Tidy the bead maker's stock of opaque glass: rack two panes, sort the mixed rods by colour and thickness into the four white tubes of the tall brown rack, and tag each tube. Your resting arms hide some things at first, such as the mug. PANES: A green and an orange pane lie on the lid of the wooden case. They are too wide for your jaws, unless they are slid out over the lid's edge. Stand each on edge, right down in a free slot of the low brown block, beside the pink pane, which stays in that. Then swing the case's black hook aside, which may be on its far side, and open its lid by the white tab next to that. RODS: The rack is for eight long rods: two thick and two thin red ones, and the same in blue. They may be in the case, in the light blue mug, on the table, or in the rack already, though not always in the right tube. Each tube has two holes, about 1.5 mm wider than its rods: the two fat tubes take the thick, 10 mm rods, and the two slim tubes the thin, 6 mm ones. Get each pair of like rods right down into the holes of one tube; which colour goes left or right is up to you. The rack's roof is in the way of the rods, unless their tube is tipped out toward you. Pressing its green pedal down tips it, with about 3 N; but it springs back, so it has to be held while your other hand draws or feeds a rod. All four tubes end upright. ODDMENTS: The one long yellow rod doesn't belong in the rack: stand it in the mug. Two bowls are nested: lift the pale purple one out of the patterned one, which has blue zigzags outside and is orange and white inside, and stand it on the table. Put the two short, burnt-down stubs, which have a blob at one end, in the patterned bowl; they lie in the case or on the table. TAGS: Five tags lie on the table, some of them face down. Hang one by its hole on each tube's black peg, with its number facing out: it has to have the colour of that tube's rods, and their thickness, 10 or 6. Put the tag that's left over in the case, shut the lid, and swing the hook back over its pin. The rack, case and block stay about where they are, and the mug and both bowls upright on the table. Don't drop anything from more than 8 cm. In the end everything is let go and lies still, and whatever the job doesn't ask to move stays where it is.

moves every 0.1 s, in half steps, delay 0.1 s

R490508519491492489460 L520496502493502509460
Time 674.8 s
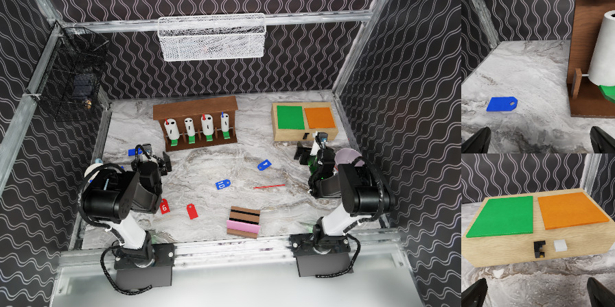C558 R582714394504529596600503495093 L422716381473532591596507526094

R483518539482484476460 L540492503487504517460
R477512560478478470460 L559474511486508523460
R474502574480476468460 L566450521492510525473
R472500568482474470460 L558448523494508526482
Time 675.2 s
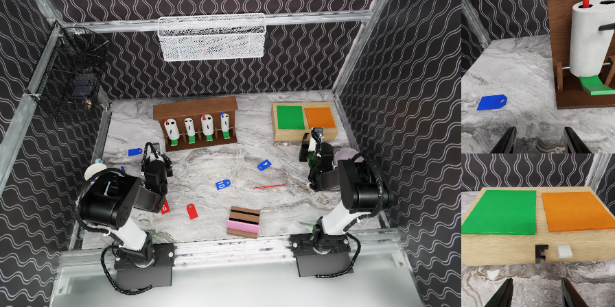C558 R581715400502536593600494500035 L430716381476535590597515520039

R473504564482476470474 L557452521494508526500
R475504560482476472492 L557456521492508525500
R475498562484476473500 L563448521494508524500
R480496545488480479500 L543454517499504518500
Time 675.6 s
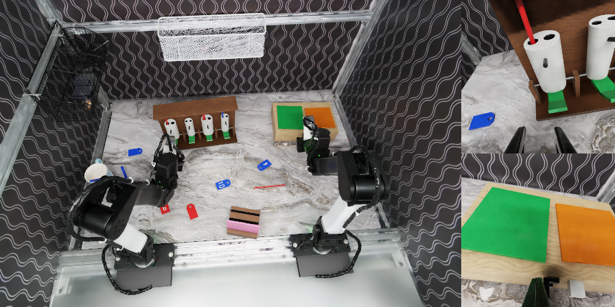C558 R578715411498543590597480512000 L442710385480536591596525511028

R479498542488480479500 L543452517499504518500
R479500542488480479500 L545452518498506520500
R475498556488478477500 L560440523500508520500
R481494543491482481500 L549446518501508516500
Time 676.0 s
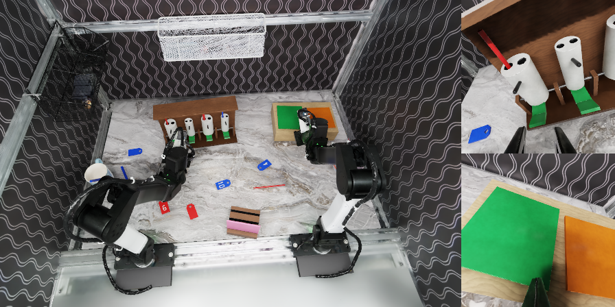C558 R576714419495549587593470523000 L452703388483536592594535504028

R481496539491480481500 L547452518501506516500
R481500537490480479500 L549454518498508520500
R480500549488478477500 L564446523498510522500
R481498537491482483500 L553456518499508518500
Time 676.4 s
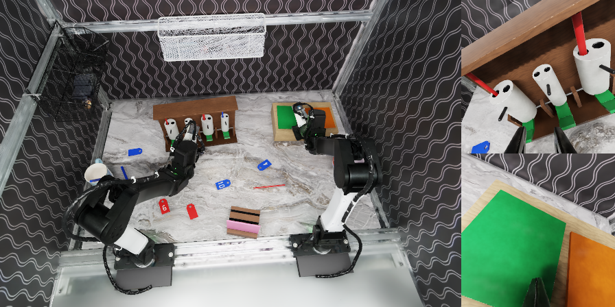C558 R574714426493553584587462532000 L462696391487534593591541497028

R481498533491480483500 L551464516497508518500
R482502529489478481500 L551468516496508522500
R481500539488476477500 L568458524496512524500
R482498529491482483500 L555462518499510518500
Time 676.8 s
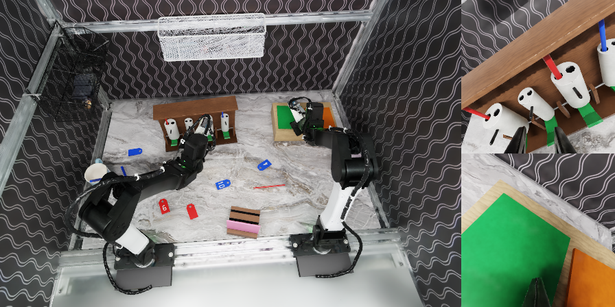C558 R573715430492557582581456539000 L470692393490535593588547491028

R482498527489480481500 L553462518500510520500
R482502525487478481500 L555464520498510522500
R483500533488476477500 L570456526500514526500
R486500523491482483500 L555460520501510518500
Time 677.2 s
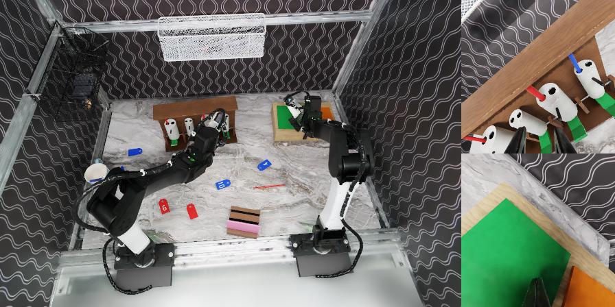C558 R572714436491562578571449549000 L482687397495535594581556483028

R484502519489480483500 L553462518502512520500
R482502519487478481500 L556468523500514522500
R482498527486476479500 L576462528502520524500
R484498519489480483500 L561466521503516518500
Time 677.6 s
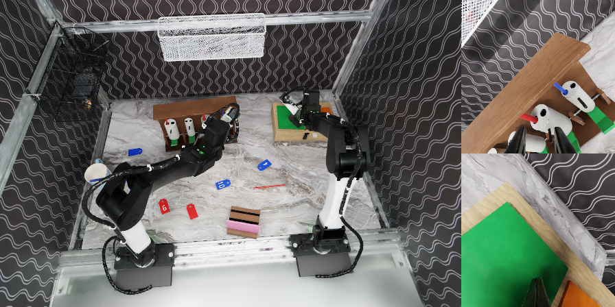C558 R571715439490566574563446556000 L489683400498534594575563478028

R485500515487480481500 L563468517504518520500
R487506515486476479500 L569470518504520524500
R486504519486476479500 L576470522506520523500
R489502517484476477500 L585482519506522525500
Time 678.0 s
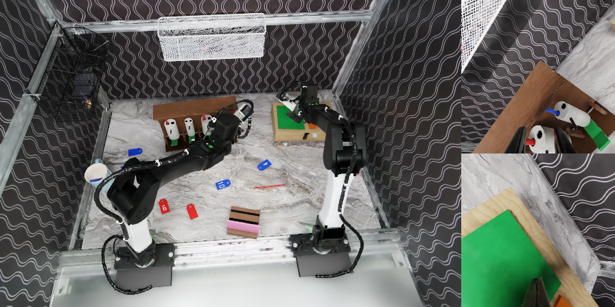C558 R570714443490570571552443564000 L499680403503533594566570473028

R489504511482474474500 L587494517508522527500
R487502509484476475500 L581500515508520527500
R490506505482474472500 L581510511510516525500
R494510502482474472500 L582512507512514521500
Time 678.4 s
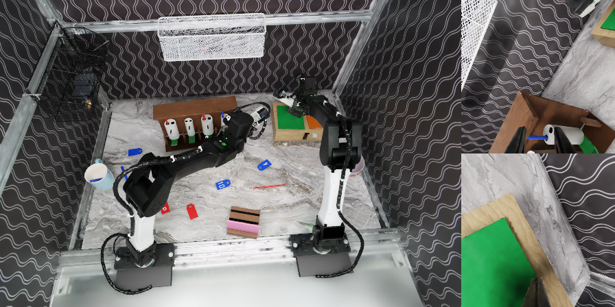C558 R569713447490575566537441572000 L512682406509533594552579467028

R496508502482476472500 L580508504517510517500
R498508498482478472500 L578512502519508516500
R498508498482476472500 L574512500519506516500
R498506498482476472500 L570512500519504514500
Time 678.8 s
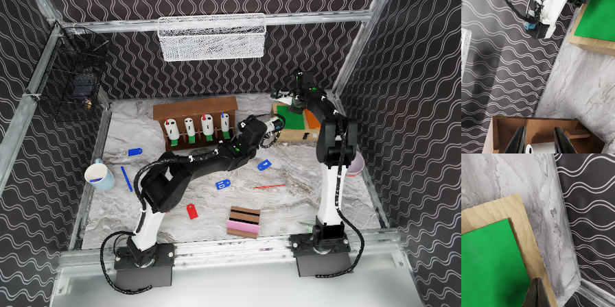C558 R568713449492579561521442579000 L524691405513533594538586465028

R498506496482478474500 L568514497521504514500
R498506494484480475500 L567516493521504512500
R499506492484480477500 L567520491521504512500
R496504496487484481500 L567522489521504514500
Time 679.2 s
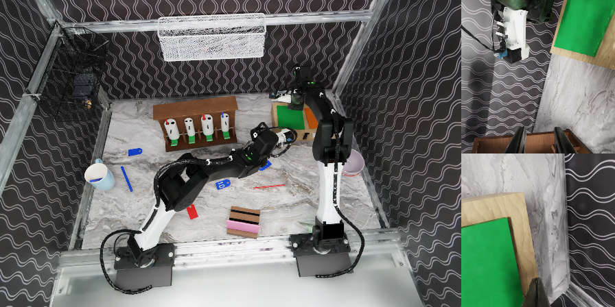C558 R568712451495582556506444583000 L534700403514529595526591468028

R496504498491488485500 L567522489521504514500
R496504500493492487500 L565520489523504514500
R500514500493494491500 L563522487523504514500
R502522504495498494500 L559524485523504514500
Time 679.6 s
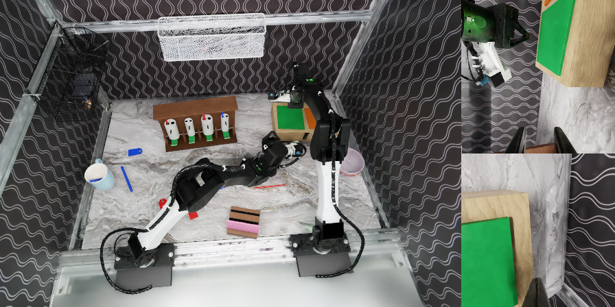C558 R567712453497584555497445584000 L545710400516525595513595473028

R504528502494500496500 L553520486523502514500
R504524502494500498500 L541506491519502508500
R502514502 L533500495518500505500
R502504502 L524494498514500503500
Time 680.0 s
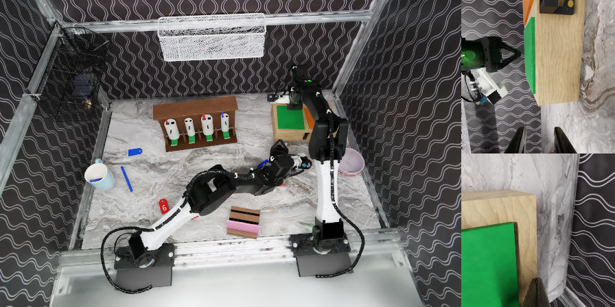C558 R567716453497585553496447585000 L552719397518521596501598479028

R502496500 L522492498514500503500
R504496500 L520494496512500501500
R502496500 L518492503510500499500
R502496500 L513486511508498495500
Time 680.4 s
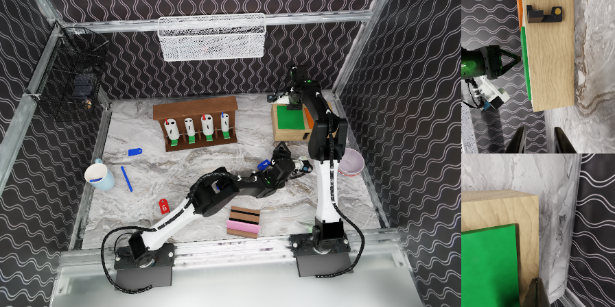C558 R567716453497585553496447585000 L554722396518518597496598483028

R502496500 L511482519507496493500
L506480523507496491500
R502506496 L506482525505496490500
R502508496 L502488522505498492500
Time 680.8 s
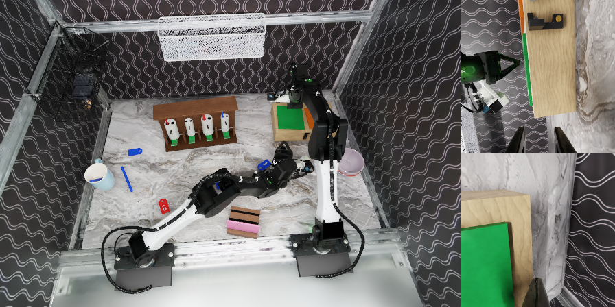C558 R567715454497585553496447584000 L556721397519516597496599484028

R502508496 L500490520502498494500
L497492518
L499490516502498494500
L501490512502498494500
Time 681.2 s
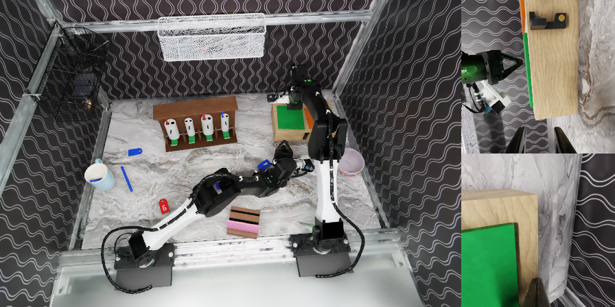C558 R567716453498585552496448585000 L556721398518516597496599485028

L501490512
L501490512
L499492510
L497494508
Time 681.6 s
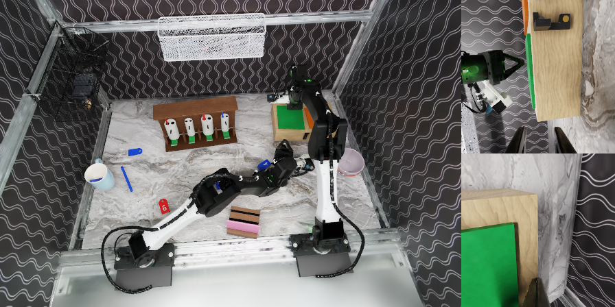C558 R568716453498585552496448585000 L557720399518515597498599486028

L500498504
hold
hold
hold
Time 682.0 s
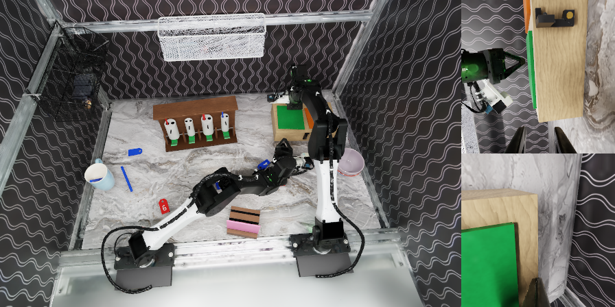C558 R568716453498585552496448585000 L556721400518514597498599486028

hold
hold
L502496498
hold
R500496502
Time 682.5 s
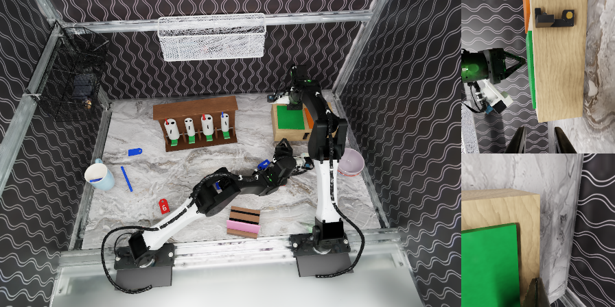C558 R568717453498586552496448585000 L556720400518514597499599486028

R500494502
R500494502
R498494502
R498494502
R500496502
R502494502
R500494502
R500496502
R496500502
R492504503502498500500
R494512502
R494522498498500500500
R495534488494500500500
R495538484490500499500
R495536484490500499500
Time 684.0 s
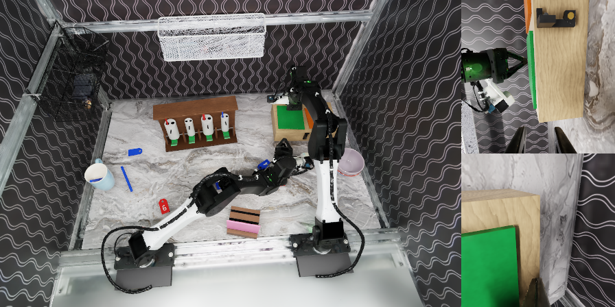C558 R568719453498586551495449586000 L557720400518514597499599486028

R495524490494500500500
R494528469492500499500
R494532451488498499500
R495530435488498499500
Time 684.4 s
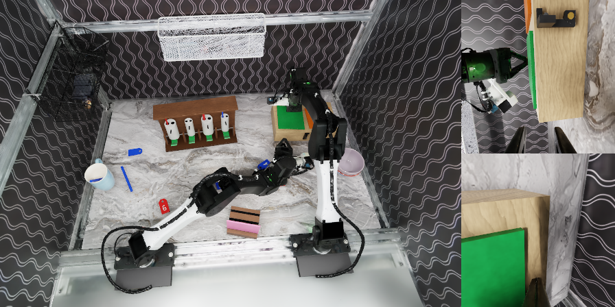C558 R568719453498585552495448585000 L557720400518514597499599486028

R496530425484500499500
R496532421484500499500
R496534419482500499500
R497538413480500500500
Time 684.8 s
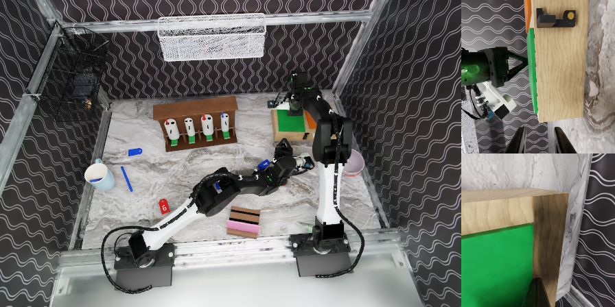C558 R568718447498584554495446584000 L557720400518514597499599486028

R497544407476500500500
R496544423476500500500
R497544444478500500500
R495544457480500500500
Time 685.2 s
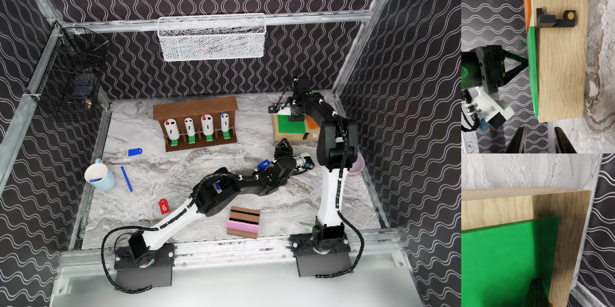C558 R568718439498585553495447585000 L557720400518514597499599486028

R495544459480500500500
R494520473488500501500
R493498489498500502500
R495488488496500502500
R495476484
R505468488494500502500
R512458497494500502500
R539458517498498502500
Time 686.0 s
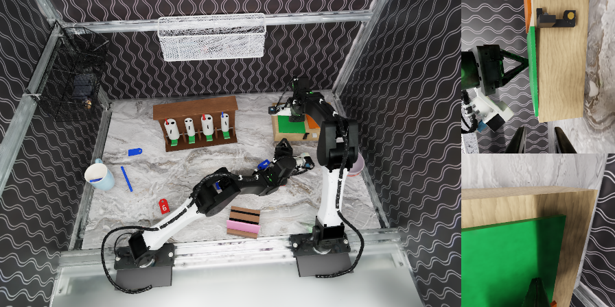C558 R568717438498587549494451587000 L557720400518514597499599486028

R560466533502494502500
R560490527
R568514524496496502500
R565522521494494502500
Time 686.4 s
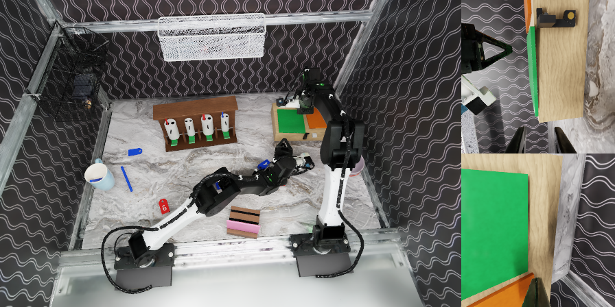C558 R579710442499586552495448585000 L557720400518514597499599486028

R564514527498492502500
R566506529500494504500
R570502526
R562504523502496504500
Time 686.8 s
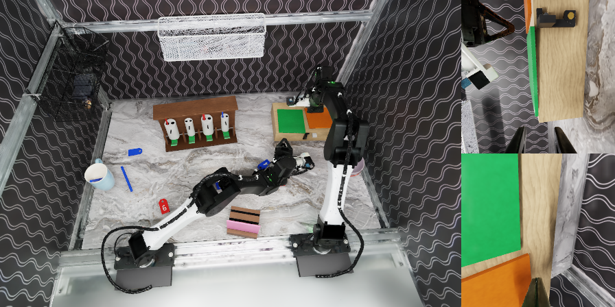C558 R590711446499586551495449586000 L557720400518514597499599486028

R535510513500494504500
R523512512500494504500
R519510516
R522508520502498502500
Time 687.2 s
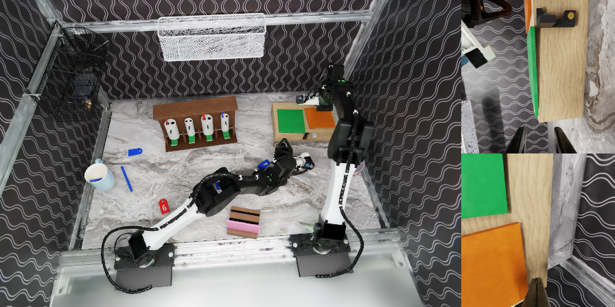C558 R596711447499586551495449586000 L557720400518514597499599486028

R523508518
R517516515
R507520515
R499526512
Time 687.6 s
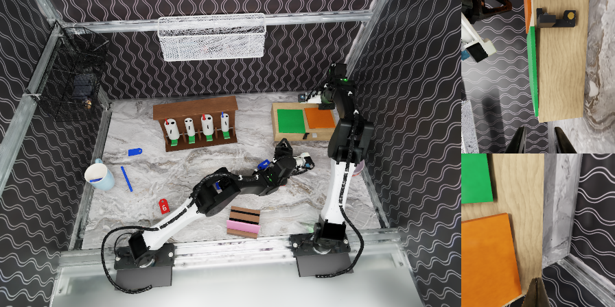C558 R599711449500585552495448585000 L557720400518514597499599486028

R495526514
R495524516
R495520516504496504500
R499514516504496504500
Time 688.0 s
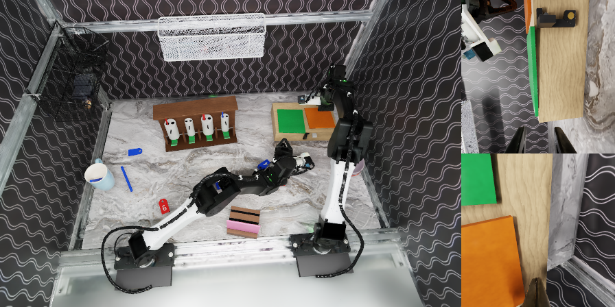C558 R599714449499586551495449586000 L557720400518514597499599486028

R499510516504496502500
R495510514
R495510514
R499508514
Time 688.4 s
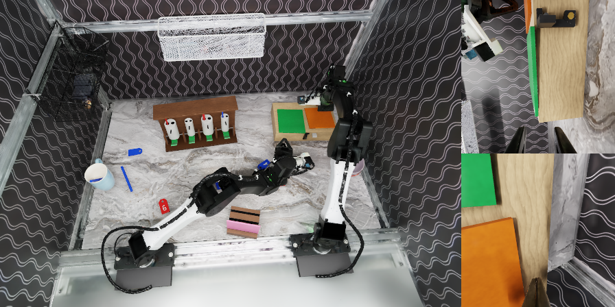C558 R599715449499586551495449586000 L557720400518514597499599486028

R499506514
R497500512
R497494508
R500492504
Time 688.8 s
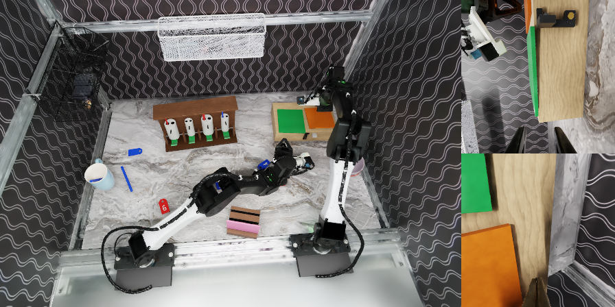C558 R599716451498586551494449586000 L557720400518514597499599486028

R500496502
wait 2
R500504498498502502500
R502510496494502502500
R501522492490502501500
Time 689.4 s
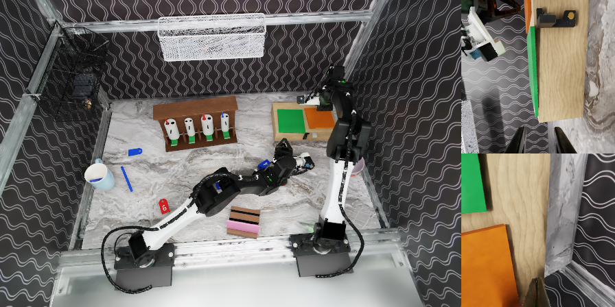C558 R599715452497585553494447585000 L557720400518514597499599486028

R501536486486502501500
R498554474480502502500
R499562468478502502500
R498548472482502503500
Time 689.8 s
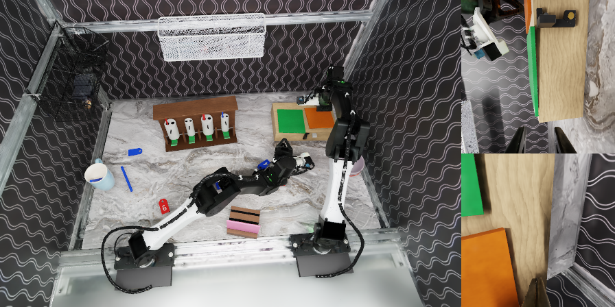C558 R598718452497587550494450586000 L557720400518514597499599486028

R500532478488502501500
R504540452476502502500
R506550428466504501500
R506550428466504501500
R506550420464504501500
R505548412464504501500
R506548404460504503500
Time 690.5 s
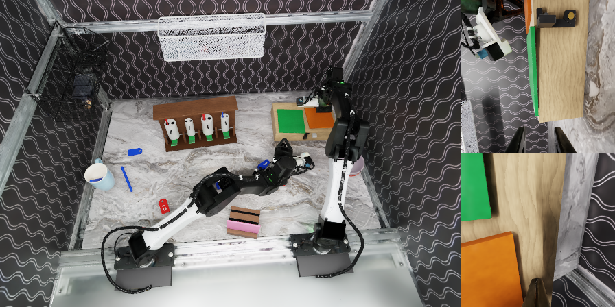C558 R598719451497587549494451587000 L557720400518514597499599486028

R506546400458504503500
R506546402458504501500
R506546396458504501500
R507544392456504500500
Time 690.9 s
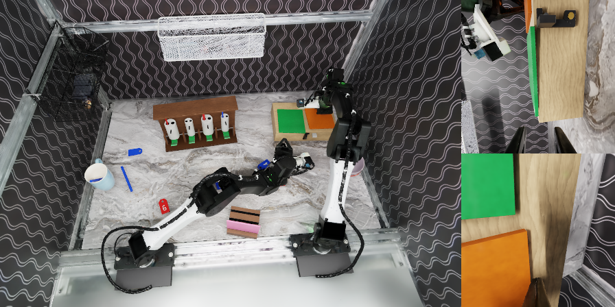C558 R598719447496589546494454588000 L557720400518514597499599486028

R507544392456504500500
R508544402458504501500
R508542402460506501500
R508542402460506501500
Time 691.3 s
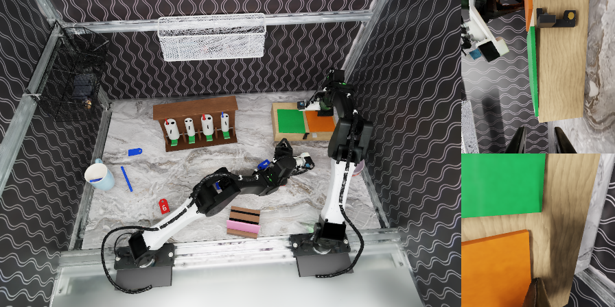C558 R598719444496590543494457590000 L557720400518514597499599486028

R508542400458506501500
R508542402458506501500
R508540402460504499500
R508540402460504499500
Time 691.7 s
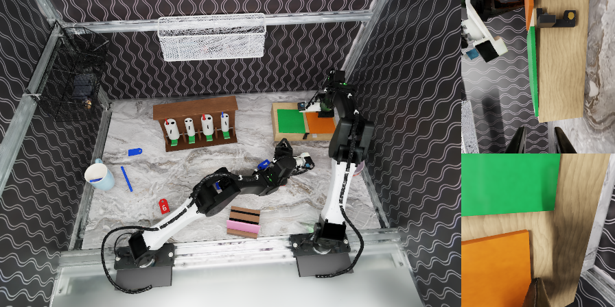C558 R598719441496591541494459591000 L557720400518514597499599486028

R508540406460506499500
R507540414462506499500
R507540418464506499500
R507540418464506499500
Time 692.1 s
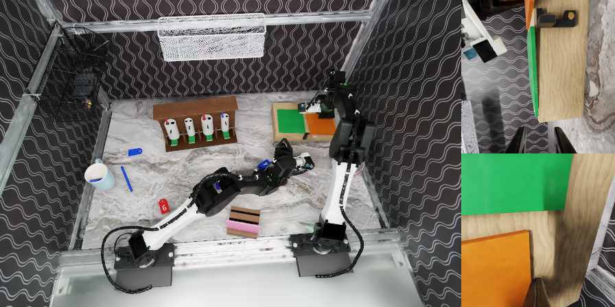C558 R598719440496592540494460591000 L557720400518514597499599486028

R507540418464506499500
R506538422464504501500
R506538426466504501500
R504538426466504501500
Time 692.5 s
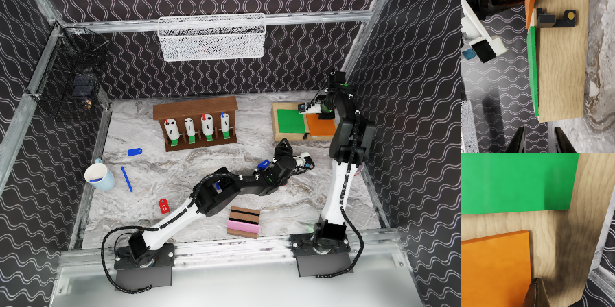C558 R598719439496592539494461592000 L557720400518514597499599486028

R507538418468504501500
R507538412468504499500
R507538412468504499500
R507538418468504499500
R506538422470504502500
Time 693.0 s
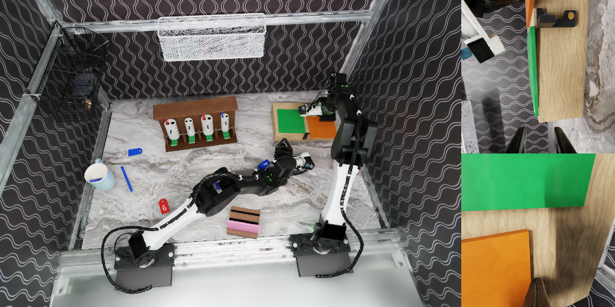C558 R599719435496593538494462592000 L557720400518514597499599486028

R504538420470504502500
R505538416468504501500
R504538420468504501500
R504538426470504502500
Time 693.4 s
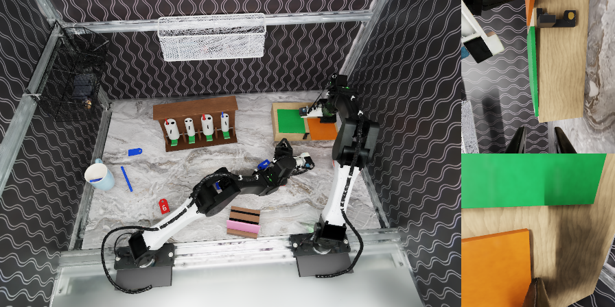C558 R599719433497593537495463593000 L557720400518514597499599486028

R504538430470504502500
R503538432470504502500
R503538434470504502500
R503538434470504502500
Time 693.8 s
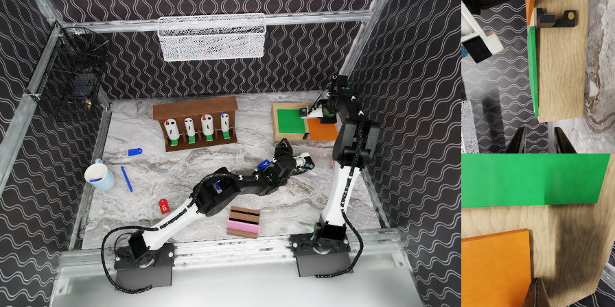C558 R599719432497593537495463593000 L557720400518514597499599486028

R501538436470504502500
R501538438470504502500
R501538438470504502500
R499520464482502501500
R495502488494500500500
R496490504500500500500
R497480516506500498500
R497466518
R494452520502500500500
R489436531504502498500
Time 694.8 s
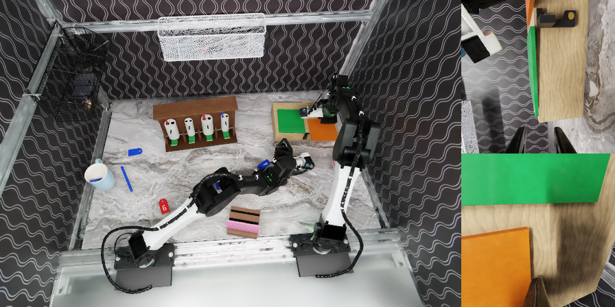C558 R599717433497593537495463593000 L557720400518514597499599486028

R485432537
R461450539504506498500
R437464541506506498500
R423478538506506498500
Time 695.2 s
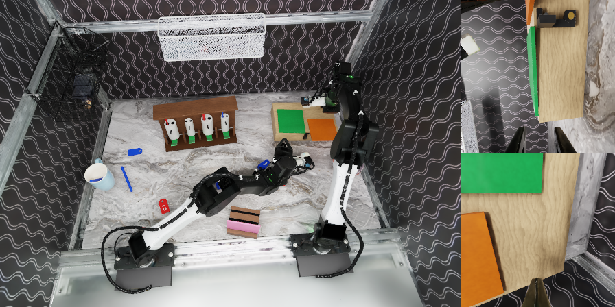C558 R597707439499591541496459591000 L557720400518514597499599486028

R416484541510506499500
R420486546514506499500
R420486548516508501500
R444484544516506501500
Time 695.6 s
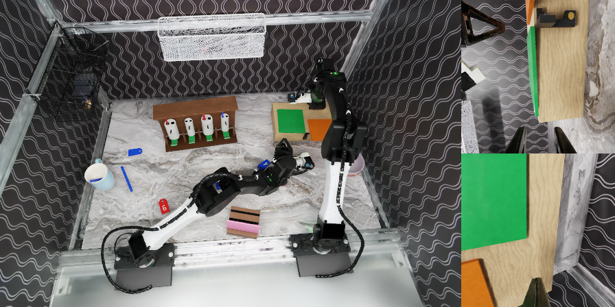C558 R585707443499591542495458591000 L557720400518514597499599486028

R440488541514504501500
R439492537512504503500
R437492535512504503500
R438502521506502502500
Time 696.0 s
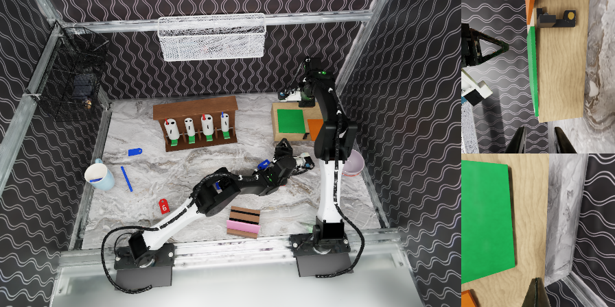C558 R576707447499589545495455589000 L557720400518514597499599486028

R445504512504500502500
R459500511
R475504512504502502500
R485510513
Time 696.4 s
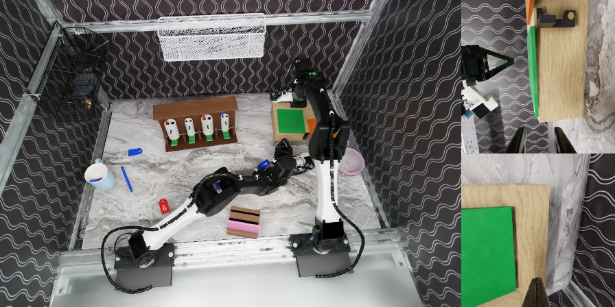C558 R569709447498590544495456590000 L557720400518514597499599486028

R489512515
R489514513504502500500
R489518511502500500500
R489522509
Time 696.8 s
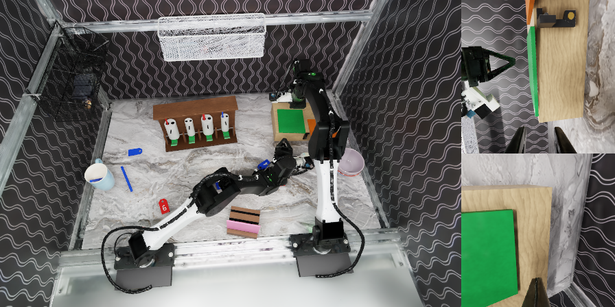C558 R568711447498590543495457590000 L557720400518514597499599486028

R489522509502500500500
R489518509
R489504513
R489498515506500500500
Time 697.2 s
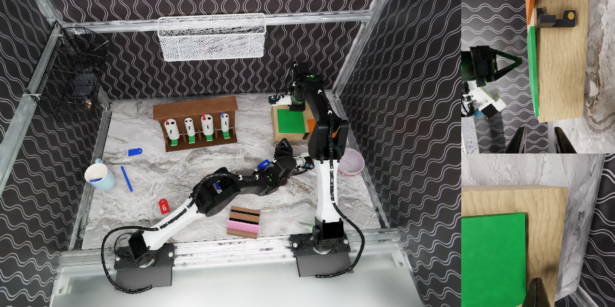C558 R568715446498591540495460591000 L557720400518514597499599486028

R489494515508500501500
R489490517508500501500
R489490517508500501500
R489492515506500500500
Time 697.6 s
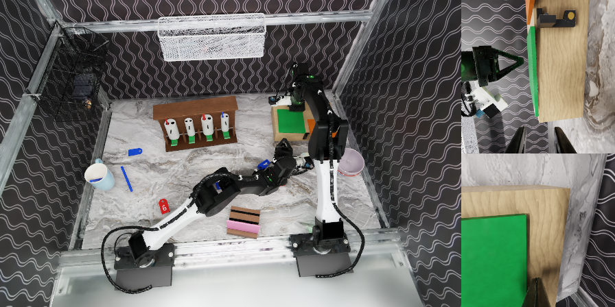C558 R568715446498591540495460591000 L557720400518514597499599486028

R491492513506502500500
R495494512
R500494506
R502496504
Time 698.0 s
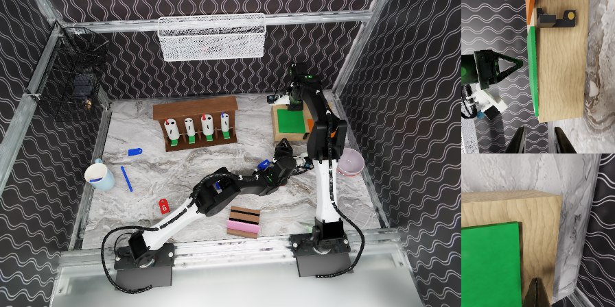C558 R567715447498591542495458590000 L557720400518514597499599486028

hold
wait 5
R504506504502500500500
R507514509
R508526503
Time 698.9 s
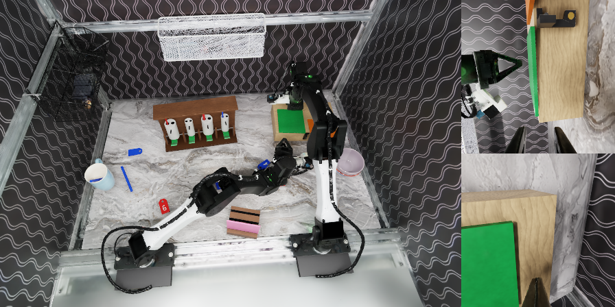C558 R567714448498590544496456590000 L557720400518514597499599486028

R506542495494500500500
R506554480488498499500
R506552476486498499500
R504544476486498499500
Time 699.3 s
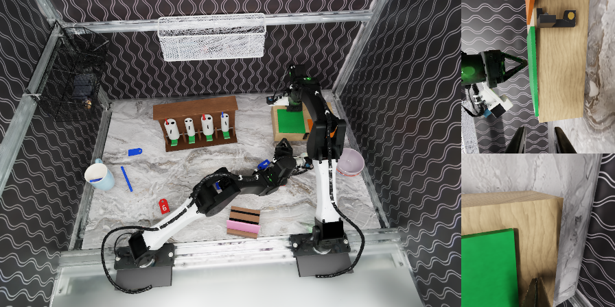C558 R567718448498590543496457590000 L557720400518514597499599486028

R505530482490498499500
R501534460482498501500
R499542438474498500500
R499542436472498500500
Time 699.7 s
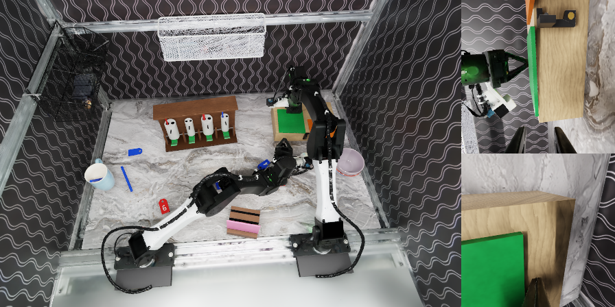C558 R567719448498591542496458591000 L557720400518514597499599486028

R500542426470498500500
R502540420468498499500
R503540412466498499500
R504540406464498499500
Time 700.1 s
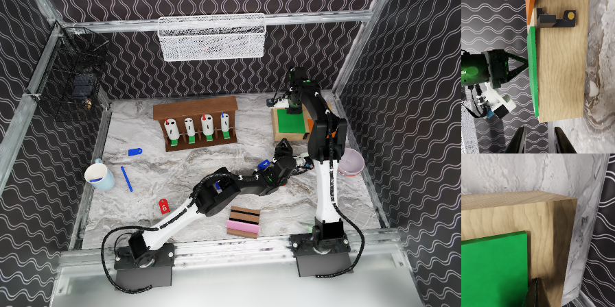C558 R567719446498591542496457590000 L557720400518514597499599486028

R504540404462498499500
R504538400460498499500
R504538406462498499500
R504538406462498499500
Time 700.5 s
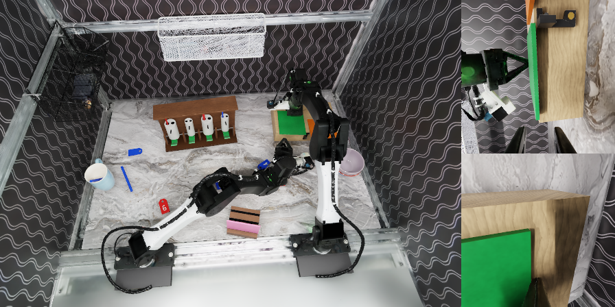C558 R567719444498591541496459591000 L557720400518514597499599486028

R504538406462498499500
R502538406462498499500
R502538404462498499500
R502536402462498499500
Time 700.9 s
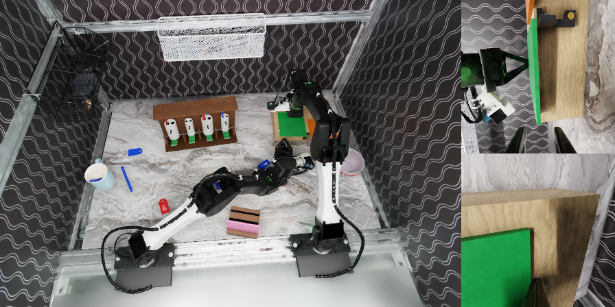C558 R567719441498592539496461592000 L557720400518514597499599486028

R502536402462496499500
R501536408462496499500
R501536414464496499500
R501536418464496499500
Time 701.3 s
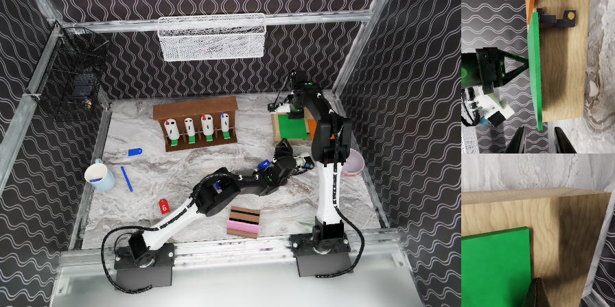C558 R568719439499593538496462593000 L557720400518514597499599486028

R501536418464496499500
R500536420466496499500
R500536420466496499500
R500536424466496499500
R499534432468498499500
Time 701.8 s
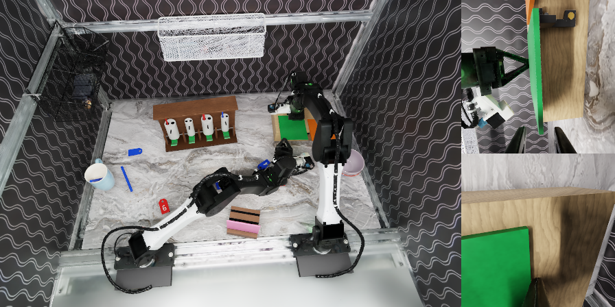C558 R568720436498593536496464593000 L557720400518514597499599486028

R499534440470498500500
R499534442470498500500
R499534442472498500500
R501514464482498501500 L504498500500508500500
R503494488494500502500 L510496501502514500500
R504482504502500500500 L512496501502518500500
R502466522510500501500 L508496503502520500500
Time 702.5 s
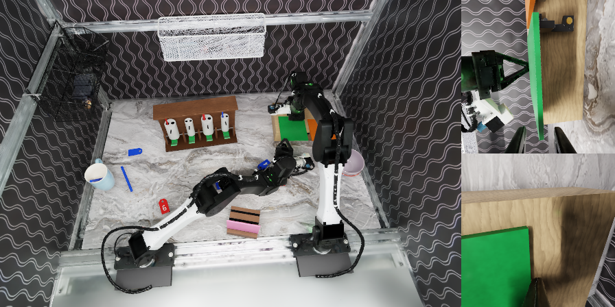C558 R568720436498593535496464593000 L558721399521514597498599486028

R501450538518500501500 L502498506500520502500
R503438536514500501500 L499492516500516500500
R503428536512500501500 L498480522502512498500
R502412544516500501500 L504474526502508496500
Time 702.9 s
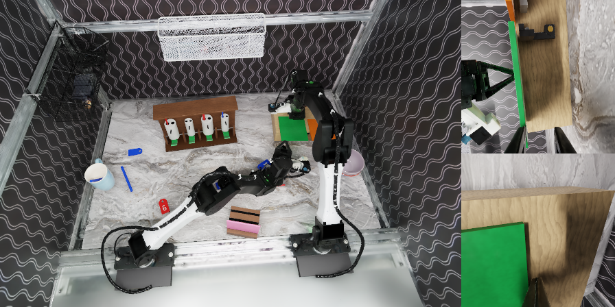C558 R568716437498593535496465593000 L558725400528517595494599484028

R500406546518500501500 L508476531502504496500
R501426540516500501500 L508476531
R515424535524502502528 L506484531
R530424530530502500528 L502510526500502502500
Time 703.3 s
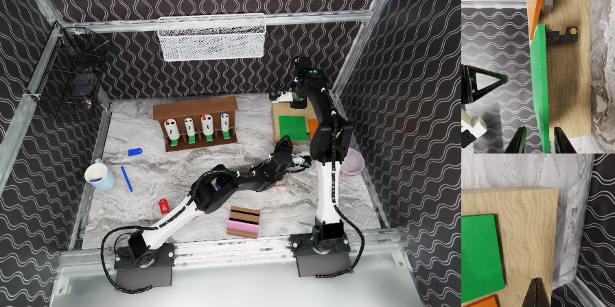C558 R567705442498591541496459591004 L559719404530513594498599486028

R537408533540504501519 L504524526
R556380527554504500500 L504522522
R568354522566506499500 L501520516
R550364526560504499500 L499520510
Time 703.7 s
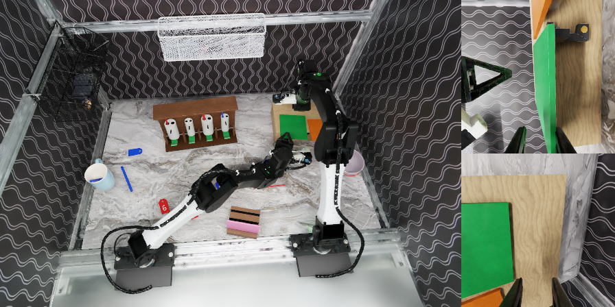C558 R573705438499591542498458591027 L560718406530514595498599486028

R550366532564504499500 L499518508
R533392543556502499500 L499518508
R545408518554502498500 L499518508
R555394510560504497500 L497518508
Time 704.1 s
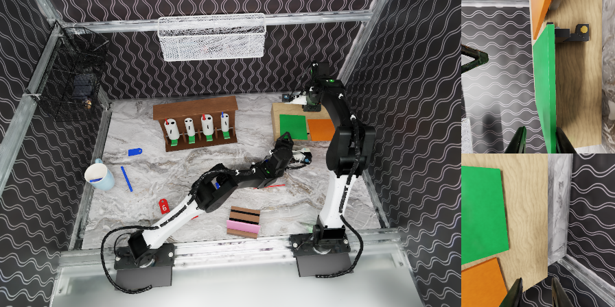C558 R579697435501583555499445583027 L560719407530514594498599487028

R571382496567506495500 L498518504
R573364496575506494500 L498506502
R570360500579506494500 L500490498
R564366499577506492500 L502476496
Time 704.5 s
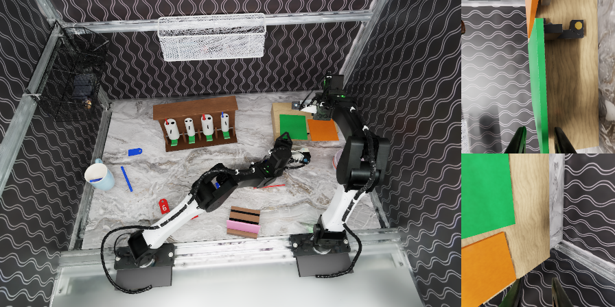C558 R589695426504575566502434575027 L559720408530514594497599486028

R565374495575506492500 L500476498500498500472
R565378489573506490500 L500474498502498498472
R557380493567506491500 L502472498502500498489
R553400490557506491500 L500488496498500504495
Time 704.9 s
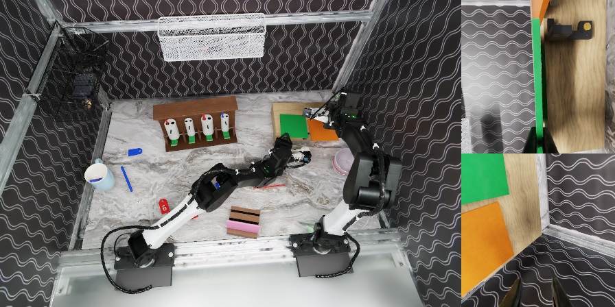C558 R599691417508562578505421562027 L560719408530513595499599487006

R547420486547506492500 L498492494498500504495
R534428497539504493500 L498492494498500504495
R523434510531502492500 L498492494
R512432525529500492500 L500492494
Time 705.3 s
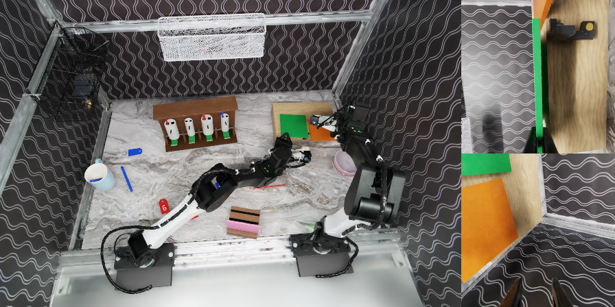C558 R604692411511556582507417556027 L560718408530512595499599487005

R510442523525500494500 L500494494
R510454521520500496500 L500496496
R510452521520500496500 L499488492494504502495
R510448523523500494500 L499480488488506503495
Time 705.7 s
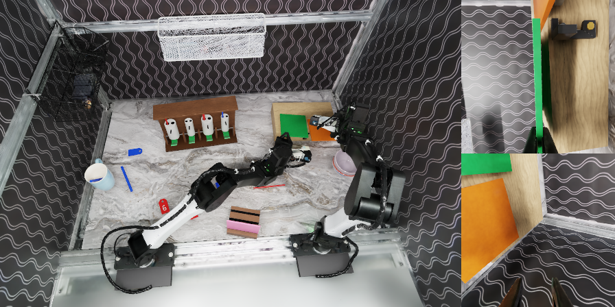C558 R604693411511556582507417556027 L560717408530514594497599486005

R512448523523500494500 L499474464474512500495
R512446523523500494500 L499476442464516495496
R512444525523500494500 L490474425456516494496
R514442525523502494500 L486474419454512494496
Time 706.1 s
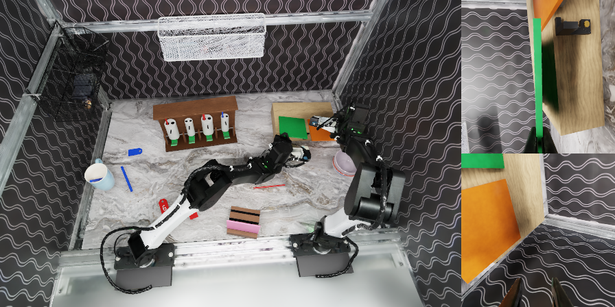C558 R604694410511557582507418556027 L556713403533526591494597475005

R512444525523502494500 L488476419458510495496
R510446523520500496500 L485478416460508495496
R508452521518500495500 L479480416462506495496
R507460517514500497500 L473480416462506495496
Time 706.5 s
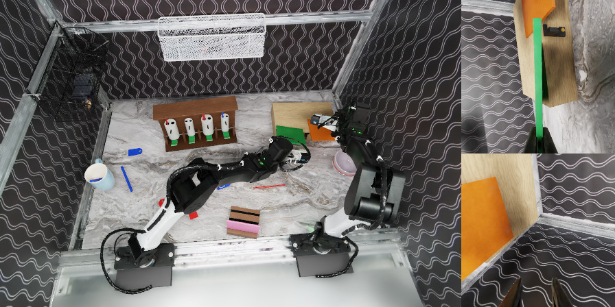C558 R605691412512553584506415553027 L552708392536544582492589456005

R503470512510500497500 L469484415460506497496
R500482506 L467484415460504495496
R498494500 L470474425465502491496
R498498498 L472458429467498485496
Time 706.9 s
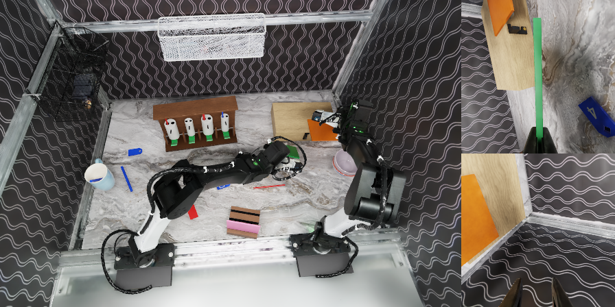C558 R606687414512548587505412548027 L543709377534564569484576437005

L475446432469498481496
L475448432471498482496
L476456430471498484496
L474464428471498488496
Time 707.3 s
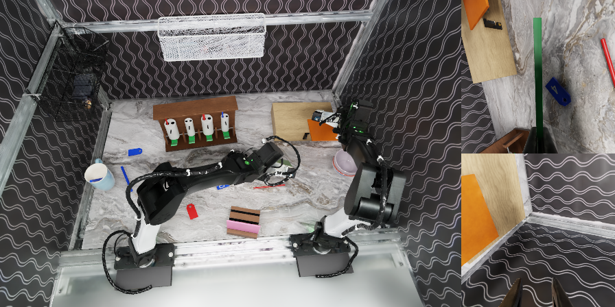C558 R606687414512548587505412548027 L534706364534577554484561423005

L474470426469498489496
L488474449479498488496
L488474449479498488496
R500504498 L484476447477498488496
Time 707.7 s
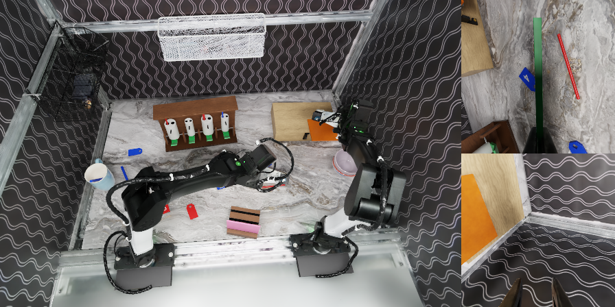C558 R606686414513548587504412547027 L527704354533585542483549414005

R500504498 L475476434473498490496
R500504498 L486472449481498490496
L488474447479498490496
R500504498 L485478443477498490496
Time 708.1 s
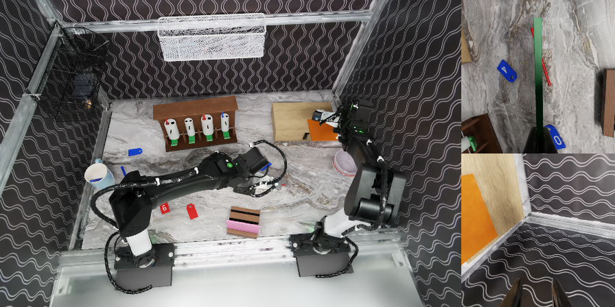C558 R606686414512548587504412547027 L520703345531590532483538409005

L473484432472498494496
L484484447479498492496
L487482443477498492496
L486486445475498492496
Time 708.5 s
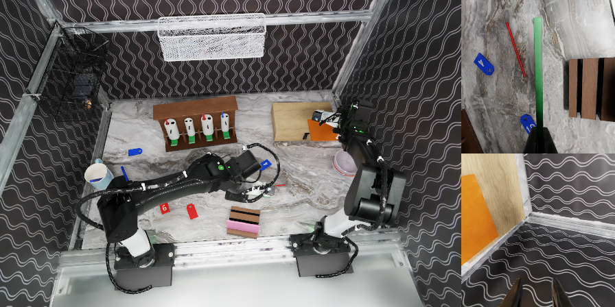C558 R606686414512548587505412548027 L513701335530593519483525405005

L483490440474500494496
L488490447476500494496
L494492455479500492496
L499494464481500492496
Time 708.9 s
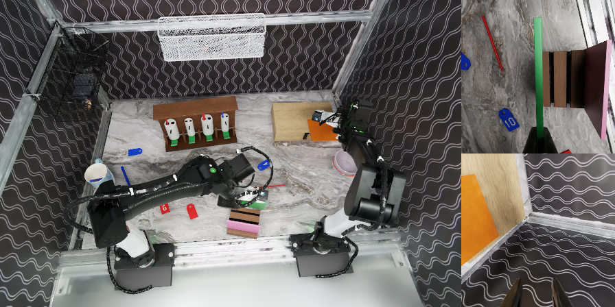C558 R606687414512548587505412548027 L508700327529595510483515403005

L502496470483500493496
L506494476485498493496
L509494483487498493496
L509494485489498493496
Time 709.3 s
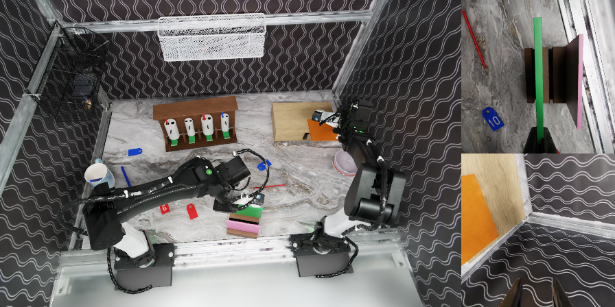C558 R606687414512548587505412548027 L505701322528596501483506402005

L513494489491500493496
L511496491491498493496
L511500491489498493496
L511500493489498493496
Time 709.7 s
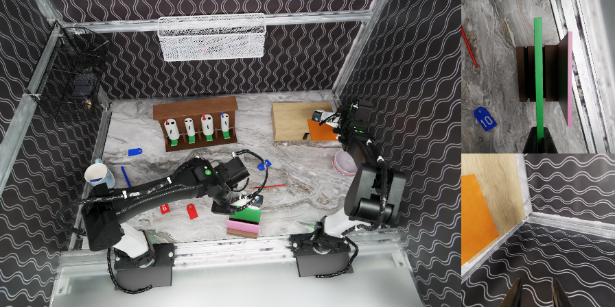C558 R606686414512548587505412548027 L504701320528596498483503401005

L512500497491498493496
L514500497493498493496
L514500497493498493496
L514500497493498493496
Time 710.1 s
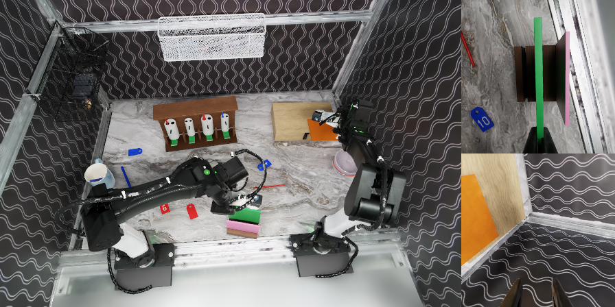C558 R606686414512548587505412548027 L503701320528596497484502401005

L514498499495498494496
L514500499494498496496
L514500499
L514500503
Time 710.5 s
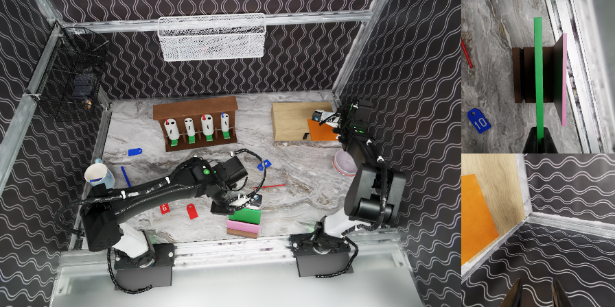C558 R606686414512548587505412548027 L504700319530595494485499401005

L511500507
L509500509
L509500509
L507500509
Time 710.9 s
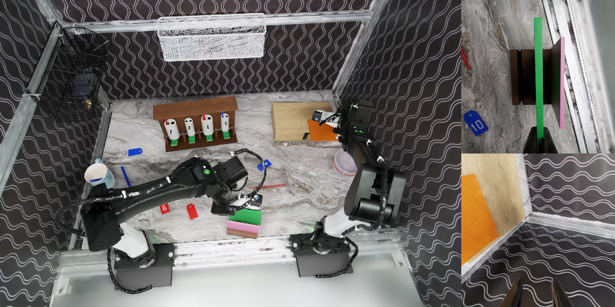C558 R606686414512548587505412548027 L504701319530595493485498401005

L507500509
L507500507
L507500507
L505500506
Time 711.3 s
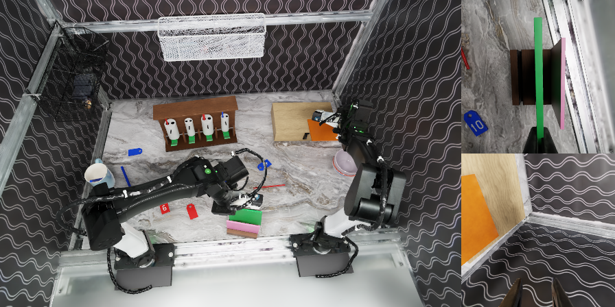C558 R606686414512548587505412548027 L504701319530595493485497401005

L505500506
L505500506
R492496503516504497500 L502498504504502500496
R481492507533508495500 L500496502506502504496
R470504500543510495500 L500492502505502506496
R464508497546510496500 L498490500507502509496
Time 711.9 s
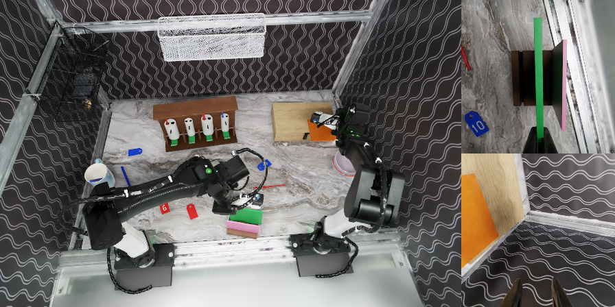C558 R604689413515544589504410544027 L505701320530595494485498401005

R467504489550510498500 L492486495505502510496
R471496486552510498500 L490482495507502511496
R470498477552506498500 L490478497505500508496
R468506471548502500500 L488478495505500510496
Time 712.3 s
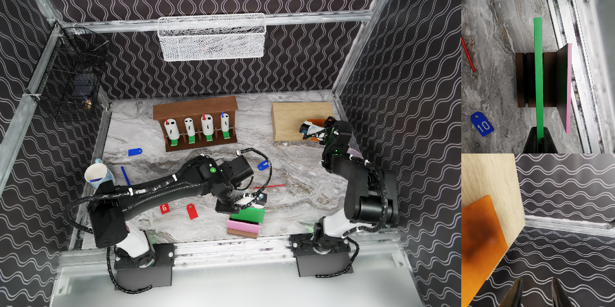C558 R596696408517526595502404526027 L508700321528596497485501401005

R473516460540498499500 L483484489501500510496
R479518456532496501500 L479490484499502512496
R487506465526496500500 L475494482497500512496
R489514465516492501500 L475494482497500510496
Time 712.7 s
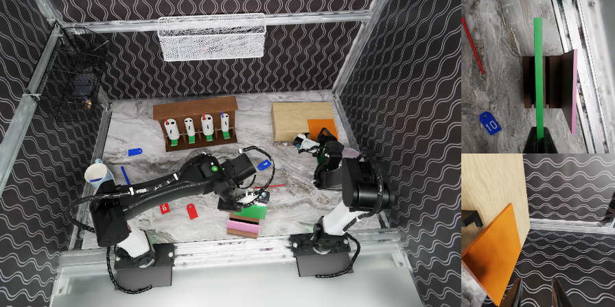C558 R593705400516517597501402518027 L508699322528596498485503401005

R487524463506486500500 L475492482497500510496
R487536463498484500500 L475492482497500510496
R490544471490482499500 L479494484497500508496
R493544481488482499500 L485496491
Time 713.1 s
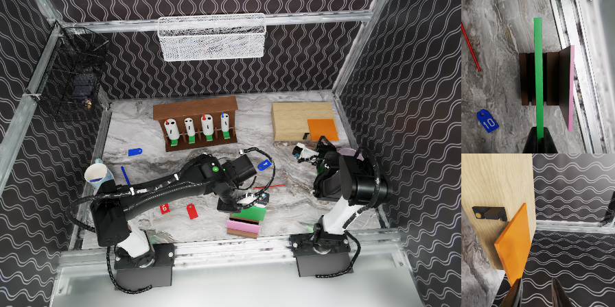C558 R592709395512518598501402518027 L507699321525597498484502401005

R493542485488484499500 L488498495
R497542490486488499500 L492500497
R501538492486490499500 L492502497
R500530502490492501500 L492506497
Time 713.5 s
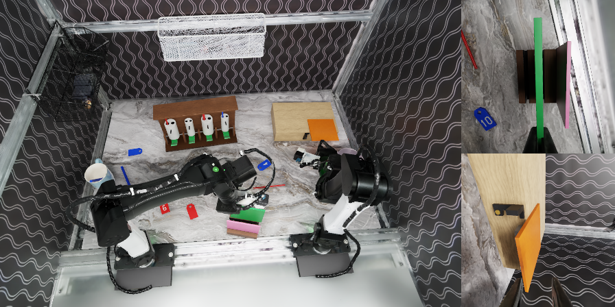C558 R592713393508522597499402522027 L507699320524597497484501401005

R495530508490492501500 L490508495
R489526515494492502500 L490510495
R492520519496494500500 L490508495
R492518521496494500500 L490508495
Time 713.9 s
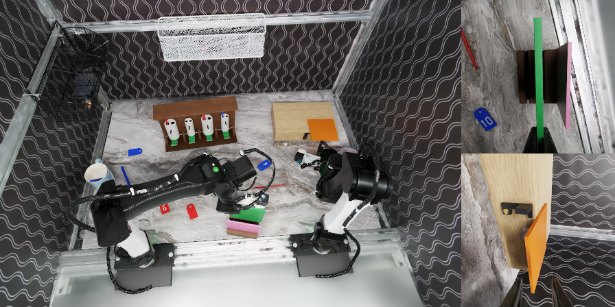C558 R593716394507526596499403526027 L507699320524597497484501401005

R494512524 L490508495
R495510518 L490508495
R495514512 L490508495
R494516505 L490504495
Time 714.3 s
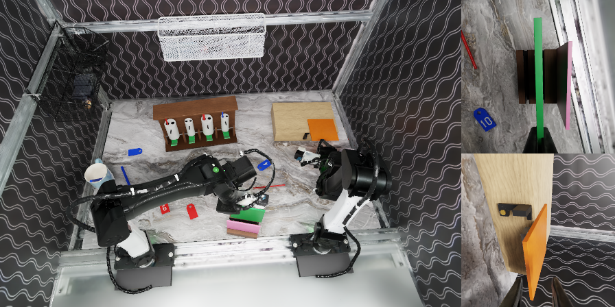C558 R593715396507525597499403525027 L507700320524597497484501401005

R494516505 L494500498
R494516505 L498496500
R494514505
R494508504
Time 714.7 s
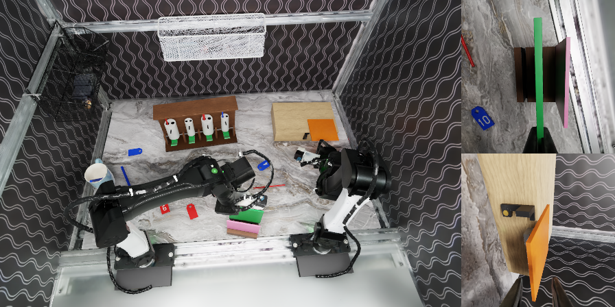C558 R593717397506526596499404526027 L506700320524597497485501401005

R496502502
hold
hold
hold
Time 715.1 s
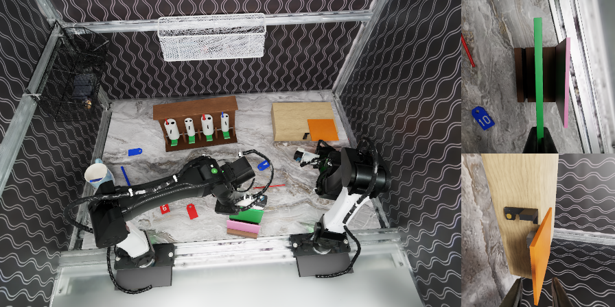C558 R593717397505526596498404527027 L506700320524597497485501401005

hold
hold
L500502498
L502504498
L502504498
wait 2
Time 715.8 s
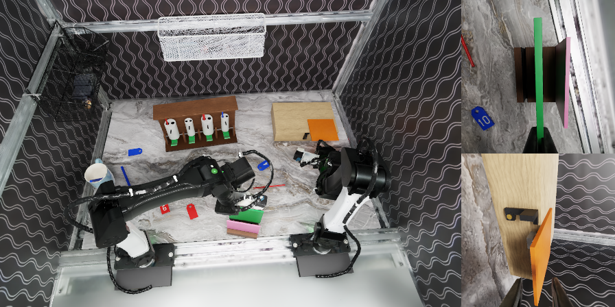C558 R593717397504527596498404527027 L506700320524597497485501401005

hold
hold
hold
hold
hold
hold
L502502500
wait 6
L504506502
L506512502502500500496
L506516502
L504518500
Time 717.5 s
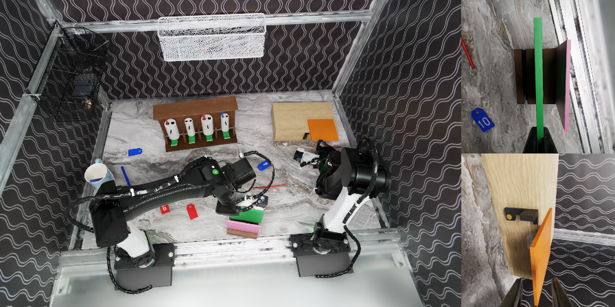C558 R593717397504527596498404527027 L507701320524597498484502401005

L502522502
L500500500
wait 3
L498496500498500502496
L494492502
L494492502
L494492500
L496492500
L496492500
L494492500
L494492500
L498492500
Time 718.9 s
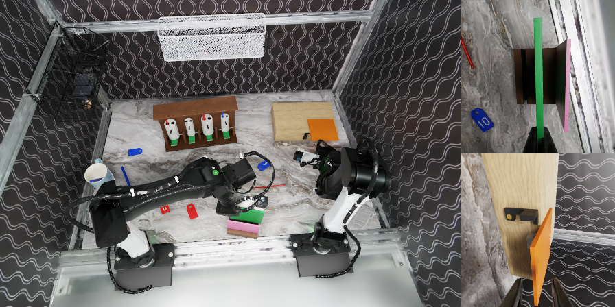C558 R593717397504527596498404527027 L506701319523597498485501401005

L500494500
L502496502
L502498502
hold
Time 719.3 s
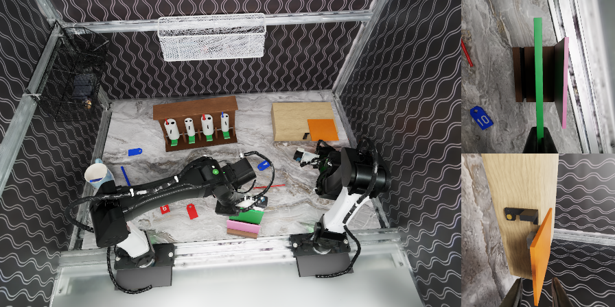C558 R593717397504527596498404527027 L506700319523597497484501401005

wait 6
L504504500
L506510502
L506516502
L506522502
L502520500
L498526498
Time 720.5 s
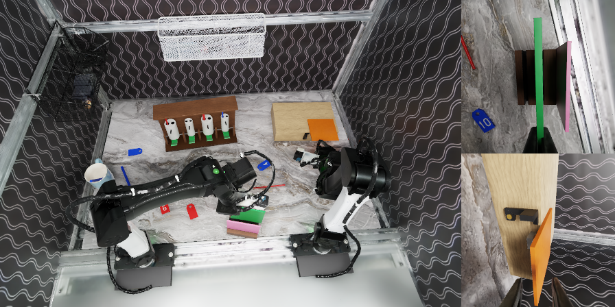C558 R593717397504527596498404527027 L507700320525597498484502401005

L494532498
L492534495
L490536495
L500500500500500500496
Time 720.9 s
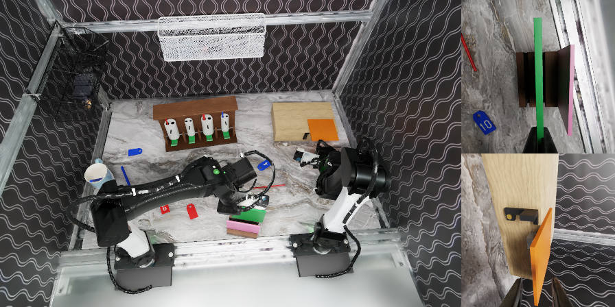C558 R593717397504527596498404527027 L508701320525597498484502401005

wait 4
L494500498498500502496
L488498495498500504496
L485496493498498506496
L485496493498498506496
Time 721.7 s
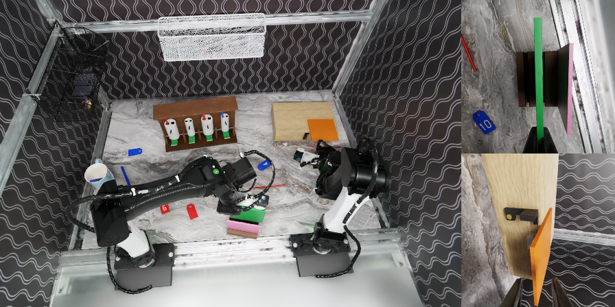C558 R593717397504527596498404527027 L507701320524597497484501401005

L489496493
L492496495
L494496498
L496496498
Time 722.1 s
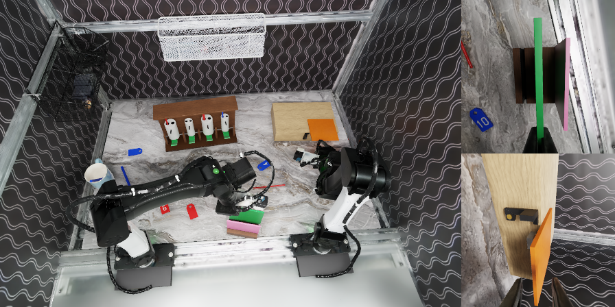C558 R593717397504527596498404527027 L506701320523597496484500401005

L496496498
L496496498
L498496498
L498496500
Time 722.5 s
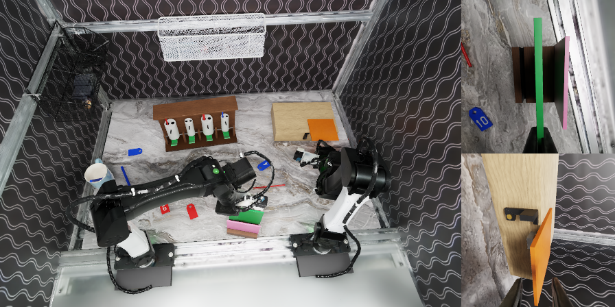C558 R593717397504527596498404527027 L506701319522597496484500401005

L500496500
L500496500
L500496500
L500496500
L500496500
L500496502
L500496502
hold
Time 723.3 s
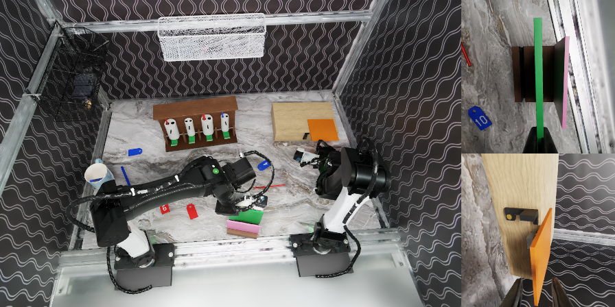C558 R593717397505527596498404527027 L506700319522597496485500401005

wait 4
L502506500
L504510502500502498496
L504518502
L504522502
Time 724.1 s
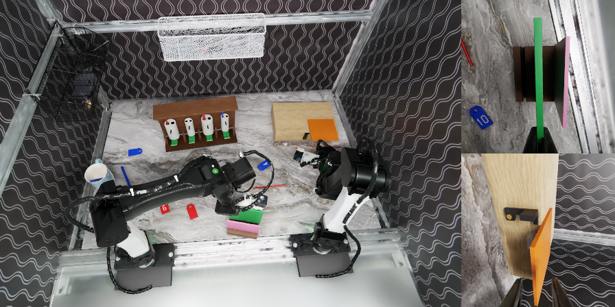C558 R593717397505527596498404527027 L506700320523597497485500401005

L504528498
L500536496
L498534496
L496536496
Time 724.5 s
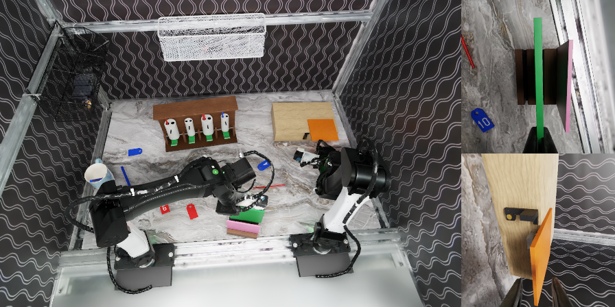C558 R593717397505527596498404527027 L506701320524597498485501401005

L496542494
L496546494
L500500500500500500496
L500500500
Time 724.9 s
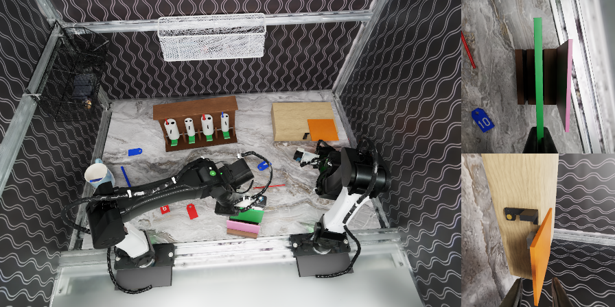C558 R593717397505527596498404527027 L506701320526597498485502401005

hold
L500506500
L500506500
L500506500
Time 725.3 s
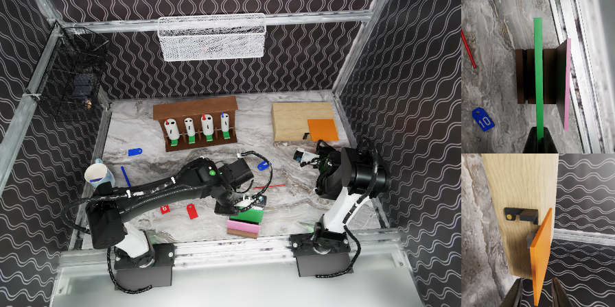C558 R593717397505527596498404527027 L506700320526597498485502401005

L498506498
L496506496498502506496
L498504496498502506496
L500502496497502508496
L502506498498502506496
L500512498498502506496
L498516496498502506496
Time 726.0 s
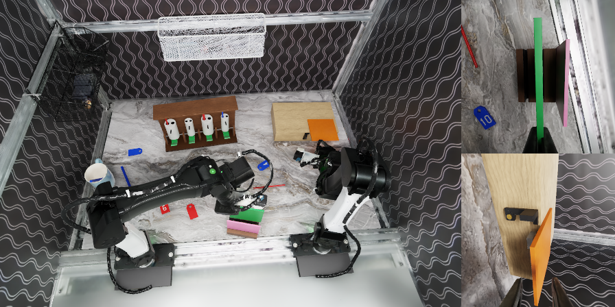C558 R593717397505527596498404527027 L506699320525597498485502401005

L498516496498502506496
L500516496498502506496
L500514496
L500508498
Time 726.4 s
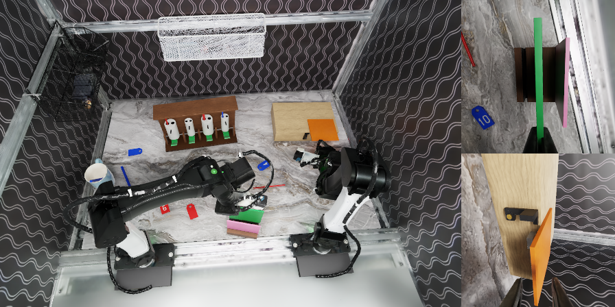C558 R593717397505527596498404527027 L506700319523597497485501401005

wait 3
L502504500
L504510502500500498496
L504516502
L504522502
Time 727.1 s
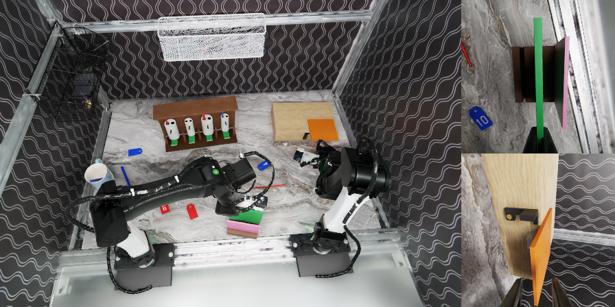C558 R593717397505527596498404527027 L506701319523597497485501401005

L502522502
L500528500
L500500500
hold
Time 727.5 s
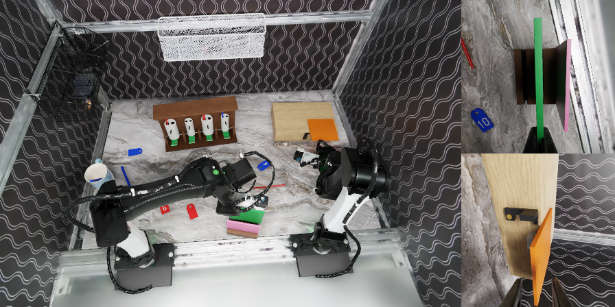C558 R593717397505527596498404527027 L506701320524597497485501401005

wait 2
L496498500
L492494499
L492494499
L494494500
L496494500
L496496500
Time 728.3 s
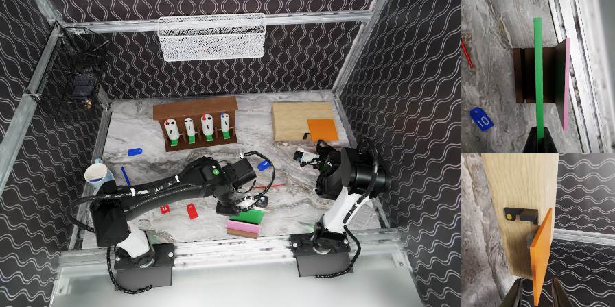C558 R593717397505527596498404527027 L506701319523597497485501401005

L498496500
L500494500
L500494500
L500494500
L500494502
L502494502
L502494500
L502494500
L500496500
L500496500
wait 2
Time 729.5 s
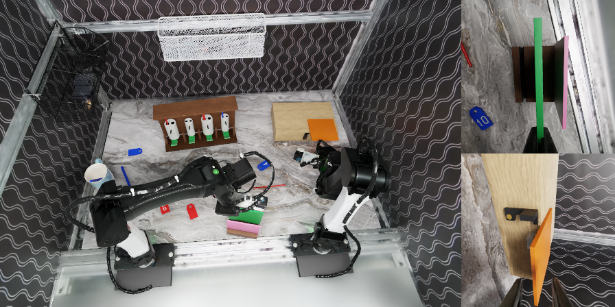C558 R593717397505527596498404527027 L506701319522597497484500401005

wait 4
L502506502
L504512502
L506518502500498498496
L504524502
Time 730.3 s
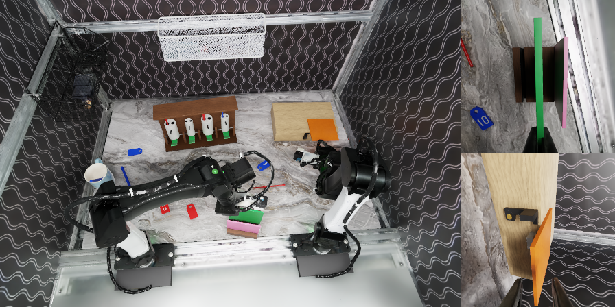C558 R593717397505527596498404527027 L506700319524597497484501401005

L502530500
L498534498
L498532498
L498536498
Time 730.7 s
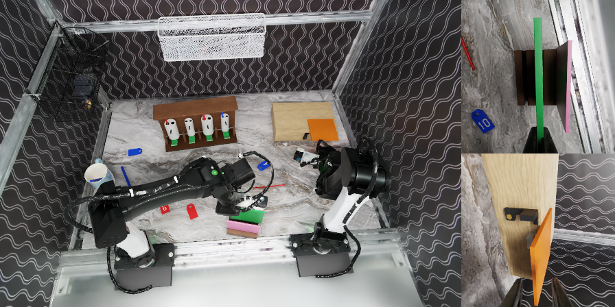C558 R593717397505527596498404527027 L506701320525597498484502401005

L498542498498500506496
L500500500500500500496
hold
hold
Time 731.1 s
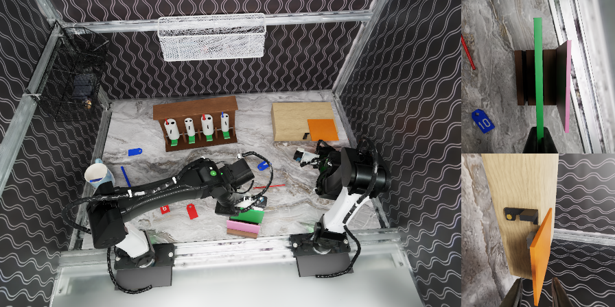C558 R593717397505527596498404527027 L506701319526597498484502401005

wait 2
L496502498498500504496
L492500495498500506496
L496498496497500508496
L498498496497500508496
L500502498498500506496
L500512498498500506496
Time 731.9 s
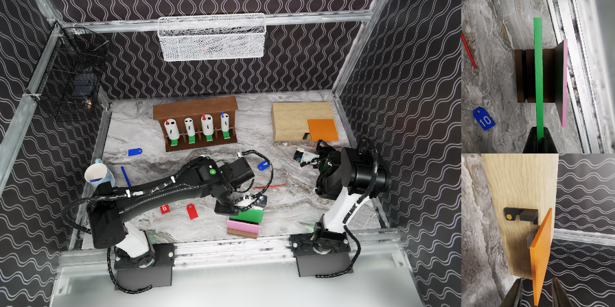C558 R593717397505527596498404527027 L506698319526597498484502401005

L498518496497500508496
L498516496497500508496
L498516496498500506496
L500514498
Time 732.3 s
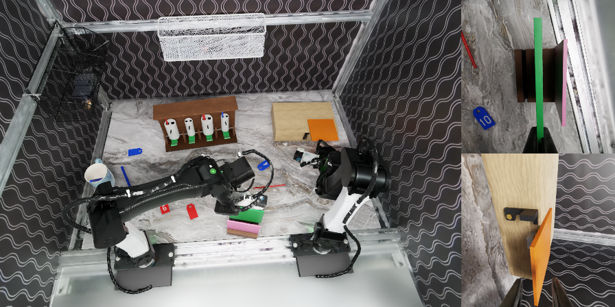C558 R593717397505527596498404527027 L506699319524597497484501401005

L500508500
L500506500
L500504500
hold
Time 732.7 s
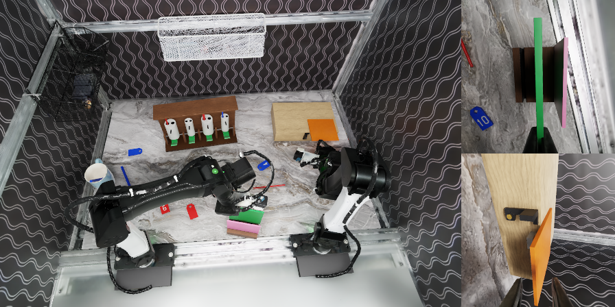C558 R593717397505527596498404527027 L506700319523597497485500401005

hold
L502508500
L502512502
L502516502
L502520502
L500524500
L498526500
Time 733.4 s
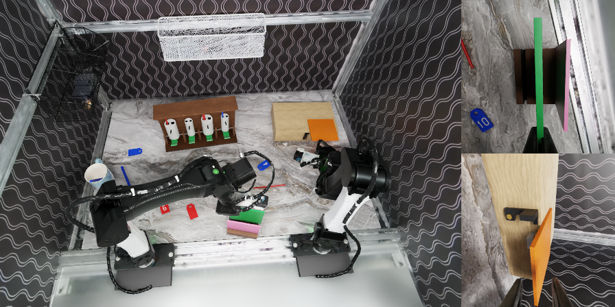C558 R593717397505527596498404527027 L506701320524597497485501401005

L500500500
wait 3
L498498500
L494496498
L494496498
L494496498
L494496498
L494496498
L494496498
L494496498
L494496498
L496496498
L496496498
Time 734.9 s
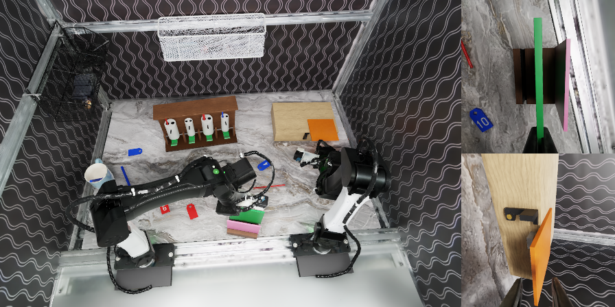C558 R593717397505526596498404527027 L506701319523597497485500401005

L498496500
L504494500
L506494500
L506494500
L506494500
L506494500
L506494500
L504496500
L504496502
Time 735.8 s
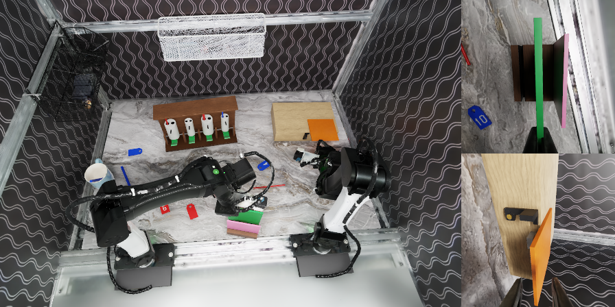C558 R593717397505526596498404527027 L505701319522598497485500401005

L504498502
L504500502
L504500502
hold
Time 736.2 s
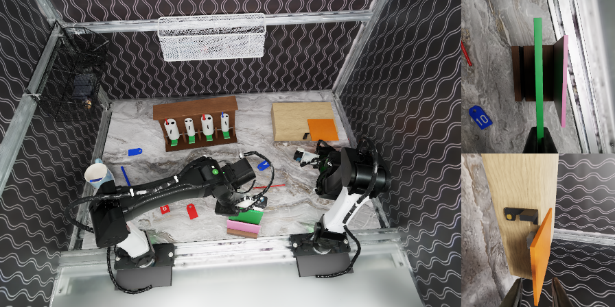C558 R593717397505526596498404527027 L505700319522597497485500401005

hold
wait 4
L502506500
L504512500
L504518500
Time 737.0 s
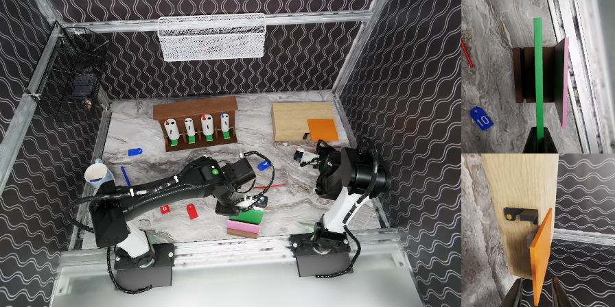C558 R593717397505526596498404527027 L506700319523597497485501401005

L502524500
L498530500500500502496
L494538500
L490538497
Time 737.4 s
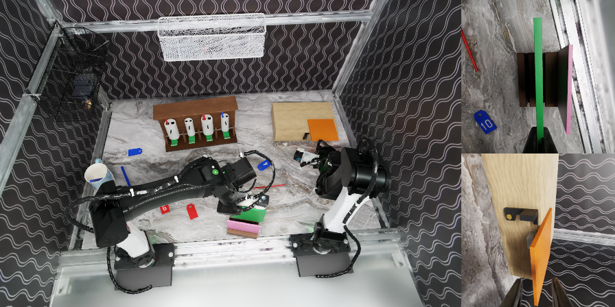C558 R593717397505526596498404527027 L508700320526597498485502401005

L488538497498500506496
L488544495497500508496
L500500500500500500496
hold
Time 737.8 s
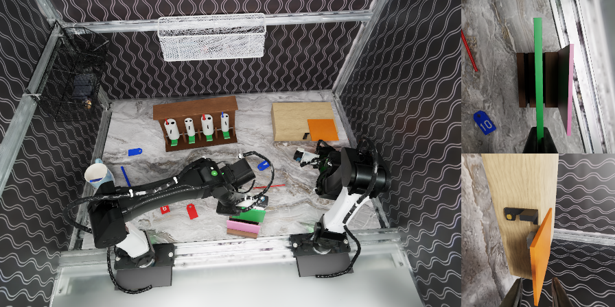C558 R593717397505526596498404527027 L507701320527596499485503401005

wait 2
L498504500
L498504500
L492504497498500504496
L486506495495500508496
L484506495495500510496
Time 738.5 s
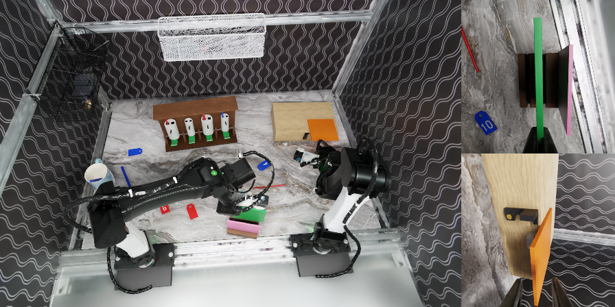C558 R593717397505526596498404527027 L507700320527596499485503401005

L486504495495500510496
L488504497497500508496
L490508497497500508496
L492510499497500508496
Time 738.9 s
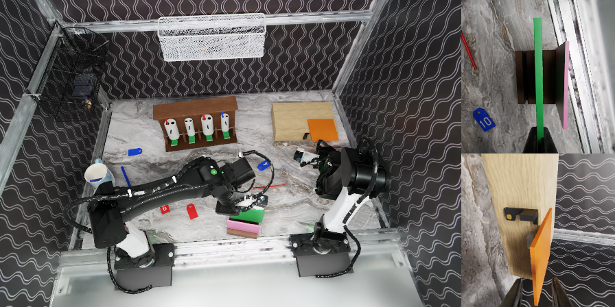C558 R593717397505526596498404527027 L506699319525597498485502401005

L494510500498500506496
L494510500
L494510500
L494510500
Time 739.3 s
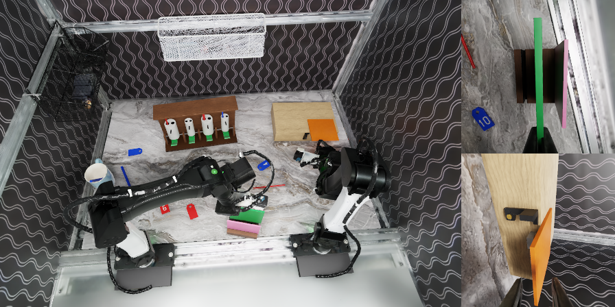C558 R593717397505526596498404527027 L506699319524597497485501401005

L496510500
L496506500
L496504500
L496502502
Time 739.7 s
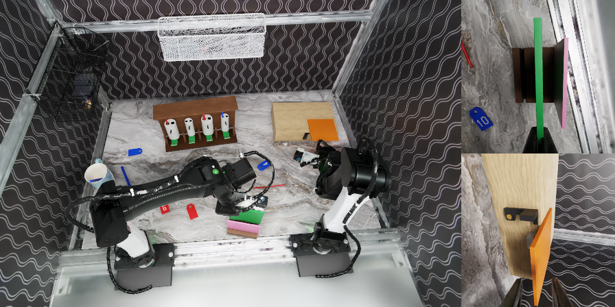C558 R593717397505526596498404527027 L506700319523597497484500401005

hold
L498502500
L498502500
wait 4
L500508502
L502514502
L502518502
L504524502502500498496
L506518504
L506518502
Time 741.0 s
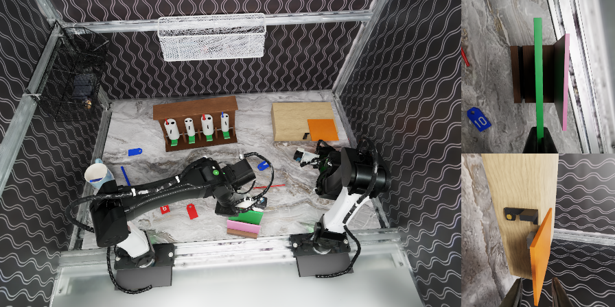C558 R593717397505526596498404527027 L505702319522597496484500401005

L508514503
L508516501
L506516500
L504518498500500500496
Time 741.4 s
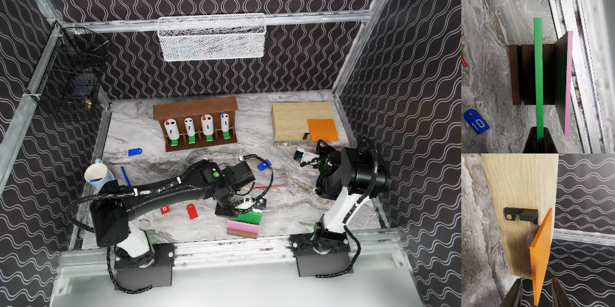C558 R593717397505526596498404527027 L505705319522597497484500401005

L502520498
L504516498
L504512498
L500500500
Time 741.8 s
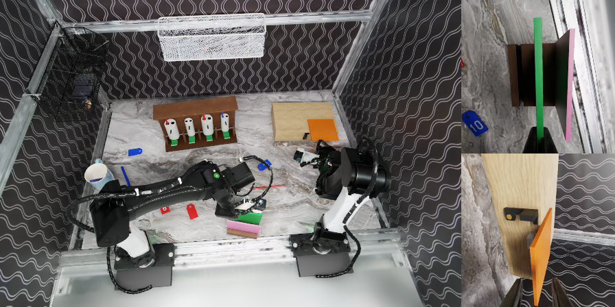C558 R593717397505526596498404527027 L505706319522597497484500401005

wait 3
R501504516 L500500500500500500514
R504508530 L500500500500500500514
R505510543 L500500500500500500511
R504508546
R500506544 L488480499498500502500
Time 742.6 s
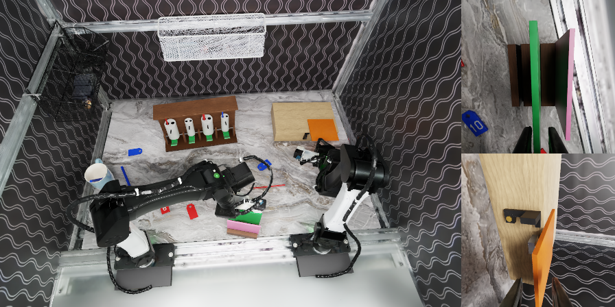C558 R593719401505527596498404527027 L505706319522597497484500401018

R499506542 L474458498498500506500
R498504530 L471438508498500500500
R499506518 L475424516499498490500
R500504506 L463442535499494484500
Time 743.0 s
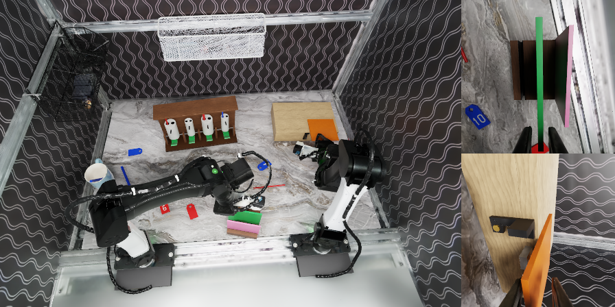C558 R593719406504525597498403525027 L503701321522597496485499401018

R500502504494500502500 L454464550500492480500
R498498502492500503500 L453482556500492480500
R500484504496500502500 L449502554500492480500
R499466508 L454512552502492480500
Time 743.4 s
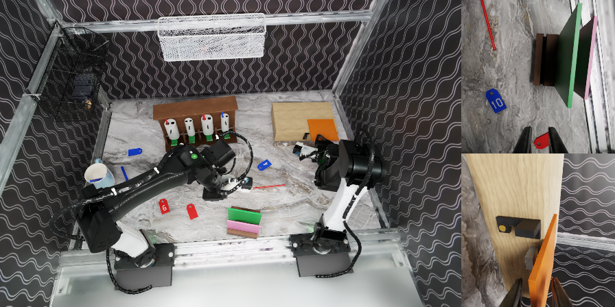C558 R593720406504528596498404528027 L496695330532595499494501400018

R499460510504500500500 L453514556504490478500
R499470510 L473504538505496482500
R499476510504500500472 L473506538506496480500
R499478510504500500472 L469510540506494478500
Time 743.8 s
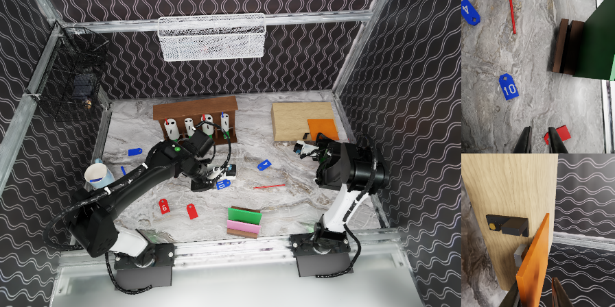C558 R593717405504529596498404529010 L487698340540592502503501400018

R501474512506500500490 L452516548506488476500
R502496506500500502495 L467510535505490482500
R500506504 L469508534508492481500
R500504504 L465510535508492479500
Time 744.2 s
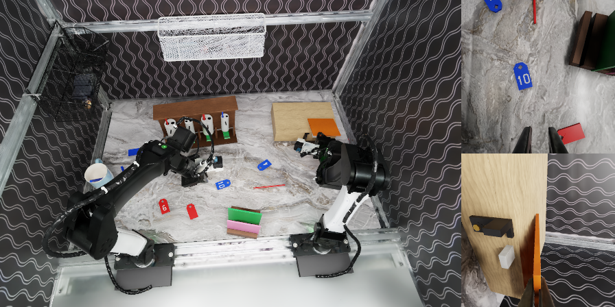C558 R593713407504524597497403525005 L480702347546588507512502401018

R500506502 L448516544506486476500
R500506500 L463510533505492482500
R500506500 L468510529507492483500
R500506498 L462516529506490480500
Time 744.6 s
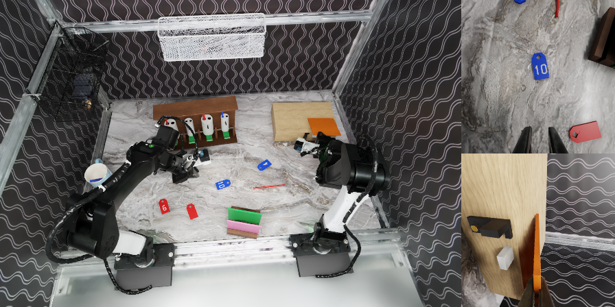C558 R593713407504525597498403525005 L471704354551585513522502402018

R500506498 L449526530504486480500
R500506498 L443528530499484484500
R500506498 L450530524497486486500
R500492496492502501496 L473526512497492490500
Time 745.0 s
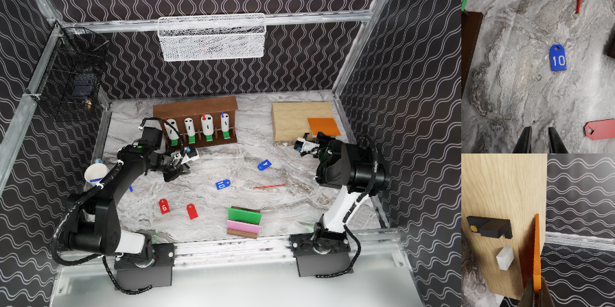C558 R593713407504525597498403525005 L460708360555581521534501406018

R499478492488502503496 L492518499497498492500
R482472503486506501496 L509508493498504494500
R467468513490512499496 L511504493498506494500
R440470519490510495496 L511506493498504496500
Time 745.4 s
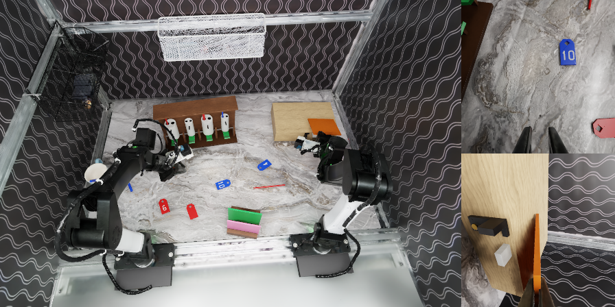C558 R592711407505531595499405531005 L458709361556580522536500407018

R427468512490504495496 L509506491498504496500
R423466504490502495496 L507508493
R426464498490500495496 L504506494
R424462498490498495496 L504502498
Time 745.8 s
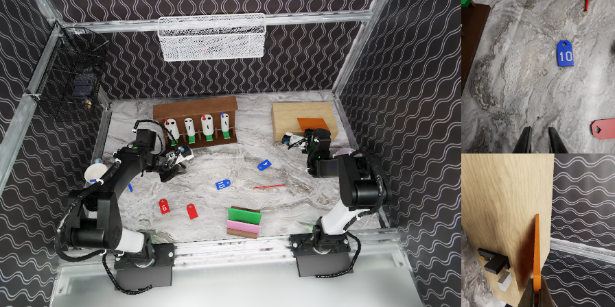C558 R578709408507540591498409541005 L458710360558579521535499406018

R422458496491496493496
R448462498496498494496
R446462494496498494496
R443460491496498494496
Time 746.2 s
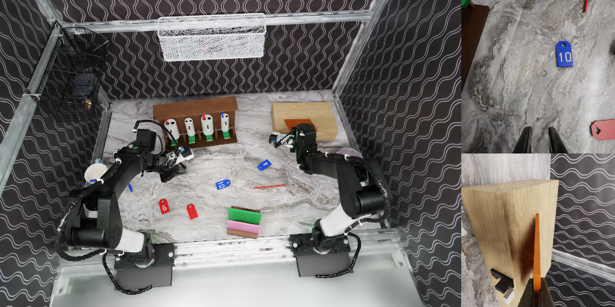C558 R566708407504548588495412548005 L459710360558579521535499406018

R425456490493496493496
R440460493496494496496
R445462490494496496496
R445460488494498496496
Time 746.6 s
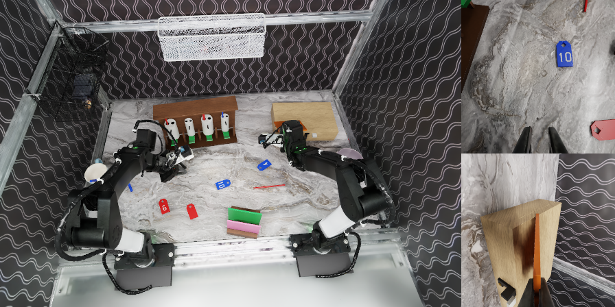C558 R556706405501554584491416554005 L459710360558579521535499406018

R429458482490496495496
R441462487494496498496
R447462488492498497496
R447462488490500497496
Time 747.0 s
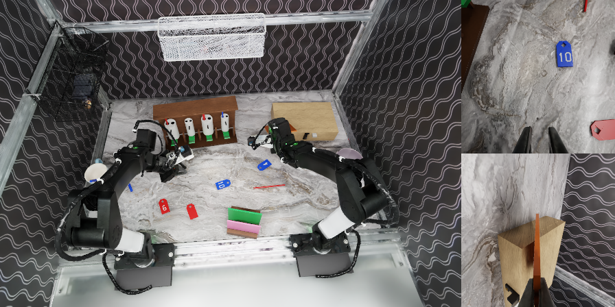C558 R544704400498563578487423562005 L459710360558579521535499406018

R433460487486498495496
R443466491492496497496
R447472484486496497496
R448478476480498496496
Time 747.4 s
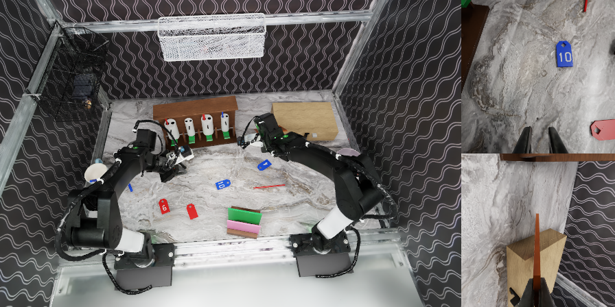C558 R534701397496569572484429568005 L459710360558579521535499406018

R447476482480498496496
R445478465476496500496
R456488450468496499496
R472494429464502499496
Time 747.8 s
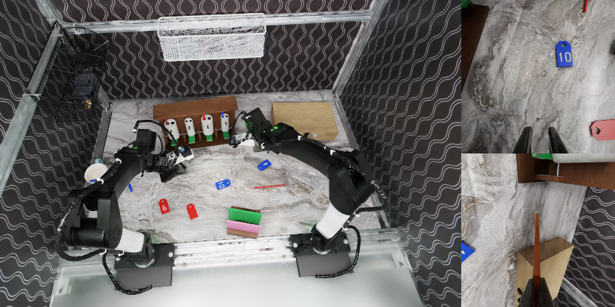C558 R526699393497578562483439577005 L459710360558579521535499406018

R481494414466506499496
R491496413470508500496
R497492411476510500496
R499482412480512502496
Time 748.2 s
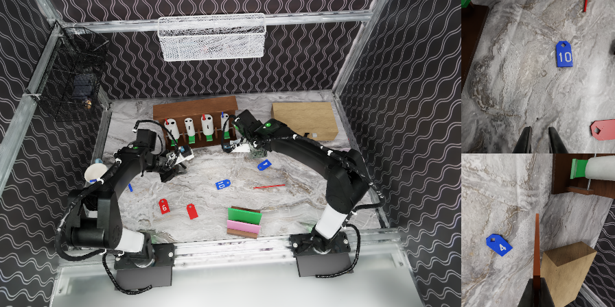C558 R523699381499589547484454587005 L459710360558579521535499406018

R497472411484512505496
R495462409485512507496
R495458409487514507496
R495462407485514507496
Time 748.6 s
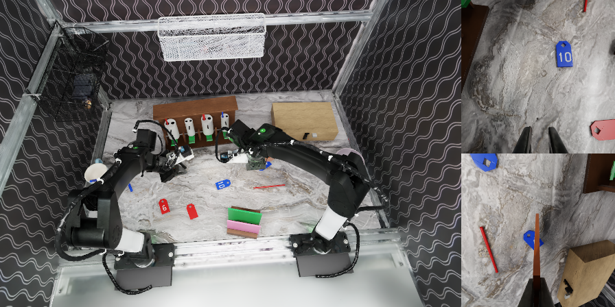C558 R521699365503594535490465593005 L459710360558579521535499406018

R499470436490510505496
R497474436488512503496
R492476429486514503496
R485474415484514505496
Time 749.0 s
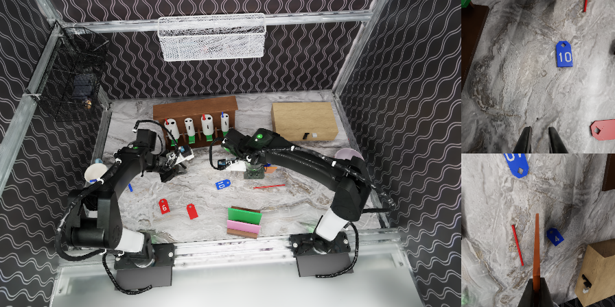C558 R520697355504596529496471596005 L459710360558579521535499406018

R488482431486508503496
R487490433482510501496
R482496430478512500496
R471500417472514500496
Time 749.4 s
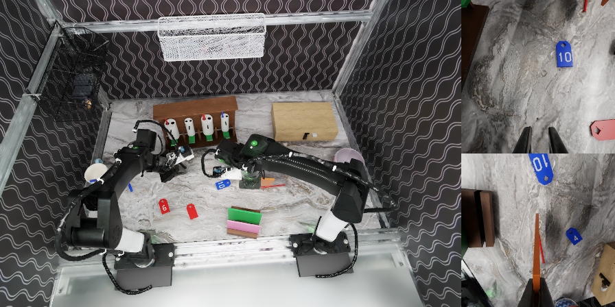C558 R516694344503598521504479598005 L459710360558579521535499406018

R465510413468512497496
R470514423468512495496
R477514438472510496496
R484510453476508496496
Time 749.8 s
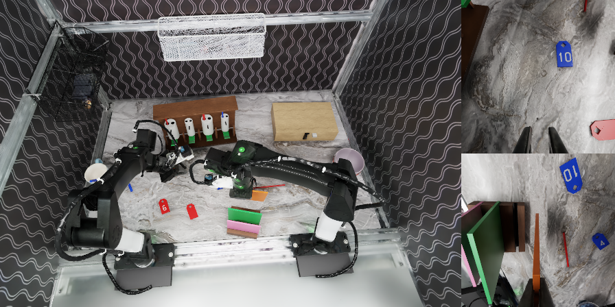C558 R510696334504600509509490599005 L459710360558579521535499406018

R485510463478506496496
R490510477484504497496
R495514486488502497496
R499516490492500497496
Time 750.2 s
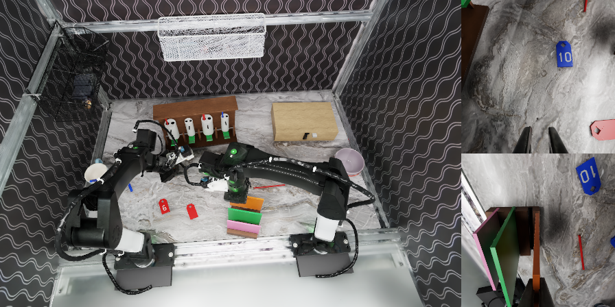C558 R508698330505600502515497599005 L459710360558579521535499406018

R499518492494498500496
R500520494494496498496
R505526492494494496496
R511528489493494493496
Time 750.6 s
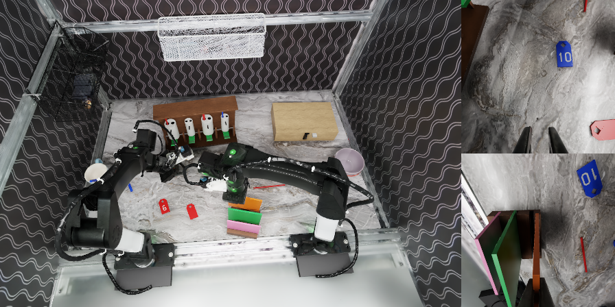C558 R506699330504600501517498599005 L459710360558579521535499406018

R513530489493494493496
R513524489493494493496
R509518491494494496496
R507512491494494496496
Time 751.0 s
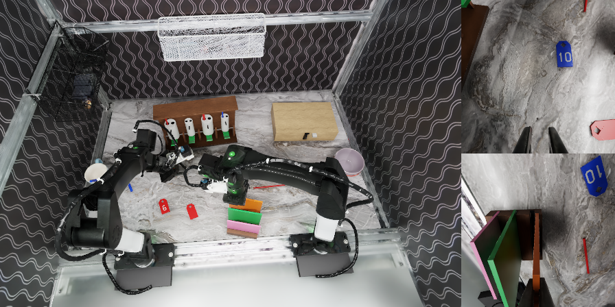C558 R507701330505600501516498599005 L459710360558579521535499406018

R509512491494494496496
R511512491494494496496
R511512491494494496496
R509510493494494496496
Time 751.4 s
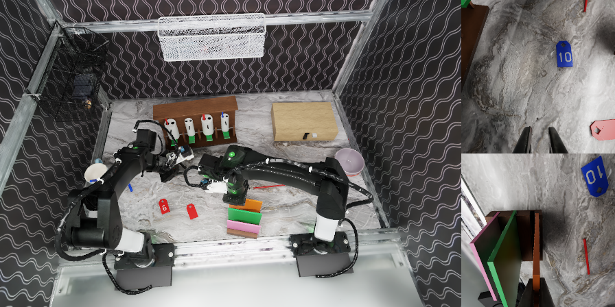C558 R507702329505600500516499599005 L459710360558579521535499406018

R504504494496496498496
R502502496
R504502498
R504502498
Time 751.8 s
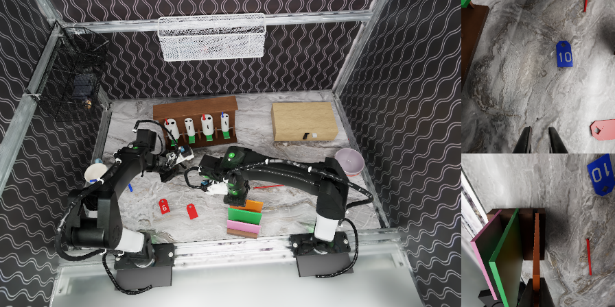C558 R507703329505600499515500599005 L459710360558579521535499406018

hold
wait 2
R500504498498498498496
R496506494
R495508494498498496496
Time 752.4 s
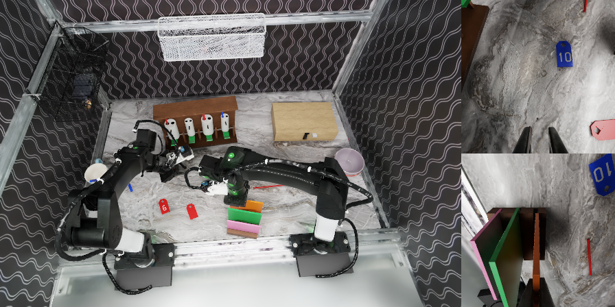C558 R508703329506600498514501599005 L459710360558579521535499406018

R494506496
R494502496
R494496496
R494494498
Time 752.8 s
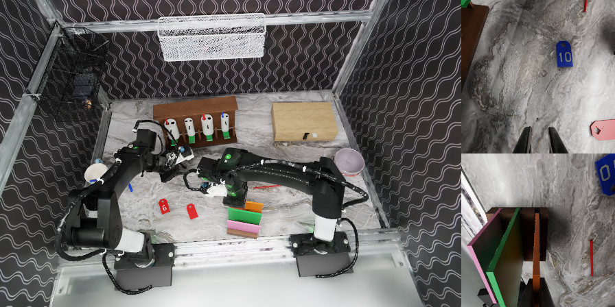C558 R508705328509600497514501599005 L459710360558579521535499406018

R496494498
R496494498
R496494500
R496494500
R496494500
R496494500
R496494500
R496496500
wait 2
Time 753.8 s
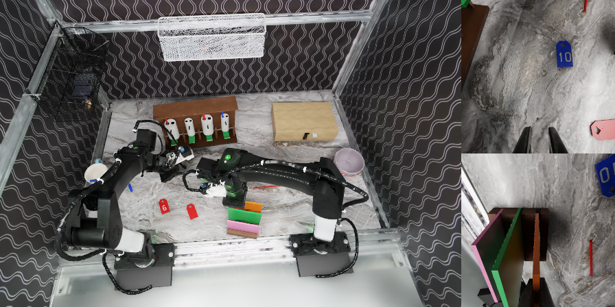C558 R507704328508600498513501599005 L459710360558579521535499406018

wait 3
R500502504
R500504506500500498496
R501504510
R501504512500502498496
R501506512
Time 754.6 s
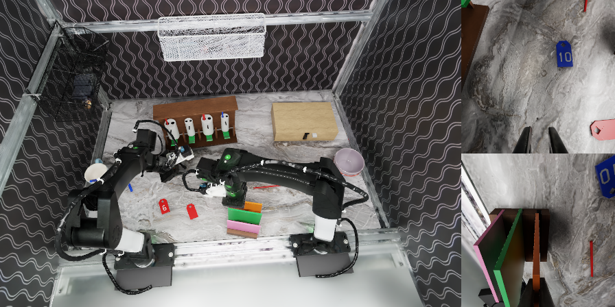C558 R507704328508600498513501599005 L459710360558579521535499406018

R503506514500504498496
R503508514
R503508510
R500510504500500496496
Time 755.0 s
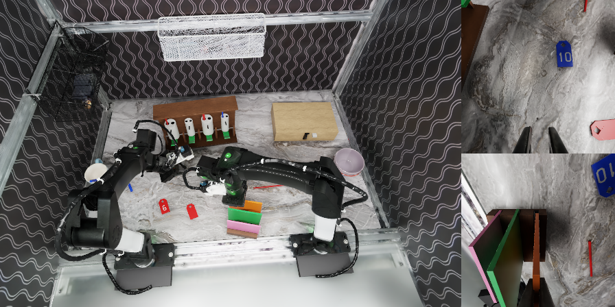C558 R507704329508600497515501599005 L459710360558579521535499406018

R498514498498498494496
R494516498500498496496
R494520500500498500496
R494526500502498504496
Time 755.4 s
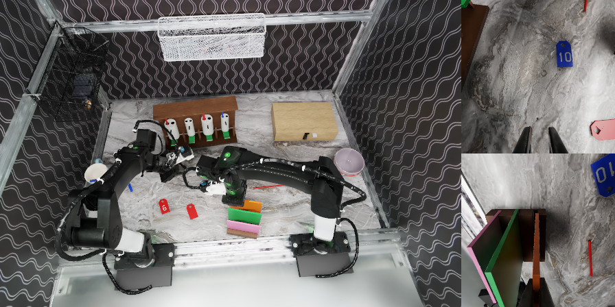C558 R507704329508600497515502599005 L459710360558579521535499406018

R494532500504498506496
R496534500504498506496
R500500500500500500496
R500500500500500500496
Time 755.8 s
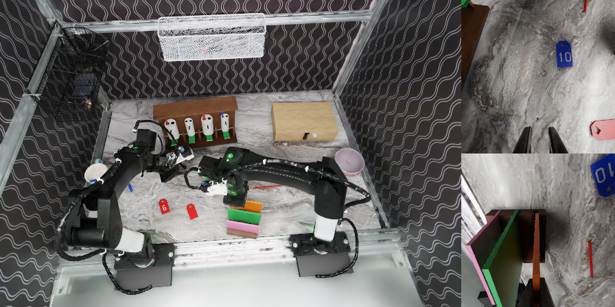C558 R507705329506600498515501599005 L459710360558579521535499406018

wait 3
R500506500
R498508498500500498496
R498512498498498498496
R496514498
R496514494498498496496
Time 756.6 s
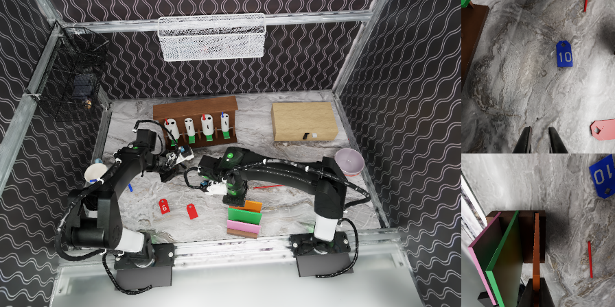C558 R507704329506600498515501599005 L459710360558579521535499406018

R497512492
R495512490498496496496
R495512488498494496496
R495514486498494496496
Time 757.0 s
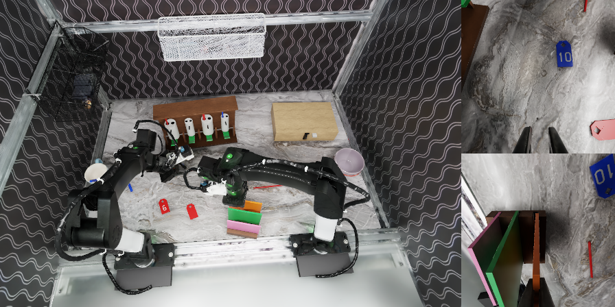C558 R507705329506600499515500599005 L459710360558579521535499406018

R495514484496494496496
R495514488496494496496
R498514494
R498516496496498496496
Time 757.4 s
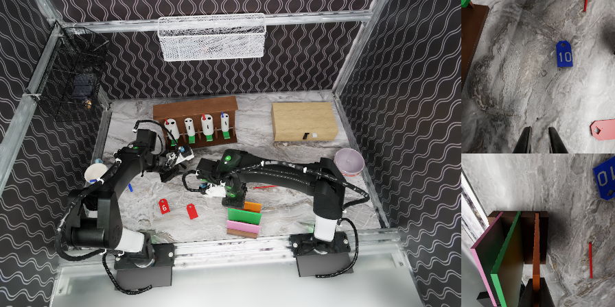C558 R506705328507600499513500599005 L459710360558579521535499406018

R498518500496500496496
R498520504
R496520506496502498496
R496518504498502504496
R496522502499500508496
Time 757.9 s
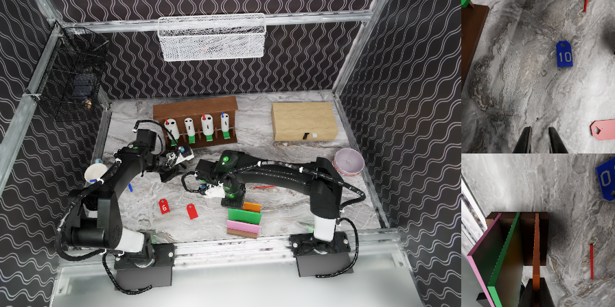C558 R506707328508600499513500599005 L459710360558579521535499406018

R504524498500500506496
R512520497
R514508495500500506496
R514506495
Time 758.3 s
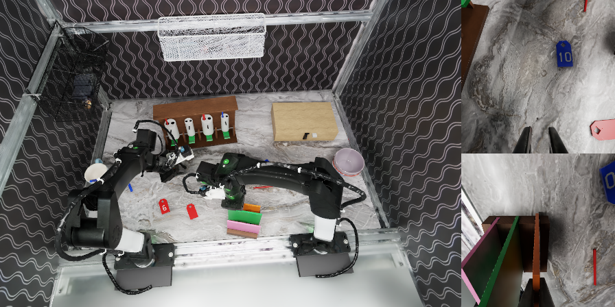C558 R506710328507600499514500599005 L459710360558579521535499406018

R512506497
R510506497
R510504497
R510504497
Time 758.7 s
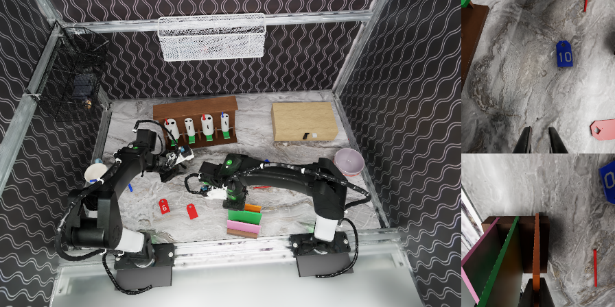C558 R506710328505600499514500599005 L459710360558579521535499406018

R510504497
R508504497
R508506497
R506506496
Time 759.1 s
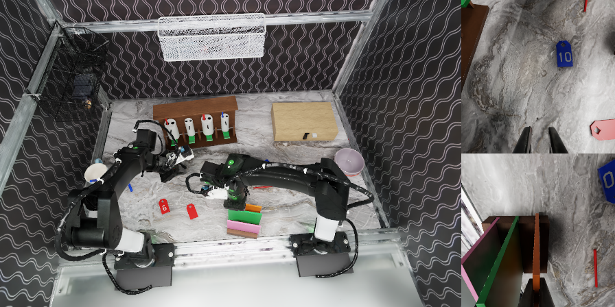C558 R507710328503600499514500599005 L459710360558579521535499406018

R506506496
R500500500500500500496
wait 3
R500500500500500500514
R500500500500500500512
R500500500500500500509
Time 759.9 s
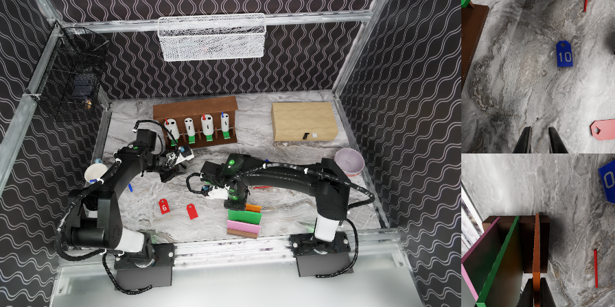C558 R508710328504600498514501599016 L459710360558579521535499406018

R496496504
R502472502502500498500
R508448499500500496500
R500430506504504500484
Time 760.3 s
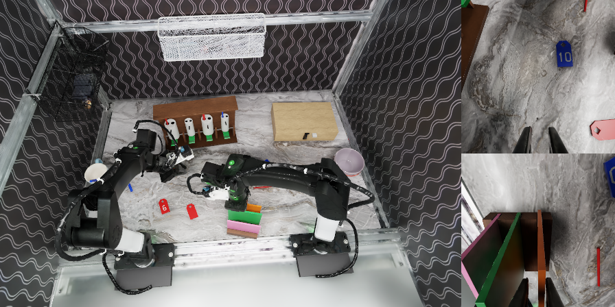C558 R509709327506600497514502599016 L459710360558579521535499406018

R489424513505508506484
R503452538511522513500
R519476560517534517500
R538494575519540518500
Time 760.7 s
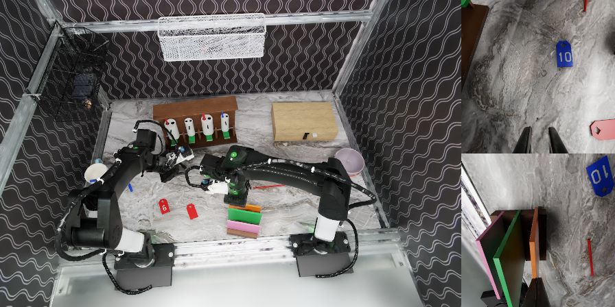C558 R509701331501600499521501598000 L459710360558579521535499406018

R544500580519538516500
R536502579519532516500
R536504579519530514500
R538502581521528514500
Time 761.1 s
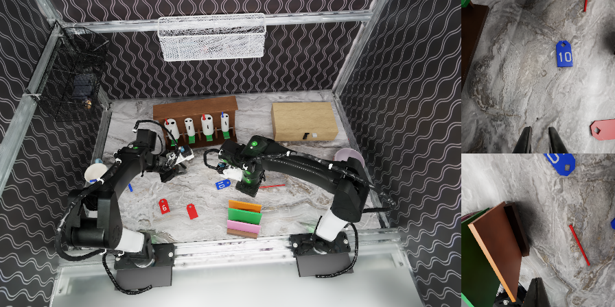C558 R518702340497600503538499592000 L459710360558579521535499406018

R539502583521528514500
R523498564519518510500
R525498564519518510500
R531500569519518510500
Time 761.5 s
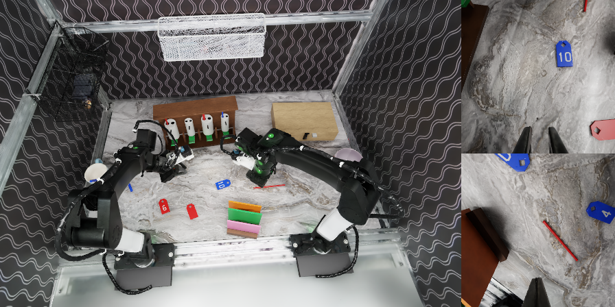C558 R526704350494599509553496585000 L459710360558579521535499406018

R544502578521522510500
R531496565519518510500
R529496565521516510500
R533496569521518510500
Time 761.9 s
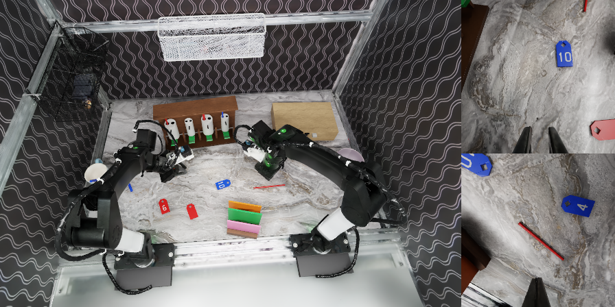C558 R534705358492599514563494577000 L459710360558579521535499406018

R546500580523522510500
R533496567519518508500
R531496567521516510500
R534494571523518510500
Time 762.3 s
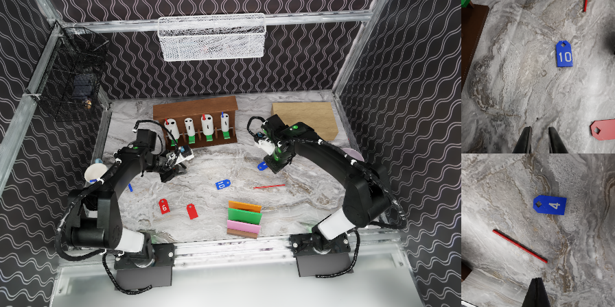C558 R542706366492598519573493568000 L459710360558579521535499406018

R548498580523522510500
R535494567521518508500
R531494567523516510500
R537496569523518510500
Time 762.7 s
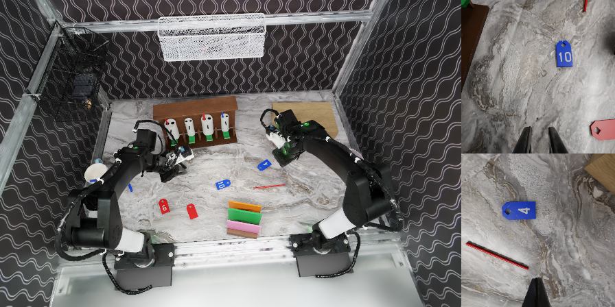C558 R550708373492596525581491558000 L459710360558579521535499406018

R548496580523522512500
R537492569521518510500
R532494571523516510500
R536502571523518508500
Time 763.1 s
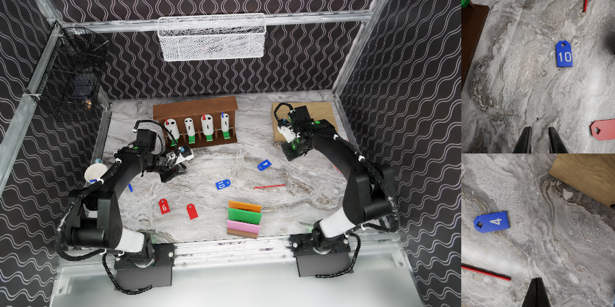C558 R559708381492594532588491547000 L459710360558579521535499406018

R550506578523522510500
R541504569519518508500
R538504571521518508500
R542504574521520510500
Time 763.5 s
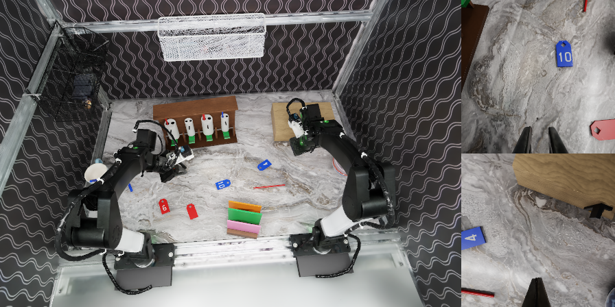C558 R568709387494592538593492536000 L459710360558579521535499406018

R554506583523524510500
R543504568521520508500
R541504569523522510500
R539502569525524510500
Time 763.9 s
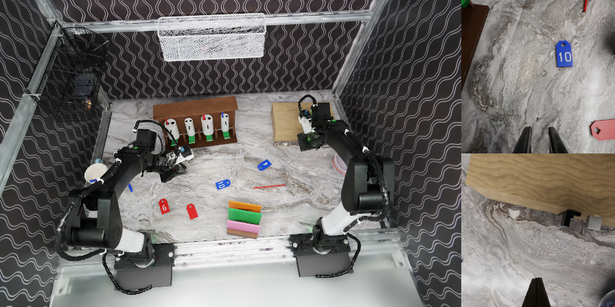C558 R576712393495590543596493526000 L459710360558579521535499406018

R544506572523526510500
R537504561519522508500
R528504556519520508500
R520502554519518508500
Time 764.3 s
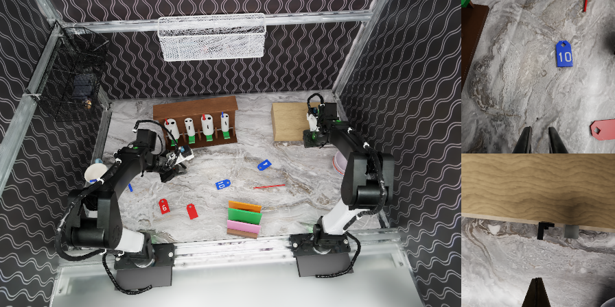C558 R582714398497588547599495515000 L459710360558579521535499406018

R520504552519516508500
R518506546518514505500
R511508539514510503500
R505508537512508503500
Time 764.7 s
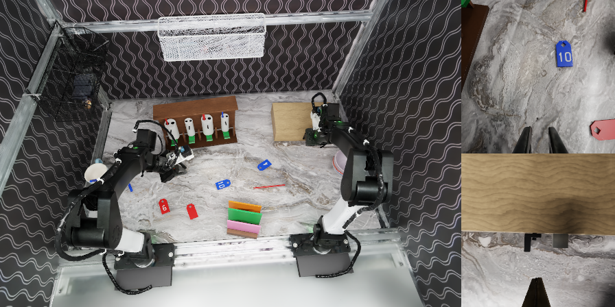C558 R585716402498586550600498507000 L459710360558579521535499406018

R503510534510506503500
R503512532510504501500
R503512532510504501500
R504506530510504501500
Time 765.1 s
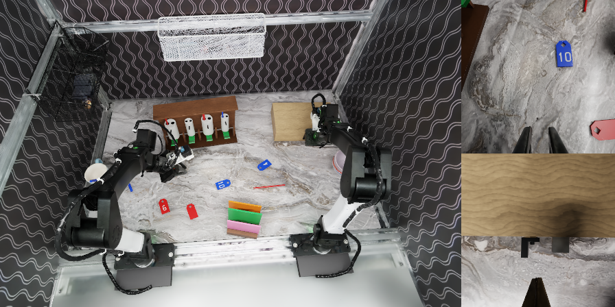C558 R585718402498587550600498506000 L459710360558579521535499406018

R504502530510504501500
R504498528512504501500
R504496528512504501500
R502494528512504501500
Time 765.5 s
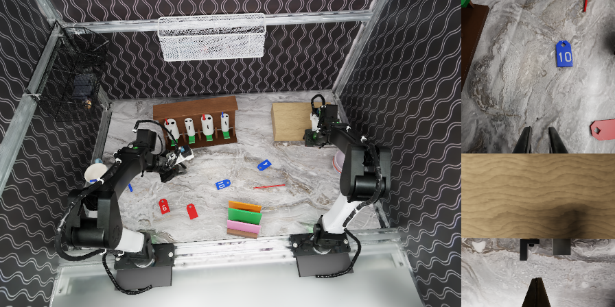C558 R585720403498587550600498506000 L459710360558579521535499406018

R502496526510504501500
R502496524510502501500
R503494518508502501500
R501492514506500498500
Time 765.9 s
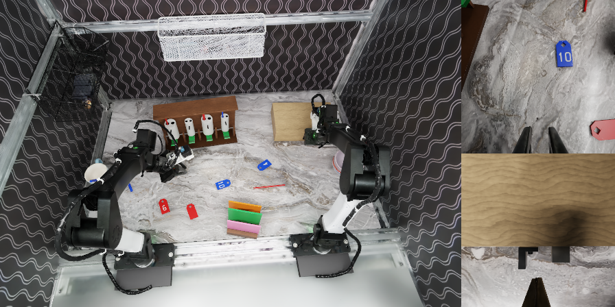C558 R585720405499585552600499505000 L459710360558579521535499406018

R501494508
R500496502
R500498500
hold
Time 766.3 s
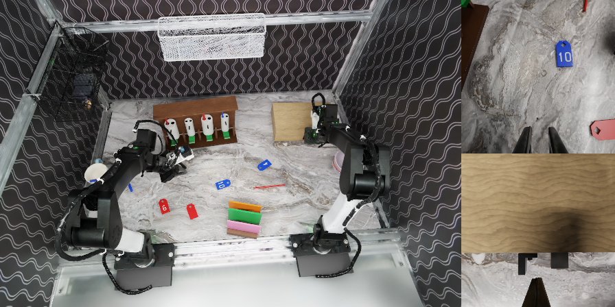C558 R586719406499584554600499505000 L459710360558579521535499406018

R499506508
R499512516502500498500
R499522518
R499522516502500500500
R501512512
R499504508
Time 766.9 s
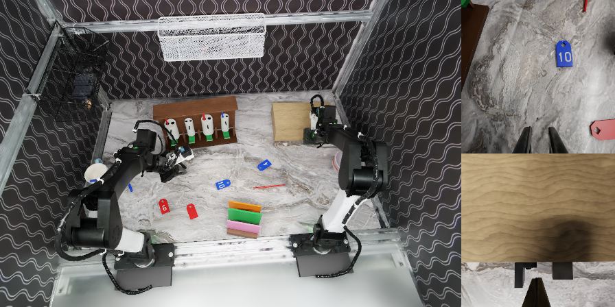C558 R586723408499585553600499505000 L459710360558579521535499406018

R490500503
R484500503
R478502502
R474504500
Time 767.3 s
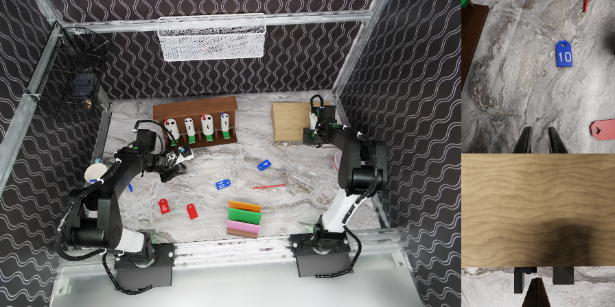C558 R585723409498584554600499504000 L459710360558579521535499406018

R474506500
R478508498
R480510498
R480512498
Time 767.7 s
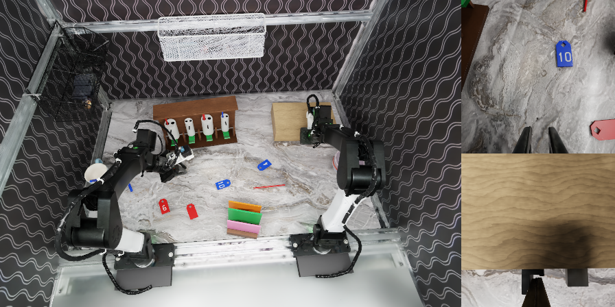C558 R582723409499584554600499504000 L459710360558579521535499406018

R478514496
R476516494
R480514494
R484512495
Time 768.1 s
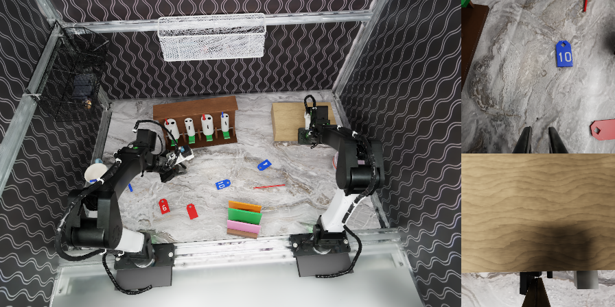C558 R580724409499584555600498503000 L459710360558579521535499406018

R488510495
R491510493
R491510493
R493510493
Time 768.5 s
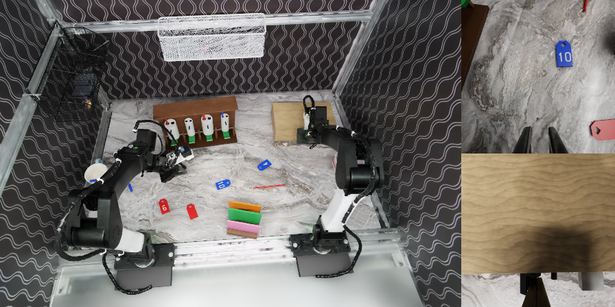C558 R580725409499583555600499503000 L459710360558579521535499406018

R495508494
R496506494
R498504494
R500504496
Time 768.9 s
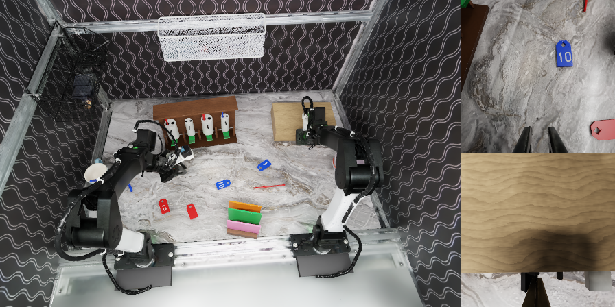C558 R579725409499584555600499504000 L459710360558579521535499406018

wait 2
R505488490
R510472481
R513456487510500499536
R516436497524500498536
R525416516542498497523
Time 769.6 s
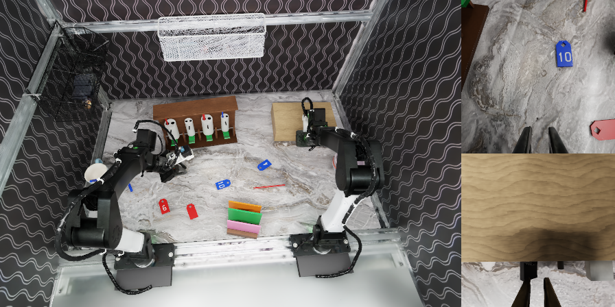C558 R579725405499584554600499504035 L459710360558579521535499406018

R533404537558496499500
R552420532566496497500
R558434523570494498500
R542444521558492497500
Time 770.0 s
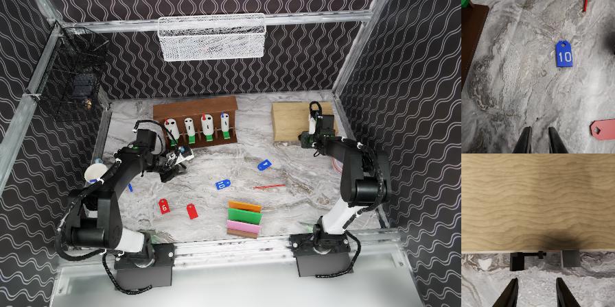C558 R584721405499574568600499503035 L459710360558579521535499406018

R532444525550492496500
R522436530545494496500
R523448518538496497500
R525456510530498496500
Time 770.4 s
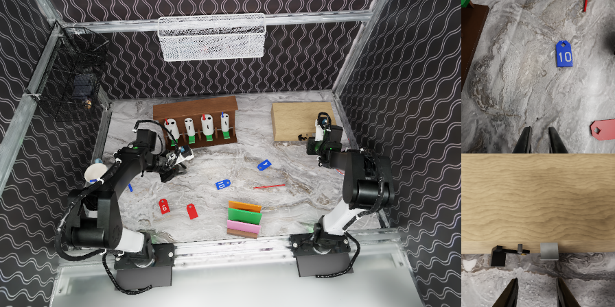C558 R589723403498563578600499503035 L459710360558579521535499406018

R521454514526498496500
R512454523524498496500
R508460527520496496500
R506470525516496495500
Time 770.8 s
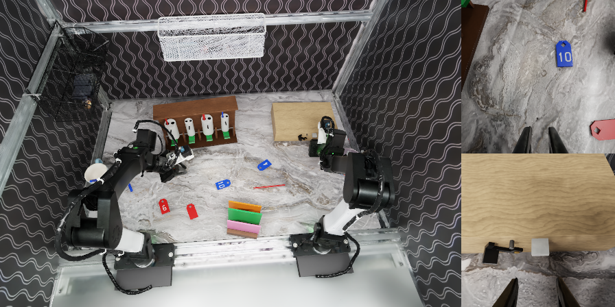C558 R591722402498560580600499503035 L459710360558579521535499406018

R506480523512498497500
R506488521510498497500
R506484521510498497500
R506476521512498497500
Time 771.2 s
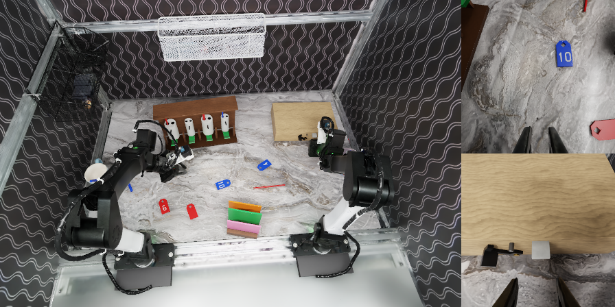C558 R590724403498559580600499503035 L459710360558579521535499406018

R506470521512498497500
R506468521512498497500
R506468521512498497500
R506470521512498497500
R507470519512498497500
R507472517510498497500
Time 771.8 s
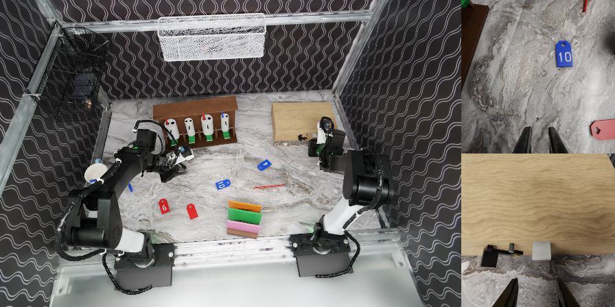C558 R590723404497559581600499504035 L459710360558579521535499406018

R505476514508500497500
R503482510506500498500
R502490506
R500494500
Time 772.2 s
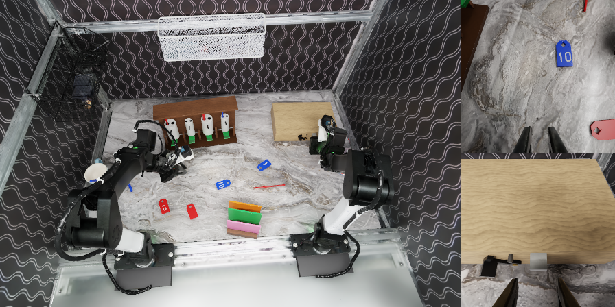C558 R591721406498555583600498505035 L459710360558579521535499406018

R500496500
hold
R501500512502500500500
R502506524504502498500
R502516530
R502532530498500500500
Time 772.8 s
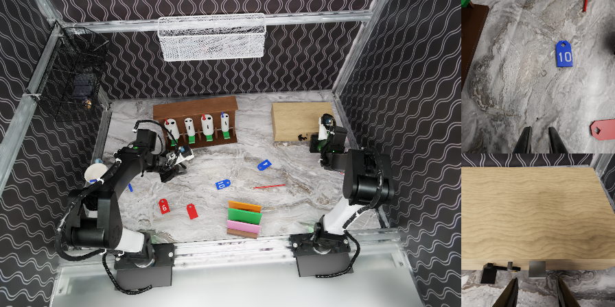C558 R591719408498553585600497504035 L459710360558579521535499406018

R503534516
R501522508
R498514502498502500477
R498514500496502500477
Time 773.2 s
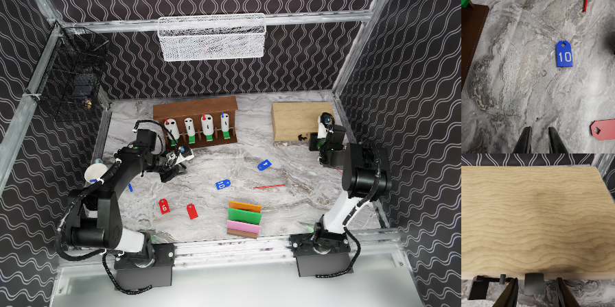C558 R592722411498553585600497504030 L459710360558579521535499406018

R498516500496502500488
R502516498496504500495
R504516498496502500495
R504516498496502500495
R502516498496504500505
R500516500
R502516500
R504516498
R504516498
R502516498
R500498494492504499500
R501482490488504501500
R502452498488504501500
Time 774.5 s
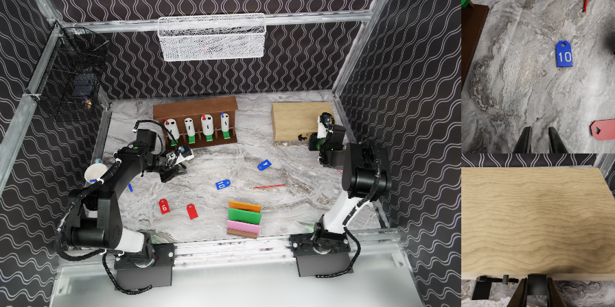C558 R591721411497554584600498505018 L459710360558579521535499406018

R502428504492504501500
R501408516498504500500
R502394528504504498500
R503388542508504497500
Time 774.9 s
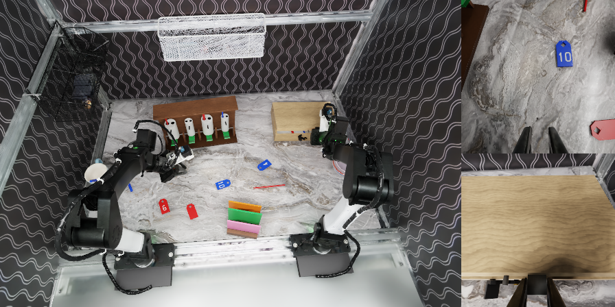C558 R591713412497560580600499505018 L459710360558579521535499406018

R503380556514504497500
R504370575522502496500
R503360591528502496500
R501364606532502497500
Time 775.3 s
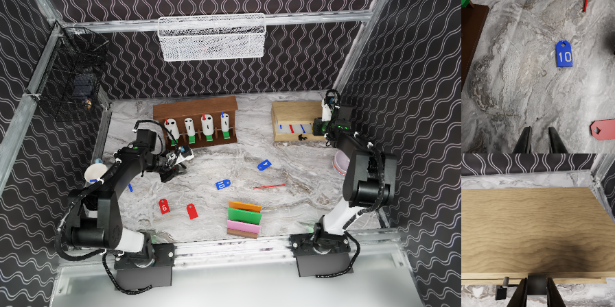C558 R591704416497563578600500505018 L459710360558579521535499406018

R501386610528504496500
R502424602518504497500
R502448594510504499500
R503474566506504498500
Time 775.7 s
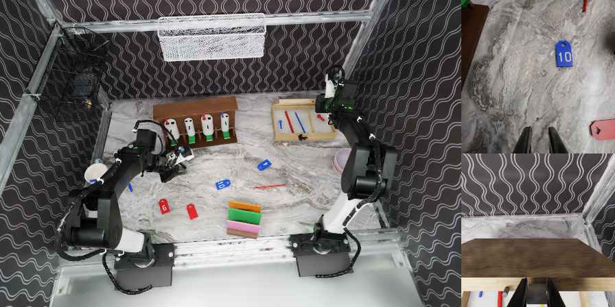C558 R591684434496552586600498506018 L459710360558579521535499406018

R503484568
R502490572502504498500
R503492566
R502500570502506498500
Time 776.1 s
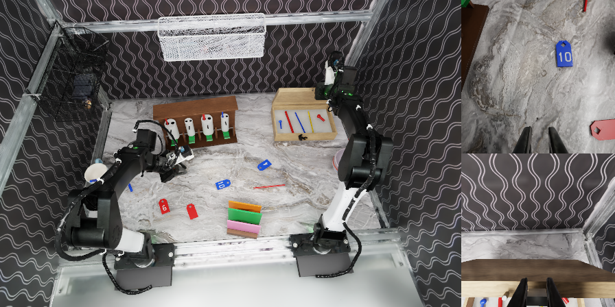C558 R591678444496549587600498506018 L459710360558579521535499406018

R504506575500506500500
R505510565500506500500
R505518569502506498500
R504524571500506498500
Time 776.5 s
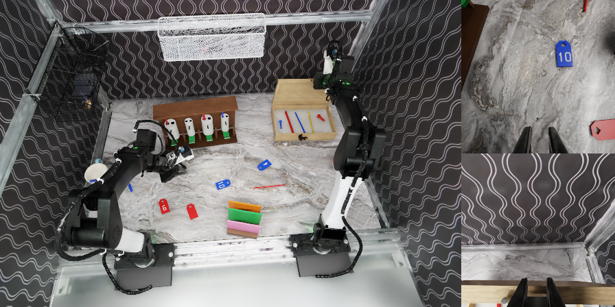C558 R590676453495547588600498506018 L459710360558579521535499406018

R505524565500506498500
R505524563500506498500
R506526551500506498500
R506524549500506498500
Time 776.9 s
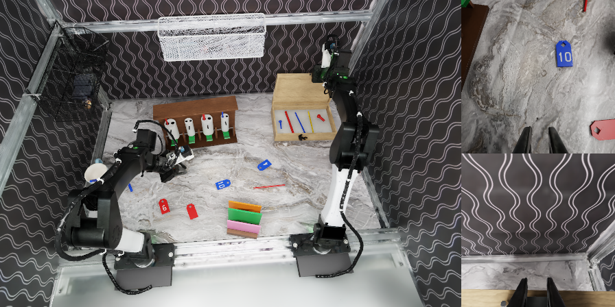C558 R590676463495545589600498507018 L459710360558579521535499406018

R508526531500506498500
R505528514496506500514
R504528506494506500523
R504528506494506500517
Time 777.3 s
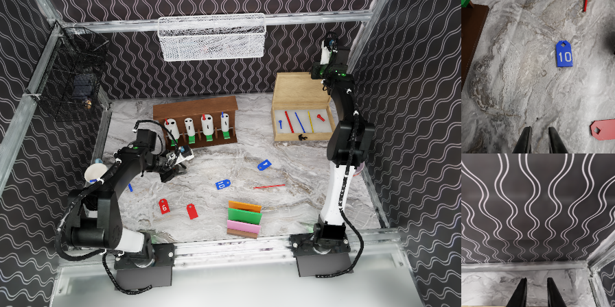C558 R591676467496543590600497506025 L459710360558579521535499406018

R504528506494504500505
R502532506494504500500
R502532504494504500500
R500524502494504500500
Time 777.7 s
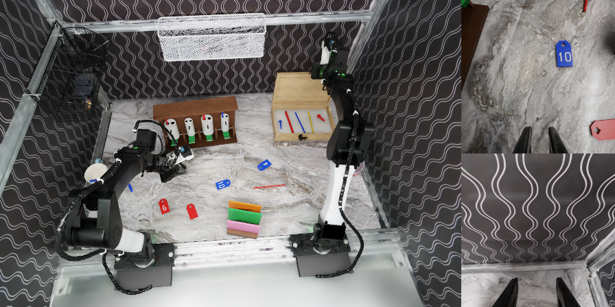C558 R591678468497544590600496505035 L459710360558579521535499406018

R498514500
R496506500
R499494484
R502484470
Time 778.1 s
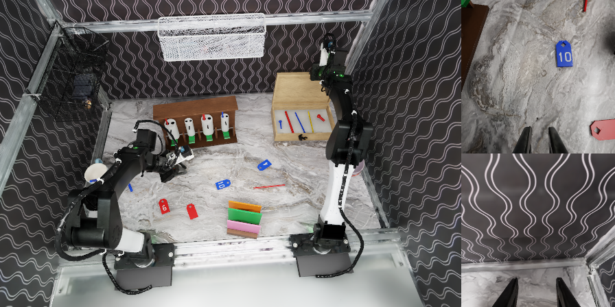C558 R591679468499545589600496504035 L459710360558579521535499406018

R505484466
R503470464
R505468464
R503468464
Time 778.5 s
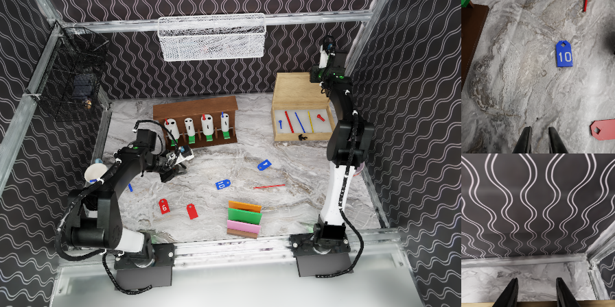C558 R591680465498547588600497503035 L459710360558579521535499406018

R505466468
R502468474
R504468480
R501468484
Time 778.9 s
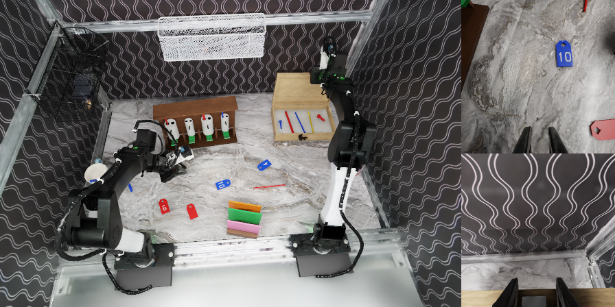C558 R591680463498547588600497504035 L459710360558579521535499406018

R503468484
R501468484
R503468484
R501468486
R501474492
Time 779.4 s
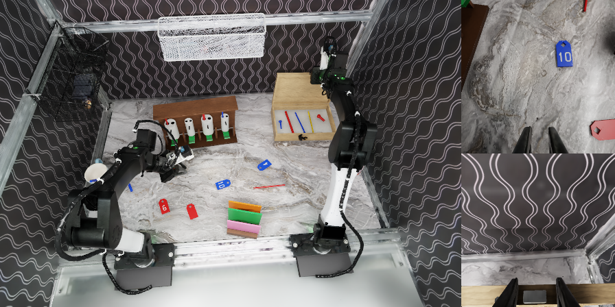C558 R591678462498547588600497503035 L459710360558579521535499406018

R502486496
hold
R504510502
R502510502
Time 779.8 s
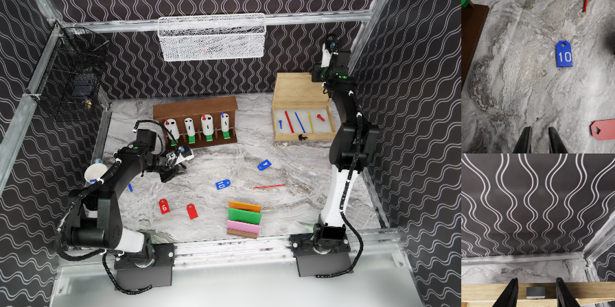C558 R591675461499545589600497503035 L459710360558579521535499406018

R502508502
R502508502
R500504502
R500504502
R500504502
R500504502
R500504502
R500504502
R500504502
R500504502
R500504502
R498504502
R498504502
R500508480486498497500 L505500516512504505500
R499512460473498490500 L511498533525508512500
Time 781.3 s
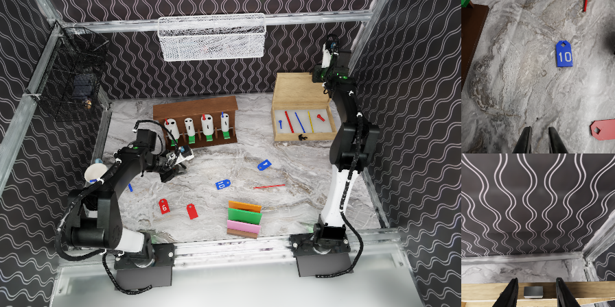C558 R591675461499545589600496504035 L459710360558579521535499406018

R501524442463498485500 L522496548539514517500
R501522432464500479500 L527496558548516522500
R493538439466502479500 L524498556548514522500
R488548445468504479500 L520500554544512522500
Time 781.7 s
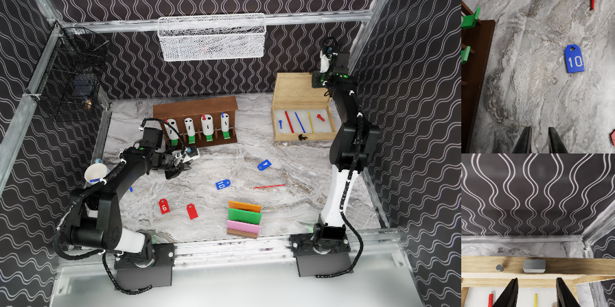C558 R591682455500559581599492506035 L463710365555579529527516405018

R482558450469506481500 L516498549541510519500
R470566445467502485486 L518496550541510517500
R471566439467500487486 L518498546539510517500
R473564434467500489492 L519498544537510517500
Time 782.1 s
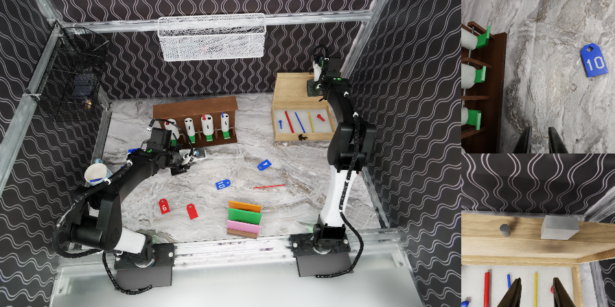C558 R587694449504571570599486509022 L467710370550577540517536408018

R482540444475500492500 L513496537531506513500
R485532439476498494500 L513494537531506513500
R485528433476494498500 L515494537533506513500
R482538420470492500500 L521492542535508515500
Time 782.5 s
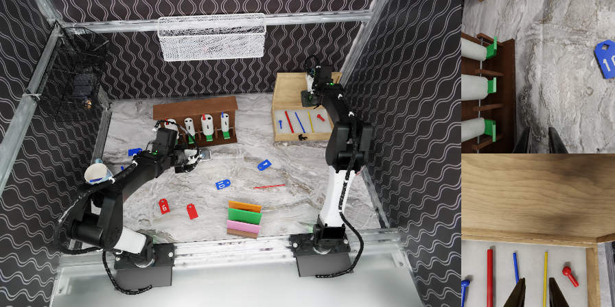C558 R585705442504579561598485512022 L470710374548574546510548413018

R483524436476492500500 L515494533529506512500
R485530437474488504500 L517490537533506513500
R486538431469484510500 L521488540537508513500
R486540429469484512500 L523488540537508513500
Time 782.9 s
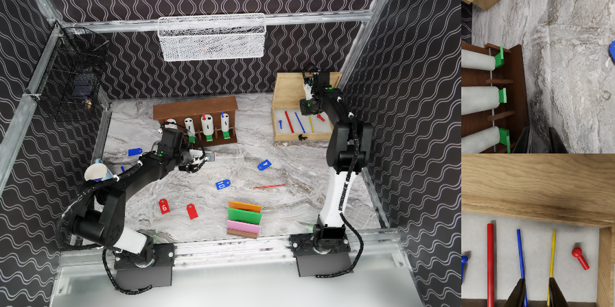C558 R583712435501586551598488518022 L474710377546571553502558419018

R489546433469486512500 L531488545543510515500
R497554440469488512500 L534482549549510518500
R500552452473490510500 L540480553555512520500
R499558460475492508500 L540476553559512521500
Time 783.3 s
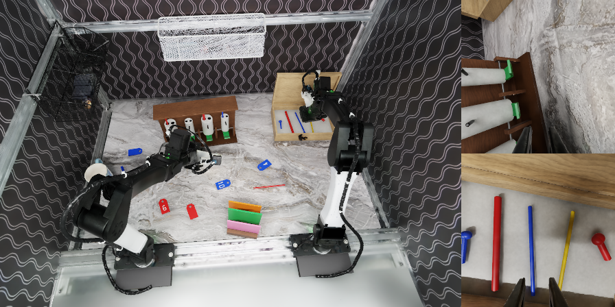C558 R583717430494590544597494524022 L479711381545567559492569428018

R493568465475494506500 L540470555561510521500
R486576469478494504500 L540466555563510519500
R486560473480496502500 L542462554563510519500
R490542477486498501500 L542460552563510519500
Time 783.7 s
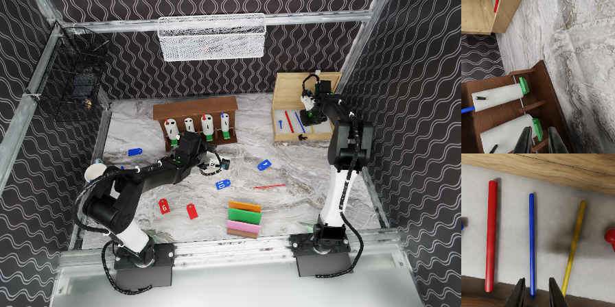C558 R584723428492592539597498526022 L486711386544558569477581446018

R491524481488498501500 L542460548563508519500
R493520481490498501500 L539458543559508517500
R492520479488498501500 L529456538549504510500
R492520479488498501500 L523454534544502506500
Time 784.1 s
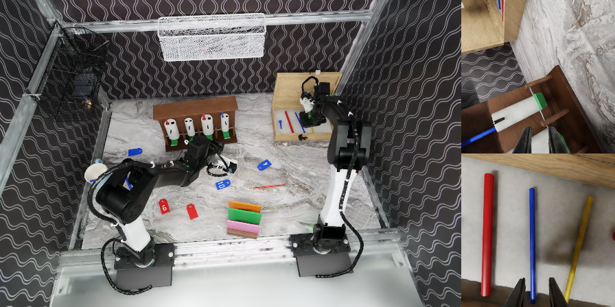C558 R584725428491592539596498526022 L492712390545547576464587467018

R494520479488498501500 L522456532540502503500
R495518482490500501500 L524460528536502503500
R497512484492500501500 L522462526532502503500
R497506490 L520462524528500500500
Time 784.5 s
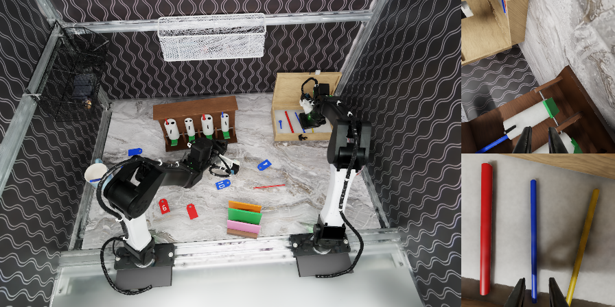C558 R583727426491593535596499526022 L496712392545540579457588480018

R496502494 L520462522526500498500
L520466522524500496500
L518464522520498496500
L514460521519498493500
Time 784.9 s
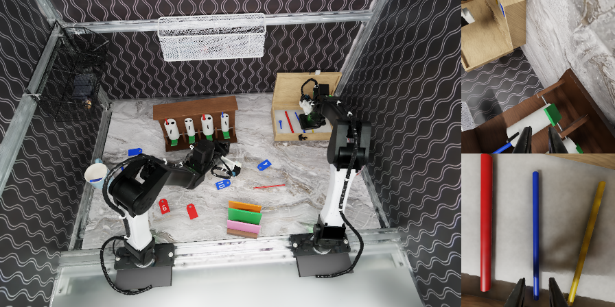C558 R583727425491594534596500526022 L497713392546538580454587485018

L510454521519496491500
L508456521517496491500
L507460519515496491500
L507462519515496491500
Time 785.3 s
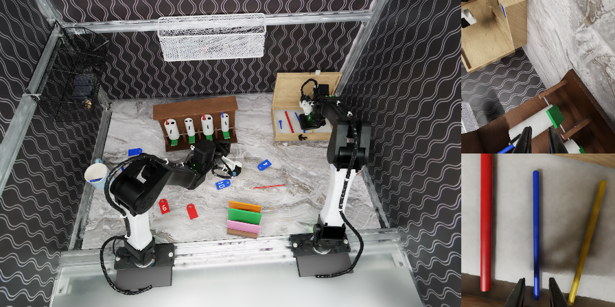C558 R583727425491594534596500527022 L498713393546537581454588486018

L507466517513496493500
L505476510508498495500
L504488506
L500496502
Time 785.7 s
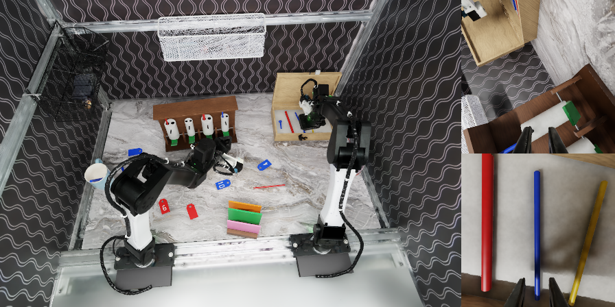C558 R583727425491594534596500527022 L499708395546531583456590491018

hold
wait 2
R500506506
R499512510504500500500
R499518512
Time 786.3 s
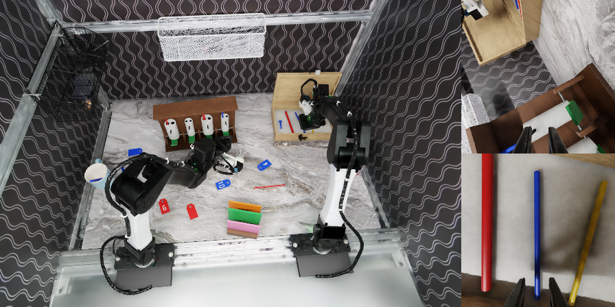C558 R583727425491594534596500527022 L499708395546530583457590491018

R499522514
R499524508
R502522500500502500500
R502516498
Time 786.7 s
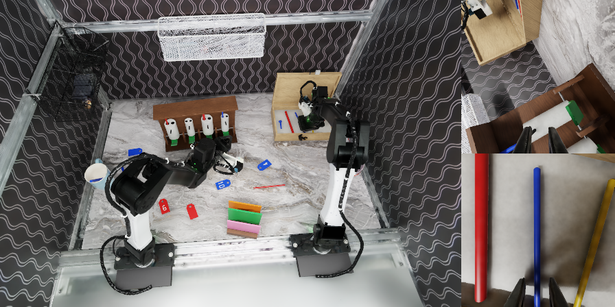C558 R583730425491594534596500527022 L499708395546530583457590491018

R502508502
R502508502
R502508502
R502508502502500500478
R502508502502500500478
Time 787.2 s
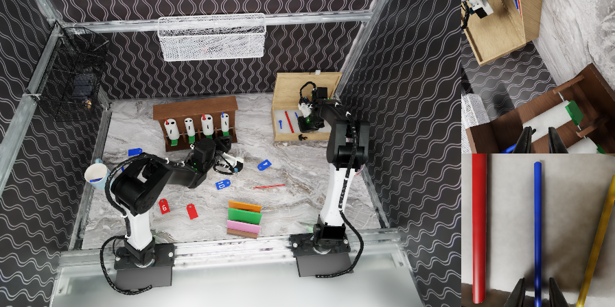C558 R583731425491593534596500527007 L499708395546530583457590491018

R502508500500500500493
R502508500
R502508500
R502508500
R502508500
R502508500
R502508500
R502508500
R502508500
R502508500
R500496498496500500496
R498484496494500500496
R498462496494500500496
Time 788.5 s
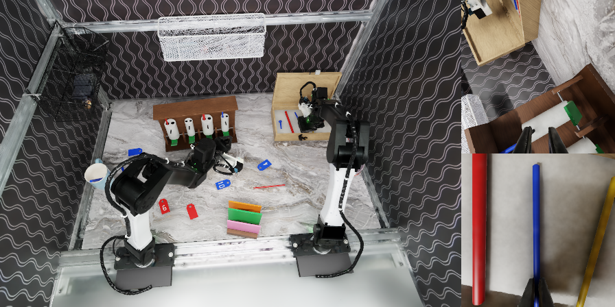C558 R583731425491594534596500527005 L499708395546531583457590491018

R498440498494500500496
R501422514500500500496
R502412524506500498496
R503432518506500498496
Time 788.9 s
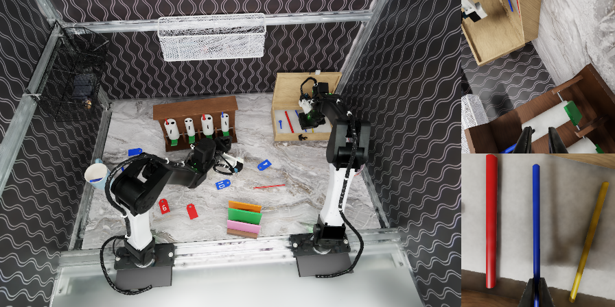C558 R583724426490594532596501527005 L499708395546531583457590491018

R502460506
R500478498
R500478502
R502478506
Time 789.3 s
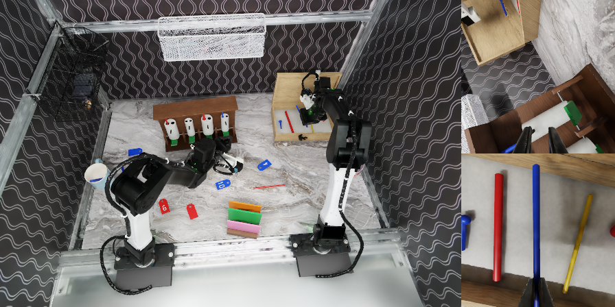C558 R583720427490594532596501527005 L499708395546531583457590491018

R501478508
R503482508
R502488504
R502492502
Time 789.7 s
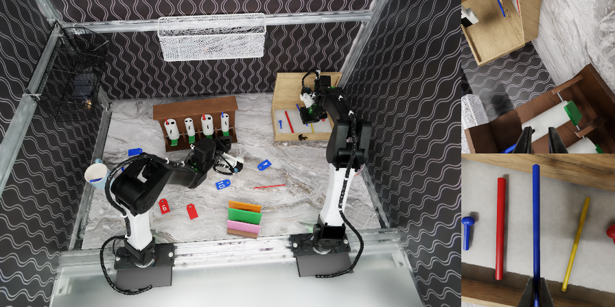C558 R582719427490594533596500527005 L499708395546531583457590491018

R502492502
R502492502
R502492502
R502494502
R502494502
R502494502
R502494502
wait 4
R475494482493508511496 L496506524500500500482
R449492464486516523496 L490510547502502500482
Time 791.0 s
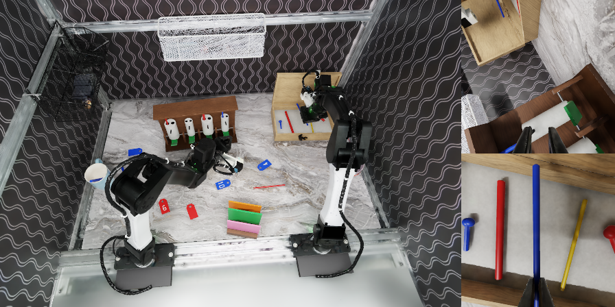C558 R583718427491594533596500527005 L499708395546531583457590491011

R451490466486514523496 L492512546500502500495
R435486459484516529496 L484524545
R430488452479518532496 L487526537498502504500
R426490450479518534496 L491526537500502504500
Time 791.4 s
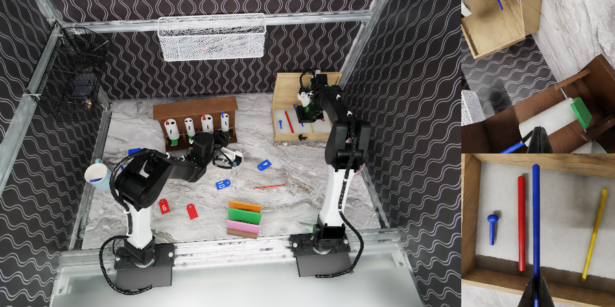C558 R576716424485594530598509520005 L498708402545529584458590491000

R418486445477518536496 L492522525
R412486441475518538496 L495520512
R420492441473518536496 L500514502
R419496439471518536496 L500520506
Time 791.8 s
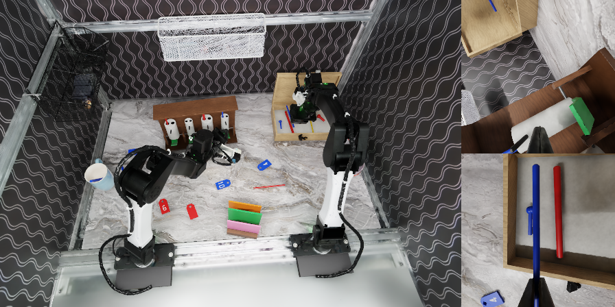C558 R565711419474593525596524512005 L497710406545529584458590491000

R417494439469518538496 L499528510502502502500
R422494442471516534496 L499532512
R418490441471516536496 L497544510500502502500
R417486439469518538496 L496546506498502504500
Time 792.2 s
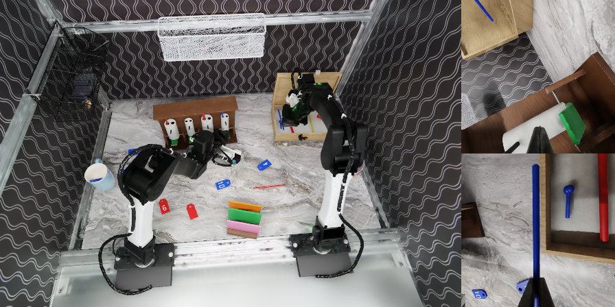C558 R553708413463591519593537502005 L497713406545531584457590490000

R424488446471516536496 L496542506
R422486446469516536496 L496558494494504505500
R418484443467516535496 L495582484485506509500
R426486446467514533496 L494596475481506513500
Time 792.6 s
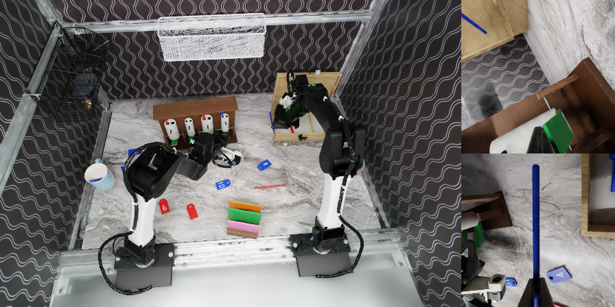C558 R541704406450586513585551490005 L497717407546530584458590491000

R422482446467514535496 L490602475479504514500
R420480445465514537496 L488606475479502514500
R430482452467514533496 L486600475479502514500
R423476454469514536496 L482602476479500514500
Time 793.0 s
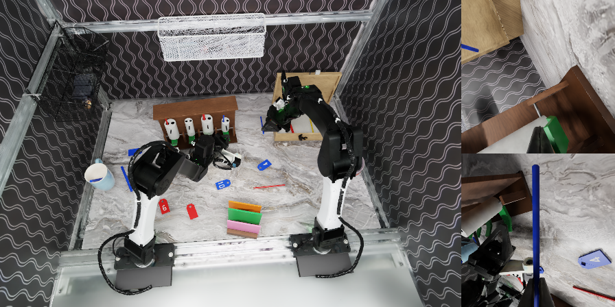C558 R531701401441580507578559480005 L497721407546531583457590490000

R421472456469514538496 L478604478479500514500
R429474460471512534496 L478604478479500514500
R427468462471510536496 L474610480477498516500
R425466462467510537496 L471614482474498518500
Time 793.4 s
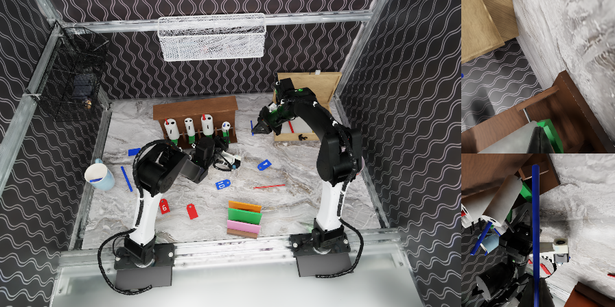C558 R521696395431573502568566468005 L497724407546531583457590490000

R437472465471508534496 L471612482474498518500
R435468461469508534496 L472604480474498518500
R439466461469506534496 L472598478474498518500
R448470468474506530496 L474594476474500518500
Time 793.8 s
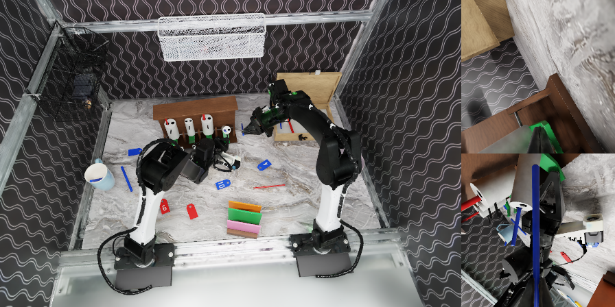C558 R511691390423563498558569457005 L497727408546531583457590490000

R456472468476504530496 L474594476474500518500
R464476471476502526496 L474594476474500518500
R468478471478500524496 L474594476474500518500
R474482476482498521496 L474590474475500516500
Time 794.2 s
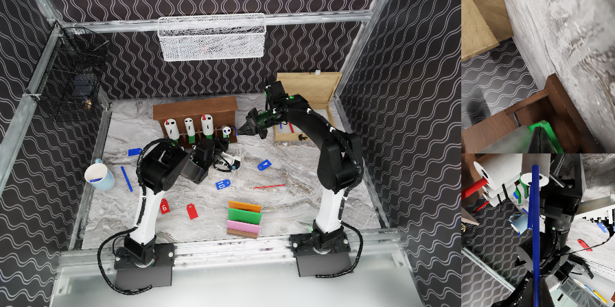C558 R506687387417555495549570448005 L497728408546531583457590490000

R480488474484498519496 L478586474475498516500
R486492475487496517496 L478586472475498516500
R488494473489496515496 L476586472474498518500
R491500483491496513496 L476586472474498518500
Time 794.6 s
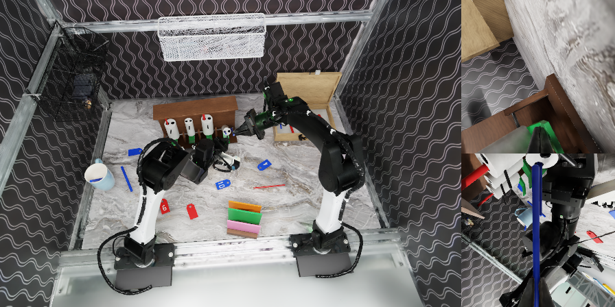C558 R503684384413550493544569443005 L497728408546530583457590491000

R495508492491496511496 L478586472474498518500
R498512500493496509496 L478586472475498516500
R498516500493496507496 L476586472475498516500
R498516498493496507496 L476586472473498516500
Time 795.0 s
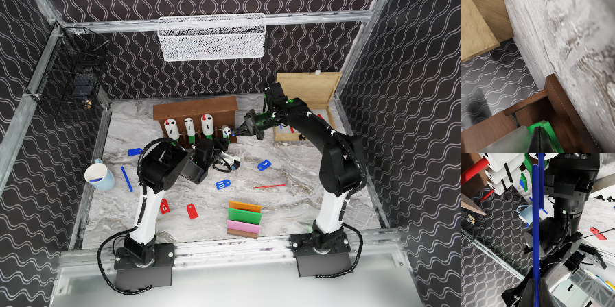C558 R503683383413548493543570443005 L497728408546530583457590491000

R496516498493496507496 L476586472472498518500
R496516498493496507496 L476586472472498518500
R496516496494496505496 L476586472472498518500
R496518496494496505496 L476586472472498518500
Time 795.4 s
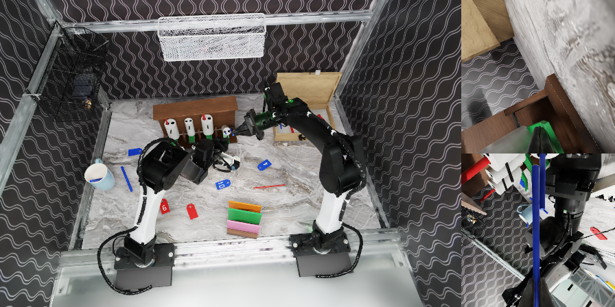C558 R503683383412547493543570443005 L497728408546530583457590491000

R498520496492496505496 L476586472472498518500
R498518498494498504496 L476586472472498518500
R500514500 L476586472472498518500
R500510502 L476586472472498518500
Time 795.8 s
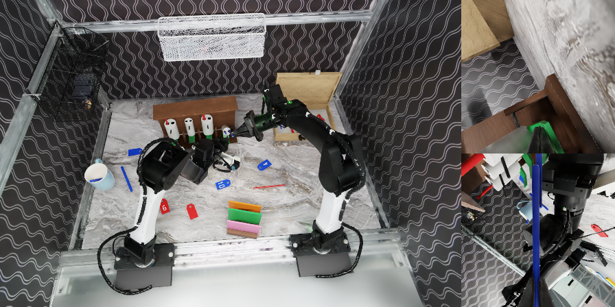C558 R502685383411545490542570442005 L497728408546530583457590491000

R502504502 L476586472472498518500
R502502502 L476586472472498518500
R502502502 L476586472472498518500
L476586472472498518500
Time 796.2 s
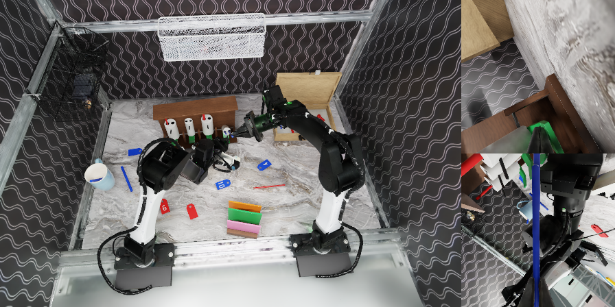C558 R502685383411545490541570442005 L497728408546530583457590491000

L476586472472498518500
L476586472472498518500
L476586472472498518500
L476586472472498518500
R502506504 L476586472472498518500
R504510506504500500496 L476586472472498518500
R503514508 L476586472472498518500
R504516506 L476586472472498518500
R502512504 L476586472472498518500
R502506504 L476586472472498518500
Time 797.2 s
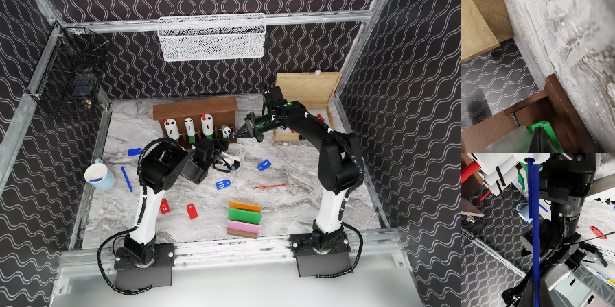C558 R503687384411545491541569441005 L497728408546530583457590491000

L476586472472498518500
L476586472472498518500
L476586472472498518500
L476586472472498518500
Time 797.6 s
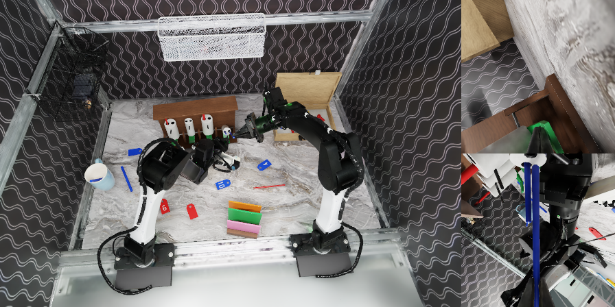C558 R503688384411545491541569441005 L497728408546530583457590491000

R498500504504498500496 L476586472472498518500
R498502506 L476586472472498518500
R497504508 L476586472472498518500
R497502510500500500496 L476586472472498518500
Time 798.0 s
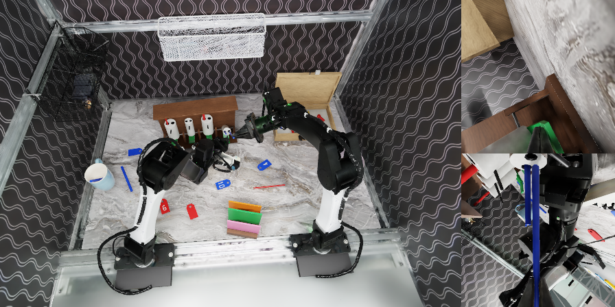C558 R503689384411545490542570442005 L497728408546530583457590491000

R497496510 L476586472472498518500
R497490508 L476586472472498518500
R497486508 L476586472472498518500
R497486508 L476586472472498518500
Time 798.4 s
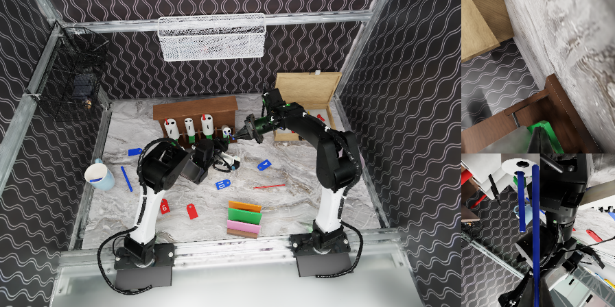C558 R503691384411545490542569441005 L497728408546530583457590491000

R497486508 L476586472472498518500
R497486508 L476586472472498518500
R500488506 L476586472472498518500
R500492504 L476586472472498518500
L476586472472498518500
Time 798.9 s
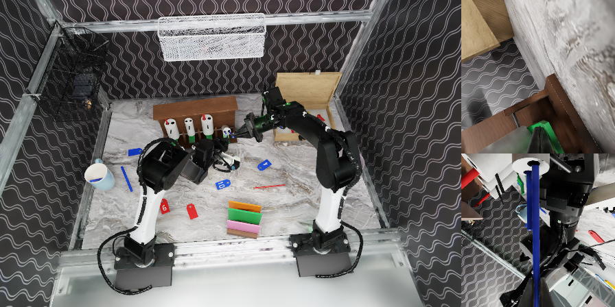C558 R502689385411545490542570442005 L497728408546530583457590491000

L476586472472498518500
L476586472472498518500
L476586472472498518500
L476586472472498518500
L476586472472498518500
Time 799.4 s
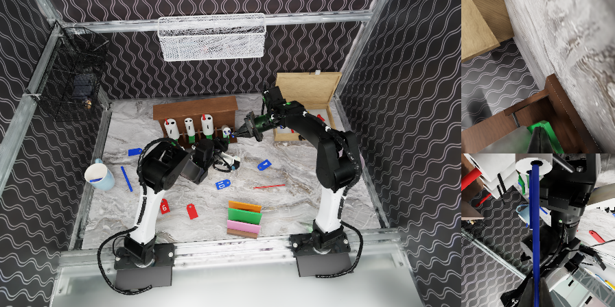C558 R502689385411545491542570442005 L497728408546530583457590491000

L476586472472498518500
L476586472472498518500
L476586472472498518500
R498500500 L476586472472498518500
L476586472472498518500
L476586472472498518500
L476586472472498518500
L476586472472498518500
L476586472472498518500
L478586472472498518500
L476586472472498518500
L476586472472498518500
R500502504 L476586472472498518500
R501506508 L476586472472498518500
R501508510 L476586472472498518500
R499508510500502498496 L476586472472498518500
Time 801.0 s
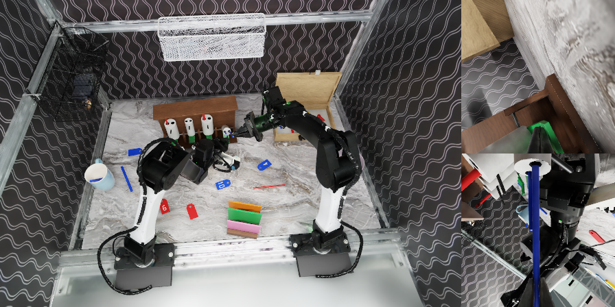C558 R502690386411545490542569441005 L497728408546530583457590491000

R499508512 L476586472472498518500
R499510514 L476586472472498518500
R499514518502500500496 L476586472472498518500
R497516518 L476586472472498518500
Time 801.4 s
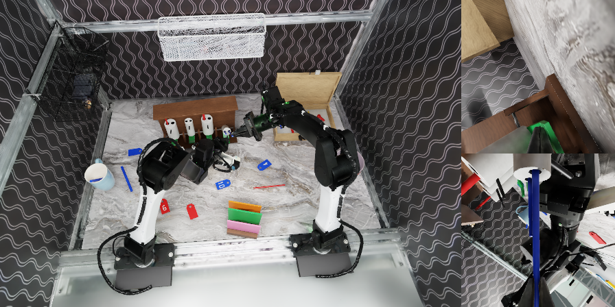C558 R502690387411545490542569441005 L497728408546530583457590491000

R499514516 L476586472472498518500
R499512514 L476586472472498518500
R499512514 L476586472472498518500
R499512512 L476586472472498518500
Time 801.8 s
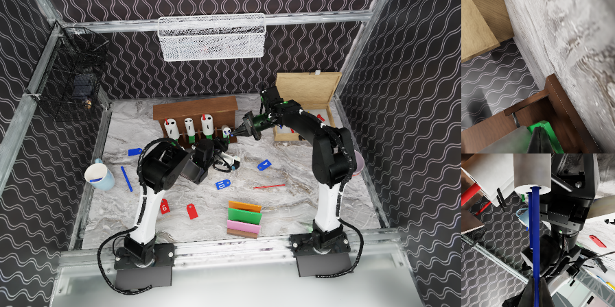C558 R501692389411545490542569441005 L497728408546530583457590491000

R499512514 L476586472472498518500
R499512514 L476586472472498518500
R499512514 L476586472472498518500
R499514514 L476586472472498518500
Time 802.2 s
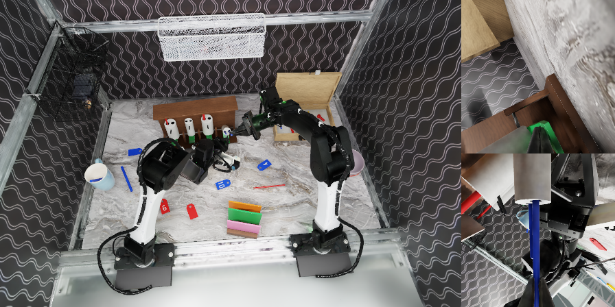C558 R501694391411545490542569440005 L497728408546530583457590491000

R499512514 L476586472472498518500
R499512512 L476586472472498518500
R499512512 L476586472472498518500
R499512514 L476586472472498518500
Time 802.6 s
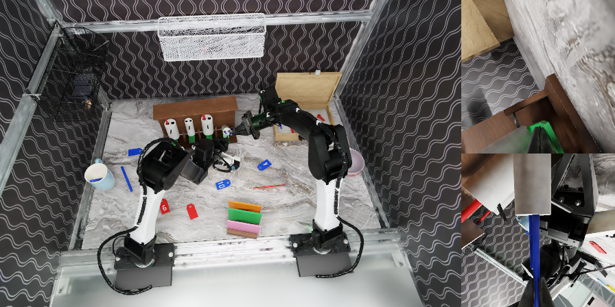C558 R501696393411545490542569440005 L497728408546530583457590491000

R499512514 L476586472472498518500
R499514514 L476586472472498518500
R499512514506498502496 L476586472472498518500
R499510512 L476586472472498518500
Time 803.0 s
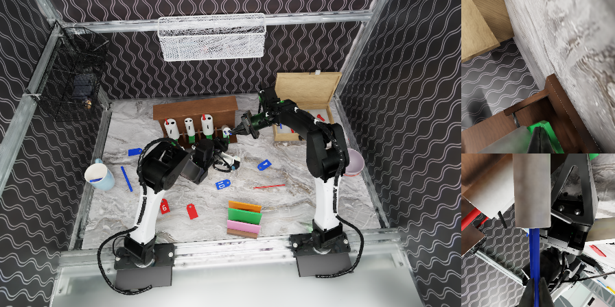C558 R500698395412546491542568440005 L497728408546530583457590491000

R499512514 L476586472472498518500
R499512514 L476586472472498518500
R499512514 L476586472472498518500
R499512514 L476586472472498518500
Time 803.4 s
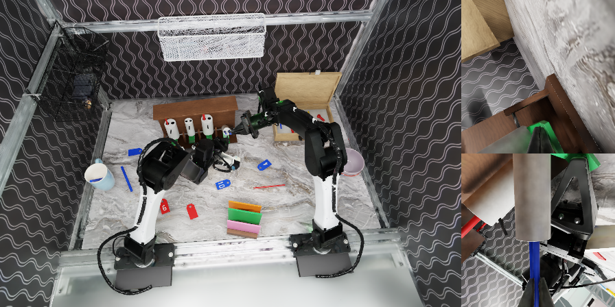C558 R500700396411546491542569440005 L497728408546530583457590491000

R499510514 L476586472472498518500
R499510512 L476586472472498518500
R499506508 L476586472472498518500
R500502504 L476586472472498518500
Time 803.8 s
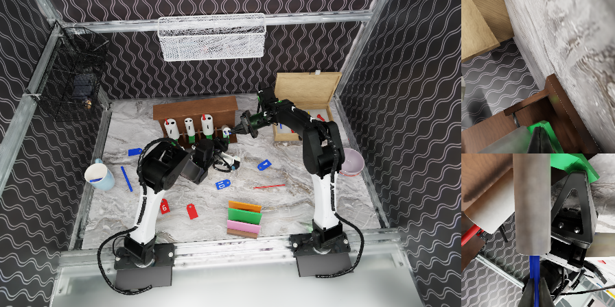C558 R500702398412546491542569441005 L497728408546530583457590491000

L476586472472498518500
L476586472472498518500
L476586472472498518500
L476586472472498518500
L476586472472498518500
L476586472472498518500
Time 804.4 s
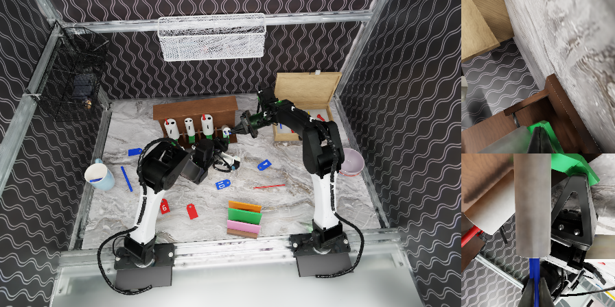C558 R500702399412546491542569441005 L497728408546530583457590491000

L476586472472498518500
L476586472472498518500
L476586472472498518500
R500498500500500500514 L476586472472498518500
R500498500500500500510 L476586474472498518500
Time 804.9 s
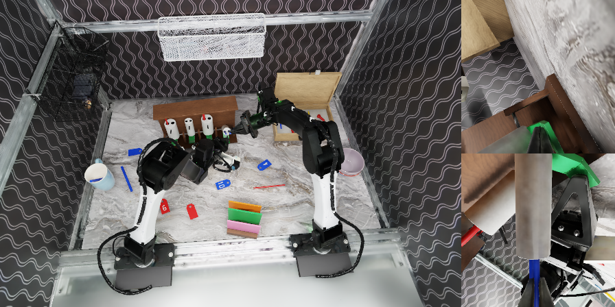C558 R500702399411545491542570442007 L497728408546530583457590491000

R500498500500500500507 L476586474472498518500
L476586474472498518500
R522492496498498498500 L476586474472498518500
R545484494496496496500 L476586474472498518500
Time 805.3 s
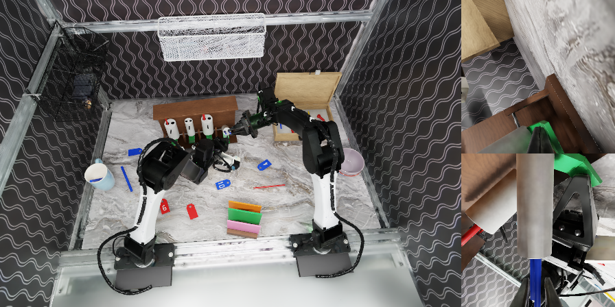C558 R500702399411545491542571443015 L497728408546530583457590491000

R558488497505496488500 L476586474472498518500
R562500497512496479500 L476586474472498518500
R563520495519494469511 L484560473477500514500
R568530497527492458511 L492534469481500513500
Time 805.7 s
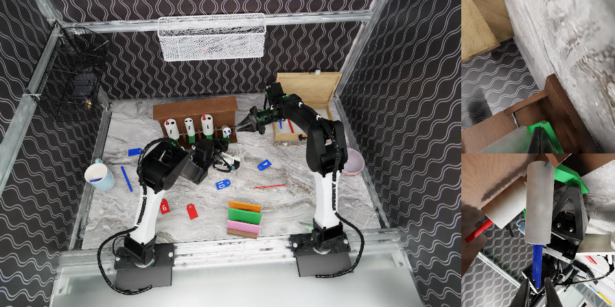C558 R509700401413549493545573448019 L497728408546530583457590491000

R576534506534490453507 L498506474485502509500
R587536513538488449500 L502480476489504507500
R595536518538488449500 L503452488498502502500
R599538518536486449500 L504428498504502498500
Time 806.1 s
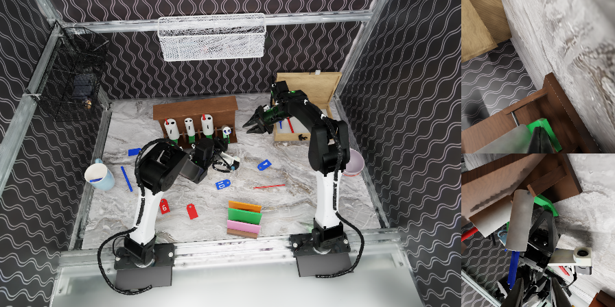C558 R518704405423564499560571464025 L496727407546534582455589488000

R597538518532486450500 L506404500515500493500
R591532519530486450500 L510382499521498490500
R575526514523488458500 L512380499525498488500
R579530514524488456500 L514386479523498488500
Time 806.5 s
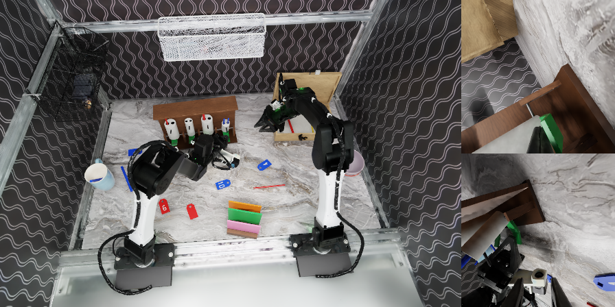C558 R529708409435575506573565478025 L496721407546533583456589489000

R589534517524486454500 L515398459519498489500
R573528512517490461500 L517414459515500489500
R579528516517490459500 L519422459513502491500
R583528521520488455500 L515430459509500491500
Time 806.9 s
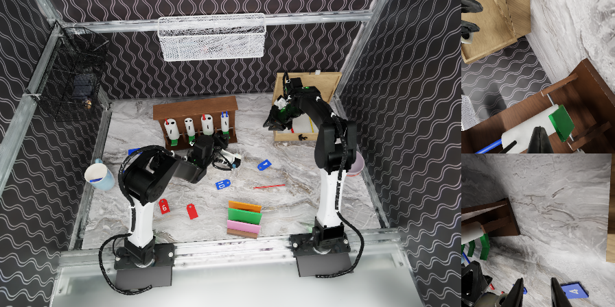C558 R539712412446583512583555490025 L497714403546530584456590492000

R569524516515490463500 L509440465509500493500
R578524524519490459500 L510448475507500493500
R586526531522488456500 L507458487507500493500
R570524526517492463500 L505462492507498493500
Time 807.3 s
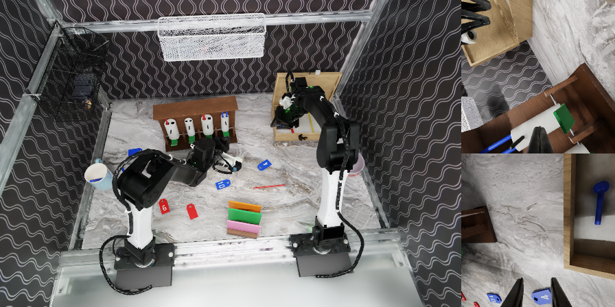C558 R548714416458589518590543500025 L498713398546532583455589491000

R578526528519490459500 L505466490504500494500
R584528529520490455500 L505468490504500494500
R569528520515492461500 L505466492505500492500
R571532518513492461500 L507460493507500491500
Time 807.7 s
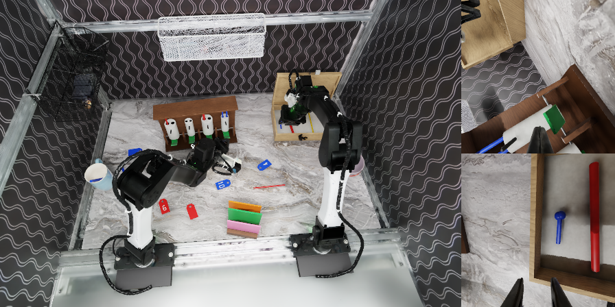C558 R557715421470591527595529510025 L497715397544535582453588488000

R567536513511492461500 L508456495509500491500
R561532511509494463500 L508452497511500491500
R555534510509496465500 L508452497511500491500
R548534508507496464500 L510450497511500489500
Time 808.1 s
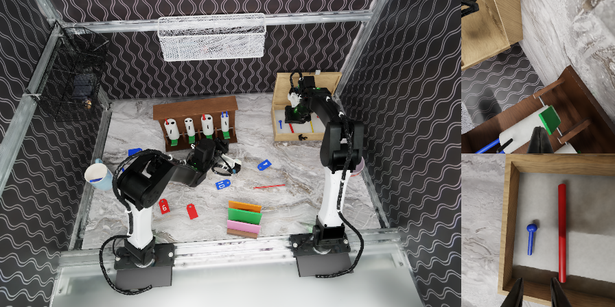C558 R565717425481592534597513518025 L497716397544536582453587487000

R536538503504496470500 L508452497511500491500
R526540500502498476500 L508458499511500491500
R520536496499502482500 L506472500508500495500
R517538493497504486500 L502488502
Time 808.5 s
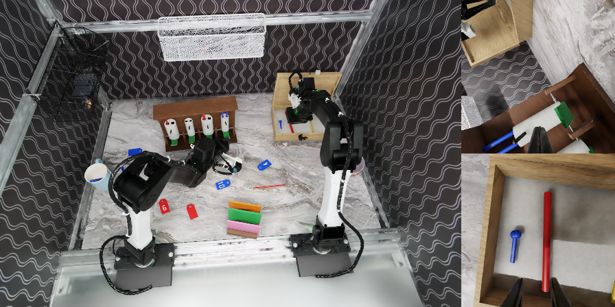C558 R567719427487592537597505522025 L498711397545532583456589490000

R517536489495504488500
R515538487493504489500
R513542485493506489500
R513542485493506489500
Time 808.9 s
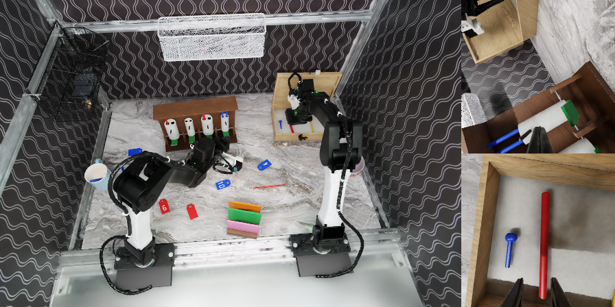C558 R568721428488592538597504523025 L498709397545530584457590491000

R513536485493506489500
R515528487493506489500
R513524485495506490500
R513522485495506490500
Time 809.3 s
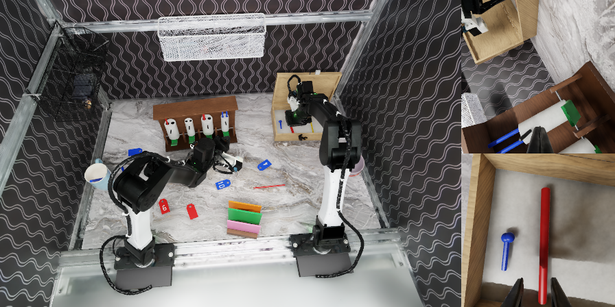C558 R568724428488592537597503522025 L498709397545530584457590491000

R513520485495506490500
R515520485495506492500
R513516487495506492500
R507510493496504496500
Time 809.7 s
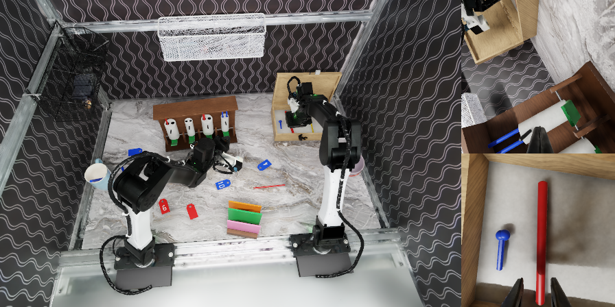C558 R569726426491593535598501521025 L498709397545530584457590491000

R504502496
hold
R498502496
R498502498
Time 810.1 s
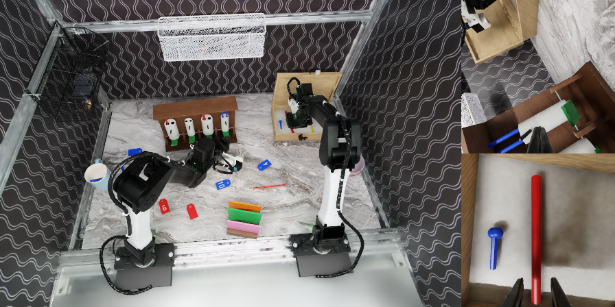C558 R570726426493593535598500520025 L498709397545530584457590491000

hold
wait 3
R498506502
R498514504
R498520506
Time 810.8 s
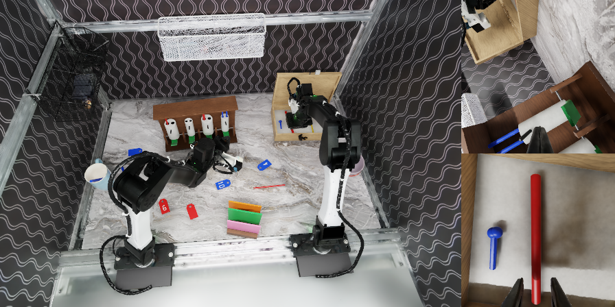C558 R570727426493593535598500520025 L498709397545530584456590491000

R497522508
R498520506
R498520502
R498514502
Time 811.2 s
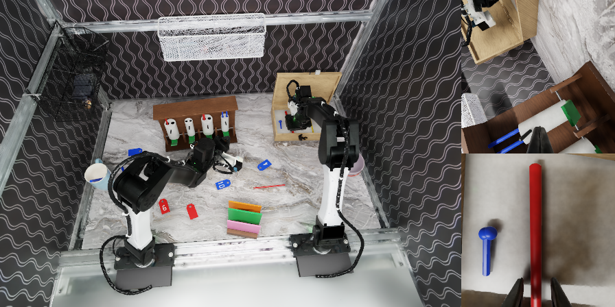C558 R570731425493594533598500520025 L498709397545530584456590491000

R498506504
R498506504
R498506504
R500506504502500500474
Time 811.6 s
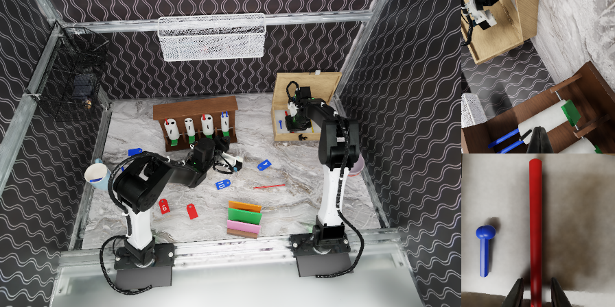C558 R570731425493594534598500520025 L498709397545530584456590491000

R500506504502500500474
R498506502502500500491
R498506502502500500492
R498506502502500500492
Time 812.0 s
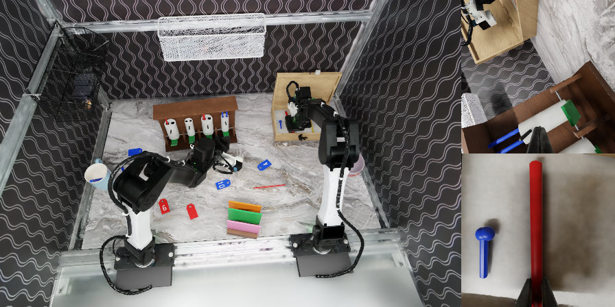C558 R570731426493594534598500520009 L498709397545530584456590491000

R498506502
R498506502
R498506502
R498506502
R498506502
R498506502
R498506502
R498494498498500500492
R498482496494500500492
R498460498494500500492
R498438498494500500492
R497420512500500500492
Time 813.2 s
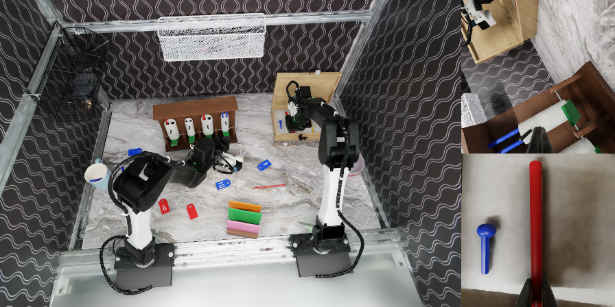C558 R570729425494595532598500520009 L498709397545530584456590491000

R496412522506500500492
R499430516506500500492
R499454508
R500472500
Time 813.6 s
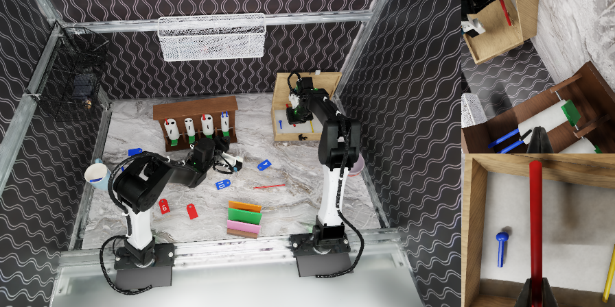C558 R570721428493594534598500520009 L498709397545530584456590491000

R500474502
R500472506
R499470508
R499472508
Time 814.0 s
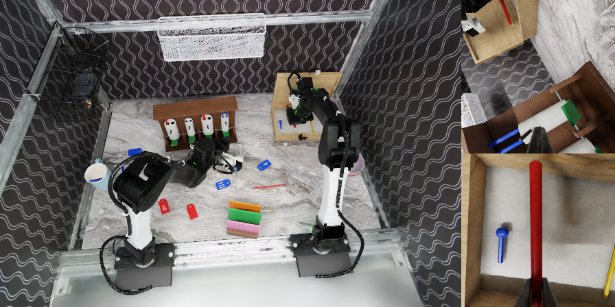C558 R570721427493594532598500520009 L498709397545530584456590491000

R499478508
R500486502
R500490500
R500492500
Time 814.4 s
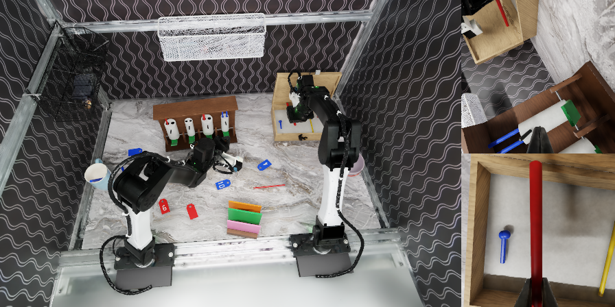C558 R570719428493594533598500519009 L498709397545530584456590491000

R500492502
R500492502
R500492502
R500492502
R500492502
R500492502
R500492502
R500492502
R500494502
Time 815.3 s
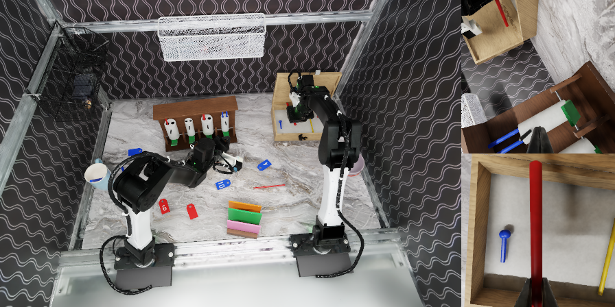C558 R570718428493594534598500519009 L498709397545530584456590491000

hold
hold
hold
R474498498501508512492 L477494508502508496500
R448494496500518524492 L454486518507514493500
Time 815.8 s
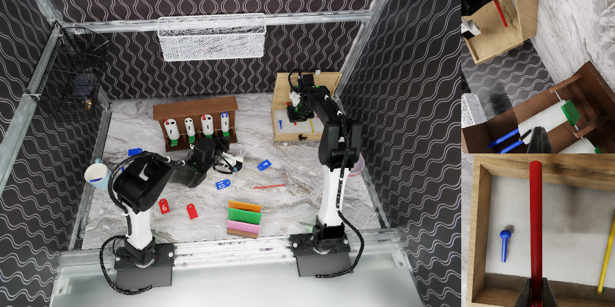C558 R570718428493594534598500519009 L498710397546530584456590491000

R430492494501522532492 L428492518509510493500
R424496494499524536492 L414492519510504495500
R426502492497524536492 L423492510510504497500
R445512492496520530492 L448484504510504497500
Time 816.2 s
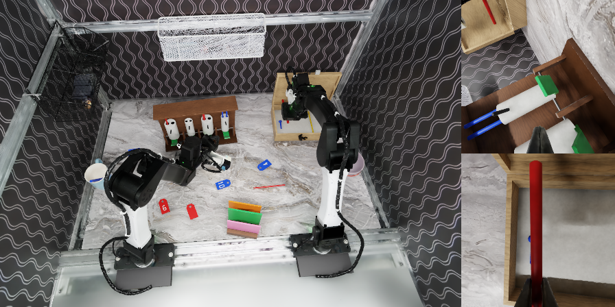C558 R560714428485592537599511510009 L486713400546531583457590490000

R437512489493522534492 L465478515508502499500
R423506488495524538492 L476474524504500500500
R431502490495520534492 L484472525
R421496488497520536492 L488472523
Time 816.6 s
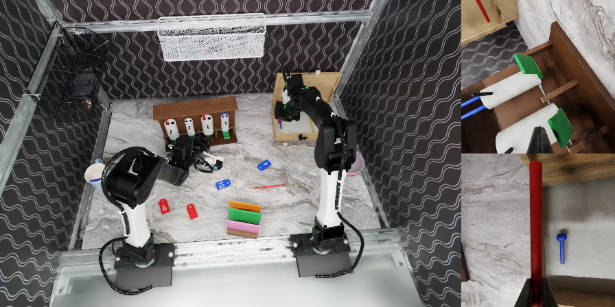C558 R549714426475589538596527499009 L479715401545533583456589488000

R419492487495524538492 L495472516
R431496486495522534492 L499474512
R425492484493522536492 L501482516508502499500
R421490482493524538492 L500488520510502497500
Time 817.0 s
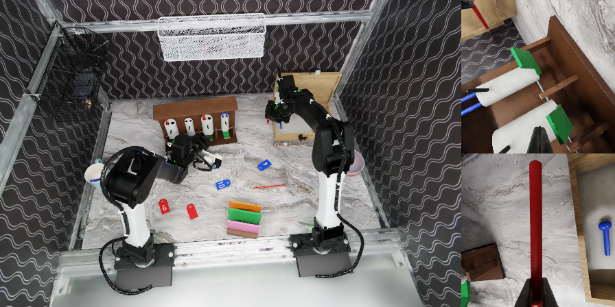C558 R539711425468586540592539490009 L478715402545533583456589488000

R431492482493522534492 L498492520510500497500
R426488478493522536492 L497514516504500498500
R422484478491522537492 L497524510502502498500
R432486478491520533492 L497524510502502498500
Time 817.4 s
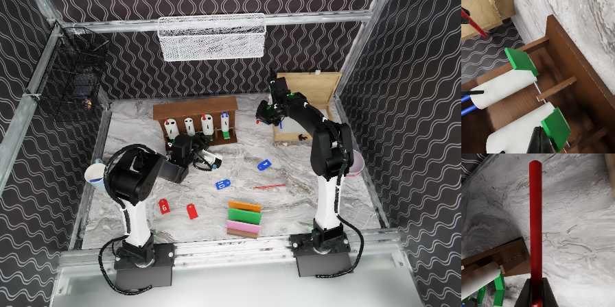C558 R528708421460582541583551480009 L478716403545532583456589489000

R428480474491520535492 L498548496494502502500
R428476470489520535492 L497572484483502507500
R432476470489520533492 L496584478479502508500
R433470464489516535492 L494586475477500508500
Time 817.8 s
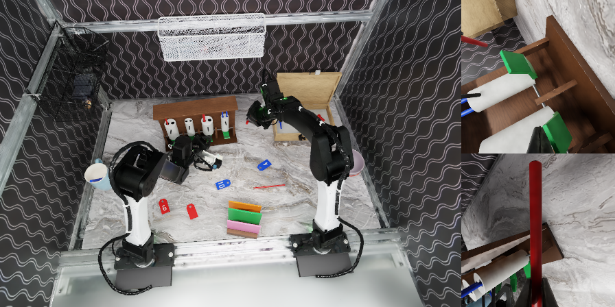C558 R517704416452577542572562469009 L479718404546530583457590492000

R437470457487514535492 L492586475479500508500
R443470455485512535492 L490584475479500508500
R446464449485508537492 L486584477479498508500
R448462446485506537492 L486586479479498508500
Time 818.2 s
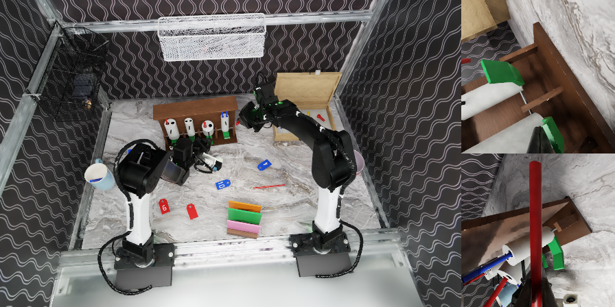C558 R508697409444571542560570461009 L479723404546532583456589490000

R449462438485502537492 L484586479479496508500
R449458436485498539492 L480594480477496510500
R447458436483494539492 L478598480475496510500
R454466442485492535492 L478602478473496512500
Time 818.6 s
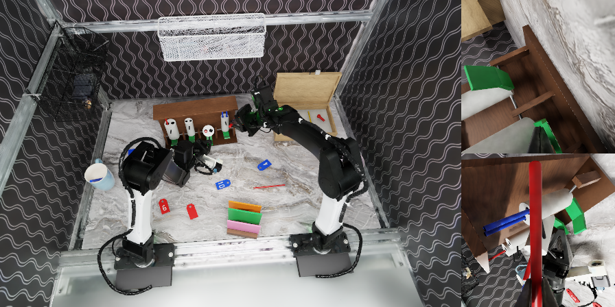C558 R501689399433564538547576455009 L479726404546532583456589490000

R448474446483490537492 L478596476471496512500
R444482443481486537492 L480588474471496512500
R438490445477482538492 L478588474471496512500
R436492449477480538492 L480588474471496512500
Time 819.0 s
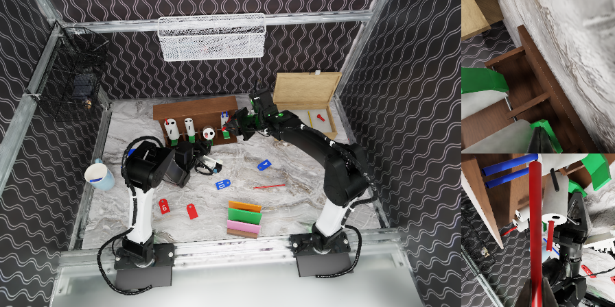C558 R493683389421554529535578449009 L478728404546531583457590491000

R453496464483484531492 L480588474471496512500
R459500467484484529492 L480586474469496512500
R464506469482482527492 L480588474469496512500
R468512469484482525492 L480588474469498512500
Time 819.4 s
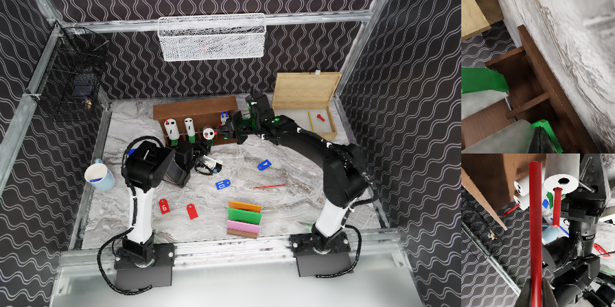C558 R488681384414546520528578444009 L478728405546531583457590491000

R476518472482480525492 L480588474469496512500
R484526473478480524492 L478588474469496512500
R492530479480482520492 L478586474469496512500
R497534486483484517492 L478588474469496512500
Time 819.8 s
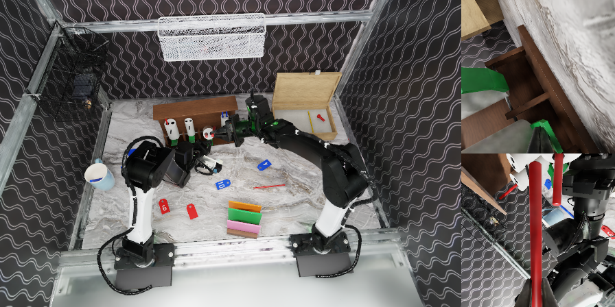C558 R485680380408537510524576439009 L478728405546531583457590491000

R498540498487488511492 L478588474469496512500
R499546508489492507492 L480586474469496512500
R499554512492496503492 L478588474469496512500
R499554510492496499492 L478588474469496512500
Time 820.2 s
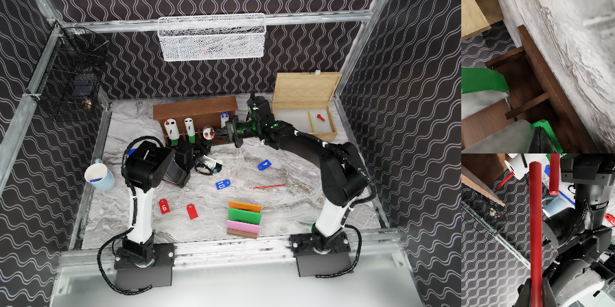C558 R484680379405532505522574437009 L478728405546531583457590491000

R499548508494496500492 L480588474469496512500
R502544506494496500492 L478588474469496512500
R502540506 L478588474469496512500
R502538506 L478586474469496512500
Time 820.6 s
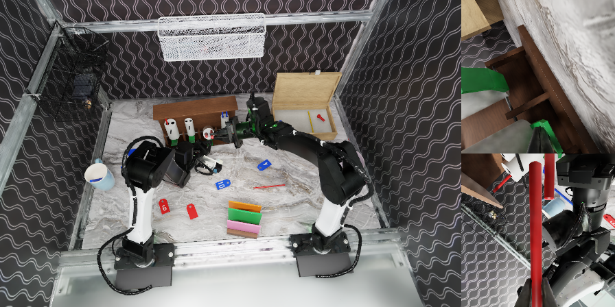C558 R484681379405532504522574436009 L478728405546531583457590491000

R500540506 L480588474469496512500
R502536504 L480588474469496512500
R502524500 L478588474469496512500
R500508498 L478588474469496512500
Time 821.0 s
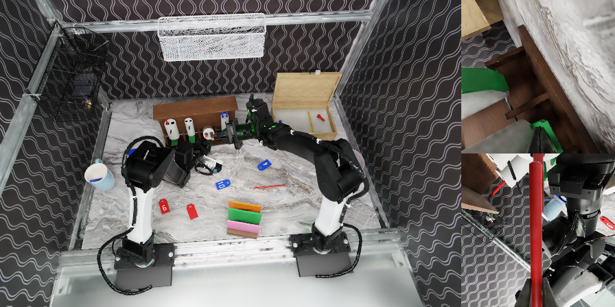C558 R484686380405532503523572434009 L478728405546531583457590491000

L480588474469496512500
L480586474469496512500
L478588474469496512500
L478588474469496512500
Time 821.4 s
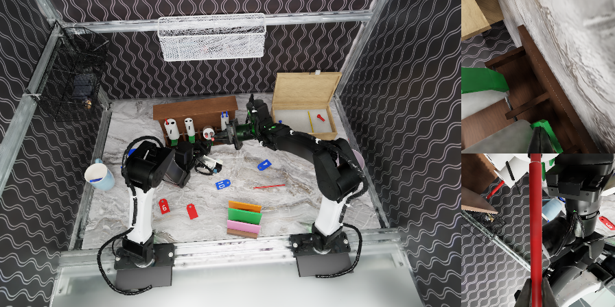C558 R484686380405532502522572435009 L478728405546531583457590491000

L478588474469496512500
R500504502504500500492 L480586474469496512500
R500506504508498503492 L478588474469496512500
R500510506508498503492 L478588474469496512500
R502514506506498502492 L480588474469496512500
R502512506 L478588474469496512500
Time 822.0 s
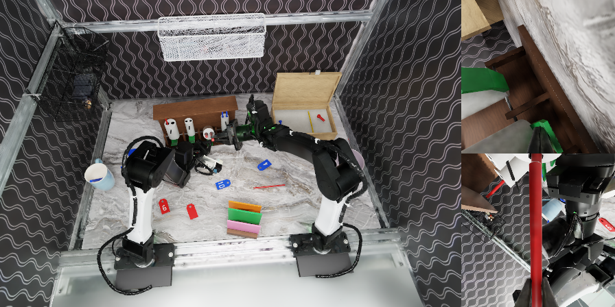C558 R484687380405531502522574436009 L478728405546531583457590491000

R502508504 L478588474469496512500
R500502504 L478588474469496512500
R500504506 L478586474469496512500
R499506508 L478588474469496512500
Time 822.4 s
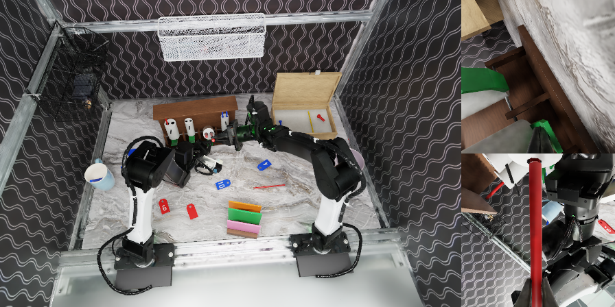C558 R484688380405530502522574437009 L478728405546531583457590491000

R499510510500502498492 L478588474469496512500
R499508512 L478588474469496512500
R499504510 L478588474469496512500
R499500510 L480588474469496512500
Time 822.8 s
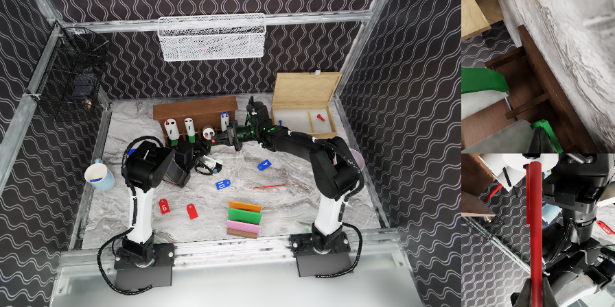C558 R484689381405531502523574436009 L478728405546531583457590491000

R499498510 L478588474469496512500
R499496510 L478586474469496512500
R499496510 L478588474469496512500
R499496510 L478588474469496512500
R497494508 L478588474469496512500
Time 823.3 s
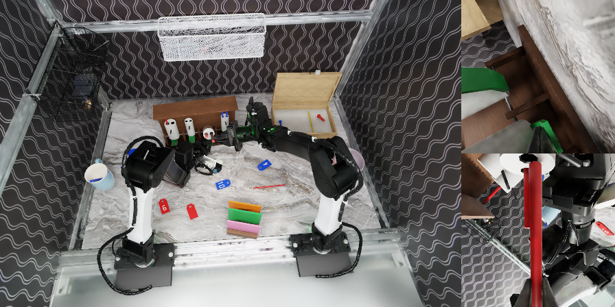C558 R484690381405531502523573436009 L478728405546531583457590491000

R497492508 L478586474469496512500
R498492506 L478588474469496512500
R500494504 L478588474469496512500
L478588474469496512500
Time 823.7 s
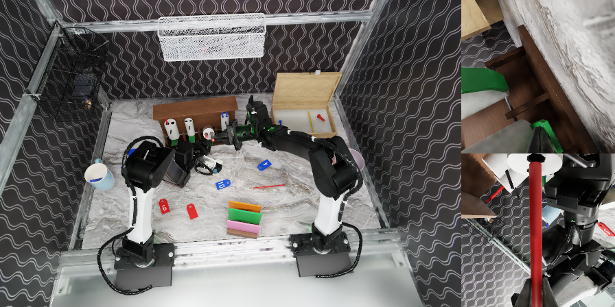C558 R484689382405530502522574437009 L478728405546531583457590491000

L478588474469496512500
L478586474469496512500
L478586474469496512500
L478588474469496512500
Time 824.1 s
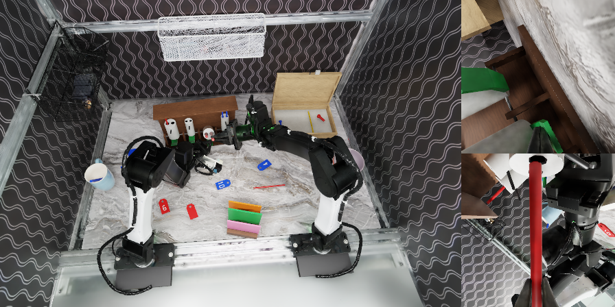C558 R484689382405531503522574437009 L478728405546531583457590491000

L478588474469496512500
L478588474469496512500
L478588474469496512500
L480586474469496512500
R500502500 L478586474469496512500
R500504502 L478588474469496512500
L478588474469496512500
L478588474469496512500
L478588474469496512500
L478586474469496512500
L478588474469496512500
L478588474469496512500
L480588474469496512500
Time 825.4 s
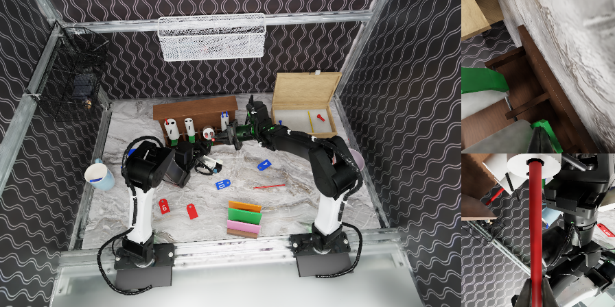C558 R484690382405531503522574436009 L478728405546531583457590491000

L480586474469496512500
L478586474469496512500
L478588474469496512500
L478588474469496512500
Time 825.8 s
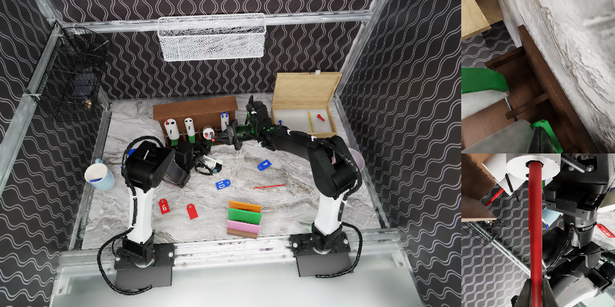C558 R484690382405531503522574437009 L478728405546531583457590491000

L478588474469496512500
L478586474469496512500
L478588474469496512500
R500504500 L478588474469496512500
R500504504 L478588474469496512500
R500506506498500500492 L478588474469496512500
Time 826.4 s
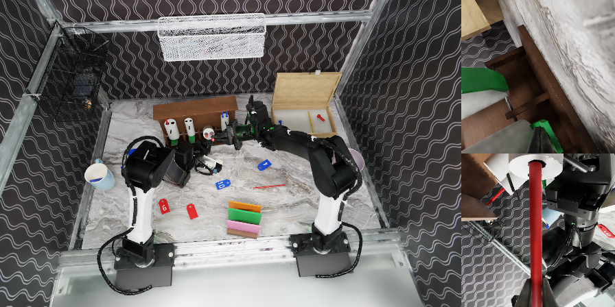C558 R484690382405531503522574437009 L478728405546531583457590491000

R499506508 L478586474469496512500
R499504508 L478588474469496512500
R499504510496500498492 L480588474469496512500
R500502506 L478588474469496512500
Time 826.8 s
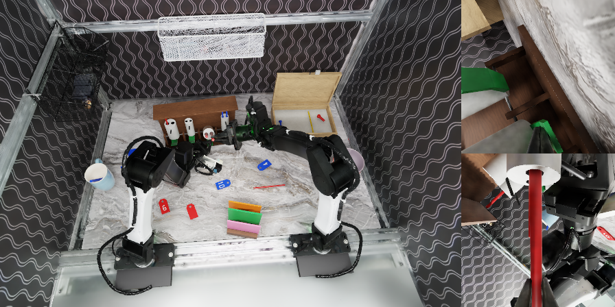C558 R484691383405531503522574437009 L478728405546531583457590491000

L478588474469496512500
L480586474469496512500
L478588474469496512500
L478588474469496512500
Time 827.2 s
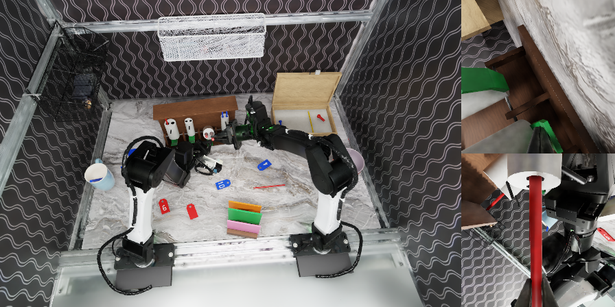C558 R484692384405531503522574437009 L478728405546531583457590491000

L478588474469496512500
L478588474469496512500
L478588474469496512500
L478588474469496512500
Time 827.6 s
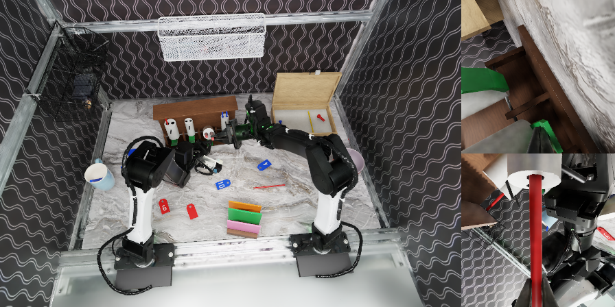C558 R484691384405532503523573436009 L478728405546531583457590491000

L480586474469496512500
R500502502500500502492 L480588474469496512500
R498506504 L478588474469496512500
R497510508500498502492 L478586474469496512500
R497512512 L478588474469496512500
R497514516 L478588474469496512500
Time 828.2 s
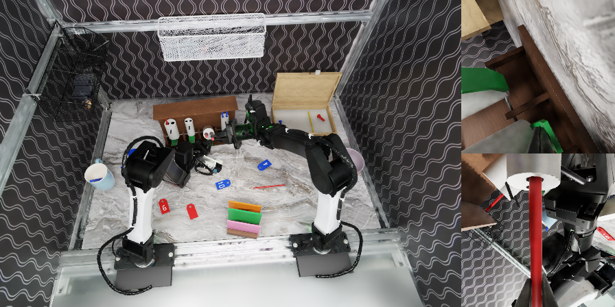C558 R484692385405532503523573436009 L478728405546531583457590491000

R495514514 L480586474469496512500
R495512510 L478588474469496512500
R497512510 L478588474469496512500
R497512512 L478588474469496512500
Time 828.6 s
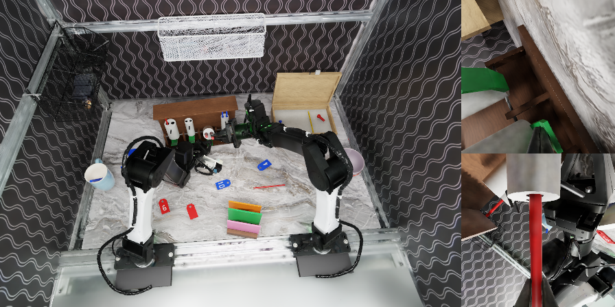C558 R483694387405532502523573436009 L478728405546531583457590491000

R497514512 L480586474469496512500
R495514512 L478588474469496512500
R495514512 L478588474469496512500
R495514512 L478586474469496512500
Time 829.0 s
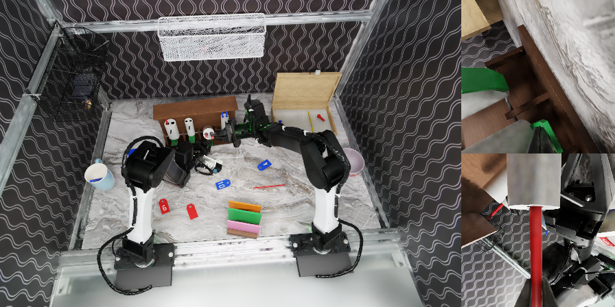C558 R483695388405532502523573436009 L478728405546531583457590491000

R497514512 L478586474469496512500
R497514512 L478588474469496512500
R497512512 L480588474469496512500
R497510508 L478588474469496512500
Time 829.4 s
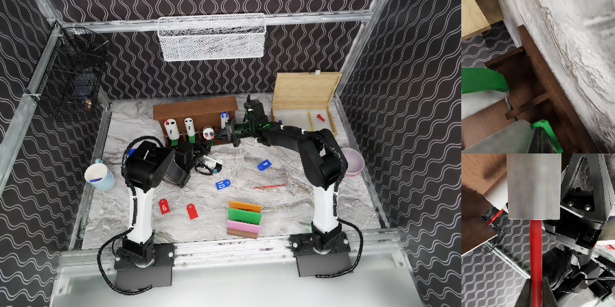C558 R483697390405532502523573436009 L478728405546531583457590491000

R498506504 L478588474469496512500
R498504500 L478588474469496512500
R498504500 L480588474469496512500
R498504500 L478588474469496512500
R498504500 L478586474469496512500
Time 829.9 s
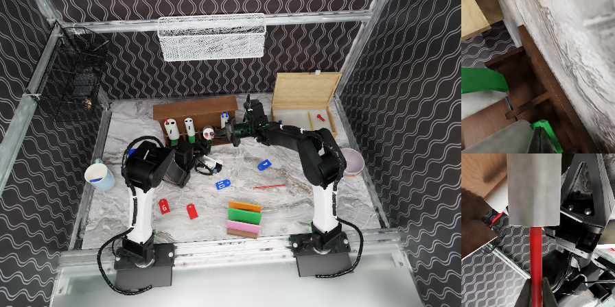C558 R483698391405532502523573436009 L478728405546531583457590491000

L480588474469496512500
L480588474469496512500
L478588474469496512500
L478586474469496512500
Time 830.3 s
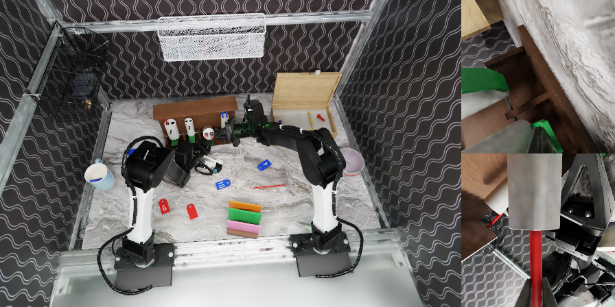C558 R482698391405531502523573436009 L478728405546531583457590491000

R500500496500500500514 L480586474469496512500
R500500498500500500510 L480586476469496514500
R500502498500500500507 L480586476469496514500
R500504496 L480586476469496512500
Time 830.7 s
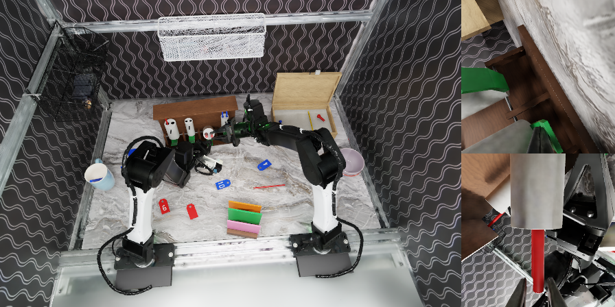C558 R482698391405531503522574437019 L478728405546531583457590491000

R523502494 L480586474469498512500
R547500492494500496500 L480586474469498512500
R565502489489506487500 L480586474471496514500
R574498484485512481500 L480586474471496514500
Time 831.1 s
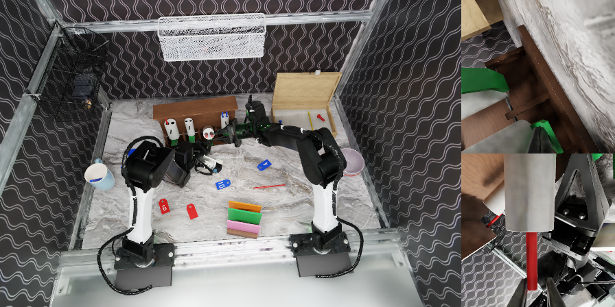C558 R486700392405531502523573436018 L478728405546531583457590491000

R577506468480516472500 L484570473471498512500
R577516460479518466500 L491554467473500510500
R567522465480518468500 L493550467473500510500
R573534464481518466500 L495536467473500510500
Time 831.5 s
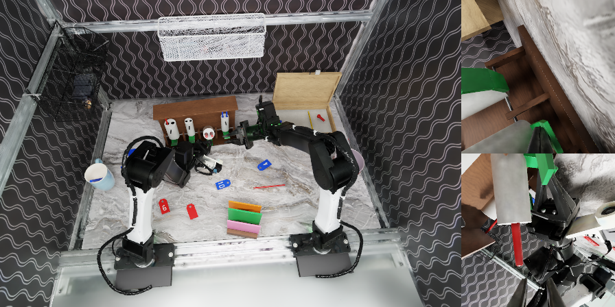C558 R496700388409541505525565428018 L478728405546531583456590490000

R578542458479520464500 L496522470477502508500
R576540458481518466500 L496514472479502508500
R578536458481518464500 L495494482490500505500
R580536456481518464500 L499472492496500502500
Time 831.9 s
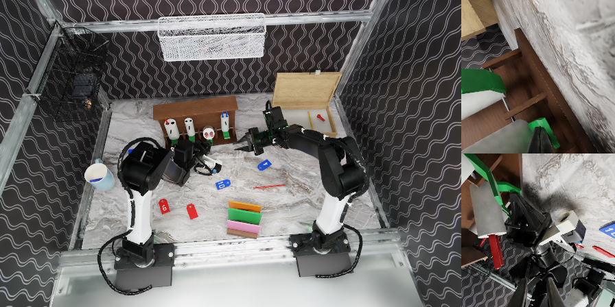C558 R506706383416553508527555421018 L478728403545537581455588486000

R578538454481518464500 L498460500502500500500
R582542448479518464500 L502440500508500497500
R585544447477516462500 L506420500516498495500
R584542449479516464500 L508410501521498494500
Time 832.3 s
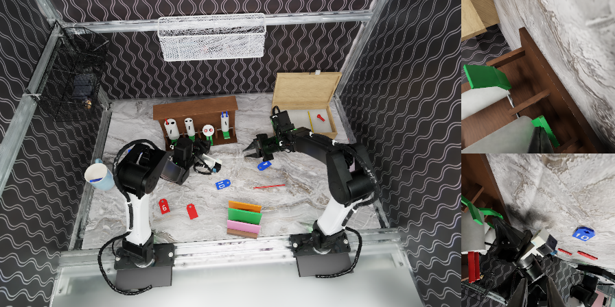C558 R517711377425566509528543414018 L478724403545538581454588485000

R587542447477516462500 L507414487519498493500
R589544441477516462500 L508424471514498495500
R585540443477516464500 L511436461510500495500
R587542439475516462500 L515440461508500495500
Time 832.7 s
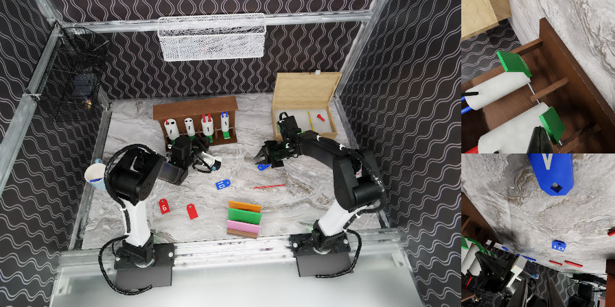C558 R527716372435575509526533409018 L478717401544534583455588488000

R589542437475516462500 L513442463508500495500
R585538439475514462500 L513446467508500495500
R587538437473516462500 L508456477506500495500
R581536438475514462500 L505466488506500495500
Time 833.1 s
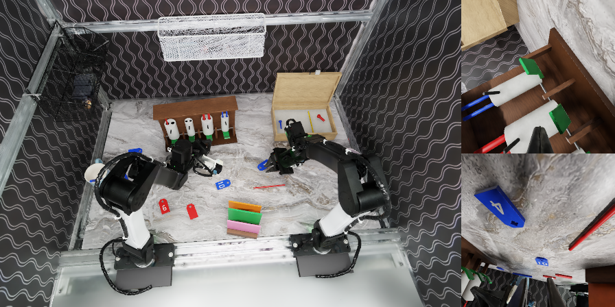C558 R538721366447585506522521405018 L480712395545533583454588490000

R577534438475514464500 L502474494504498494500
R571530443475514466500 L500476494504498494500
R562526451476516468500 L502476494504498494500
R550520458478514474500 L502474494504500494500
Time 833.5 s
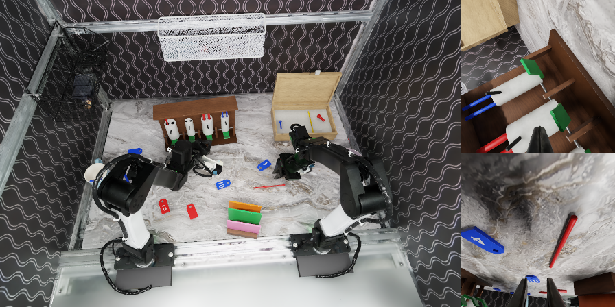C558 R546726362458591503519512403018 L479713394545534583454588489000

R535522461480510478500 L504472496507500493500
R525522464481508482500 L504470496507500493500
R521520466483508485500 L504468496507500493500
R519524465483506487500 L504468496509500493500
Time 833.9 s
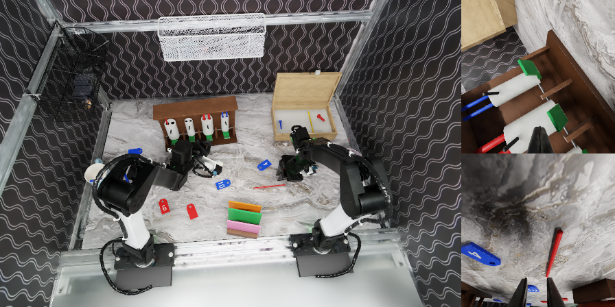C558 R548727361462593502516509402018 L479713394544535583454588488000

R517528467483506487500 L504470498508500495500
R515530469485504489500 L506474500506500495500
R515532469485504489500 L504480502506500496500
R513528469485502489500 L502486502
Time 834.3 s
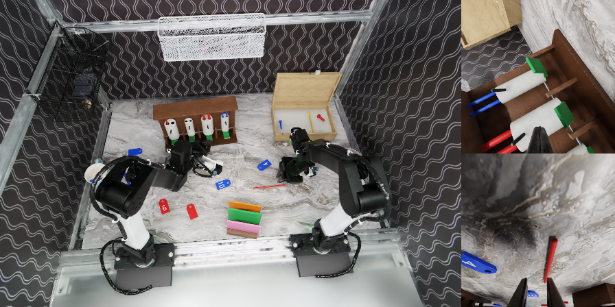C558 R549730360463593501516508402018 L480711394545532583456589490000

R512520471487502489500 L500492502
R512516473487502489500
R514512471487504489500
R514512471487504489500
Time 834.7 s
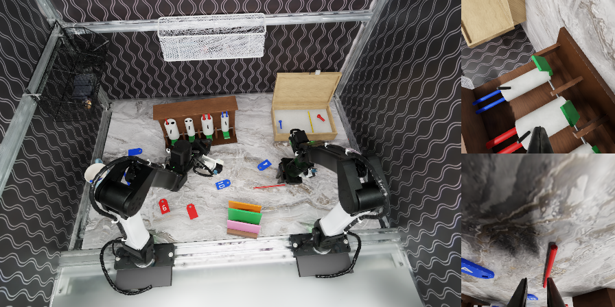C558 R548731360463593501516508402018 L480710394545530584457590491000

R515512469485504489500
R515512469485502489500
R512510471487502491500
R510508475489502493500
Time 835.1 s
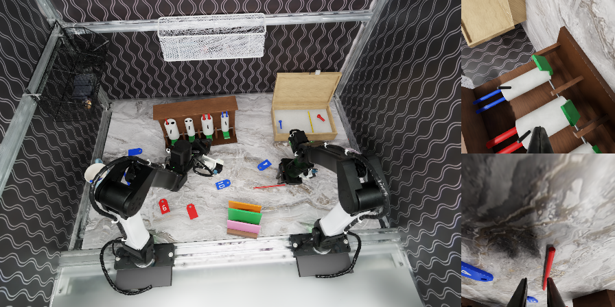C558 R549732359465594500515506401018 L480710394545530584457590491000

R507504483492502495500
R505500492
hold
hold
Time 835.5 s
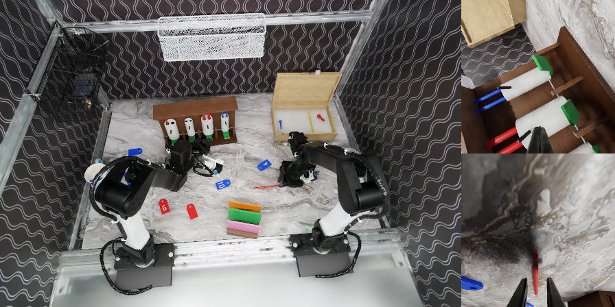C558 R550732357468595496514501401018 L480709394545530584457590491000

hold
R498498504
R498498504
hold
R498498504
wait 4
R496506506
R493512509504500502500
R493518509
R494522505
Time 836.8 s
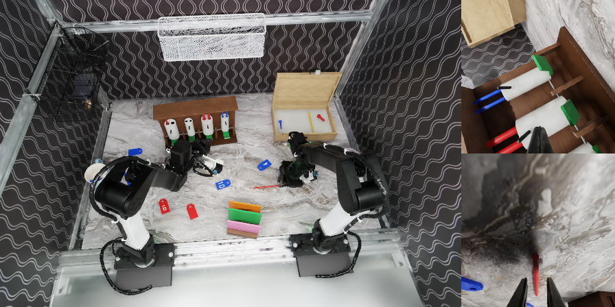C558 R550733357468595497514502401018 L480710394545530584457590491000

R498526498
R502526494
R504520494
R504512496
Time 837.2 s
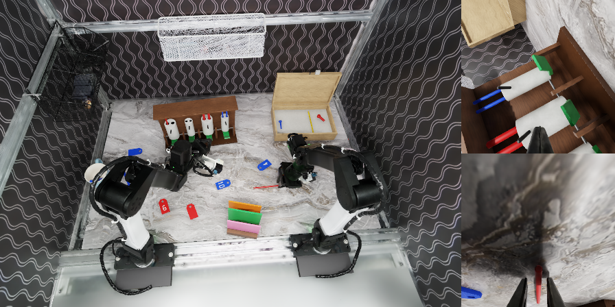C558 R550736357467595498514502401018 L480710394545530584456590491000

R502508498
R500506498
R500506496498500500482
R500506496496500500482
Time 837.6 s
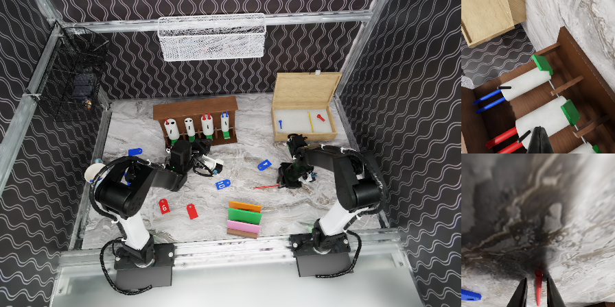C558 R550736357467594498514503401005 L480710394545530584456590491000

R502506496498500500495
R502506496
R500506496
R500506496
R500506496
R500506496
R500506496
R500506496
R500506496
R500506496
R499492490494500500496
R497480484492500497496
R495464492494498500496
R494448505500500500496
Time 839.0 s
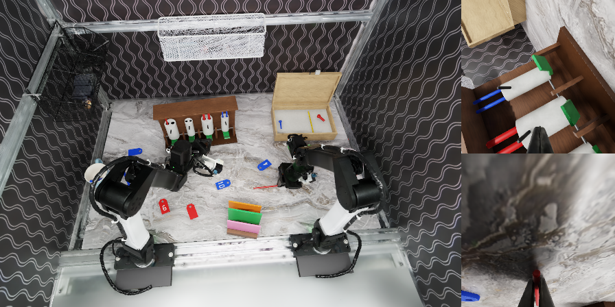C558 R550736356468595496514501401005 L480710394545530584456590491000

R491450515
R491458517508500503496
R493470509
R495474508
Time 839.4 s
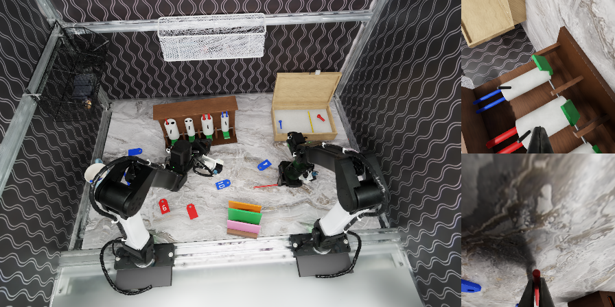C558 R549733357468595495515500401005 L480710394545530584456590491000

R495474510
R495474512506500502496
R495478512506500502496
R495486510
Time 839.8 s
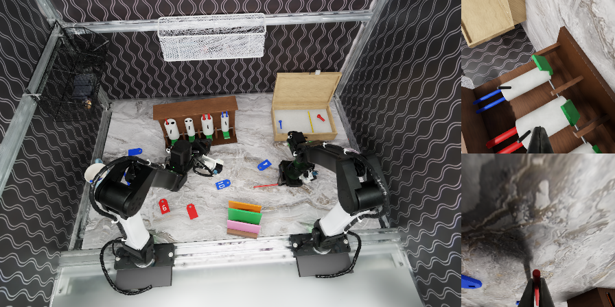C558 R549731357468595496515501401005 L480710394545530584456590491000

R498494504
hold
hold
hold
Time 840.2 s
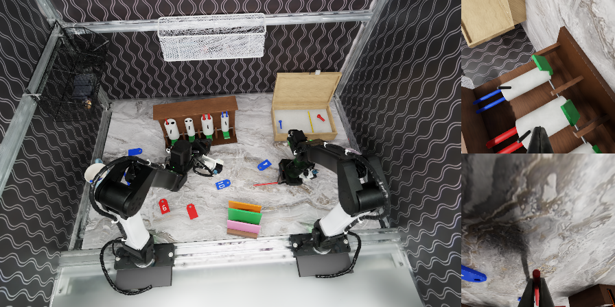C558 R549730358467594497515502401005 L480710394545530584456590491000

hold
R491496507510490499496 L479500506502506498500
R485492515518480497496 L459498511502512496500
R478488520526472498496 L434500519504510498500
R480486526530468496496 L418500525504506498500
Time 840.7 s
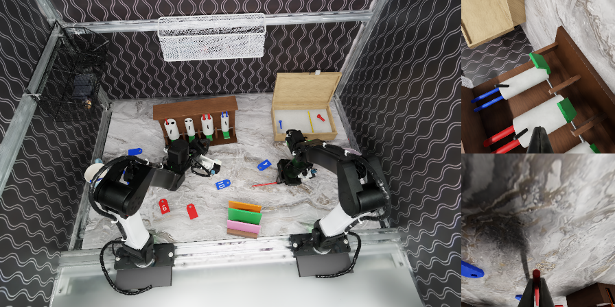C558 R547729357467594497519504402005 L476710395547531583457590491000

R483486531532470497496 L428500522506506498500
R479484534537466495496 L438506519502502500500
R473480536541462495496 L444512522498498502500
R469476538543458493496 L467516515
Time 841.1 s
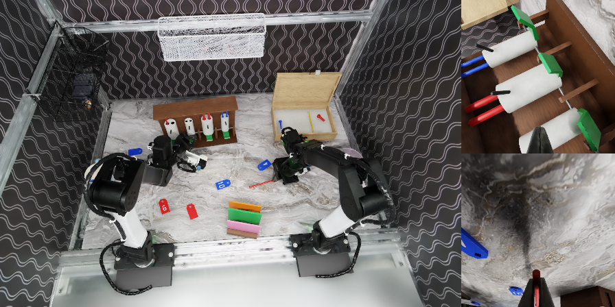C558 R543727359467594505536517408005 L462709399545529584457590492000

R467474541547458494496 L483516511
R466472543548458496496 L495522514500502502500
R464472545548458496496 L496532520502502500500
R464470545548456496496 L497550518498502500500
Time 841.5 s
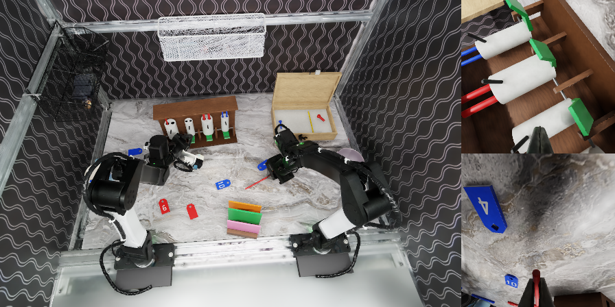C558 R537723362465592514554532422005 L460711400545530584456590491000

R462470545549456494496 L495558514496502500500
R460466545550458496496 L496562504492502501500
R460462547550458496496 L497576492486502501500
R468466544544470498496 L495580488480502502500
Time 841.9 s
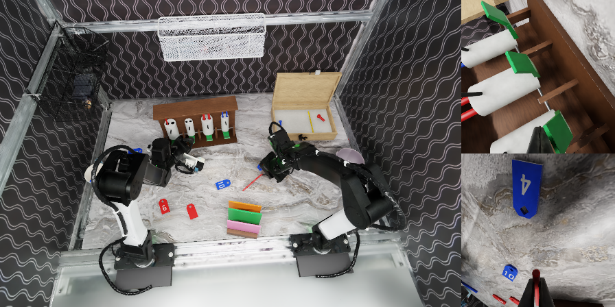C558 R532721363463591520568541439005 L461717400546530584456590491000

R468466544544468498496 L493586483478500502500
R462464545546466498496 L491590483478500504500
R456458545550460498496 L487596485478498504500
R450452546554458500496 L483600485478496504500
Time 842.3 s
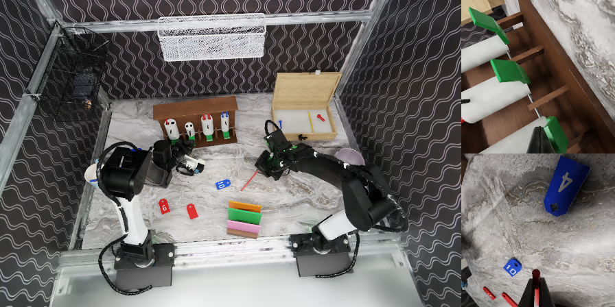C558 R526718365459587526578548461005 L461722400546531583456589491000

R450450548556458501496 L481612482471496506500
R448446548558458501496 L478624480465494505500
R446444548558458501496 L478614480465494505500
R446442548558458501496 L478602478467496505500
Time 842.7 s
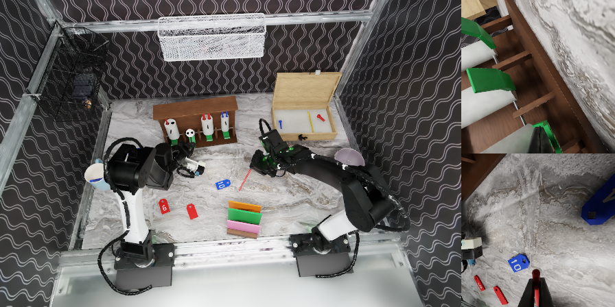C558 R521716367454583531584552484005 L461726401546531583456589490000

R444440548560460503496 L480594474467496505500
R444442546560460503496 L480590474467496505500
R442442544560460503496 L482588474467496505500
R442442544560460501496 L482586474467496505500
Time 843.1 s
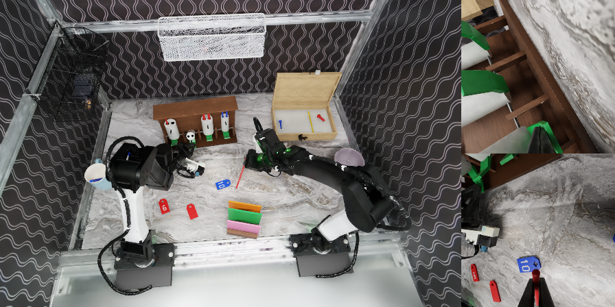C558 R514711369447577536584553512005 L461728401546532583456589490000

R440442541558460501496 L482584474469496506500
R438444541558458503496 L482584474467496505500
R441448539558458503496 L482586474467496505500
R441450535558460503496 L482586474467496505500
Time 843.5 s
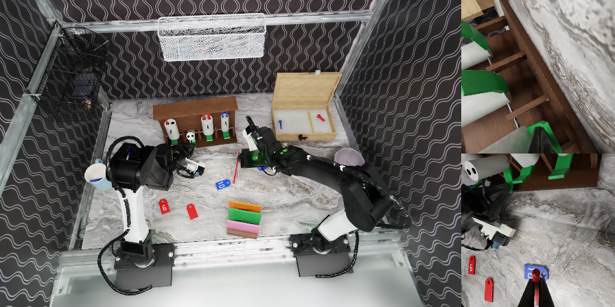C558 R508706372440569540580546539005 L461728401546532583456589490000

R437448531556458503496 L482586474467494505500
R433442529558456505496 L482584476467494505500
R433442529558456507496 L482584474467496505500
R434444525558458507496 L482584474467496505500
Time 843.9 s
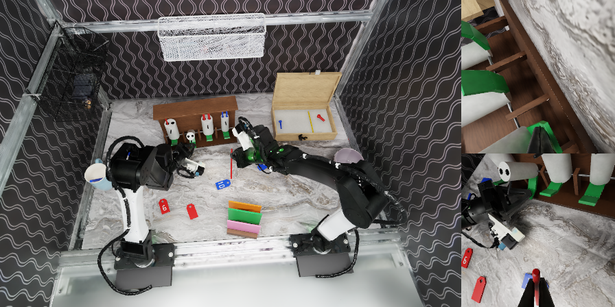C558 R501702373433562540569533564005 L461728401546531583456589490000

R434446523558458507496 L482586474467496505500
R434444521558458507496 L482586474467494505500
R436442521558458507496 L482584474467494505500
R436442521557458509496 L482586474467494505500
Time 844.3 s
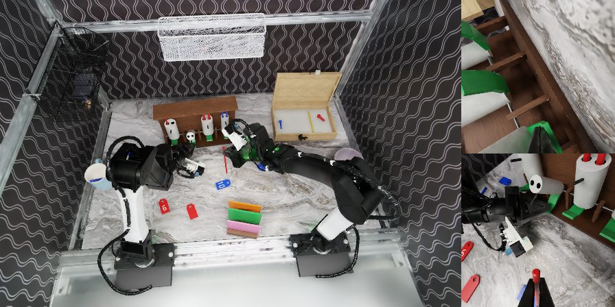C558 R494698374426556537554518582005 L461728401546531583456590490000

R436444517557458509496 L482584474467496505500
R437448515557458509496 L484584475467496505500
R439448513557458509496 L484584475467496505500
R439448513557458509496 L482584474467496505500
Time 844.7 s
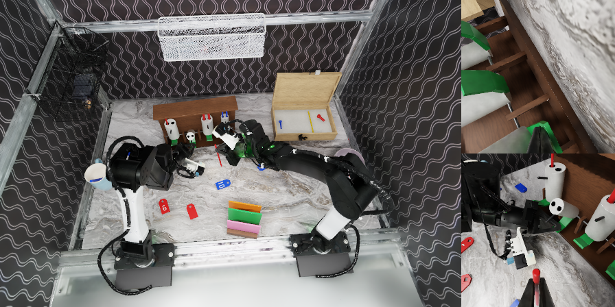C558 R487695375420550532539503592005 L461728401546531583456590490000

R441448511559458509496 L482586474467494505500
R443450509559458509496 L482586474467494505500
R445454506557458509496 L482584476467494505500
R445456506557458511496 L484584475467496505500
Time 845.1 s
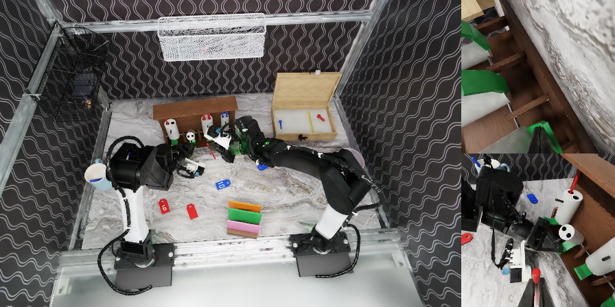C558 R480691375414544525518481597005 L461728401546531583456590490000

R448456504557458511496 L484586475467496505500
R450458502557458511496 L484584475467496505500
R454460502557458511496 L482584474467496505500
R456462500557458511496 L482584474467496505500
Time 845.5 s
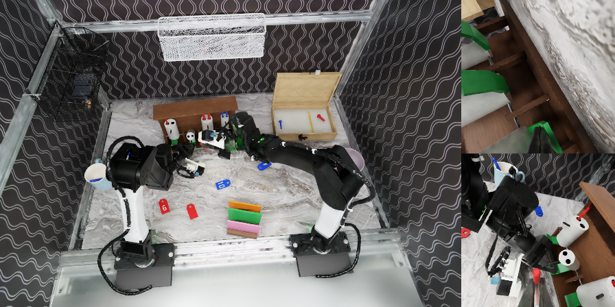C558 R475688375410540517501463593005 L461728401546531583456590490000

R460468501555460510496 L482586474467494505500
R464472501555460510496 L482586474467494507500
R470478502551464510496 L482586474467494505500
R476482502547466510496 L484584475467496505500
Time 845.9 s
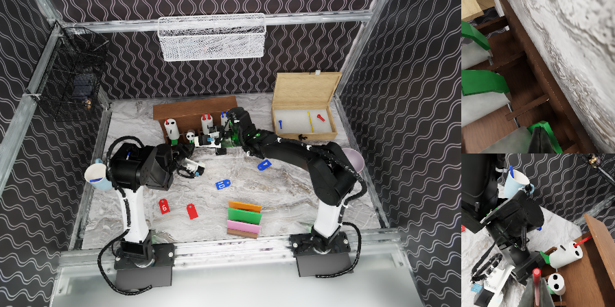C558 R469684375406535507484441579005 L461728401546531583456590490000

R482486503537472509496 L484584475467496505500
R486488505531478509496 L484584475467496505500
R489496511522486506496 L482584474467496505500
R491502517516492505496 L482584474467496505500
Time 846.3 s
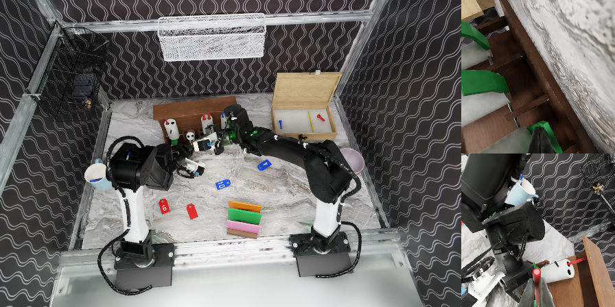C558 R467683373405532500476431568005 L461728401546531583456590490000

R492508523510496505496 L482584474467496505500
R494508522508498505496 L482586474467494507500
R497504518506500504496 L482586474467494507500
R497498516507500507496 L482584474467494505500
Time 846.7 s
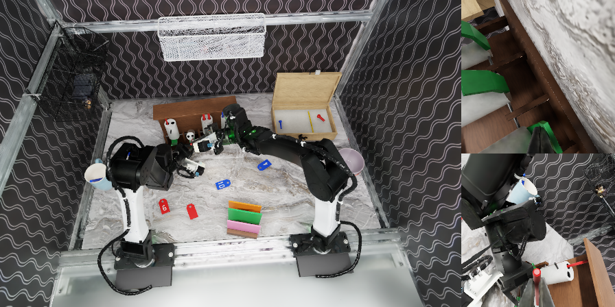C558 R467684374406533499475430567005 L461728401546531583456590490000

R497496514507500507496 L484584475467496505500
R497494514507500507496 L484586475467496505500
R497494516507500507496 L484586475467496505500
R497496514505500506496 L482584474467496505500
R497496510506500504496 L482584474467496505500
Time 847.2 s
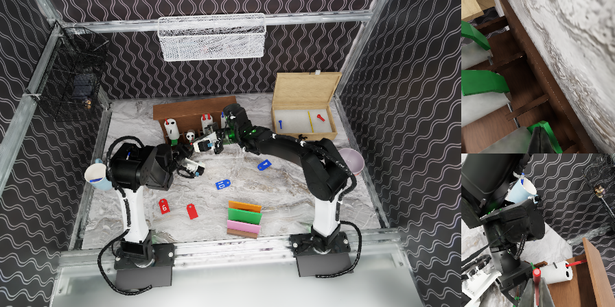C558 R467684376405532499476429566005 L461728401546531583457590490000

R496496506 L482584474467496505500
R498494502 L482584474467494507500
L482586474467494507500
L482586474467494505500
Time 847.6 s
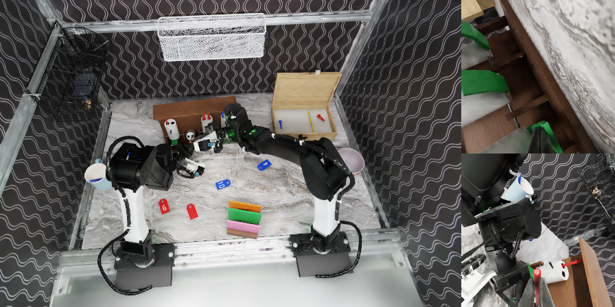C558 R466684376405530500477427564005 L461728401546531583457590490000

L484584475467496505500
L484584475467496505500
R498504504 L482586474467496505500
R497510508502498500496 L482586474467496505500
R499516510 L482584474467494505500
R501518510 L482584474467494507500
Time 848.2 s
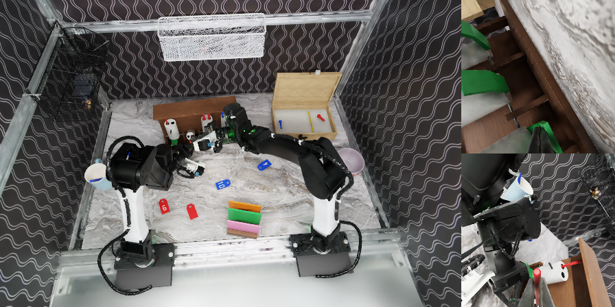C558 R466684377405530499477427564005 L461728401546531583457590490000

R503516510 L482584474467494507500
R502508504 L484586475467496505500
R502506502 L484586475467496505500
L484584475467496505500
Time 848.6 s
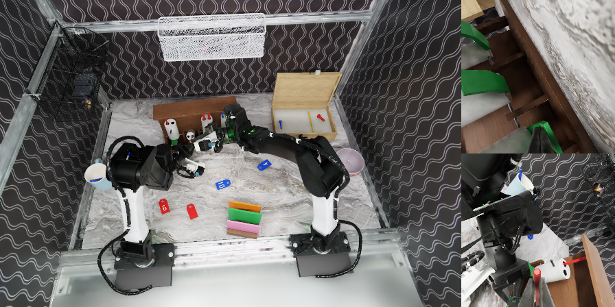C558 R466686378405530499476426563005 L461728401546531583457590491000

R502504498 L484584475467496505500
R502508502 L482584474467494507500
R502510504 L482584474467494507500
R502512506496502498496 L484586475467496505500
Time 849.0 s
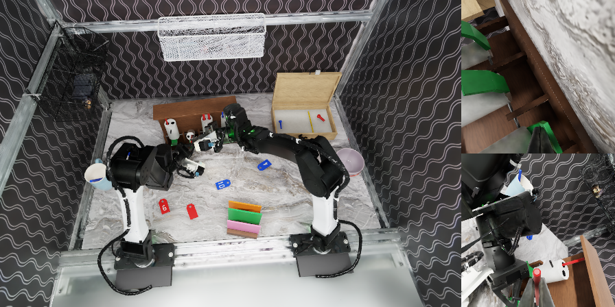C558 R466687378405530499477426563005 L461728401546531583457590491000

R499512508 L484586475467496505500
R500508506 L484584475467496505500
R500504506 L482584474467494505500
R502500504 L482584474467494505500
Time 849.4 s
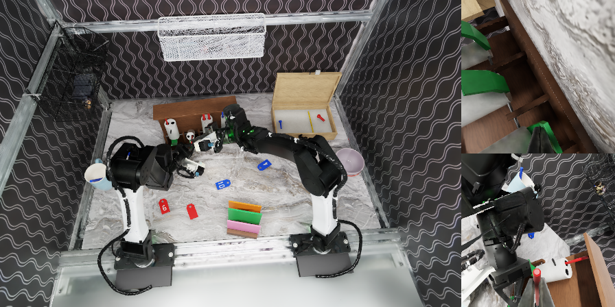C558 R466688379405530499476427564005 L461728401546531583457590491000

L482584474467496505500
L484584475467496505500
L484584475467496505500
L482586474467494507500
L482584474467494507500
L482586474467494505500
L484586475467496505500
R500504502 L484584475467496505500
R500506506 L484584475467496505500
R499508508 L484584475467494507500
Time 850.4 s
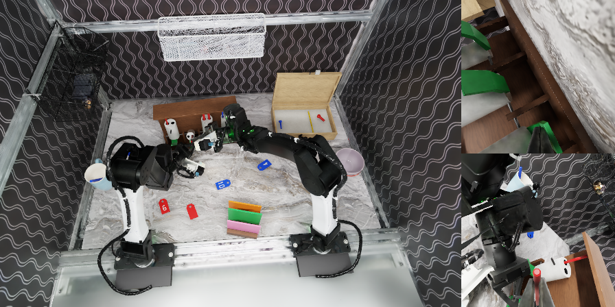C558 R466688380405530500477427564005 L461728401546531583457590491000

R499512508 L482586474467494507500
R499514508498502498496 L484586475467496505500
R499516510 L482584474467496505500
R499520514 L484584475467496505500
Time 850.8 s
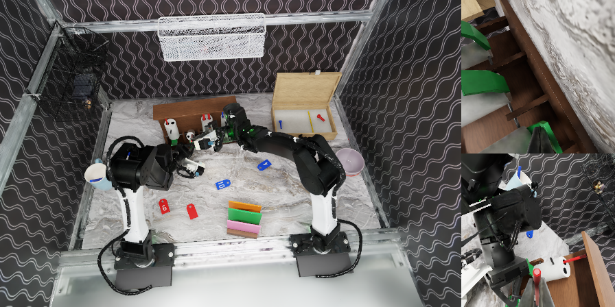C558 R466688380405530499477427564005 L461728401546531583457590491000

R499522518500502498496 L484584475467494507500
R498526520 L482586474467494507500
R500532524 L484586475467496505500
R502534526500506496496 L482586474467496505500
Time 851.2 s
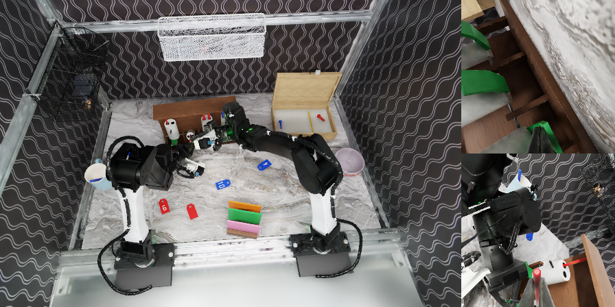C558 R464688380404528496476426563005 L461728401546531583457590491000

R504538530500508494496 L484584475467496505500
R503542532500508494496 L484584475467494507500
R505544533501510492496 L482584474467494507500
R500500500500500500496 L484584475467496505500
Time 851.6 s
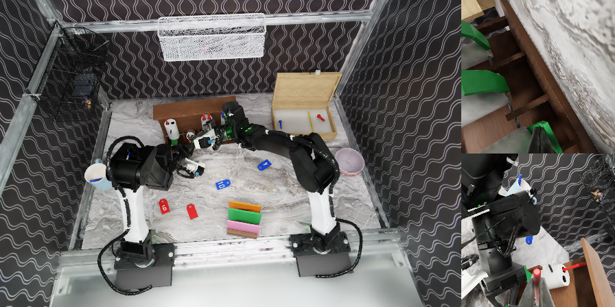C558 R464687381404526493476426563005 L461728401546531583457590491000

R500500500500500500496 L484584475467496505500
L484584475467494505500
R502502504 L482584474467494507500
R500500498 L482584474467496507500
R500498494 L484586475467496505500
R510498495 L484586475467494505500
R518500495 L482586474467494505500
R519500493498504498496 L482584474467494505500
R525502494 L484584475467494505500
R529502492498506496496 L484584475467494505500
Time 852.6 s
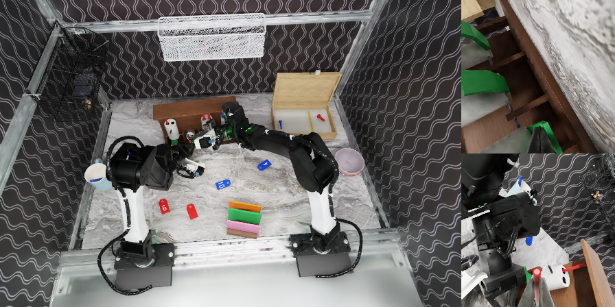C558 R464688381404526493476426563005 L461728401546531583456590491000

R531502492498506496496 L484584475467494505500
R525500494498506496496 L484586475467494505500
R518498495 L484584475467494505500
R515498493 L484584475467494505500
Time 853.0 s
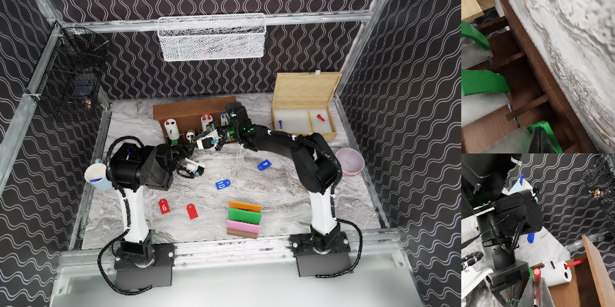C558 R466688380404526493476427564005 L461728401546531583456590491000

R515498493 L482584474467494505500
R515498493 L482584474467494505500
R510496497 L482586474467494505500
R504494496 L484584475467494505500
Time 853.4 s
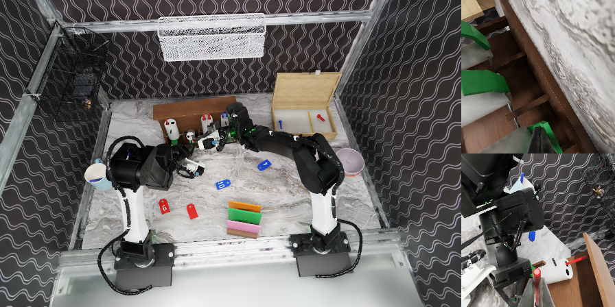C558 R467688380404527495476427564005 L461728401546531583456590491000

R502498496 L484584475467494505500
R500506500 L482586474467494505500
R498510504 L482584474467494505500
R498508506 L484584475467494505500
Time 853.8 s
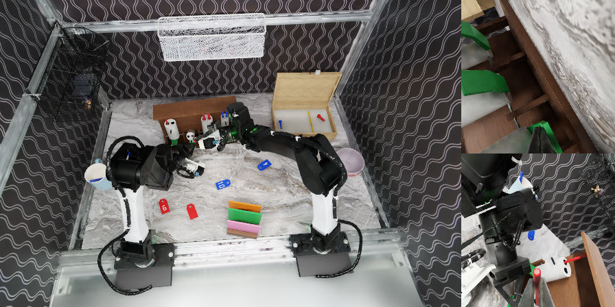C558 R468688380404528496476427564005 L461728401546531583456590491000

R498508506 L484586475467494505500
R496508504 L482584474467494505500
R496506504 L484586475467494505500
R496508504 L484584475467494505500
R496506504 L484584475467494505500
R496506504 L484586475467494505500
R496506504 L484586475467494505500
R496506504 L482584474467494505500
R496504504 L482584474467494505500
L484584475467494505500
L484584475467494505500
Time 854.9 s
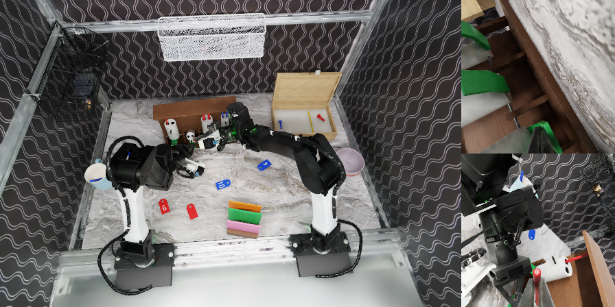C558 R468688380404528495476428565005 L461728401546531583456590491000

L484586475467494505500
L484584475467494505500
L482584474467494505500
L484584475467494505500
R498496494 L484586475467494505500
R497492488500498502496 L482586474467494505500
R497492488 L482584474467494505500
R499492490 L484584475467494505500
R500494496 L484584475467494505500
R500498502500502500496 L484584475467494505500
L482584474467494505500
L484584475467494505500
L484586475467494505500
L482586474467494505500
L482584474467494505500
L484584475467494505500
L484586475467494505500
L484584475467494505500
L482586474467494505500
L482584474467494505500
L484584475467494505500
R500502504 L484586475467494505500
R502504506 L484584475467494505500
R499506508 L482584474467494505500
R499508510 L482586474467494505500
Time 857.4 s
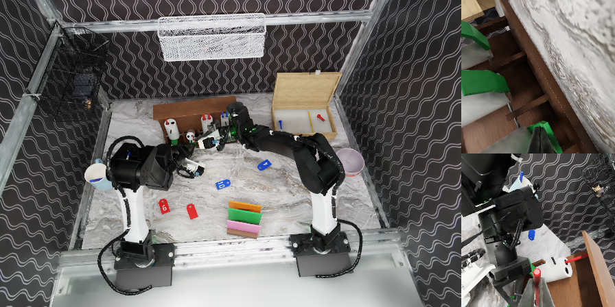C558 R468688381404527495476428565005 L461728401546531583456590491000

R497510510 L484584475467494505500
R497514514500502500496 L484584475467496505500
R497514514 L482584474467494505500
R499512514 L484586475467494505500
R501508512 L484584475467494505500
R501506510 L482584474467494505500
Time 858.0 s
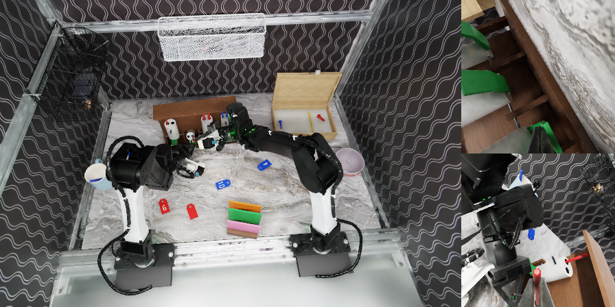C558 R467689381404527496476427565005 L461728401546531583456590491000

R501506510 L482584474467494505500
R501506510 L484584475467494505500
R501504508 L484584475467496505500
R504502506 L484586475467494505500
R504502504 L484584475467494505500
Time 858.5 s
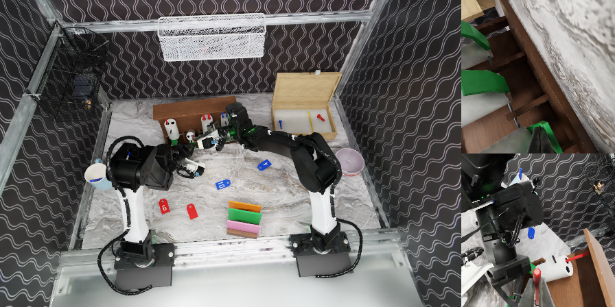C558 R467690382404528496476428565005 L461728401546531583456590491000

R504500504 L482584474467494505500
R504500504 L484584475467494505500
L484586475467494505500
L482584474467494505500
L484584475467494505500
L484586475467494505500
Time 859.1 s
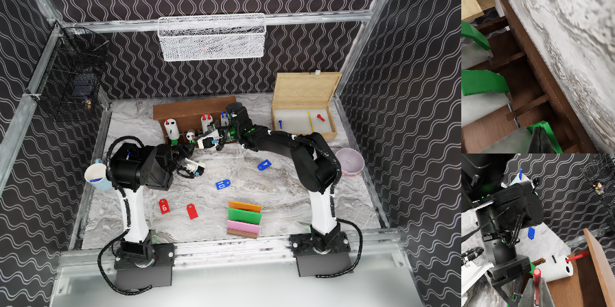C558 R467690382404527495476428565005 L461728401546531583456590491000

R500502502500502498496 L482584474467494505500
R496504502500504496496 L482584474467494505500
R494506502502504496496 L484584475467494505500
R494506502502504494496 L484584475467494505500
R492508501502506494496 L484584475467494505500
R492508503502508494496 L484584475467494505500
R490510503504508494496 L484586475467494505500
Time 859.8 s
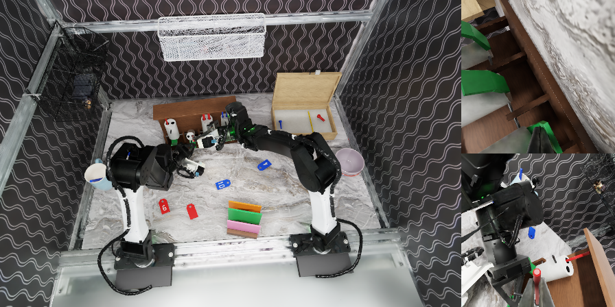C558 R467690382404528496476428565005 L461728401546531583456590491000

R490508503504508494496 L484586475467494505500
R490510503504508494496 L484584475467494505500
R490510503504506494496 L482584474467494505500
R491512507504506496496 L482584474467494505500
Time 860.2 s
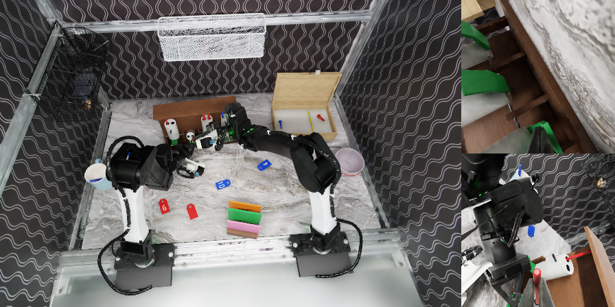C558 R466690382404529498476428565005 L461728401546531583456590491000

R493514511504504496496 L484584475467494505500
R493514511504504496496 L484584475467494505500
R495516512 L482586474467494505500
R495514512 L482584474467494505500
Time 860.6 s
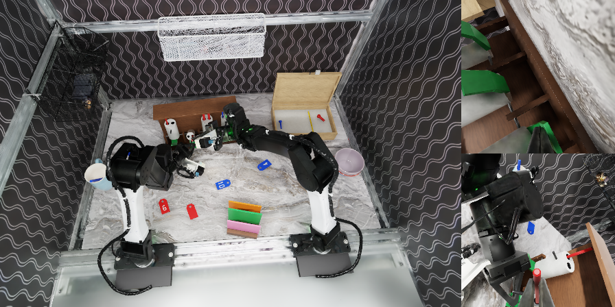C558 R465692384405530499477428565005 L461728401546531583456590491000

R497512510 L484584475467494505500
R497514512 L484584475467494505500
R497514512 L482584474467494505500
R497514512 L482586474467494505500
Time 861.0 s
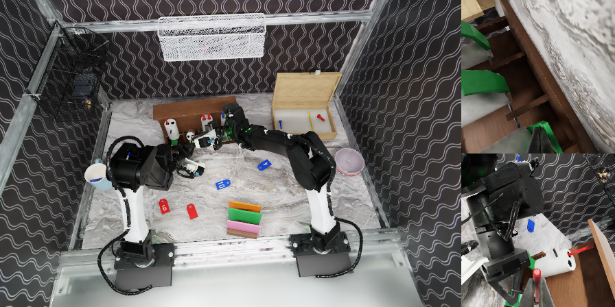C558 R465694386405531500477428565005 L461728401546531583456590491000

R497514512 L484584475467494505500
R497514512 L484584475467494505500
R499514512 L484584475467494505500
R499514512 L484586475467494505500
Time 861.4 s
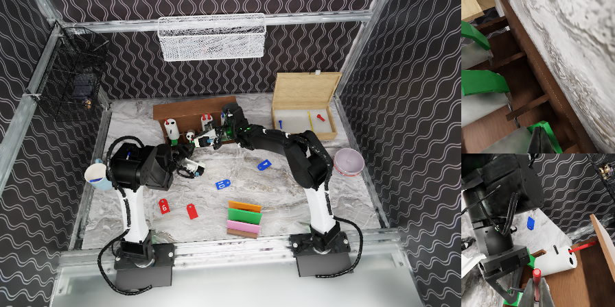C558 R465696387405531500477428565005 L461728401546531583456590491000

R499514514 L482586474467494505500
R499514512 L482586474467494505500
R499514514 L484584475467494505500
R499514514 L484584475467494505500
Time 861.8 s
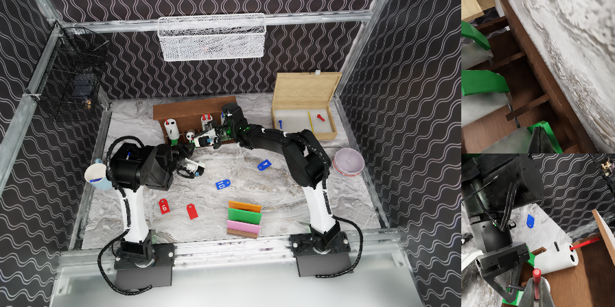C558 R464697389405531500477428565005 L461728401546531583457590491000

R499514512 L484584475467494505500
R499514514 L482586474467494505500
R499514512 L482584474467494505500
R499514512 L484584475467494505500
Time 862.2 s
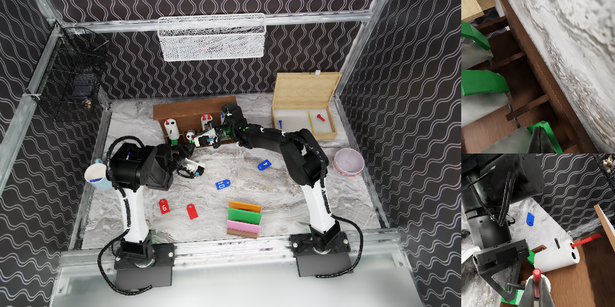C558 R464699391405531501477428565005 L461728401546531583457590491000

R499514512 L484586475467494505500
R499514514 L482586474467494505500
R499514514 L482584474467494505500
R501510510 L484586475467494505500
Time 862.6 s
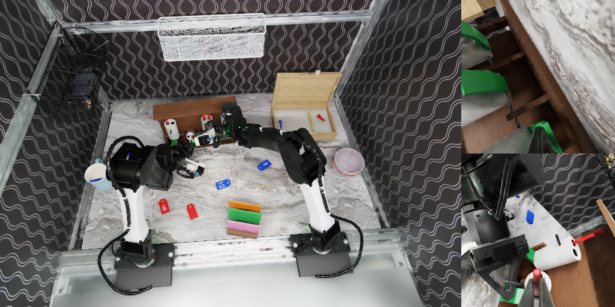C558 R464701393405531501477428565005 L461728401546531583457590491000

R502506504 L484586475467494505500
R502504502 L484584475467494505500
R502504502 L482584474467494505500
R502504502 L482584474467494505500
R502504502 L484586475467494505500
R502504502 L484584475467494505500
R502504502 L484584475467494505500
R502504502 L484586475467494505500
R502504502 L482584474467494505500
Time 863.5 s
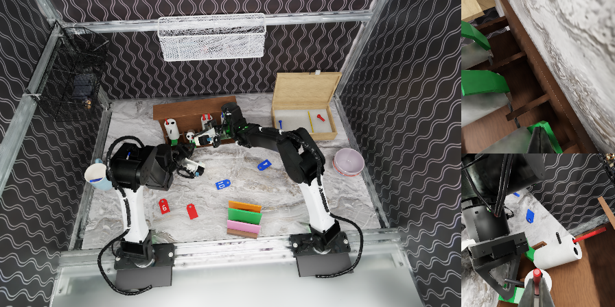C558 R464702393405531500476428565005 L461728401546531583457590491000

L482584474467494505500
R500502500500500500514 L482584476467494507500
R500502500500500500510 L482584476467494507500
R500502500500500500507 L482584476467494507500
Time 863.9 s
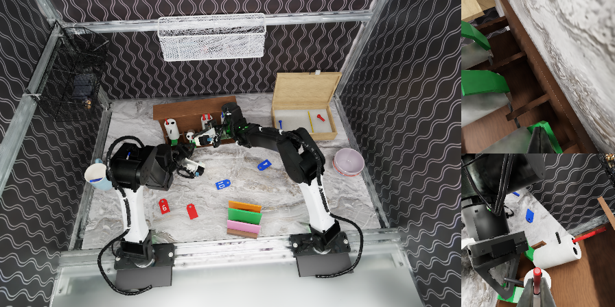C558 R465702396405531503478426564016 L461728401546531583457590491000

R491502483 L482584476467494507500
R506496472496492500500 L482584476467494505500
R526490470498492500500 L482584476467494507500
R532486471506494495485 L482584476467494507500
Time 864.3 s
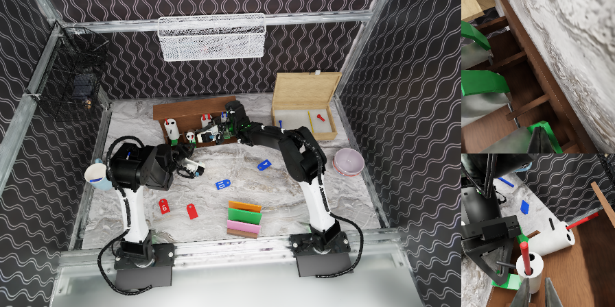C558 R467703397405532505478427564015 L461728401546531583457590491000

R528464470516496495485 L482584476467494507500
R520444476522498496500 L488560477471496506500
R512436473522500498500 L494536477476498504500
R506448478516500499500 L496516478478500504500
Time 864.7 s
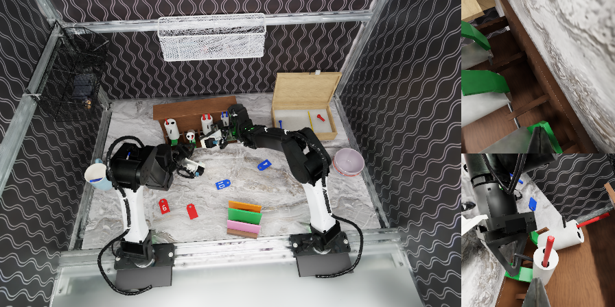C558 R471702394407535507475423558000 L461728401546532583456589490000

R505464482508500499500 L497496482482500503500
R501476482 L496470496494500502500
R502478480 L495448510504498500500
R502478478 L494430522514498499500
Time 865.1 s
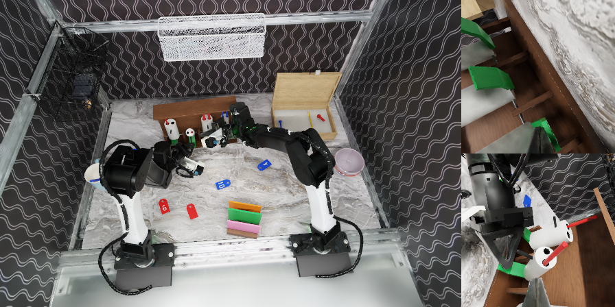C558 R471700395407535510476421556000 L460725400546535582456589487000

R500478478 L494438522514498499500
R499476482 L498438506514498499500
R499480488 L501436488512496499500
R500490494 L505438462508498499500
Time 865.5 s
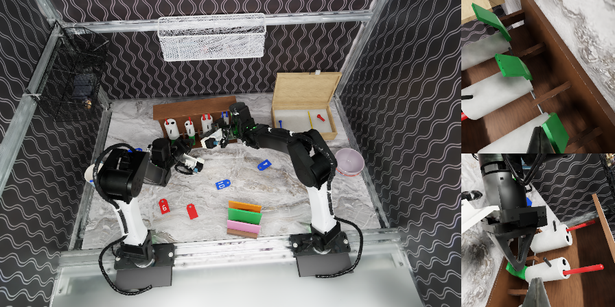C558 R471698393407535509475421555000 L460718400546532583456589490000

L510440445
R500506498 L514456449498506496500
R500506500 L511472459493510493500
R502500498508502497500 L501492462483514493520
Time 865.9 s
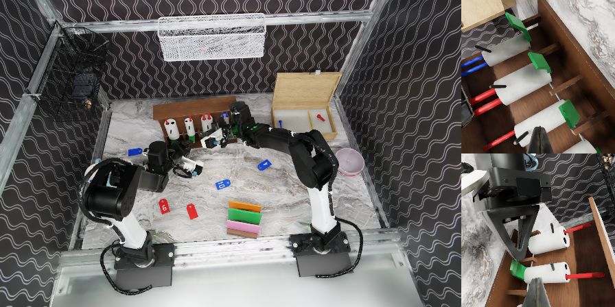C558 R472697392407535509475421555000 L461710393546530584456589492000

R504496498517504491500 L496508452473516490520
R500488494523504490500 L473510440463516485515
R496476494527504492500 L460508429456514478500
R496476498523504494500 L471506441463512481500
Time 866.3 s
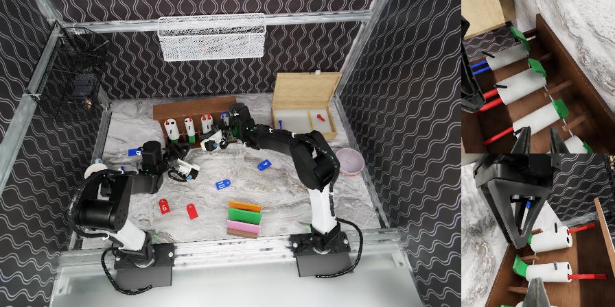C558 R472697391408538511472419551000 L458710386551538577458590484019

R496482500523504494500 L466500449464508477500
R498486502523506492500 L458498454462506473500
R498490502521506492500 L455490464468502475500
R488484495529506488500 L449468480476496472500
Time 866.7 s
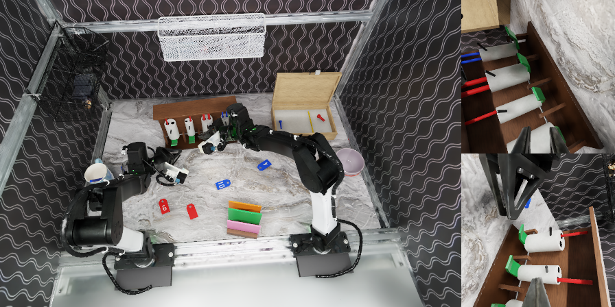C558 R471695389409540515470415543000 L449711379554546571467589468020

R479480490539508485500 L451456490480494470500
R481484492535508487500 L458458497484494475500
R473492492541508487500 L464454503484488469500
R468500499545512486500 L473454506481482464500
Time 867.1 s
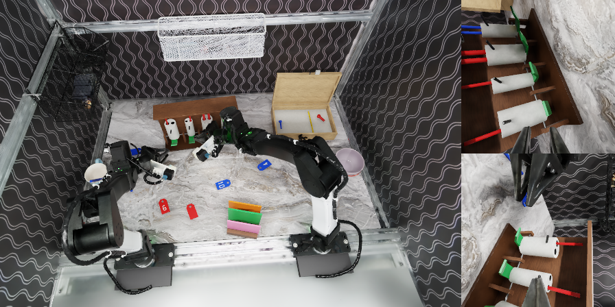C558 R467693385412542521464411530000 L439707378554547570479588457020

R460514503553516486500 L475452510479476458500
R452516502557520491500 L479446514480472454500
R447536512557524493500 L491448517482472454500
R446556524553530492500 L494448522484470455500
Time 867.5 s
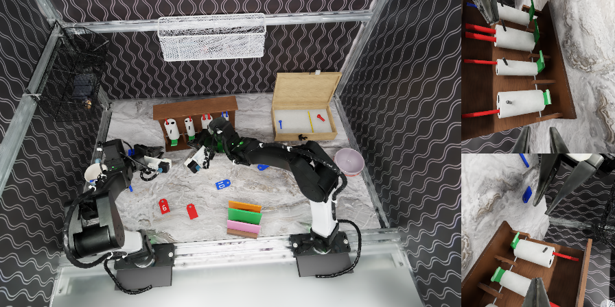C558 R459695380416542535458410509000 L435704378552546572503583445020

R463550533539526493500 L496452522491478467500
R461550541533524495500 L498454524494480471500
R452536550530522498500 L498456526496478476500
R446526550528520500500 L498456526498480478500
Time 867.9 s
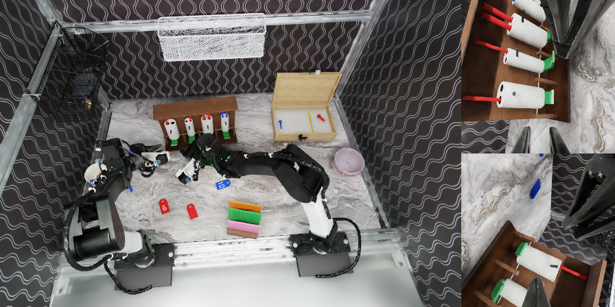C558 R453706381423543547451413499000 L435702380550545574523576439020

R443514562526518504500 L502456526500480478500
R442500568523516508500 L502458524498478476500
R452486578523516510500 L506466521498482480500
R466490579519514510500 L509474513499486482500
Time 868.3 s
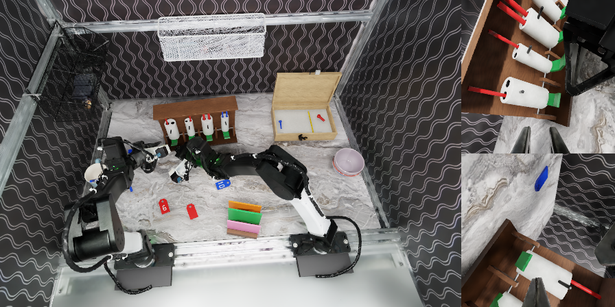C558 R444711387426539554450414495000 L436700382547543577536570438020

R482496575515512507500 L505482508501490488500
R490498575513512507500 L504488504501494492500
R497498562511512507500 L502490502
R498498544509510507500 L504490502502498498500
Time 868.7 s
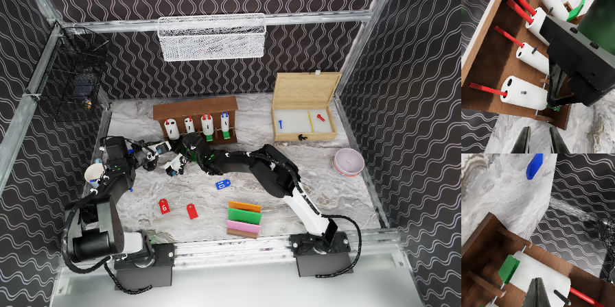C558 R442711393427537558451413493000 L436700382546543577542566438020

R496496528507506507500 L504490502
R494494526507506507500 L504490502
R492506527507506507500 L504488502
R489518531509504509500 L504488502
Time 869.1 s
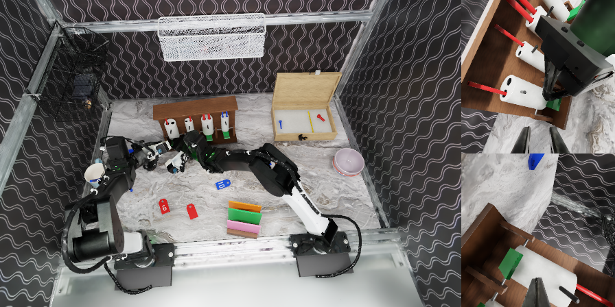C558 R442711396428536559451413493000 L436700382546544577542566438020

R494542526506504504500 L504488500
R497558518502502500500 L504488500
R501568508498500496500 L504490502
R506582498493500489500 L502492502
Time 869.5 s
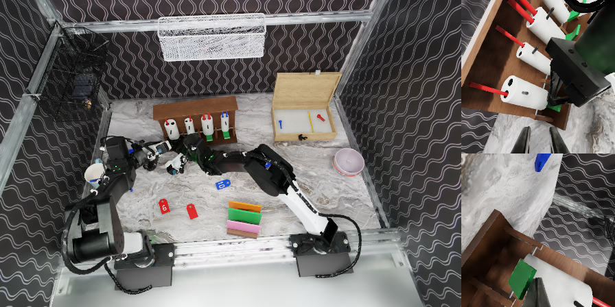C558 R441716397428534560452413492000 L436699382546543578542566438020

R513602491489500483500 L502494502
R515604489487500481500 L500496502
R519610491487500481500
R523616494487502481500
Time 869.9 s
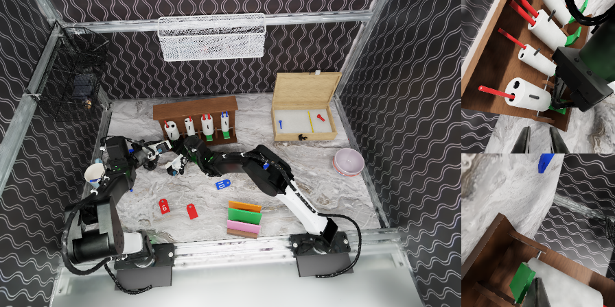C558 R441719397427534560452413492000 L437699382546542578542567439020

R522608496489502481500
R524610498489502481500
R526608500489504481500
R526608502489504481500
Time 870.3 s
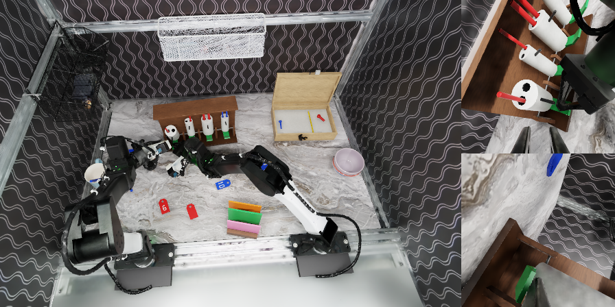C558 R441722397428534560452413492000 L437699382546542578542567439020

R526604500489502481500
R526602500487502481500
R526602502487502481500
R528604504488504479500
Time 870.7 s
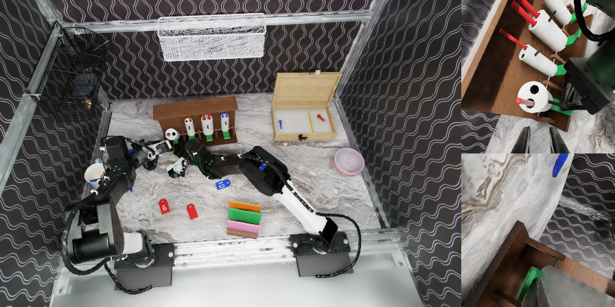C558 R441725398428534560452413492000 L437699382546542578542567439020

R528606506488504479500
R528604504488504479500
R528602502488504479500
R528598500488502479500
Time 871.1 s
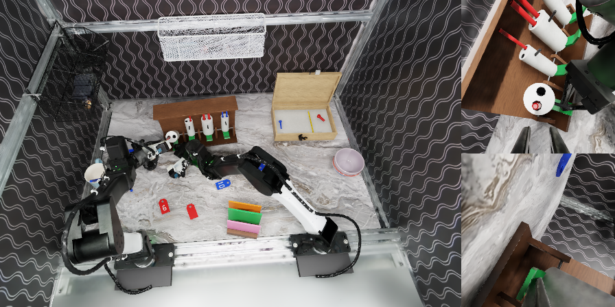C558 R441726398428534560452413492000 L437699382546542578542567439020

R528596500488502479500
R528596500486502479500
R528596500486504479500
R526592498486502479500
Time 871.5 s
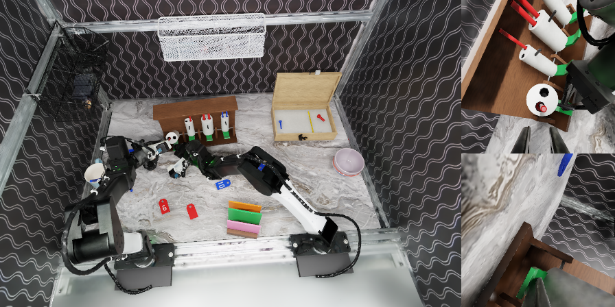C558 R441727399428533561453412491000 L437698382546542578542567439020

R526588496486502479500
R526588496486502477500
R526588496486502477500
R526588496486502477500 L507502513
R527588494486502477500 L512504525502498498500
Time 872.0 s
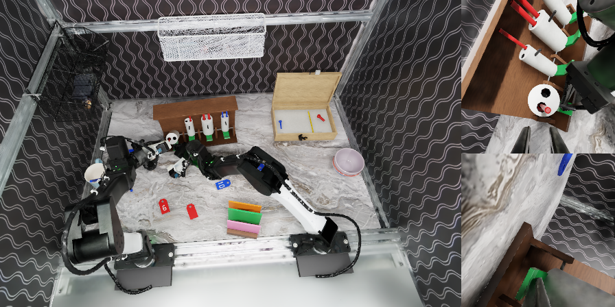C558 R441727399428533561453412491000 L437698382546542578542567439020

R527588494486502477500 L510506527
R527588494486502477500 L506510531
R527588494486502477500 L504508528
R527588494486502477500 L506506529
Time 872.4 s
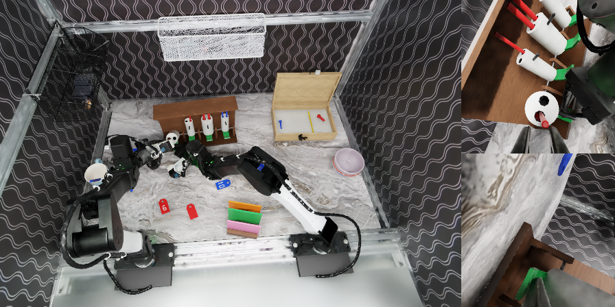C558 R441727399428533561453412491000 L440700385547542578542567439020

R527588494486502477500 L504502524
R527588494486502477500 L502502524502498500500
R529588494486502477500 L502502524
R527588494486502477500 L504506524500500500500
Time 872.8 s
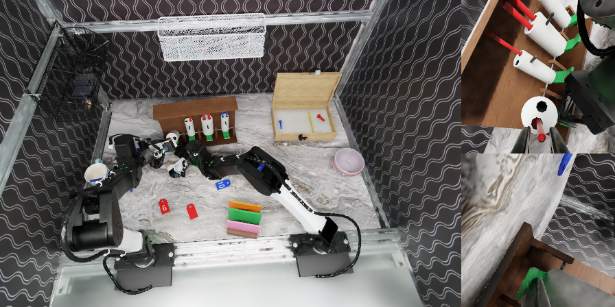C558 R441727399428533561453412491000 L441702386547542578542567439020

R529588494486502477500 L504502524
R527588494486502477500 L500496522
R527588494486502477500 L498492520
R527588494486502477500 L497492518
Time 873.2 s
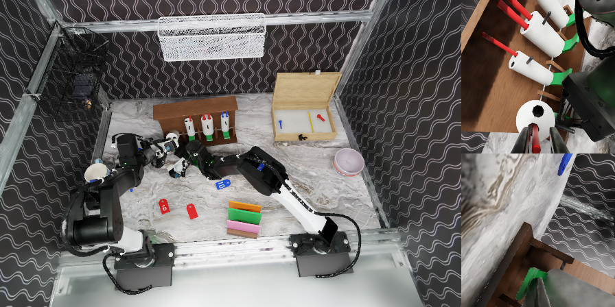C558 R441727399428533561453412491000 L442703387548543577542566438020

R527588494486502477500 L497494516
R529588494486502477500 L495494516
R529588494486502477500 L495494516
R527588494486502477500 L495496514
R527588494486502477500 L497498508
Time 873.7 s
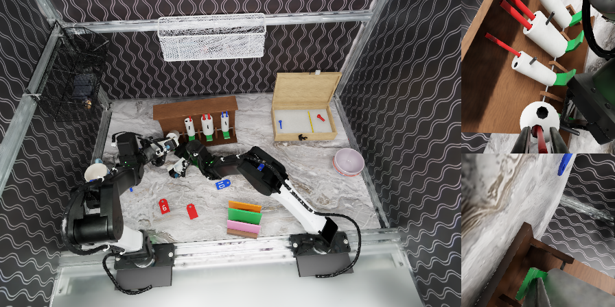C558 R441727399428533561453412491000 L442702389547542577542566438020

R529588494486502477500
R527588494486502477500
R527588494486502477500
R527590494486502477500 L500500500500500500480
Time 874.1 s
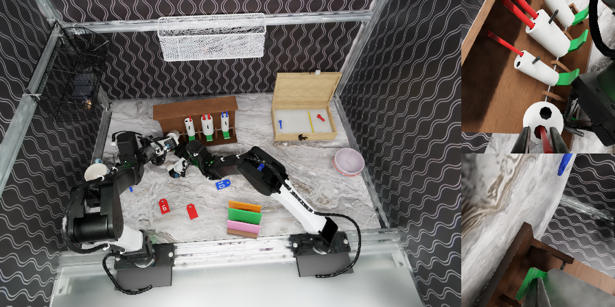C558 R441727399428533561453412491000 L442702389547542578542567439020

R527590492486502477500 L500500500500500500480
R525590492486502477500 L500500500500500500493
R527590492486502477500
R527590492486502477500
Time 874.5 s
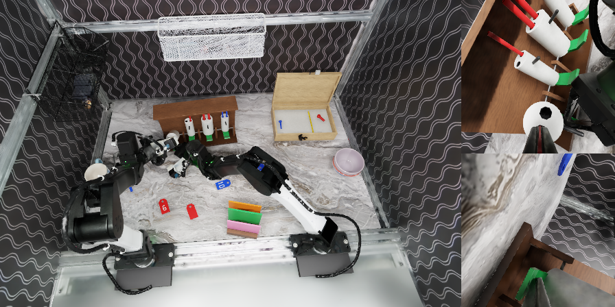C558 R441727399427533561453412491000 L442702389547542578542567439005

R527590492486502477500
R527590492486502477500
R527592492484502477500
R527590492486502477500 L501496490498500500496
R527590492486502477500 L504492480494500500496
R527590492486502477500 L505482464492500499496
R527590492486502477500 L508470448492500499496
R527590492486502477500 L509460437492500499496
R527590492486502477500 L510466429490500499496
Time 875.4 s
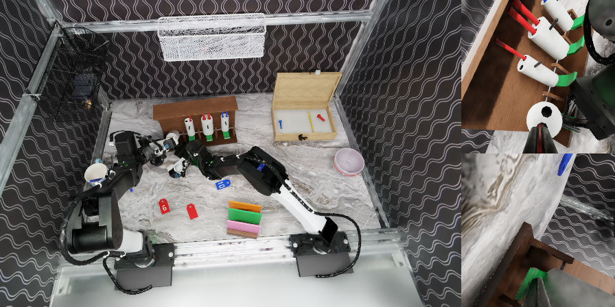C558 R441727399427533561453412491000 L442697385547543577543566438005

R527592492484502477500 L510466429492500499496
R527590492484502477500 L510468429492500499496
R515556485487500483500 L507462436498500500496
R504522476491496487500 L506458444502500502496
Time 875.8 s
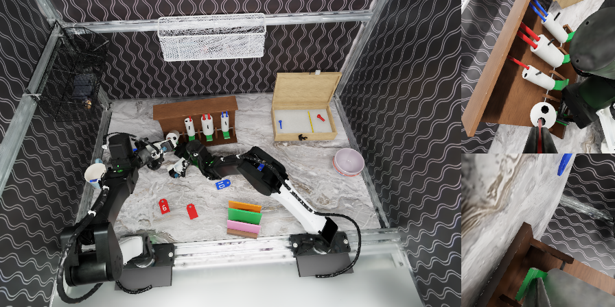C558 R441727399427532561453412491000 L444688377547542578543566438005

R498494476495496494500 L505478462
R492466475496494498500 L502500476
R493458481498496498500 L501512486492500499496
R493428487502496504500 L501510490
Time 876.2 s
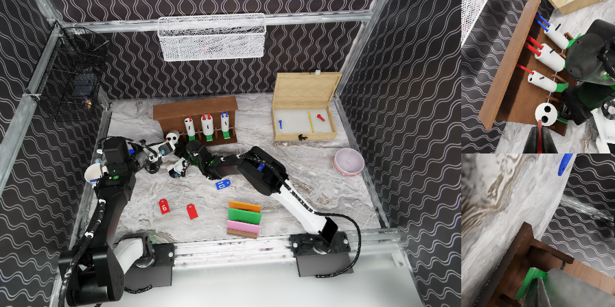C558 R441727399428533560452412491000 L444683372546540579543568440005

R490402497505498510500 L501506492
R490404497507498511500 L501506492
R492382497511500517500 L500504494
R492368495514502521500 L500500496
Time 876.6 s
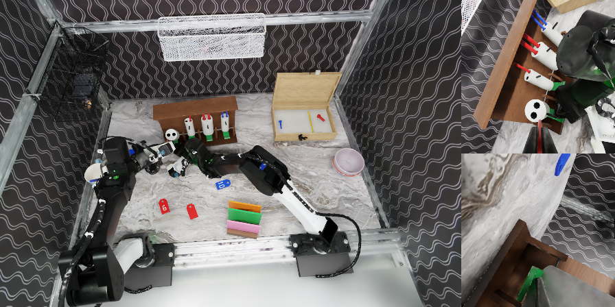C558 R441724398428535560451413492000 L444684372546542578543566439005

R493368493514502521500
R498384478511502517500
R501398468509504513500
R503412462505504510500
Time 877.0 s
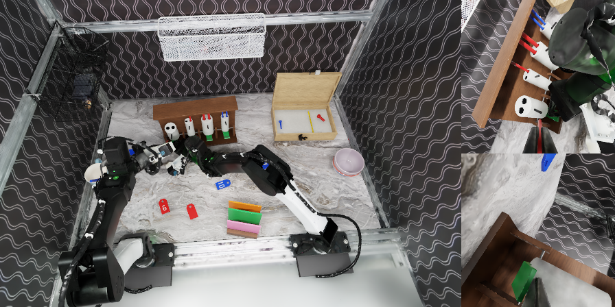C558 R442718397428534561452413491000 L444684371546542578543566438005

R499420466505502510500
R498432470503500510500
R500438474503500510500
R502440476503502508500
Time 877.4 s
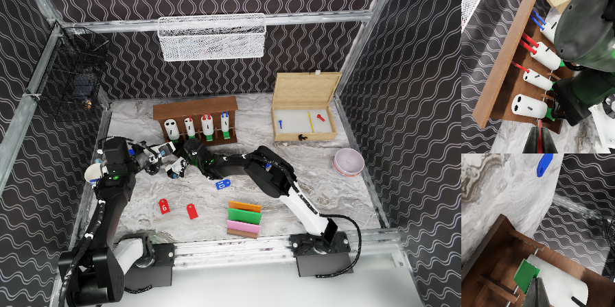C558 R442716393428534561451413491000 L444684371546542578543566438005

R502440476501502508500
R502436478503502510500
R498422480505502514500
R493406485507502519500
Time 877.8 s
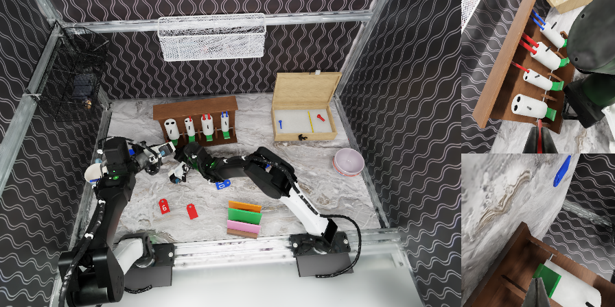C558 R445722389431542559445417494000 L444684371546542578543566438005

R489398491508502521500
R488396495510502523500
R488400497510502523500
R488404497508502521500
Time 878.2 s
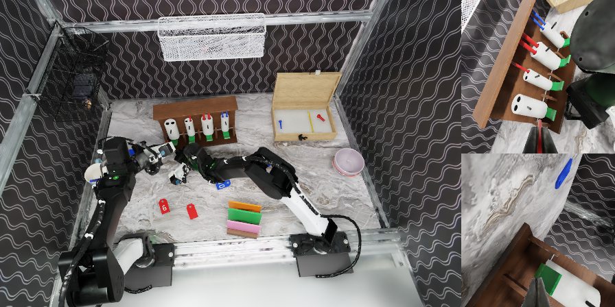C558 R445722388431542559445417494000 L444684371546542578543566438005

R486404497510502523500
R488408497508502521500
R490428499507500517500
R494458502505500510500
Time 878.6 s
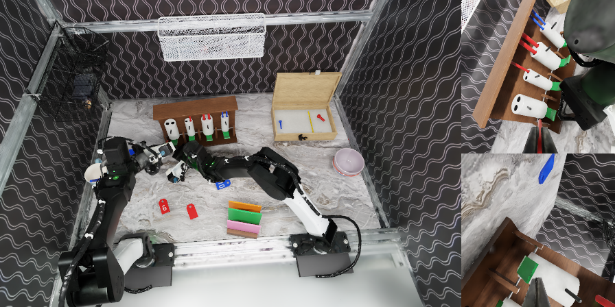C558 R443711388429535560451413492000 L444684371546542578543566438005

R498488502
R500506502
R500510502
R500510500
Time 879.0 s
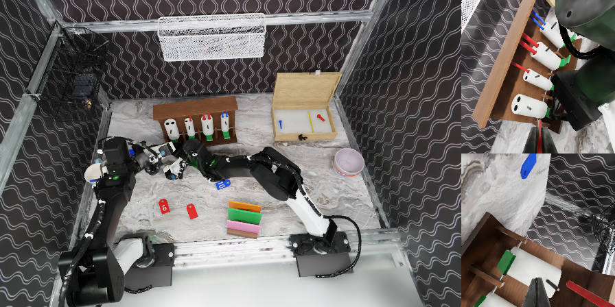C558 R443708388428532561453412491000 L444684371546542578543566438005

R500510500
R500510500
R500510500
R500510500
R500510500
R500510500
R500510500
R500510500
R500510500
R500510500
R500510500
R500508500
R500508500
R500504500
hold
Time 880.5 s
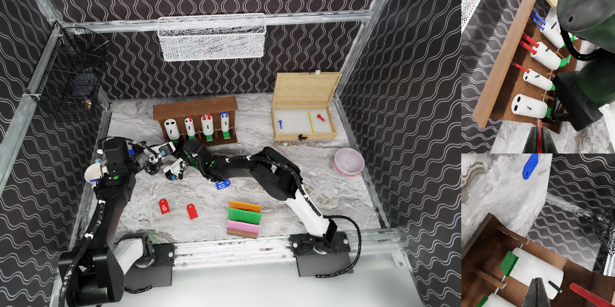C558 R443709388428533561453412491000 L444684371546542578543566438005

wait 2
R523498514 L510500505500498500496
R544498528498498498500 L519498510500496500496
R565494541 L527498512
R576472554 L525500514500492500496
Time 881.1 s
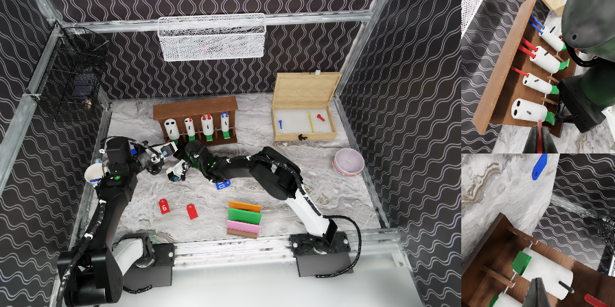C558 R448716390430538560448415494000 L448684371548541577541567438005

R559444545505496508500 L513502513498490500496
R541432539509494515500 L515502515498488500496
R536438545511498517500 L523502516498488500496
R531442543511500515500 L535502515498490498496
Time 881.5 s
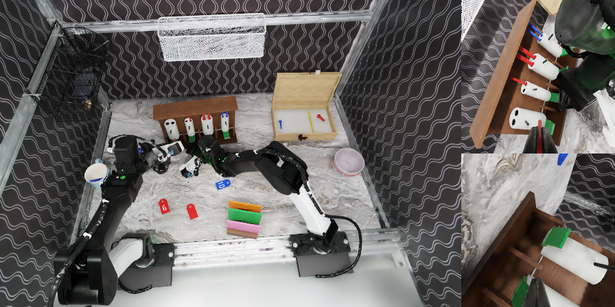C558 R456718394428540557448415494000 L453683372548542577541567438005

R529442542511504513500 L537500515498492498496
R524452546511508513500 L527498516498490498496
R524462552513512513500 L519496516500490498496
R524486550509512509500 L517492513502490498496
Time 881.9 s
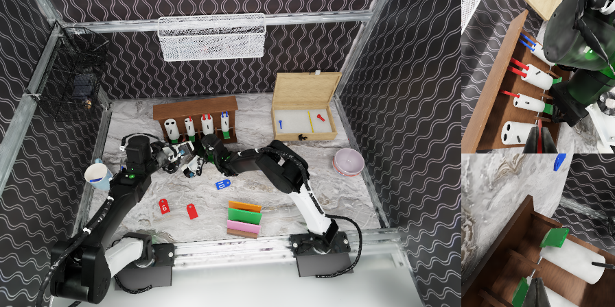C558 R456718394425538554450414492000 L460684372549542576540566437005

R526510548507512507500 L521492512502492498496
R531538539502512498500 L511494515502492500496
R536558529497512492500 L499498518500492500496
R540576521491512485500 L488500519500490500496
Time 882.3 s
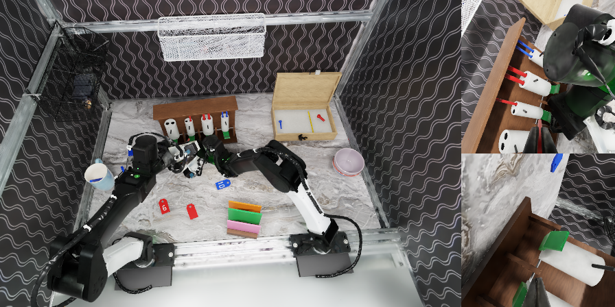C558 R455719394423534554453412489000 L464684373550542576540567437005

R544576522489514483500 L491498515502492498496
R546588522487514481500 L491502513500492498496
R550594522488516479500 L491504515500492498496
R533568511489510485500 L491508513498492500496
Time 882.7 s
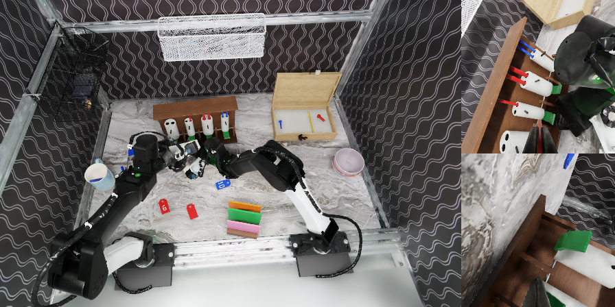C558 R458726397426538556450414492000 L464684374549542576540567437005

R520544506493506491500 L491508511498492500496
R513530507496504496500 L489504509500492500496
R513532509496504496500 L489502509500492500496
R512532505496502496500 L489502507500492500496
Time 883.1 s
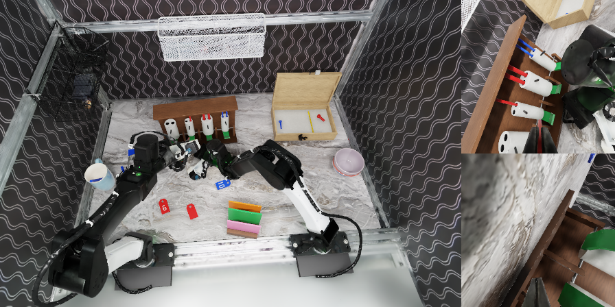C558 R461731398429541557448415495000 L464685374549542576540567437005

R512538505495502492500 L489502507500492500496
R514544505493502489500 L491502507500494500496
R515550507493502489500 L494504505
R515556509493504487500 L496504502
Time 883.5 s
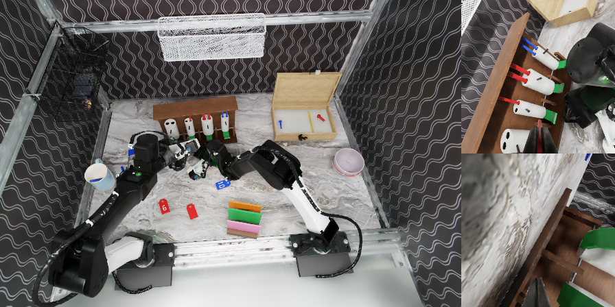C558 R460731399428538558450414495000 L463685375547542578542567439005

R517558509491504487500 L496502500
R520558506491502485500 L498502500
R520558504491502483500
R520558502491502481500
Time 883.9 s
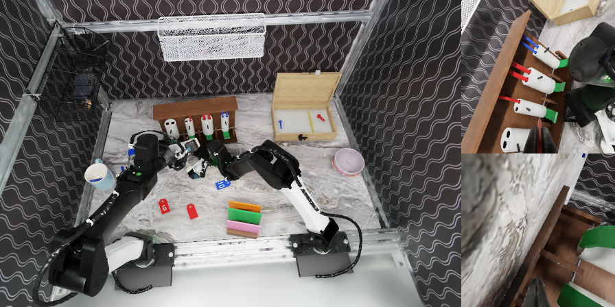C558 R460731399427536558452412494000 L463685375547542578542567439005

R522558502491502481500
R522558502489502481500
R522558500489502481500
R522558500489502481500
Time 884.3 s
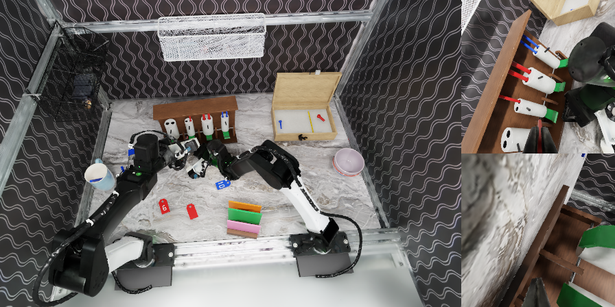C558 R459731400427536558452412494000 L463685375546542578542567439005

R522556498489502481500
R522558498489502481500
R522558496489502481500
R522558496489502481500
R509512493500502494500
R495468490511502507500
R500476480511502507500
R502482470509502507500
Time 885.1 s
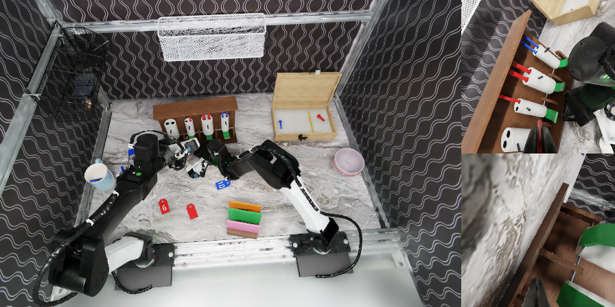C558 R460731400427534560453412493000 L463685375546542578542567439005

R505490462506500504500
R504498454
R503510444498496496500
R501520438497494492500
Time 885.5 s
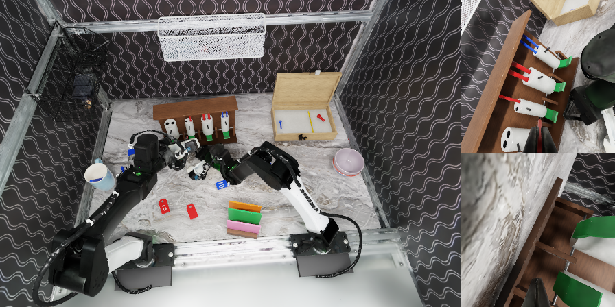C558 R462730398428528563457410491000 L463685375546542578542567439005

R498520446495492490500
R497520458495492490500
R499520466493492487500
R501520468493494487500
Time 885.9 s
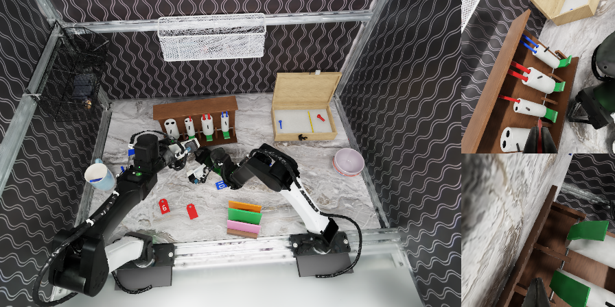C558 R462729395427526564458410489000 L463685375546542578542567439005

R502508472491494485500
R504496474489494483500
R502480480491494485500
R499460488493496489500
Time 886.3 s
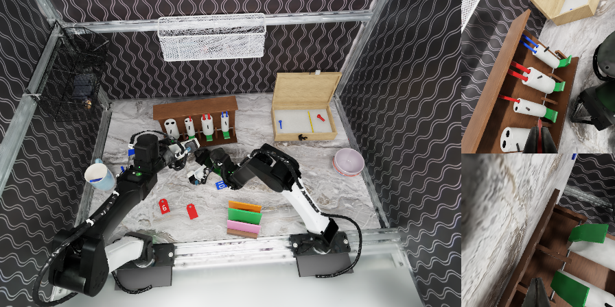C558 R462730393428532562454412492000 L463685375546542578542567439005

R496442494496496496500
R492422497
R488404501502496506500
R485384507503498512500
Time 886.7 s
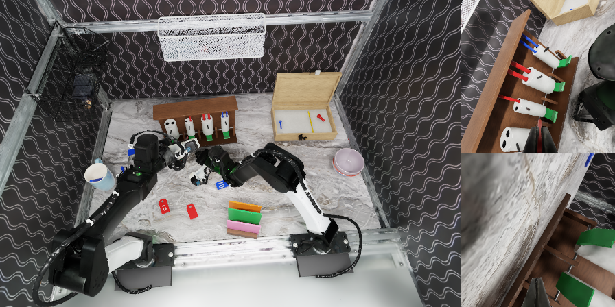C558 R464730392431541560446416495000 L463685375546542578542567439005

R481364513509498519500
R477352516510498523500
R475366516512498523500
R475384514510498523500
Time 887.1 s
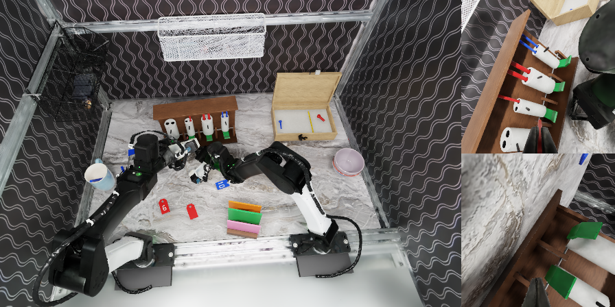C558 R464723392432542560445417495000 L463685375547542578542567439005

R479402510510498521500
R481410511508498521500
R479406512510498521500
R479406512510498523500
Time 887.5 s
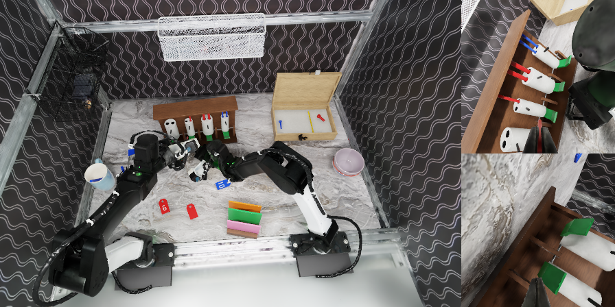C558 R464722392432542560445417495000 L463685375547542578542567439005

R481410511508498521500
R485432507507500517500
R492464503503500512500
R496494502
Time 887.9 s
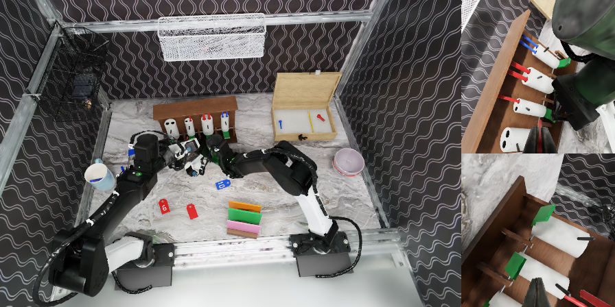C558 R461710394428533561452413490000 L463685375547542578542567439005

R500508500
R500510500
R500512500
R502514500
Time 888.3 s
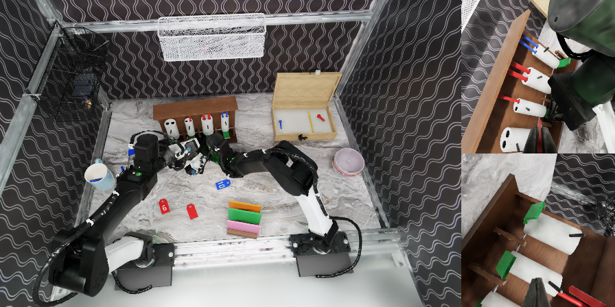C558 R461709394427531561454412491000 L463685375547542578542567439005

R502514498
R502516498
R502516498
R502518498
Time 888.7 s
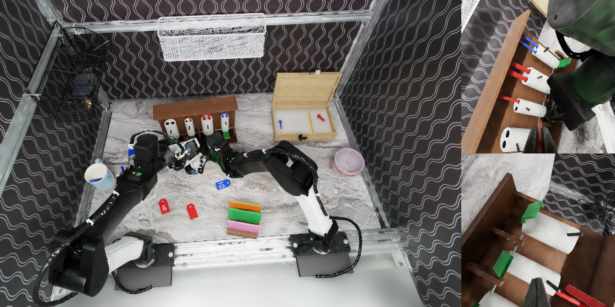C558 R461708394427531561455411490000 L463685375547542578542567439005

R502516498
R502516498
R502516498
R502512500
R502508500
R502506498
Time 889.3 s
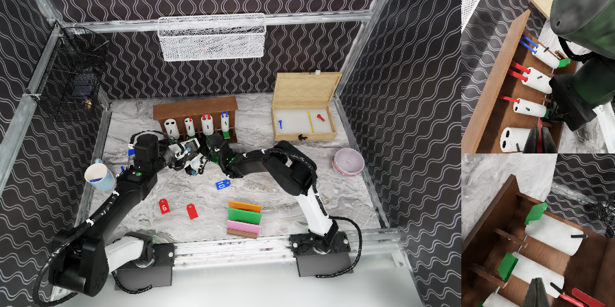C558 R461710394427532561454412491000 L463685375547542578542567439005

R502504498
R502504498
hold
hold
hold
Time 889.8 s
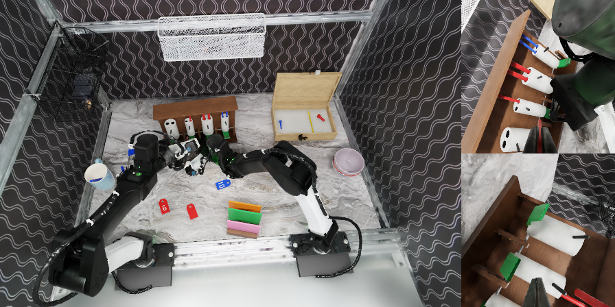C558 R461711394427532561454412491000 L463685375547542578542567439005

hold
R523492510504508496500
R545486518508514495500
R532484529504508494500
R511464543504500500500
R475452542504494506500
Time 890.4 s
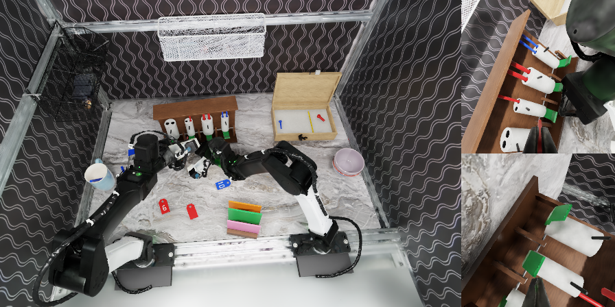C558 R465716394431537562449414494000 L463685375547542578542567439005

R445460532505490510500
R447480512504490506500
R466504495498490500500
R480512496498494500500
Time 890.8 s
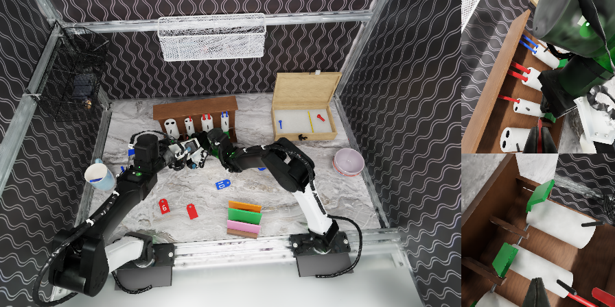C558 R461712400429533562453412492000 L463685375547542578542567439005

R483508507502494502500
R485528507500496500500
R488542505498496498500
R493554493495494494500
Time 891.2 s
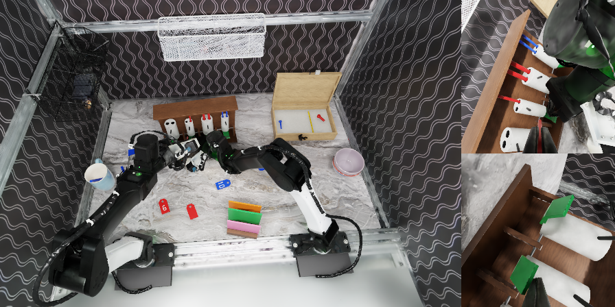C558 R460716400428533561453412492000 L463685375547542578542567439005

R497578484489494487500
R502594478485494483500
R506586478485494481500
R510590481485496481500
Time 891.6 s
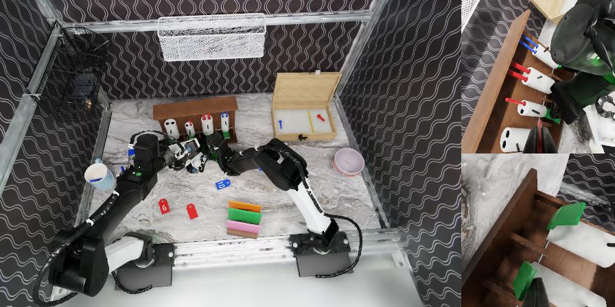C558 R460720400428533561453412492000 L463685375547542578542567439005

R512592479485496481500
R512588479485496481500
R515590483485498481500
R517590487485498481500
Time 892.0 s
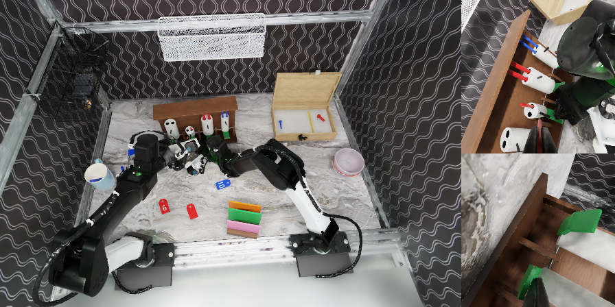C558 R460724400428534560452412492000 L463685375547542578542567439005

R519592489485498481500
R519586487485498481500
R517586485484498479500
R517590485484498479500
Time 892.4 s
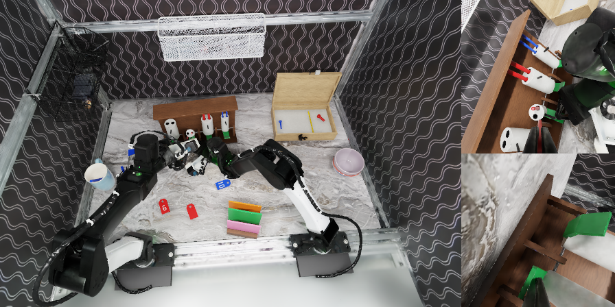C558 R460725401428533561453412492000 L463685375547542578542567439005

R517594487484498479500
R517598489482498476500
R517598489482498476500
R517592487482498476500
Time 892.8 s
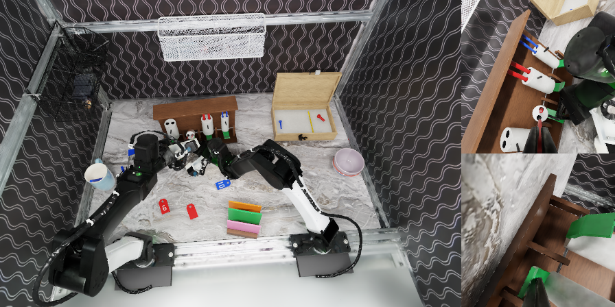C558 R460727401428532561454412491000 L463685375547542578542567439005

R517588485482498476500
R517588483482498476500
R517588483482498476500
R519588484482498476500
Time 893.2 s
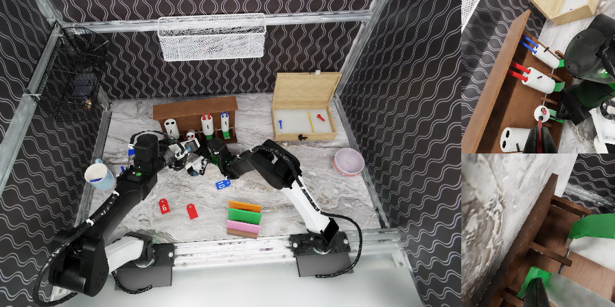C558 R460727401428531561454412491000 L463685375547542578542567439005

R519588484480498474500
R519588484480498474500
R519588484480498474500
R519588484480498474500 L500500504502502498496
R519588484480498474500 L502500506506504495496
R519588484480498474500 L499508508504504494496
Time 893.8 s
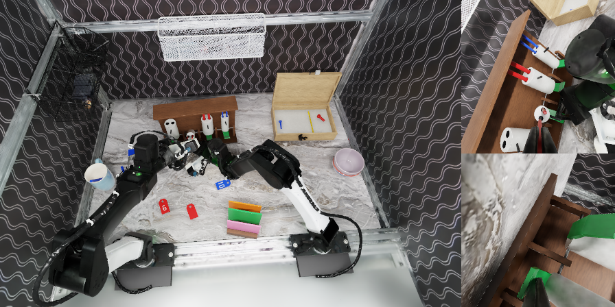C558 R459727401427531561454412491000 L463685375547541578543567439005

R519588484480498474500 L500514506
R519588484480498474500 L500516506
R519588484480498474500 L500510504
R519588484480498474500 L502506504
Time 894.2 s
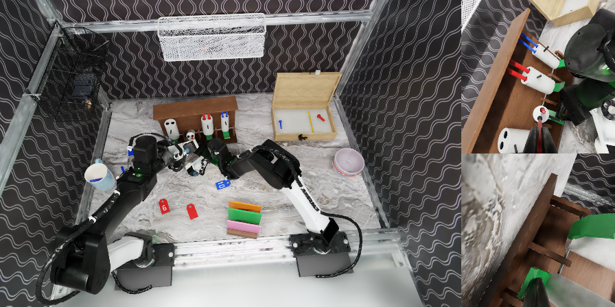C558 R459727401427531561454412491000 L462687376548540578543567439005

R519588484480498474500 L502502504
R519588484480498474500 L502502504
R519588484480498474500 L502504504
R519588484480498474500 L502508506
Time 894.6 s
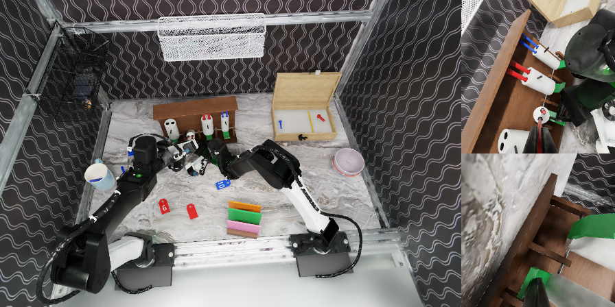C558 R459727401427531561454412491000 L462687376549539578543567440005

R519588484480498474500 L501508508496500502496
R519588484480498474500 L499508510
R519588484480498474500 L499504510
R519588484480498474500 L499498510
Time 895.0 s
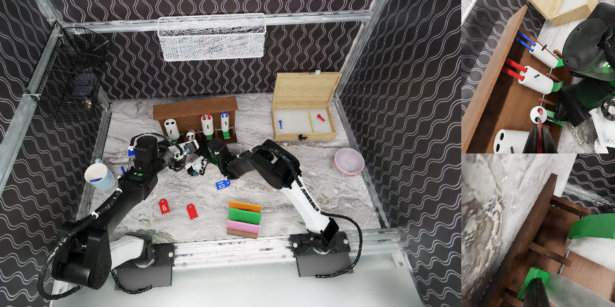C558 R459727401427531561454412491000 L462689377549541577543566438005

R519588484480498474500 L501492508
R519588484480498474500 L502488506
R519588484480498474500 L502486506
R519588484480498474500 L502484506
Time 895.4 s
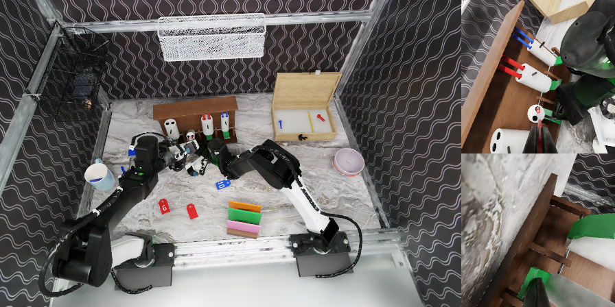C558 R459727401427531561454412491000 L462690377548542577542565437005

R519588484480498474500 L502486506
R519588484480498474500 L502486506
R519588484480498474500 L502486506
R519588484480498474500 L502486504
R519588484480498474500 L500492502
R519588484480498474500
R519588484480498474500
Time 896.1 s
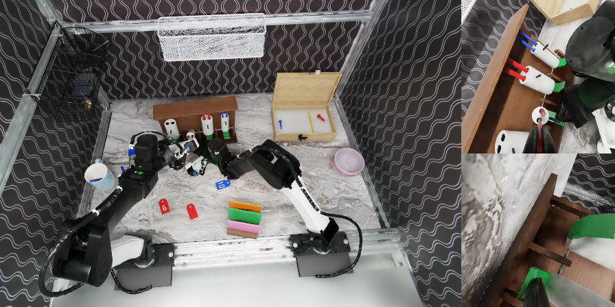C558 R459727401427531561454412491000 L462689378549541577543566438005

R519588484480498474500
R519588484480498474500 L500502502
R519588484480498474500 L500504506498498500496
R519588484480498474500 L499506508
R519588484480498474500 L497506510496498500496
R519588484480498474500 L497506512
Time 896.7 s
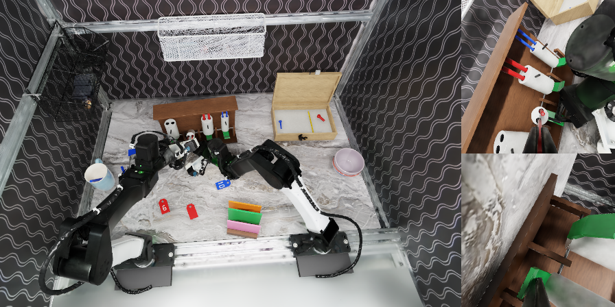C558 R459727401427531561454412491000 L462689378549542577542566438005

R519588484480498474500 L497506514
R519588484480498474500 L499506514
R519588484480498474500 L499506516504500498496
R519588484480498474500 L499508516
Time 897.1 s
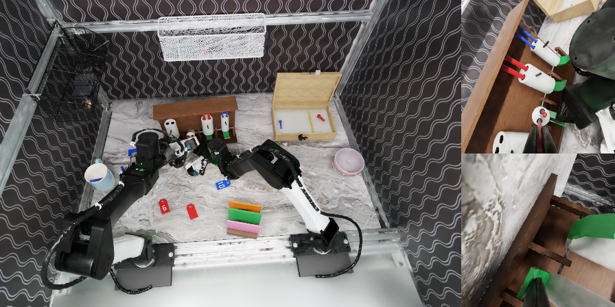C558 R459727401427531561454412491000 L462690380548542577543565437005

R519588484480498474500 L499510514
R519588484480498474500 L499508512
R519588484480498474500 L499508510
R519588484480498474500 L499510512
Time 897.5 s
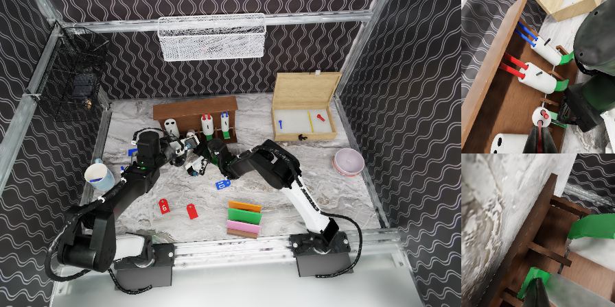C558 R459727401427531561454412491000 L462692383548542577543565438005

R519588484480498474500 L499510510
R519588484480498474500 L497510512
R519588484480498474500 L497510510
R519588484480498474500 L499510510
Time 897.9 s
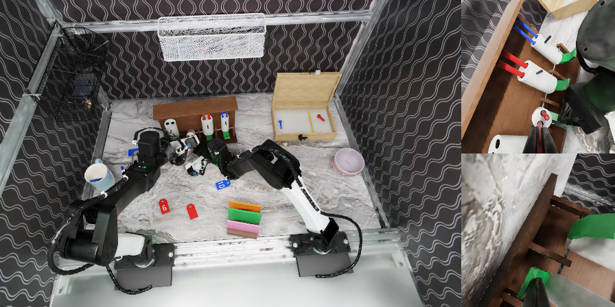C558 R459727401427531561454412491000 L462694384548542577543565438005

R519588484480498474500 L499510510
R519588484480498474500 L499510512
R519588484480498474500 L497510510
R519588484480498474500 L497510510
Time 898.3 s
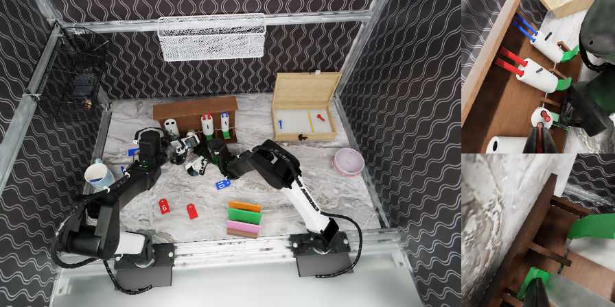C558 R459727401427531561454412491000 L461696386548542577543565438005

R519588484480498474500 L497510512
R519588484480498474500 L499510510
R519588484480498474500 L499510512
R519588484480498474500 L499510512
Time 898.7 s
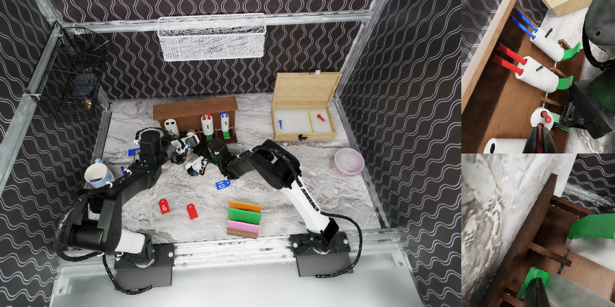C558 R459727401427531561454412491000 L461697388548541577543565438005

R519588484480498474500 L499510512
R519588484480498474500 L499510512
R519588484480498474500 L497508512
R519588484480498474500 L497508512
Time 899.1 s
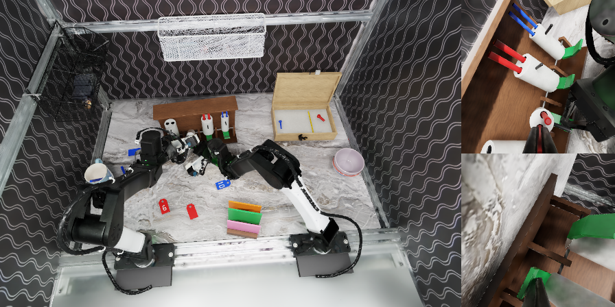C558 R459727401427531561454412491000 L461700389548541577543566438005

R519588484480498474500 L499508510
R519588484480498474500 L499512510500500500496
R519588484480498474500 L497514510
R519588484480498474500 L497510508
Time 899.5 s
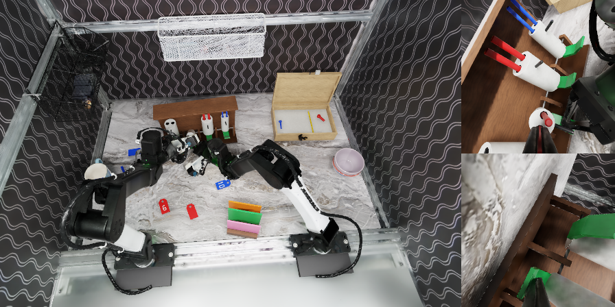C558 R459727401427531561454412491000 L460701391548541577543566438005

R519588484480498474500 L498506504
R519588484480498474500 L500504502
R519588484480498474500
R519588484480498474500 L500504502
R519588484480498474500
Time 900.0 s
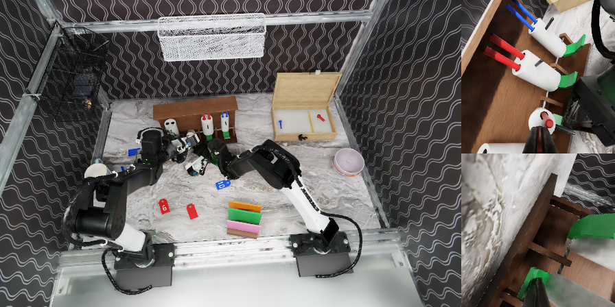C558 R459727401427531561454412491000 L460701391549541577543566438005

R519588484480498474500
R519588484480498474500
R519588484480498474500
R519588484480498474500
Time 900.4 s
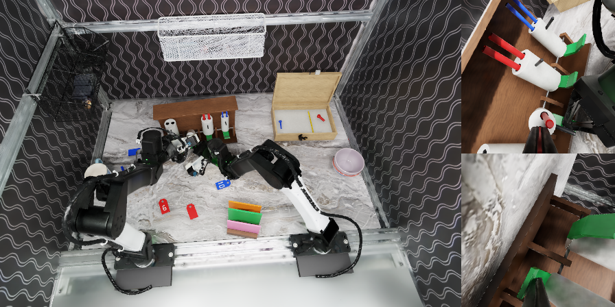C558 R459727401427531561454412491000 L460702392548541577543566438005

R521590486480500474500 L500502500498500502514
R523590488480500474500 L500502500498500502510
R523590488480500474500 L500502498498500502507
R523590488480500474500 L498506496
R523590488480500474500 L488500477
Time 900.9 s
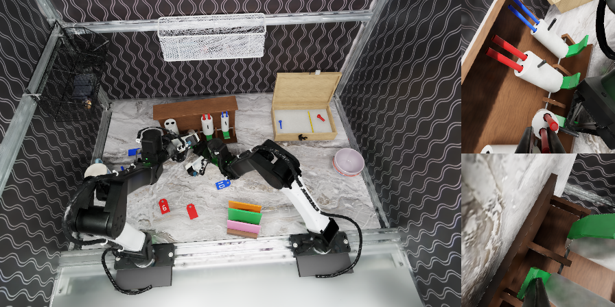C558 R459727401427531561454412491000 L460701392549540578543566439014

R523590488480500474500 L475494460
R523590488480500474500 L466486453494490496500
R523590488480500474500 L464486453491482489500
R518566481482498476500 L461502459487472481500
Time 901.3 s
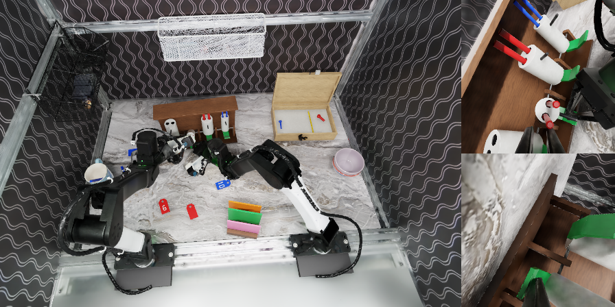C558 R459727401427531561454412491000 L456698389546540579545566440014

R512540477484496479500 L451520462482462476500
R506514478485496481500 L439534459478454474512
R502488478487494485500 L433532460480450472512
R501460490495498494500 L437528465484454475507
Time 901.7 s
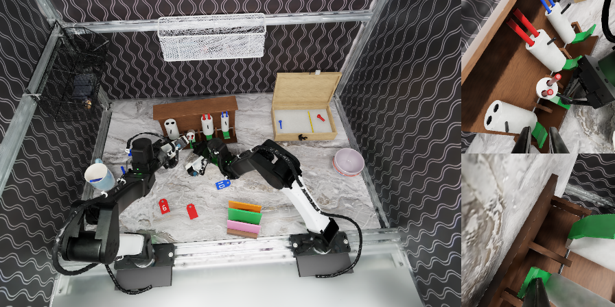C558 R460727401428534561453412492000 L449700383535542584562556446026

R498432502504500502500 L442530469488460479500
R495406512513502513500 L448530472487464481500
R495404516515502515500 L460524477491472485500
R496388496513502513500 L452524472491466481500
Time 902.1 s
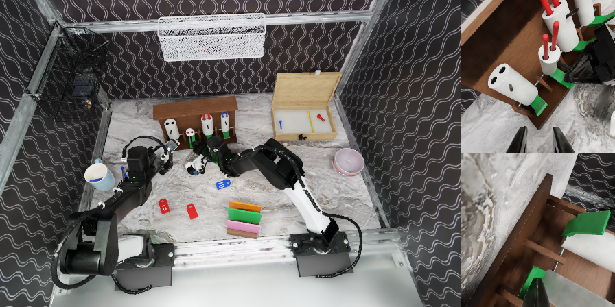C558 R460724401428534560453412492000 L443703379526544586574548453026

R498372476511504511500 L443530465490460479500
R504368454509504511500 L431540456488454477500
R505374440509504511500 L427542456488450475500
R504398452507512511500 L427548454486450475500
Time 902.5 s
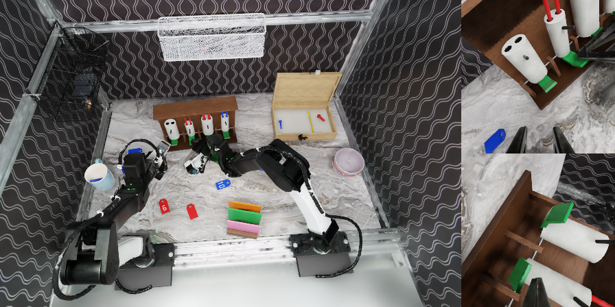C558 R460715397427531561454412490000 L435706375514546588585539466026

R508424471505520508500 L427550454486450475500
R493442467502522504500 L430550452486450475500
R480450452500518500500 L434550451486450475500
R477444458502514502500 L453540460489462481500
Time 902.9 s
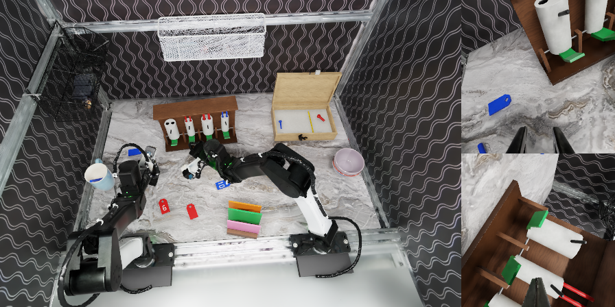C558 R459712389431532564452412492000 L424711370499550587595528485026

R456428474503504508500 L457538462491464483500
R438414497505498514500 L457538462491466483500
R425406508507494519500 L455540460491464483500
R428436520505492514500 L450542454489460481500
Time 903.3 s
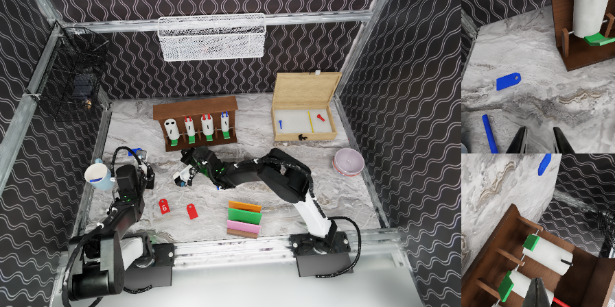C558 R450706384430531564453412491000 L417716366488554583598518503026

R440480527501492508500 L448548450490456479500
R461506517498492500500 L442550443488450477500
R479504506498494498500 L445554441488448477500
R492490497498496498500 L446552444488448477500
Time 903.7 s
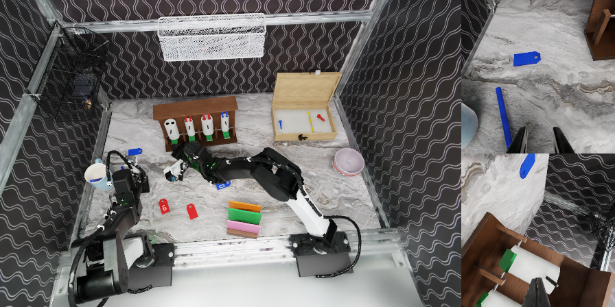C558 R444709386428532562453412491000 L410720361478559578597510520026

R492476501 L450550446488450477500
R492472501502498502500 L465542455489462483500
R492470503 L475538462489466485500
R492468503 L479534466491470487500
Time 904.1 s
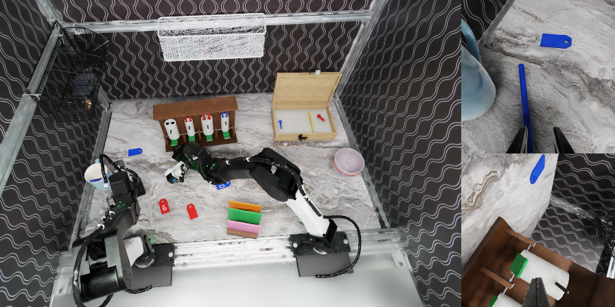C558 R444712386429535561451413492000 L404724356468564570592502540026

R492466503504498506500 L480532476495474490500
R490464503504498506500 L481526488498480494500
R490462503504500506500 L484524495498486498500
R492464505504500506500 L486518497500490500500
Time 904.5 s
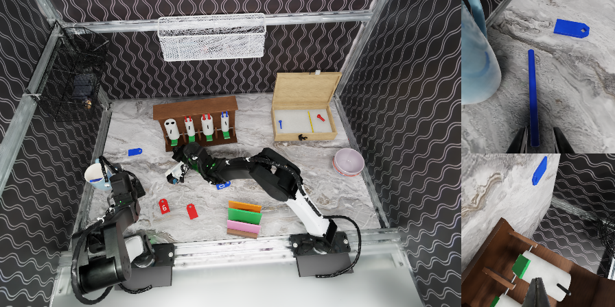C558 R444712386429536560450413492000 L402729354466569564588498548026

R494466504504500506500 L486514497502492502500
R498476502 L488512497502492502500
R498482500 L490516495502494502500
R498482500 L491516493500494502500
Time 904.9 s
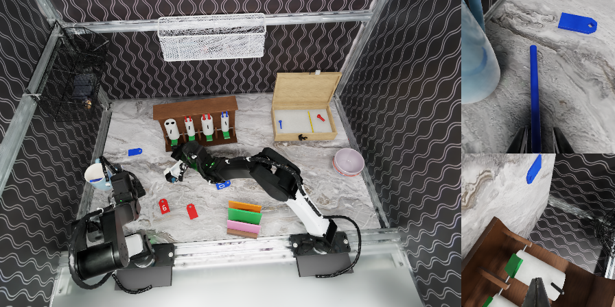C558 R443710386428534560451413492000 L401731355466569563587498549026

R498482500 L493512491500494502500
R498482500 L495508490500494502500
R500484500 L495506490
R500484500 L495506488
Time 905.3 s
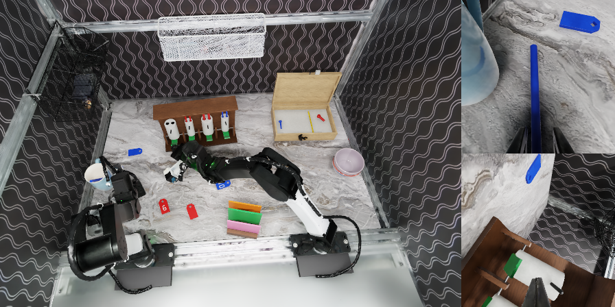C558 R443710386428534560452413492000 L401732356465569563587498550026

R500486502 L495508488
R500486500 L495508488
R500490500 L497508488
R500494500 L499506490
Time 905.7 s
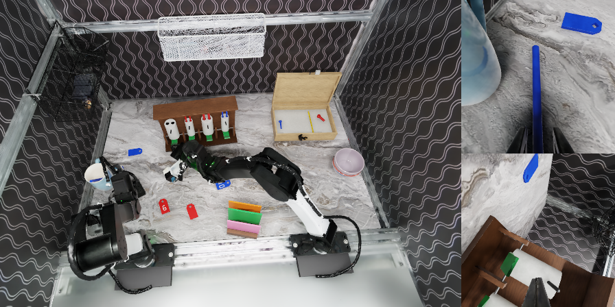C558 R443708386428533561452412491000 L400732355464569563586498551026

L498504494
hold
hold
hold
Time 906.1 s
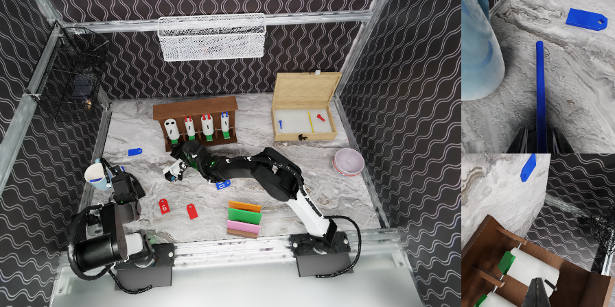C558 R443708386428533561453412491000 L400733354463569562585499552026

L500502506504502500500
L497502514508502503500
L495510514
L493512513504502500500
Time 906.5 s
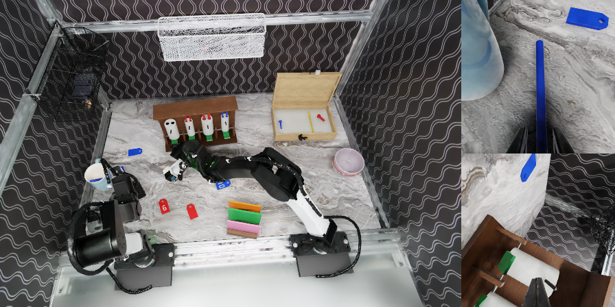C558 R443708386428533561453412491000 L400734354463569562585499552026

L497514508502502500500
L504516500500504500500
L508512499
L508512495
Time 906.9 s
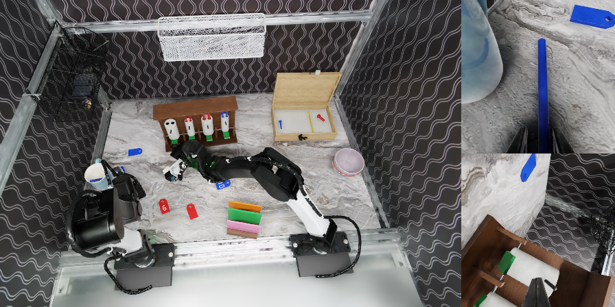C558 R443708386428533561453412491000 L399736355462567563585499553026

L511512493494504498500
L509512493494504498500
L509512493494504498474
L509512493494504498474
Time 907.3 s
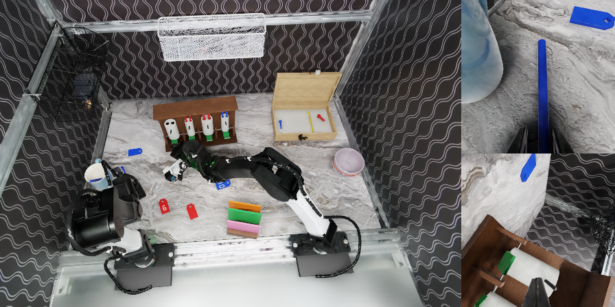C558 R443708386428533561453412491000 L399736355462567564585498553018

L508512495494504498490
L508512495494504498491
L509512493494504498491
L507512493494504498491
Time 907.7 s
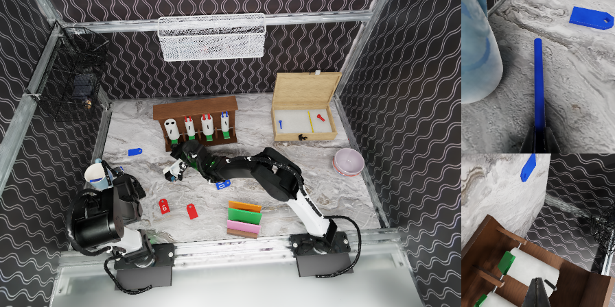C558 R443708386428533561453412491000 L399736355462567564585499552009

L507512493494502498491
L505512492494502498491
L507512493494502498492
L505512492
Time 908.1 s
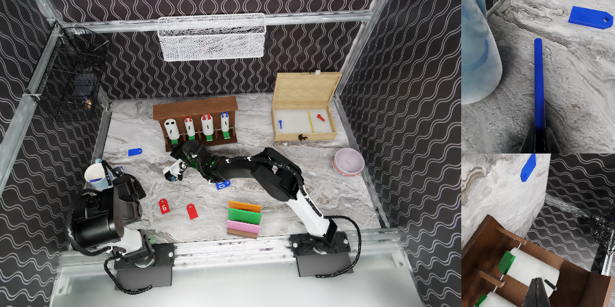C558 R443708386428533561453412491000 L399736355462567564586499552009

L505512492
L505512492
L503508490490500495491
L503506486487500493491
L503494490487500493491
L500480494488498495491
L493462507496498498491
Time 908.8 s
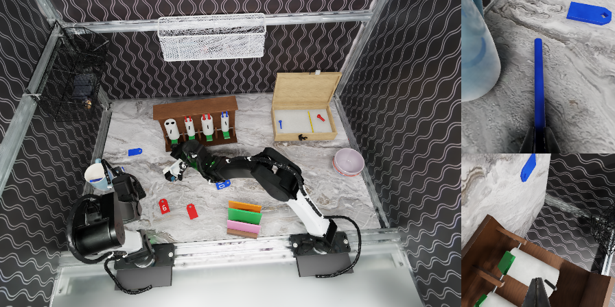C558 R443708386428533561453412491000 L400735354464570562586499551009

L488444519504498502491
L486448523508498503491
L484452527512496505491
L482456529513496507491
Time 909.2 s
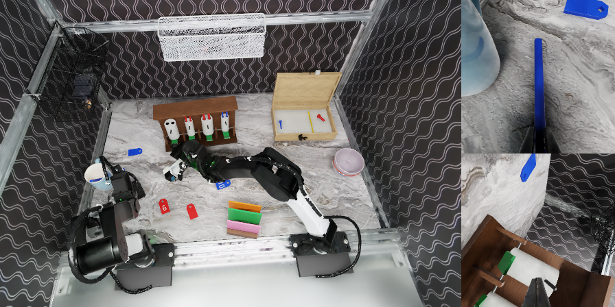C558 R443708386428533561453412491000 L401734353467574559587499550009

L480456528515496507491
L480456528515496507491
L480456528515496507491
L482458529515496507491
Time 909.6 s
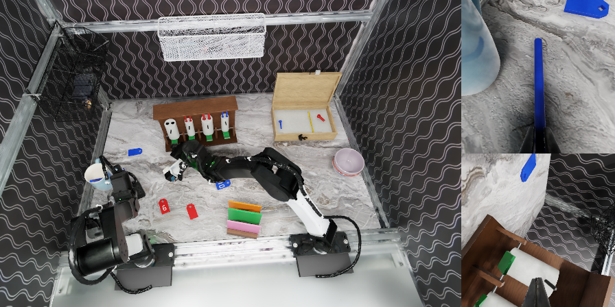C558 R443708386428533561453412491000 L400733354467574559586499550009

L484464525513496507491
L489478515510496505491
L491486509508498505491
L494490505506498502491
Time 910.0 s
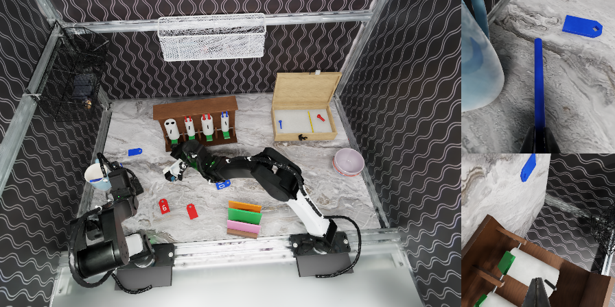C558 R443708386428533561453412491000 L399729356465571561586499551009

L496492504
L498496502
hold
hold
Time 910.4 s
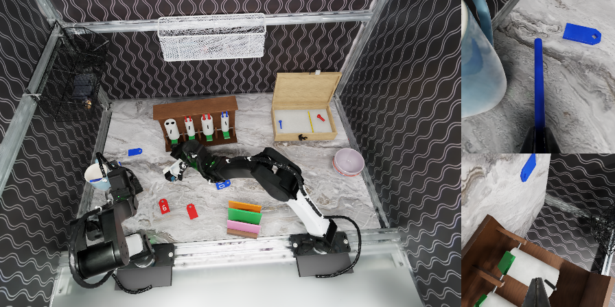C558 R443708386428533561453412491000 L398728357464569563586499551009

hold
hold
R494508522500498498500
R488516543
R487522563
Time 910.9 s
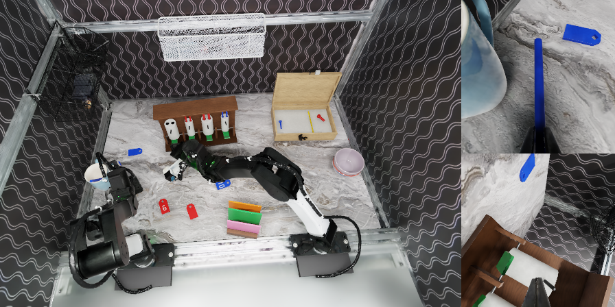C558 R442706387427532560454412490000 L398728357464569563586499551009

R494542570498500496500
R500560544495500490500 L514506499495500490491
R501558516493498487500 L528508500492500479491
R499558508497498490500 L546500508489502467491
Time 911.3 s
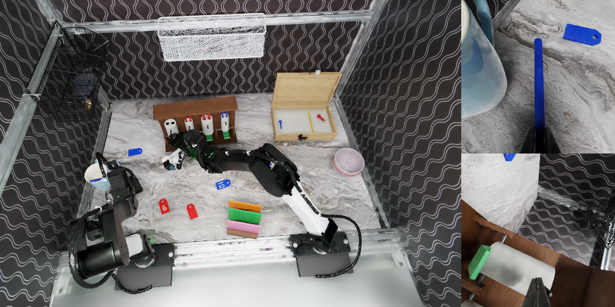C558 R441706398427529562456411490000 L399728357464570562585497552009

R495558508498498494500 L557490513489502457491
R496580506497498492500 L573478518488504449491
R498596500493498487500 L583474517485504443491
R503608492489496483500 L583474511482504444491
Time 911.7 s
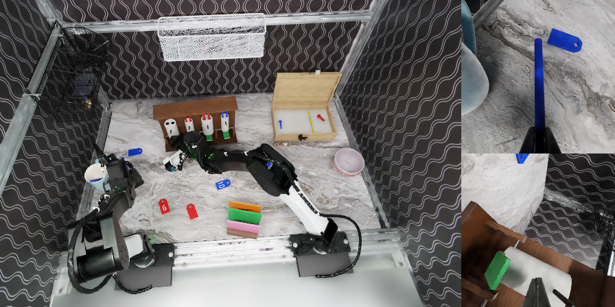C558 R441711398427531561455411490000 L404723362476575562584484552009

R505610484489496481500 L582476505482504446491
R510612479488496479500 L575484496482504452491
R514624479486496477500 L577480496480504450491
R519634484486498477500 L580470500480504448491
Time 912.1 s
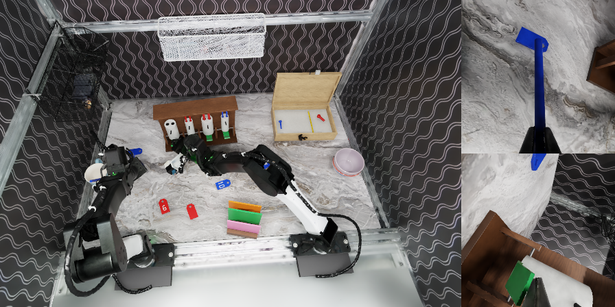C558 R440716397427532560454412491000 L413714367494580560578466553009

R521630484486498477500 L568478499481504458491
R525632488486500475500 L573474496481504456491
R529636492486502475500 L575472492478504454491
R529630494486502475500 L567476491479504458491
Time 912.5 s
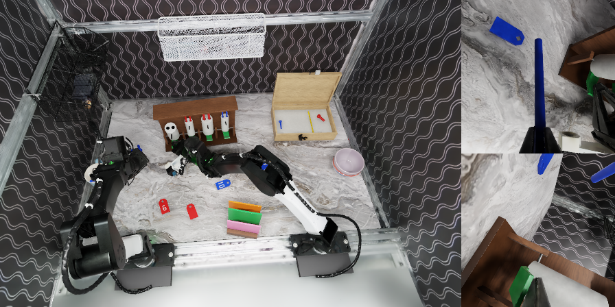C558 R440720397426532560454412491000 L420706370509581558570454554009

R529634494486502475500 L569466493479502456491
R530636498484502473500 L573462488476502454491
R530632498484502473500 L567472485475502460491
R530624498484502473500 L570464482475500460491
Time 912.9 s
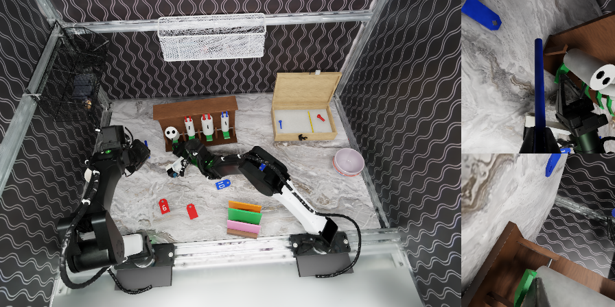C558 R440723398426531560454411491000 L426698373520580556563445556009

R530616496484502473500 L574462474471498460491
R529612494486502473500 L572462474471498462491
R529608494486502475500 L578462476473500462491
R529608492486502475500 L578472472473502464491
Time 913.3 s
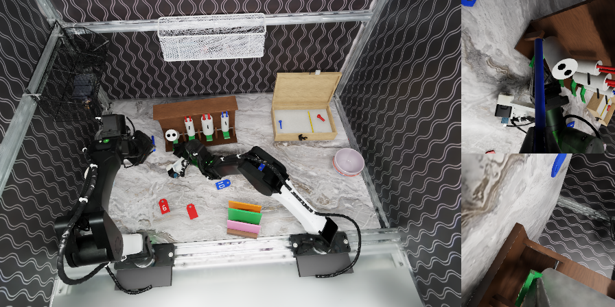C558 R440725398427532560454412491000 L433689374531579553553440560009

R529604490486502475500 L576478472473504466491
R527596488484502475500 L560488475476504472491
R525590486484500475500 L554494478476504474491
R525590486484500475500 L552500480476506474491
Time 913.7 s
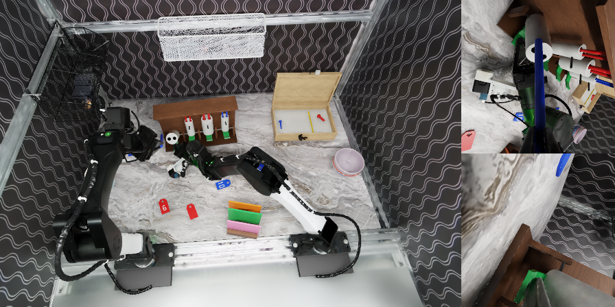C558 R440727399427531560454412490000 L441683373541578548545437564009

R525590486484500475500 L552500482478508474491
R525590486484500475500 L548500482480508478491
R525590486484500475500 L542500481482508478491
R525590486484500475500 L539500483482508480491
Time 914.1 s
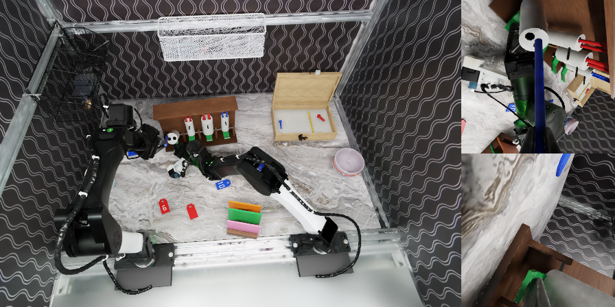C558 R440727399427531560454412490000 L445683374547577544541437566009

R525590486484500475500 L529506486483506483491
R525590486484500475500 L523512490485506487491
R527590486484502475500 L517516491487506489491
R527590486484502475500 L515514491489504491491
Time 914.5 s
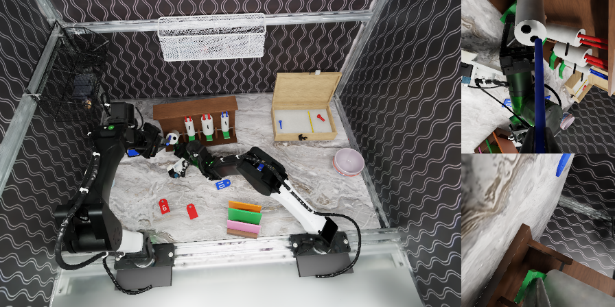C558 R440727399427531560454412490000 L447683374550576542539437568009

R527590486484502475500 L517510489489506491491
R525590486484500475500 L517506487491506491491
R525588486484500475500 L517506487491506491491
R525588486484500475500 L515506487491506491491
R525590486484500475500 L515506487491504493491
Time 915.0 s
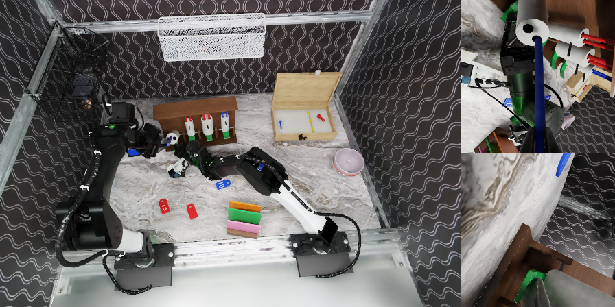C558 R440727399427531560454412490000 L447684374551576541538438568009

R525590486484500475500 L513504487493504493491
R525590486484500475500 L511502489494504496491
R525590486484500475500 L507502493
R525590486484502475500 L504502494
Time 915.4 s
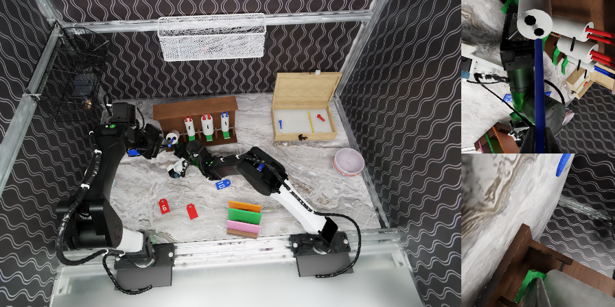C558 R440727399427531560454412490000 L448684373554575538537439570009

R527590486484502475500 L502502498
R525590486484500475500
R525590486484500475500
R525590486484500475500
R525590486484500475500 L502504506504500502491
R525588486484500475500 L503506512506502502491
R525590486484502475500 L503512514506502502491
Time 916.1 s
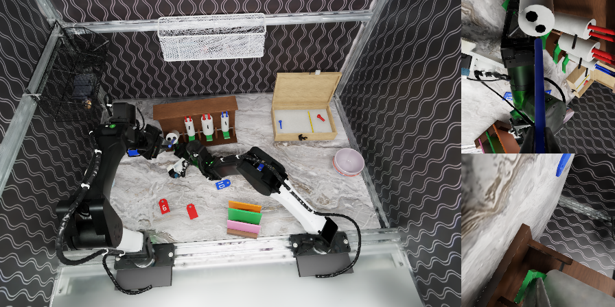C558 R440727399427531560454412490000 L449684373554575537537439570009

R525590486484502475500 L501518512
R525590486484500475500 L499516508
R525590486484500475500 L500516504
R525590486484500475500 L500516500
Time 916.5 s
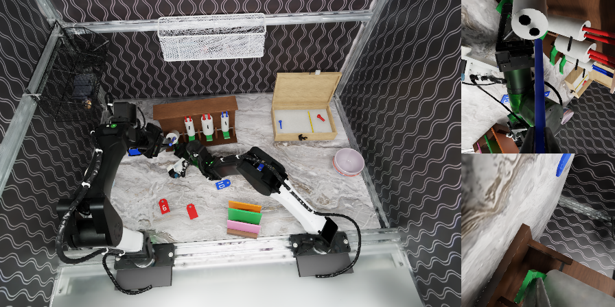C558 R440727399427531560454412490000 L449684375554575539538437568009

R525590486484500475500 L500516500
R525590486484500475500 L498520502
R525590486484500475500 L496522506498498502491
R525588486484502475500 L495520508
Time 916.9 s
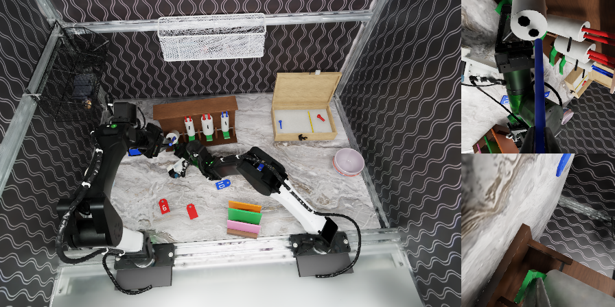C558 R440727399427531560454412490000 L449685375554575539538437568009

R525590486484502475500 L495516510
R525590486484502475500 L495514508
R525590486482500474500 L496510506
R525590486482500474500 L496508504
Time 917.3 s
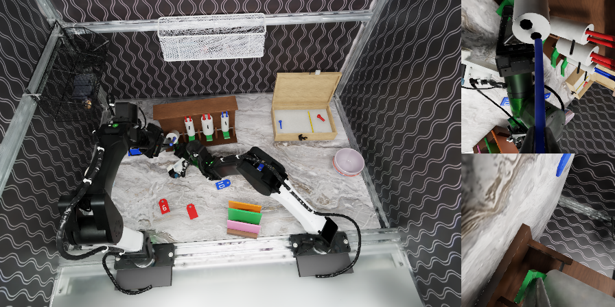C558 R440727399427531560454412490000 L449686376554575538538438568009

R525590486482500474500 L496508502
R525590486484500475500 L496508502
R525590486484502475500 L496508502
R527590486484502475500 L496508502
R525590486484502475500 L496508500
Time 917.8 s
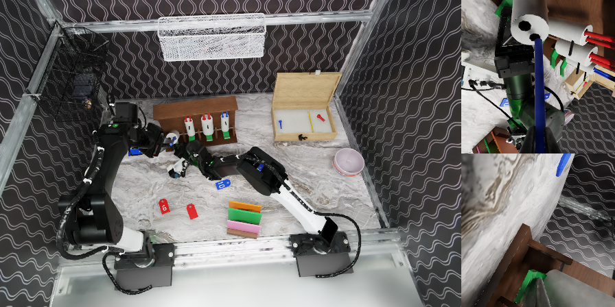C558 R440727399427531560454412490000 L449686376554575539538437568009

R525590486482500474500 L496506500
R525590486482500474500 L498504500
R525588486484500475500
R525590486484500475500
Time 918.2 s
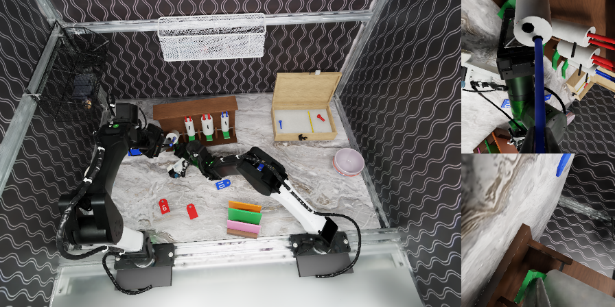C558 R440727399427531560454412490000 L448687376554575539538438568009

R525590486484502475500
R525590486484502475500
R525590486482502474500 L498502502498500500491
R525590486482500474500 L498504504
R525590486482500474500 L498506506496500500491
R525590486482500474500 L499502508
R525590486484502475500 L497504508
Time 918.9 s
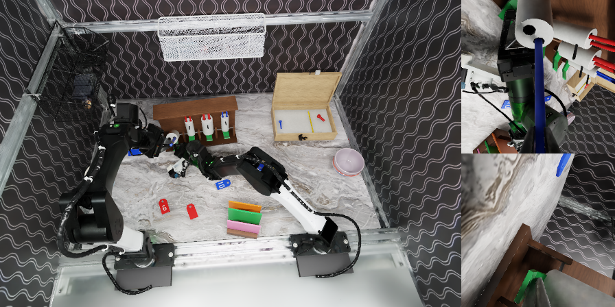C558 R440727399427531560454412490000 L448688377553575538538438569009

R525590486484502475500 L497502508494500500491
R525590486484502475500 L499502508496500500491
R525590486482500474500 L499502510500500500491
R525590486482500474500 L502500506
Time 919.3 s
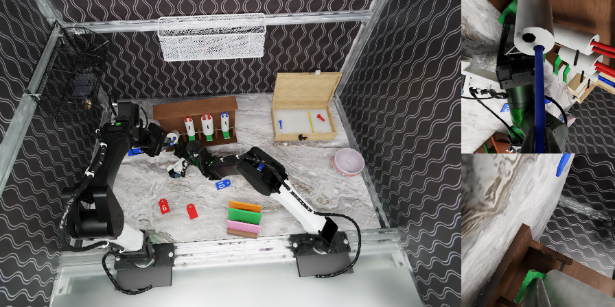C558 R440727399427531560454412490000 L448690379553576538538439569009

R525590486482500474500 L501502508
R525590486484502475500 L501506510502502498491
R525590486484502475500 L501508510
R525590486484502475500 L499508510
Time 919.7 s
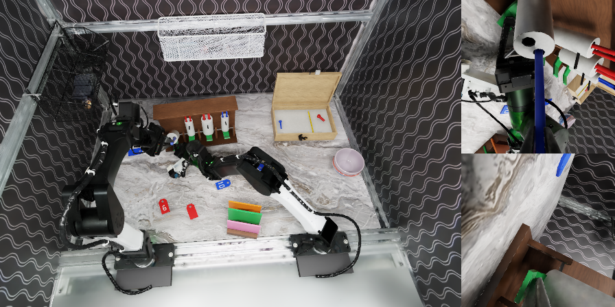C558 R440727399427531560454412490000 L448691380553576538538439569009

R525590486482500474500 L499510510
R525590486482500474500 L499508510
R525590486482500474500 L499510512
R525590486482502474500 L499510512
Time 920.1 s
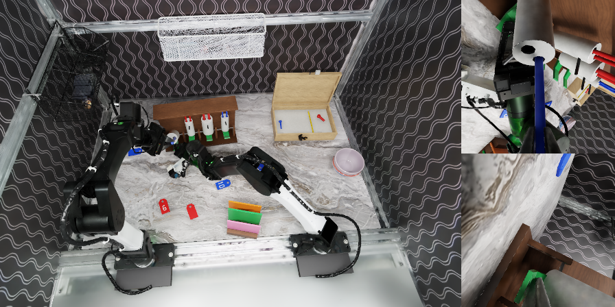C558 R440727399427531560454412490000 L448693382553576538538439569009

R525590486484502475500 L499508510
R525590486484502475500 L499508510
R525588486482500474500 L499508510
R525588486482500474500 L499508508
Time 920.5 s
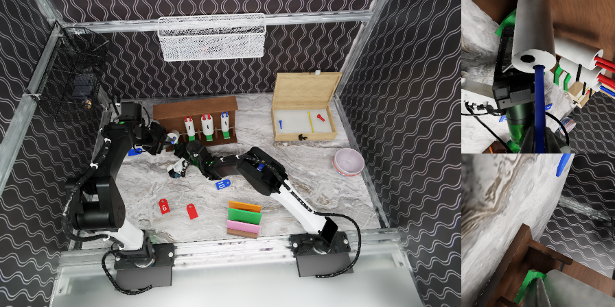C558 R440727399427531560454412490000 L447695384553576538538439569009

R525590486482500474500 L499508510
R525590486484502475500 L499508510
R525590486484502475500 L499508508
R525590486482502474500 L499508510
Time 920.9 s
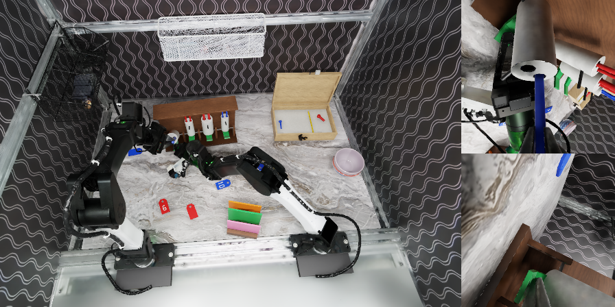C558 R440727399427531560454412490000 L447697386552576539538439569009

R525590486482500474500 L499508510
R525590486482500474500 L501506508
R525590486482500474500 L501506508
R525590486484502475500 L501506508
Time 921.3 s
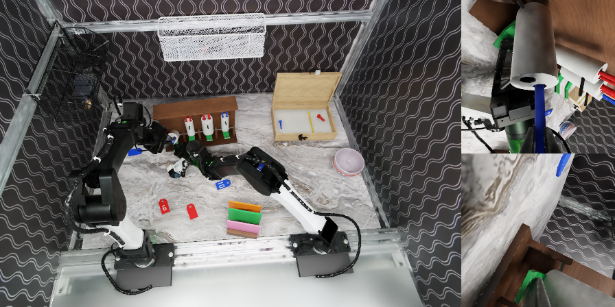C558 R440727399427531560454412490000 L447698387552576539538438569009

R527590486484502475500 L501506508
R525590486484502475500 L501508508
R525590486482500474500 L501510508498504498491
R525590486482500474500 L502508506
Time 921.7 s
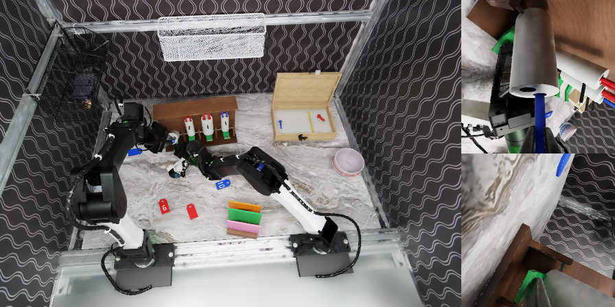C558 R440727399427531560454412490000 L446700389552576539538438569009

R525590486482500474500 L502504502
R525590486484502475500
R527590486484502475500
R527590486484502475500
R525590484482500474500
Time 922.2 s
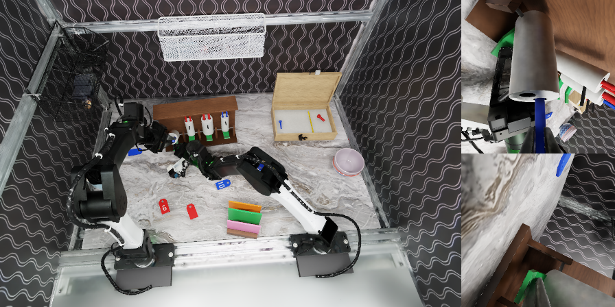C558 R440727399427531560454412490000 L446701390553575539538438569009

R525590486482500474500
R525590486482500474500
R525590486484500475500
R525590486484502475500
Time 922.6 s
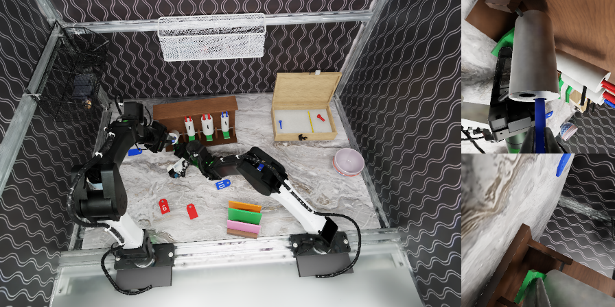C558 R440727399427531560454412490000 L446701390553576538538438569009

R527590486484502475500
R527590486484502475500
R525590486482500474500 L502502498498500500514
R525590486482500474500 L502502500498500500509
R525590486482500474500 L500502500498500500507
R525590486484502475500 L498492502
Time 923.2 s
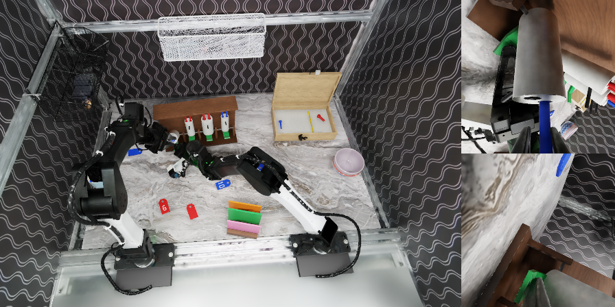C558 R440727399427531560454412490000 L446702389554576536538439570019

R527590486484502475500 L485474487
R525590486484502475500 L476460472500502502500
R525590486482500474500 L469454465503508510500
R525590486482500474500 L463454463509512519500
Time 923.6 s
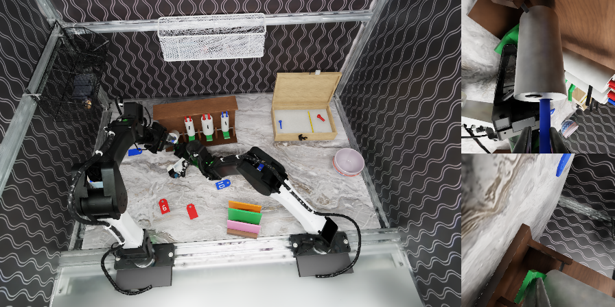C558 R440727399427531560454412490000 L445700388555576535540440569018

R525590486482500474500 L461466457512520529500
R525590486484502475500 L458478454515526537500
R527590486484502475500 L452484450517532541508
R527590486482502474500 L444488447518534546508
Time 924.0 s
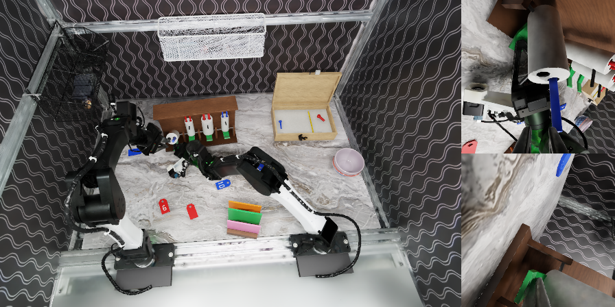C558 R440727399427531560454412490000 L441697383550580532552442563020

R525590486482500474500 L439494441516536545505
R525590486482500474500 L437502437514536547500
R525590486482500474500 L435512433510538547500
R527590486484502475500 L435516431508538547500
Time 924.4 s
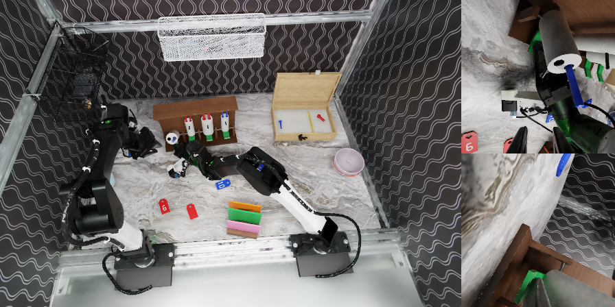C558 R440727399427531560454412490000 L434696375540586532572449547026

R527590486484502475500 L435514433508538547500
R527590486484502475500 L435512433508538547500
R525590486482500474500 L433510434506540547500
R525590486482500474500 L431512436506540547500
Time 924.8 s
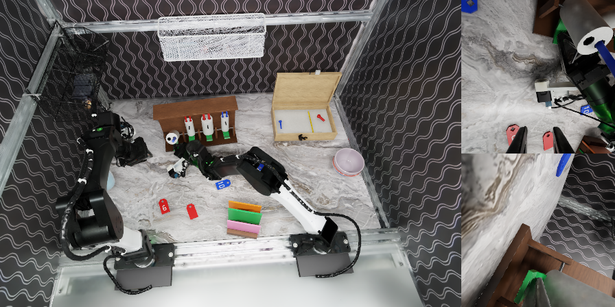C558 R440727399427531560454412490000 L425697365527592529589464528026

R525590486482500474500 L429512438504542546500
R525590486484502475500 L431514438504542546500
R527590486484502475500 L428512442502542546500
R527590486482502474500 L428512446500544546500
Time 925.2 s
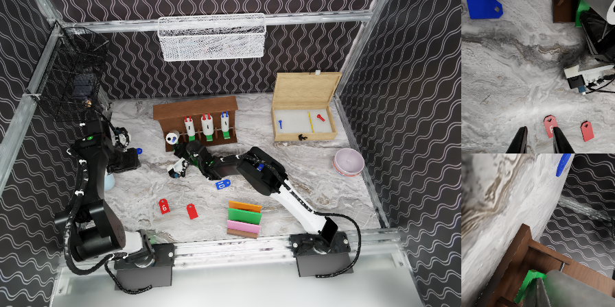C558 R440727399427531560454412490000 L415699357515595528598482509026

R525590486482500474500 L423510454498544546500
R525590484482500474500 L421512458498544546500
R525590484482500474500 L417512463496544546500
R527590486484502475500 L414510467496544546500
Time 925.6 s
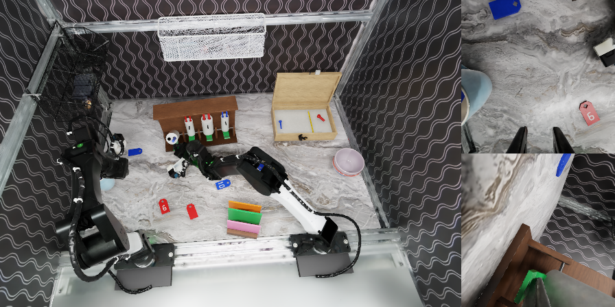C558 R440727399427531560454412490000 L406700352505596526600497491026

R527590486484502475500 L409506479496546546500
R525590486482502474500 L407506482496546546500
R525590486482500474500 L407506486494544544500
R525590486482500474500 L413508489493542542500
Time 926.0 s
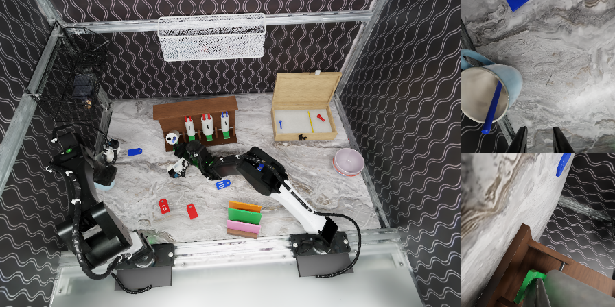C558 R440727399427531560454412490000 L394700348493596526594515471026

R525590486482500474500 L434508493493532532500
R525590486482502474500 L440504495494528530500
R527590486484502475500 L446504498494524528500
R527590486484502475500 L446504496494520526500
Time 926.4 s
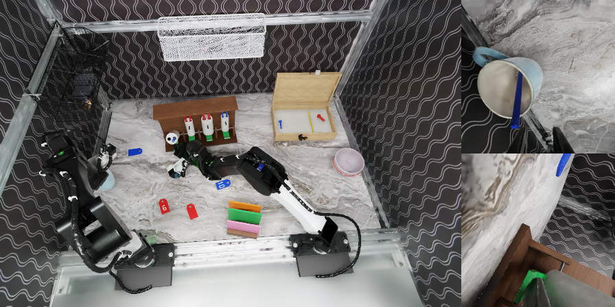C558 R440727399427531560454412490000 L384702347484596525584526453026

R525590486482500474500 L456500498496514520500
R525590484482500474500 L460500499498510520500
R525590486482500474500 L462498501499508518500
R527590486484502475500 L466498501501506516500
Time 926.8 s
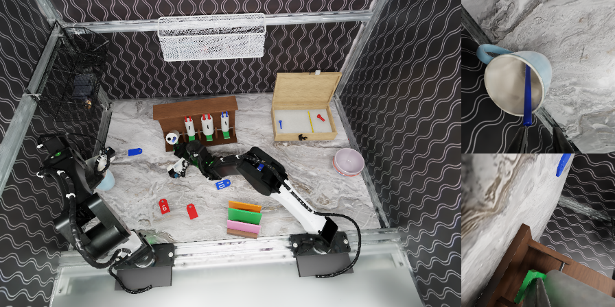C558 R440727399427531560454412490000 L380702347480595525578530445026

R527590486484502475500 L470506500499502512500
R527588486484502475500 L476510498499500510500
R525590486482500474500 L480516498497498508500
R525590486482500474500 L482518497497496508500
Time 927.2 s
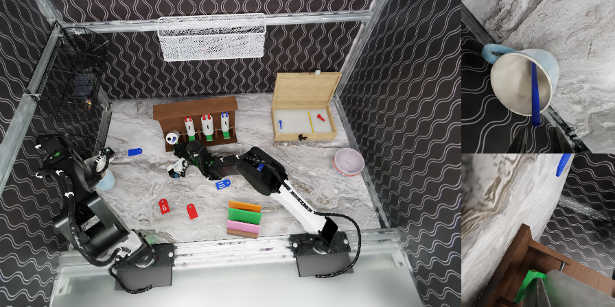C558 R440727399427531560454412490000 L379703347479594525576532443026

R525590486482500474500 L485516493498496506500
R527590486482502474500 L487512493500496506500
R527590486484502475500 L487508493500494506500
R527590486484502475500 L487508493500494506500
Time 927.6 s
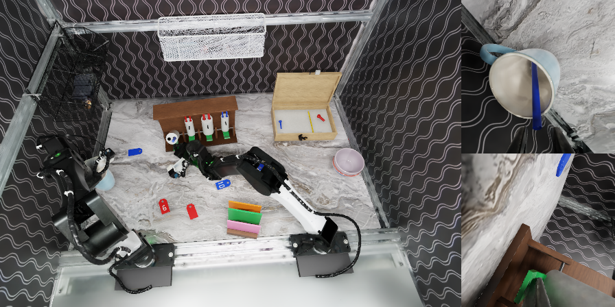C558 R440727399427531560454412490000 L378704348478594525575532442026

R525590486482500474500 L489506493500494504500
R525590486482500474500 L489506493498494504500
R525590484482500474500 L491504493500496504500
R527590486482502474500 L492502495
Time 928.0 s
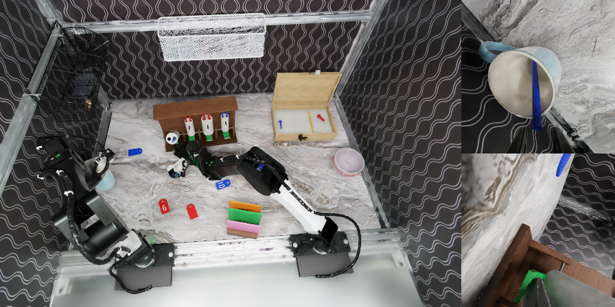C558 R440727399427531560454412490000 L377705347477594524575533443026

R527590486484502475500 L496502498
R527590486484502475500
R525590486482500474500 L500496502
R525590486482500474500
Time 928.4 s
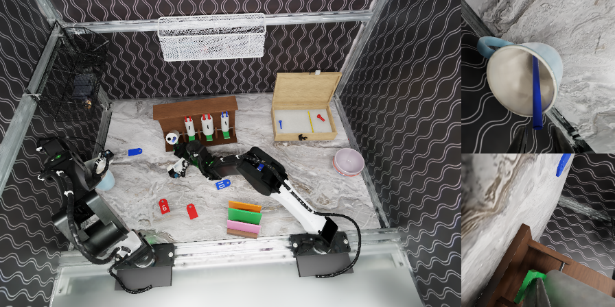C558 R440727399427531560454412490000 L376706347476594524575533444026

R525590486482500474500
R525590486484502475500
R527590486484502475500
R527590486482502474500
R525590486482500474500
R525590486482500474500
R525590486482500474500
R525588486484502475500
R527590486484502475500
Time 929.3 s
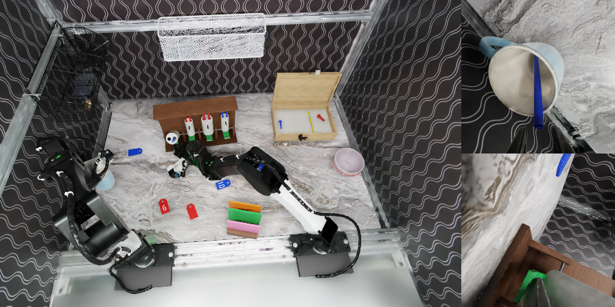C558 R440727399427531560454412490000 L376705347476594524576534444026

R527590486484502475500
R525590484482500474500 L496506504500496500500
R525588486482500474500 L490510505502494502500
R525590486482500474500 L487516507502492502500
R525590486482502474500 L487522507502492502500
R527588486484502475500 L488526505500492502500
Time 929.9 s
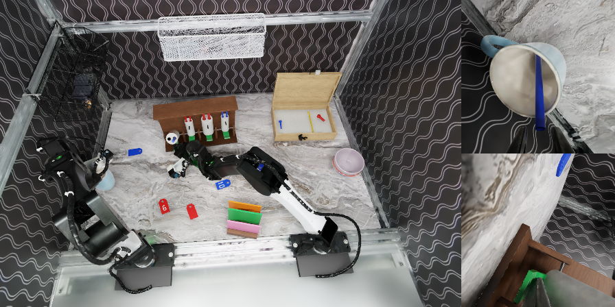C558 R440727399427531560454412490000 L376706347475594525577535446026

R527590486484502475500 L490530505498494500500
R525590484482500474500 L490524503
R525590484482500474500 L492518503
R525590484482500474500 L494512504
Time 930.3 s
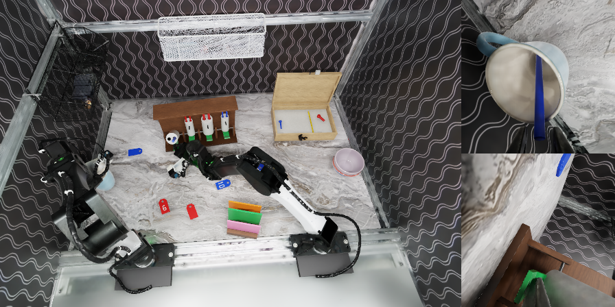C558 R440727399427531560454412490000 L375708347474593525578535449026

R525590486482502474500 L494512502
R527590486484502475500 L496512502496498500474
R525590486482502474500 L496510500496500500474
R525590484482500474500 L498506500498500500490
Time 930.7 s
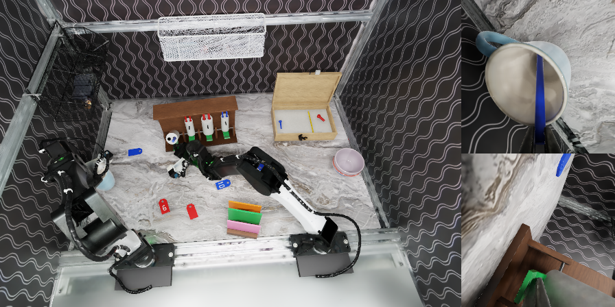C558 R440727399427531560454412490000 L375709348474593524578535449010

R525590486482500474500 L500506498498500500492
R525590486482500474500 L500506498498500500492
R525590486482502474500 L500506498498500500492
R527590486484502475500 L500506498
R527590486482502474500 L500506500
R525590486482500474500 L500506500
R525590484482500474500 L500506500
R525590486482500474500 L500506498
R525590486482502474500 L500504498
R527590486484502475500 L507494489496500496492
R527590486484502475500 L514482479492502495492
R525590486482500474500 L514462477496502498492
R525590486482500474500 L510442477498500500492
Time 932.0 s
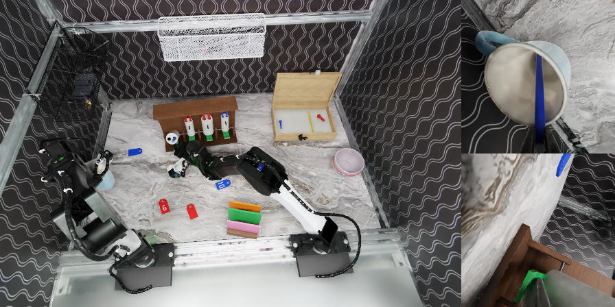C558 R440727399427531560454412490000 L375709347474594524579535449009

R525590484482500474500 L508444481
R527590486482502474500 L501450486
R527590486484502475500 L501464488
R527590486484502475500 L498468494
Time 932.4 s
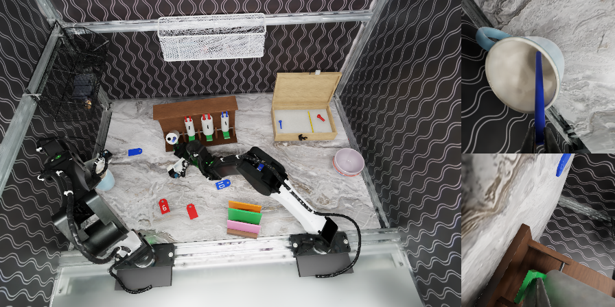C558 R440727399427531560454412490000 L376706345475594521579533448009

R525590486482500474500 L498468494
R525590486482500474500 L498468494
R525590486482500474500 L498472496
R525590486482502474500 L500480500
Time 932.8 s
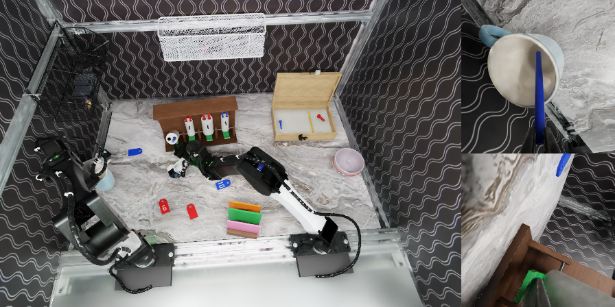C558 R440727399427531560454412490000 L376704344475594521579533449009

R527590486484502475500 L498490504
R527590486482502474500 L498496504
R525590486482500474500 L498498506
R525590486482500474500 L498498506
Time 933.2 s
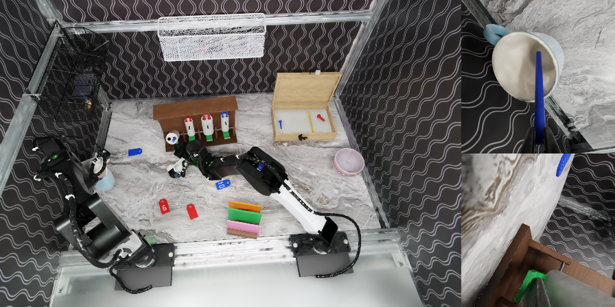C558 R440727399427531560454412490000 L376702344474594522579534448009

R525590486482500474500 L498498506
R527590486484502475500 L498500504
R527590486484502475500 L498500504
R527590486484502475500 L500500504
R525590486482500474500
R525590484482500474500
R525590486482500474500
R527590486482502474500
R527590486482502474500
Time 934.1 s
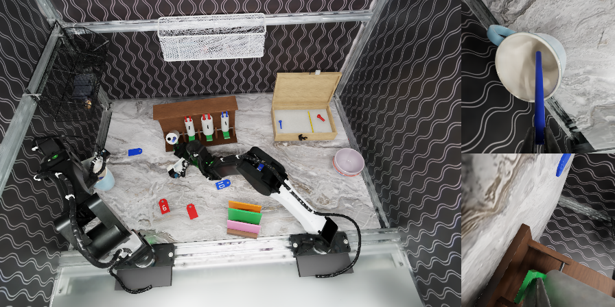C558 R440727399427531560454412490000 L375702345473594523578535448009

R527590486484502475500
R525590486482500474500
R525590486482500474500 L513480483496502496491
R525590484482500474500 L525458464493502491491
R527590486482502474500 L528430454493502491491
R527590486484502475500 L526412452495500494491
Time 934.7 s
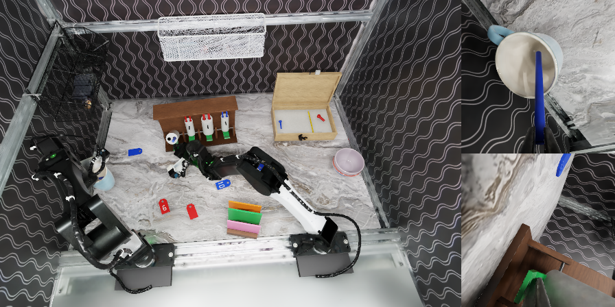C558 R440727399427531560454412490000 L377696343474594523579534449009

R527590486484502475500 L531420464499494492491
R525590486482500474500 L536434477501486486491
R525590484482500474500 L554458504506476478491
R525590484482500474500 L568472528510468475491
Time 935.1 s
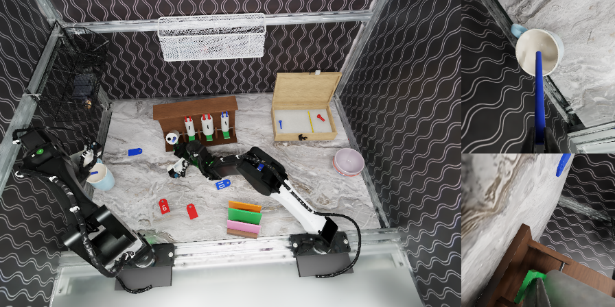C558 R440727399427531560454412490000 L378684340473593525581536453009

R527590486484502475500 L568488532510472477491
R527590486484502475500 L563500535512464471491
R527590486482502474500 L557504535513456469491
R525590486482500474500 L563504539515450467491
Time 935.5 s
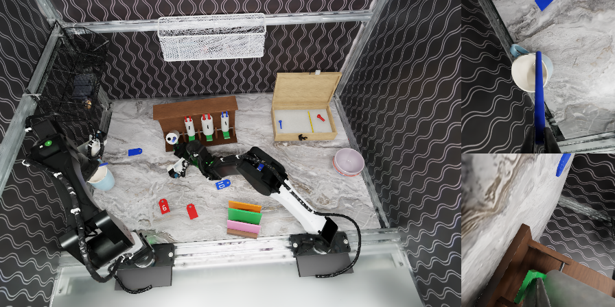C558 R440727399427531560454412490000 L388681346480594528589530466009

R525590484482500474500 L571506540515450465491
R525590484482500474500 L573508536513446463491
R525590486482502474500 L575508534513444461491
R527590486484502475500 L580510533511446461491
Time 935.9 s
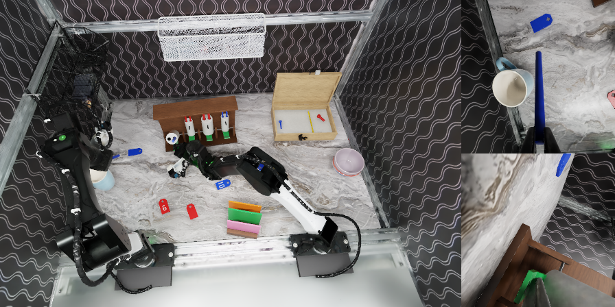C558 R440727399427531560454412490000 L401681354489594533598515491009

R527590486482502474500 L582510531511446463491
R525590484482500474500 L584510529509448463491
R525590486482500474500 L586510527509448463491
R525590486482500474500 L557508517506460472491
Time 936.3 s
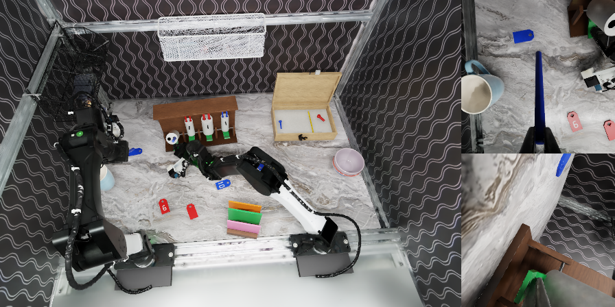C558 R440727399427531560454412490000 L415681360498593537599497513009

R525590486482502474500 L557508517504460472491
R527590486484502475500 L563506521504460470491
R527590486484502475500 L551506516504468478491
R525590486482500474500 L557506519504468474491
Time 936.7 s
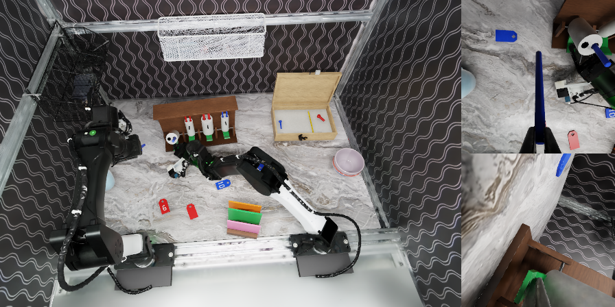C558 R440727399427531560454412490000 L425680363504591540595483527009

R525590486482500474500 L561506521502462472491
R525590484482500474500 L547508516502470478491
R525590486482502474500 L551508516502470478491
R527590486484502475500 L543508515502470480491
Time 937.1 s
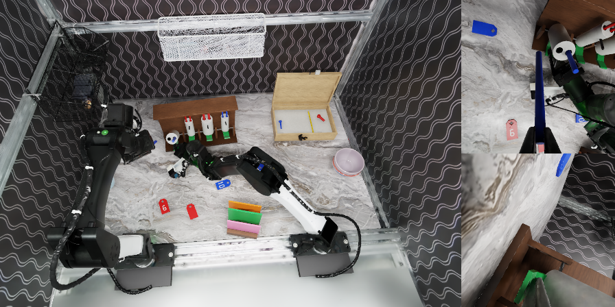C558 R440727399427531560454412490000 L433679365510590543588472538009

R527590486484502475500 L541508515500472480491
R525590486482500474500 L539510513499476482491
R525590484482500474500 L529510512499476486491
R525590484482500474500 L525512510499480488491
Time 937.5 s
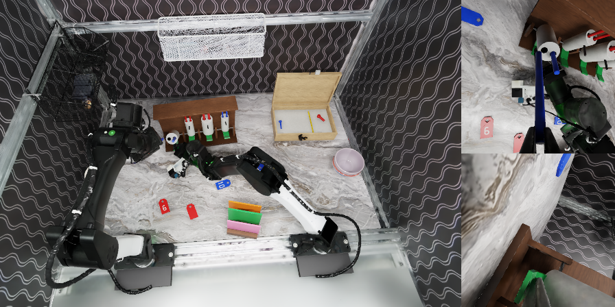C558 R440727399427531560454412490000 L440678367515587546580462547009

R527590486482502474500 L519514508499484492491
R527590486482502474500 L513516507498486494491
R527590486482502474500 L511516507498488496491
R525590486482500474500 L505520508498492500491
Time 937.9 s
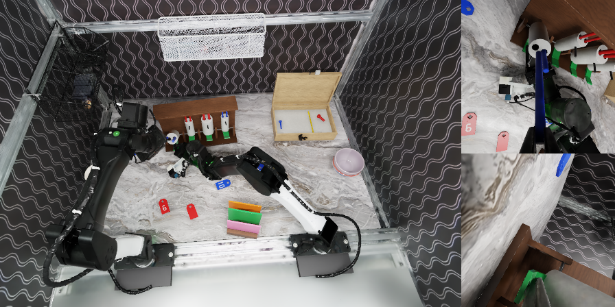C558 R440727399427531560454412490000 L444677368518586548573456552009

R525590484482500474500 L497524510498494502491
R525590486482500474500 L493528511496494504491
R527590486482502474500 L493528509496496506491
R527590486484502475500 L493524507496498506491
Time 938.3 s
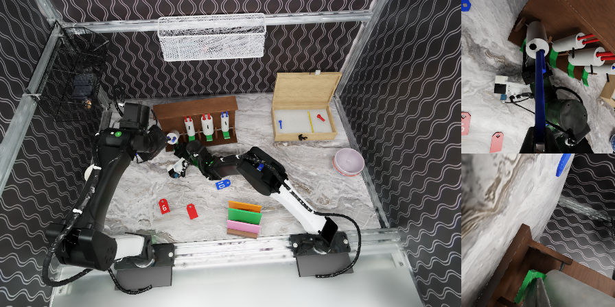C558 R440727399427531560454412490000 L445678369518585549571454554009

R527590486484502475500 L494522505496498506491
R525590486482500474500 L494522504496498506491
R525590484482500474500 L494522504496498506491
R525588486482500474500 L494522504496498506491
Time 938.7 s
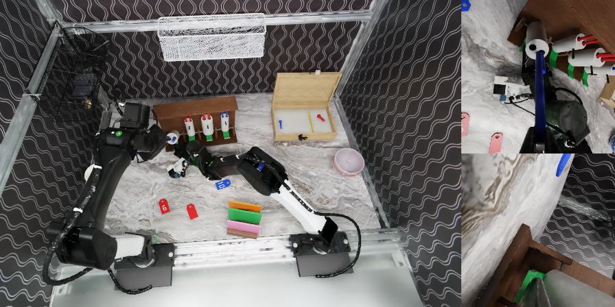C558 R440727399427531560454412490000 L445678369518585549571454554009

R525590486482502474500 L494520504496498506491
R527590486484502475500 L496512502
R527590486484502475500 L498504502
R525590486482500474500
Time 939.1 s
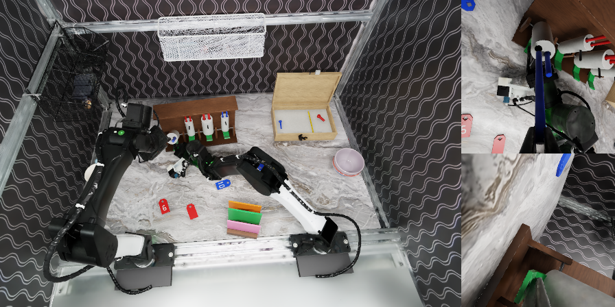C558 R440727399427531560454412490000 L444681370515587547571457556009

R525590486482500474500
R525590484482500474500
R527590486482502474500
R527590486484502475500 L506504502504502500491
R527590486484502475500 L507510509508504501491
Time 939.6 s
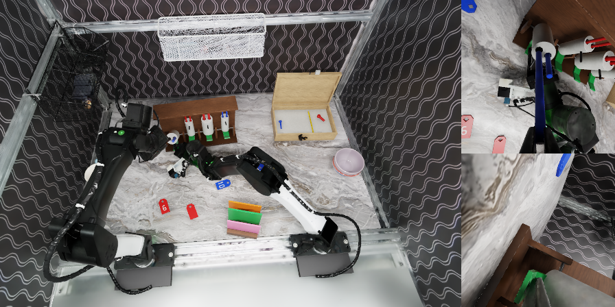C558 R440727399427531560454412490000 L444681370515587548571457556009

R525590486482500474500 L507514507508504501491
R525590486482500474500 L504508502508502501491
R525590484482500474500 L502502500508502501491
R525590486482502474500 L502494500508502499491
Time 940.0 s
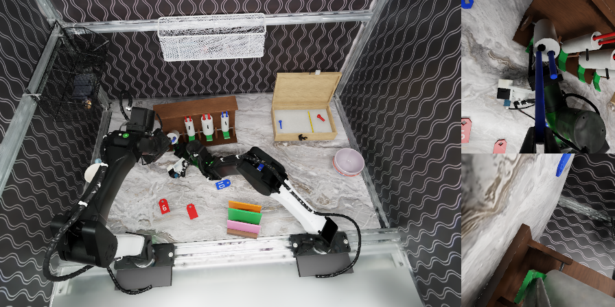C558 R440727399427531560454412490000 L445686370515587547572458555009

R527590486484502475500 L502490500508502499491
R527590486482502474500 L502486500508502499491
R525590486482500474500 L502486500508502499491
R525590484482500474500 L500486498506502500491
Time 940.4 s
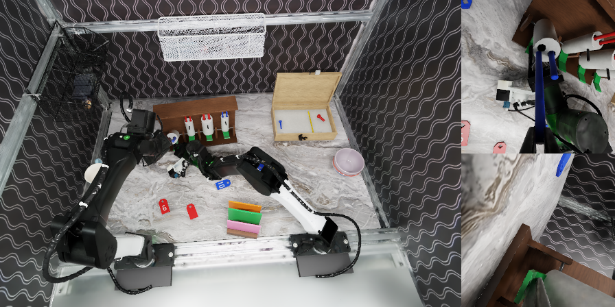C558 R440727399427531560454412490000 L445686370515586548572457555009

R525590486482500474500 L500486498
R527590486482502474500 L500488498
R527590486484502475500 L500494502
R527590486484502475500 L498498506500500500491
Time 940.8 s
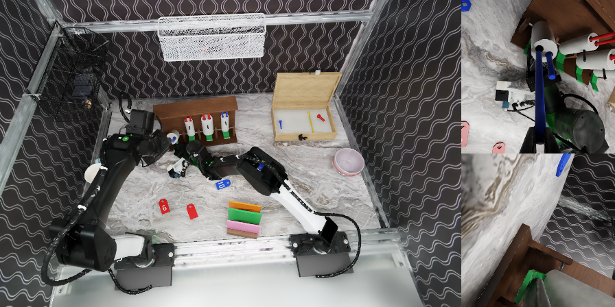C558 R440727399427531560454412490000 L445685370515585550572456553009

R525590486482500474500 L497502510
R525590486482500474500 L497504514498498500491
R525590486482500474500 L499504512
R527590486484502475500 L499504512
R527590486484502475500 L499500510
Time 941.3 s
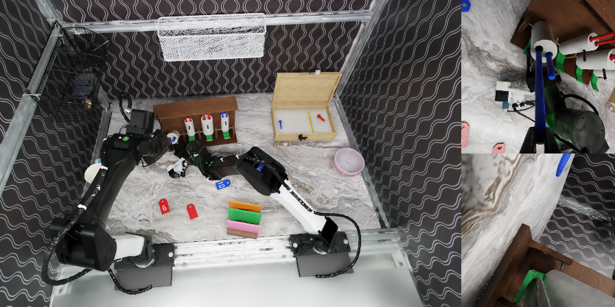C558 R440727399427531560454412490000 L445685370515586550572456553009

R527590486482502474500 L499500510
R525590486482500474500 L499500510
R525590484482500474500 L499500510
R525590484482500474500 L499498508
R525590486482502474500 L499494508
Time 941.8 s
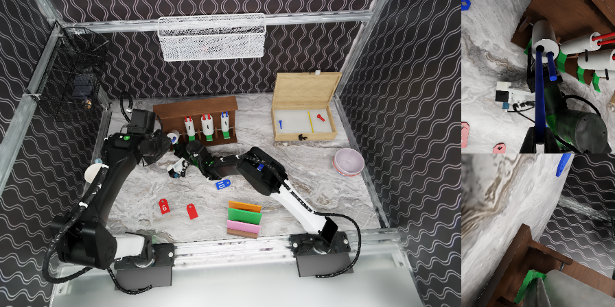C558 R440727399427531560454412490000 L445686371515586549572457554009

R527590486482502474500 L500492506
R527590486482502474500 L500494504
R525590486482500474500
R525590484482500474500
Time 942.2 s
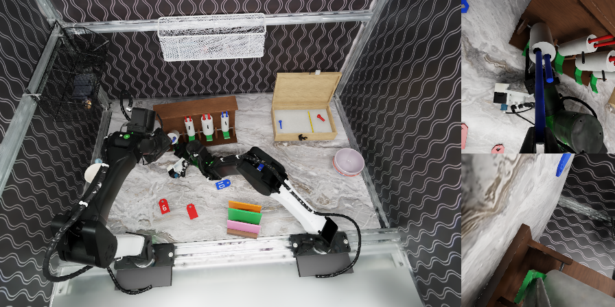C558 R440727399427531560454412490000 L445685372515586550572456553009

R525590486482500474500
R527590486482502474500 L496500500
R527590486484502475500 L494500502
R527590486484502475500 L494500502
R525590486482500474500 L496500502
R525590484482500474500
R525590484482500474500
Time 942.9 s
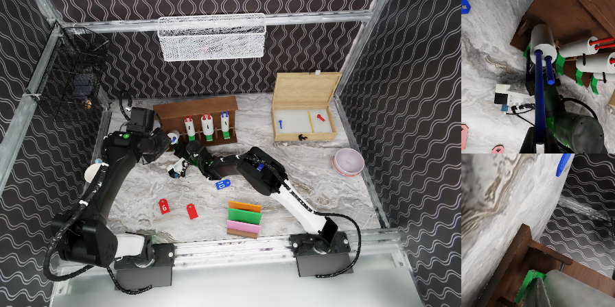C558 R440727399427531560454412490000 L444685372515586550572456554009

R527590486482502474500
R527590486482502474500
R527590486482502474500
R525590486482500474500
R525590486482500474500
R525590486482500474500
R525590486484502475500 L500502500498500500491
R527590486484502475500 L500504504
R527590486482502474500 L500506506
R525590486482500474500 L500506506496498502491
R525590486482500474500 L497506508
R525590486482500474500 L497504510
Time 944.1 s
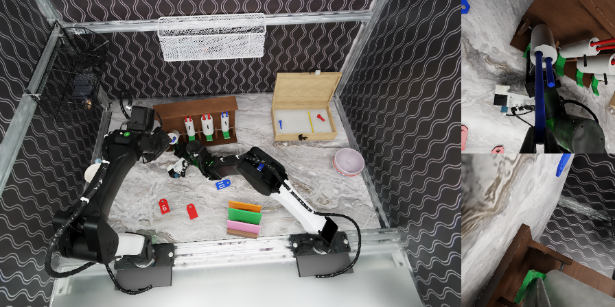C558 R440727399427531560454412490000 L444686373515586548572457555009

R527590486482502474500 L498504504
R527590486484502475500
R527590486484502475500
R525590486482500474500
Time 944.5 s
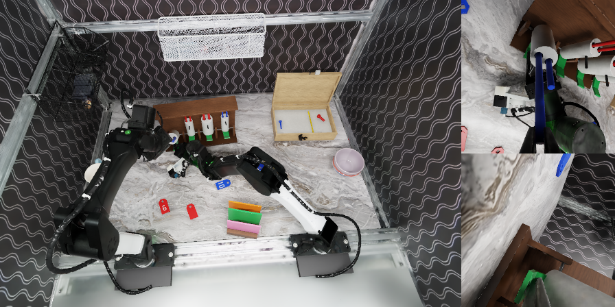C558 R440727399427531560454412490000 L444687374515587548572458555009

R525590484482500474500
R525590484482500474500
R527590486482502474500
R527590486482502474500
R525590486484502475500
R525590486482500474500
R525590486482500474500
R525590486482500474500
R527590486482502474500 L502502504
R527590486484502475500 L504504506504502500491
R527590486484502475500 L503508510
R525590486482500474500 L501512512
R525590484482500474500 L501516516
R525590484482500474500 L498520520
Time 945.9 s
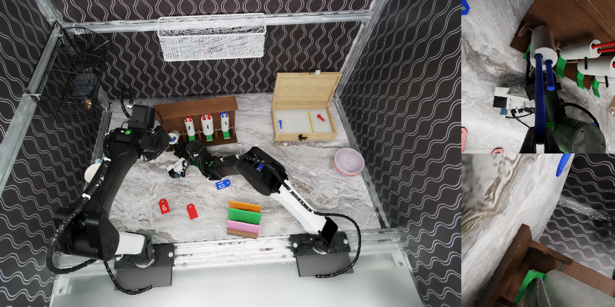C558 R440727399427531560454412490000 L444687374514586548572457555009

R527590486482502474500 L499518518
R527590486482502474500 L499518518
R527590486484502475500 L499518518
R525590486482500474500 L499518518
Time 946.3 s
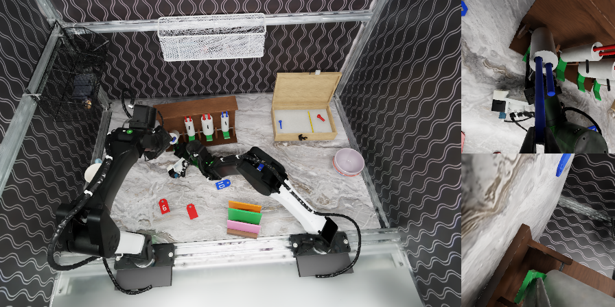C558 R440727399427531560454412490000 L444688376514586548572458555009

R525590484482500474500 L498520520
R525590484482500474500 L498520520
R527590486482502474500 L499518518
R527590486482502474500 L499518518
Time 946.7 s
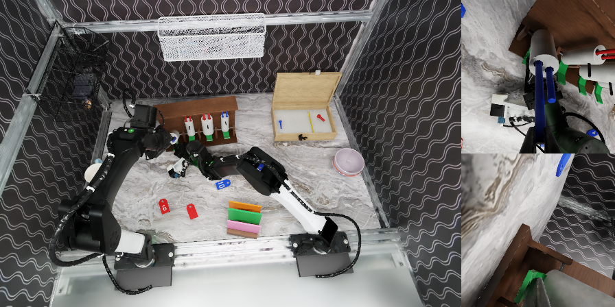C558 R440727399427531560454412490000 L444690378514587548572458555009

R527590486482502474500 L498520520
R525590486482500474500 L499518518
R525590484482500474500 L498520520
R525590486482500474500 L499518518
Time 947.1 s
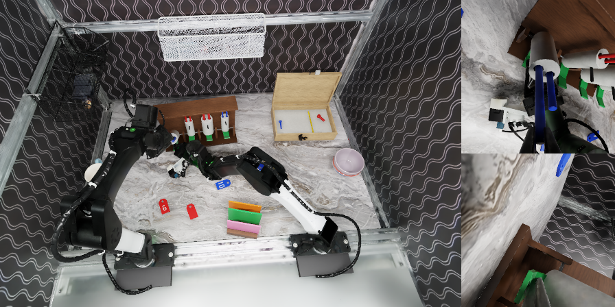C558 R440727399427531560454412490000 L443692380514587548572458555009

R527590486482502474500 L499518518
R527590486484502475500 L499518518
R527590486484502475500 L499520518
R525590486482500474500 L499518518
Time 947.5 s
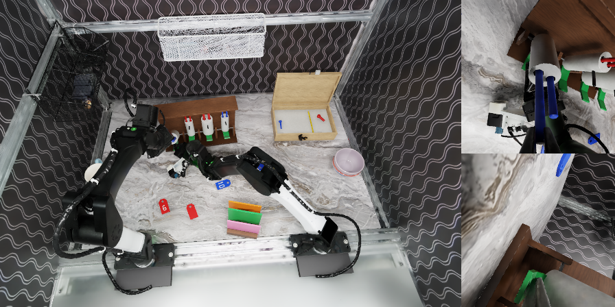C558 R440727399427531560454412490000 L443693381514587548572458555009

R525590486482500474500 L499518518
R525590484482500474500 L499518518
R527590486482502474500 L499518518
R527590486484502475500 L499520516
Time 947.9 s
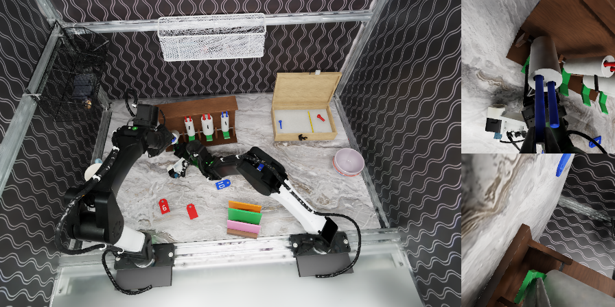C558 R440727399427531560454412490000 L443695383514587548572458555009

R527590486482502474500 L497522516
R525590486482500474500 L497520514502502498491
R525590484482500474500 L499516512
R525590486482500474500 L499512508
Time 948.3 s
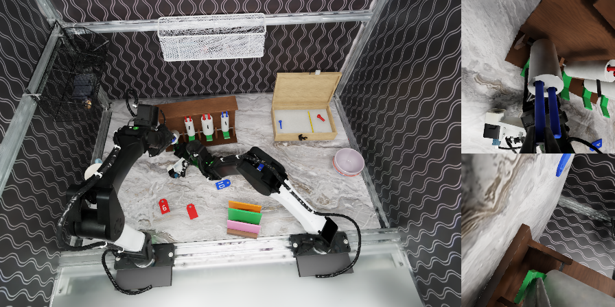C558 R440727399427531560454412490000 L443697385514586548572458555009

R527590486482502474500 L500510504
R527590486484502475500 L500508504
R527590486484502475500 L500508504
R525590486482500474500 L500508502
R525590484482500474500 L500506502
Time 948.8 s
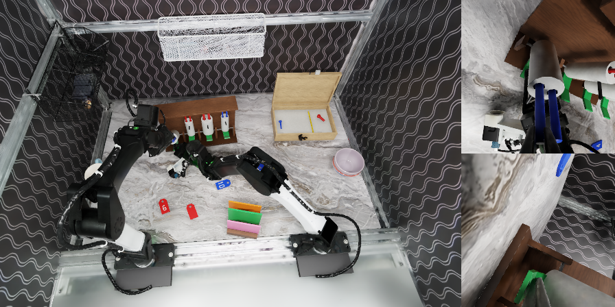C558 R440727399427531560454412490000 L442698385514586549572457555009

R525590484482500474500 L502504500
R527590486482502474500
R527590486482502474500
R527590486482502474500
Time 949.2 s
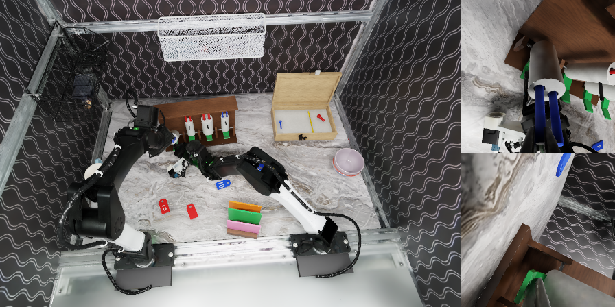C558 R440727399427531560454412490000 L442698385514586549572457555009

R527592486482502474500 L502502500500500500514
R529594488482502474500 L502502498500500500510
R527594488482502474500 L502502498500500500507
R527594488482502474500 L501506492
R527592488482502474500 L496494472490500501500
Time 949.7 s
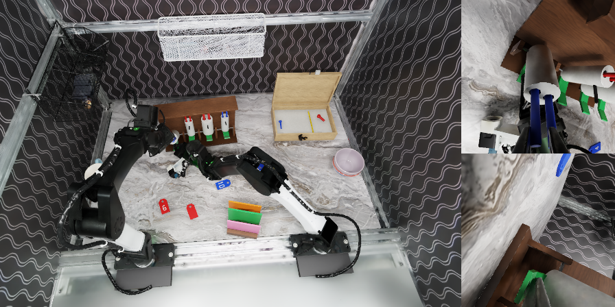C558 R440727399427531560454412490000 L442698387515585551572455553018

R527594488482502474500 L494478453486500501500
R527594488482502474500 L493476435481506507500
R527594488482502474500 L496470427481512509500
R521566486486500479500 L493484413479516512500
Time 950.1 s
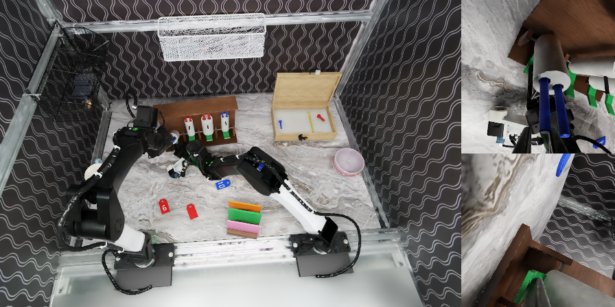C558 R440727399427531560454412490000 L442698382514588546573459555018

R514540481487500483500 L492504401473516514500
R508518479489498485500 L490516399471518514500
R506498478491498487500 L489528391467516515500
R502476480493498491500 L487534387465516515500
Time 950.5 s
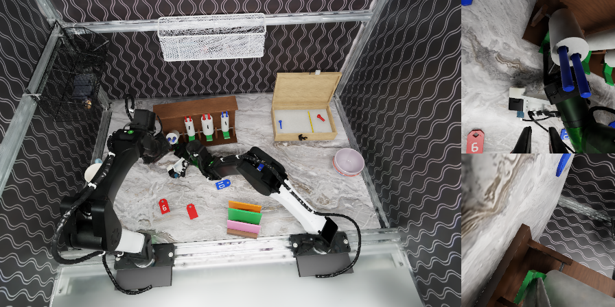C558 R440727399427532560454412490000 L441698369513593534580469552018

R499458482495498494500 L489534387467516515500
R499428492502500504500 L489530389469516516500
R496398502509502515500 L489528393469516516500
R493372507516502523500 L488526395469516516500
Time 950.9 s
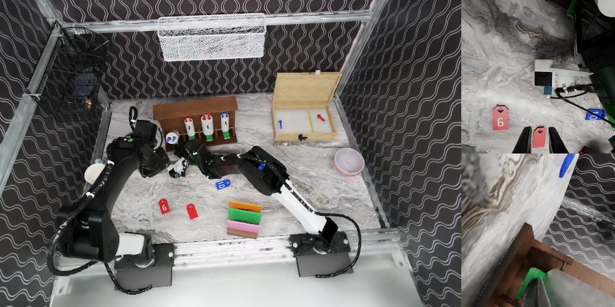C558 R441726399428535560451413492000 L440703355510597521585481549018

R491366509518502526500 L489520413473512514500
R493350491516504525500 L487524409473514514500
R494336471514504525500 L486528403471514514500
R496346476514504523500 L487522417475512512500
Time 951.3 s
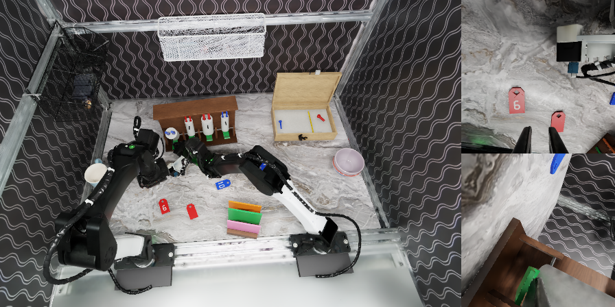C558 R441722398428533561452413491000 L439708345507599510589489545018

R493358483512504523500 L489510441481508509500
R491372483512502521500 L490504453485506509500
R499382468509504519500 L493534461489504507536
R502374448509504519500 L495562463491504507536
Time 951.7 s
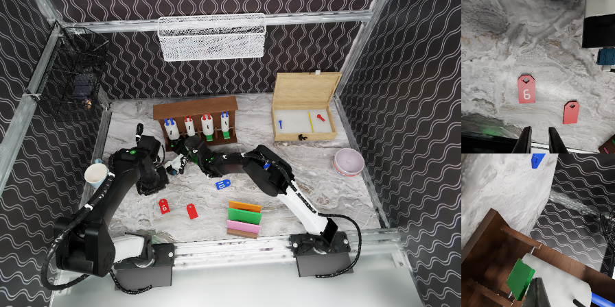C558 R441715397427530562454412489000 L439710340505600506590493542026

R500376446509502519500 L496564472494504505520
R521386464511508519500 L495566486498502506500
R547402490513516517500 L496568496
R544410502513516517500 L496554494
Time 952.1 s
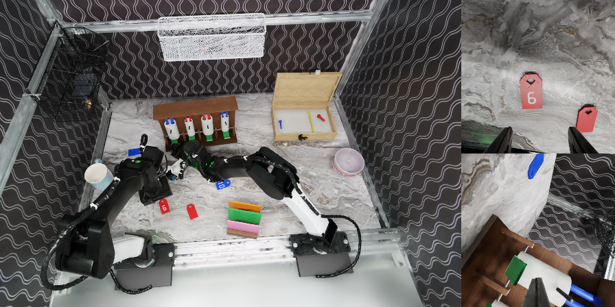C558 R443713389428533562451413490000 L439720336504600503591495541053

R547412520511514519500 L496540494496500504500
R547408534510512523500 L496524498
R553408540508512523500 L495524492496500504500
R543404536508510525500 L493524483492500505500
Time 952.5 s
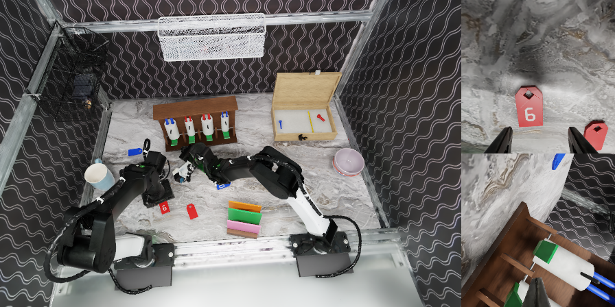C558 R454718392435538566446416495000 L439728337504600504591494541053

R526404524508506525500 L494522479490500505500
R515404513508502523500 L494518477490500505500
R509406511510502523500 L492516475490500505500
R509408513510502523500 L492514475490500505500
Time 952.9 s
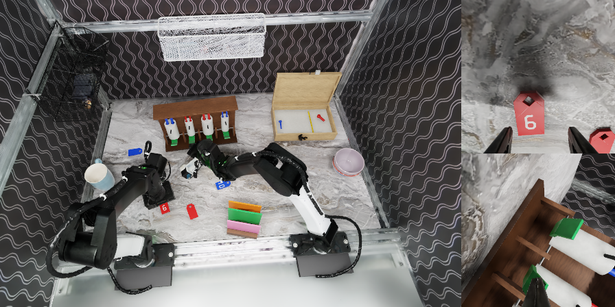C558 R459720395438540567445417498000 L439730337504600503591495540053

R507408511510502523500 L492512475490500505500
R503408508510502523500 L492512475488500505500
R502406506510500523500 L492512475488500505500
R501406508510500523500 L492512475488500505500
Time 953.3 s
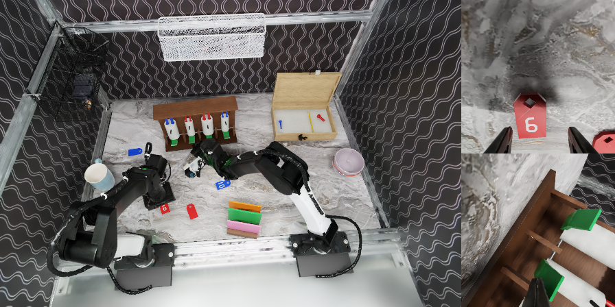C558 R462722397439542567443418500000 L439732336504600503591495540053

R499404508510500523500 L494510473490500505500
R496402506510500523500 L494508475490500505500
R490402501510500523500 L494506475490500505500
R488402499510498523500 L492504477490498505500
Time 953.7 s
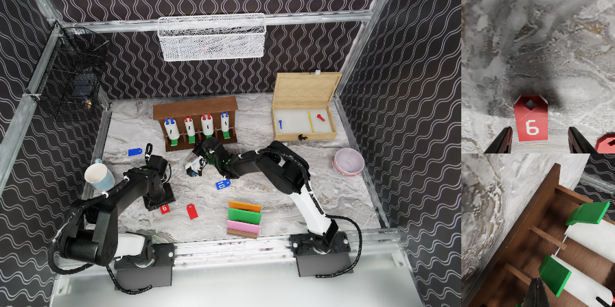C558 R464722398440542568443418501000 L439732336504600502591495540053

R488404499510498523500 L492504477490498505500
R488404499510498523500 L492504477490498505500
R490410499510500521500 L494504477490498505500
R488426501511500519500 L493502481492500503500
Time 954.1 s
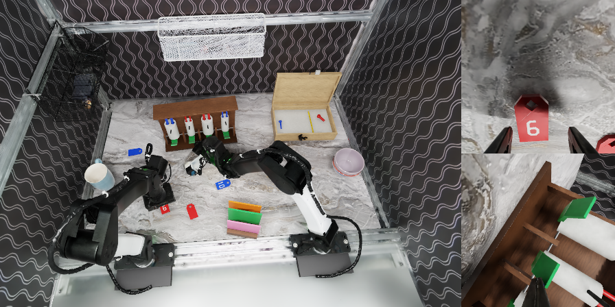C558 R464718397439541568445416501000 L438733335503600501592497540053

R486432505511500517500 L497500486494500504500
R487436509511500517500 L499500492
R487438509513500515500
R487440509513500515500
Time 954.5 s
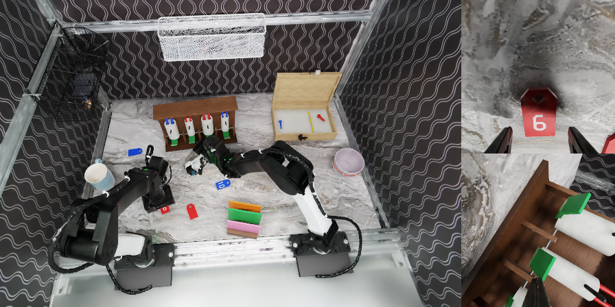C558 R464715397438539568447415501000 L438733333502600498592499540053

R489456507509500511500
R498518502
R504572496489500483500
R507586493486500479500
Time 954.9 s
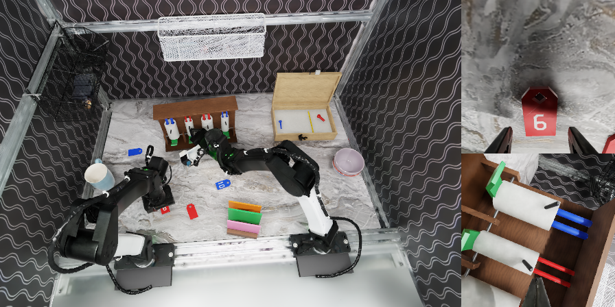C558 R462699399434523571460409492000 L438733333501600498591500540053

R506584495486500479500
R506576495487500481500
R506550495491500487500
R504520496496500494500
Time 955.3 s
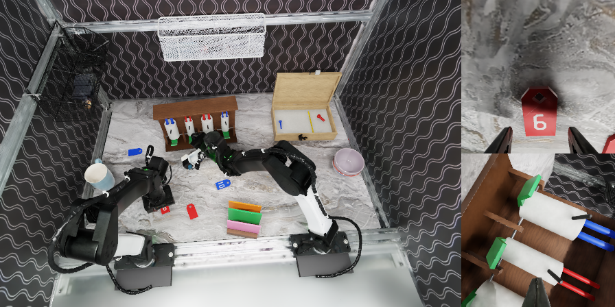C558 R462708399436531570453412496000 L438733333501600498592500540053

R502502498
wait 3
L500506506502498498500
L501512508
L500518506504496498500
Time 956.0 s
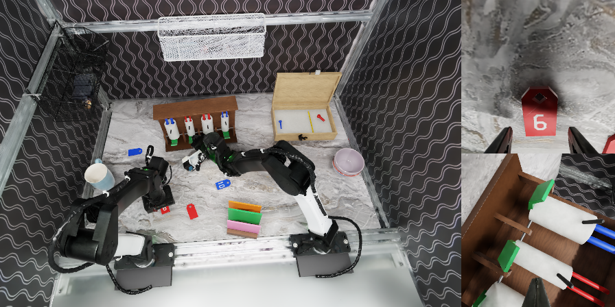C558 R462710398436533570452412497000 L438733333501600498592500540053

L500522504
L498522500500496498500
L498522498
L500514500
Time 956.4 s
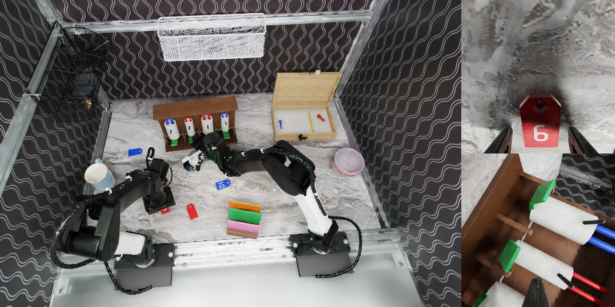C558 R463710398436533569451413497000 L438736333501600497591500541053

R500496500 L500508500
R500494500 L500506500
R500494500 L500508500
R500494500 L500506500500498500471
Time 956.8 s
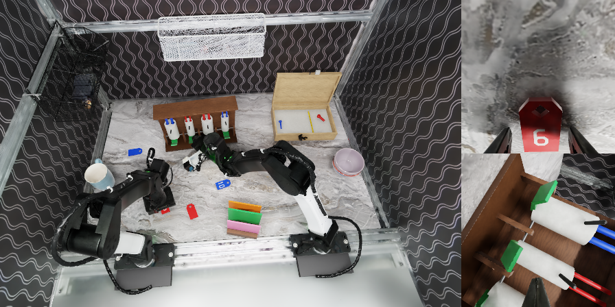C558 R463710398436534569451413498000 L438737333501600497591500541053

R500494500 L500506500500498500471
R500494500 L498506498500498500484
R498492500 L498506496500498500494
R498492502 L500506496500500500494
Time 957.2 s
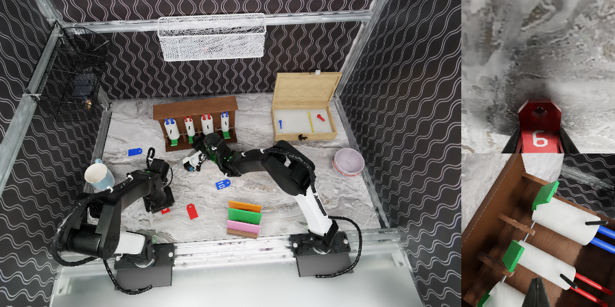C558 R463710398436534569451413498000 L438737334501600498591500541032

R498492500 L500506496498500500494
R498492502 L500506496498500500504
R498494500 L498506496
R498494500 L500506496
R500494500 L500506496
R500496500 L500506496
R500496500 L498506496
R500496500 L497492490496500500500
L497478482492500501500
L499462492496500500500
L502446504502500498500
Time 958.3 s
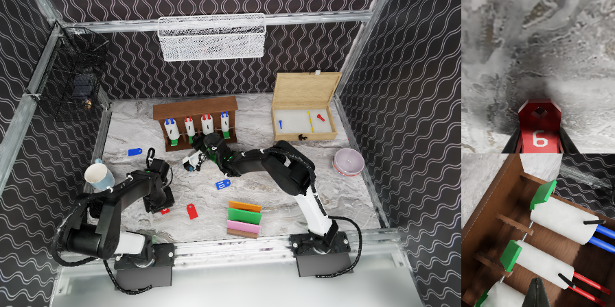C558 R463710398436533570452413497000 L438737332501600496591501541032

L503450516506500498500
L503462516506500498500
L502478506
L500484502
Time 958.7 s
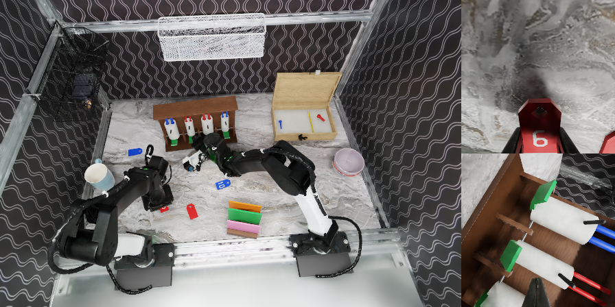C558 R463710398436533570452413497000 L438732333501600497591500541032

L502484506
L501484508
L501488508
L502494504
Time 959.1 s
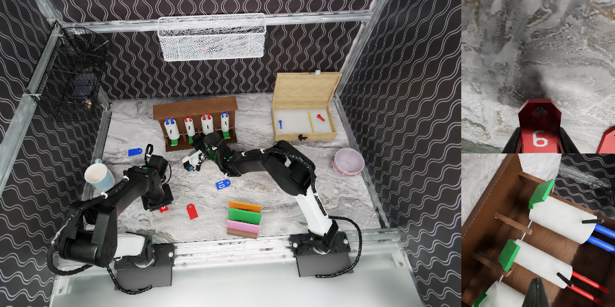C558 R463710398436533570452412497000 L438731333501600497591500541032

hold
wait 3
R524514506492512495500 L506494531514502503500
R547526512487526493500 L509486557528504506500
R573532516479534488500 L515476584539506511500
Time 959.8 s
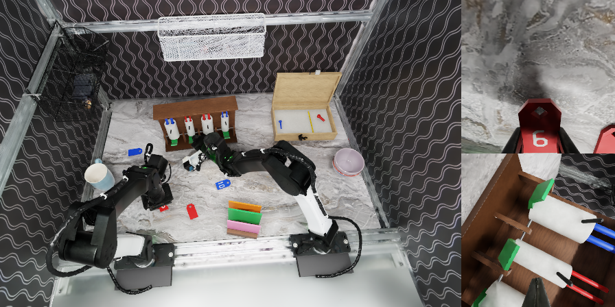C558 R463709398437533570452412498000 L438730334501600499591499541032

R590536523473538484500 L520470598547508512500
R584536523475534484500 L517472590543506512500
R592532525475534484500 L517470588543504512500
R604536528473534482500 L519466588545504512500
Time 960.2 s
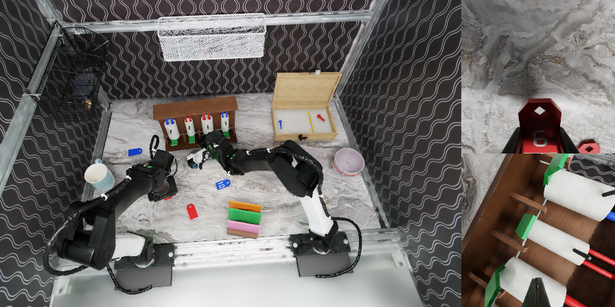C558 R472710400448541575449415511000 L441727345497599517593496537032

R598536524473532482500 L521466584543504512500
R603532520473532482530 L523462588545504512500
R605530514471530484530 L525460592547504512500
R598530510473528484520 L523462588543504510500
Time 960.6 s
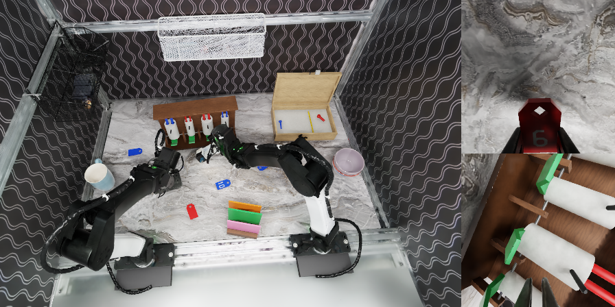C558 R484710404460550577447419526019 L444723354493594534595495532032

R606528509471528486500 L525458588545504510500
R608532503471528486500 L529454589547504512500
R606534499471528486500 L531452587547506512500
R609534495469526485500 L531448587547506512500
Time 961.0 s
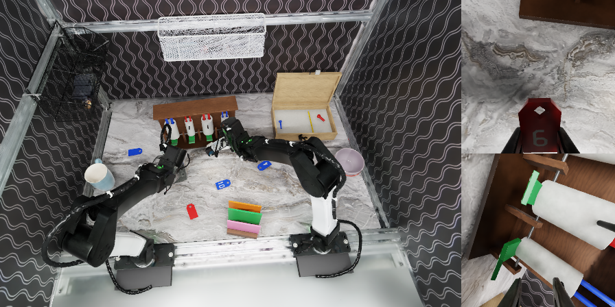C558 R497708407471558576449423539029 L448719364491587549596494528032

R609534489469526487500 L529444587547504512500
R614534485467526489500 L533442587549504510500
R614534479467526491500 L535438585549506510500
R611534473466524493500 L535436583551504510500
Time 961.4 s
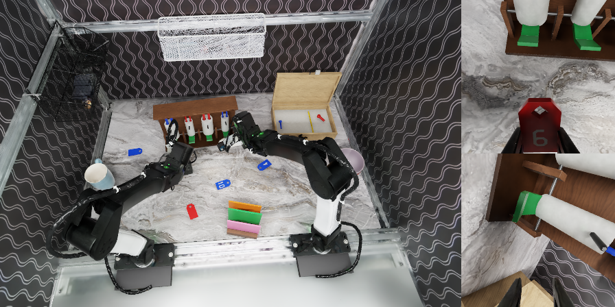C558 R514707408483566573454429554029 L453714374489575565597495523032

R609536467466524495500 L537432583551504510500
R577536468472516494500 L529442567542502507500
R575536466472516496500 L527442560542502507500
R579538460470516496500 L527442558542502507500
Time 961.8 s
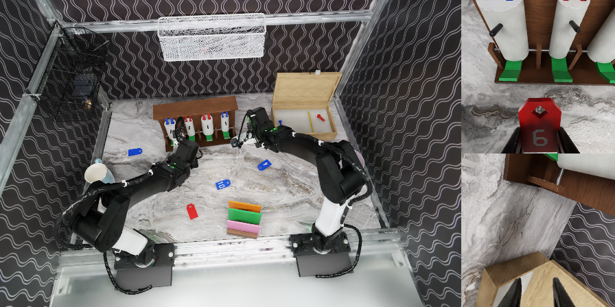C558 R526707407490571570459433562029 L456710381487565575598496520032

R596538456466520497500 L535440563544502508500
R577532464472516498500 L528450550536502505500
R575532460472516498500 L525454544534502503500
R578538452470516498500 L521458538532502503500
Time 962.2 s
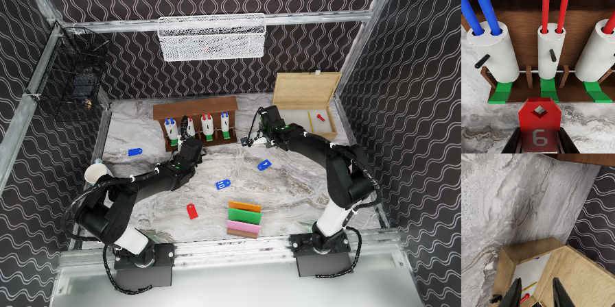C558 R538706405495575565466437570029 L460707386487556582598498518032

R591540445466518499500 L523466536530502504500
R574536454470516498500 L520474528524502504500
R572534452470516500500 L512480525520500502500
R573538446470516502500 L504484526518498501500
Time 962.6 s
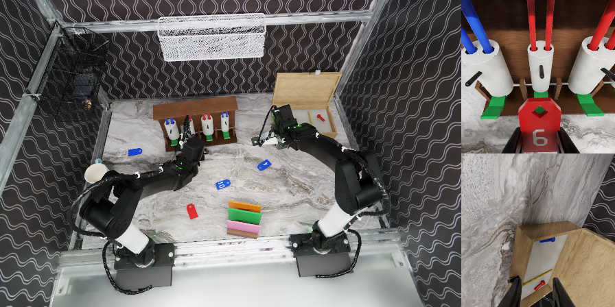C558 R549706401499579561472441576029 L462706390487549586599499516032

R585540437466520503500 L502490528516498501500
R568536447470516502500 L500490522514498501500
R565534445470516502500 L500488524514498499500
R567540437468516501500 L498486528514498497500
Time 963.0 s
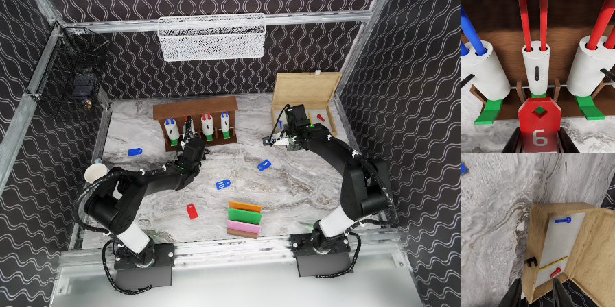C558 R560706397502583556481445582029 L463707391487548587599500515032

R580540428464518503500 L497490532512498499500
R565536439468516503500 L498488528510498499500
R561536439468514503500 L502482528512498497500
R562538433467514505500 L504482528512500495500
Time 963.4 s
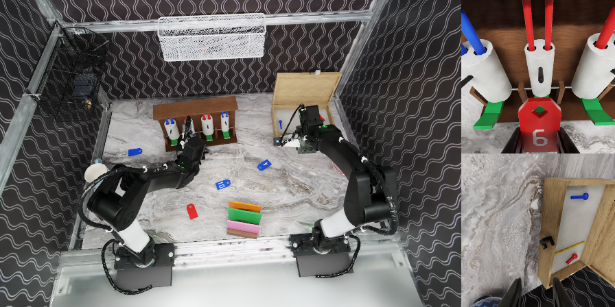C558 R571706392505586550490450586029 L461709393485548587599501516032

R574540424463516505500 L502486530512500497500
R557536434468512503500 L502488526510500497500
R552534432467510505500 L504482522512500497500
R554538426465512507500 L507478519512500495500
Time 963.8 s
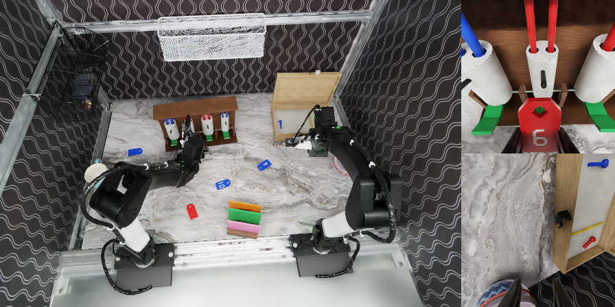C558 R581706387507589545499455589029 L461710395484548586599501517032

R569538417463516509500 L507478519512500497500
R552534430467512507500 L507478517512500497500
R544534427467512509500 L507480517512500497500
R546534423465514511500 L505482514510500497500
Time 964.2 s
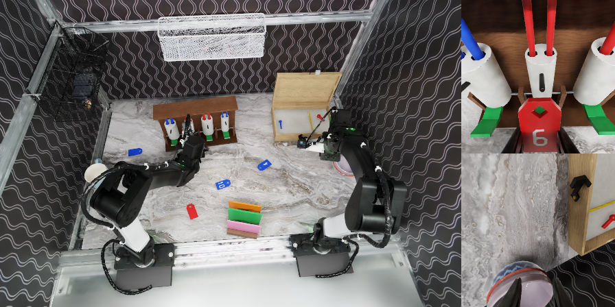C558 R592707381510592539509460591029 L461709395485547587599501517032

R559534414463518513500 L503486510508500497500
R544532425467514511500 L501488508506500498500
R536528429469514514500 L500492504
R531524434469514516500
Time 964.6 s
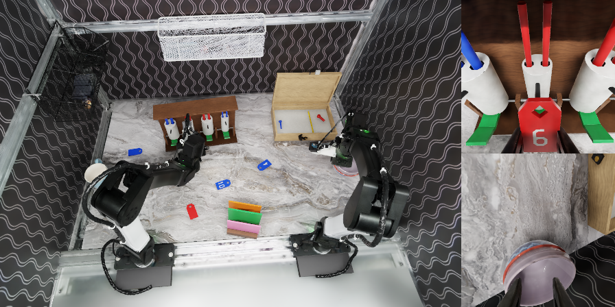C558 R602708374511594531520467592029 L462707397486544589599499516032

R536522433470518518500
R533518438471518516500
R514516455475508514500
R507516464477508514500
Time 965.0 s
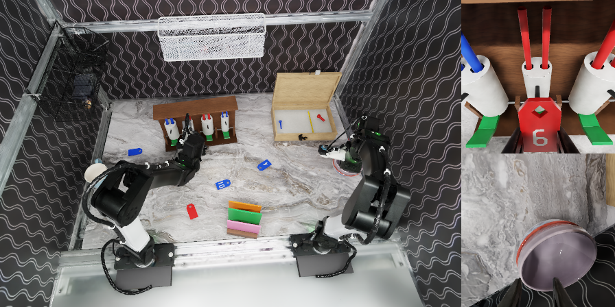C558 R610708368512596525530472591029 L462707397486543589599499516032

R507520466477508516500
R511520467479510516500
R509520469479510516500
R500518472479506514500
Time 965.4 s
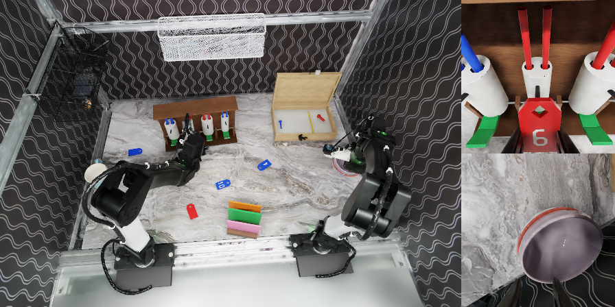C558 R613708366511597523536474590029 L462707397486543589599499516032

R496524476479504514500
R492530477481504515500
R492536475481504515500
R492536477481504515500
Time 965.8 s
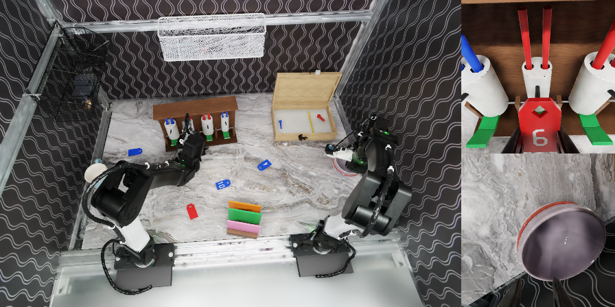C558 R614709366511597522537476590029 L462707397486543589599499516032

R490534477481502515500
R488532475481502515500
R488528475483502513500
R488528475483502513500
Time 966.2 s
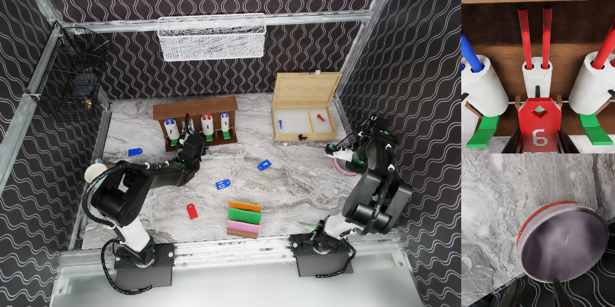C558 R615709367511597521537476590029 L462707397486543589599499516032

R488528475483502513500
R488526475483502513500
R488518479487500509500
R491508485492500505500
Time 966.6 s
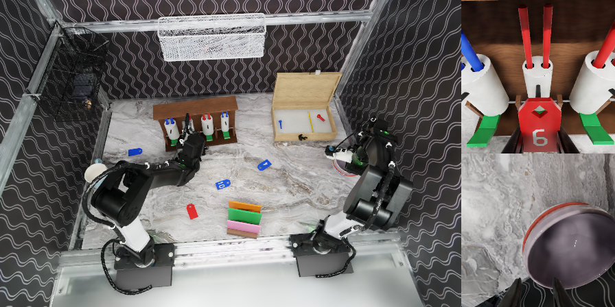C558 R614712365507598517539482590029 L462707397486543589599499516032

R495502492
R496500494
hold
hold
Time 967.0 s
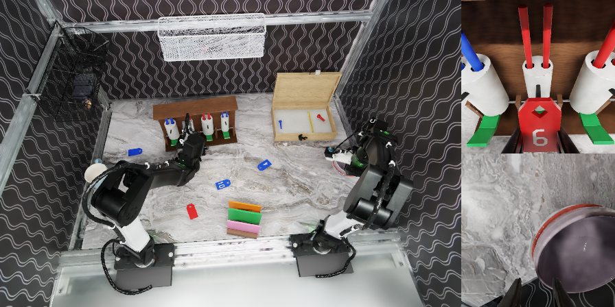C558 R613713363505599514539486591029 L462707397486543589599499516032

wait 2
L498502504
L498504506
L497504510500498500500
L499506512
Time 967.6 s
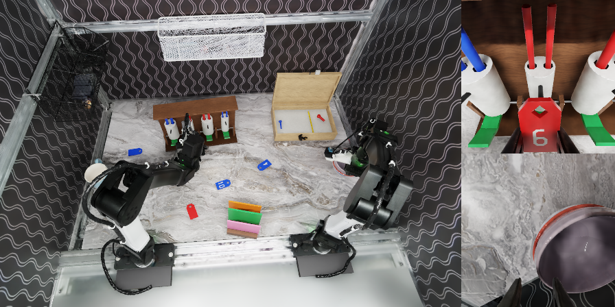C558 R613713363505599513539486591029 L461708397485544589598499517032

L501504514
L499502514500498498500
L500500500500500500500
hold
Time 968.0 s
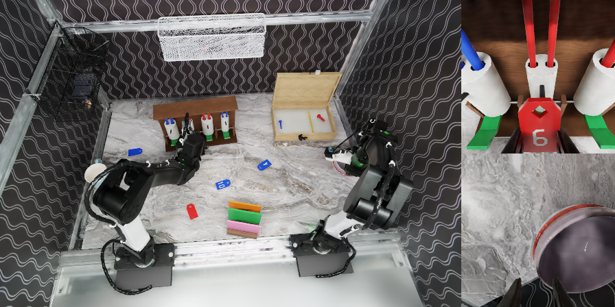C558 R613713363505599513539486591029 L461708398484544588598500518032

L500500498
L500500496
hold
L505498492
L507494489500502500500
L509492487502504498500
L509488485
L505488486
L505490486
L505492486
L507496487
L503498490
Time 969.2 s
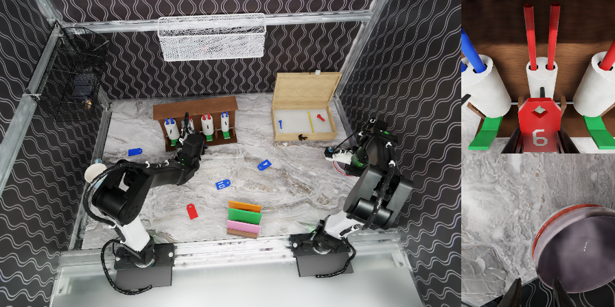C558 R613713363505599514539485591029 L461708398484544589598499518032

L500500496500500500500
hold
hold
hold
L504498498
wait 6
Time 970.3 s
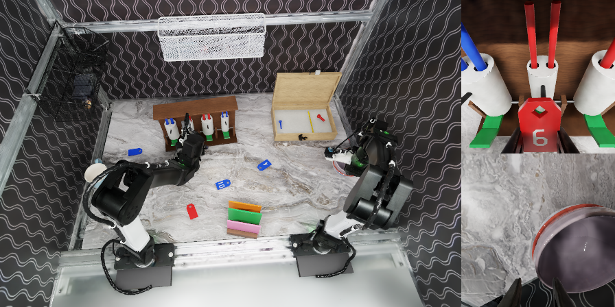C558 R613713363505599514539485591029 L461708397484544589598500518032

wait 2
L504498500
L508498501500502500500
L508498501
L504498502
L502498502
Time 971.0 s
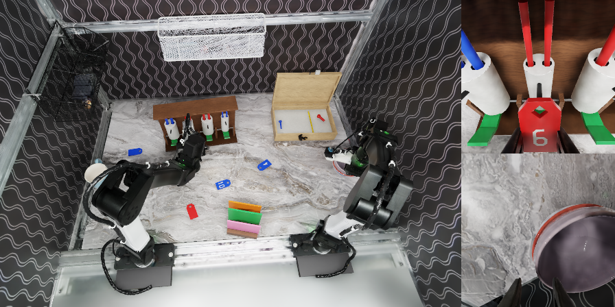C558 R613713363505599514539485591029 L461708397485544588599500517032

L502496504
L502496504
L502496504
L502496504
L502496504
L502498502
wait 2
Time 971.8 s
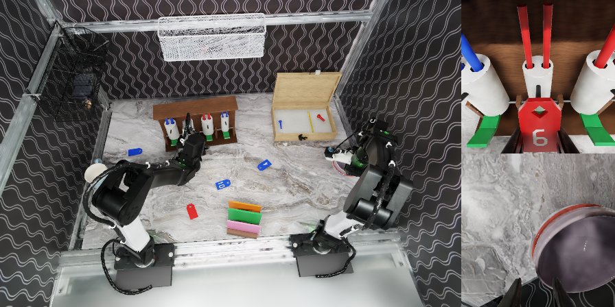C558 R613713363505599514539485591029 L462707397485544589599500517032

hold
L498502504
L496504506
L495506508500498500500
L495506510
L495508512
L493514511
L493518515
L495516518
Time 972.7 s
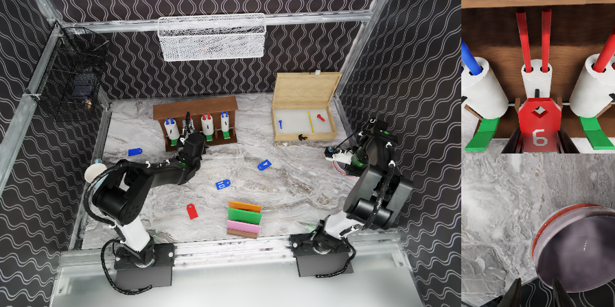C558 R613713363505599514539485591029 L462707398485543589598500517032

L496512522500502498500
L494512522
L495510518
L497510514
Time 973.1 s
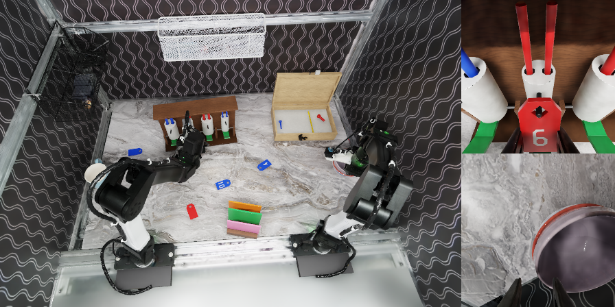C558 R613713363505599514539485591029 L461709401485544588598499518032

L501508510
L499506508
L499508508
L500508506
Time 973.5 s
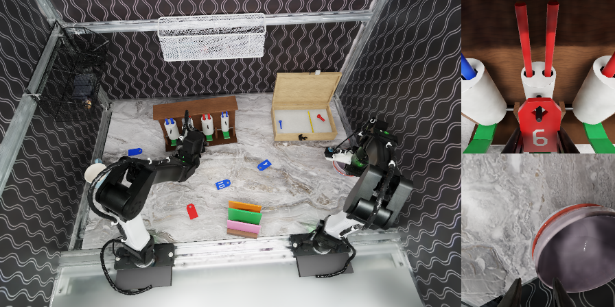C558 R613713363505599514539485591029 L461709401485544589599499517032

L498506506
L498502504
hold
hold
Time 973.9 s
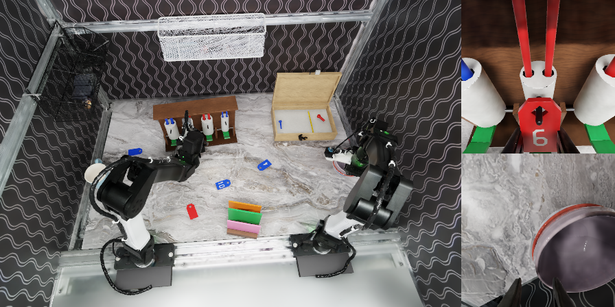C558 R613713363505599514539485591029 L461709402486544589599499517032

hold
hold
R502508506 L500502500500500500514
R501514510502500500500 L500502500500500500510
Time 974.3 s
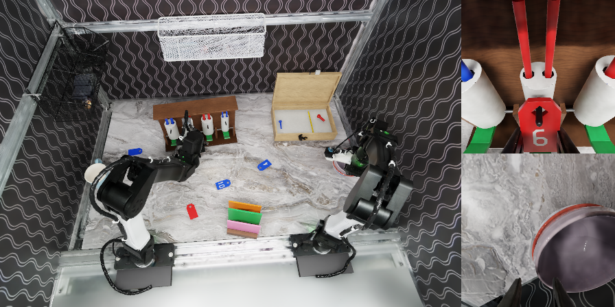C558 R613713363506599514539485591029 L461709402486544589599499517035

R503522512 L500502500500500500506
R501528510
R500534506 L500496476498498500500
R500538506 L502492452494496502500
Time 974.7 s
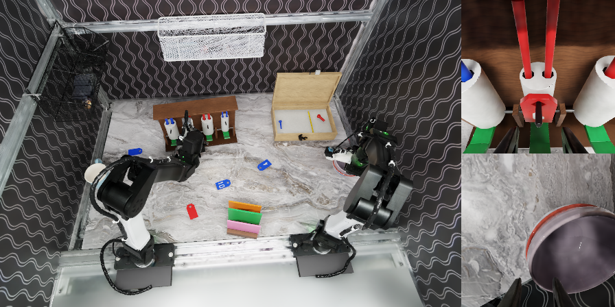C558 R614714365507598516539483590029 L461709402486543589599499517042

R498540502 L503496432488494499500
R496540500 L505498416482492499500
R496532498 L513520413472488496538
R498524500 L519546409462484493538
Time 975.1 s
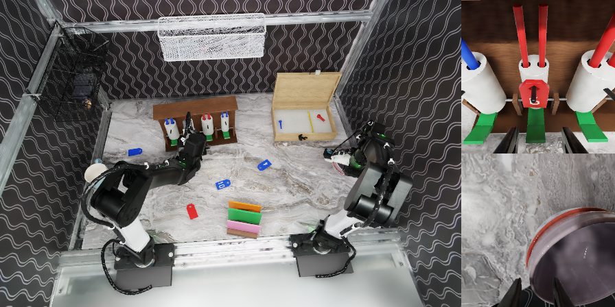C558 R614718365506599516539483590029 L464706394486547587598497517058

R498518502 L519560411458482493521
R498516500 L527554416462482493500
R496518498496500504500 L531546418466480493500
R496518498496500504500 L531546418468480495500
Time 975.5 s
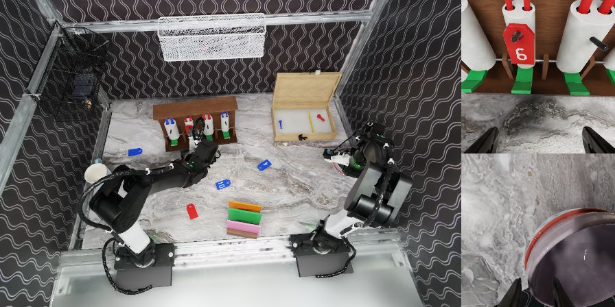C558 R614718365507598516539482590029 L472713384487562577597494521079

R496514498496500504470 L531552416466482499500
R496508498498500502470 L527556414464482501500
R498502500500500502489 L527554412464482501500
R498502502500500502493 L509540433472486504500
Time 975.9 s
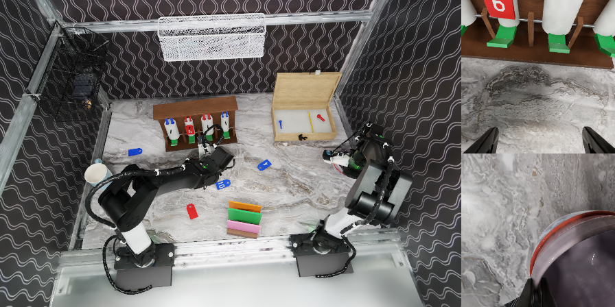C558 R614720365506599514539484591008 L481718375487573567596492527079

R498502502500500502493 L512540429472486504500
R498502502500500502493 L518540425470486504500
L531544418468488503500
L543544415466492501500
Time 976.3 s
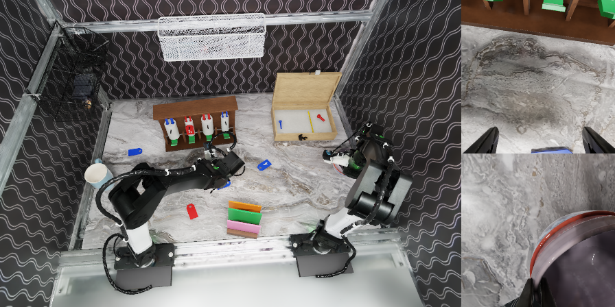C558 R614720365506599514539484591008 L487722369487579560595492531079

L541542419466492503500
L519538439471490506500
L498536456477492510500
L476542470483492513500
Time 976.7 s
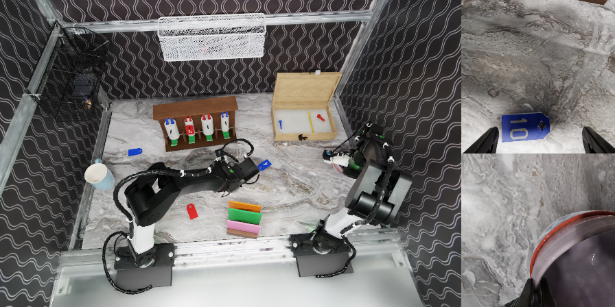C558 R614720365506599514539484591008 L498726361490586551594492533079

L470546477487494513500
R495486494496500504493 L471536482491496511500
R491472485494500505493 L473524484493496511500
R489444483494500505493 L469518481493496511500
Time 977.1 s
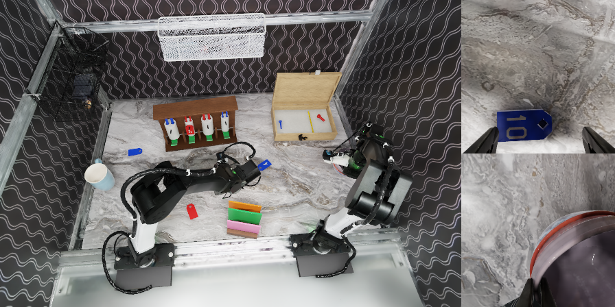C558 R614720365505599514539485591008 L498730361489587548594493535079

R489418483494500504493 L468518479493496513500
R495398494502502498493 L468518479493496513500
R498388502510502495493 L466518479493496513500
R480414476511502493493 L468518479493498513500
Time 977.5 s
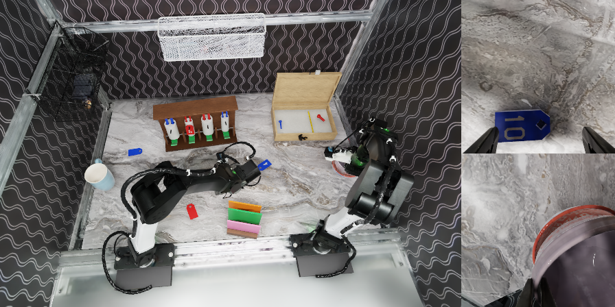C558 R613713363502600509540491591008 L498731360489587548593493535079

R462440451511504493493 L473514484493498511500
R453462436508504495493 L483506491495500508500
R450482424502504496493 L492502497
R454492426502504496493 L496498500
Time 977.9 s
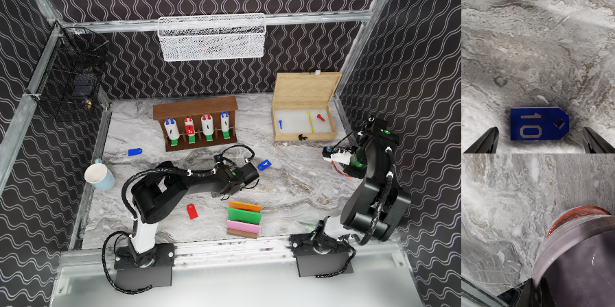C558 R606706355503599512541487590008 L495733358484588544593499536079

R454496428502504494493
R456502426502502494493
R462508427504504494493
R468514429502504494493
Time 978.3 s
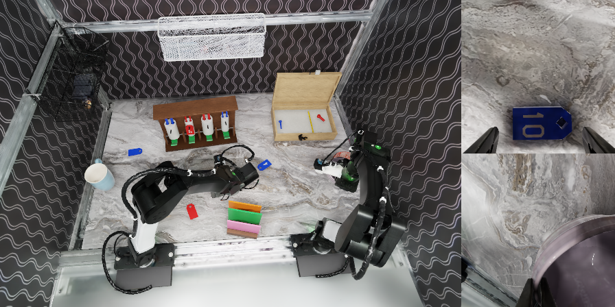C558 R598708345503599512541488591008 L494733358484588544593499536079

R470522429504502494493
R471526437504500494493
R476526444504500494493
R487528463507500493493
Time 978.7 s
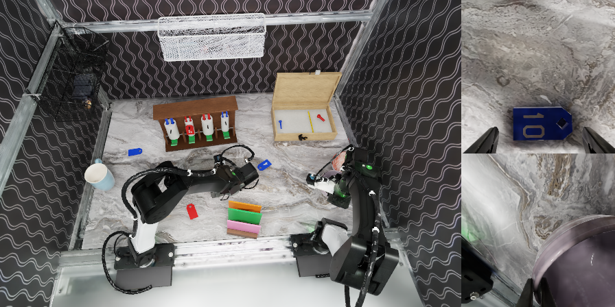C558 R590714333502599512540488591008 L494733358483588544593499536079

R496528480507500493493
R503526490509500493493
R508512505511500491493
R511506513513502491493
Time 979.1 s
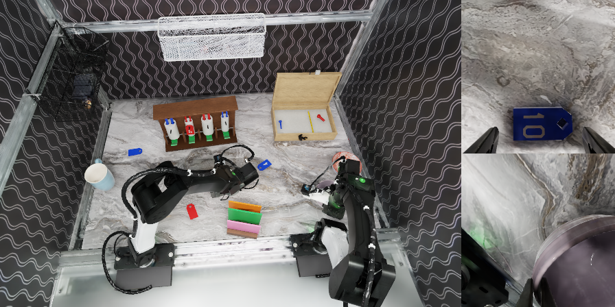C558 R588720328502599512540488591008 L494733358483588544593499536079

R513504517513502491493
R513508517511502491493
R513504515511500491493
R513502513509500491493
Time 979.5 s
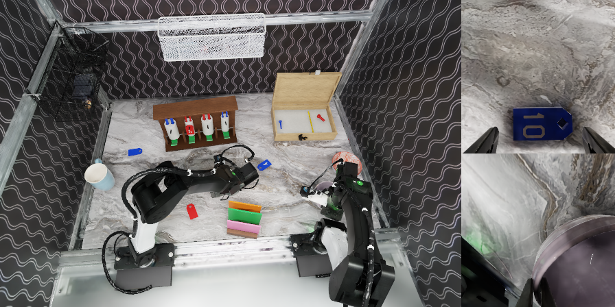C558 R588722328502599513540488591008 L494733358483588544593500536079

R513498513509500493493
R513494513509500493493
R513492513509500493493
R511492513509500493493
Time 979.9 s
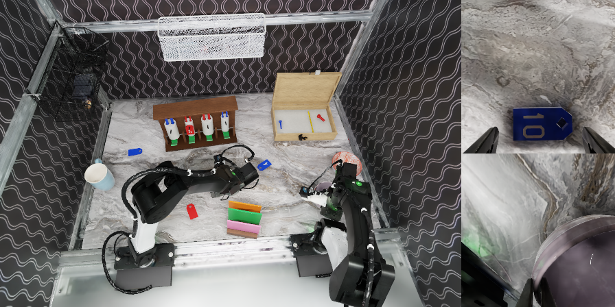C558 R588723328502599513540487591008 L494733358483588544593499536079

R511492511509500493493
R511492511509500493493
R511492509507500493493
R507494507504498494493
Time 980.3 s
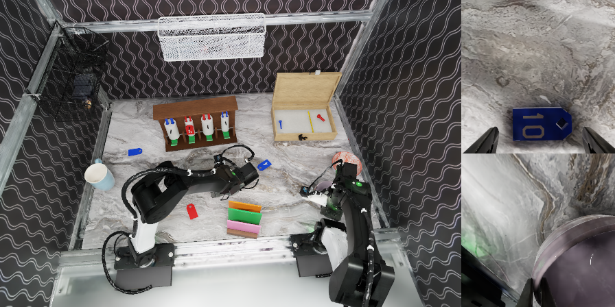C558 R589722329504599515540484590008 L494733358484588544593499536079

R506496504
R504496504
R502496504
hold
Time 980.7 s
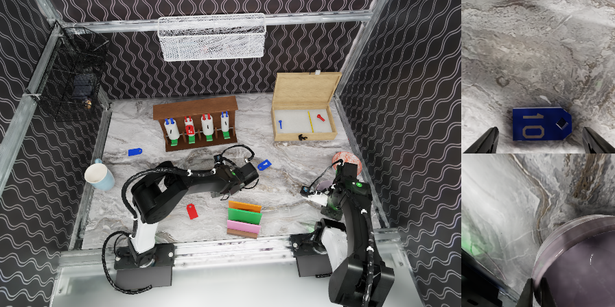C558 R589722329505599516539483590008 L494733358484588544593499536079

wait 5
R501498512504502500493
R500498522
R500498522
R500500524
R500498524
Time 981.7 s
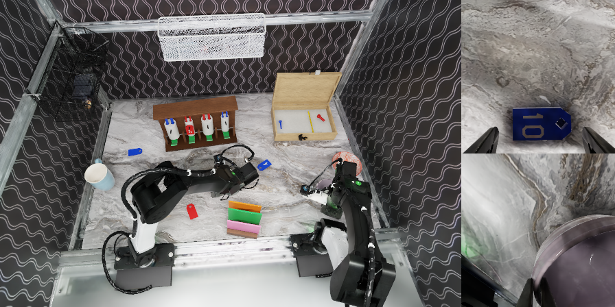C558 R589723331505599516538483591008 L494732358484588544593499536079

R500496522
R500496520
R501500518
R499504514
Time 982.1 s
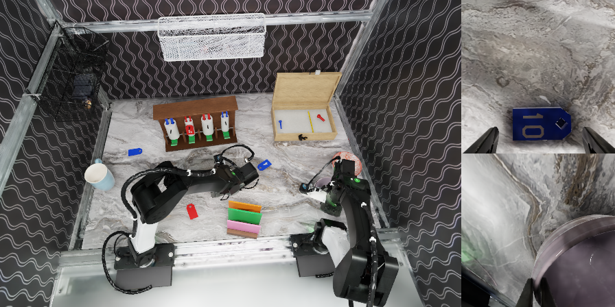C558 R589723333505599516538483591008 L494732358484588544593499536079

R499506510500504500493
R500506506
R500506502
R500504502
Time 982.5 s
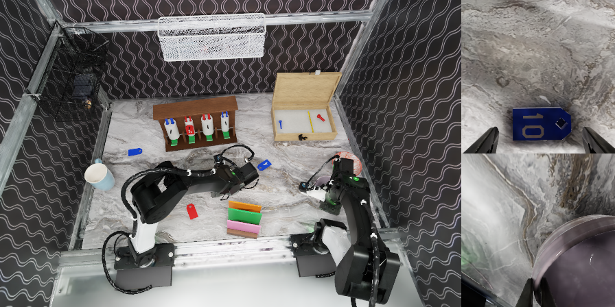C558 R589724335505598517538482591008 L494732358484588544593499536079

hold
hold
hold
hold
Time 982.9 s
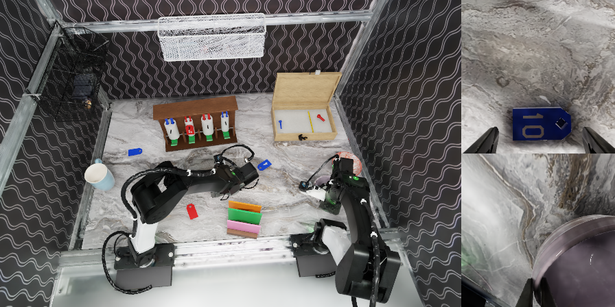C558 R589724335505598517539483590008 L494732358484588544593499536079

hold
hold
R500506498 L502508504
R500508498 L503514508502498498500
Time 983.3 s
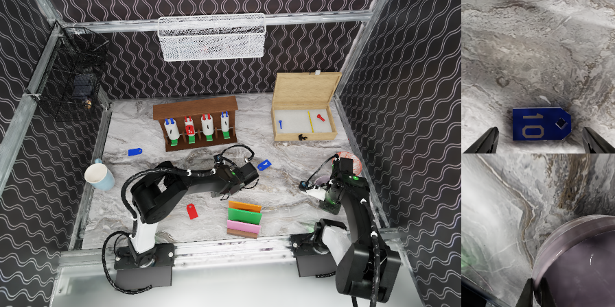C558 R589724335505598517540483590008 L494732358484588544593499536079

R500508498 L503520510
R498508496 L501528510
R498508494498498500518 L498534504
R499508492498498500518 L496540498498500506500
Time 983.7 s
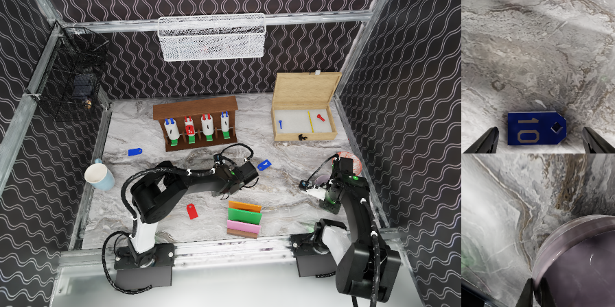C558 R589724336505598518540481590010 L495733360486587546593495537079

R499508492498498500515 L496538494495500508500
R497510486494500502500 L496534494495500508500
R494490475490500503500 L498526496496500506500
R493468467488500503500 L500522496
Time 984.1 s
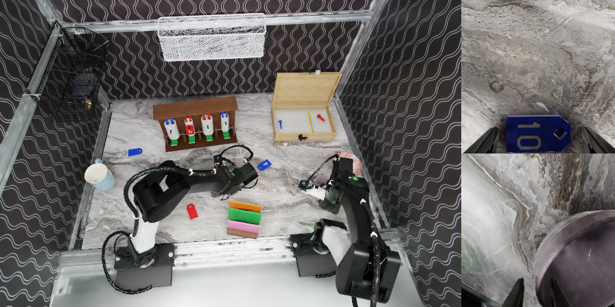C558 R589724336506598518540481590025 L494735360485588546593497537079

R496448478492500501500 L500522496498500504474
R498434496500498500500 L500522496498500504474
R498450500 L500518496498500504485
R496472496 L500516496498502502494
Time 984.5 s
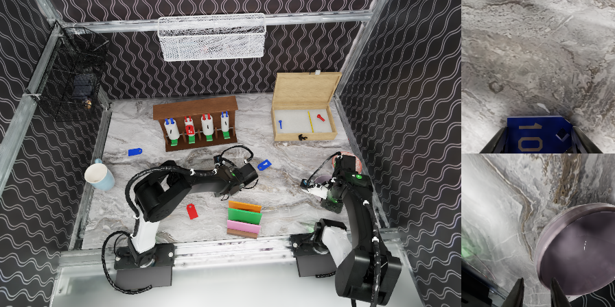C558 R589718335506598518540481590025 L494736360484587546593498537059

R497488490 L500516496498502502495
R499490492 L500516496496500502495
R498490496 L500516494496500502505
R500490498 L500516494
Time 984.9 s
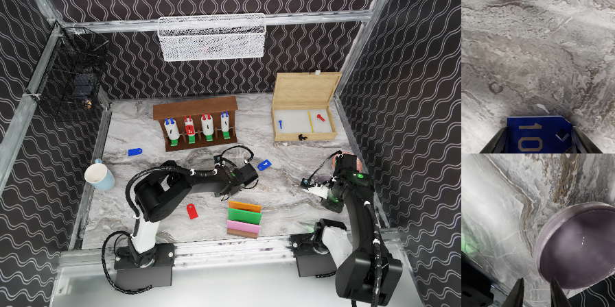C558 R589717334506598517539482590025 L494736360484587547593498537059

R500490500 L500514494
R500492502 L495500494494500504500
R500496500 L490488495492500505500
L490486495492500505500
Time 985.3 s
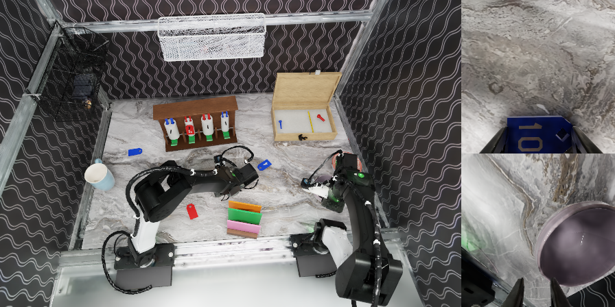C558 R589716334506598517539482590025 L494736360483587547593498537059

L494478498494500504500
L500472502
L505468506498500496500
L509464509
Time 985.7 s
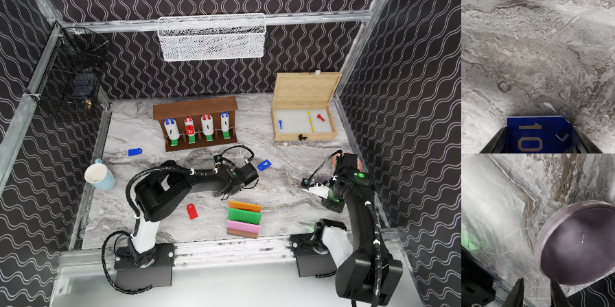C558 R589716334506598516539483590025 L493734359481587545593502537059

L507464509500500494500
L511460509501500492500
L511458509501500492500
L509460507501500492500
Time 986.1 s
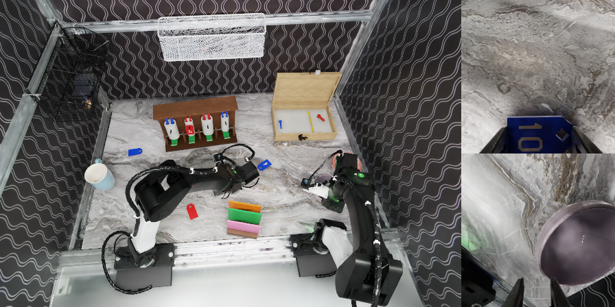C558 R589716334506598516539483590025 L493733360480587544593502537059

L509464507501502492500
L508466505501502492500
L508466505503502492500
L508466505503500492500
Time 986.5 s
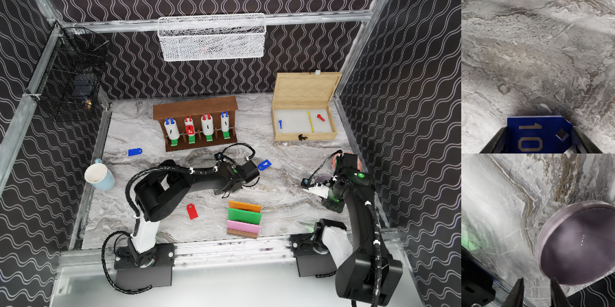C558 R589716334506598516539483590025 L494733360480587544593502537059

L510466505503500492500
L508470505501500492500
L508480505500500494500
L504492502
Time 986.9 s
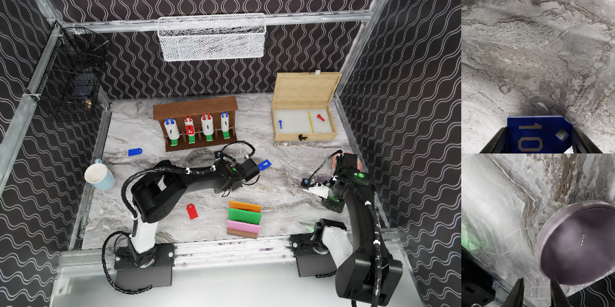C558 R589716334506598516539483590025 L494729361482587545593500537059

hold
L500504498
hold
hold
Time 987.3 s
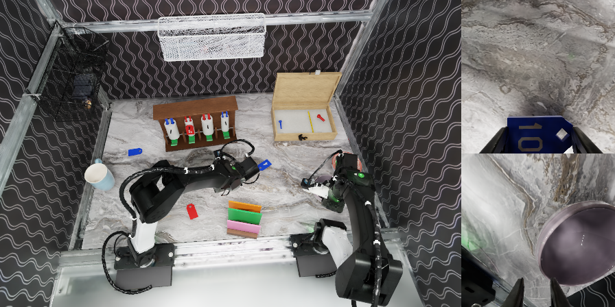C558 R589716334506598516539483590025 L494728361483588545593499537059

hold
R504492530508512503500 L493494515512496497500
R505482561515522507500 L483486531523492494500
R506480573519526508500 L477482536529490492500
R505482585521528512507 L463476541533486493500
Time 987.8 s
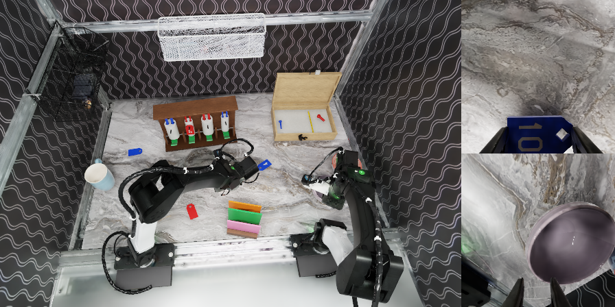C558 R590714338506598519543480588025 L494728362484587547592496538059

R503484589521530514507 L456472543537484493500
R504480597523532516500 L452468544539484493500
R504486581519528514500 L461474537533486495500
R504488581521528514500 L461472537535486495500
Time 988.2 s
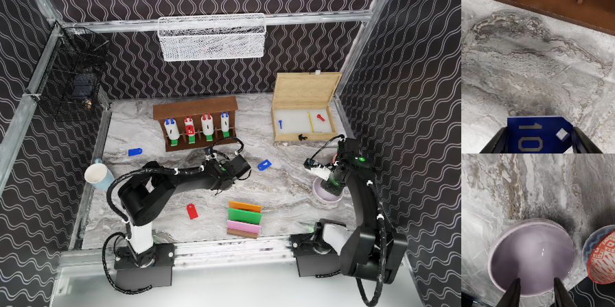C558 R591712350505597525554476581031 L488725367484581557589487543059

R505486585521530514500 L459472537537484495500
R506484599521532516500 L447470536539482495500
R504488579519526514500 L459472531532486497500
R504488581521524516500 L459468531532486497500
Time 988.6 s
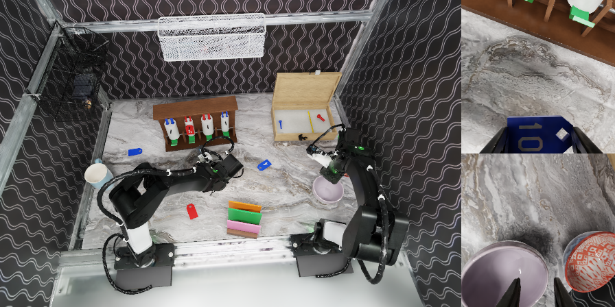C558 R592710362504595531565474572031 L481722371482573566586479547059

R503490585521526516500 L459466533535484495500
R506490601521528518500 L447466532539482495500
R506492581519524516500 L458472527532484497500
R506492581521524516500 L460468527532484497500
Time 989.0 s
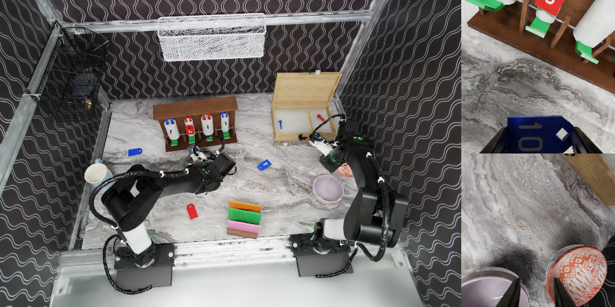C558 R594710373503593537573473563031 L475719375479565573582471549059

R505492585521524518500 L460462527535484495500
R510492603523528518500 L448460528539482495500
R507494583521522516500 L456466523532484497500
R509494583521522516500 L458464523533484495500
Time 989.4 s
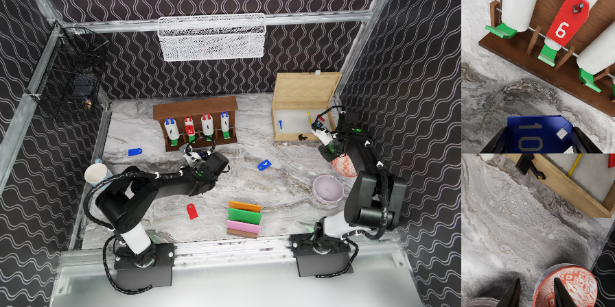C558 R595710386502590543582474552031 L468716378475555580577462551059

R509494587523524518500 L458460523535482493500
R514494605524526520500 L446458522537480493500
R510494581521522516500 L459462517531482494500
R511494583523522518500 L459460515533482495500
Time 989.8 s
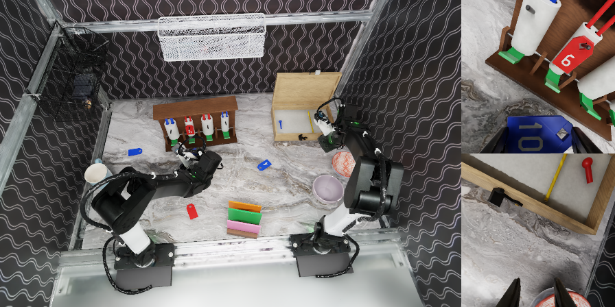C558 R597711397501588548588476542031 L462712382470546584573454551059

R511494587525522518500 L457458515535482493500
R516496606526526520500 L445458514537480493500
R511498583523520518500 L455462510531482494500
R513496583525520518500 L459458511533482493500
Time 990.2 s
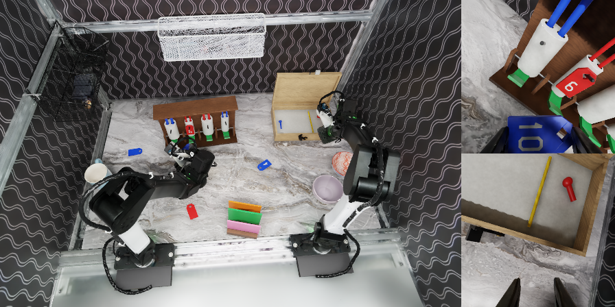C558 R598712407501585553592478533031 L457709383466538586569447550059

R515494589526522520500 L459456509535482491500
R518498606528524522500 L447456508537478491500
R513496583525518518500 L458464503531482492500
R514500581525520518500 L460466503531482492500
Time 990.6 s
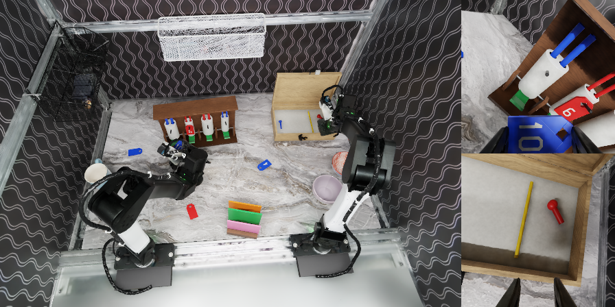C558 R600714418501581559596483522031 L451704386460528587563439548059

R515500587526520520500 L460472501531482492500
R520502606528524522500 L452476500531480492500
R520514602528522522500 L456488498527480494500
R519516590526522522500 L464494497522484496500
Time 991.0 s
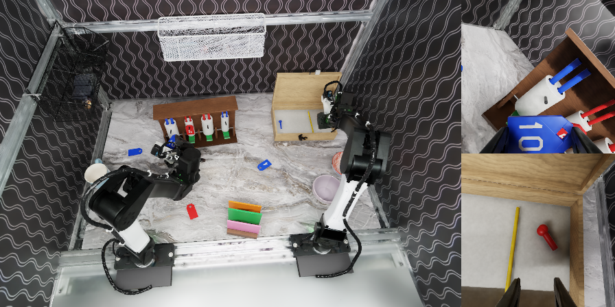C558 R602717429501576565599489512031 L445700387454518587557431544059

R514510571523518518500 L474498494518488495500
R509508559521512516500 L480506500514490497500
R506506551519508512500 L484512505510492499500
R505502541517506509500 L487514507506494500500
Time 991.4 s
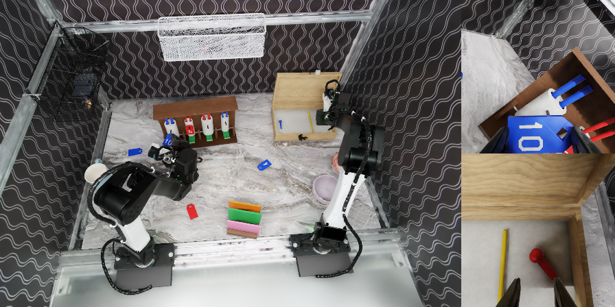C558 R604723438501573569600495504031 L442700388449513585553427542059

R503508532513504507500 L491510509506496500500
R502508528512502505500 L495502512506498498500
R502506526510502505500 L497502514506498498500
R500508526510502505500 L499502514
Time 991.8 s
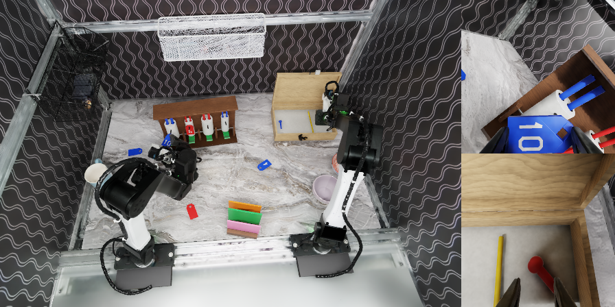C558 R604726439501572569600496503031 L440702389448512584553427543059

R500504524510502505500 L501504512
R500498522510500503500 L499506512
R498494520510500503500 L497508514
R498490520512500503500 L497508516
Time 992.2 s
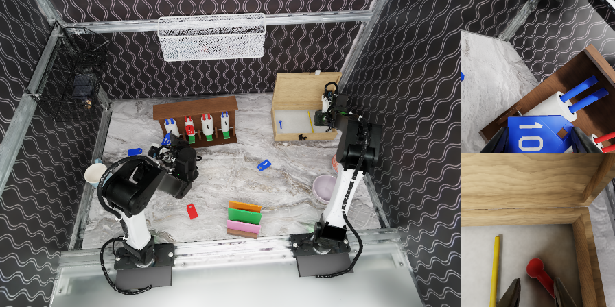C558 R604728440501573569600497502031 L440702390447512584553427544059

R498492520510500503500 L501506512
R498492520510500503500 L503502508
R499494516508500503500 L505500506
R499496512506500502500 L505500506
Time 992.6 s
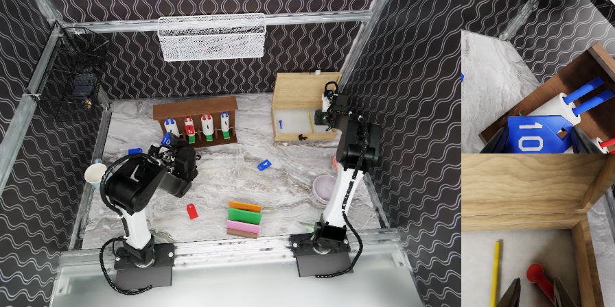C558 R604727441500571570600497502031 L439703391447512584553427544059

R500496506 L504500504
R500496504 L504502504
L504502502
L502500502
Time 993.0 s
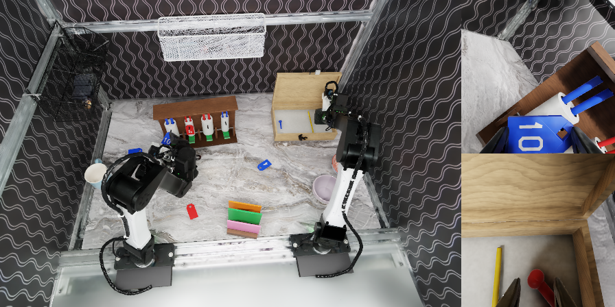C558 R604726442500569572600498502031 L440703392448511584553426543059

hold
hold
hold
hold
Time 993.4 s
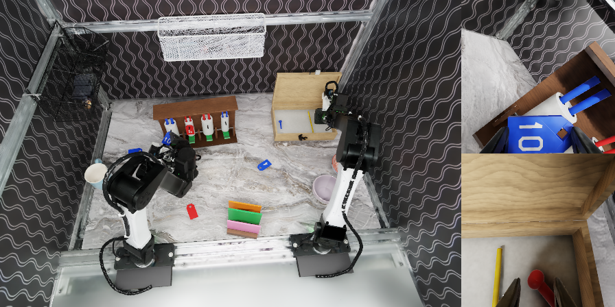C558 R604726442500569572600498502031 L440703392448510585552425541059

hold
L498504502496498502500
L498506506
L497508508
L497510510
L497512510
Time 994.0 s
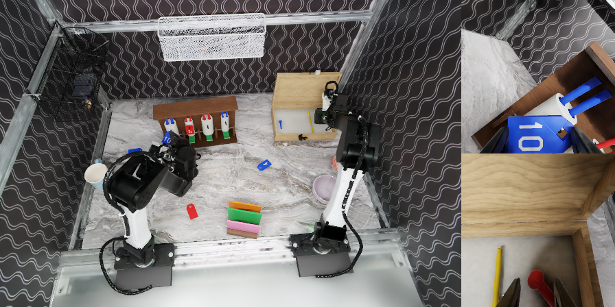C558 R604726442500569572600498502031 L440703393447511584552426542059

L499510512498498502500
L499504512502496500500
L499498514506496500500
L497500512506494500500
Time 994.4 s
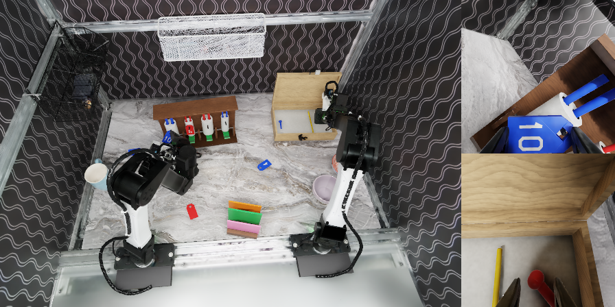C558 R604726442500569572600498502031 L440705395447510584552426542059

L493504511506494502500
L493502507504494502500
L494500504
L496498498
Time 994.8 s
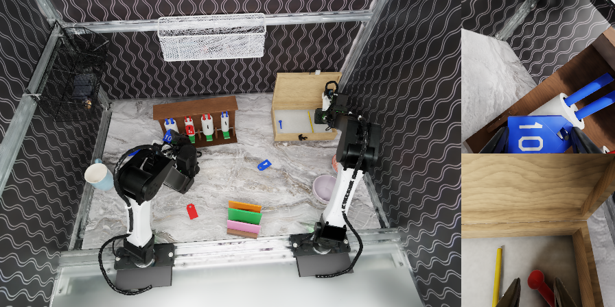C558 R604726442500569572600498502031 L439706397446509584552426542059

L496498498
L496498498
L496498498
L498498498
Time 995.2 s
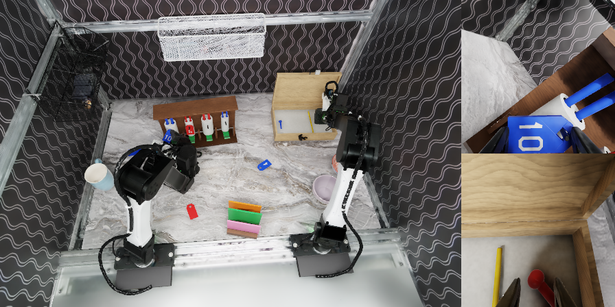C558 R604726442500570572600498502031 L439706397445508583552426542059

hold
hold
hold
hold
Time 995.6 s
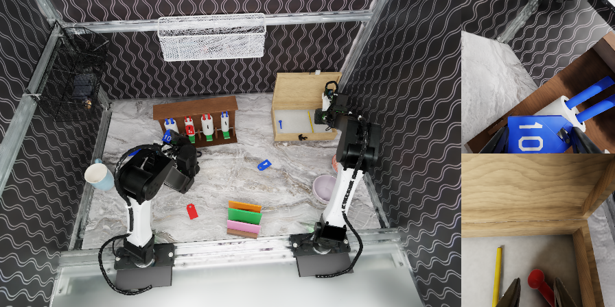C558 R604726442500570572600498502031 L439705397444508582552426542059

hold
R508500501502496500500 L502500500500500500514
R514500499502492500500 L502500500500500500510
R512502499502492500500 L502500500500502500506
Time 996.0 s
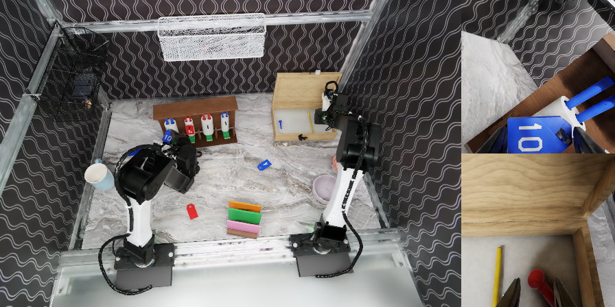C558 R604726442499570572600498503031 L439705397444508582552426542070

R510500501502494500500
R500504504 L508498481498500500500
R491508509502494500500 L513494463
R493512511 L516490451
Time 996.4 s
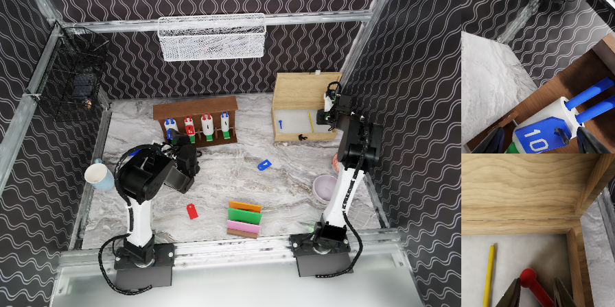C558 R606727442498570572600498504031 L439705396444508582552426543069

R493514511 L520482445500502498500
R496514506 L511480463
R496510502 L502486476
R496502502 L495496486
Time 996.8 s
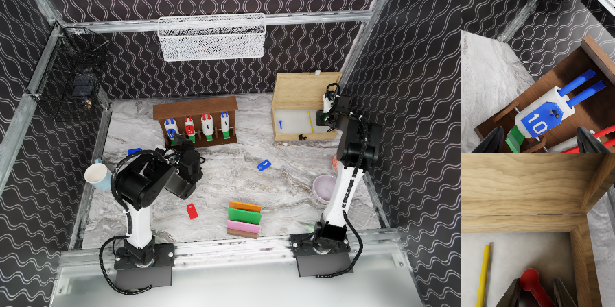C558 R606730443498570571600498504031 L443704391445508583553426541069

R496504500 L493498489
R494506498 L495498490
R494508498 L495498490
R492508497502498500468 L497496492
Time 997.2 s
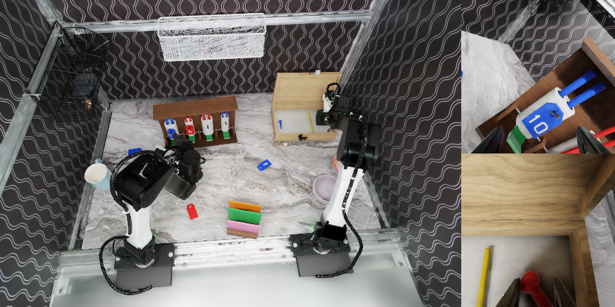C558 R606729443498569572600498505031 L442704390444508583552426542069

R492508495500498500468 L498496494
R493514491498498502484
R497512492498498502484
R497512492496498502484
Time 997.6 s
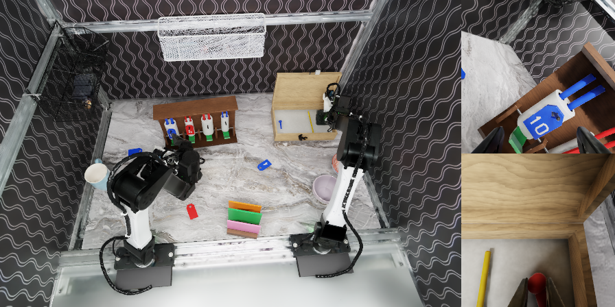C558 R606729444498568573600497505017 L442703389444508583552425542069

R495512490
R495512490
R495512490
R497512490
R497512490
R497512490
R495502488492500503490
R495490486488500503490
R497470484488500503490
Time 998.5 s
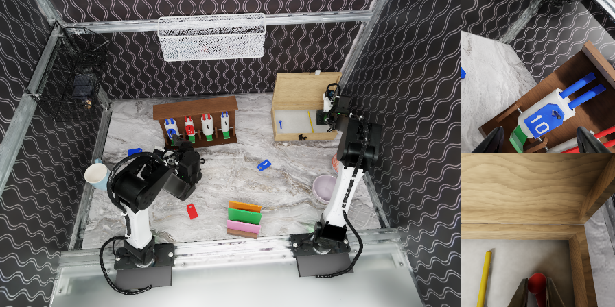C558 R606729444498567574600497506017 L442703389444508583552426542069

R499452482488502503490
R503438484492502503490
R504438494
R507428507
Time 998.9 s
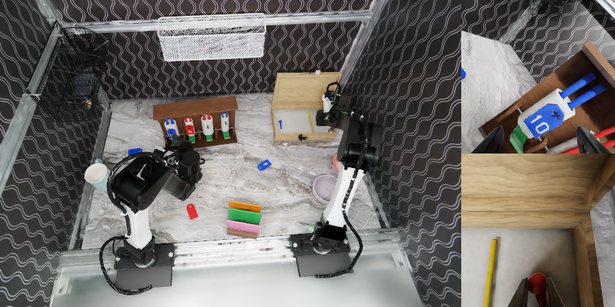C558 R605729441495573568600500507017 L442703389444508583552426542069

R507418517510502497490
R508412521514502495490
R510406525516502495490
R514400531521502494490
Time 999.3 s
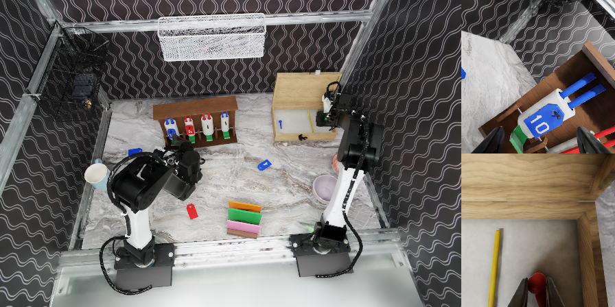C558 R604729439494576565600502507017 L442703389444508583552426542069

R513394535523502494490
R513390537525502492490
R513388537525502492490
R513394535525502492490
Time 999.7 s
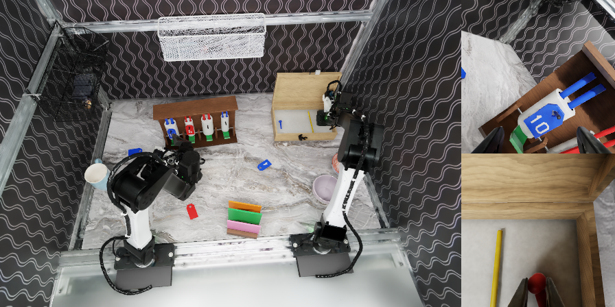C558 R604727439494576564600502507017 L442703389444508583552426542069

R513398533525502494490
R513404533523502494490
R513408533523502494490
R513408533523502494490
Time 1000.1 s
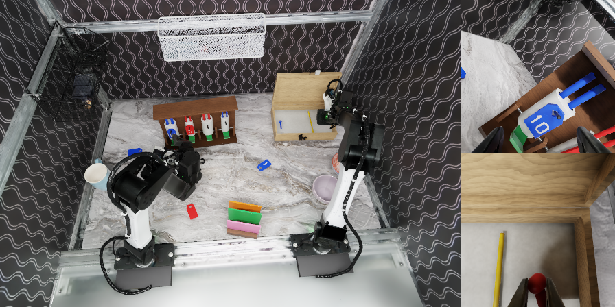C558 R604726439494576565600502507017 L442703389444508583552426542069

R513408533523502492490
R512416529521502494490
R510440521516502495490
R507476511508502497490
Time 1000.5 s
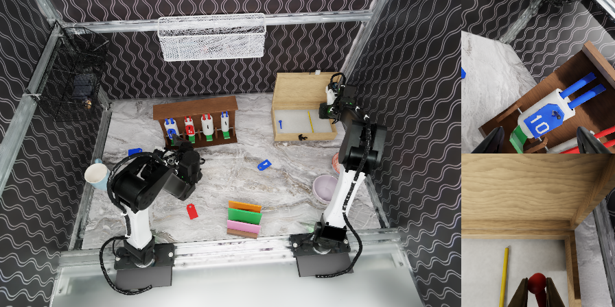C558 R605715442496571571600499507017 L442703389444508583552426542069

R506506502
R504516500
R504516500
R504516500
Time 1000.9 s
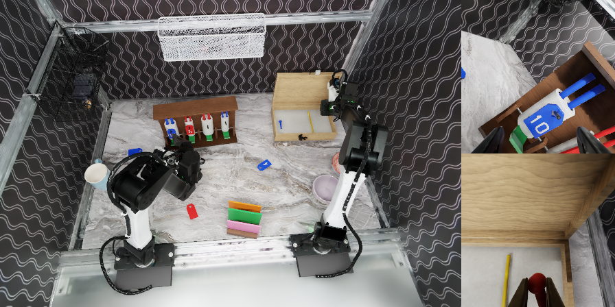C558 R605712443496568573600498507017 L442703389444508583552425542069

R504516498
R502518496
R500518496
R500520496
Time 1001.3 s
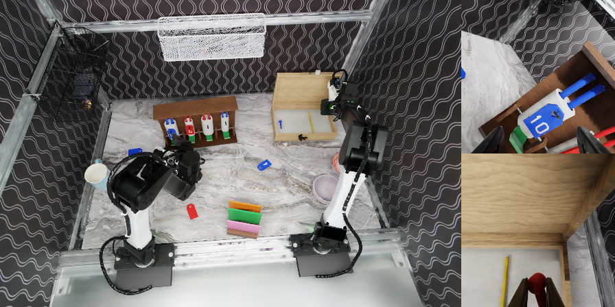C558 R606712444497568574600497506017 L442703389444508583552425542069

R500520494
R500518494
R498518496
R498512498
R500506498
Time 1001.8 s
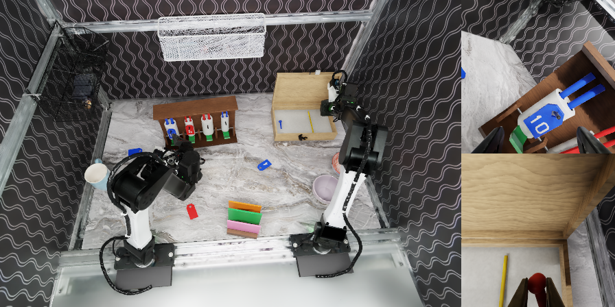C558 R606713443497568573600498506017 L442703389444508583552426542069

hold
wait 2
R505504468492504501490 L491514493489504509500
R511508441484506503490 L483528487480508518500
R517506415480508502490 L468542493470514526511
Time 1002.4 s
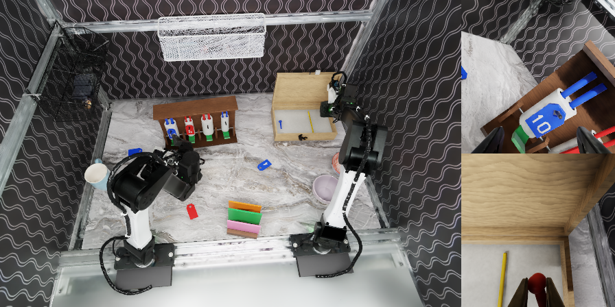C558 R606719440497572569600499505017 L441705387445510583555429545069

R522478407484510501490 L459548507466518527511
R517452433494506500490 L465534515472516520506
R515448437494506498490 L460536525468518518500
R512462429490506499490 L457540533463522517500
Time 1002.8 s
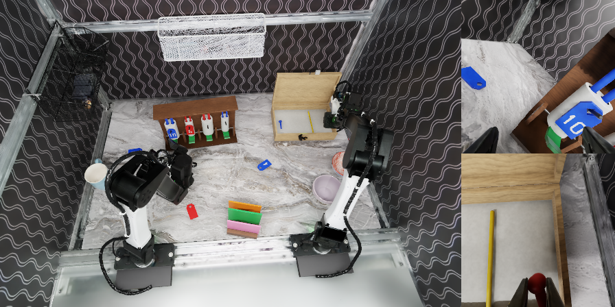C558 R610719428499578563600500500017 L435711388448516584565443551079

R505478432488504499490 L460536527467518515500
R510480425488504499490 L456532529463520515500
R512478421488504499490 L457530531457524513500
R508478430490504499490 L466520527463522509500
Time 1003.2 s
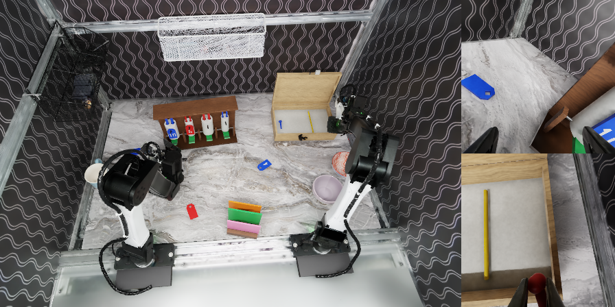C558 R612720417501582557600501496017 L426716391452527583572458555079

R510476427488504499490 L461518531463522507500
R508478422488504499490 L467522535457528507500
R506482430488502499490 L476520530463524505500
R508482424486502499490 L470518526463524505500
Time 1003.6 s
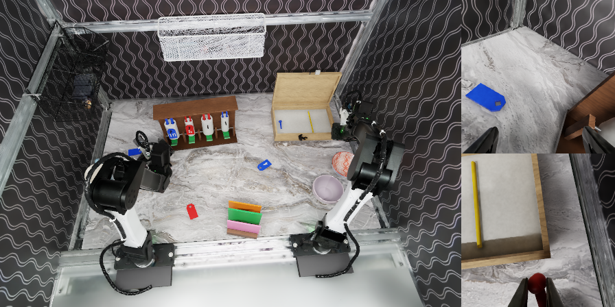C558 R614719406503585552600502492017 L417718394456540580577471557079

R508484420486502499490 L474522522460528503500
R504486428488502499490 L478518520466524501500
R504488420486504499490 L471512516464526499500
R505488416486504499490 L473516512462530499500
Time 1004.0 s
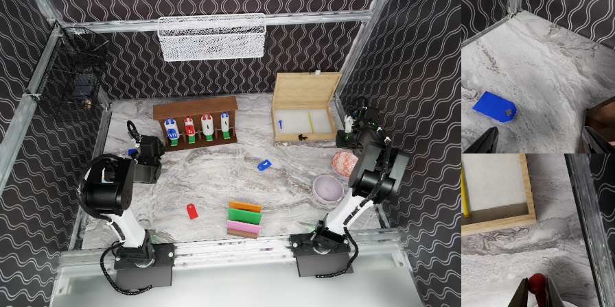C558 R616719398504588548599501489017 L413721396462552576582481553079

R502490426486502499490 L477510510468524499500
R504490420486504499490 L473512506466526497500
R507490416486506499490 L476516502460532497500
R505500414484506501490 L464518497458534495500
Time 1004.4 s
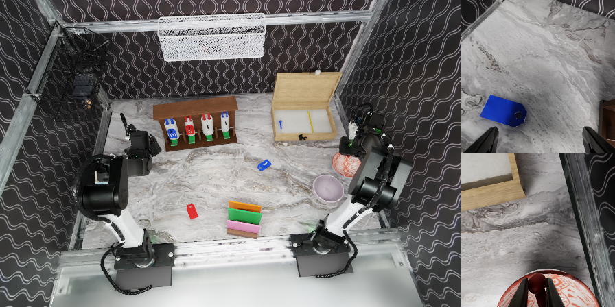C558 R618719388506590543599501485017 L409723397470565570588490546079

R504508424484506501490 L458522493456534494500
R499526458490502499490 L467534485454534492500
R498540480494498498490 L473544482452534492500
R498528494 L487540481463526491500
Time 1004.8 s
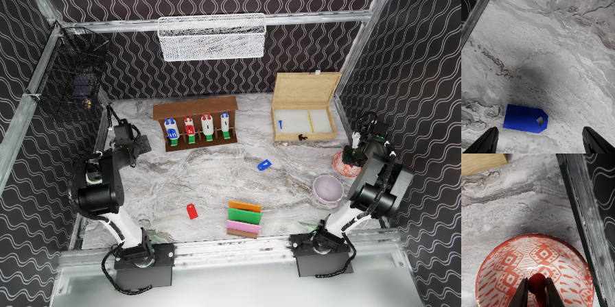C558 R619722378507593537598500480017 L401723397479577560594498535079

R502524502 L489532487471522492500
R500526500 L486524495477518492500
R496532494498498500490 L483522507483512493500
R495532492494498502490 L483522509487508493500
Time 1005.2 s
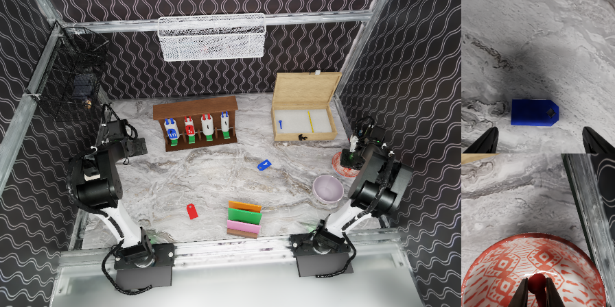C558 R619727378508593537598499480017 L397726396486585550597501525079

R495524494 L490522505491504493500
R496512494 L494522504495502494500
R495506494 L493522507496500494500
R494502496 L493522509498498494500
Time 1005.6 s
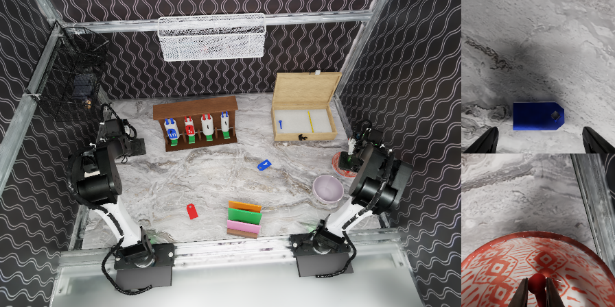C558 R619730377508593536598499480017 L397729395488587547598501522079

R496502494 L493526511
R495502494 L491520515
R495502494 L491512515
R495502494 L491508513
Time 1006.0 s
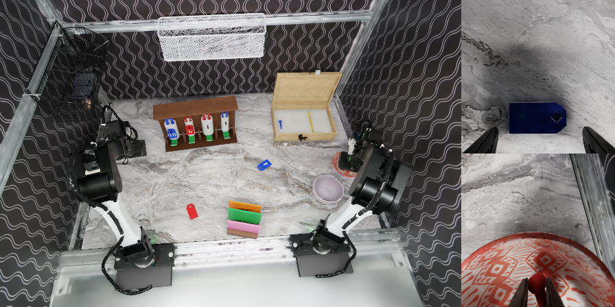C558 R619730378508593536598499480017 L397732395489588546598501522079

R495502494 L491504513
R495502494 L493504513
R495502494 L493504511
R496502496 L493506511
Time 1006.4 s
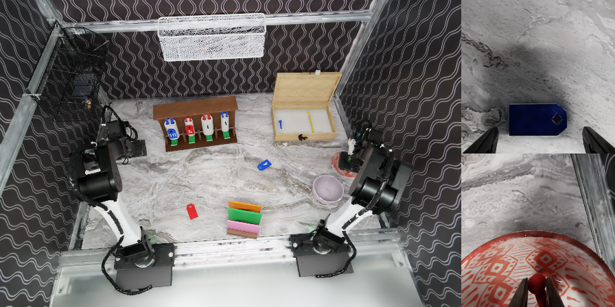C558 R619730377508593536598499481017 L397732396489588546598501522079

R498500496 L491504511
L493500509
L496496506
L500496504
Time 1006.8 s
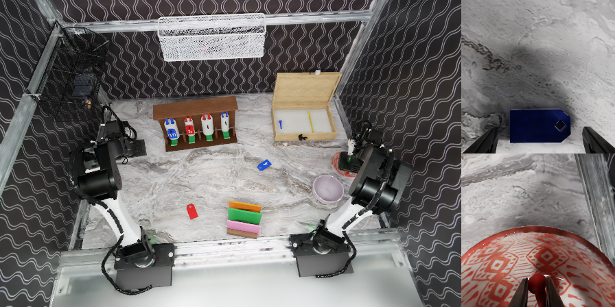C558 R619730376508593535598499481017 L396733397490588546597499523079

hold
hold
hold
hold
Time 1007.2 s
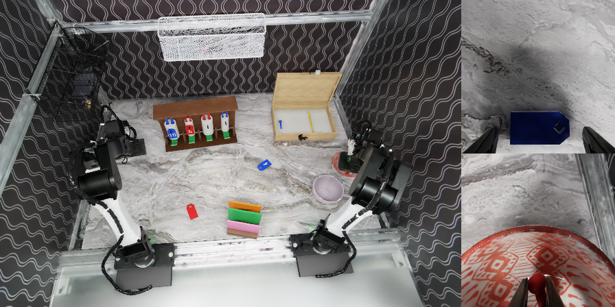C558 R619730376507594535598499481017 L396732397490588547597499523079

hold
R500498502502500500514 L498506502
R500500502500500500512 L498512506500502502500
R500498502502500500510 L495518508
L496522506
R495478490498500502500 L498520500
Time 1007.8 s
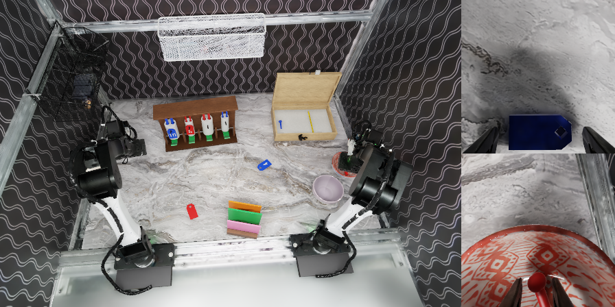C558 R619731376507594535598499481028 L396735398490588546597499523079

R488458479494498505500 L498518494
R490434479496500504500 L501514492
R499416492502500500500 L501516486
R492424527506496500500 L503518484
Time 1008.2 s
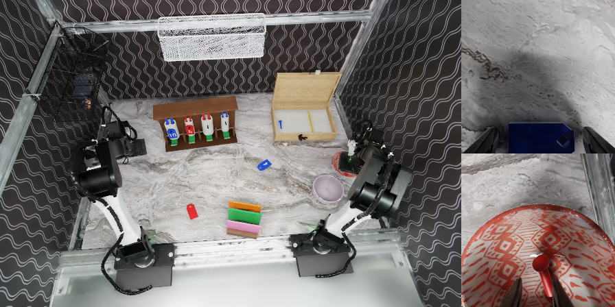C558 R617726373506595532598500481028 L396735399489587549597499523079

R480442555506492502500 L503518484494502500500
R476468552504492504500 L503518484494502500500
R463484559502492506500 L503518482494502500473
R457494563499496508500 L503518484494502500473
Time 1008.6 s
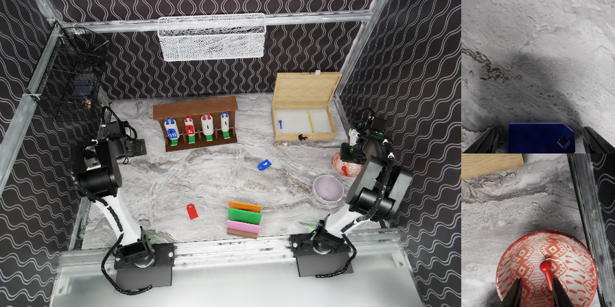C558 R615717380506593536599499486028 L396735399489587549597499523074

R454490577502496506500 L503514488496502500485
R447488582504494504500 L503510490496502500494
R448488578506496502500 L503510490496500500494
R448492574506496500500 L503510488494500500494
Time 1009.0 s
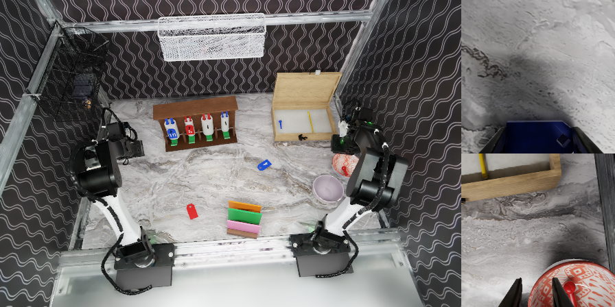C558 R605716391501593537600502494028 L396736398490587549597499522059

R446494574506496500491 L503510488494500500504
R446496576506496500491 L503510488
R445494580508496499495 L503510488
R442494578508496499500 L503510488
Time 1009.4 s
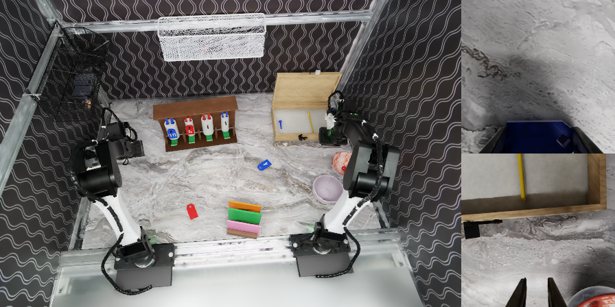C558 R596717399498593537600502499020 L396736398490587549598499522059

R440494577510494499500 L503510490
R440494577512496499500 L505510490
R438496577512496499500 L505504490494500498500
R434496575512496499500 L505498490492500497500
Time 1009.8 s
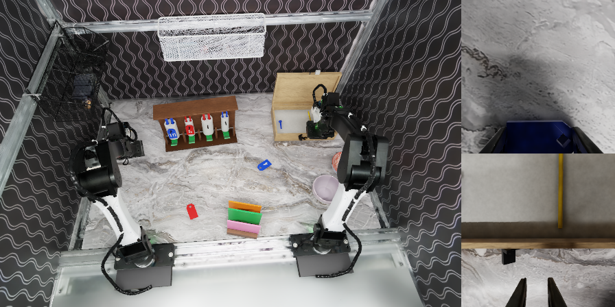C558 R584718409495592539600502507020 L396736398490587549598499522059

R432496575512496499500 L505492490490500497500
R430498573514494499500 L505482492490500497500
R430500571514494499500 L504472496492500497500
R432502569514494499500 L504462500
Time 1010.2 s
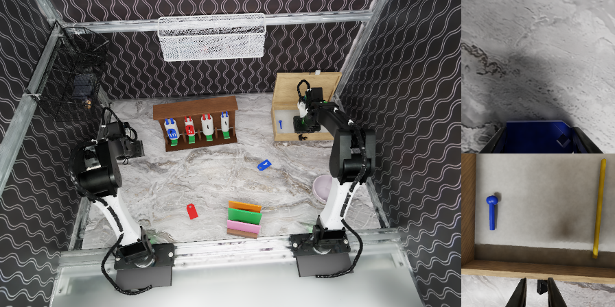C558 R572719417493591541599501514020 L396736397491588546598499522059

R436504567512496499500 L499450508
R445504564512496501500 L499438516504500500500
R453502556512498501500 L496430524510500503500
R468500546512500501500 L493428532514500503500
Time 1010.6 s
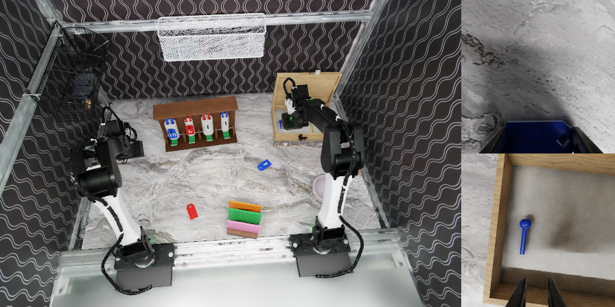C558 R563721423491590542598501519020 L397736395493591541598498522059

R479502542510500501500 L491430535518500505500
R483506543510502501500 L491430539520500506500
R484508545510502501500 L489430541522498506500
R487506537510502501500 L489430541522498506500
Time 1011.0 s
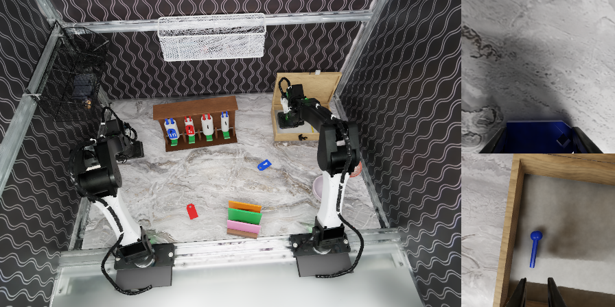C558 R560723425491590543598500520020 L397736394493592538598498522059

R489504531510502501500 L489430541522498506500
R494504530510502501500 L491434539522500506500
R494510528508502501500 L494454530516500505500
R494518524 L497480516508500503500
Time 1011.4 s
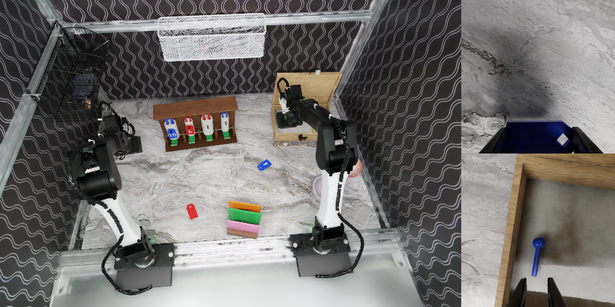C558 R559724427490589545598500521020 L396727399491589546598499521059

R494522522 L499500508
R496516520 L502506504
R497512518 L502506504
R497508516 L500506502
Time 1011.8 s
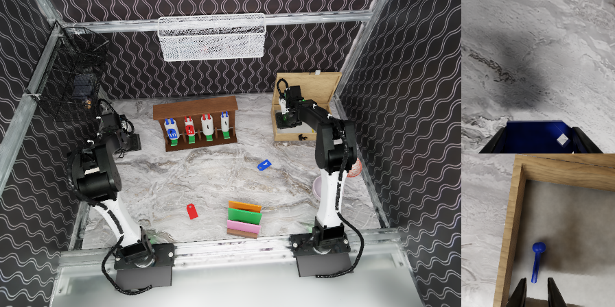C558 R559725428490589545598500521019 L395726399491588547598499522059

R497508516 L498506502
R497510514 L500508500
R497510514 L500508498
R497508512 L500508498
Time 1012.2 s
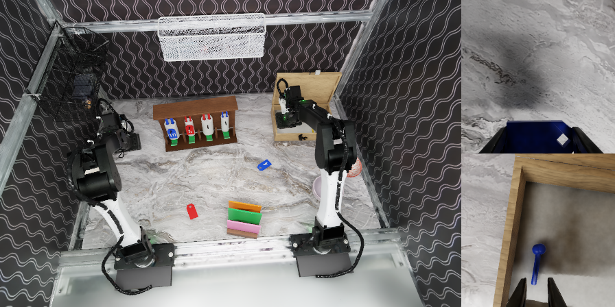C558 R559726429490589545598500521019 L395726400490588547598499522059

R497504510 L500508498
R497498508 L500508498
R498494506 L500508498
R500494504 L500506498
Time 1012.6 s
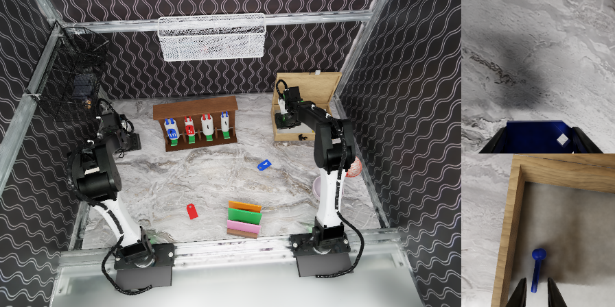C558 R558727429491588546598500520019 L395726400490588547598499522059

R500494504
R500494504
R500494504
R500494502
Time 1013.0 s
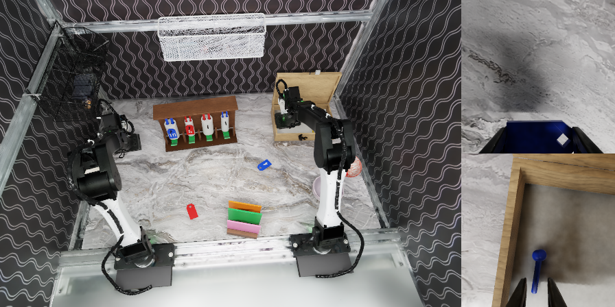C558 R558727430491588547598500520019 L395727400490588547598499522059

hold
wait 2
R500506502
R500514504500502500500
R500520506
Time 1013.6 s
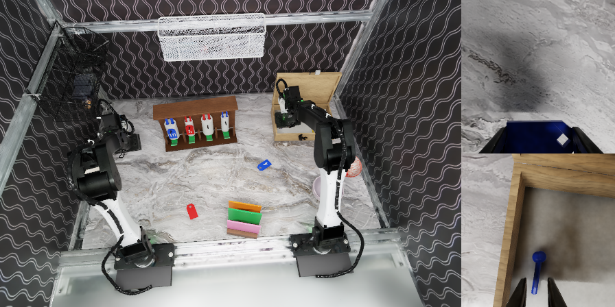C558 R558727430491588547598500520019 L395727400490588547598499522059

R499524508
R500526500
R501524492498502500500
R501518490
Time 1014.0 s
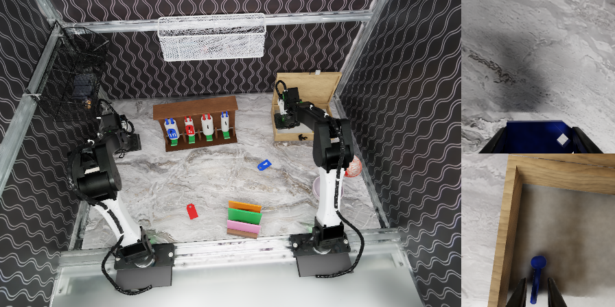C558 R558729431491588547598500519019 L395727400490588547598499522059

R501520486
R501520484
R501520484
R501516488496500500480
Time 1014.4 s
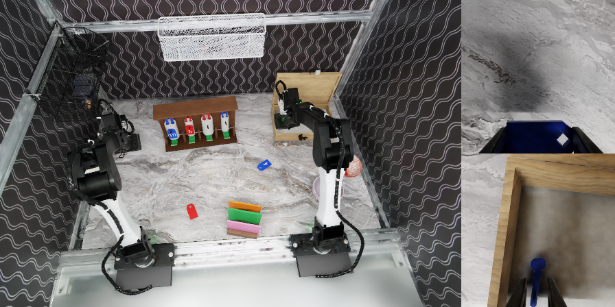C558 R558731430492588546598500518019 L395727400490588547598499522059

R500506494500500500480
R500506494498498500494
R500506494
R500506494
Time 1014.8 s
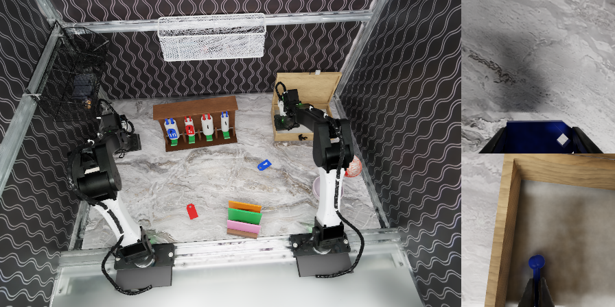C558 R558731430492588547598500518005 L395727400490588547598499522059

R500506494
R500506494
R500506494
R500506494
R500506494
R500506494
R500506494
R503494492494500500496
R507482491490500497496
R509458491490500497496
R509434493490500497496
R507410509500500500496
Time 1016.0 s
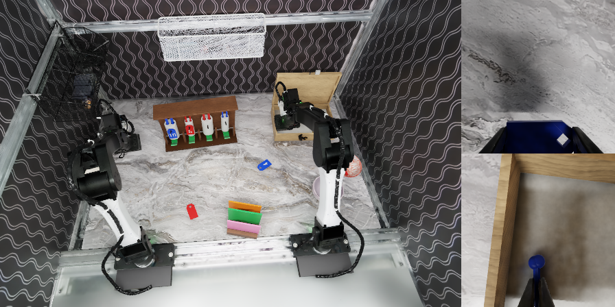C558 R559729428492590542598500518005 L395727400490588547598499522059

R506394521508500501496
R507412517510500501496
R505430510508498501496
R505444506508498501496
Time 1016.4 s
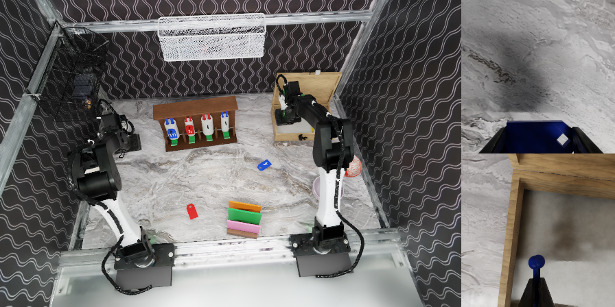C558 R558723430492590543598500518005 L395727400490588547598499522059

R503444510508500501496
R503442512510498501496
R503442514512500501496
R503446514512500501496
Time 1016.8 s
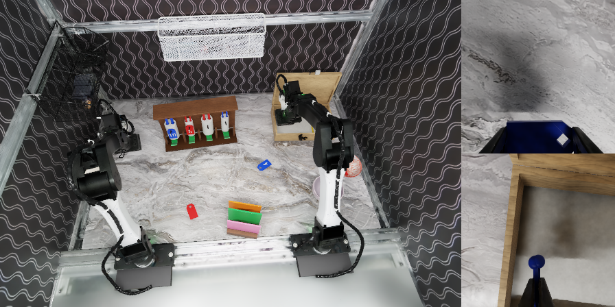C558 R559722430492591542598500518005 L395727400490588547598499522059

R501458510508498501496
R502478506
hold
R502512494
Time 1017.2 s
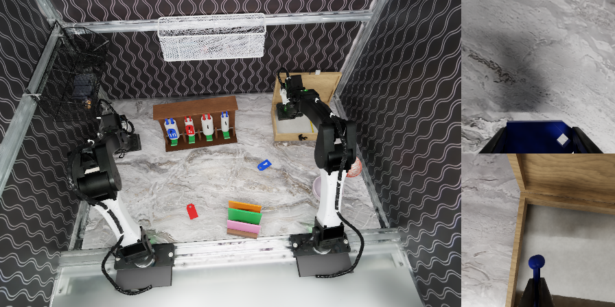C558 R558715432492588547598499519005 L395727400490588547598499522059

R502512496
R502510498
R502510498
R502510498
R500510498
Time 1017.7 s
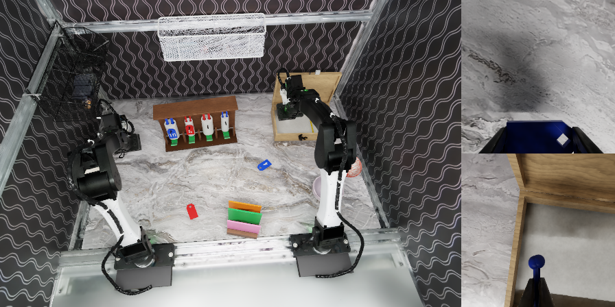C558 R559715431492588546598499519005 L395727400490588547598499522059

R500510498
R500510498
R500510498
R500510498
R500508498
R500508498
R500508498
R500508498
R500508498
R500506498
R500506500
R500504500
hold
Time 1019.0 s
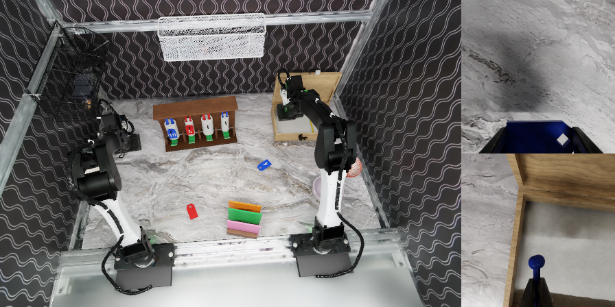C558 R559715431492589546598499519005 L395727400490588547598499522059

hold
R523504486498506502496 L520498480500498498500
R547504468494510502496 L540494457500496498500
R570500453494516502496 L566488449501500486500
R576472454498518502496 L584470457506504476500
R571446460506518502496 L584458475509506469500
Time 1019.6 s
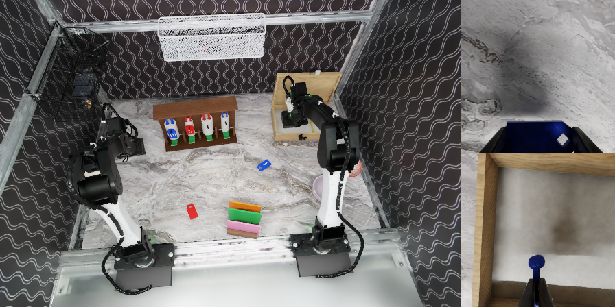C558 R567723424495593538599499514005 L401727394493589545597497522059

R565440463508516503496 L582456477507508464500
R564452455506516502496 L582458475503508460500
R566464451502516504496 L580458472501510458500
R543470465502510502496 L562470477501508468500
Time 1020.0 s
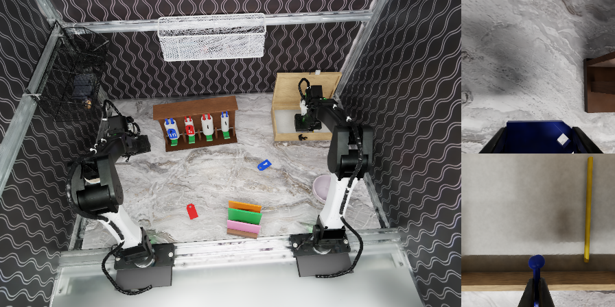C558 R581720415500593536600499503005 L412719393509587549596479519059

R541468467504510502496 L560458483503508466500
R542470457504510502496 L563446487505508464500
R553470444502512502496 L569430492507510460500
R541466465506510502496 L554436498509508469500
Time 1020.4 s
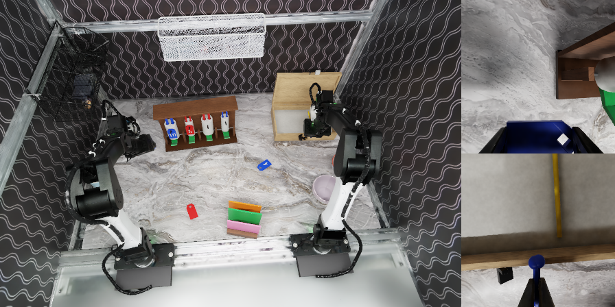C558 R589721408502594533600500496005 L419715391523584549592465518059

R543466467506510502496 L560430503509508469500
R540472457504510502496 L568428499507508466500
R549478442502512502496 L578418500505510462500
R537474461504510500496 L562430499506508470500
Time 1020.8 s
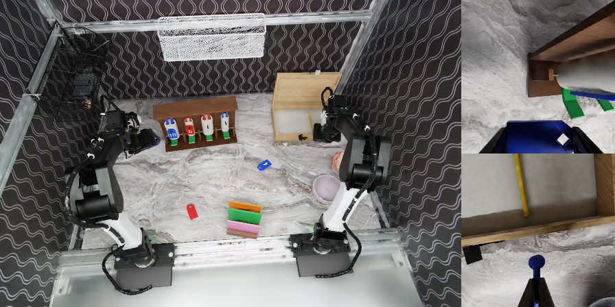C558 R596720402504595532599500489005 L425708392533580550588454516059

R537474461506510500496 L564432499504508470500
R538476455504510500496 L573438496502508470500
R547480440502512500496 L584432499501510468500
R537476459504510500496 L566442497502508474500
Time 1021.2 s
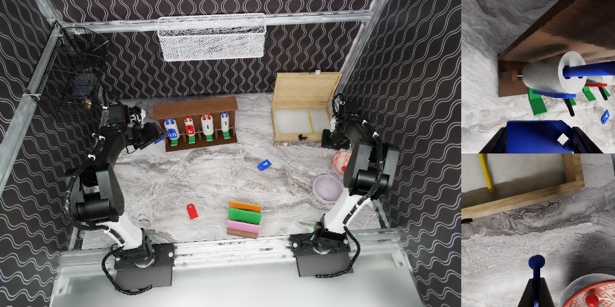C558 R605720392506595530598499481005 L435699394545574549581442513059

R536478457506510500496 L569442495500508472500
R534482451504512500496 L573444490498508472500
R541486437504516500496 L585438491496508470500
R547484446506518498496 L599436488495510465500
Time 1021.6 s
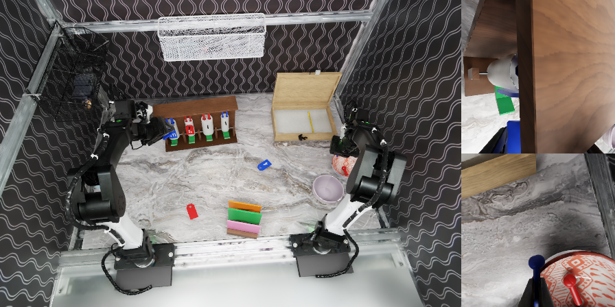C558 R612720384509595528596499472005 L445694395554570547574434512059

R540484455506516498496 L599440486491510463500
R533486465508514499496 L598444484487510461500
R520484480508508499496 L569456486490508471500
R510496495508504497496 L568460477488508471500
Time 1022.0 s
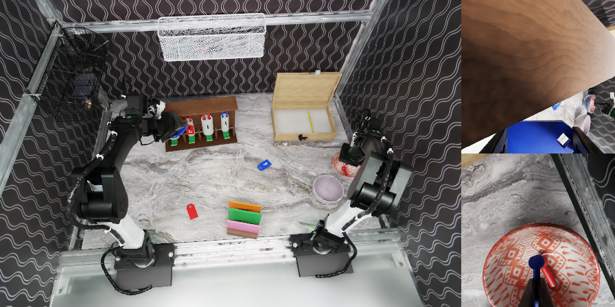C558 R618721376512596527593499464005 L457688394564564543566426512059

R501508510510498497496 L573464470486510469500
R501522516510498497496 L585460463485512467500
R501514514510498497496 L569462469490510473500
R501512514508498499496 L565456463490510471500
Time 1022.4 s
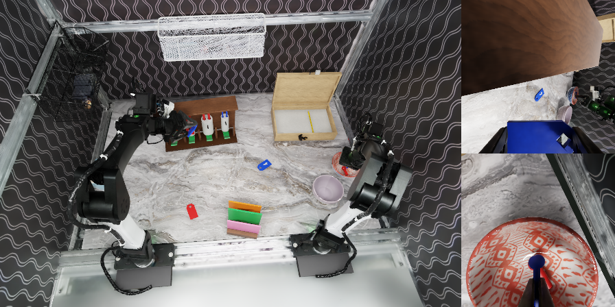C558 R619724375513595529593499463005 L468685391572559536557420517059

R499514512 L564450457490510469500
R497520508 L575446446491512465500
R494524504500498502496 L586450433487518461500
R494526502 L586462429483520459500
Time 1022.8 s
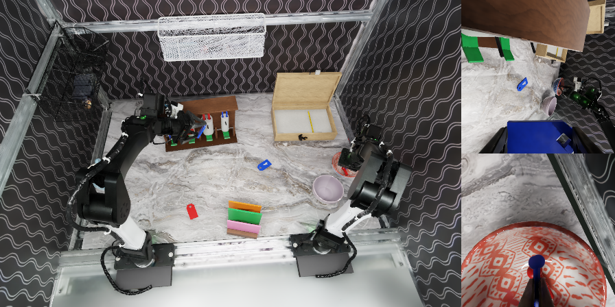C558 R619727375513595530593499463005 L479679385581551529547414521059

R494518504500498502496 L565472445485518465500
R494510504 L560482449483518465500
R496500506 L556486452483520465500
R496498506 L548490456484518469500
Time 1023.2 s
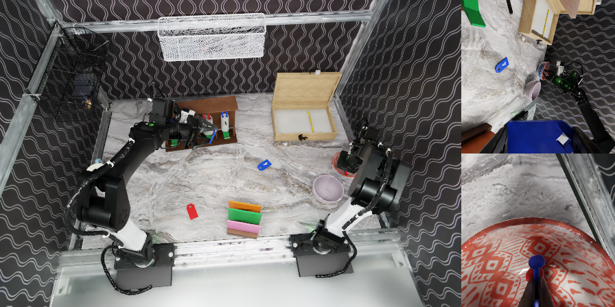C558 R619730375513595529593499463005 L488679379589541519535411528059

R496498504 L541492459486518471500
R496498504 L535498465486518475500
R498498502 L531504464486518477500
L529508468487516481500
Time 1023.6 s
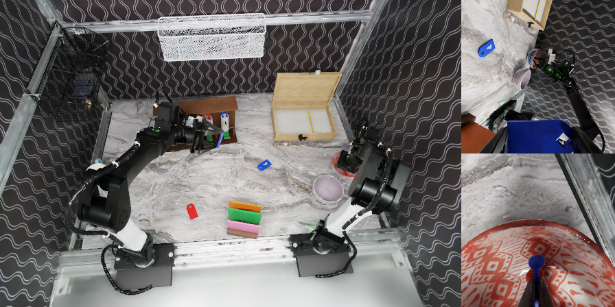C558 R619730375513595529593499463005 L493678376594533512528410532059

L520516472487514485500
L516518475489512489500
L514518475491512491500
L512520473491512491500
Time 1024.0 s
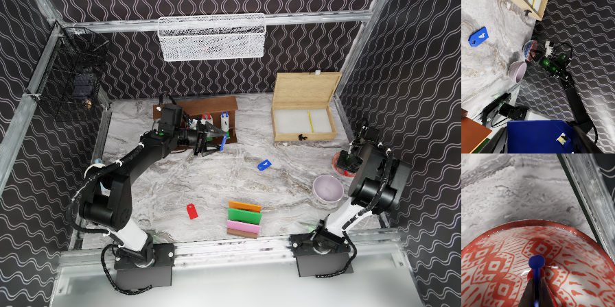C558 R619730375512595529593499463005 L496680374596529507524410536059

L512524473491512493500
L510520475491510493500
L508516479495510494500
L506512480495508494500
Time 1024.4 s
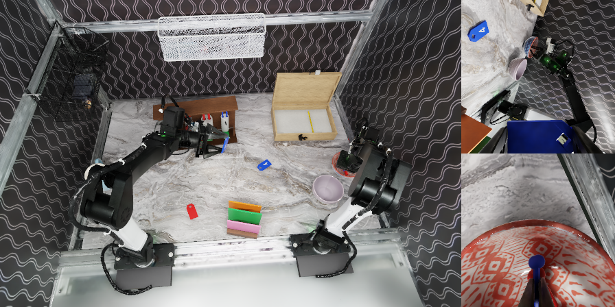C558 R619730375512595530593499463005 L497681373596528505524411538059

L503510482496508496500
L503512482496508496500
L503512482496508496500
L503510484496508496500
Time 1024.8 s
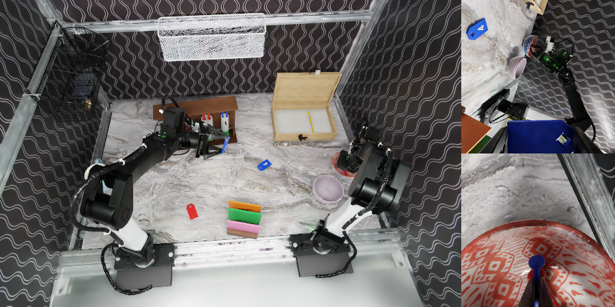C558 R619730375512595530593499463005 L497682372596526504523411539059

L503506488498506498500
L502500494
hold
hold
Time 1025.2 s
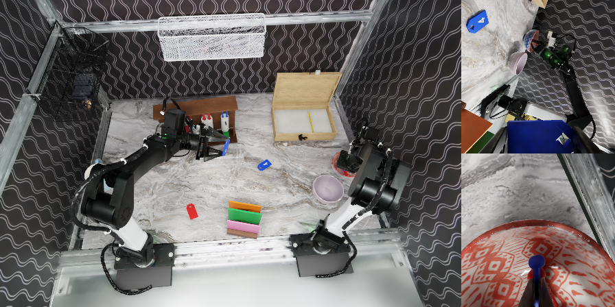C558 R619730375512595530593499463005 L497683370597525501523411540059

hold
hold
R500500500500500500516
R500500500500500500516 L498500500
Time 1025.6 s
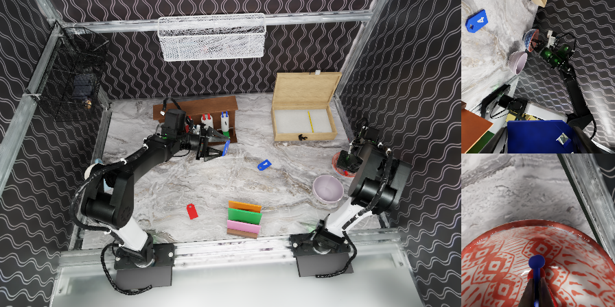C558 R619730375512595530593499463006 L497683370597525501523411539059

R500500500500500500513
hold
R493478489496500502500
R488458477494500504500
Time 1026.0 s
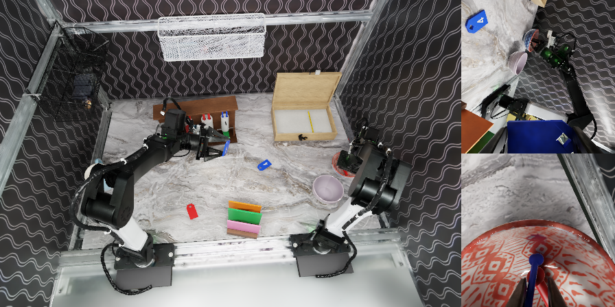C558 R618730375512595529593500463020 L497683370597525501523411539059

R487434489498500504500
R489416509506498500500
R468432529516492505500
R439458535517488511500
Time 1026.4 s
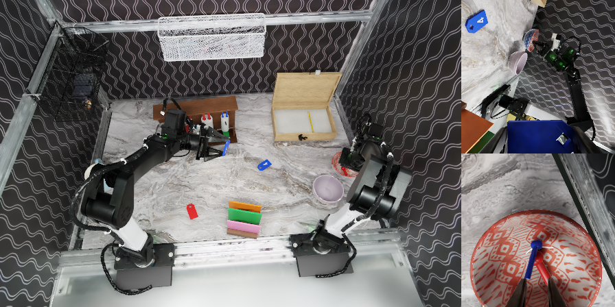C558 R617720375512594532593500464020 L497683370597525501523411539059

R419478536519486518500
R411482531520486520532
R410482525522486520532
R408476523527486518517
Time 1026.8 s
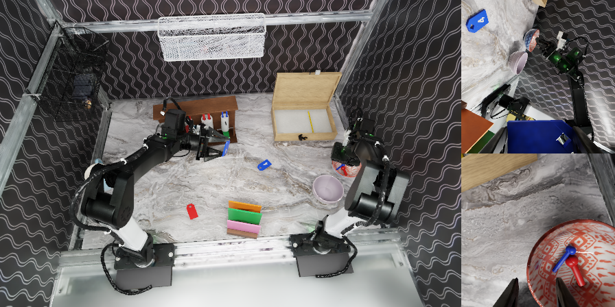C558 R606718379502592539596509474043 L497683370597525501523411539059

R436478521523492514500
R436478519523492516500
R430478518525490516500
R415476515527486518500
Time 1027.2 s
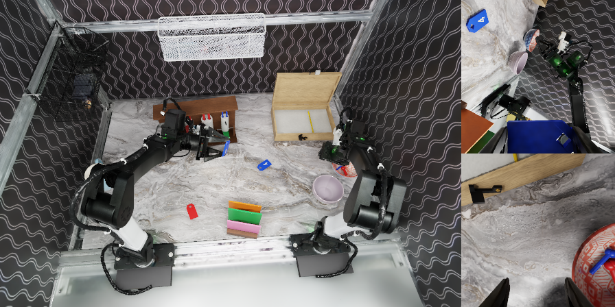C558 R593715381492587548597518483051 L497683370597525501523411539059

R405470514531484519500
R408466517532484521500
R415466515532486521500
R415464515532486523500
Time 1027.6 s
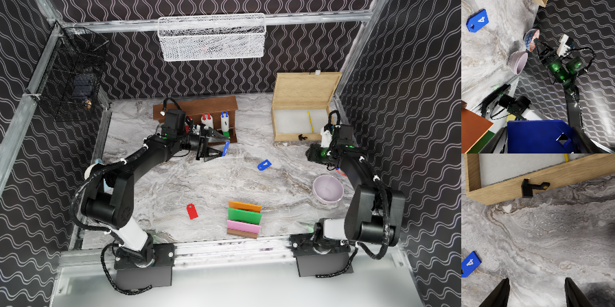C558 R579713380480580557596527496051 L497683370597525501523411539059

R411462513534484523500
R417460513532486521500
R415456511534484523500
R415452511534484523500
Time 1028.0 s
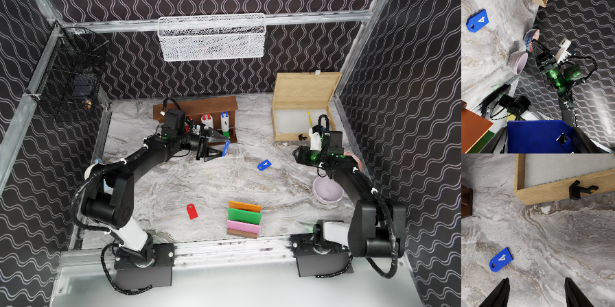C558 R565710380467570563593535510051 L497683370597525501523411539059

R421454510534484523500
R419448508534484525500
R417444505536484525500
R421444506534484525500
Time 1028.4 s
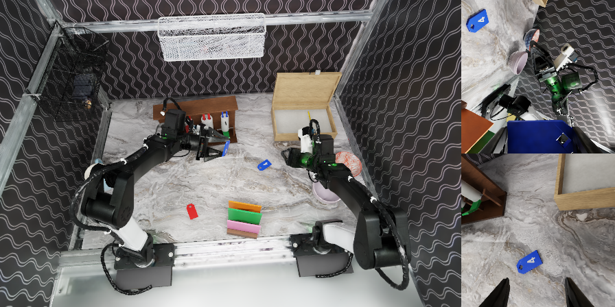C558 R554707378456560567589540522051 L497683370597525501523411539059

R420440502536484525500
R422436502536482527500
R424436498536484525500
R426430496536484527500
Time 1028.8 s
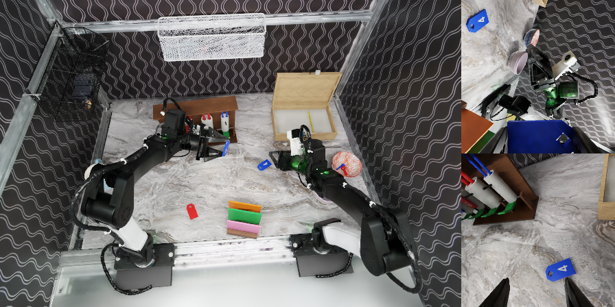C558 R542703376444548567582545536051 L497683370597525501523411539059

R422426492538482529500
R430428492536486527500
R431426490538484529500
R429426488538484529500
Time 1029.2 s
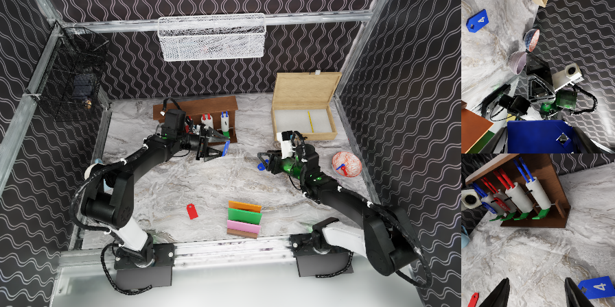C558 R528697372430531564570547554051 L497683370597525501523411539059

R437434489534486527500
R435430485536486529500
R439424483536486531500
R443428483534486529500
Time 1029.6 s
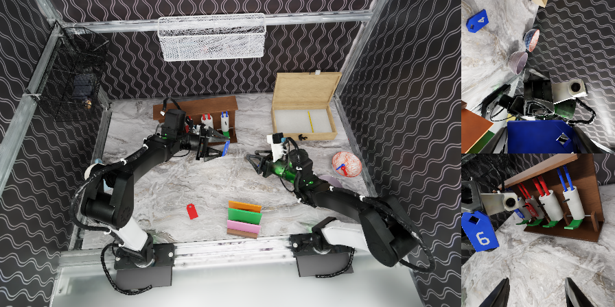C558 R517692367420517558558546567051 L497683370597525501523411539059

R451434488532488529500
R459440491528490526500
R465448491524492524500
R471450490522494522500
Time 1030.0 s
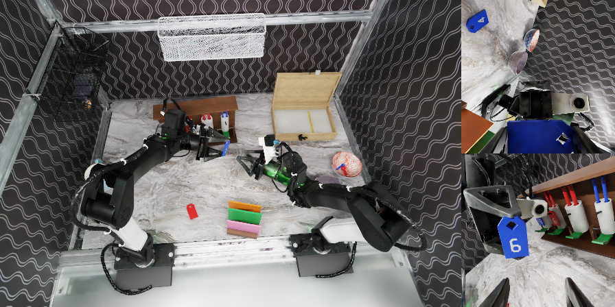C558 R509689365415506552549543576051 L497683370597525501523411539059

R480454494518496520500
R486464499515498517500
R488474503511498513500
R486480501507498511500
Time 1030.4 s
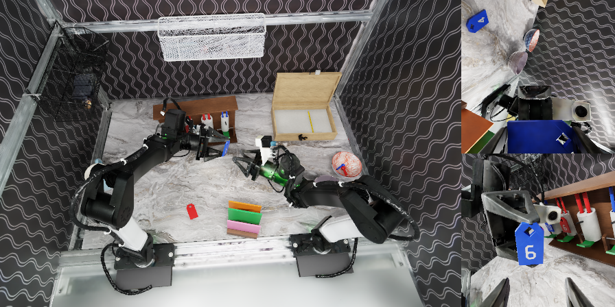C558 R506687364413500550545541579051 L497683370597525501523411539059

R484484501507498511500
R484482501507498511500
R488480503507498511500
R492472505509500511500
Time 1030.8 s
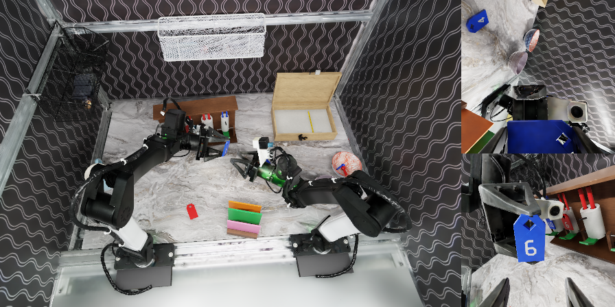C558 R504690363412501548544542579051 L497683370597525501523411539059

R494466504509500513500
R494468504509500511500
R494468504507500511500
R494470504507500511500
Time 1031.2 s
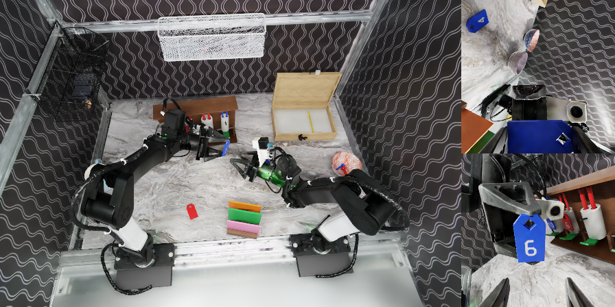C558 R504689363412500548544541580051 L497683370597525501523411539059

R496472504507500509500
R496476506505500508500
R498482506504500506500
R498490504
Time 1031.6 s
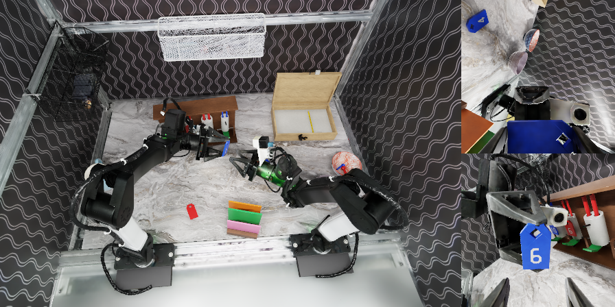C558 R503686364412495548542541581051 L497683370597525501523411539059

hold
hold
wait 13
R492504505
R483504511
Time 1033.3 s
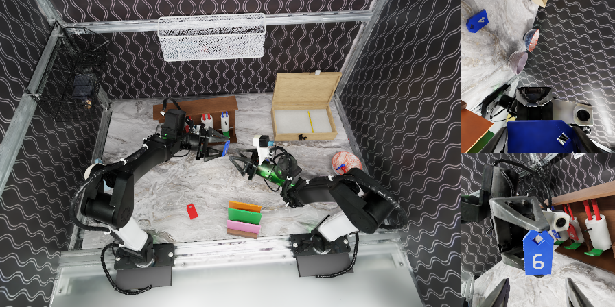C558 R503685364412494548541541581051 L497683370597525501523411539059

R477504516500498498500
R475502514
R481502509
R484502505
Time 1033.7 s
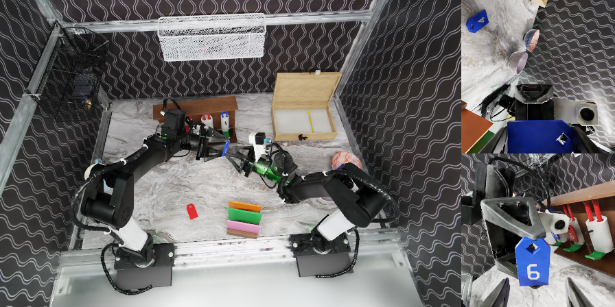C558 R500686367412495547541541581051 L497683370597525501523411539059

R486502503
R486498505
R486498505
R486498505
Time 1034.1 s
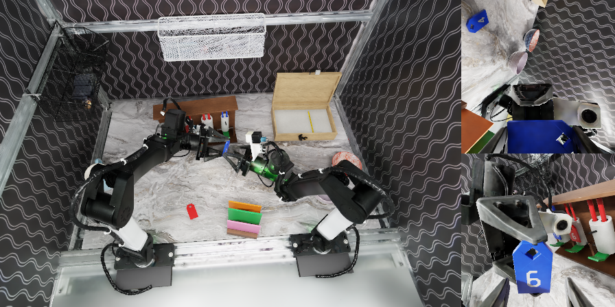C558 R498686368411495546540541582051 L497683370597525501523411539059

R486498505
R490500503
R496500504
hold
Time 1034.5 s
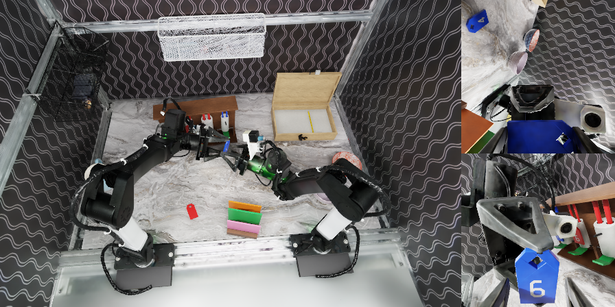C558 R496686368411495545539541582051 L497683370597525501523411539059

R500502504
hold
hold
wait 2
R500502500500502500473
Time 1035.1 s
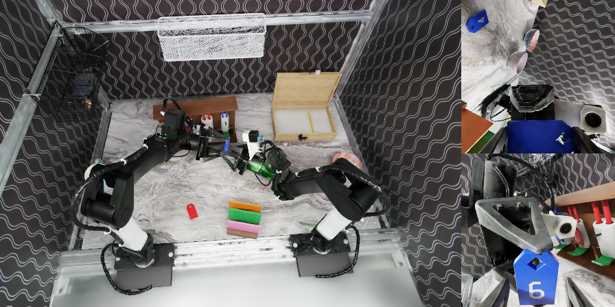C558 R495686368411495546540541582051 L497683370597525501523411539059

R500502500500500500473
R500502500500500500486
R500502500500500500494
R500502500500500500494
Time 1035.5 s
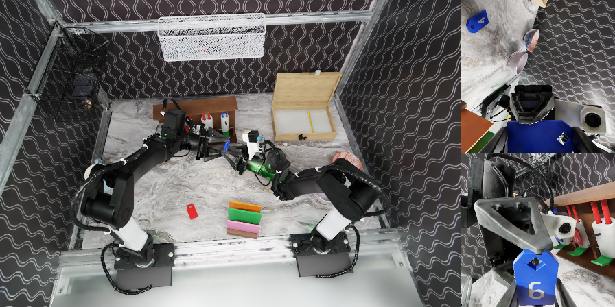C558 R495686368411495546540541582031 L497683370597525501523411539059

R502500500500500500494
R500500500500500500504
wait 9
L500500500500500500514
L500500500500500500513
L500500500500500500509
hold
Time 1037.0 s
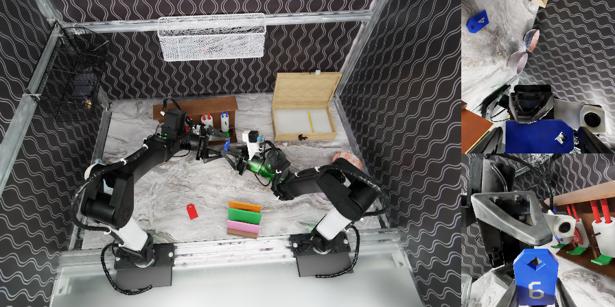C558 R495686368411495546540541582031 L497683370597525501523411539071

L476500494500500502500
L453498488498502504500
R503514516499512490500 L447496486504506506500
R505530533495522482500 L451494486509508507500
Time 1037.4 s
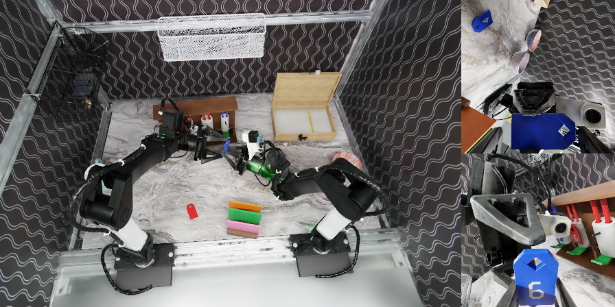C558 R495686369412496547541541581031 L494683369596527501524412540072

R505532539494526479500 L478506478523516514500
R505526539496526480500 L494520469532522523500
R505524535496524480500 L499534460536526529508
R503524532495524482500 L497544458539528533508
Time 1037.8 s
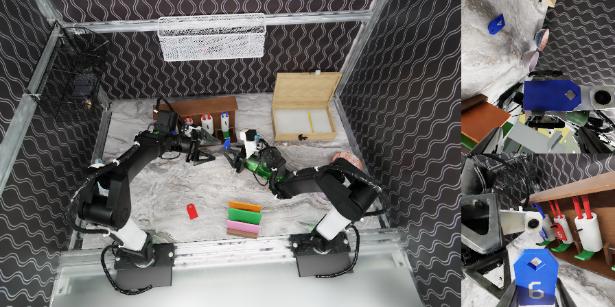C558 R496690374418505557554538575031 L490686366594535498534411528075

R505526533496524480500 L494552451537532535505
R507526533494526479500 L490552453537534537500
R513538543492532473500 L484552453537534537500
R518548552491538467500 L480550454535536537500
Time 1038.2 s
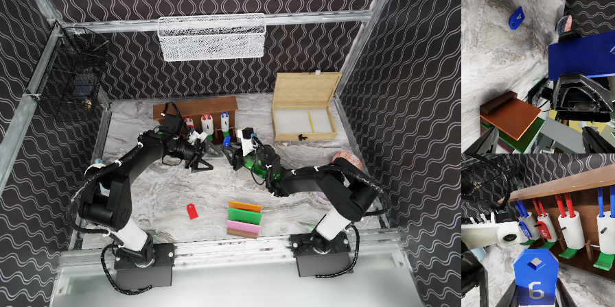C558 R496693378426513566566534567031 L489694358586551491551415508079

R520552556491544463500 L474550454533536537500
R522552554489546459500 L470554451531536539500
R522548550491548459500 L466556451529538538500
R526546548491548459500 L464560449527538538500
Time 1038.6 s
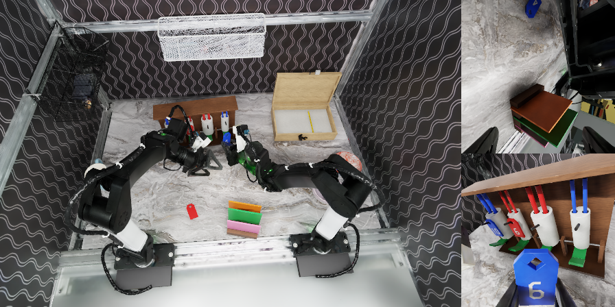C558 R496697385441525577581525553031 L487699353576564487562423487079

R528546546491546459500 L460560449525538540500
R531546545491546459500 L456560450523538540500
R527538540493542463500 L454556452523540540500
R521532536493538467500 L451554456523540540500
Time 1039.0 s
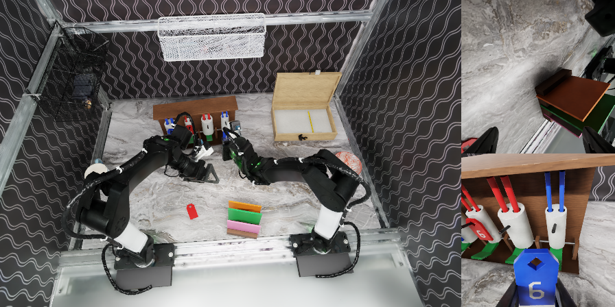C558 R497702393464536586593510535031 L483706346562577485570437466079

R515526533494530475500 L451554456521540540500
R510522531495524484500 L449552458521540540500
R510524529497516490500 L447550460521540542500
R510524529497512492500 L447550462521540542500
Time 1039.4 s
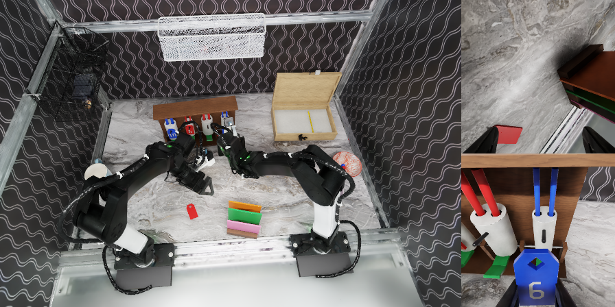C558 R496704398479540589597499523031 L478713341546588485570454446079

R510522529498508496500 L447548466521540542500
R506518529498506498500 L444546467519540542500
R510512527498506498500 L446544474521540542500
R508508525 L448542478521540540500
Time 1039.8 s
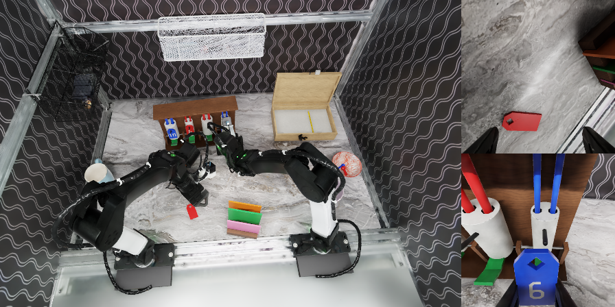C558 R496708401482541589598497521031 L472719335528595487565472429079

R507504517 L451540480521540540500
R505504510 L453538484521538538500
R505506506 L463534487517534534500
R505506506 L469530489516530529500
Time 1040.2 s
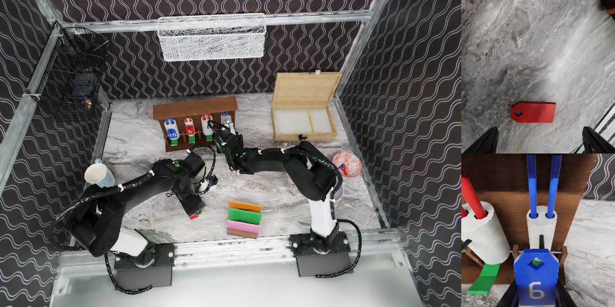C558 R496708403483541590598497520031 L467725330509599494551490415079

R505506506 L478528496512522523500
R505506506 L484528499509516517500
R506506504 L486520501505510512500
R504504502 L486522499501508512500
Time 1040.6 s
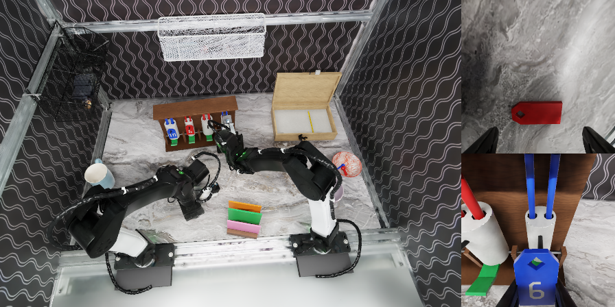C558 R497708403483541590598497520031 L466728330503600499544498410079

L484524495499506512500
L483528491497504514500
L479532488495504514500
L481530488493502513500
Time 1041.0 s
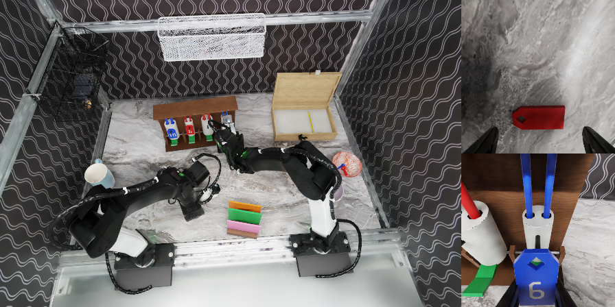C558 R497708404484542589598496520031 L466730330503600500543499410079

L481524490495502512500
L483518493495502512500
L483516493495502512500
L483514493495502512500
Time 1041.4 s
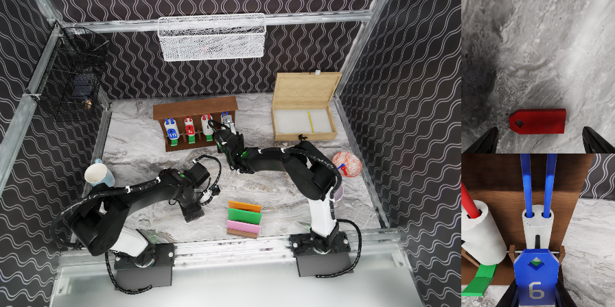C558 R497708404484542589598496520031 L466731330503600500543499410079

L483514493495502512500
L483514493495502512500
L485510493495502510500
L489506493497502508500
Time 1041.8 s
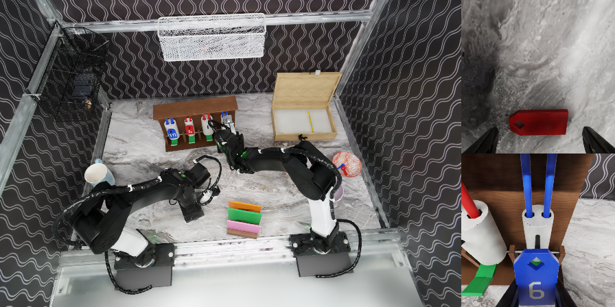C558 R497708404484542589598496520031 L465733330500600499542499409079

L491502493
L495502494
L496502494
hold
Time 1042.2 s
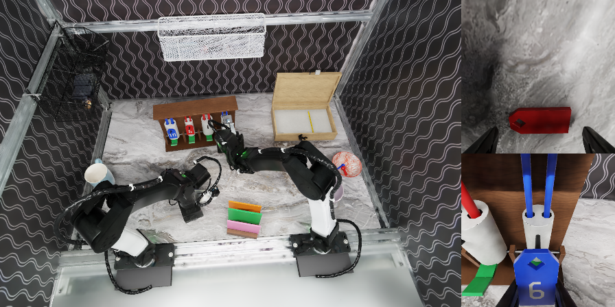C558 R497709404484542589598496520031 L464733329498600499542500409079

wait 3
R500500504
R500502506500502502500
R501504508
R501508508
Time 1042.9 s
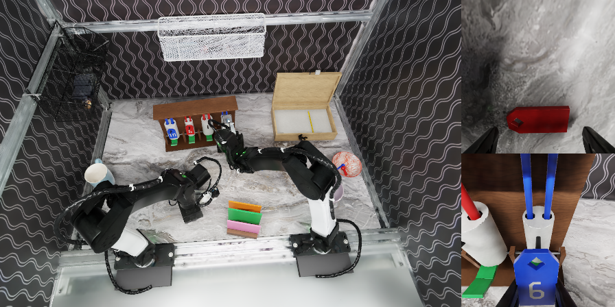C558 R497709404484542589598497519031 L464733329498600499541500409079

R503506508500502500500
R501504510
R499502510
R499504510500502500500
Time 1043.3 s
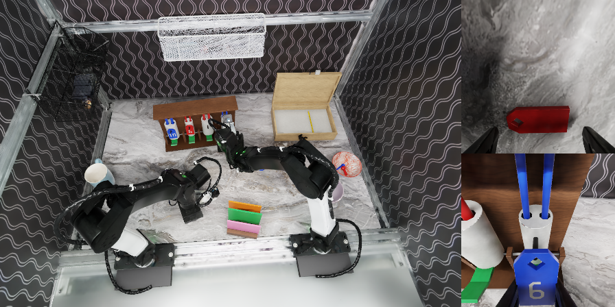C558 R497710406484542589598497519031 L464733329498600499541500409079

R499506512
R497506514
R497506516500502502500
R497506516
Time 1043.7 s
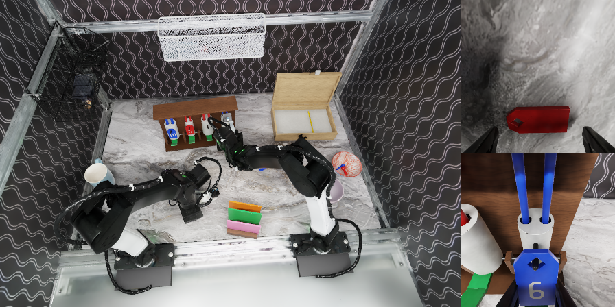C558 R497710407485542590598497518031 L464733329498600499541500409079

R499506512
R500504506
hold
hold
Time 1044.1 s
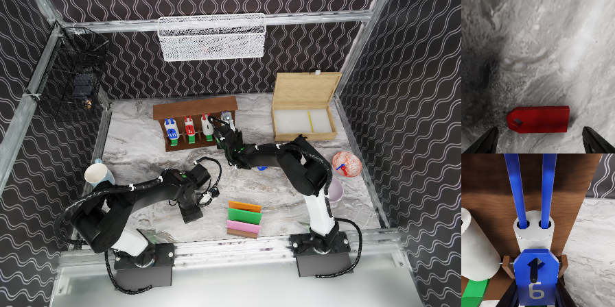C558 R496711409485542589598498517031 L464733329498600499541500409079

hold
R498498500502500502514 L502506504
R498500500502500502510 L501512508502498498500
R498498500502500502506 L501518508
L499520510
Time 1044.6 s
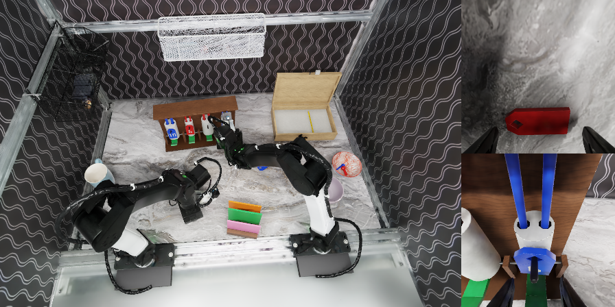C558 R496711409485542589598498517042 L464734329497600498541499409079

R501492482 L499520508
R505486464500502500500 L500520506500498498500
R510480451 L499514508
R513470441500500498500 L501508510
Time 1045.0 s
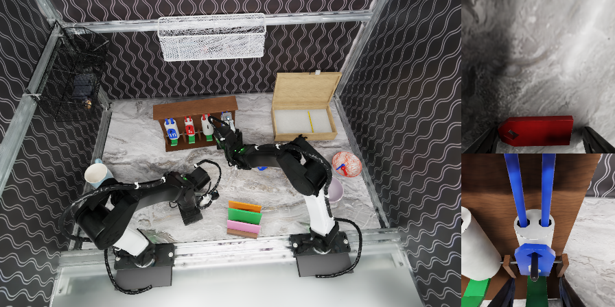C558 R496712408485542589598498517041 L463737328497600498541499409079

R514464455 L499508510
R516468473 L501508510
R519482487 L501508510502498498473
R521492488500504496500 L499508510502498498473
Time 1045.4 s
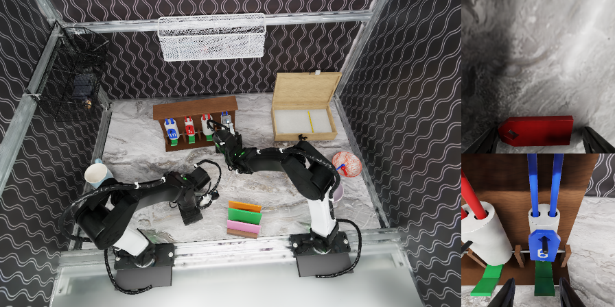C558 R495709403483542589598500519041 L463737328497600498541500409074

R521492488500504496500 L500508506500498498485
R517492489 L498508506500498500494
R508488495 L498508506500498500494
R502492496 L498508506500498500494
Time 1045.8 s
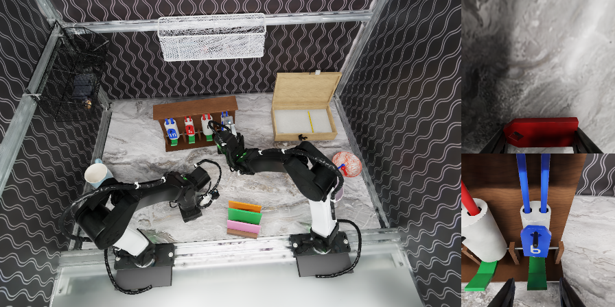C558 R498708402485542590598499517041 L464737329497600499542500409059

L498508506500498500504
R498504496 L498508506
R500504498 L498508506
L498508506
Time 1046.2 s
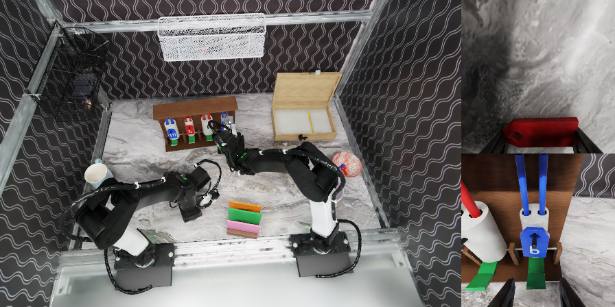C558 R498708401485542590598498517041 L464737329497600499542500409059

L498508506
L498508506
L494494502498498502500
L492484497496498504500
L490480495494498504500
L494474502498498502500
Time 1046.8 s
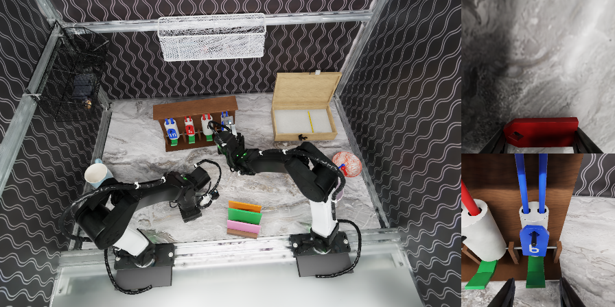C558 R498708401485542590598498517041 L463737328496600497542499409060

L503468510
L509466519504498494500
L512464523506498495500
L512466521506498495500
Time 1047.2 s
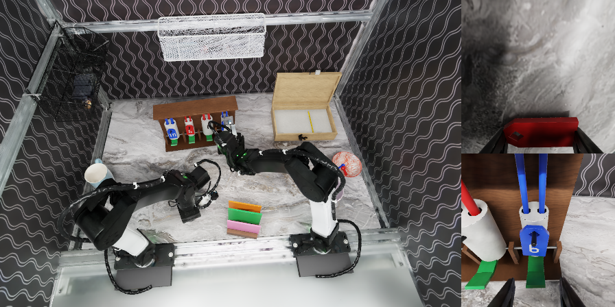C558 R498708401485542590598498517041 L462735327495600495542498409060

L510466521506498495500
L509470519506498495500
L509476517506498495500
L507480517506498495500
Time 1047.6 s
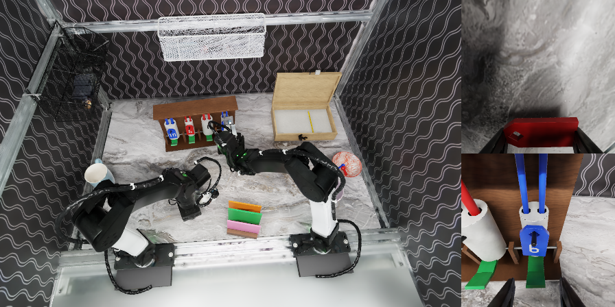C558 R498708401485542590598498517041 L463733328495600496542498409060

L507482517506498495500
L507482517506498495500
L507482517506498495500
L507484515504498496500
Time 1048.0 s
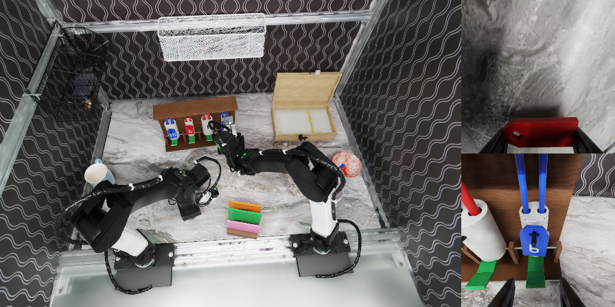C558 R498708401485542590598498517041 L463732328496600497542499409060

L505490510
L502496504
hold
hold
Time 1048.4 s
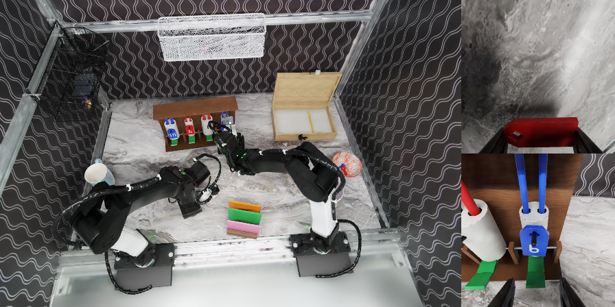C558 R498708401485542590598498517041 L464730330497600499543500409060

hold
hold
R496492494497488510500 L521494512505508488500
R495484488496478520500 L540488523510516477500
R502474476494468530511 L561478535517522465500
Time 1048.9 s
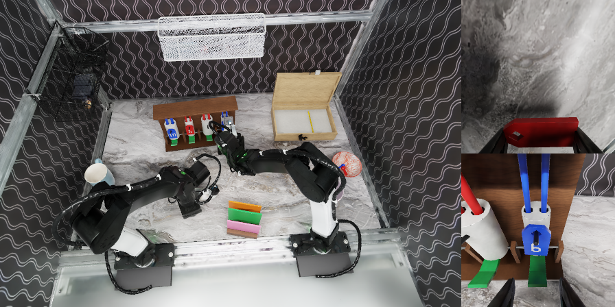C558 R498708400480543588598501521041 L465730330499600499540499408060

R510464475495462536511 L577468546522526456500
R515460469495458538506 L584462551524528452500
R513462465495456540500 L588458553524530450500
R511464461495454538500 L590454553526530448500
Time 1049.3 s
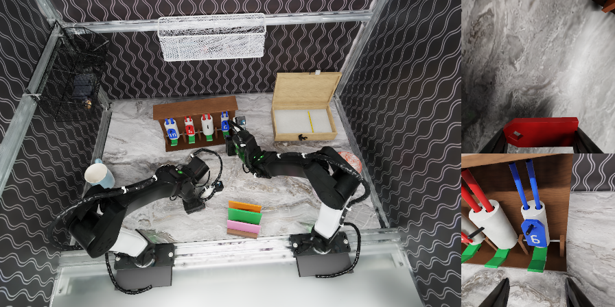C558 R503704396463541583593516534052 L472727335515599506531500405060

R510466457495454538500 L592450552526532448500
R512466453495454540500 L592446552528532446500
R514464449495454540500 L592442552530532446500
R516462445495452540500 L592440552530532446500
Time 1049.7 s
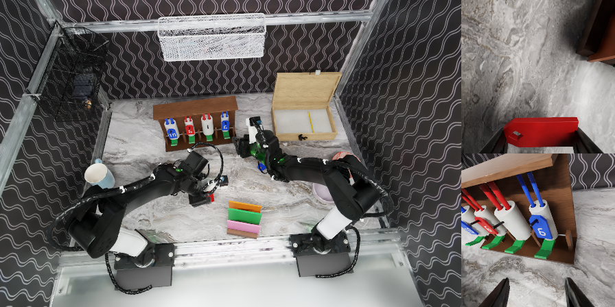C558 R510699390440535572579536549052 L483722342539591512518505402060

R517460441497452540500 L590438549530532446500
R519458437497450540500 L590436549530532446500
R519460433495450540500 L588436549530534446500
R524458430495448540500 L586434547530534446500
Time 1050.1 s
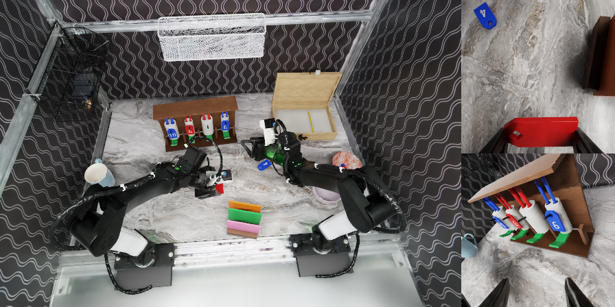C558 R517694383423523559561551561052 L492716348559579515507513401060

R526458426495448538500 L585430545530534446500
R532460422495448536500 L583426541532536446500
R536460421493446534500 L581424539533536444500
R540466425494448530500 L577422536535536445500
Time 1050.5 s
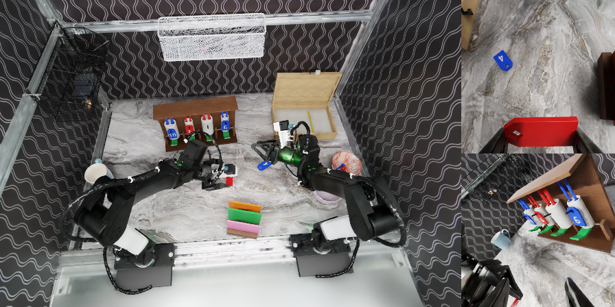C558 R524689376411510545542561568052 L501711353574566514499522402059

R544470431492452523500 L573422536534536447500
R540484449491464517500 L570420534534536447500
R539498465489474511500 L566418531536538447500
R522506478492482505500 L562418527536538447500
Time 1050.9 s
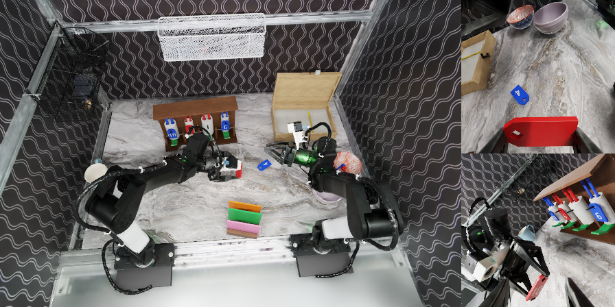C558 R533683369405498530521566572052 L510704360589546509492534407059

R507514485490486503500 L558418523536538449500
R497518490490490501500 L555418518536540451500
R496520496488492499500 L549420518536540451500
R498522498488496499500 L543424515534538455500
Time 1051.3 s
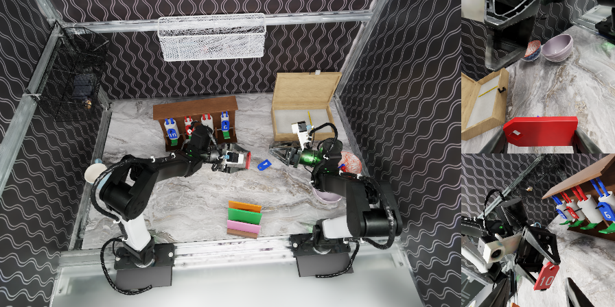C558 R534682367403497526517565574052 L517697364596528501487547413059

R500522500488496499500 L537434511531536458500
R500520502490498499500 L528444502525530466500
R500516502490498499500 L522452500522526472500
R500508502 L516460497518522477500
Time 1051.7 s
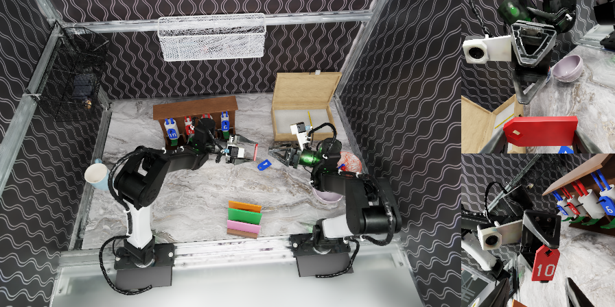C558 R534684367403498524516568572052 L523690368599512490485559421059

R500504500 L516468499518520481500
L514474499515518483500
L510484497511514487500
L510490497509512491500
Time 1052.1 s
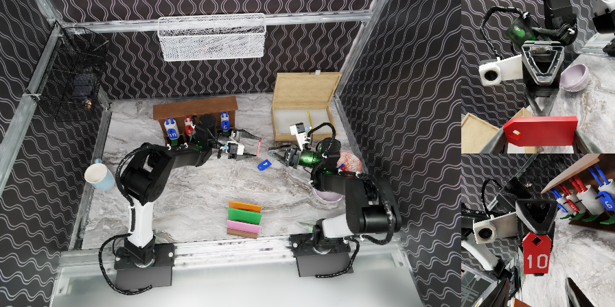C558 R534685367403499524516570570052 L526685370598505483484567427059

L512494499507510491500
L514494503509510491500
L512498501507508493500
L508498497504508496500
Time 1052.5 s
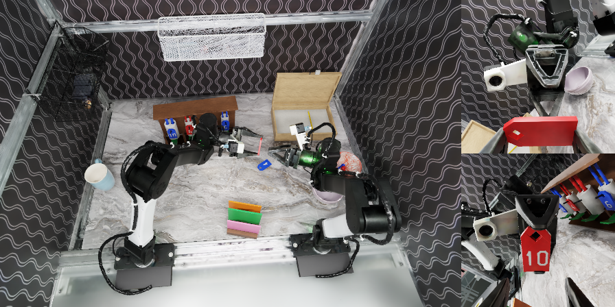C558 R534685367403499524516570570052 L527684371598502481484569429059

L507498493502506496500
L507500493502506496500
L505504492
L506504495
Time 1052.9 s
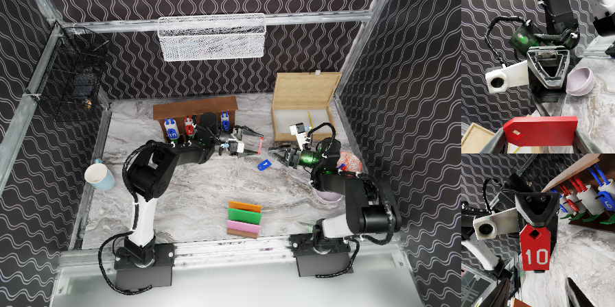C558 R534685367403499524516570570052 L527684371598501479484570430059

L504504494
L504500496
hold
hold
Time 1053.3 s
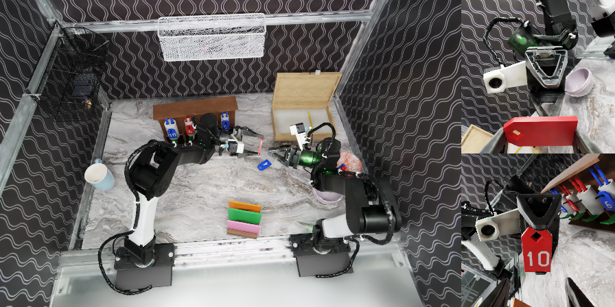C558 R534685367403499524516570570052 L527684371598501478484570430059

hold
hold
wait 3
R489502507500506498500
R479504512498510494500
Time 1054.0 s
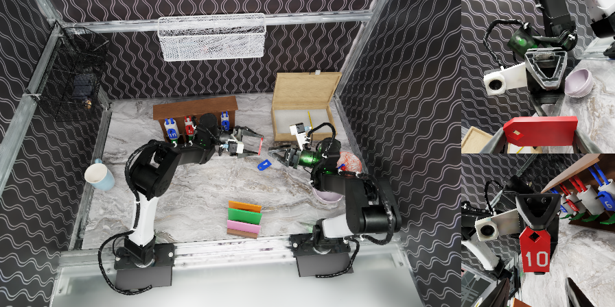C558 R534685367403499524516570570052 L527684371597500477484570431059

R471500514500508494500
R469492514502508496500
R481492513502508496500
R483494513502508498500
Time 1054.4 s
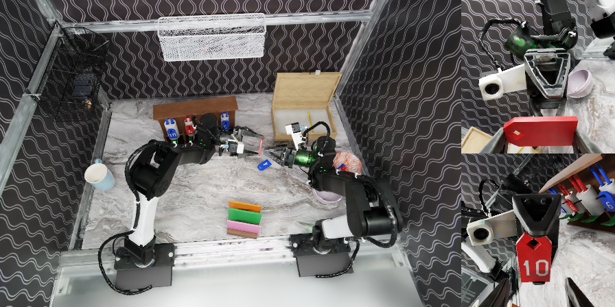C558 R530686368403501525519569570052 L527684371597500477484570431059

R483492511
R483490511
R481492509502502500500
R481494509
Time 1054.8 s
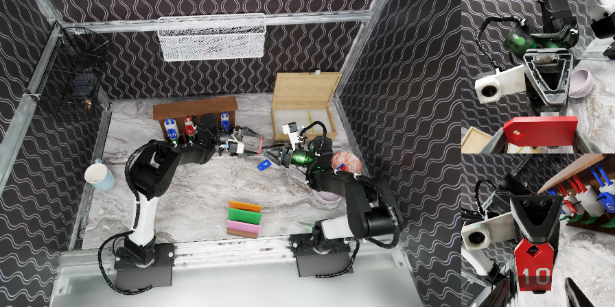C558 R528685368404501526520569570052 L527684371597501477483570431059

R479498506500500500500
R485498507
R491496509
R495494508
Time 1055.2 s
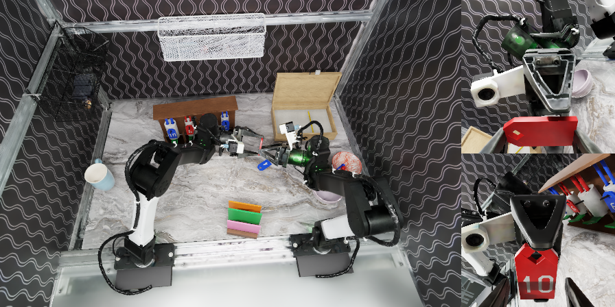C558 R526686368403502526520569570052 L527684371597501477483570430059

R495496508
R496496506
R496496506
R496496506
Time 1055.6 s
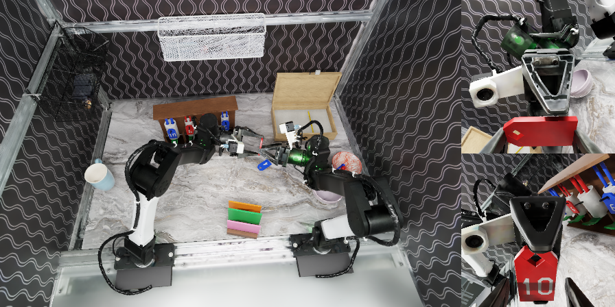C558 R526685369403502526520569570052 L527684371597501477483570430059

R498498504
hold
hold
hold
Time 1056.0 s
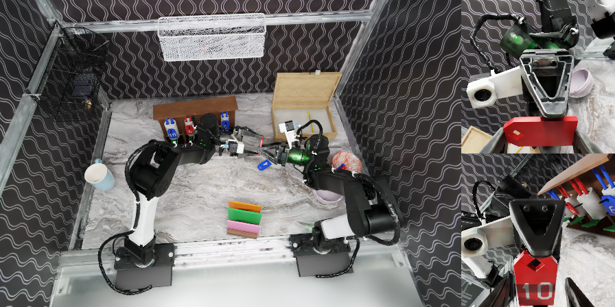C558 R526685369404501527520568570052 L527684371597501477484570430060

R500500500500500500473
R500500500500500500473
R500500500500500500485
R500500500500500500494
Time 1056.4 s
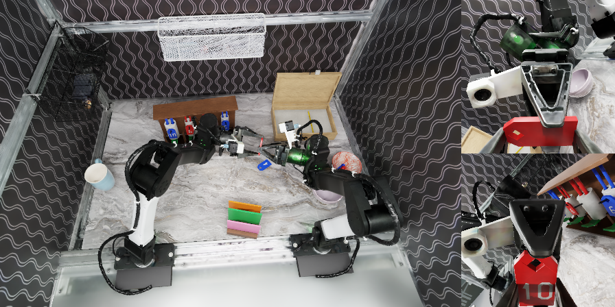C558 R526685369404501527520568570031 L527684371597501478484570430060

R500500500500500500494
R500500500500500500494
R500500500500500500504
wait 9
L500500500500500500514
L500500500500500500513
L500500500500500500509
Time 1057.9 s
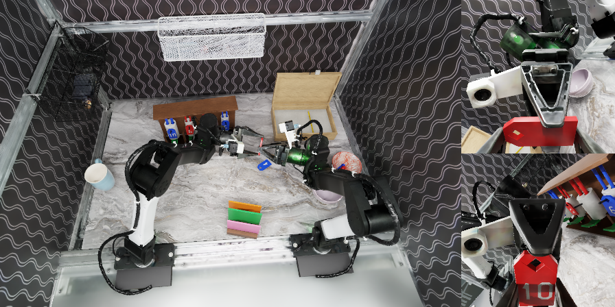C558 R526685369404501527520568570031 L527684371597501478484570431072

hold
L488500501
L474498504
R493508509500506496500 L455498510498498500500
R484514521501514492500 L441496515496496500500
R480518526503518488500 L430494518486486501500
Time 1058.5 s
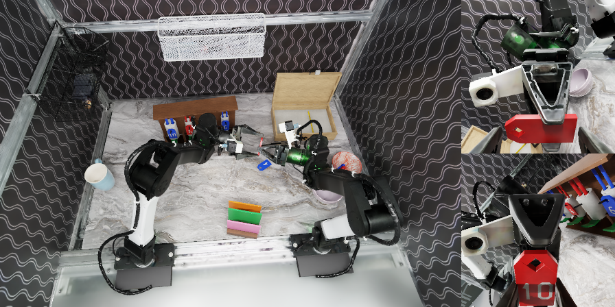C558 R524685370404502528522568570031 L524685372598500479484570430072

R480520528503520486500 L432488517478480498500
R479524532503522484500 L437478513472474496500
R475526534503524482500 L440464517470466494500
R471526536506524480500 L438458521467462491500
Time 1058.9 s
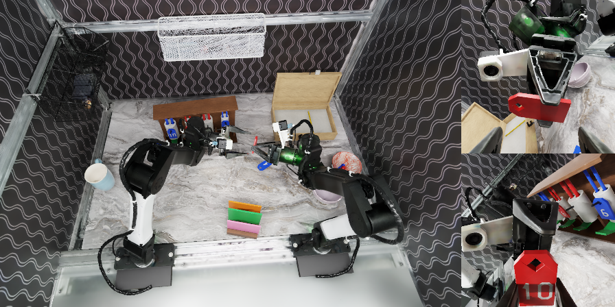C558 R519688373407508535532566568031 L515688375599500490492558419072

R471524536506526478500 L436458523467458489500
R475522536508526479500 L434464523465458487500
R477520534508526479500 L432470523463458485500
R477520534506526478500 L432470525463458483500
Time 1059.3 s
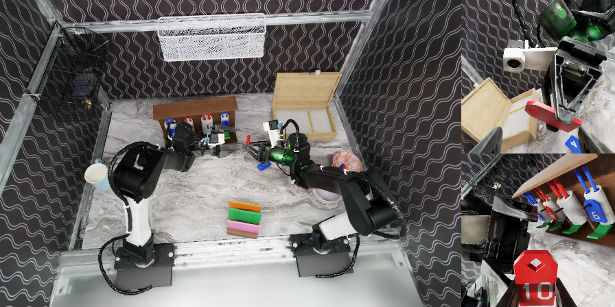C558 R513691376412516544544561566031 L507686378599497510510541409072

R477518534506524478500 L430470524465458481500
R477516532508524479500 L428470522467458481500
R479516530508524479500 L428472520468458479500
R480516528508524479500 L426472520468458479500
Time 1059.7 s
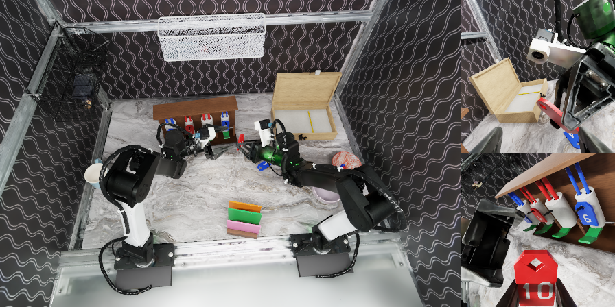C558 R508693379417523552554556562031 L499686381596496528528523407072

R479514530508524479500 L426472520470458477500
R479510530508524479500 L424476518470458477500
R480510528508524479500 L424480518470458477500
R484510529508524479500 L422484516468458475500
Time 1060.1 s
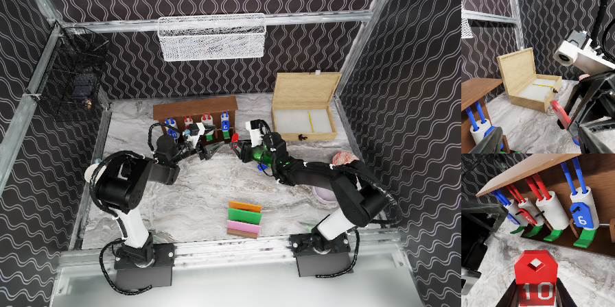C558 R503696382425530559565549558031 L490685384588496547547503412072

R486512529508526477500 L422488516468458475500
R481518535510532471500 L421494514466458475500
R475522536511540465500 L421498514466458475500
R469524536513542461500 L419502512466458475500
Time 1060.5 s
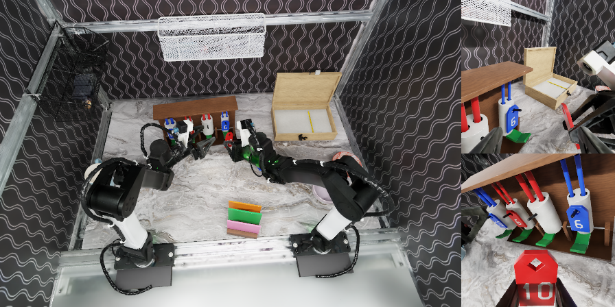C558 R496699385438537569578538550031 L479686386575498566565480426072

R471522534514546457500 L419504510468458475500
R477522534514546457500 L419508508468458475500
R479520532514546457500 L419510508468458475500
R484522529513544459500 L419512506468458475500
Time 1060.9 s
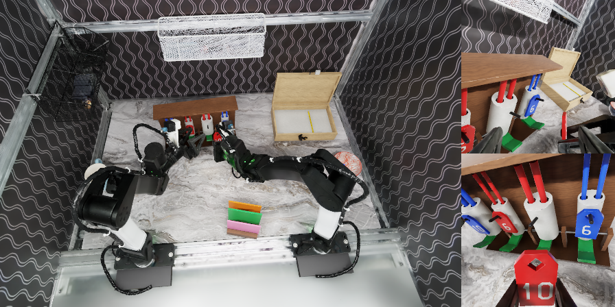C558 R486702389458542580591519537031 L469688388561504579574461445072

R488524525513542461500 L419516504468458473500
R490518521513534469500 L420518500468458473500
R492512519510528477500 L422520498470458476500
R505504514507520485500 L440514497477468482500
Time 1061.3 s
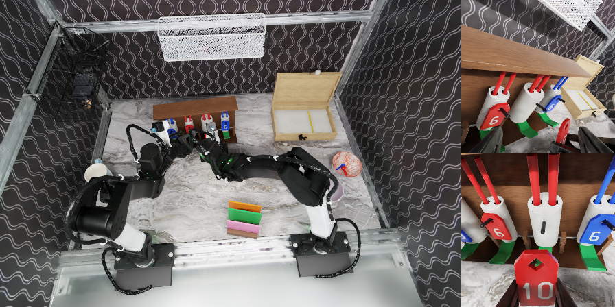C558 R479705392476543587597502525031 L459690390545512589577445469072

R513502519505516490500 L444512496481470482500
R516506521505512492500 L448514494483474485500
R514508525502510494500 L448510494485474485500
R512508521502508494500 L460502493491480489500
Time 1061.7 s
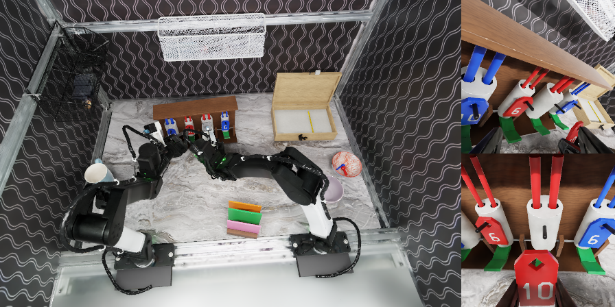C558 R478706393480542589598499522031 L453693390535519592576438483072

R510506521502506496500 L467500491495484492500
R510504523502506496500 L469496491497484492500
R510504527502506498500 L466492493497484492500
R510504525 L470490494499486492500
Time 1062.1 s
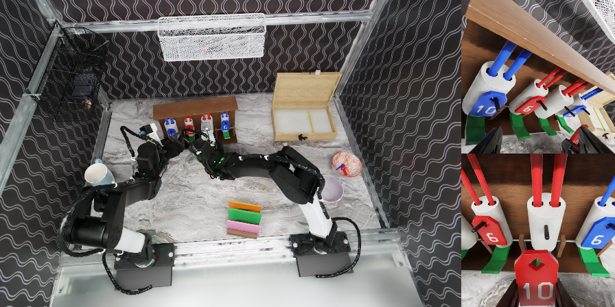C558 R478707395482542589598498521031 L449695390529523593574434494072

R510504525 L474486494502488494500
R508504527 L478484494504492496500
R506502527 L480480494506492496500
R506500521 L482480495506494496500
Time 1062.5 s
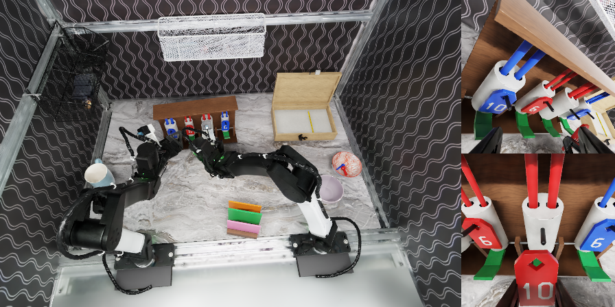C558 R478709397483542589598497520031 L447695390526525593573432498072

R505498514 L484480495506496498500
R501496512 L486480495506496498500
R501496512 L488480495508496499500
R501496512 L490478495508498499500
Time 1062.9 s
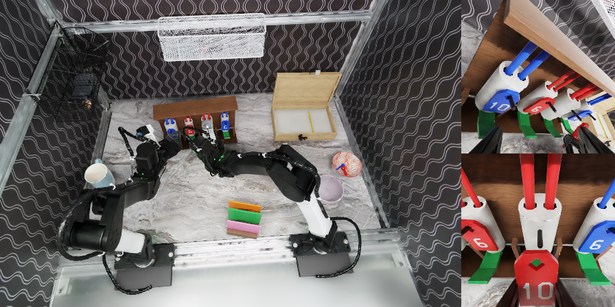C558 R479709397484542589598497519031 L447695390525525593573432499072

R501496510 L490480495508498499500
R502496506 L492488497506498500500
L498496498
hold
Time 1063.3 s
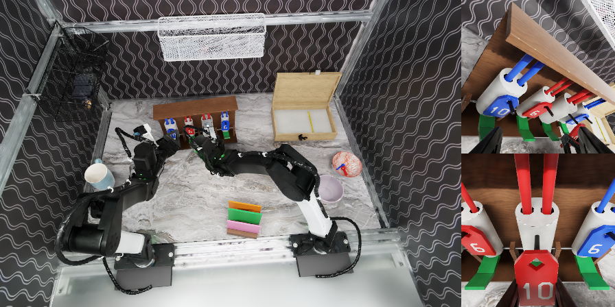C558 R479708399484541590598497519031 L445693390524523594573431498072

hold
hold
hold
hold
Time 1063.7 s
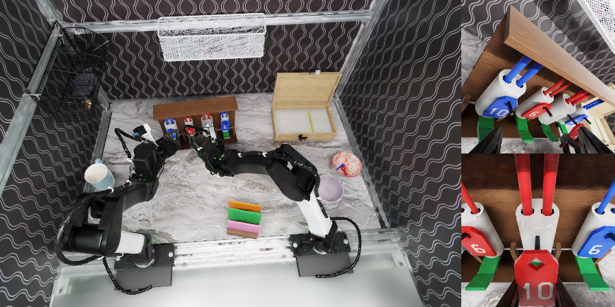C558 R479708399484541590598497519031 L445692390524522595573431497072

hold
L502504500
R500500502
R502500504 L502504500
R502498506 L502504500
R501498508500502500500 L502504500
R500498506
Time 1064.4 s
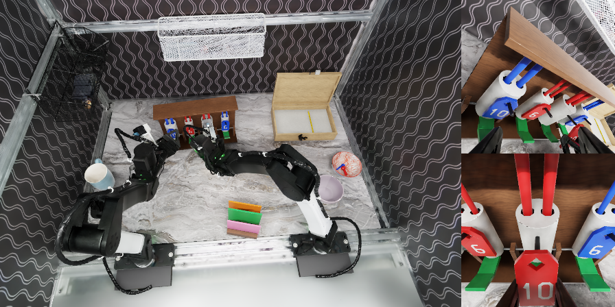C558 R479708399484541590598498519031 L445692390523521595573431497072

hold
R502506500
R504508500
R504508500
R504506500
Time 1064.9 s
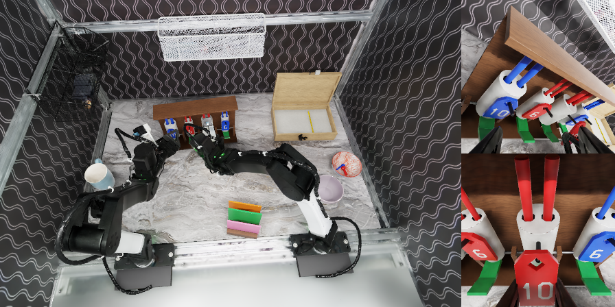C558 R478707400483541590598498519031 L445692390523522595573432498072

R504504500
R504502500
hold
hold
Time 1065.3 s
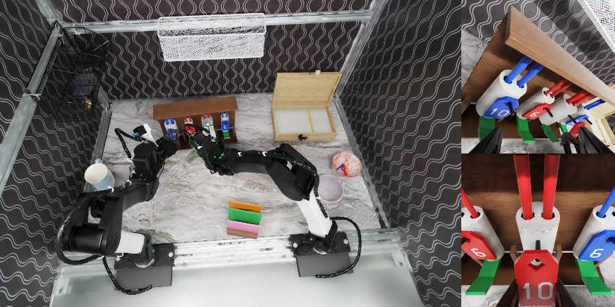C558 R479708400484541590598498519031 L445692390523522595573432498072

hold
hold
hold
R500502502
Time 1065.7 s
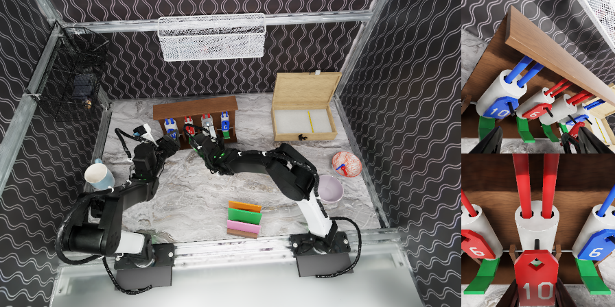C558 R479708400484541590598497519031 L445692390523522595573432498072

R500502506
R501504510502502500500
R501506512
R499506514
R495502516
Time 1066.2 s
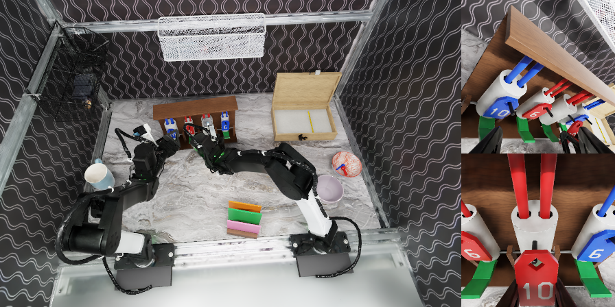C558 R479709401485542590598497518031 L445692390523522595573432498072

R493502517
R493504517
R493502513
R493500507
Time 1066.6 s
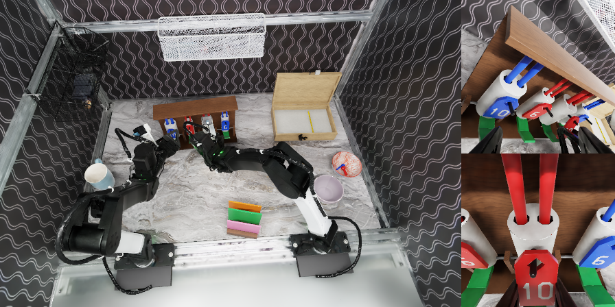C558 R479710404486541590599497517031 L445692390523522595573432498072

R494498504
R494498502
R494498502
R494498502
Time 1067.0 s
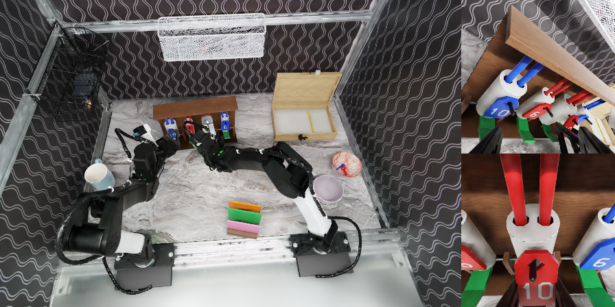C558 R479710404486541590599496517031 L445693390523522595573432498072

R494498500
R496498500
hold
hold
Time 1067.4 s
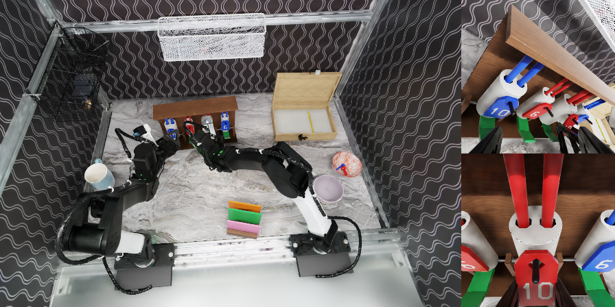C558 R478710404485541590598497517031 L445693390523522595573432498072

hold
hold
R500502500502500500514 L511502491497504488500
R500502500502498500510 L523506484492510477500
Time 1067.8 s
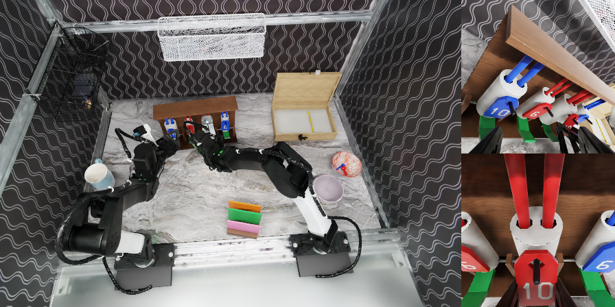C558 R478710404485540590598497518033 L445693390523522595573431498072

R500502498500500500506 L532510474487512467500
R504506496 L541510465485516459500
R510502475 L541506461485516459500
R514494453 L539500463487516461500
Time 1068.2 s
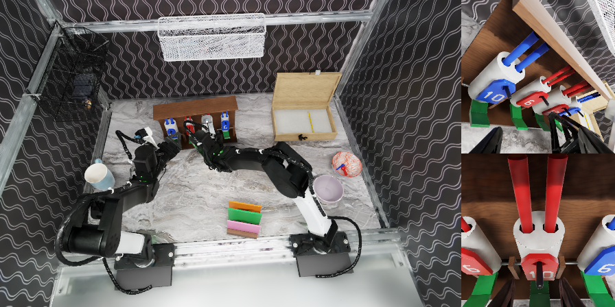C558 R478709405484539591598498518041 L449695387530524592563422500072

R522490446496508498500 L532496471490512469500
R524468446496514506500 L526496474494510475500
R543458469495528514500 L520496482495506484500
R567468491489540517500 L511494487499504490500
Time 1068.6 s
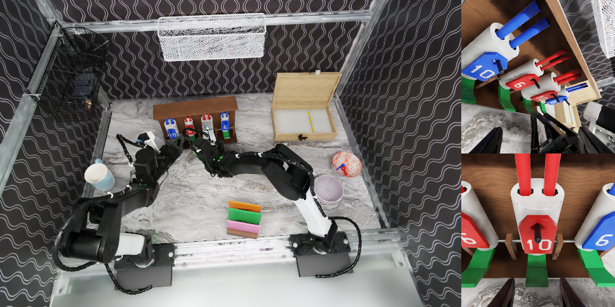C558 R479713398486544589598497517041 L453696383538525589552415501072

R594484508487546517500 L507488491501502492500
R607490517487546515500 L505490492502502494500
R597478518491540513500 L505490492
R599474516491534511500 L505492492
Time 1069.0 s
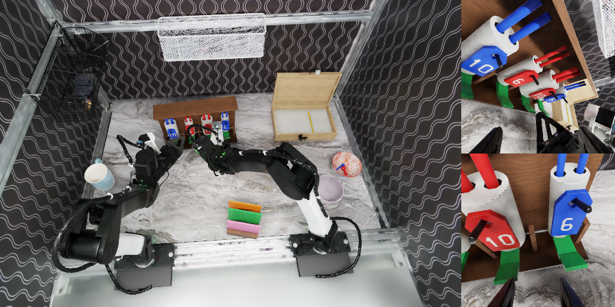C558 R491715400499551586600505498041 L453696382539525589550413502072

R600480510489526507500 L504490494
R596488506488520505500 L504492498
R596494508485518507500 L502494500
R592496509483514509500
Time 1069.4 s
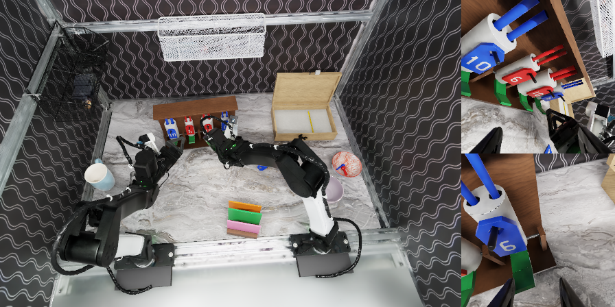C558 R503714403507554584599508486041 L454695382540523589549413501072

R584496509483510509500
R581496517481506507500
R576498524478504504500
R574502526476500500500
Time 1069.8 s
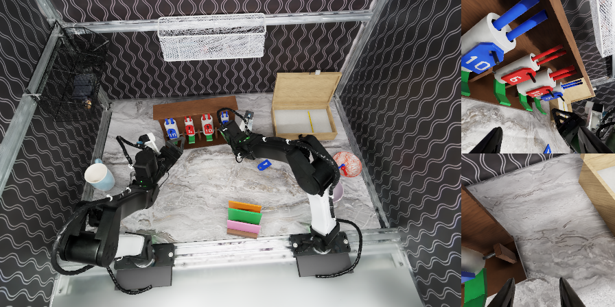C558 R518716409511562578597511478041 L454695382540523589549413501072

R572502530474496498500
R565496535476494498500
R561492543478492498500
R561498543476490498480
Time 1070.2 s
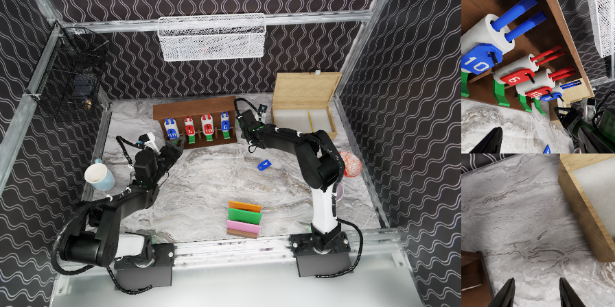C558 R529718415512569571596509475041 L454695382540523589549413500072

R563510539472488496480
R566522533470488494490
R568522526468484493500
R571518520470482494500
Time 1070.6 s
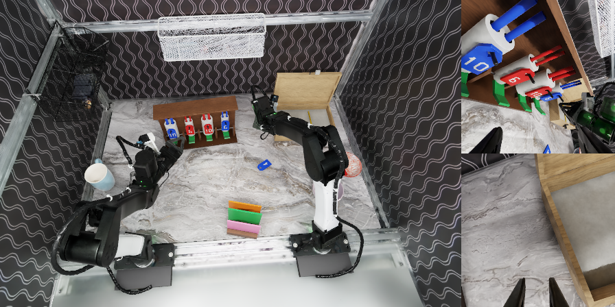C558 R542718425511576564597506476022 L454695382540523589549413500072

R571512518472482494500
R573510510472480496500
R574510504472478496500
R577512496472476498500
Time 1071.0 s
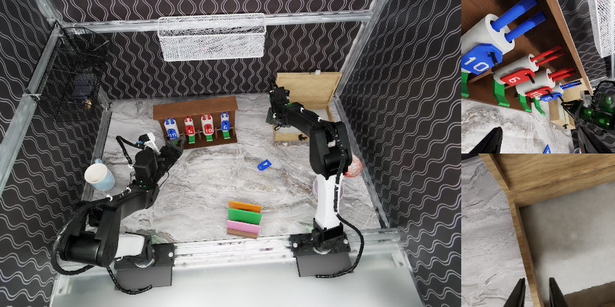C558 R556719430509582556598503481022 L454695382540523589549413500072

R577512488474474498500
R576512482474474498500
R574510478474474498500
R544506481480478498500
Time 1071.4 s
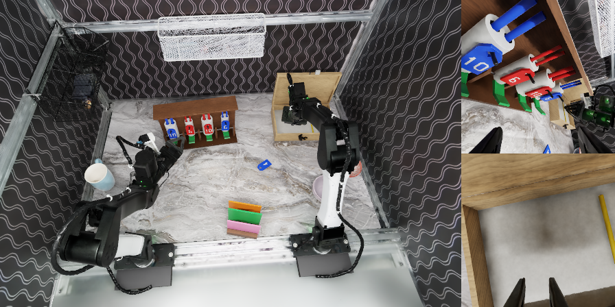C558 R570721431506587550599501487022 L454695382540523589549413500072

R544506475482478499500
R551508470480478500500
R563508469480476500500
R550506474482482501500
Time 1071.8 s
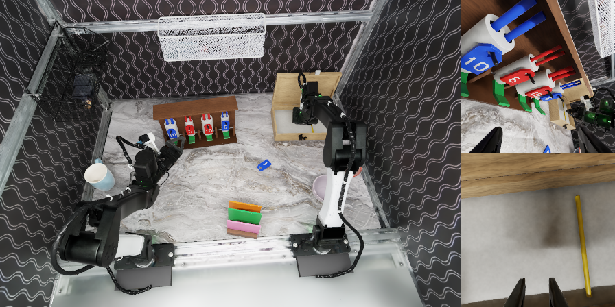C558 R580721429503589545600499495022 L454695382540523589549413500072

R546504478484484501500
R534504479486484501500
R530504478486484503500
R526504480488486503500
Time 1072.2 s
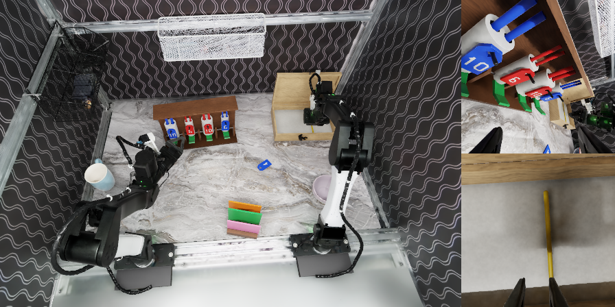C558 R590722427502591541600497502022 L454695382540523589549413500072

R526510482488490503500
R515514485488492503500
R501514486490494503500
R493514487490494505500
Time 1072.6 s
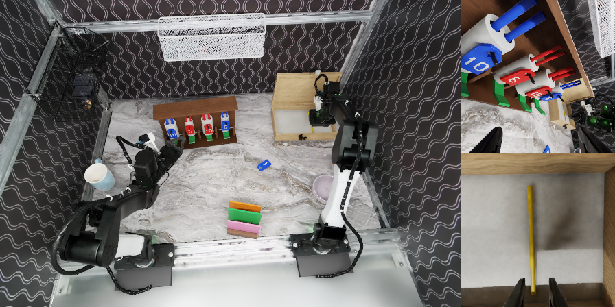C558 R595723427501592539600497504022 L454695382540523589549413500072

R491514489492496505500
R491518489492496505500
R493520491494498504500
R493516493494498504500
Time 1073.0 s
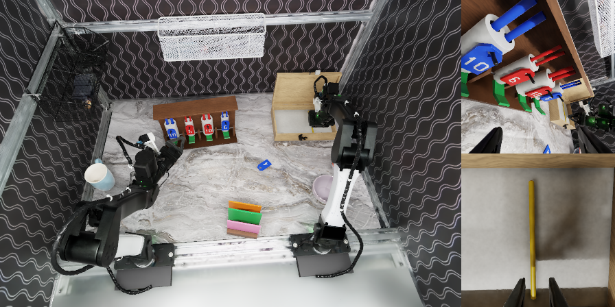C558 R595726427500593537600498505022 L454695382540523589549413500072

R493512493496498504500
R493512489494498504500
R493508489494498504500
R493508489494498504500
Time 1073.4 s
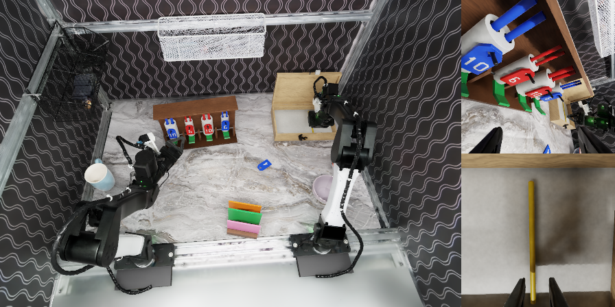C558 R595726427500593538600498505022 L454695382540523589549413500072

R493508489494498504500
R493508489494498504500
R493506489494498504500
R495504490
R497502492
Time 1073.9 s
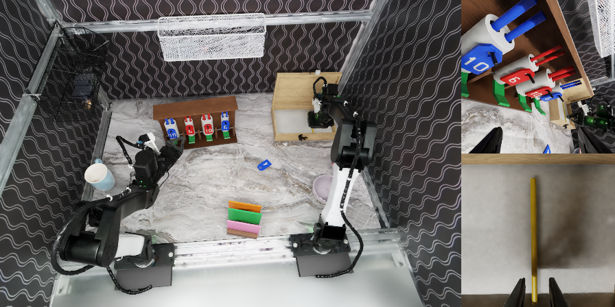C558 R594727427499593536600499506022 L454695382540523589549413500072

R498498496
R498498498
hold
R500496502
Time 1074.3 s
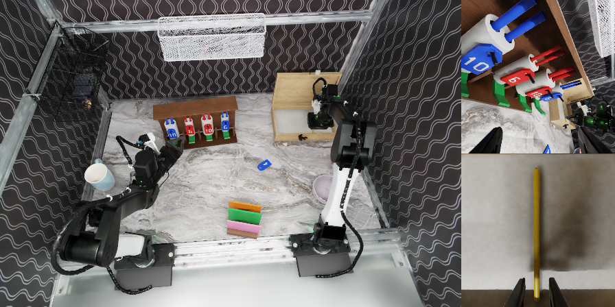C558 R594728426498594534600500506022 L454695382540523589549413500072

R500496504
R500496504
hold
hold
hold
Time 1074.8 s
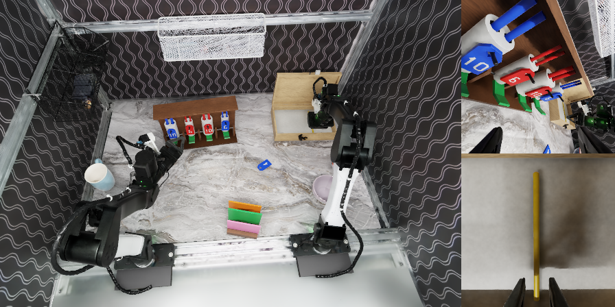C558 R594727426498594535600500506022 L454695382540523589549413500072

hold
R500508504502500500500
R499514508
R499520510
R499524512504500500500
R500522504
R500520498504500500500
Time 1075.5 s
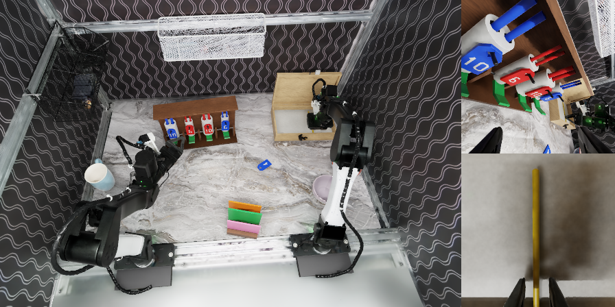C558 R594729427498594535600499506022 L454695382540523589549413500072

R499518492
R499512492
R498508494
R498508494
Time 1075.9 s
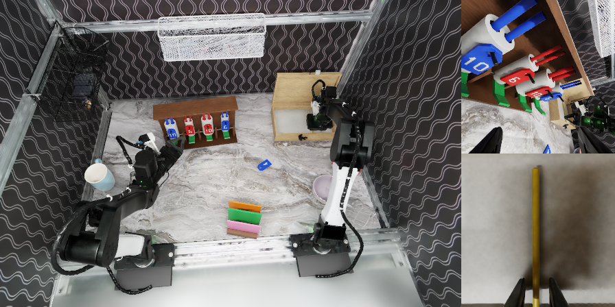C558 R594731427498594535600499506022 L454695382540523589549413500072

R498510494500500500478
R498508494500500500478
R500510494500500498492
R501508492
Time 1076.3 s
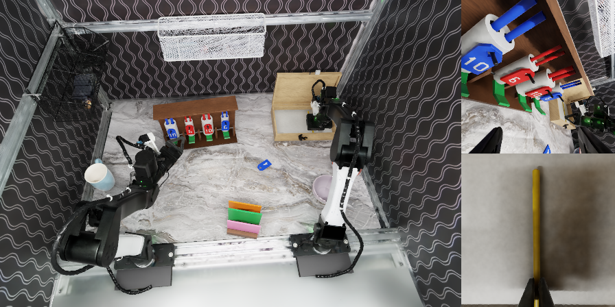C558 R593731427498593536600500506005 L454695382540523589549413500072

R501510492
R503508492
R503508492
R503508492
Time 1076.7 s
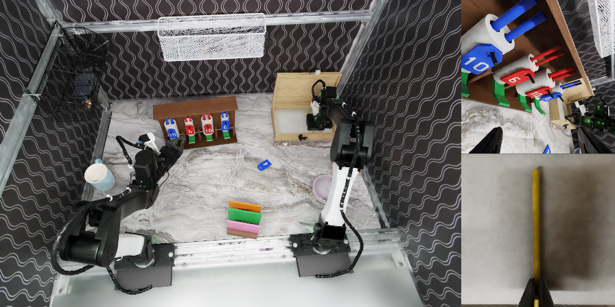C558 R593731427498593536600500506005 L454695382540523589549413500072

R503508492
R503508492
R503508492
R503508492
R501498490496502500496
R499486488492500499496
R499464490492500499496
R501440490492502499496
R504422506500502498496
R505412514504502498496
R505432510
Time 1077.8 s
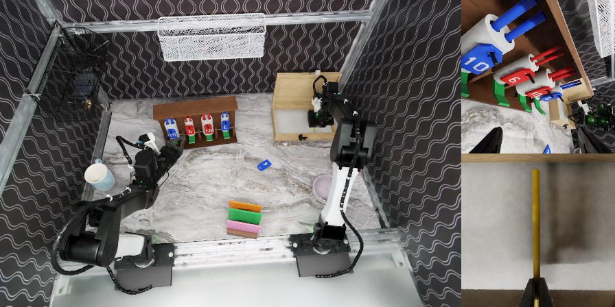C558 R594725427498594534600500506005 L454695382540523589549413500072

R504452504
R502474494
R502480494
R502478498
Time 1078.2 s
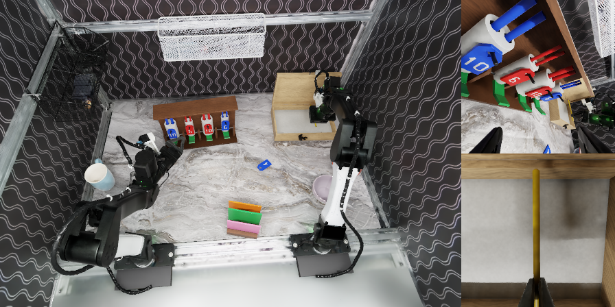C558 R594720428498594535600500506005 L454695382540523589549413500072

R502478500
R504476502
R504478504
R504482504
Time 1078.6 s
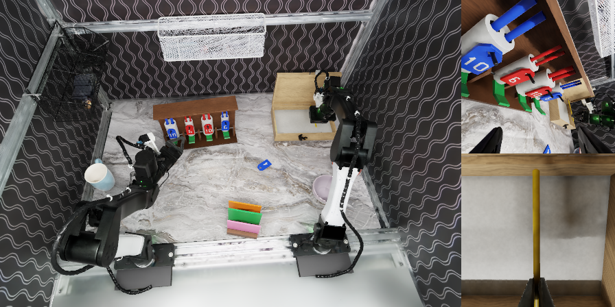C558 R594719428498594534600500506005 L454695382540523589549413500072

R502486502
R502488502
R500488502
R500490502
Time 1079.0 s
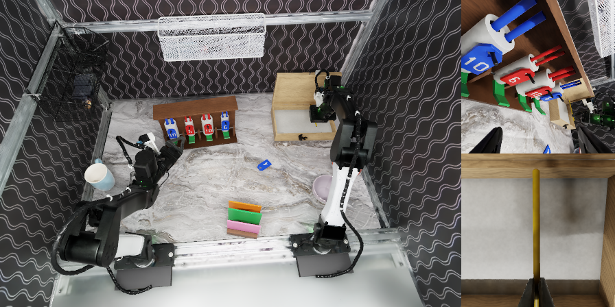C558 R594719428498594534600500506005 L454695382540523589549413500072

R500492502
hold
hold
hold
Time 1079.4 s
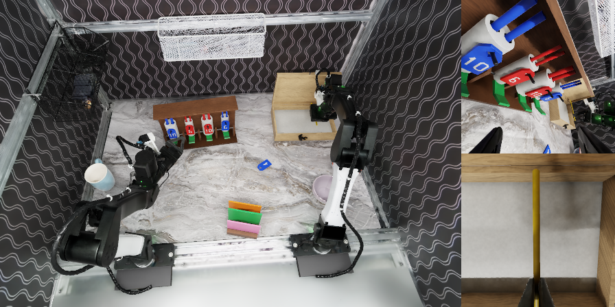C558 R594717428498594535600500506005 L454695382540523589549413500072

hold
R474490494500490502496 L500502500500500500460
R449476486498482504496 L500502500498500500460
R449476486498482504496 L500500500498500500472
R435466487500478506496 L500500500500500500493
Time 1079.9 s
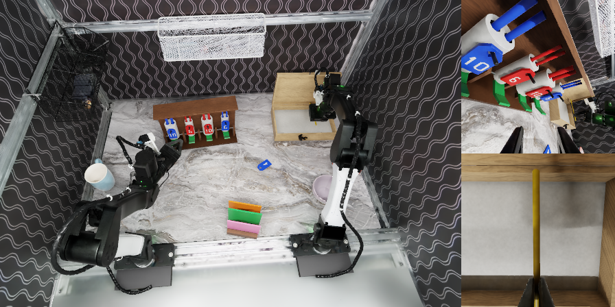C558 R590715427497594535600500509005 L454695382540523589549413500030

R428462492502474506496
R420458492501472508496
R410454493503468508496
R406452490505468508496
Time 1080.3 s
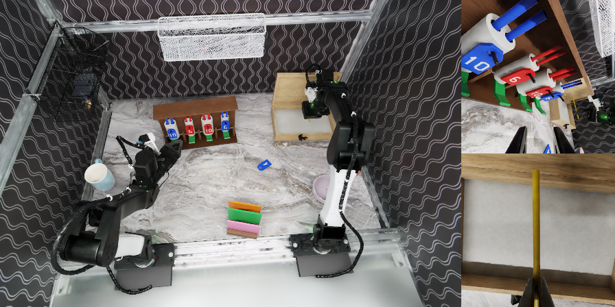C558 R580709427492593536598501520005 L454695382540523589549413501026

R409452489505468508496
R411452487505468508496
R411452487505468508496
R411454487505468508496
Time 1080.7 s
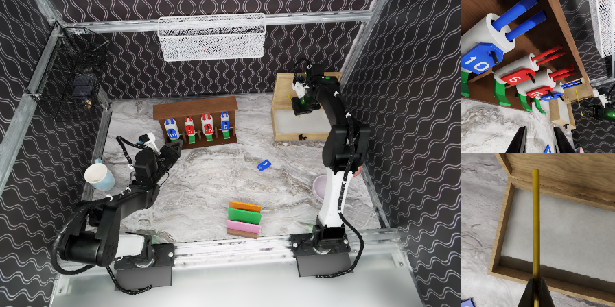C558 R568702427485591538595502531005 L454695382540523589549413501026

R411454483505468510496
R409456481507468511496
R411456479507468511496
R409454479507466509496
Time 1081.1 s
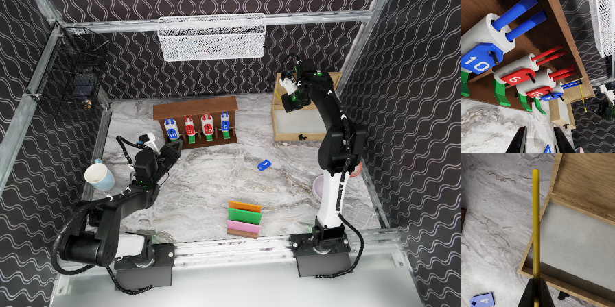C558 R554694425477589539589503545005 L454695382540523589549413501026

R407452480509466509496
R407456480509466509496
R408462475507468511496
R410464475507468511496
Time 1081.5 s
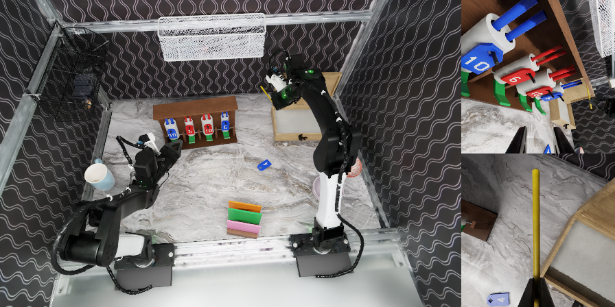C558 R542687424469586541583503556005 L454695382540523589549413501026

R410462475509468511496
R408462473511468511496
R406464470511468511496
R404464470511466513496
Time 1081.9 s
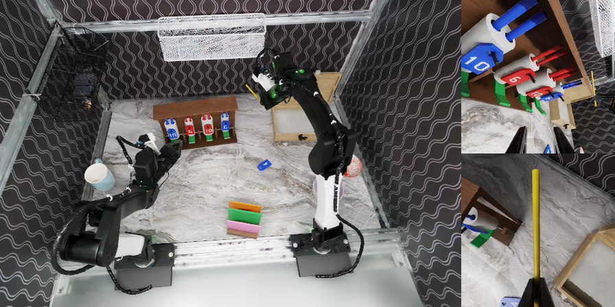C558 R529682420461583540574503567005 L454695382540523589549413501026

R402462474515468513496
R402464474517468515496
R400470476517468515496
R427476486513476513496
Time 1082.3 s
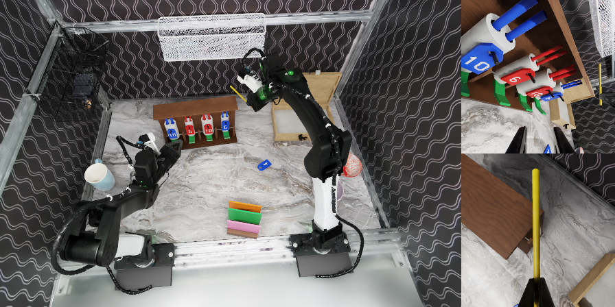C558 R514677415452579538563501578005 L454695382540523589549413501026

R427484484513476513496
R421488482515476515496
R406488476517472517496
R422494478513476513496
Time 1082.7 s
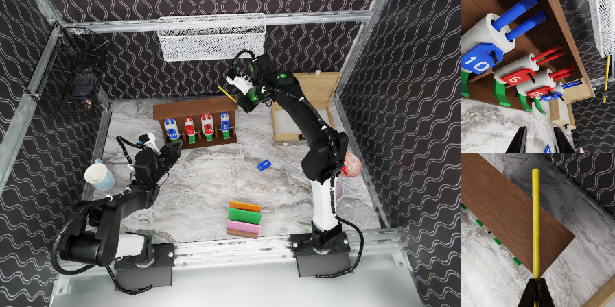C558 R506676412446576537557500582005 L454695382540523589549413501026

R422502476513476515496
R424514474515476515496
R414520467515472515496
R409524463517472517496
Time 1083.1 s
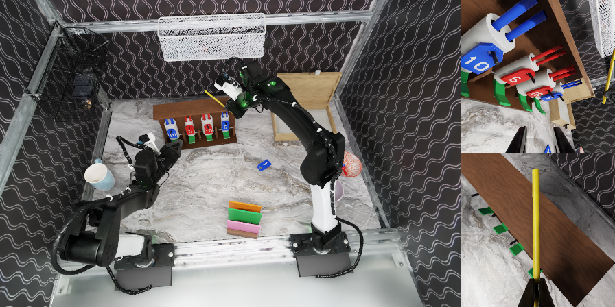C558 R495677407440572535549499587005 L454695382540523589549413501026

R407526458519470518496
R417530457519474518496
R427536462517476517496
R435542463517478517496
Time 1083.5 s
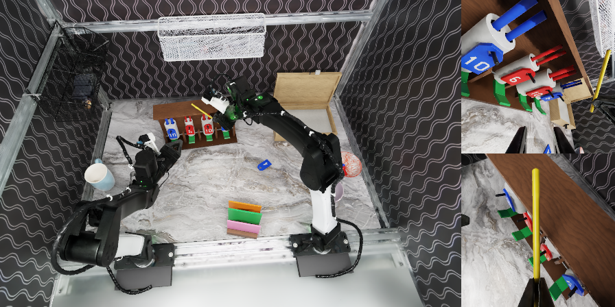C558 R483685398433568530538496592005 L454695382540523589549413501026

R439546461517478515496
R454528474515482513496
R458530475513484513496
R464530477511486513496
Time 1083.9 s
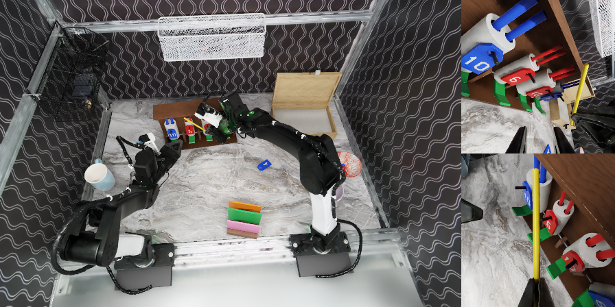C558 R477693393429565528532494595005 L454695382540523589549413501026

R468546471507486509496
R468544469507486507496
R474536474505488506496
R480534478504488504496
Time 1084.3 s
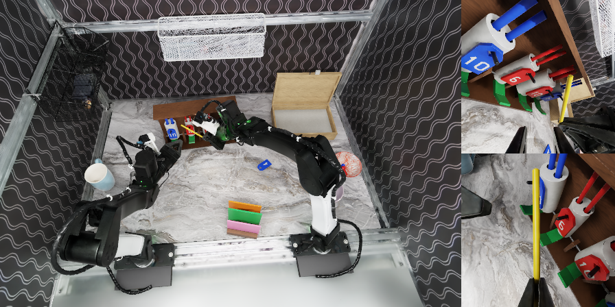C558 R475699389428564526529493595005 L454695382540523589549413501026

R485530483504490504496
R487530485502490502496
R487532483502490502496
R487532481500490502496
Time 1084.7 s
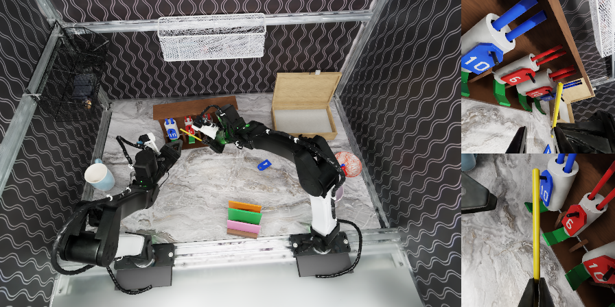C558 R474701388427564526527493596005 L454695382540523589549413500026

R488536479500492502496
R490538479500492500496
R489532483500492502496
R491524487500492502496
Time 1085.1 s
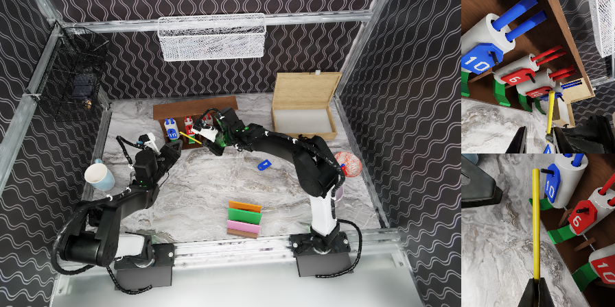C558 R474704386428565524526493596005 L454695382540523589549413500026

R491522491500494502496
R493522491500494502496
R493522491500494502496
R493522491500494502496
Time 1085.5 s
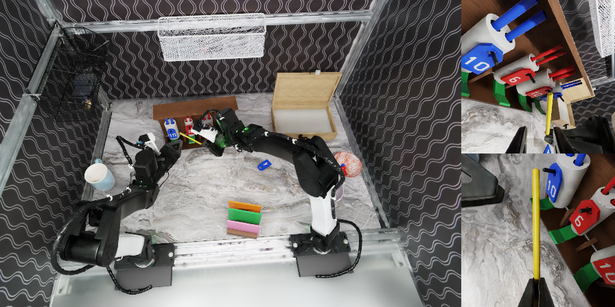C558 R474704386427564524526493596005 L454695382540523589549413500026

R493520491500494502496
R493514493
R494512496
R496512498
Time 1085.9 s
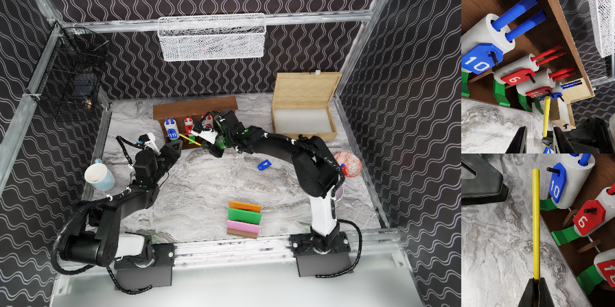C558 R473705385426563523524492597005 L454695382540523589549413500026

R498514498
R500516498
R502512498
R502506498
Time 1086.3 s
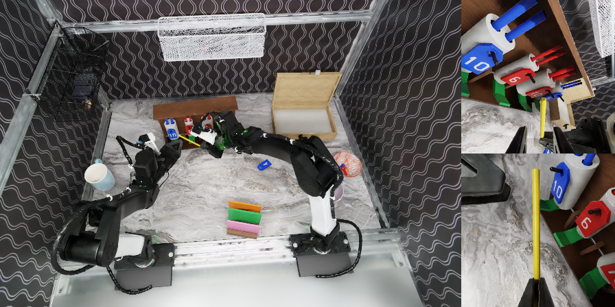C558 R472706385426563523524493597005 L454695382540523589549413500026

hold
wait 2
L505500510
L508498521502500500500
L512502527
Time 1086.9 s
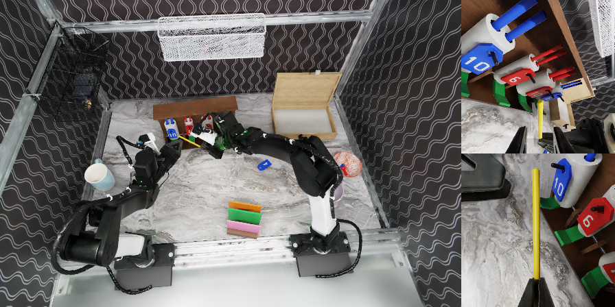C558 R473707384426563522524493597005 L454695382540523588549413501026

L514496531
L510490525
L508486523506500500500
L508488523
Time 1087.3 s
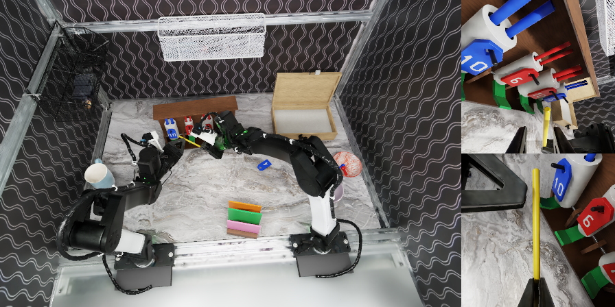C558 R473707384426563522524493597005 L456697385541524588549413501026

L508490521
L508494521
L508496521
L508496521
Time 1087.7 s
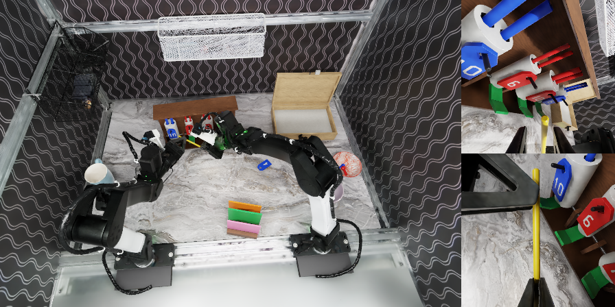C558 R473707384426563522524493597005 L457698387541524588549413500026

L507494517
L505490512
L503488510
L503490508
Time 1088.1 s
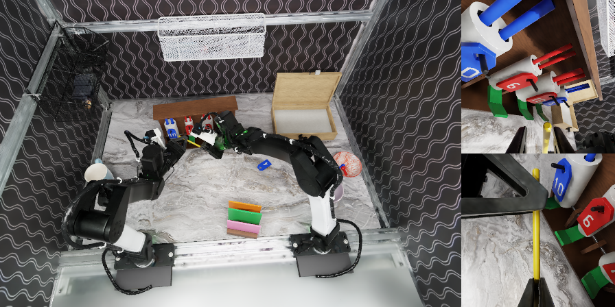C558 R473707384426563522524493597005 L457698389541523588549413500026

L501492508
L501492508
L502494506
L502496504
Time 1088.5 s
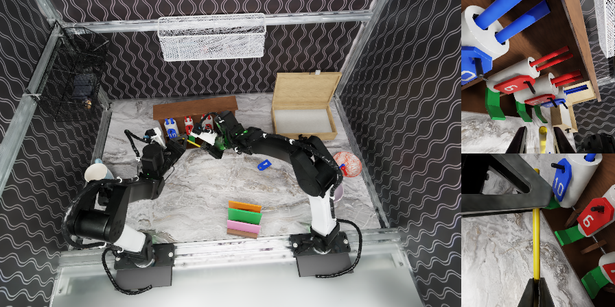C558 R473707384426563522524493597005 L457697389541523588549413499026

hold
hold
L500500500498500500474
L500502500498502500474
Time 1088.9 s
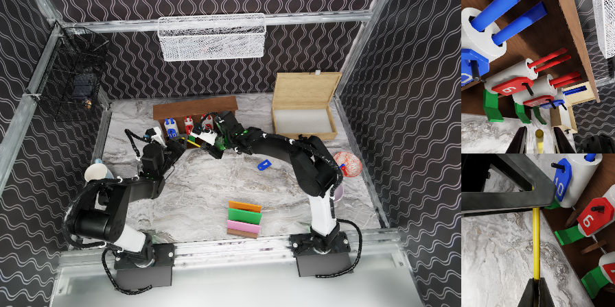C558 R473707384426563522524493597005 L458697390541522588549413499018

L500502500498502500490
hold
hold
hold
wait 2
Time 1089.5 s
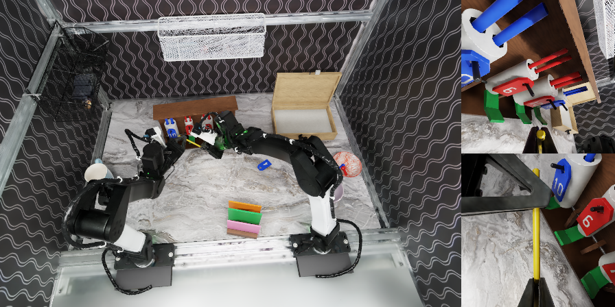C558 R473707385426563523524493597005 L457697390541523588549413500005

hold
hold
hold
hold
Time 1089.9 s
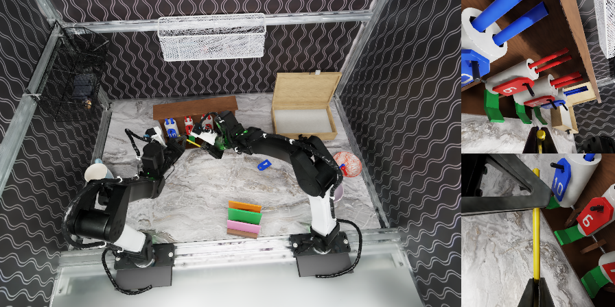C558 R473707385426563523524493597005 L457697390541523588549413500005

R500498500500500498514
R500498500500500498514
R500498502500500500511
R500496504 L496500502
R518484499500500500500 L492500503
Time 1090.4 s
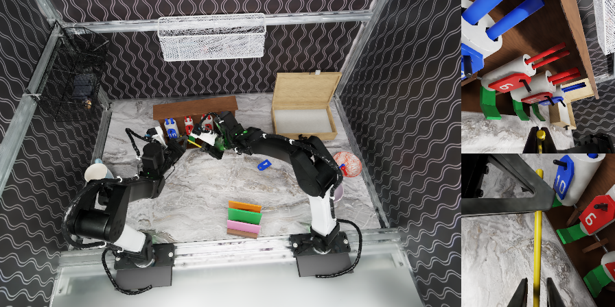C558 R473707384427564522523494597018 L459697389544523587549413498005

R539472495500502498500 L492500503
R553462494498506498500 L468502493503492514496
R559452493498510500500 L443504483506490527496
R572468502496520498540 L420502471507488535496
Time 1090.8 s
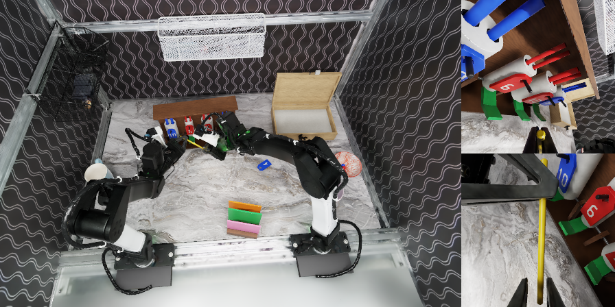C558 R477704382428566522524494597018 L456696389541523588552414498005

R586496505493528493540 L411502459509488539496
R584518505489532491540 L425512458505492537496
R586528507489534489523 L431516456503494536496
R586528507491532491514 L435520457501494534496
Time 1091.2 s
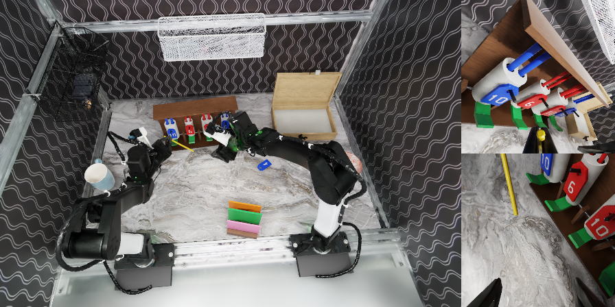C558 R488705382433569527533496594072 L443693386531522593564423497005

R590526507491532491500 L433518455501494534496
R592526509493532491500 L434514453503492534496
R592526509493532493500 L436512453501494534496
R590530507493532493500 L438514451501494532496
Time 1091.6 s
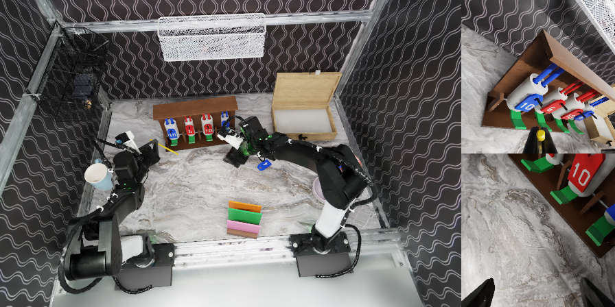C558 R503712381443575532547498588080 L429691380519522596576435499005

R590530507493532493500 L440512453501494532496
R588528507495532494500 L442516453500494530496
R588528507495532494500 L442514453500494530496
R586528507495532494500 L437510459498492530496
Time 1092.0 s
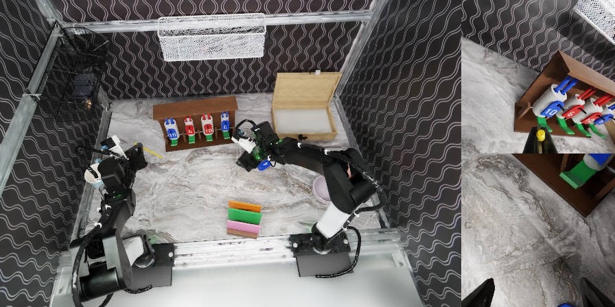C558 R515718380451580535557499582080 L419689375510520597584446502005

R586528507495532494500 L435508463496492530496
R584530507496532494500 L436508469496492528496
R574526506496530494500 L434500477494492526496
R562522505498528494500 L431488484496492526496
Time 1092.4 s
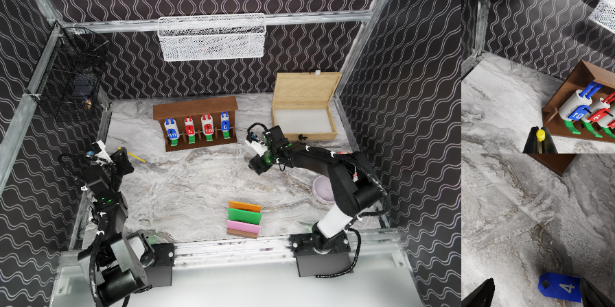C558 R528724379461584537568500573080 L406688370499520598590457510005

R554518506498528496500 L427478490496492526496
R537516509500522498500 L422480492492492525496
R523512512502518500500 L422484492490490525496
R513512515504514502500 L424486492488490523496
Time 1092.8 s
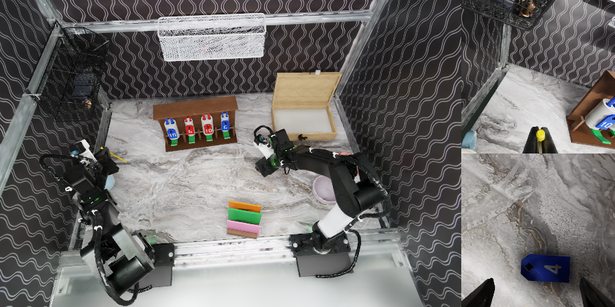C558 R535728379467586539575499566080 L392684368488521597593469518005

R507524513502510502500 L425492482484484525496
R505536508498508500500 L424494470480480526496
R506538504496506498500 L444500471480482520496
R506528502496506500500 L458498469480480520496
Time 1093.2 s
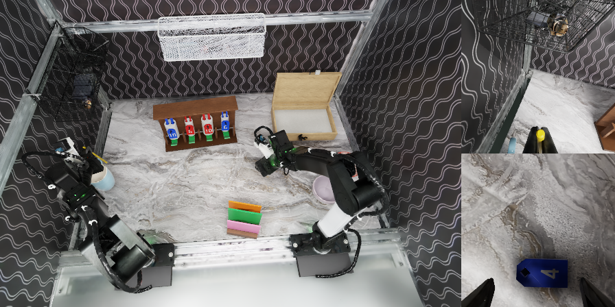C558 R535730380468586540577498564080 L379680365476524594594482528005

R506516502 L471494468480476520496
R506510504 L482482470484480521496
R506512502 L488468479490484521496
R506512500 L493480487493490513496
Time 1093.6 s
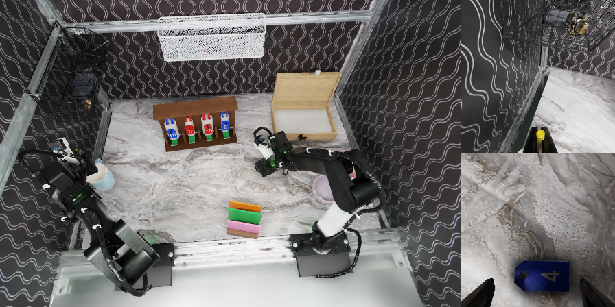C558 R535731380468586540577498564080 L375678362465528590592493538005

R506512500 L496494494495494508496
R506512500 L496516498500496506496
R506508500 L496528502505498510496
R504504500 L498552504505498510496
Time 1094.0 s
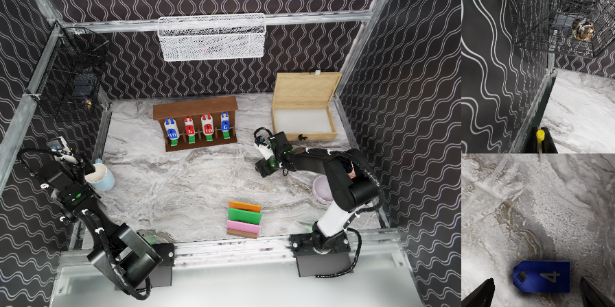C558 R536733380469586540578499563080 L373676361461525588591499541005

L498576504503500508496
L500578504503500508496
L500570502505500510496
L502560502505500510496
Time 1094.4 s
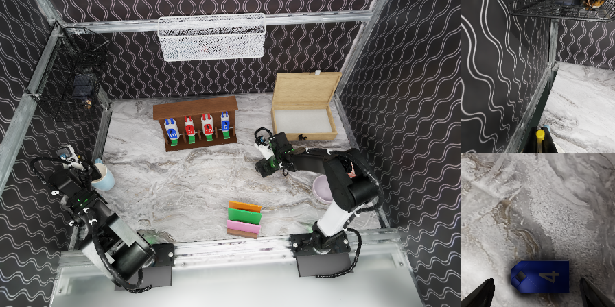C558 R536733380469586540578499562080 L373691361461528588591498541005

L502548500505500508496
L504536500505500508496
L506528500505500508496
L506526498504500506496
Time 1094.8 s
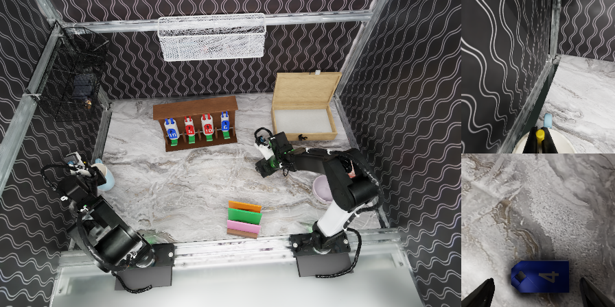C558 R536733380469586540578499562080 L373699361461527588591498541005

L508522499
L508520497502500502496
L510520495
L510524495498500500496
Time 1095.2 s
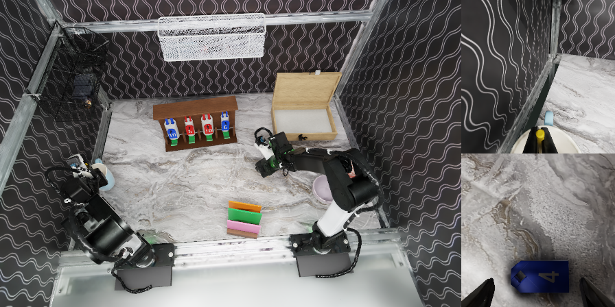C558 R536733380469586540578499562080 L372702361460526588591499541005

L510528495
L510530495496500498496
L513528493
L513520493
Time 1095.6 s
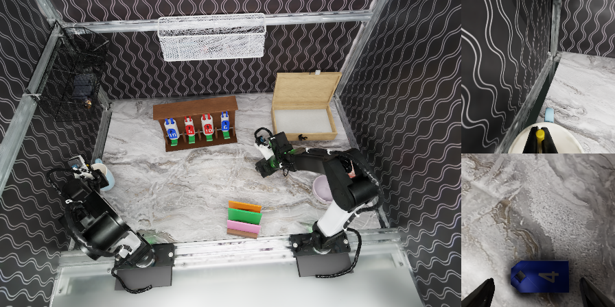C558 R536733380469586540578499562080 L372704361460527588591499542005

L512514495
L510514495
L510514495
L510514495
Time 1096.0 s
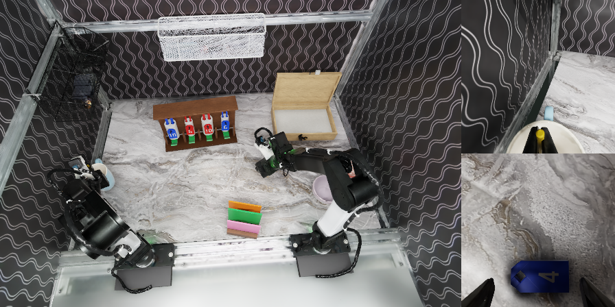C558 R536733380469586540578499562080 L373704361460527588591499542005

L508512495
L506508496
L502504498
hold
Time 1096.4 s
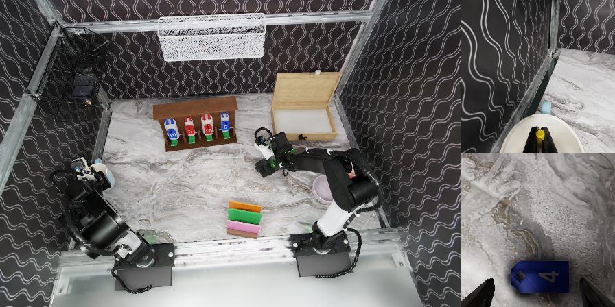C558 R536733380469586540578499562080 L374706360460528588591499542005

hold
hold
hold
R500504506502500500500 L500500500500500498514
R499510512504502500500 L500500500500500498514
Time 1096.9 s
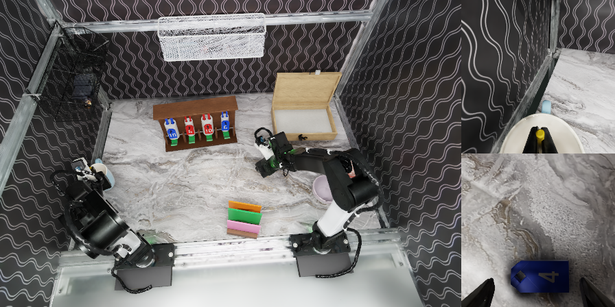C558 R536733380469586540578499562080 L374706360460528587591499542006

R499516514 L500500500500500498511
R499522516
R503522508 L514502479495502494500
R506520502502502500500 L525506458489502487500
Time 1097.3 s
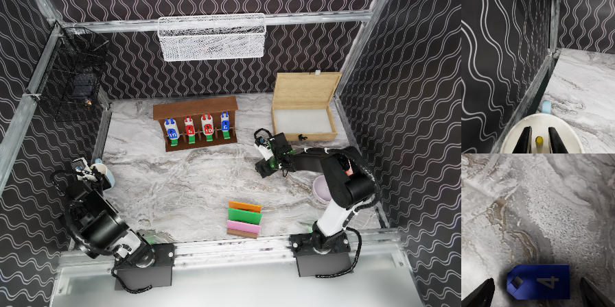C558 R536735381469586541579499562080 L374706360460528587591499542018

R504512500 L536492449489502487540
R500506504 L538488447489500487540
R502508502 L543486463489498485524
R502508500 L546484478487496485500
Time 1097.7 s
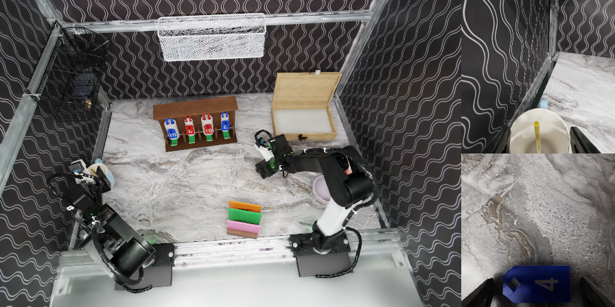C558 R537736381469586542579499561080 L379697353460526588591500542058

R502508500498500500473 L545474492491498489500
R502508500498500498473 L538462503496500494500
R502506500498500498485 L522456504500500498500
R502506498498500498494 L508472503
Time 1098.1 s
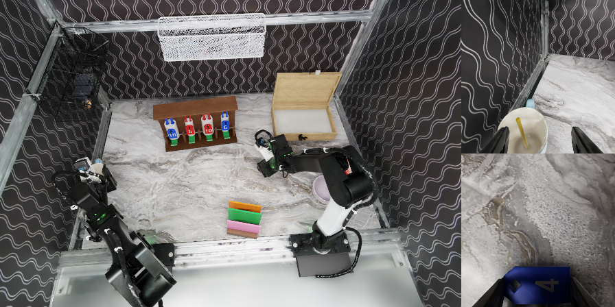C558 R536736381468585542579499561059 L387691353462527589592500539059

R502506498498500498494 L500484500498496496500
R502506498498500498494 L496492500498496496500
R502506496498500498504 L496486500
R502506496 L496482500
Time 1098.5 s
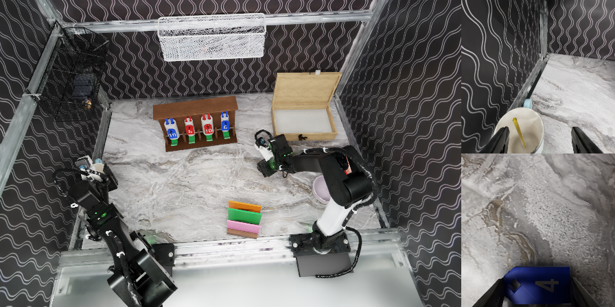C558 R536736382468585542579499561059 L387692353462529588592500540059

R502506496 L496480502
R502498494494500498500 L496482502
R501490492492500495500 L498488502
R500478494492500495500 L500496500
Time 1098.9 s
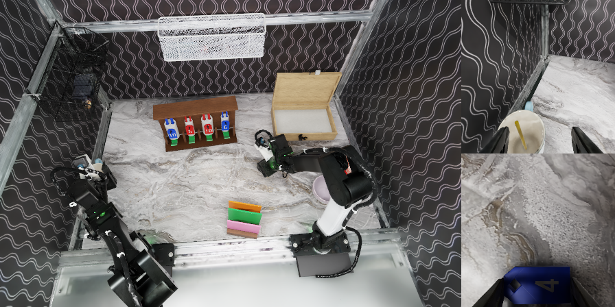C558 R536736382469585542579499561059 L386690353461528588591499541059

R498468496492500495500
R496464500
R492458505500498502500
R489452513506498504500
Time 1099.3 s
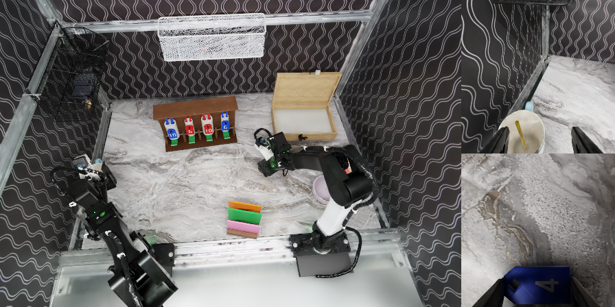C558 R538736380472589537579499561059 L386690353461528588591499541059

R487448517509498507500
R482444521511498507500
R480438524515498509500
R478434528515498509500
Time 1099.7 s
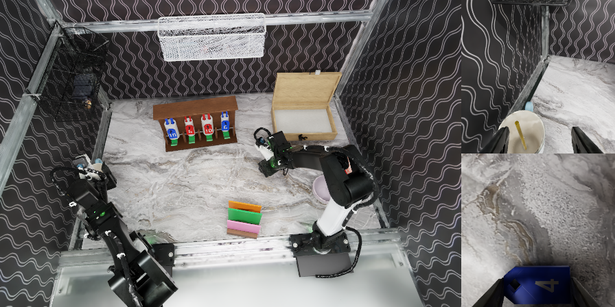C558 R538736380474590535579499561059 L387689353461528588591499541059

R480436528515498509500
R482442527515498509500
R484448523513498509500
R484450519513498509500
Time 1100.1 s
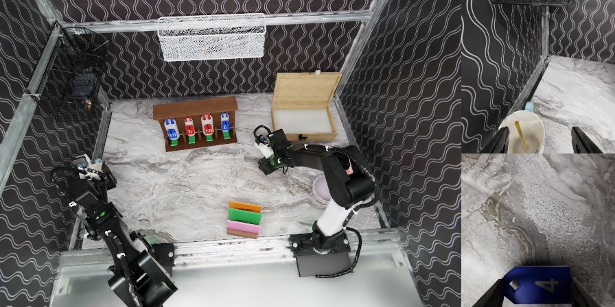C558 R538734381473589536579499561059 L387689353461528588591499541059

R482450519513498509500
R482450519513498509500
R484456519511498507500
R489472513507500507500
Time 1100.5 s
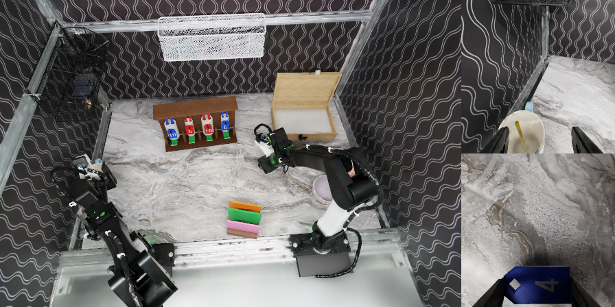C558 R537730382472587539579498561059 L387689353461528588591499541059

R494492504
R496502498
R496502498
R498502498
R498502498
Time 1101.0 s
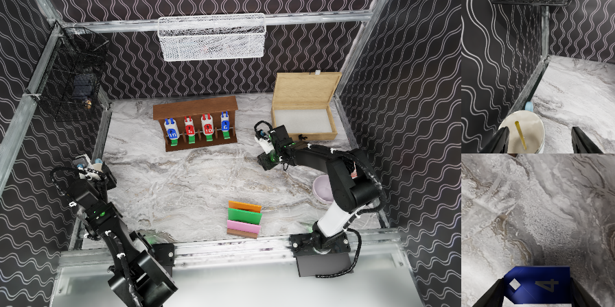C558 R536727384470586542579498561059 L387689353461528588591499541059

R498502498
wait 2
R509496517498498498500
R519490536494496498500
R525478558494496498500
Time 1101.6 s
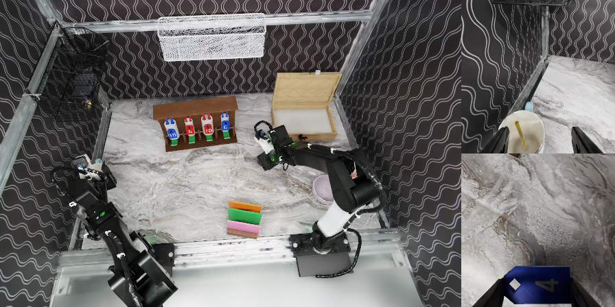C558 R536726385469586541579499562059 L387689353461528588591499541059

R534478573492496497500
R531488561490494495500
R530494555490492495500
R530498555490492495500
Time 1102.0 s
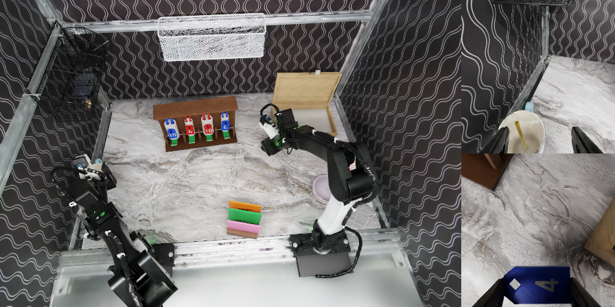C558 R540720398469585542580499561059 L387689353461528588591499541059

R533498559490494497500
R543500562492496497500
R549504558494496500500
R552510554494494500500
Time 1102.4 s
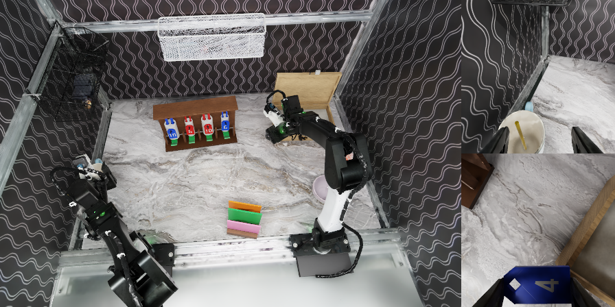C558 R547716411469585542580499560059 L387689353461528588591499541059

R558514551494494500500
R562516549494494500500
R563518545494494500500
R565518545494496500500
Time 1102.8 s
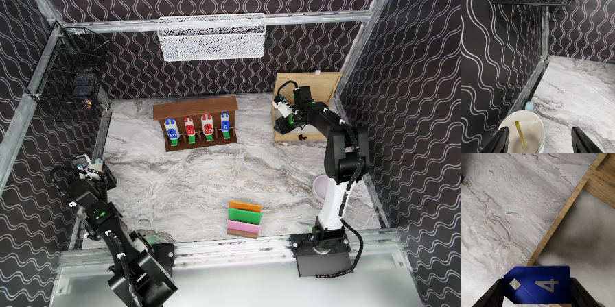C558 R557716421469585543580499560059 L387689353461528588591499541059

R565520543496496500500
R565520543496496500500
R565528543496498500500
R559532543
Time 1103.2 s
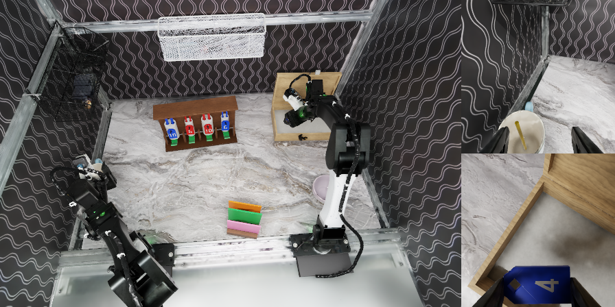C558 R568716430470584545581497558059 L387689353461528588591499541059

R540534527494498502500
R519548512494496502500
R504554502496496502500
R498560502
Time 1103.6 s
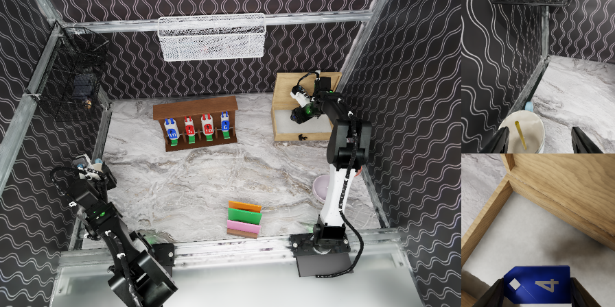C558 R574718435470584546582497558060 L387689353461528588591499541059

R498554502
R496558496
R498556494496496502500
R497556492494496502500
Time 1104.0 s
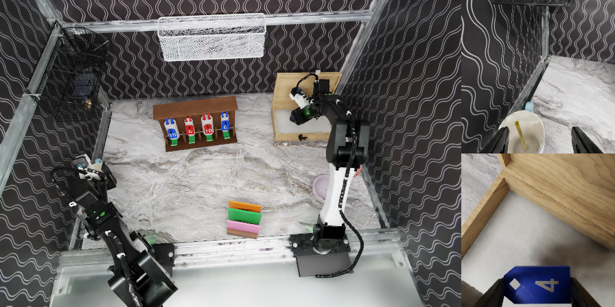C558 R574722436470583547582497558060 L387689353461528588591499541059

R497552492494496502500
R497550492494496502500
R497550488492498501500
R499554486492498501500
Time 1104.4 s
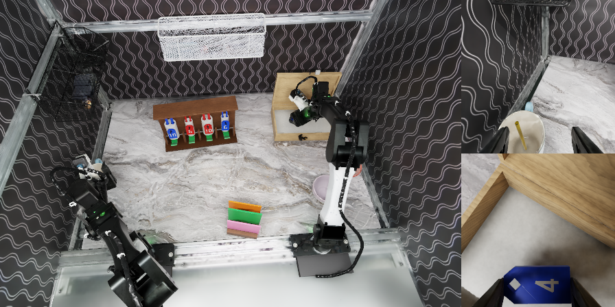C558 R574724436470583547581497558060 L386689353461528588591499541059

R499554486490498501500
R499550486492498501500
R499544488492498501500
R499538490492498501500
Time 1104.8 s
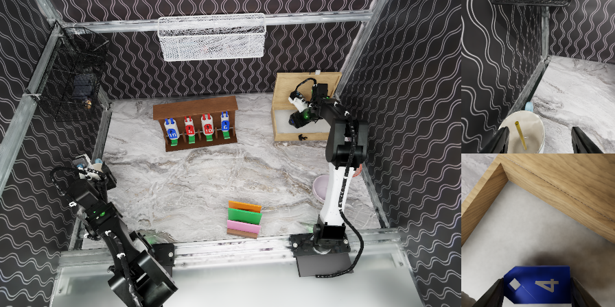C558 R574726435470584546581498558060 L387689353461528588591499541059

R499536492494498500500
R499534492494498500500
R499530492494498500500
R499520492
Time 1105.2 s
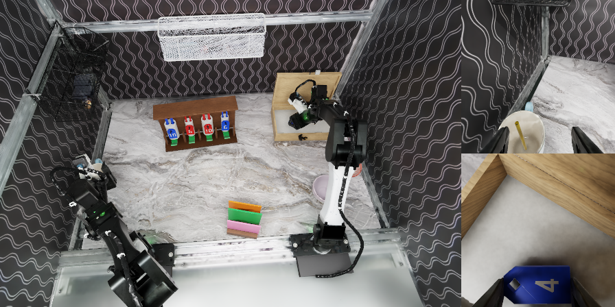C558 R574729435470584545581498558060 L387689353461528588591499541059

R498510494
R498502496
hold
hold
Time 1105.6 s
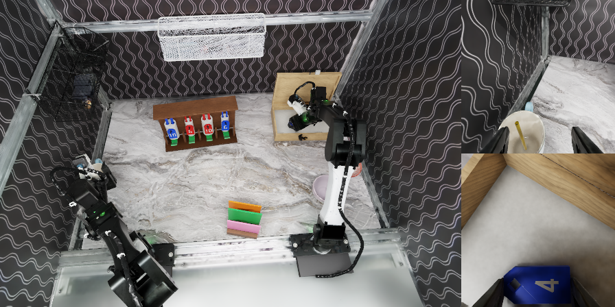C558 R574731434470585543581499559060 L387689353461528588591499541059

R498500498500498500514
R498500498500498500513
R498500498500498500509
hold
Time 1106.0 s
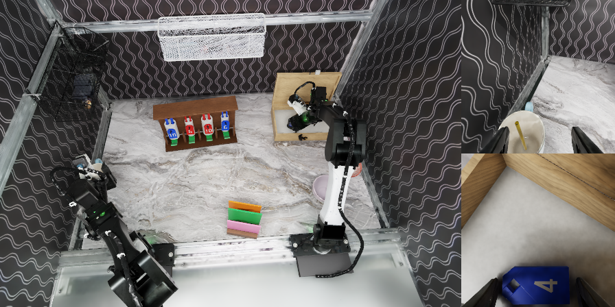C558 R574731434469585544581498559072 L386689353461528588591499541059

R503480486496500502500
R506460474492500501500
R510434475496500502500
R514408479500502500500
R521384508512514503464
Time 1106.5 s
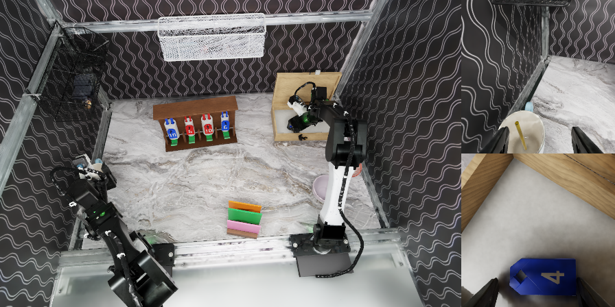C558 R574729430469587539580502560072 L386689353461528588591499541059

R527368534524526506464
R525380542526526506481
R528382550528528506500
R533378563532530507500
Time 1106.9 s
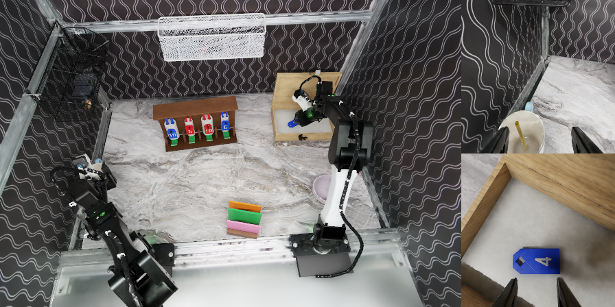C558 R576719432470584545585502553037 L386689353461528588591499541059

R538370571536534507500
R544358574540536505500
R547352570542538503500
R538370555538530501500
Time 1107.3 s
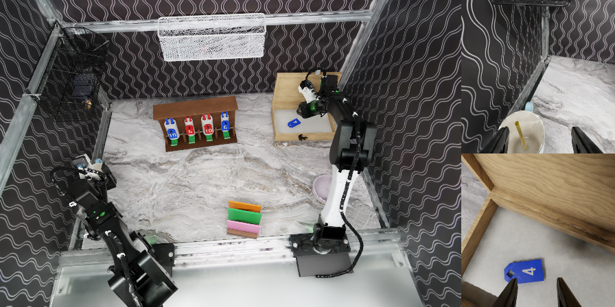C558 R579712438472579554590502544037 L386689353461528588591499541059

R536370551538528501500
R540362551540530501500
R548348556544536502500
R542360548540530501500
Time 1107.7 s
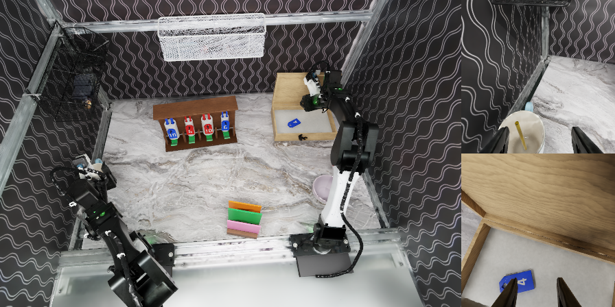C558 R582705442477574563594500534037 L386689353461528588591499541059

R540358545540528501500
R541354543542530501500
R541352543542532501500
R535364535538526499500
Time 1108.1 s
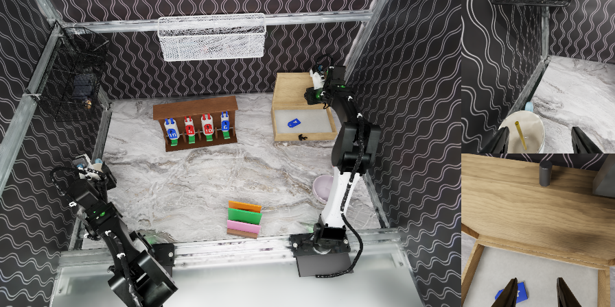C558 R585697446483568571597499524037 L386689353461528588591499541059

R535362533540524499500
R534366531538522499500
R530366528540524501500
R528366526538522501500
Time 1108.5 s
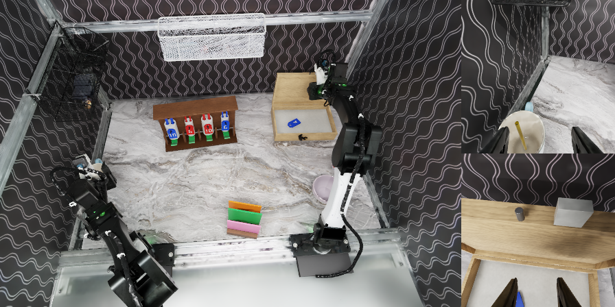C558 R587691449488563577599499516037 L386689353461528588591499541059

R524368524538522501500
R520374520536518499500
R518384524534516499500
R516396525530514498500
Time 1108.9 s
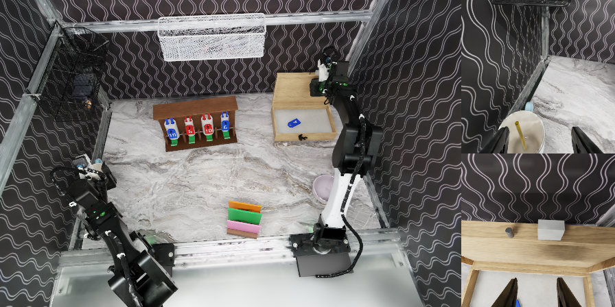C558 R589688451492559580599499511037 L386689353461528588591499541059

R514404529528512498500
R514408531528512498500
R514416527526510498500
R512428523522510498500
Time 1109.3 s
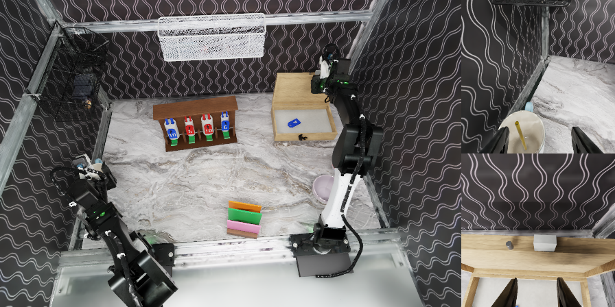C558 R589684452492557582600499510037 L386689353461528588591499541059

R512434521520508498500
R512434521520508498500
R512434521520508498500
R512434521520508498500
R511444519518508499500
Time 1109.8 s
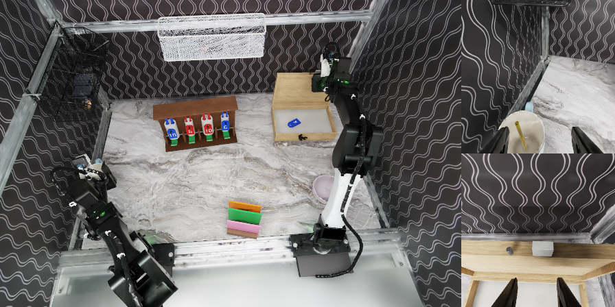C558 R590680453494553584600498508037 L386689353461528588591499541059

R507464511512506499500
R504482504506504500500
R500492500
R498494500
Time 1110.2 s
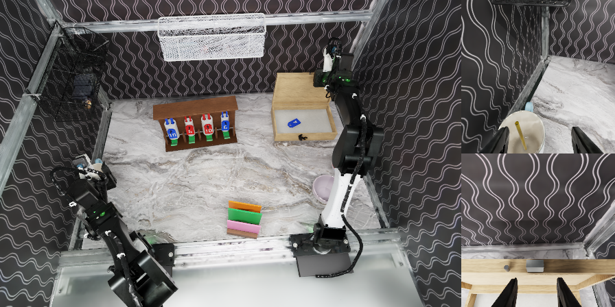C558 R591677455497549587600498505037 L386689353461528588591499541059

R496494500
R496496498
R498496498
R498496498
R498496498
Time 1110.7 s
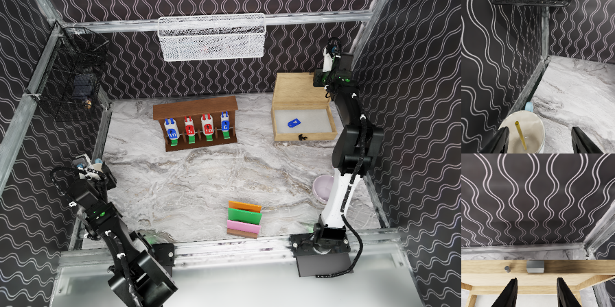C558 R591676455497549587600498505037 L386689353461528588591499541059

R500496498
R498496498
R500496498
R500496498
R500496498
hold
R500496498
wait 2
R499502510
R498508520
R498512530
R497530538
R495554532492500501500
R498570522488500501500
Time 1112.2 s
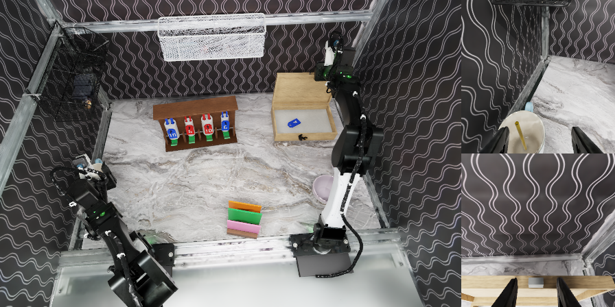C558 R591670458497543590600497505037 L386689353461528588591499541059

R499568514488500501476
R501556510490500501476
R499554510490500501488
R499554510490500501500
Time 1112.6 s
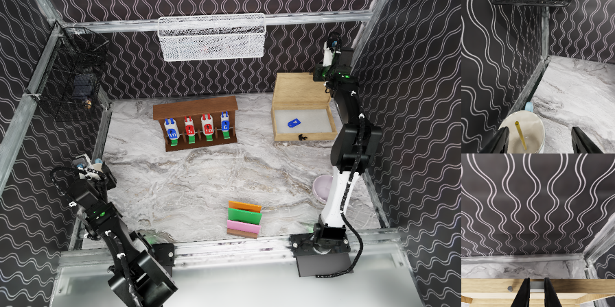C558 R590672459496544590600497506013 L386689353461528588591499541059

R499550508490500501500
R500536506492500501500
R500522500494500500500
R500522498494500500500
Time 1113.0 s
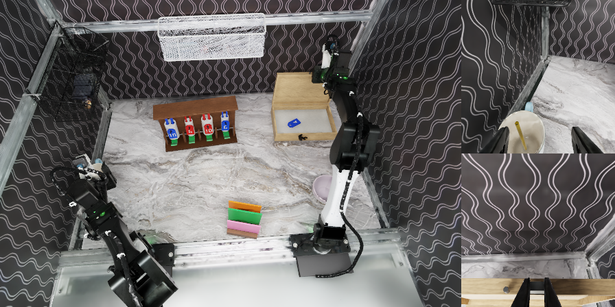C558 R590676461496545589600497506013 L386689353461528588591499541059

R500522498494500500500
R500522496492500499500
R500522496492500501500
R500520496492500501500
R504516472496500500500
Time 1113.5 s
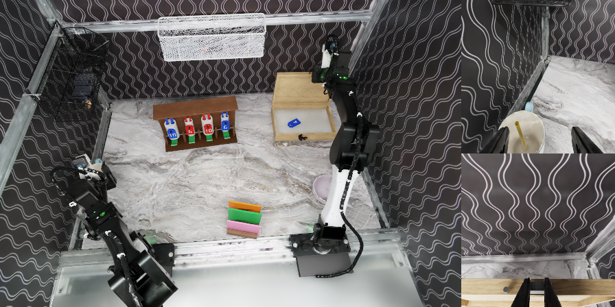C558 R590676461496545589600497506013 L386689353461528588591499541059

R506510448500502500500
R507514418
R506522400494500500500
R504522424492498501500
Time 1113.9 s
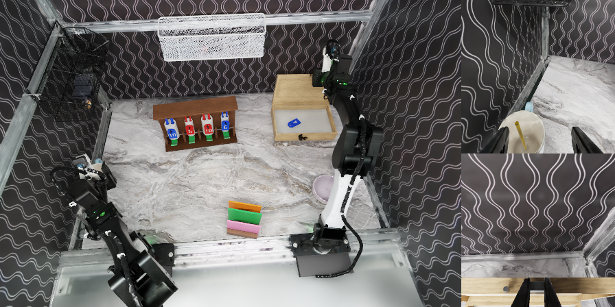C558 R590676455498542591600496504013 L386689353461528588591499541059

R502530426492498501500
R502538424494498502500
R502536430492498501500
R502546426492496501500
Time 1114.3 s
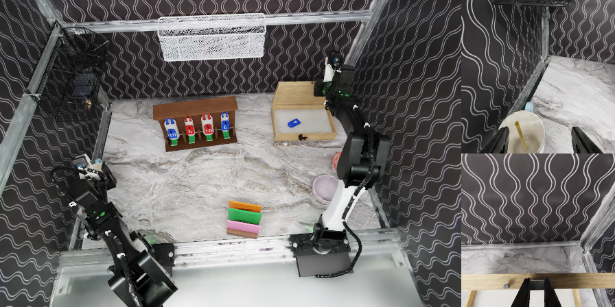C558 R591678442498542591600496504013 L386689353461528588591499541059

R502552426494496500500
R501550434492496501500
R501558434492496499500
R501566436494496500500
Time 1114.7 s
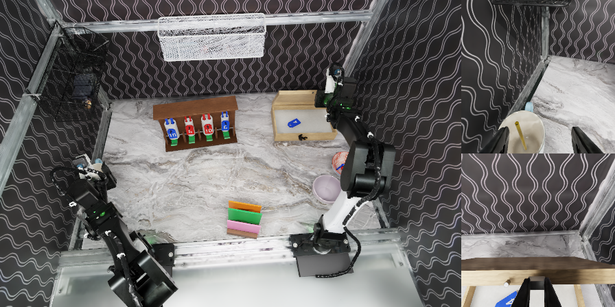C558 R591681435498542591600497504013 L386689353461528588591499541059

R501562442492498499500
R501574442490498499500
R503582442492498499500
R502578448490496499500
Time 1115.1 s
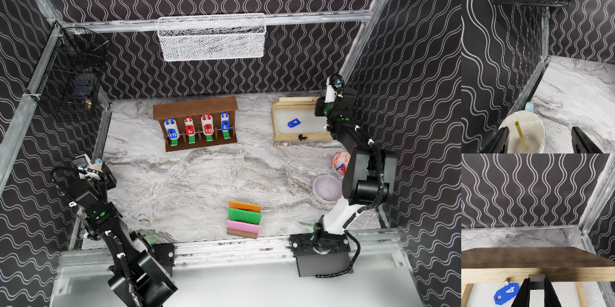C558 R591686428498540592600497504013 L386689353461528588591499541059

R502590450488496499500
R502600452490498499500
R502624446488498499500
R502640446486498499500
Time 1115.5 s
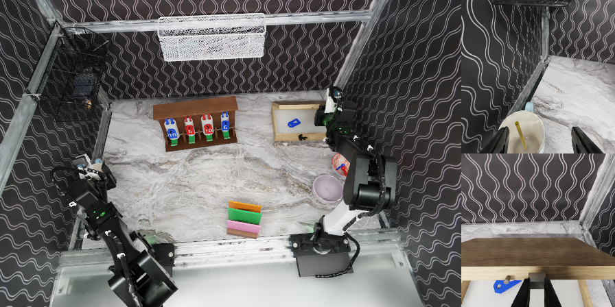C558 R591693420497536593600497504013 L386689353461528588591499541059

R501620462482498499500
R500500500500500500500
R500500500500500500500
R499460510508500499500
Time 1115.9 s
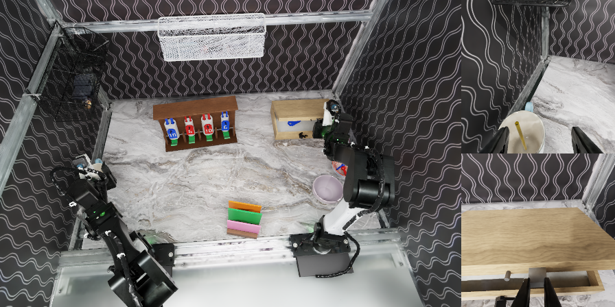C558 R592705416497545589600498504013 L386689353461528588591499541059

R501442516516500497500
R501442514518500497500
R503442516518500497500
R501440516520500498500
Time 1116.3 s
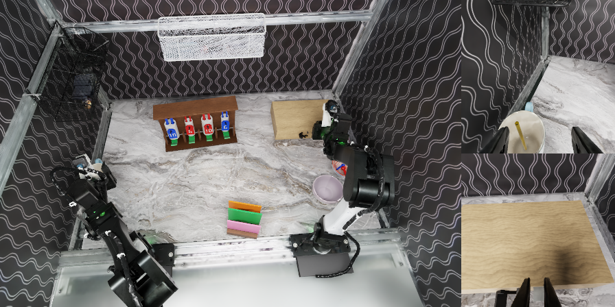C558 R592706415497547588600499504013 L386689353461528588591499541059

R501440516520498498500
R501442514518498497500
R501446514518500497500
R503454510516500497500
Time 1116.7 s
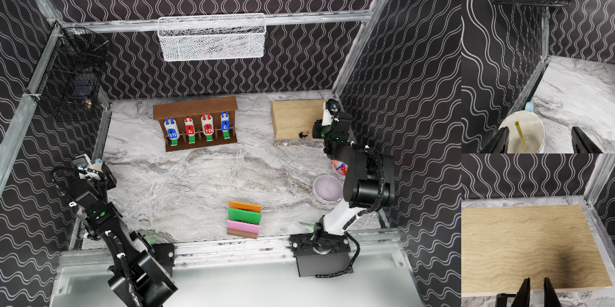C558 R592704416497545589600498504013 L386689353461528588591499541059

R502470506510500499500
R502488502
hold
hold
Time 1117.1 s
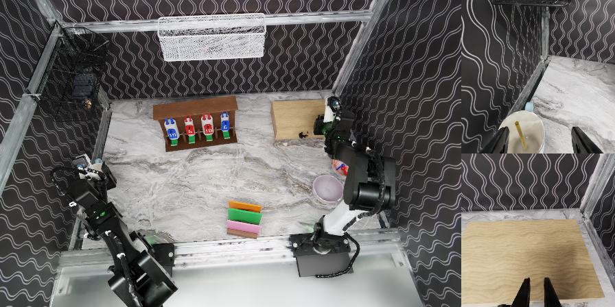C558 R592699418498540592600497504013 L386689353461528588591499541059

hold
R502508498496516504500
R502514498491532507500 L498500500
R492518495489546511500
R487522491487556513500
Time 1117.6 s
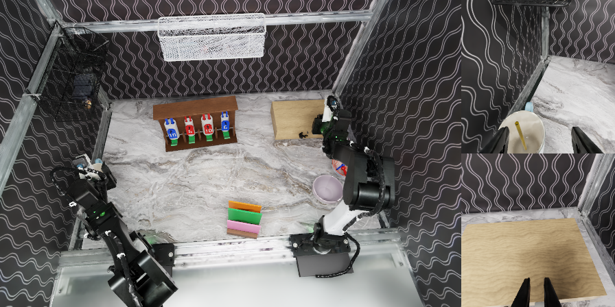C558 R590699418504540591600499496013 L386689353461528588591499541059

R487528485485562515500
R489534481485566515500
R492544475487568515500
R492558469487568513500
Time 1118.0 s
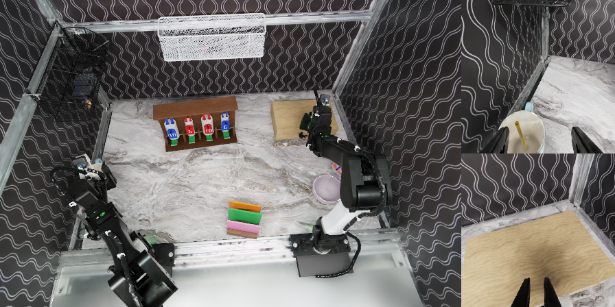C558 R582697419522542588596508472013 L386689353461528588591499541059

R491574461487568511487
R489578457489568509487
R490576453496568506500
R492574451502566504500
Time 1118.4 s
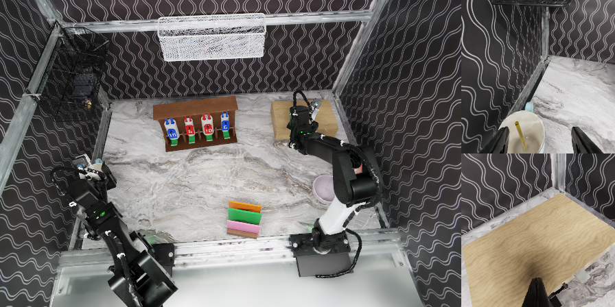C558 R575704416540546579584515448000 L386689353461528588591499541059

R496578454506564502500
R497578460510562501500
R503578468514556497500
R508572471514548495500
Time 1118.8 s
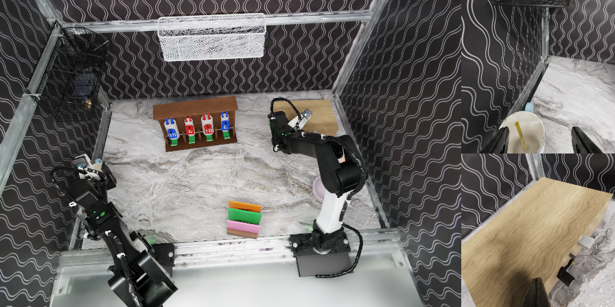C558 R568712414556543571568525431000 L386689353461528588591499541059

R517562469511538493500
R522552474507530491500
R522546476505524490500
R520542478501518488500
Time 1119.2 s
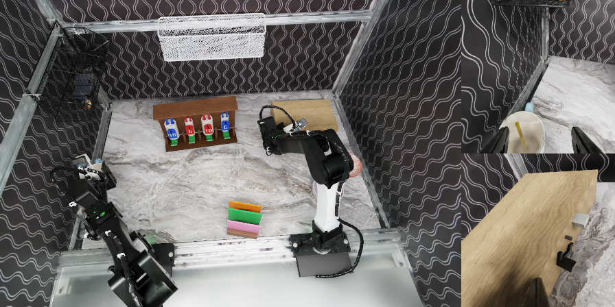C558 R568718413564539566557534425000 L386689353461528588591499541059

R524538480495514486500
R525532484493510485500
R529532484491510485500
R533534487489510485500
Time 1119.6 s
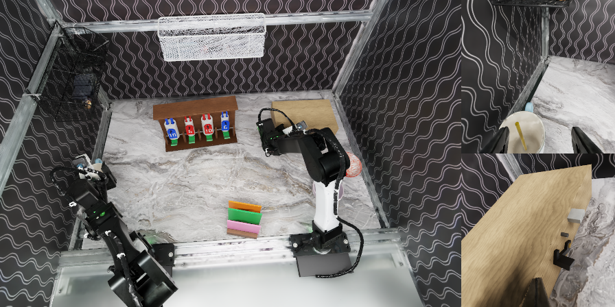C558 R568720414565538566554538425000 L386689353461528588591499541059

R535536485487508483500
R535534483487508483500
R530532482487508483500
R530532480487508485500
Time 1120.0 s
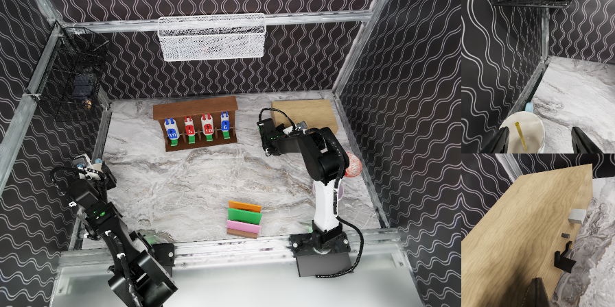C558 R569721414566537565554537425000 L386689353461528588591499541059

R530532480487508485500
R528530480487508485500
R528530482487508485500
R524528482487506487500
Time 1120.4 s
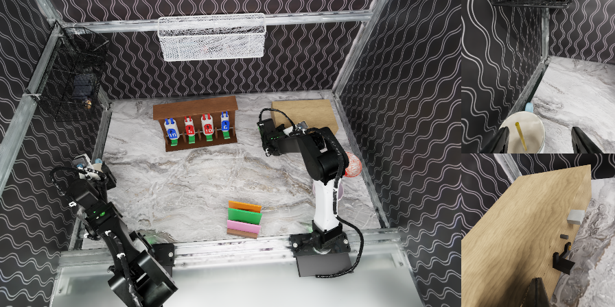C558 R571722414568537564553536423000 L386689353461528588591499541059

R513518483489502489500
R505510484491500491500
R503508486493500493500
R503508488494500496500
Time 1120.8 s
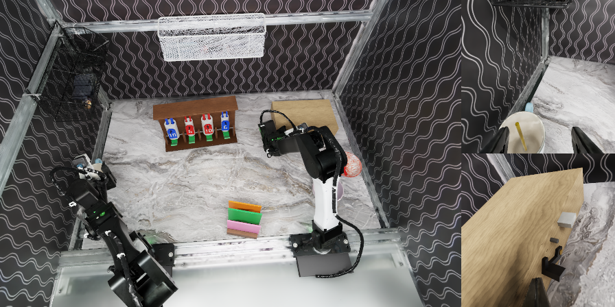C558 R573723413570535562553532421000 L386689353461528588591499541059

R501506492
R500506496
hold
hold
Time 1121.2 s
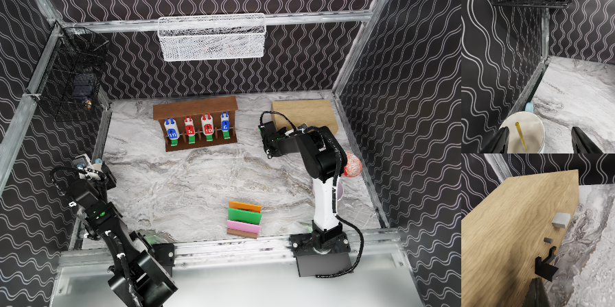C558 R573724412571536561553530421000 L386689353461528588591499541059

hold
R499512492494498502500
R497522484490498503500
R495528482488498503500
R493528483490498505500
R495530492491498507500
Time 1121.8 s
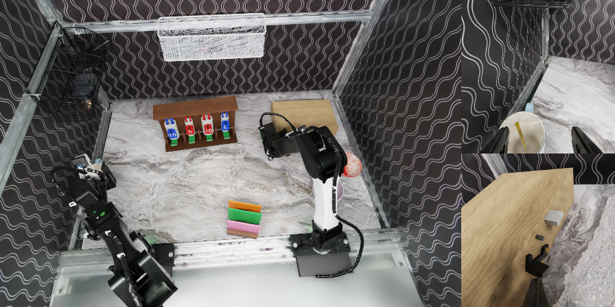C558 R574726410572537559553525419000 L386689353461528588591499541059

R498532496493498509500
R502534506497498510500
R503534512499496510500
R509528519501498510500
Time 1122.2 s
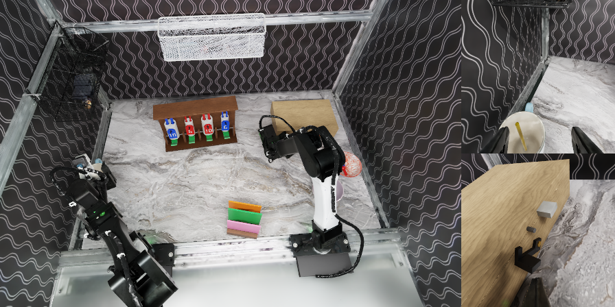C558 R575730408572539557553522418000 L386689353461528588591499541059

R516522521501498508500
R510512521501498508500
R501506518503496508500
R491496513501494508500
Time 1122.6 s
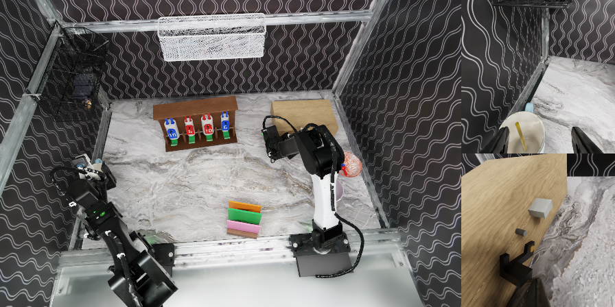C558 R578733409573539556552521417000 L386689353461528588591499541059

R489488511501494508500
R491480509501496508500
R495472510501496510500
R497464512503496510500
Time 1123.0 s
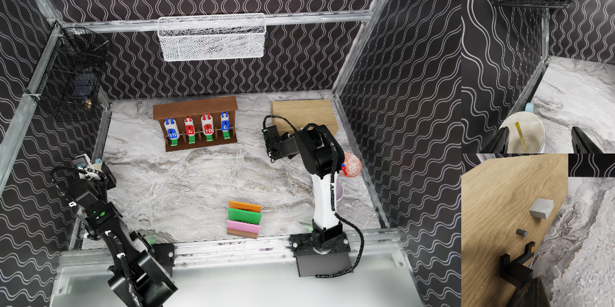C558 R578733409573540556553519417000 L386689353461528588591499541059

R501454516505496510500
R505452518507496511500
R509454519509496511500
R509460519509496511500
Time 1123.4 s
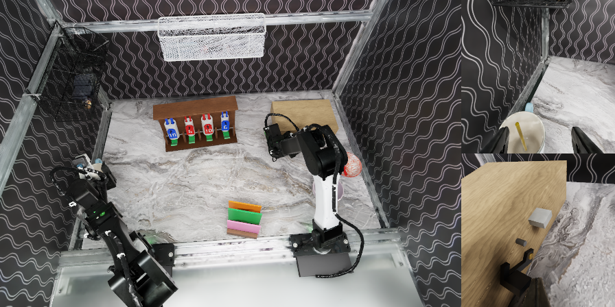C558 R580730409573540555553518417000 L386689353461528588591499541059

R509466517509496511500
R509470517509496511500
R503474514511496513500
R497472516511496513500
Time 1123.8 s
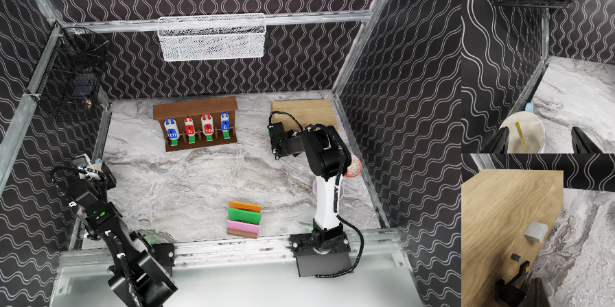C558 R583729409573541554553517417000 L386689353461528588591499541059

R493472517513496513500
R490472519513496511500
R490474519511496511500
R491474517511496511500
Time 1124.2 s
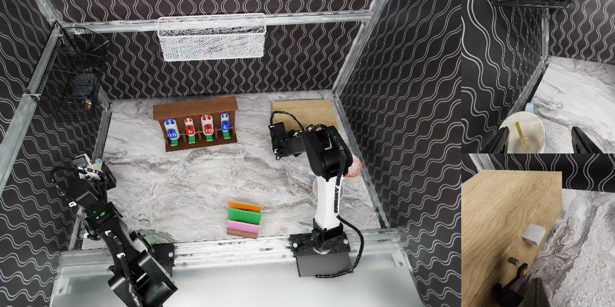C558 R583728409573541555553517417000 L386689353461528588591499541059

R493476515511496511500
R495482512507498507500
R498494506
R498502502
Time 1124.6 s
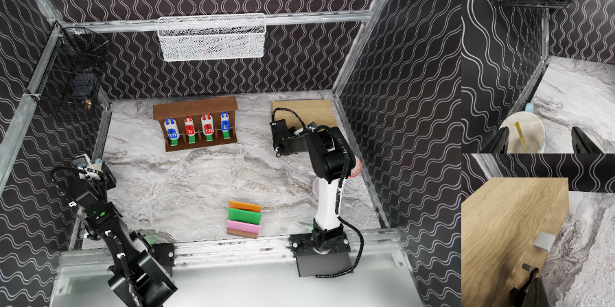C558 R582725411571541558553524418000 L386689353461528588591499541059

R498504502
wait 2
R491498487
R482494474
R472494470
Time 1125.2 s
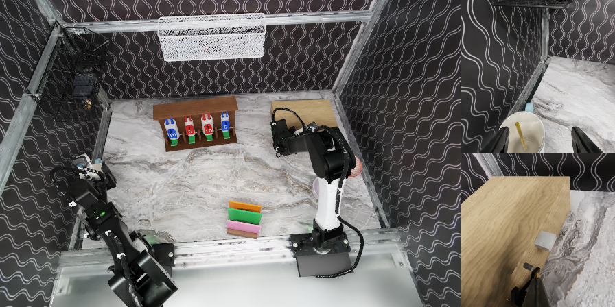C558 R582725411570542558553524419000 L386689353461528588591499541059

R468494469
R466500477
R467508487502504496500
R474516498504506496500
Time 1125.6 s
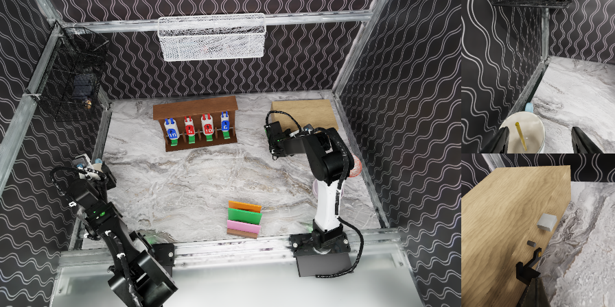C558 R576725409568544559554525420000 L386689353461528588591499541059

R482528505504506496500
R496530500500506494500
R504530502499506492500
R505522508501506492500
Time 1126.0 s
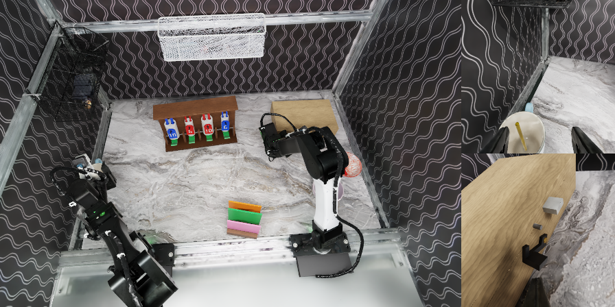C558 R573729409567544559554526420000 L386689353461528588591499541059

R507520513502504494500
R511518511502504494500
R515512511503504492500
R519514510499504492500
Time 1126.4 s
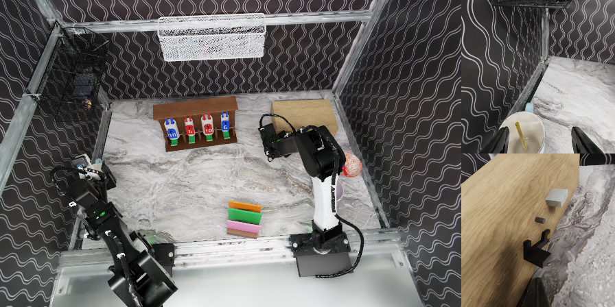C558 R572731411567543560554527420000 L386689353461528588591499541059

R523516508497506492500
R521516508497504492500
R514512505496504494500
R508510505498502494500
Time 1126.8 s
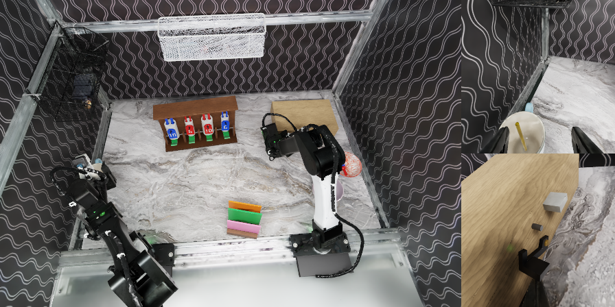C558 R575732412568543559553526419000 L386689353461528588591499541059

R504508502498502494500
R504510502498502494500
R504510500496502494500
R506510500496502494500
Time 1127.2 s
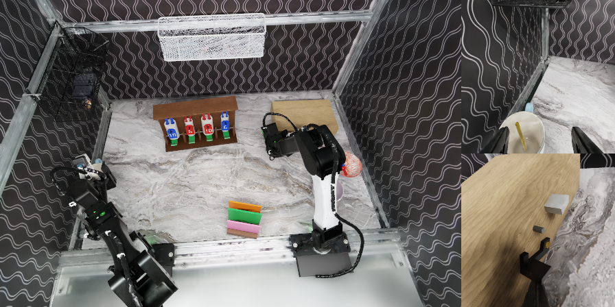C558 R575732412568543559553526420000 L386689353461528588591499541059

R506508498496502494500
R506502498
R504498500
R504496500
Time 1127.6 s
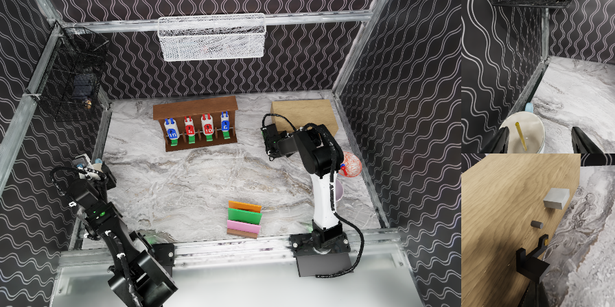C558 R575733412569542559554524419000 L386689353461528588591499541059

R504498498
R502500496
R502502496
hold
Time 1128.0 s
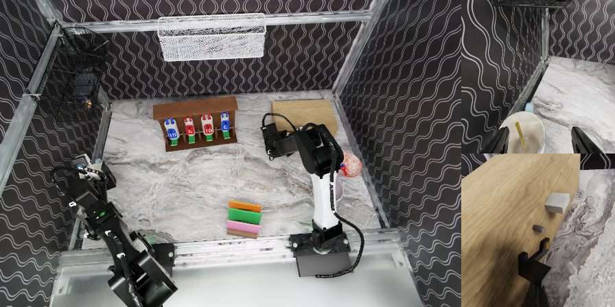C558 R576733413570541558553524419000 L386689353461528588591499541059

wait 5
R502498498
R504492496
R506486496
R508482497500502500500
R508476499
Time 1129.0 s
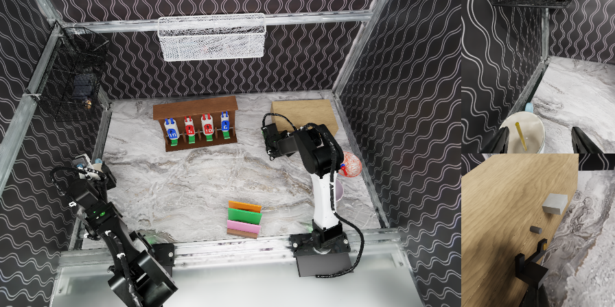C558 R577733412571542557553522418000 L386689353461528588591499541059

R506468500
R506462502
R506456504506500502500
R507454507508498505500
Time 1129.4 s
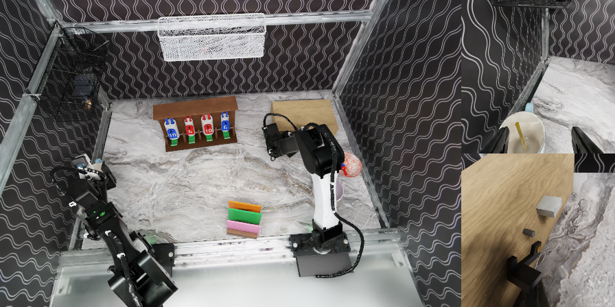C558 R578733411571542556553520417000 L386689353461528588591499541059

R509454509508498505500
R511458507508498505500
R513462509508498505500
R513468507509498507500
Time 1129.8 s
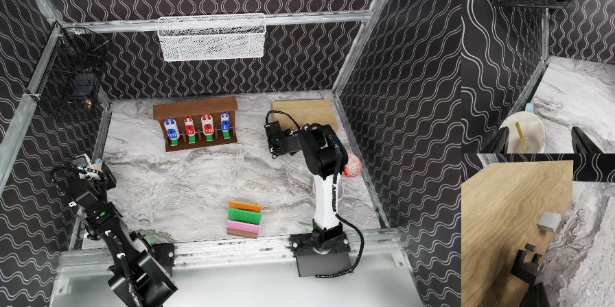C558 R580729412572542556553519417000 L386689353461528588591499541059

R515470507509498507500
R509472507509498507500
R503474508509498507500
R497474510509498507500
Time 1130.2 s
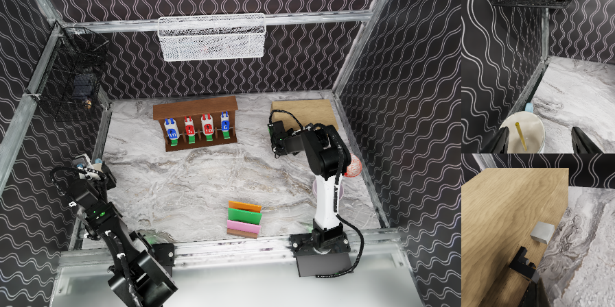C558 R582729411572542555553519417000 L386689353461528588591499541059

R497474510511498507500
R497474510511498509500
R497474510511498509500
R497474510509498507500
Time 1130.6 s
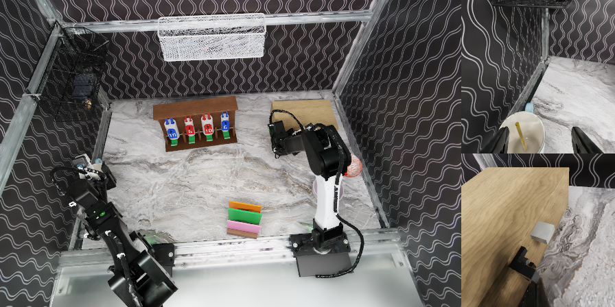C558 R582729411571543556553519417000 L386689353461528588591499541059

R499476510510500505500
R499476510510502501500
R499478510510502501500
R499478510510502501500
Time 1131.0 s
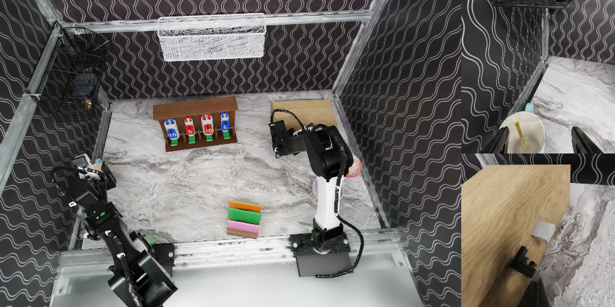C558 R582728411570544556553520418000 L386689353461528588591499541059

R497484508512502501500
R496492506514502501500
R496502502514502501500
R496510498512502501500
R497512488508502499500
R498516478
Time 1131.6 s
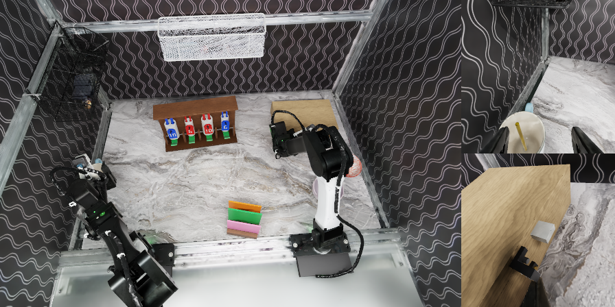C558 R582728411569542558553525419000 L386689353461528588591499541059

R498516470
R503516462496502496500
R504520456492502495500
R504524454488502495500
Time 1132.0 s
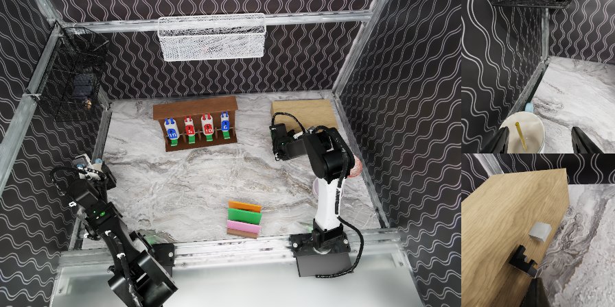C558 R581726409569539561553530420000 L386689353461528588591499541059

R499528458482494495500
R495534461477486492500
R493526461469474487540
R489516465463462483540
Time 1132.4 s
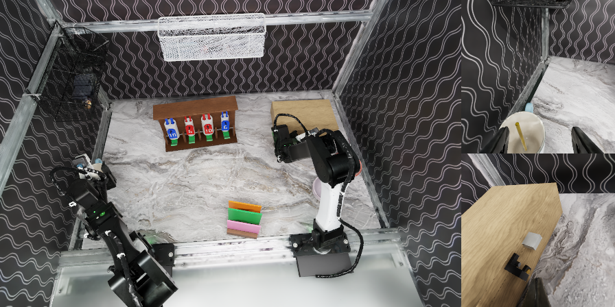C558 R583723406570537561553530421007 L386689353461528588591499541059

R487504463461452483540
R483498465461446483521
R483502465463446483513
R485510467465450483500
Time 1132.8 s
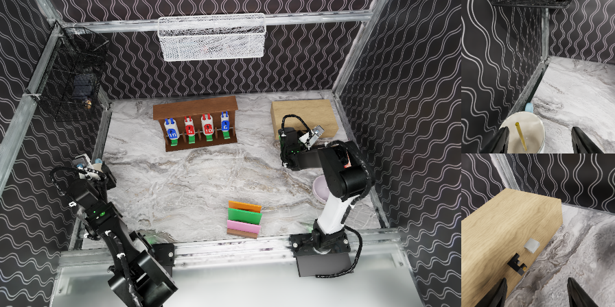C558 R584714401562536570568520429058 L386689353461528588591499541059

R486522471469458487500
R488532473471466490500
R485544481474474494500
R481552488474480496500
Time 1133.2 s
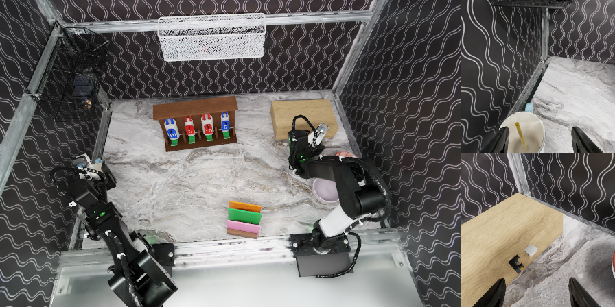C558 R585707396554535576578513439059 L386689353461528588591499541059

R479558492476482498500
R481560492478486500500
R481560492478486500500
R483558493478488502500
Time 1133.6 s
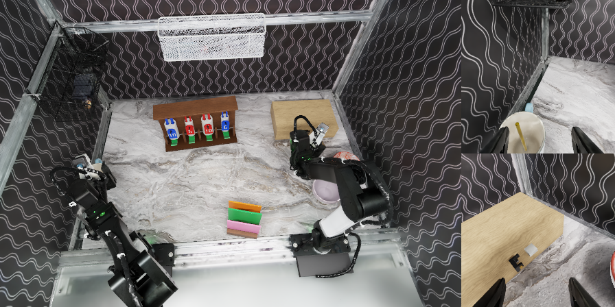C558 R585708396553536577580511441059 L386689353461528588591499541059

R485554493480488500500
R489546491482492501500
R493532491488496499500
R496516496494498500500
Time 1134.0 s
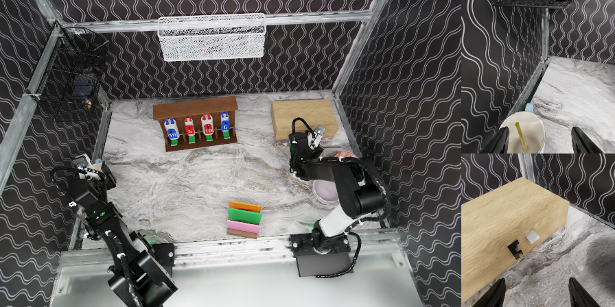C558 R583713396549542577582507444059 L386689353461528588591499541059

R500504498
hold
hold
hold
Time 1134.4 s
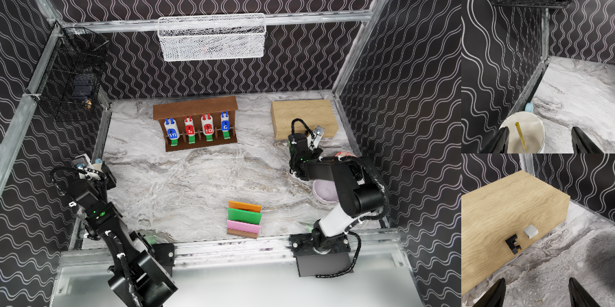C558 R583715395548543576583506444059 L386689353461528588591499541059

hold
hold
hold
hold
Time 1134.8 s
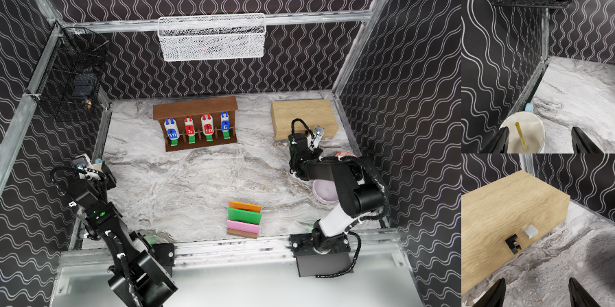C558 R583715395548543576583506444059 L386689353461528588591499541059

hold
hold
hold
hold
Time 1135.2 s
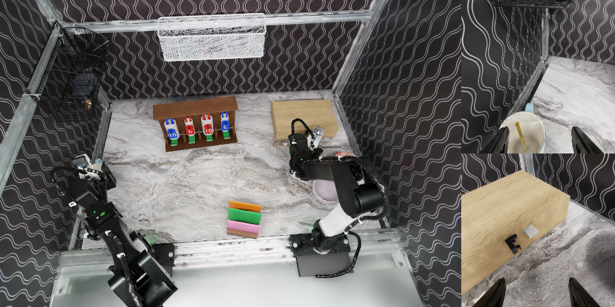C558 R583715395548543576583506444059 L386689353461528588591499541059

hold
hold
hold
hold
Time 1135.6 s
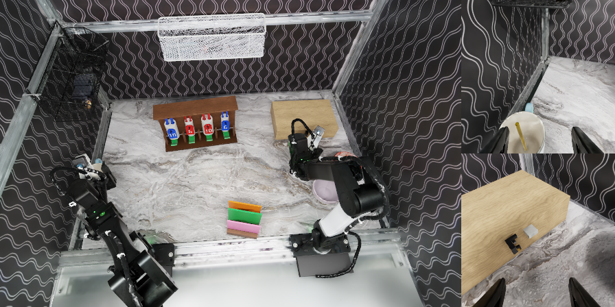C558 R583715395548543576583506444059 L386689353461528588591499541059

done
